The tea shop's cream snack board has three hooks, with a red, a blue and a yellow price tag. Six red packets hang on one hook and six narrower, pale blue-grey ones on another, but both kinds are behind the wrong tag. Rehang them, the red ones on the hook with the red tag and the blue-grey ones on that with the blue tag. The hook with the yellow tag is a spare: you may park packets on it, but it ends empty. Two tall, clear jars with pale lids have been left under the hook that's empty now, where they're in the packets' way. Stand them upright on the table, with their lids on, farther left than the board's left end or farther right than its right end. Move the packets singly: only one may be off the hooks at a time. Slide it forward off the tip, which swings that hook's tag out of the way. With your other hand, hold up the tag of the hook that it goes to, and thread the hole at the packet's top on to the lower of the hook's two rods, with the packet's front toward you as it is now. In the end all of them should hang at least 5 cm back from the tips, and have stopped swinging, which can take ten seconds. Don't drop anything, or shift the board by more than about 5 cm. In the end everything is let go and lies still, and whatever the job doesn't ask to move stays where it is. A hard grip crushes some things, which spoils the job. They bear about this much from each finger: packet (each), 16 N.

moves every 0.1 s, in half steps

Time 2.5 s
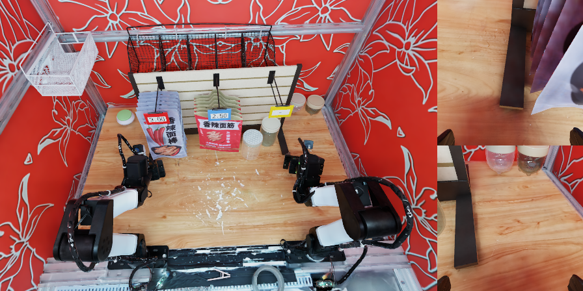C555 R586705386524540588597491478097 L428710378490559580598495517097

R493500512498484500500
R485500521498468502500
R478500531496454502500
R467494540498444502500
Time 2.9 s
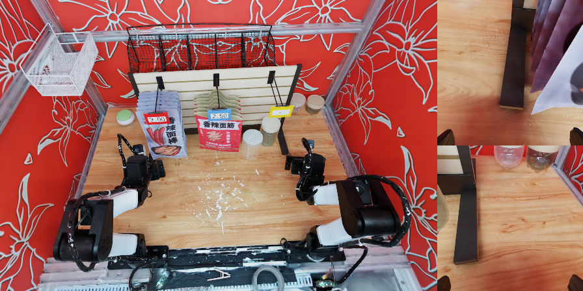C555 R586707387514543589599491489097 L428710378490559580598495517097

R457486545500438502500
R451488543500434502500
R449492539498432502500
R450496535498432502500
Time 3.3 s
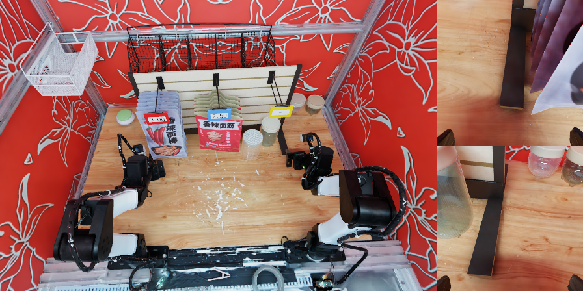C555 R583705393489544589599493516097 L428710378490559580598495517097

R450496531498432502500
R450496527496432504500
R452498525496432504500
R452498523496434504500
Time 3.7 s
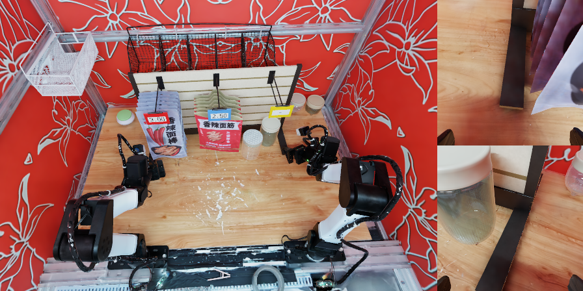C555 R579705400464545582590494543097 L428710378490559580598495517097

R455502519494434504500
R455504513494434506500
R459504509494438506500
R462506501491444507500
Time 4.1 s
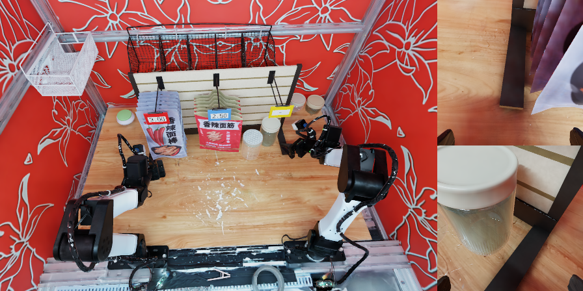C555 R575704405443546568575495566097 L428710378490559580598495517097

R464508496491452507500
R473506488491464507500
R477506488491468507500
R479504491491470507500
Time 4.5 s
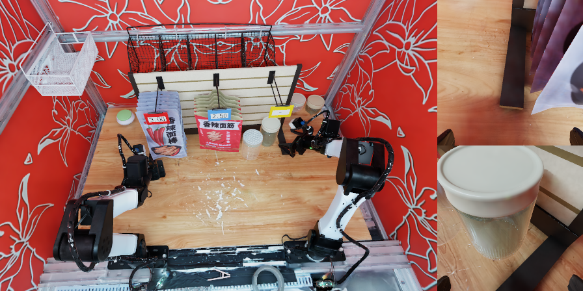C555 R572705407432547556563497578097 L428710378490559580598495517097

R480502499493468508500
R480502499493468508500
R483502491493474508500
R485502485493482508500
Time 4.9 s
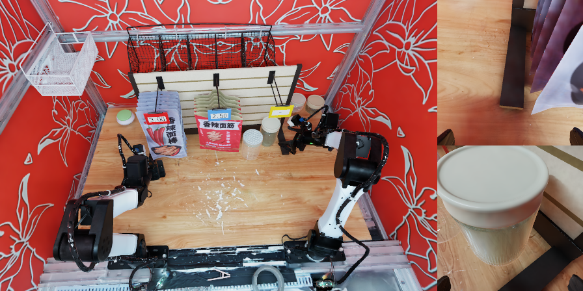C555 R571705409427548548553497585097 L428710378490559580598495517097

R487502481493488510500
R489500485493492510500
R491496491495494510500
R492496493495494508500
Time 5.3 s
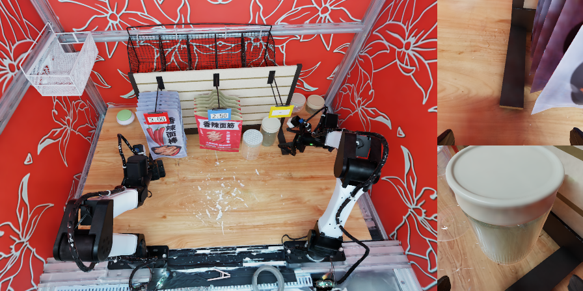C555 R571705407425548545551499586097 L428710378490559580598495517097

R494496496497496508500
R496498496
hold
hold
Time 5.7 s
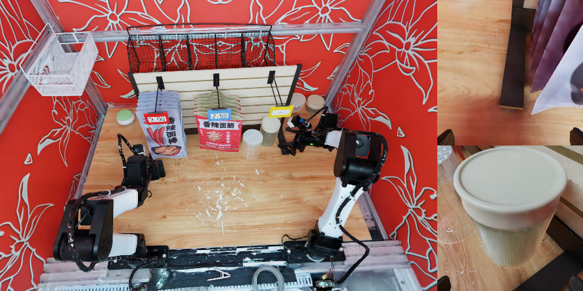C555 R570705407422546543549501587097 L428710378490559580598495517097

hold
hold
hold
R477504512
R454506527
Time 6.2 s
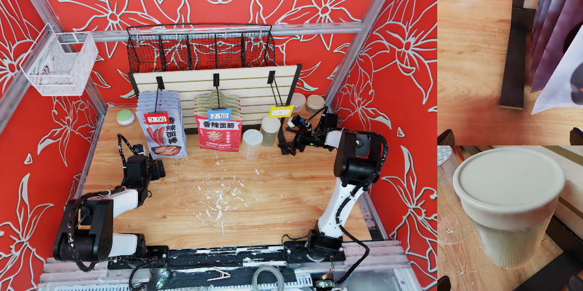C555 R569705407422545543549501587097 L428710378490559580598495517097

R439506538
R433504542
R447500542502504494500
R473492538504508494500
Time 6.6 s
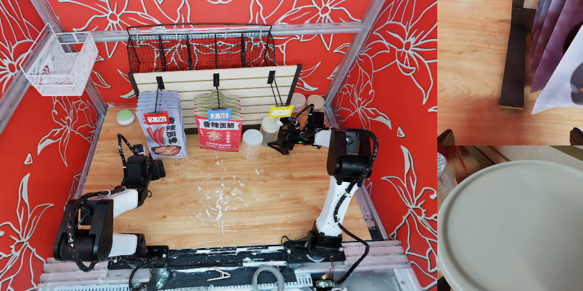C555 R559707410421545540547504588097 L428710378490559580598495517097

R483490539504508494500
R482492535504508494500
R478494533504506494500
R478494529504504494500
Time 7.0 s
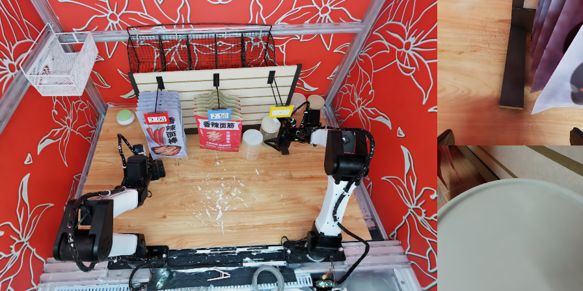C555 R556706413421546541548504588097 L428710378490559580598495517097

R482494527504504496500
R486494529504506496500
R484494527506506496500
R482494527506504494500
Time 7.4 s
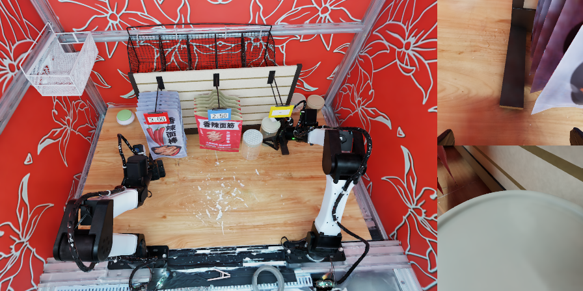C555 R553707415421546541548504587097 L428710378490559580598495517097

R486492523506504494500
R493492522506504494500
R497492518506504496500
R497492518506504496500
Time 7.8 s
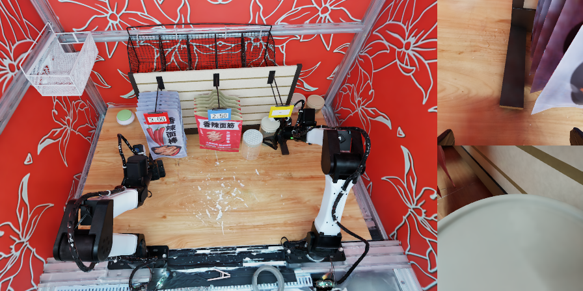C555 R552707415422546541549504587097 L428710378490559580598495517097

R497492518506504496500
R497492518506504494500
R497492514506502496500
R497494510
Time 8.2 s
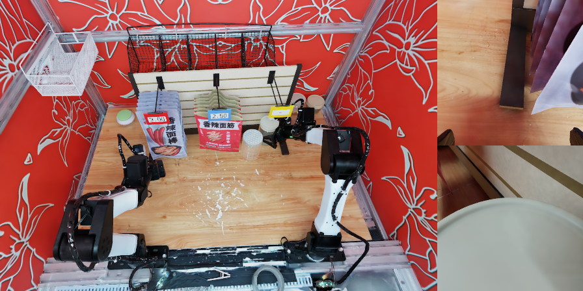C555 R552706417423546543550502587097 L428710378490559580598495517097

R498498506
R500500502
hold
hold
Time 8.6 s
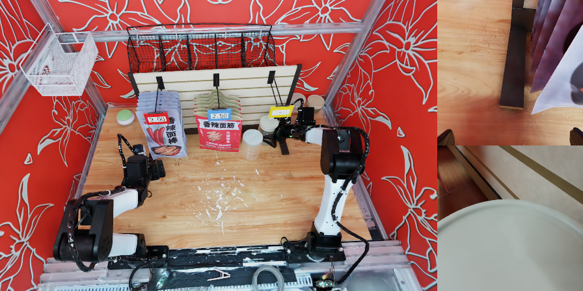C555 R552706417423546544550500587097 L428710378490559580598495517097

hold
R500500500498500500477
R500500500500500500477
R500500498498500500488
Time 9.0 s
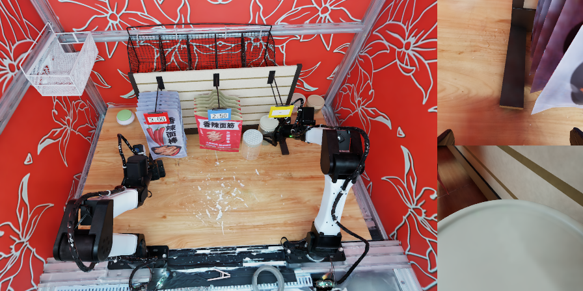C555 R552706418423546544550500587081 L428710378490559580598495517097

R500500498498500500494
R500500498498500500494
R500500498498500500494
R500478498498500500504
R500456498
R500432498
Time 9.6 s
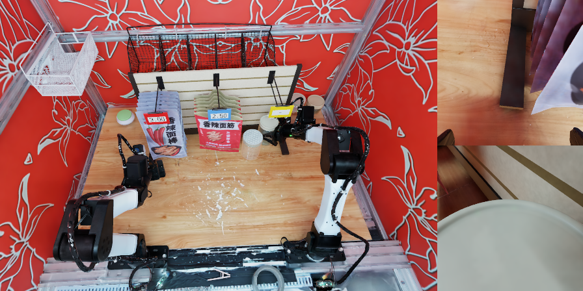C555 R552706418424548543550503586081 L428710378490559580598495517097

R498408498
R516410499508512501500
R532414500514526501500
R550426501516540501500
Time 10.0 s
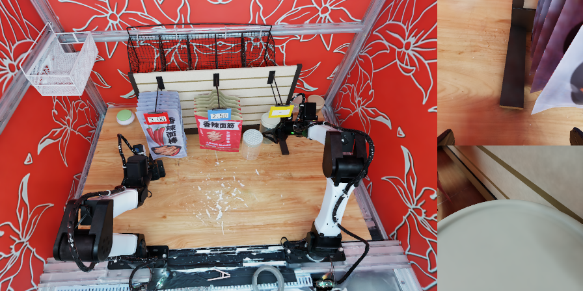C555 R554701416427551546556506583081 L428710378490559580598495517097

R562444502516548501500
R575450513516554501500
R579446519520558499500
R579436523524558500500
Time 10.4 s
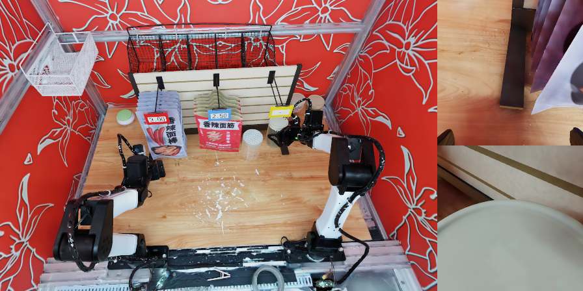C555 R562702414442555560575508566081 L428710378490559580598495517097

R579432523526560498500
R583434524524560498500
R585434522524560498500
R587434520524562496500
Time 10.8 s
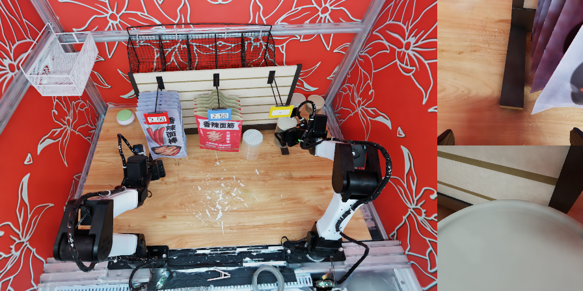C555 R572702414462556574590505543081 L429710378490559580598495517097

R587436518524562496500
R589434516524562496500
R589434516526562496500
R591442514526564494500
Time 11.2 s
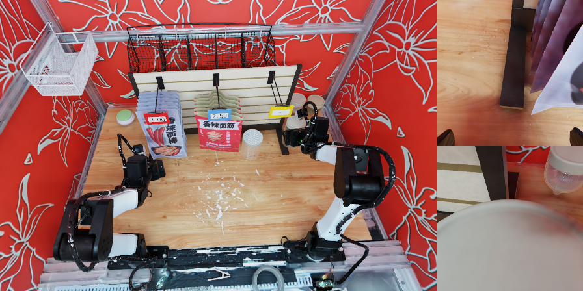C555 R582702414485557581599502517081 L429710378490559580598495517097

R591450512526564494500
R569446513524548496500
R551456516526532496500
R535464518528520496500
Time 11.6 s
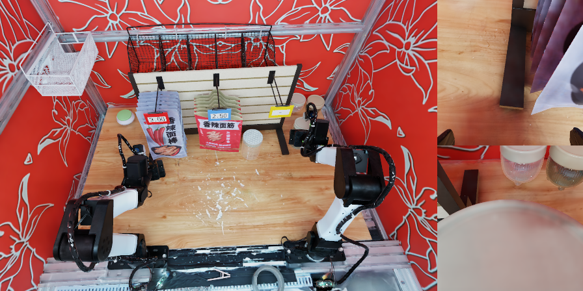C555 R590704414503557582600500496081 L429710378490559580598495517097

R527474518526514496500
R523482516524512498500
R521480515522510498500
R517480511520508497500
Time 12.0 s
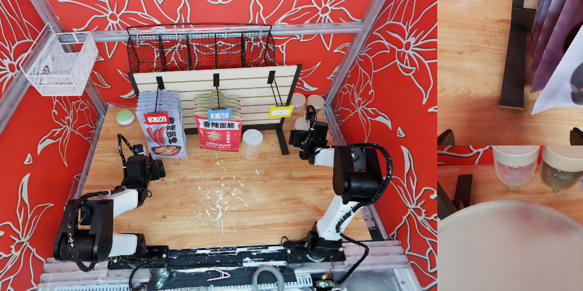C555 R591705415506553584600500493081 L429710378490559580598495517097

R515484509516506497500
R516490507514506497500
R514496505512506497500
R514502503510506497500
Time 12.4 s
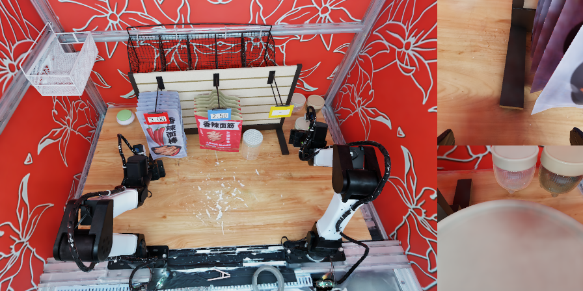C555 R591706417506550586600500493081 L429710378490559580598495517097

R514502499508506499500
R514502497506506498500
R512502495506506498500
R512502495504506498500
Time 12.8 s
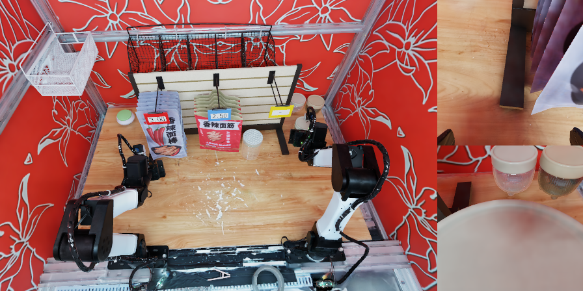C555 R591706417507549587600500493081 L429710378490559580598495517097

R513502493504506498500
R513502493504506498500
R510502495
R508502497
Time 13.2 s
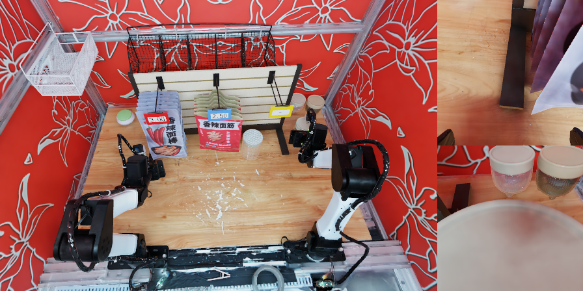C555 R592706417508547588600500491081 L429710378490559580598495517097

R506502498
R504502498
hold
hold
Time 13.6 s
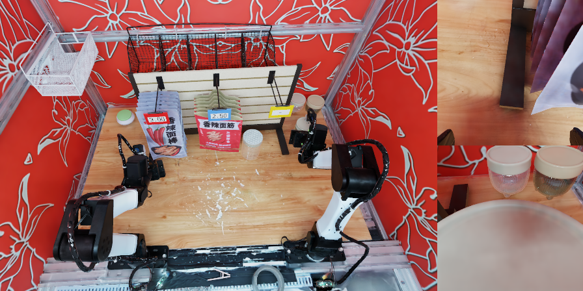C555 R592706417509547588600500490081 L429710378490559580598495517097

hold
hold
R500502500498498498517
R500502500498498498517
R500500500498498500512
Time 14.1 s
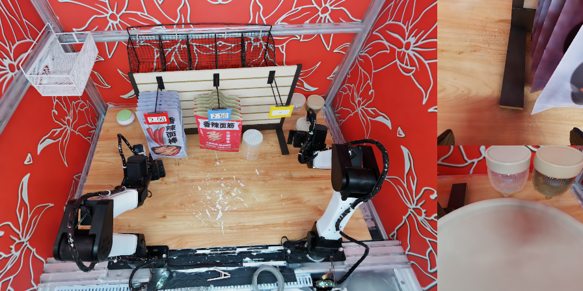C555 R592706417509547588599499490097 L429710378490559580598495517097

hold
hold
R496498500
R494496476
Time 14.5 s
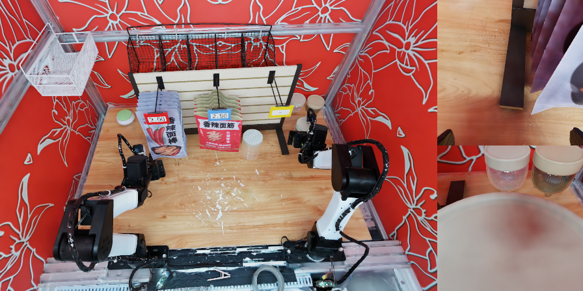C555 R593707416510548587599499490097 L429710378490559580598495517097

R493494451
R491490425
R490472419508498501500
R489460423514498499500
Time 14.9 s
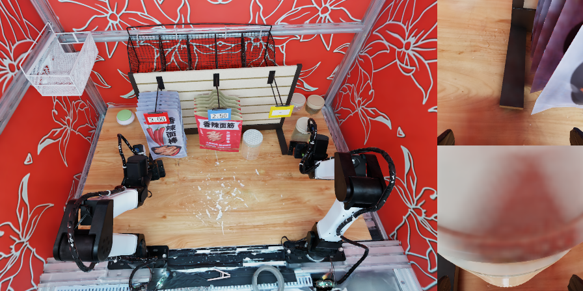C555 R592710403510552585599499490097 L429710378490559580598495517097

R472462436514484499500
R458468447512470501500
R442472472512456501500
R435474489510450501500
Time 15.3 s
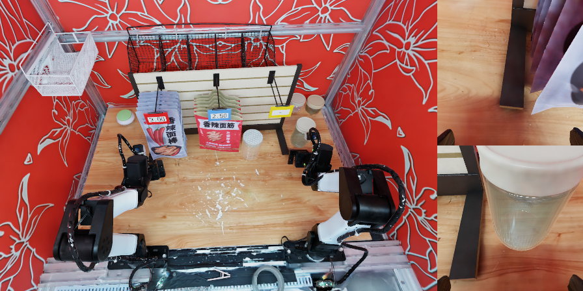C555 R587708394499551586600499502097 L429710378490559580598495517097

R428478499510444501500
R424478501508442503500
R424480501506440502500
R424482503506440502500
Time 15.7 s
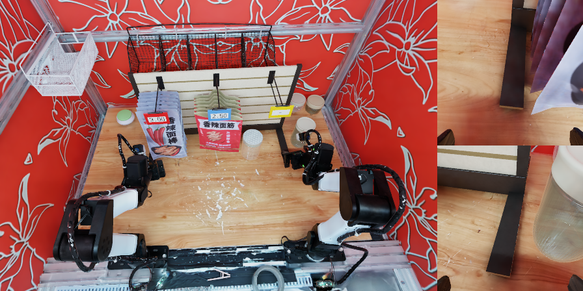C555 R577707393476549584596500527097 L429710378490559580598495517097

R424484503506440502500
R422492499502438502500
R422492495502438502500
R422492495502438502500
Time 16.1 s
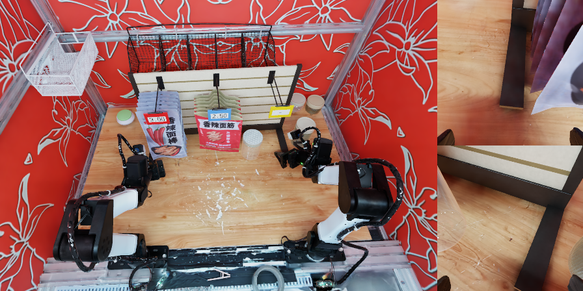C555 R569706394455548575585499552097 L429710378490559580598495517097

R422492491502438504500
R419496486500438504500
R421496485500440504500
R427496483500446504500
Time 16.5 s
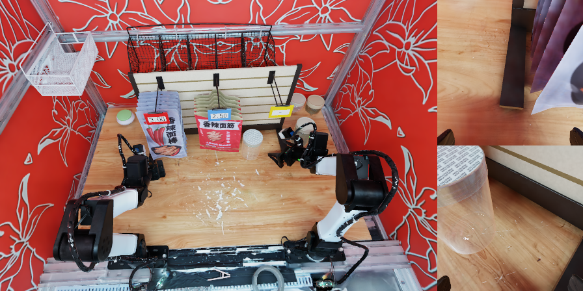C555 R560706394437548561569499572097 L429710378490559580598495517097

R439496482498454504500
R455496481498466504500
R461496481498470506500
R465496484498474506500
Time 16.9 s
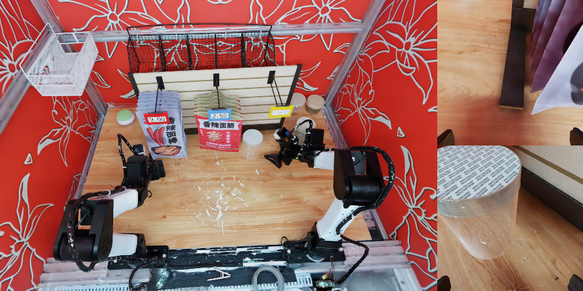C555 R555706393428548551557499582097 L429710378490559580598495517097

R463496487498474506500
R463494487498474506500
R463494487498474506500
R465494488498476506500
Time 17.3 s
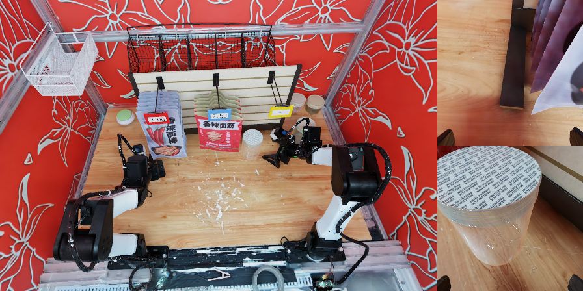C555 R552706393424548544550498587097 L429710378490559580598495517097

R471494488496480506500
R477494486496486506500
R483494489496490506500
R485494489498492506500
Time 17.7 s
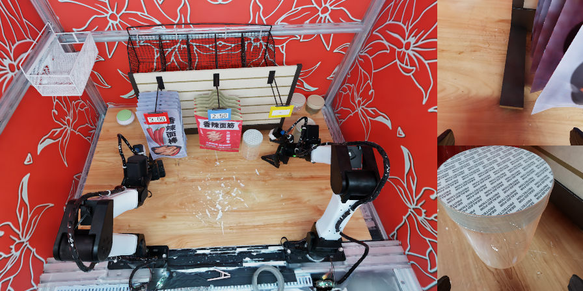C555 R551706393422548541546499589097 L429710378490559580598495517097

R485494491498492506500
R485492491498492506500
R486494493498494504500
R490496495
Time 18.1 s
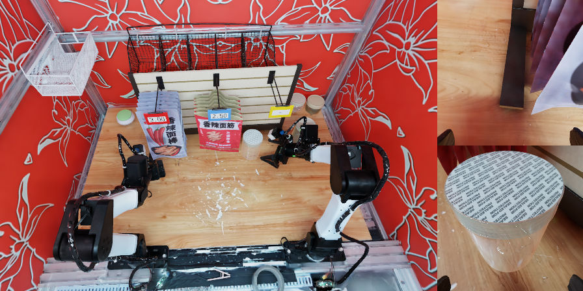C555 R549705392420547538544500590097 L429710378490559580598495517097

R496498498
hold
hold
hold
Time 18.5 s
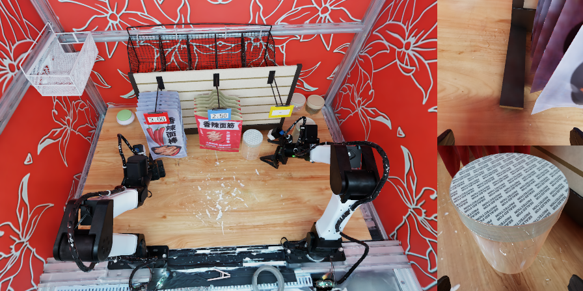C555 R549705392420547538543501590097 L429710378490559580598495517097

hold
R483500507
R465500512
R452500521
R456502529
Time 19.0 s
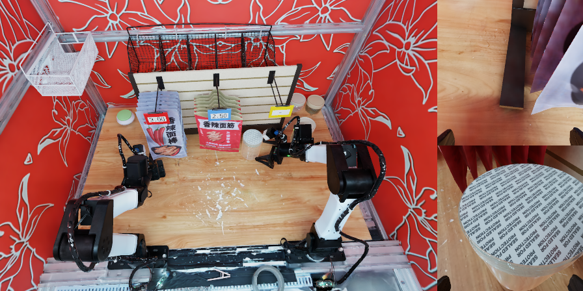C555 R542705391418546534540502592097 L429710378490559580598495517097

R468500534502508498500
R484500529502508498500
R488500525502508498500
R488500523502508498500
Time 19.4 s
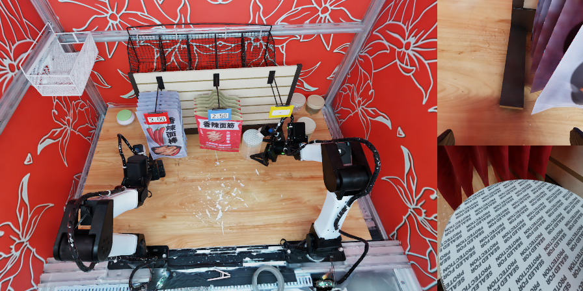C555 R538705394418546535540502592097 L429710378490559580598495517097

R486500523502508498500
R487500521502508498500
R489500521502508498500
R489500521502508496500
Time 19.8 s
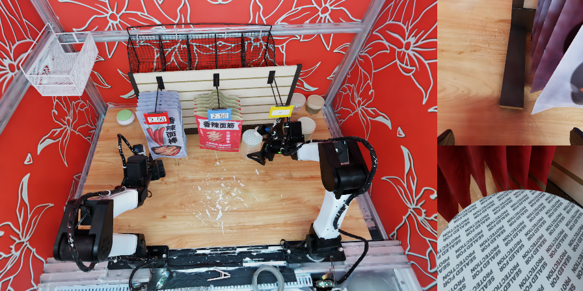C555 R535706395418546535540502591097 L429710378490559580598495517097

R489500521502506496500
R495500520502506496500
R501502516502506498500
R505504512502508498500
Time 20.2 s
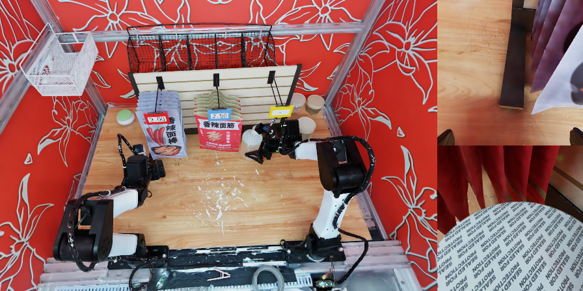C555 R533705397418546535540502592097 L429710378490559580598495517097

R505504510502506498500
R505502510502506498500
R505504508502506498500
R504504506500506498500
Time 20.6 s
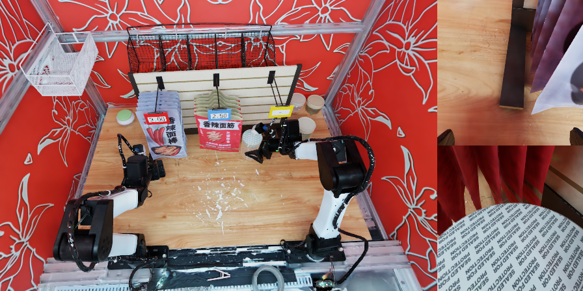C555 R534705398419546536541501591097 L429710378490559580598495517097

R504504504
R502506500
R500506498
R500504496
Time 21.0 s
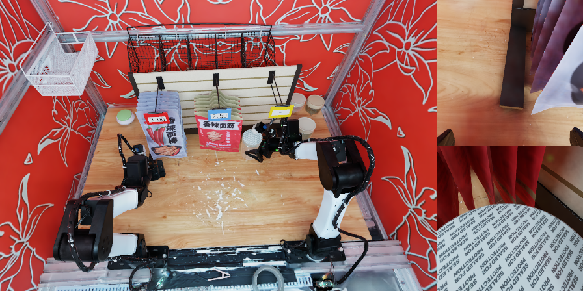C555 R534705399420546538543500590097 L429710378490559580598495517097

R500504496
R500504494
R500504496
R500502496
hold
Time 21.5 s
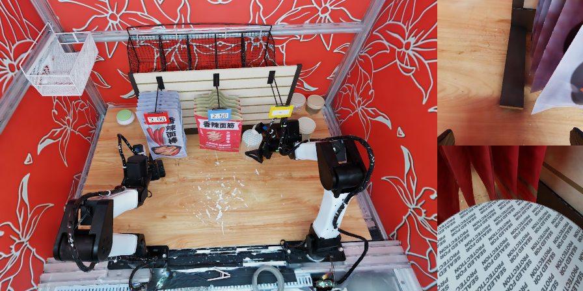C555 R534706398420547538543501590097 L429710378490559580598495517097

hold
R500500498500500500477
R500500498500500500477
R500500498500500500488
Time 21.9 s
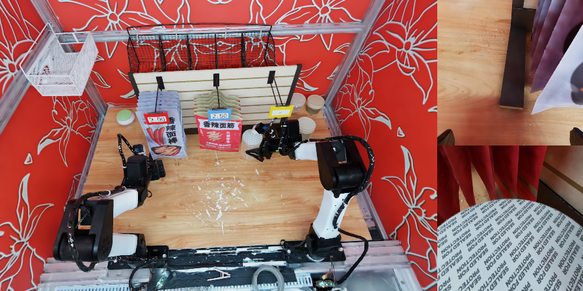C555 R534706398420547538543501590081 L429710378490559580598495517097

R500500500500500500494
R498498500500500500494
R500498500500500500494
R500480496500500500504
R502460494
R513446479
R525430464
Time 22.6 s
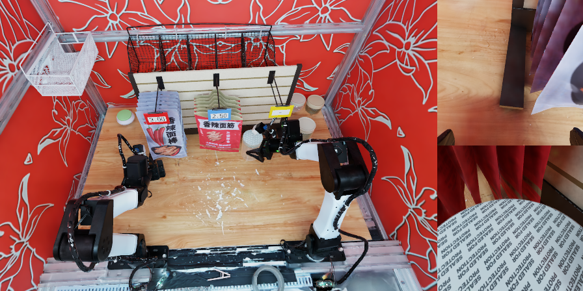C555 R535704396420548537543503590081 L429710378490559580598495517097

R545424465506512500500
R562432470506522500500
R575454483504536500500
R579472495502544500500
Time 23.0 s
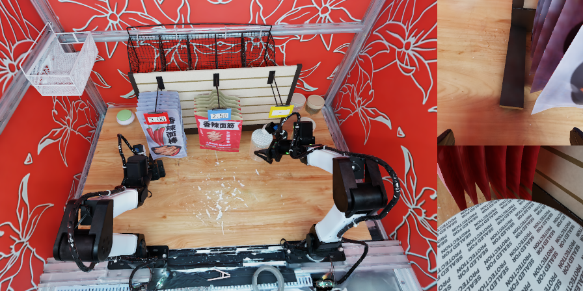C555 R543696390425548545553502585081 L429710378490559580598495517097

R580480503504550500500
R581476512508552501500
R583468518512554499500
R585464520514554499500
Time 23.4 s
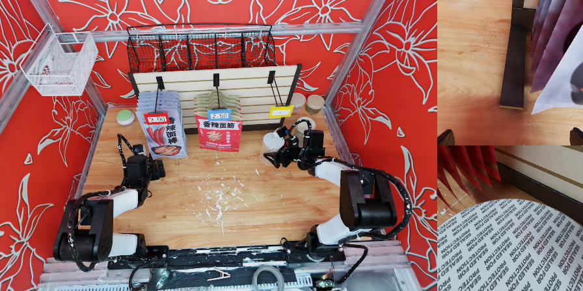C555 R554698388439551561572504569081 L429710378490559580598495517097

R587462520514556499500
R589464518512556499500
R591466518512556499500
R591466516512556499500
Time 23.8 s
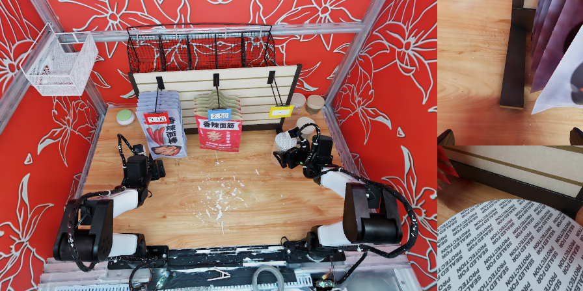C555 R566698388457551574587503549081 L429710378490559580598495517097

R591466514512558499500
R591466514514558497500
R593464514514558497500
R597464513514558497500
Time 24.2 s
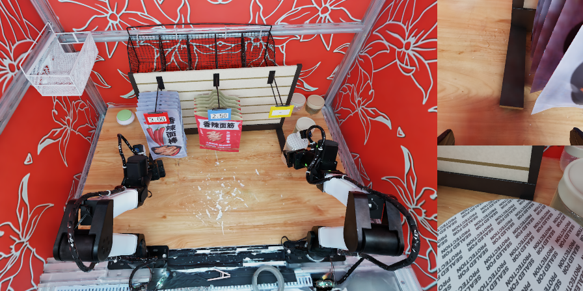C555 R577698387478552582597502525081 L429710378490559580598495517097

R599462511514558497500
R600462509514558497500
R596474507514558497500
R588484506514554497500
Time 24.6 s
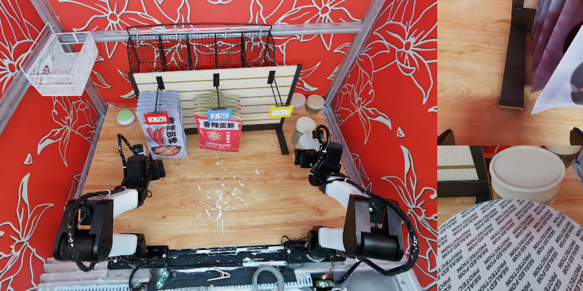C555 R589699387501553585600500499081 L429710378490559580598495517097

R570482507514542497500
R549490511514528497500
R533496514516518495500
R525502514514512495500
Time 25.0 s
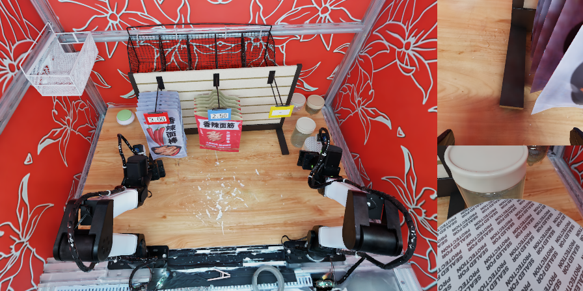C555 R594703386511553584599500488081 L429710378490559580598495517097

R521498513514510497500
R519484519518508497500
R517480517516508497500
R517484513514508497500
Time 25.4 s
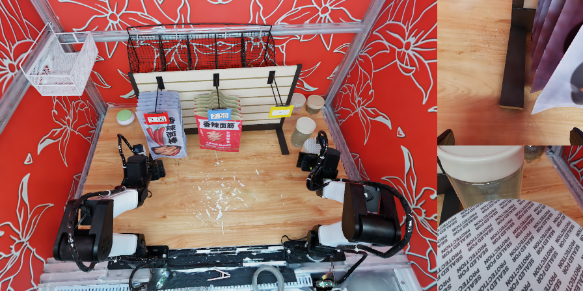C555 R595705387512551585599500486081 L429710378490559580598495517097

R515490511510506497500
R515496509510506497500
R514500507508506497500
R514500505506506496500
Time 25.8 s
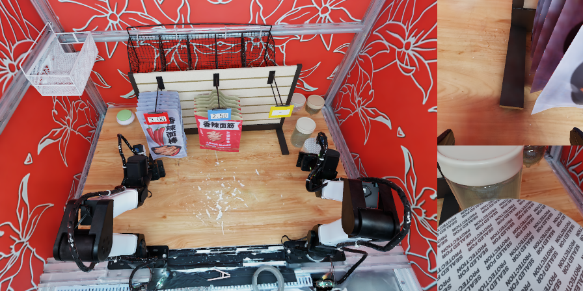C555 R595706388512548587599500486081 L429710378490559580598495517097

R514498503504506498500
R514498501502506498500
R512498501500506498500
R512498499500506498500
R512498499500506498500
R512498499500506498500
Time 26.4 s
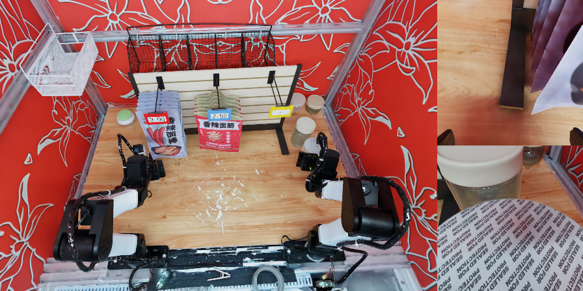C555 R595706388513547587599500486081 L429710378490559580598495517097

R512498501
R510498501
R506498500
hold
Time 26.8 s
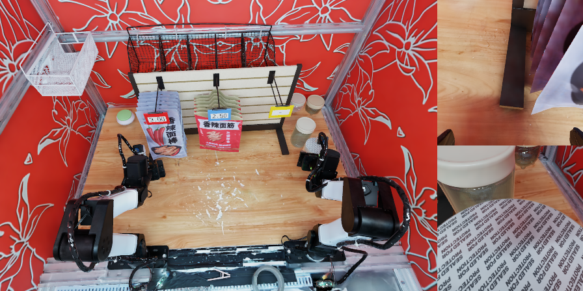C555 R597706388515547587599499484081 L429710378490559580598495517097

hold
hold
R502500500500500500517 L501478486
R500500502502500500517 L502456472
R495492486502500500511 L507432458502502500500
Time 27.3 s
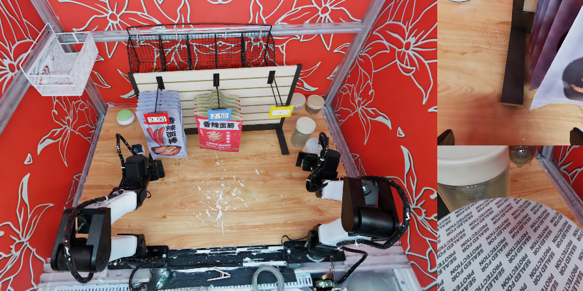C555 R598706388517548586598498482097 L428706376490558581598494517097

R488482471 L509424453502504500500
R487474457 L514432449498506500500
R484462443 L525448458496514498500
R481462431 L537460464498522496500
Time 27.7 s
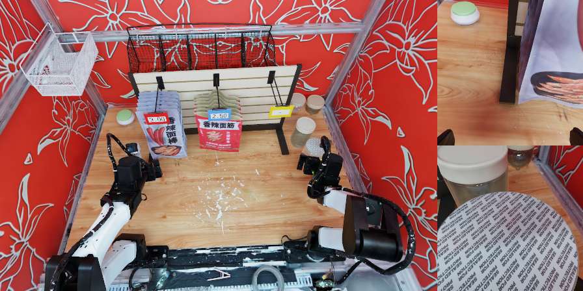C555 R597701381517545587598498481097 L430693370493553584599493513097

R478468418 L546466471500528496500
R482488439494496502500 L539476481500524498500
R477492448496486494500 L549468489508530497500
R473490456497478484500 L560460496514538495500
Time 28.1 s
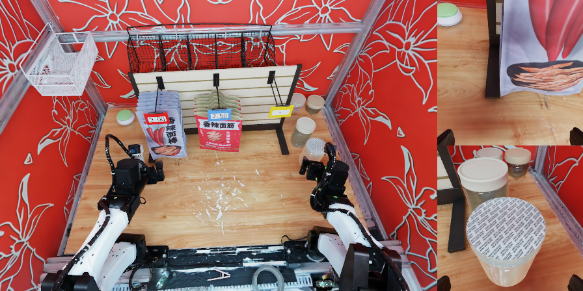C555 R595694372517542589598497482097 L436690367504552585599490502097

R468482468504470474500 L574452497521546493500
R465462486514464467500 L582448498525550492500
R464466502517460463500 L584446500529552490500
R463468508517458461500 L584446500529552490500
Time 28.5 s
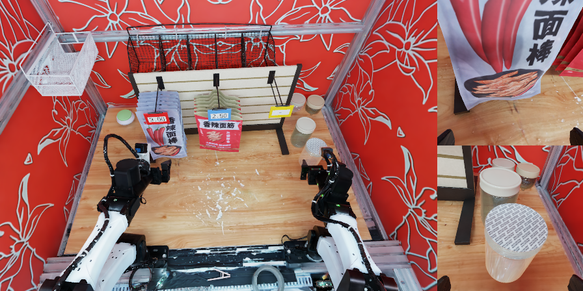C555 R593690369512535593598483494097 L446684367524544587597486480097

R463456513523458461500 L586448498531554490500
R461442515529456460500 L588448496531554492500
R459436515531456458500 L587450494531554492500
R459436515533454458500 L587450494531554492500
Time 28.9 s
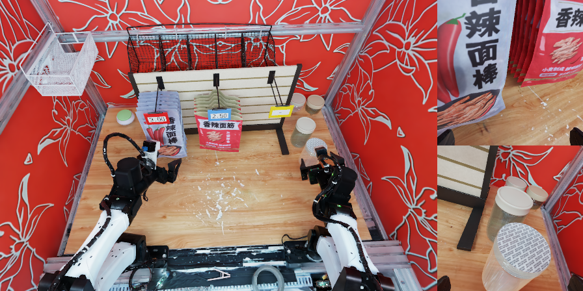C555 R590685371501525597593465508097 L458678367547532582588485456097

R457436515533454458500 L585448492531554490482
R457434513533454458500 L585446490533554490482
R455428511535452456500 L585442488533554488471
R455422511535452456500 L583436488535554488480
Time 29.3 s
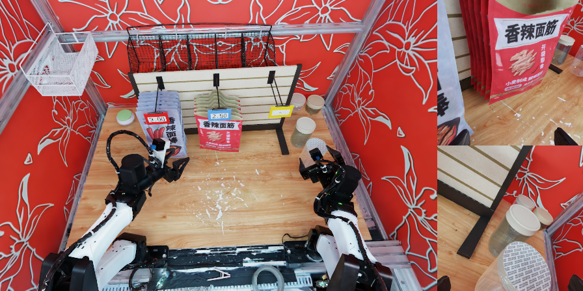C555 R587682372488519597584449520097 L470674367567522571574485435067

R455414513539452457500 L583432490537554489470
R455410513539452455500 L583422490541554489480
R455414509539454455500 L572422503539544489471
R455416507539454455500 L561428512537536489480
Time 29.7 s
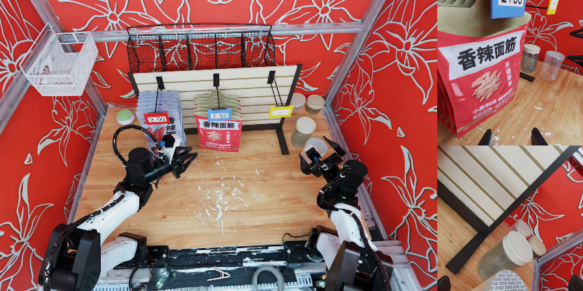C555 R584674375472510596568432527097 L481669368582511556557490419029

R456420505537454456500 L540440527531518492489
R458424503537454456500 L523452538524504494500
R458426501535454456481 L512458527518500495500
R458430501535454456481 L505466516514498497500
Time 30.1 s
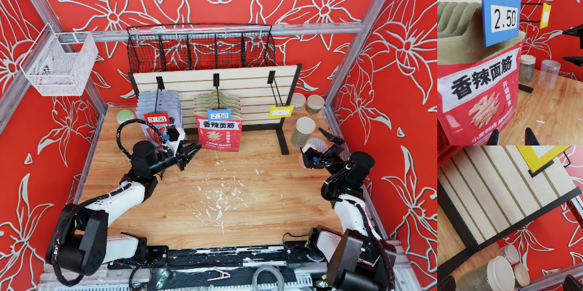C555 R581666377457504590549417527084 L485665372585505553553495415023

R458434499533454456471 L504474506510498499500
R460442497531456456481 L502480504508498499500
R460446497529456458471 L502480504508500499500
R460452497527456458480 L502480504508500499500
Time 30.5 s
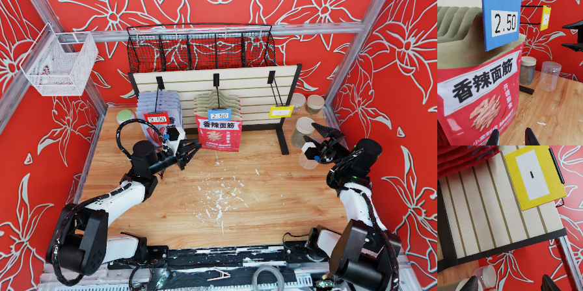C555 R578657380442502581525406521046 L485664373585504553553496416023

R460456501527458460471 L502480504508500499500
R460462501525460462480 L502488502
R466474498518468471490 L502496500
R466484500513474481484
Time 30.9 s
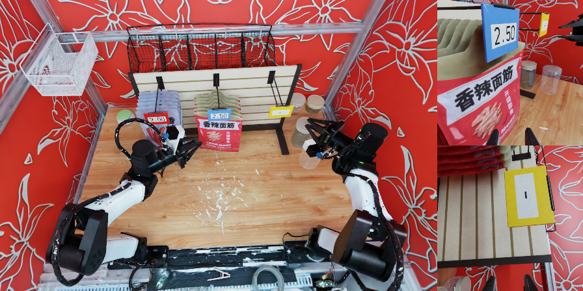C555 R576651382432505573506401512017 L485662373585502553553498415023

R468492502509480487485
R469492508507482490494
R473486508509486491500
R477482508509488493500
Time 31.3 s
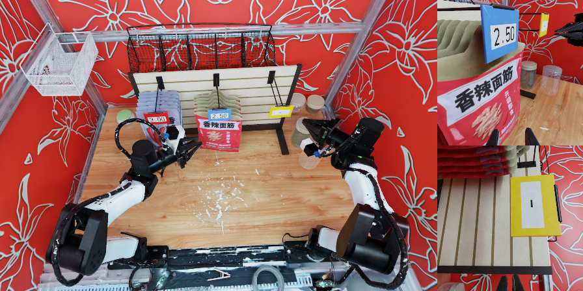C555 R573652385429507570500400510003 L485662373585502553553498415023

R477482508509490493500
R479482511509490493500
R481484509506492494500
R486486503506492496500
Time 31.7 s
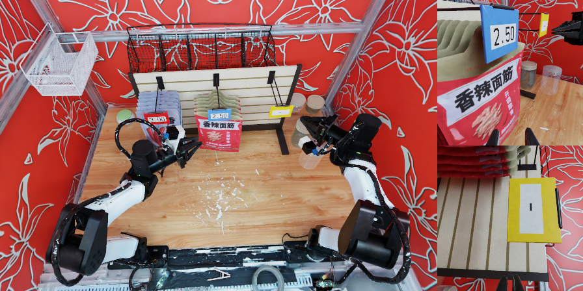C555 R572651387427507568497400507003 L485662373585502553553498415023

R486488499504494496500
R488488497504494498500
R488486495504494498500
R488486495502494498500
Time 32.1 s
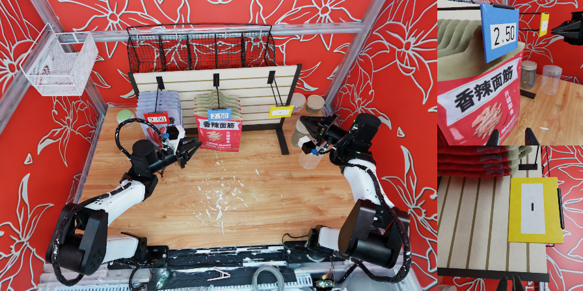C555 R571651387428507569496400507003 L485662373585502553553498415023

R488486495502494498500
R488488495502494500500
R492494495
R494498496
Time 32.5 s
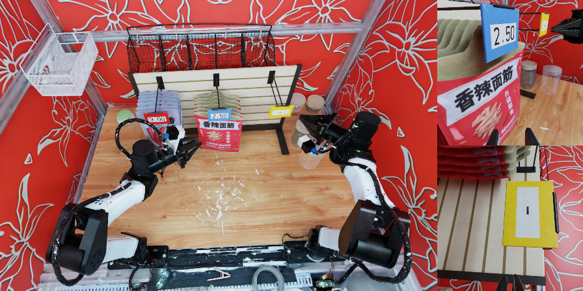C555 R571650387427507568495400506003 L485662373585502553553498415023

R496498496
R496498496
hold
hold
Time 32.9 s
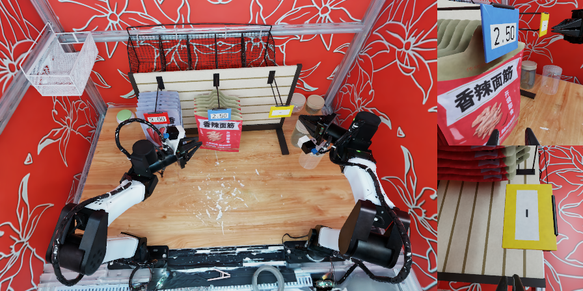C555 R570650387426507567496400506003 L485662373585502553553498415023

hold
hold
R496498524 L487502519498486500500
R491498547 L473504538498470500500
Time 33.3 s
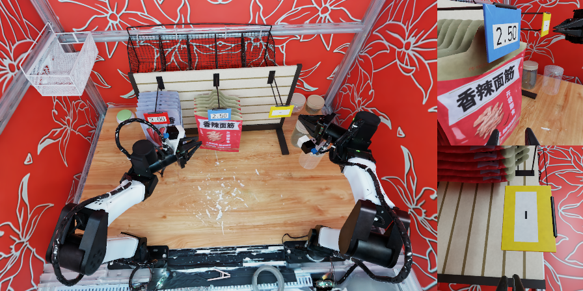C555 R569649387425507566496400506003 L485662374583502556556498417023

R483498567 L460500557498456500500
R479500573 L453498569500448500500
R477498545502506498500 L460496583500454500515
R479494519502508498500 L467492596502462500515
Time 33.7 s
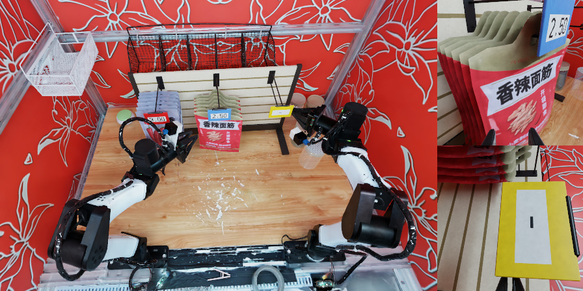C555 R564650395423507564496400507003 L480665384570505572572497430033

R484494503502508498500 L473482594504472498509
R494492476502508498500 L485476573506482498500
R500492448502508498500 L492474554508490499500
R501484432500506500500 L506474532508496497500
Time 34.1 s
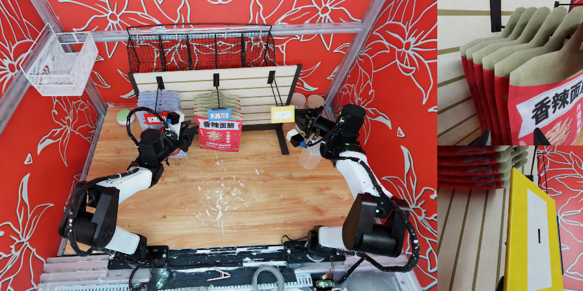C555 R561647390424506565495400504003 L479665394564506577577497436037

R499478434 L515478519506502498500
R495466454494504502500 L522480507506504498500
R492466467490504501500 L524480502506506498500
R495456490488504501500 L528484496506506498500
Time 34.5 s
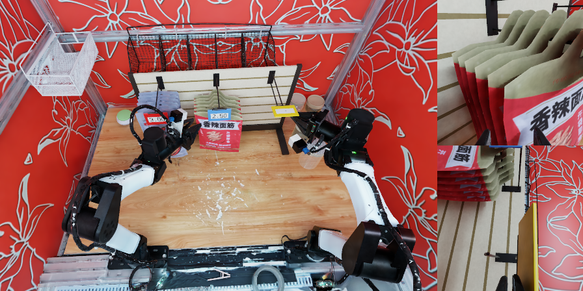C555 R559640382424505565495400502003 L482664395565505576576498435037

R500440504492504501500 L526484496504506498500
R503458508494506500500 L530482496506508498500
R505488508492506501500 L532480498506508498500
R505516510488506501500 L534482498504508498500
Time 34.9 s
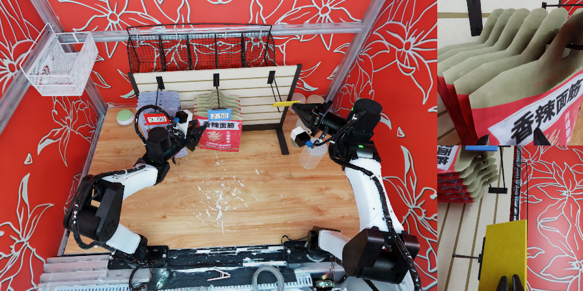C555 R559631381424504565495400501003 L487664394568505573573498432037

R505520510490504501500 L536484498504508498500
R505516510492504501500 L525484490504520498500
R505514510494504500500 L515486481504530498500
R505512510494504500500 L510486471504542498500
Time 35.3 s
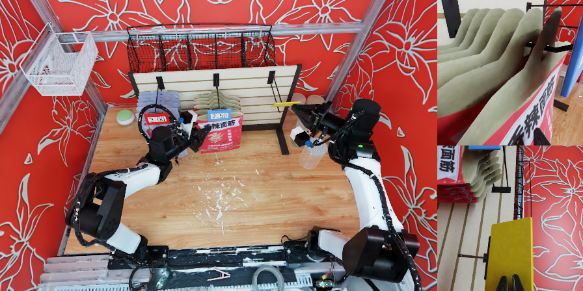C555 R559633382425506565496400504003 L491664392575505567567498425037

R504508506 L506484464504548496500
R502502504 L518484467504550496500
L530484470504548498500
R500496500 L535484482504536498500
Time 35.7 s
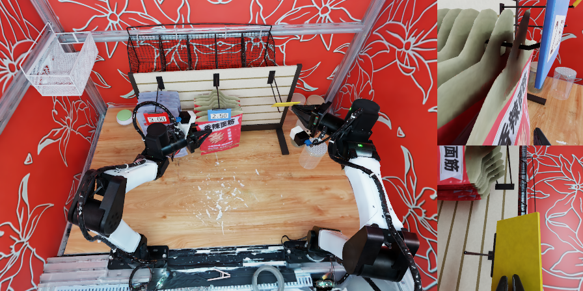C555 R560634383426508566496400507003 L493664389586504550550497414037

R500496500 L529484492504524498500
R500494500 L522490500502514498500
R500494500 L518490503502508498500
R500496498 L520490505502506498500
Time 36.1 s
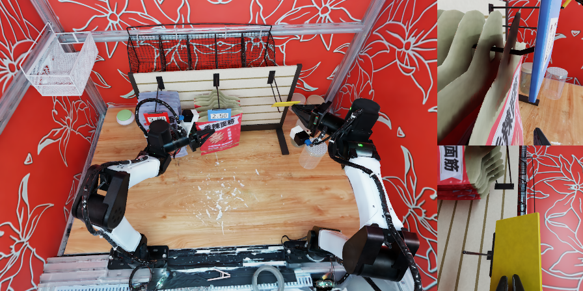C555 R560633383426507566495400506003 L496664389589504545545497411037

L520488507
L514488507
L508488507504502498492
L504486504504500498492
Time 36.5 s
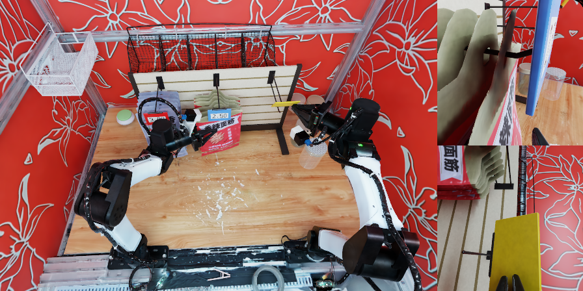C555 R560633383426507566495400506003 L498664389590504544544497410033

L504486504504500498477
L504486504504500498481
L502486504504502498490
L502488504
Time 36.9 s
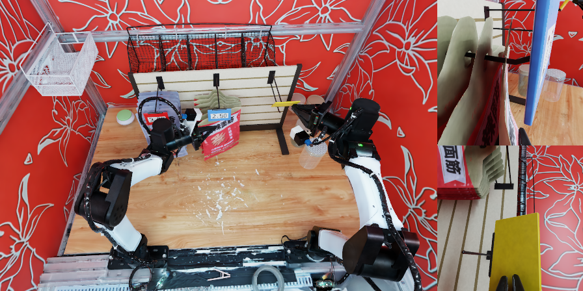C555 R560633383426507566495400506003 L498663390590503544544498410012

L500494504
hold
hold
hold
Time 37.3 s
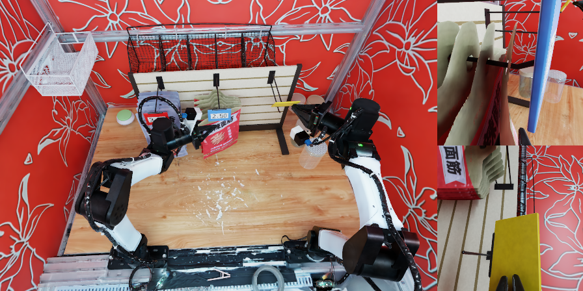C555 R560633383425507566495400506003 L498662390590502544544498410012

hold
hold
L500500498498500500494
L500500498498500500494
hold
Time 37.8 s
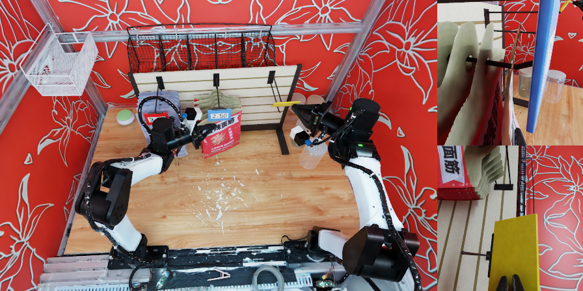C555 R559633383425507566495400505003 L498662390590502543543498410006

hold
hold
hold
L500500498500500500508
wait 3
L499496484498500502500
L500490470
L499488456
L500486446
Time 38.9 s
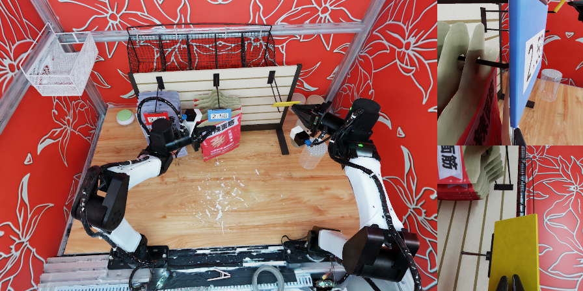C555 R559633383425507566495400505003 L498661386590503543543497410006

L502490440
L502498436504498498500
L513512435
L520520435504498498500
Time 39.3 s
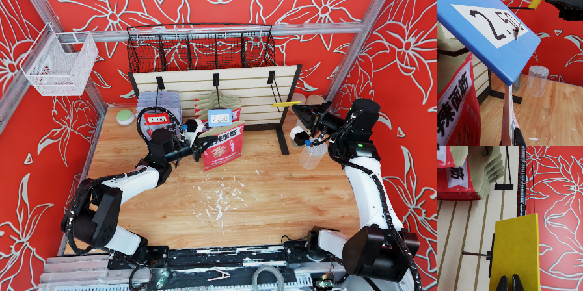C555 R559633383425507566495400506003 L500664375591505541541496409006

L545504461506500498500
L563486486508502497500
L572474507510502495500
L579476519508500495500
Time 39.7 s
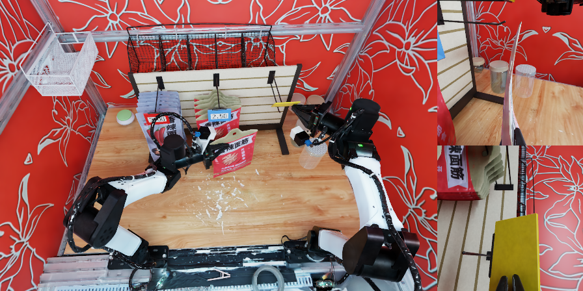C555 R559633383425507566495400506003 L511665371593505536536496407006

L581478522506500496500
L581478518506502496500
L583478518506502496500
L583486520504502496500
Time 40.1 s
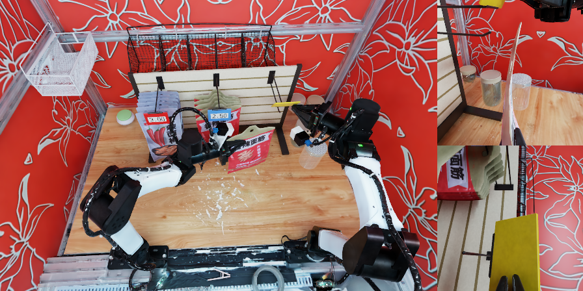C555 R559633383425507566495400506003 L526662372595503531532498405006

L583492518502504498500
L583494518500504498500
L585492518500504500500
L583492516500504500500
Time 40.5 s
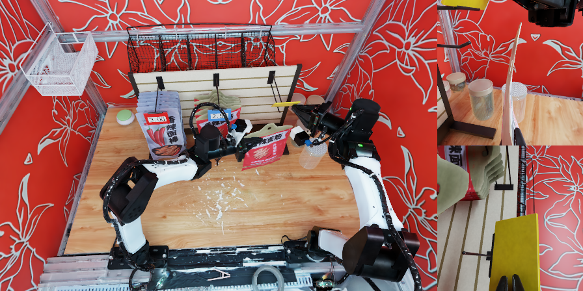C555 R559633383425507566495400506003 L540661374596503526527499404006

L555496512
L543500519500500500500
L538502527
L542498533500500498500
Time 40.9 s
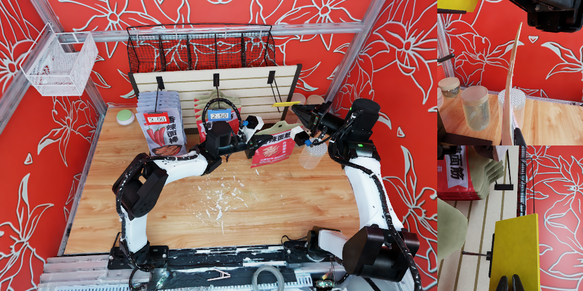C555 R559633383425507566495400506003 L548661376597503524524499403006

L532500526
L520500523
L510500523
L506498524
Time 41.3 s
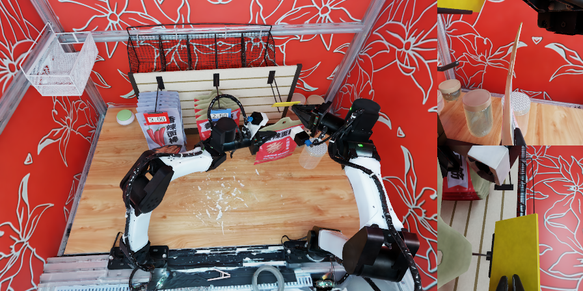C555 R559633383425507566495400505003 L551660379597503524524499403006

L504500524
L502502524
L500502528
L498502528
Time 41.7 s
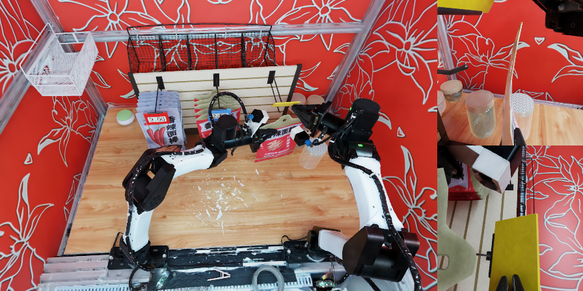C555 R559633383425507566495400505003 L551660382597503525525499403006

L498500522
L501500514
L501500508
L502500506
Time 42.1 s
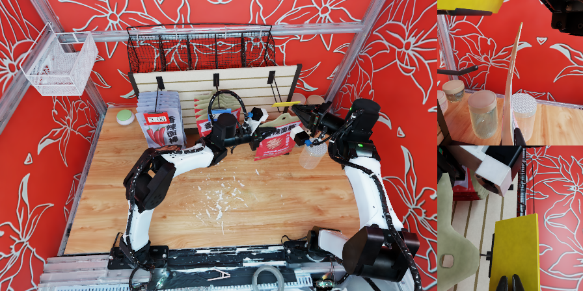C555 R559633383425507566495400505003 L551660383597503525525499403006

L502500506
L502500506
L502500506
L500500506
L500496504
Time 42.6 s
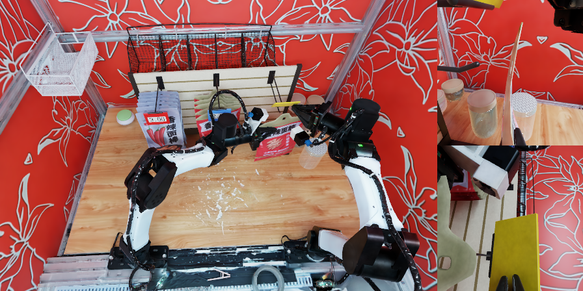C555 R559633383425507566495400505003 L551661384597504525525498403006

L498494502
L500494500
L500496500
L500496500
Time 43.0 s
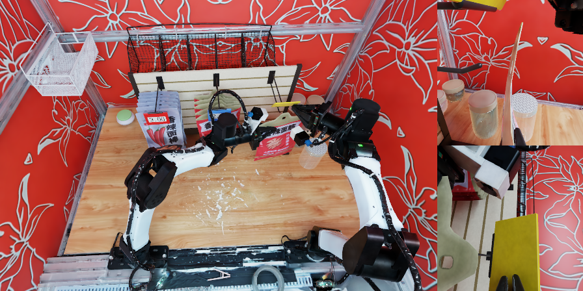C555 R559633383425507566495400505003 L551661384597503525525498403006

hold
hold
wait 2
L496500504
L491498507500496502500
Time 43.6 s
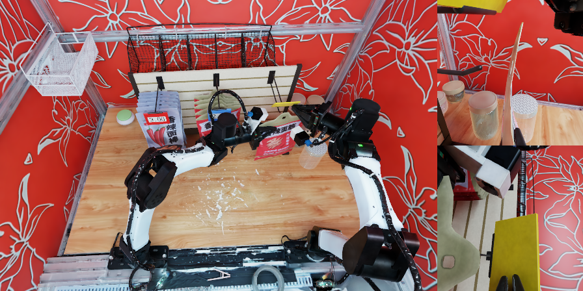C555 R559633383425507566495400505003 L551660384597503525525498403006

L487496511500494502500
L489498509500494502500
L492498505
L494498504
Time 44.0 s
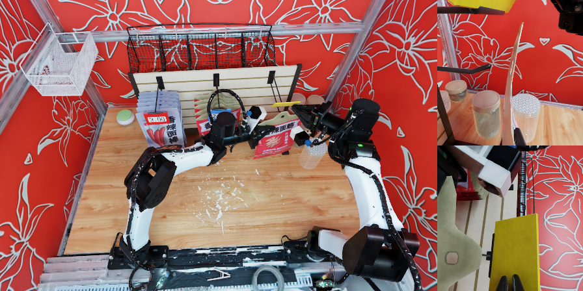C555 R559633383425507566495400505003 L550660385597503526526498403006

L496498502
L496498502
L496498502
L496498500
L496496500
L496496498
L496494498
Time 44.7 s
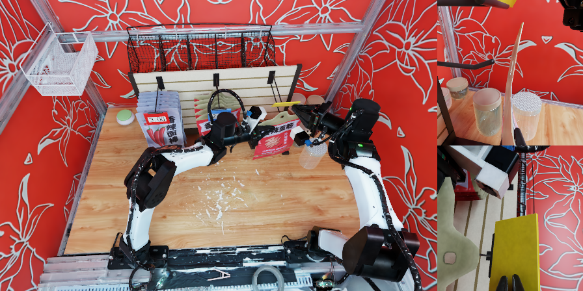C555 R559633383425507566495400505003 L550661386596504527527497404006

L496492496
L496492496
L498490496
L498494496
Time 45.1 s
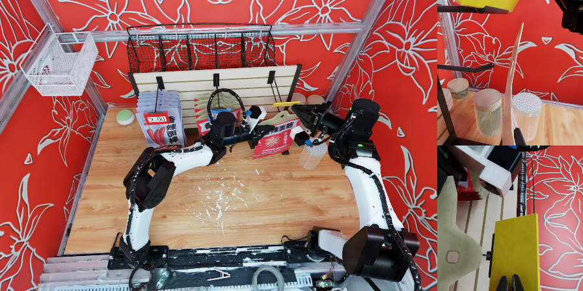C555 R559633383425507566495400505003 L550660386596503527527498404006

hold
hold
hold
hold
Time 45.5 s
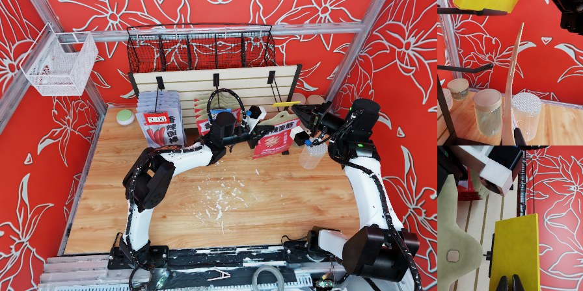C555 R559633383425507566495400505003 L550660386596504527527498404006

hold
L500500506500496500500
L497500512500492498500
L495500520500486498500
L492500524500484500500
L492498524500484498500
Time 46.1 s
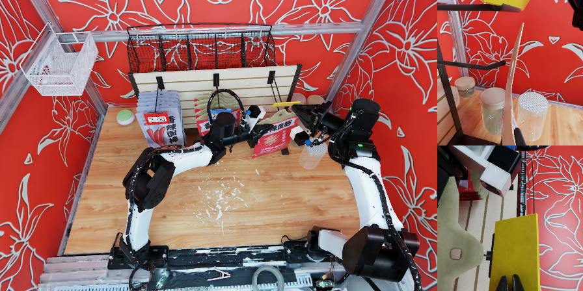C555 R559633383425507566495400505003 L549661388595504532532498405006

L493496522500486498500
L492496524500484498500
L492498524500484498500
L493498522500486498500
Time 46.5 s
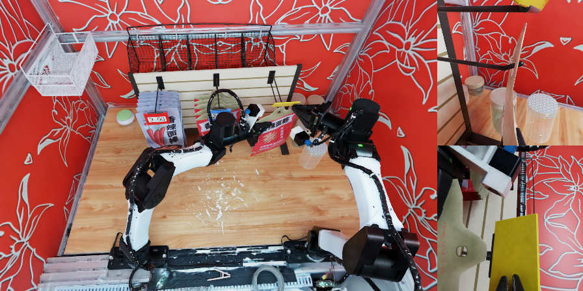C555 R559633383425507566495400505003 L548661391592504539539498408006

L495498514500490498500
L497498510
L497498508
L500498504
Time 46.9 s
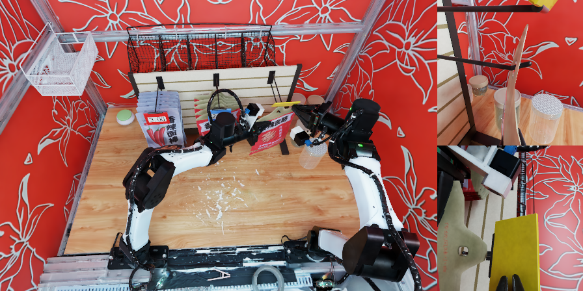C555 R559633383425507566495400505003 L547661392591504541541499409006

L500498504
L500498504
L500498504
hold
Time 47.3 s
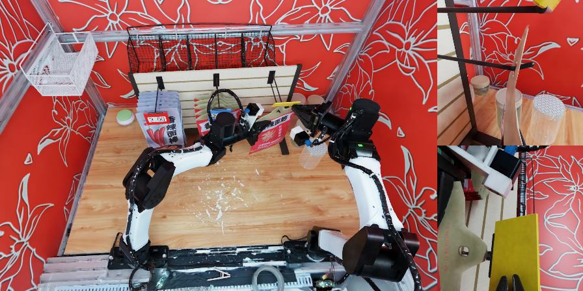C555 R559633383425507566495400505003 L547661392591504542542499409006

hold
hold
hold
hold
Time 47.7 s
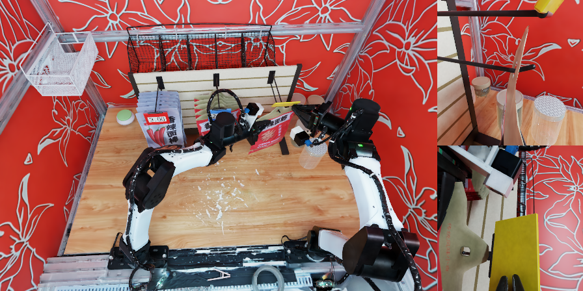C555 R559633383425507566495400505003 L547660392591503542542499409006

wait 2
L503504516498490500500
L504506534498478500500
L504506554500466500500
L505508571500458502500
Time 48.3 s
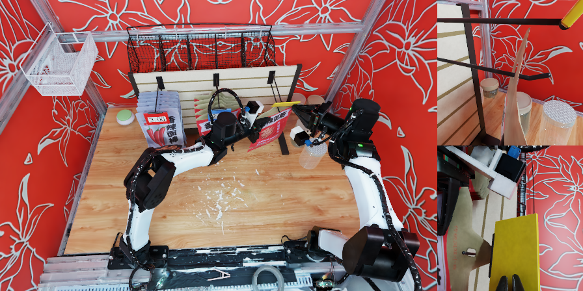C555 R559633383425507566495400505003 L547659396586502551551499414006

L505516579498454502500
L505520579496452504500
L503522576496454504500
L503526574496458504500
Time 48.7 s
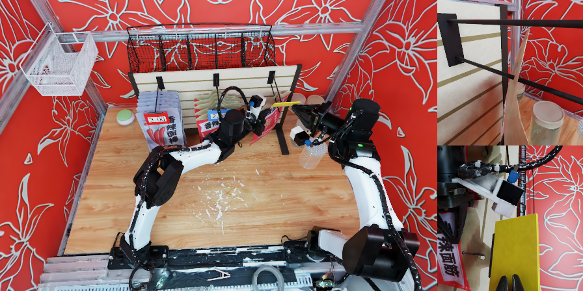C555 R559633383425507566495400505003 L547659407573501568568500427006

L496528558496466504517
L489528541496474504517
L492528524494484506511
L499530514494492506500
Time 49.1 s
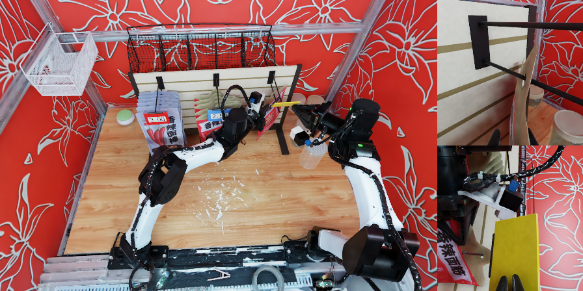C555 R559633383425507566495400505003 L545658412564500577577499436022

L491538491494496506500
L480548471494498506500
L464546447494500506500
L453518433
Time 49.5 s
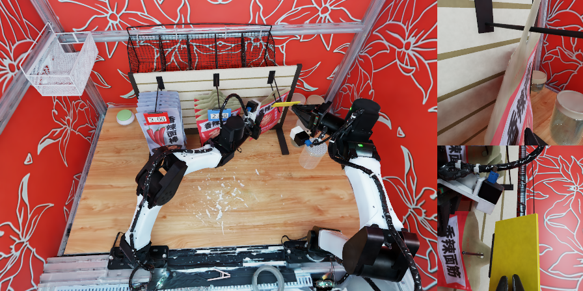C555 R559633383425507566495400505003 L541669408563507578578500437022

L458478439
L460456435506504494500
L463464429506508494500
L467488428502510498500
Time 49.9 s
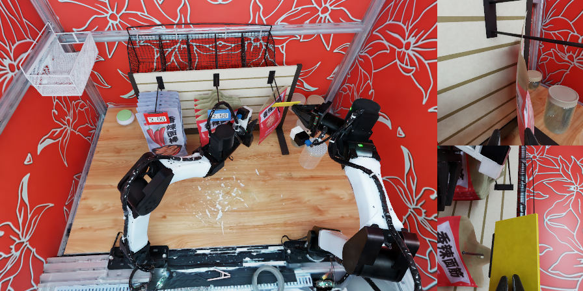C555 R559633383425507566495400505003 L533664398563503577577500437022

L473496424500514500500
L478496418500518502500
L478496412500522502500
L472494412500526500500
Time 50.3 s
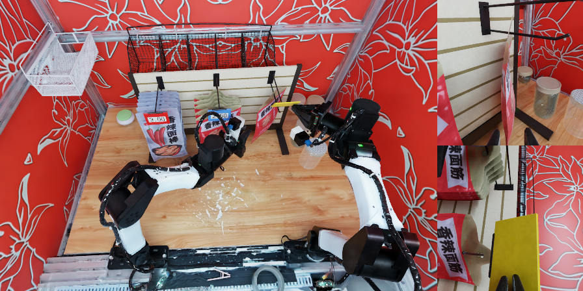C555 R559633383425507566495400505003 L527663386568503574574499432022

L468494414500526500500
L465500419500526502500
L452502435498526502500
L439506452498524504500
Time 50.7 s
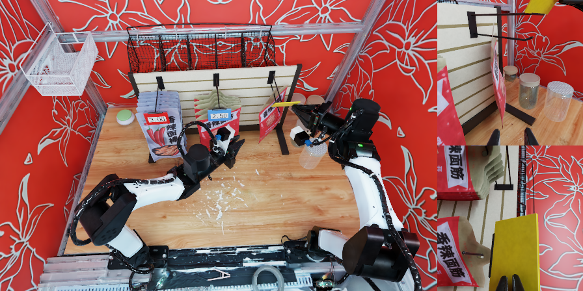C555 R559633383425507566495400505003 L519661374575501566566499425022

L428510465498522504500
L428512467498522504500
L430516463498526506500
L432516463496526506500
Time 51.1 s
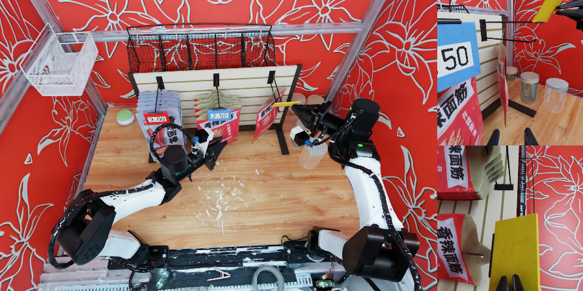C555 R559633383425507566495400505003 L504659371578498562562500422022

L430516465498526506500
L438518464496528506500
L446524464495526508500
L466526468493524508500
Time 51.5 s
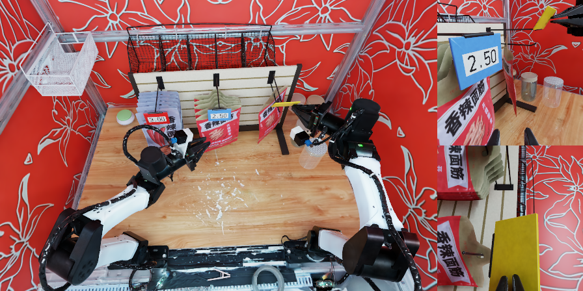C555 R559633383425507566495400505003 L491656369582495557557502418022

L478530476489522507500
L483534487487518509500
L489536491487514507500
L494536500487508507500
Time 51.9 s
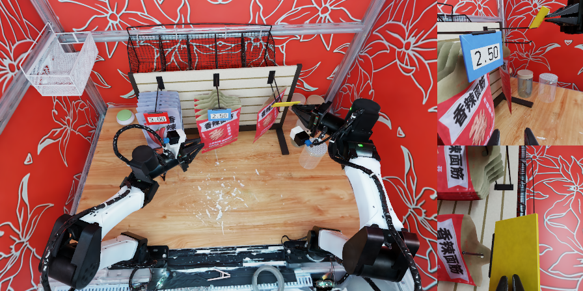C555 R559633383425507566495400505003 L488657368585496553553503415022

L500534504487504507500
L497534512487500507500
L497534518485498507500
L496534522485496507500
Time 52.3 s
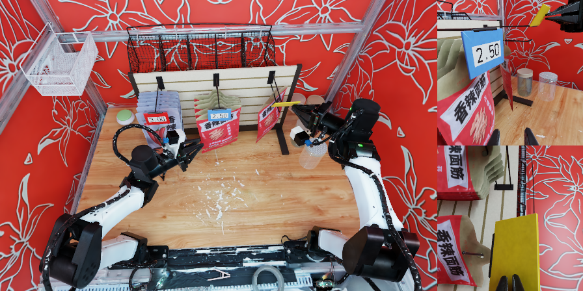C555 R559633383425507566495400505003 L487658368585497553553502415022

L496532526486496505500
L496528528488494505500
L496522524490496505500
L497516518492496503500
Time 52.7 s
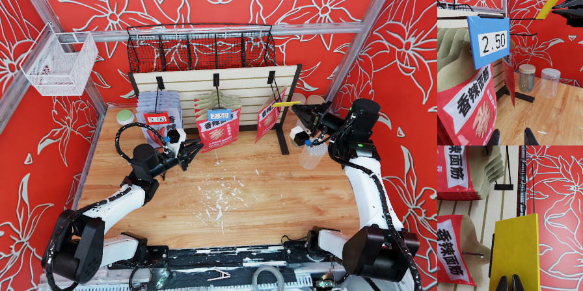C555 R559633383425507566495400505003 L487660370584499555555500416022

L499512514494498504500
L499514512492498503500
L499514512492500503500
L499514512492500503500
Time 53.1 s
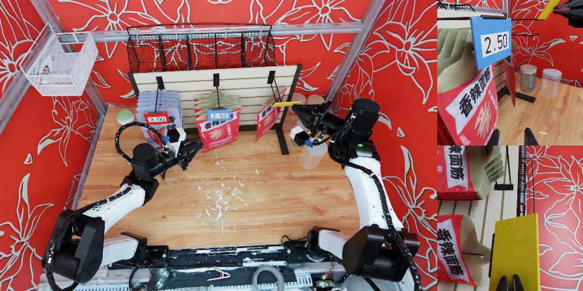C555 R559633383425507566495400505003 L486660371583500555555500417022

L499514510494500504500
L502514504494500504500
L502508500
hold
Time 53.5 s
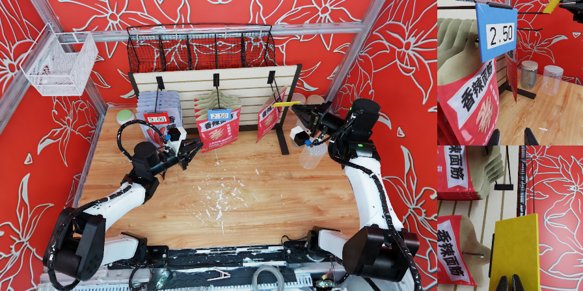C555 R559633383425507566495400505003 L486662372583503555556497417022

hold
hold
hold
hold
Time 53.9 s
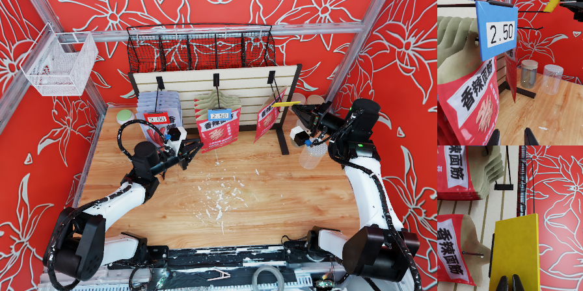C555 R559633383425507566495400505003 L486662372583503555556497417022

hold
hold
hold
L484492523504492498500
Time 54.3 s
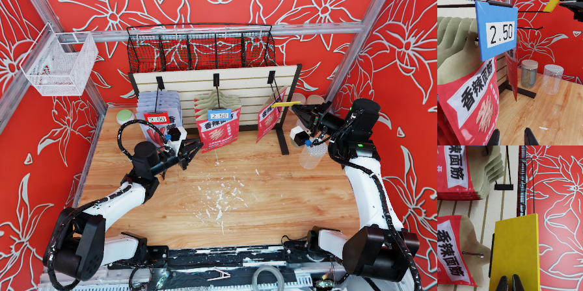C555 R559633383425507566495400505003 L486662372583503556556498417022

L471486546508486499500
L457488569506478498500
L448494579506474498500
L453496571504476498500
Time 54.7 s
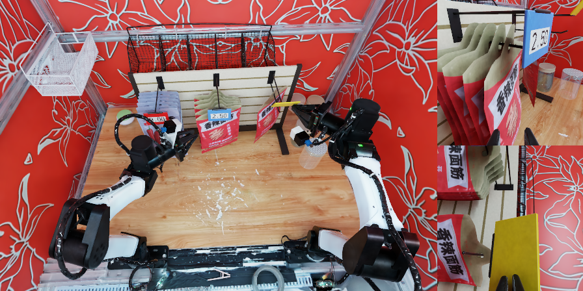C555 R559633383425507566495400505003 L480661382577502564564499423022

L468496556504484498500
L481494545504490498500
L500494528504496498500
L513498517502502500500
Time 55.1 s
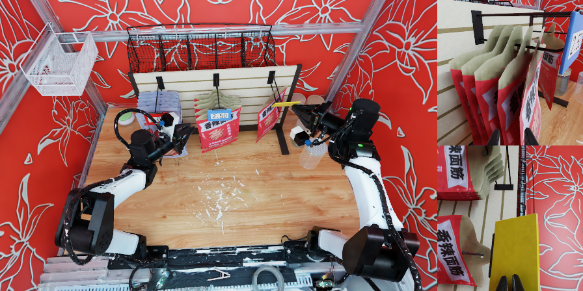C555 R559633383425507566495400505003 L478660388574501567567499426022

L522500507
L526500504502506500500
L532502500500508500500
L534502500500510498500
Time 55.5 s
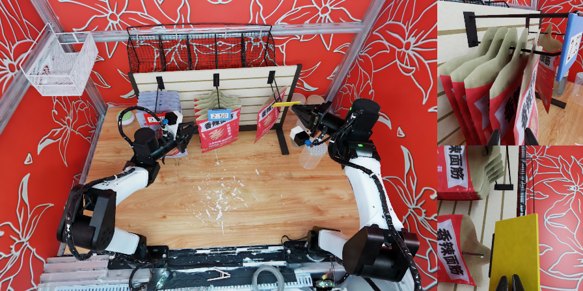C555 R559633383425507566495400505003 L481660389576501565565500424022

L536504502500510498500
L538504505500510498500
L537502509500510498500
L537500513500508498500
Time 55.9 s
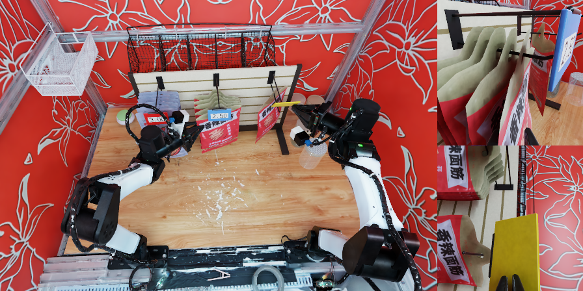C555 R559633383425507566495400505003 L487660390579501562562500421022

L530506506498516500500
L524514498496522500500
L526514498496524502500
L532514498496522502500
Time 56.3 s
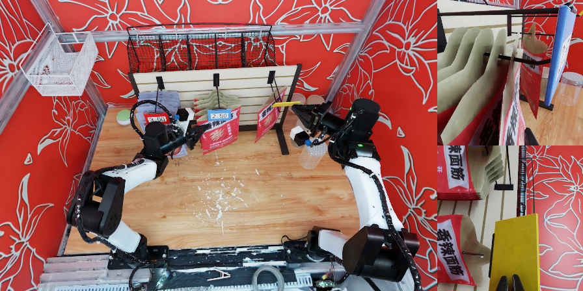C555 R559633383425507566495400505003 L491660391583501555555500417022

L532510502496518500500
L528512502496512500500
L526516504494510500500
L524514504494508500500
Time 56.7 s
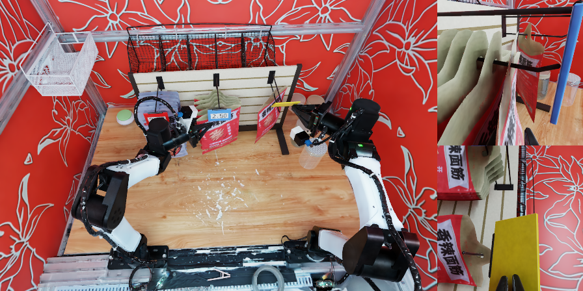C555 R559633383425507566495400505003 L494660393586501552552500414022

L522512505496506500500
L522512505496504500500
L518514505494504500500
L512514503494502500493
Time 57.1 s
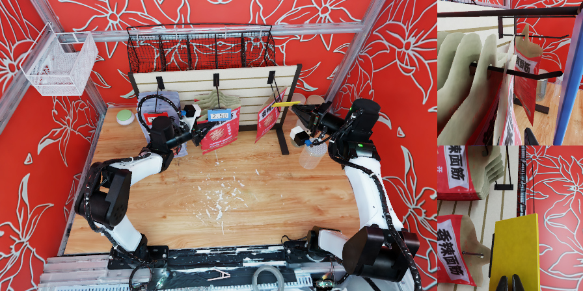C555 R559633383425507566495400505003 L497660394587501550550500413021

L508514503494500500493
L506514502494500502492
L506514502494502502495
L504514502
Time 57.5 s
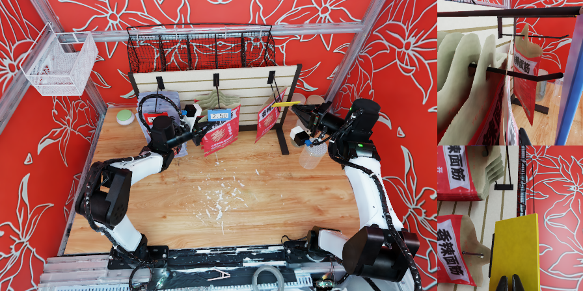C555 R559633383425507566495400505003 L498660394587501550550500413012

L504514500
L502512500
L502508500
L500504498
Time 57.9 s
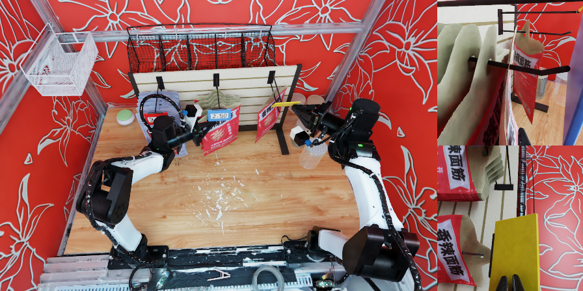C555 R559633383425507566495400505003 L498662394587503550550499413012

hold
hold
hold
L500500498500500498494
L500500498500500498494
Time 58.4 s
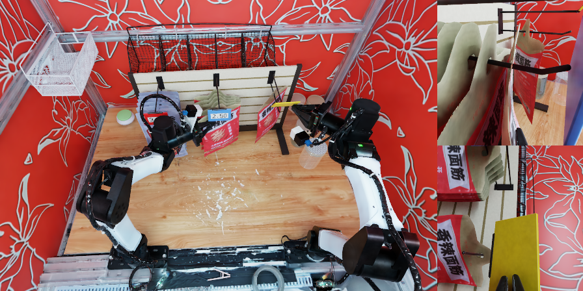C555 R559633383425507566495400505003 L498662394587503550550498413007

hold
hold
hold
hold
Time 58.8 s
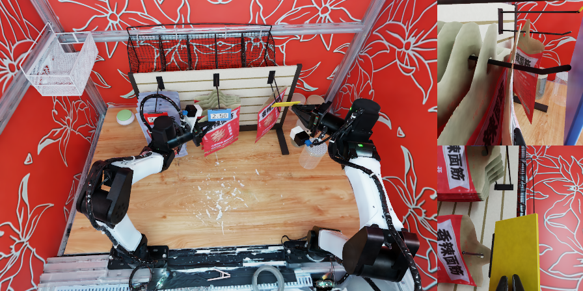C555 R559633383425507566495400505003 L498662394587503550550498413005

L500500500502500500507
hold
hold
hold
L502496474500508500500
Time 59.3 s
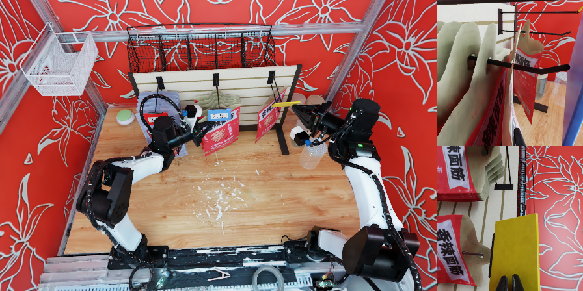C555 R559633383425507566495400505003 L498662394587502550550498413005

L504490448500516500500
L502486440500514502500
L502482438498510502500
L502484440
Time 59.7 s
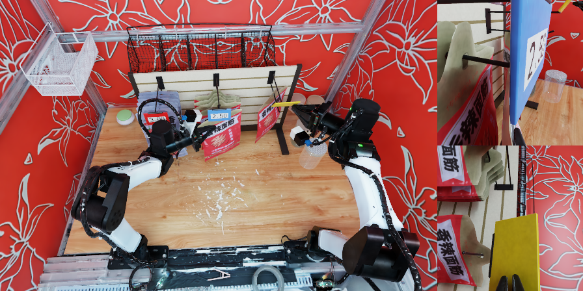C555 R559633383425507566495400505003 L498662387589502546546498411005

L502484438
L503498426502502500500
L506508416502502500500
L530502442504502498500
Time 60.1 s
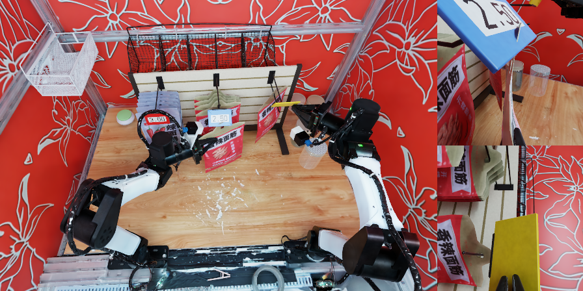C555 R559633383425507566495400505003 L500665375590505542543496410005

L554486470506502498500
L557474494508502497500
L563474510506502496500
L569470521508502497500
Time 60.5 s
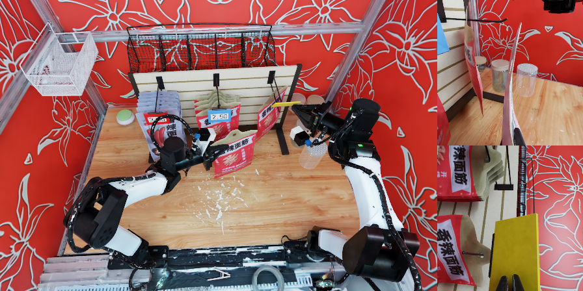C555 R559633383425507566495400505003 L511666371592505538538496408005

L579464523508504497500
L557466516508502497500
L555466516506502496500
L561470518504502496500
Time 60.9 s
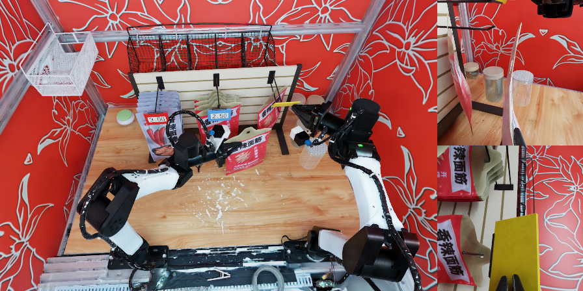C555 R559633383425507566495400505003 L522664372594504534534498406005

L579472521504506498500
L559480514
L557482514500504500500
L563480516500504500500
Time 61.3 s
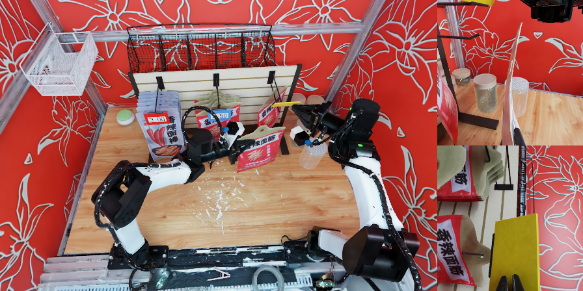C555 R559633383425507566495400505003 L533663373595503530530498405005

L579476519502506498500
L559482512
L549486517500504500500
L540484527
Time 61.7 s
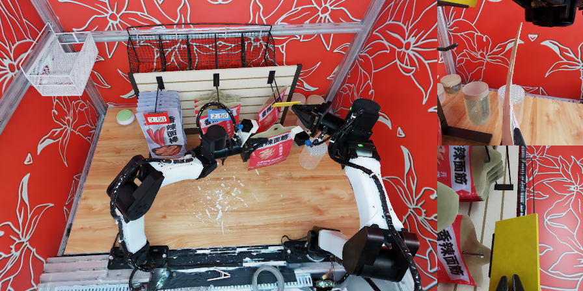C555 R559633383425507566495400505003 L544662374597503525525498403005

L542480533500502500500
L532484528
L518488525
L508488525
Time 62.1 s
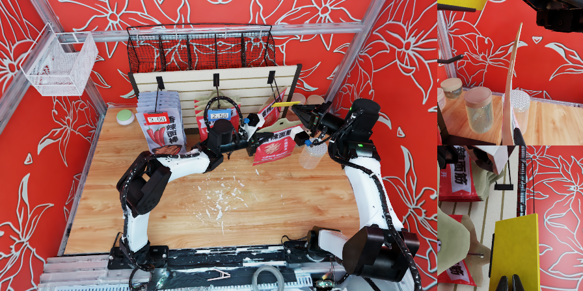C555 R559633383425507566495400505003 L548661379597503525525498403005

L504486526
L502486526
L500486526
L496486530
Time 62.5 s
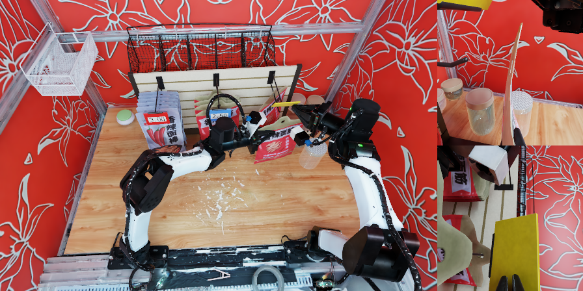C555 R559633383425507566495400505003 L549661381597503525525498403005

L494486530
L496484524
L497486516
L497486510
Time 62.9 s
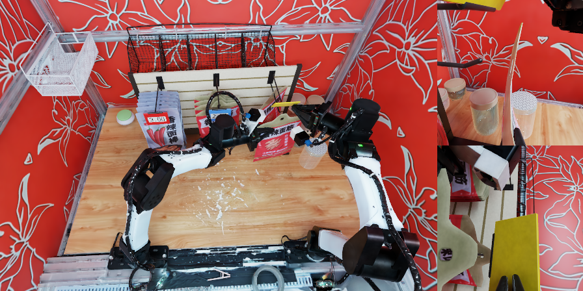C555 R559633383425507566495400505003 L549661383597503526526498403005

L497486510
L497486510
L497486510
L497488508
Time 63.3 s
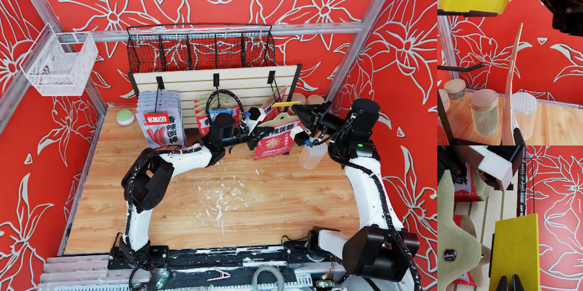C555 R559633383425507566495400505003 L549660384597503525525498403005

L498494506
hold
hold
hold
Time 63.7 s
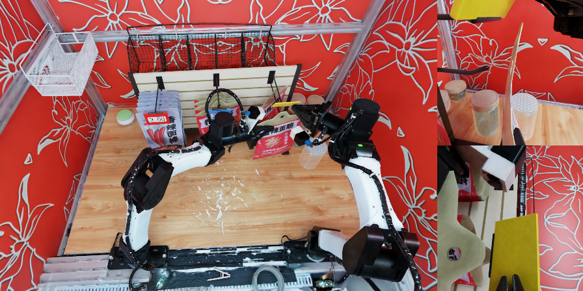C555 R559633383425507566495400505003 L549659384597503525525498403005

hold
hold
L502500506500498500500
L501504510500494500500
L501506510500494500500
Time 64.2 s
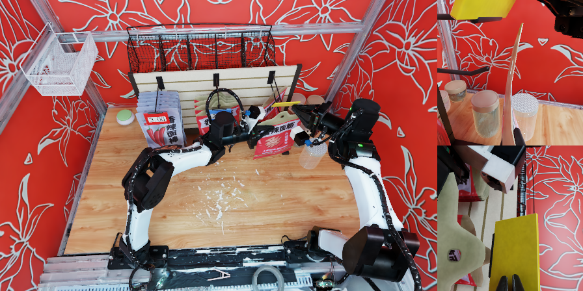C555 R559633383425507566495400505003 L549660385597503525525498403005

L499506508500494500500
L500502506
L500500506
L500498504
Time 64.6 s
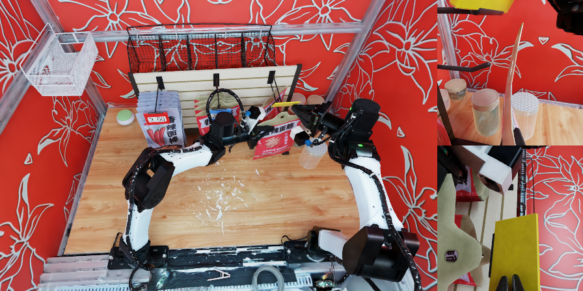C555 R559633383425507566495400505003 L549660385597503525525498403005

L500498506
L500498504
hold
hold
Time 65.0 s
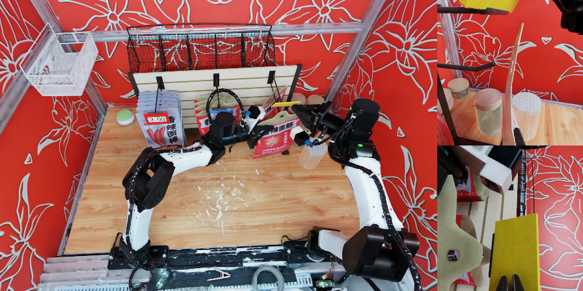C555 R559633383425507566495400505003 L549660386596503527527498404005

hold
hold
L500498504502496498500
L497500512502492500500
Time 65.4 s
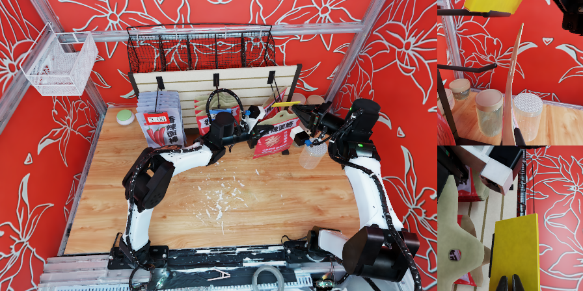C555 R559633383425507566495400505003 L549660386596503528528498404005

L495500520500488500500
L493502522500486500500
L493502520500486500500
L493500520500486500500
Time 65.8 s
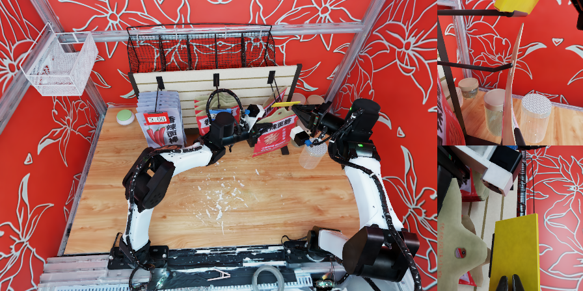C555 R559633383425507566495400505003 L548660389594503534534499406005

L493500520500486500500
L491500519500486500500
L493500518500488500500
L493500512500492500500
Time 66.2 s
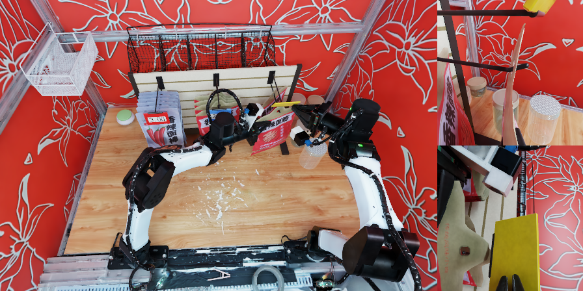C555 R559633383425507566495400505003 L547660391592503540540499408005

L495500508500494500500
L498500506
L498500504
hold
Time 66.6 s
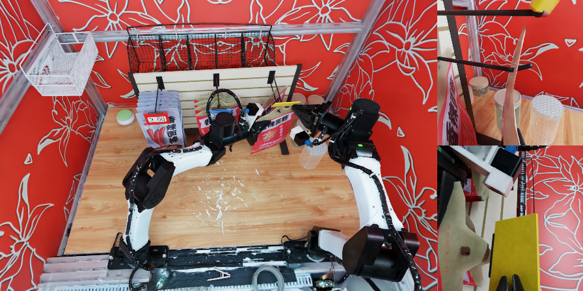C555 R559633383425507566495400505003 L547660392591503541541499409005

hold
hold
L500502522500484500500
L501504542500472500500
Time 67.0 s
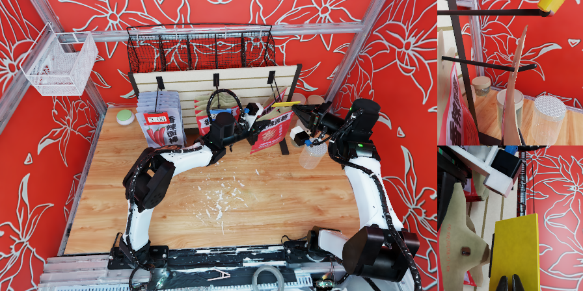C555 R559633383425507566495400505003 L547660394590503544544499410005

L502504560500460500500
L501504568500454500500
L501506568500454502500
L501510566498456502500
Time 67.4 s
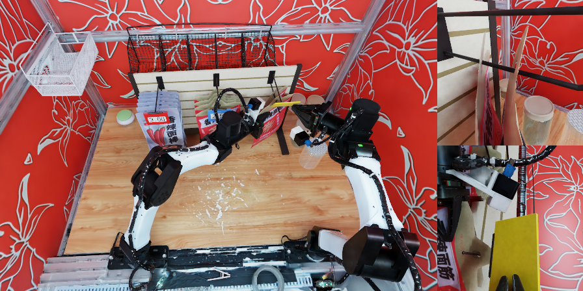C555 R559633383425507566495400505003 L547660404578501563563500422005

L494512552498466502518
L486514535496474504518
L487514517496486504511
L496514506496492504500
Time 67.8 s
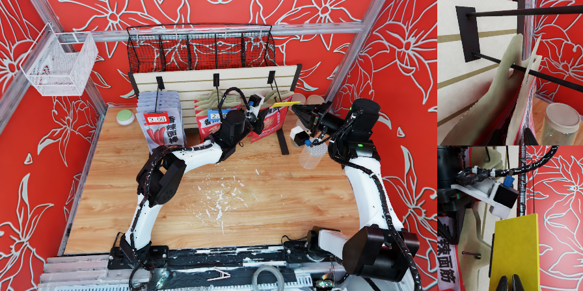C555 R559633383425507566495400505003 L546660410569500573573500431022

L483522483496498504500
L468530464496500504500
L452528441496502506500
L441496426
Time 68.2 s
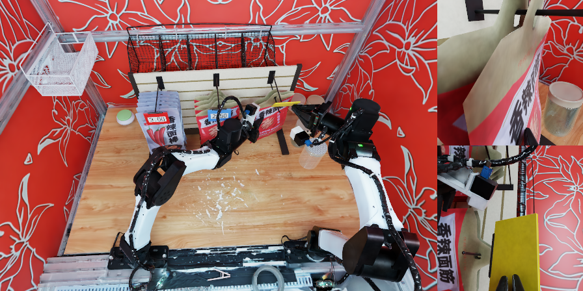C555 R559633383425507566495400505003 L540671405567508574574500433022

L445454428506502494500
L451436422511508491500
L456448417509512491500
L458470411504516496500
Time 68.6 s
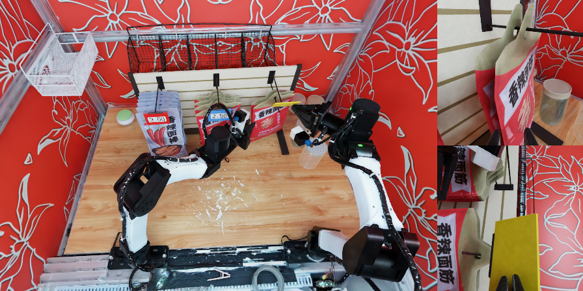C555 R559633383425507566495400505003 L531666395567505574574500433022

L462480405502520498500
L469478402502524498500
L469476396502526496500
L482480419502522498500
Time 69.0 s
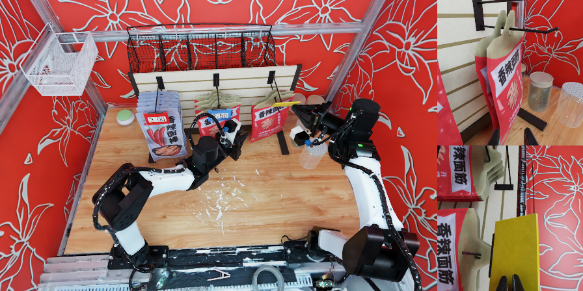C555 R559633383425507566495400505003 L524664383572504569569500428022

L467484432502520498500
L450490440502520500500
L430500437500520500500
L447494454500518500500
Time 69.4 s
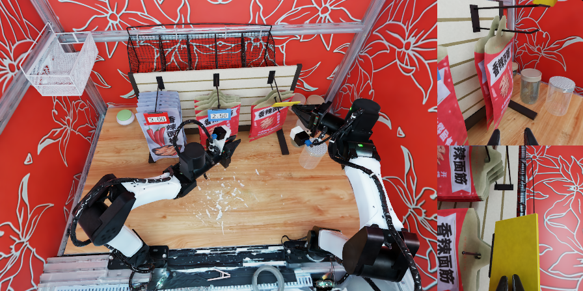C555 R559633383425507566495400505003 L516663375576503565565499424022

L446492462502518500500
L440498466500518500500
L420506464498518502500
L442502466500516502500
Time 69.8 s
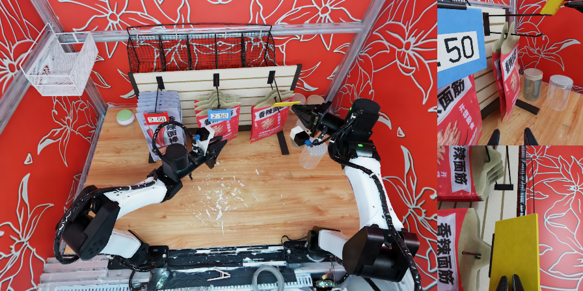C555 R559633383425507566495400505003 L504660374577500564564500423022

L446500462500518502500
L445508460500520504500
L434512461498520504500
L446510466498518504500
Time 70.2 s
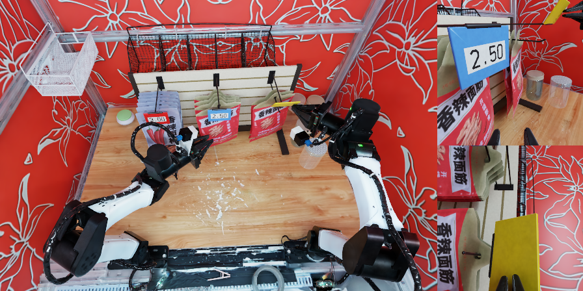C555 R559633383425507566495400505003 L493658372579497562562501421022

L464516467496518504500
L472524472494518506500
L482528477492516505500
L489526487492510505500
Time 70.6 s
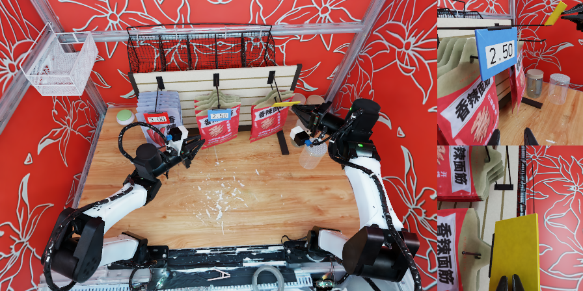C555 R559633383425507566495400505003 L488658372580497559559502420022

L497526492492506505500
L496526498490502505500
L496526504490500505500
L495526508490500505500
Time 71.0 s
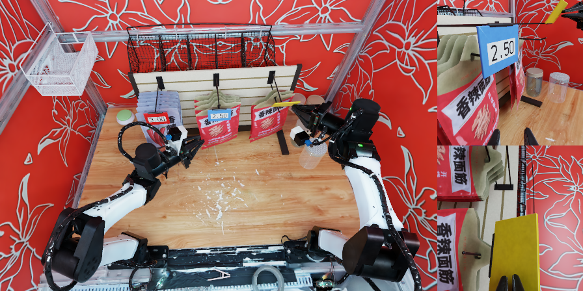C555 R559633383425507566495400505003 L487659373580498559559501420022

L493526512490498505500
L493520514492496503500
L495514510494498504500
L496510506494498504500
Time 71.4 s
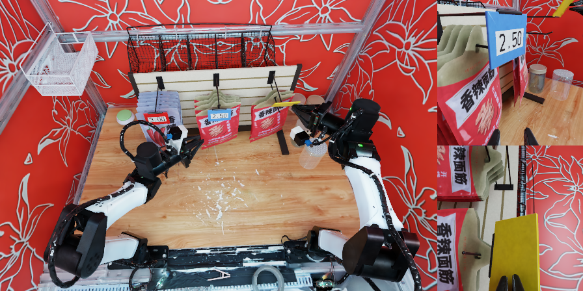C555 R559633383425507566495400505003 L487661374579500561561499421022

L498508502
L498508500
L498508498
L498508498
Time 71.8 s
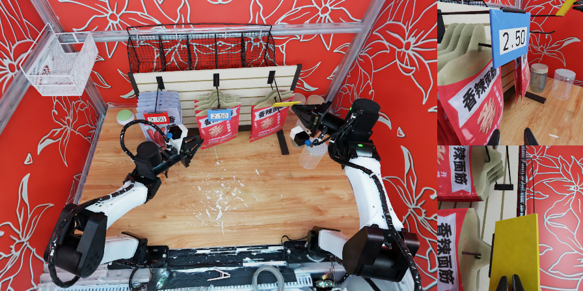C555 R559633383425507566495400505003 L486661375579502562562499421022

L498506498
hold
hold
L500496496
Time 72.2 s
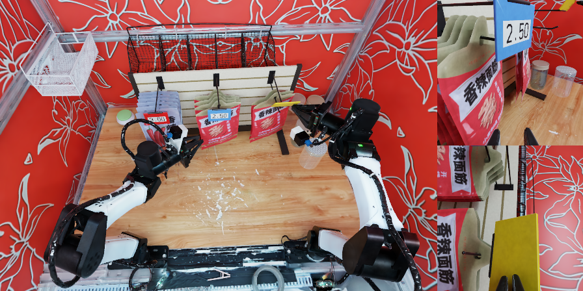C555 R559633383425507566495400505003 L486663375578504562562497422022

L502494496
L502492496
L502494496
L502494496
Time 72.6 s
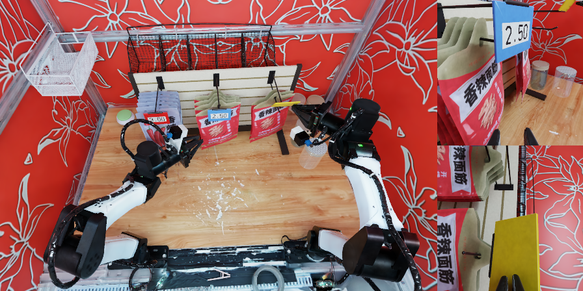C555 R559633383425507566495400505003 L486662375578503562562498422022

L502496498
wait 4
L493498514502492498500
L484496529502484498500
L470492550504472498500
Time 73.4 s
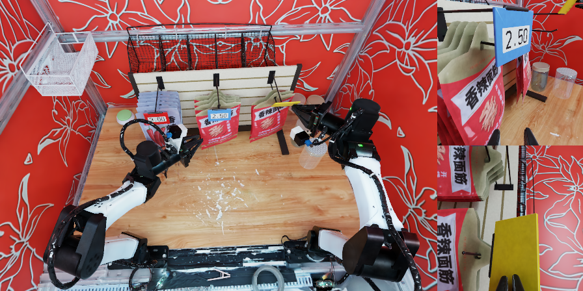C555 R559633383425507566495400505003 L486661376578502563563499422022

L461490569504464498500
L454498585502464498506
L452504593500466498506
L462508580500474498500
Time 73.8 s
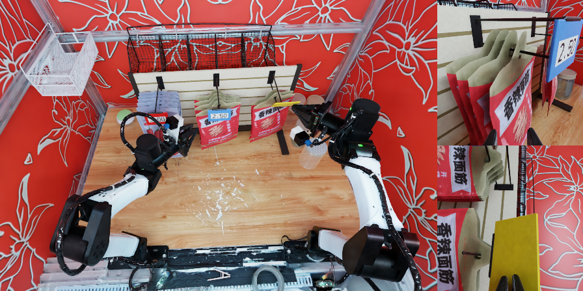C555 R559633383425507566495400505003 L480659387568501574574500432027

L474508560500482500500
L494506536500492500500
L508506525500498500500
L517508517
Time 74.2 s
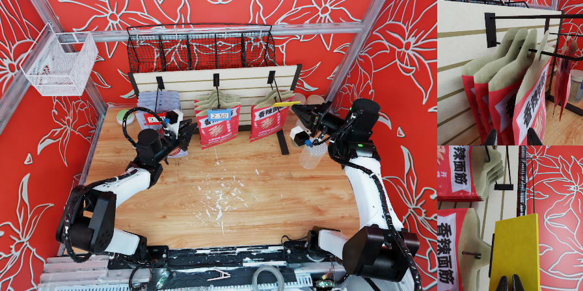C555 R559633383425507566495400505003 L480660392566501576576500434027

L523504512500502498500
L528502508500504498500
L530502506500504498500
L533502510502504498500
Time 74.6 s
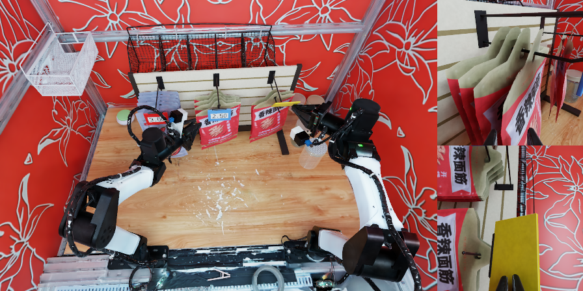C555 R559633383425507566495400505003 L484660393568501573573500432027

L535502510502506498500
L535506516
L535508518500504500500
L529514510496514500500
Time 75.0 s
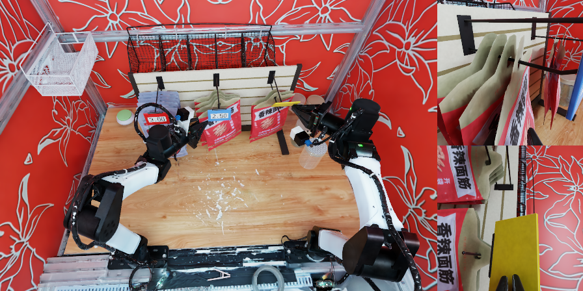C555 R559633383425507566495400505003 L490659394571500570570500429027

L516522503494524502500
L520526499492530501500
L528524502492530501500
L530524502492524501500
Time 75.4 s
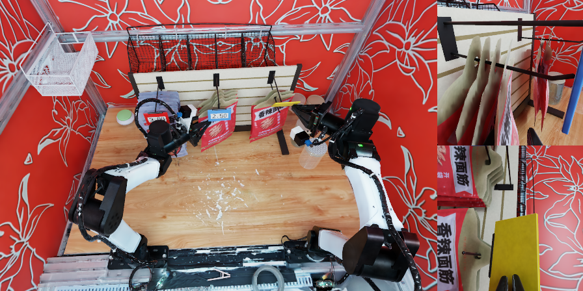C555 R559633383425507566495400505003 L493658394579500561561501421027

L526526506492516501500
L519528509492508501500
L519528513492504501500
L517526517492502501500
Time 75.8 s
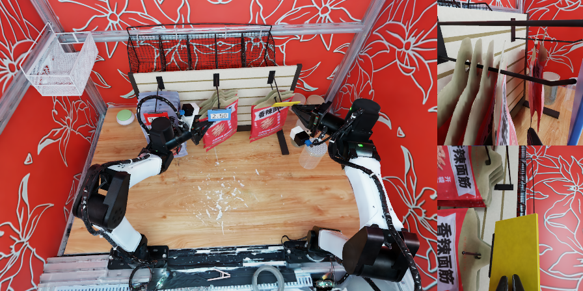C555 R559633383425507566495400505003 L495659396582500557557501418027

L519524517492502501500
L519526517492500501500
L513528513492500501492
L509532509490498503492
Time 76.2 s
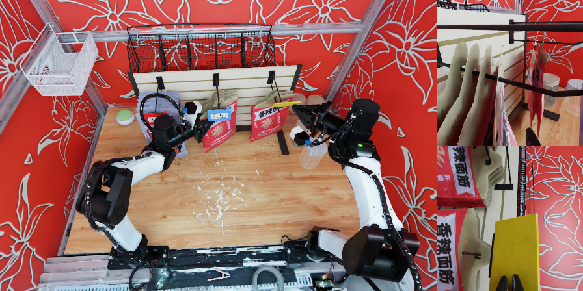C555 R559633383425507566495400505003 L497658397583499556556501417022

L505530508490498503487
L505528508492498501492
L503526508492498501495
L503526508492498501500
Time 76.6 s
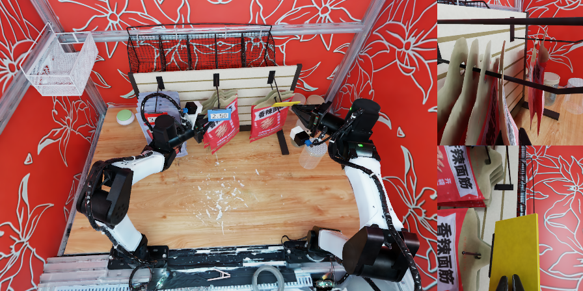C555 R559633383425507566495400505003 L497659397582500557557500418012

L504522506494498502500
L504516504
L500508502
L500506502
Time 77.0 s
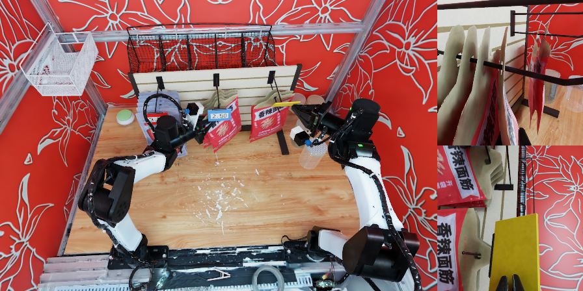C555 R559633383425507566495400505003 L498661398582502557557499418012

hold
hold
hold
hold
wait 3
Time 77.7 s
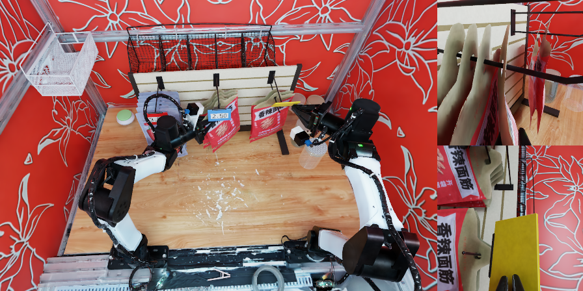C555 R559633383425507566495400505003 L498662398582502557557499418012

L498500500500500500494
L498500500500500500494
hold
hold
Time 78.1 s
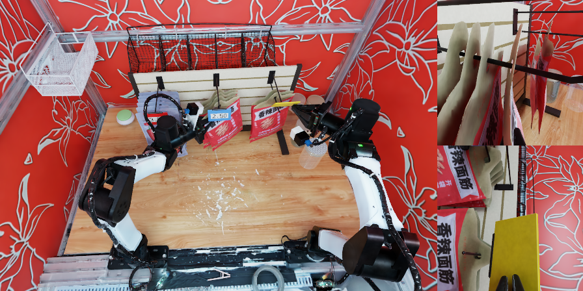C555 R559633383425507566495400505003 L498662398582502558558499418005

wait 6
L502498496
hold
hold
L498494476500510500500
L493490453500518500500
L495488433500526500500
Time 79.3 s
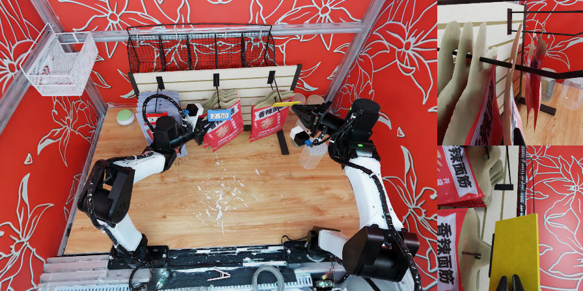C555 R559633383425507566495400505003 L498662395585503553553498415005

L497486424500530500500
L503482432500520500500
L506478442502508498500
L504478442
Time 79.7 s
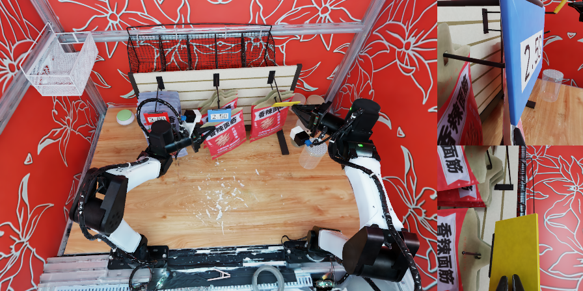C555 R559633383425507566495400505003 L498661386589503545545498411005

L504480438506498498500
L509502430502498498500
L509516432
L533506456502496498500
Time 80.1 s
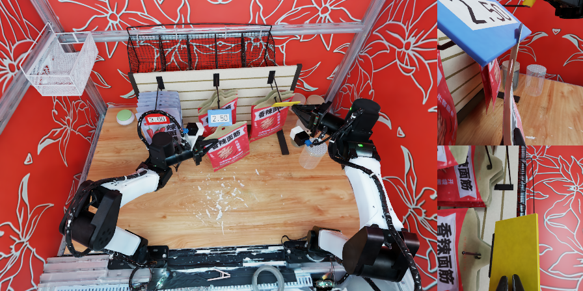C555 R559633383425507566495400505003 L501665373591505540541496409005

L555488482506498498500
L560470502510498495500
L567468519508498495500
L572472527508498497500
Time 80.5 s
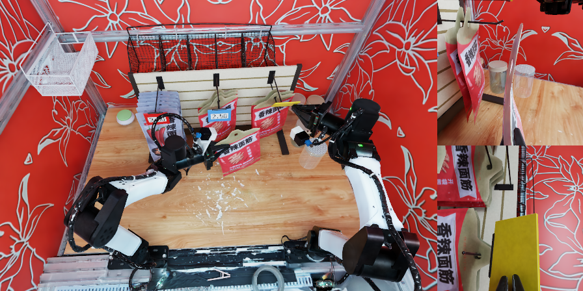C555 R559633383425507566495400505003 L512665370593505535535496407005

L580468528508498497500
L583468524506500494500
L583474524504500496500
L580480526502500498500
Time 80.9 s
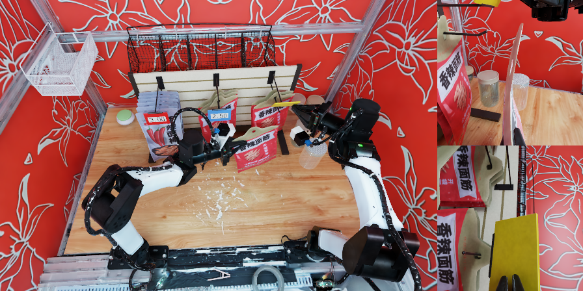C555 R559633383425507566495400505003 L527663372595504530530498405005

L582480526502500498500
L583480524502500498500
L581482524502502498500
L553486520
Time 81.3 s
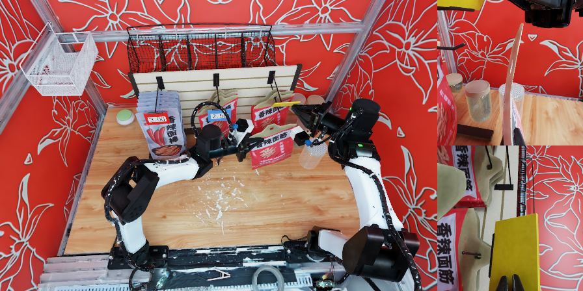C555 R559633383425507566495400505003 L541661373597503524524498403005

L542488527
L536488533500496498500
L542484537
L534488528500496498500
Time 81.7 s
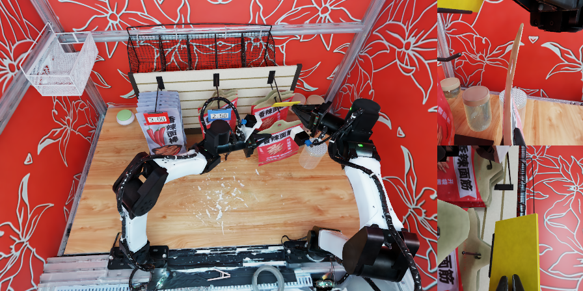C555 R559633383425507566495400505003 L547661377597503523523499403005

L520490527
L510490529
L504488532
L502490530
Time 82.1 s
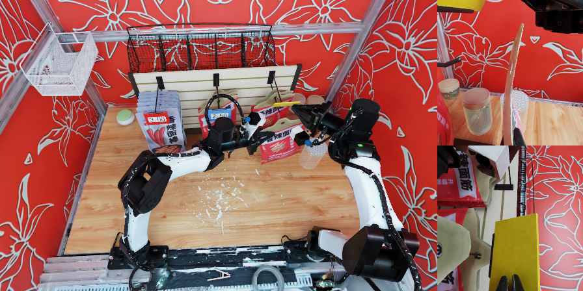C555 R559633383425507566495400505003 L549661379597503523523498403005

L500490532
L498488534
L498488534
L498488528
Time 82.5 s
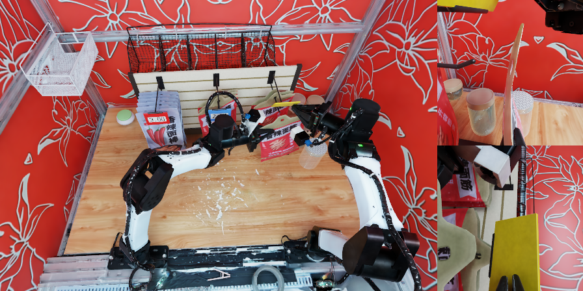C555 R559633383425507566495400505003 L549661382597503524524498403005

L499490520
L499490514
L499490514
L499490514
L499490514
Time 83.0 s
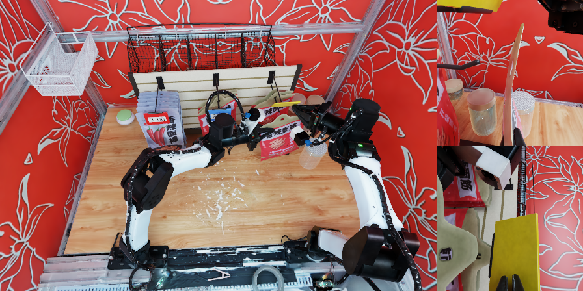C555 R559633383425507566495400505003 L549660383597503523524498403005

L497490512
L497494510
L497496508
L500498506
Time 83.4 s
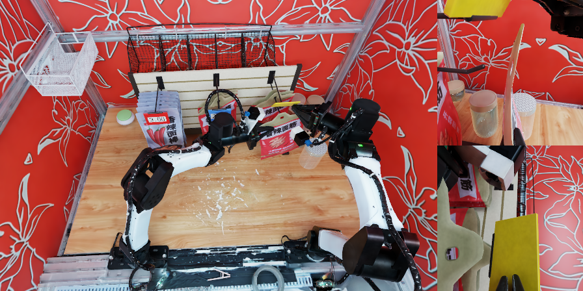C555 R559633383425507566495400505003 L549659384597503524524498403005

hold
hold
hold
hold
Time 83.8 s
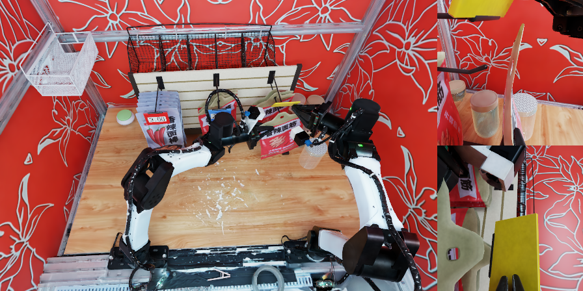C555 R559633383425507566495400505003 L549660384597503525525498403005

L502500506502498500500
L503502510502494500500
L503502508
L502502506
hold
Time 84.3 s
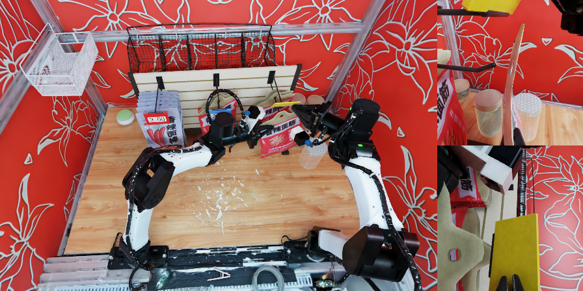C555 R559633383425507566495400505003 L549660386596503527527498404005

hold
L502498496
L502498496
L502496496
L502496496
L502496496
hold
L500498504500498500500
L497498512500494500500
L495498518500488500500
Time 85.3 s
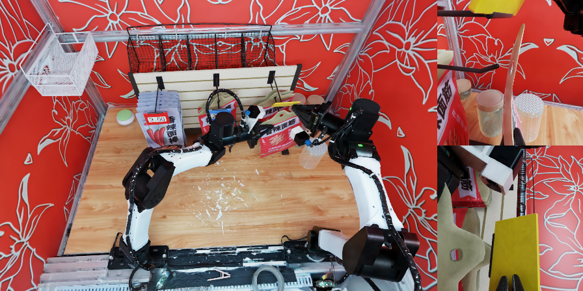C555 R559633383425507566495400505003 L549660387596503529529498404005

L493500522500486500500
L493502522500486500500
L491502521500486500500
L493502520500486500500
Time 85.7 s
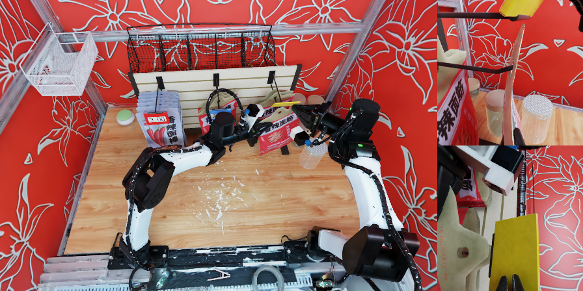C555 R559633383425507566495400505003 L548660389594502535535498406005

L493502520500486500500
L493502518500486500500
L493502514500490500500
L495502508500494500500
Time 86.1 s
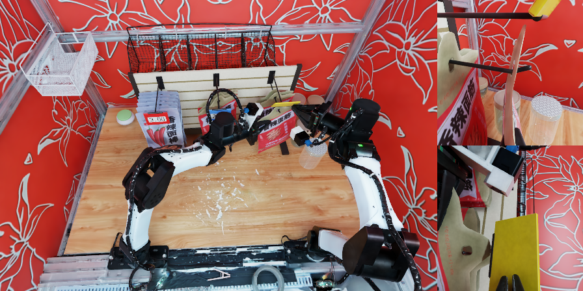C555 R559633383425507566495400505003 L547660392591502540540498409005

L498502504
hold
hold
L499502516500488502500
L498502530500478502500
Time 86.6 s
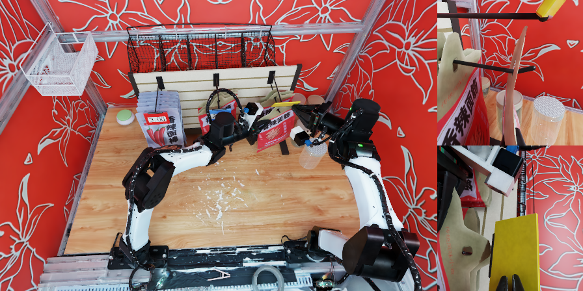C555 R559633383425507566495400505003 L547660393590502543543499410005

L497504544500468502500
L497506550500464502500
L496510552498464502500
L496512554498466502500
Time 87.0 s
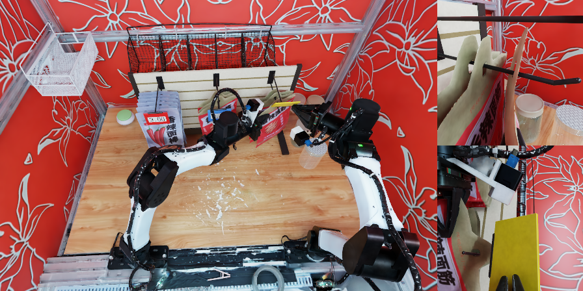C555 R559633383425507566495400505003 L546659400582501557557499418005

L491512543498472502518
L488514531498478504518
L489512517496486504511
L495514508496492504500
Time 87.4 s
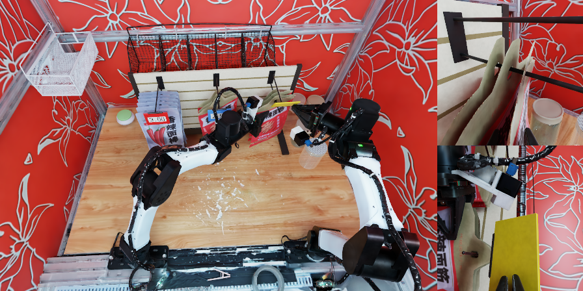C555 R559633383425507566495400505003 L545659405575501566566499425022

L483526489496496504500
L470538472
L449538450496500504500
L434510437
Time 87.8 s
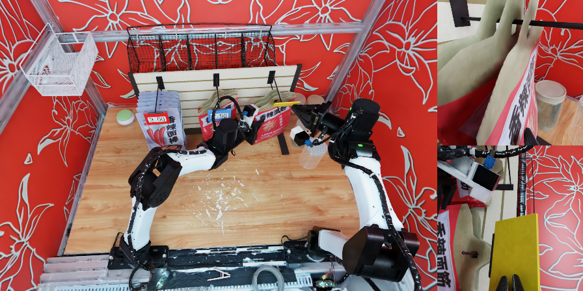C555 R559633383425507566495400505003 L540670401574508567567499426022

L438466440506502496500
L442442434511506491500
L443450428509508493500
L445474428504508496500
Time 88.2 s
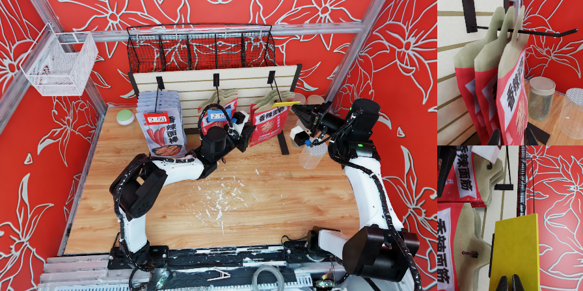C555 R559633383425507566495400505003 L531665391575504567567499425022

L449484422502512498500
L451484418502514498500
L452486412502518500500
L439484422502516500500
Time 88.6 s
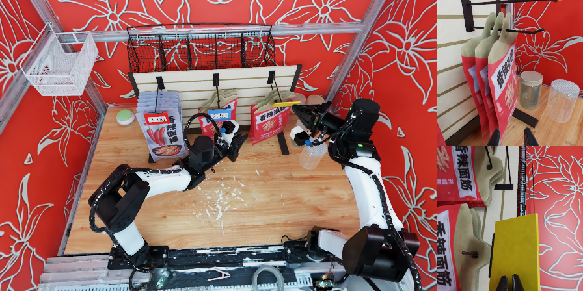C555 R559633383425507566495400505003 L524664380577503563563499422022

L428486435502514500500
L419494446500510500500
L417498460500508500500
L416504468500508502500
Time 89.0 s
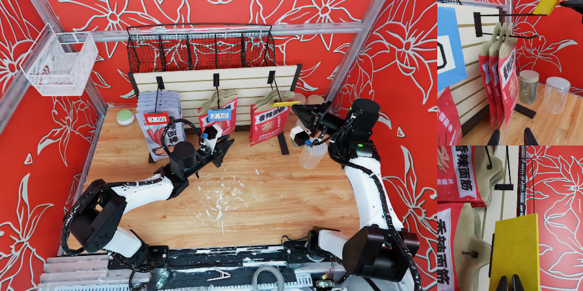C555 R559633383425507566495400505003 L510661375578501562562499422022

L414504474500508502500
L414506474500508502500
L420506470500510502500
L432510469498512504500
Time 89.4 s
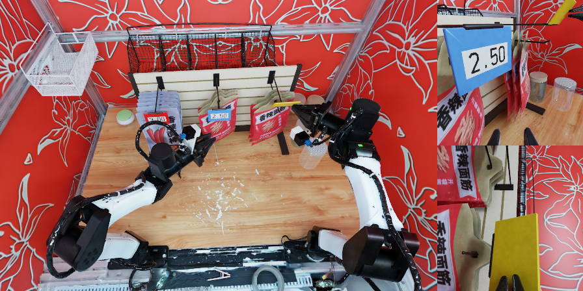C555 R559633383425507566495400505003 L495658374577497564564501423022

L454516471496512504500
L467522480494510506500
L475530486492508505500
L481530491490506505500
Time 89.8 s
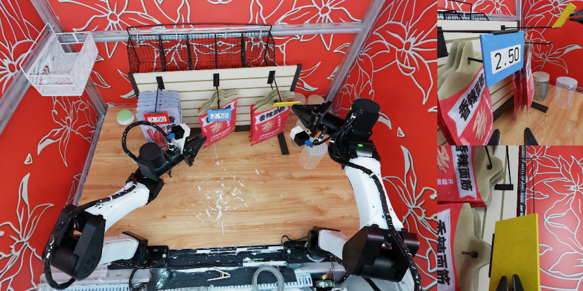C555 R559633383425507566495400505003 L488657375577496564564502423022

L486530495490502505500
L492530497490502505500
L494530504490500505500
L491530507490498505500
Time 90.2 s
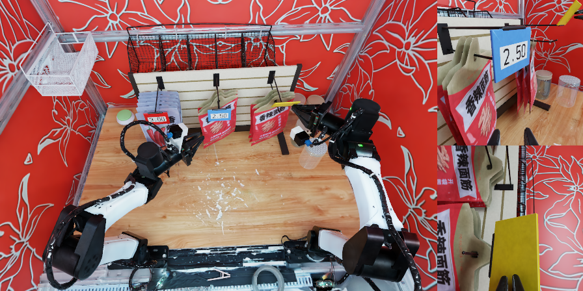C555 R559633383425507566495400505003 L487658376577497564564501423022

L493530510490496505500
L493526514490496505500
L493522516492494503500
L493518512492496503500
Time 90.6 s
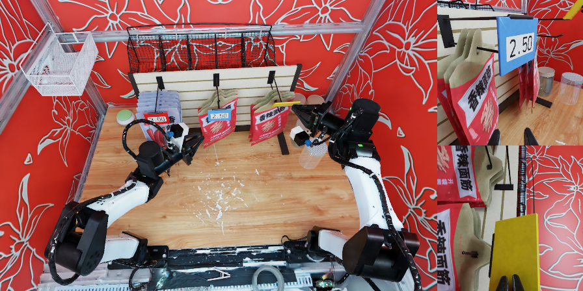C555 R559633383425507566495400505003 L487660377576500565565500424022

L494516506494496504500
L494510502494498502500
L496510502
L496510502
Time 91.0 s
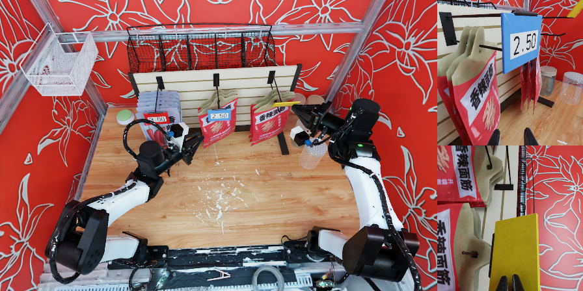C555 R559633383425507566495400505003 L486661378575500566566500425022

L496510500
L496510500
L498508498
hold
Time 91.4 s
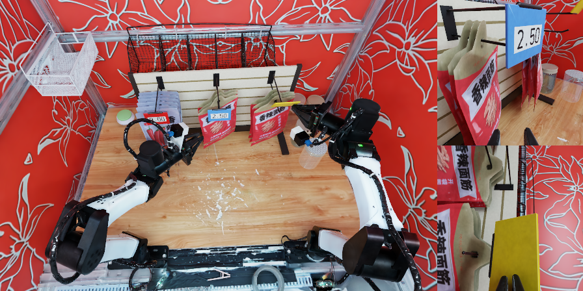C555 R559633383425507566495400505003 L486662378575502567567498425022

hold
hold
hold
hold
L489492517504496500500
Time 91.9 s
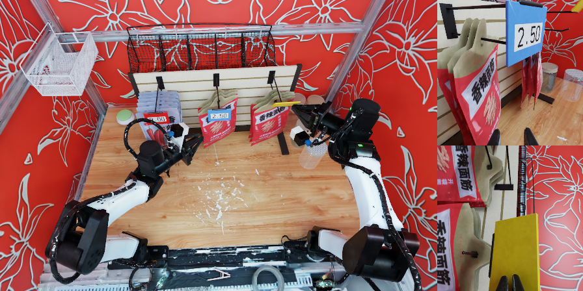C555 R559633383425507566495400505003 L486662378574503567567498426022

L479486537506490498500
L470486562506484498500
L467492578506482498500
L474496564504486500500
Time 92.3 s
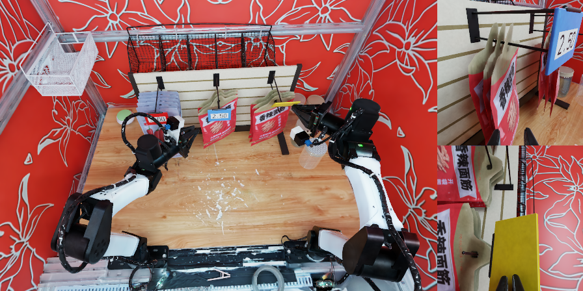C555 R559633383425507566495400505003 L481661387569502572572499431022

L481496549504490500500
L490492535504494500500
L504494526
L517498519504502500500
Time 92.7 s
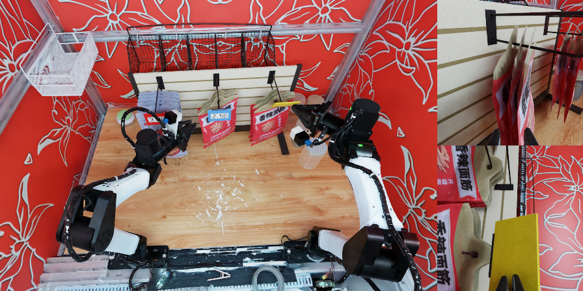C555 R559633383425507566495400505003 L479661392566502575575499434022

L527502514504506500500
L533500512504508500500
L539498509504510500500
L542496507504510500500
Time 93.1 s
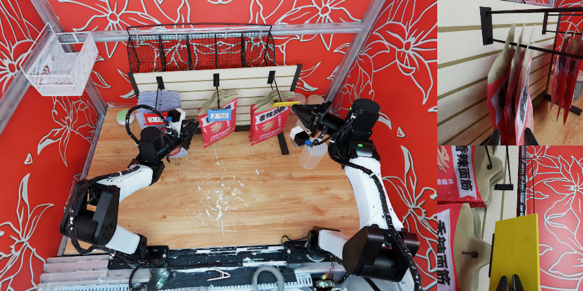C555 R559633383425507566495400505003 L482661394568502573573499432022

L543496509504508500500
L543500511504508500500
L543500517504508500500
L541500523502508500500
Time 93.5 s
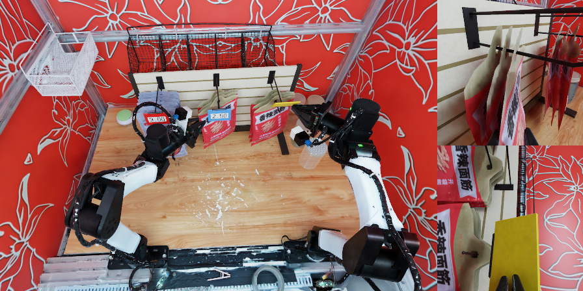C555 R559633383425507566495400505003 L488661396571501570570499429022

L543506519500512500500
L545510511498514502500
L536516504498514502500
L534516506498512502500
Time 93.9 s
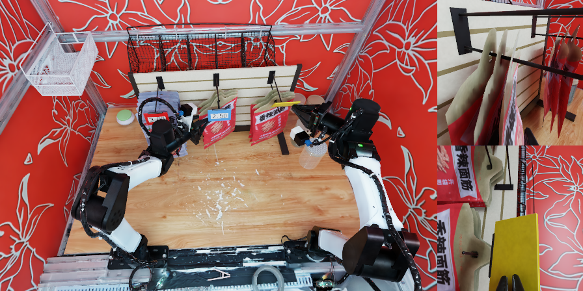C555 R559633383425507566495400505003 L492661398573501568568499427022

L529514510498508502500
L531512512498506502500
L529510510498506502500
L527512512
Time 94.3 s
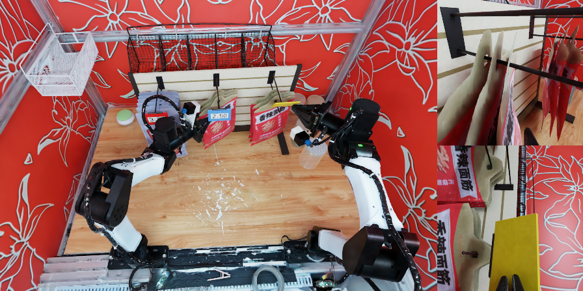C555 R559633383425507566495400505003 L494660400575501567567499425022

L525516514
L523518514
L519518509496502502493
L516516505498502502493
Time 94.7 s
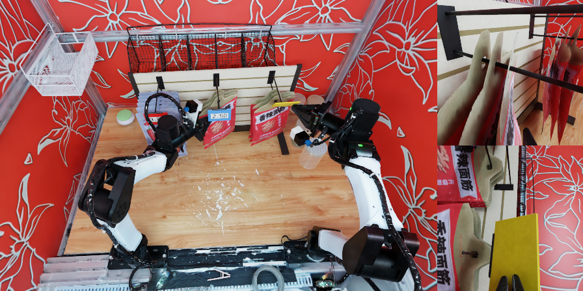C555 R559633383425507566495400505003 L496660402575501566566499425018

L514514503498502502492
L514514503
L514514503
L514516503
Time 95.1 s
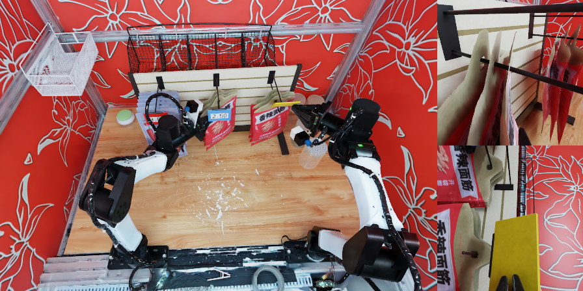C555 R559633383425507566495400505003 L497661402575502566566499425012

L512514501
L506508500
hold
hold
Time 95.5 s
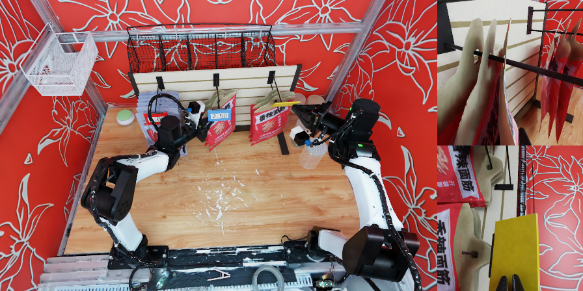C555 R559633383425507566495400505003 L498663402576503565565498424012

hold
hold
hold
hold
L500498500500500500494
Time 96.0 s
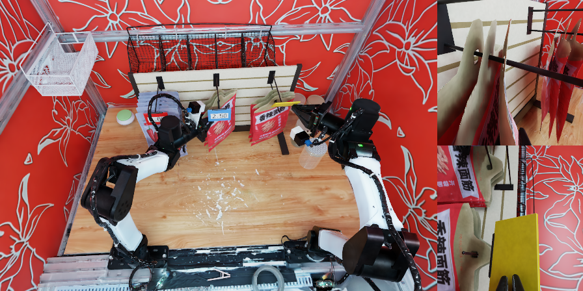C555 R559633383425507566495400505003 L498662402576503565566499424011

L500498500500500500494
hold
hold
hold
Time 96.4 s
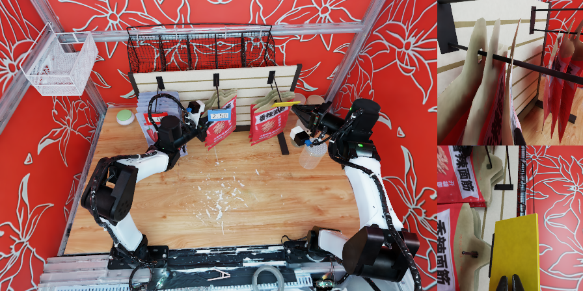C555 R559633383425507566495400505003 L497663402575503566566499425006

L502498498
L502498498500502500508
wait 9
L498492476502512498500
L493488451502522498500
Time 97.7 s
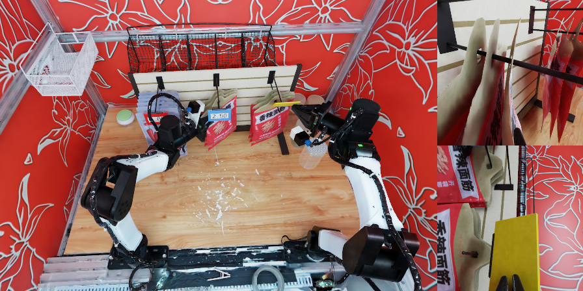C555 R559633383425507566495400505003 L497663402576503564564498424006

L495488427502538498500
L496488408502546498500
L504484408502540498500
L510482414502530500500
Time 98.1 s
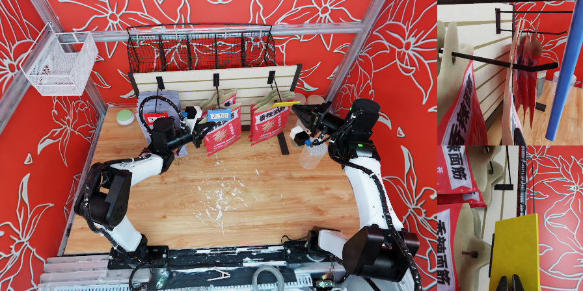C555 R559633383425507566495400505003 L498662391588503548548498412006

L507484426502514500500
L503488434500504500500
L503498426502500498500
L501506420506498498500
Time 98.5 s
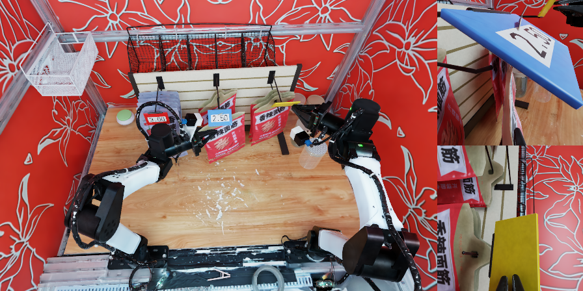C555 R559633383425507566495400505003 L500660380591503542542498409006

L522516437502496498500
L543516459502496498500
L537506485502494498500
L542504505500492498500
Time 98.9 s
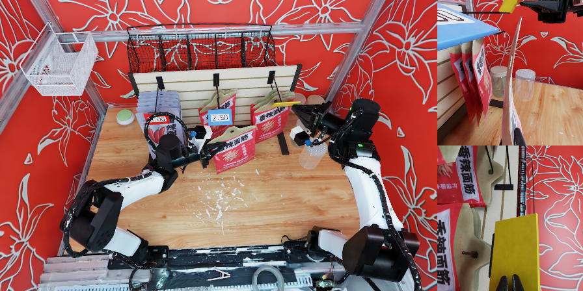C555 R559633383425507566495400505003 L508662369594502535535499406006

L553504522498492500500
L568496529500494500500
L553490524502494498500
L549492523500494498500
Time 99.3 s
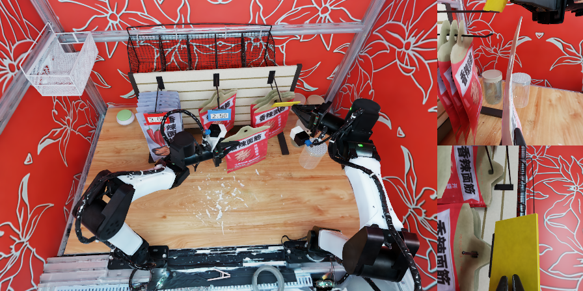C555 R559633383425507566495400505003 L519662370595502532532499405006

L554496524498494500500
L572496527498496500500
L555498520
L553502522496496502500
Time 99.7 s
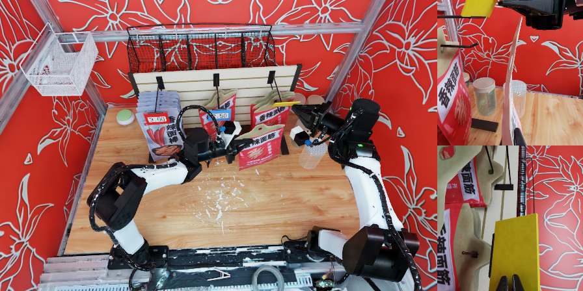C555 R559633383425507566495400505003 L531660371596502527527500404006

L556504524496496502500
L572500529496498502500
L555506520
L546508525496496502500
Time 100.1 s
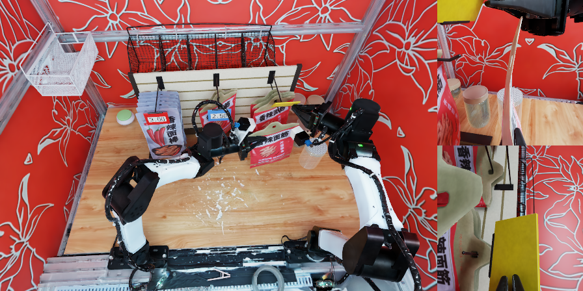C555 R559633383425507566495400505003 L542659372597501523523500403006

L536508535496494502500
L539504541496494502500
L530508534496494502500
L516508531496492502500
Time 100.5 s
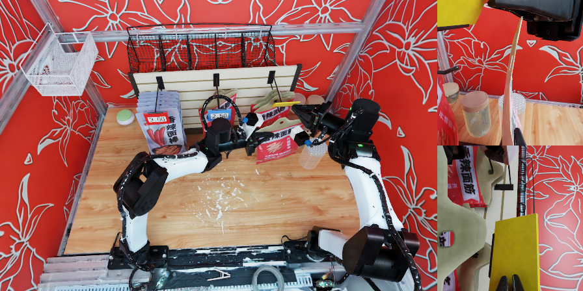C555 R559633383425507566495400505003 L548658377598501522522500402006

L506510532496492502500
L500510536496492502500
L498510536496492502500
L494510536496492502500
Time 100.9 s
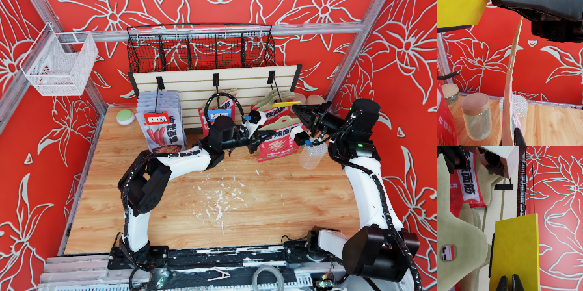C555 R559633383425507566495400505003 L549658379598501521521500402006

L491510537496492502500
L491508537496492502500
L492508534496492502500
L492510526496492502500
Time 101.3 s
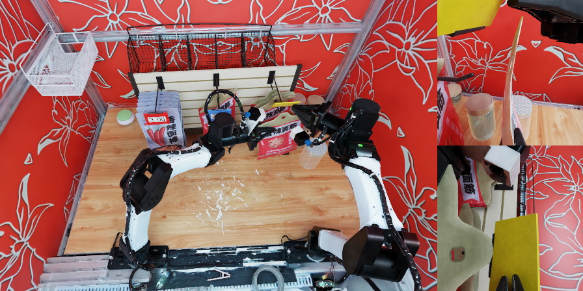C555 R559633383425507566495400505003 L549658382598502522522500402006

L493512522496492502500
L493512520496492502500
L493510520496492502500
L493510520496492502500
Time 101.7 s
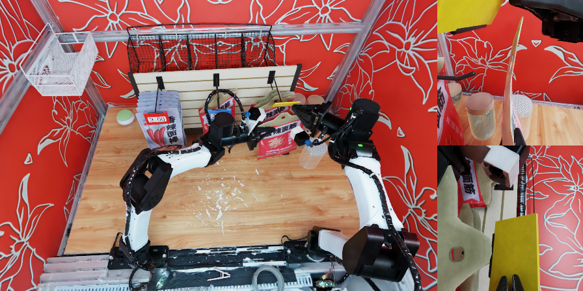C555 R559633383425507566495400505003 L549658382598502522522499402006

L493510520498492500500
L493508518498494500500
L495506514498494500500
L497500508
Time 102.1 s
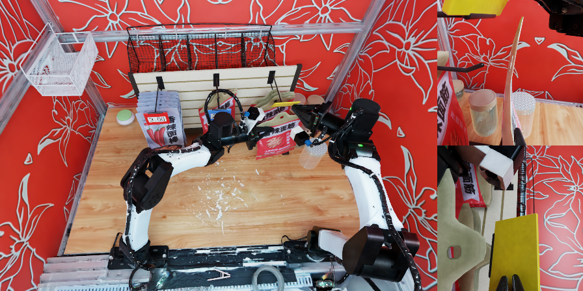C555 R559633383425507566495400505003 L548660384597503523523499403006

L498496504
L500496502
L500496500
L500496498
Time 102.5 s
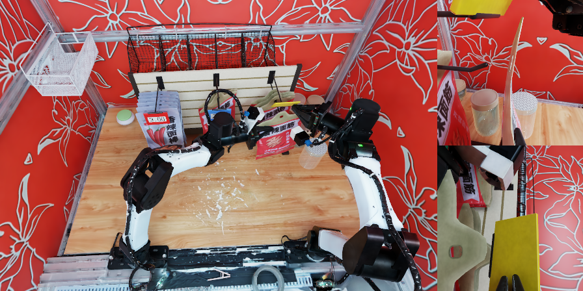C555 R559633383425507566495400505003 L548660384597503524524498403006

L500496498
L500496498
L500496498
L500496498
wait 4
L502502502
L506506506500496500500
L507510511
L507510513
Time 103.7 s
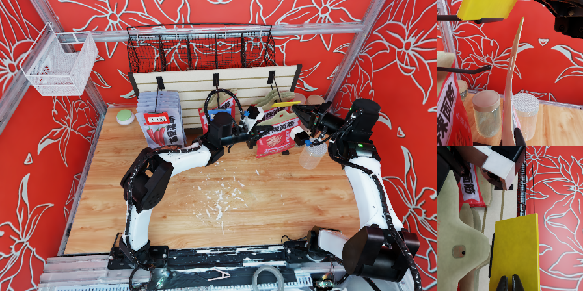C555 R559633383425507566495400505003 L548659385597502526526499403006

L507512511
L506510506
L504508502
L504506502
L504506502
L504506502
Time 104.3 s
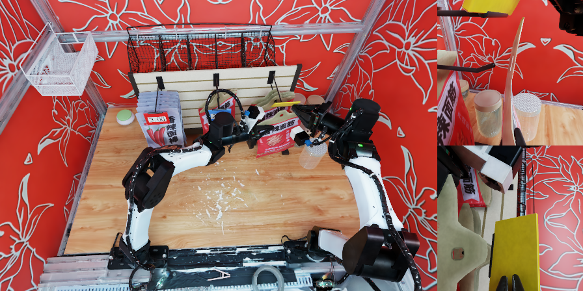C555 R559633383425507566495400505003 L549660386596502526526499404006

L502506502
L502504502
hold
hold
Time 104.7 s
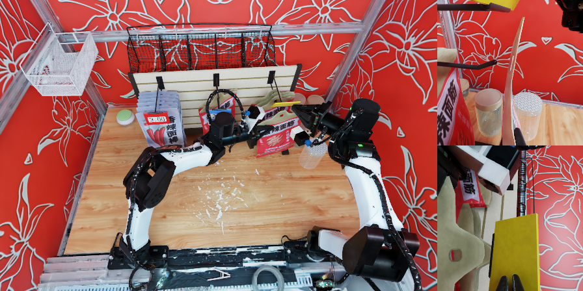C555 R559633383425507566495400505003 L549661386596503527527498404006

hold
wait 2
L498500504500494500500
L495500510500492500500
L493500518500486500500
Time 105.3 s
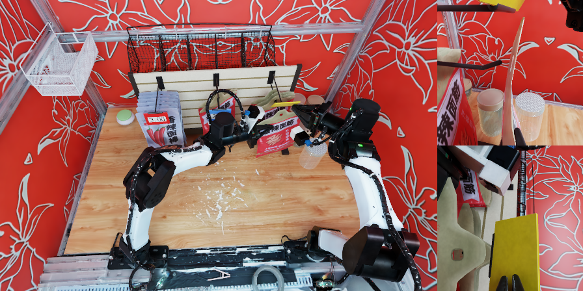C555 R559633383425507566495400505003 L549661387596503529529498404006

L493500520500486500500
L493500518500486500500
L491500517500486500500
L491500517500486500500
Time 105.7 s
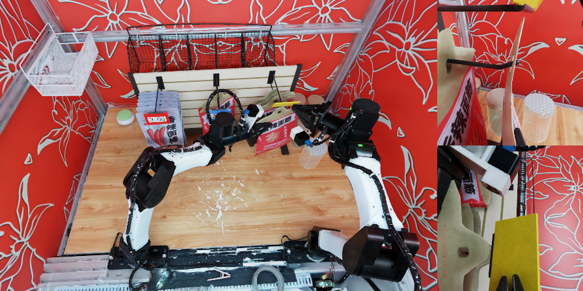C555 R559633383425507566495400505003 L548661390593503535535499407006

L491500517500486500500
L491500515500488500500
L493500510500490500500
L496500506500494500500
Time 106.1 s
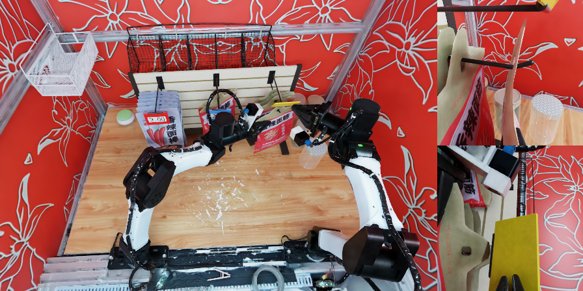C555 R559633383425507566495400505003 L547661392592503540540499408006

L496500504
hold
hold
L499502516500486500500
L500506534500474500500
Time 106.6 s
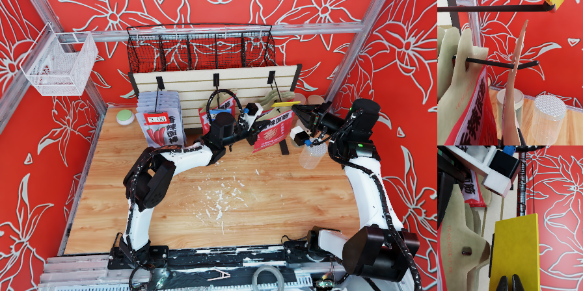C555 R559633383425507566495400505003 L547661393590503543543499410006

L501508548500466500500
L500512558500464500500
L495510548500470500517
L490506535500476500517
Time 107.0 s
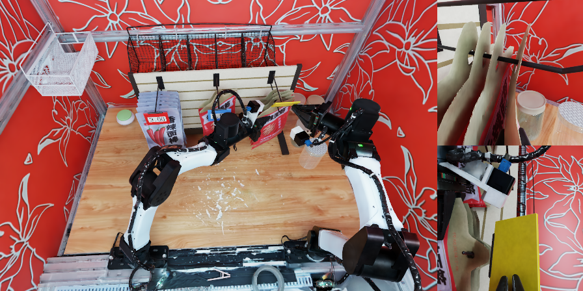C555 R559633383425507566495400505003 L547662401582502557557499418016

L491502519500486502511
L495506510498492502500
L481514489
L464522471
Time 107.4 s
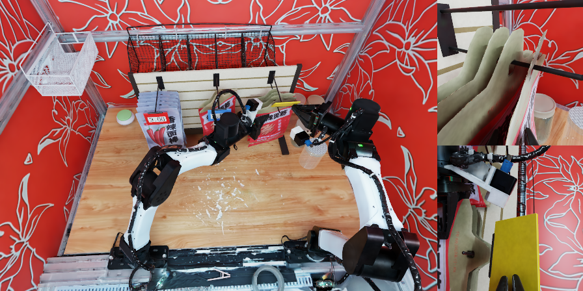C555 R559633383425507566495400505003 L545663402579502561561499421022

L441522454
L428498441
L434464445506502494500
L436448443509504493500
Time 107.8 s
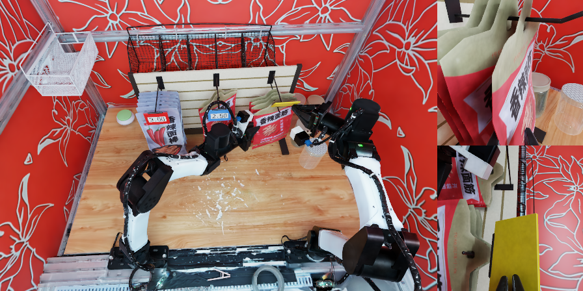C555 R559633383425507566495400505003 L536668394578506562562499422022

L438460436508506495500
L445478430504508498500
L447484424502510498500
L449484420502512498500
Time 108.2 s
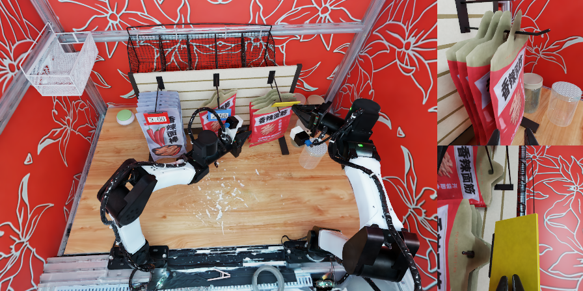C555 R559633383425507566495400505003 L527665385579504561561499421022

L448486416502514498500
L435486431502510498500
L423488449502506500500
L416494462500502500500
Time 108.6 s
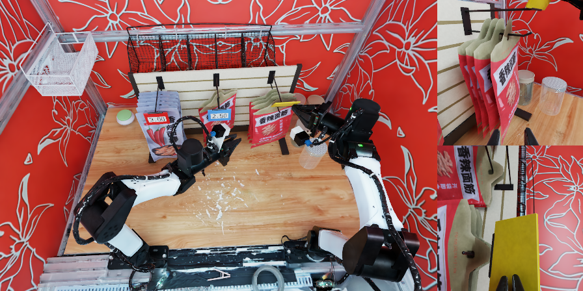C555 R559633383425507566495400505003 L516662376580502560560499420022

L414498474500500500500
L413504478500498502500
L413508484498498502500
L413506484500498502500
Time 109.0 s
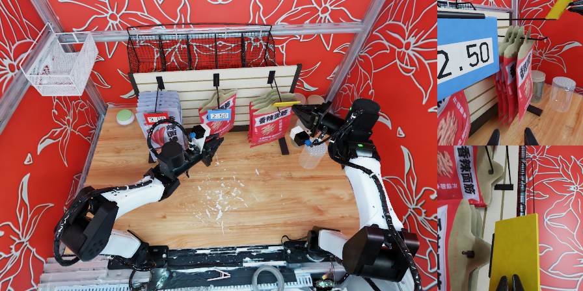C555 R559633383425507566495400505003 L501659376577499564564500423022

L421506485500500502500
L431510483498500504500
L453514481496504504500
L467520488494504506500
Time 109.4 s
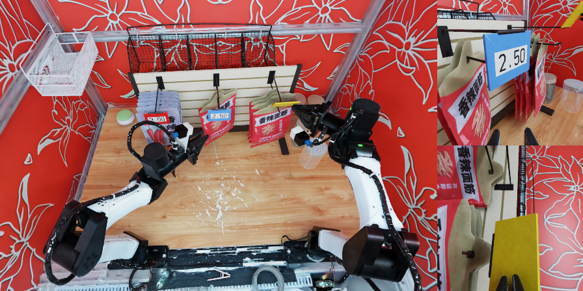C555 R559633383425507566495400505003 L490657376574496568568501426022

L474528496492502505500
L482530497490502505500
L488530501490500505500
L494532504490500505500
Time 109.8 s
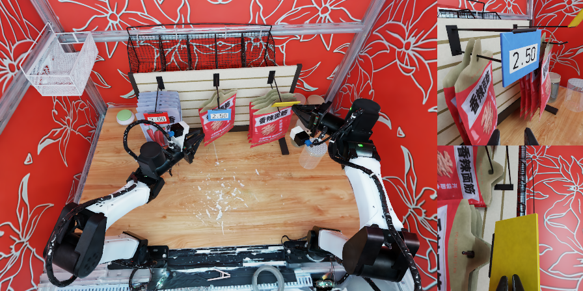C555 R559633383425507566495400505003 L487657378572497569569501428022

L493532508490498505500
L493532512490496505500
L491528515490494505500
L491524515492494505500
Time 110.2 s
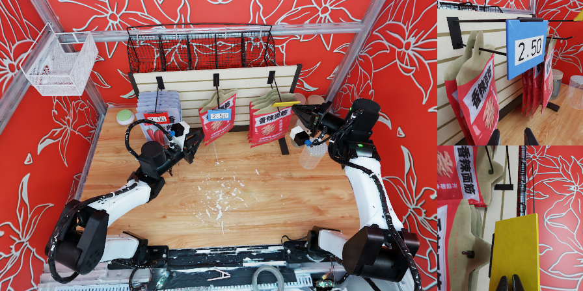C555 R559633383425507566495400505003 L487660379572499570570500428022

L491520517492494503500
L493516512494496504500
L493514508494498504500
L496512504496498504500
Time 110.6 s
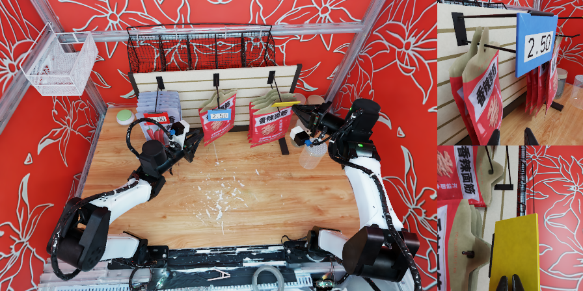C555 R559633383425507566495400505003 L486660381570500571571500430022

L496512502496498504500
L496512502496500504500
L498512500496500504500
L498512500
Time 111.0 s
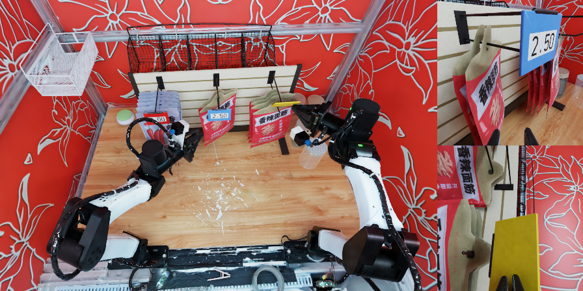C555 R559633383425507566495400505003 L486661381570501572572499430022

L500508500
L500504500
hold
hold
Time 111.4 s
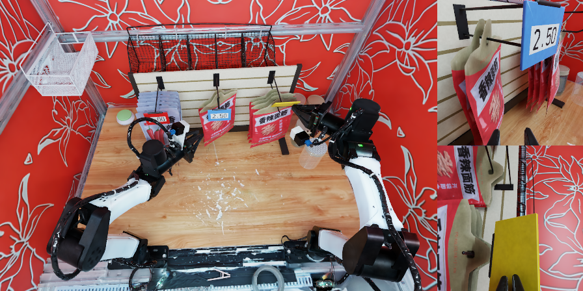C555 R559633383425507566495400505003 L485662381569503572572499431022

hold
hold
hold
L493492516502498498500
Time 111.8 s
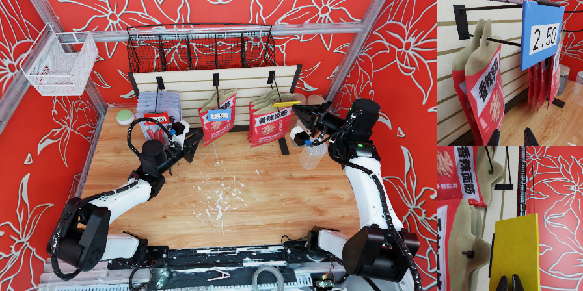C555 R559633383425507566495400505003 L485662381569503572572499431022

L486488531504494498500
L476490556504490498500
L473494568504488498500
L480494551504492498500
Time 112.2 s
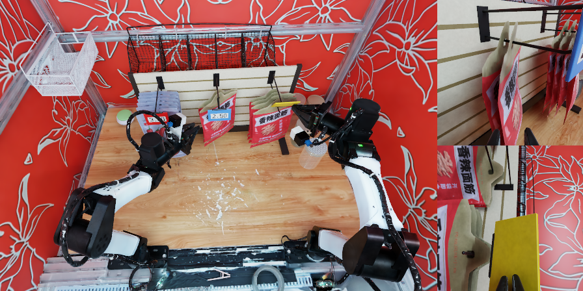C555 R559633383425507566495400505003 L481662391564503577577499436022

L488492533504494498500
L491490521506496498500
L503490518504500498500
L513496515504502498500
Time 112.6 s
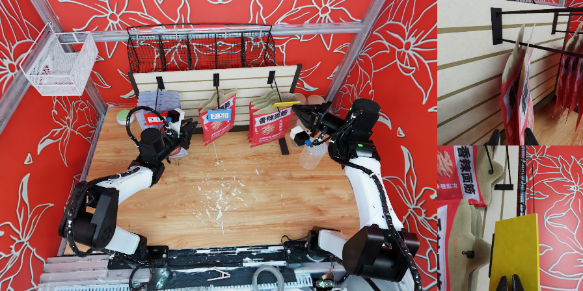C555 R559633383425507566495400505003 L480661395563502578578499437022

L526496508502506498500
L532498504502508498500
L538496505502508498500
L540496503502510498500
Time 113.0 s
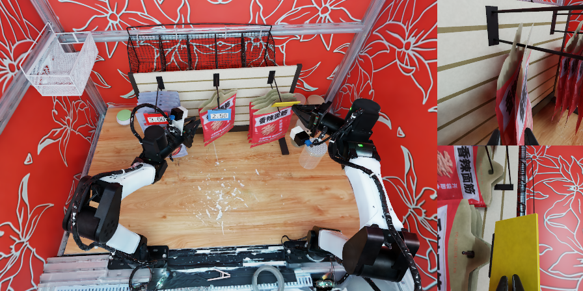C555 R559633383425507566495400505003 L483661397564502577577499436022

L542496507502510498500
L539496509502508498500
L541498513502508498500
L541500517502508498500
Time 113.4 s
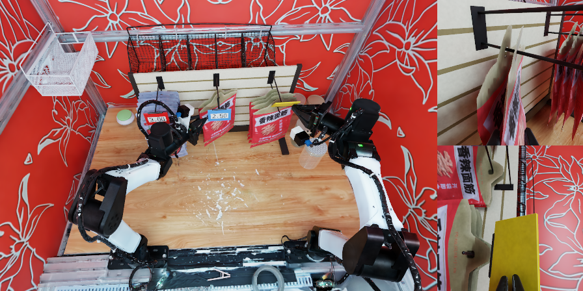C555 R559633383425507566495400505003 L488661399567502574574500433022

L541504513500510500500
L540508507498510500500
L532508500498510500500
L530510502498508500500
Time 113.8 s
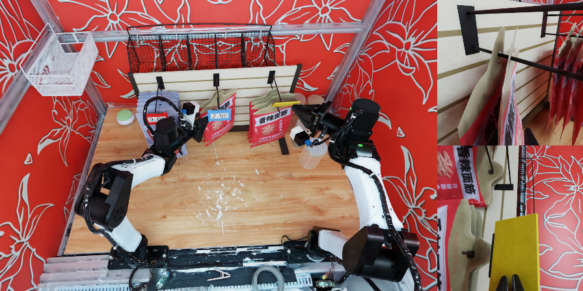C555 R559633383425507566495400505003 L492661402569502572572500431022

L526510506496506500500
L526508508498506500500
L526508508
L523510510
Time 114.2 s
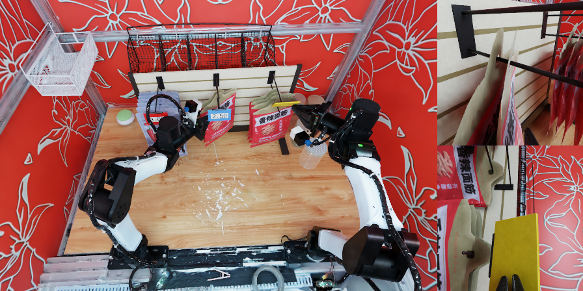C555 R559633383425507566495400505003 L494661404570501572572500430022

L524512508
L522510505
L518510501496504500492
L514510499496502500492
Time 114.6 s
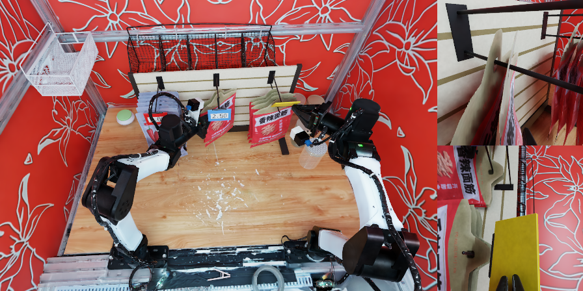C555 R559633383425507566495400505003 L496661405570501571571500430017

L512512499496502502492
L512512497
L512512497
L512512497
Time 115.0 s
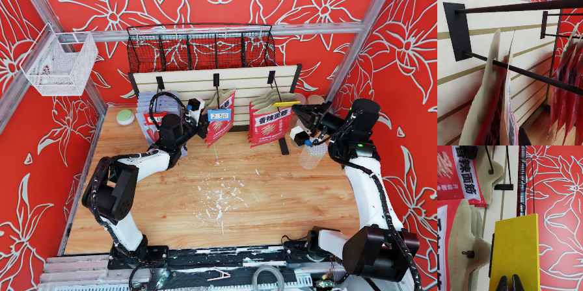C555 R559633383425507566495400505003 L497661405570502571571500430012

L510512497
L504508498
hold
hold
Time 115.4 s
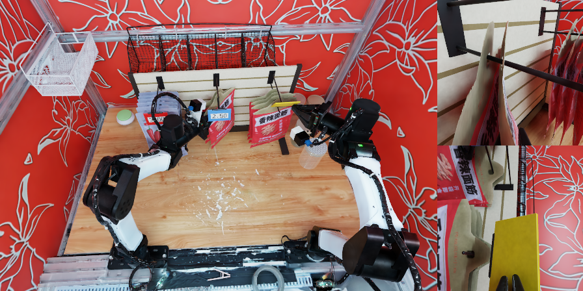C555 R559633383425507566495400505003 L498662405571503570571499429012

hold
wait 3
L500500500500500500494
L500500500500500500494
hold
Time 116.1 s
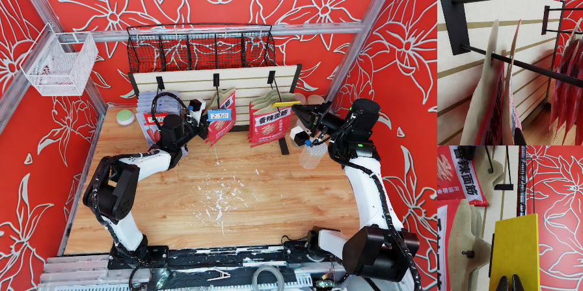C555 R559633383425507566495400505003 L497662405570503572572499430006

L504498496
L504498496
L504498496
L504498496500504498508
L504498496
L504498496
L502498498
L504498498
L504498496
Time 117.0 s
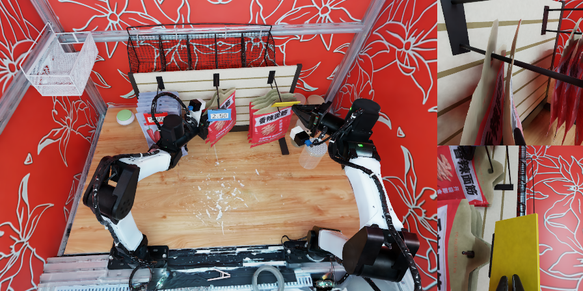C555 R559633383425507566495400505003 L497663405570503571571499430005

L502498498
L504498498
L502498498
hold
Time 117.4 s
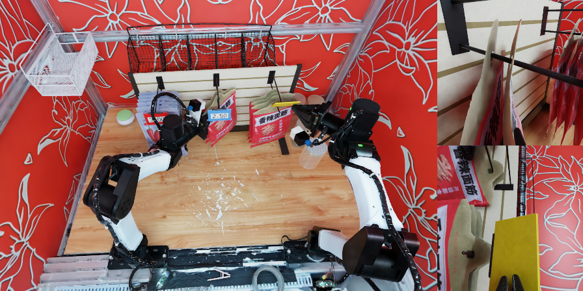C555 R559633383425507566495400505003 L497663405571503571571498429005

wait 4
L498494478502510500500
L495488456502520500500
L497488432502534500500
L498486412502542500500
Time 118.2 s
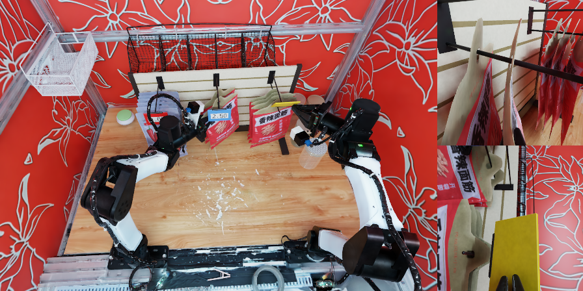C555 R559633383425507566495400505003 L497663400578503563563498422005

L496484412502544500500
L496484414502542500500
L499480426502528500500
L502478436502514500500
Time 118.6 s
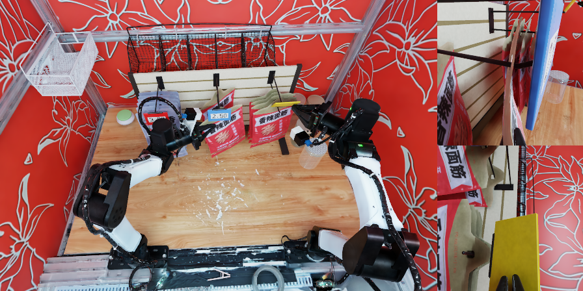C555 R559633383425507566495400505003 L498662389589503545545497411006

L500480438
L500486438
L501502432502494500500
L496518436502490500500
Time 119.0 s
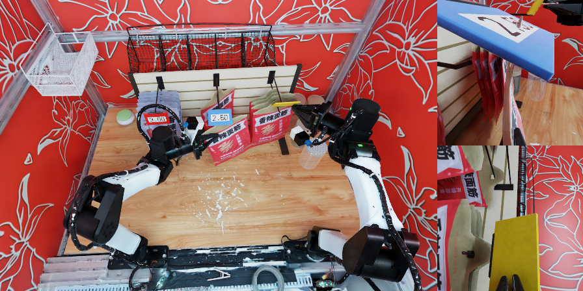C555 R559633383425507566495400505003 L501662376592503538538497408006

L517514461502488500500
L541500487504490500500
L542484507506488498500
L548482525506488498500
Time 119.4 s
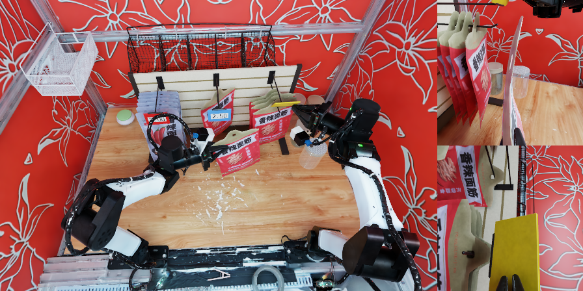C555 R559633383425507566495400505003 L510664368595504532532496405006

L556482538506486498500
L565482543506488498500
L569482539504490498500
L568482539504490498500
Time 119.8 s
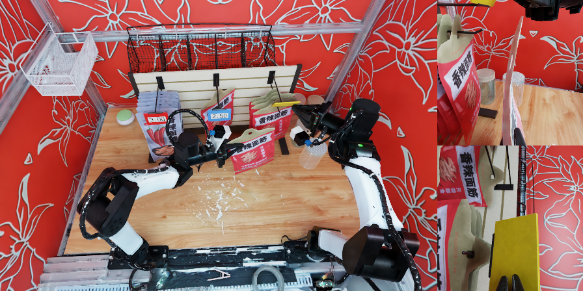C555 R559633383425507566495400505003 L524663369596503527527497404006

L568482539504490498500
L569484539502490500500
L571490539500490502500
L569492539498490502500
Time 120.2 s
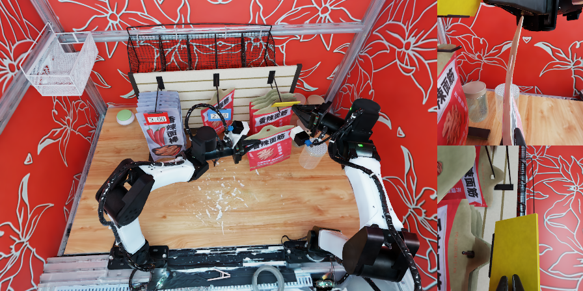C555 R559633383425507566495400505003 L538660370598501522522499402006

L542498537498488502500
L531502544498486504500
L525502552498486504500
L528498556498486502500
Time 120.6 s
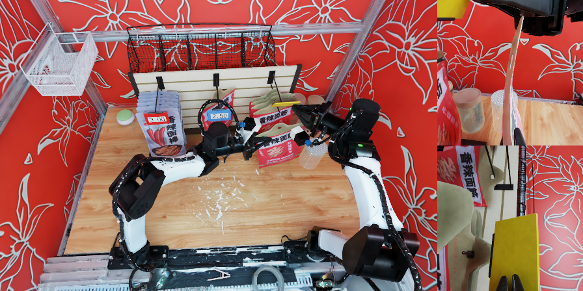C555 R559633383425507566495400505003 L546659373598501519519499402006

L519500549498486502500
L507502547498486504500
L497502548498486504500
L493500550498484502500
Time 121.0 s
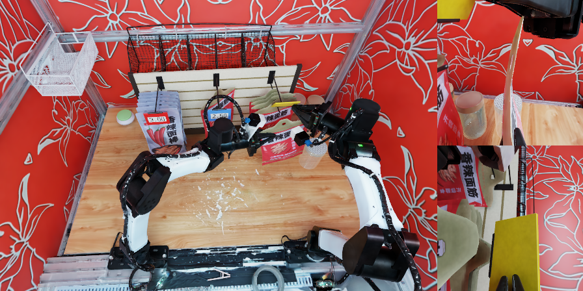C555 R559633383425507566495400505003 L549659376598501519519499402006

L491500547498486502500
L487502549498486502500
L484502551498486502500
L484500551498486502500
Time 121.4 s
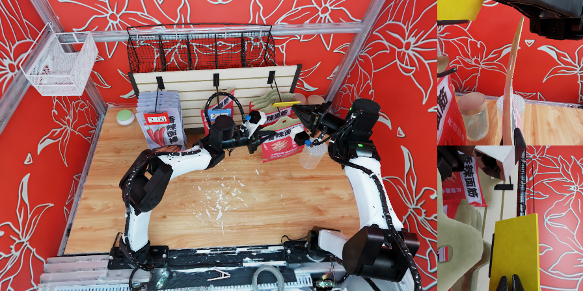C555 R559633383425507566495400505003 L550659379598501519519499402006

L485502545498486502500
L487502539498486502500
L486502533498486502500
L486502533498486502500
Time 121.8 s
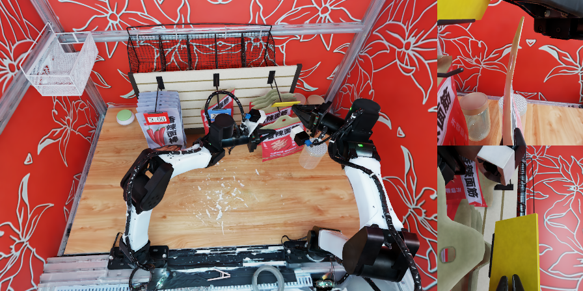C555 R559633383425507566495400505003 L550659380598502518518499402006

L486500533498484502500
L486500533498484502500
L488500531500486502500
L490498523500488500500
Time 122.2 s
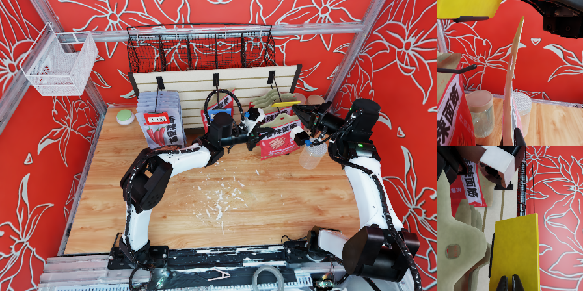C555 R559633383425507566495400505003 L548659382598503522522498402006

L495498514500492500500
L498500506
hold
hold
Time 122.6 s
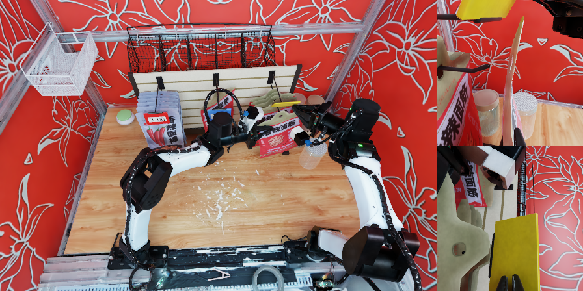C555 R559633383425507566495400505003 L548659384597503525525498403006

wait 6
L504504502
L508506507500498500500
L509510511500496500500
L511512513
L507508511
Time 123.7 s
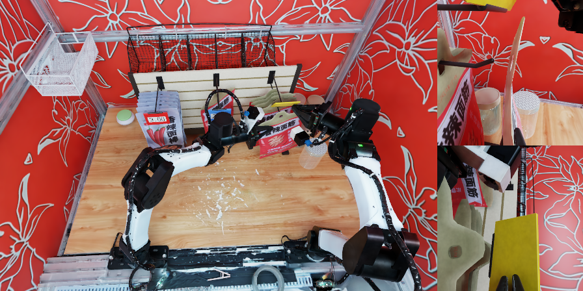C555 R559633383425507566495400505003 L548661385597504526526497403006

L506502506
L504496502
L504494502
L504494502
L504496502
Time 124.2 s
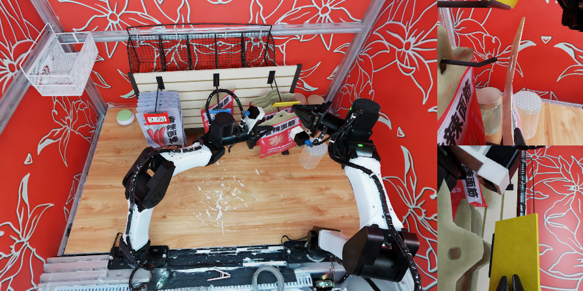C555 R559633383425507566495400505003 L549661386596503526527498404006

hold
hold
hold
hold
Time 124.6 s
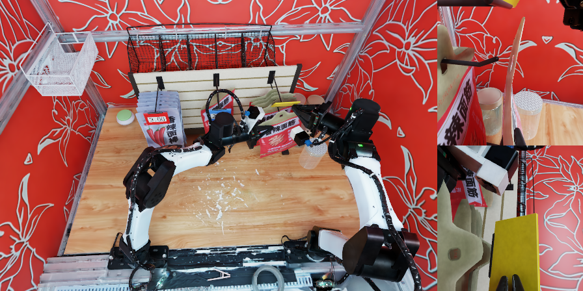C555 R559633383425507566495400505003 L549661386596503527527498404005

hold
hold
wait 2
L500500504500496500500
L497500508500492500500
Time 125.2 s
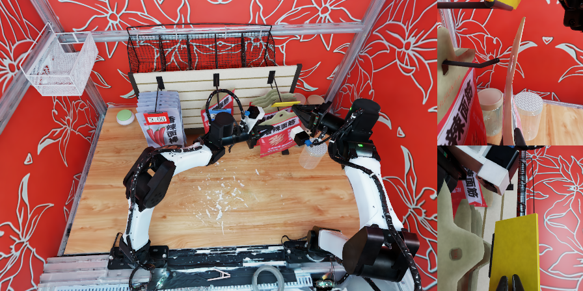C555 R559633383425507566495400505003 L549661387596503528528498404005

L495500516500488500500
L493500518500486500500
L493500518500486500500
L493500518500486500500
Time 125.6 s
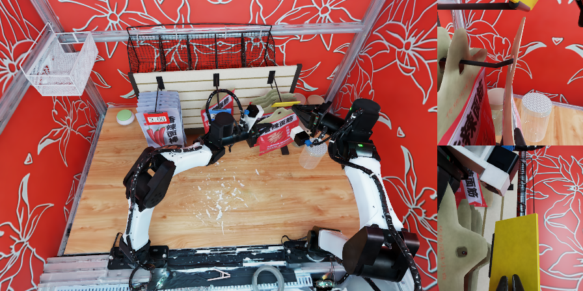C555 R559633383425507566495400505003 L548661389594503534534498406005

L493500518500486500500
L493500518500486500500
L493500516500486500500
L495500510500490500500
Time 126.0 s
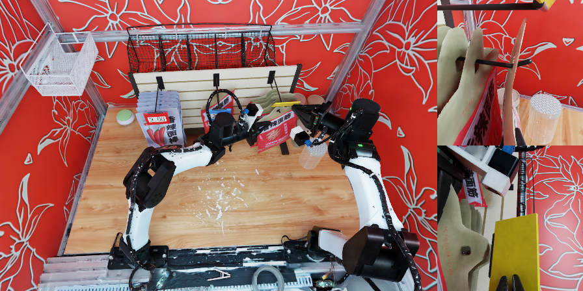C555 R559633383425507566495400505003 L547661392592503540540498408005

L496500506
L496502504
hold
hold
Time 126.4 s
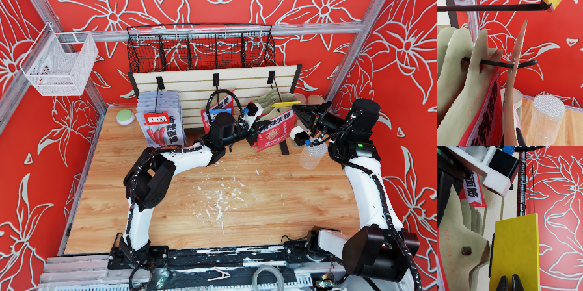C555 R559633383425507566495400505003 L547661393591503541541499409005

hold
hold
L495504518500488502500
L493506538500476502500
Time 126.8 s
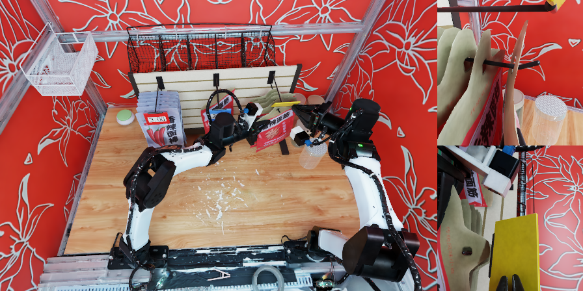C555 R559633383425507566495400505003 L546661394590502543543499410005

L491506541500474502517
L489506537500476502517
L490508523498486502511
L495510514498492502500
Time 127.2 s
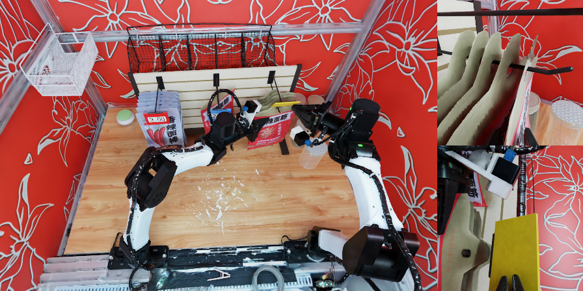C555 R559633383425507566495400505003 L545660398585502553553499415022

L480520495
L465528482
L442530464
L425506451
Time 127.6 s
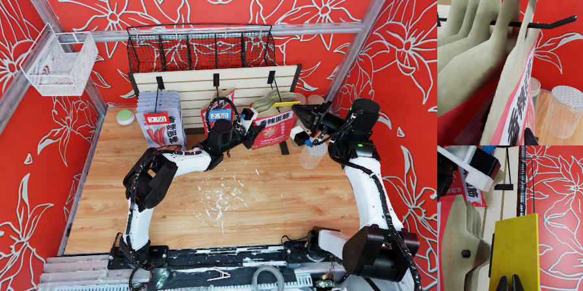C555 R559633383425507566495400505003 L540669395584507554554498416022

L429468457504500496500
L433448451509502493500
L438458442508504495500
L444480438502506498500
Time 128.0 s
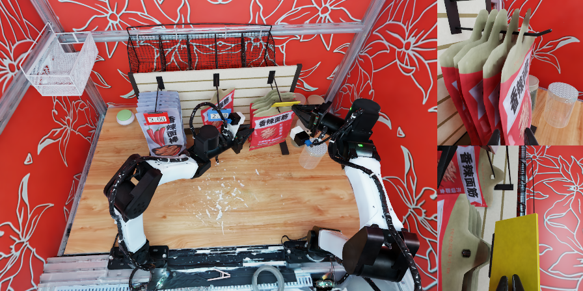C555 R559633383425507566495400505003 L530665388583504555555499417022

L444486434502506500500
L445484430502508500500
L445486424502508500500
L434486439502502500500
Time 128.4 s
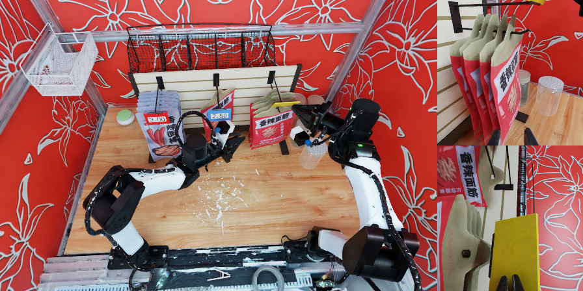C555 R559633383425507566495400505003 L521663378584503554554499416022

L421488454502496500500
L418496468500494500500
L413498480500490500500
L415502486500490502500
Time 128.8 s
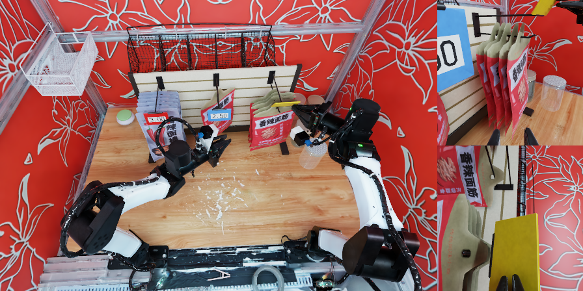C555 R559633383425507566495400505003 L508661375580501560560499420022

L414504490498490502500
L414502492500490502500
L420506491498490502500
L433510489498492502500
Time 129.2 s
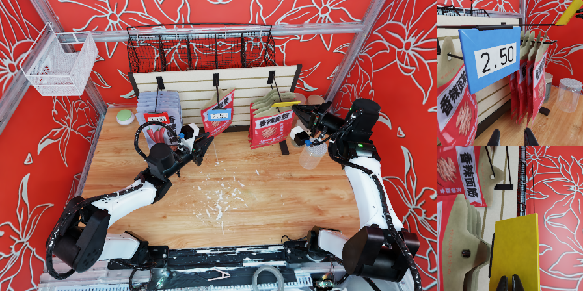C555 R559633383425507566495400505003 L493658376574497567567501426022

L455514489496496504500
L468522498494496506500
L474526504492496505500
L480528505490496505500
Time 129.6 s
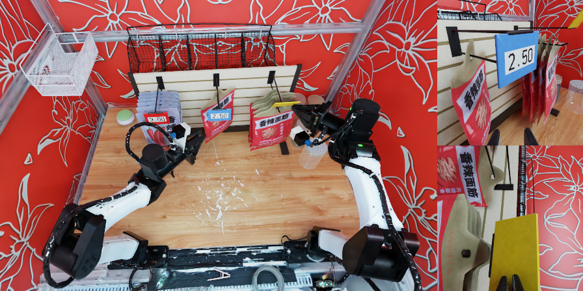C555 R559633383425507566495400505003 L488657377570496571571501430022

L485530507490496505500
L491532507488496505500
L491532511488496505500
L491532515488494505500
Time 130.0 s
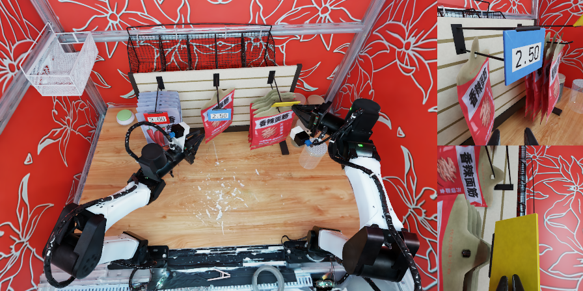C555 R559633383425507566495400505003 L487658378569497572572501431022

L491530519488494505500
L491526521490492505500
L491520519492494505500
L493514514492496503500
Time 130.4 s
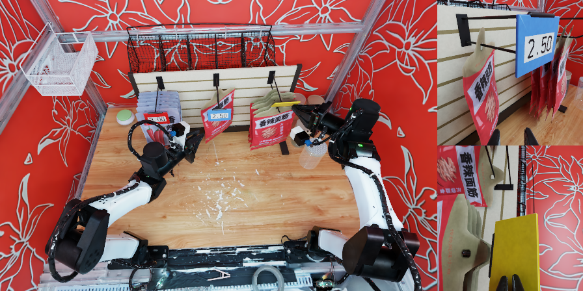C555 R559633383425507566495400505003 L486660380567499574574500433022

L495512508494496504500
L496512504494498504500
L498514504494498504500
L498514502494500504500
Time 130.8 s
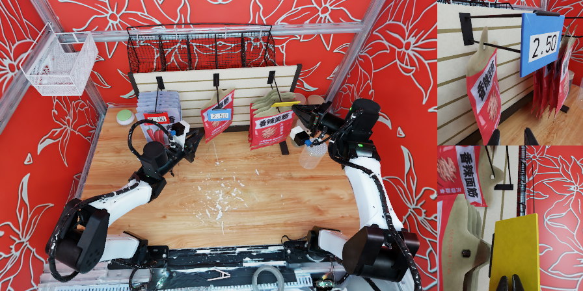C555 R559633383425507566495400505003 L486661381566500575575500434022

L498512502494500504500
L498508502
hold
hold
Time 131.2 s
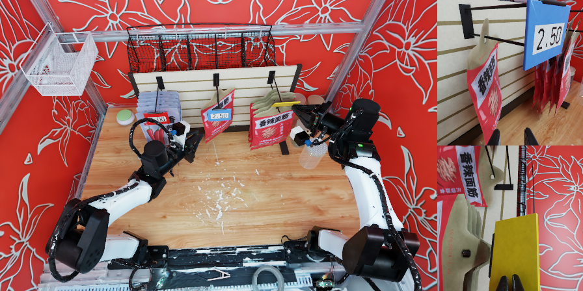C555 R559633383425507566495400505003 L485662381566503575575499434022

hold
L500496498
L500496500
L500494500
L500494500
L500496498
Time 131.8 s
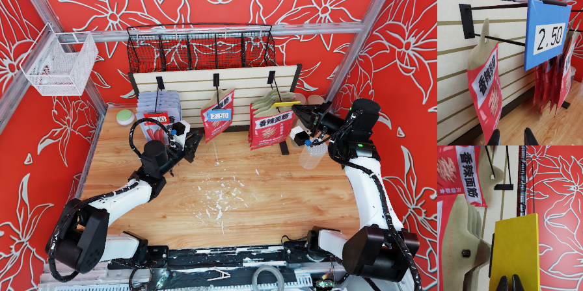C555 R559633383425507566495400505003 L485662382566503575575499434022

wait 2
L495492520504498498500
L491486539506496496500
L483488567506490496500
L483494579504488498500
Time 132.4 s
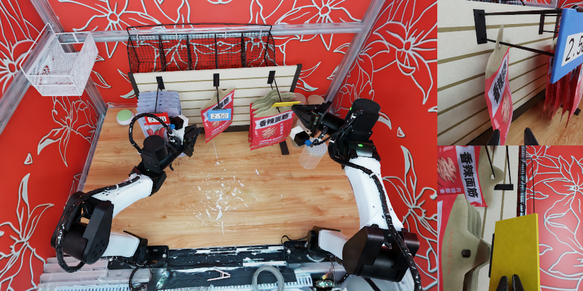C555 R559633383425507566495400505003 L483661389563502578578500437022

L485498567502490498500
L487496549502492498500
L486496533502494498500
L498498524
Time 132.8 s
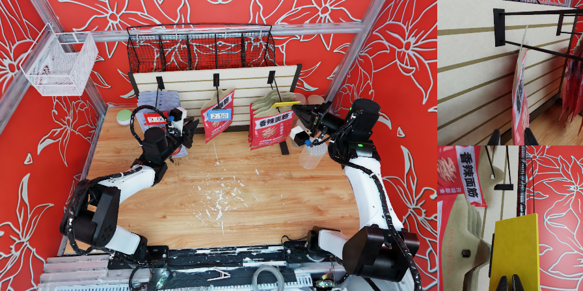C555 R559633383425507566495400505003 L481661396559502580580499441022

L509498519502502498500
L523496516504504498500
L531494512504508498500
L537492513504508498500
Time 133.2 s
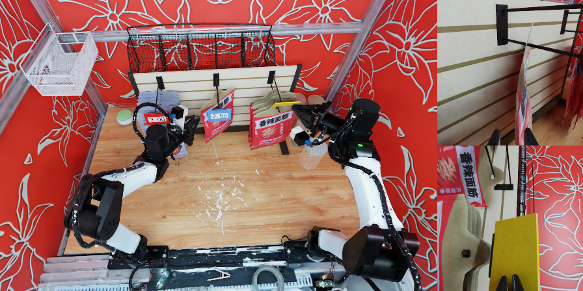C555 R559633383425507566495400505003 L482661399560502580580499440022

L539492511504508498500
L541500511502508498500
L541508515500508500500
L539512521498508500500
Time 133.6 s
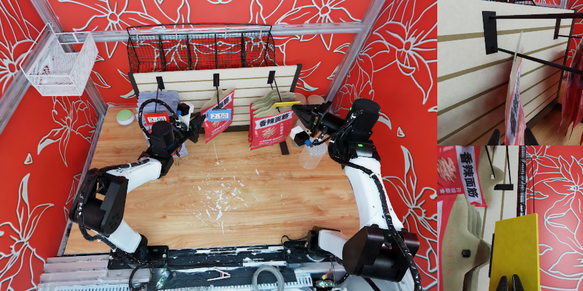C555 R559633383425507566495400505003 L487660401563501578578500437022

L538514525498506500500
L539516517496508500500
L541518509496512502500
L537516509496510502500
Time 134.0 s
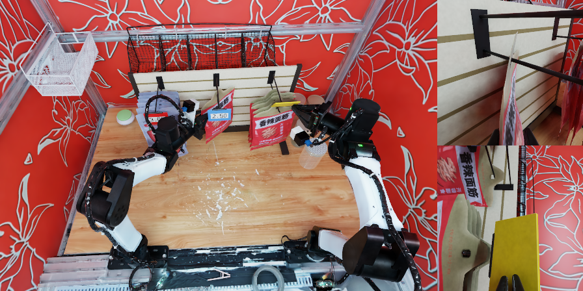C555 R559633383425507566495400505003 L492660405564501576576500436022

L533516512496508502500
L529520512494506502500
L525522512494506502500
L523524512494506502500
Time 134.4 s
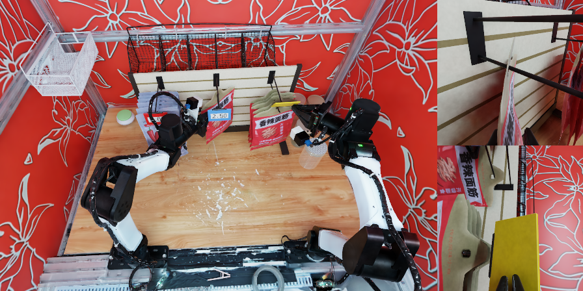C555 R559633383425507566495400505003 L494659407565500576576500435022

L523522512494504502500
L523522510494506502500
L522522505494504502492
L518522503496504502492
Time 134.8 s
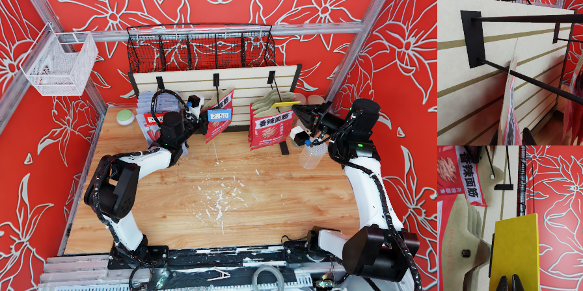C555 R559633383425507566495400505003 L496659409566501575575500434017

L516522499494504502492
L514522499494504502500
L514520499496504502500
L514520499
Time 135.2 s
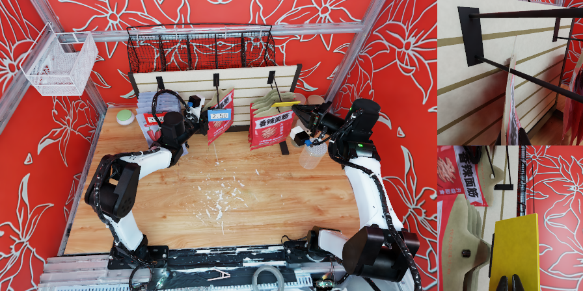C555 R559633383425507566495400505003 L496660409566501575575500434012

L512518499
L508510499
L504502498
hold
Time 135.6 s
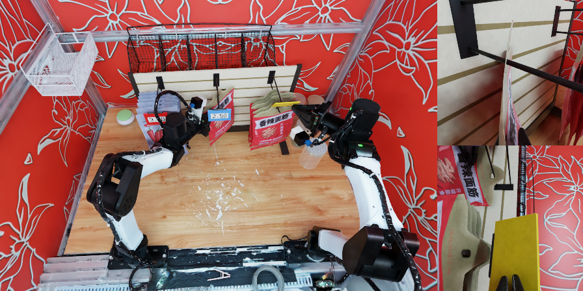C555 R559633383425507566495400505003 L497662409567503574575499433012

hold
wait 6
L500500500500500500494
L500500500500500500494
hold
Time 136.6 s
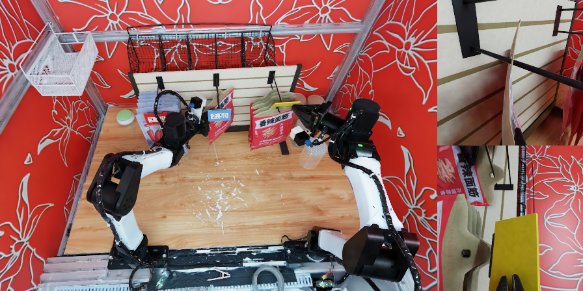C555 R559633383425507566495400505003 L497662409566503575575499434006

L504498496
L504498496
L504498496
L502498496500502498507
L502498496
L502498496
L502498496
L502498496
L502498496
L502498496
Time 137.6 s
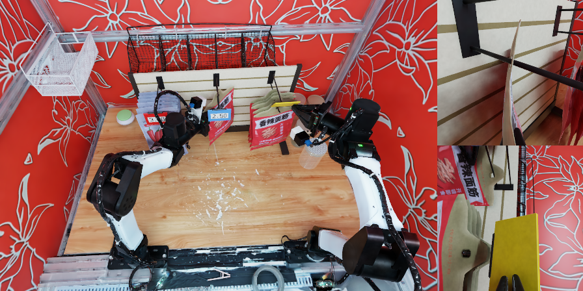C555 R559633383425507566495400505003 L497662409566503575575499434005

L502498498
hold
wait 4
L498494476502510500500
L495488452502522500500
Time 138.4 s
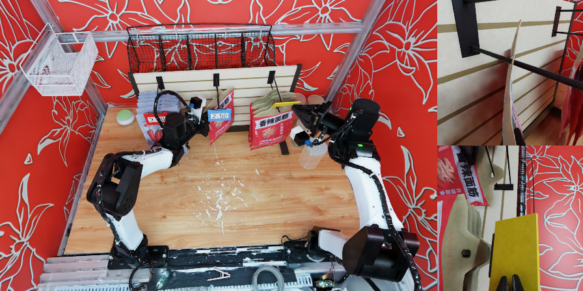C555 R559633383425507566495400505003 L497662408568502574574498432005

L495484423502536500500
L496482408502546500500
L497480404504550500500
L497480404504552500500
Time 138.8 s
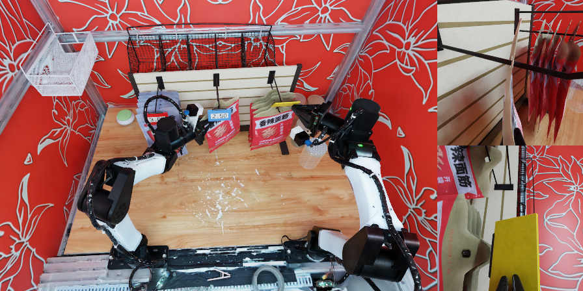C555 R559633383425507566495400505003 L498662396583502556556498418005

L502480414504540500500
L505480422502526502500
L503480434502510502500
L500482440502500502500
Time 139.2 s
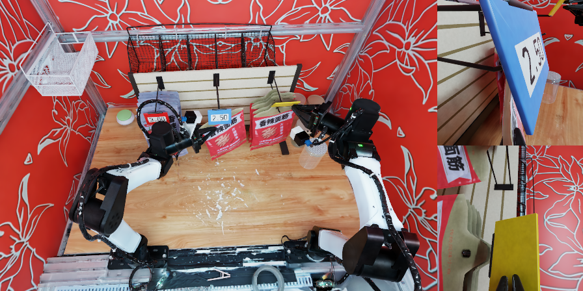C555 R559633383425507566495400505003 L499660384590501543543498410005

L496494436502496500500
L490508437504490500500
L511518461500490500500
L537514485500490502500
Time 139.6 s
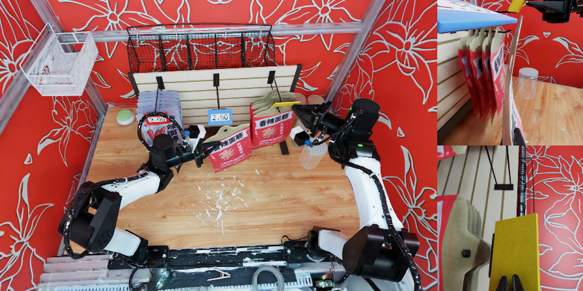C555 R559633383425507566495400505003 L504662370593501536536498407005

L536504508500488502500
L542504527498486502500
L551496544500486502500
L565488551502486500500
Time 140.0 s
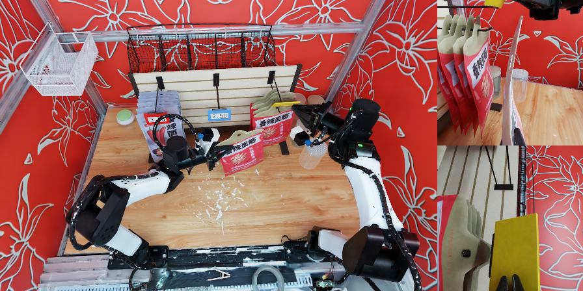C555 R559633383425507566495400505003 L515663368595502531531498405005

L543490543502486500500
L541492543500486500500
L547492543500488500500
L565488547500490500500
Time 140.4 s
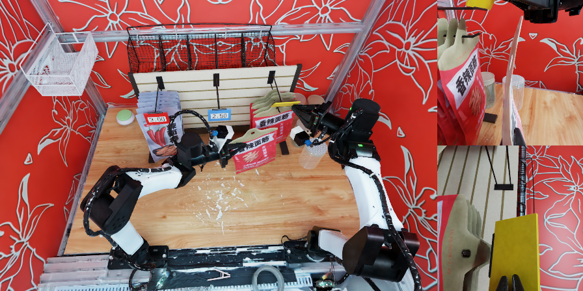C555 R559633383425507566495400505003 L526662369596501527527499404005

L547492539500488502500
L545496541498488502500
L551500546496488504500
L567502549496490504500
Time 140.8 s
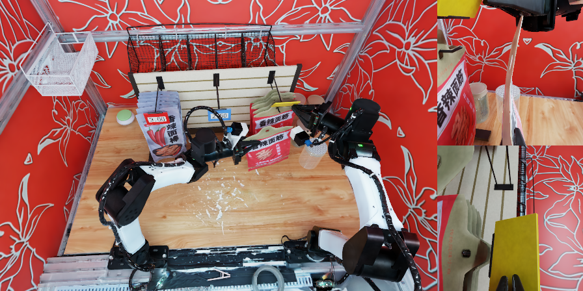C555 R559633383425507566495400505003 L538660370597499522522500403005

L549508541496488506500
L539508547494488506500
L530506556494486506500
L532504562496486506500
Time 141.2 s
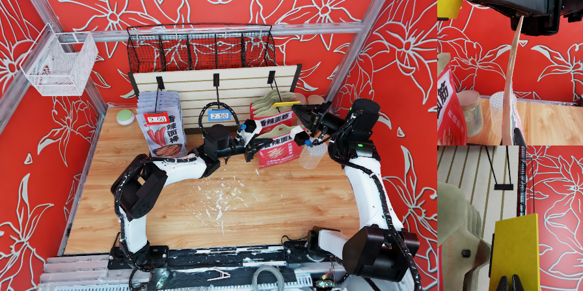C555 R559633383425507566495400505003 L547660372598499519519500402005

L522508556496486506500
L508512555493486508500
L498512556494486506500
L492510560496484506500
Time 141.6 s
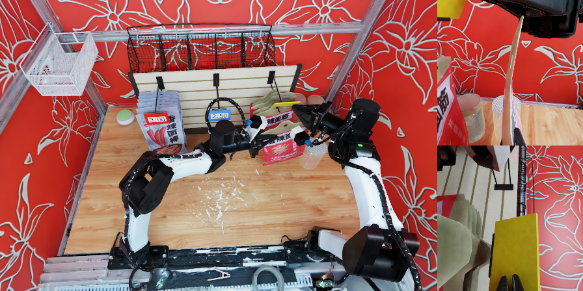C555 R559633383425507566495400505003 L551660375598500519519500402005

L490510555496486506500
L486510557496486506500
L484508559496484506500
L484508559496484506500
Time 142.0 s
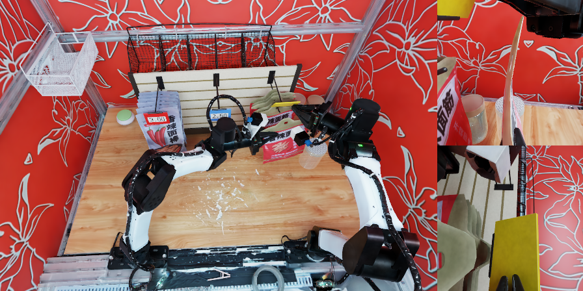C555 R559633383425507566495400505003 L551660378598500519519500402005

L484508553496486506500
L485508547496486504500
L483510543496486504500
L483510541496486504500
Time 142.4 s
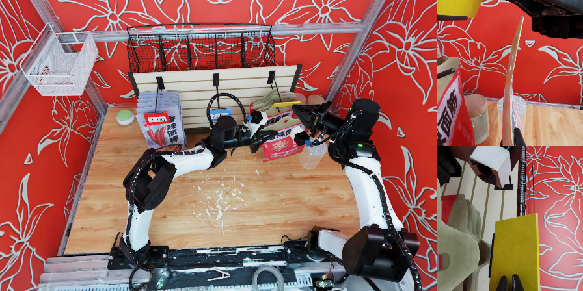C555 R559633383425507566495400505003 L552660379598500518518500402005

L483508541496484504500
L483508541496484504500
L485506537496486504500
L492506526498488504500
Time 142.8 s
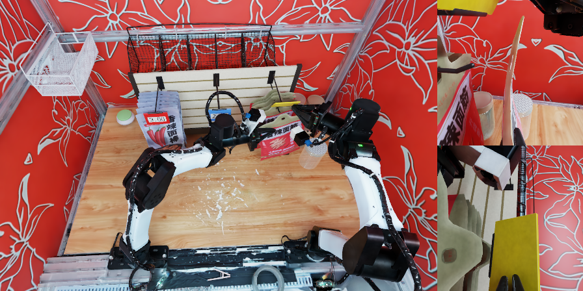C555 R559633383425507566495400505003 L550660383598502522522499402005

L497504514498492502500
L500504504
hold
hold
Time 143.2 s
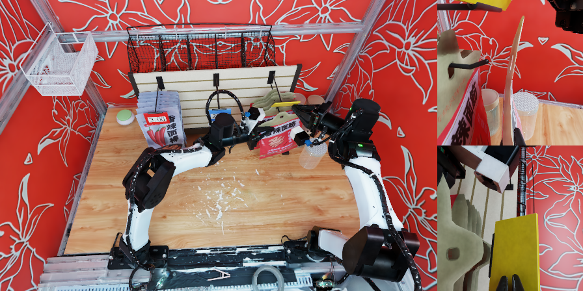C555 R559633383425507566495400505003 L549661385597503525525498403005

L502500496
L502500496
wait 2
L497500508500494500500
L495500520500488500500
L495500518500488500500
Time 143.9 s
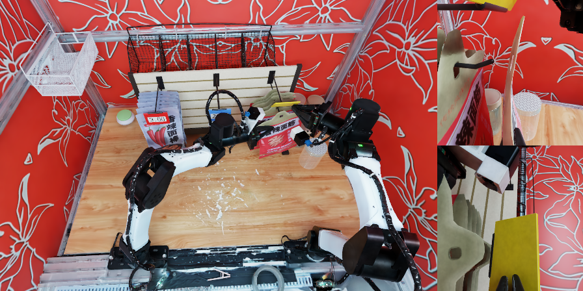C555 R559633383425507566495400505003 L549661386596503528528498404005

L493500522500486500500
L493500522500486500500
L493500522500486500500
L493500522500486500500
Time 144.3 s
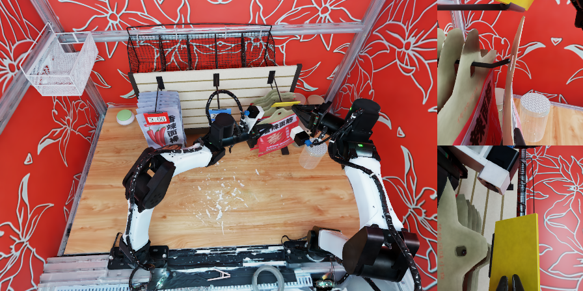C555 R559633383425507566495400505003 L548661388594503534534498406005

L493500522500486500500
L491500521500486500500
L493500520500486500500
L495500516500490500500
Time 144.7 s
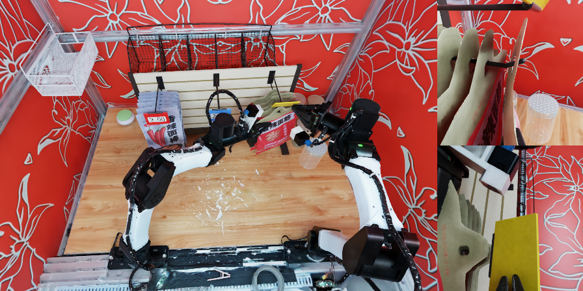C555 R559633383425507566495400505003 L547661391592503539539498408005

L495500512500492500500
L497500508
L498500506
L498500504
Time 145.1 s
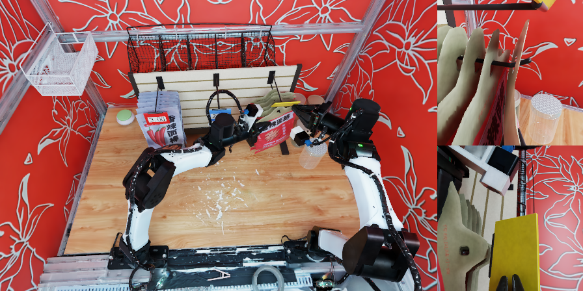C555 R559633383425507566495400505003 L547661391591503540540498409005

L498500504
hold
hold
hold
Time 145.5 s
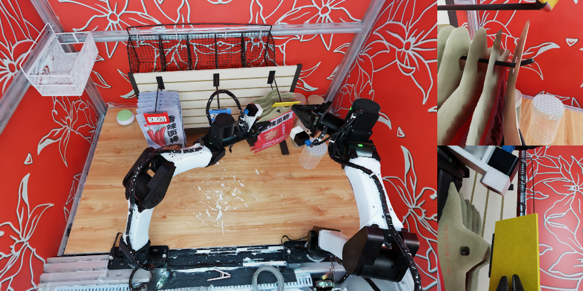C555 R559633383425507566495400505003 L547661392591503541541498409005

hold
hold
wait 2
L500502504
L497504510500498500500
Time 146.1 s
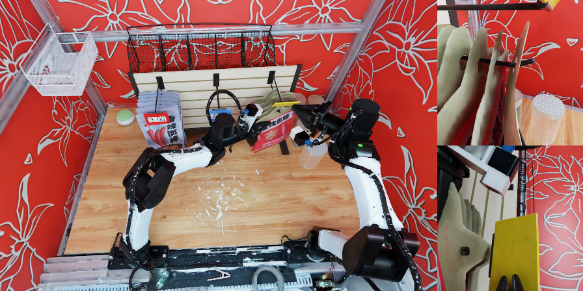C555 R559633383425507566495400505003 L547661392591503542542498409005

L497504512
L493504518502494500518
L491498519502490500518
L491494517502492498511
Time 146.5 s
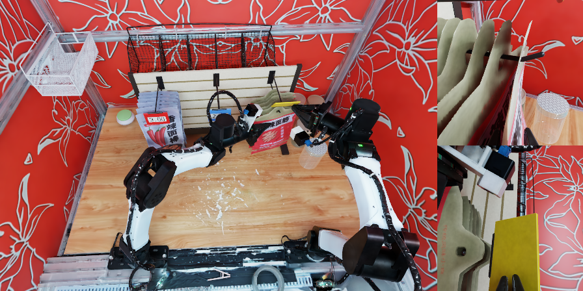C555 R559633383425507566495400505003 L546663394590504544544498410022

L493494514502494500500
L495494510
L495494508
L496496506
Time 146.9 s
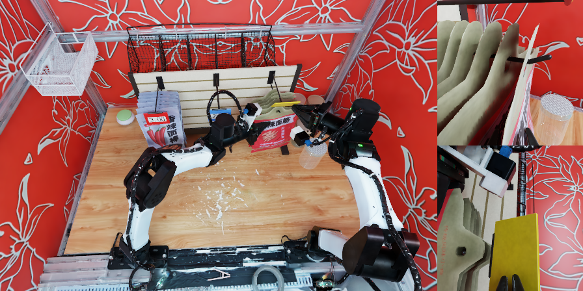C555 R559633383425507566495400505003 L546662394589503546546498411022

L498498504
L498498504
hold
hold
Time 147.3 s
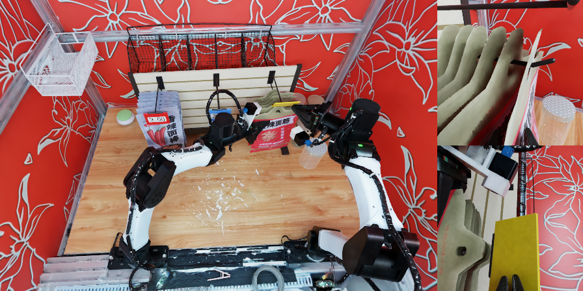C555 R559633383425507566495400505003 L545661395588503547547499412022

hold
hold
hold
hold
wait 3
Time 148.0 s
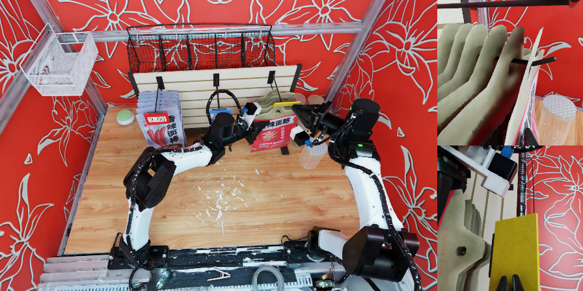C555 R559633383425507566495400505003 L545662395588503547547499412022

hold
R500522498 L479508489
R500544496 L459516477
R500560502 L434516463
R499558510 L419490452
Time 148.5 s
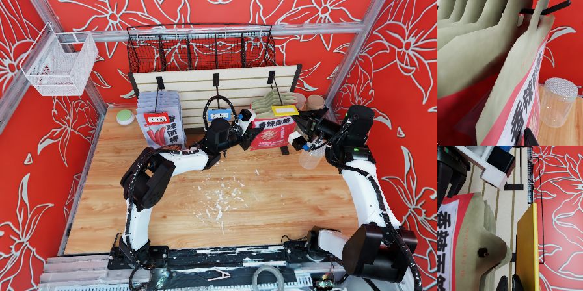C555 R559641383425509566496400508003 L539671393587510548548496413022

R499536512506500498500 L429450451511504491500
R502532522508500499500 L436430441515504487500
R502536530 L439440432515506487500
R502536532 L443460428511506491500
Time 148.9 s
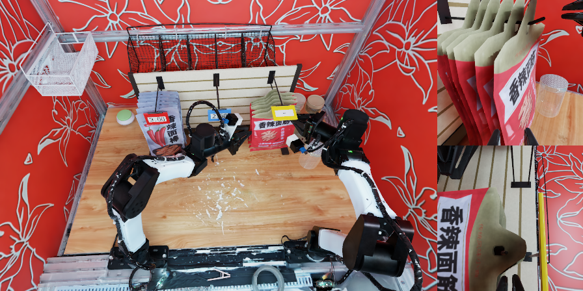C555 R560647386425508566495400507003 L528667386587507548549497413022

R510530527 L441466426509504493500
R519518519 L439464426507502492500
R525512516 L437464422506500494500
R526512502 L428464437507498492500
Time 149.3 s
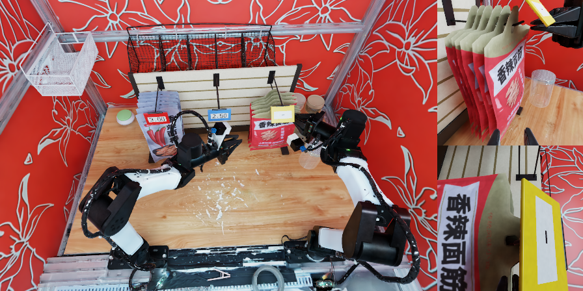C555 R563650389426507567496400506003 L519665376587506549549498413022

R521510487500496500500 L419472452505496492500
R516506477 L412484464502494494500
R478506472496494498500 L412490468500496496500
R440504468494494498500 L414488466500498496500
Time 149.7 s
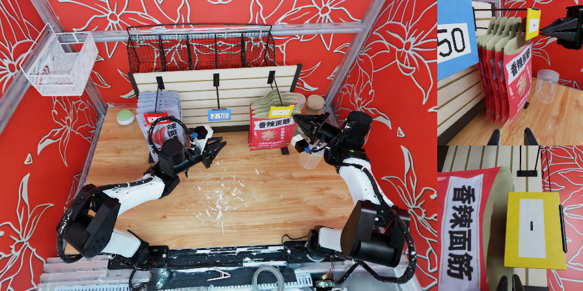C555 R564650388426508567495400506003 L504662373584503554554499416022

R414504468492494497500 L414492468498498496500
R439508480492498497500 L446500470
R449514486490504499500 L448504468494504498500
R445516490488506499500 L442508468492502497500
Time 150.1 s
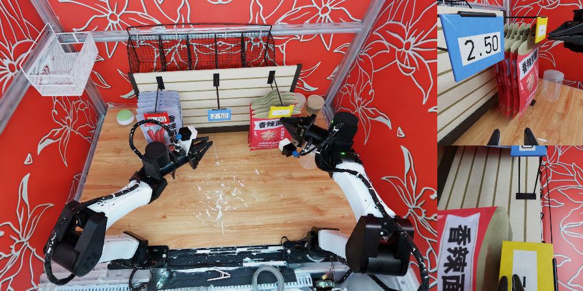C555 R552649383423510563493400507003 L493660372582502557557499418022

R423514483488502499500 L422508467492500495500
R447508486490504499500 L446504468494502496500
R453508491490508499500 L450506469492504495500
R447508490490508499500 L444510468490504497500
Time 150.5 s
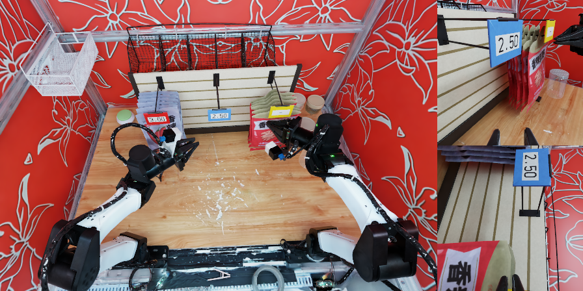C555 R541650380422513561492401510003 L481659370579501561561498421022

R425506485490504499500 L426512467490500497500
R451504491492506499500 L450510467492504495500
R456498497494508500500 L456514465490506495500
R450494501494508498500 L448518466488506495500
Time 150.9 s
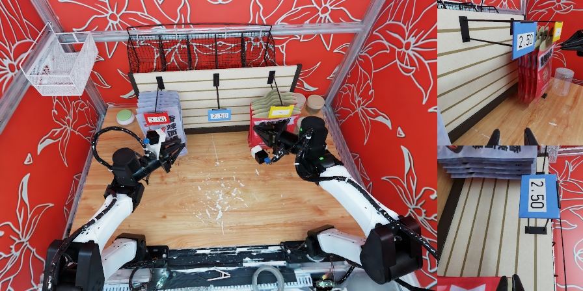C555 R530652377421516560490401514003 L470659369577501564564497423022

R430490497496504498500 L428514467490502495500
R441486518500504496500 L426510463492502495500
R461488541504506494500 L433512459490506495500
R472486554509506493500 L435514459488508495500
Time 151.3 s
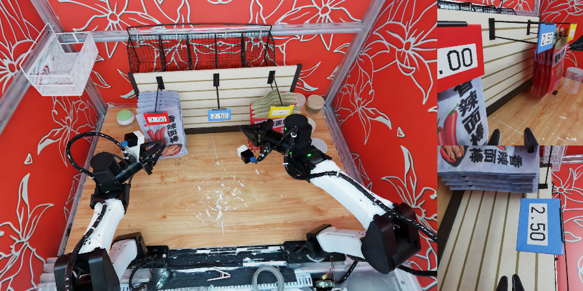C555 R520652379421519558487402515003 L453658367572500569569496428022

R481486539508504495500 L436514462488508493500
R489484519508502497500 L442512462490508493500
R494484506508502499500 L452508465492508493500
R496484504506500500500 L472508470494510496500
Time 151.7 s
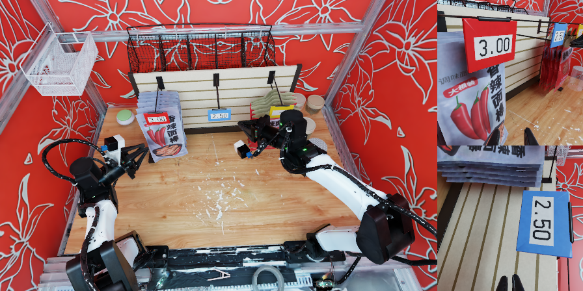C555 R519652382423520560485402514003 L440659365569501572572493431022

R496484504506500500500 L481506485494508496500
R496484504506500500500 L484502495494506496500
R496486504 L482500503496502496500
R496492502 L488498501
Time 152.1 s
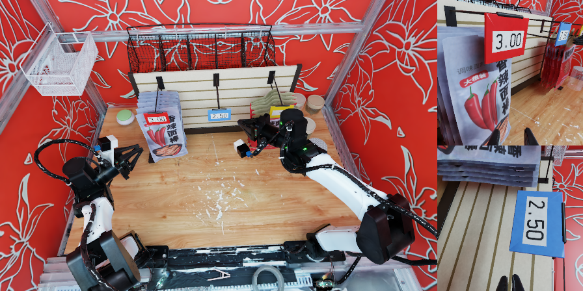C555 R519650383423519561486402512003 L436660365569502572572490431022

R498496502 L498496504500500498500
L504494506502498500500
L505492510
L503492514500494500500
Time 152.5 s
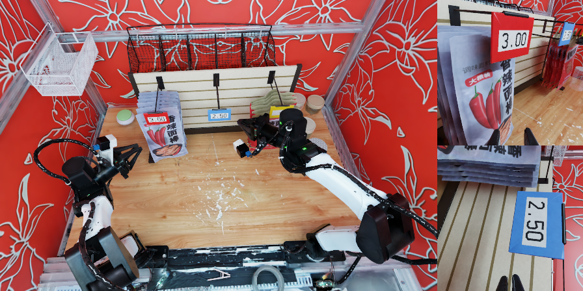C555 R519650383423519561485402512003 L435660366568502573573490432022

L503494518500494500500
L503494516500494500500
L503498512
L504498506
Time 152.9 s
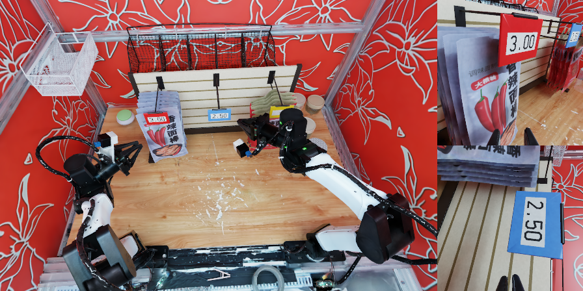C555 R519650383423519561485402512003 L435660369567502575574490434022

L504496500
L504496498
L506496498
L506496498
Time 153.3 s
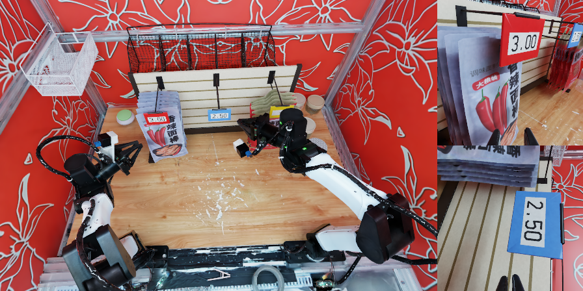C555 R519650383423519561485402512003 L435660369566502575575489434022

L504496498
L502496498
L502496496
L502496498
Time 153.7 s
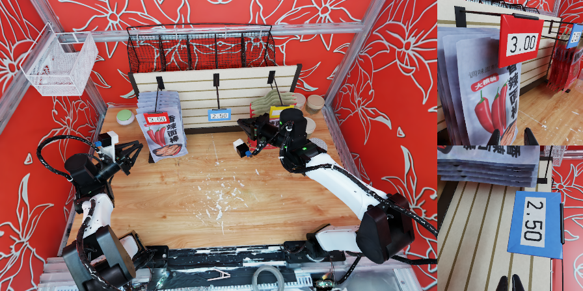C555 R519650383423519561485402512003 L435659369566502575575490434022

hold
hold
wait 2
R496500524 L487502521
R493498548 L475504542
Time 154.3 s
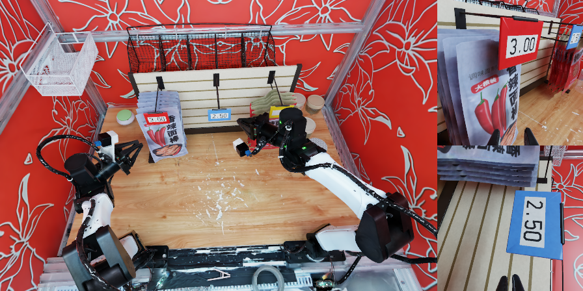C555 R518650385423519561485402512003 L435659370566502575575490434022

R484498561 L463504566
R480498557 L457504573
R481496539 L464500562
R473494512 L477498549
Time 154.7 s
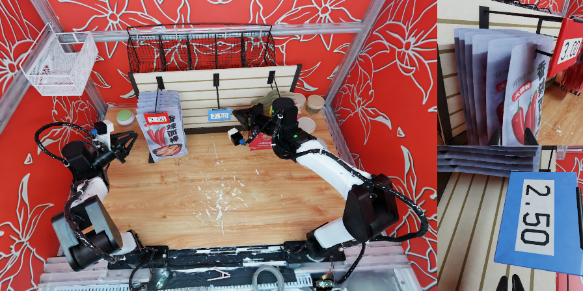C555 R515650394423519561485402512003 L428660381566502575575488435022

R465496490 L487500537504504500500
R473496460 L500500530502506500500
R482494437 L506504524500506500500
R497482430 L517502513500508500500
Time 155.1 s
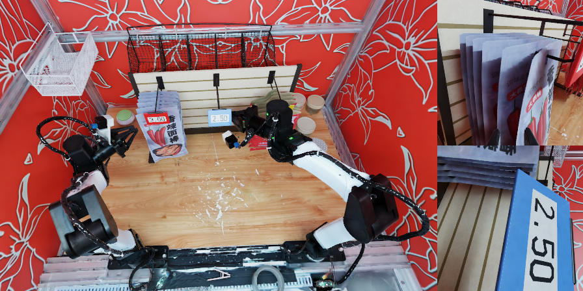C555 R510648389422518560485402510003 L429660385568501574573490433022

R501470424 L519504509500508500500
R496458440 L521508509500508500500
R491462453492502497500 L523508510498510498500
R495454480490504497500 L527508510498510498500
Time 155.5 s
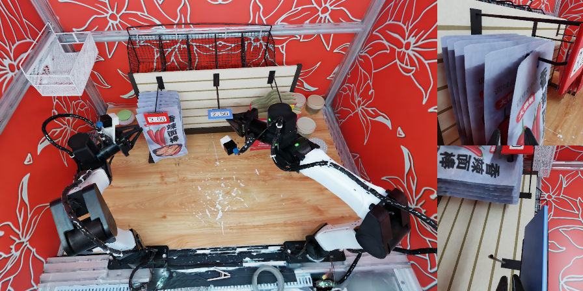C555 R508640380421516559486401508003 L433659386571501570570490429022

R502440494492504497500 L529506510498512500500
R506460498494504500500 L531506512498512500500
R504494498490502497500 L531506514498512500500
R504530500486502493500 L528512506496522500500
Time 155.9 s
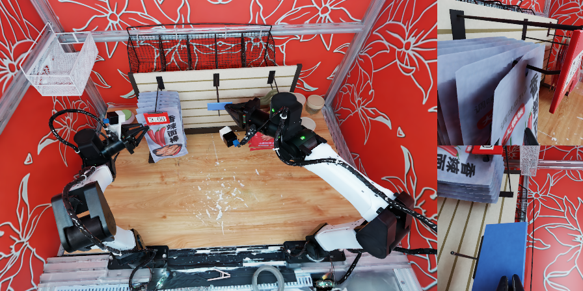C555 R508630379421514560488401506003 L439659387576501565565491424022

R502534500486502493500 L522514496496530500500
R502526500490502495500 L527512492496538500500
R502518500492502497500 L533514488496540500500
R502514500 L531514490498534500500
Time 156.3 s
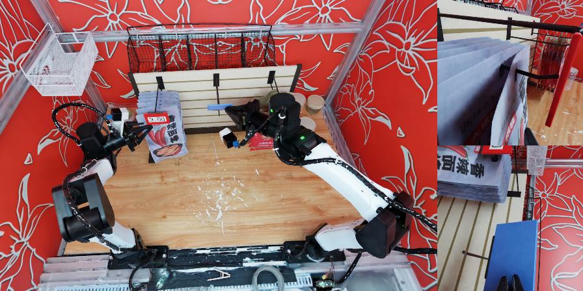C555 R508632379422517560486401510003 L442658388585501553553490416022

R502512500 L526516494498524500500
R500508500 L520514499498516500500
R500506500 L518510503498512500500
R500506500 L518510507498508500500
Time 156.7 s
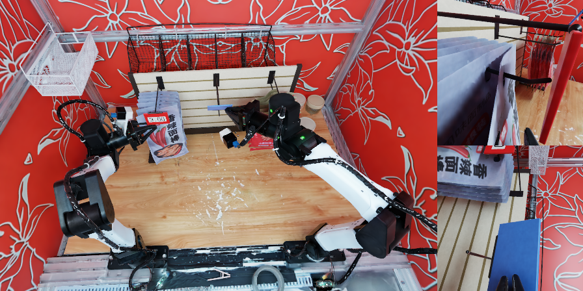C555 R508633379422518560486402511003 L446658388588501547547490412022

R500504500 L515512509498508500500
R500504500 L515514511498506500500
R500504500 L509514511498504500492
R500504500 L504512506498502500492
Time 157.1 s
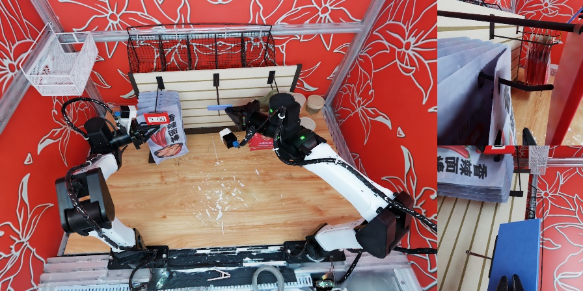C555 R508633379422518560486402511003 L448659389590501544544490411017

R500504500 L500512506498500500492
L498512506
L498512506
L498512506
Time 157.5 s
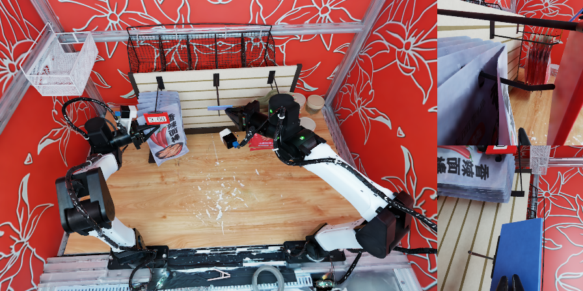C555 R508633379422519560485402512003 L448659389590501544544489411012

L498510504
L498506502
hold
hold
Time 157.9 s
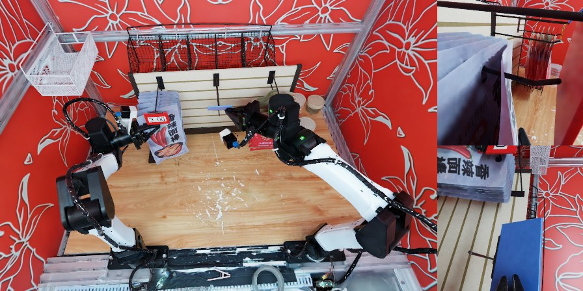C555 R508633379422519560485402512003 L448660389590501544544489411012

hold
hold
L500500500500500500494
L500500500500500500494
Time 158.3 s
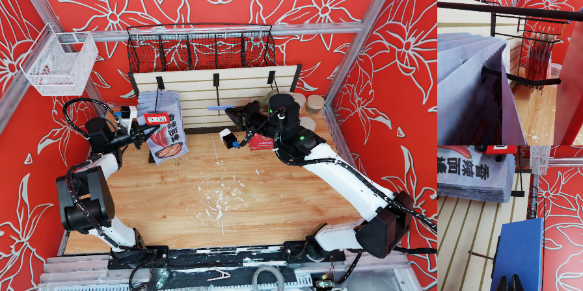C555 R508633379422519560485402512003 L448660389590501544544489411007

hold
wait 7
L498496478498496500500
L497494456496490498500
L502490438496494498500
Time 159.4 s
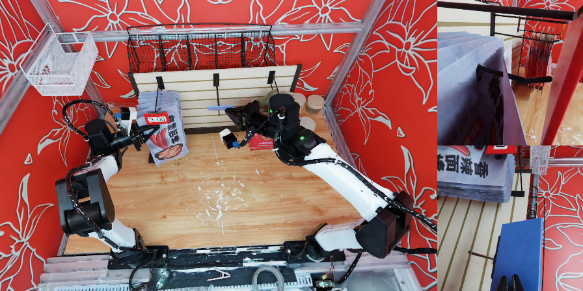C555 R508633379422519560485402512003 L448660386589501546546489412005

L505486432496498498500
L506486438
L507492434
L511506427500502500500
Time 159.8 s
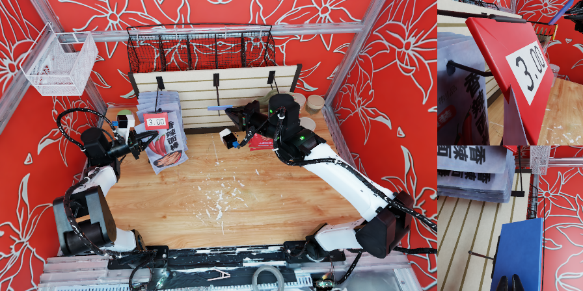C555 R508633379422519560485402512003 L449659378588501548547488413005

L513516421
L540514437504506500500
L565506454504510502500
L566498472506510502500
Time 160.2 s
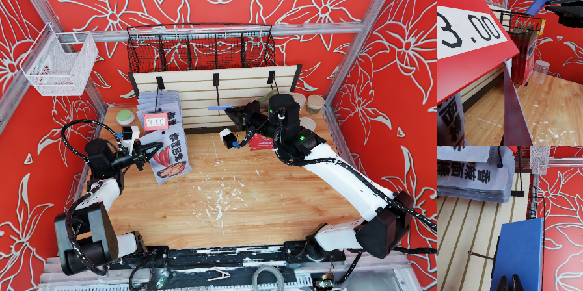C555 R508633379422519560486402512003 L455662369590502544544487411005

L571490487506508500500
L572492497504506500500
L582490504504506500500
L558490504
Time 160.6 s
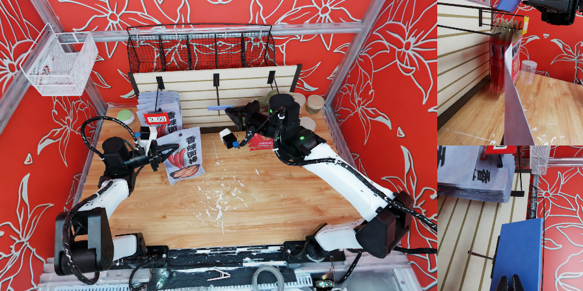C555 R508633379422519560486402512003 L469662367593502536536488407005

L553488512504500500500
L559482518504500498500
L577478517506504498500
L557478514506502498500
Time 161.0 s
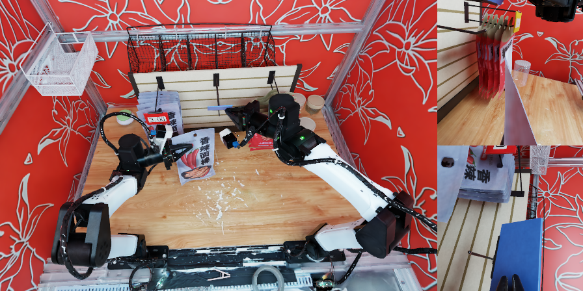C555 R508633379422519560486402512003 L480663368595503531531486406005

L553474516508500499500
L561472516508500497500
L579472517508504497500
L559476512506502496500
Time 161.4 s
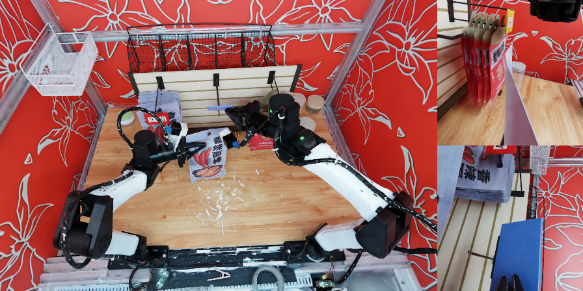C555 R508633379422519560486402512003 L492662369596504526527486405005

L547472523508500497500
L538468529508498495500
L542468531508500495500
L537472521508502495500
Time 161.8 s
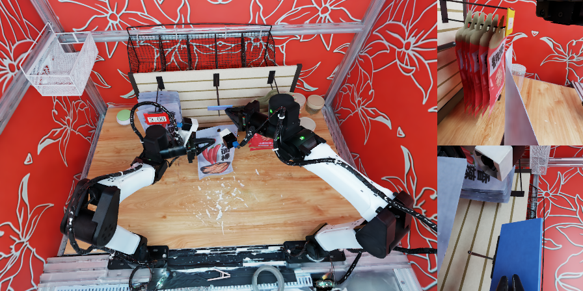C555 R508633379422519560486402512003 L499662373597505525525486404005

L519472521508500495500
L506470524508498495500
L502470526508498495500
L500470524508498495500
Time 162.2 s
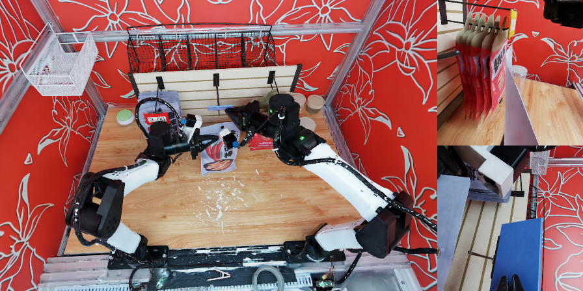C555 R508633379422519560486402512003 L501661376597505524524487404005

L500474522508498495500
L499474520506500496500
L496474522506500496500
L495474518508500495500
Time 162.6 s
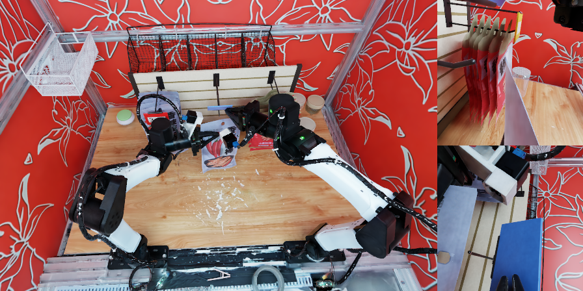C555 R508633379422519560486402512003 L501661379597504525525487404005

L495478508506500496500
L498482502506500496500
L498478498506502496500
L498478498506502496500
L498478500506502496500
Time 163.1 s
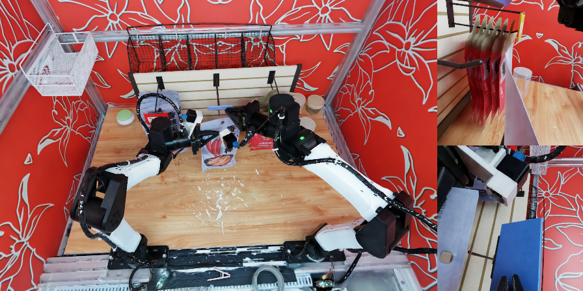C555 R508633379422519560486402512003 L501661380597504525525487404005

L498480500506500496500
L498480500506500496500
L498486498
L498488498
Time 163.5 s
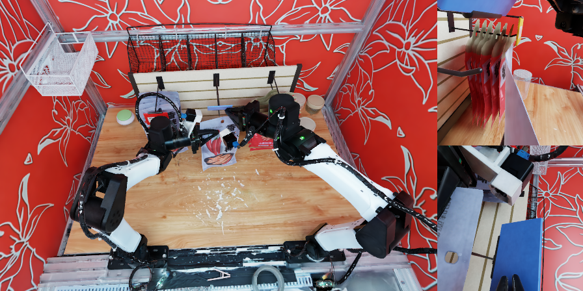C555 R508633379422519560486402512003 L501659380597503525525488404005

L498492498
L498494498
L500494498
L500496498
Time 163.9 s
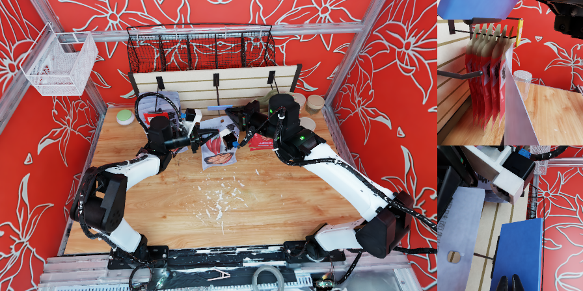C555 R508633379422519560486402512003 L501659380597502525525489404005

L500496498
L500496498
L500496498
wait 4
L496500504498496500500
L491496507498492500500
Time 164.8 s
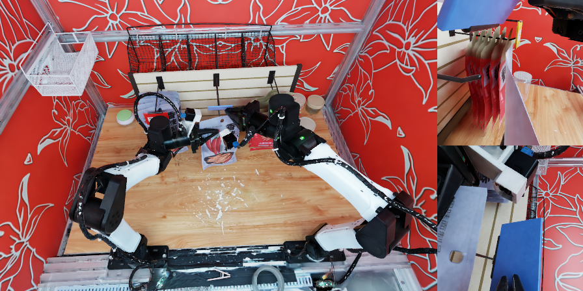C555 R508633379422519560486402512003 L501658380597502525525490404005

L491496507498492500500
L493500508498494500500
L493506508
L495510510496496502500
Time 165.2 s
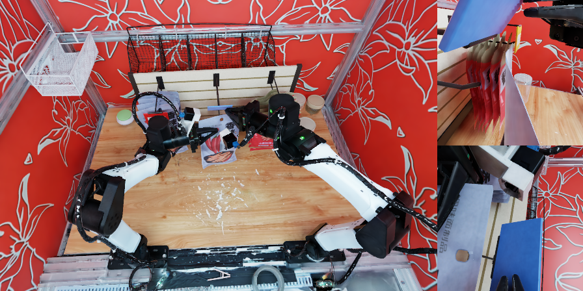C555 R508633379422519560486402512003 L500656379597501526525491404005

L495510508496496502500
L497510508
L498510506
L498508506
L498508504
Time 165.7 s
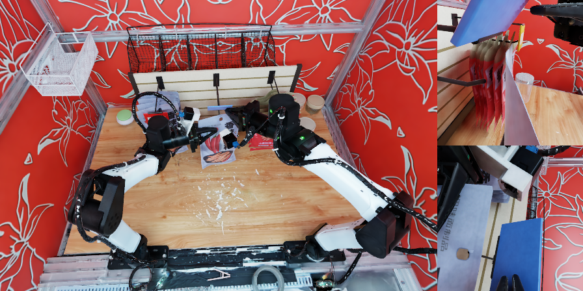C555 R508633379422519560486402512003 L500657380596502527527490404005

L500506502
L500506500
L502504500
L502504500
L502504500
L502504500
hold
L502504500
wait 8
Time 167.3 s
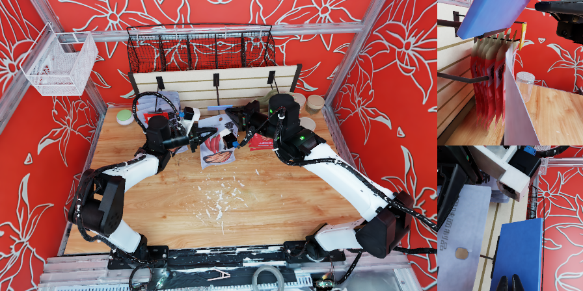C555 R508633379422519560486402512003 L500657381596502527527489404005

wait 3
L498500506500496500500
L495500512500492500500
L493500520500486500500
L492500524500484500500
L492500524500484500500
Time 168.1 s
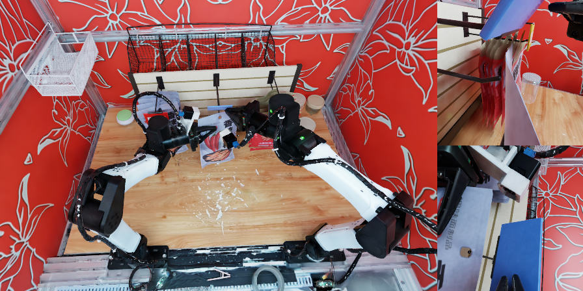C555 R508633379422519560486402512003 L499657383595502533533489406005

L491500521500484500500
L491500521500486500500
L491500521500484500500
L491500519500486500500
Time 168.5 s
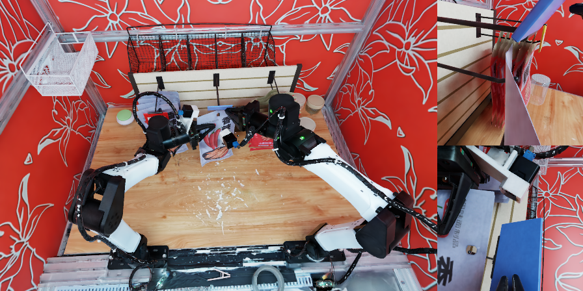C555 R508633379422519560486402512003 L498658386592502539539489409005

L493500514500490500500
L495500508500494500500
L498500506
L498500504
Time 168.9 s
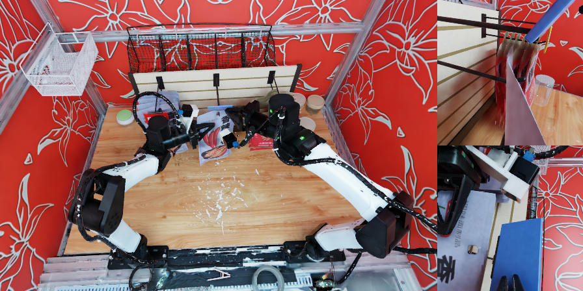C555 R508633379422519560486402512003 L497658387591502541541489409005

L498500504
hold
hold
hold
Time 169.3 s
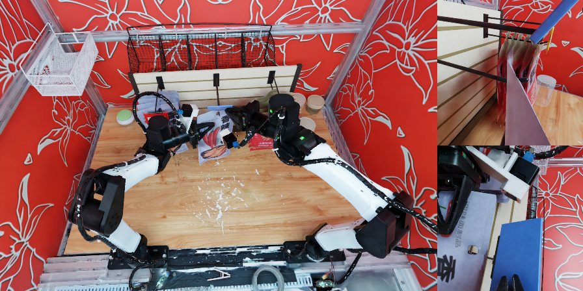C555 R508633379422519560486402512003 L497658387591502542542489410005

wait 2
L503502518500490500500
L506504534500482500500
L506506557500470500500
L509500571504464498500
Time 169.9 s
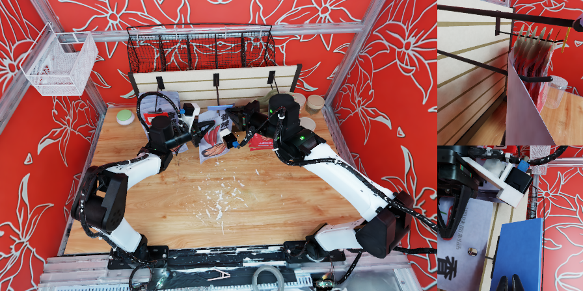C555 R508633379422519560486402512003 L498659392586503550550489414005

L509500579504460498500
L506502583502456500500
L501502576500460500500
L499504570500464500500
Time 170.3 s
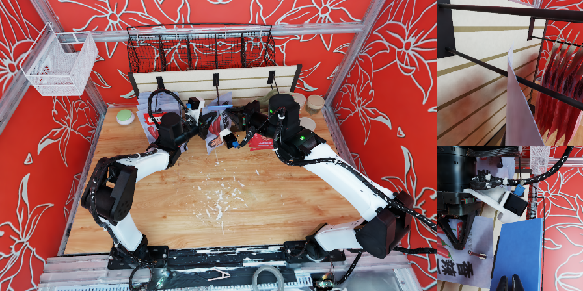C555 R508633379422519560486402512003 L499660404575502566566490426005

L492504552500470500518
L490504535500474500518
L489504519498482500511
L495502512498490500500
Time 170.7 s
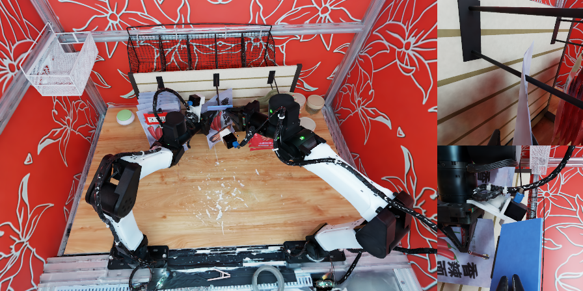C555 R508633379422519560486402512003 L497660409566502575575491434022

L487516489
L474528472
L458528447
L447510430
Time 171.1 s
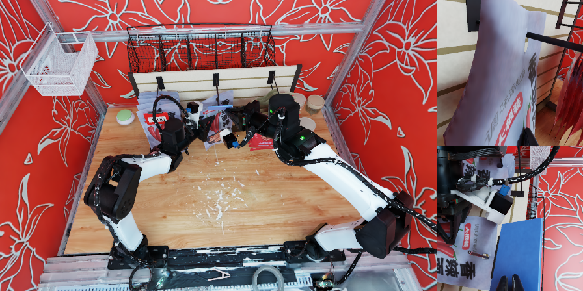C555 R508633379422519560486402512003 L494668405564507576576489436022

L448478438506502496500
L457464431508508497500
L465476421506514496500
L468492418502516500500
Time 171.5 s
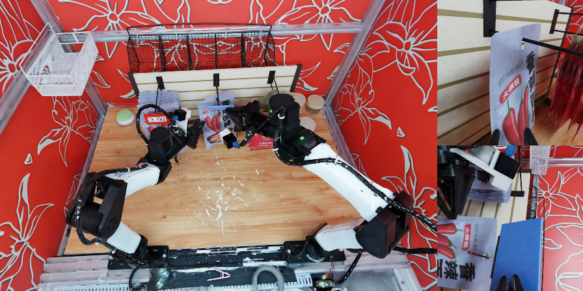C555 R508633379422519560486402512003 L485664395564503577577490436022

L472494412500520500500
L476496410500522500500
L479502404498526500500
L470508406496526502500
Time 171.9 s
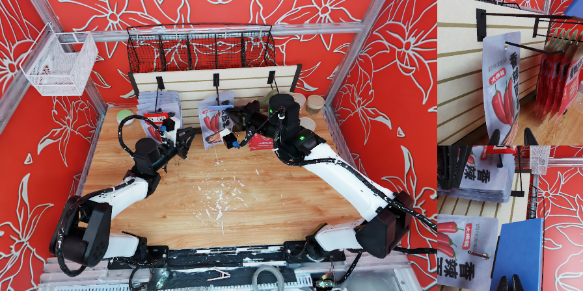C555 R508633379422519560486402512003 L479661383569499573572492431022

L462512409492524501500
L460514413492524503500
L453516429490520503500
L442522446488518503500
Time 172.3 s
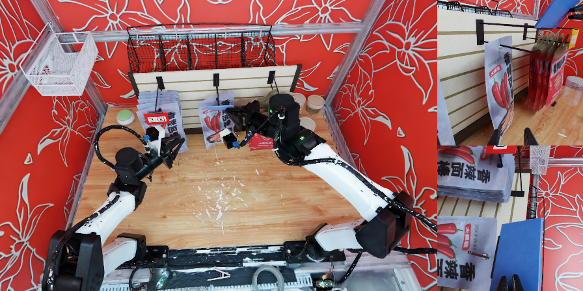C555 R508633379422519560486402512003 L469658373572497570569494428022

L435528457486516503500
L434530461486516501500
L437526458488516501500
L439520458490518499500
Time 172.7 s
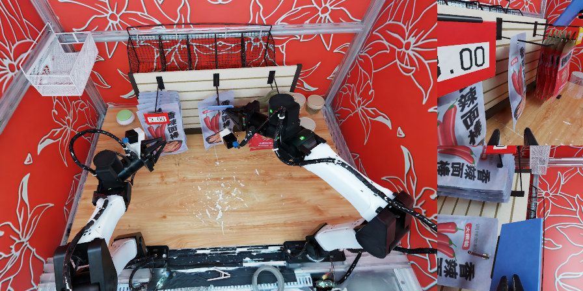C555 R508633379422519560486402512003 L453659371570499571571492430022

L439516458490518499500
L445514460492518499500
L452512465492518497500
L470508472494518498500
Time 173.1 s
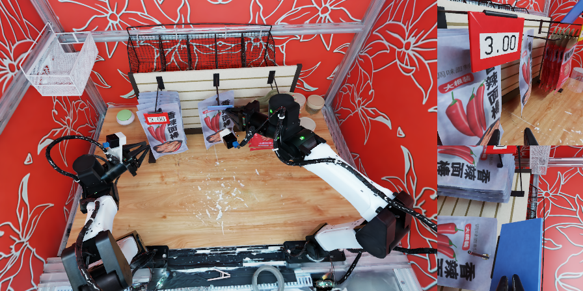C555 R508633379422519560485402512003 L441660368570501571571491430022

L479502485496514498500
L484496493498510500500
L482494501498506500500
L486496499
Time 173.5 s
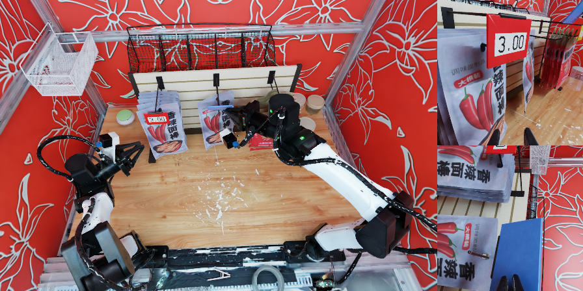C555 R508633379422519560485402512003 L437659368571501571570491429022

L494502504496502498500
L502504506
L503504512496500498500
L501502516496498498500
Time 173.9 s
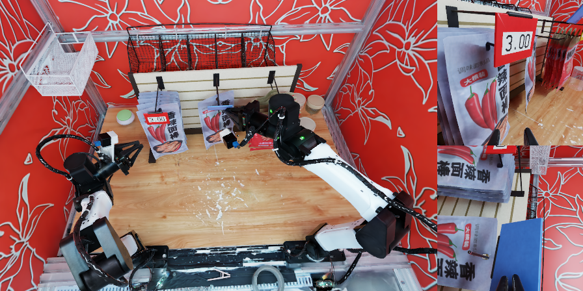C555 R508633379422519560485402512003 L436660369570501571571490430022

L501500518498496498500
L501498516
L501498512
L502498506
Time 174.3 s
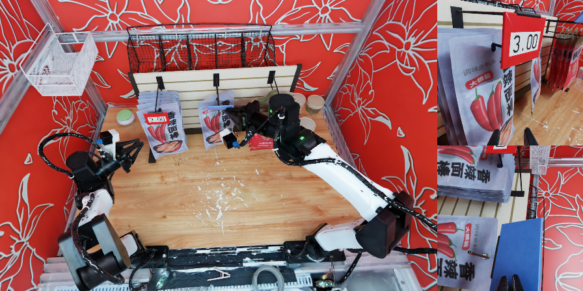C555 R508633379422519560485402512003 L435660371569501573572492431022

L502496502
L504498500494502498500
L504498500494502496500
L504500498494502496500
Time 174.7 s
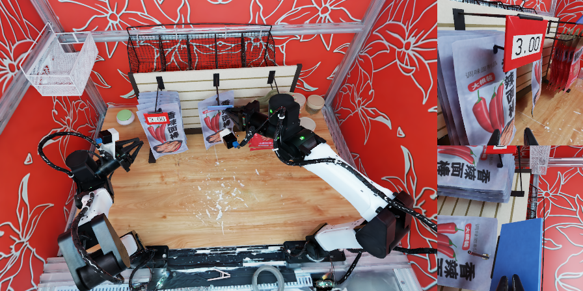C555 R508633379422519560485402512003 L435660372569501573573492432022

L504502498494502496500
L504502498
hold
hold
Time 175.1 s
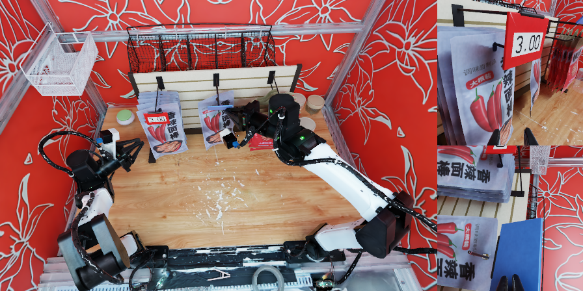C555 R508633379422519560485402512003 L436660372569501572572489432022

hold
hold
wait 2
L481498521502496502500
L459498541502494502500
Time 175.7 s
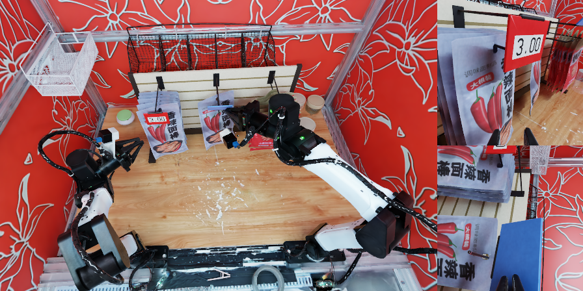C555 R508633379422519560485402512003 L435659373569501572572489432022

L453502567502498502506
L458508581500502502506
L471508568
L482504551506504504500
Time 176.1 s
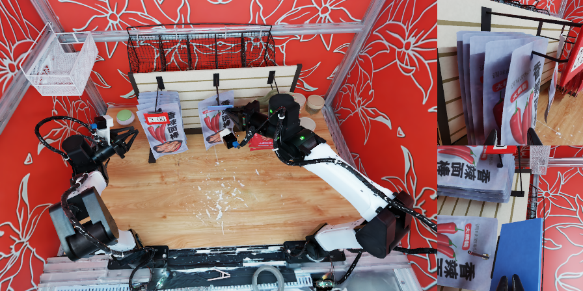C555 R508633379422519560485402512003 L428660385569502573572486432027

L494504536506504504500
L500506528506506504500
L506508522504506502500
L515510515504506502500
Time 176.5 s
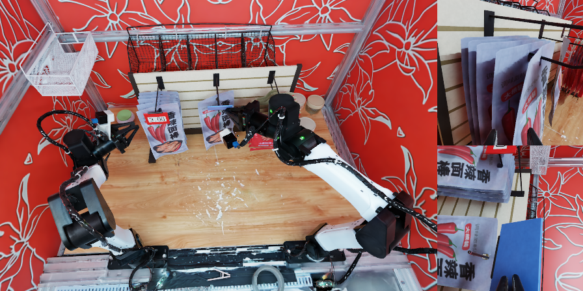C555 R508633379422519560485402512003 L429659389571501571571488430027

L519510511502508502500
L523510510502508502500
L523510510500508502500
L527514510500510500500
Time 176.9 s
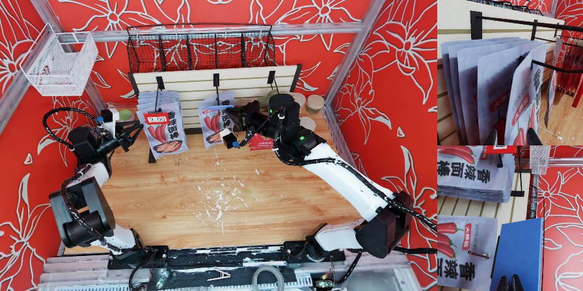C555 R508633379422519560485402512003 L433658390574501567567490427027

L527514512500510500500
L529516514500512500500
L531512516500512500500
L528510506500520500500
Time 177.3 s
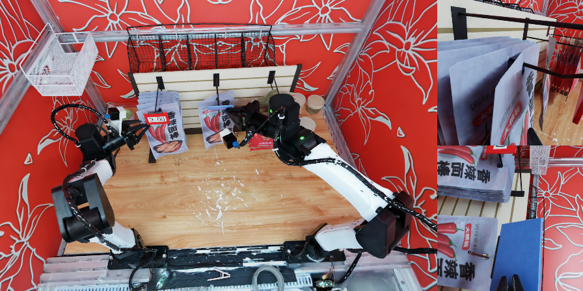C555 R508633379422519560485402512003 L439659391578501562562490422027

L522510496500530500500
L526512494498534500500
L530514494498536500500
L531516492498530500500
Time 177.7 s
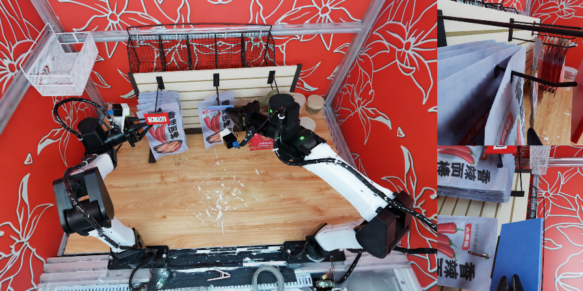C555 R508633379422519560485402512003 L443658392586501551551491415027

L526520496496520500500
L520520501496512500500
L518518507498508500500
L515520509498506500500
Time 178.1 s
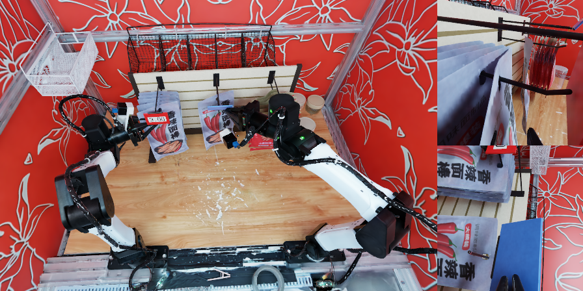C555 R508633379422519560485402512003 L446658392589501546546490412027

L513520511
L511518513
L507514513500502500492
L503516510500502500492
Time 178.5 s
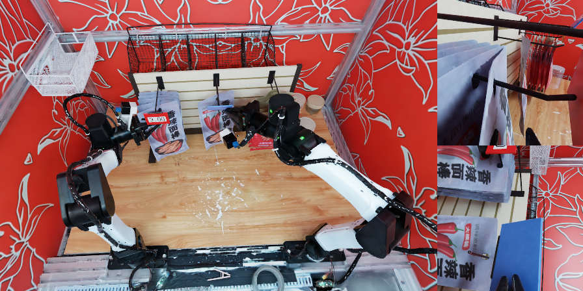C555 R508633379422519560485402512003 L449658392590501544543490411022

L499516508500500500487
L497516508498500500491
L498516506498500500495
L498516506
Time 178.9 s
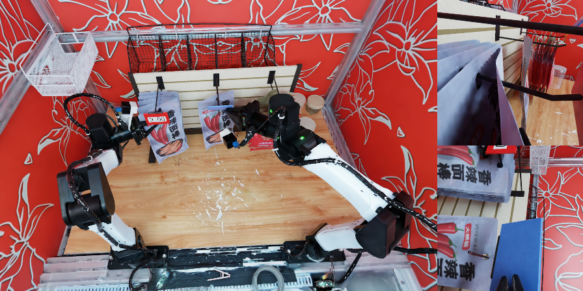C555 R508633379422519560485402512003 L448659393590501544544490411012

L500514504
L500510502
hold
hold
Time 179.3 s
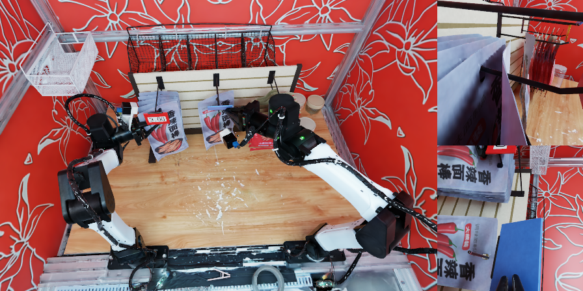C555 R508633379422519560485402512003 L448660393590501544544489411012

hold
hold
hold
hold
hold
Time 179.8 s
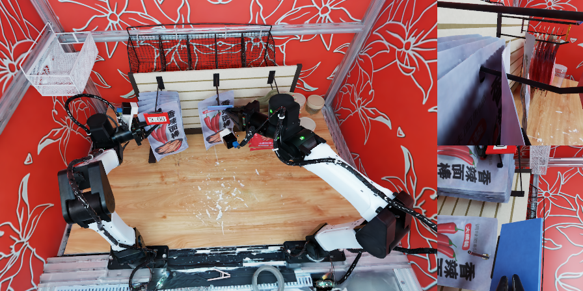C555 R508633379422519560485402512003 L448660393590501544544489411012

L500500498500500500494
L500502498500500500494
hold
hold
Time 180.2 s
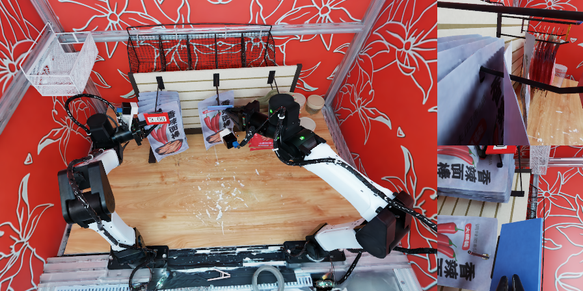C555 R508633379422519560485402512003 L448660393590501544544490411005

hold
hold
hold
hold
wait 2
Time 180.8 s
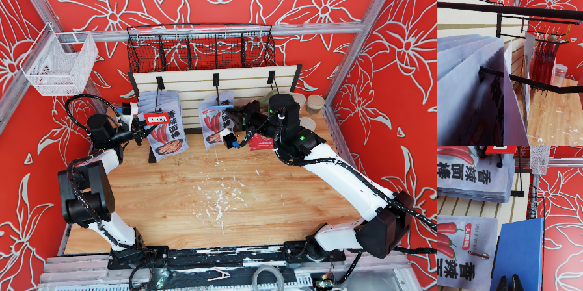C555 R508633379422519560485402512003 L448660393590501544544490411005

L497496480498496500500
L495492460498490500500
L500490436496494500500
L505488424496500500500
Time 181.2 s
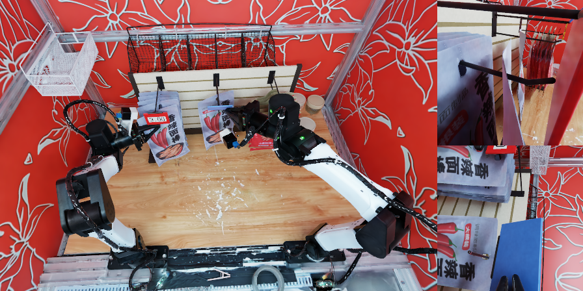C555 R508633379422519560485402512003 L449660387588501547546489412005

L502486436
L502482444
L504486440
L507494434
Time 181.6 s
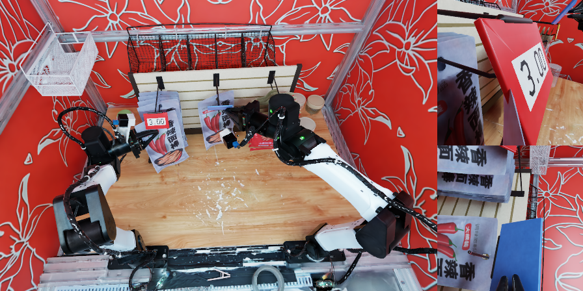C555 R508633379422519560485402512003 L449659379588502548547488413005

L511506427
L511510429504502500500
L538500446506504500500
L562490466508508503500
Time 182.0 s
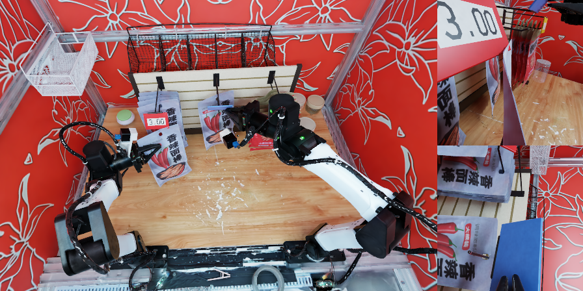C555 R508633379422519560485402512003 L453664368589502545545485412005

L567476487510508503500
L572474501508506503500
L571476511506502500500
L577474515506502500500
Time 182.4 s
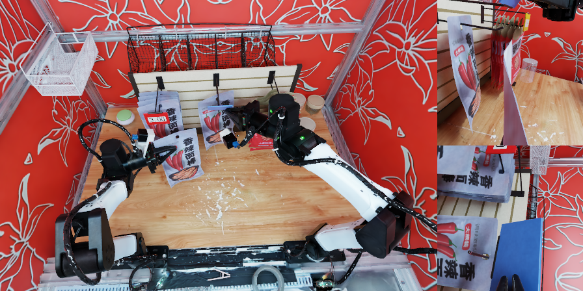C555 R508633379422519560485402512003 L467663366593503536536487408005

L579470519506502498500
L576468525506500498500
L576462529508500499500
L576456531510500499500
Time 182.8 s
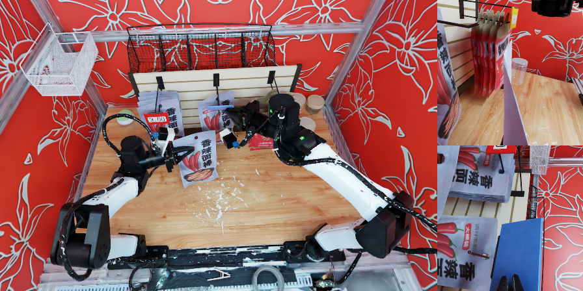C555 R508633379422519560485402512003 L482664366595504529530486406005

L578456531510500497500
L576458531510500497500
L550462528508498497500
L540458535510496495500
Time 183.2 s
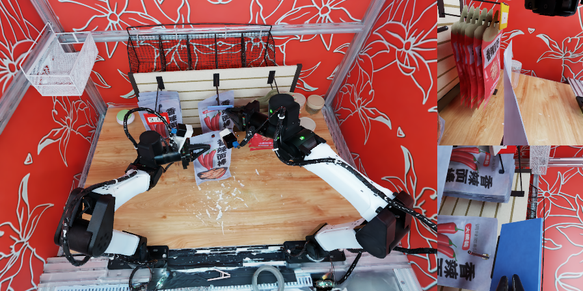C555 R508633379422519560485402512003 L494664368597505524525486404005

L536456537510496495500
L537456541510498495500
L532456530510500495500
L516456533510498495500
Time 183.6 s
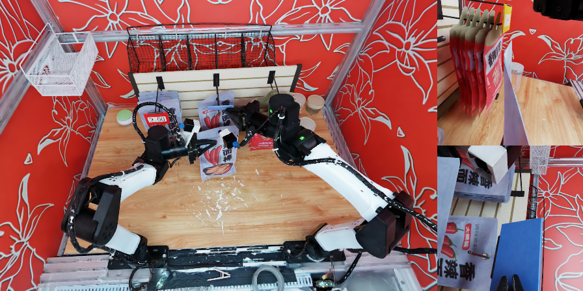C555 R508633379422519560485402512003 L499663372597505523524486404005

L506458534510496495500
L502460536508496495500
L500464532508496495500
L500464530508496495500
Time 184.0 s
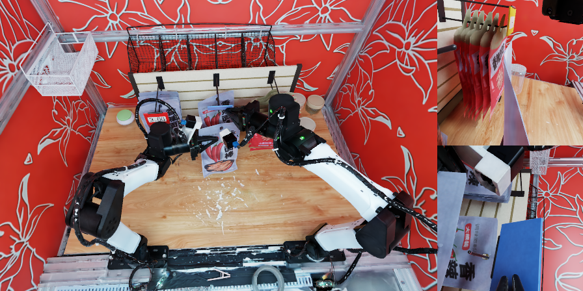C555 R508633379422519560485402512003 L500663375597505523524486404005

L498462530508496495500
L498460532508498495500
L496460528508498495500
L495462522508498495500
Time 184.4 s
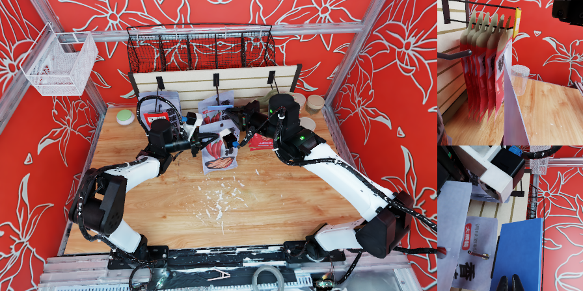C555 R508633379422519560485402512003 L501662378597505524525487404005

L495464514508498495500
L495464510508498495500
L497464510508498495500
L497464510508498495500
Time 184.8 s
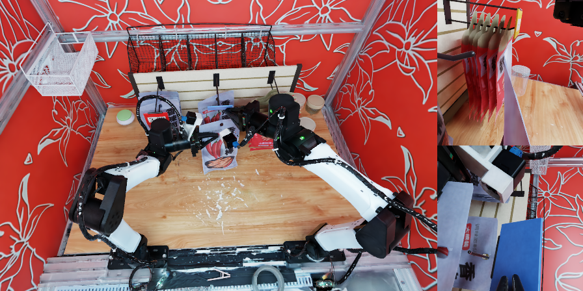C555 R508633379422519560485402512003 L501661378597505524525487404005

L497466510508500495500
L498474506506500496500
L498486502
hold
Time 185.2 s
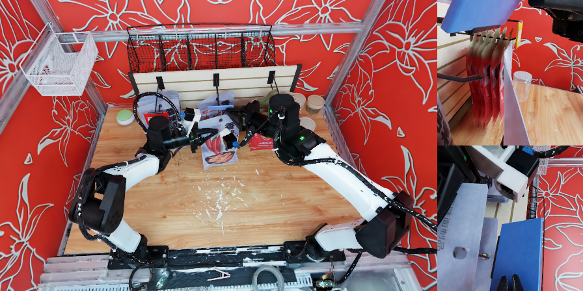C555 R508633379422519560485402512003 L500658380597502525525489404005

hold
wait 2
L497500510500492500500
L495500522500484500500
L495500522500486500500
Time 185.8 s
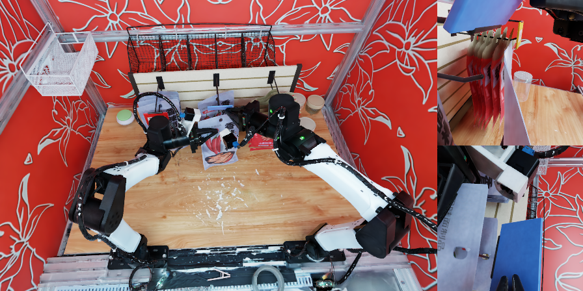C555 R508633379422519560485402512003 L500658380597502526526489404005

L492500526500482500500
L490500525500482500500
L490500527500480500500
L490500527500480500500
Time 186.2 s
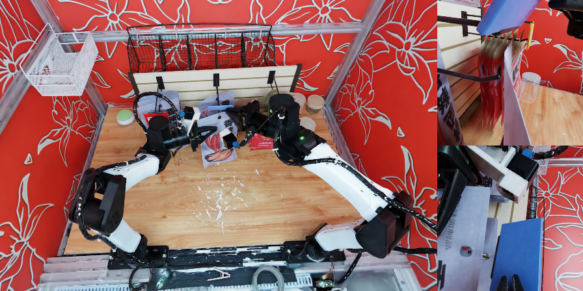C555 R508633379422519560485402512003 L499658383595502532532489406005

L488500527500480500500
L488500527500480500500
L488500525500482500500
L491500519500486500500
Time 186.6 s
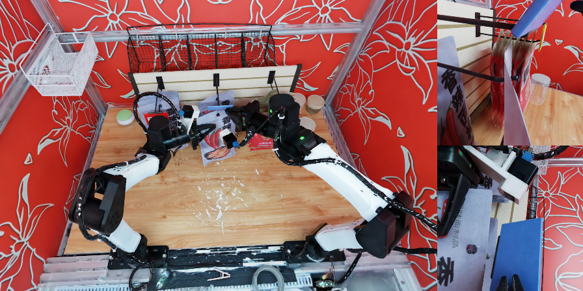C555 R508633379422519560485402512003 L498658386592502538538489408005

L493500514500490500500
L495500512500492500500
L495500510500492500500
L495500508500494500500
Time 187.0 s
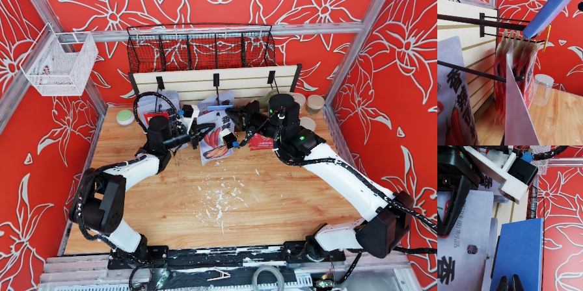C555 R508633379422519560485402512003 L498658387591502541541489409005

L498500506
hold
hold
hold
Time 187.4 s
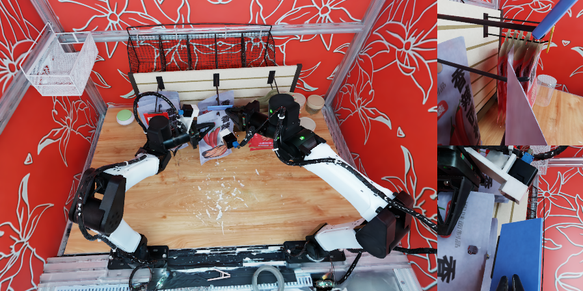C555 R508633379422519560485402512003 L497658387591502542542489410005

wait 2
L502502522500488500500
L507506545500476500500
L509510571502462500500
L512514589500454500500
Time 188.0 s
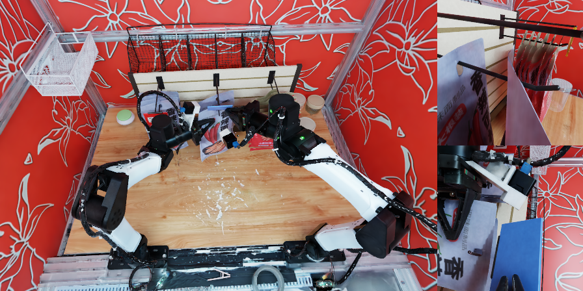C555 R508633379422519560485402512003 L498659394585503553553489416005

L510516587500456500500
L506512585502458500500
L498508562502466500518
L491508541502474500518
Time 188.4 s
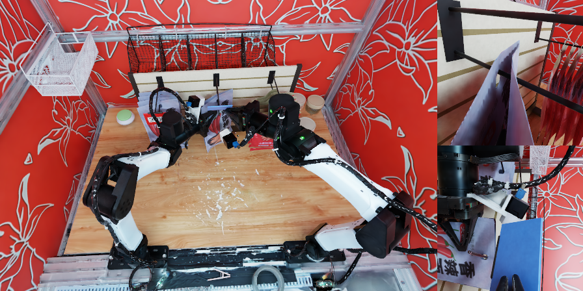C555 R508633379422519560485402512003 L498659406573502569568491428016

L493510522500484500512
L499518510496494502500
L491534489494498504500
L476546474494500504500
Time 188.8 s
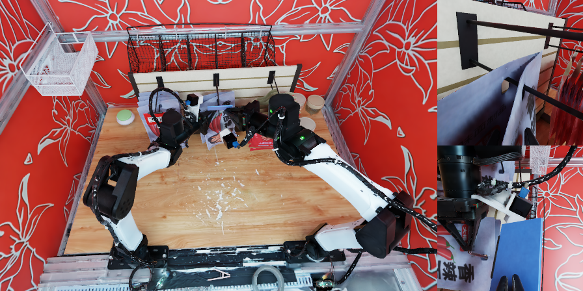C555 R508633379422519560485402512003 L497659407569500572572491431022

L459548451494500504500
L444536434494502504500
L450508436
L459492429502510500500
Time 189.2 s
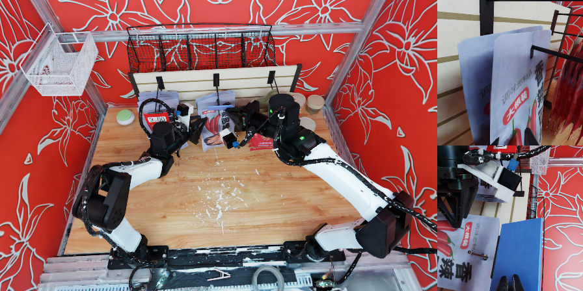C555 R508633379422519560485402512003 L487662400566502575575490434022

L467502420500514500500
L472518418496516502500
L476520412496520504500
L478518408494522504500
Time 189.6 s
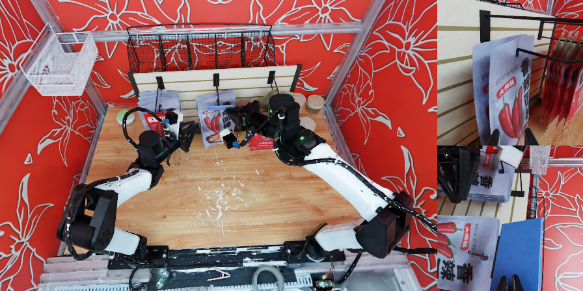C555 R508633379422519560485402512003 L481660389569499573572492431022

L481522404494524504500
L472526406492524503500
L466534411488524505500
L462538417486522505500
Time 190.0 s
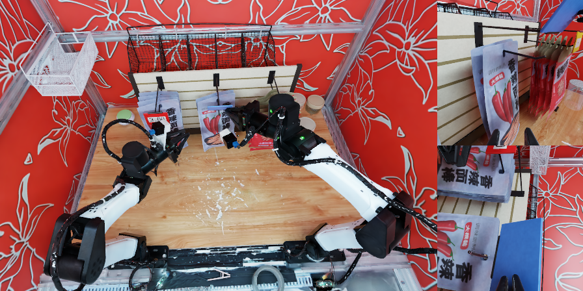C555 R508633379422519560485402512003 L473657377572496569569494427022

L452538435484520505500
L445542450484518505500
L438546464482516503500
L438548466482516503500
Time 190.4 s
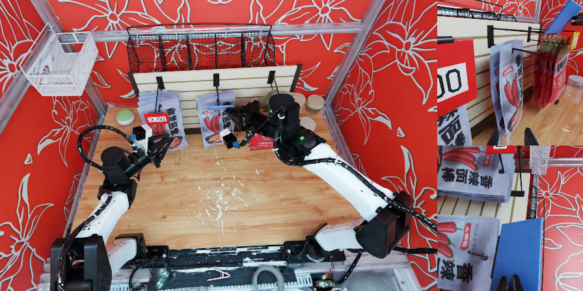C555 R508633379422519560485402512003 L460656373572497569569495428022

L438542464482516501500
L442534464484516501500
L442530466486516499500
L446524468490516499500
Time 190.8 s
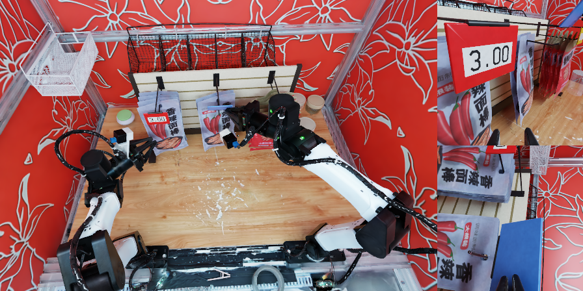C555 R508633379422519560485402512003 L445658371571500571570492429022

L452518473492516499500
L471516478492516499500
L483514489494514498500
L488516499492510497500
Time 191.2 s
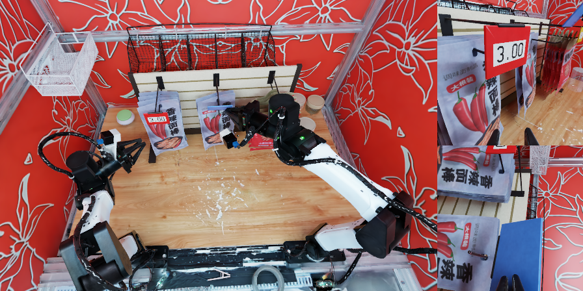C555 R508633379422519560485402512003 L438658369571500570570493429022

L485518507492506497500
L490514503494506498500
L498516506494504498500
L503518508492502495500
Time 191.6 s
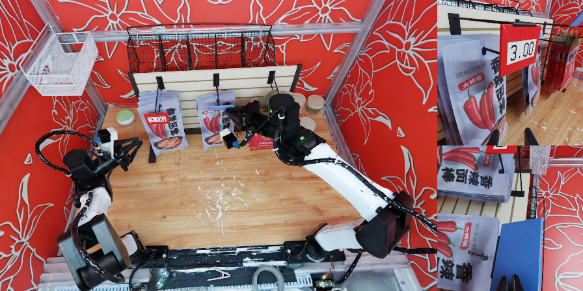C555 R508633379422519560485402512003 L435658371571500571570492429022

L505516512494502498500
L503514516494500498500
L505514518494498498500
L505514516492498495500
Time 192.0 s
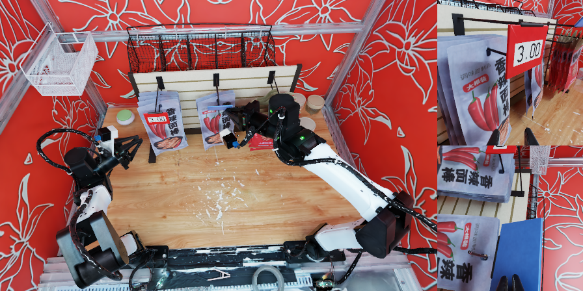C555 R508633379422519560485402512003 L435658373570500572572493431022

L505516510492500495500
L503516508492500495500
L504516504492502495500
L506516502492504495500
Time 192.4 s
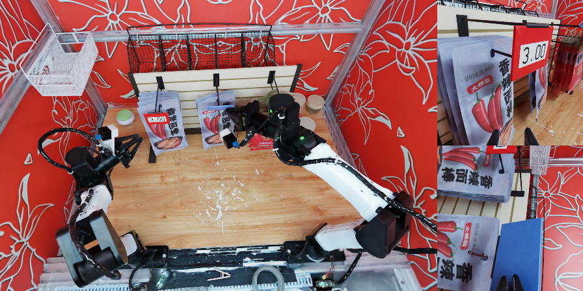C555 R508633379422519560485402512003 L435658374568500573573494432022

L508516501492504495500
L508516501490504495500
L506514498492504497500
L504514498492502497500
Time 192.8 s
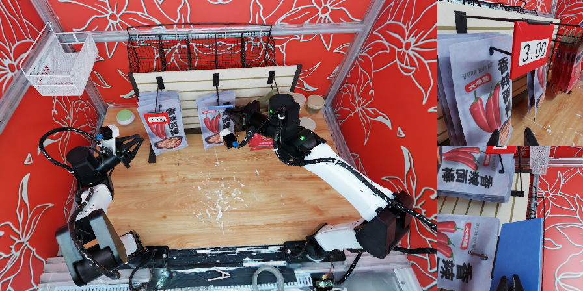C555 R508633379422519560485402512003 L435659375569501572572491431022

L502510500
L502506500
hold
hold
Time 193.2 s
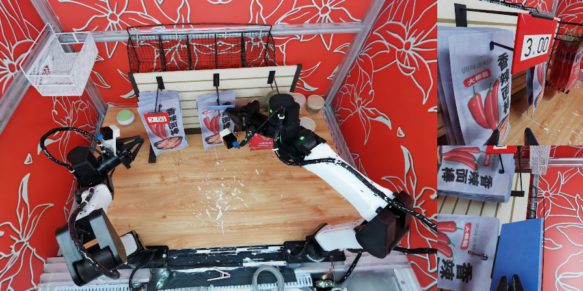C555 R508633379422519560485402512003 L435660375569502572572488432022

hold
hold
hold
L482498523
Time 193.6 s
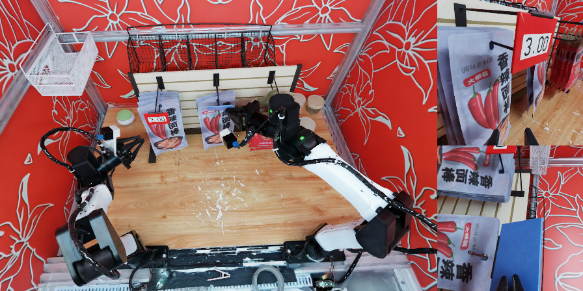C555 R508633379422519560485402512003 L435660375569502572572489431022

L463498548
L465500544
L472500550
L478494555506504502500
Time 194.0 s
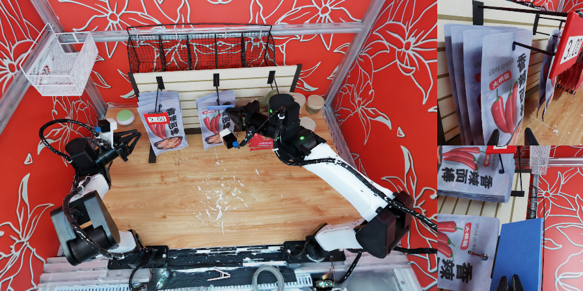C555 R508633379422519560485402512003 L430661383569503572572487432022

L478492563506506502500
L484496553506506502500
L494496536504506500500
L504496522504506500500
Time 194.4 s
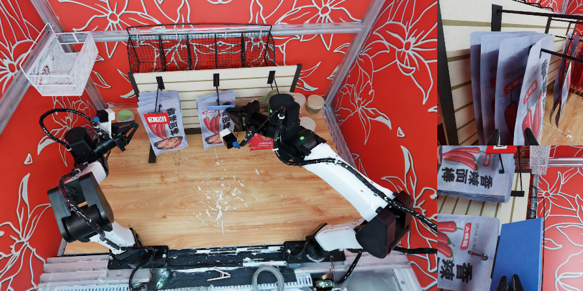C555 R508633379422519560485402512003 L427661393570502571571489431022

L509496517502508500500
L517498509502508500500
L524500506500510500500
L528504502500510498500
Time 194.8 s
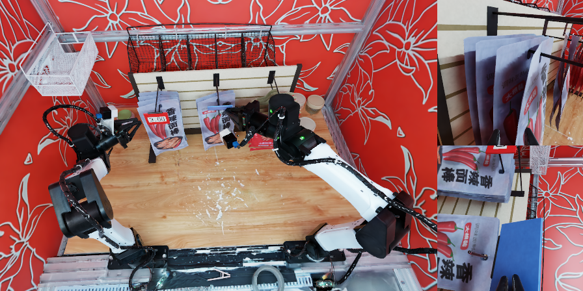C555 R508633379422519560485402512003 L430660394573502569569490428022

L530504502500512498500
L530504504498512498500
L532502506498512498500
L534500506498514498500
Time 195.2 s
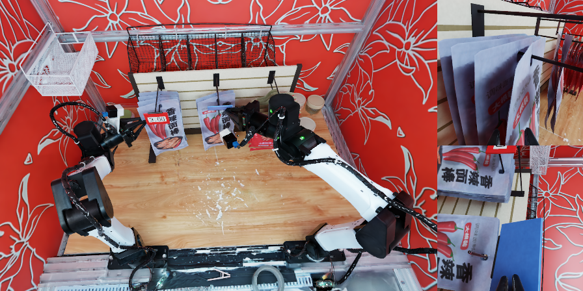C555 R508633379422519560485402512003 L435660396576501565565491424022

L536504508496514498500
L530506500496522498500
L527504490498530498500
L529506486498536498500
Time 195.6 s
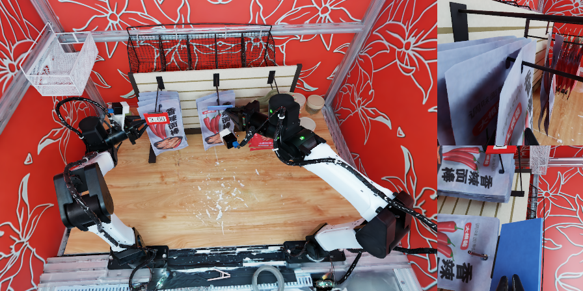C555 R508633379422519560485402512003 L440660397582501557557491418022

L535506484496536498500
L533504486498530498500
L529504492496522498500
L520506497496512498500
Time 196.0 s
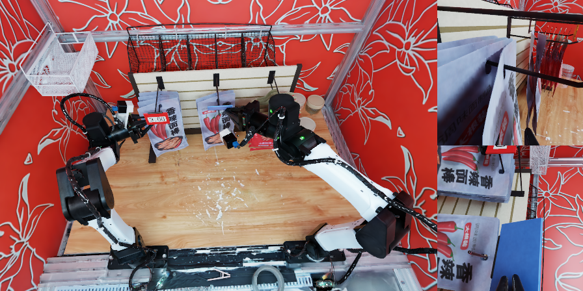C555 R508633379422519560485402512003 L444660396588501547547491412022

L518506501496508500500
L518506503496506500500
L516506507
L513508509
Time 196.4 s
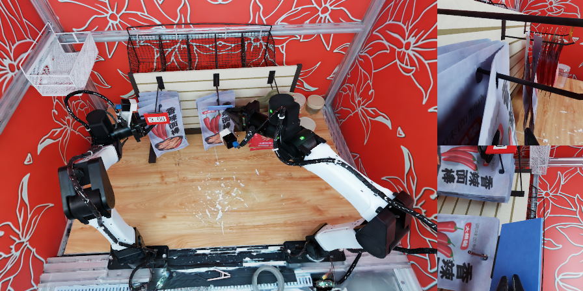C555 R508633379422519560485402512003 L447659397590501544544492410022

L507510509496500498493
L504510506496500498493
L500508504496498498491
L500506502496498498495
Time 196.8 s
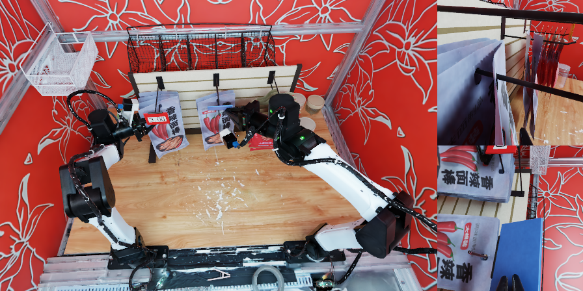C555 R508633379422519560485402512003 L448660397590501544544492410013

L500506502
L500508500
L500508500
L500510498
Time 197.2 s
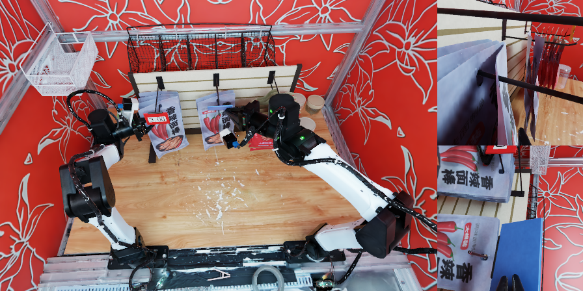C555 R508633379422519560485402512003 L448660398590501544544491411012

L500510498
L500508498
L500506498
hold
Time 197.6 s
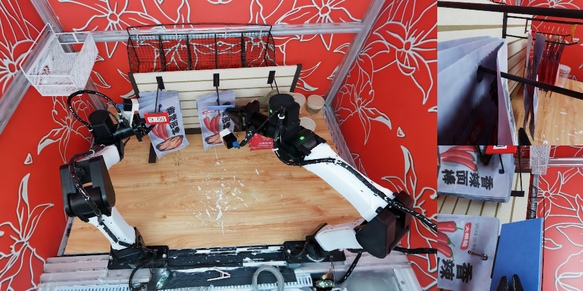C555 R508633379422519560485402512003 L448660398590501544544490411012

hold
hold
hold
hold
L500500500500500500494
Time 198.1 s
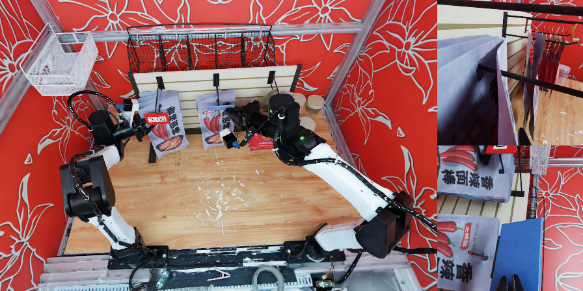C555 R508633379422519560485402512003 L448661398590501544544490411010

L500500500500500500494
hold
hold
hold
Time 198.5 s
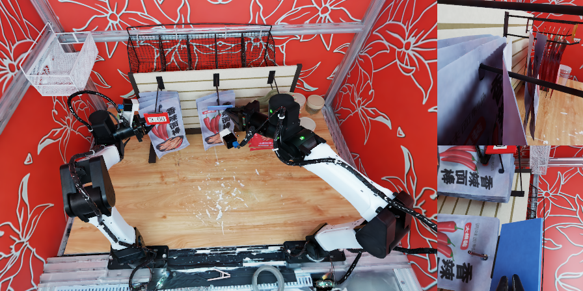C555 R508633379422519560485402512003 L448661398589501545545489411005

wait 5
L497494480500496500500
L495490460500490500500
L501490432500494500500
L506488414500500500500
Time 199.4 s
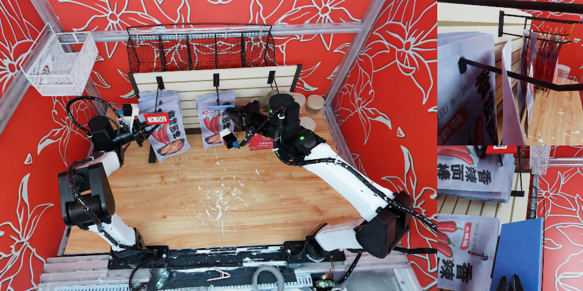C555 R508633379422519560485402512003 L449661391588501547547489412005

L503486422
L503484430
L502480440
L502478444
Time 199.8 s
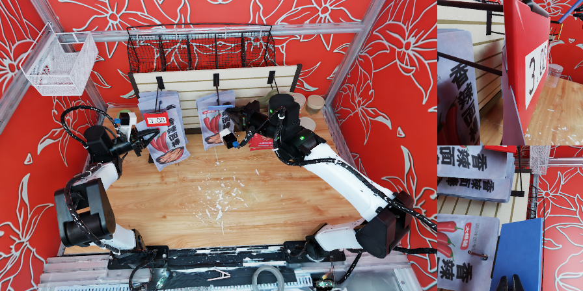C555 R508633379422519560485402512003 L449660382588501548548488413005

L506486438504504502500
L509494430504506502500
L513504429504504502500
L515508429508502503500
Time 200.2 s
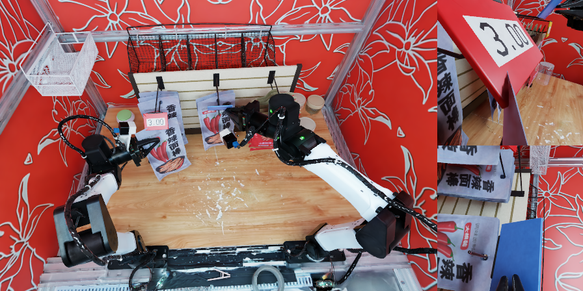C555 R508633379422519560485402512003 L451662372588502547547485413005

L543500451508506503500
L566488474510510503500
L575476495512510503500
L576474503512506503500
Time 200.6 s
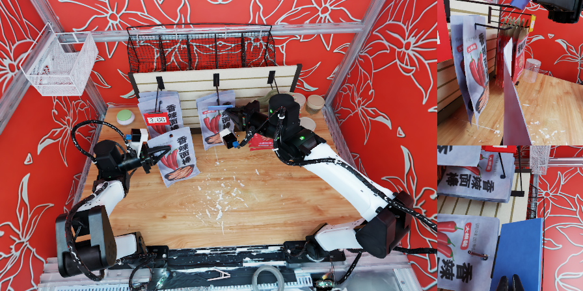C555 R508633379422519560485402512003 L462664367592502539539485409005

L573474511510502503500
L575472515510502501500
L575468519510502501500
L574464525510500501500
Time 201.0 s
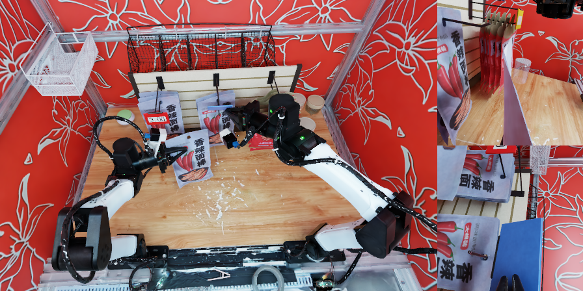C555 R508633379422519560485402512003 L476664366595503532532485407005

L572460527512500499500
L576460527512502499500
L576462529512502499500
L576460527512502497500
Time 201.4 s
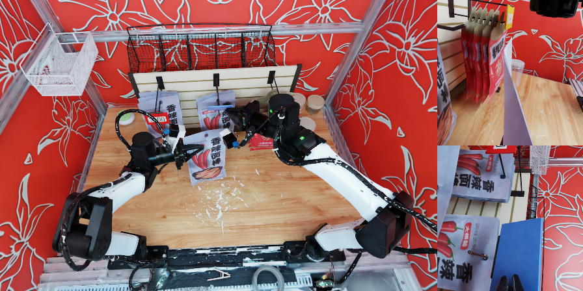C555 R508633379422519560485402512003 L490664368596505526527485405005

L547458523514498497500
L536460531512496495500
L532456536514496495500
L535456541514498495500
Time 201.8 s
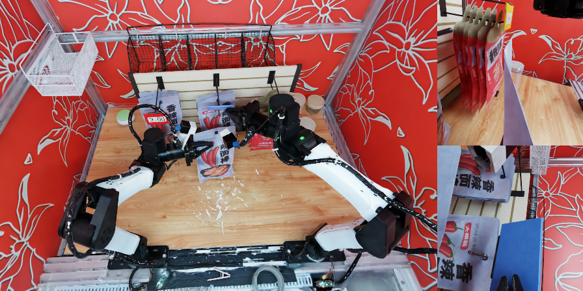C555 R508633379422519560485402512003 L497664371597506525525484405005

L530456530514500495500
L514456529514498495500
L504458530514496495500
L500458532514496495500
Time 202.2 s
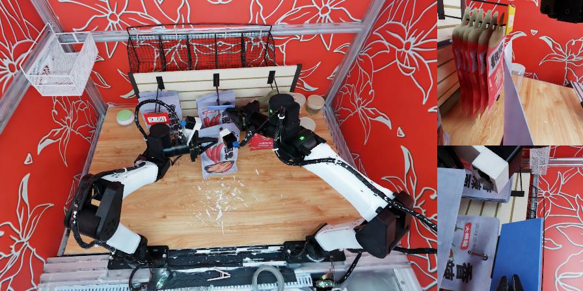C555 R508633379422519560485402512003 L500663374597505524524485404005

L500460530512496495500
L498462530512498495500
L496462530512498495500
L496462530512498495500
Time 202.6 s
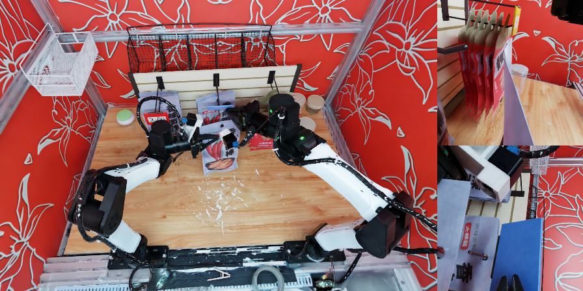C555 R508633379422519560485402512003 L501663377597505524525485404005

L496460522512498495500
L497460514512500495500
L495460510512500495500
L495462508512500495500
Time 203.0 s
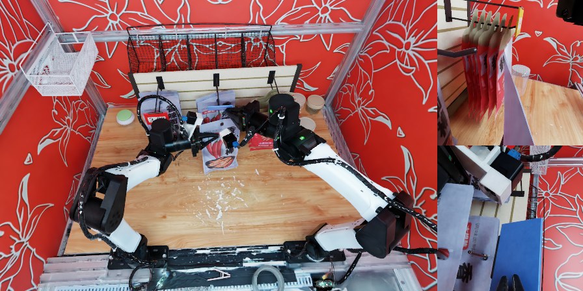C555 R508633379422519560485402512003 L501663378597505524525485404005

L495462508512500495500
L495464508512500495500
L495466508512500495500
L498476504508500497500
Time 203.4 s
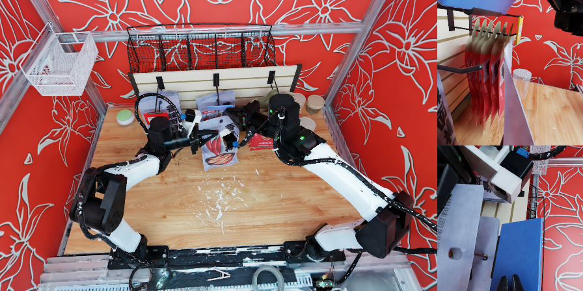C555 R508633379422519560485402512003 L500659380597503525525488404005

L500486500
L500494498
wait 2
L500500504502496500500
L499504510502492500500
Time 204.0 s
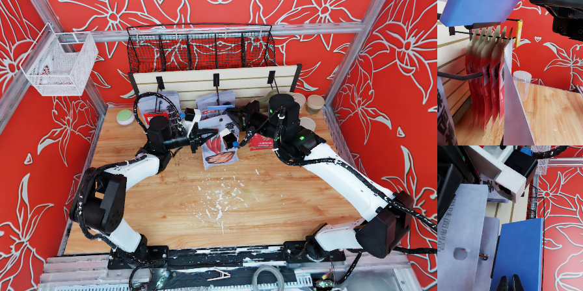C555 R508633379422519560485402512003 L500658380597502524524489404005

L499506510502492500500
L501506510500492500500
L502508506
L502510506
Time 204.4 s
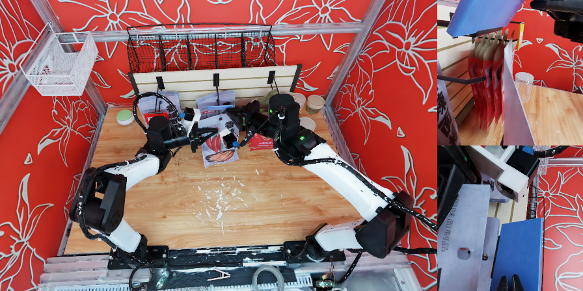C555 R508633379422519560485402512003 L500658380597501526526491404005

L500510506
L500512504
L500510504
L500510502
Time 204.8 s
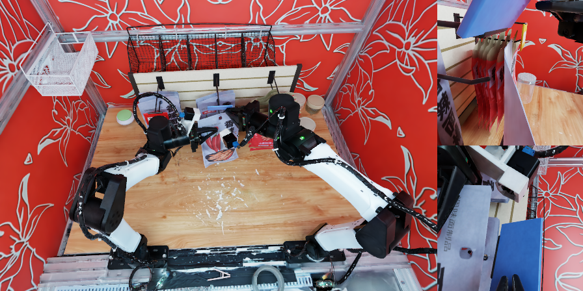C555 R508633379422519560485402512003 L500657381596501528528491404005

L500512500
L500510498
L500510498
L502506498
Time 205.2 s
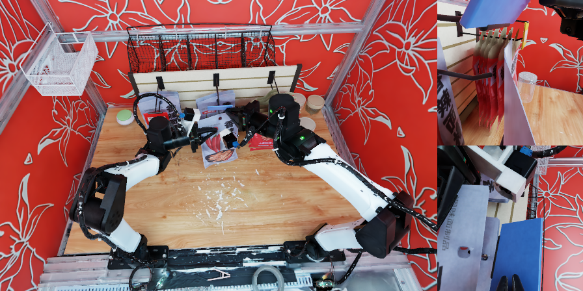C555 R508633379422519560485402512003 L500658381596501528528490405005

L502504498
L502504498
L502504498
hold
hold
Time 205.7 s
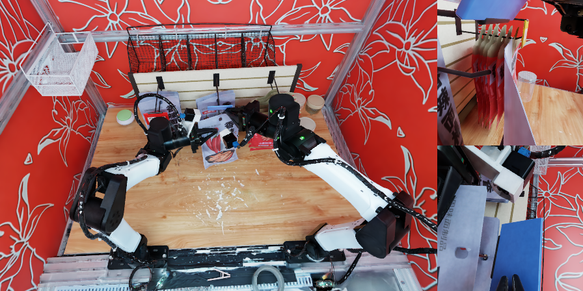C555 R508633379422519560485402512003 L500659381596502528528490405005

hold
L498500506500498500500
L497500510500494500500
L493498518500490500500
L490498523500486500500
L490498523500486500500
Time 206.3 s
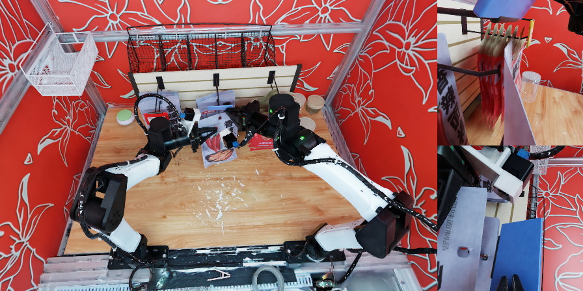C555 R508633379422519560485402512003 L499659383595502532532489406005

L490498525502484500500
L490498525500484500500
L488496525500484500500
L488496523502484500500
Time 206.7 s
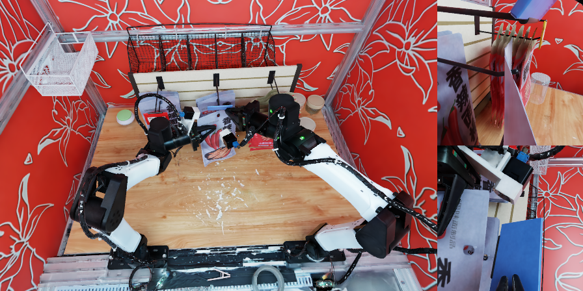C555 R508633379422519560485402512003 L498659386592502538538489408005

L491496517502488500500
L493496512502492500500
L495496508
L496496506
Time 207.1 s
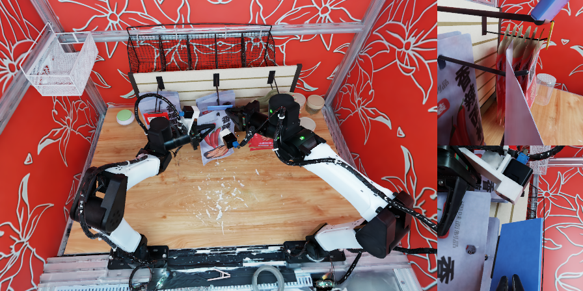C555 R508633379422519560485402512003 L498659387591502542542489410005

L498496504
L498496502
L498496502
hold
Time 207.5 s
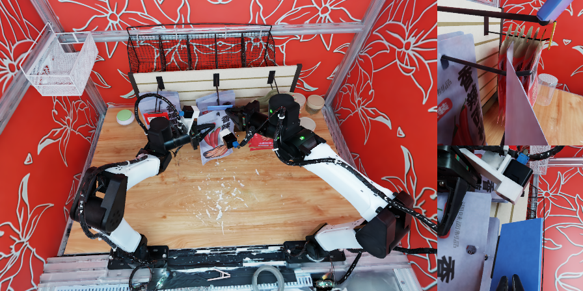C555 R508633379422519560485402512003 L498659388591502542542490410005

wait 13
L503500520500490500500
L507502541500480500500
L510506565500466500500
L512512581500458500500
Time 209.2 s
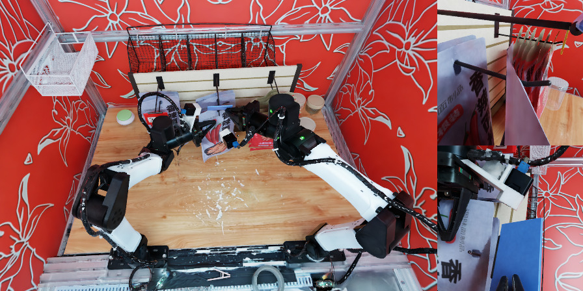C555 R508633379422519560485402512003 L499659393586502550550490414005

L506516583498456500500
L501514580500458500500
L494506564500466500518
L488506551500470500518
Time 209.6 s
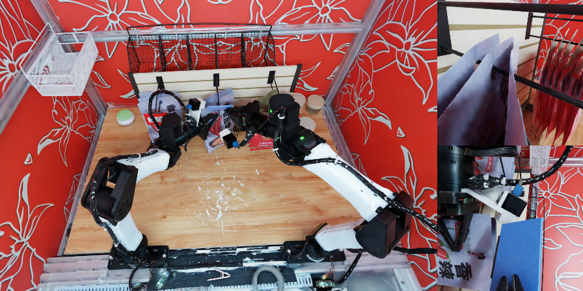C555 R508633379422519560485402512003 L499660403576502565565491425016

L488508533500480500511
L493518522496486500500
L482534499494492502500
L467544482494494502500
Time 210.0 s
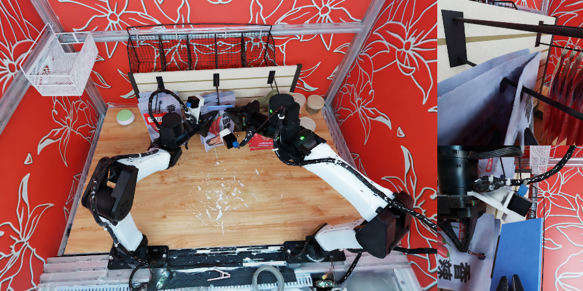C555 R508633379422519560485402512003 L498659404572500569569492428022

L449544460492496501500
L436530443494498502500
L441504448
L452494437502504498500
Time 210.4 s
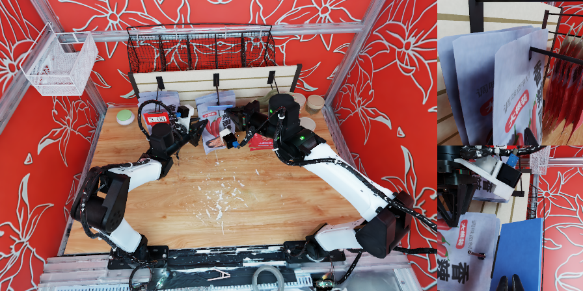C555 R508633379422519560485402512003 L488662397569502572572491431022

L461502427498510500500
L463516427494512502500
L465514423494514502500
L470522418492518501500
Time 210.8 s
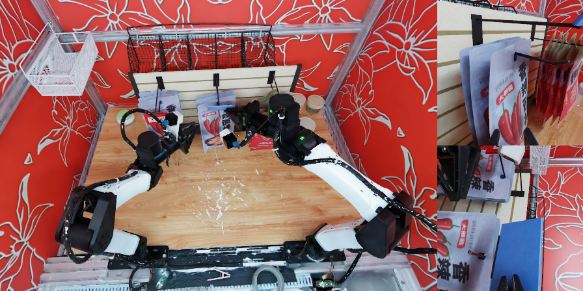C555 R508633379422519560485402512003 L481659387572498570570493429022

L474530412488520503500
L464530417488520503500
L453528425486518503500
L448534434486516503500
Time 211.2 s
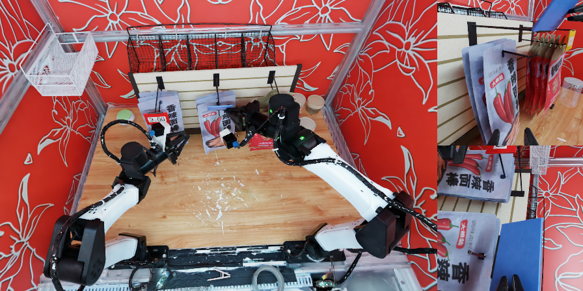C555 R508633379422519560485402512003 L473657376575496566566495425022

L443538450484514503500
L436540466482514503500
L431540477482512501500
L431536479482512501500
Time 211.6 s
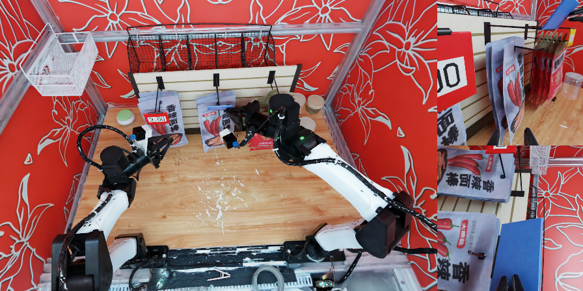C555 R508633379422519560485402512003 L459657373574498567567496426022

L433532477484514499500
L435528480484514499500
L433522483486512497500
L437518488486512497500
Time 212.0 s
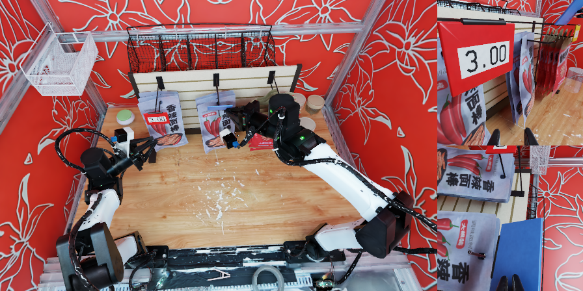C555 R508633379422519560485402512003 L446658372574500567567495426022

L445516490488512495500
L467514490488512495500
L476516498488508495500
L481512507490504495500
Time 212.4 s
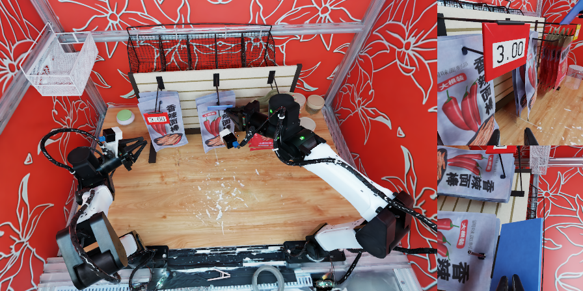C555 R508633379422519560485402512003 L439658372575500566566495425022

L477514514490500493500
L483518511488500493500
L489516513490500493500
L495510514490498493500
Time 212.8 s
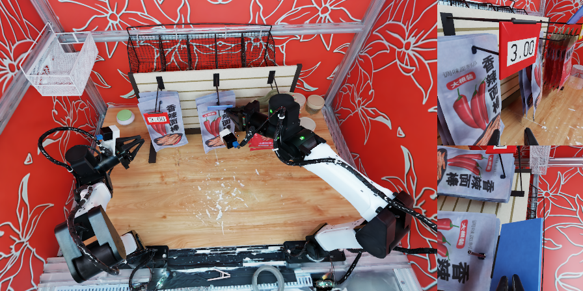C555 R508633379422519560485402512003 L436659373574500567567495426022

L497512518490496493500
L496512522488494493500
L496512524488494493500
L496514524488494493500
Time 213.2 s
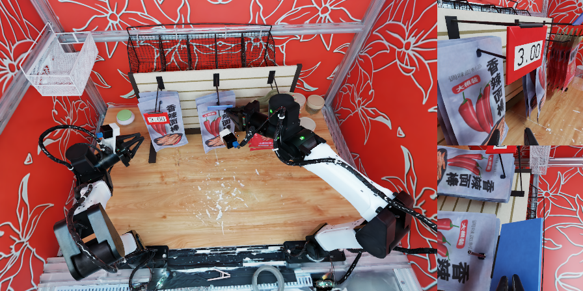C555 R508633379422519560485402512003 L436658376573500569569496427022

L497518518487496491500
L497518512487496491500
L497516508488498493500
L498514506488500493500
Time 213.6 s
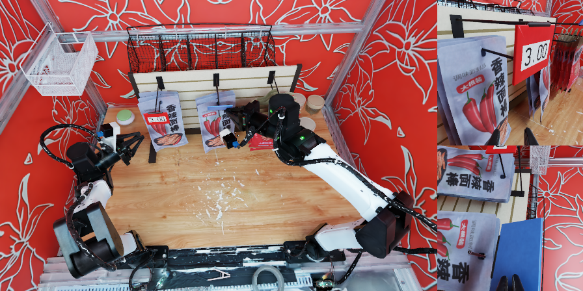C555 R508633379422519560485402512003 L436658377571500570570495429022

L500514506488500493500
L500516506488500493500
L500516504488500493500
L500514504490500493500
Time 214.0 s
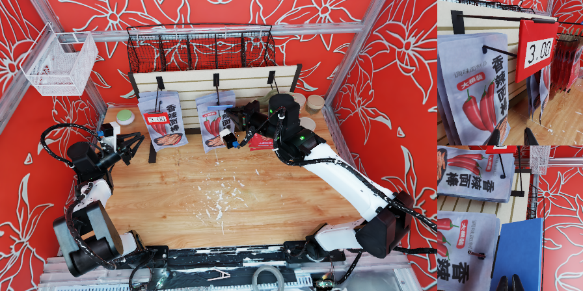C555 R508633379422519560485402512003 L436659377571501570570493429022

L500508502494500496500
L500504500
hold
hold
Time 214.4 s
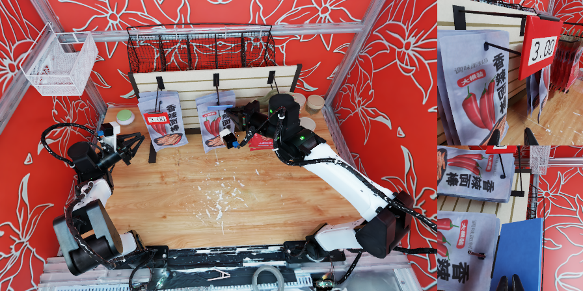C555 R508633379422519560485402512003 L435660378571501570570490429022

hold
L489502513
L476502528500498500500
L462500554
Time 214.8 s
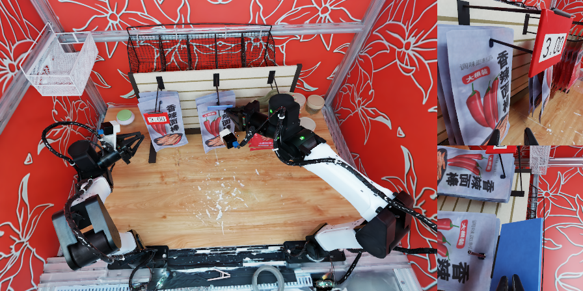C555 R508633379422519560485402512003 L434661380571502570570487429022

L455494567
L462490554506498504500
L470490556506500504500
L480490563506504504500
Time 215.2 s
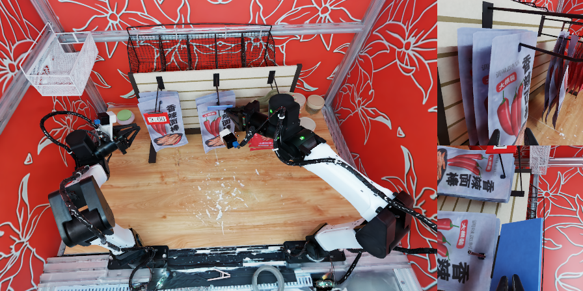C555 R508633379422519560485402512003 L428661391571502570570487430022

L484494563504506502500
L489502549
L502502528502506500500
L509498519502506502500
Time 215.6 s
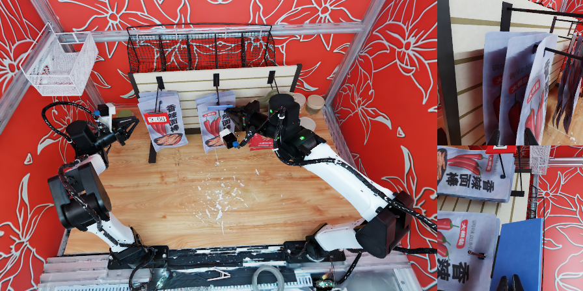C555 R508633379422519560485402512003 L427662398573502569568486428022

L517496513502508502500
L523496510502508502500
L526500506502508502500
L528504506502508500500
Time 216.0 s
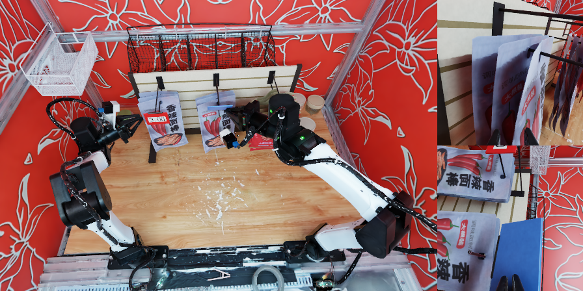C555 R508633379422519560485402512003 L431661400575502566565486425022

L528504508502510500500
L529502510502510502500
L533498510502510502500
L535494510504512502500
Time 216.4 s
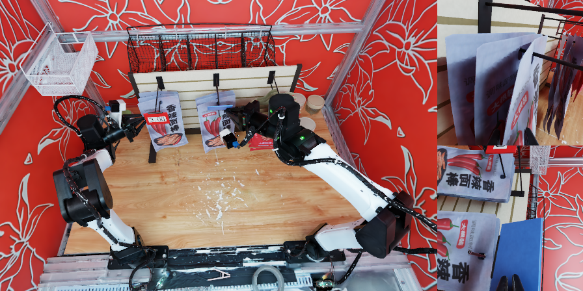C555 R508633379422519560485402512003 L436661401579502561561486422022

L530496502506520502500
L525498492508526503500
L527496488508532503500
L535494486508532503500
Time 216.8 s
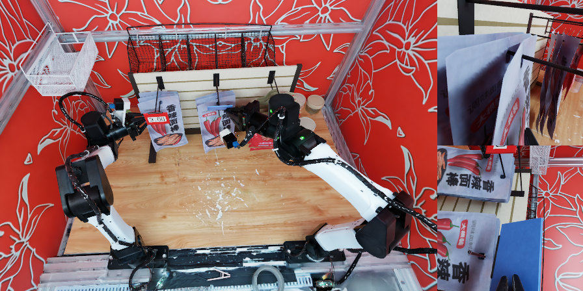C555 R508633379422519560485402512003 L440661401585502553553486416022

L535494488508528503500
L529498492506520502500
L520500497504512502500
L518500505504508502500
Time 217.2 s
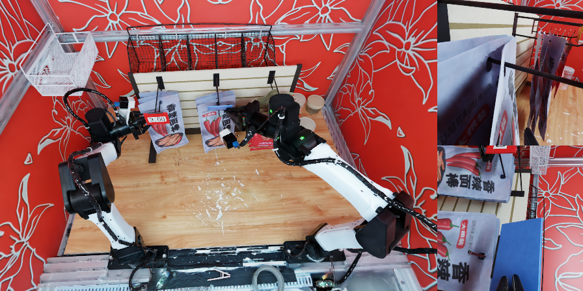C555 R508633379422519560485402512003 L445661401589501546546487412022

L518500507504506502500
L515504509
L513504509
L507504509504500502492
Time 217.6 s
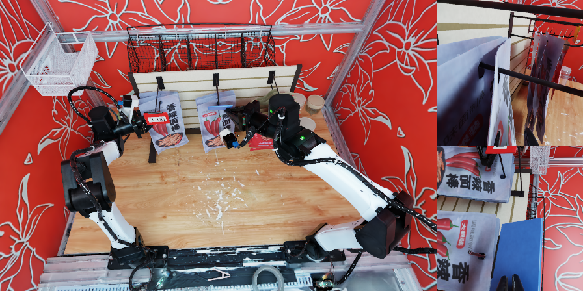C555 R508633379422519560485402512003 L447661401590501543543487411021

L503502508504500502492
L500502506504498502492
L498502506
L500502504
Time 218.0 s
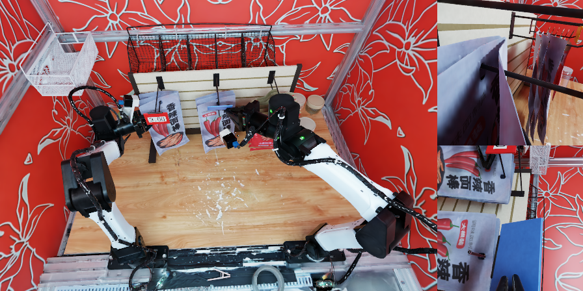C555 R508633379422519560485402512003 L448661402590501544544487411012

L500502504
hold
hold
hold
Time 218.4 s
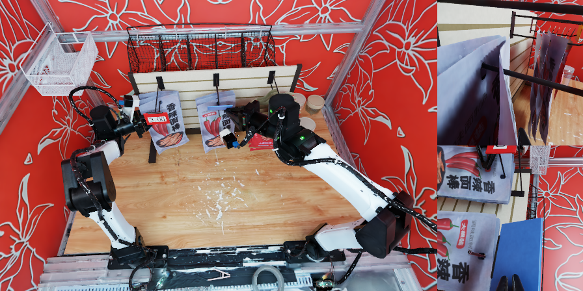C555 R508633379422519560485402512003 L448661402590502544544489411012

hold
hold
hold
L500500500500500500494
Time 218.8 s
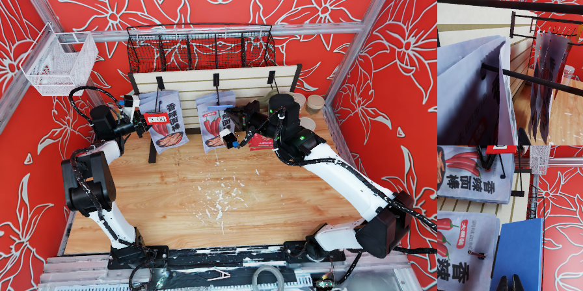C555 R508633379422519560485402512003 L448661402590502544544489411010

L500500500500500500494
hold
hold
hold
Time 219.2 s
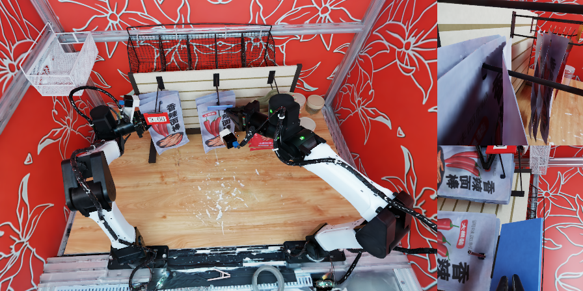C555 R508633379422519560485402512003 L447661402589502545544489411005

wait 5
L498494478500496500500
L495488458502490500500
L499488428504494500500
L506486406
L503484428506502500500
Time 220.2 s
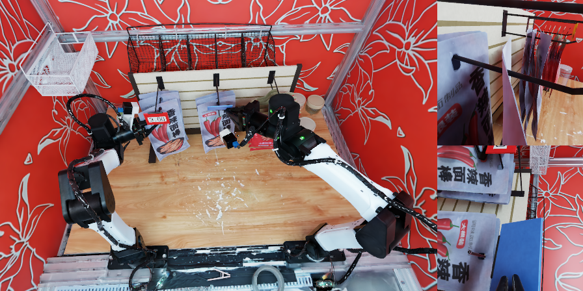C555 R508633379422519560485402512003 L448661393588502547547489412005

L503484430
L503486428504504500500
L505484424
L505480428502504500500
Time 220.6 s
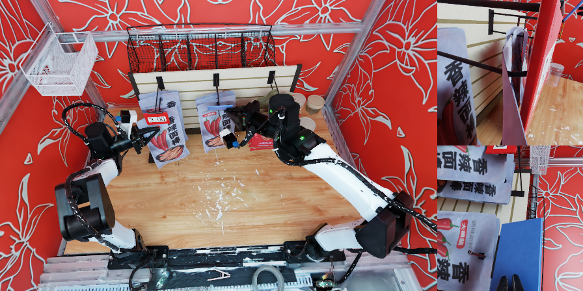C555 R508633379422519560485402512003 L449660384588501547547489412005

L505482434
L505488432
L507504424502500500500
L509516420
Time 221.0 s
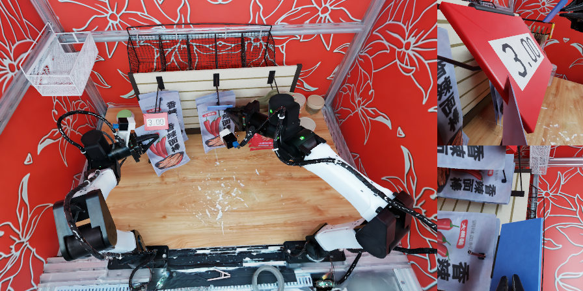C555 R508633379422519560485402512003 L450660375588502547547487413005

L536514436504504500500
L563504454506510502500
L566492472508510503500
L571488485508508503500
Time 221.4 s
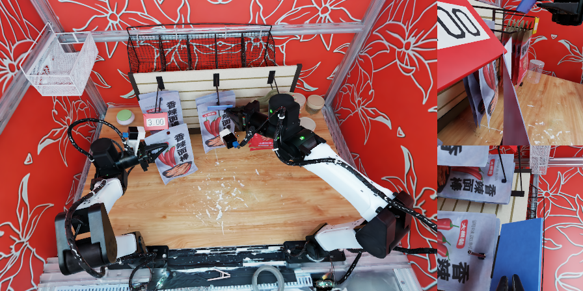C555 R508633379422519560485402512003 L459662368591502541540487409005

L570488497506504500500
L578488503504504500500
L554488504
L551486510504498500500
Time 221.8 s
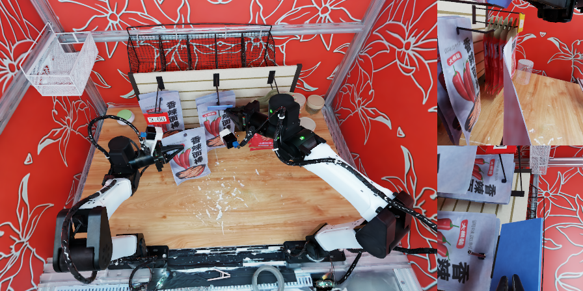C555 R508633379422519560485402512003 L472663367594503534534488407005

L557482516504498498500
L575478517506502498500
L553478514506502498500
L551474518508500497500
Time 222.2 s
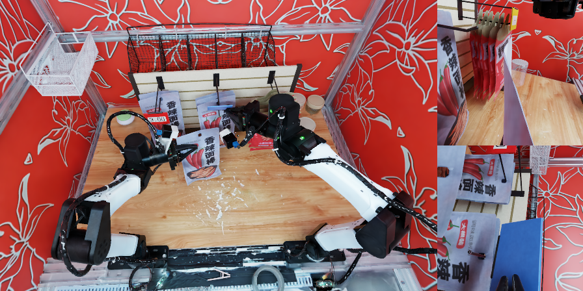C555 R508633379422519560485402512003 L483663368595504530530486406005

L557470516508500497500
L577470515508504497500
L557470510508502497500
L543470523508500497500
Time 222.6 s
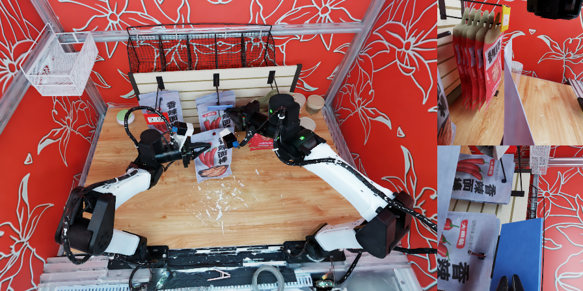C555 R508633379422519560485402512003 L495663369597505525525486404005

L534470528508498495500
L538470531508500495500
L533474520508500495500
L518470523510498495500
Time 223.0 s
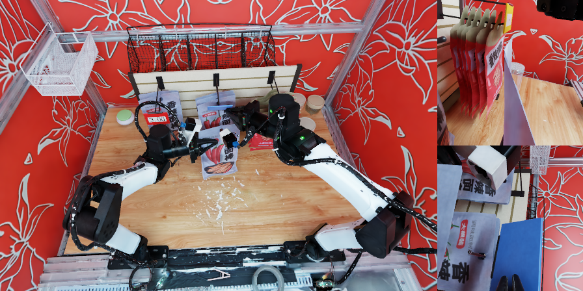C555 R508633379422519560485402512003 L500663373597506524524486404005

L504466526510498495500
L498466528510496495500
L496470524510498495500
L496474522508498495500
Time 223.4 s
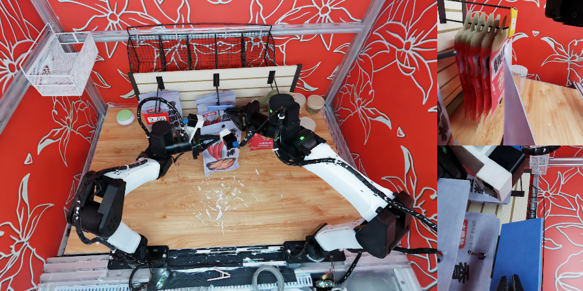C555 R508633379422519560485402512003 L502662376597505524524487404005

L495476522508498495500
L493474522508498495500
L493470518508500495500
L493468512510500495500
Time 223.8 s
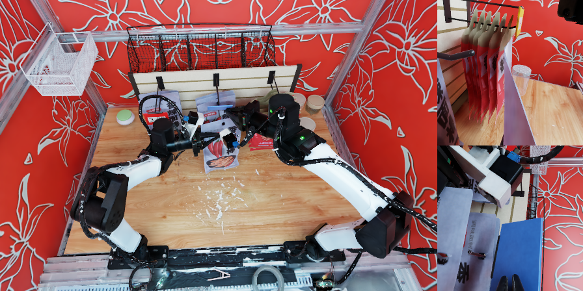C555 R508633379422519560485402512003 L502662379597505525525486404005

L494470506508500495500
L494474502508500495500
L494476502508500495500
L494476502508500495500
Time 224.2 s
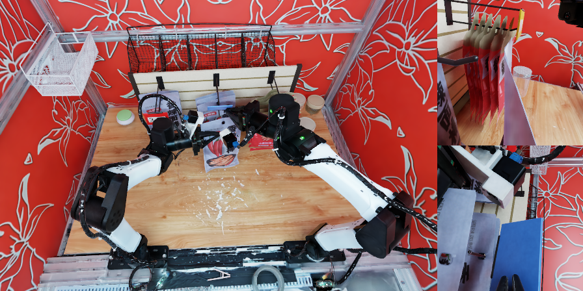C555 R508633379422519560485402512003 L502662380597505525525487404005

L494476500506500494500
L496480500506502496500
L498484498
L500488498
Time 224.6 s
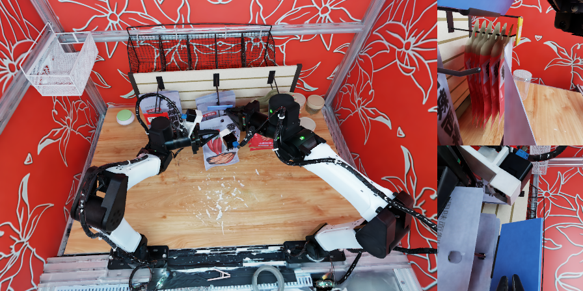C555 R508633379422519560485402512003 L501659380597502524524489404005

L500494498
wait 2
L497498510500492500500
L493498520500484500500
L490498527500480500500
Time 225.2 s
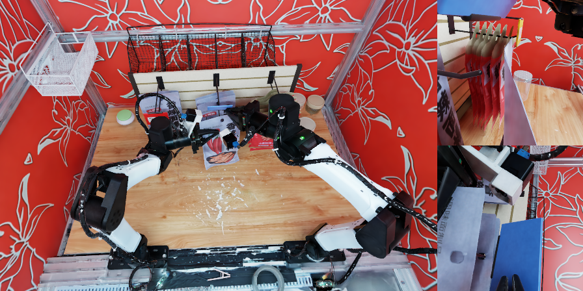C555 R508633379422519560485402512003 L501659380597502526526489404005

L490498531500478500500
L490498527500480500500
L488498527500480500500
L488498527500480500500
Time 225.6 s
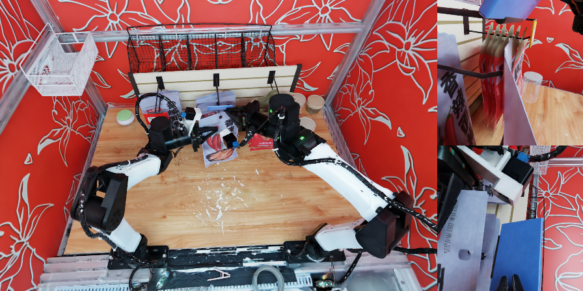C555 R508633379422519560485402512003 L500659384594502533533489406005

L488498527500480500500
L488498525500482500500
L491498519500486500500
L493498514500490500500
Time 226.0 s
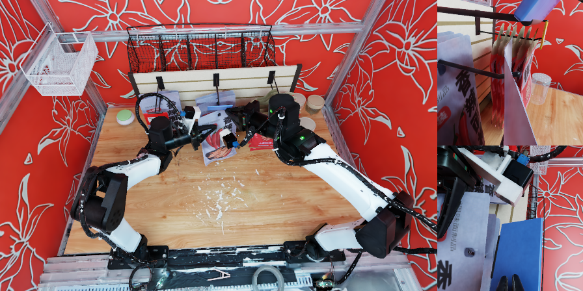C555 R508633379422519560485402512003 L499659386592502538538489408005

L495498510500492500500
L495498508500492500500
L495498508500494500500
L498498504
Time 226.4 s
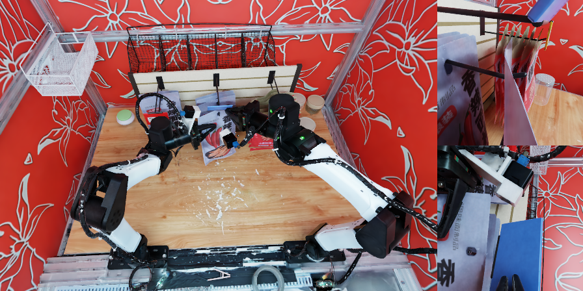C555 R508633379422519560485402512003 L499659387591502541541489409005

hold
hold
hold
hold
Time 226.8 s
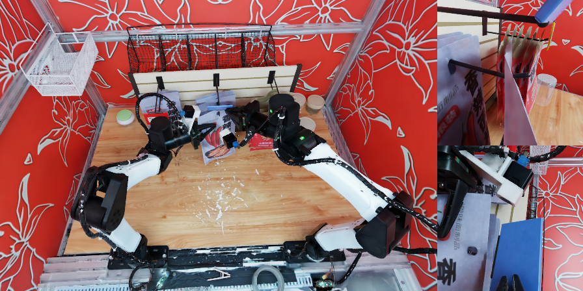C555 R508633379422519560485402512003 L498659388591502542542489410005

hold
L501502514500492500500
L502504530500482500500
L505508550500472500500
L506512565500466500500
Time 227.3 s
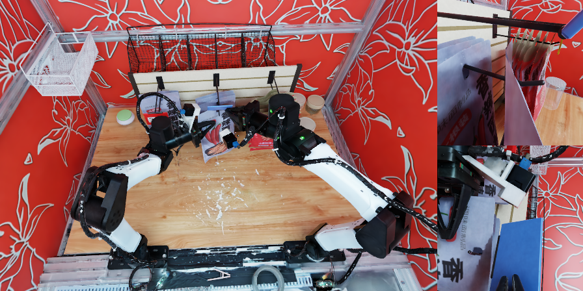C555 R508633379422519560485402512003 L498658391587502549549490413005

L507520571498466500500
L503522570498466500500
L495520566500466500518
L492516562500466500518
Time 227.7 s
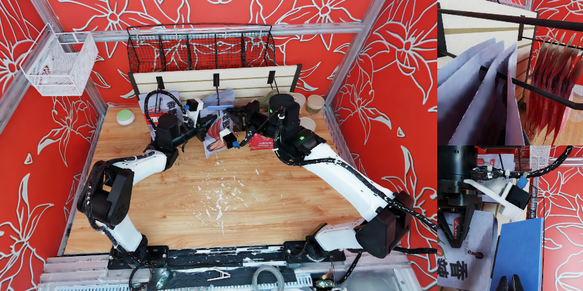C555 R508633379422519560485402512003 L498658400578501562562490422016

L493516546500474502511
L496530530496484504500
L482552503492490503500
L465564486492494503500
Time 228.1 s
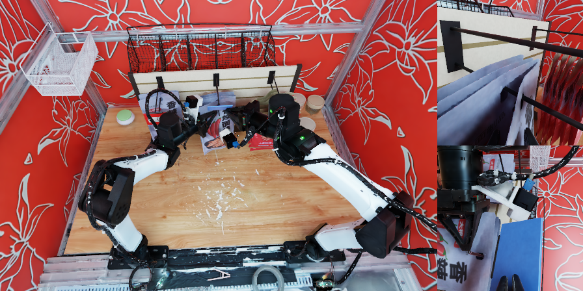C555 R508633379422519560485402512003 L497657402574499568567492426022

L448564462492496505500
L433548447492496503500
L438522446
L453512433500506502500
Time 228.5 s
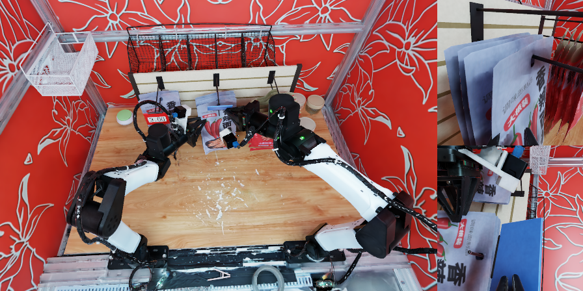C555 R508633379422519560485402512003 L487660395570500571571491430022

L461520425496512502500
L464532417494516504500
L464532415492518503500
L468536412490522505500
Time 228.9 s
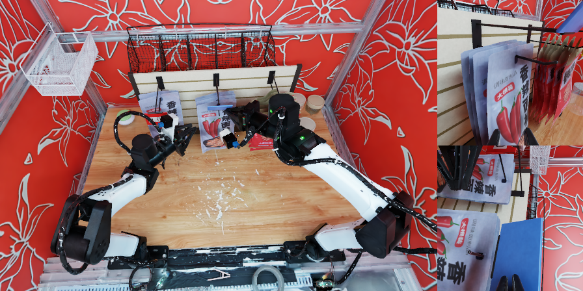C555 R508633379422519560485402512003 L479657383573497569568493427022

L470540410488522505500
L483546433486520505500
L469550452484516505500
L450554469482514505500
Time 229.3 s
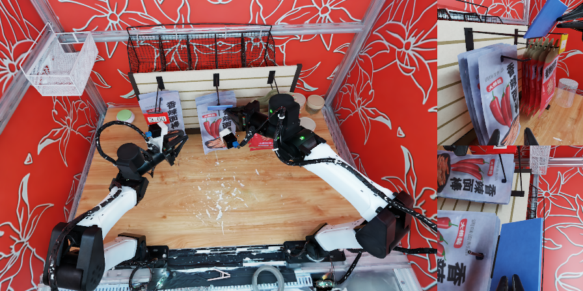C555 R508633379422519560485402512003 L472655374576495565565495424022

L428554471480512505500
L456548471482514503500
L460544473482514503500
L453546479482514501500
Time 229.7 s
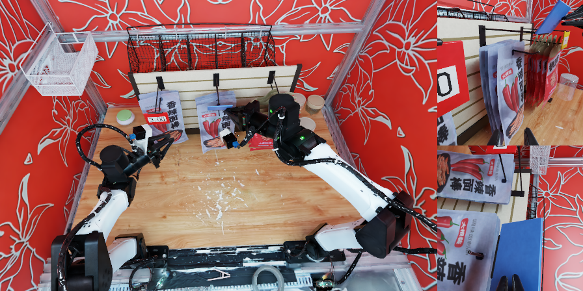C555 R508633379422519560485402512003 L461656372576497565565495424022

L429546487482510501500
L451542489484510499500
L455538489484514499500
L448532492486512499500
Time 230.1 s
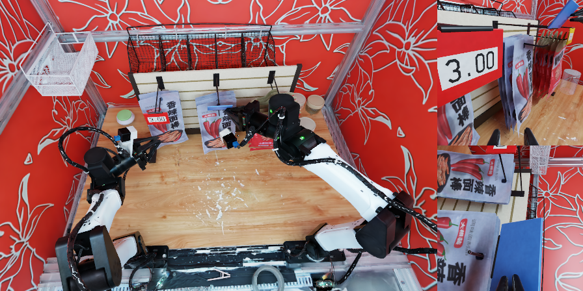C555 R508633379422519560485402512003 L449657371575499566565494425022

L434526497488510499500
L450526497488510497500
L466526502488510497500
L474526506490508497500
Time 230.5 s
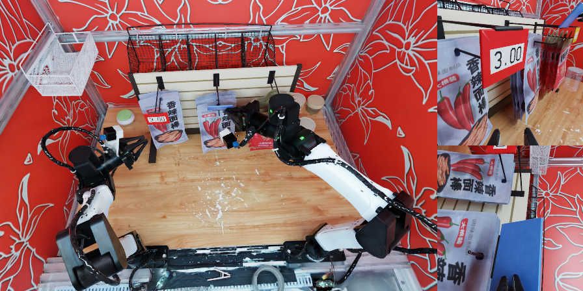C555 R508633379422519560485402512003 L440657372575500566566494425022

L473524512490504497500
L477528512490502495500
L487528515490500495500
L495528518490500495500
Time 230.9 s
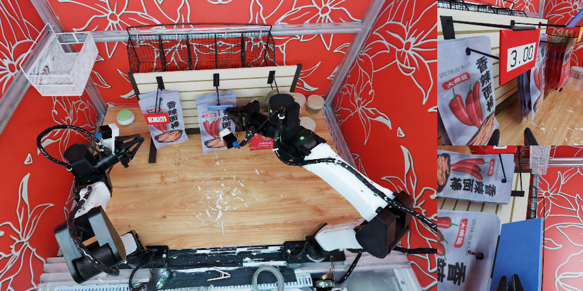C555 R508633379422519560485402512003 L437657374574500567567494426022

L496524522490498495500
L496522524490496495500
L496524526490494495500
L496526528490494495500
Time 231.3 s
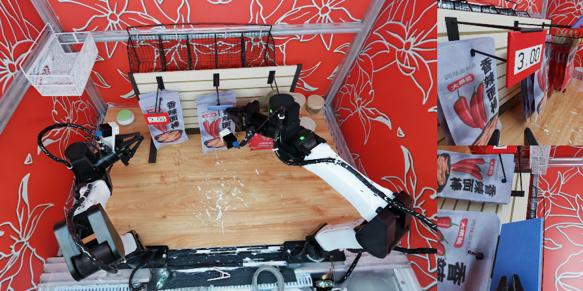C555 R508633379422519560485402512003 L436657376573500568568494427022

L496526524490496495500
L497526518490498495500
L497524512490500495500
L499526510490500495500
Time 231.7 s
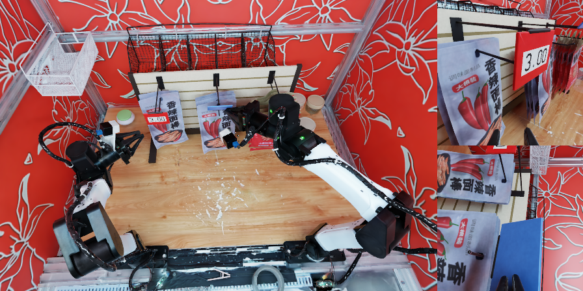C555 R508633379422519560485402512003 L436657377572500569569495428022

L499526510490500495500
L499526508488500495500
L500524506490500495500
L500516502492500495500
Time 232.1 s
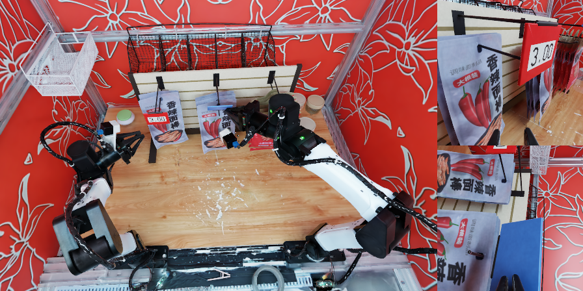C555 R508633379422519560485402512003 L435659378572501570569491428022

L500512502
L502508500
L502506498
L502504498
L500504498
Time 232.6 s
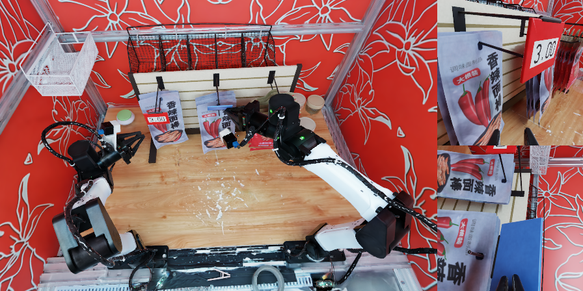C555 R508633379422519560485402512003 L436660378572501569569490428022

L500504498
L500504498
L500504498
hold
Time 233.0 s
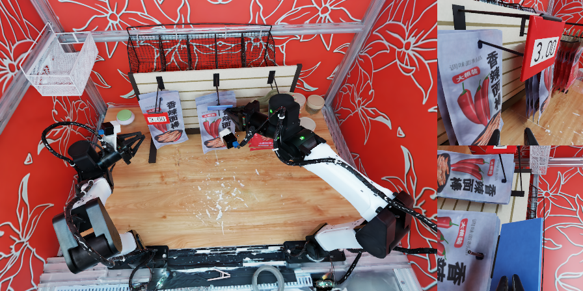C555 R508633379422519560485402512003 L436660378572501569569489429022

hold
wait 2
L491500517
L483500537
L472500562502502502500
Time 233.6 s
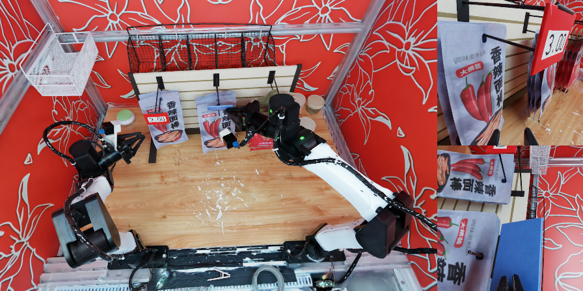C555 R508633379422519560485402512003 L434663381572502569569486429022

L465488578506504504500
L471480568510504505500
L473482566510504505500
L475486570508504505500
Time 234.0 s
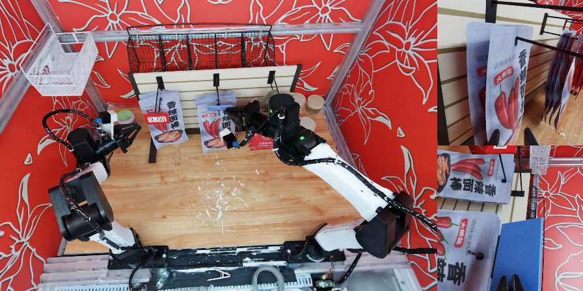C555 R508633379422519560485402512003 L429663393572503569569485429022

L482486557506504504500
L491488545506506502500
L496490534504506502500
L504490530504506502500
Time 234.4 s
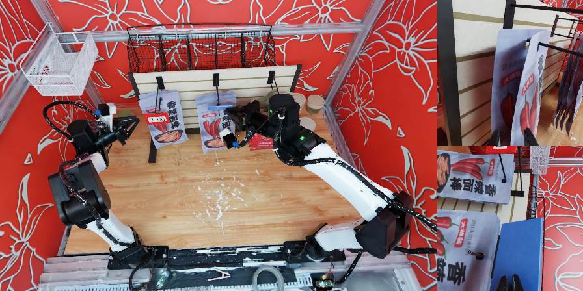C555 R508633379422519560485402512003 L426663400573503568568485428022

L510490525504508502500
L519490515504508502500
L523492514504510502500
L527492512504510502500
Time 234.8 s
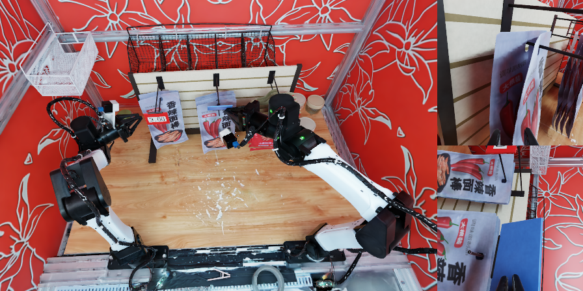C555 R508633379422519560485402512003 L429663402575502566566486426022

L529492512504510502500
L531492512504512502500
L531492514504512502500
L533492516504512502500
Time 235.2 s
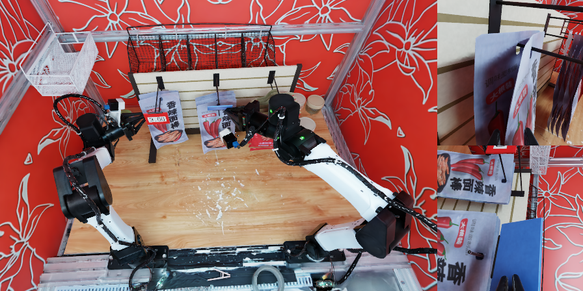C555 R508633379422519560485402512003 L434662403578502562562486423022

L535494516502512502500
L534490506506520502500
L528488496508528503500
L531490492508532503500
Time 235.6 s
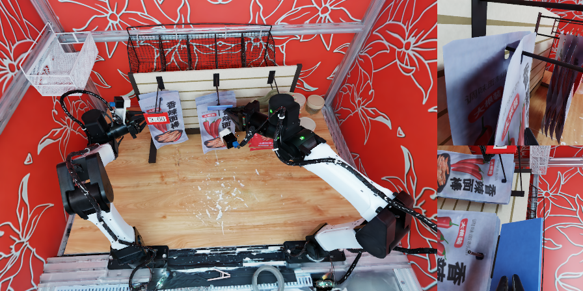C555 R508633379422519560485402512003 L439662404583502556555486418022

L537490492508530503500
L536492494508526503500
L532494500508520503500
L522494505506512502500
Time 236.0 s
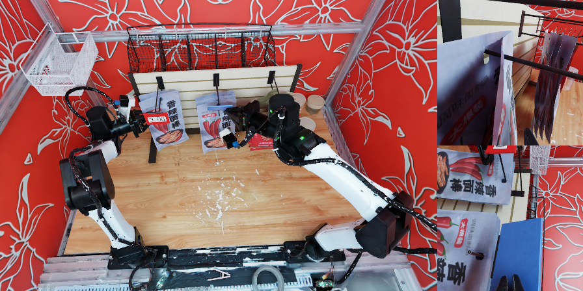C555 R508633379422519560485402512003 L444662404588502547546486413022

L519492511508508503500
L519490511508506503500
L517492515506504502500
L513492515506502502500
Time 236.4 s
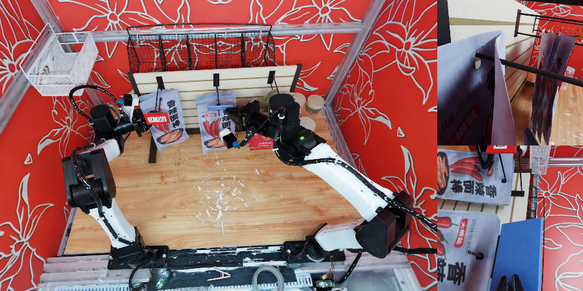C555 R508633379422519560485402512003 L447662404590502544544486411022

L507492515506500502492
L503494512506500502492
L501496510506500502492
L501494510
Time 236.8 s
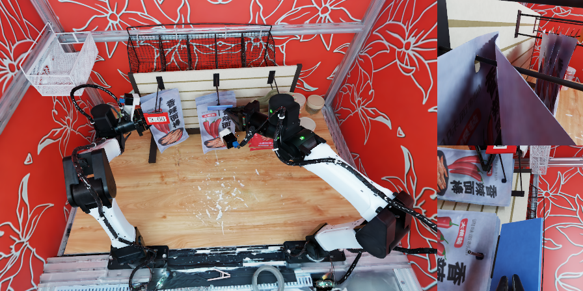C555 R508633379422519560485402512003 L447662405590502545544487411013

L501494510
L501494508
L502496506
L502498504
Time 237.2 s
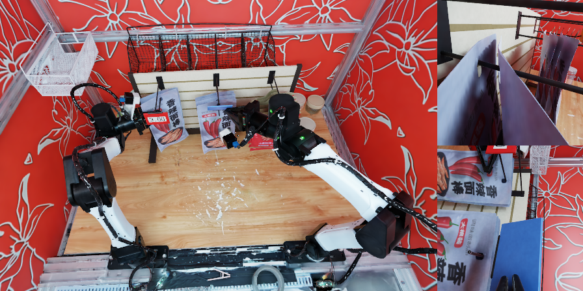C555 R508633379422519560485402512003 L447661406590501544544489411012

hold
hold
hold
hold
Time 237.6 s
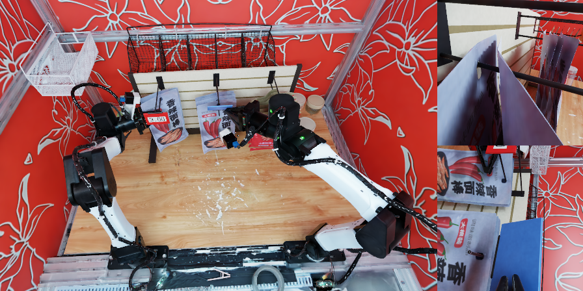C555 R508633379422519560485402512003 L447661406590501544544490411012

L500500500498500500494
L500500500498500500494
hold
hold
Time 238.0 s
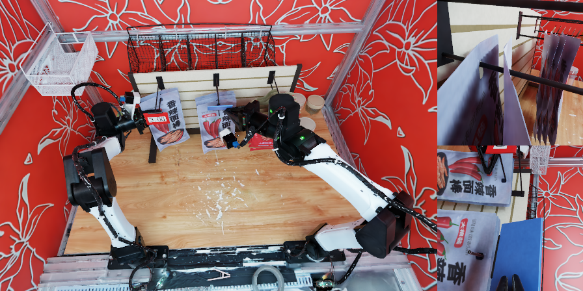C555 R508633379422519560485402512003 L447661406589502545545489411005

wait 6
L498492478502496500500
L495486458504490500500
L499486428504494500500
L504486410506500500500
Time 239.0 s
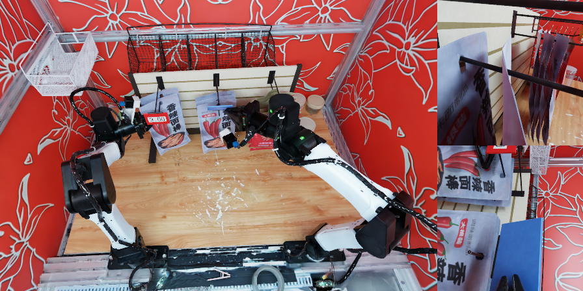C555 R508633379422519560485402512003 L448661400589502547546488412005

L504484408506502500500
L504484408508502503500
L504484414504502500500
L503486422
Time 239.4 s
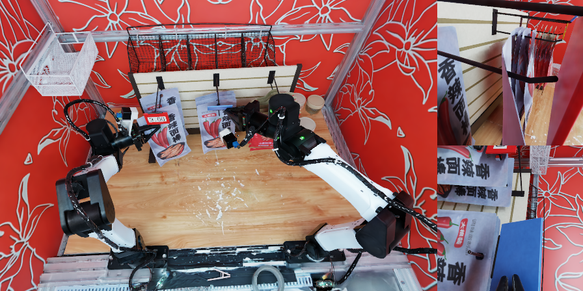C555 R508633379422519560485402512003 L449661387589502546546488412005

L503484434
L502482442
L504484440
L505492432
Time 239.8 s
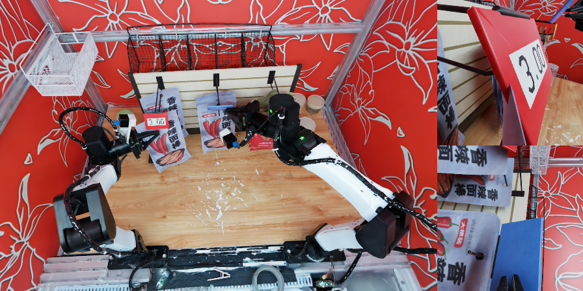C555 R508633379422519560485402512003 L450659379589502546546488412005

L509506426
L513516425504500500500
L540512447504504502500
L564500468506508502500
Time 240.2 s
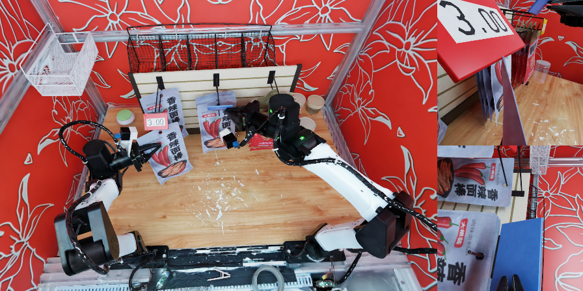C555 R508633379422519560485402512003 L453662369589502545545486412005

L573490487508508503500
L577490495508506503500
L574488505508502501500
L578484509508502501500
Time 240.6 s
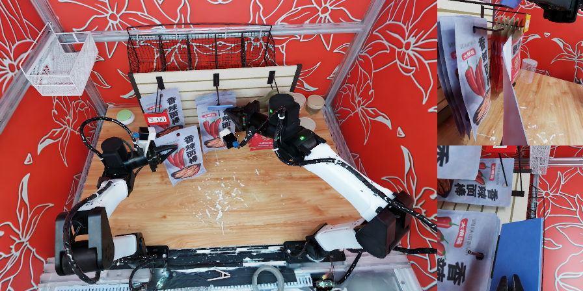C555 R508633379422519560485402512003 L468663367593503536536486408005

L579482513508502501500
L577480519508502499500
L575474523508500499500
L576470525510500497500
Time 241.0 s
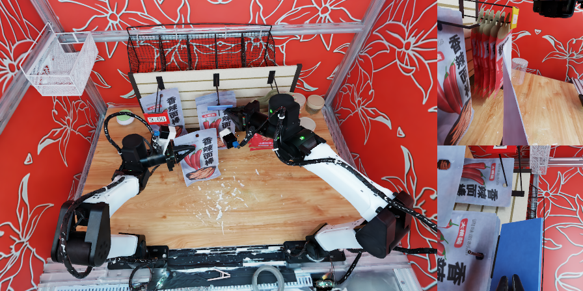C555 R508633379422519560485402512003 L483664367596505529529485406005

L578468525512500497500
L576468525512500497500
L547468521512498495500
L538466529512496495500
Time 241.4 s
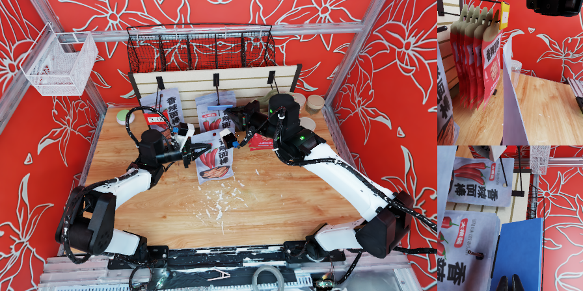C555 R508633379422519560485402512003 L495664368597506524525485404005

L534466532512496495500
L536464537512498495500
L530466526512500495500
L514468527510498495500
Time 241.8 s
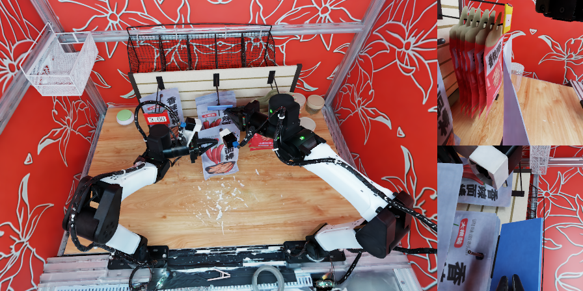C555 R508633379422519560485402512003 L500663373597506523524486404005

L504472528510496495500
L500472530510496495500
L498474528510496495500
L496472526510496495500
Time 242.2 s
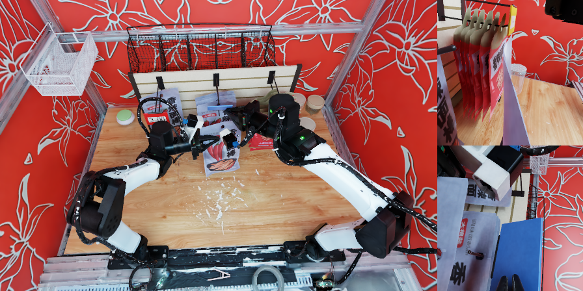C555 R508633379422519560485402512003 L502663376597506523524486404005

L496472526510498495500
L494472528510498495500
L495474522510498495500
L493474514508498495500
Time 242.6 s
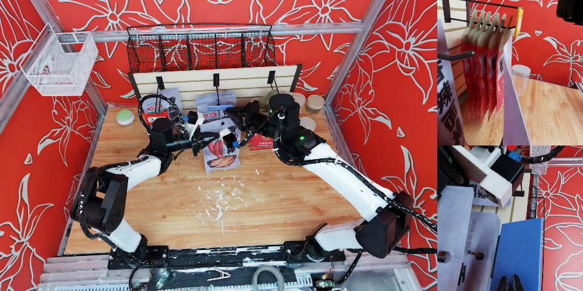C555 R508633379422519560485402512003 L502662379597506524525486404005

L494474506510500495500
L496474506510500495500
L496474506510500495500
L494474506510498495500
L496474506508498495500
L498480502506500496500
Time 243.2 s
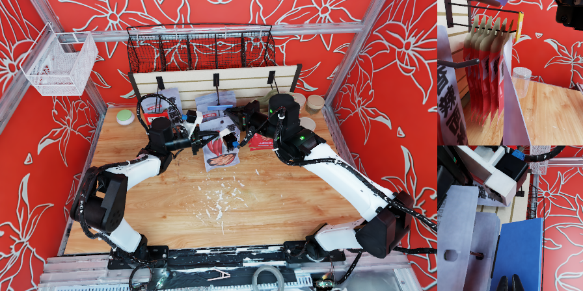C555 R508633379422519560485402512003 L501661379597504525525488404005

L500484500504500496500
L498492500
hold
hold
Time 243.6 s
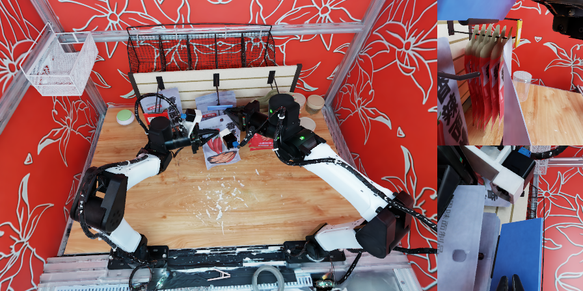C555 R508633379422519560485402512003 L501659380597502525525490404005

hold
L500504498
L500504498
L500504498
L500504498
L500504498
L500504498
L500504498
L500504498
L500504498
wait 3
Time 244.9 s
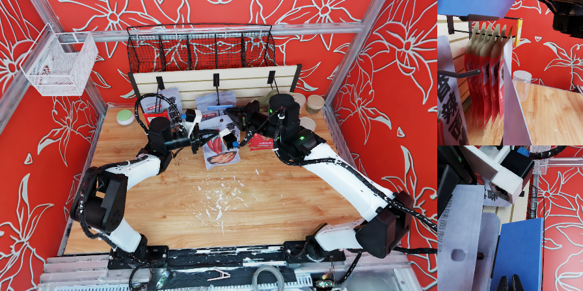C555 R508633379422519560485402512003 L501659380597502525525489404005

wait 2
L497500512500492500500
L495500522500486500500
L495500522500486500500
L492500526500484500500
L492500526500482500500
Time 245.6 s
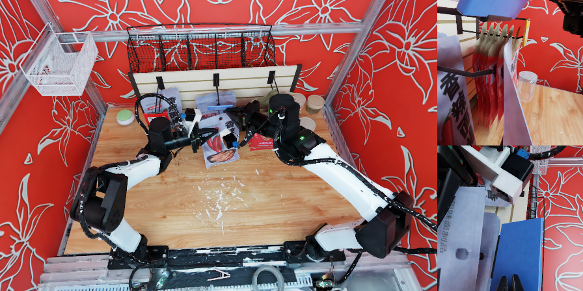C555 R508633379422519560485402512003 L500659382595502530530489405005

L492500526500482500500
L490500525500482500500
L490498525500484500500
L490498523502484500500
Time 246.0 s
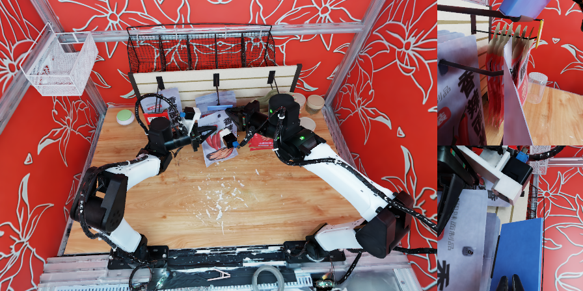C555 R508633379422519560485402512003 L499660385593502537537489408005

L491498521502484500500
L493496518502488500500
L495496512502492500500
L497496508
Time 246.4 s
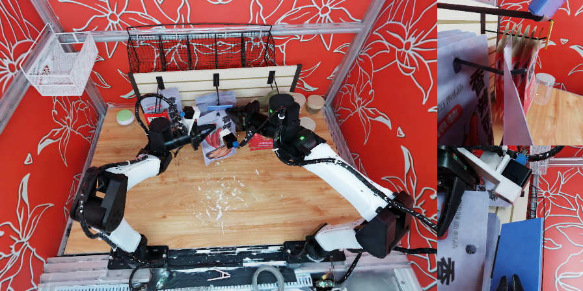C555 R508633379422519560485402512003 L498660387591503541541489409005

L498496506
L498496506
L500496504
L500496504
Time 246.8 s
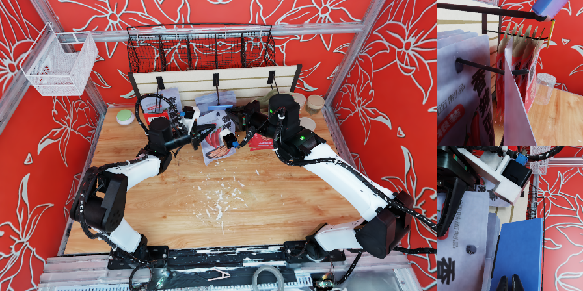C555 R508633379422519560485402512003 L498660387591503542542489410005

L500496502
L500496502
L500496502
L500496500
L500496500
L500496500
L500496500
L500496500
hold
L500496500
hold
L500496500
L500496500
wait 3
L500496500
hold
L504500524500488500500
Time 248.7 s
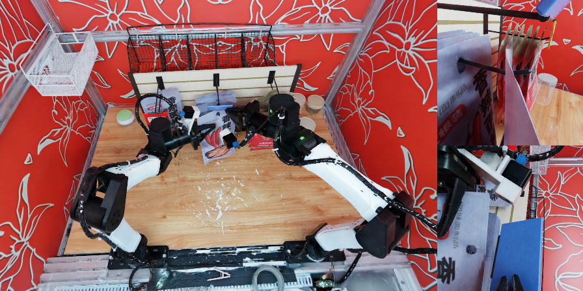C555 R508633379422519560485402512003 L498660388590503543543489410005

L507506549500478500500
L505512569500468500500
L507524579498464500500
L499522576498460500518
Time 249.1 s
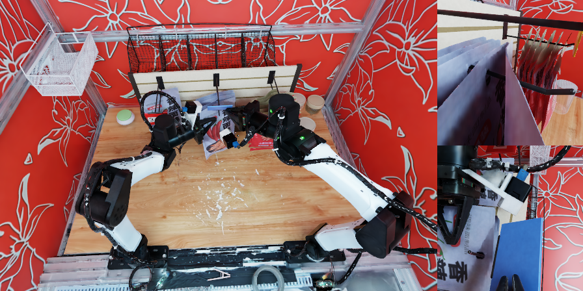C555 R508633379422519560485402512003 L499659396584501554554491416008

L491516572496458500518
L488516551496468502511
L492528534492478503500
L476552506488486503500
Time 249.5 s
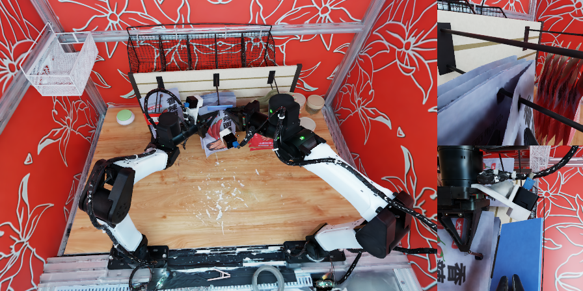C555 R508633379422519560485402512003 L498656401577498564563493423022

L459566487488490503500
L440566464488492505500
L425554451488494505500
L433532447490496503500
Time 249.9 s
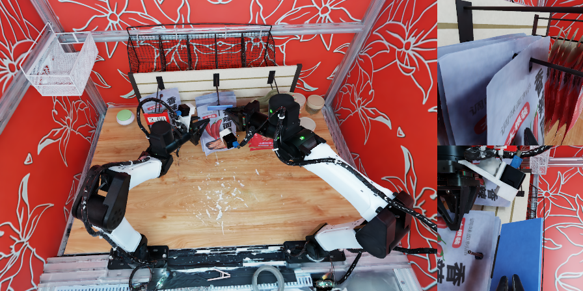C555 R508633379422519560485402512003 L489661397573500568568492427022

L446520434494504502500
L459526423492510501500
L462534415488514503500
L456532417488514503500
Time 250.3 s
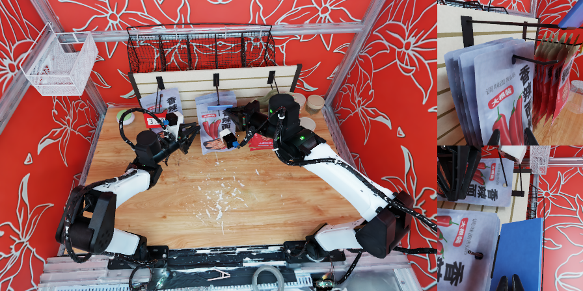C555 R508633379422519560485402512003 L481658386575497566566495425022

L451534418486514503500
L464542411482518503500
L483552433478518502500
L467554450476514502500
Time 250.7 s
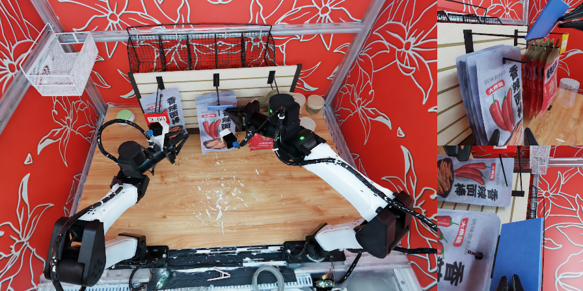C555 R508633379422519560485402512003 L474655375577495563563498422022

L448556464476512502500
L426558467474508502500
L454552469476510500500
L458550473476512500500
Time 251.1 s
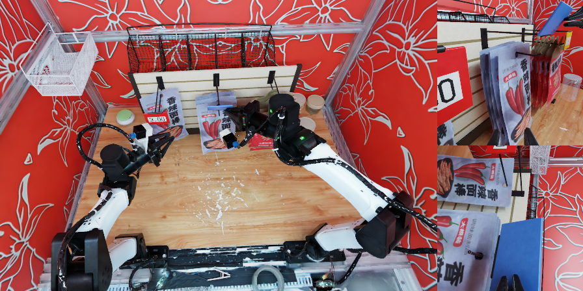C555 R508633379422519560485402512003 L462655373576496564564498423022

L451552479476512498500
L427548485476508498500
L451544487478510496500
L455540487478512495500
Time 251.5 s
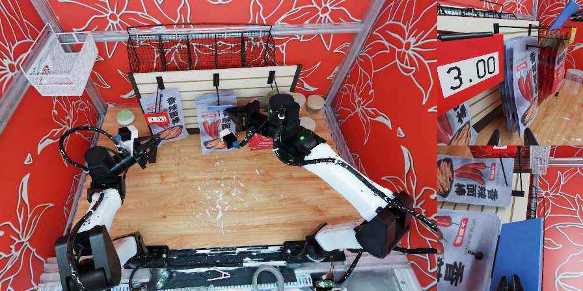C555 R508633379422519560485402512003 L451657372576498565565497424022

L449534490480512495500
L434528495482508495500
L450526495484508495500
L466528500482508493500
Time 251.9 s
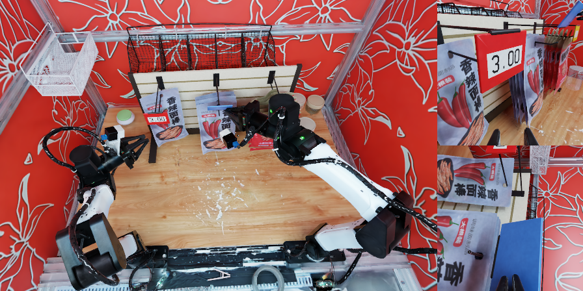C555 R508633379422519560485402512003 L441656372575499566566498425022

L476530504483506491500
L473528512483502491500
L479528511483500491500
L489526513485500491500
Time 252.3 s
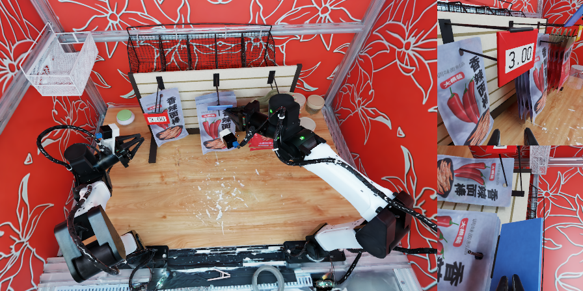C555 R508633379422519560485402512003 L437657374575500566566497425022

L495526514485498491500
L497530518485498491500
L496528522485494491500
L496526524485494491500
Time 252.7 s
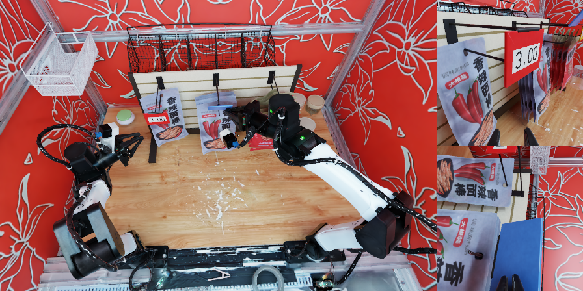C555 R508633379422519560485402512003 L436657375574500567567497426022

L496526526485494491500
L497526520485494491500
L497528514483496491500
L499528510483498491500
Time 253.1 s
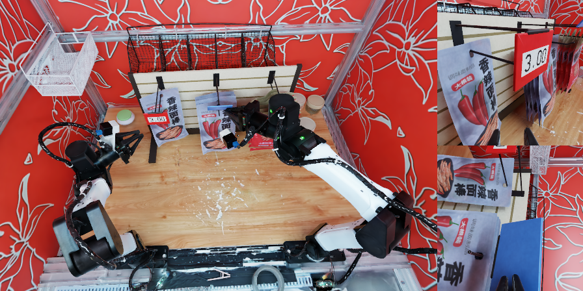C555 R508633379422519560485402512003 L435657377572500569569498428022

L499528508483500491500
L502530506483500491500
L502532506483500489500
L502530504485500491500
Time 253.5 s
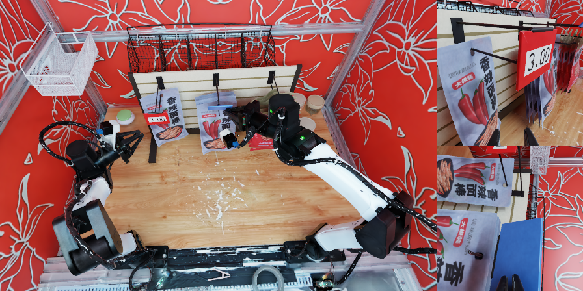C555 R508633379422519560485402512003 L435658378572500569569495428022

L500524502486500493500
L502516498490500495500
L502512498494500496500
L502508498
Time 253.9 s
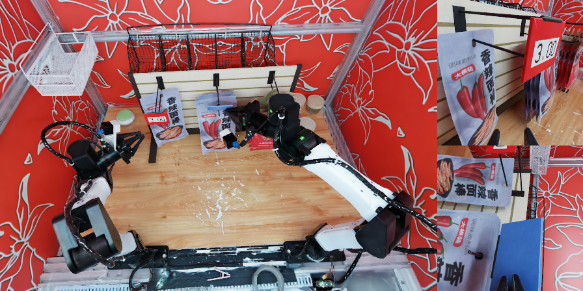C555 R508633379422519560485402512003 L435660378572502569569489429022

L502504498
hold
L500496500
hold
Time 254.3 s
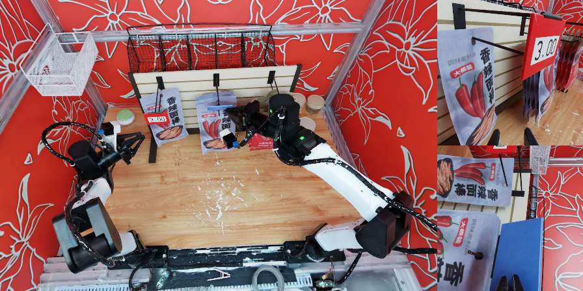C555 R508633379422519560485402512003 L436660378572501569569489429022

hold
hold
hold
hold
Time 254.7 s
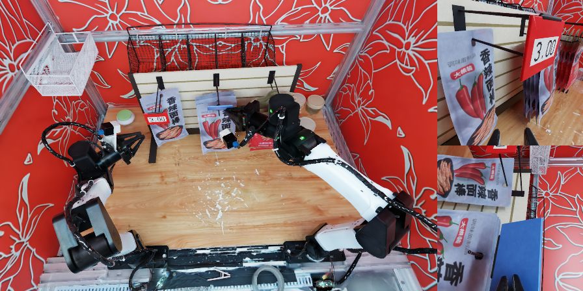C555 R508633379422519560485402512003 L436660378572501569569490428022

L495500520500502500500
L489500541
L481496569500506500500
L476484583504506502500
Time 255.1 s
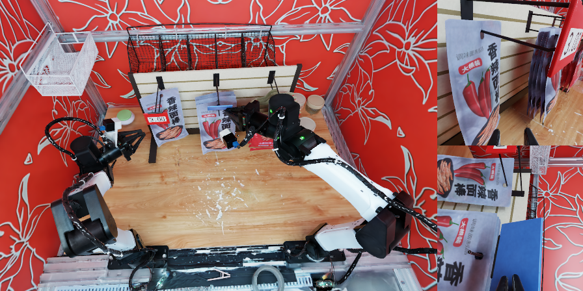C555 R508633379422519560485402512003 L434663385573502568568486428022

L477478577508506505500
L473482572506504502506
L469486572504502502506
L474488560
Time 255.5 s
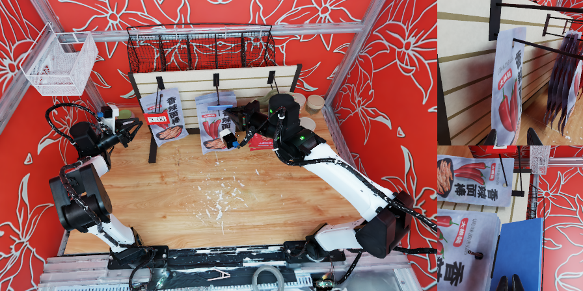C555 R508633379422519560485402512003 L429663398574502567567487427027

L483490545
L490490535500502500500
L498490530500504500500
L504490526500506500500
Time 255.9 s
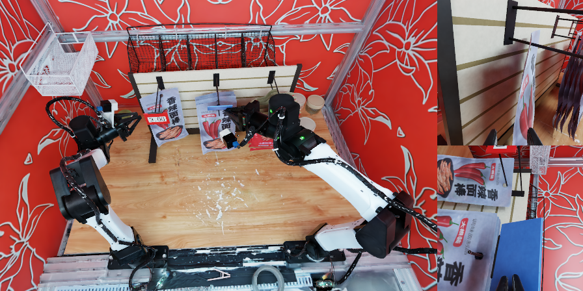C555 R508633379422519560485402512003 L427662403575502567566487426027

L513492517500506500500
L519492513500508500500
L523492510500508500500
L525490512500510500500
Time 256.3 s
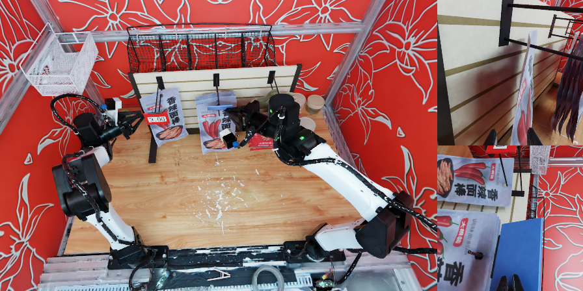C555 R508633379422519560485402512003 L431663405577502564564487424027

L529490512500510500500
L529492514500510500500
L531492516500510500500
L531494520500510500500
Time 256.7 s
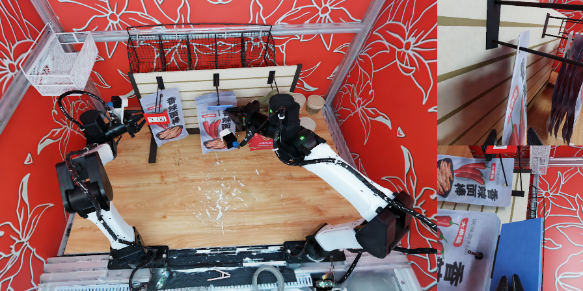C555 R508633379422519560485402512003 L436662406580502560559487421027

L527490514502518502500
L524486504504526502500
L526488502504528502500
L530492500504528502500
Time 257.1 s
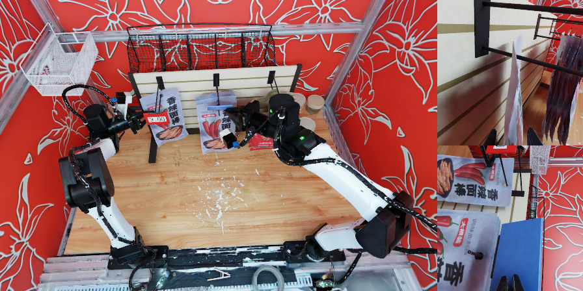C555 R508633379422519560485402512003 L440661408585502552552488415027

L532494500504524500500
L528496502502518500500
L520494503504510500500
L516488507504506502500
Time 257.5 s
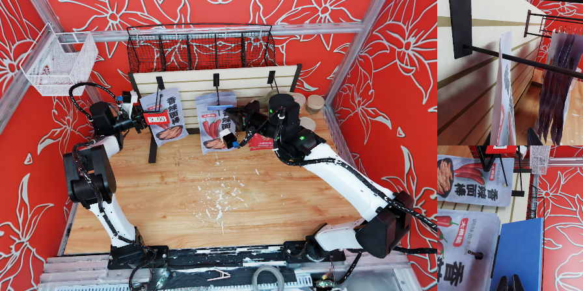C555 R508633379422519560485402512003 L445662409589502546545487412027

L515486511504504502500
L515488513
L511492513
L505496512502500500492
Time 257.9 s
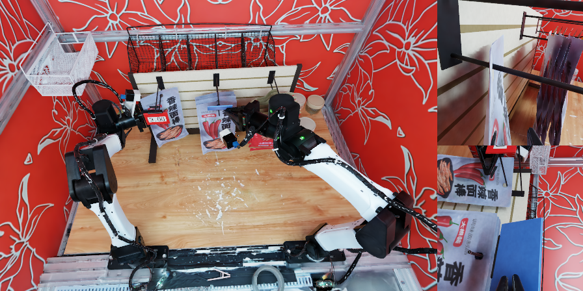C555 R508633379422519560485402512003 L447661409590502543543488411026

L499496512502500500492
L497494510504500502487
L497490508504500502491
L497488508504500502495
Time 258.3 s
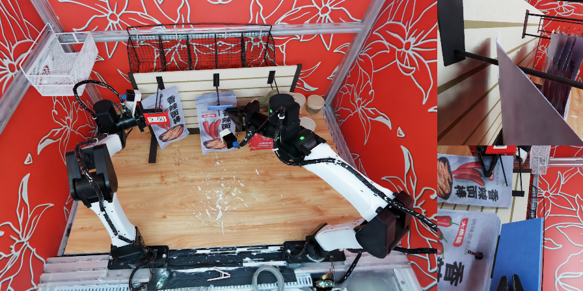C555 R508633379422519560485402512003 L447662410590502544544487411012

L498490506
L500492504
hold
hold
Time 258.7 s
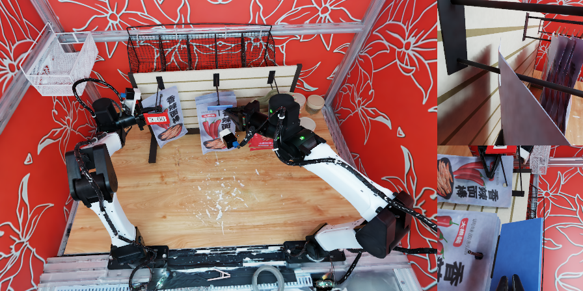C555 R508633379422519560485402512003 L447661410590502544544489411012

hold
hold
hold
hold
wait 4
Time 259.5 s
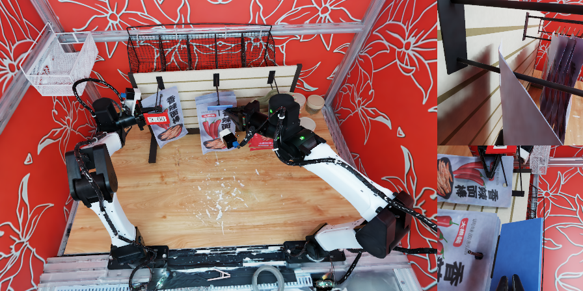C555 R508633379422519560485402512003 L447661411590502544544489411012

L500500500500500500494
L500500500500500500494
hold
hold
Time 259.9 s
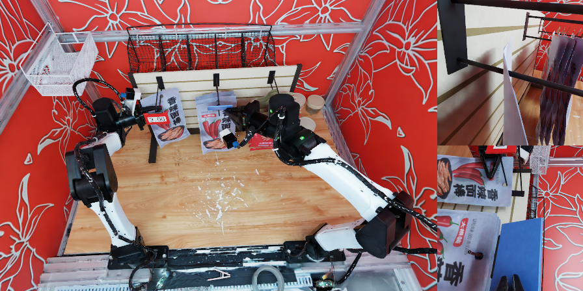C555 R508633379422519560485402512003 L447661411590502544544489411005

hold
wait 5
L498492478504494500500
L495484456506490500500
L499484428504492500500
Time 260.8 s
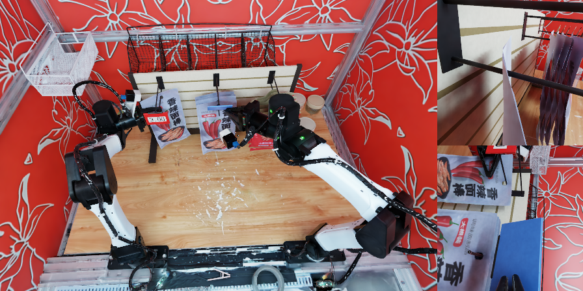C555 R508633379422519560485402512003 L447661408589502546546490412005

L502484408502498500500
L501484430
L501484428
L501484424506502500500
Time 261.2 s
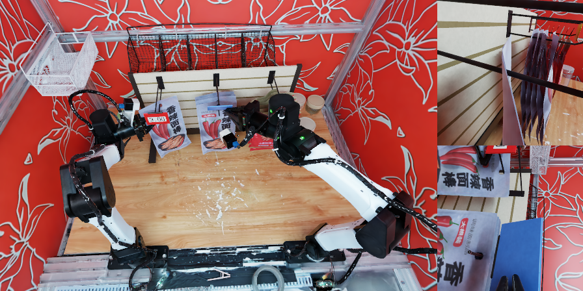C555 R508633379422519560485402512003 L448661397589502546546489412005

L504484406506502500500
L507484402506502500500
L506480416504502500500
L503478430502502500500
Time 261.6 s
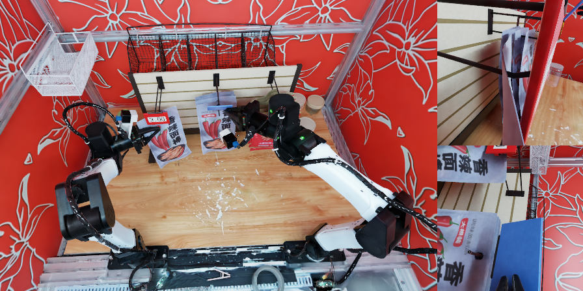C555 R508633379422519560485402512003 L449660385589502546546489412005

L502480436
L503488434
L507504428
L509512424502498500500
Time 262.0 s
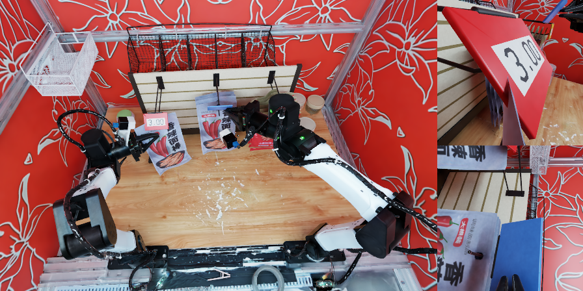C555 R508633379422519560485402512003 L450660376589502546546487412005

L535514434502502502500
L560508446504506502500
L554500468506506502500
L561500484506506500500
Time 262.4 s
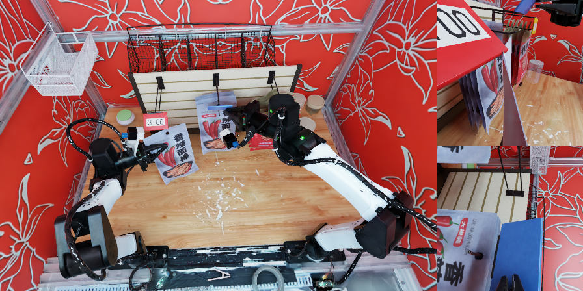C555 R508633379422519560485402512003 L459662368591502541541487410005

L564494498506502500500
L578488505506504500500
L556490506
L551490514504498500500
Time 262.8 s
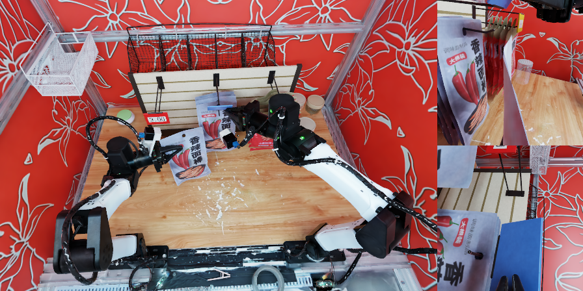C555 R508633379422519560485402512003 L471663366594503534534487407005

L557484518506498500500
L575480519506502498500
L555478516508500499500
L551476520508498499500
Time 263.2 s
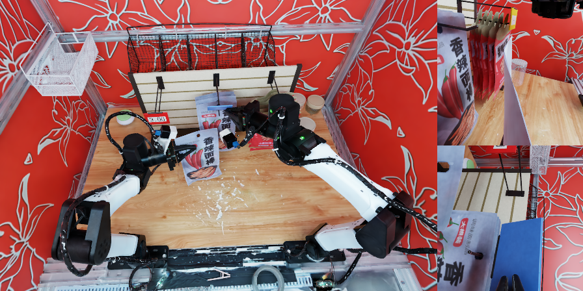C555 R508633379422519560485402512003 L482664367596504529529486405005

L559472518510498499500
L577468519510502497500
L557472514508500497500
L544474525508498497500
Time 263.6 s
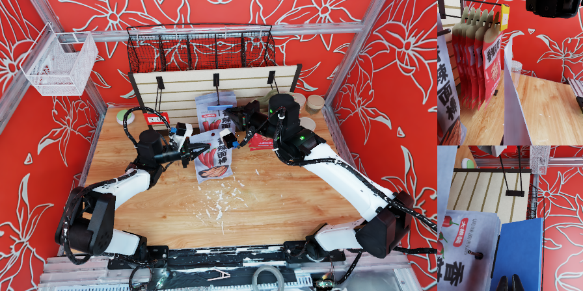C555 R508633379422519560485402512003 L494663368597505524525486404005

L536470531510496495500
L540468533510498495500
L535470522510498495500
L516468525510498495500
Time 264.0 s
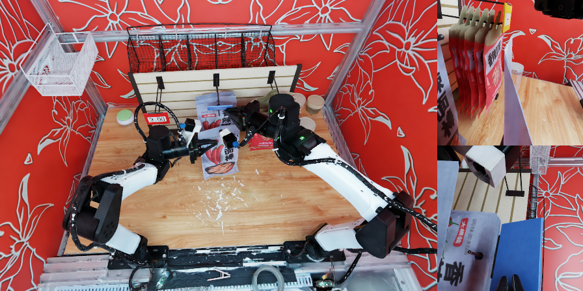C555 R508633379422519560485402512003 L500663372597505523524486404005

L504468530510496495500
L498468532510496495500
L496472526508496495500
L494472524508496495500
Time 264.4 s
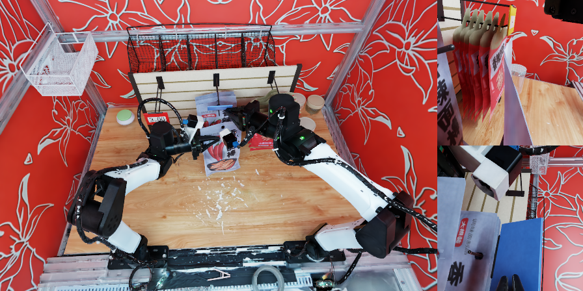C555 R508633379422519560485402512003 L502663376597505523524486404005

L492472524508496495500
L492470526508498495500
L493470522508498495500
L493472514508498495500
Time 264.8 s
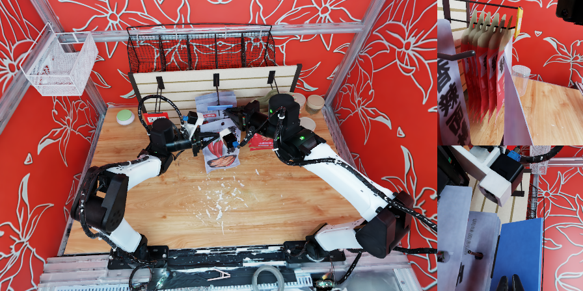C555 R508633379422519560485402512003 L502662379597505524524486404005

L494474506508498497500
L494474504508500497500
L494474504508500497500
L494474502508500495500
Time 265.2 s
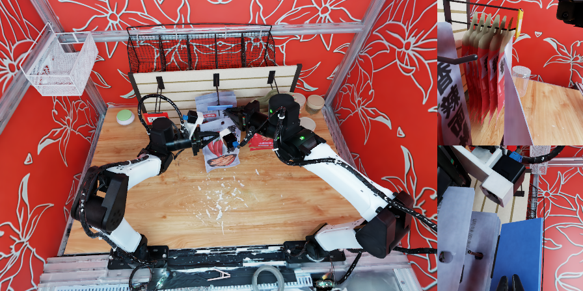C555 R508633379422519560485402512003 L501662379597504524524487404005

L494480502506498496500
L496482500506500496500
L498486498
L498488498
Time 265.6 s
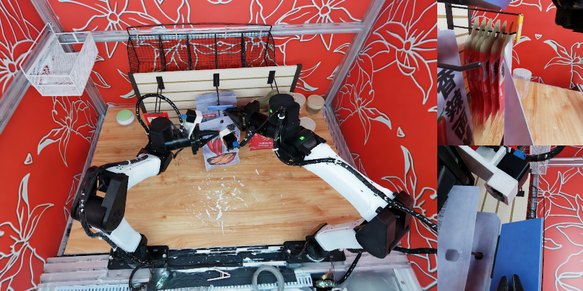C555 R508633379422519560485402512003 L501660380597503524524488404005

L498490498
L498494498
L498494498
L500496498
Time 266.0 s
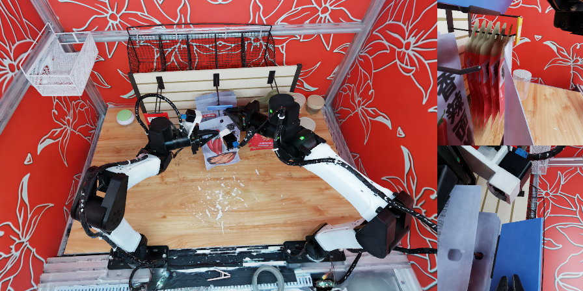C555 R508633379422519560485402512003 L501660380597502524524489404005

hold
L500496498
hold
hold
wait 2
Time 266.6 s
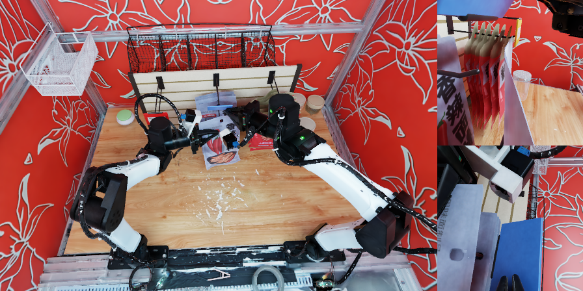C555 R508633379422519560485402512003 L501659379597502524524490404005

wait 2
L497502512500492500500
L494502524500484500500
L492502524500484500500
L492502528500482500500
L490502527500482500500
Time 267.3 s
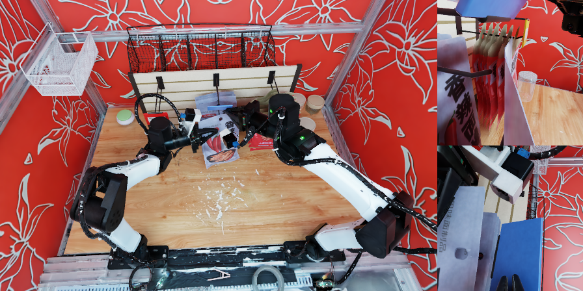C555 R508633379422519560485402512003 L500659382596502529529490405005

L490502527500482500500
L490502527500482500500
L490502527500482500500
L488502527500480500500
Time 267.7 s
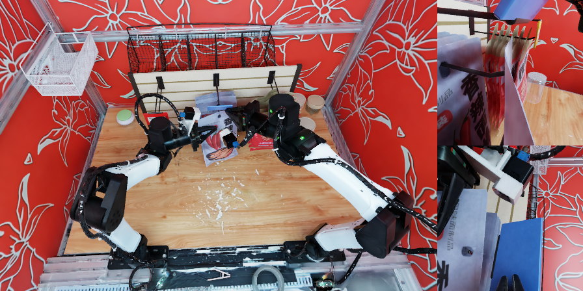C555 R508633379422519560485402512003 L499659385593502536536490407005

L488502525500482500500
L491502519500486500500
L495502512498490500500
L495502508498494500500
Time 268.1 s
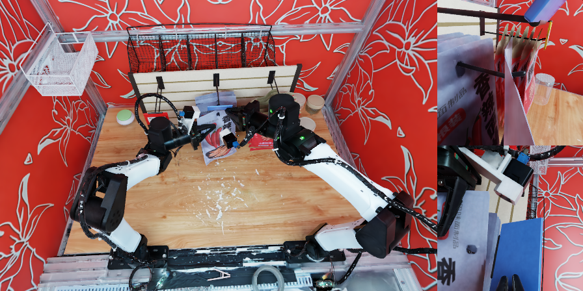C555 R508633379422519560485402512003 L498659387591502541541490409005

L498502506
L498502504
L498502504
L498502504
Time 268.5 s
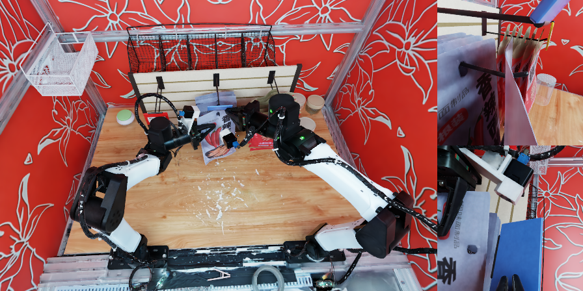C555 R508633379422519560485402512003 L498659387591502542542490410005

hold
hold
hold
hold
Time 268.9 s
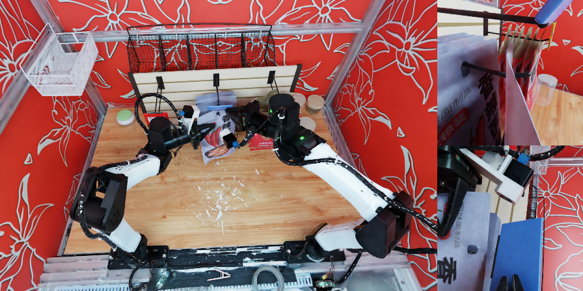C555 R508633379422519560485402512003 L498659388591502542542489410005

L503506518500492500500
L508508537500484500500
L508512553500478500500
L508516565500474500500
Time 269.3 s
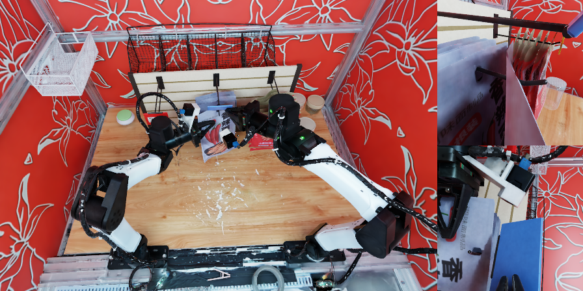C555 R508633379422519560485402512003 L498659392587502549549490413005

L503518566500470502518
L498514564500468502518
L496508560500468502511
L498520556498470502500
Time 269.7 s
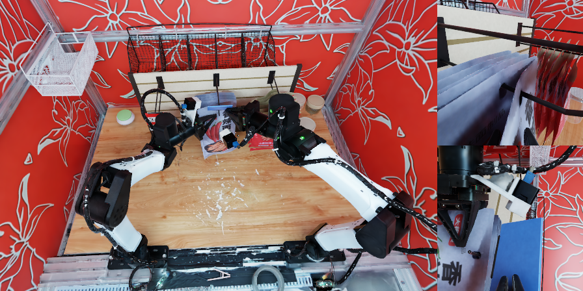C555 R508633379422519560485402512003 L498656399580500561560491421022

L500534552494472504500
L497538544492478503500
L495538544492478503500
L495538542492480503500
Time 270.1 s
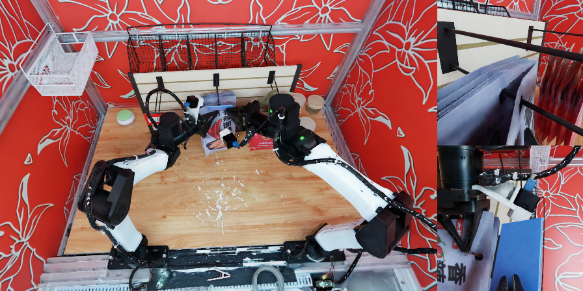C555 R508633379422519560485402512003 L499655402575499566566492425022

L497538544492478503500
L495542544492478505500
L495544546490478505500
L493544544490480505500
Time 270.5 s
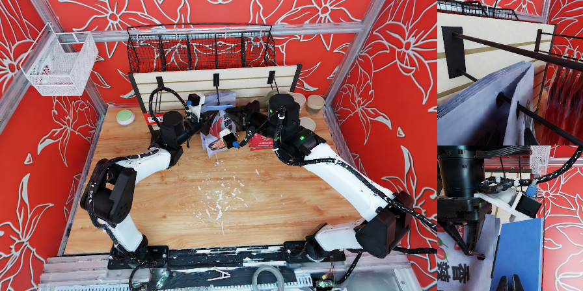C555 R508633379422519560485402512003 L499655405571498571570492429022

L491546537490482505500
L492546532490486505500
L492548528490488505500
L492548526490490505500
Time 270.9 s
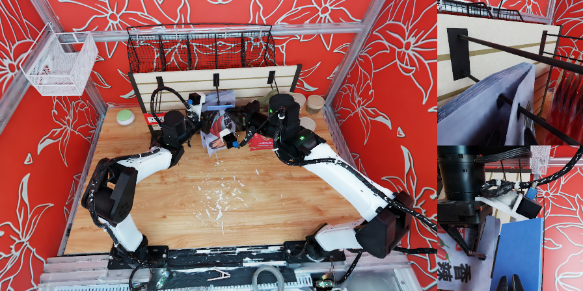C555 R508633379422519560485402512003 L499654406569498573572492431022

L492548526490490505500
L492546524490492505500
L491546517489492507500
L491542511487494507500
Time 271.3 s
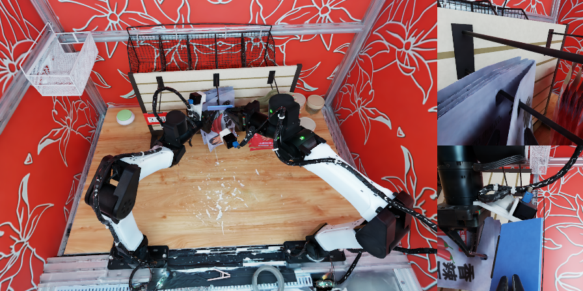C555 R508633379422519560485402512003 L499656408567498574574491433022

L491536507490496505500
L494528504492498505500
L494524502494498504500
L494520502494498504500
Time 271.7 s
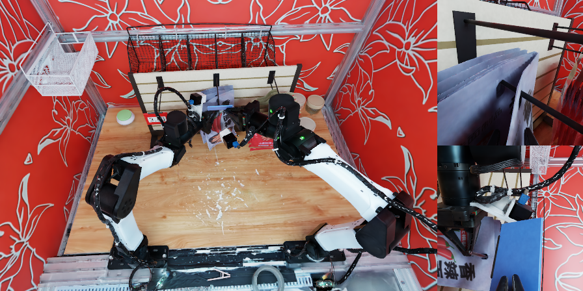C555 R508633379422519560485402512003 L499658408566500575574491434022

L496516502
L496514502
L496512502
L496510502
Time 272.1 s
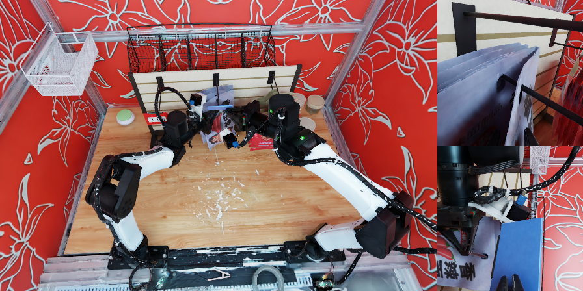C555 R508633379422519560485402512003 L499659408566502575575490434022

L496506502
L496504502
L496500502
hold
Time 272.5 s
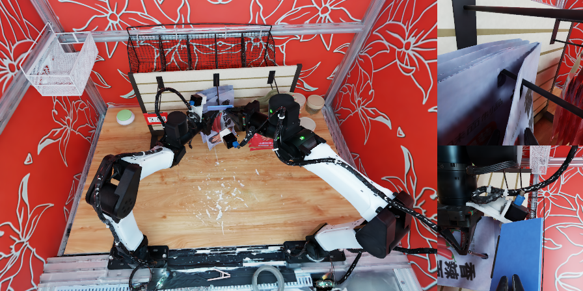C555 R508633379422519560485402512003 L499660408566503575575490434022

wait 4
R500522498 L485512483
R500546496 L470526468
R500560502 L454520447
R501556508 L449484432506502496500
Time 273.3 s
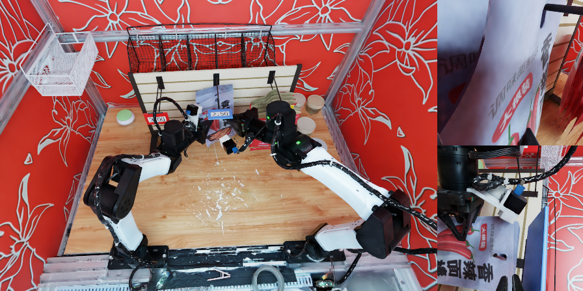C555 R508642379423522560483402515003 L491674405561513578579488440023

R501530512508500505500 L461442429517506491500
R501522520508500505500 L486406415525520488500
R500526528506500504500 L505394402529532486500
R500532532 L509400392529538486500
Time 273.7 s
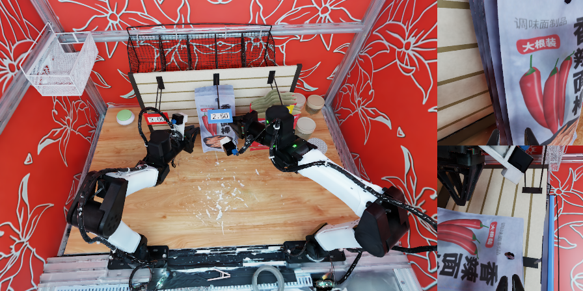C555 R509646382424520562485402513003 L479674397556515581583487445023

R506532526 L514408385527542488500
R515526519 L520414381525546488500
R521516513504494500500 L522416379525548490500
R516510507504494500500 L531420402523546490500
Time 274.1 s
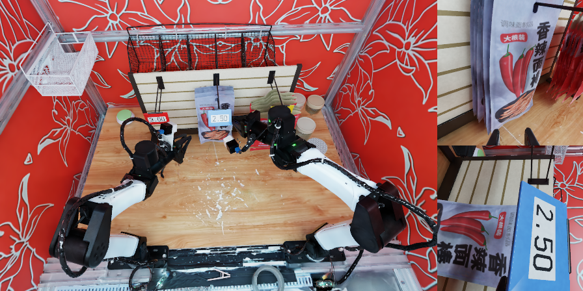C555 R512650386424519563486402513003 L473671384562512578579487440023

R533512490500494504500 L520424407530546502500
R552512477494494506500 L506428406537544513500
R546510475494494506500 L512432417535540512500
R542498473487494517500 L515430429543540519500
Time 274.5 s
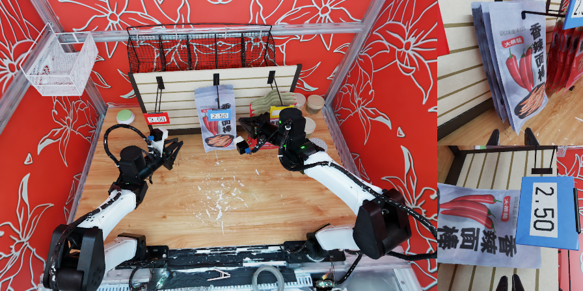C555 R520652386425519563488402515003 L467668377565511575576496435023

R540504471474494526500 L516434443546538527500
R546516469464494534500 L503434452552534536500
R552514472459496537500 L501424454558534538500
R546508469459494539500 L503416456561534540500
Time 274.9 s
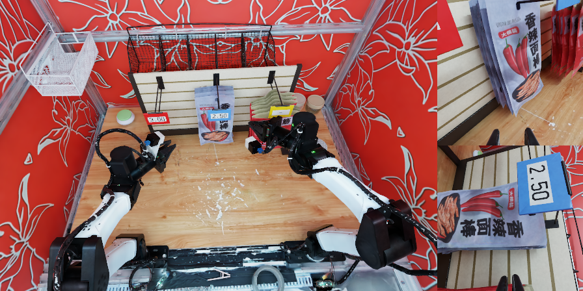C555 R529654383423517562502405530003 L460669375564515576574516435023

R544506467459494541500 L505412460563536540500
R544506467457494541500 L505410460563536542500
R544508467457494541500 L507410462563536542500
R544508467457492541500 L507410462563534544500
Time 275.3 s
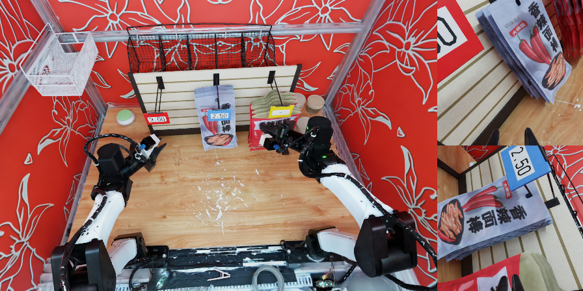C555 R538655381422514561521415547003 L452666375562517577566542438023

R544510467457492541500 L507412462563534544500
R544512467455492541500 L507412462563534544500
R543510465457492541500 L507412462563536546500
R543510465457492541500 L507414462563536546500
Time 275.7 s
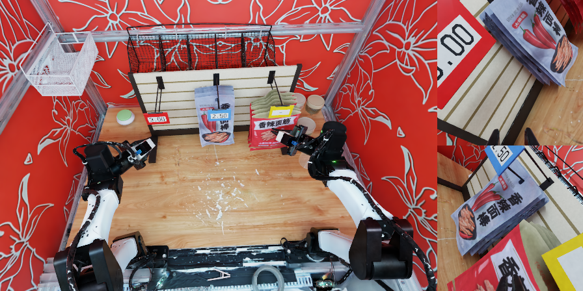C555 R548657378421511560538432562003 L444663375559517579553565446023

R543510465457492541500 L506414464565536547500
R543510465457492541500 L508416464563536546500
R543510465457492543500 L510418467563536548500
R543510465457490541500 L510418471561536548500
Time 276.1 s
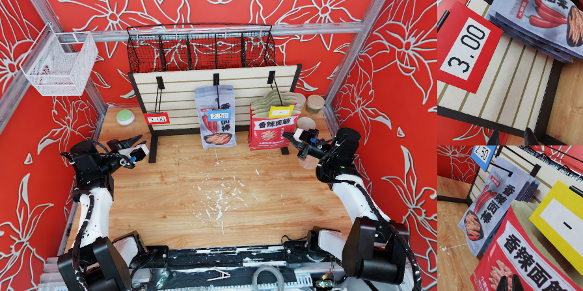C555 R557659375420507560551454573003 L436659375556516581535584459023

R542510467457490541500 L508422472559534548500
R542508469457490541505 L510424477559534548500
R542516469455492541505 L513424481559534548500
R535520480455494539520 L530426498553536542483
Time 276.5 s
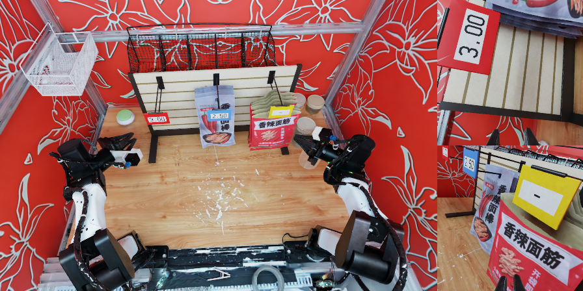C555 R566659372420502560559479578009 L429657375554515583514595473018

R527518490462496533519 L544428507548536535483
R518514497468496528510 L551428512542534529492
R514512497474498522500 L554426508539532523500
R508508505483500515500 L550424497535528516500
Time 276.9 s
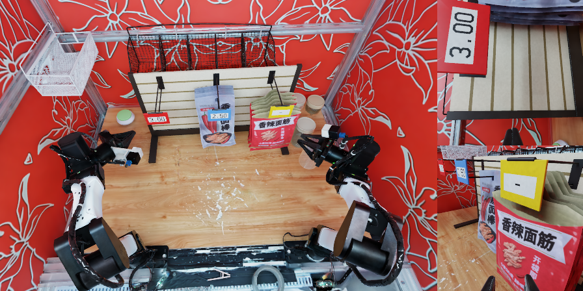C555 R570660373421500561561498579023 L429657380556516581502598480002

R501508508489502507500 L547428489531526512500
R497508514494502504500 L547430485530526508500
R499506518496504502500 L547432483528526508500
R498504522498506502500 L547432483526526506500
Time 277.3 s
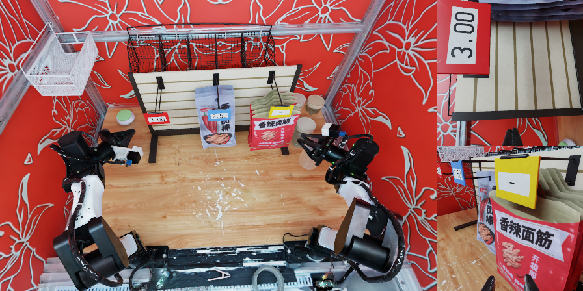C555 R570661374421500562562501579023 L429655380556515582500599483002

R500500522500508502500 L547434483524526506500
R501498518 L543440481522524504500
R501498512 L533454480516520501500
R499500508 L523472482510516501500
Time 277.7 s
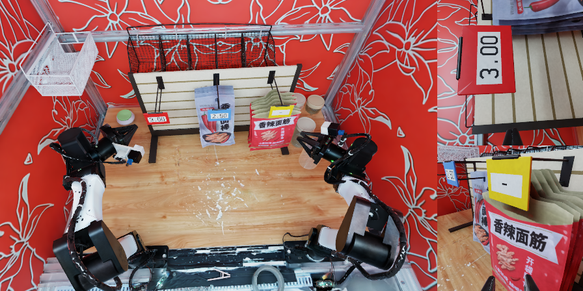C555 R570661376423500564564500577023 L433649379561509578495600492002

R500500506 L515486487504510498500
R498502504 L509496493500506498500
R500502504 L504502496
L502504500
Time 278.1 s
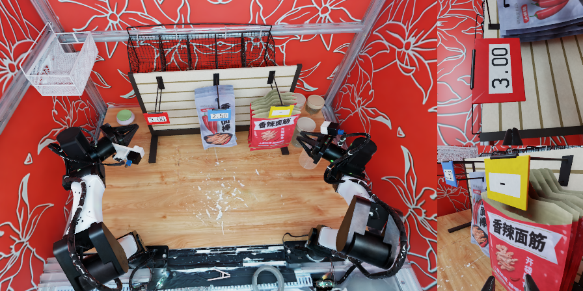C555 R570661376423500564564501577023 L435647378565507576495600495002

L500506500
L498506502
L498506502
L498504502
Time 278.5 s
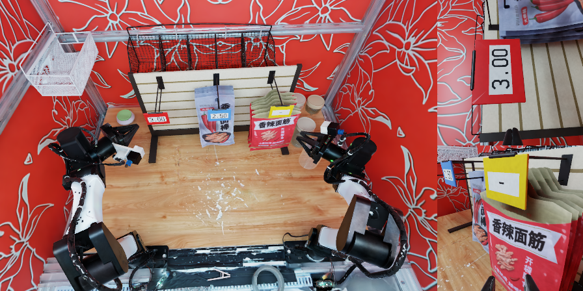C555 R570661376423500564564501577023 L435647378565507576495600494002

L498506502
L498506502
L498504502
L498504502
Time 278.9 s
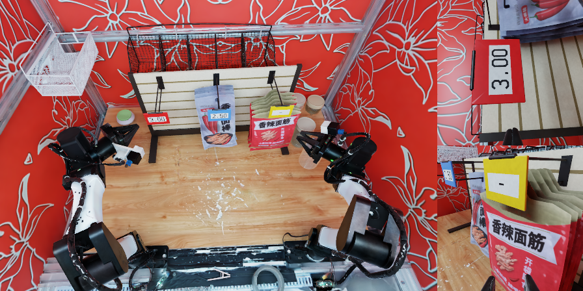C555 R570661377423500564564501577023 L435647378565507576496600494002

L498504502
L498504502
hold
hold
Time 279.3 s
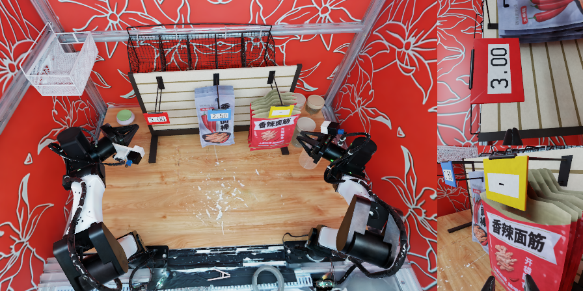C555 R570661377423500564564501577023 L435647378564508576496600494002

hold
hold
hold
hold
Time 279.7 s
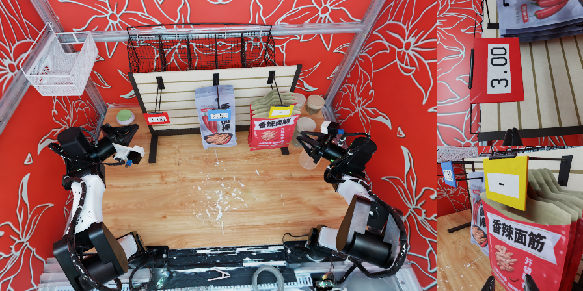C555 R570661377423500564564501577023 L435647378564508576496600494002

hold
hold
hold
hold
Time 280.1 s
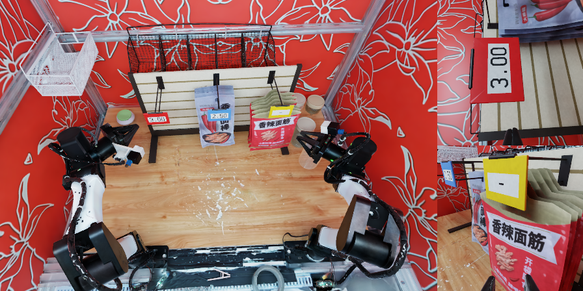C555 R570661377423500564564501577023 L435647378564508576496600494002

hold
hold
hold
hold
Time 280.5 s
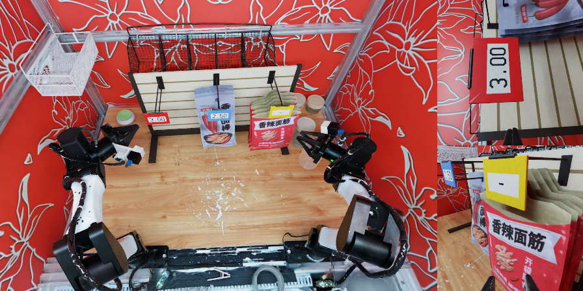C555 R570661377423500564564501577023 L435647378564508576496600493002

hold
hold
hold
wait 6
R511502521 L502502524
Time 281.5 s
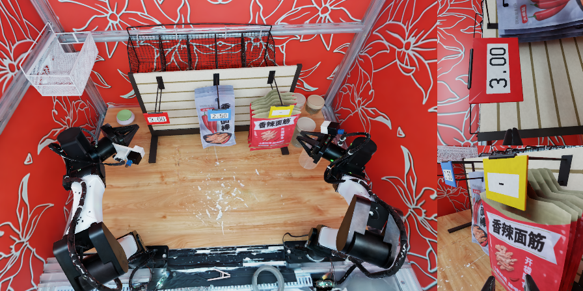C555 R570661377423500564564501577023 L435648378564508576496600493002

R521504544 L505504548
R532506566500500500506 L514502559
R537506575502502498506 L516486557
R534500562 L515472545510496503500
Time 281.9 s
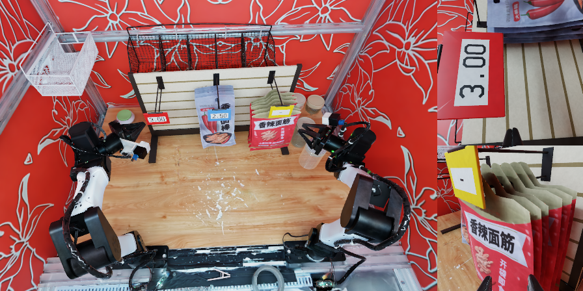C555 R575663388423501564564505576028 L438652386566510575497599489002

R515498547506498496500 L520466523510496503500
R498496534506494496500 L528472504508496503500
R488498523506494496500 L524470472508496501500
R481498515504492498500 L516468443508496501500
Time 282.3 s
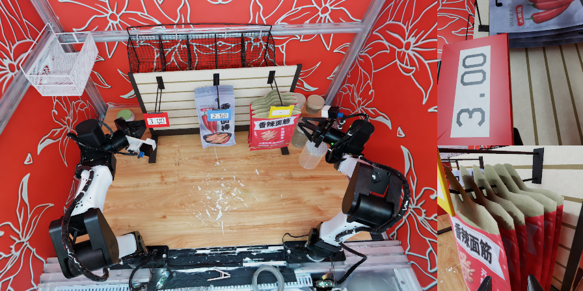C555 R575662393422501562562504578028 L442651386565509575496600491002

R478500504504492498500 L513458429506496500500
R478500500504492498500 L517452431
R474500496504492498500 L517446451
R472500494504492498500 L518444465
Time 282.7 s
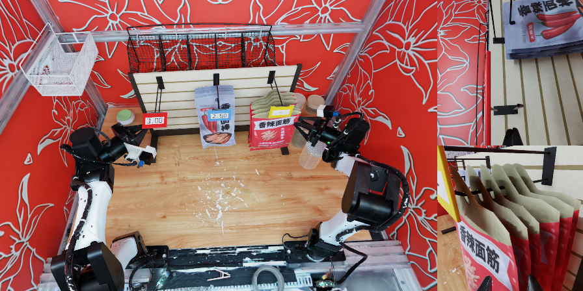C555 R571662394419501559559503581028 L445643376565507576495600495002

R470500494502492498500 L511432487
R468502496502490498500 L506418498
R466502496502490500500 L502436500
R466500496502490500500 L502468500
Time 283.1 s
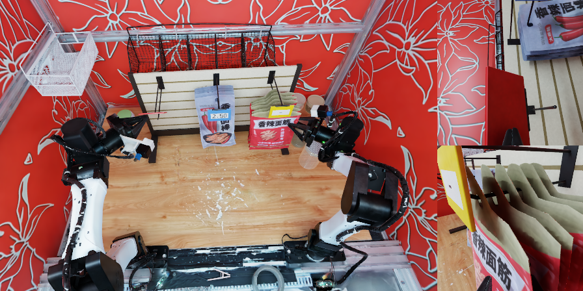C555 R565662393416501554554503584028 L446633375565507576495600495002

R475500488502482500500 L500494502494498498500
R483502479502472500500
R479502481502468500500 L500492502
R473502482502468500500 L500488500
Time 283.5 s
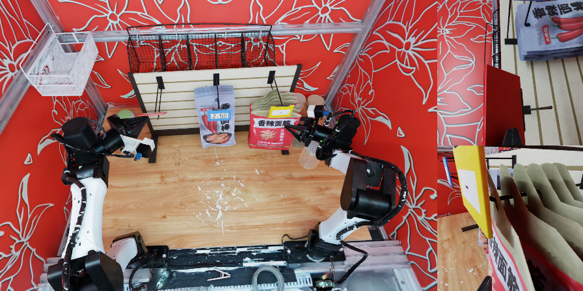C555 R562662391410500544544502590028 L446634375564509576496600492002

R475500484502474500500 L500486500
R475500490502480500500 L500488500
R480500497500488500500 L500492500
R482502503500492500500
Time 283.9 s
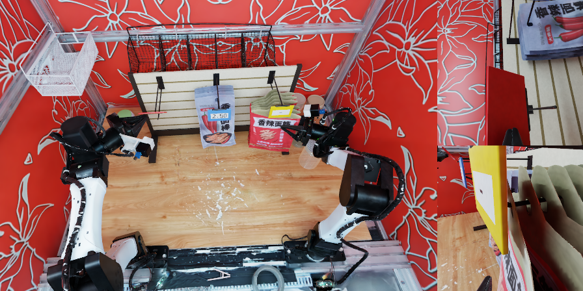C555 R558662390407500536536501593028 L446633375564508576496600493002

R484502505500494500500
R483506507498494500500
R485506507
R492506503498496500492
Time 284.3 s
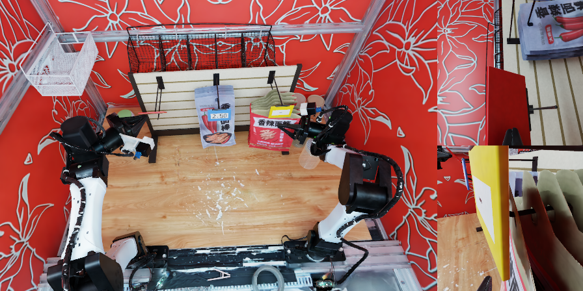C555 R555661391406500533533501594027 L446632375564508576496600493002

R496508502498498500492
R500510502498500500487
R500508502498500500491
R500508502498500500495
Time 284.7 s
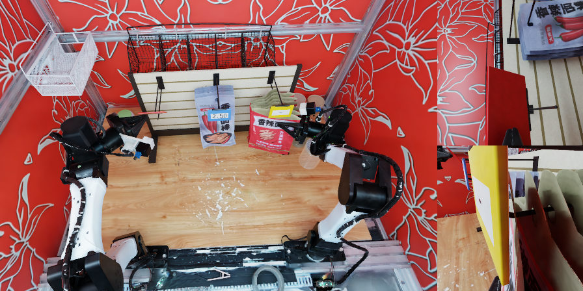C555 R555662391405500533533501595013 L446632375564508576496600493002

R500508502
R500506502
R500504502
hold
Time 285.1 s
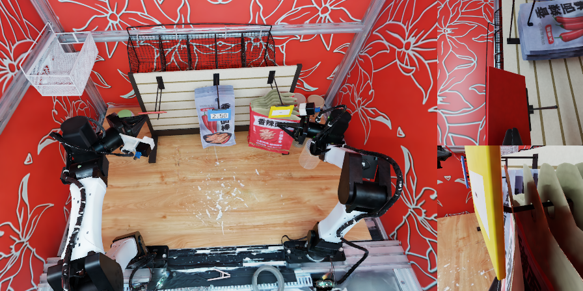C555 R555662391405500533533502595013 L446632375564508576496600493002

hold
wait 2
R500500500500500500494
R500500500500500500494
hold
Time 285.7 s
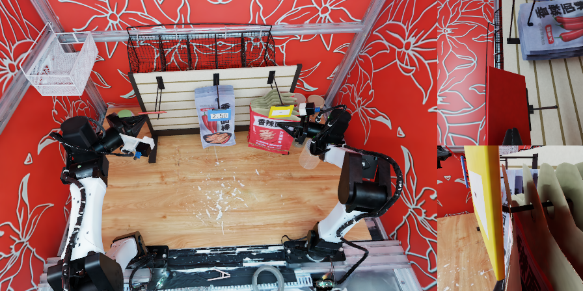C555 R555662392405500533533502595006 L446632375564508576496600493002

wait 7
R505492484500506500500
R510482471500510500500
R507482450500508500500
R505482434502502500500
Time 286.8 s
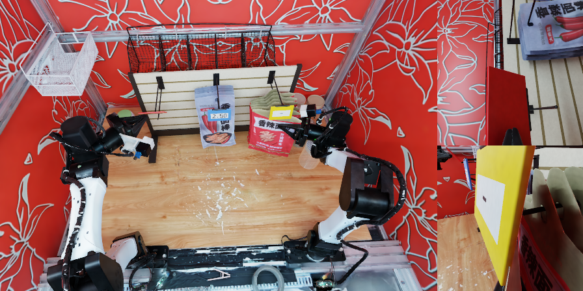C555 R555661388406500535535503594006 L446632375564508576496600493002

R507494426506500498500
R507508420506498498500
R483518427504498500500
R456518437502498500500
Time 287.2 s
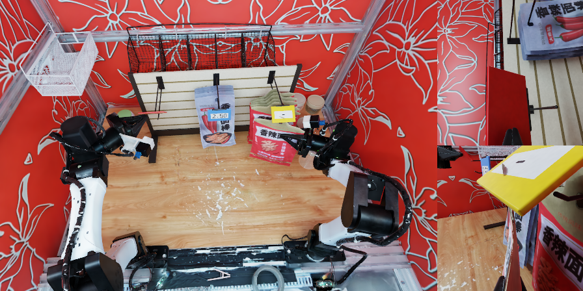C555 R555663377406500535535503594006 L446632375564508576496600493002

R431506459502496500500
R417494476504496498500
R418490490
R420494495502504500500
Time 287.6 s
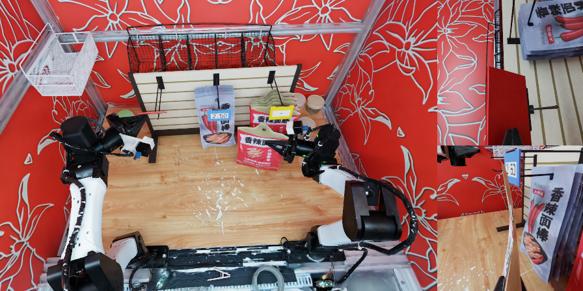C555 R540664372404501528528503596006 L446632375564508576496600493002

R422492499502504500500
R424490501
R424490503502504500500
R423488507
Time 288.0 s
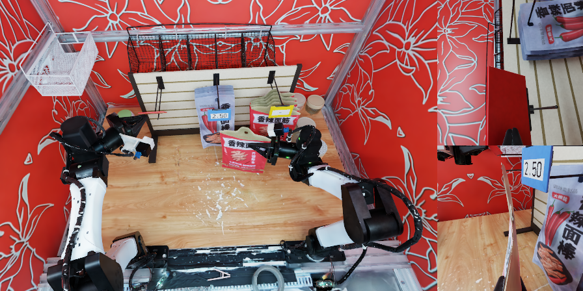C555 R525664370403502524524503597006 L446632375564508576496600493002

R421486511504504502500
R421488511
R421488511504504502500
R421482511506504502500
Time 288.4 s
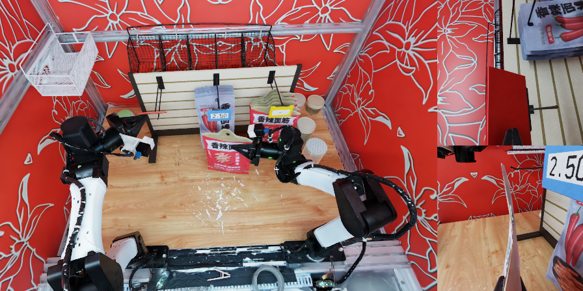C555 R511665369402503521521503598006 L446632375564508576496600493002

R421478511506504502500
R419480510504504502500
R419484508504504502500
R419486508504504502500
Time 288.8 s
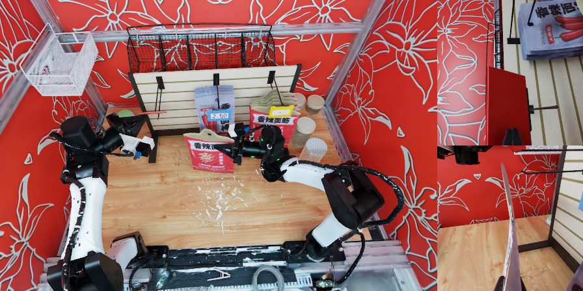C555 R496664368402503519519502598006 L446632375564508576496600493002

R419486508502502502500
R419484508
R419482508504502504500
R419484506504502504500
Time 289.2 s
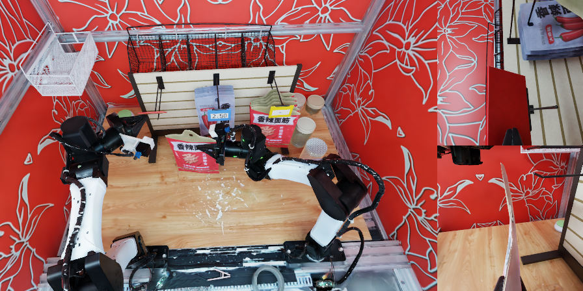C555 R481663367401503516516502599006 L446632375564508576496600493002

R419486506502500504500
R417484506
R417482506502500504500
R420482504
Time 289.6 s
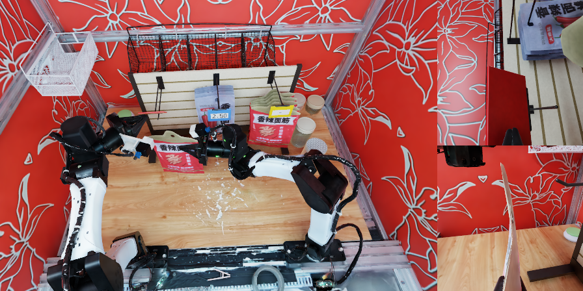C555 R466663367401503513513501599006 L446632375564508576496600493002

R447486506
R457488515502502502500
R462488523
R458484527502500504500
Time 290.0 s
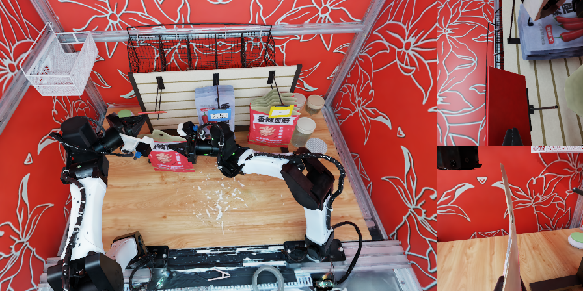C555 R458662369401503513513501599006 L446632375564508576496600493002

R467488518
R481490517
R491490521
R496486524
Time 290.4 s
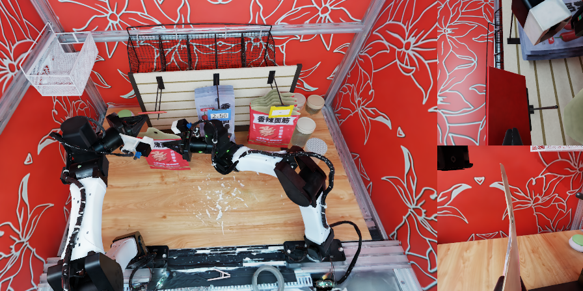C555 R454663371401504512512501599006 L446632375564508576496600493002

R498484526
R500486524
R502486526
R504486528
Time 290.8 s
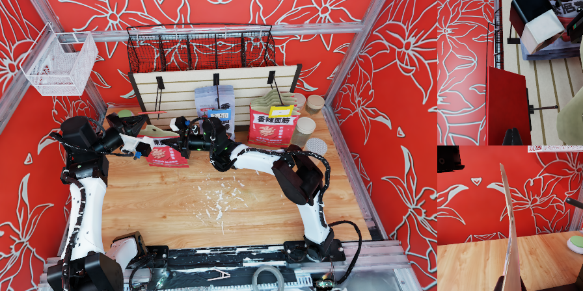C555 R453663373401504512512501599006 L446632375564508576496600493002

R504488522
R505486516
R505488508
R506486506
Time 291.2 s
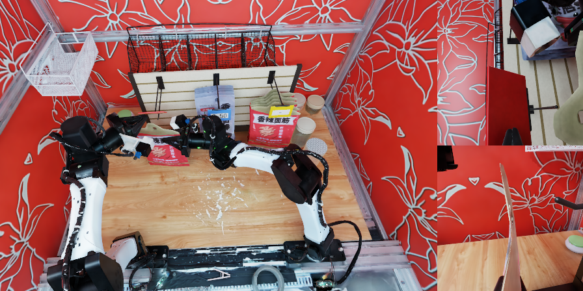C555 R453663375401504512513502599006 L446632375564508576496600493002

R505486508
R505486508
R503486508
R502488504
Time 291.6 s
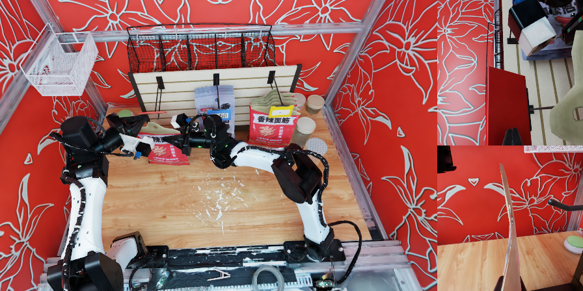C555 R453662376401503513513501599006 L446632375564508576496600493002

R500490502
R500492500
R500496500
hold
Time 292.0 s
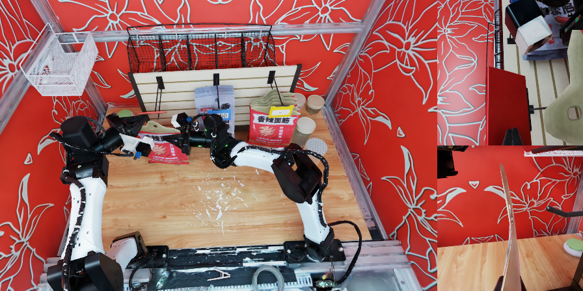C555 R453661376401502512512501599006 L446632375564508576496600493002

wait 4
R502494506500504500500
R505488512500508500500
R505488510500508500500
R505490508498506500500
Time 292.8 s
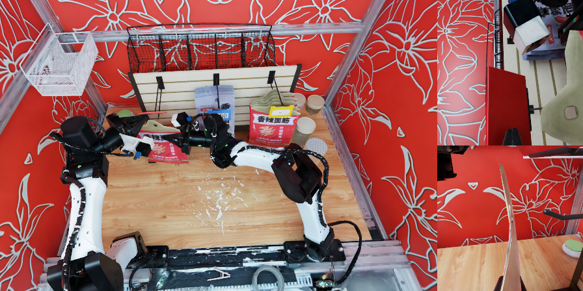C555 R453660376401501513513501599006 L446632375564508576496600493002

R506492506
R504492504
R504492504
R504492504
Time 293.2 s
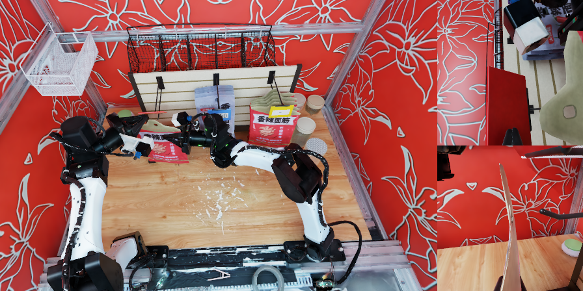C555 R454661377401501514514501599006 L446632375564508576496600493002

R504492502
R504490502
R502490500
R502488498
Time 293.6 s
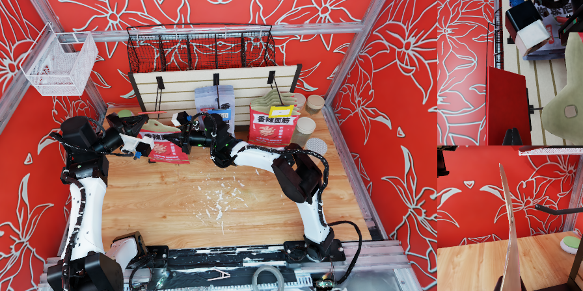C555 R454661377401503515515502599006 L446632375564508576496600493002

R502486498
R502486496
R502486496
R502486496
R502488498
R500494498
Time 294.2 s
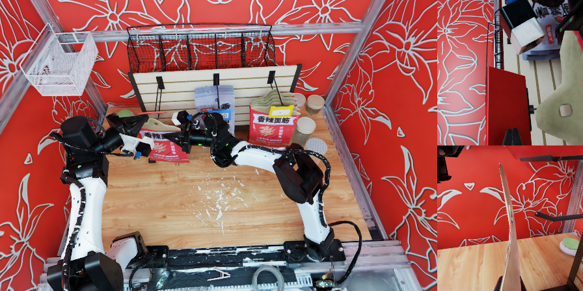C555 R454660377401502515515502599006 L446632375564508576496600493002

hold
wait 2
R500502506502504500500
R501502512500508500500
R503502520500514500500
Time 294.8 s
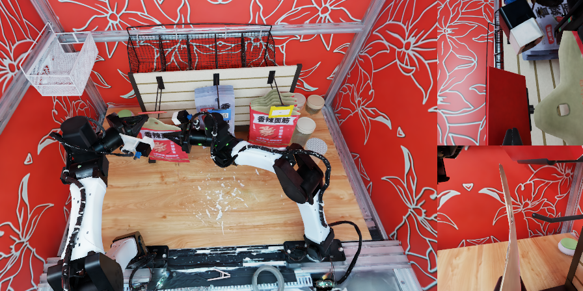C555 R454659378401502517517502599006 L446632375564508576496600493002

R504502524500516500500
R504502524500516500500
R504502522500516498500
R506502522500516498500
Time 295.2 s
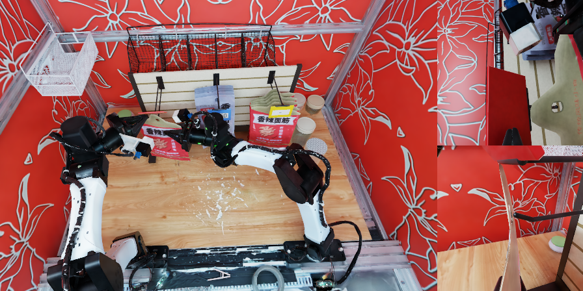C555 R455660381403502524524501597006 L446632375564508576496600493002

R506502522500516498500
R505500520502514500500
R503500514502510500500
R503498510502506500500
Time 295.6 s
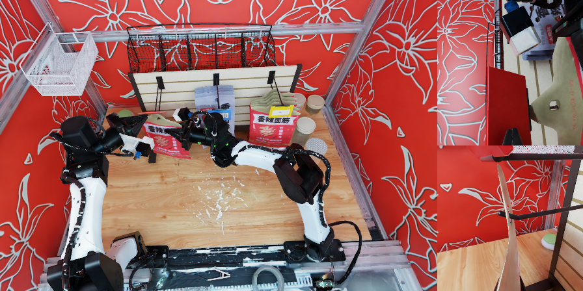C555 R455660383404502529529502596006 L446632375564508576496600493002

R502500506
R502500506
R502500506
R502500506
R502500506
R502500504
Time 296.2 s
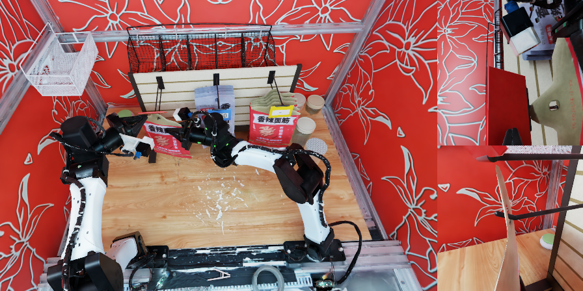C555 R455660384405502530530501595006 L446632375564508576496600493002

hold
hold
hold
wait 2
R495502518500512500500
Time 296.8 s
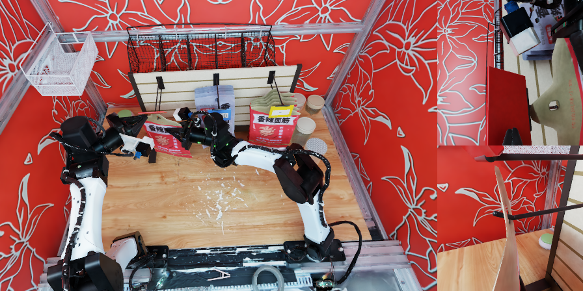C555 R455660384405502531531501595006 L446632375564508576496600493002

R492504536500522500500
R486506553500534500500
R484510565500542500500
R479514571500546500500
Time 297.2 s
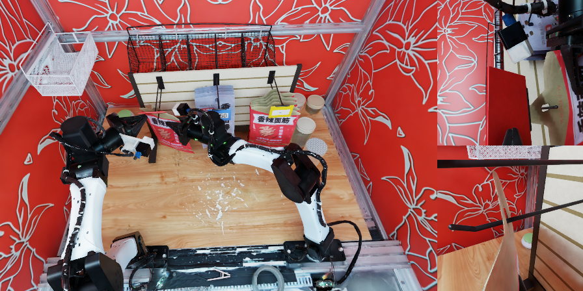C555 R455659392411503546546500589006 L446632375564508576496600493002

R477518569500546500500
R479522567500542500500
R482524565500538500500
R491524549498530500518
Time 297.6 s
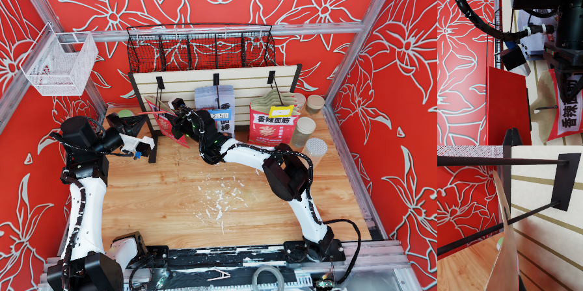C555 R453659403423501564564499577009 L446632375564508576496600493002

R498526534498522498518
R497530514496512496511
R492546503494504494500
R501564484493498491500
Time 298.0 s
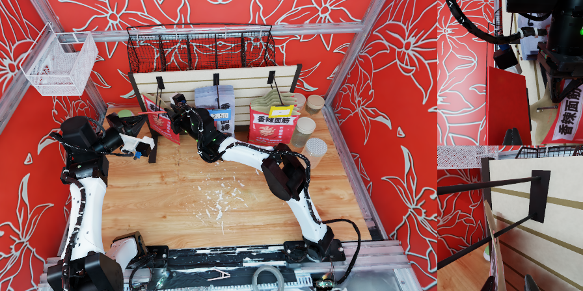C555 R454656406430498571571500570023 L446632375564508576496600493002

R514578465493496491500
R534578444493496491500
R549550431494496494500
R545506433
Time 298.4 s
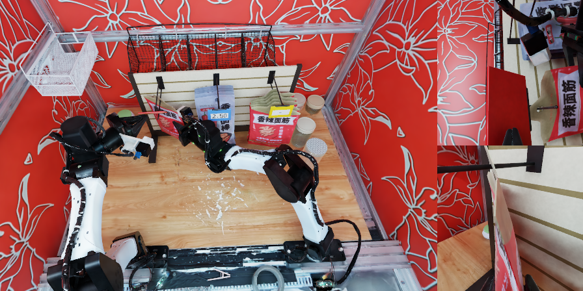C555 R462668400430505571571499570023 L446632375564508576496600493002

R541480427504490504500
R537484422504486504500
R538506416500484500500
R532520410498478498500
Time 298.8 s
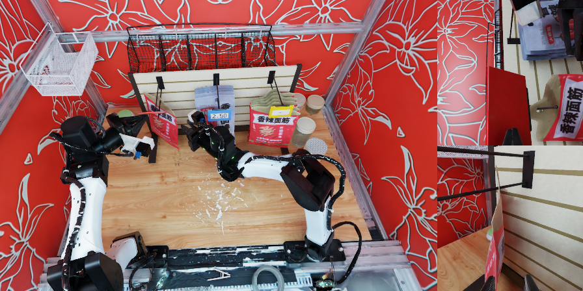C555 R471662390429500570570500571023 L446632375564508576496600493002

R527524406496474496500
R525522401496472496500
R511518423496476496500
R521520429498476496500
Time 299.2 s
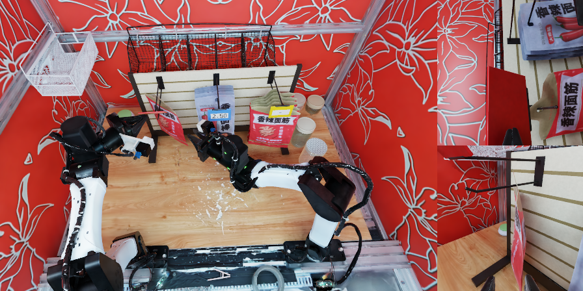C555 R477660379423499564564500577023 L446632375564508576496600493002

R535526434496478496500
R553534427494478494500
R564528444494482494500
R574524467496486496500
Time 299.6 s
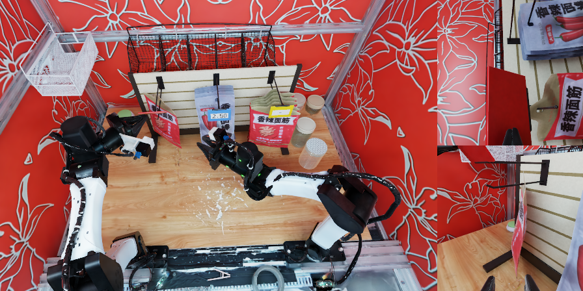C555 R487659370420498560560500580023 L446632375564508576496600493002

R577528481496488494500
R549538483495488492500
R548540479493486491500
R554542480493486491500
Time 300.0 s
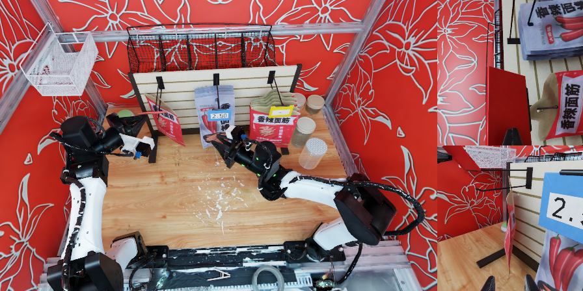C555 R499658371420496560560499580023 L446632375564508576496600493002

R572544479491488491500
R551540481491490491500
R546542477489488491500
R552552479487486489500
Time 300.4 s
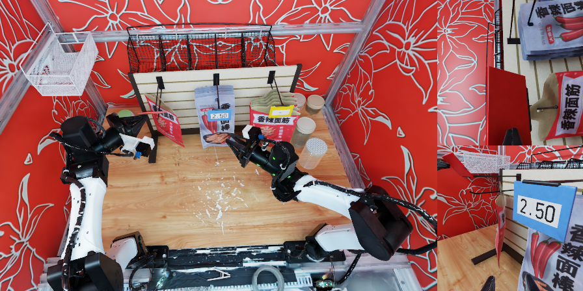C555 R511656370420494560560498580023 L446632375564508576496600493002

R569560481485488487500
R549556483485488489500
R544554477485484489500
R548556479483484489500
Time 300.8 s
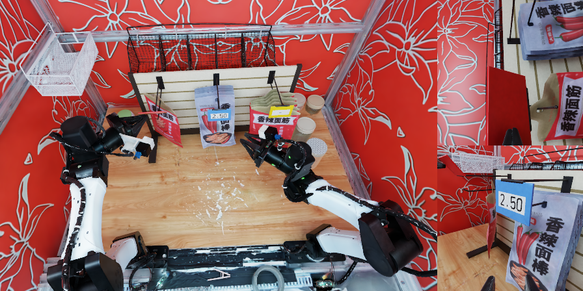C555 R522656371421494561561497579023 L446632375564508576496600493002

R567560481481486491500
R546556479483486491500
R540556477480482493500
R546558477480482493500
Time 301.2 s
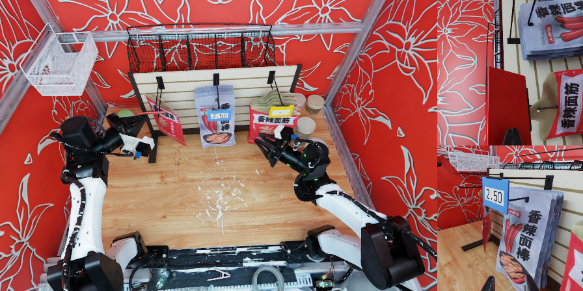C555 R534656371421494561562495579023 L446632375564508576496600493002

R567558481480486495500
R544554479480484495500
R538552475480480497500
R544550475478480496500
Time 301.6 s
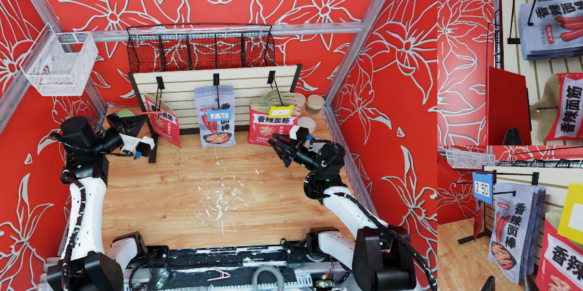C555 R546657371421495562562494578023 L446632375564508576496600493002

R566548478480484499500
R542546479480484501500
R538544477480480501500
R544542479480480503500
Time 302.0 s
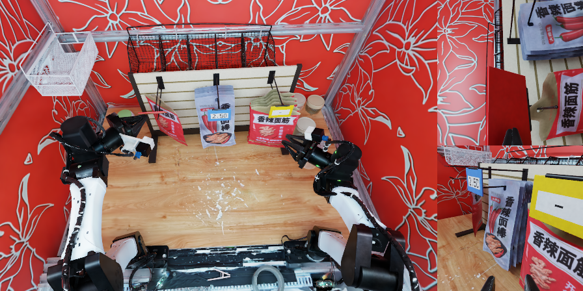C555 R557658370422497562562494578023 L446632375564508576496600493002

R559540484480486503500
R543532485484484505500
R527524492488484505500
R520522501488488505500
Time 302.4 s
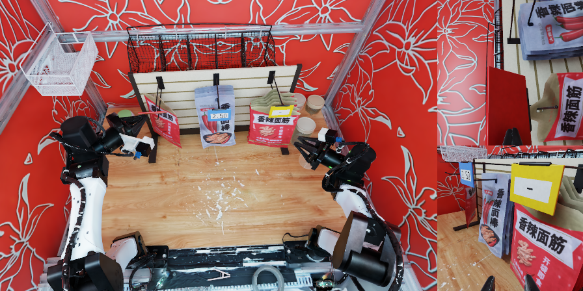C555 R567660370422498562562495578023 L446632375564508576496600493002

R520520507486492505500
R516518507486494505500
R505520510485494507500
R499528512483496507500
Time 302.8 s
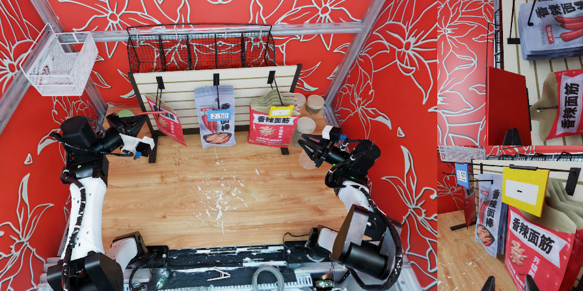C555 R570659372422498563563494578023 L446632375564508576496600493002

R495530516483498507500
R497524518485500507500
R495524522483500507500
R496526524483502507500
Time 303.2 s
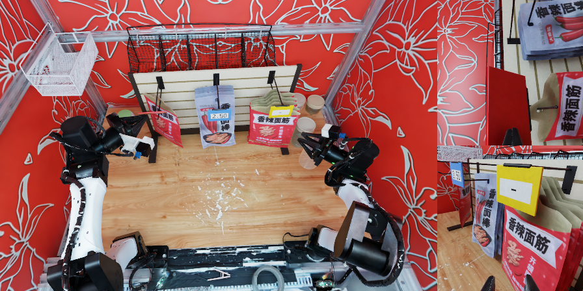C555 R570659374423498564564494577023 L446632375564508576496600493002

R495526518483500507500
R495530512483498507500
R495532508483498509500
R496530506483496507500
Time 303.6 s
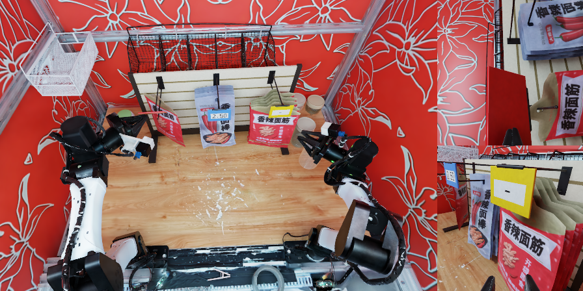C555 R570659375424498565565494575023 L446632375564508576496600493002

R494528504483496507500
R492530501483494507500
R494528502483496507500
R496520500488496505500
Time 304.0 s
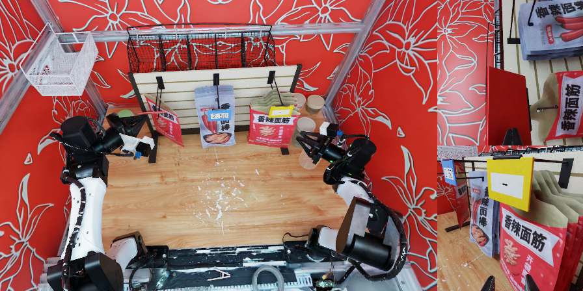C555 R570661376424500565565499576023 L446632375564508576496600493002

R496512496492498503500
R496506496
R498504498
hold
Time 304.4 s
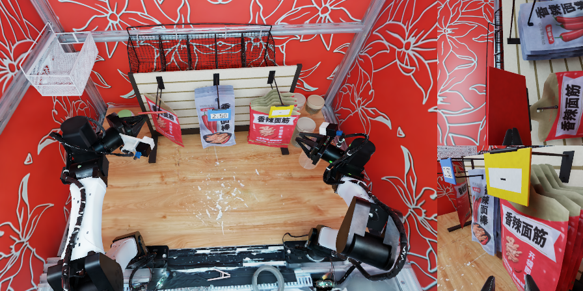C555 R569662376424501565565502576023 L446632375564508576496600493002

hold
hold
hold
hold
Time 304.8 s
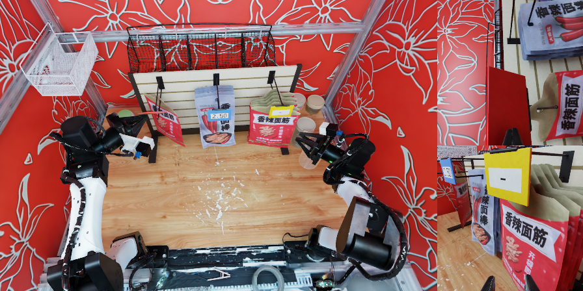C555 R569662376424501565565502576023 L446632375564508576496600493002

R507502519
R515502537
R526500564502498500506
R533488580506500498506
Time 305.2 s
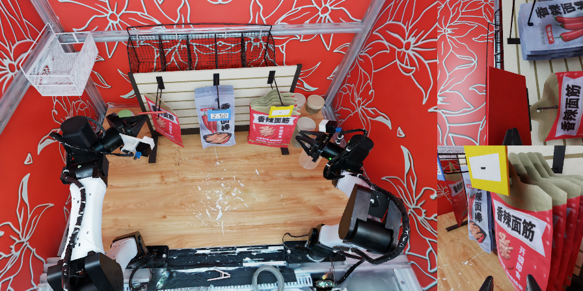C555 R572665382423502564564506576027 L446632375564508576496600493002

R528478566510500497500
R517478549510498497500
R507480539510496497500
R498484532508494497500
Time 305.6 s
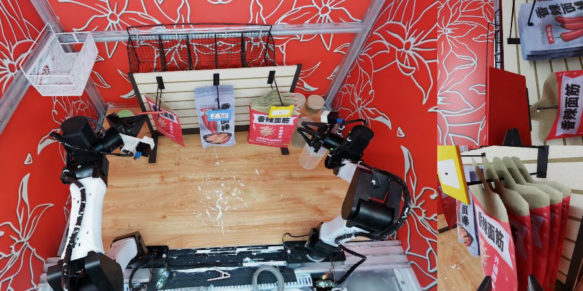C555 R575665390423501564564504577029 L446632375564508576496600493002

R490486525506494496500
R483486515506494498500
R479488511506492498500
R477492508504492498500
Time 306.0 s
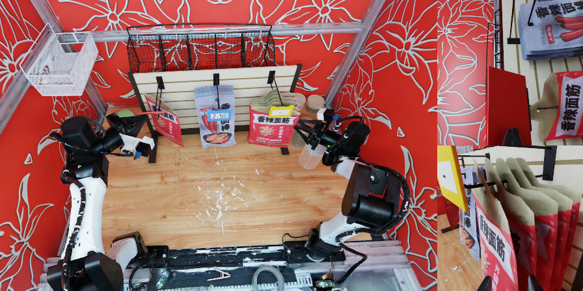C555 R571664392420501560560504580029 L446632375564508576496600493002

R475490508504492498500
R473486508506492498500
R471488510504490498500
R469490512504490498500
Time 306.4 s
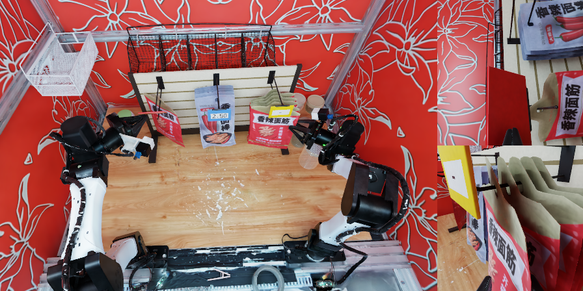C555 R566664392417501556556503583029 L446632375564508576496600493002

R469490514504490498500
R475492508504480500500
R484494505504470500500
R479492507504466500500
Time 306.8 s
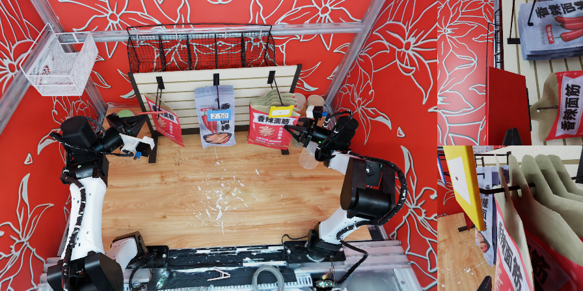C555 R562664393412500547547504588029 L446632375564508576496600493002

R474488504504466498500
R474486500506474498500
R478490502504482498500
R483498507502490500500
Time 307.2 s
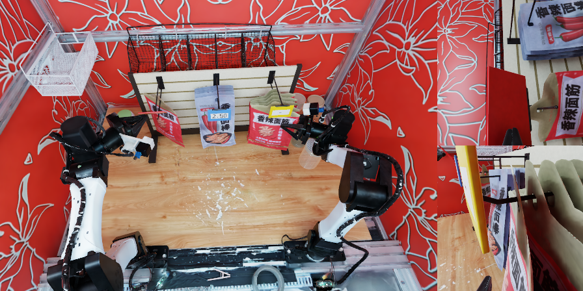C555 R558663393406500535535503594029 L446632375564508576496600493002

R483498511502494500500
R485496515
R485492517
R487490519506498498500
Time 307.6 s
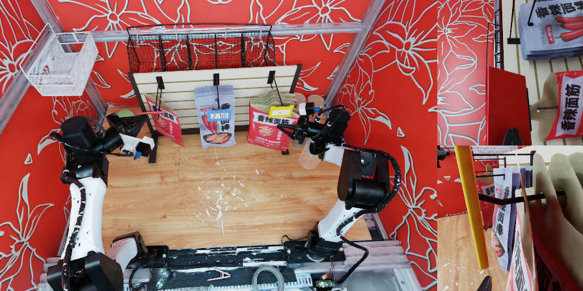C555 R555664393405500532532503595029 L446632375564508576496600493002

R493492518504500498484
R497494516504502498484
R501496512502502500491
R501496512
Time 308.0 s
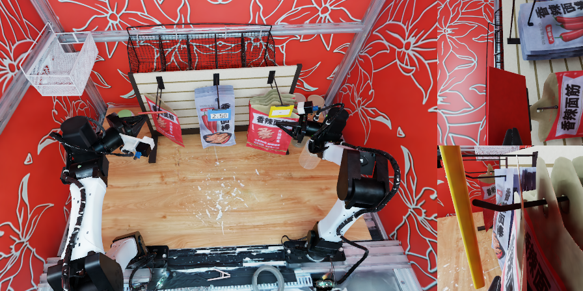C555 R554663393405500531531503595013 L446632375564508576496600493002

R501496512
R501496512
R501496510
R501496508
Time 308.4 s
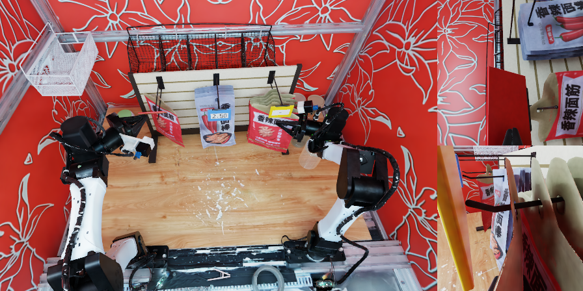C555 R554663394405500531531502595013 L446632375564508576496600493002

R502496504
hold
hold
hold
hold
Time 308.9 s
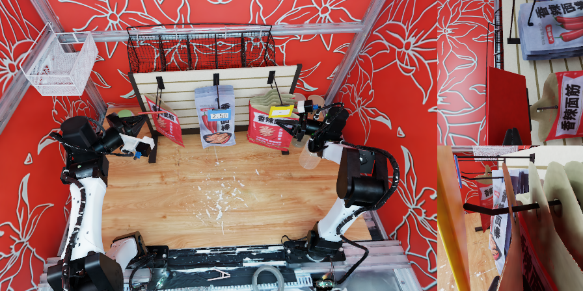C555 R554663395405500532532501595013 L446632375564508576496600493002

R500500500500500500494
R500500500500500500494
hold
hold
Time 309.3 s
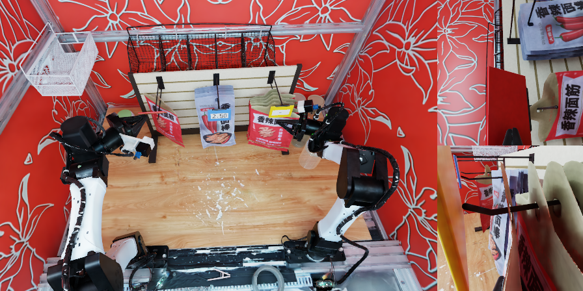C555 R555663395405500532532502595007 L446632375564508576496600493002

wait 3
R500500500500500500508
hold
hold
R505494478500506500500
R511488459500510500500
R510486443500508500500
R505482434500502498500
R507484434504500498500
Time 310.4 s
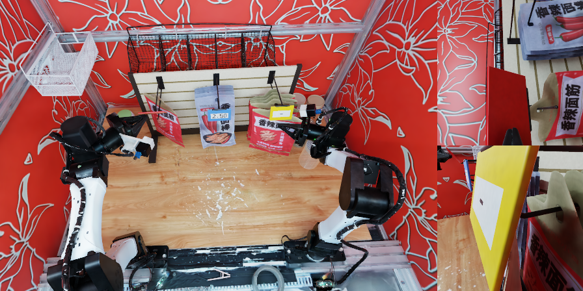C555 R555661388406500535535502594007 L446632375564508576496600493002

R507494430504500498500
R501518422
R496528420500500500500
R464520435502496500500
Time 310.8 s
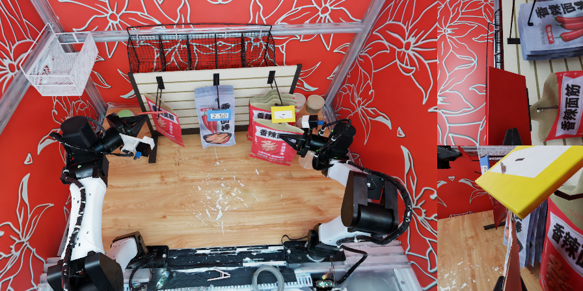C555 R554664378407500535535504593007 L446632375564508576496600493002

R439504456504494498500
R422492475506494498500
R417492482506498498500
R420496491502502498500
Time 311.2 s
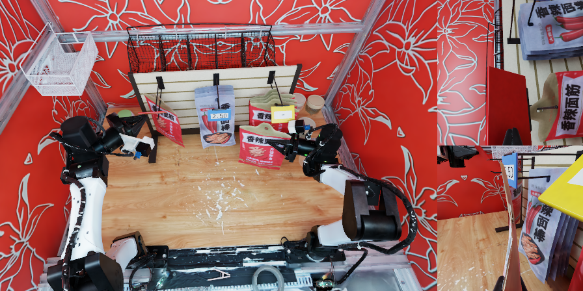C555 R541663373404500528528502596007 L446632375564508576496600493002

R420498495502504500500
R446498498
R448494500502506500500
R442492504504504500500
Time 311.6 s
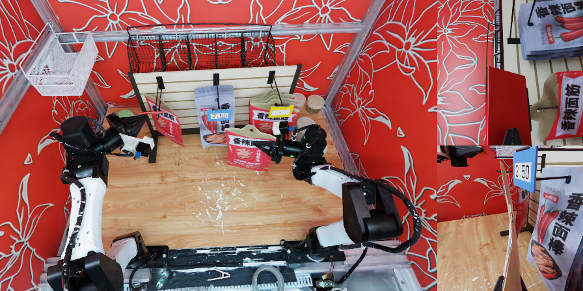C555 R530663371404501527527503596007 L446632375564508576496600493002

R424492501
R442492504
R445490508504504500500
R439488510
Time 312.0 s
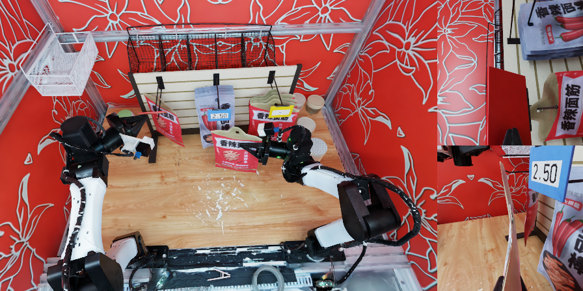C555 R518663370403501524524503597007 L446632375564508576496600493002

R423486509504502500500
R441488506
R445490510502504500500
R439490510502504500500
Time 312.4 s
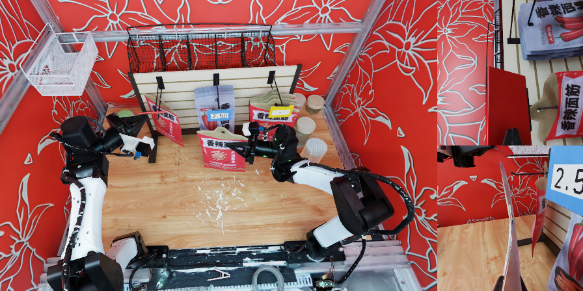C555 R507663370402501522522503597007 L446632375564508576496600493002

R421488507504500500500
R442490502
R443490506
R439488506504502500500
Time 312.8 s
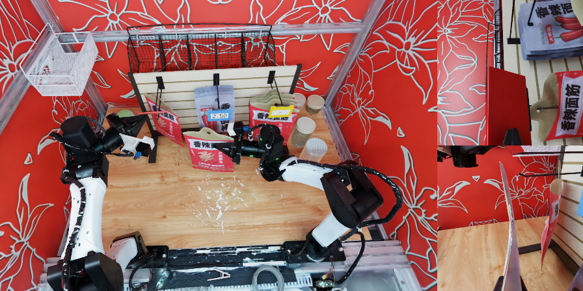C555 R495663369402502520520503598007 L446632375564508576496600493002

R420486504
R440488502
R444488504504502500500
R439490508504502500500
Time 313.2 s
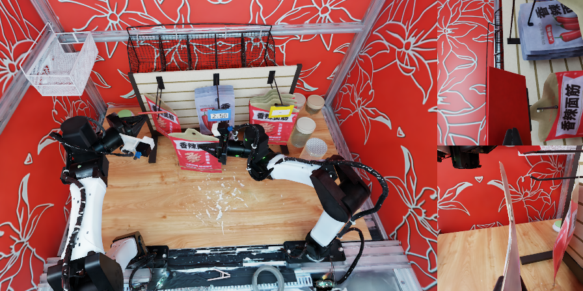C555 R484662368402503517517503598007 L446632375564508576496600493002

R421486509504500502500
R438488502
R440490502504500500500
R438488504504500500500
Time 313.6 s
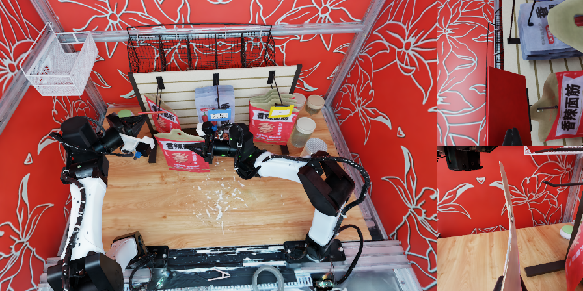C555 R472662368401503515515503599007 L446632375564508576496600493002

R421484505504498502500
R440490500
R447494508
R457494517502502500500
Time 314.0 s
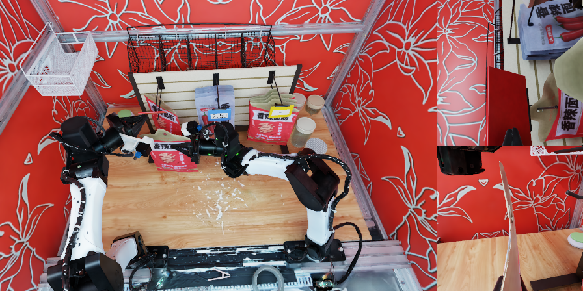C555 R461661368401503513513502599007 L446632375564508576496600493002

R454488523
R463488515502500502500
R477490518
R489492521
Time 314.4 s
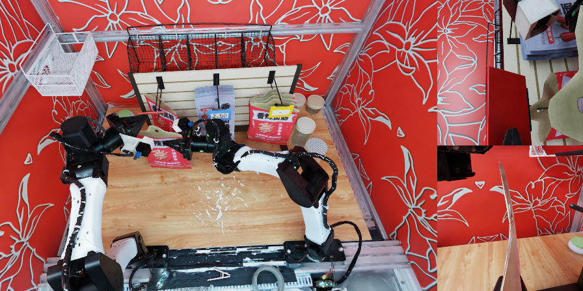C555 R455660371401502512512502599007 L446632375564508576496600493002

R494492524
R498492524
R500492524
R502492526
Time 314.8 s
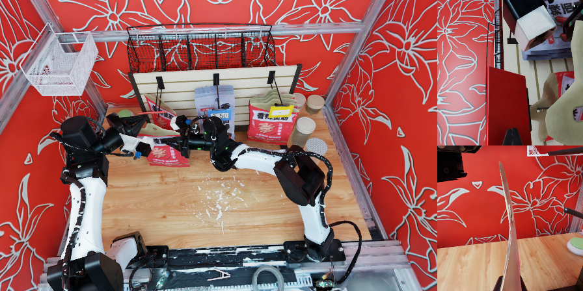C555 R453661373401503513513502599007 L446632375564508576496600493001

R504492526
R503490520
R503490514
R503490508
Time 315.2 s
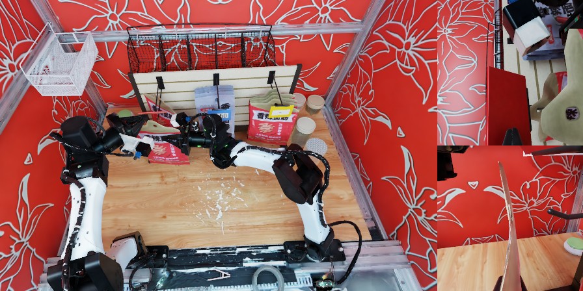C555 R453660375401503513513502599007 L446632375564508576496600493001

R504492506
R504492506
R506492506
R506492506
R504492506
R502492504
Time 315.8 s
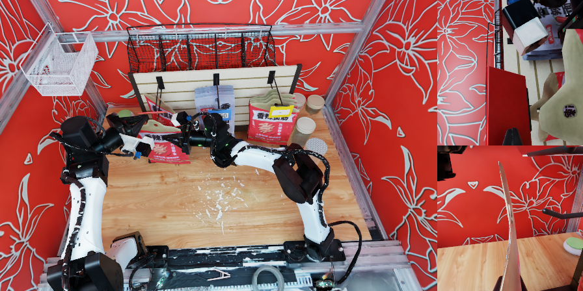C555 R454660376401503513513502599007 L446632375564508576496600493001

R500492500
R500496498
hold
hold
hold
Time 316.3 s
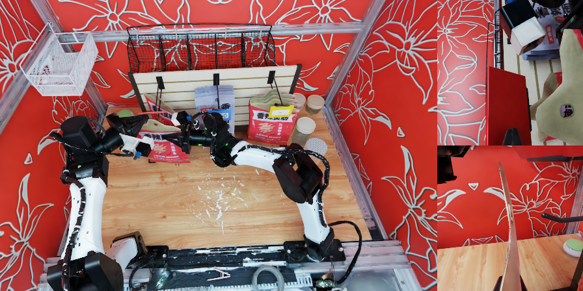C555 R454660376401502513513502599007 L446632375564508576496600493001

hold
hold
R501500510500506500500
R502502522500514498500
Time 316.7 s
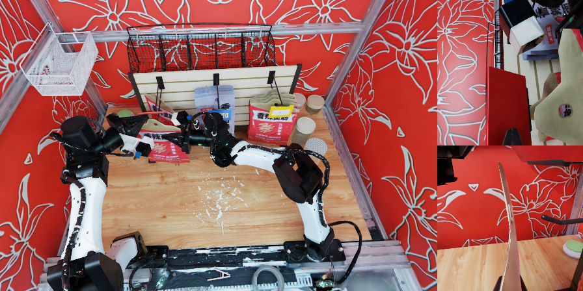C555 R454659376401501513513501599007 L446632375564508576496600493001

R503502520500514498500
R504502524500516498500
R506502526500518498500
R506502526500518498500
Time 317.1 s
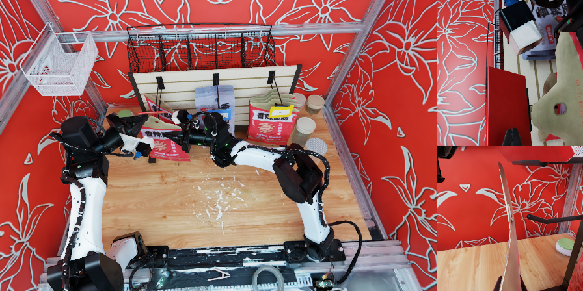C555 R454659379402501519519501598007 L446632375564508576496600493001

R506502526500518498500
R506502526500518498500
R508502527500518498500
R506502524500516498500
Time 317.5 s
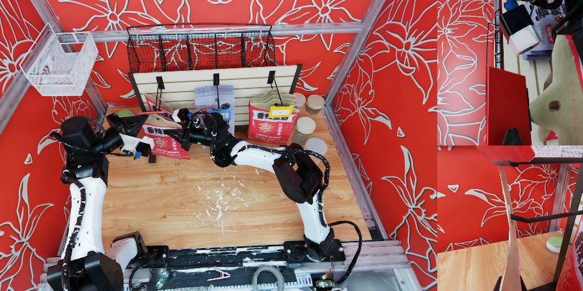C555 R454659382403501525525501597007 L446632375564508576496600493001

R505502518500512498500
R505502512500508498500
R503502510500508498500
R503502510500506498500
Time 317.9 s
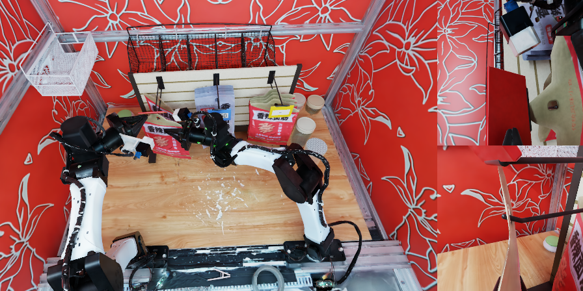C555 R455659383404501527527501596007 L446632375564508576496600493001

R503502510500506498500
R503502508500506498500
R503502508
R502500506
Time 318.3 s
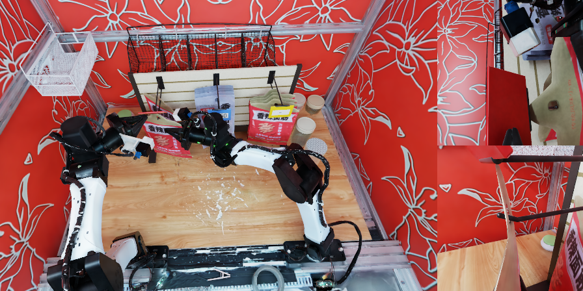C555 R455660384404502529529501596007 L446632375564508576496600493001

hold
hold
hold
hold
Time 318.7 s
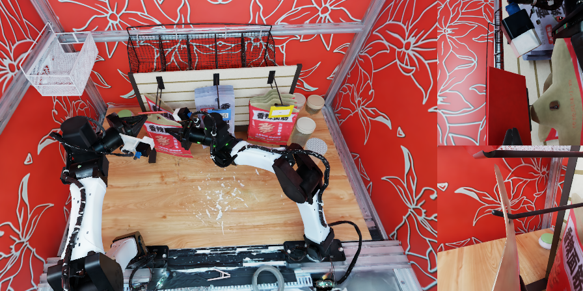C555 R455660384405503531531501595007 L446632375564508576496600493001

R500496498
R500496498
R500496498
R500496498
R500496498
R500496498
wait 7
R497500516500510502500
R492502532500522502500
R487506547500534500500
R485510565500544500500
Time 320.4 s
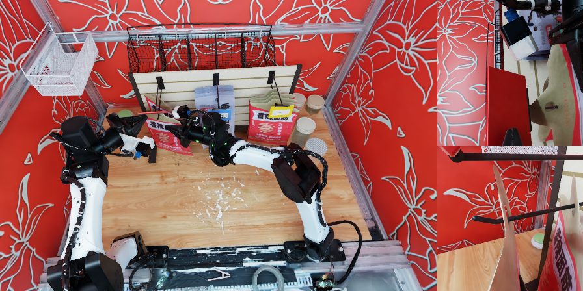C555 R454660389408503538538500592007 L446632375564508576496600493001

R483514567500548500500
R484518565500548500500
R487520565500546500500
R492524564498542500500
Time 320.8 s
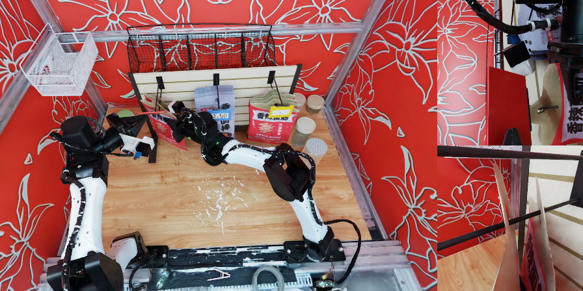C555 R452660398418501557557499582007 L446632375564508576496600493001

R499524550498534498517
R506524534496526498517
R507526519496518496510
R501534508494510496500
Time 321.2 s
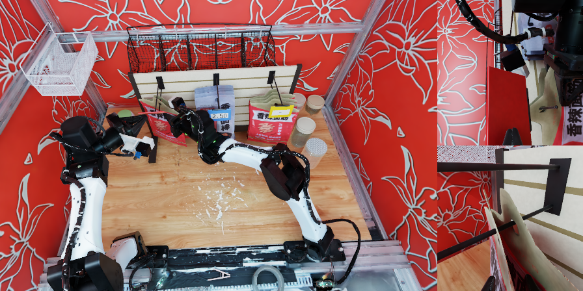C555 R453659404425499566566499575023 L446632375564508576496600493001

R515546487494506494500
R530556470494504494500
R550556449494504494500
R563524436
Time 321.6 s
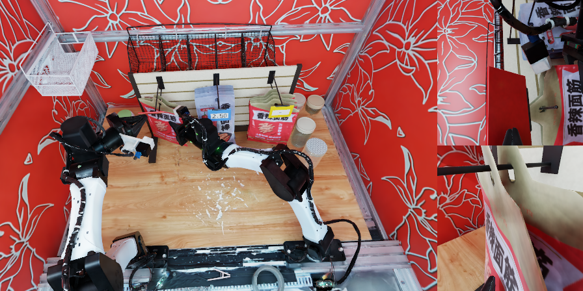C555 R458670400426507567567499574023 L446632375564508576496600493001

R558480438504502504500
R553456431507498509500
R549462425507494509500
R548486421504490504500
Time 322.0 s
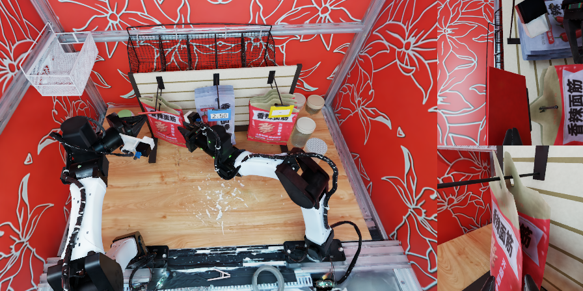C555 R467665391426503567567499574023 L446632375564508576496600493001

R544498417500486502500
R542500413500482500500
R541500407500480500500
R525498428500482502500
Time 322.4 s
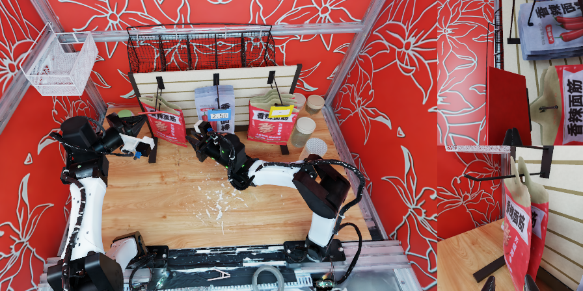C555 R475664379421502562562499579023 L446632375564508576496600493001

R536500438500484502500
R550506443498486500500
R570514441498486498500
R581506457498490498500
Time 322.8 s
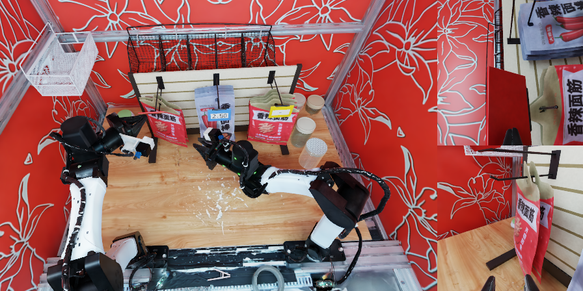C555 R483663371417501556556500583023 L446632375564508576496600493001

R586506478498494500500
R589514486
R559522486496496496500
R557524484496494496500
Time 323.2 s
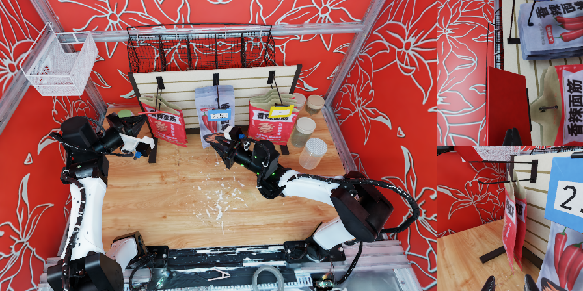C555 R496660371418499557557499582023 L446632375564508576496600493001

R563524486496494496500
R581528486494494496500
R563524488494496496500
R557526482494494496500
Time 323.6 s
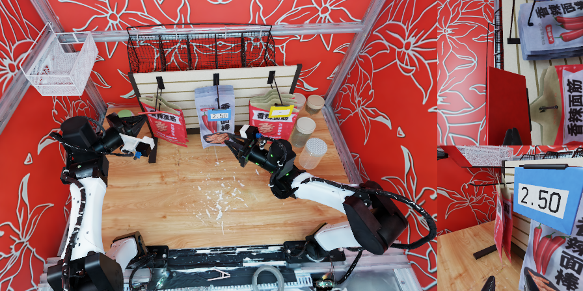C555 R508658372418497557557498582023 L446632375564508576496600493001

R561534482490492493500
R579542485488494493500
R557536486488494493500
R551538481488492493500
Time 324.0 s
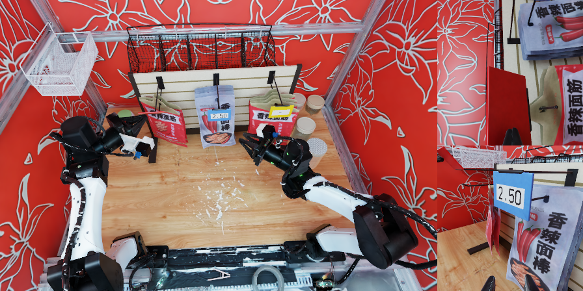C555 R520658372419496558558497581023 L446632375564508576496600493001

R556542480486490493500
R577544485486494493500
R555542484486494495500
R550540479486490495500
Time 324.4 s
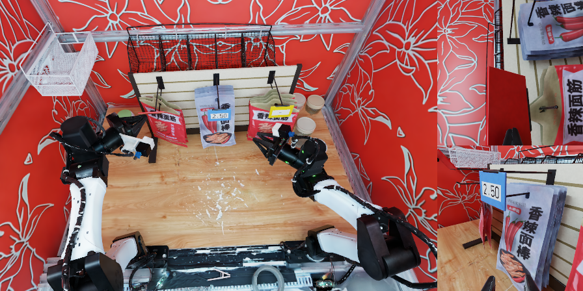C555 R532658372419496559559496581023 L446632375564508576496600493001

R554542480486490497500
R575542483484492497500
R549540481486492497500
R546538479486488499500
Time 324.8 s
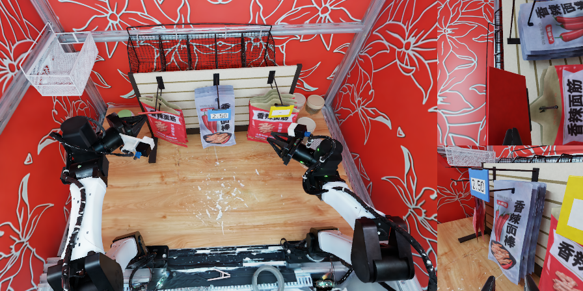C555 R544658373419497559559496580023 L446632375564508576496600493001

R552538477484488499500
R573538483484492499500
R547536483484492501500
R543534481486488501500
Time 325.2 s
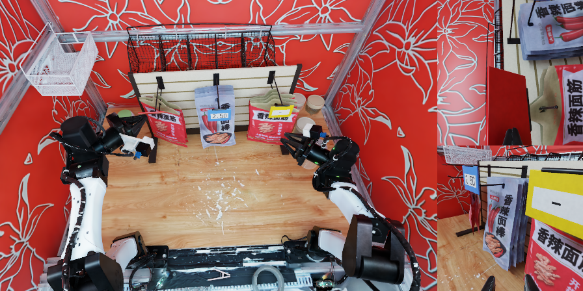C555 R555659372420498560560496580023 L446632375564508576496600493001

R549532485486488503500
R565530492486492503500
R547522491490492503500
R528514496492492503500
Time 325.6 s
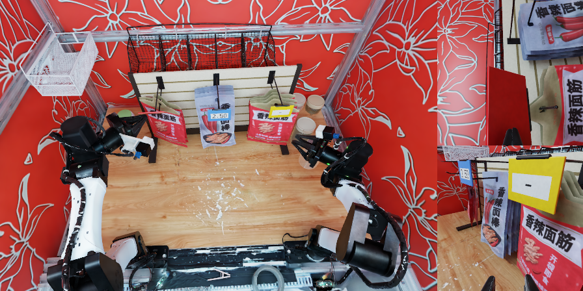C555 R566661372420499560560498580023 L446632375564508576496600493001

R522512504492496503500
R523512512492500503500
R519514511490502503500
R509516515490502505500
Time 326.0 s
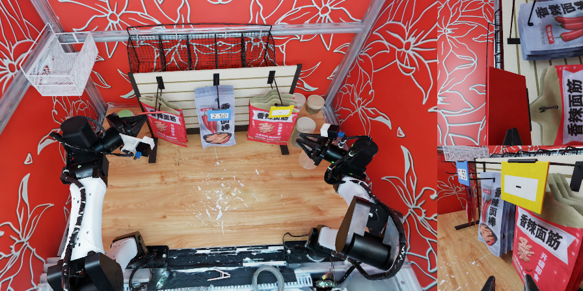C555 R569660374420499559559496580023 L446632375564508576496600493001

R501518516490502505500
R499520520490504505500
R500516522490506505500
R498514524490508505500
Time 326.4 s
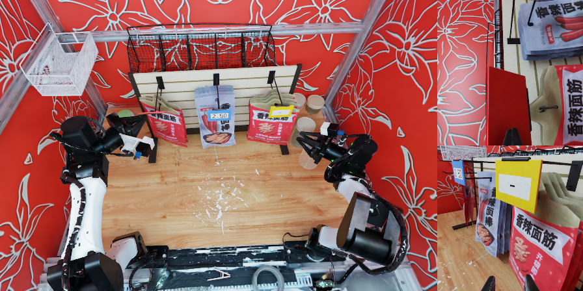C555 R569660376420499560560496580023 L446632375564508576496600493001

R498516524490508505500
R499518518490508505500
R499518514490506505500
R499518510490504505500
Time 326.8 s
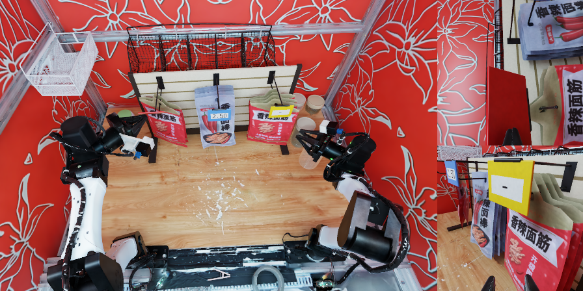C555 R569660377422499562562496578023 L446632375564508576496600493001

R497518508488502505500
R498518506488502505500
R498518506488502505500
R498518504488502505500
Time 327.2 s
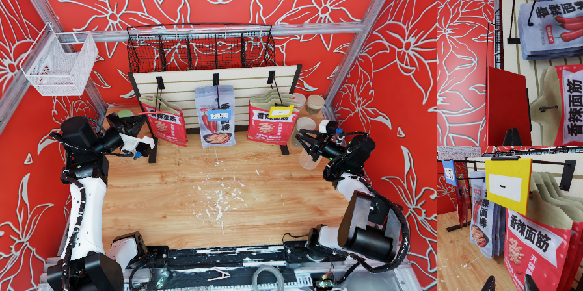C555 R569661378422499563563497578023 L446632375564508576496600493001

R498516504490500505500
R498512500494500504500
R500508500
R500504498
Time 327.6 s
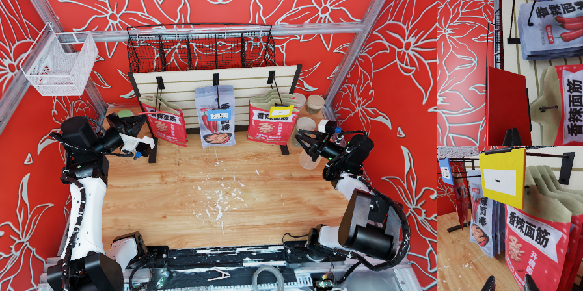C555 R569662379422500563563501578023 L446632375564508576496600493001

R498502496
R498502496
R498502496
hold
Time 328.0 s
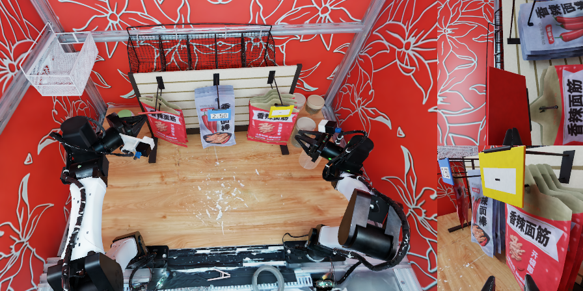C555 R569662379422500563563502577023 L446632375564508576496600493001

hold
hold
hold
hold
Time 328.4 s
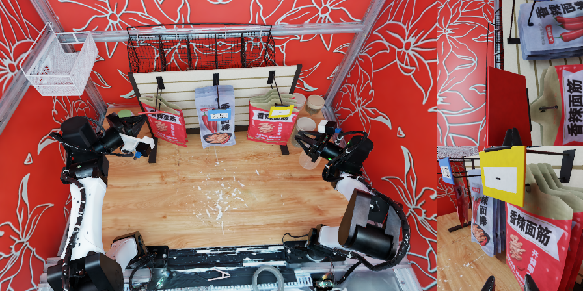C555 R569663378422500563563502578023 L446632375564508576496600493001

R509498521
R519498543
R531498568500502500506
R538492583502502498506
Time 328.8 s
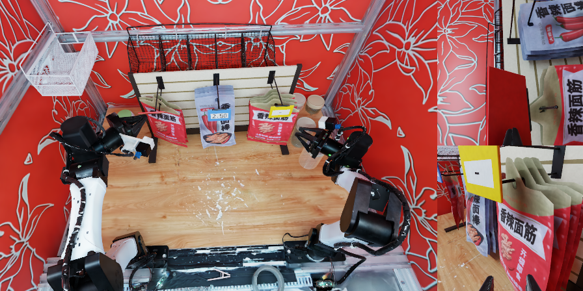C555 R572664385423501563563504577027 L446632375564508576496600493001

R533486570506502496500
R520488556506500496500
R509490545504498498500
R500492534504496498500
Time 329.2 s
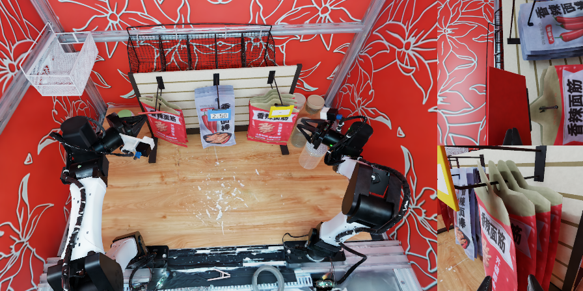C555 R575664393422501563563503578028 L446632375564508576496600493001

R492492528504494498500
R483494517504492498500
R479494515502492498500
R477494512502492498500
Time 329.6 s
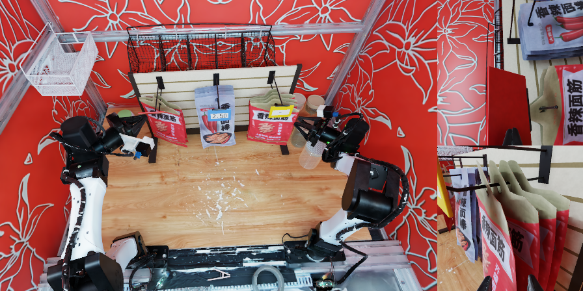C555 R571663395420500560560502580028 L446632375564508576496600493001

R475494510502492500500
R473498512500492500500
R471500512500490500500
R469498514500490500500
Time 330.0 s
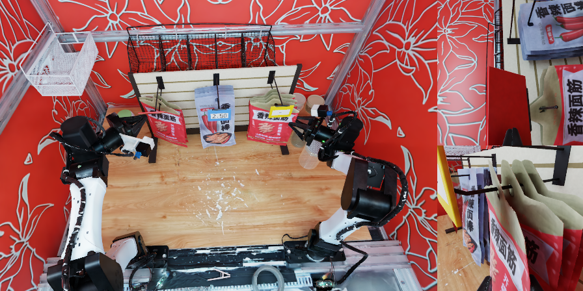C555 R566664395417500556556502583028 L446632375564508576496600493001

R467496516500488500500
R473494512502480500500
R481494509502470500500
R479494509502466498500
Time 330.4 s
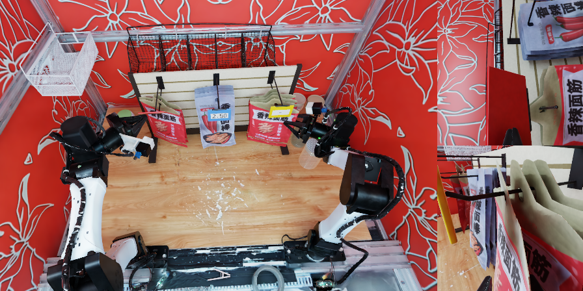C555 R562663397412500547547502588028 L446632375564508576496600493001

R474494506502466498500
R474496502500472500500
R476502502500480500500
R479504507498488500500
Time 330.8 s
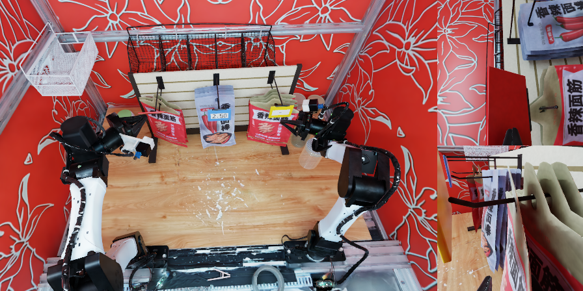C555 R559663397407500536536501593028 L446632375564508576496600493001

R481500511500492500500
R483496513500494500500
R485500515
R485502517500496500500
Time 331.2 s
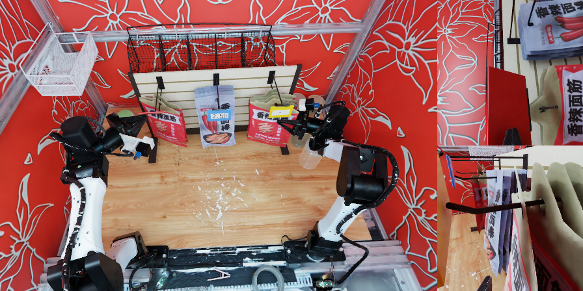C555 R556663397406500533533501594028 L446632375564508576496600493001

R489500515500496500492
R495500514500498500492
R499500512500500500487
R501498510500500500492
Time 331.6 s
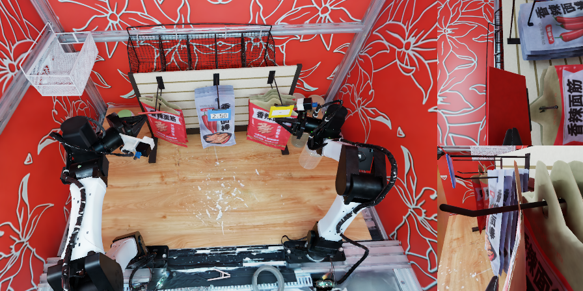C555 R555663398405500532532501595015 L446632375564508576496600493001

R501498510
R501498510
R499500508
R500502506
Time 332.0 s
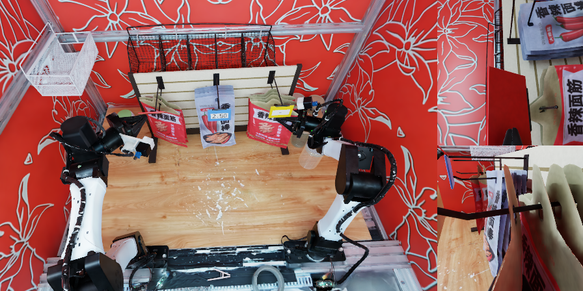C555 R555663399405500532532500595013 L446632375564508576496600493001

hold
hold
hold
hold
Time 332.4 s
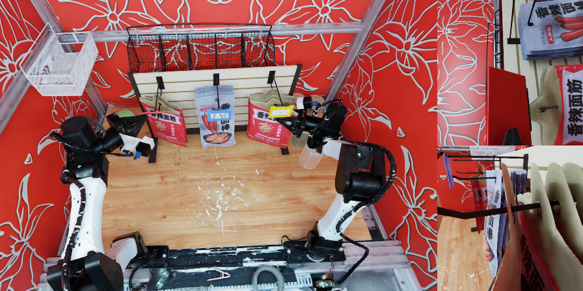C555 R555663399405500532532500595013 L446632375564508576496600493001

hold
hold
R500500500498500500494
R500500500500500500494
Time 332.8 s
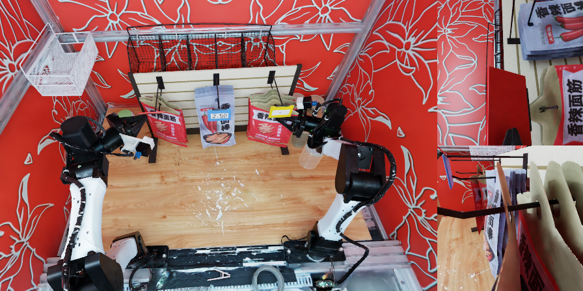C555 R555663399405500532532502595008 L446632375564508576496600493001

hold
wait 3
R500500500502500500508
hold
hold
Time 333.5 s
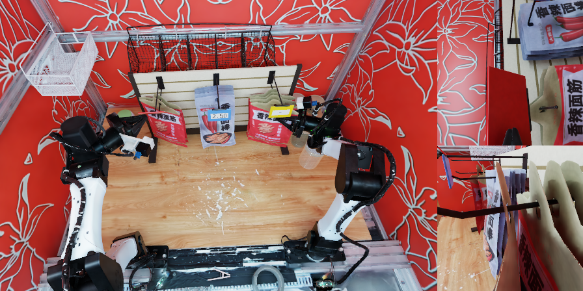C555 R555663399405500532532501595006 L446632375564508576496600493001

hold
hold
hold
R505496478498506500500
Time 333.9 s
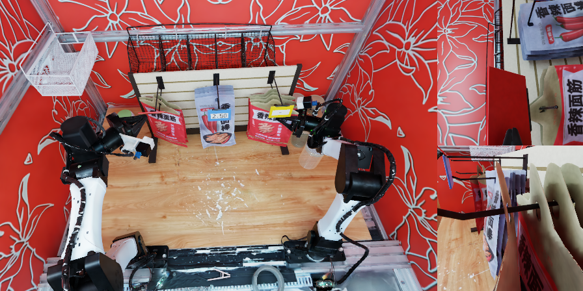C555 R555663399405499532532501595006 L446632375564508576496600493001

R511490457498510500500
R510486437500508500500
R507484426500500500500
R509482434
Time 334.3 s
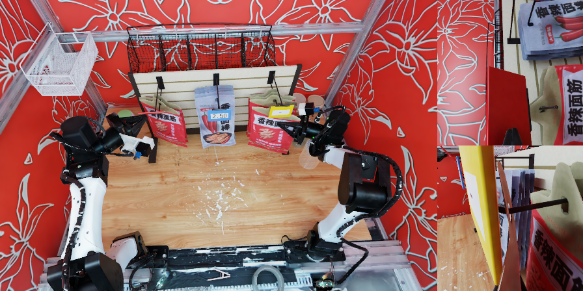C555 R555662391406500535535503594006 L446632375564508576496600493001

R508482438
R507486434506498498500
R505494426508498497500
R493508423504498498500
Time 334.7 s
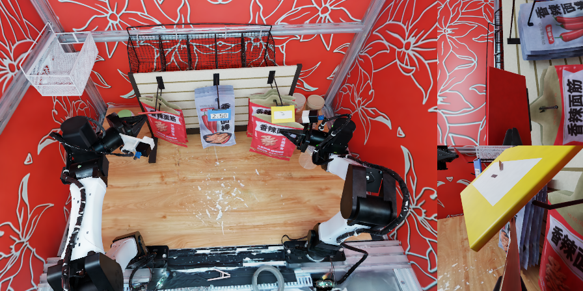C555 R555662382406500535535502594006 L446632375564508576496600493001

R483518425502500498500
R456512447500496500500
R432500467
R415490486504496498500
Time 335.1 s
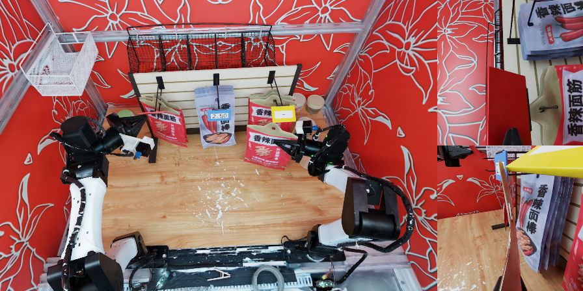C555 R547664373405500531531503595006 L446632375564508576496600493001

R444490494
R450492499504504498500
R444492500504504498500
R424490497504502498500
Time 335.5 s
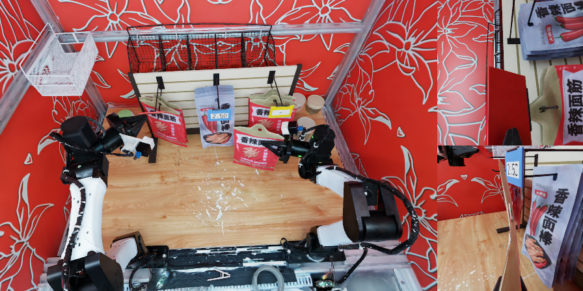C555 R536664372404501528528503596006 L446632375564508576496600493001

R444490498
R447486506504504500500
R441482510506504500500
R423480509506502500500
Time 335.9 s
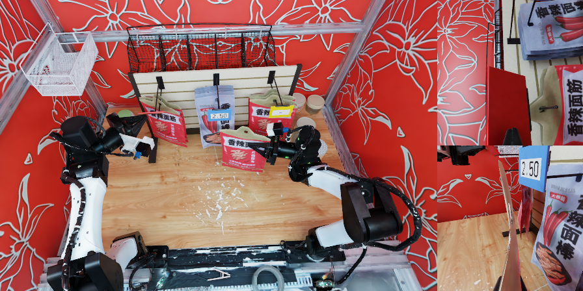C555 R525664370403501525525503597006 L446632375564508576496600493001

R443482508506502500500
R447484512506504500500
R441484512504504500500
R423482509504502500500
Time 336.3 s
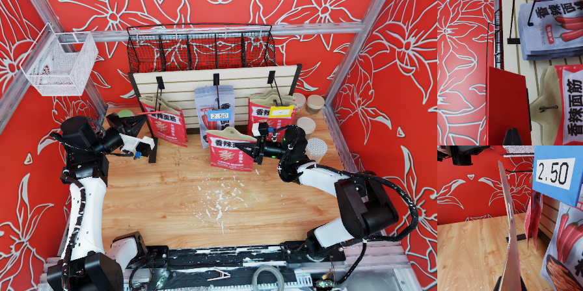C555 R513664370403502523523503597006 L446632375564508576496600493001

R441482506
R445484510504504500500
R439484512504504500500
R421484511504502500500
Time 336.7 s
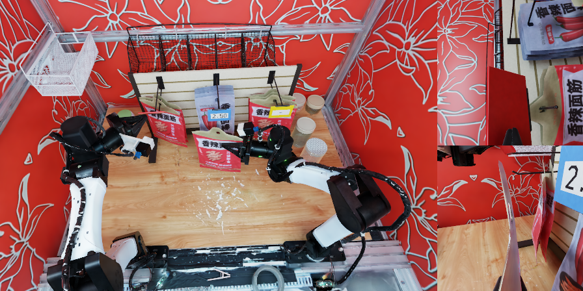C555 R502663369402502521521503598006 L446632375564508576496600493001

R441484506
R445484508504502500500
R439482510504502502500
R421480511506500502500
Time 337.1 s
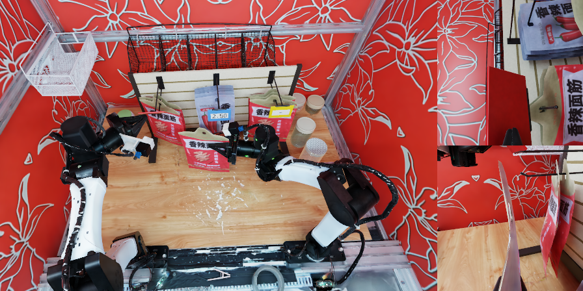C555 R491663369402502519519503598006 L446632375564508576496600493001

R440482504
R443482506
R439480508504502502500
R419478508504500502500
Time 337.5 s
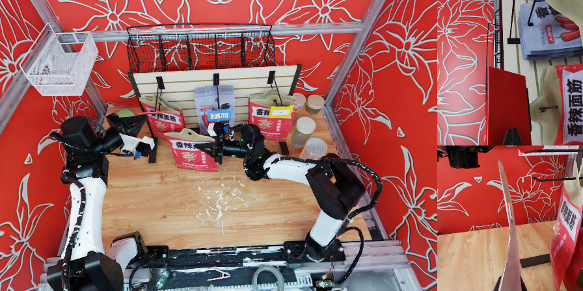C555 R480662368401502517517502599006 L446632375564508576496600493001

R440482504
R442484504504500500500
R437484506504500500500
R419482508504498502500
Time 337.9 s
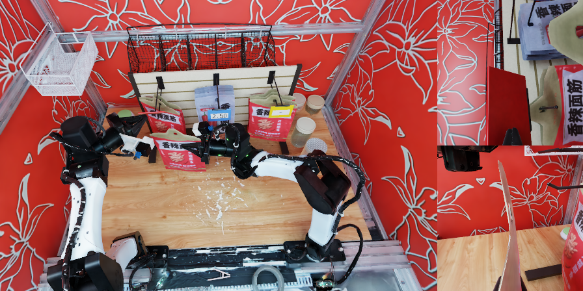C555 R468662368401502514514502599006 L446632375564508576496600493001

R440484504
R449488511
R459486519502502500500
R454480525
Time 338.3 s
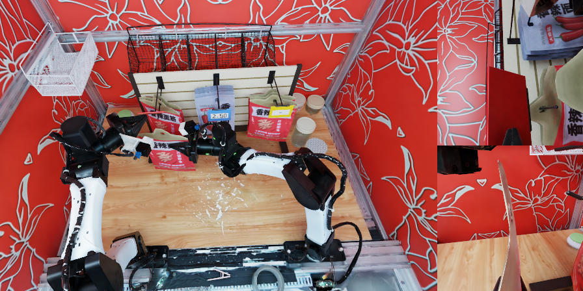C555 R459661369401502513513502599006 L446632375564508576496600493001

R463484517504500500500
R477486520
R488488525
R494488528
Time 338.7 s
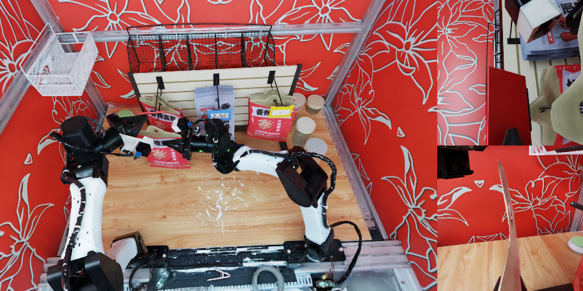C555 R454661371401503512512502599006 L446632375564508576496600493001

R498488526
R500486526
R502486528
R502484528
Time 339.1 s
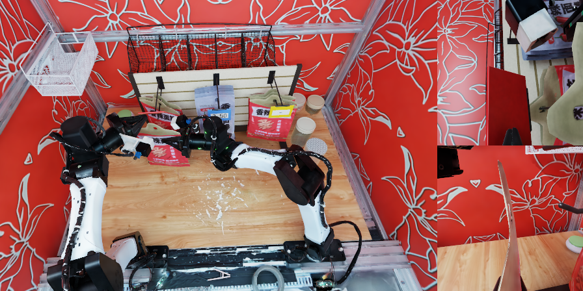C555 R454661374401503513513502599006 L446632375564508576496600493001

R502484522
R503486514
R503486508
R504484506
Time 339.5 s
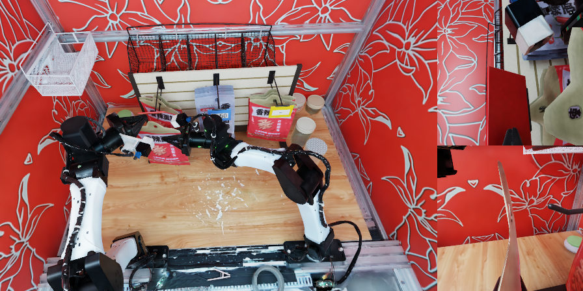C555 R454661375401503513513503599006 L446632375564508576496600493001

R503484508
R503484508504498504500
R504486506
R502492504
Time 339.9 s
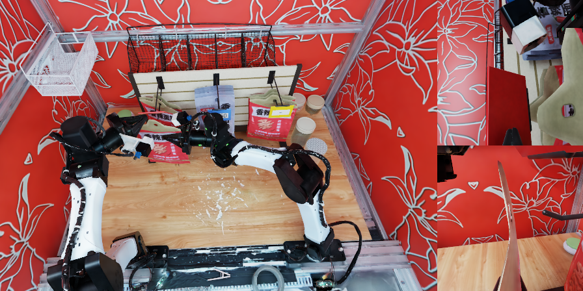C555 R454660376401503513513502599006 L446632375564508576496600493001

R500494502
R498494500
R500494500
R500494500
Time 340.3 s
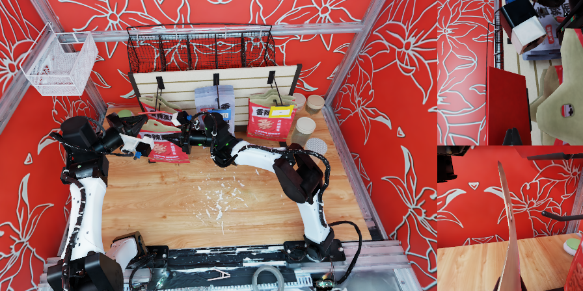C555 R454660376401502512512502599006 L446632375564508576496600493001

R500496500
hold
hold
hold
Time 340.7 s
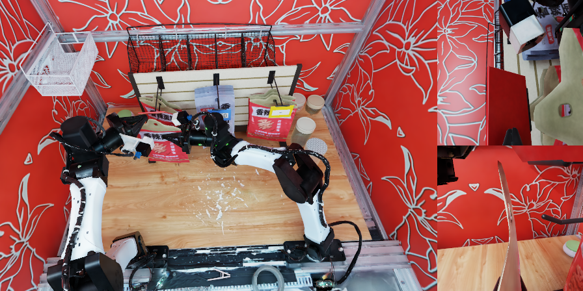C555 R454659376401501512512501599006 L446632375564508576496600493001

hold
R501502512500508498500
R502500522500514498500
R503502520500514498500
R504502526500516498500
R506504526500518498500
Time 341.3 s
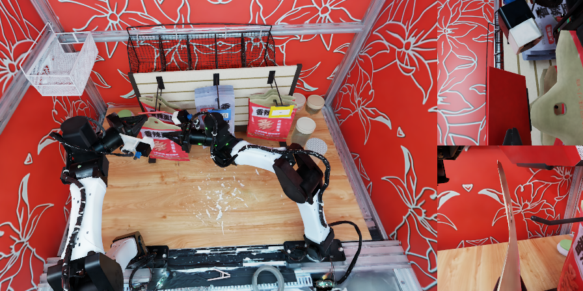C555 R454659378401501517517500599006 L446632375564508576496600493001

R506504526498518498500
R506504526498518498500
R506504526498518498500
R508504527498518498500
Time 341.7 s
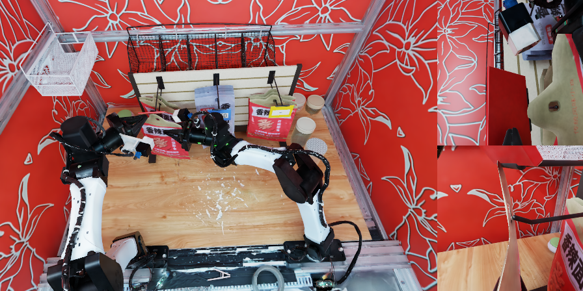C555 R455659381403501524524500597006 L446632375564508576496600493001

R506504524498516498500
R507504519498512498500
R505502514500510500500
R503500512500508500500
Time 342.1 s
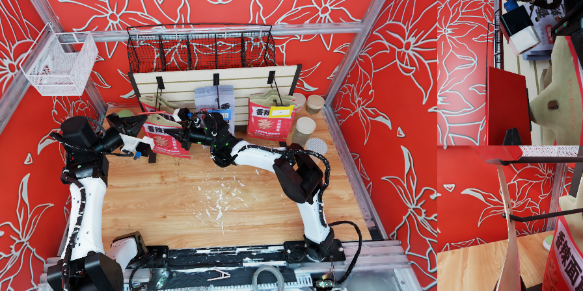C555 R455659383404502527527501596006 L446632375564508576496600493001

R503500510500508500500
R503500510500506500500
R503500508
R502500504
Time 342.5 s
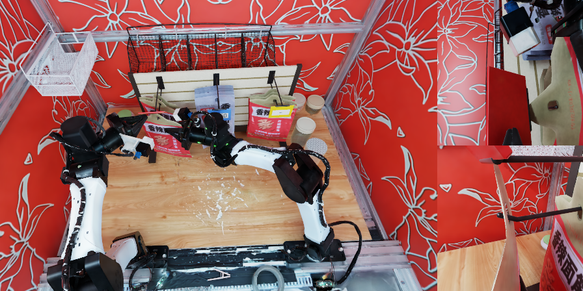C555 R455660384404502529529501596006 L446632375564508576496600493001

hold
hold
hold
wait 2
R497504520500514500500
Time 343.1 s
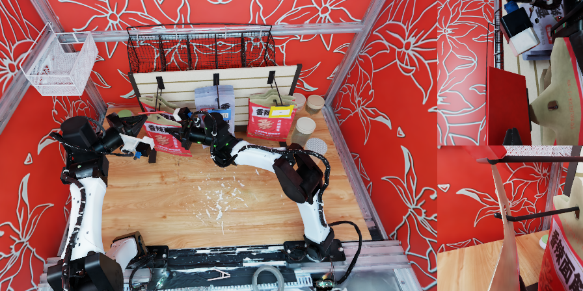C555 R455660384405502530530500595006 L446632375564508576496600493001

R489508537500526500500
R484510559500538500500
R481510569500546500500
R482514565498542500500
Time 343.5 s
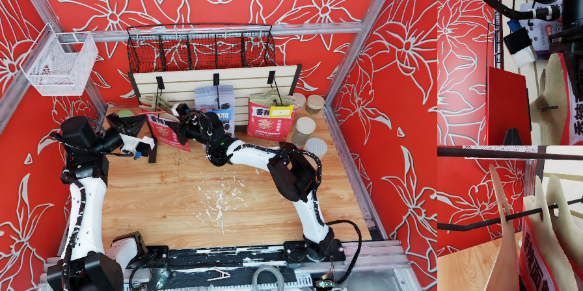C555 R453660394412500548548499588006 L446632375564508576496600493001

R484520559498540498500
R493520548496534496517
R502518536496530496517
R503514518496520496510
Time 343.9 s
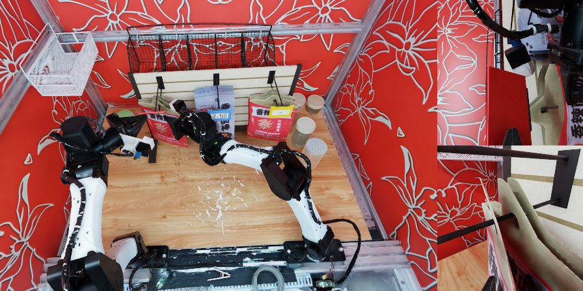C555 R453660402423499563563499577022 L446632375564508576496600493001

R498518504494510494500
R511534483494502494500
R528546468494500494500
R550544447494498494500
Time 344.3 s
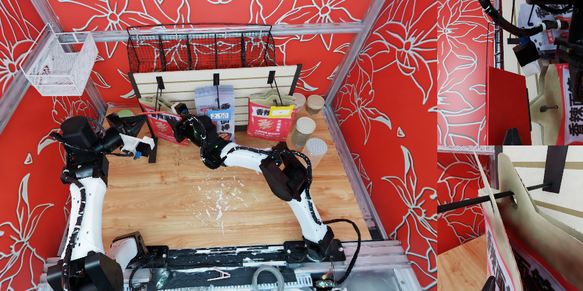C555 R456667401425503567567499575023 L446632375564508576496600493001

R563514434
R557466436504496504500
R551438429509492511500
R549442423509486511500
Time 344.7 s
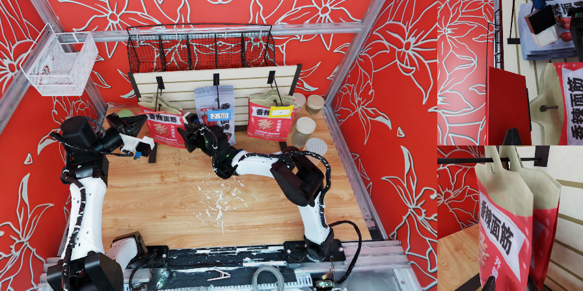C555 R466668393426505567567499574023 L446632375564508576496600493001

R546466419506484506500
R542480413502480502500
R537482406502476502500
R537482398502472502500
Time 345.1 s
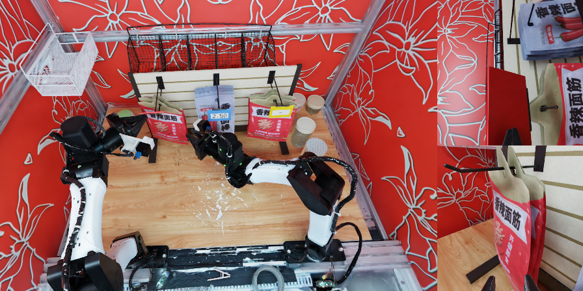C555 R475667383423504564564499577023 L446632375564508576496600493001

R522480419504476502500
R531482430502478502500
R546488437502480502500
R565498434500480500500
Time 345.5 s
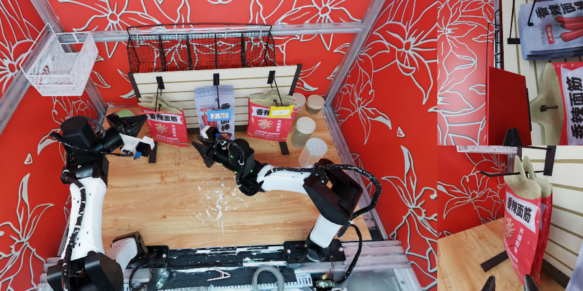C555 R481665374419503558558500581023 L446632375564508576496600493001

R578494451500482500500
R582490472502486502500
R584496480500488500500
R552502477500486498500
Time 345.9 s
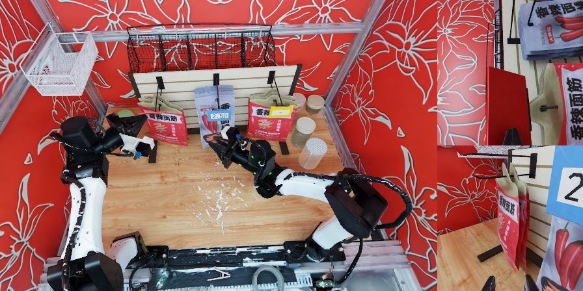C555 R496662373419501558558500581023 L446632375564508576496600493001

R550506473498486498500
R558510474498486498500
R576516473496486496500
R556512478496488496500
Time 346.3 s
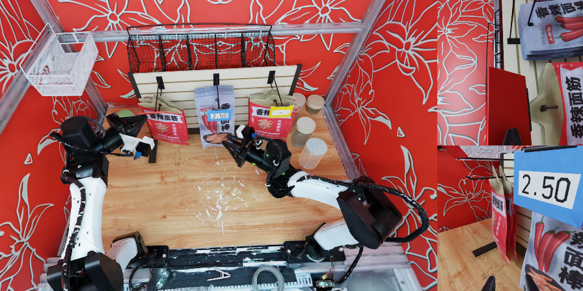C555 R508661374419499559559499581023 L446632375564508576496600493001

R552512473496486496500
R554520472494484496500
R574528475492486493500
R552524475492486495500
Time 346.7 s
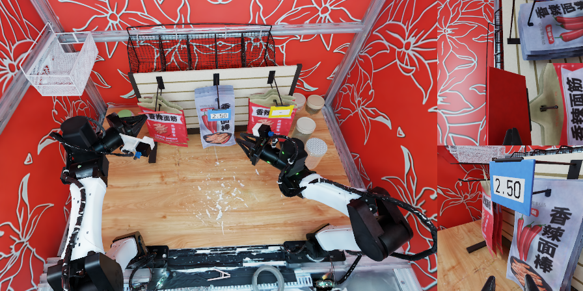C555 R520660375420498560560499580023 L446632375564508576496600493001

R546522471492482495500
R550526469490482495500
R570528473490484495500
R546526471490484495500
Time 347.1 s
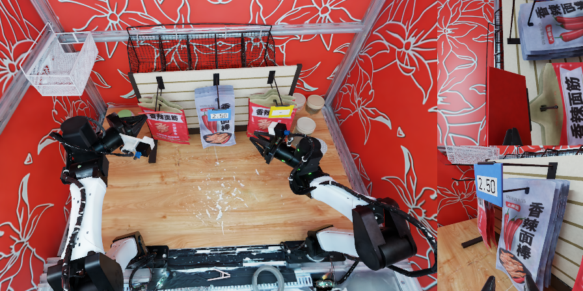C555 R531660376420497560560498580023 L446632375564508576496600493001

R542524467490482497500
R548528467490482497500
R570528473490484497500
R544524471490484497500
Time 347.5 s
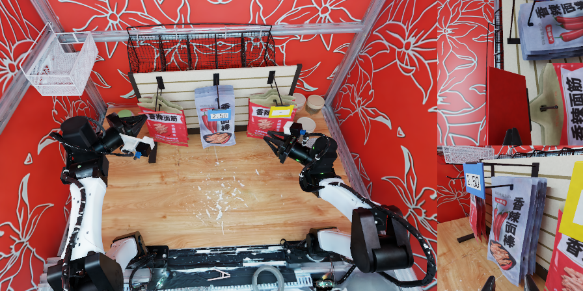C555 R543660376421498561561497579023 L446632375564508576496600493001

R538522467490480499500
R544522467490480499500
R568522473490484499500
R542520473490484499500
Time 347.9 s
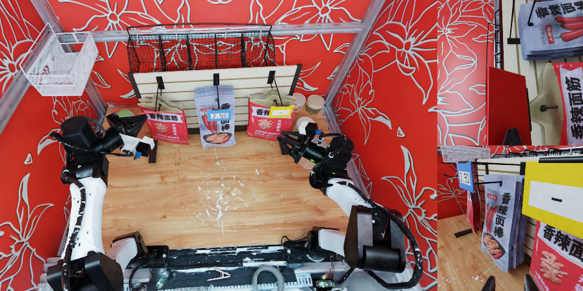C555 R555660376421498561561497579023 L446632375564508576496600493001

R536520472490480501500
R540516477490480501500
R555514484492486501500
R539506483494486502500
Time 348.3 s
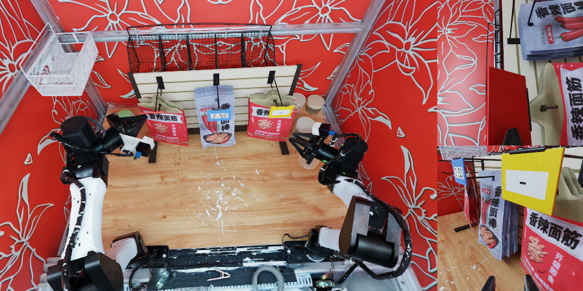C555 R565662376420499560560499580023 L446632375564508576496600493001

R523504488496486502500
R516504495494488502500
R516504503494492502500
R510506501494492502500
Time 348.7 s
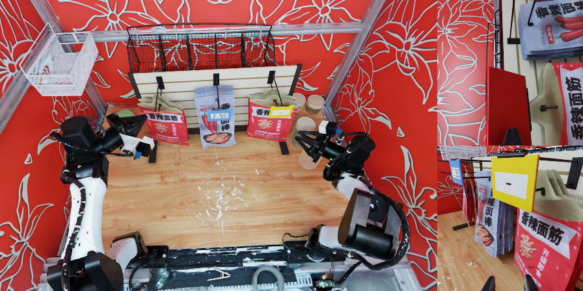C555 R569661377420499560560498580023 L446632375564508576496600493001

R500508502492494503500
R494510504492496503500
R493508508494498504500
R493506510494500504500
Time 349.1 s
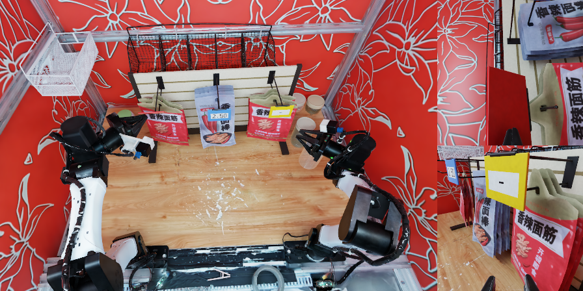C555 R570662379420499561561498580023 L446632375564508576496600493001

R491508513494500504500
R489506511492500503500
R491506507492498503500
R492506501492498503500
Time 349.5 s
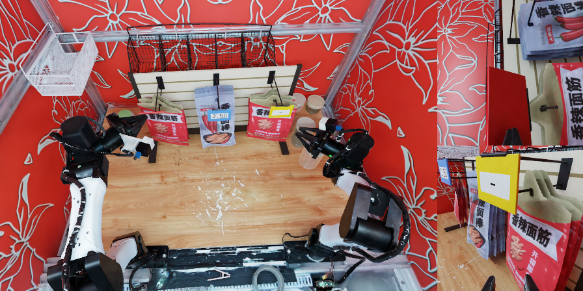C555 R570661381422499562562497578023 L446632375564508576496600493001

R492510497490496503500
R490512495490494503500
R490512495490494503500
R488510493490494503500
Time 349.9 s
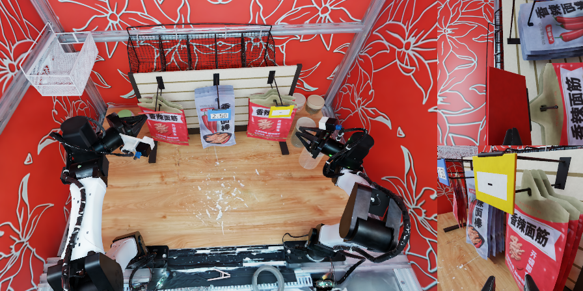C555 R570661381422499563563498578023 L446632375564508576496600493001

R490510493492494503500
R492506495494496502500
R496502496
R496502496
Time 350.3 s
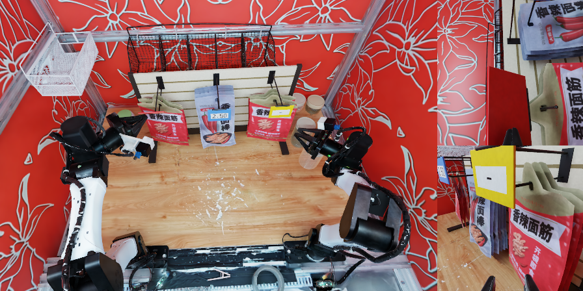C555 R569663381422501562562502578023 L446632375564508576496600493001

R498498496
R498496496
R498496498
R498496498
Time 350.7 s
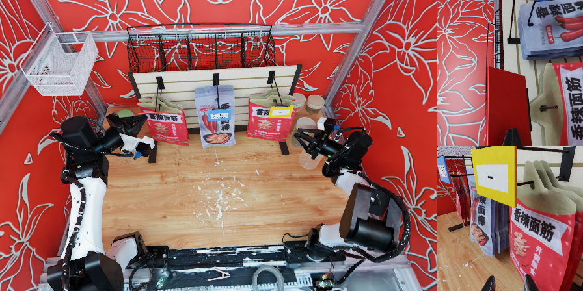C555 R569663381421501562562502579023 L446632375564508576496600493001

R500496498
R500496498
hold
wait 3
R516498525
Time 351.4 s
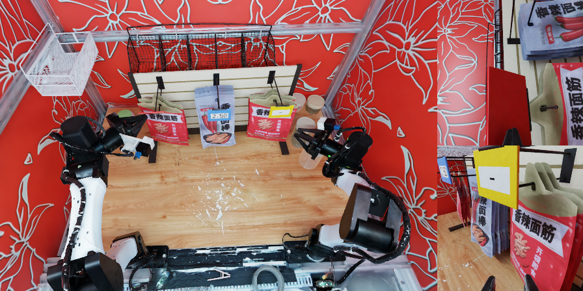C555 R569662381421501561561502579023 L446632375564508576496600493001

R533496550502502500500
R533498550
R526506562
R517508567498498502500
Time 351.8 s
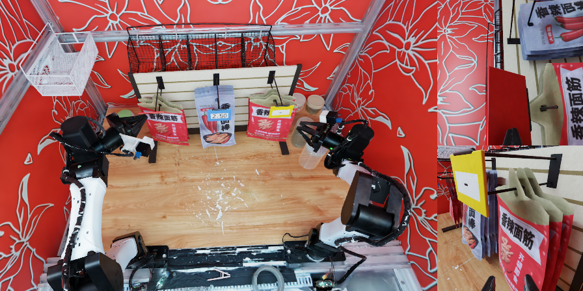C555 R573661389421500561561499579023 L446632375564508576496600493001

R517508573
R510512563494496504500
R503514544492496503500
R496514532492496505500
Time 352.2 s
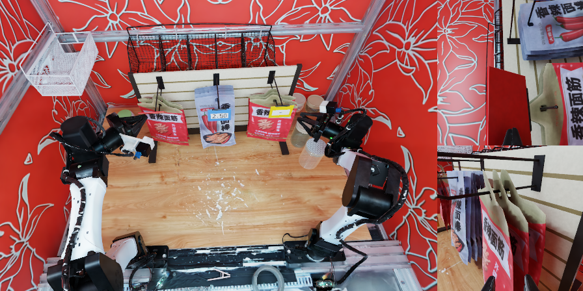C555 R574661398420500560560498580023 L446632375564508576496600493001

R490518523490496505500
R483520515490494505500
R477518512490494503500
R475516510492492503500
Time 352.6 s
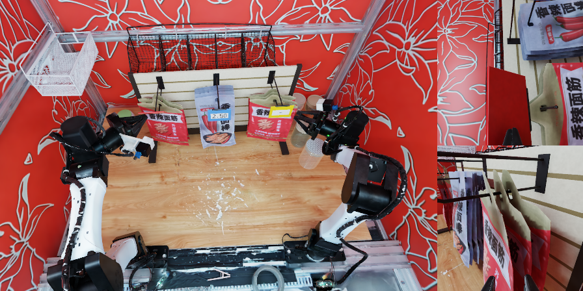C555 R571661400418500557557499582023 L446632375564508576496600493001

R473518510490492503500
R473520510490492503500
R469520510490492503500
R467520512490490503500
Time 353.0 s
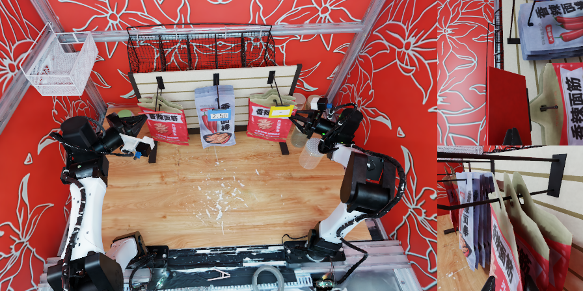C555 R566660400415500553553499585023 L446632375564508576496600493001

R465522514490490503500
R473518510492482503500
R480516505496474502500
R480514505496470502500
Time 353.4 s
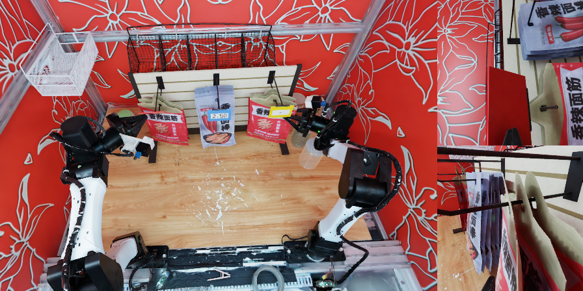C555 R562661401410500544544499590023 L446632375564508576496600493001

R472514504496472502500
R472514502494478502500
R474516504492486501500
R481516509492492501500
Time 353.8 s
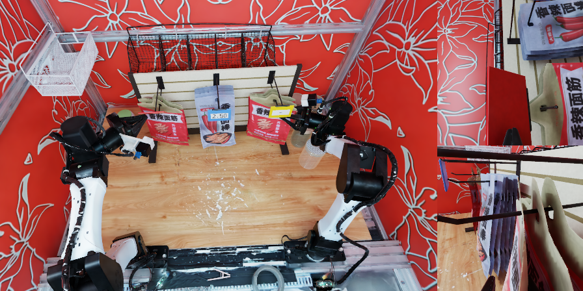C555 R558660401406499534534497594023 L446632375564508576496600493001

R483518513490496501500
R485522515490498501500
R485524517490498503500
R487524517490500503500
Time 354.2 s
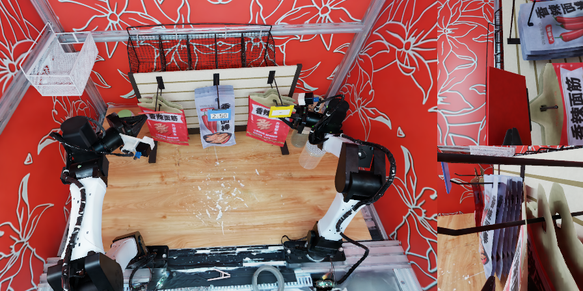C555 R555660401405499531531497595023 L446632375564508576496600493001

R491524515490500501493
R495518514492502501493
R499516512492502501492
R499518512492504501500
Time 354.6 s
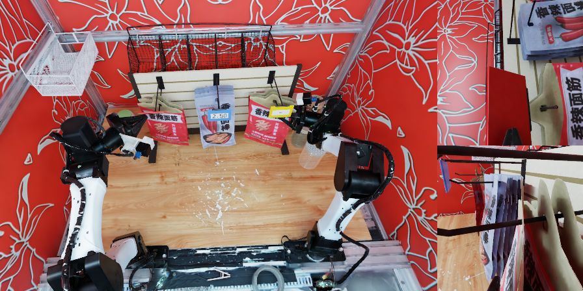C555 R554660402405499531531498595014 L446632375564508576496600493001

R499518512492502501500
R499518512492502501500
R499518510492502501500
R499514508492502501500
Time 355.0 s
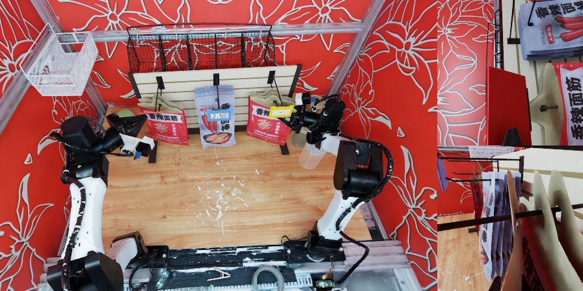C555 R554662403405500531531500595013 L446632375564508576496600493001

R500508504
hold
hold
hold
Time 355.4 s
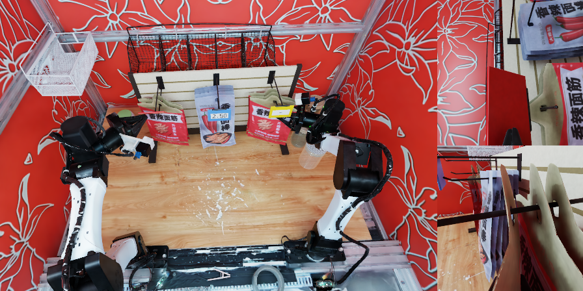C555 R554662403405500532532501595013 L446632375564508576496600493001

hold
hold
hold
hold
R500500500500500500494
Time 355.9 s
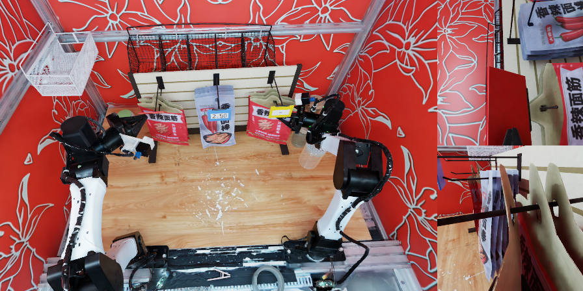C555 R554663403405500532532501595011 L446632375564508576496600493001

R500500500500500500494
hold
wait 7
R507492478502506500500
R513486459504512500500
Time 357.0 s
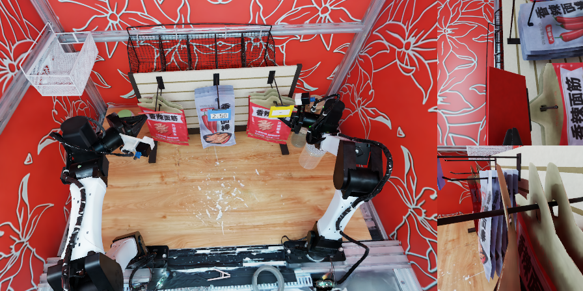C555 R554663403406500533533501594006 L446632375564508576496600493001

R511486429504508498500
R508484410506502498500
R509484434508498499500
R506484444506498498500
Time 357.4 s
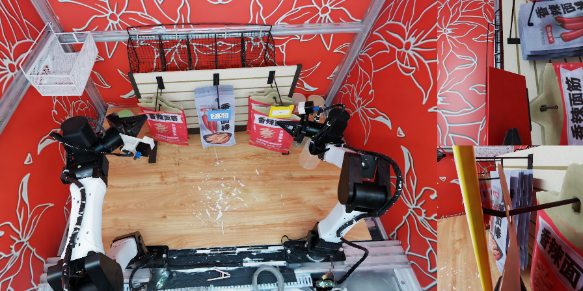C555 R555662393406500535535503594006 L446632375564508576496600493001

R505484452504498498500
R506484442
R506482436
R507492428508498499500
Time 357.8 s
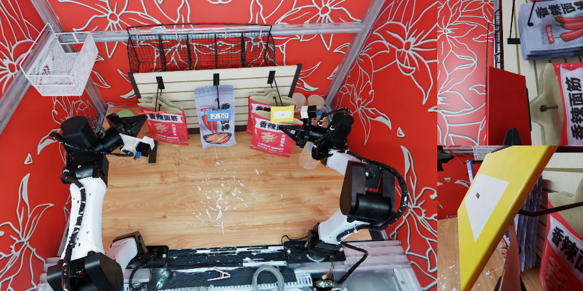C555 R555661386406500535535504594006 L446632375564508576496600493001

R505502420510498499500
R485512425508498499500
R465512431506498498500
R439500454508496499500
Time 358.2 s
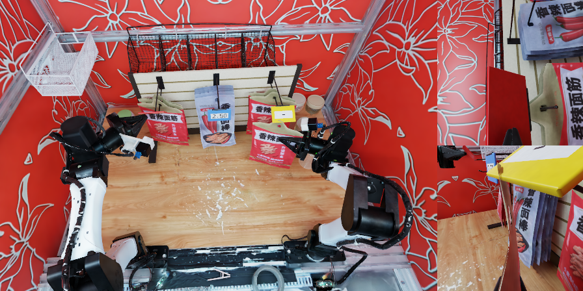C555 R552664375406500533533505594006 L446632375564508576496600493001

R422492473508496499500
R417490488508498499500
R418488494508502499500
R420486497508504499500
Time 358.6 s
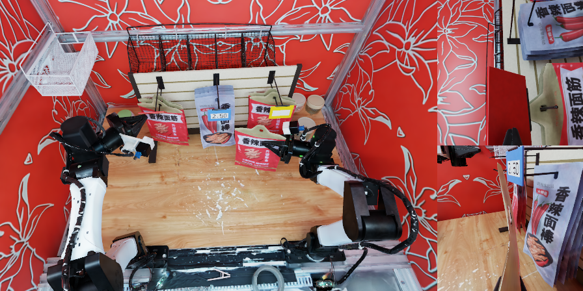C555 R537664372404501527527505596006 L446632375564508576496600493001

R422484499508504499500
R422482503508504501500
R421478507510504501500
R421478509510504501500
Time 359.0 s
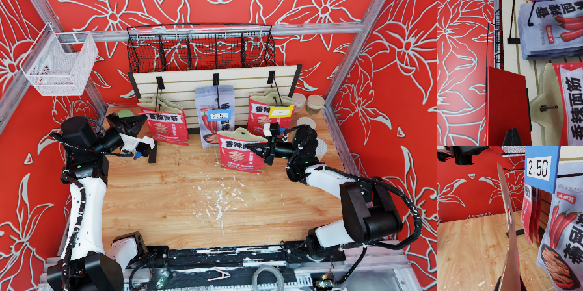C555 R522664369403502523523505597006 L446632375564508576496600493001

R421480511508506501500
R421480511508506501500
R419480510508504503500
R419480512508504503500
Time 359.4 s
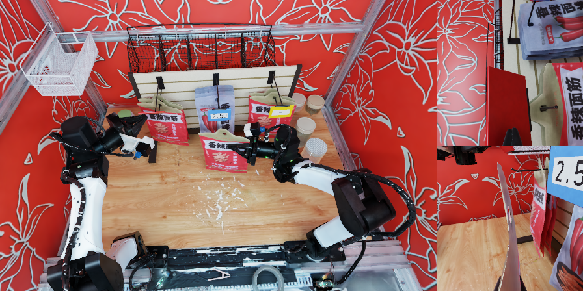C555 R507664369402503521521505598006 L446632375564508576496600493001

R419480510508504503500
R419476508510504503500
R419474508510502503500
R419476508508502505500
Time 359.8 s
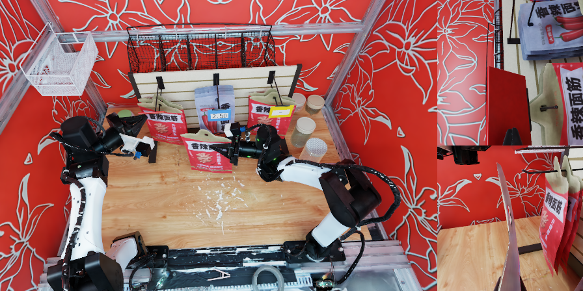C555 R493663368402503518518504598006 L446632375564508576496600493001

R419478508508502505500
R417478506508502505500
R417476506508500505500
R417474506508500505500
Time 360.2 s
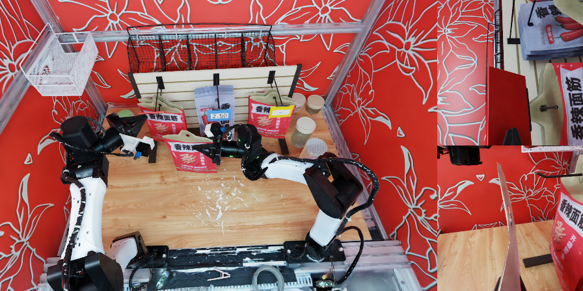C555 R478663368401503515515503599006 L446632375564508576496600493001

R417476506506500504500
R418478504506500504500
R418478504506500504500
R445480506506502504500
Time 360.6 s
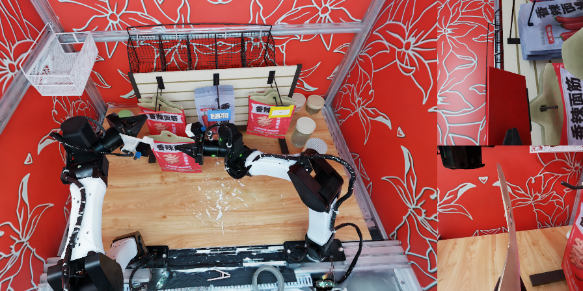C555 R464663367401503512512503599006 L446632375564508576496600493001

R455480515506502504500
R462478521506502504500
R458476525506502504500
R467478516506500504500
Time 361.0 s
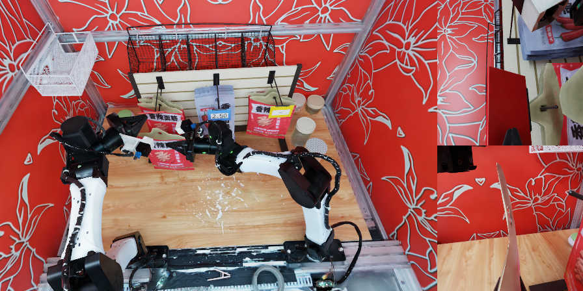C555 R457662370401503512512503599006 L446632375564508576496600493001

R481482517
R491482521
R496482526506502504500
R498480526506502504500
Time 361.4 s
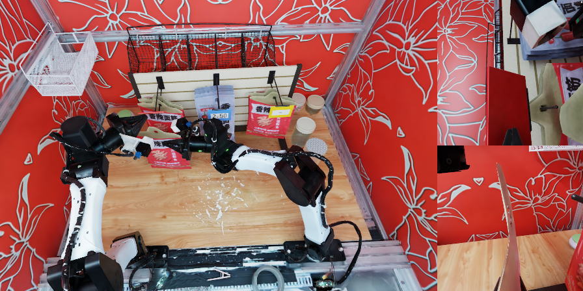C555 R454663371401504512512503599006 L446632375564508576496600493001

R500478526506502504500 L500500500500500500505
R502478528506500504500
R504478528506500504500
R504480522506500504500
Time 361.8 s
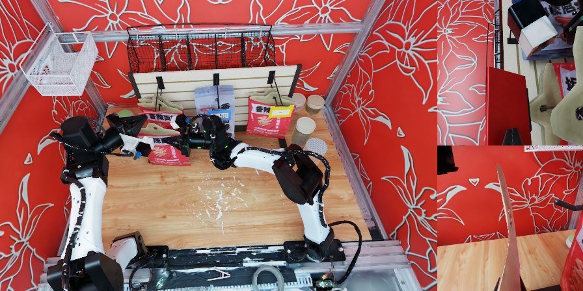C555 R453662375401504513513503599006 L446632375564508576496600493002

R505482512506500504500
R504482506506498506500
R504480506508498507500
R504480506508498507500
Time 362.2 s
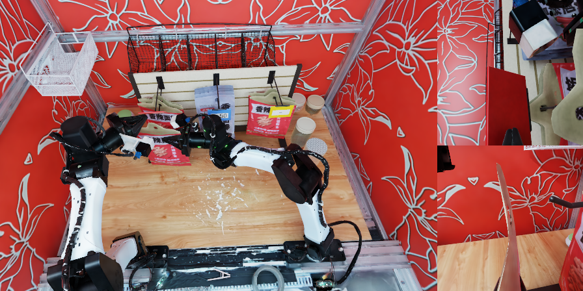C555 R453663375401505513513504599006 L446632375564508576496600493002

R504478506508500507500
R504476506508500507500
R504478504508500507500
R502484502506500504500
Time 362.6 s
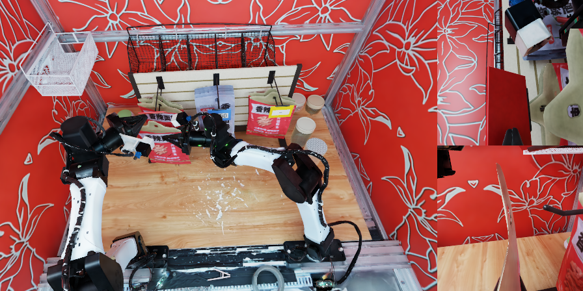C555 R454661376401503513513502599006 L446632375564508576496600493002

R502490500
R500494498
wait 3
R500496506500504500500
R499494510500508500500
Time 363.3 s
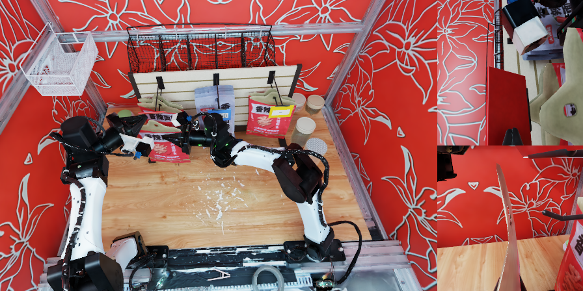C555 R454660376401502513513501599006 L446632375564508576496600493002

R499494510500506500500
R499498508
R500500506
R500504504
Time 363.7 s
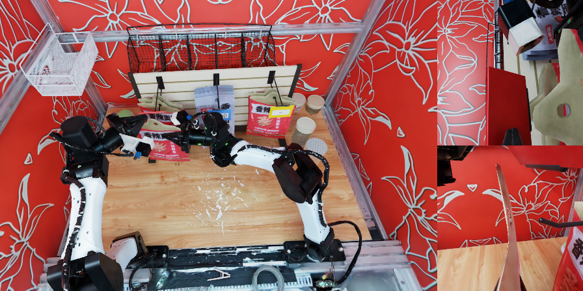C555 R453659377401501513513500599006 L446632375564508576496600493002

R500506504
R500504504
R500504504
R500506502
R500504502
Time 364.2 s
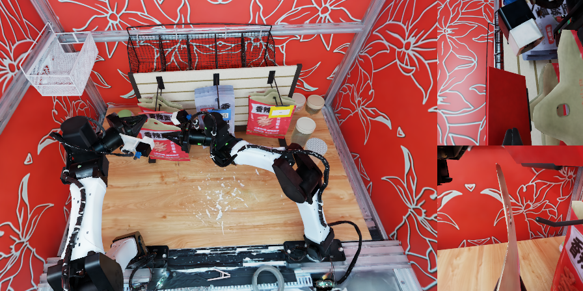C555 R453659377401501515515500599006 L446632375564508576496600493002

hold
hold
hold
hold
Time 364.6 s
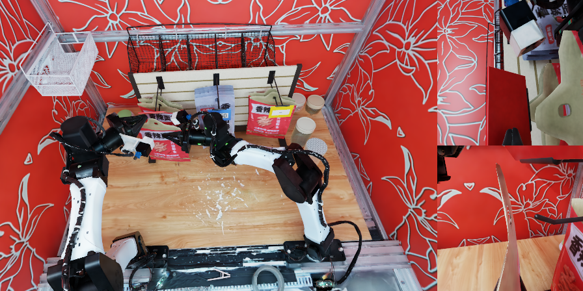C555 R453660378401502515515501599006 L446632375564508576496600493002

hold
R502500506500504500500
R501500512500508500500
R503500518500514500500
R504500522500516500500
R506500522500516500500
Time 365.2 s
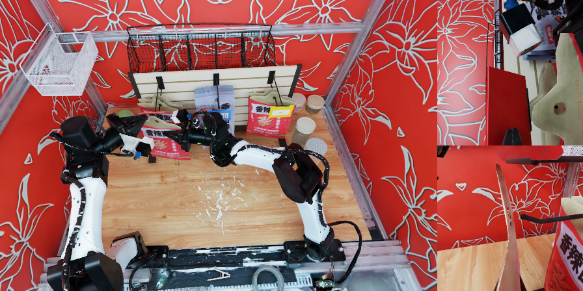C555 R454660380402502521521501598006 L446632375564508576496600493002

R506500522500514500500
R506500522500514500500
R506500522500514500500
R507500519500514500500
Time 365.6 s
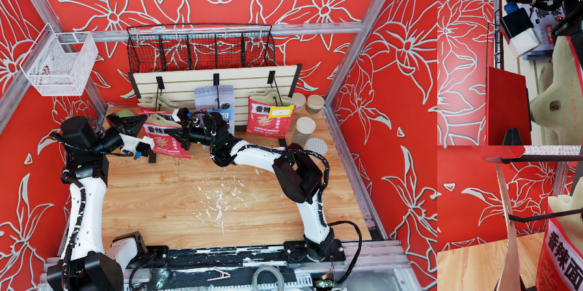C555 R454660383404502527527501596006 L446632375564508576496600493002

R505500512500510500500
R503500508
R504500506
R504498506
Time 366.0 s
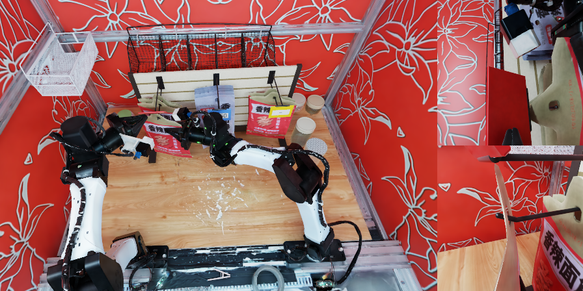C555 R455660384404502529529500596006 L446632375564508576496600493002

R502498504
R502498504
R502498504
R502498502
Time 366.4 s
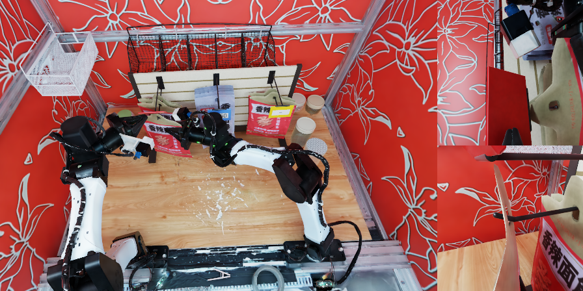C555 R455660384405503530530500595006 L446632375564508576496600493002

hold
hold
hold
R497502516500510502500
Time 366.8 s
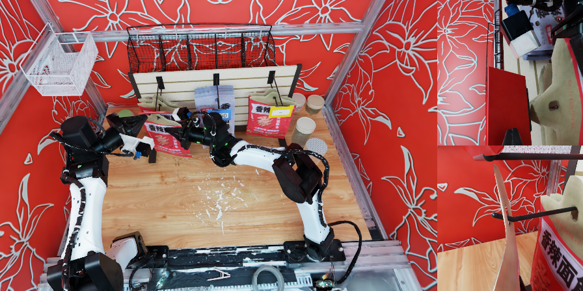C555 R455660385405503531531500595006 L446632375564508576496600493002

R492506532500522502500
R489510549500534502500
R486514561500542502500
R484518563500540500500
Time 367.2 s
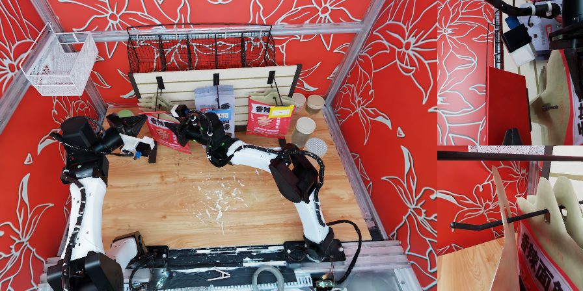C555 R453660392411501546546499589006 L446632375564508576496600493002

R484522559500536500500
R492522554498532498518
R501520550498530498518
R502520532496520498511
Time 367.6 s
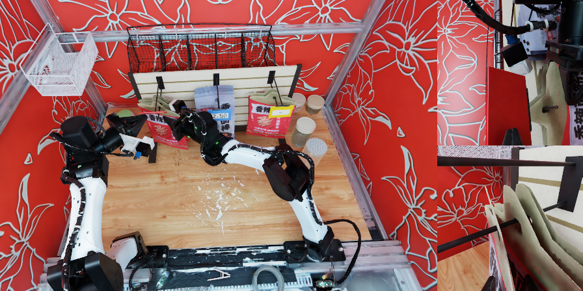C555 R453659400420499560560499580023 L446632375564508576496600493002

R497526516494510496500
R513546493494504494500
R528560476494500494500
R549560457494500494500
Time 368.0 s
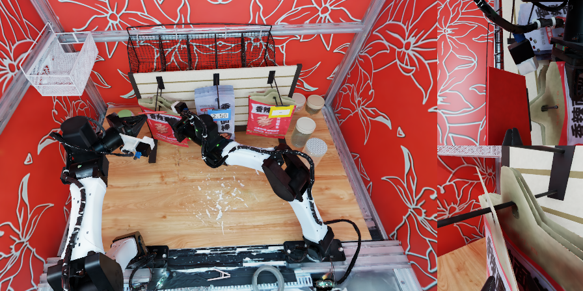C555 R456665400423503563563499577023 L446632375564508576496600493002

R564530444
R560480446504498504500
R556448440509494511500
R553448431509490513500
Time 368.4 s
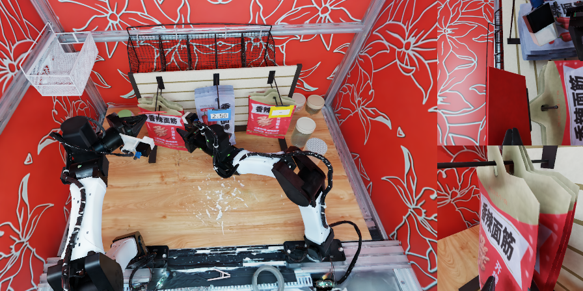C555 R466668392423505564564499577023 L446632375564508576496600493002

R551472427505488508500
R546486421504484504500
R542490415502480502500
R541488407502476502500
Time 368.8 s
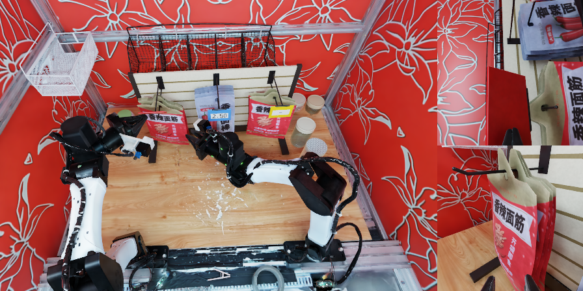C555 R475666382421504562562499579023 L446632375564508576496600493002

R523486427502478504500
R532488438502480504500
R546496445502482502500
R566506440500482500500
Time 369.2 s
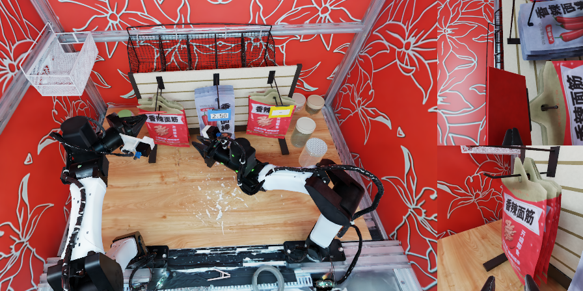C555 R482664373417503556556500583023 L446632375564508576496600493002

R577498459500484500500
R582494478502488502500
R583500488502488502500
R553512484500488500500
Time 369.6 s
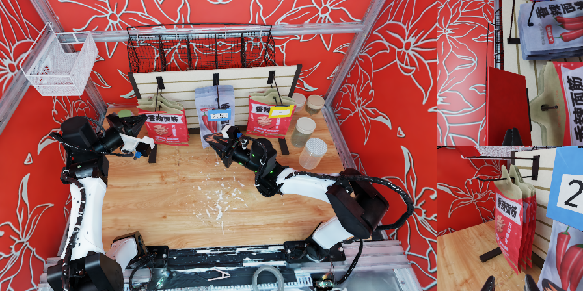C555 R496662373418501557557500582023 L446632375564508576496600493002

R550514479498486498500
R558510480498486498500
R575510481498488498500
R555512484498490498500
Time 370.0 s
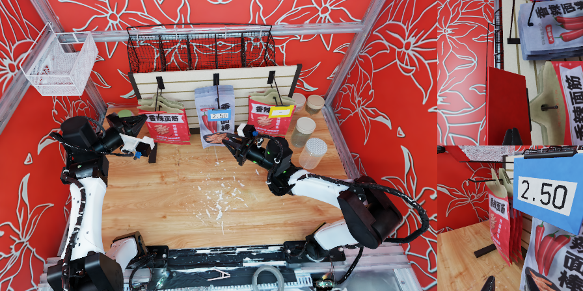C555 R508660374418499557557499582023 L446632375564508576496600493002

R550520479494486496500
R554528480492484495500
R575528483492486495500
R553524482494488496500
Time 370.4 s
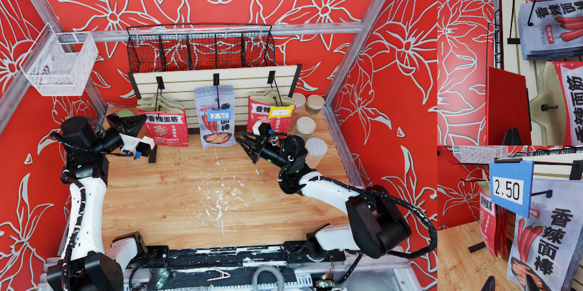C555 R520660376418498557558499582023 L446632375564508576496600493002

R546524477492484495500
R552528475492484495500
R573530481490486495500
R550530479490486497500
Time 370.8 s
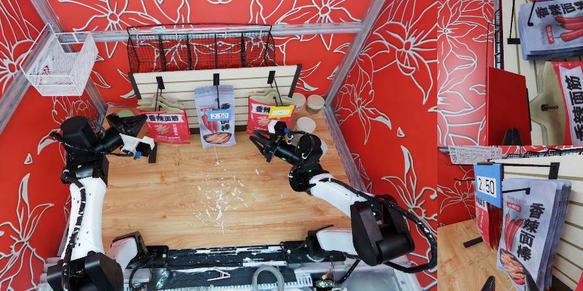C555 R531659377419498558558498581023 L446632375564508576496600493002

R544526475492484497500
R548528475490482497500
R571526481490486497500
R546524479492486497500
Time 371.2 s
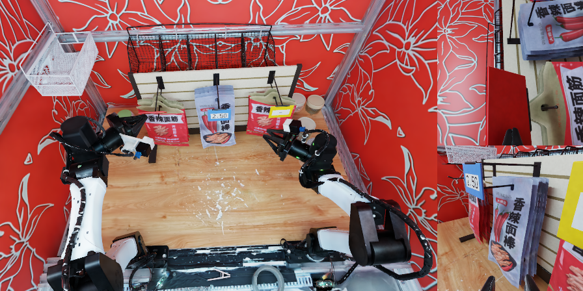C555 R543660378419498558558498581023 L446632375564508576496600493002

R540524475492482499500
R546524475492482499500
R571522481492486499500
R545522481492486499500
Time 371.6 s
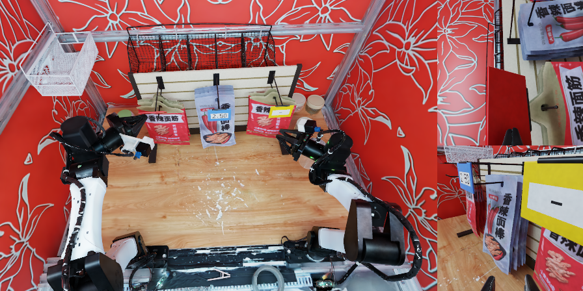C555 R554660378419499558558498581023 L446632375564508576496600493002

R541522483492482501500
R543516485494482502500
R559514492494486502500
R543506489494486502500
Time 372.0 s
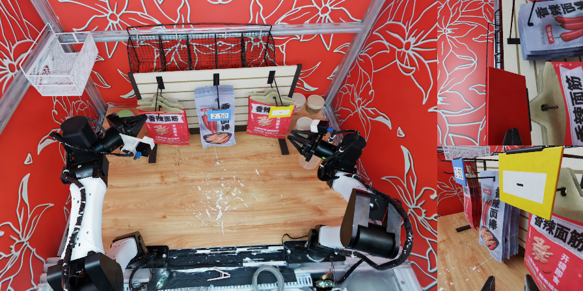C555 R564662378418499558558499582023 L446632375564508576496600493002

R526504494496488502500
R520508501494490502500
R520512507492494501500
R516512507492494503500
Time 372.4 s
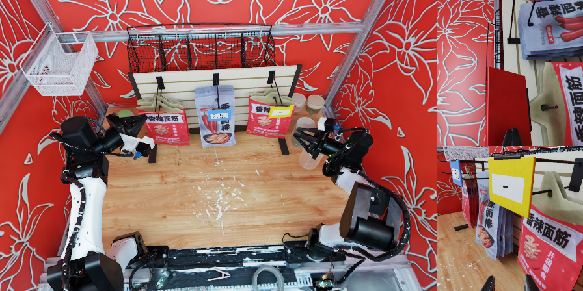C555 R568660380418499557557497582023 L446632375564508576496600493002

R504514506492496503500
R497516508492498503500
R495512512492500503500
R497512516492500503500
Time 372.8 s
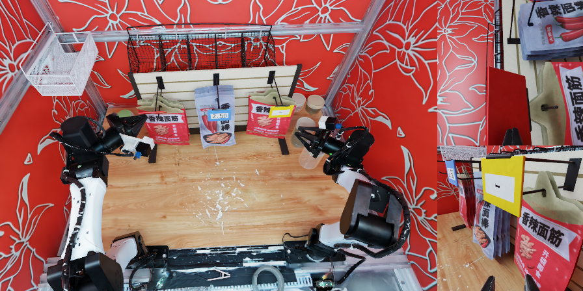C555 R569661381419499558558497581023 L446632375564508576496600493002

R495512518492502503500
R495514518492502503500
R495514512492500503500
R496514506492498503500
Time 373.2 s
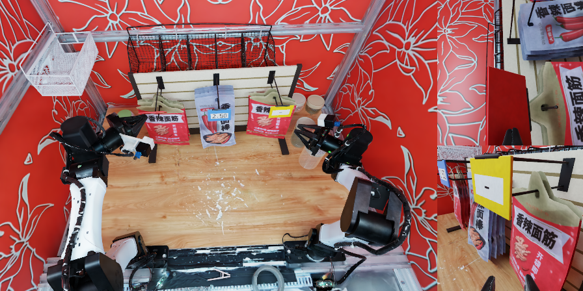C555 R569661384420499560560498580023 L446632375564508576496600493002

R494514502492498503500
R494514500492496501500
R492514499494496502500
R492514497492494503500
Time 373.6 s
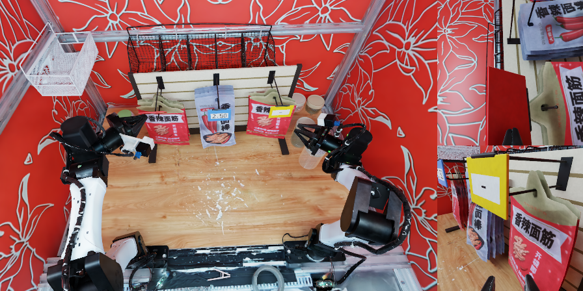C555 R569661384420499560560498580023 L446632375564508576496600493002

R494512498494496504500
R496510498494496502500
R496506496
R496504496
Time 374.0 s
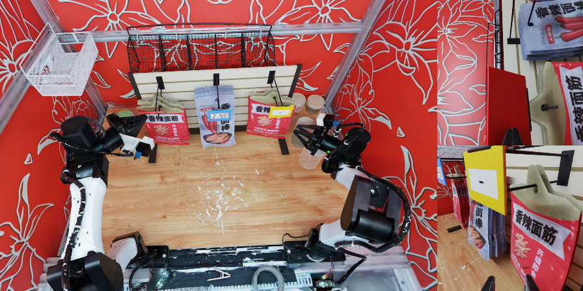C555 R569662385420500560560501580023 L446632375564508576496600493002

R498502496
hold
hold
hold
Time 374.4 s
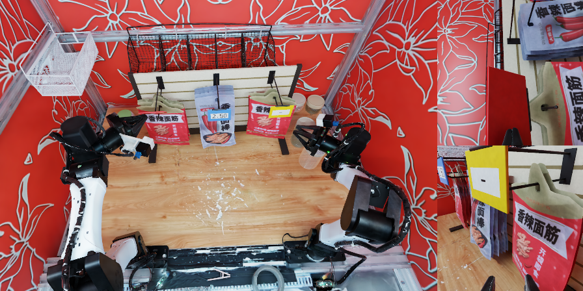C555 R569663384419500559559502581023 L446632375564508576496600493002

hold
hold
R513498515502502500500
R524498530500504500500
R534500554
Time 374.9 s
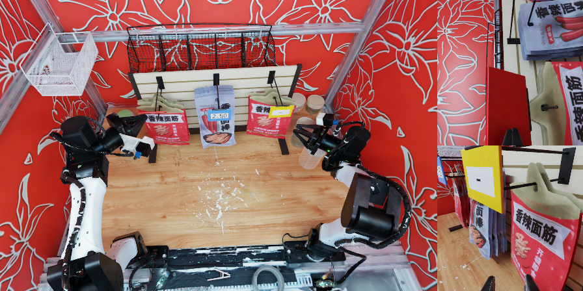C555 R570663386419500559559502581023 L446632375564508576496600493002

R539498571
R529504578498500502500
R517506579496498502500
R508506563498496502500
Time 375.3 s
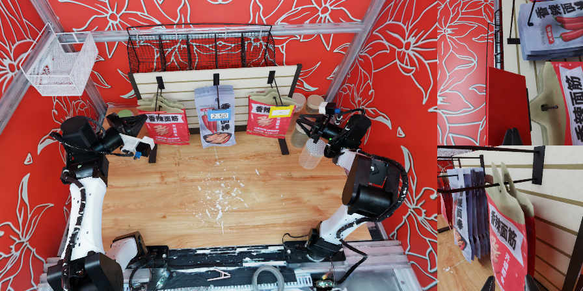C555 R574663399419501559559502581023 L446632375564508576496600493002

R503504548
R494504532498496502500
R489502521
R481502513498494502500
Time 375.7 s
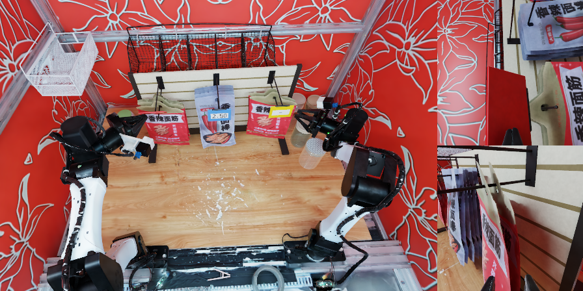C555 R573663404418501557557501582023 L446632375564508576496600493002

R477504508496494502500
R473506508496494502500
R471506508496492502500
R469506508496492502500
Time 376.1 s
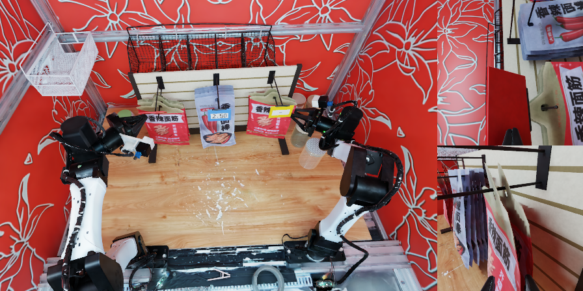C555 R569663404415501553553502585023 L446632375564508576496600493002

R469506510496492502500
R467506510496492502500
R465506512496490502500
R472504506498482502500
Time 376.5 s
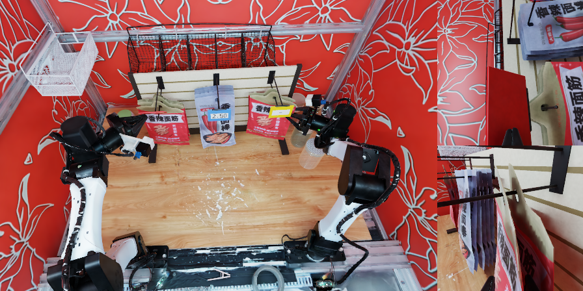C555 R563663405412501548548501588023 L446632375564508576496600493002

R478502498502474500500
R476502498500472500500
R470502498500474500500
R468504500500478502500
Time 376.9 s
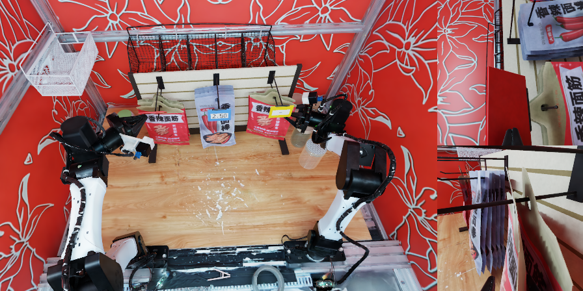C555 R560662405407500537537500593023 L446632375564508576496600493002

R472508502498486502500
R479510507496494502500
R483504509
R483500513
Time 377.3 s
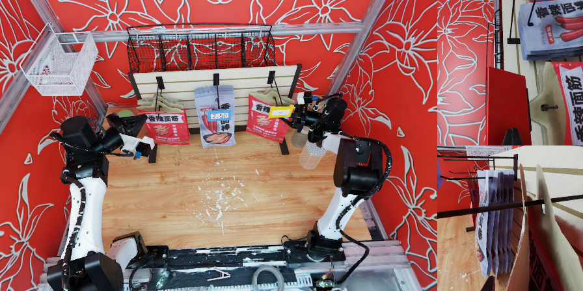C555 R556662405405500532532500595023 L446632375564508576496600493002

R483504515
R485506515
R491510515496502502489
R497510514496504502489
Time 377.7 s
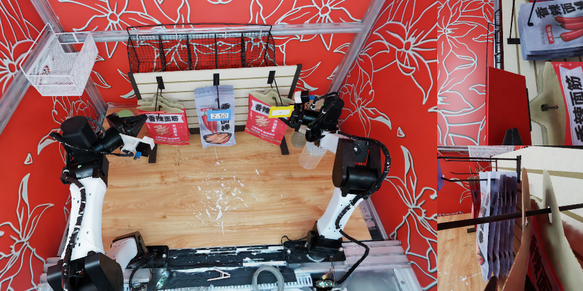C555 R554662405405500531531499595016 L446632375564508576496600493002

R499510512496504502494
R499506510
R499506510
R499506510
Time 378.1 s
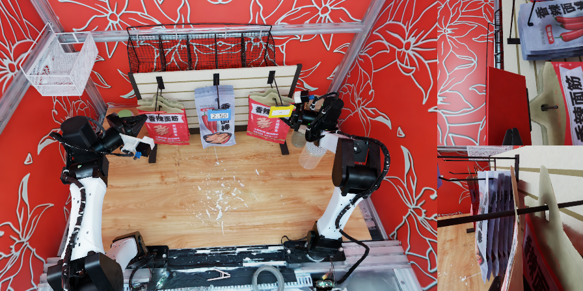C555 R554662406405500531531500595013 L446632375564508576496600493002

R499506508
R500502506
hold
R500500500
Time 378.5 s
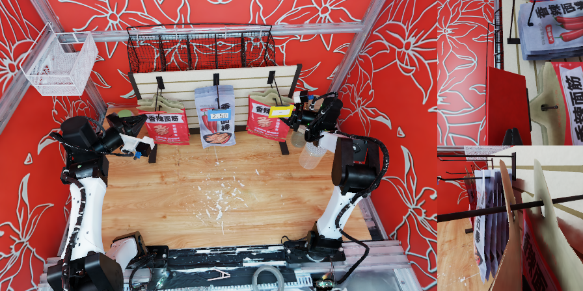C555 R554663407405499532532502595013 L446632375564508576496600493002

hold
hold
hold
hold
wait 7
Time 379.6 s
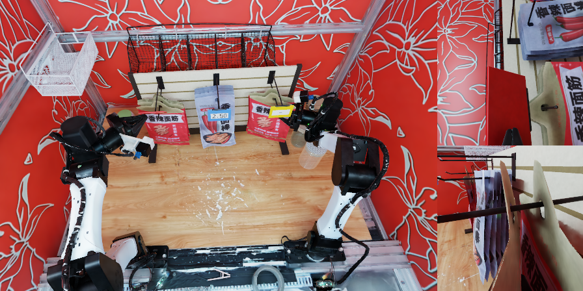C555 R554663407405499532532501595013 L446632375564508576496600493002

R500502500498500500494
R500502500498500500494
hold
hold
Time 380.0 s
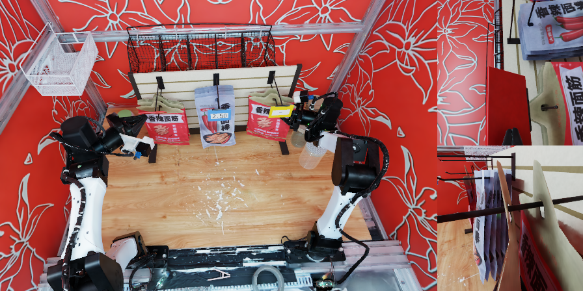C555 R554663407405499532532501595006 L446632375564508576496600493002

hold
hold
R500500500498500500507
hold
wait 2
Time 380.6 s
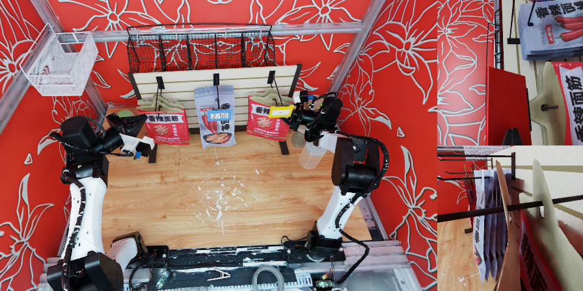C555 R554663407405500532532501595006 L446632375564508576496600493002

hold
hold
R508494476500504500500
R515490457498510500500
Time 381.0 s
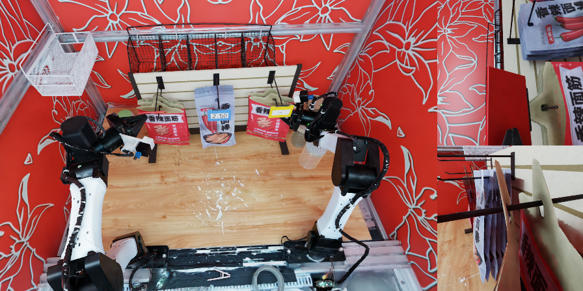C555 R553663406406500533533503594006 L446632375564508576496600493002

R513488429502506498500
R510486414508500499500
R508484436512498497500
R508484442512498497500
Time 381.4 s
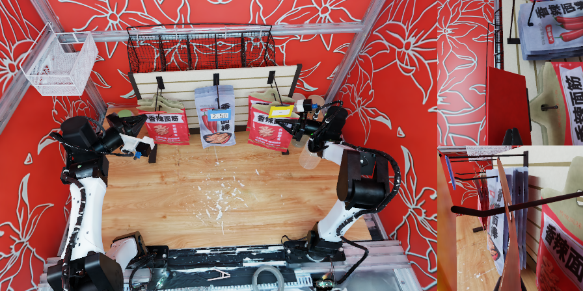C555 R554663395406501535535505594006 L446632375564508576496600493002

R508482442512498497500
R508482438510498499500
R506480440508498499500
R506484438510498499500
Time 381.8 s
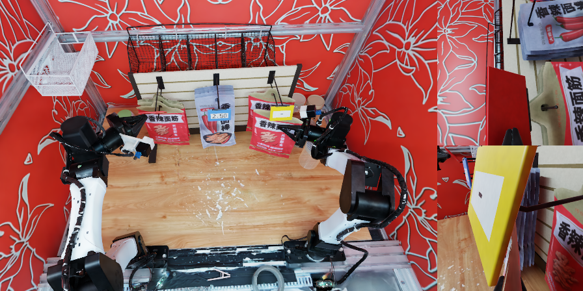C555 R555662387407501536536505593006 L446632375564508576496600493002

R505490430512496499500
R497506424510496499500
R489514425510498499500
R460502445510496499500
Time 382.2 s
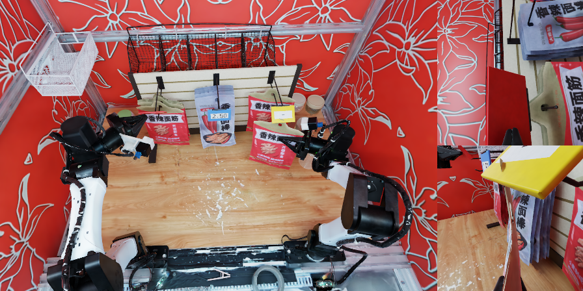C555 R554665376406501535535508593006 L446632375564508576496600493002

R436490468512494497500
R419478486514494497500
R416480494514498499500
R420480501512502499500
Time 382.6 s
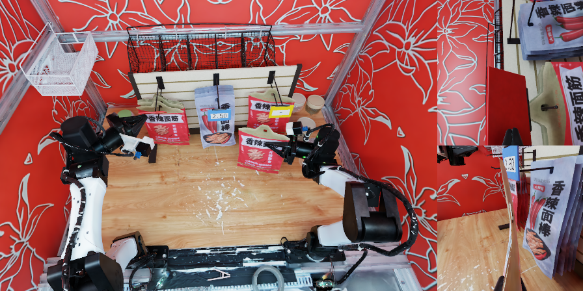C555 R540665371404502528528507596006 L446632375564508576496600493002

R420480502512504499500
R447480506512506501500
R447476510514506501500
R441472512514504503500
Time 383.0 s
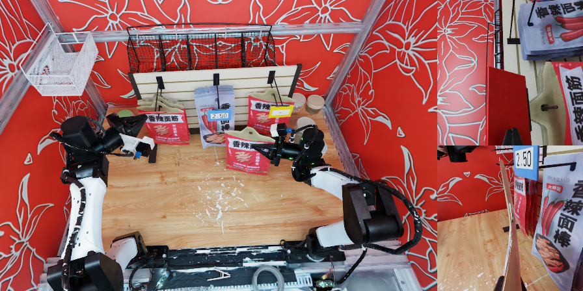C555 R529666370404504527527508596006 L446632375564508576496600493002

R423468509514502503500
R443470512514502503500
R445468516514504503500
R437470516514504505500
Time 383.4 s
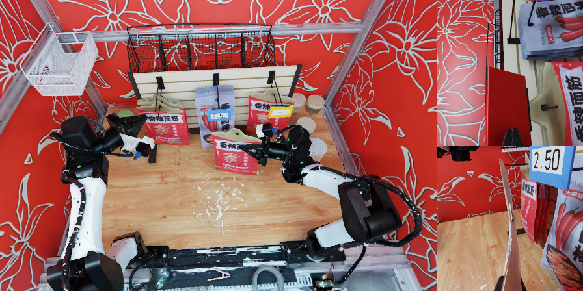C555 R518666369403504524525507597006 L446632375564508576496600493002

R419470512512502505500
R439472510512502505500
R443466514514504507500
R437464516514504507500
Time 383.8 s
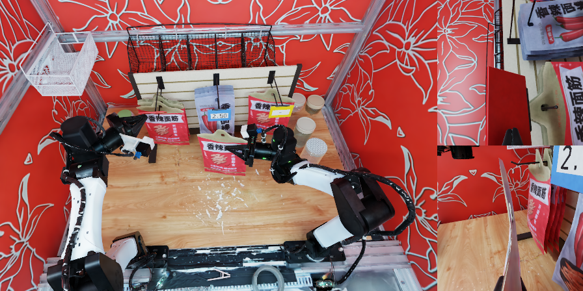C555 R506666369403506522522506597006 L446632375564508576496600493002

R419464514514500507500
R437466510512500507500
R441466512511502509500
R435466514511502509500
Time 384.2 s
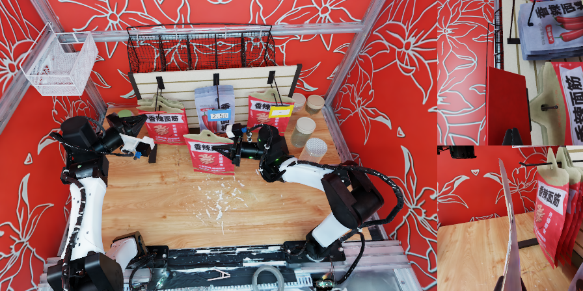C555 R495665368402506520520506598006 L446632375564508576496600493002

R417464510511500509500
R437464510511500509500
R439464510511500509500
R435466512511500509500
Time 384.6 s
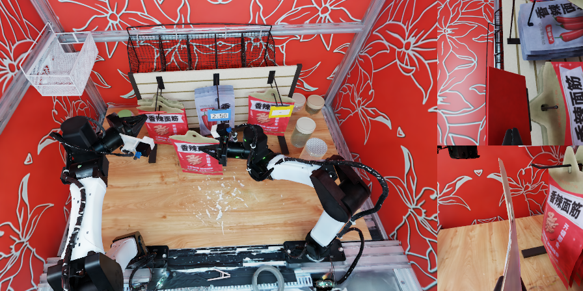C555 R484665368402507517517505598006 L446632375564508576496600493002

R417466510509500511500
R435468506509500511500
R435466506509500511500
R433464511509500511500
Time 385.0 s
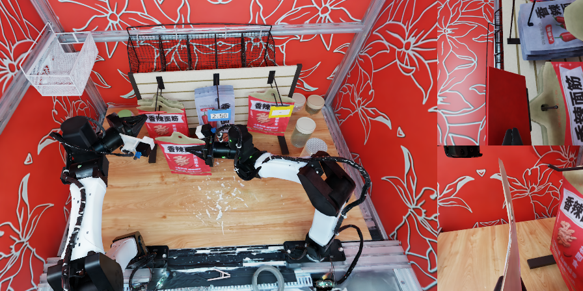C555 R472665367401507515515505599006 L446632375564508576496600493002

R417460512509500511500
R435464506509498511500
R443468512507500511500
R452470523507500511500
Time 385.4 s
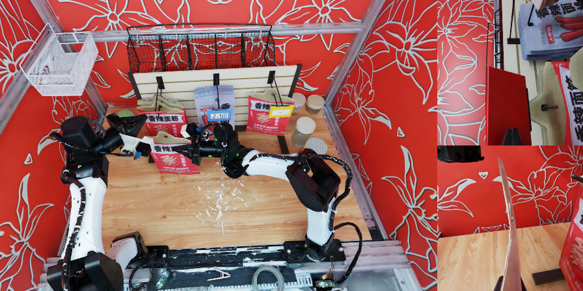C555 R461664367401507512512504599006 L446632375564508576496600493002

R450468529507502511500
R459468519507500511500
R473470520507500511500
R484468525507500511500
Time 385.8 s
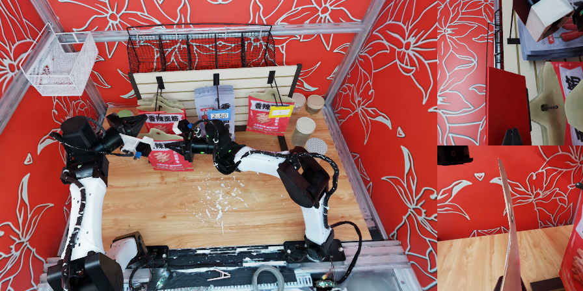C555 R455664370401507512512504599006 L446632375564508576496600493002

R490470529507500511500
R494470530507500511500
R496470530507500511500
R498470530507500511500
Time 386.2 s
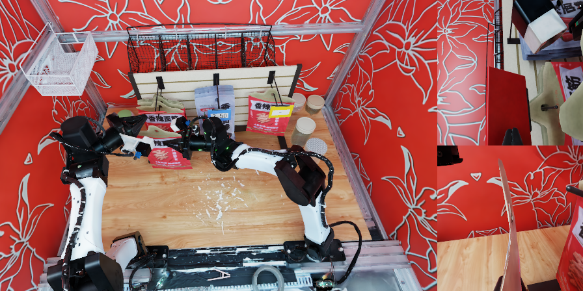C555 R454664373401508512513504599006 L446632375564508576496600493002

R498468528509500513500
R498468522509500513500
R499470516509498513500
R499468512509498513500
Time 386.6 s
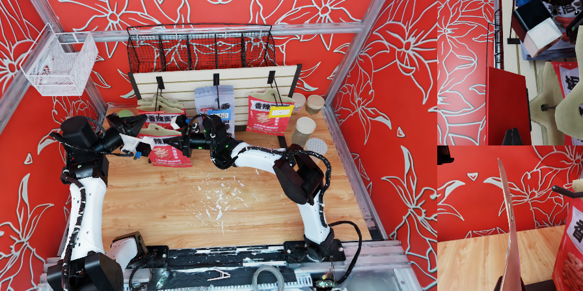C555 R454664375401508513513504599006 L446632375564508576496600493002

R499466512509498513500
R499466512509500513500
R499466512509500513500
R499470510507500511500
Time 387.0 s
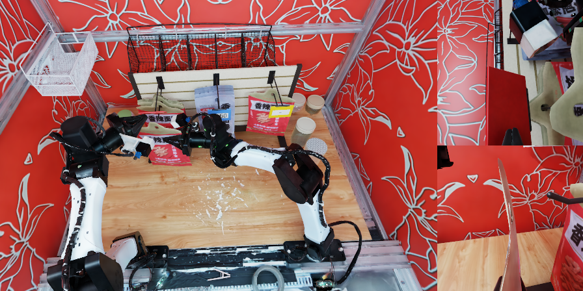C555 R454663376401506513513504599006 L446632375564508576496600493002

R500474506507500511500
R500480502505498508500
R498488500504500504500
R498496500
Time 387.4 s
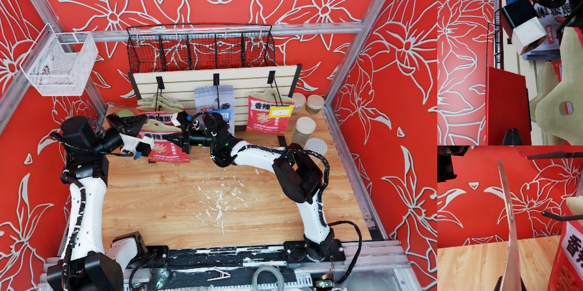C555 R454660376401502512512501599006 L446632375564508576496600493002

hold
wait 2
R500504504500504500500
R497508510500506500500
R497508510500506500500
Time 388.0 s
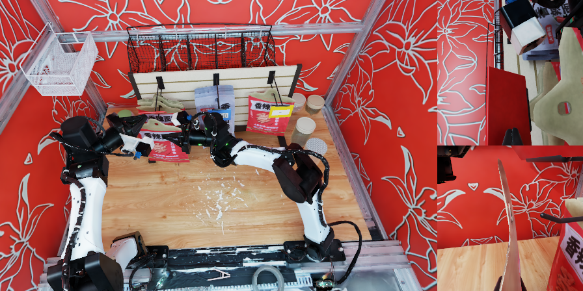C555 R454660377401501513513501599006 L446632375564508576496600493002

R497510510
R500504506
R500500504
R500498504
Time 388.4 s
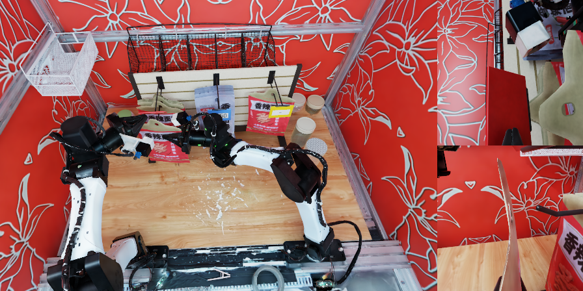C555 R453661377401502514514501599006 L446632375564508576496600493002

R502498502
R502498502
hold
hold
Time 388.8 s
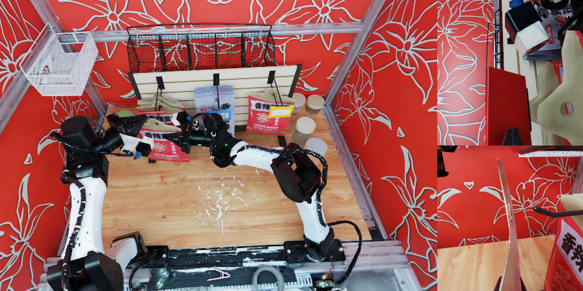C555 R453661378401502515515501599006 L446632375564508576496600493002

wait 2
R502500506500504500500
R501500512500508500500
R505500520500514500500
R504500522500516500500
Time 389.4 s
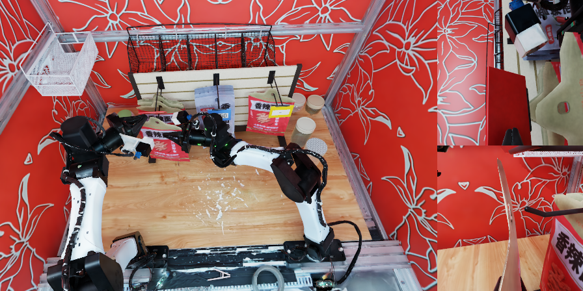C555 R454661380402502519519501598006 L446632375564508576496600493002

R504500522500516500500
R506500522500514500500
R506500522500514500500
R507500521500514500500
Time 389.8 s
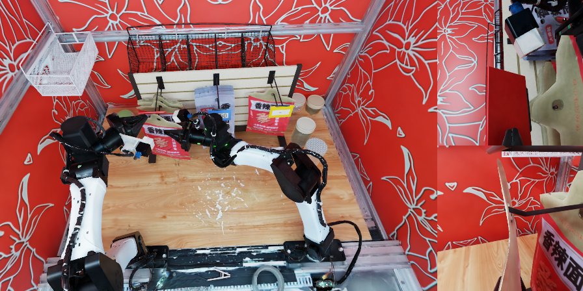C555 R454661383403502526526501597006 L446632375564508576496600493002

R505500518500514500500
R505500514500510500500
R505500512500508500500
R503500508
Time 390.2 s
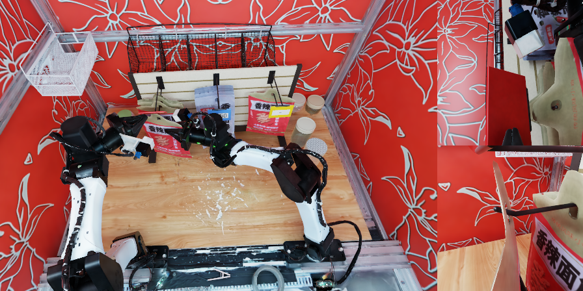C555 R454661384404502529529501596006 L446632375564508576496600493002

R504500506
R502500504
R502500504
hold
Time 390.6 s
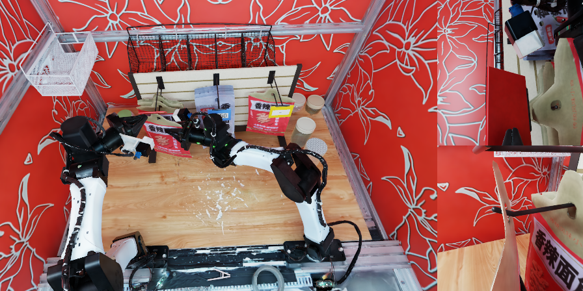C555 R454661384405502530530501595006 L446632375564508576496600493002

hold
hold
hold
hold
R497502514500510500500
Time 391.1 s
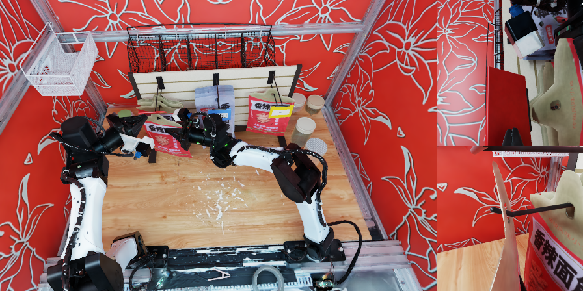C555 R454661385405502531531501595006 L446632375564508576496600493002

R492506528500520500500
R487508541500530500500
R482512553500536498500
R482514553498534498500
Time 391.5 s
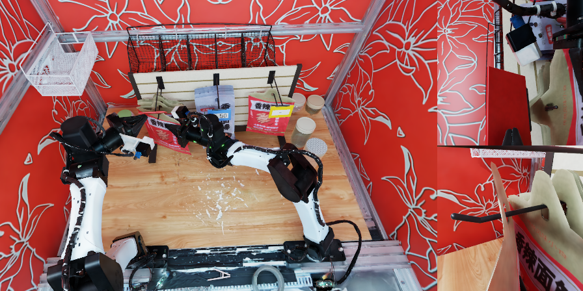C555 R453661391411501545545500589006 L446632375564508576496600493002

R484516551498532498500
R492516552498530498518
R500512554496532496518
R501514538496522496511
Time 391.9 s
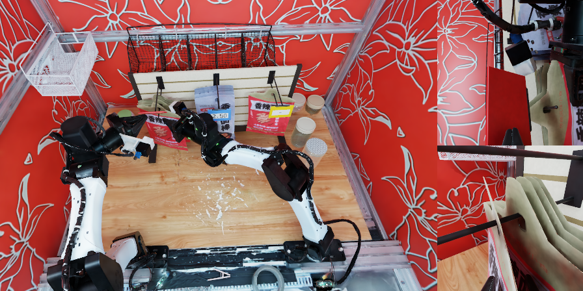C555 R452660399419499558558500581023 L446632375564508576496600493002

R499518520494512494500
R516536497494506494500
R532550478494502494500
R553550460495502492500
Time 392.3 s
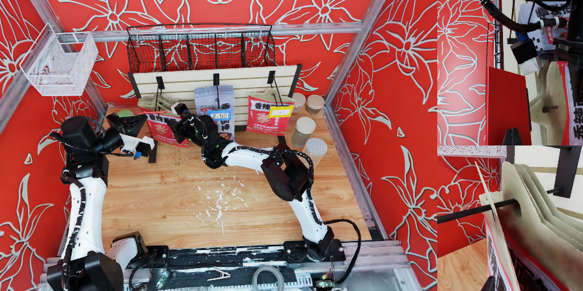C555 R455666399421502562562500579023 L446632375564508576496600493002

R568524447496500496500
R562476448
R558444442507494509500
R555446434507490509500
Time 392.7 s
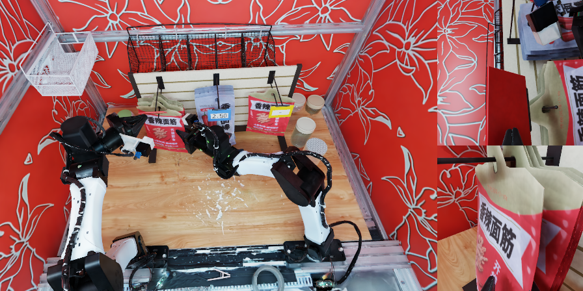C555 R465669391422505562562500578023 L446632375564508576496600493002

R553466429506488506500
R547480423504484504500
R542484417502480502500
R542484411502478502500
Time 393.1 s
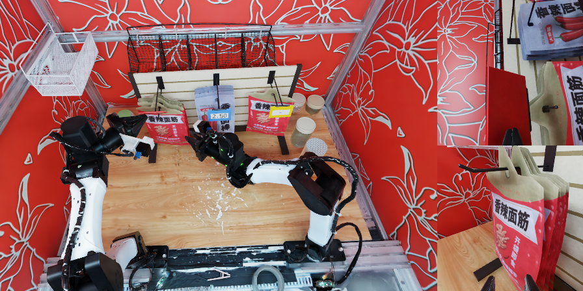C555 R474667381420504560560500580023 L446632375564508576496600493002

R529480434502482502500
R538482442504482502500
R552490447502484500500
R568500445500482498500
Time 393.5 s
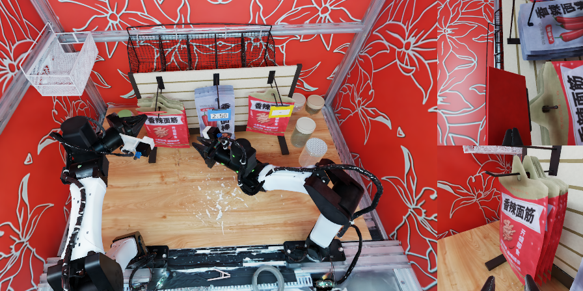C555 R482665373417503555555501583023 L446632375564508576496600493002

R579494465500486500500
R580492479502488500500
R583500488500488500500
R551506483498488498500
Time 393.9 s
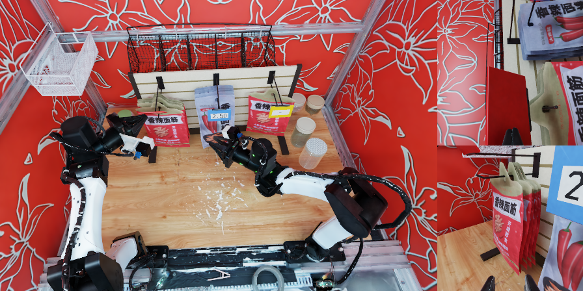C555 R497663373417501556556501583023 L446632375564508576496600493002

R551506481498486498500
R557506482498486498500
R575510483498488496500
R555508486498488496500
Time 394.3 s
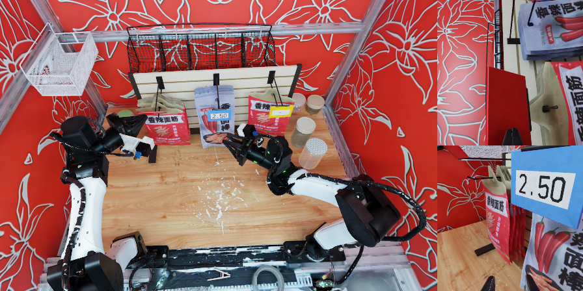C555 R508661375417499556556500583023 L446632375564508576496600493002

R550512479496486496500
R556520480494484496500
R573526483492486493500
R551522481492488495500
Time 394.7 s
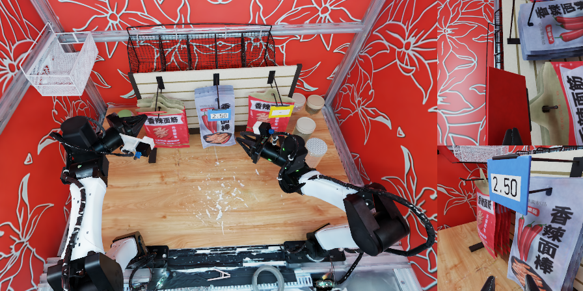C555 R520661376418498557557500582023 L446632375564508576496600493002

R546518477492484495500
R552522475492484495500
R573524483492486495500
R549524481492486495500
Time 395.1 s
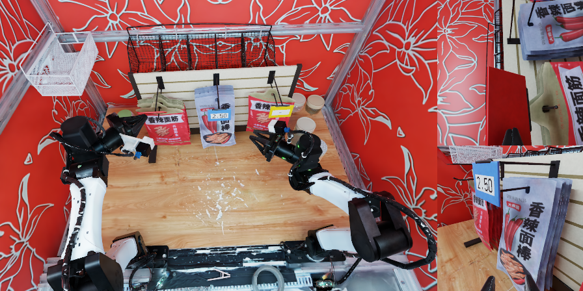C555 R531660378418498557557499582023 L446632375564508576496600493002

R544522477490484495500
R548522475490482497500
R571522481490486497500
R548522479492486497500
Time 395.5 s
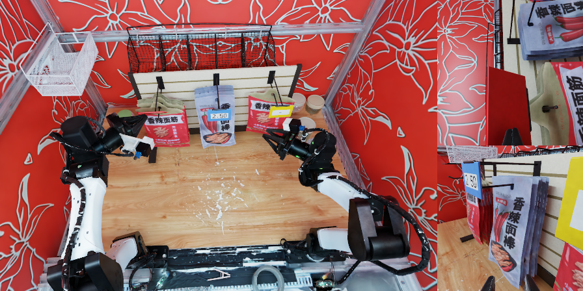C555 R543660379418498557557499582023 L446632375564508576496600493002

R542522475492482497500
R546522475492482499500
R569520483492486499500
R545520483490486499500
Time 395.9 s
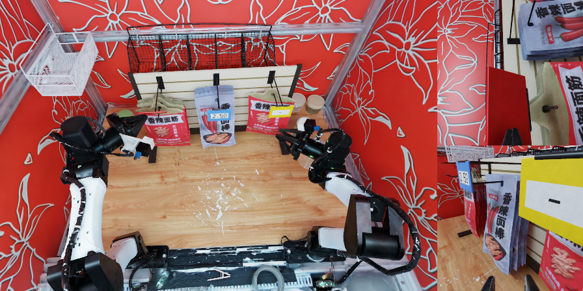C555 R554661379418499557557499582023 L446632375564508576496600493002

R541518485492484499500
R545512487492482499500
R559510494494486500500
R545506491494486502500
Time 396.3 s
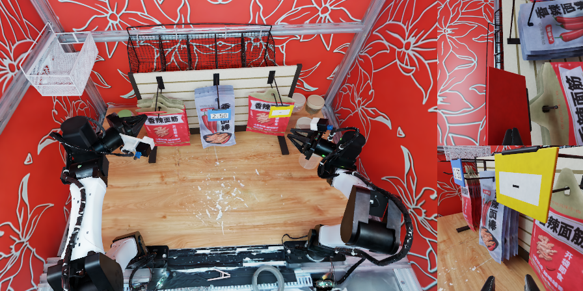C555 R564662380418500557557500582023 L446632375564508576496600493002

R526508494494488502500
R520508501494490502500
R520504507496494502500
R516504507496496502500
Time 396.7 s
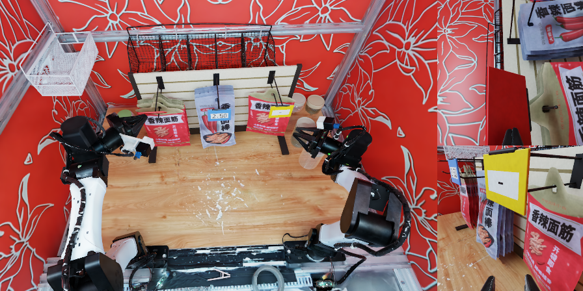C555 R568662381417499556556499583023 L446632375564508576496600493002

R504506506494496502500
R497506508494496502500
R497506512494498502500
R497510516492500503500
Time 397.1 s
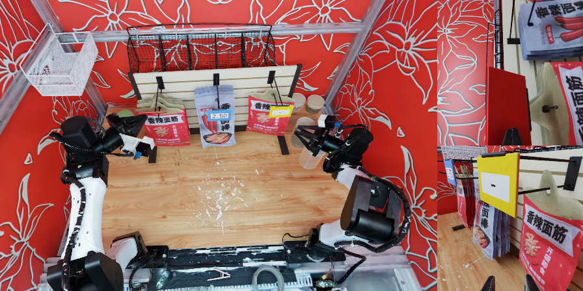C555 R569661383418499557557498582023 L446632375564508576496600493002

R495512518492502503500
R493510518492502503500
R495508512492500501500
R496506506494498502500
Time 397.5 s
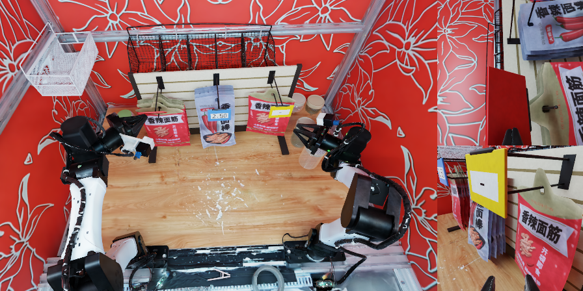C555 R569661385419499559559498581023 L446632375564508576496600493002

R496508502492498501500
R494512500492496503500
R494512500492496503500
R494510498492496503500
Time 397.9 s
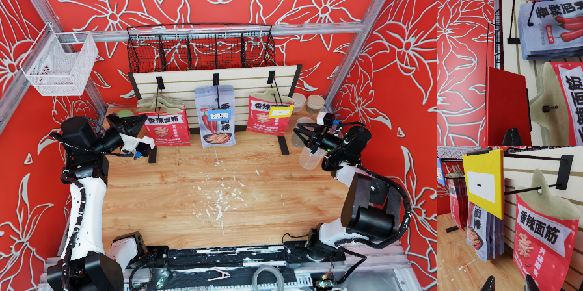C555 R569662386420499559559499580023 L446632375564508576496600493002

R494510498492496501500
R494508496494496502500
R496504498
hold
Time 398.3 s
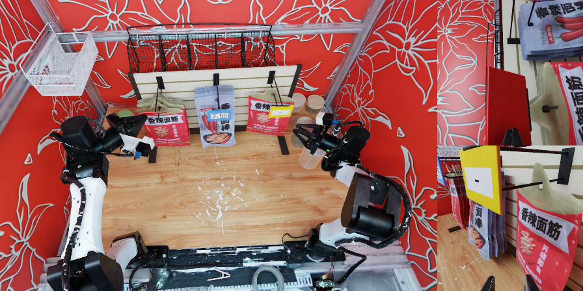C555 R569663386419500559559502581023 L446632375564508576496600493002

hold
hold
R503500516
R510500533
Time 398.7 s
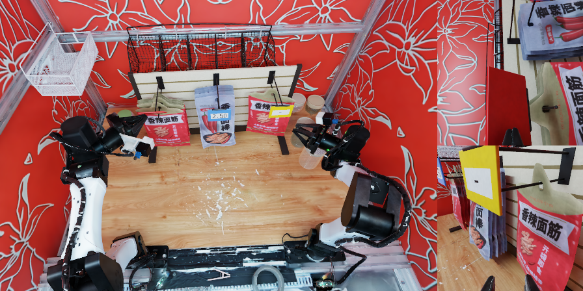C555 R569663387419500558558502581023 L446632375564508576496600493002

R518500559
R523500574
R516500555
R514502555500498500506
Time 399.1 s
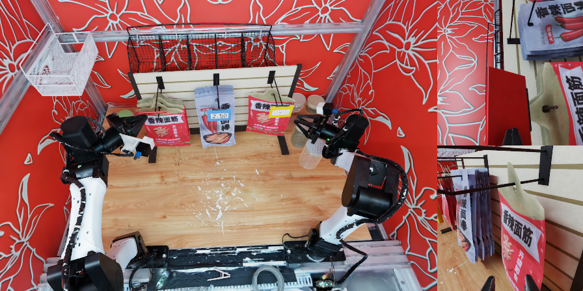C555 R572663397418501558558503582024 L446632375564508576496600493002

R514506561498498502506
R512504563
R507508551496498502500
R496504528
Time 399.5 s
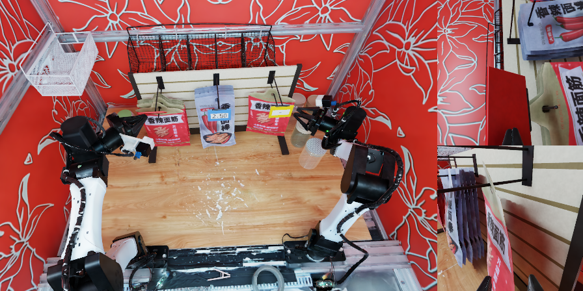C555 R573663407417501556556503583029 L446632375564508576496600493002

R491502519496496502500
R485504511
R481506509496496502500
R476508504496494502500
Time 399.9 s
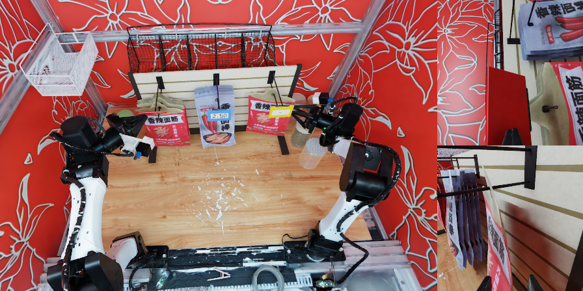C555 R570663408416501554554503584029 L446632375564508576496600493002

R474506504498494500500
R472506506498494500500
R472506506498492500500
R469506510498492500500
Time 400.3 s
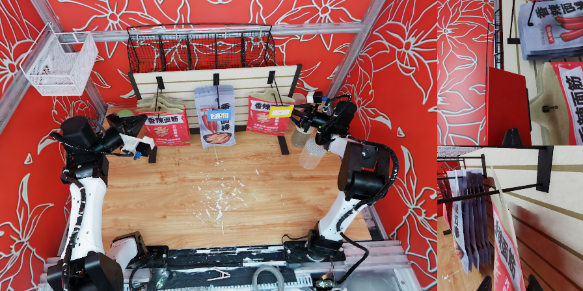C555 R565663408413501550550504587029 L446632375564508576496600493002

R469508510498492500500
R474506504502482500500
R480502497504474500500
R480502499504474500500
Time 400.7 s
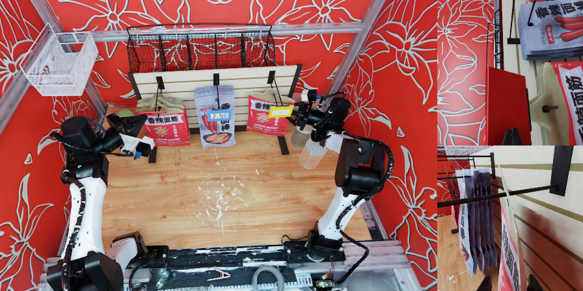C555 R561663410409501541541503591029 L446632375564508576496600493002

R474500498504476500500
R472498498502482500500
R474500502500488500500
R482502505
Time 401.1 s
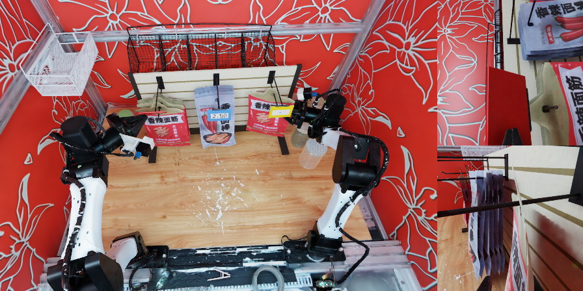C555 R557662410405500533533501595029 L446632375564508576496600493002

R485506507
R487510509
R487510511
R489508513
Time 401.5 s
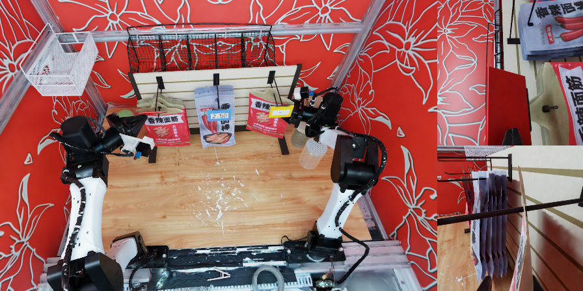C555 R554662410405500530530501595029 L446632375564508576496600493002

R493508512498504500484
R497508510498504500484
R501508510498504500491
R501508508
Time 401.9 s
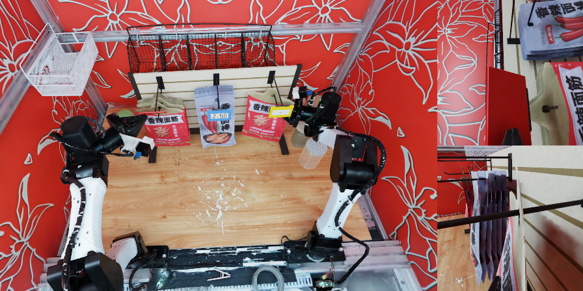C555 R553662410405500530530502595013 L446632375564508576496600493002

R501508508
R501508508
R502508506
R502504504
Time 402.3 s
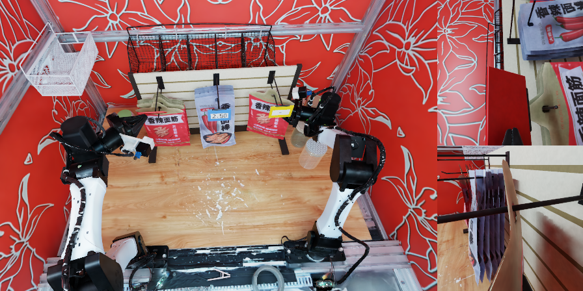C555 R553663411405500531531502595013 L446632375564508576496600493002

hold
hold
hold
hold
R500500500500500500494
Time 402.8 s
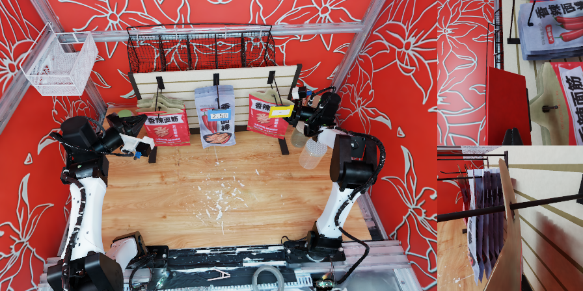C555 R553663411405500532532502595011 L446632375564508576496600493002

R500500500500500500494
hold
hold
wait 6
R507490478504506500500
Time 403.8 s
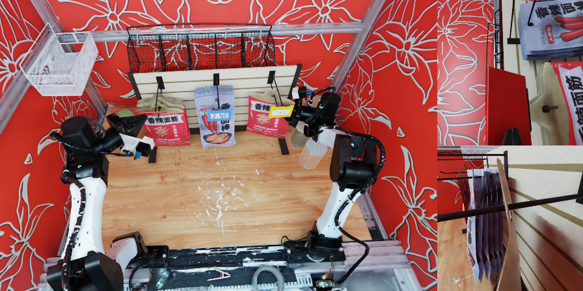C555 R553663411405500532532502595007 L446632375564508576496600493002

R513482459506512500500
R513484429506508500500
R508484408504500500500
R509484432
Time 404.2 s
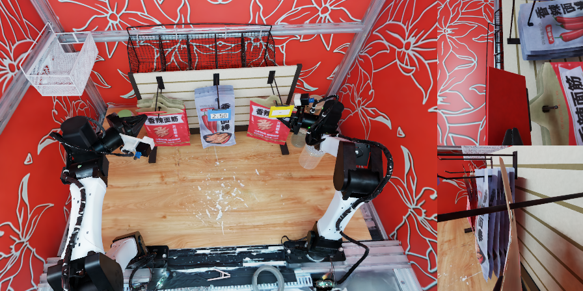C555 R554663402406500535535502594007 L446632375564508576496600493002

R507482430
R507482424
R508482418502500500500
R507480424
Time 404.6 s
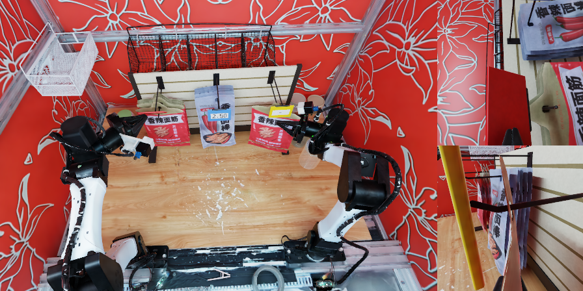C555 R555663393406500535535502594007 L446632375564508576496600493002

R507480434502498500500
R504486438
R505494430502498500500
R505502420504498498500
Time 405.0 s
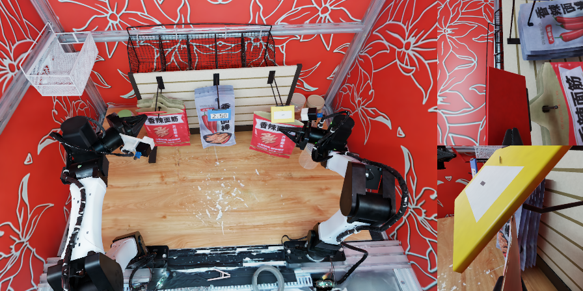C555 R555662384406500535535502594007 L446632375564508576496600493002

R487510421502498500500
R471516428500498500500
R443510450
R424500469502496500500
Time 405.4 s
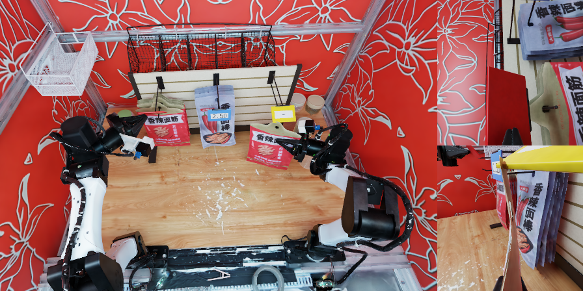C555 R550664374405500532532504595007 L446632375564508576496600493002

R415490486504498500500
R446492494
R448492496504504500500
R442490498
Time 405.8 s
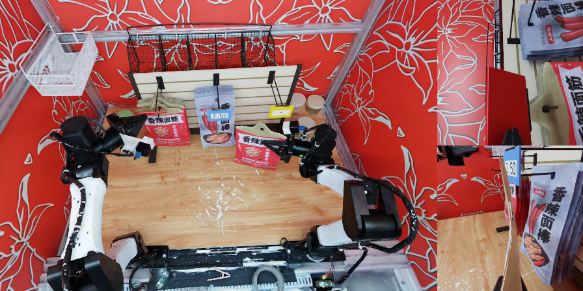C555 R538664373404501528528503596007 L446632375564508576496600493002

R422488495504502500500
R446488496
R450486505504504500500
R441482508504504500500
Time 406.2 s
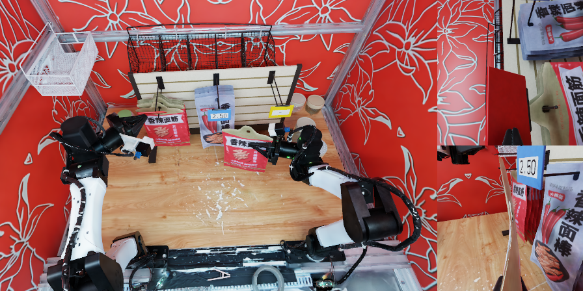C555 R527664371403502526526503597007 L446632375564508576496600493002

R421482507
R444486504
R449488509504504502500
R443486510504504502500
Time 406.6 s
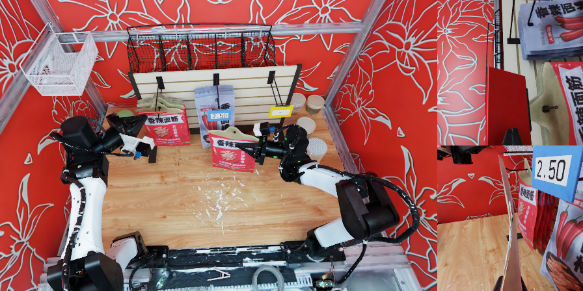C555 R515664370403503524524504597007 L446632375564508576496600493002

R423482507
R442480502506502502500
R445480506506504502500
R441480510506502502500
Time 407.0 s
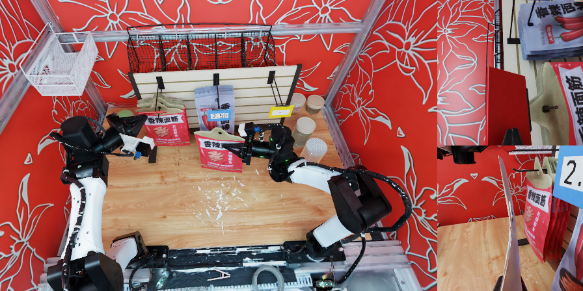C555 R504664369402503521521503598007 L446632375564508576496600493002

R423482509
R444482502
R446482504504502504500
R439480506504502504500
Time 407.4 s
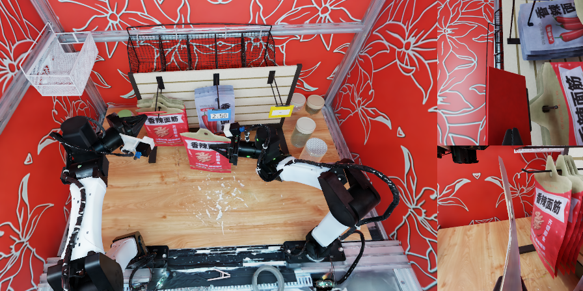C555 R493664369402504519519503598007 L446632375564508576496600493002

R421478509506500504500
R442480500
R446480502
R442480504504502504500
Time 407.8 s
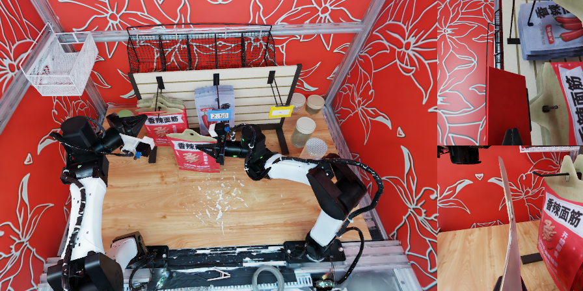C555 R482663368401504517517503599007 L446632375564508576496600493002

R421478507504500504500
R442480502
R444482502
R440482504502500504500
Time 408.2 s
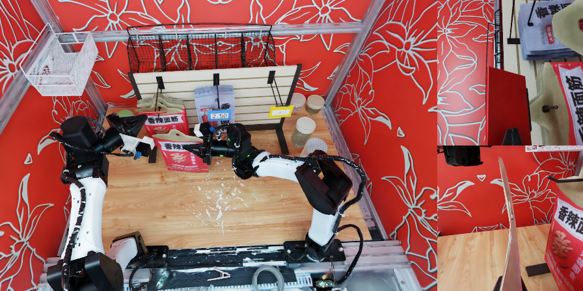C555 R470663368401504514514502599007 L446632375564508576496600493002

R423478507
R440482500
R451484509502500504500
R461482519
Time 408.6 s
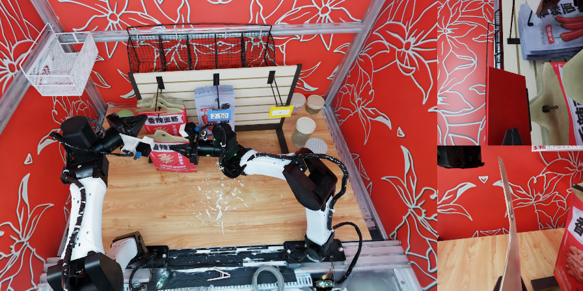C555 R460663368401504512512502599007 L446632375564508576496600493002

R458478525502500504500
R465482516
R479484515
R491484519
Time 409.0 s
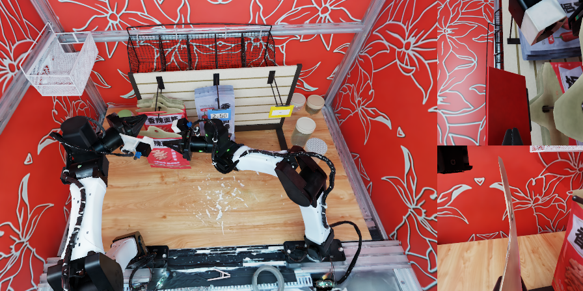C555 R454662371401504512512502599007 L446632375564508576496600493002

R496484522
R498482524
R500482524504500506500
R502482526504500506500
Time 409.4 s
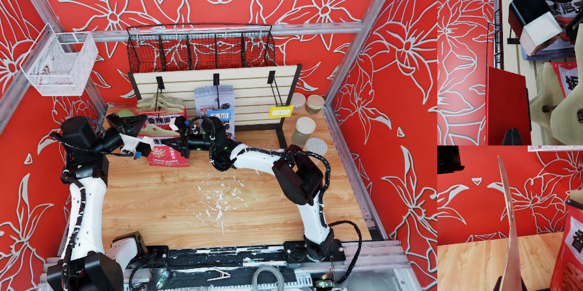C555 R453662373401504512512502599007 L446632375564508576496600493002

R504482526
R505482518
R503480512
R504480506
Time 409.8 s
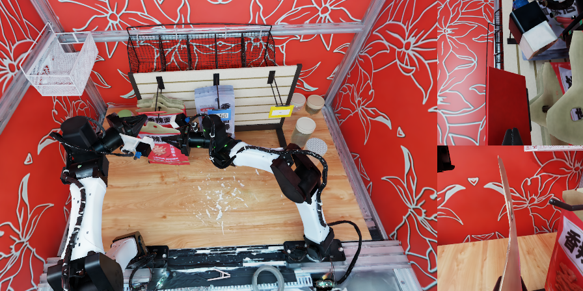C555 R453662376401504512512502599007 L446632375564508576496600493002

R504482504
R504482504
R504482504
R504482506
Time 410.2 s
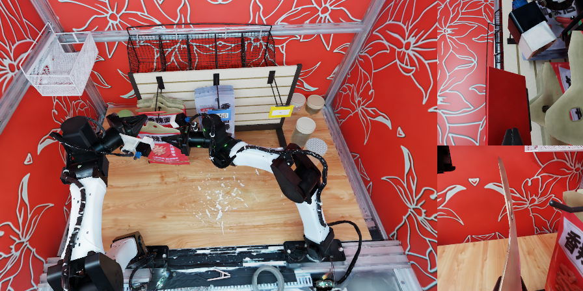C555 R453662376401504512512502599007 L446632375564508576496600493002

R504484504
R502488502
R500492500
R500494498
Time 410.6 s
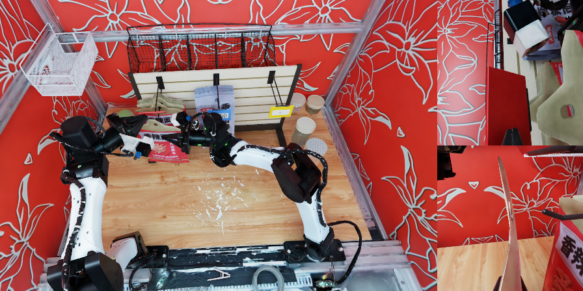C555 R453661377401502512512501599007 L446632375564508576496600493002

hold
hold
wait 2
R501500510500508500500
R503500520500514498500
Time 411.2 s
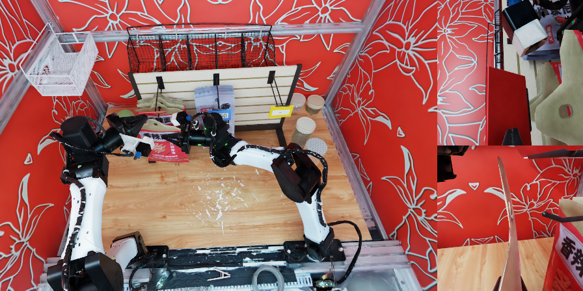C555 R453660377401501512512501599007 L446632375564508576496600493002

R504500528500520498500
R506500530500522498500
R506500528500520498500
R508500529500518498500
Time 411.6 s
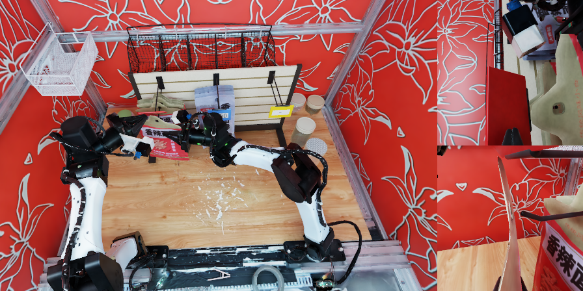C555 R454660380402501520520501598007 L446632375564508576496600493002

R508502527500518498500
R506500526500518498500
R506502522500516498500
R505500518500512498500
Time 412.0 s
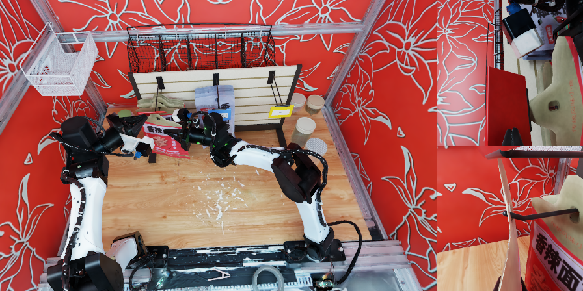C555 R454660383403502526526501597007 L446632375564508576496600493002

R505502512500510498500
R503500508500508498500
R503500508500506498500
R503500508
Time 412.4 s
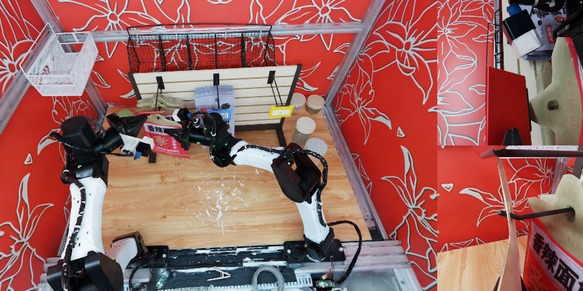C555 R454660383404502527527501596007 L446632375564508576496600493002

R504500506
R502500506
R502500504
hold
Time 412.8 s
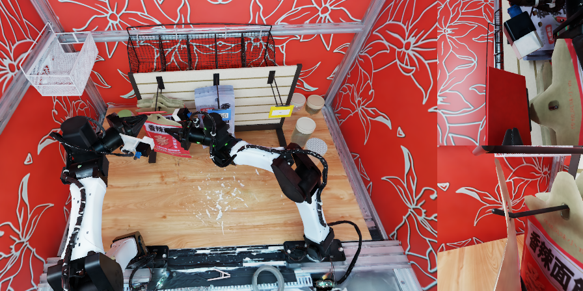C555 R454661384404502529530501596007 L446632375564508576496600493002

hold
hold
R500496498
R500494498
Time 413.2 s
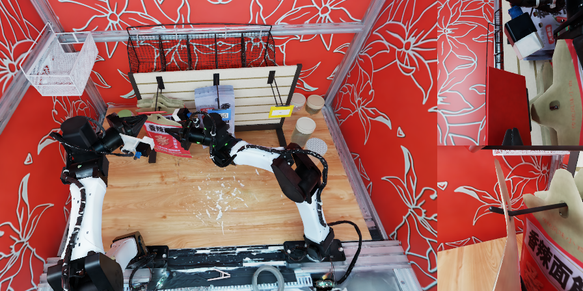C555 R454661385405503530530501595007 L446632375564508576496600493002

R500494496
R500494496
R500494496
R500494498
R500494498500500502508
R500494498
R500494498
R502494500
R502494500
R500494498
R500494498
R500496498
R495502516500512502500
R488510533500526502500
R484514551500536502500
R482524565500540500500
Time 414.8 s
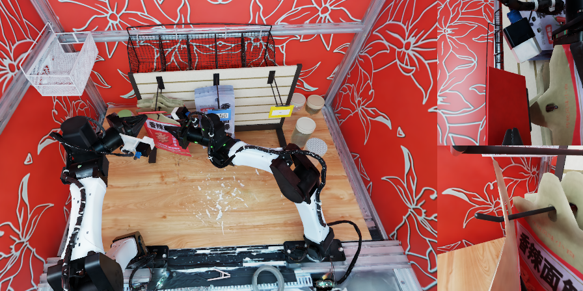C555 R453661388408502539539500592007 L446632375564508576496600493002

R489522569500540500517
R497520566500540500517
R503524548498530498510
R497542542494524494500
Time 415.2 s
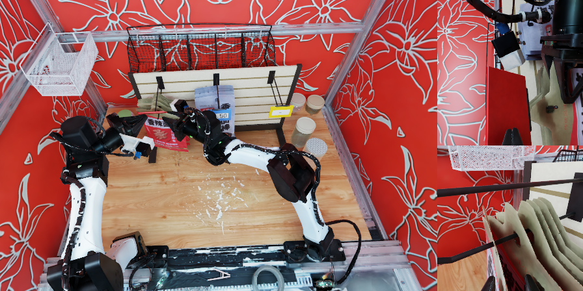C555 R453655396416497554554499584023 L446632375564508576496600493002

R491560537491522491500
R487564537491520489500
R490568531489516489500
R492568530489516487500
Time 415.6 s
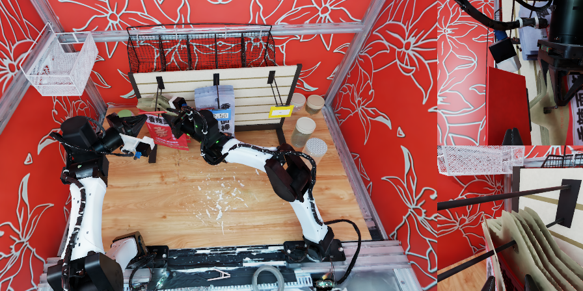C555 R453654399420495559559499580023 L446632375564508576496600493002

R494570532489516487500
R494570534489518487500
R494572536489518487500
R496574534489516487500
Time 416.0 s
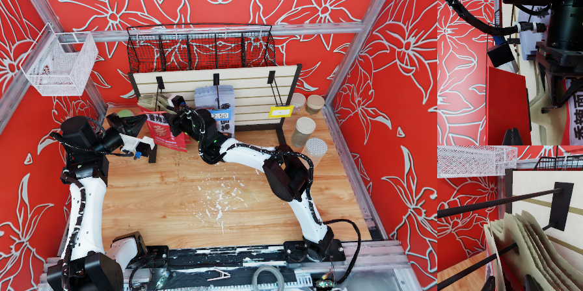C555 R452653401423494563563500577023 L446632375564508576496600493002

R496576528487514487500
R496576524487510485500
R495576520487508485500
R495576520489508485500
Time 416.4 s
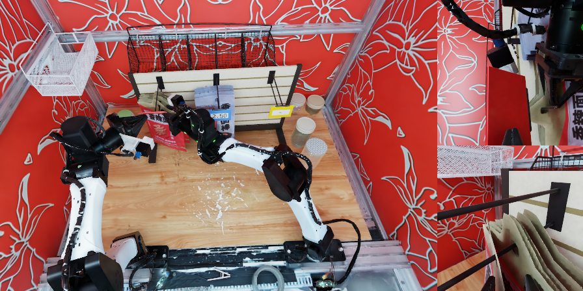C555 R452653402424495565565500576023 L446632375564508576496600493002

R493576518489506487500
R495576518489506487500
R495572516489506487500
R499560512491506487500
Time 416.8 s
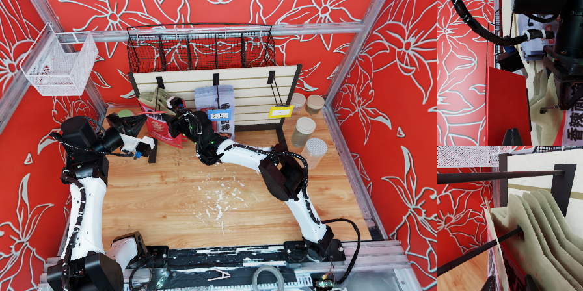C555 R451658403425498566566500575023 L446632375564508576496600493002

R501540508493504491500
R502530504495502492500
R502524504496502494500
R502520504496500494500
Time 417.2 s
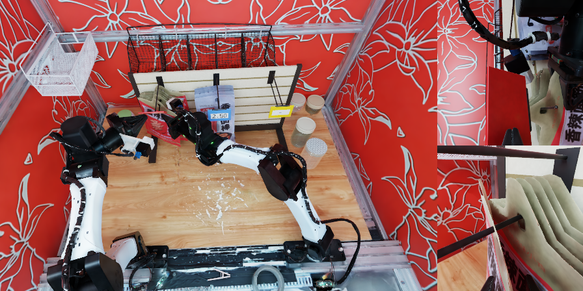C555 R451661403425500567567500575023 L446632375564508576496600493002

R502516502
R502512502
R502508502
R502504502
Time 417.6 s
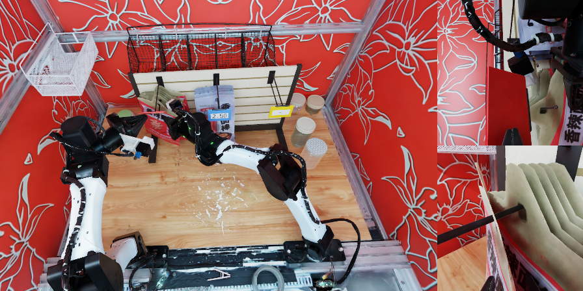C555 R451663403426503567567500575023 L446632375564508576496600493002

hold
R504496502
R504494502
R504492502
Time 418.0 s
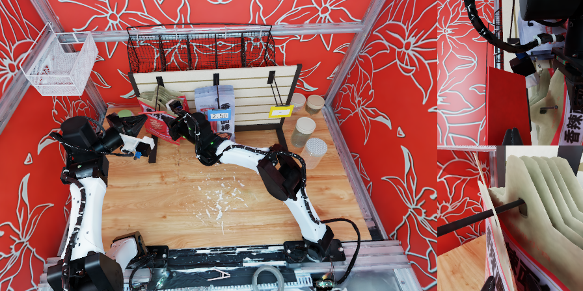C555 R451663403426504567567499574023 L446632375564508576496600493002

R502492500
R502492500
R502492500
R502492500
R502492500
R517504485 L500520498
R534514470 L500542494
R553510452 L500556500
R562474440504500506500 L500554506
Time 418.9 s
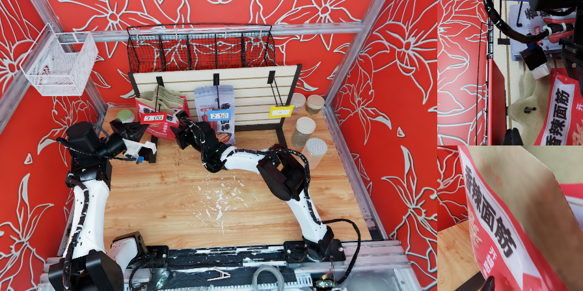C555 R458679401428515568569499573024 L446640375564510576497599490002

R549418435513496517500 L499534510506500502500
R537372426520490525500 L497532518508500503500
R514366443522488530500 L497520516506500502500
R517386431518486525500 L495528522
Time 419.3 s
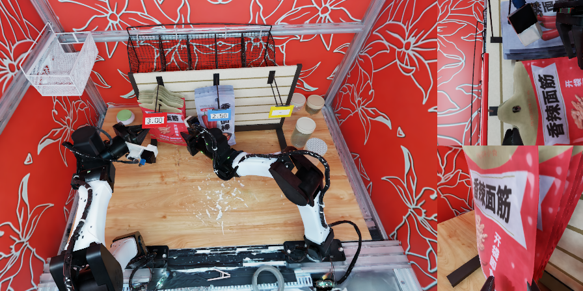C555 R467676394429513569570499572024 L446645377564509576496600491002

R515406427515484521500 L495526522
R524422409513478517500 L490528525
R523412399513474519500 L484526525
R520406391515470521500 L480520523
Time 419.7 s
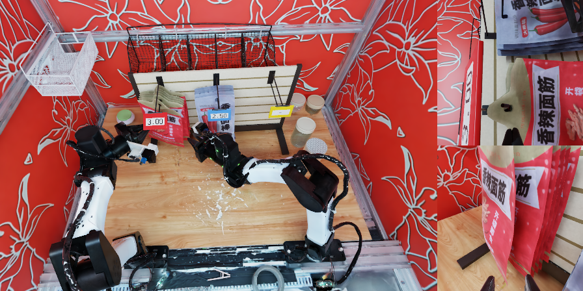C555 R475676386427513567567499574024 L445649381564509576497600491002

R525406393513470521500 L470514506
R533412400513472519500 L459512489502502500500
R538420408511474517500 L455510477
R551426433509482515500 L470516472494500496500
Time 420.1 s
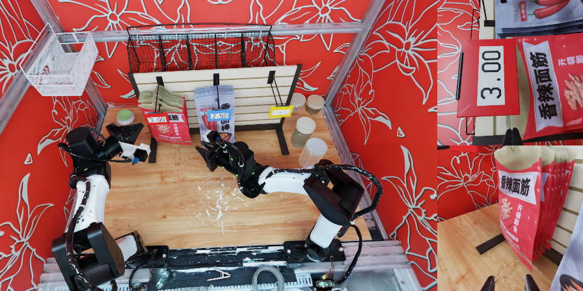C555 R484672374422512561561500579024 L437649381562508578497600492002

R561430456507490513500 L486524469487496489500
R570438473505496510500 L494530466481492485500
R574448479503500508500 L494526468477488482500
R572456477502498506500 L492526473475484480500
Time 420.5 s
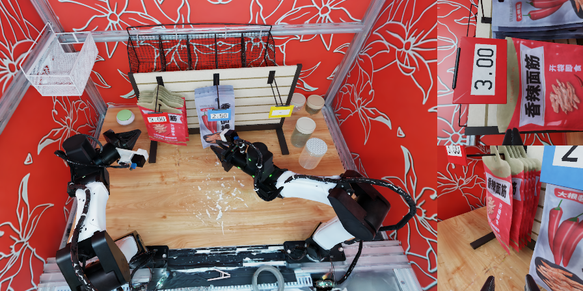C555 R498668373425511565565500576024 L436652376559510580502599486002

R572462479500498504500 L491532479471482478500
R572464479500498502500 L489536479469478478500
R570466477500498502500 L487536481469478478500
R568470477500498500500 L485536481469476478500
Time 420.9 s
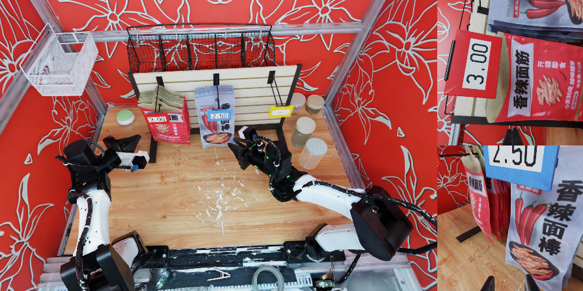C555 R513667374430514570571501570024 L435655373554514583512596476002

R568474477498498500500 L485538481469476478500
R568476479498496500500 L485540481469476478500
R568478479498496500500 L485540481469476478500
R566480476498496500500 L485540481470476476520
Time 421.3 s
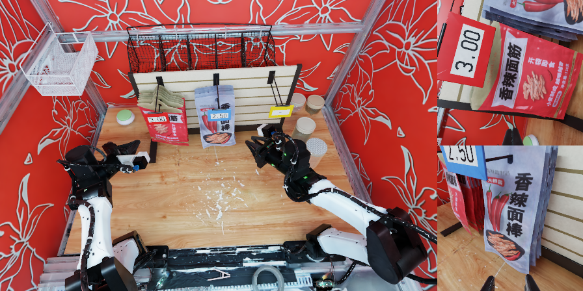C555 R529666376437517576577501564024 L434658370547519586523592467007

R564482474498494498500 L485540479470476476520
R562482474498494498500 L487540479470476476511
R562482476498494498500 L489532485475482482500
R558484476498492498500 L491526491483488489500
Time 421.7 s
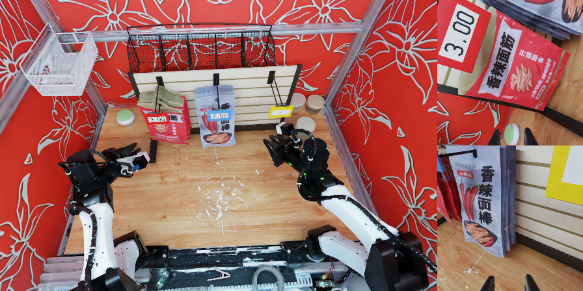C555 R545666377444521580582501557024 L433661367541525588533586460021

R558484476498492498500 L492522495486492493500
R556482476498490498500 L494514498492494495500
R554476478500490498500 L496510498494496496500
R546470479502490500500 L496508498496496496500
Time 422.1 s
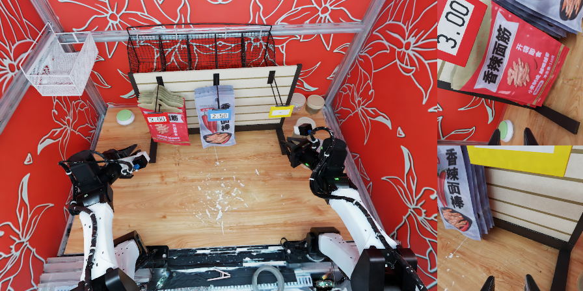C555 R561669377451528583586503550024 L432663367540527588536583458021

R519458479506486500500 L498506498
R509450481510484501500 L498506498
R505448484512484499500
R507450486512486499500
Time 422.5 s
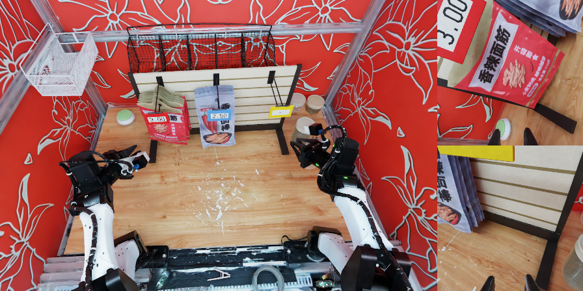C555 R568669376453530583587504548024 L432663367539528588537582458021

R505452488512486499500
R497454488512486501500
R493456489510486501500
R491456491510486501500
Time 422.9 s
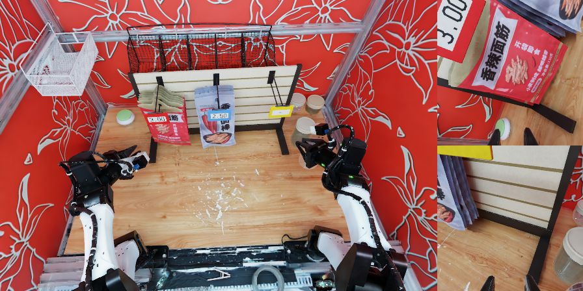C555 R572669376454531583588504547024 L432664367539528588538582457021

R490454493512486501500
R492454493512486501500
R490456493512486501500
R484454493512486499500
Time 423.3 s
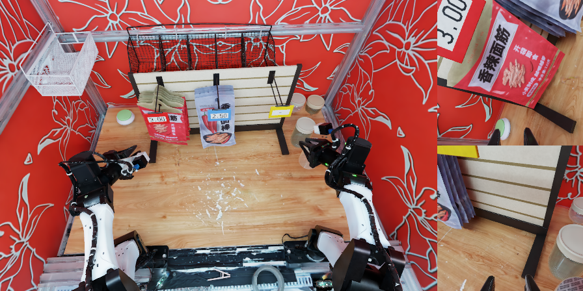C555 R575669376455532583588504547024 L432664367539528588538582457021

R478454493512486499500
R474454492514486501500
R474454492514486501500
R474454492514486501500
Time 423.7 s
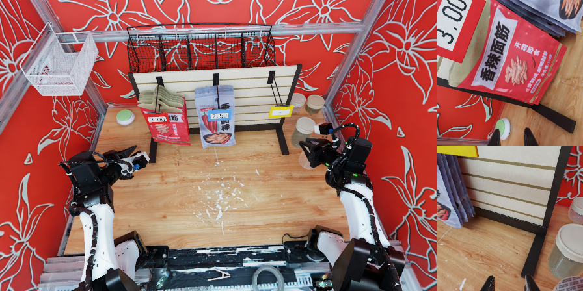C555 R575669376454532583588503547024 L432664367539528588538582457021

R476454492514486501500
R480458495512488501500
R484468495510492501500
R490484497504496500500
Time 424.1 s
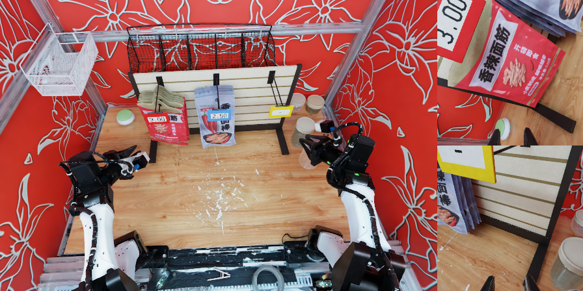C555 R573664375451528582586501551024 L432664367539528588538582457021

R494496498
hold
hold
hold
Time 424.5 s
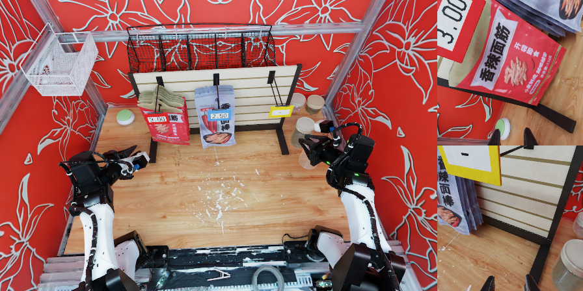C555 R573663375450527582585501552024 L432664367539528588538582457021

hold
hold
hold
hold
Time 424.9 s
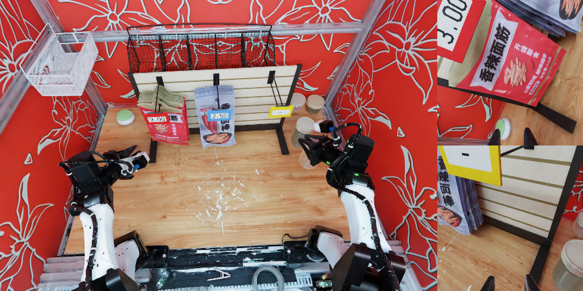C555 R573663375450527582585501552024 L432664367539528588537582458021

hold
hold
hold
hold
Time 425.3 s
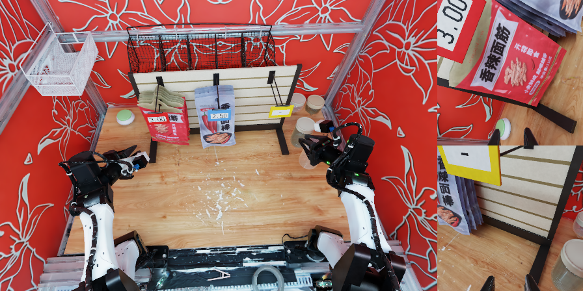C555 R573663375450527582586501552024 L432664367539527588537582458021

hold
hold
hold
hold
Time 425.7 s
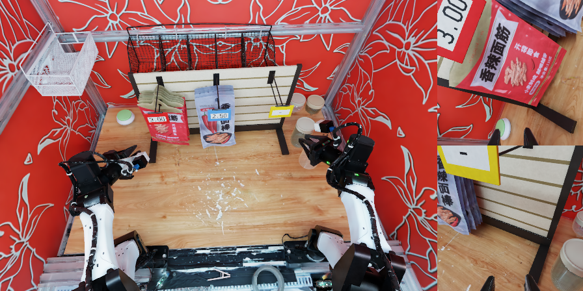C555 R573663375450528582586501552024 L432664367539527588537582458021

hold
hold
hold
hold
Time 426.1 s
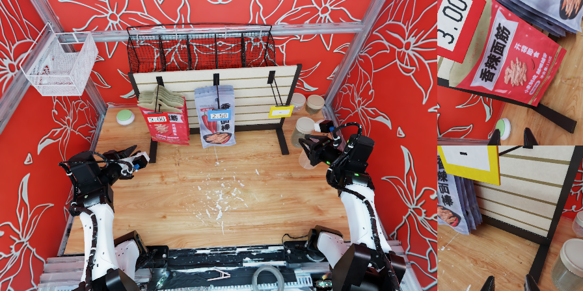C555 R573663375450528582586501552024 L432664367539527588537582458021

hold
hold
hold
hold
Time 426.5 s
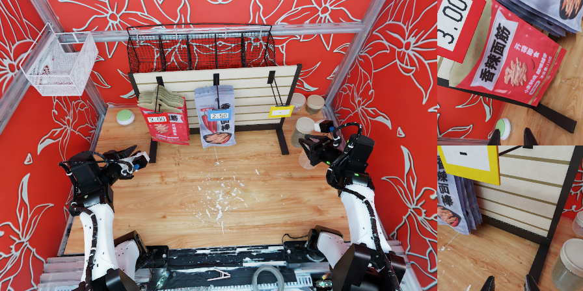C555 R573663375450528582586501551024 L432664367539527588537582458021

hold
hold
hold
hold
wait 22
done
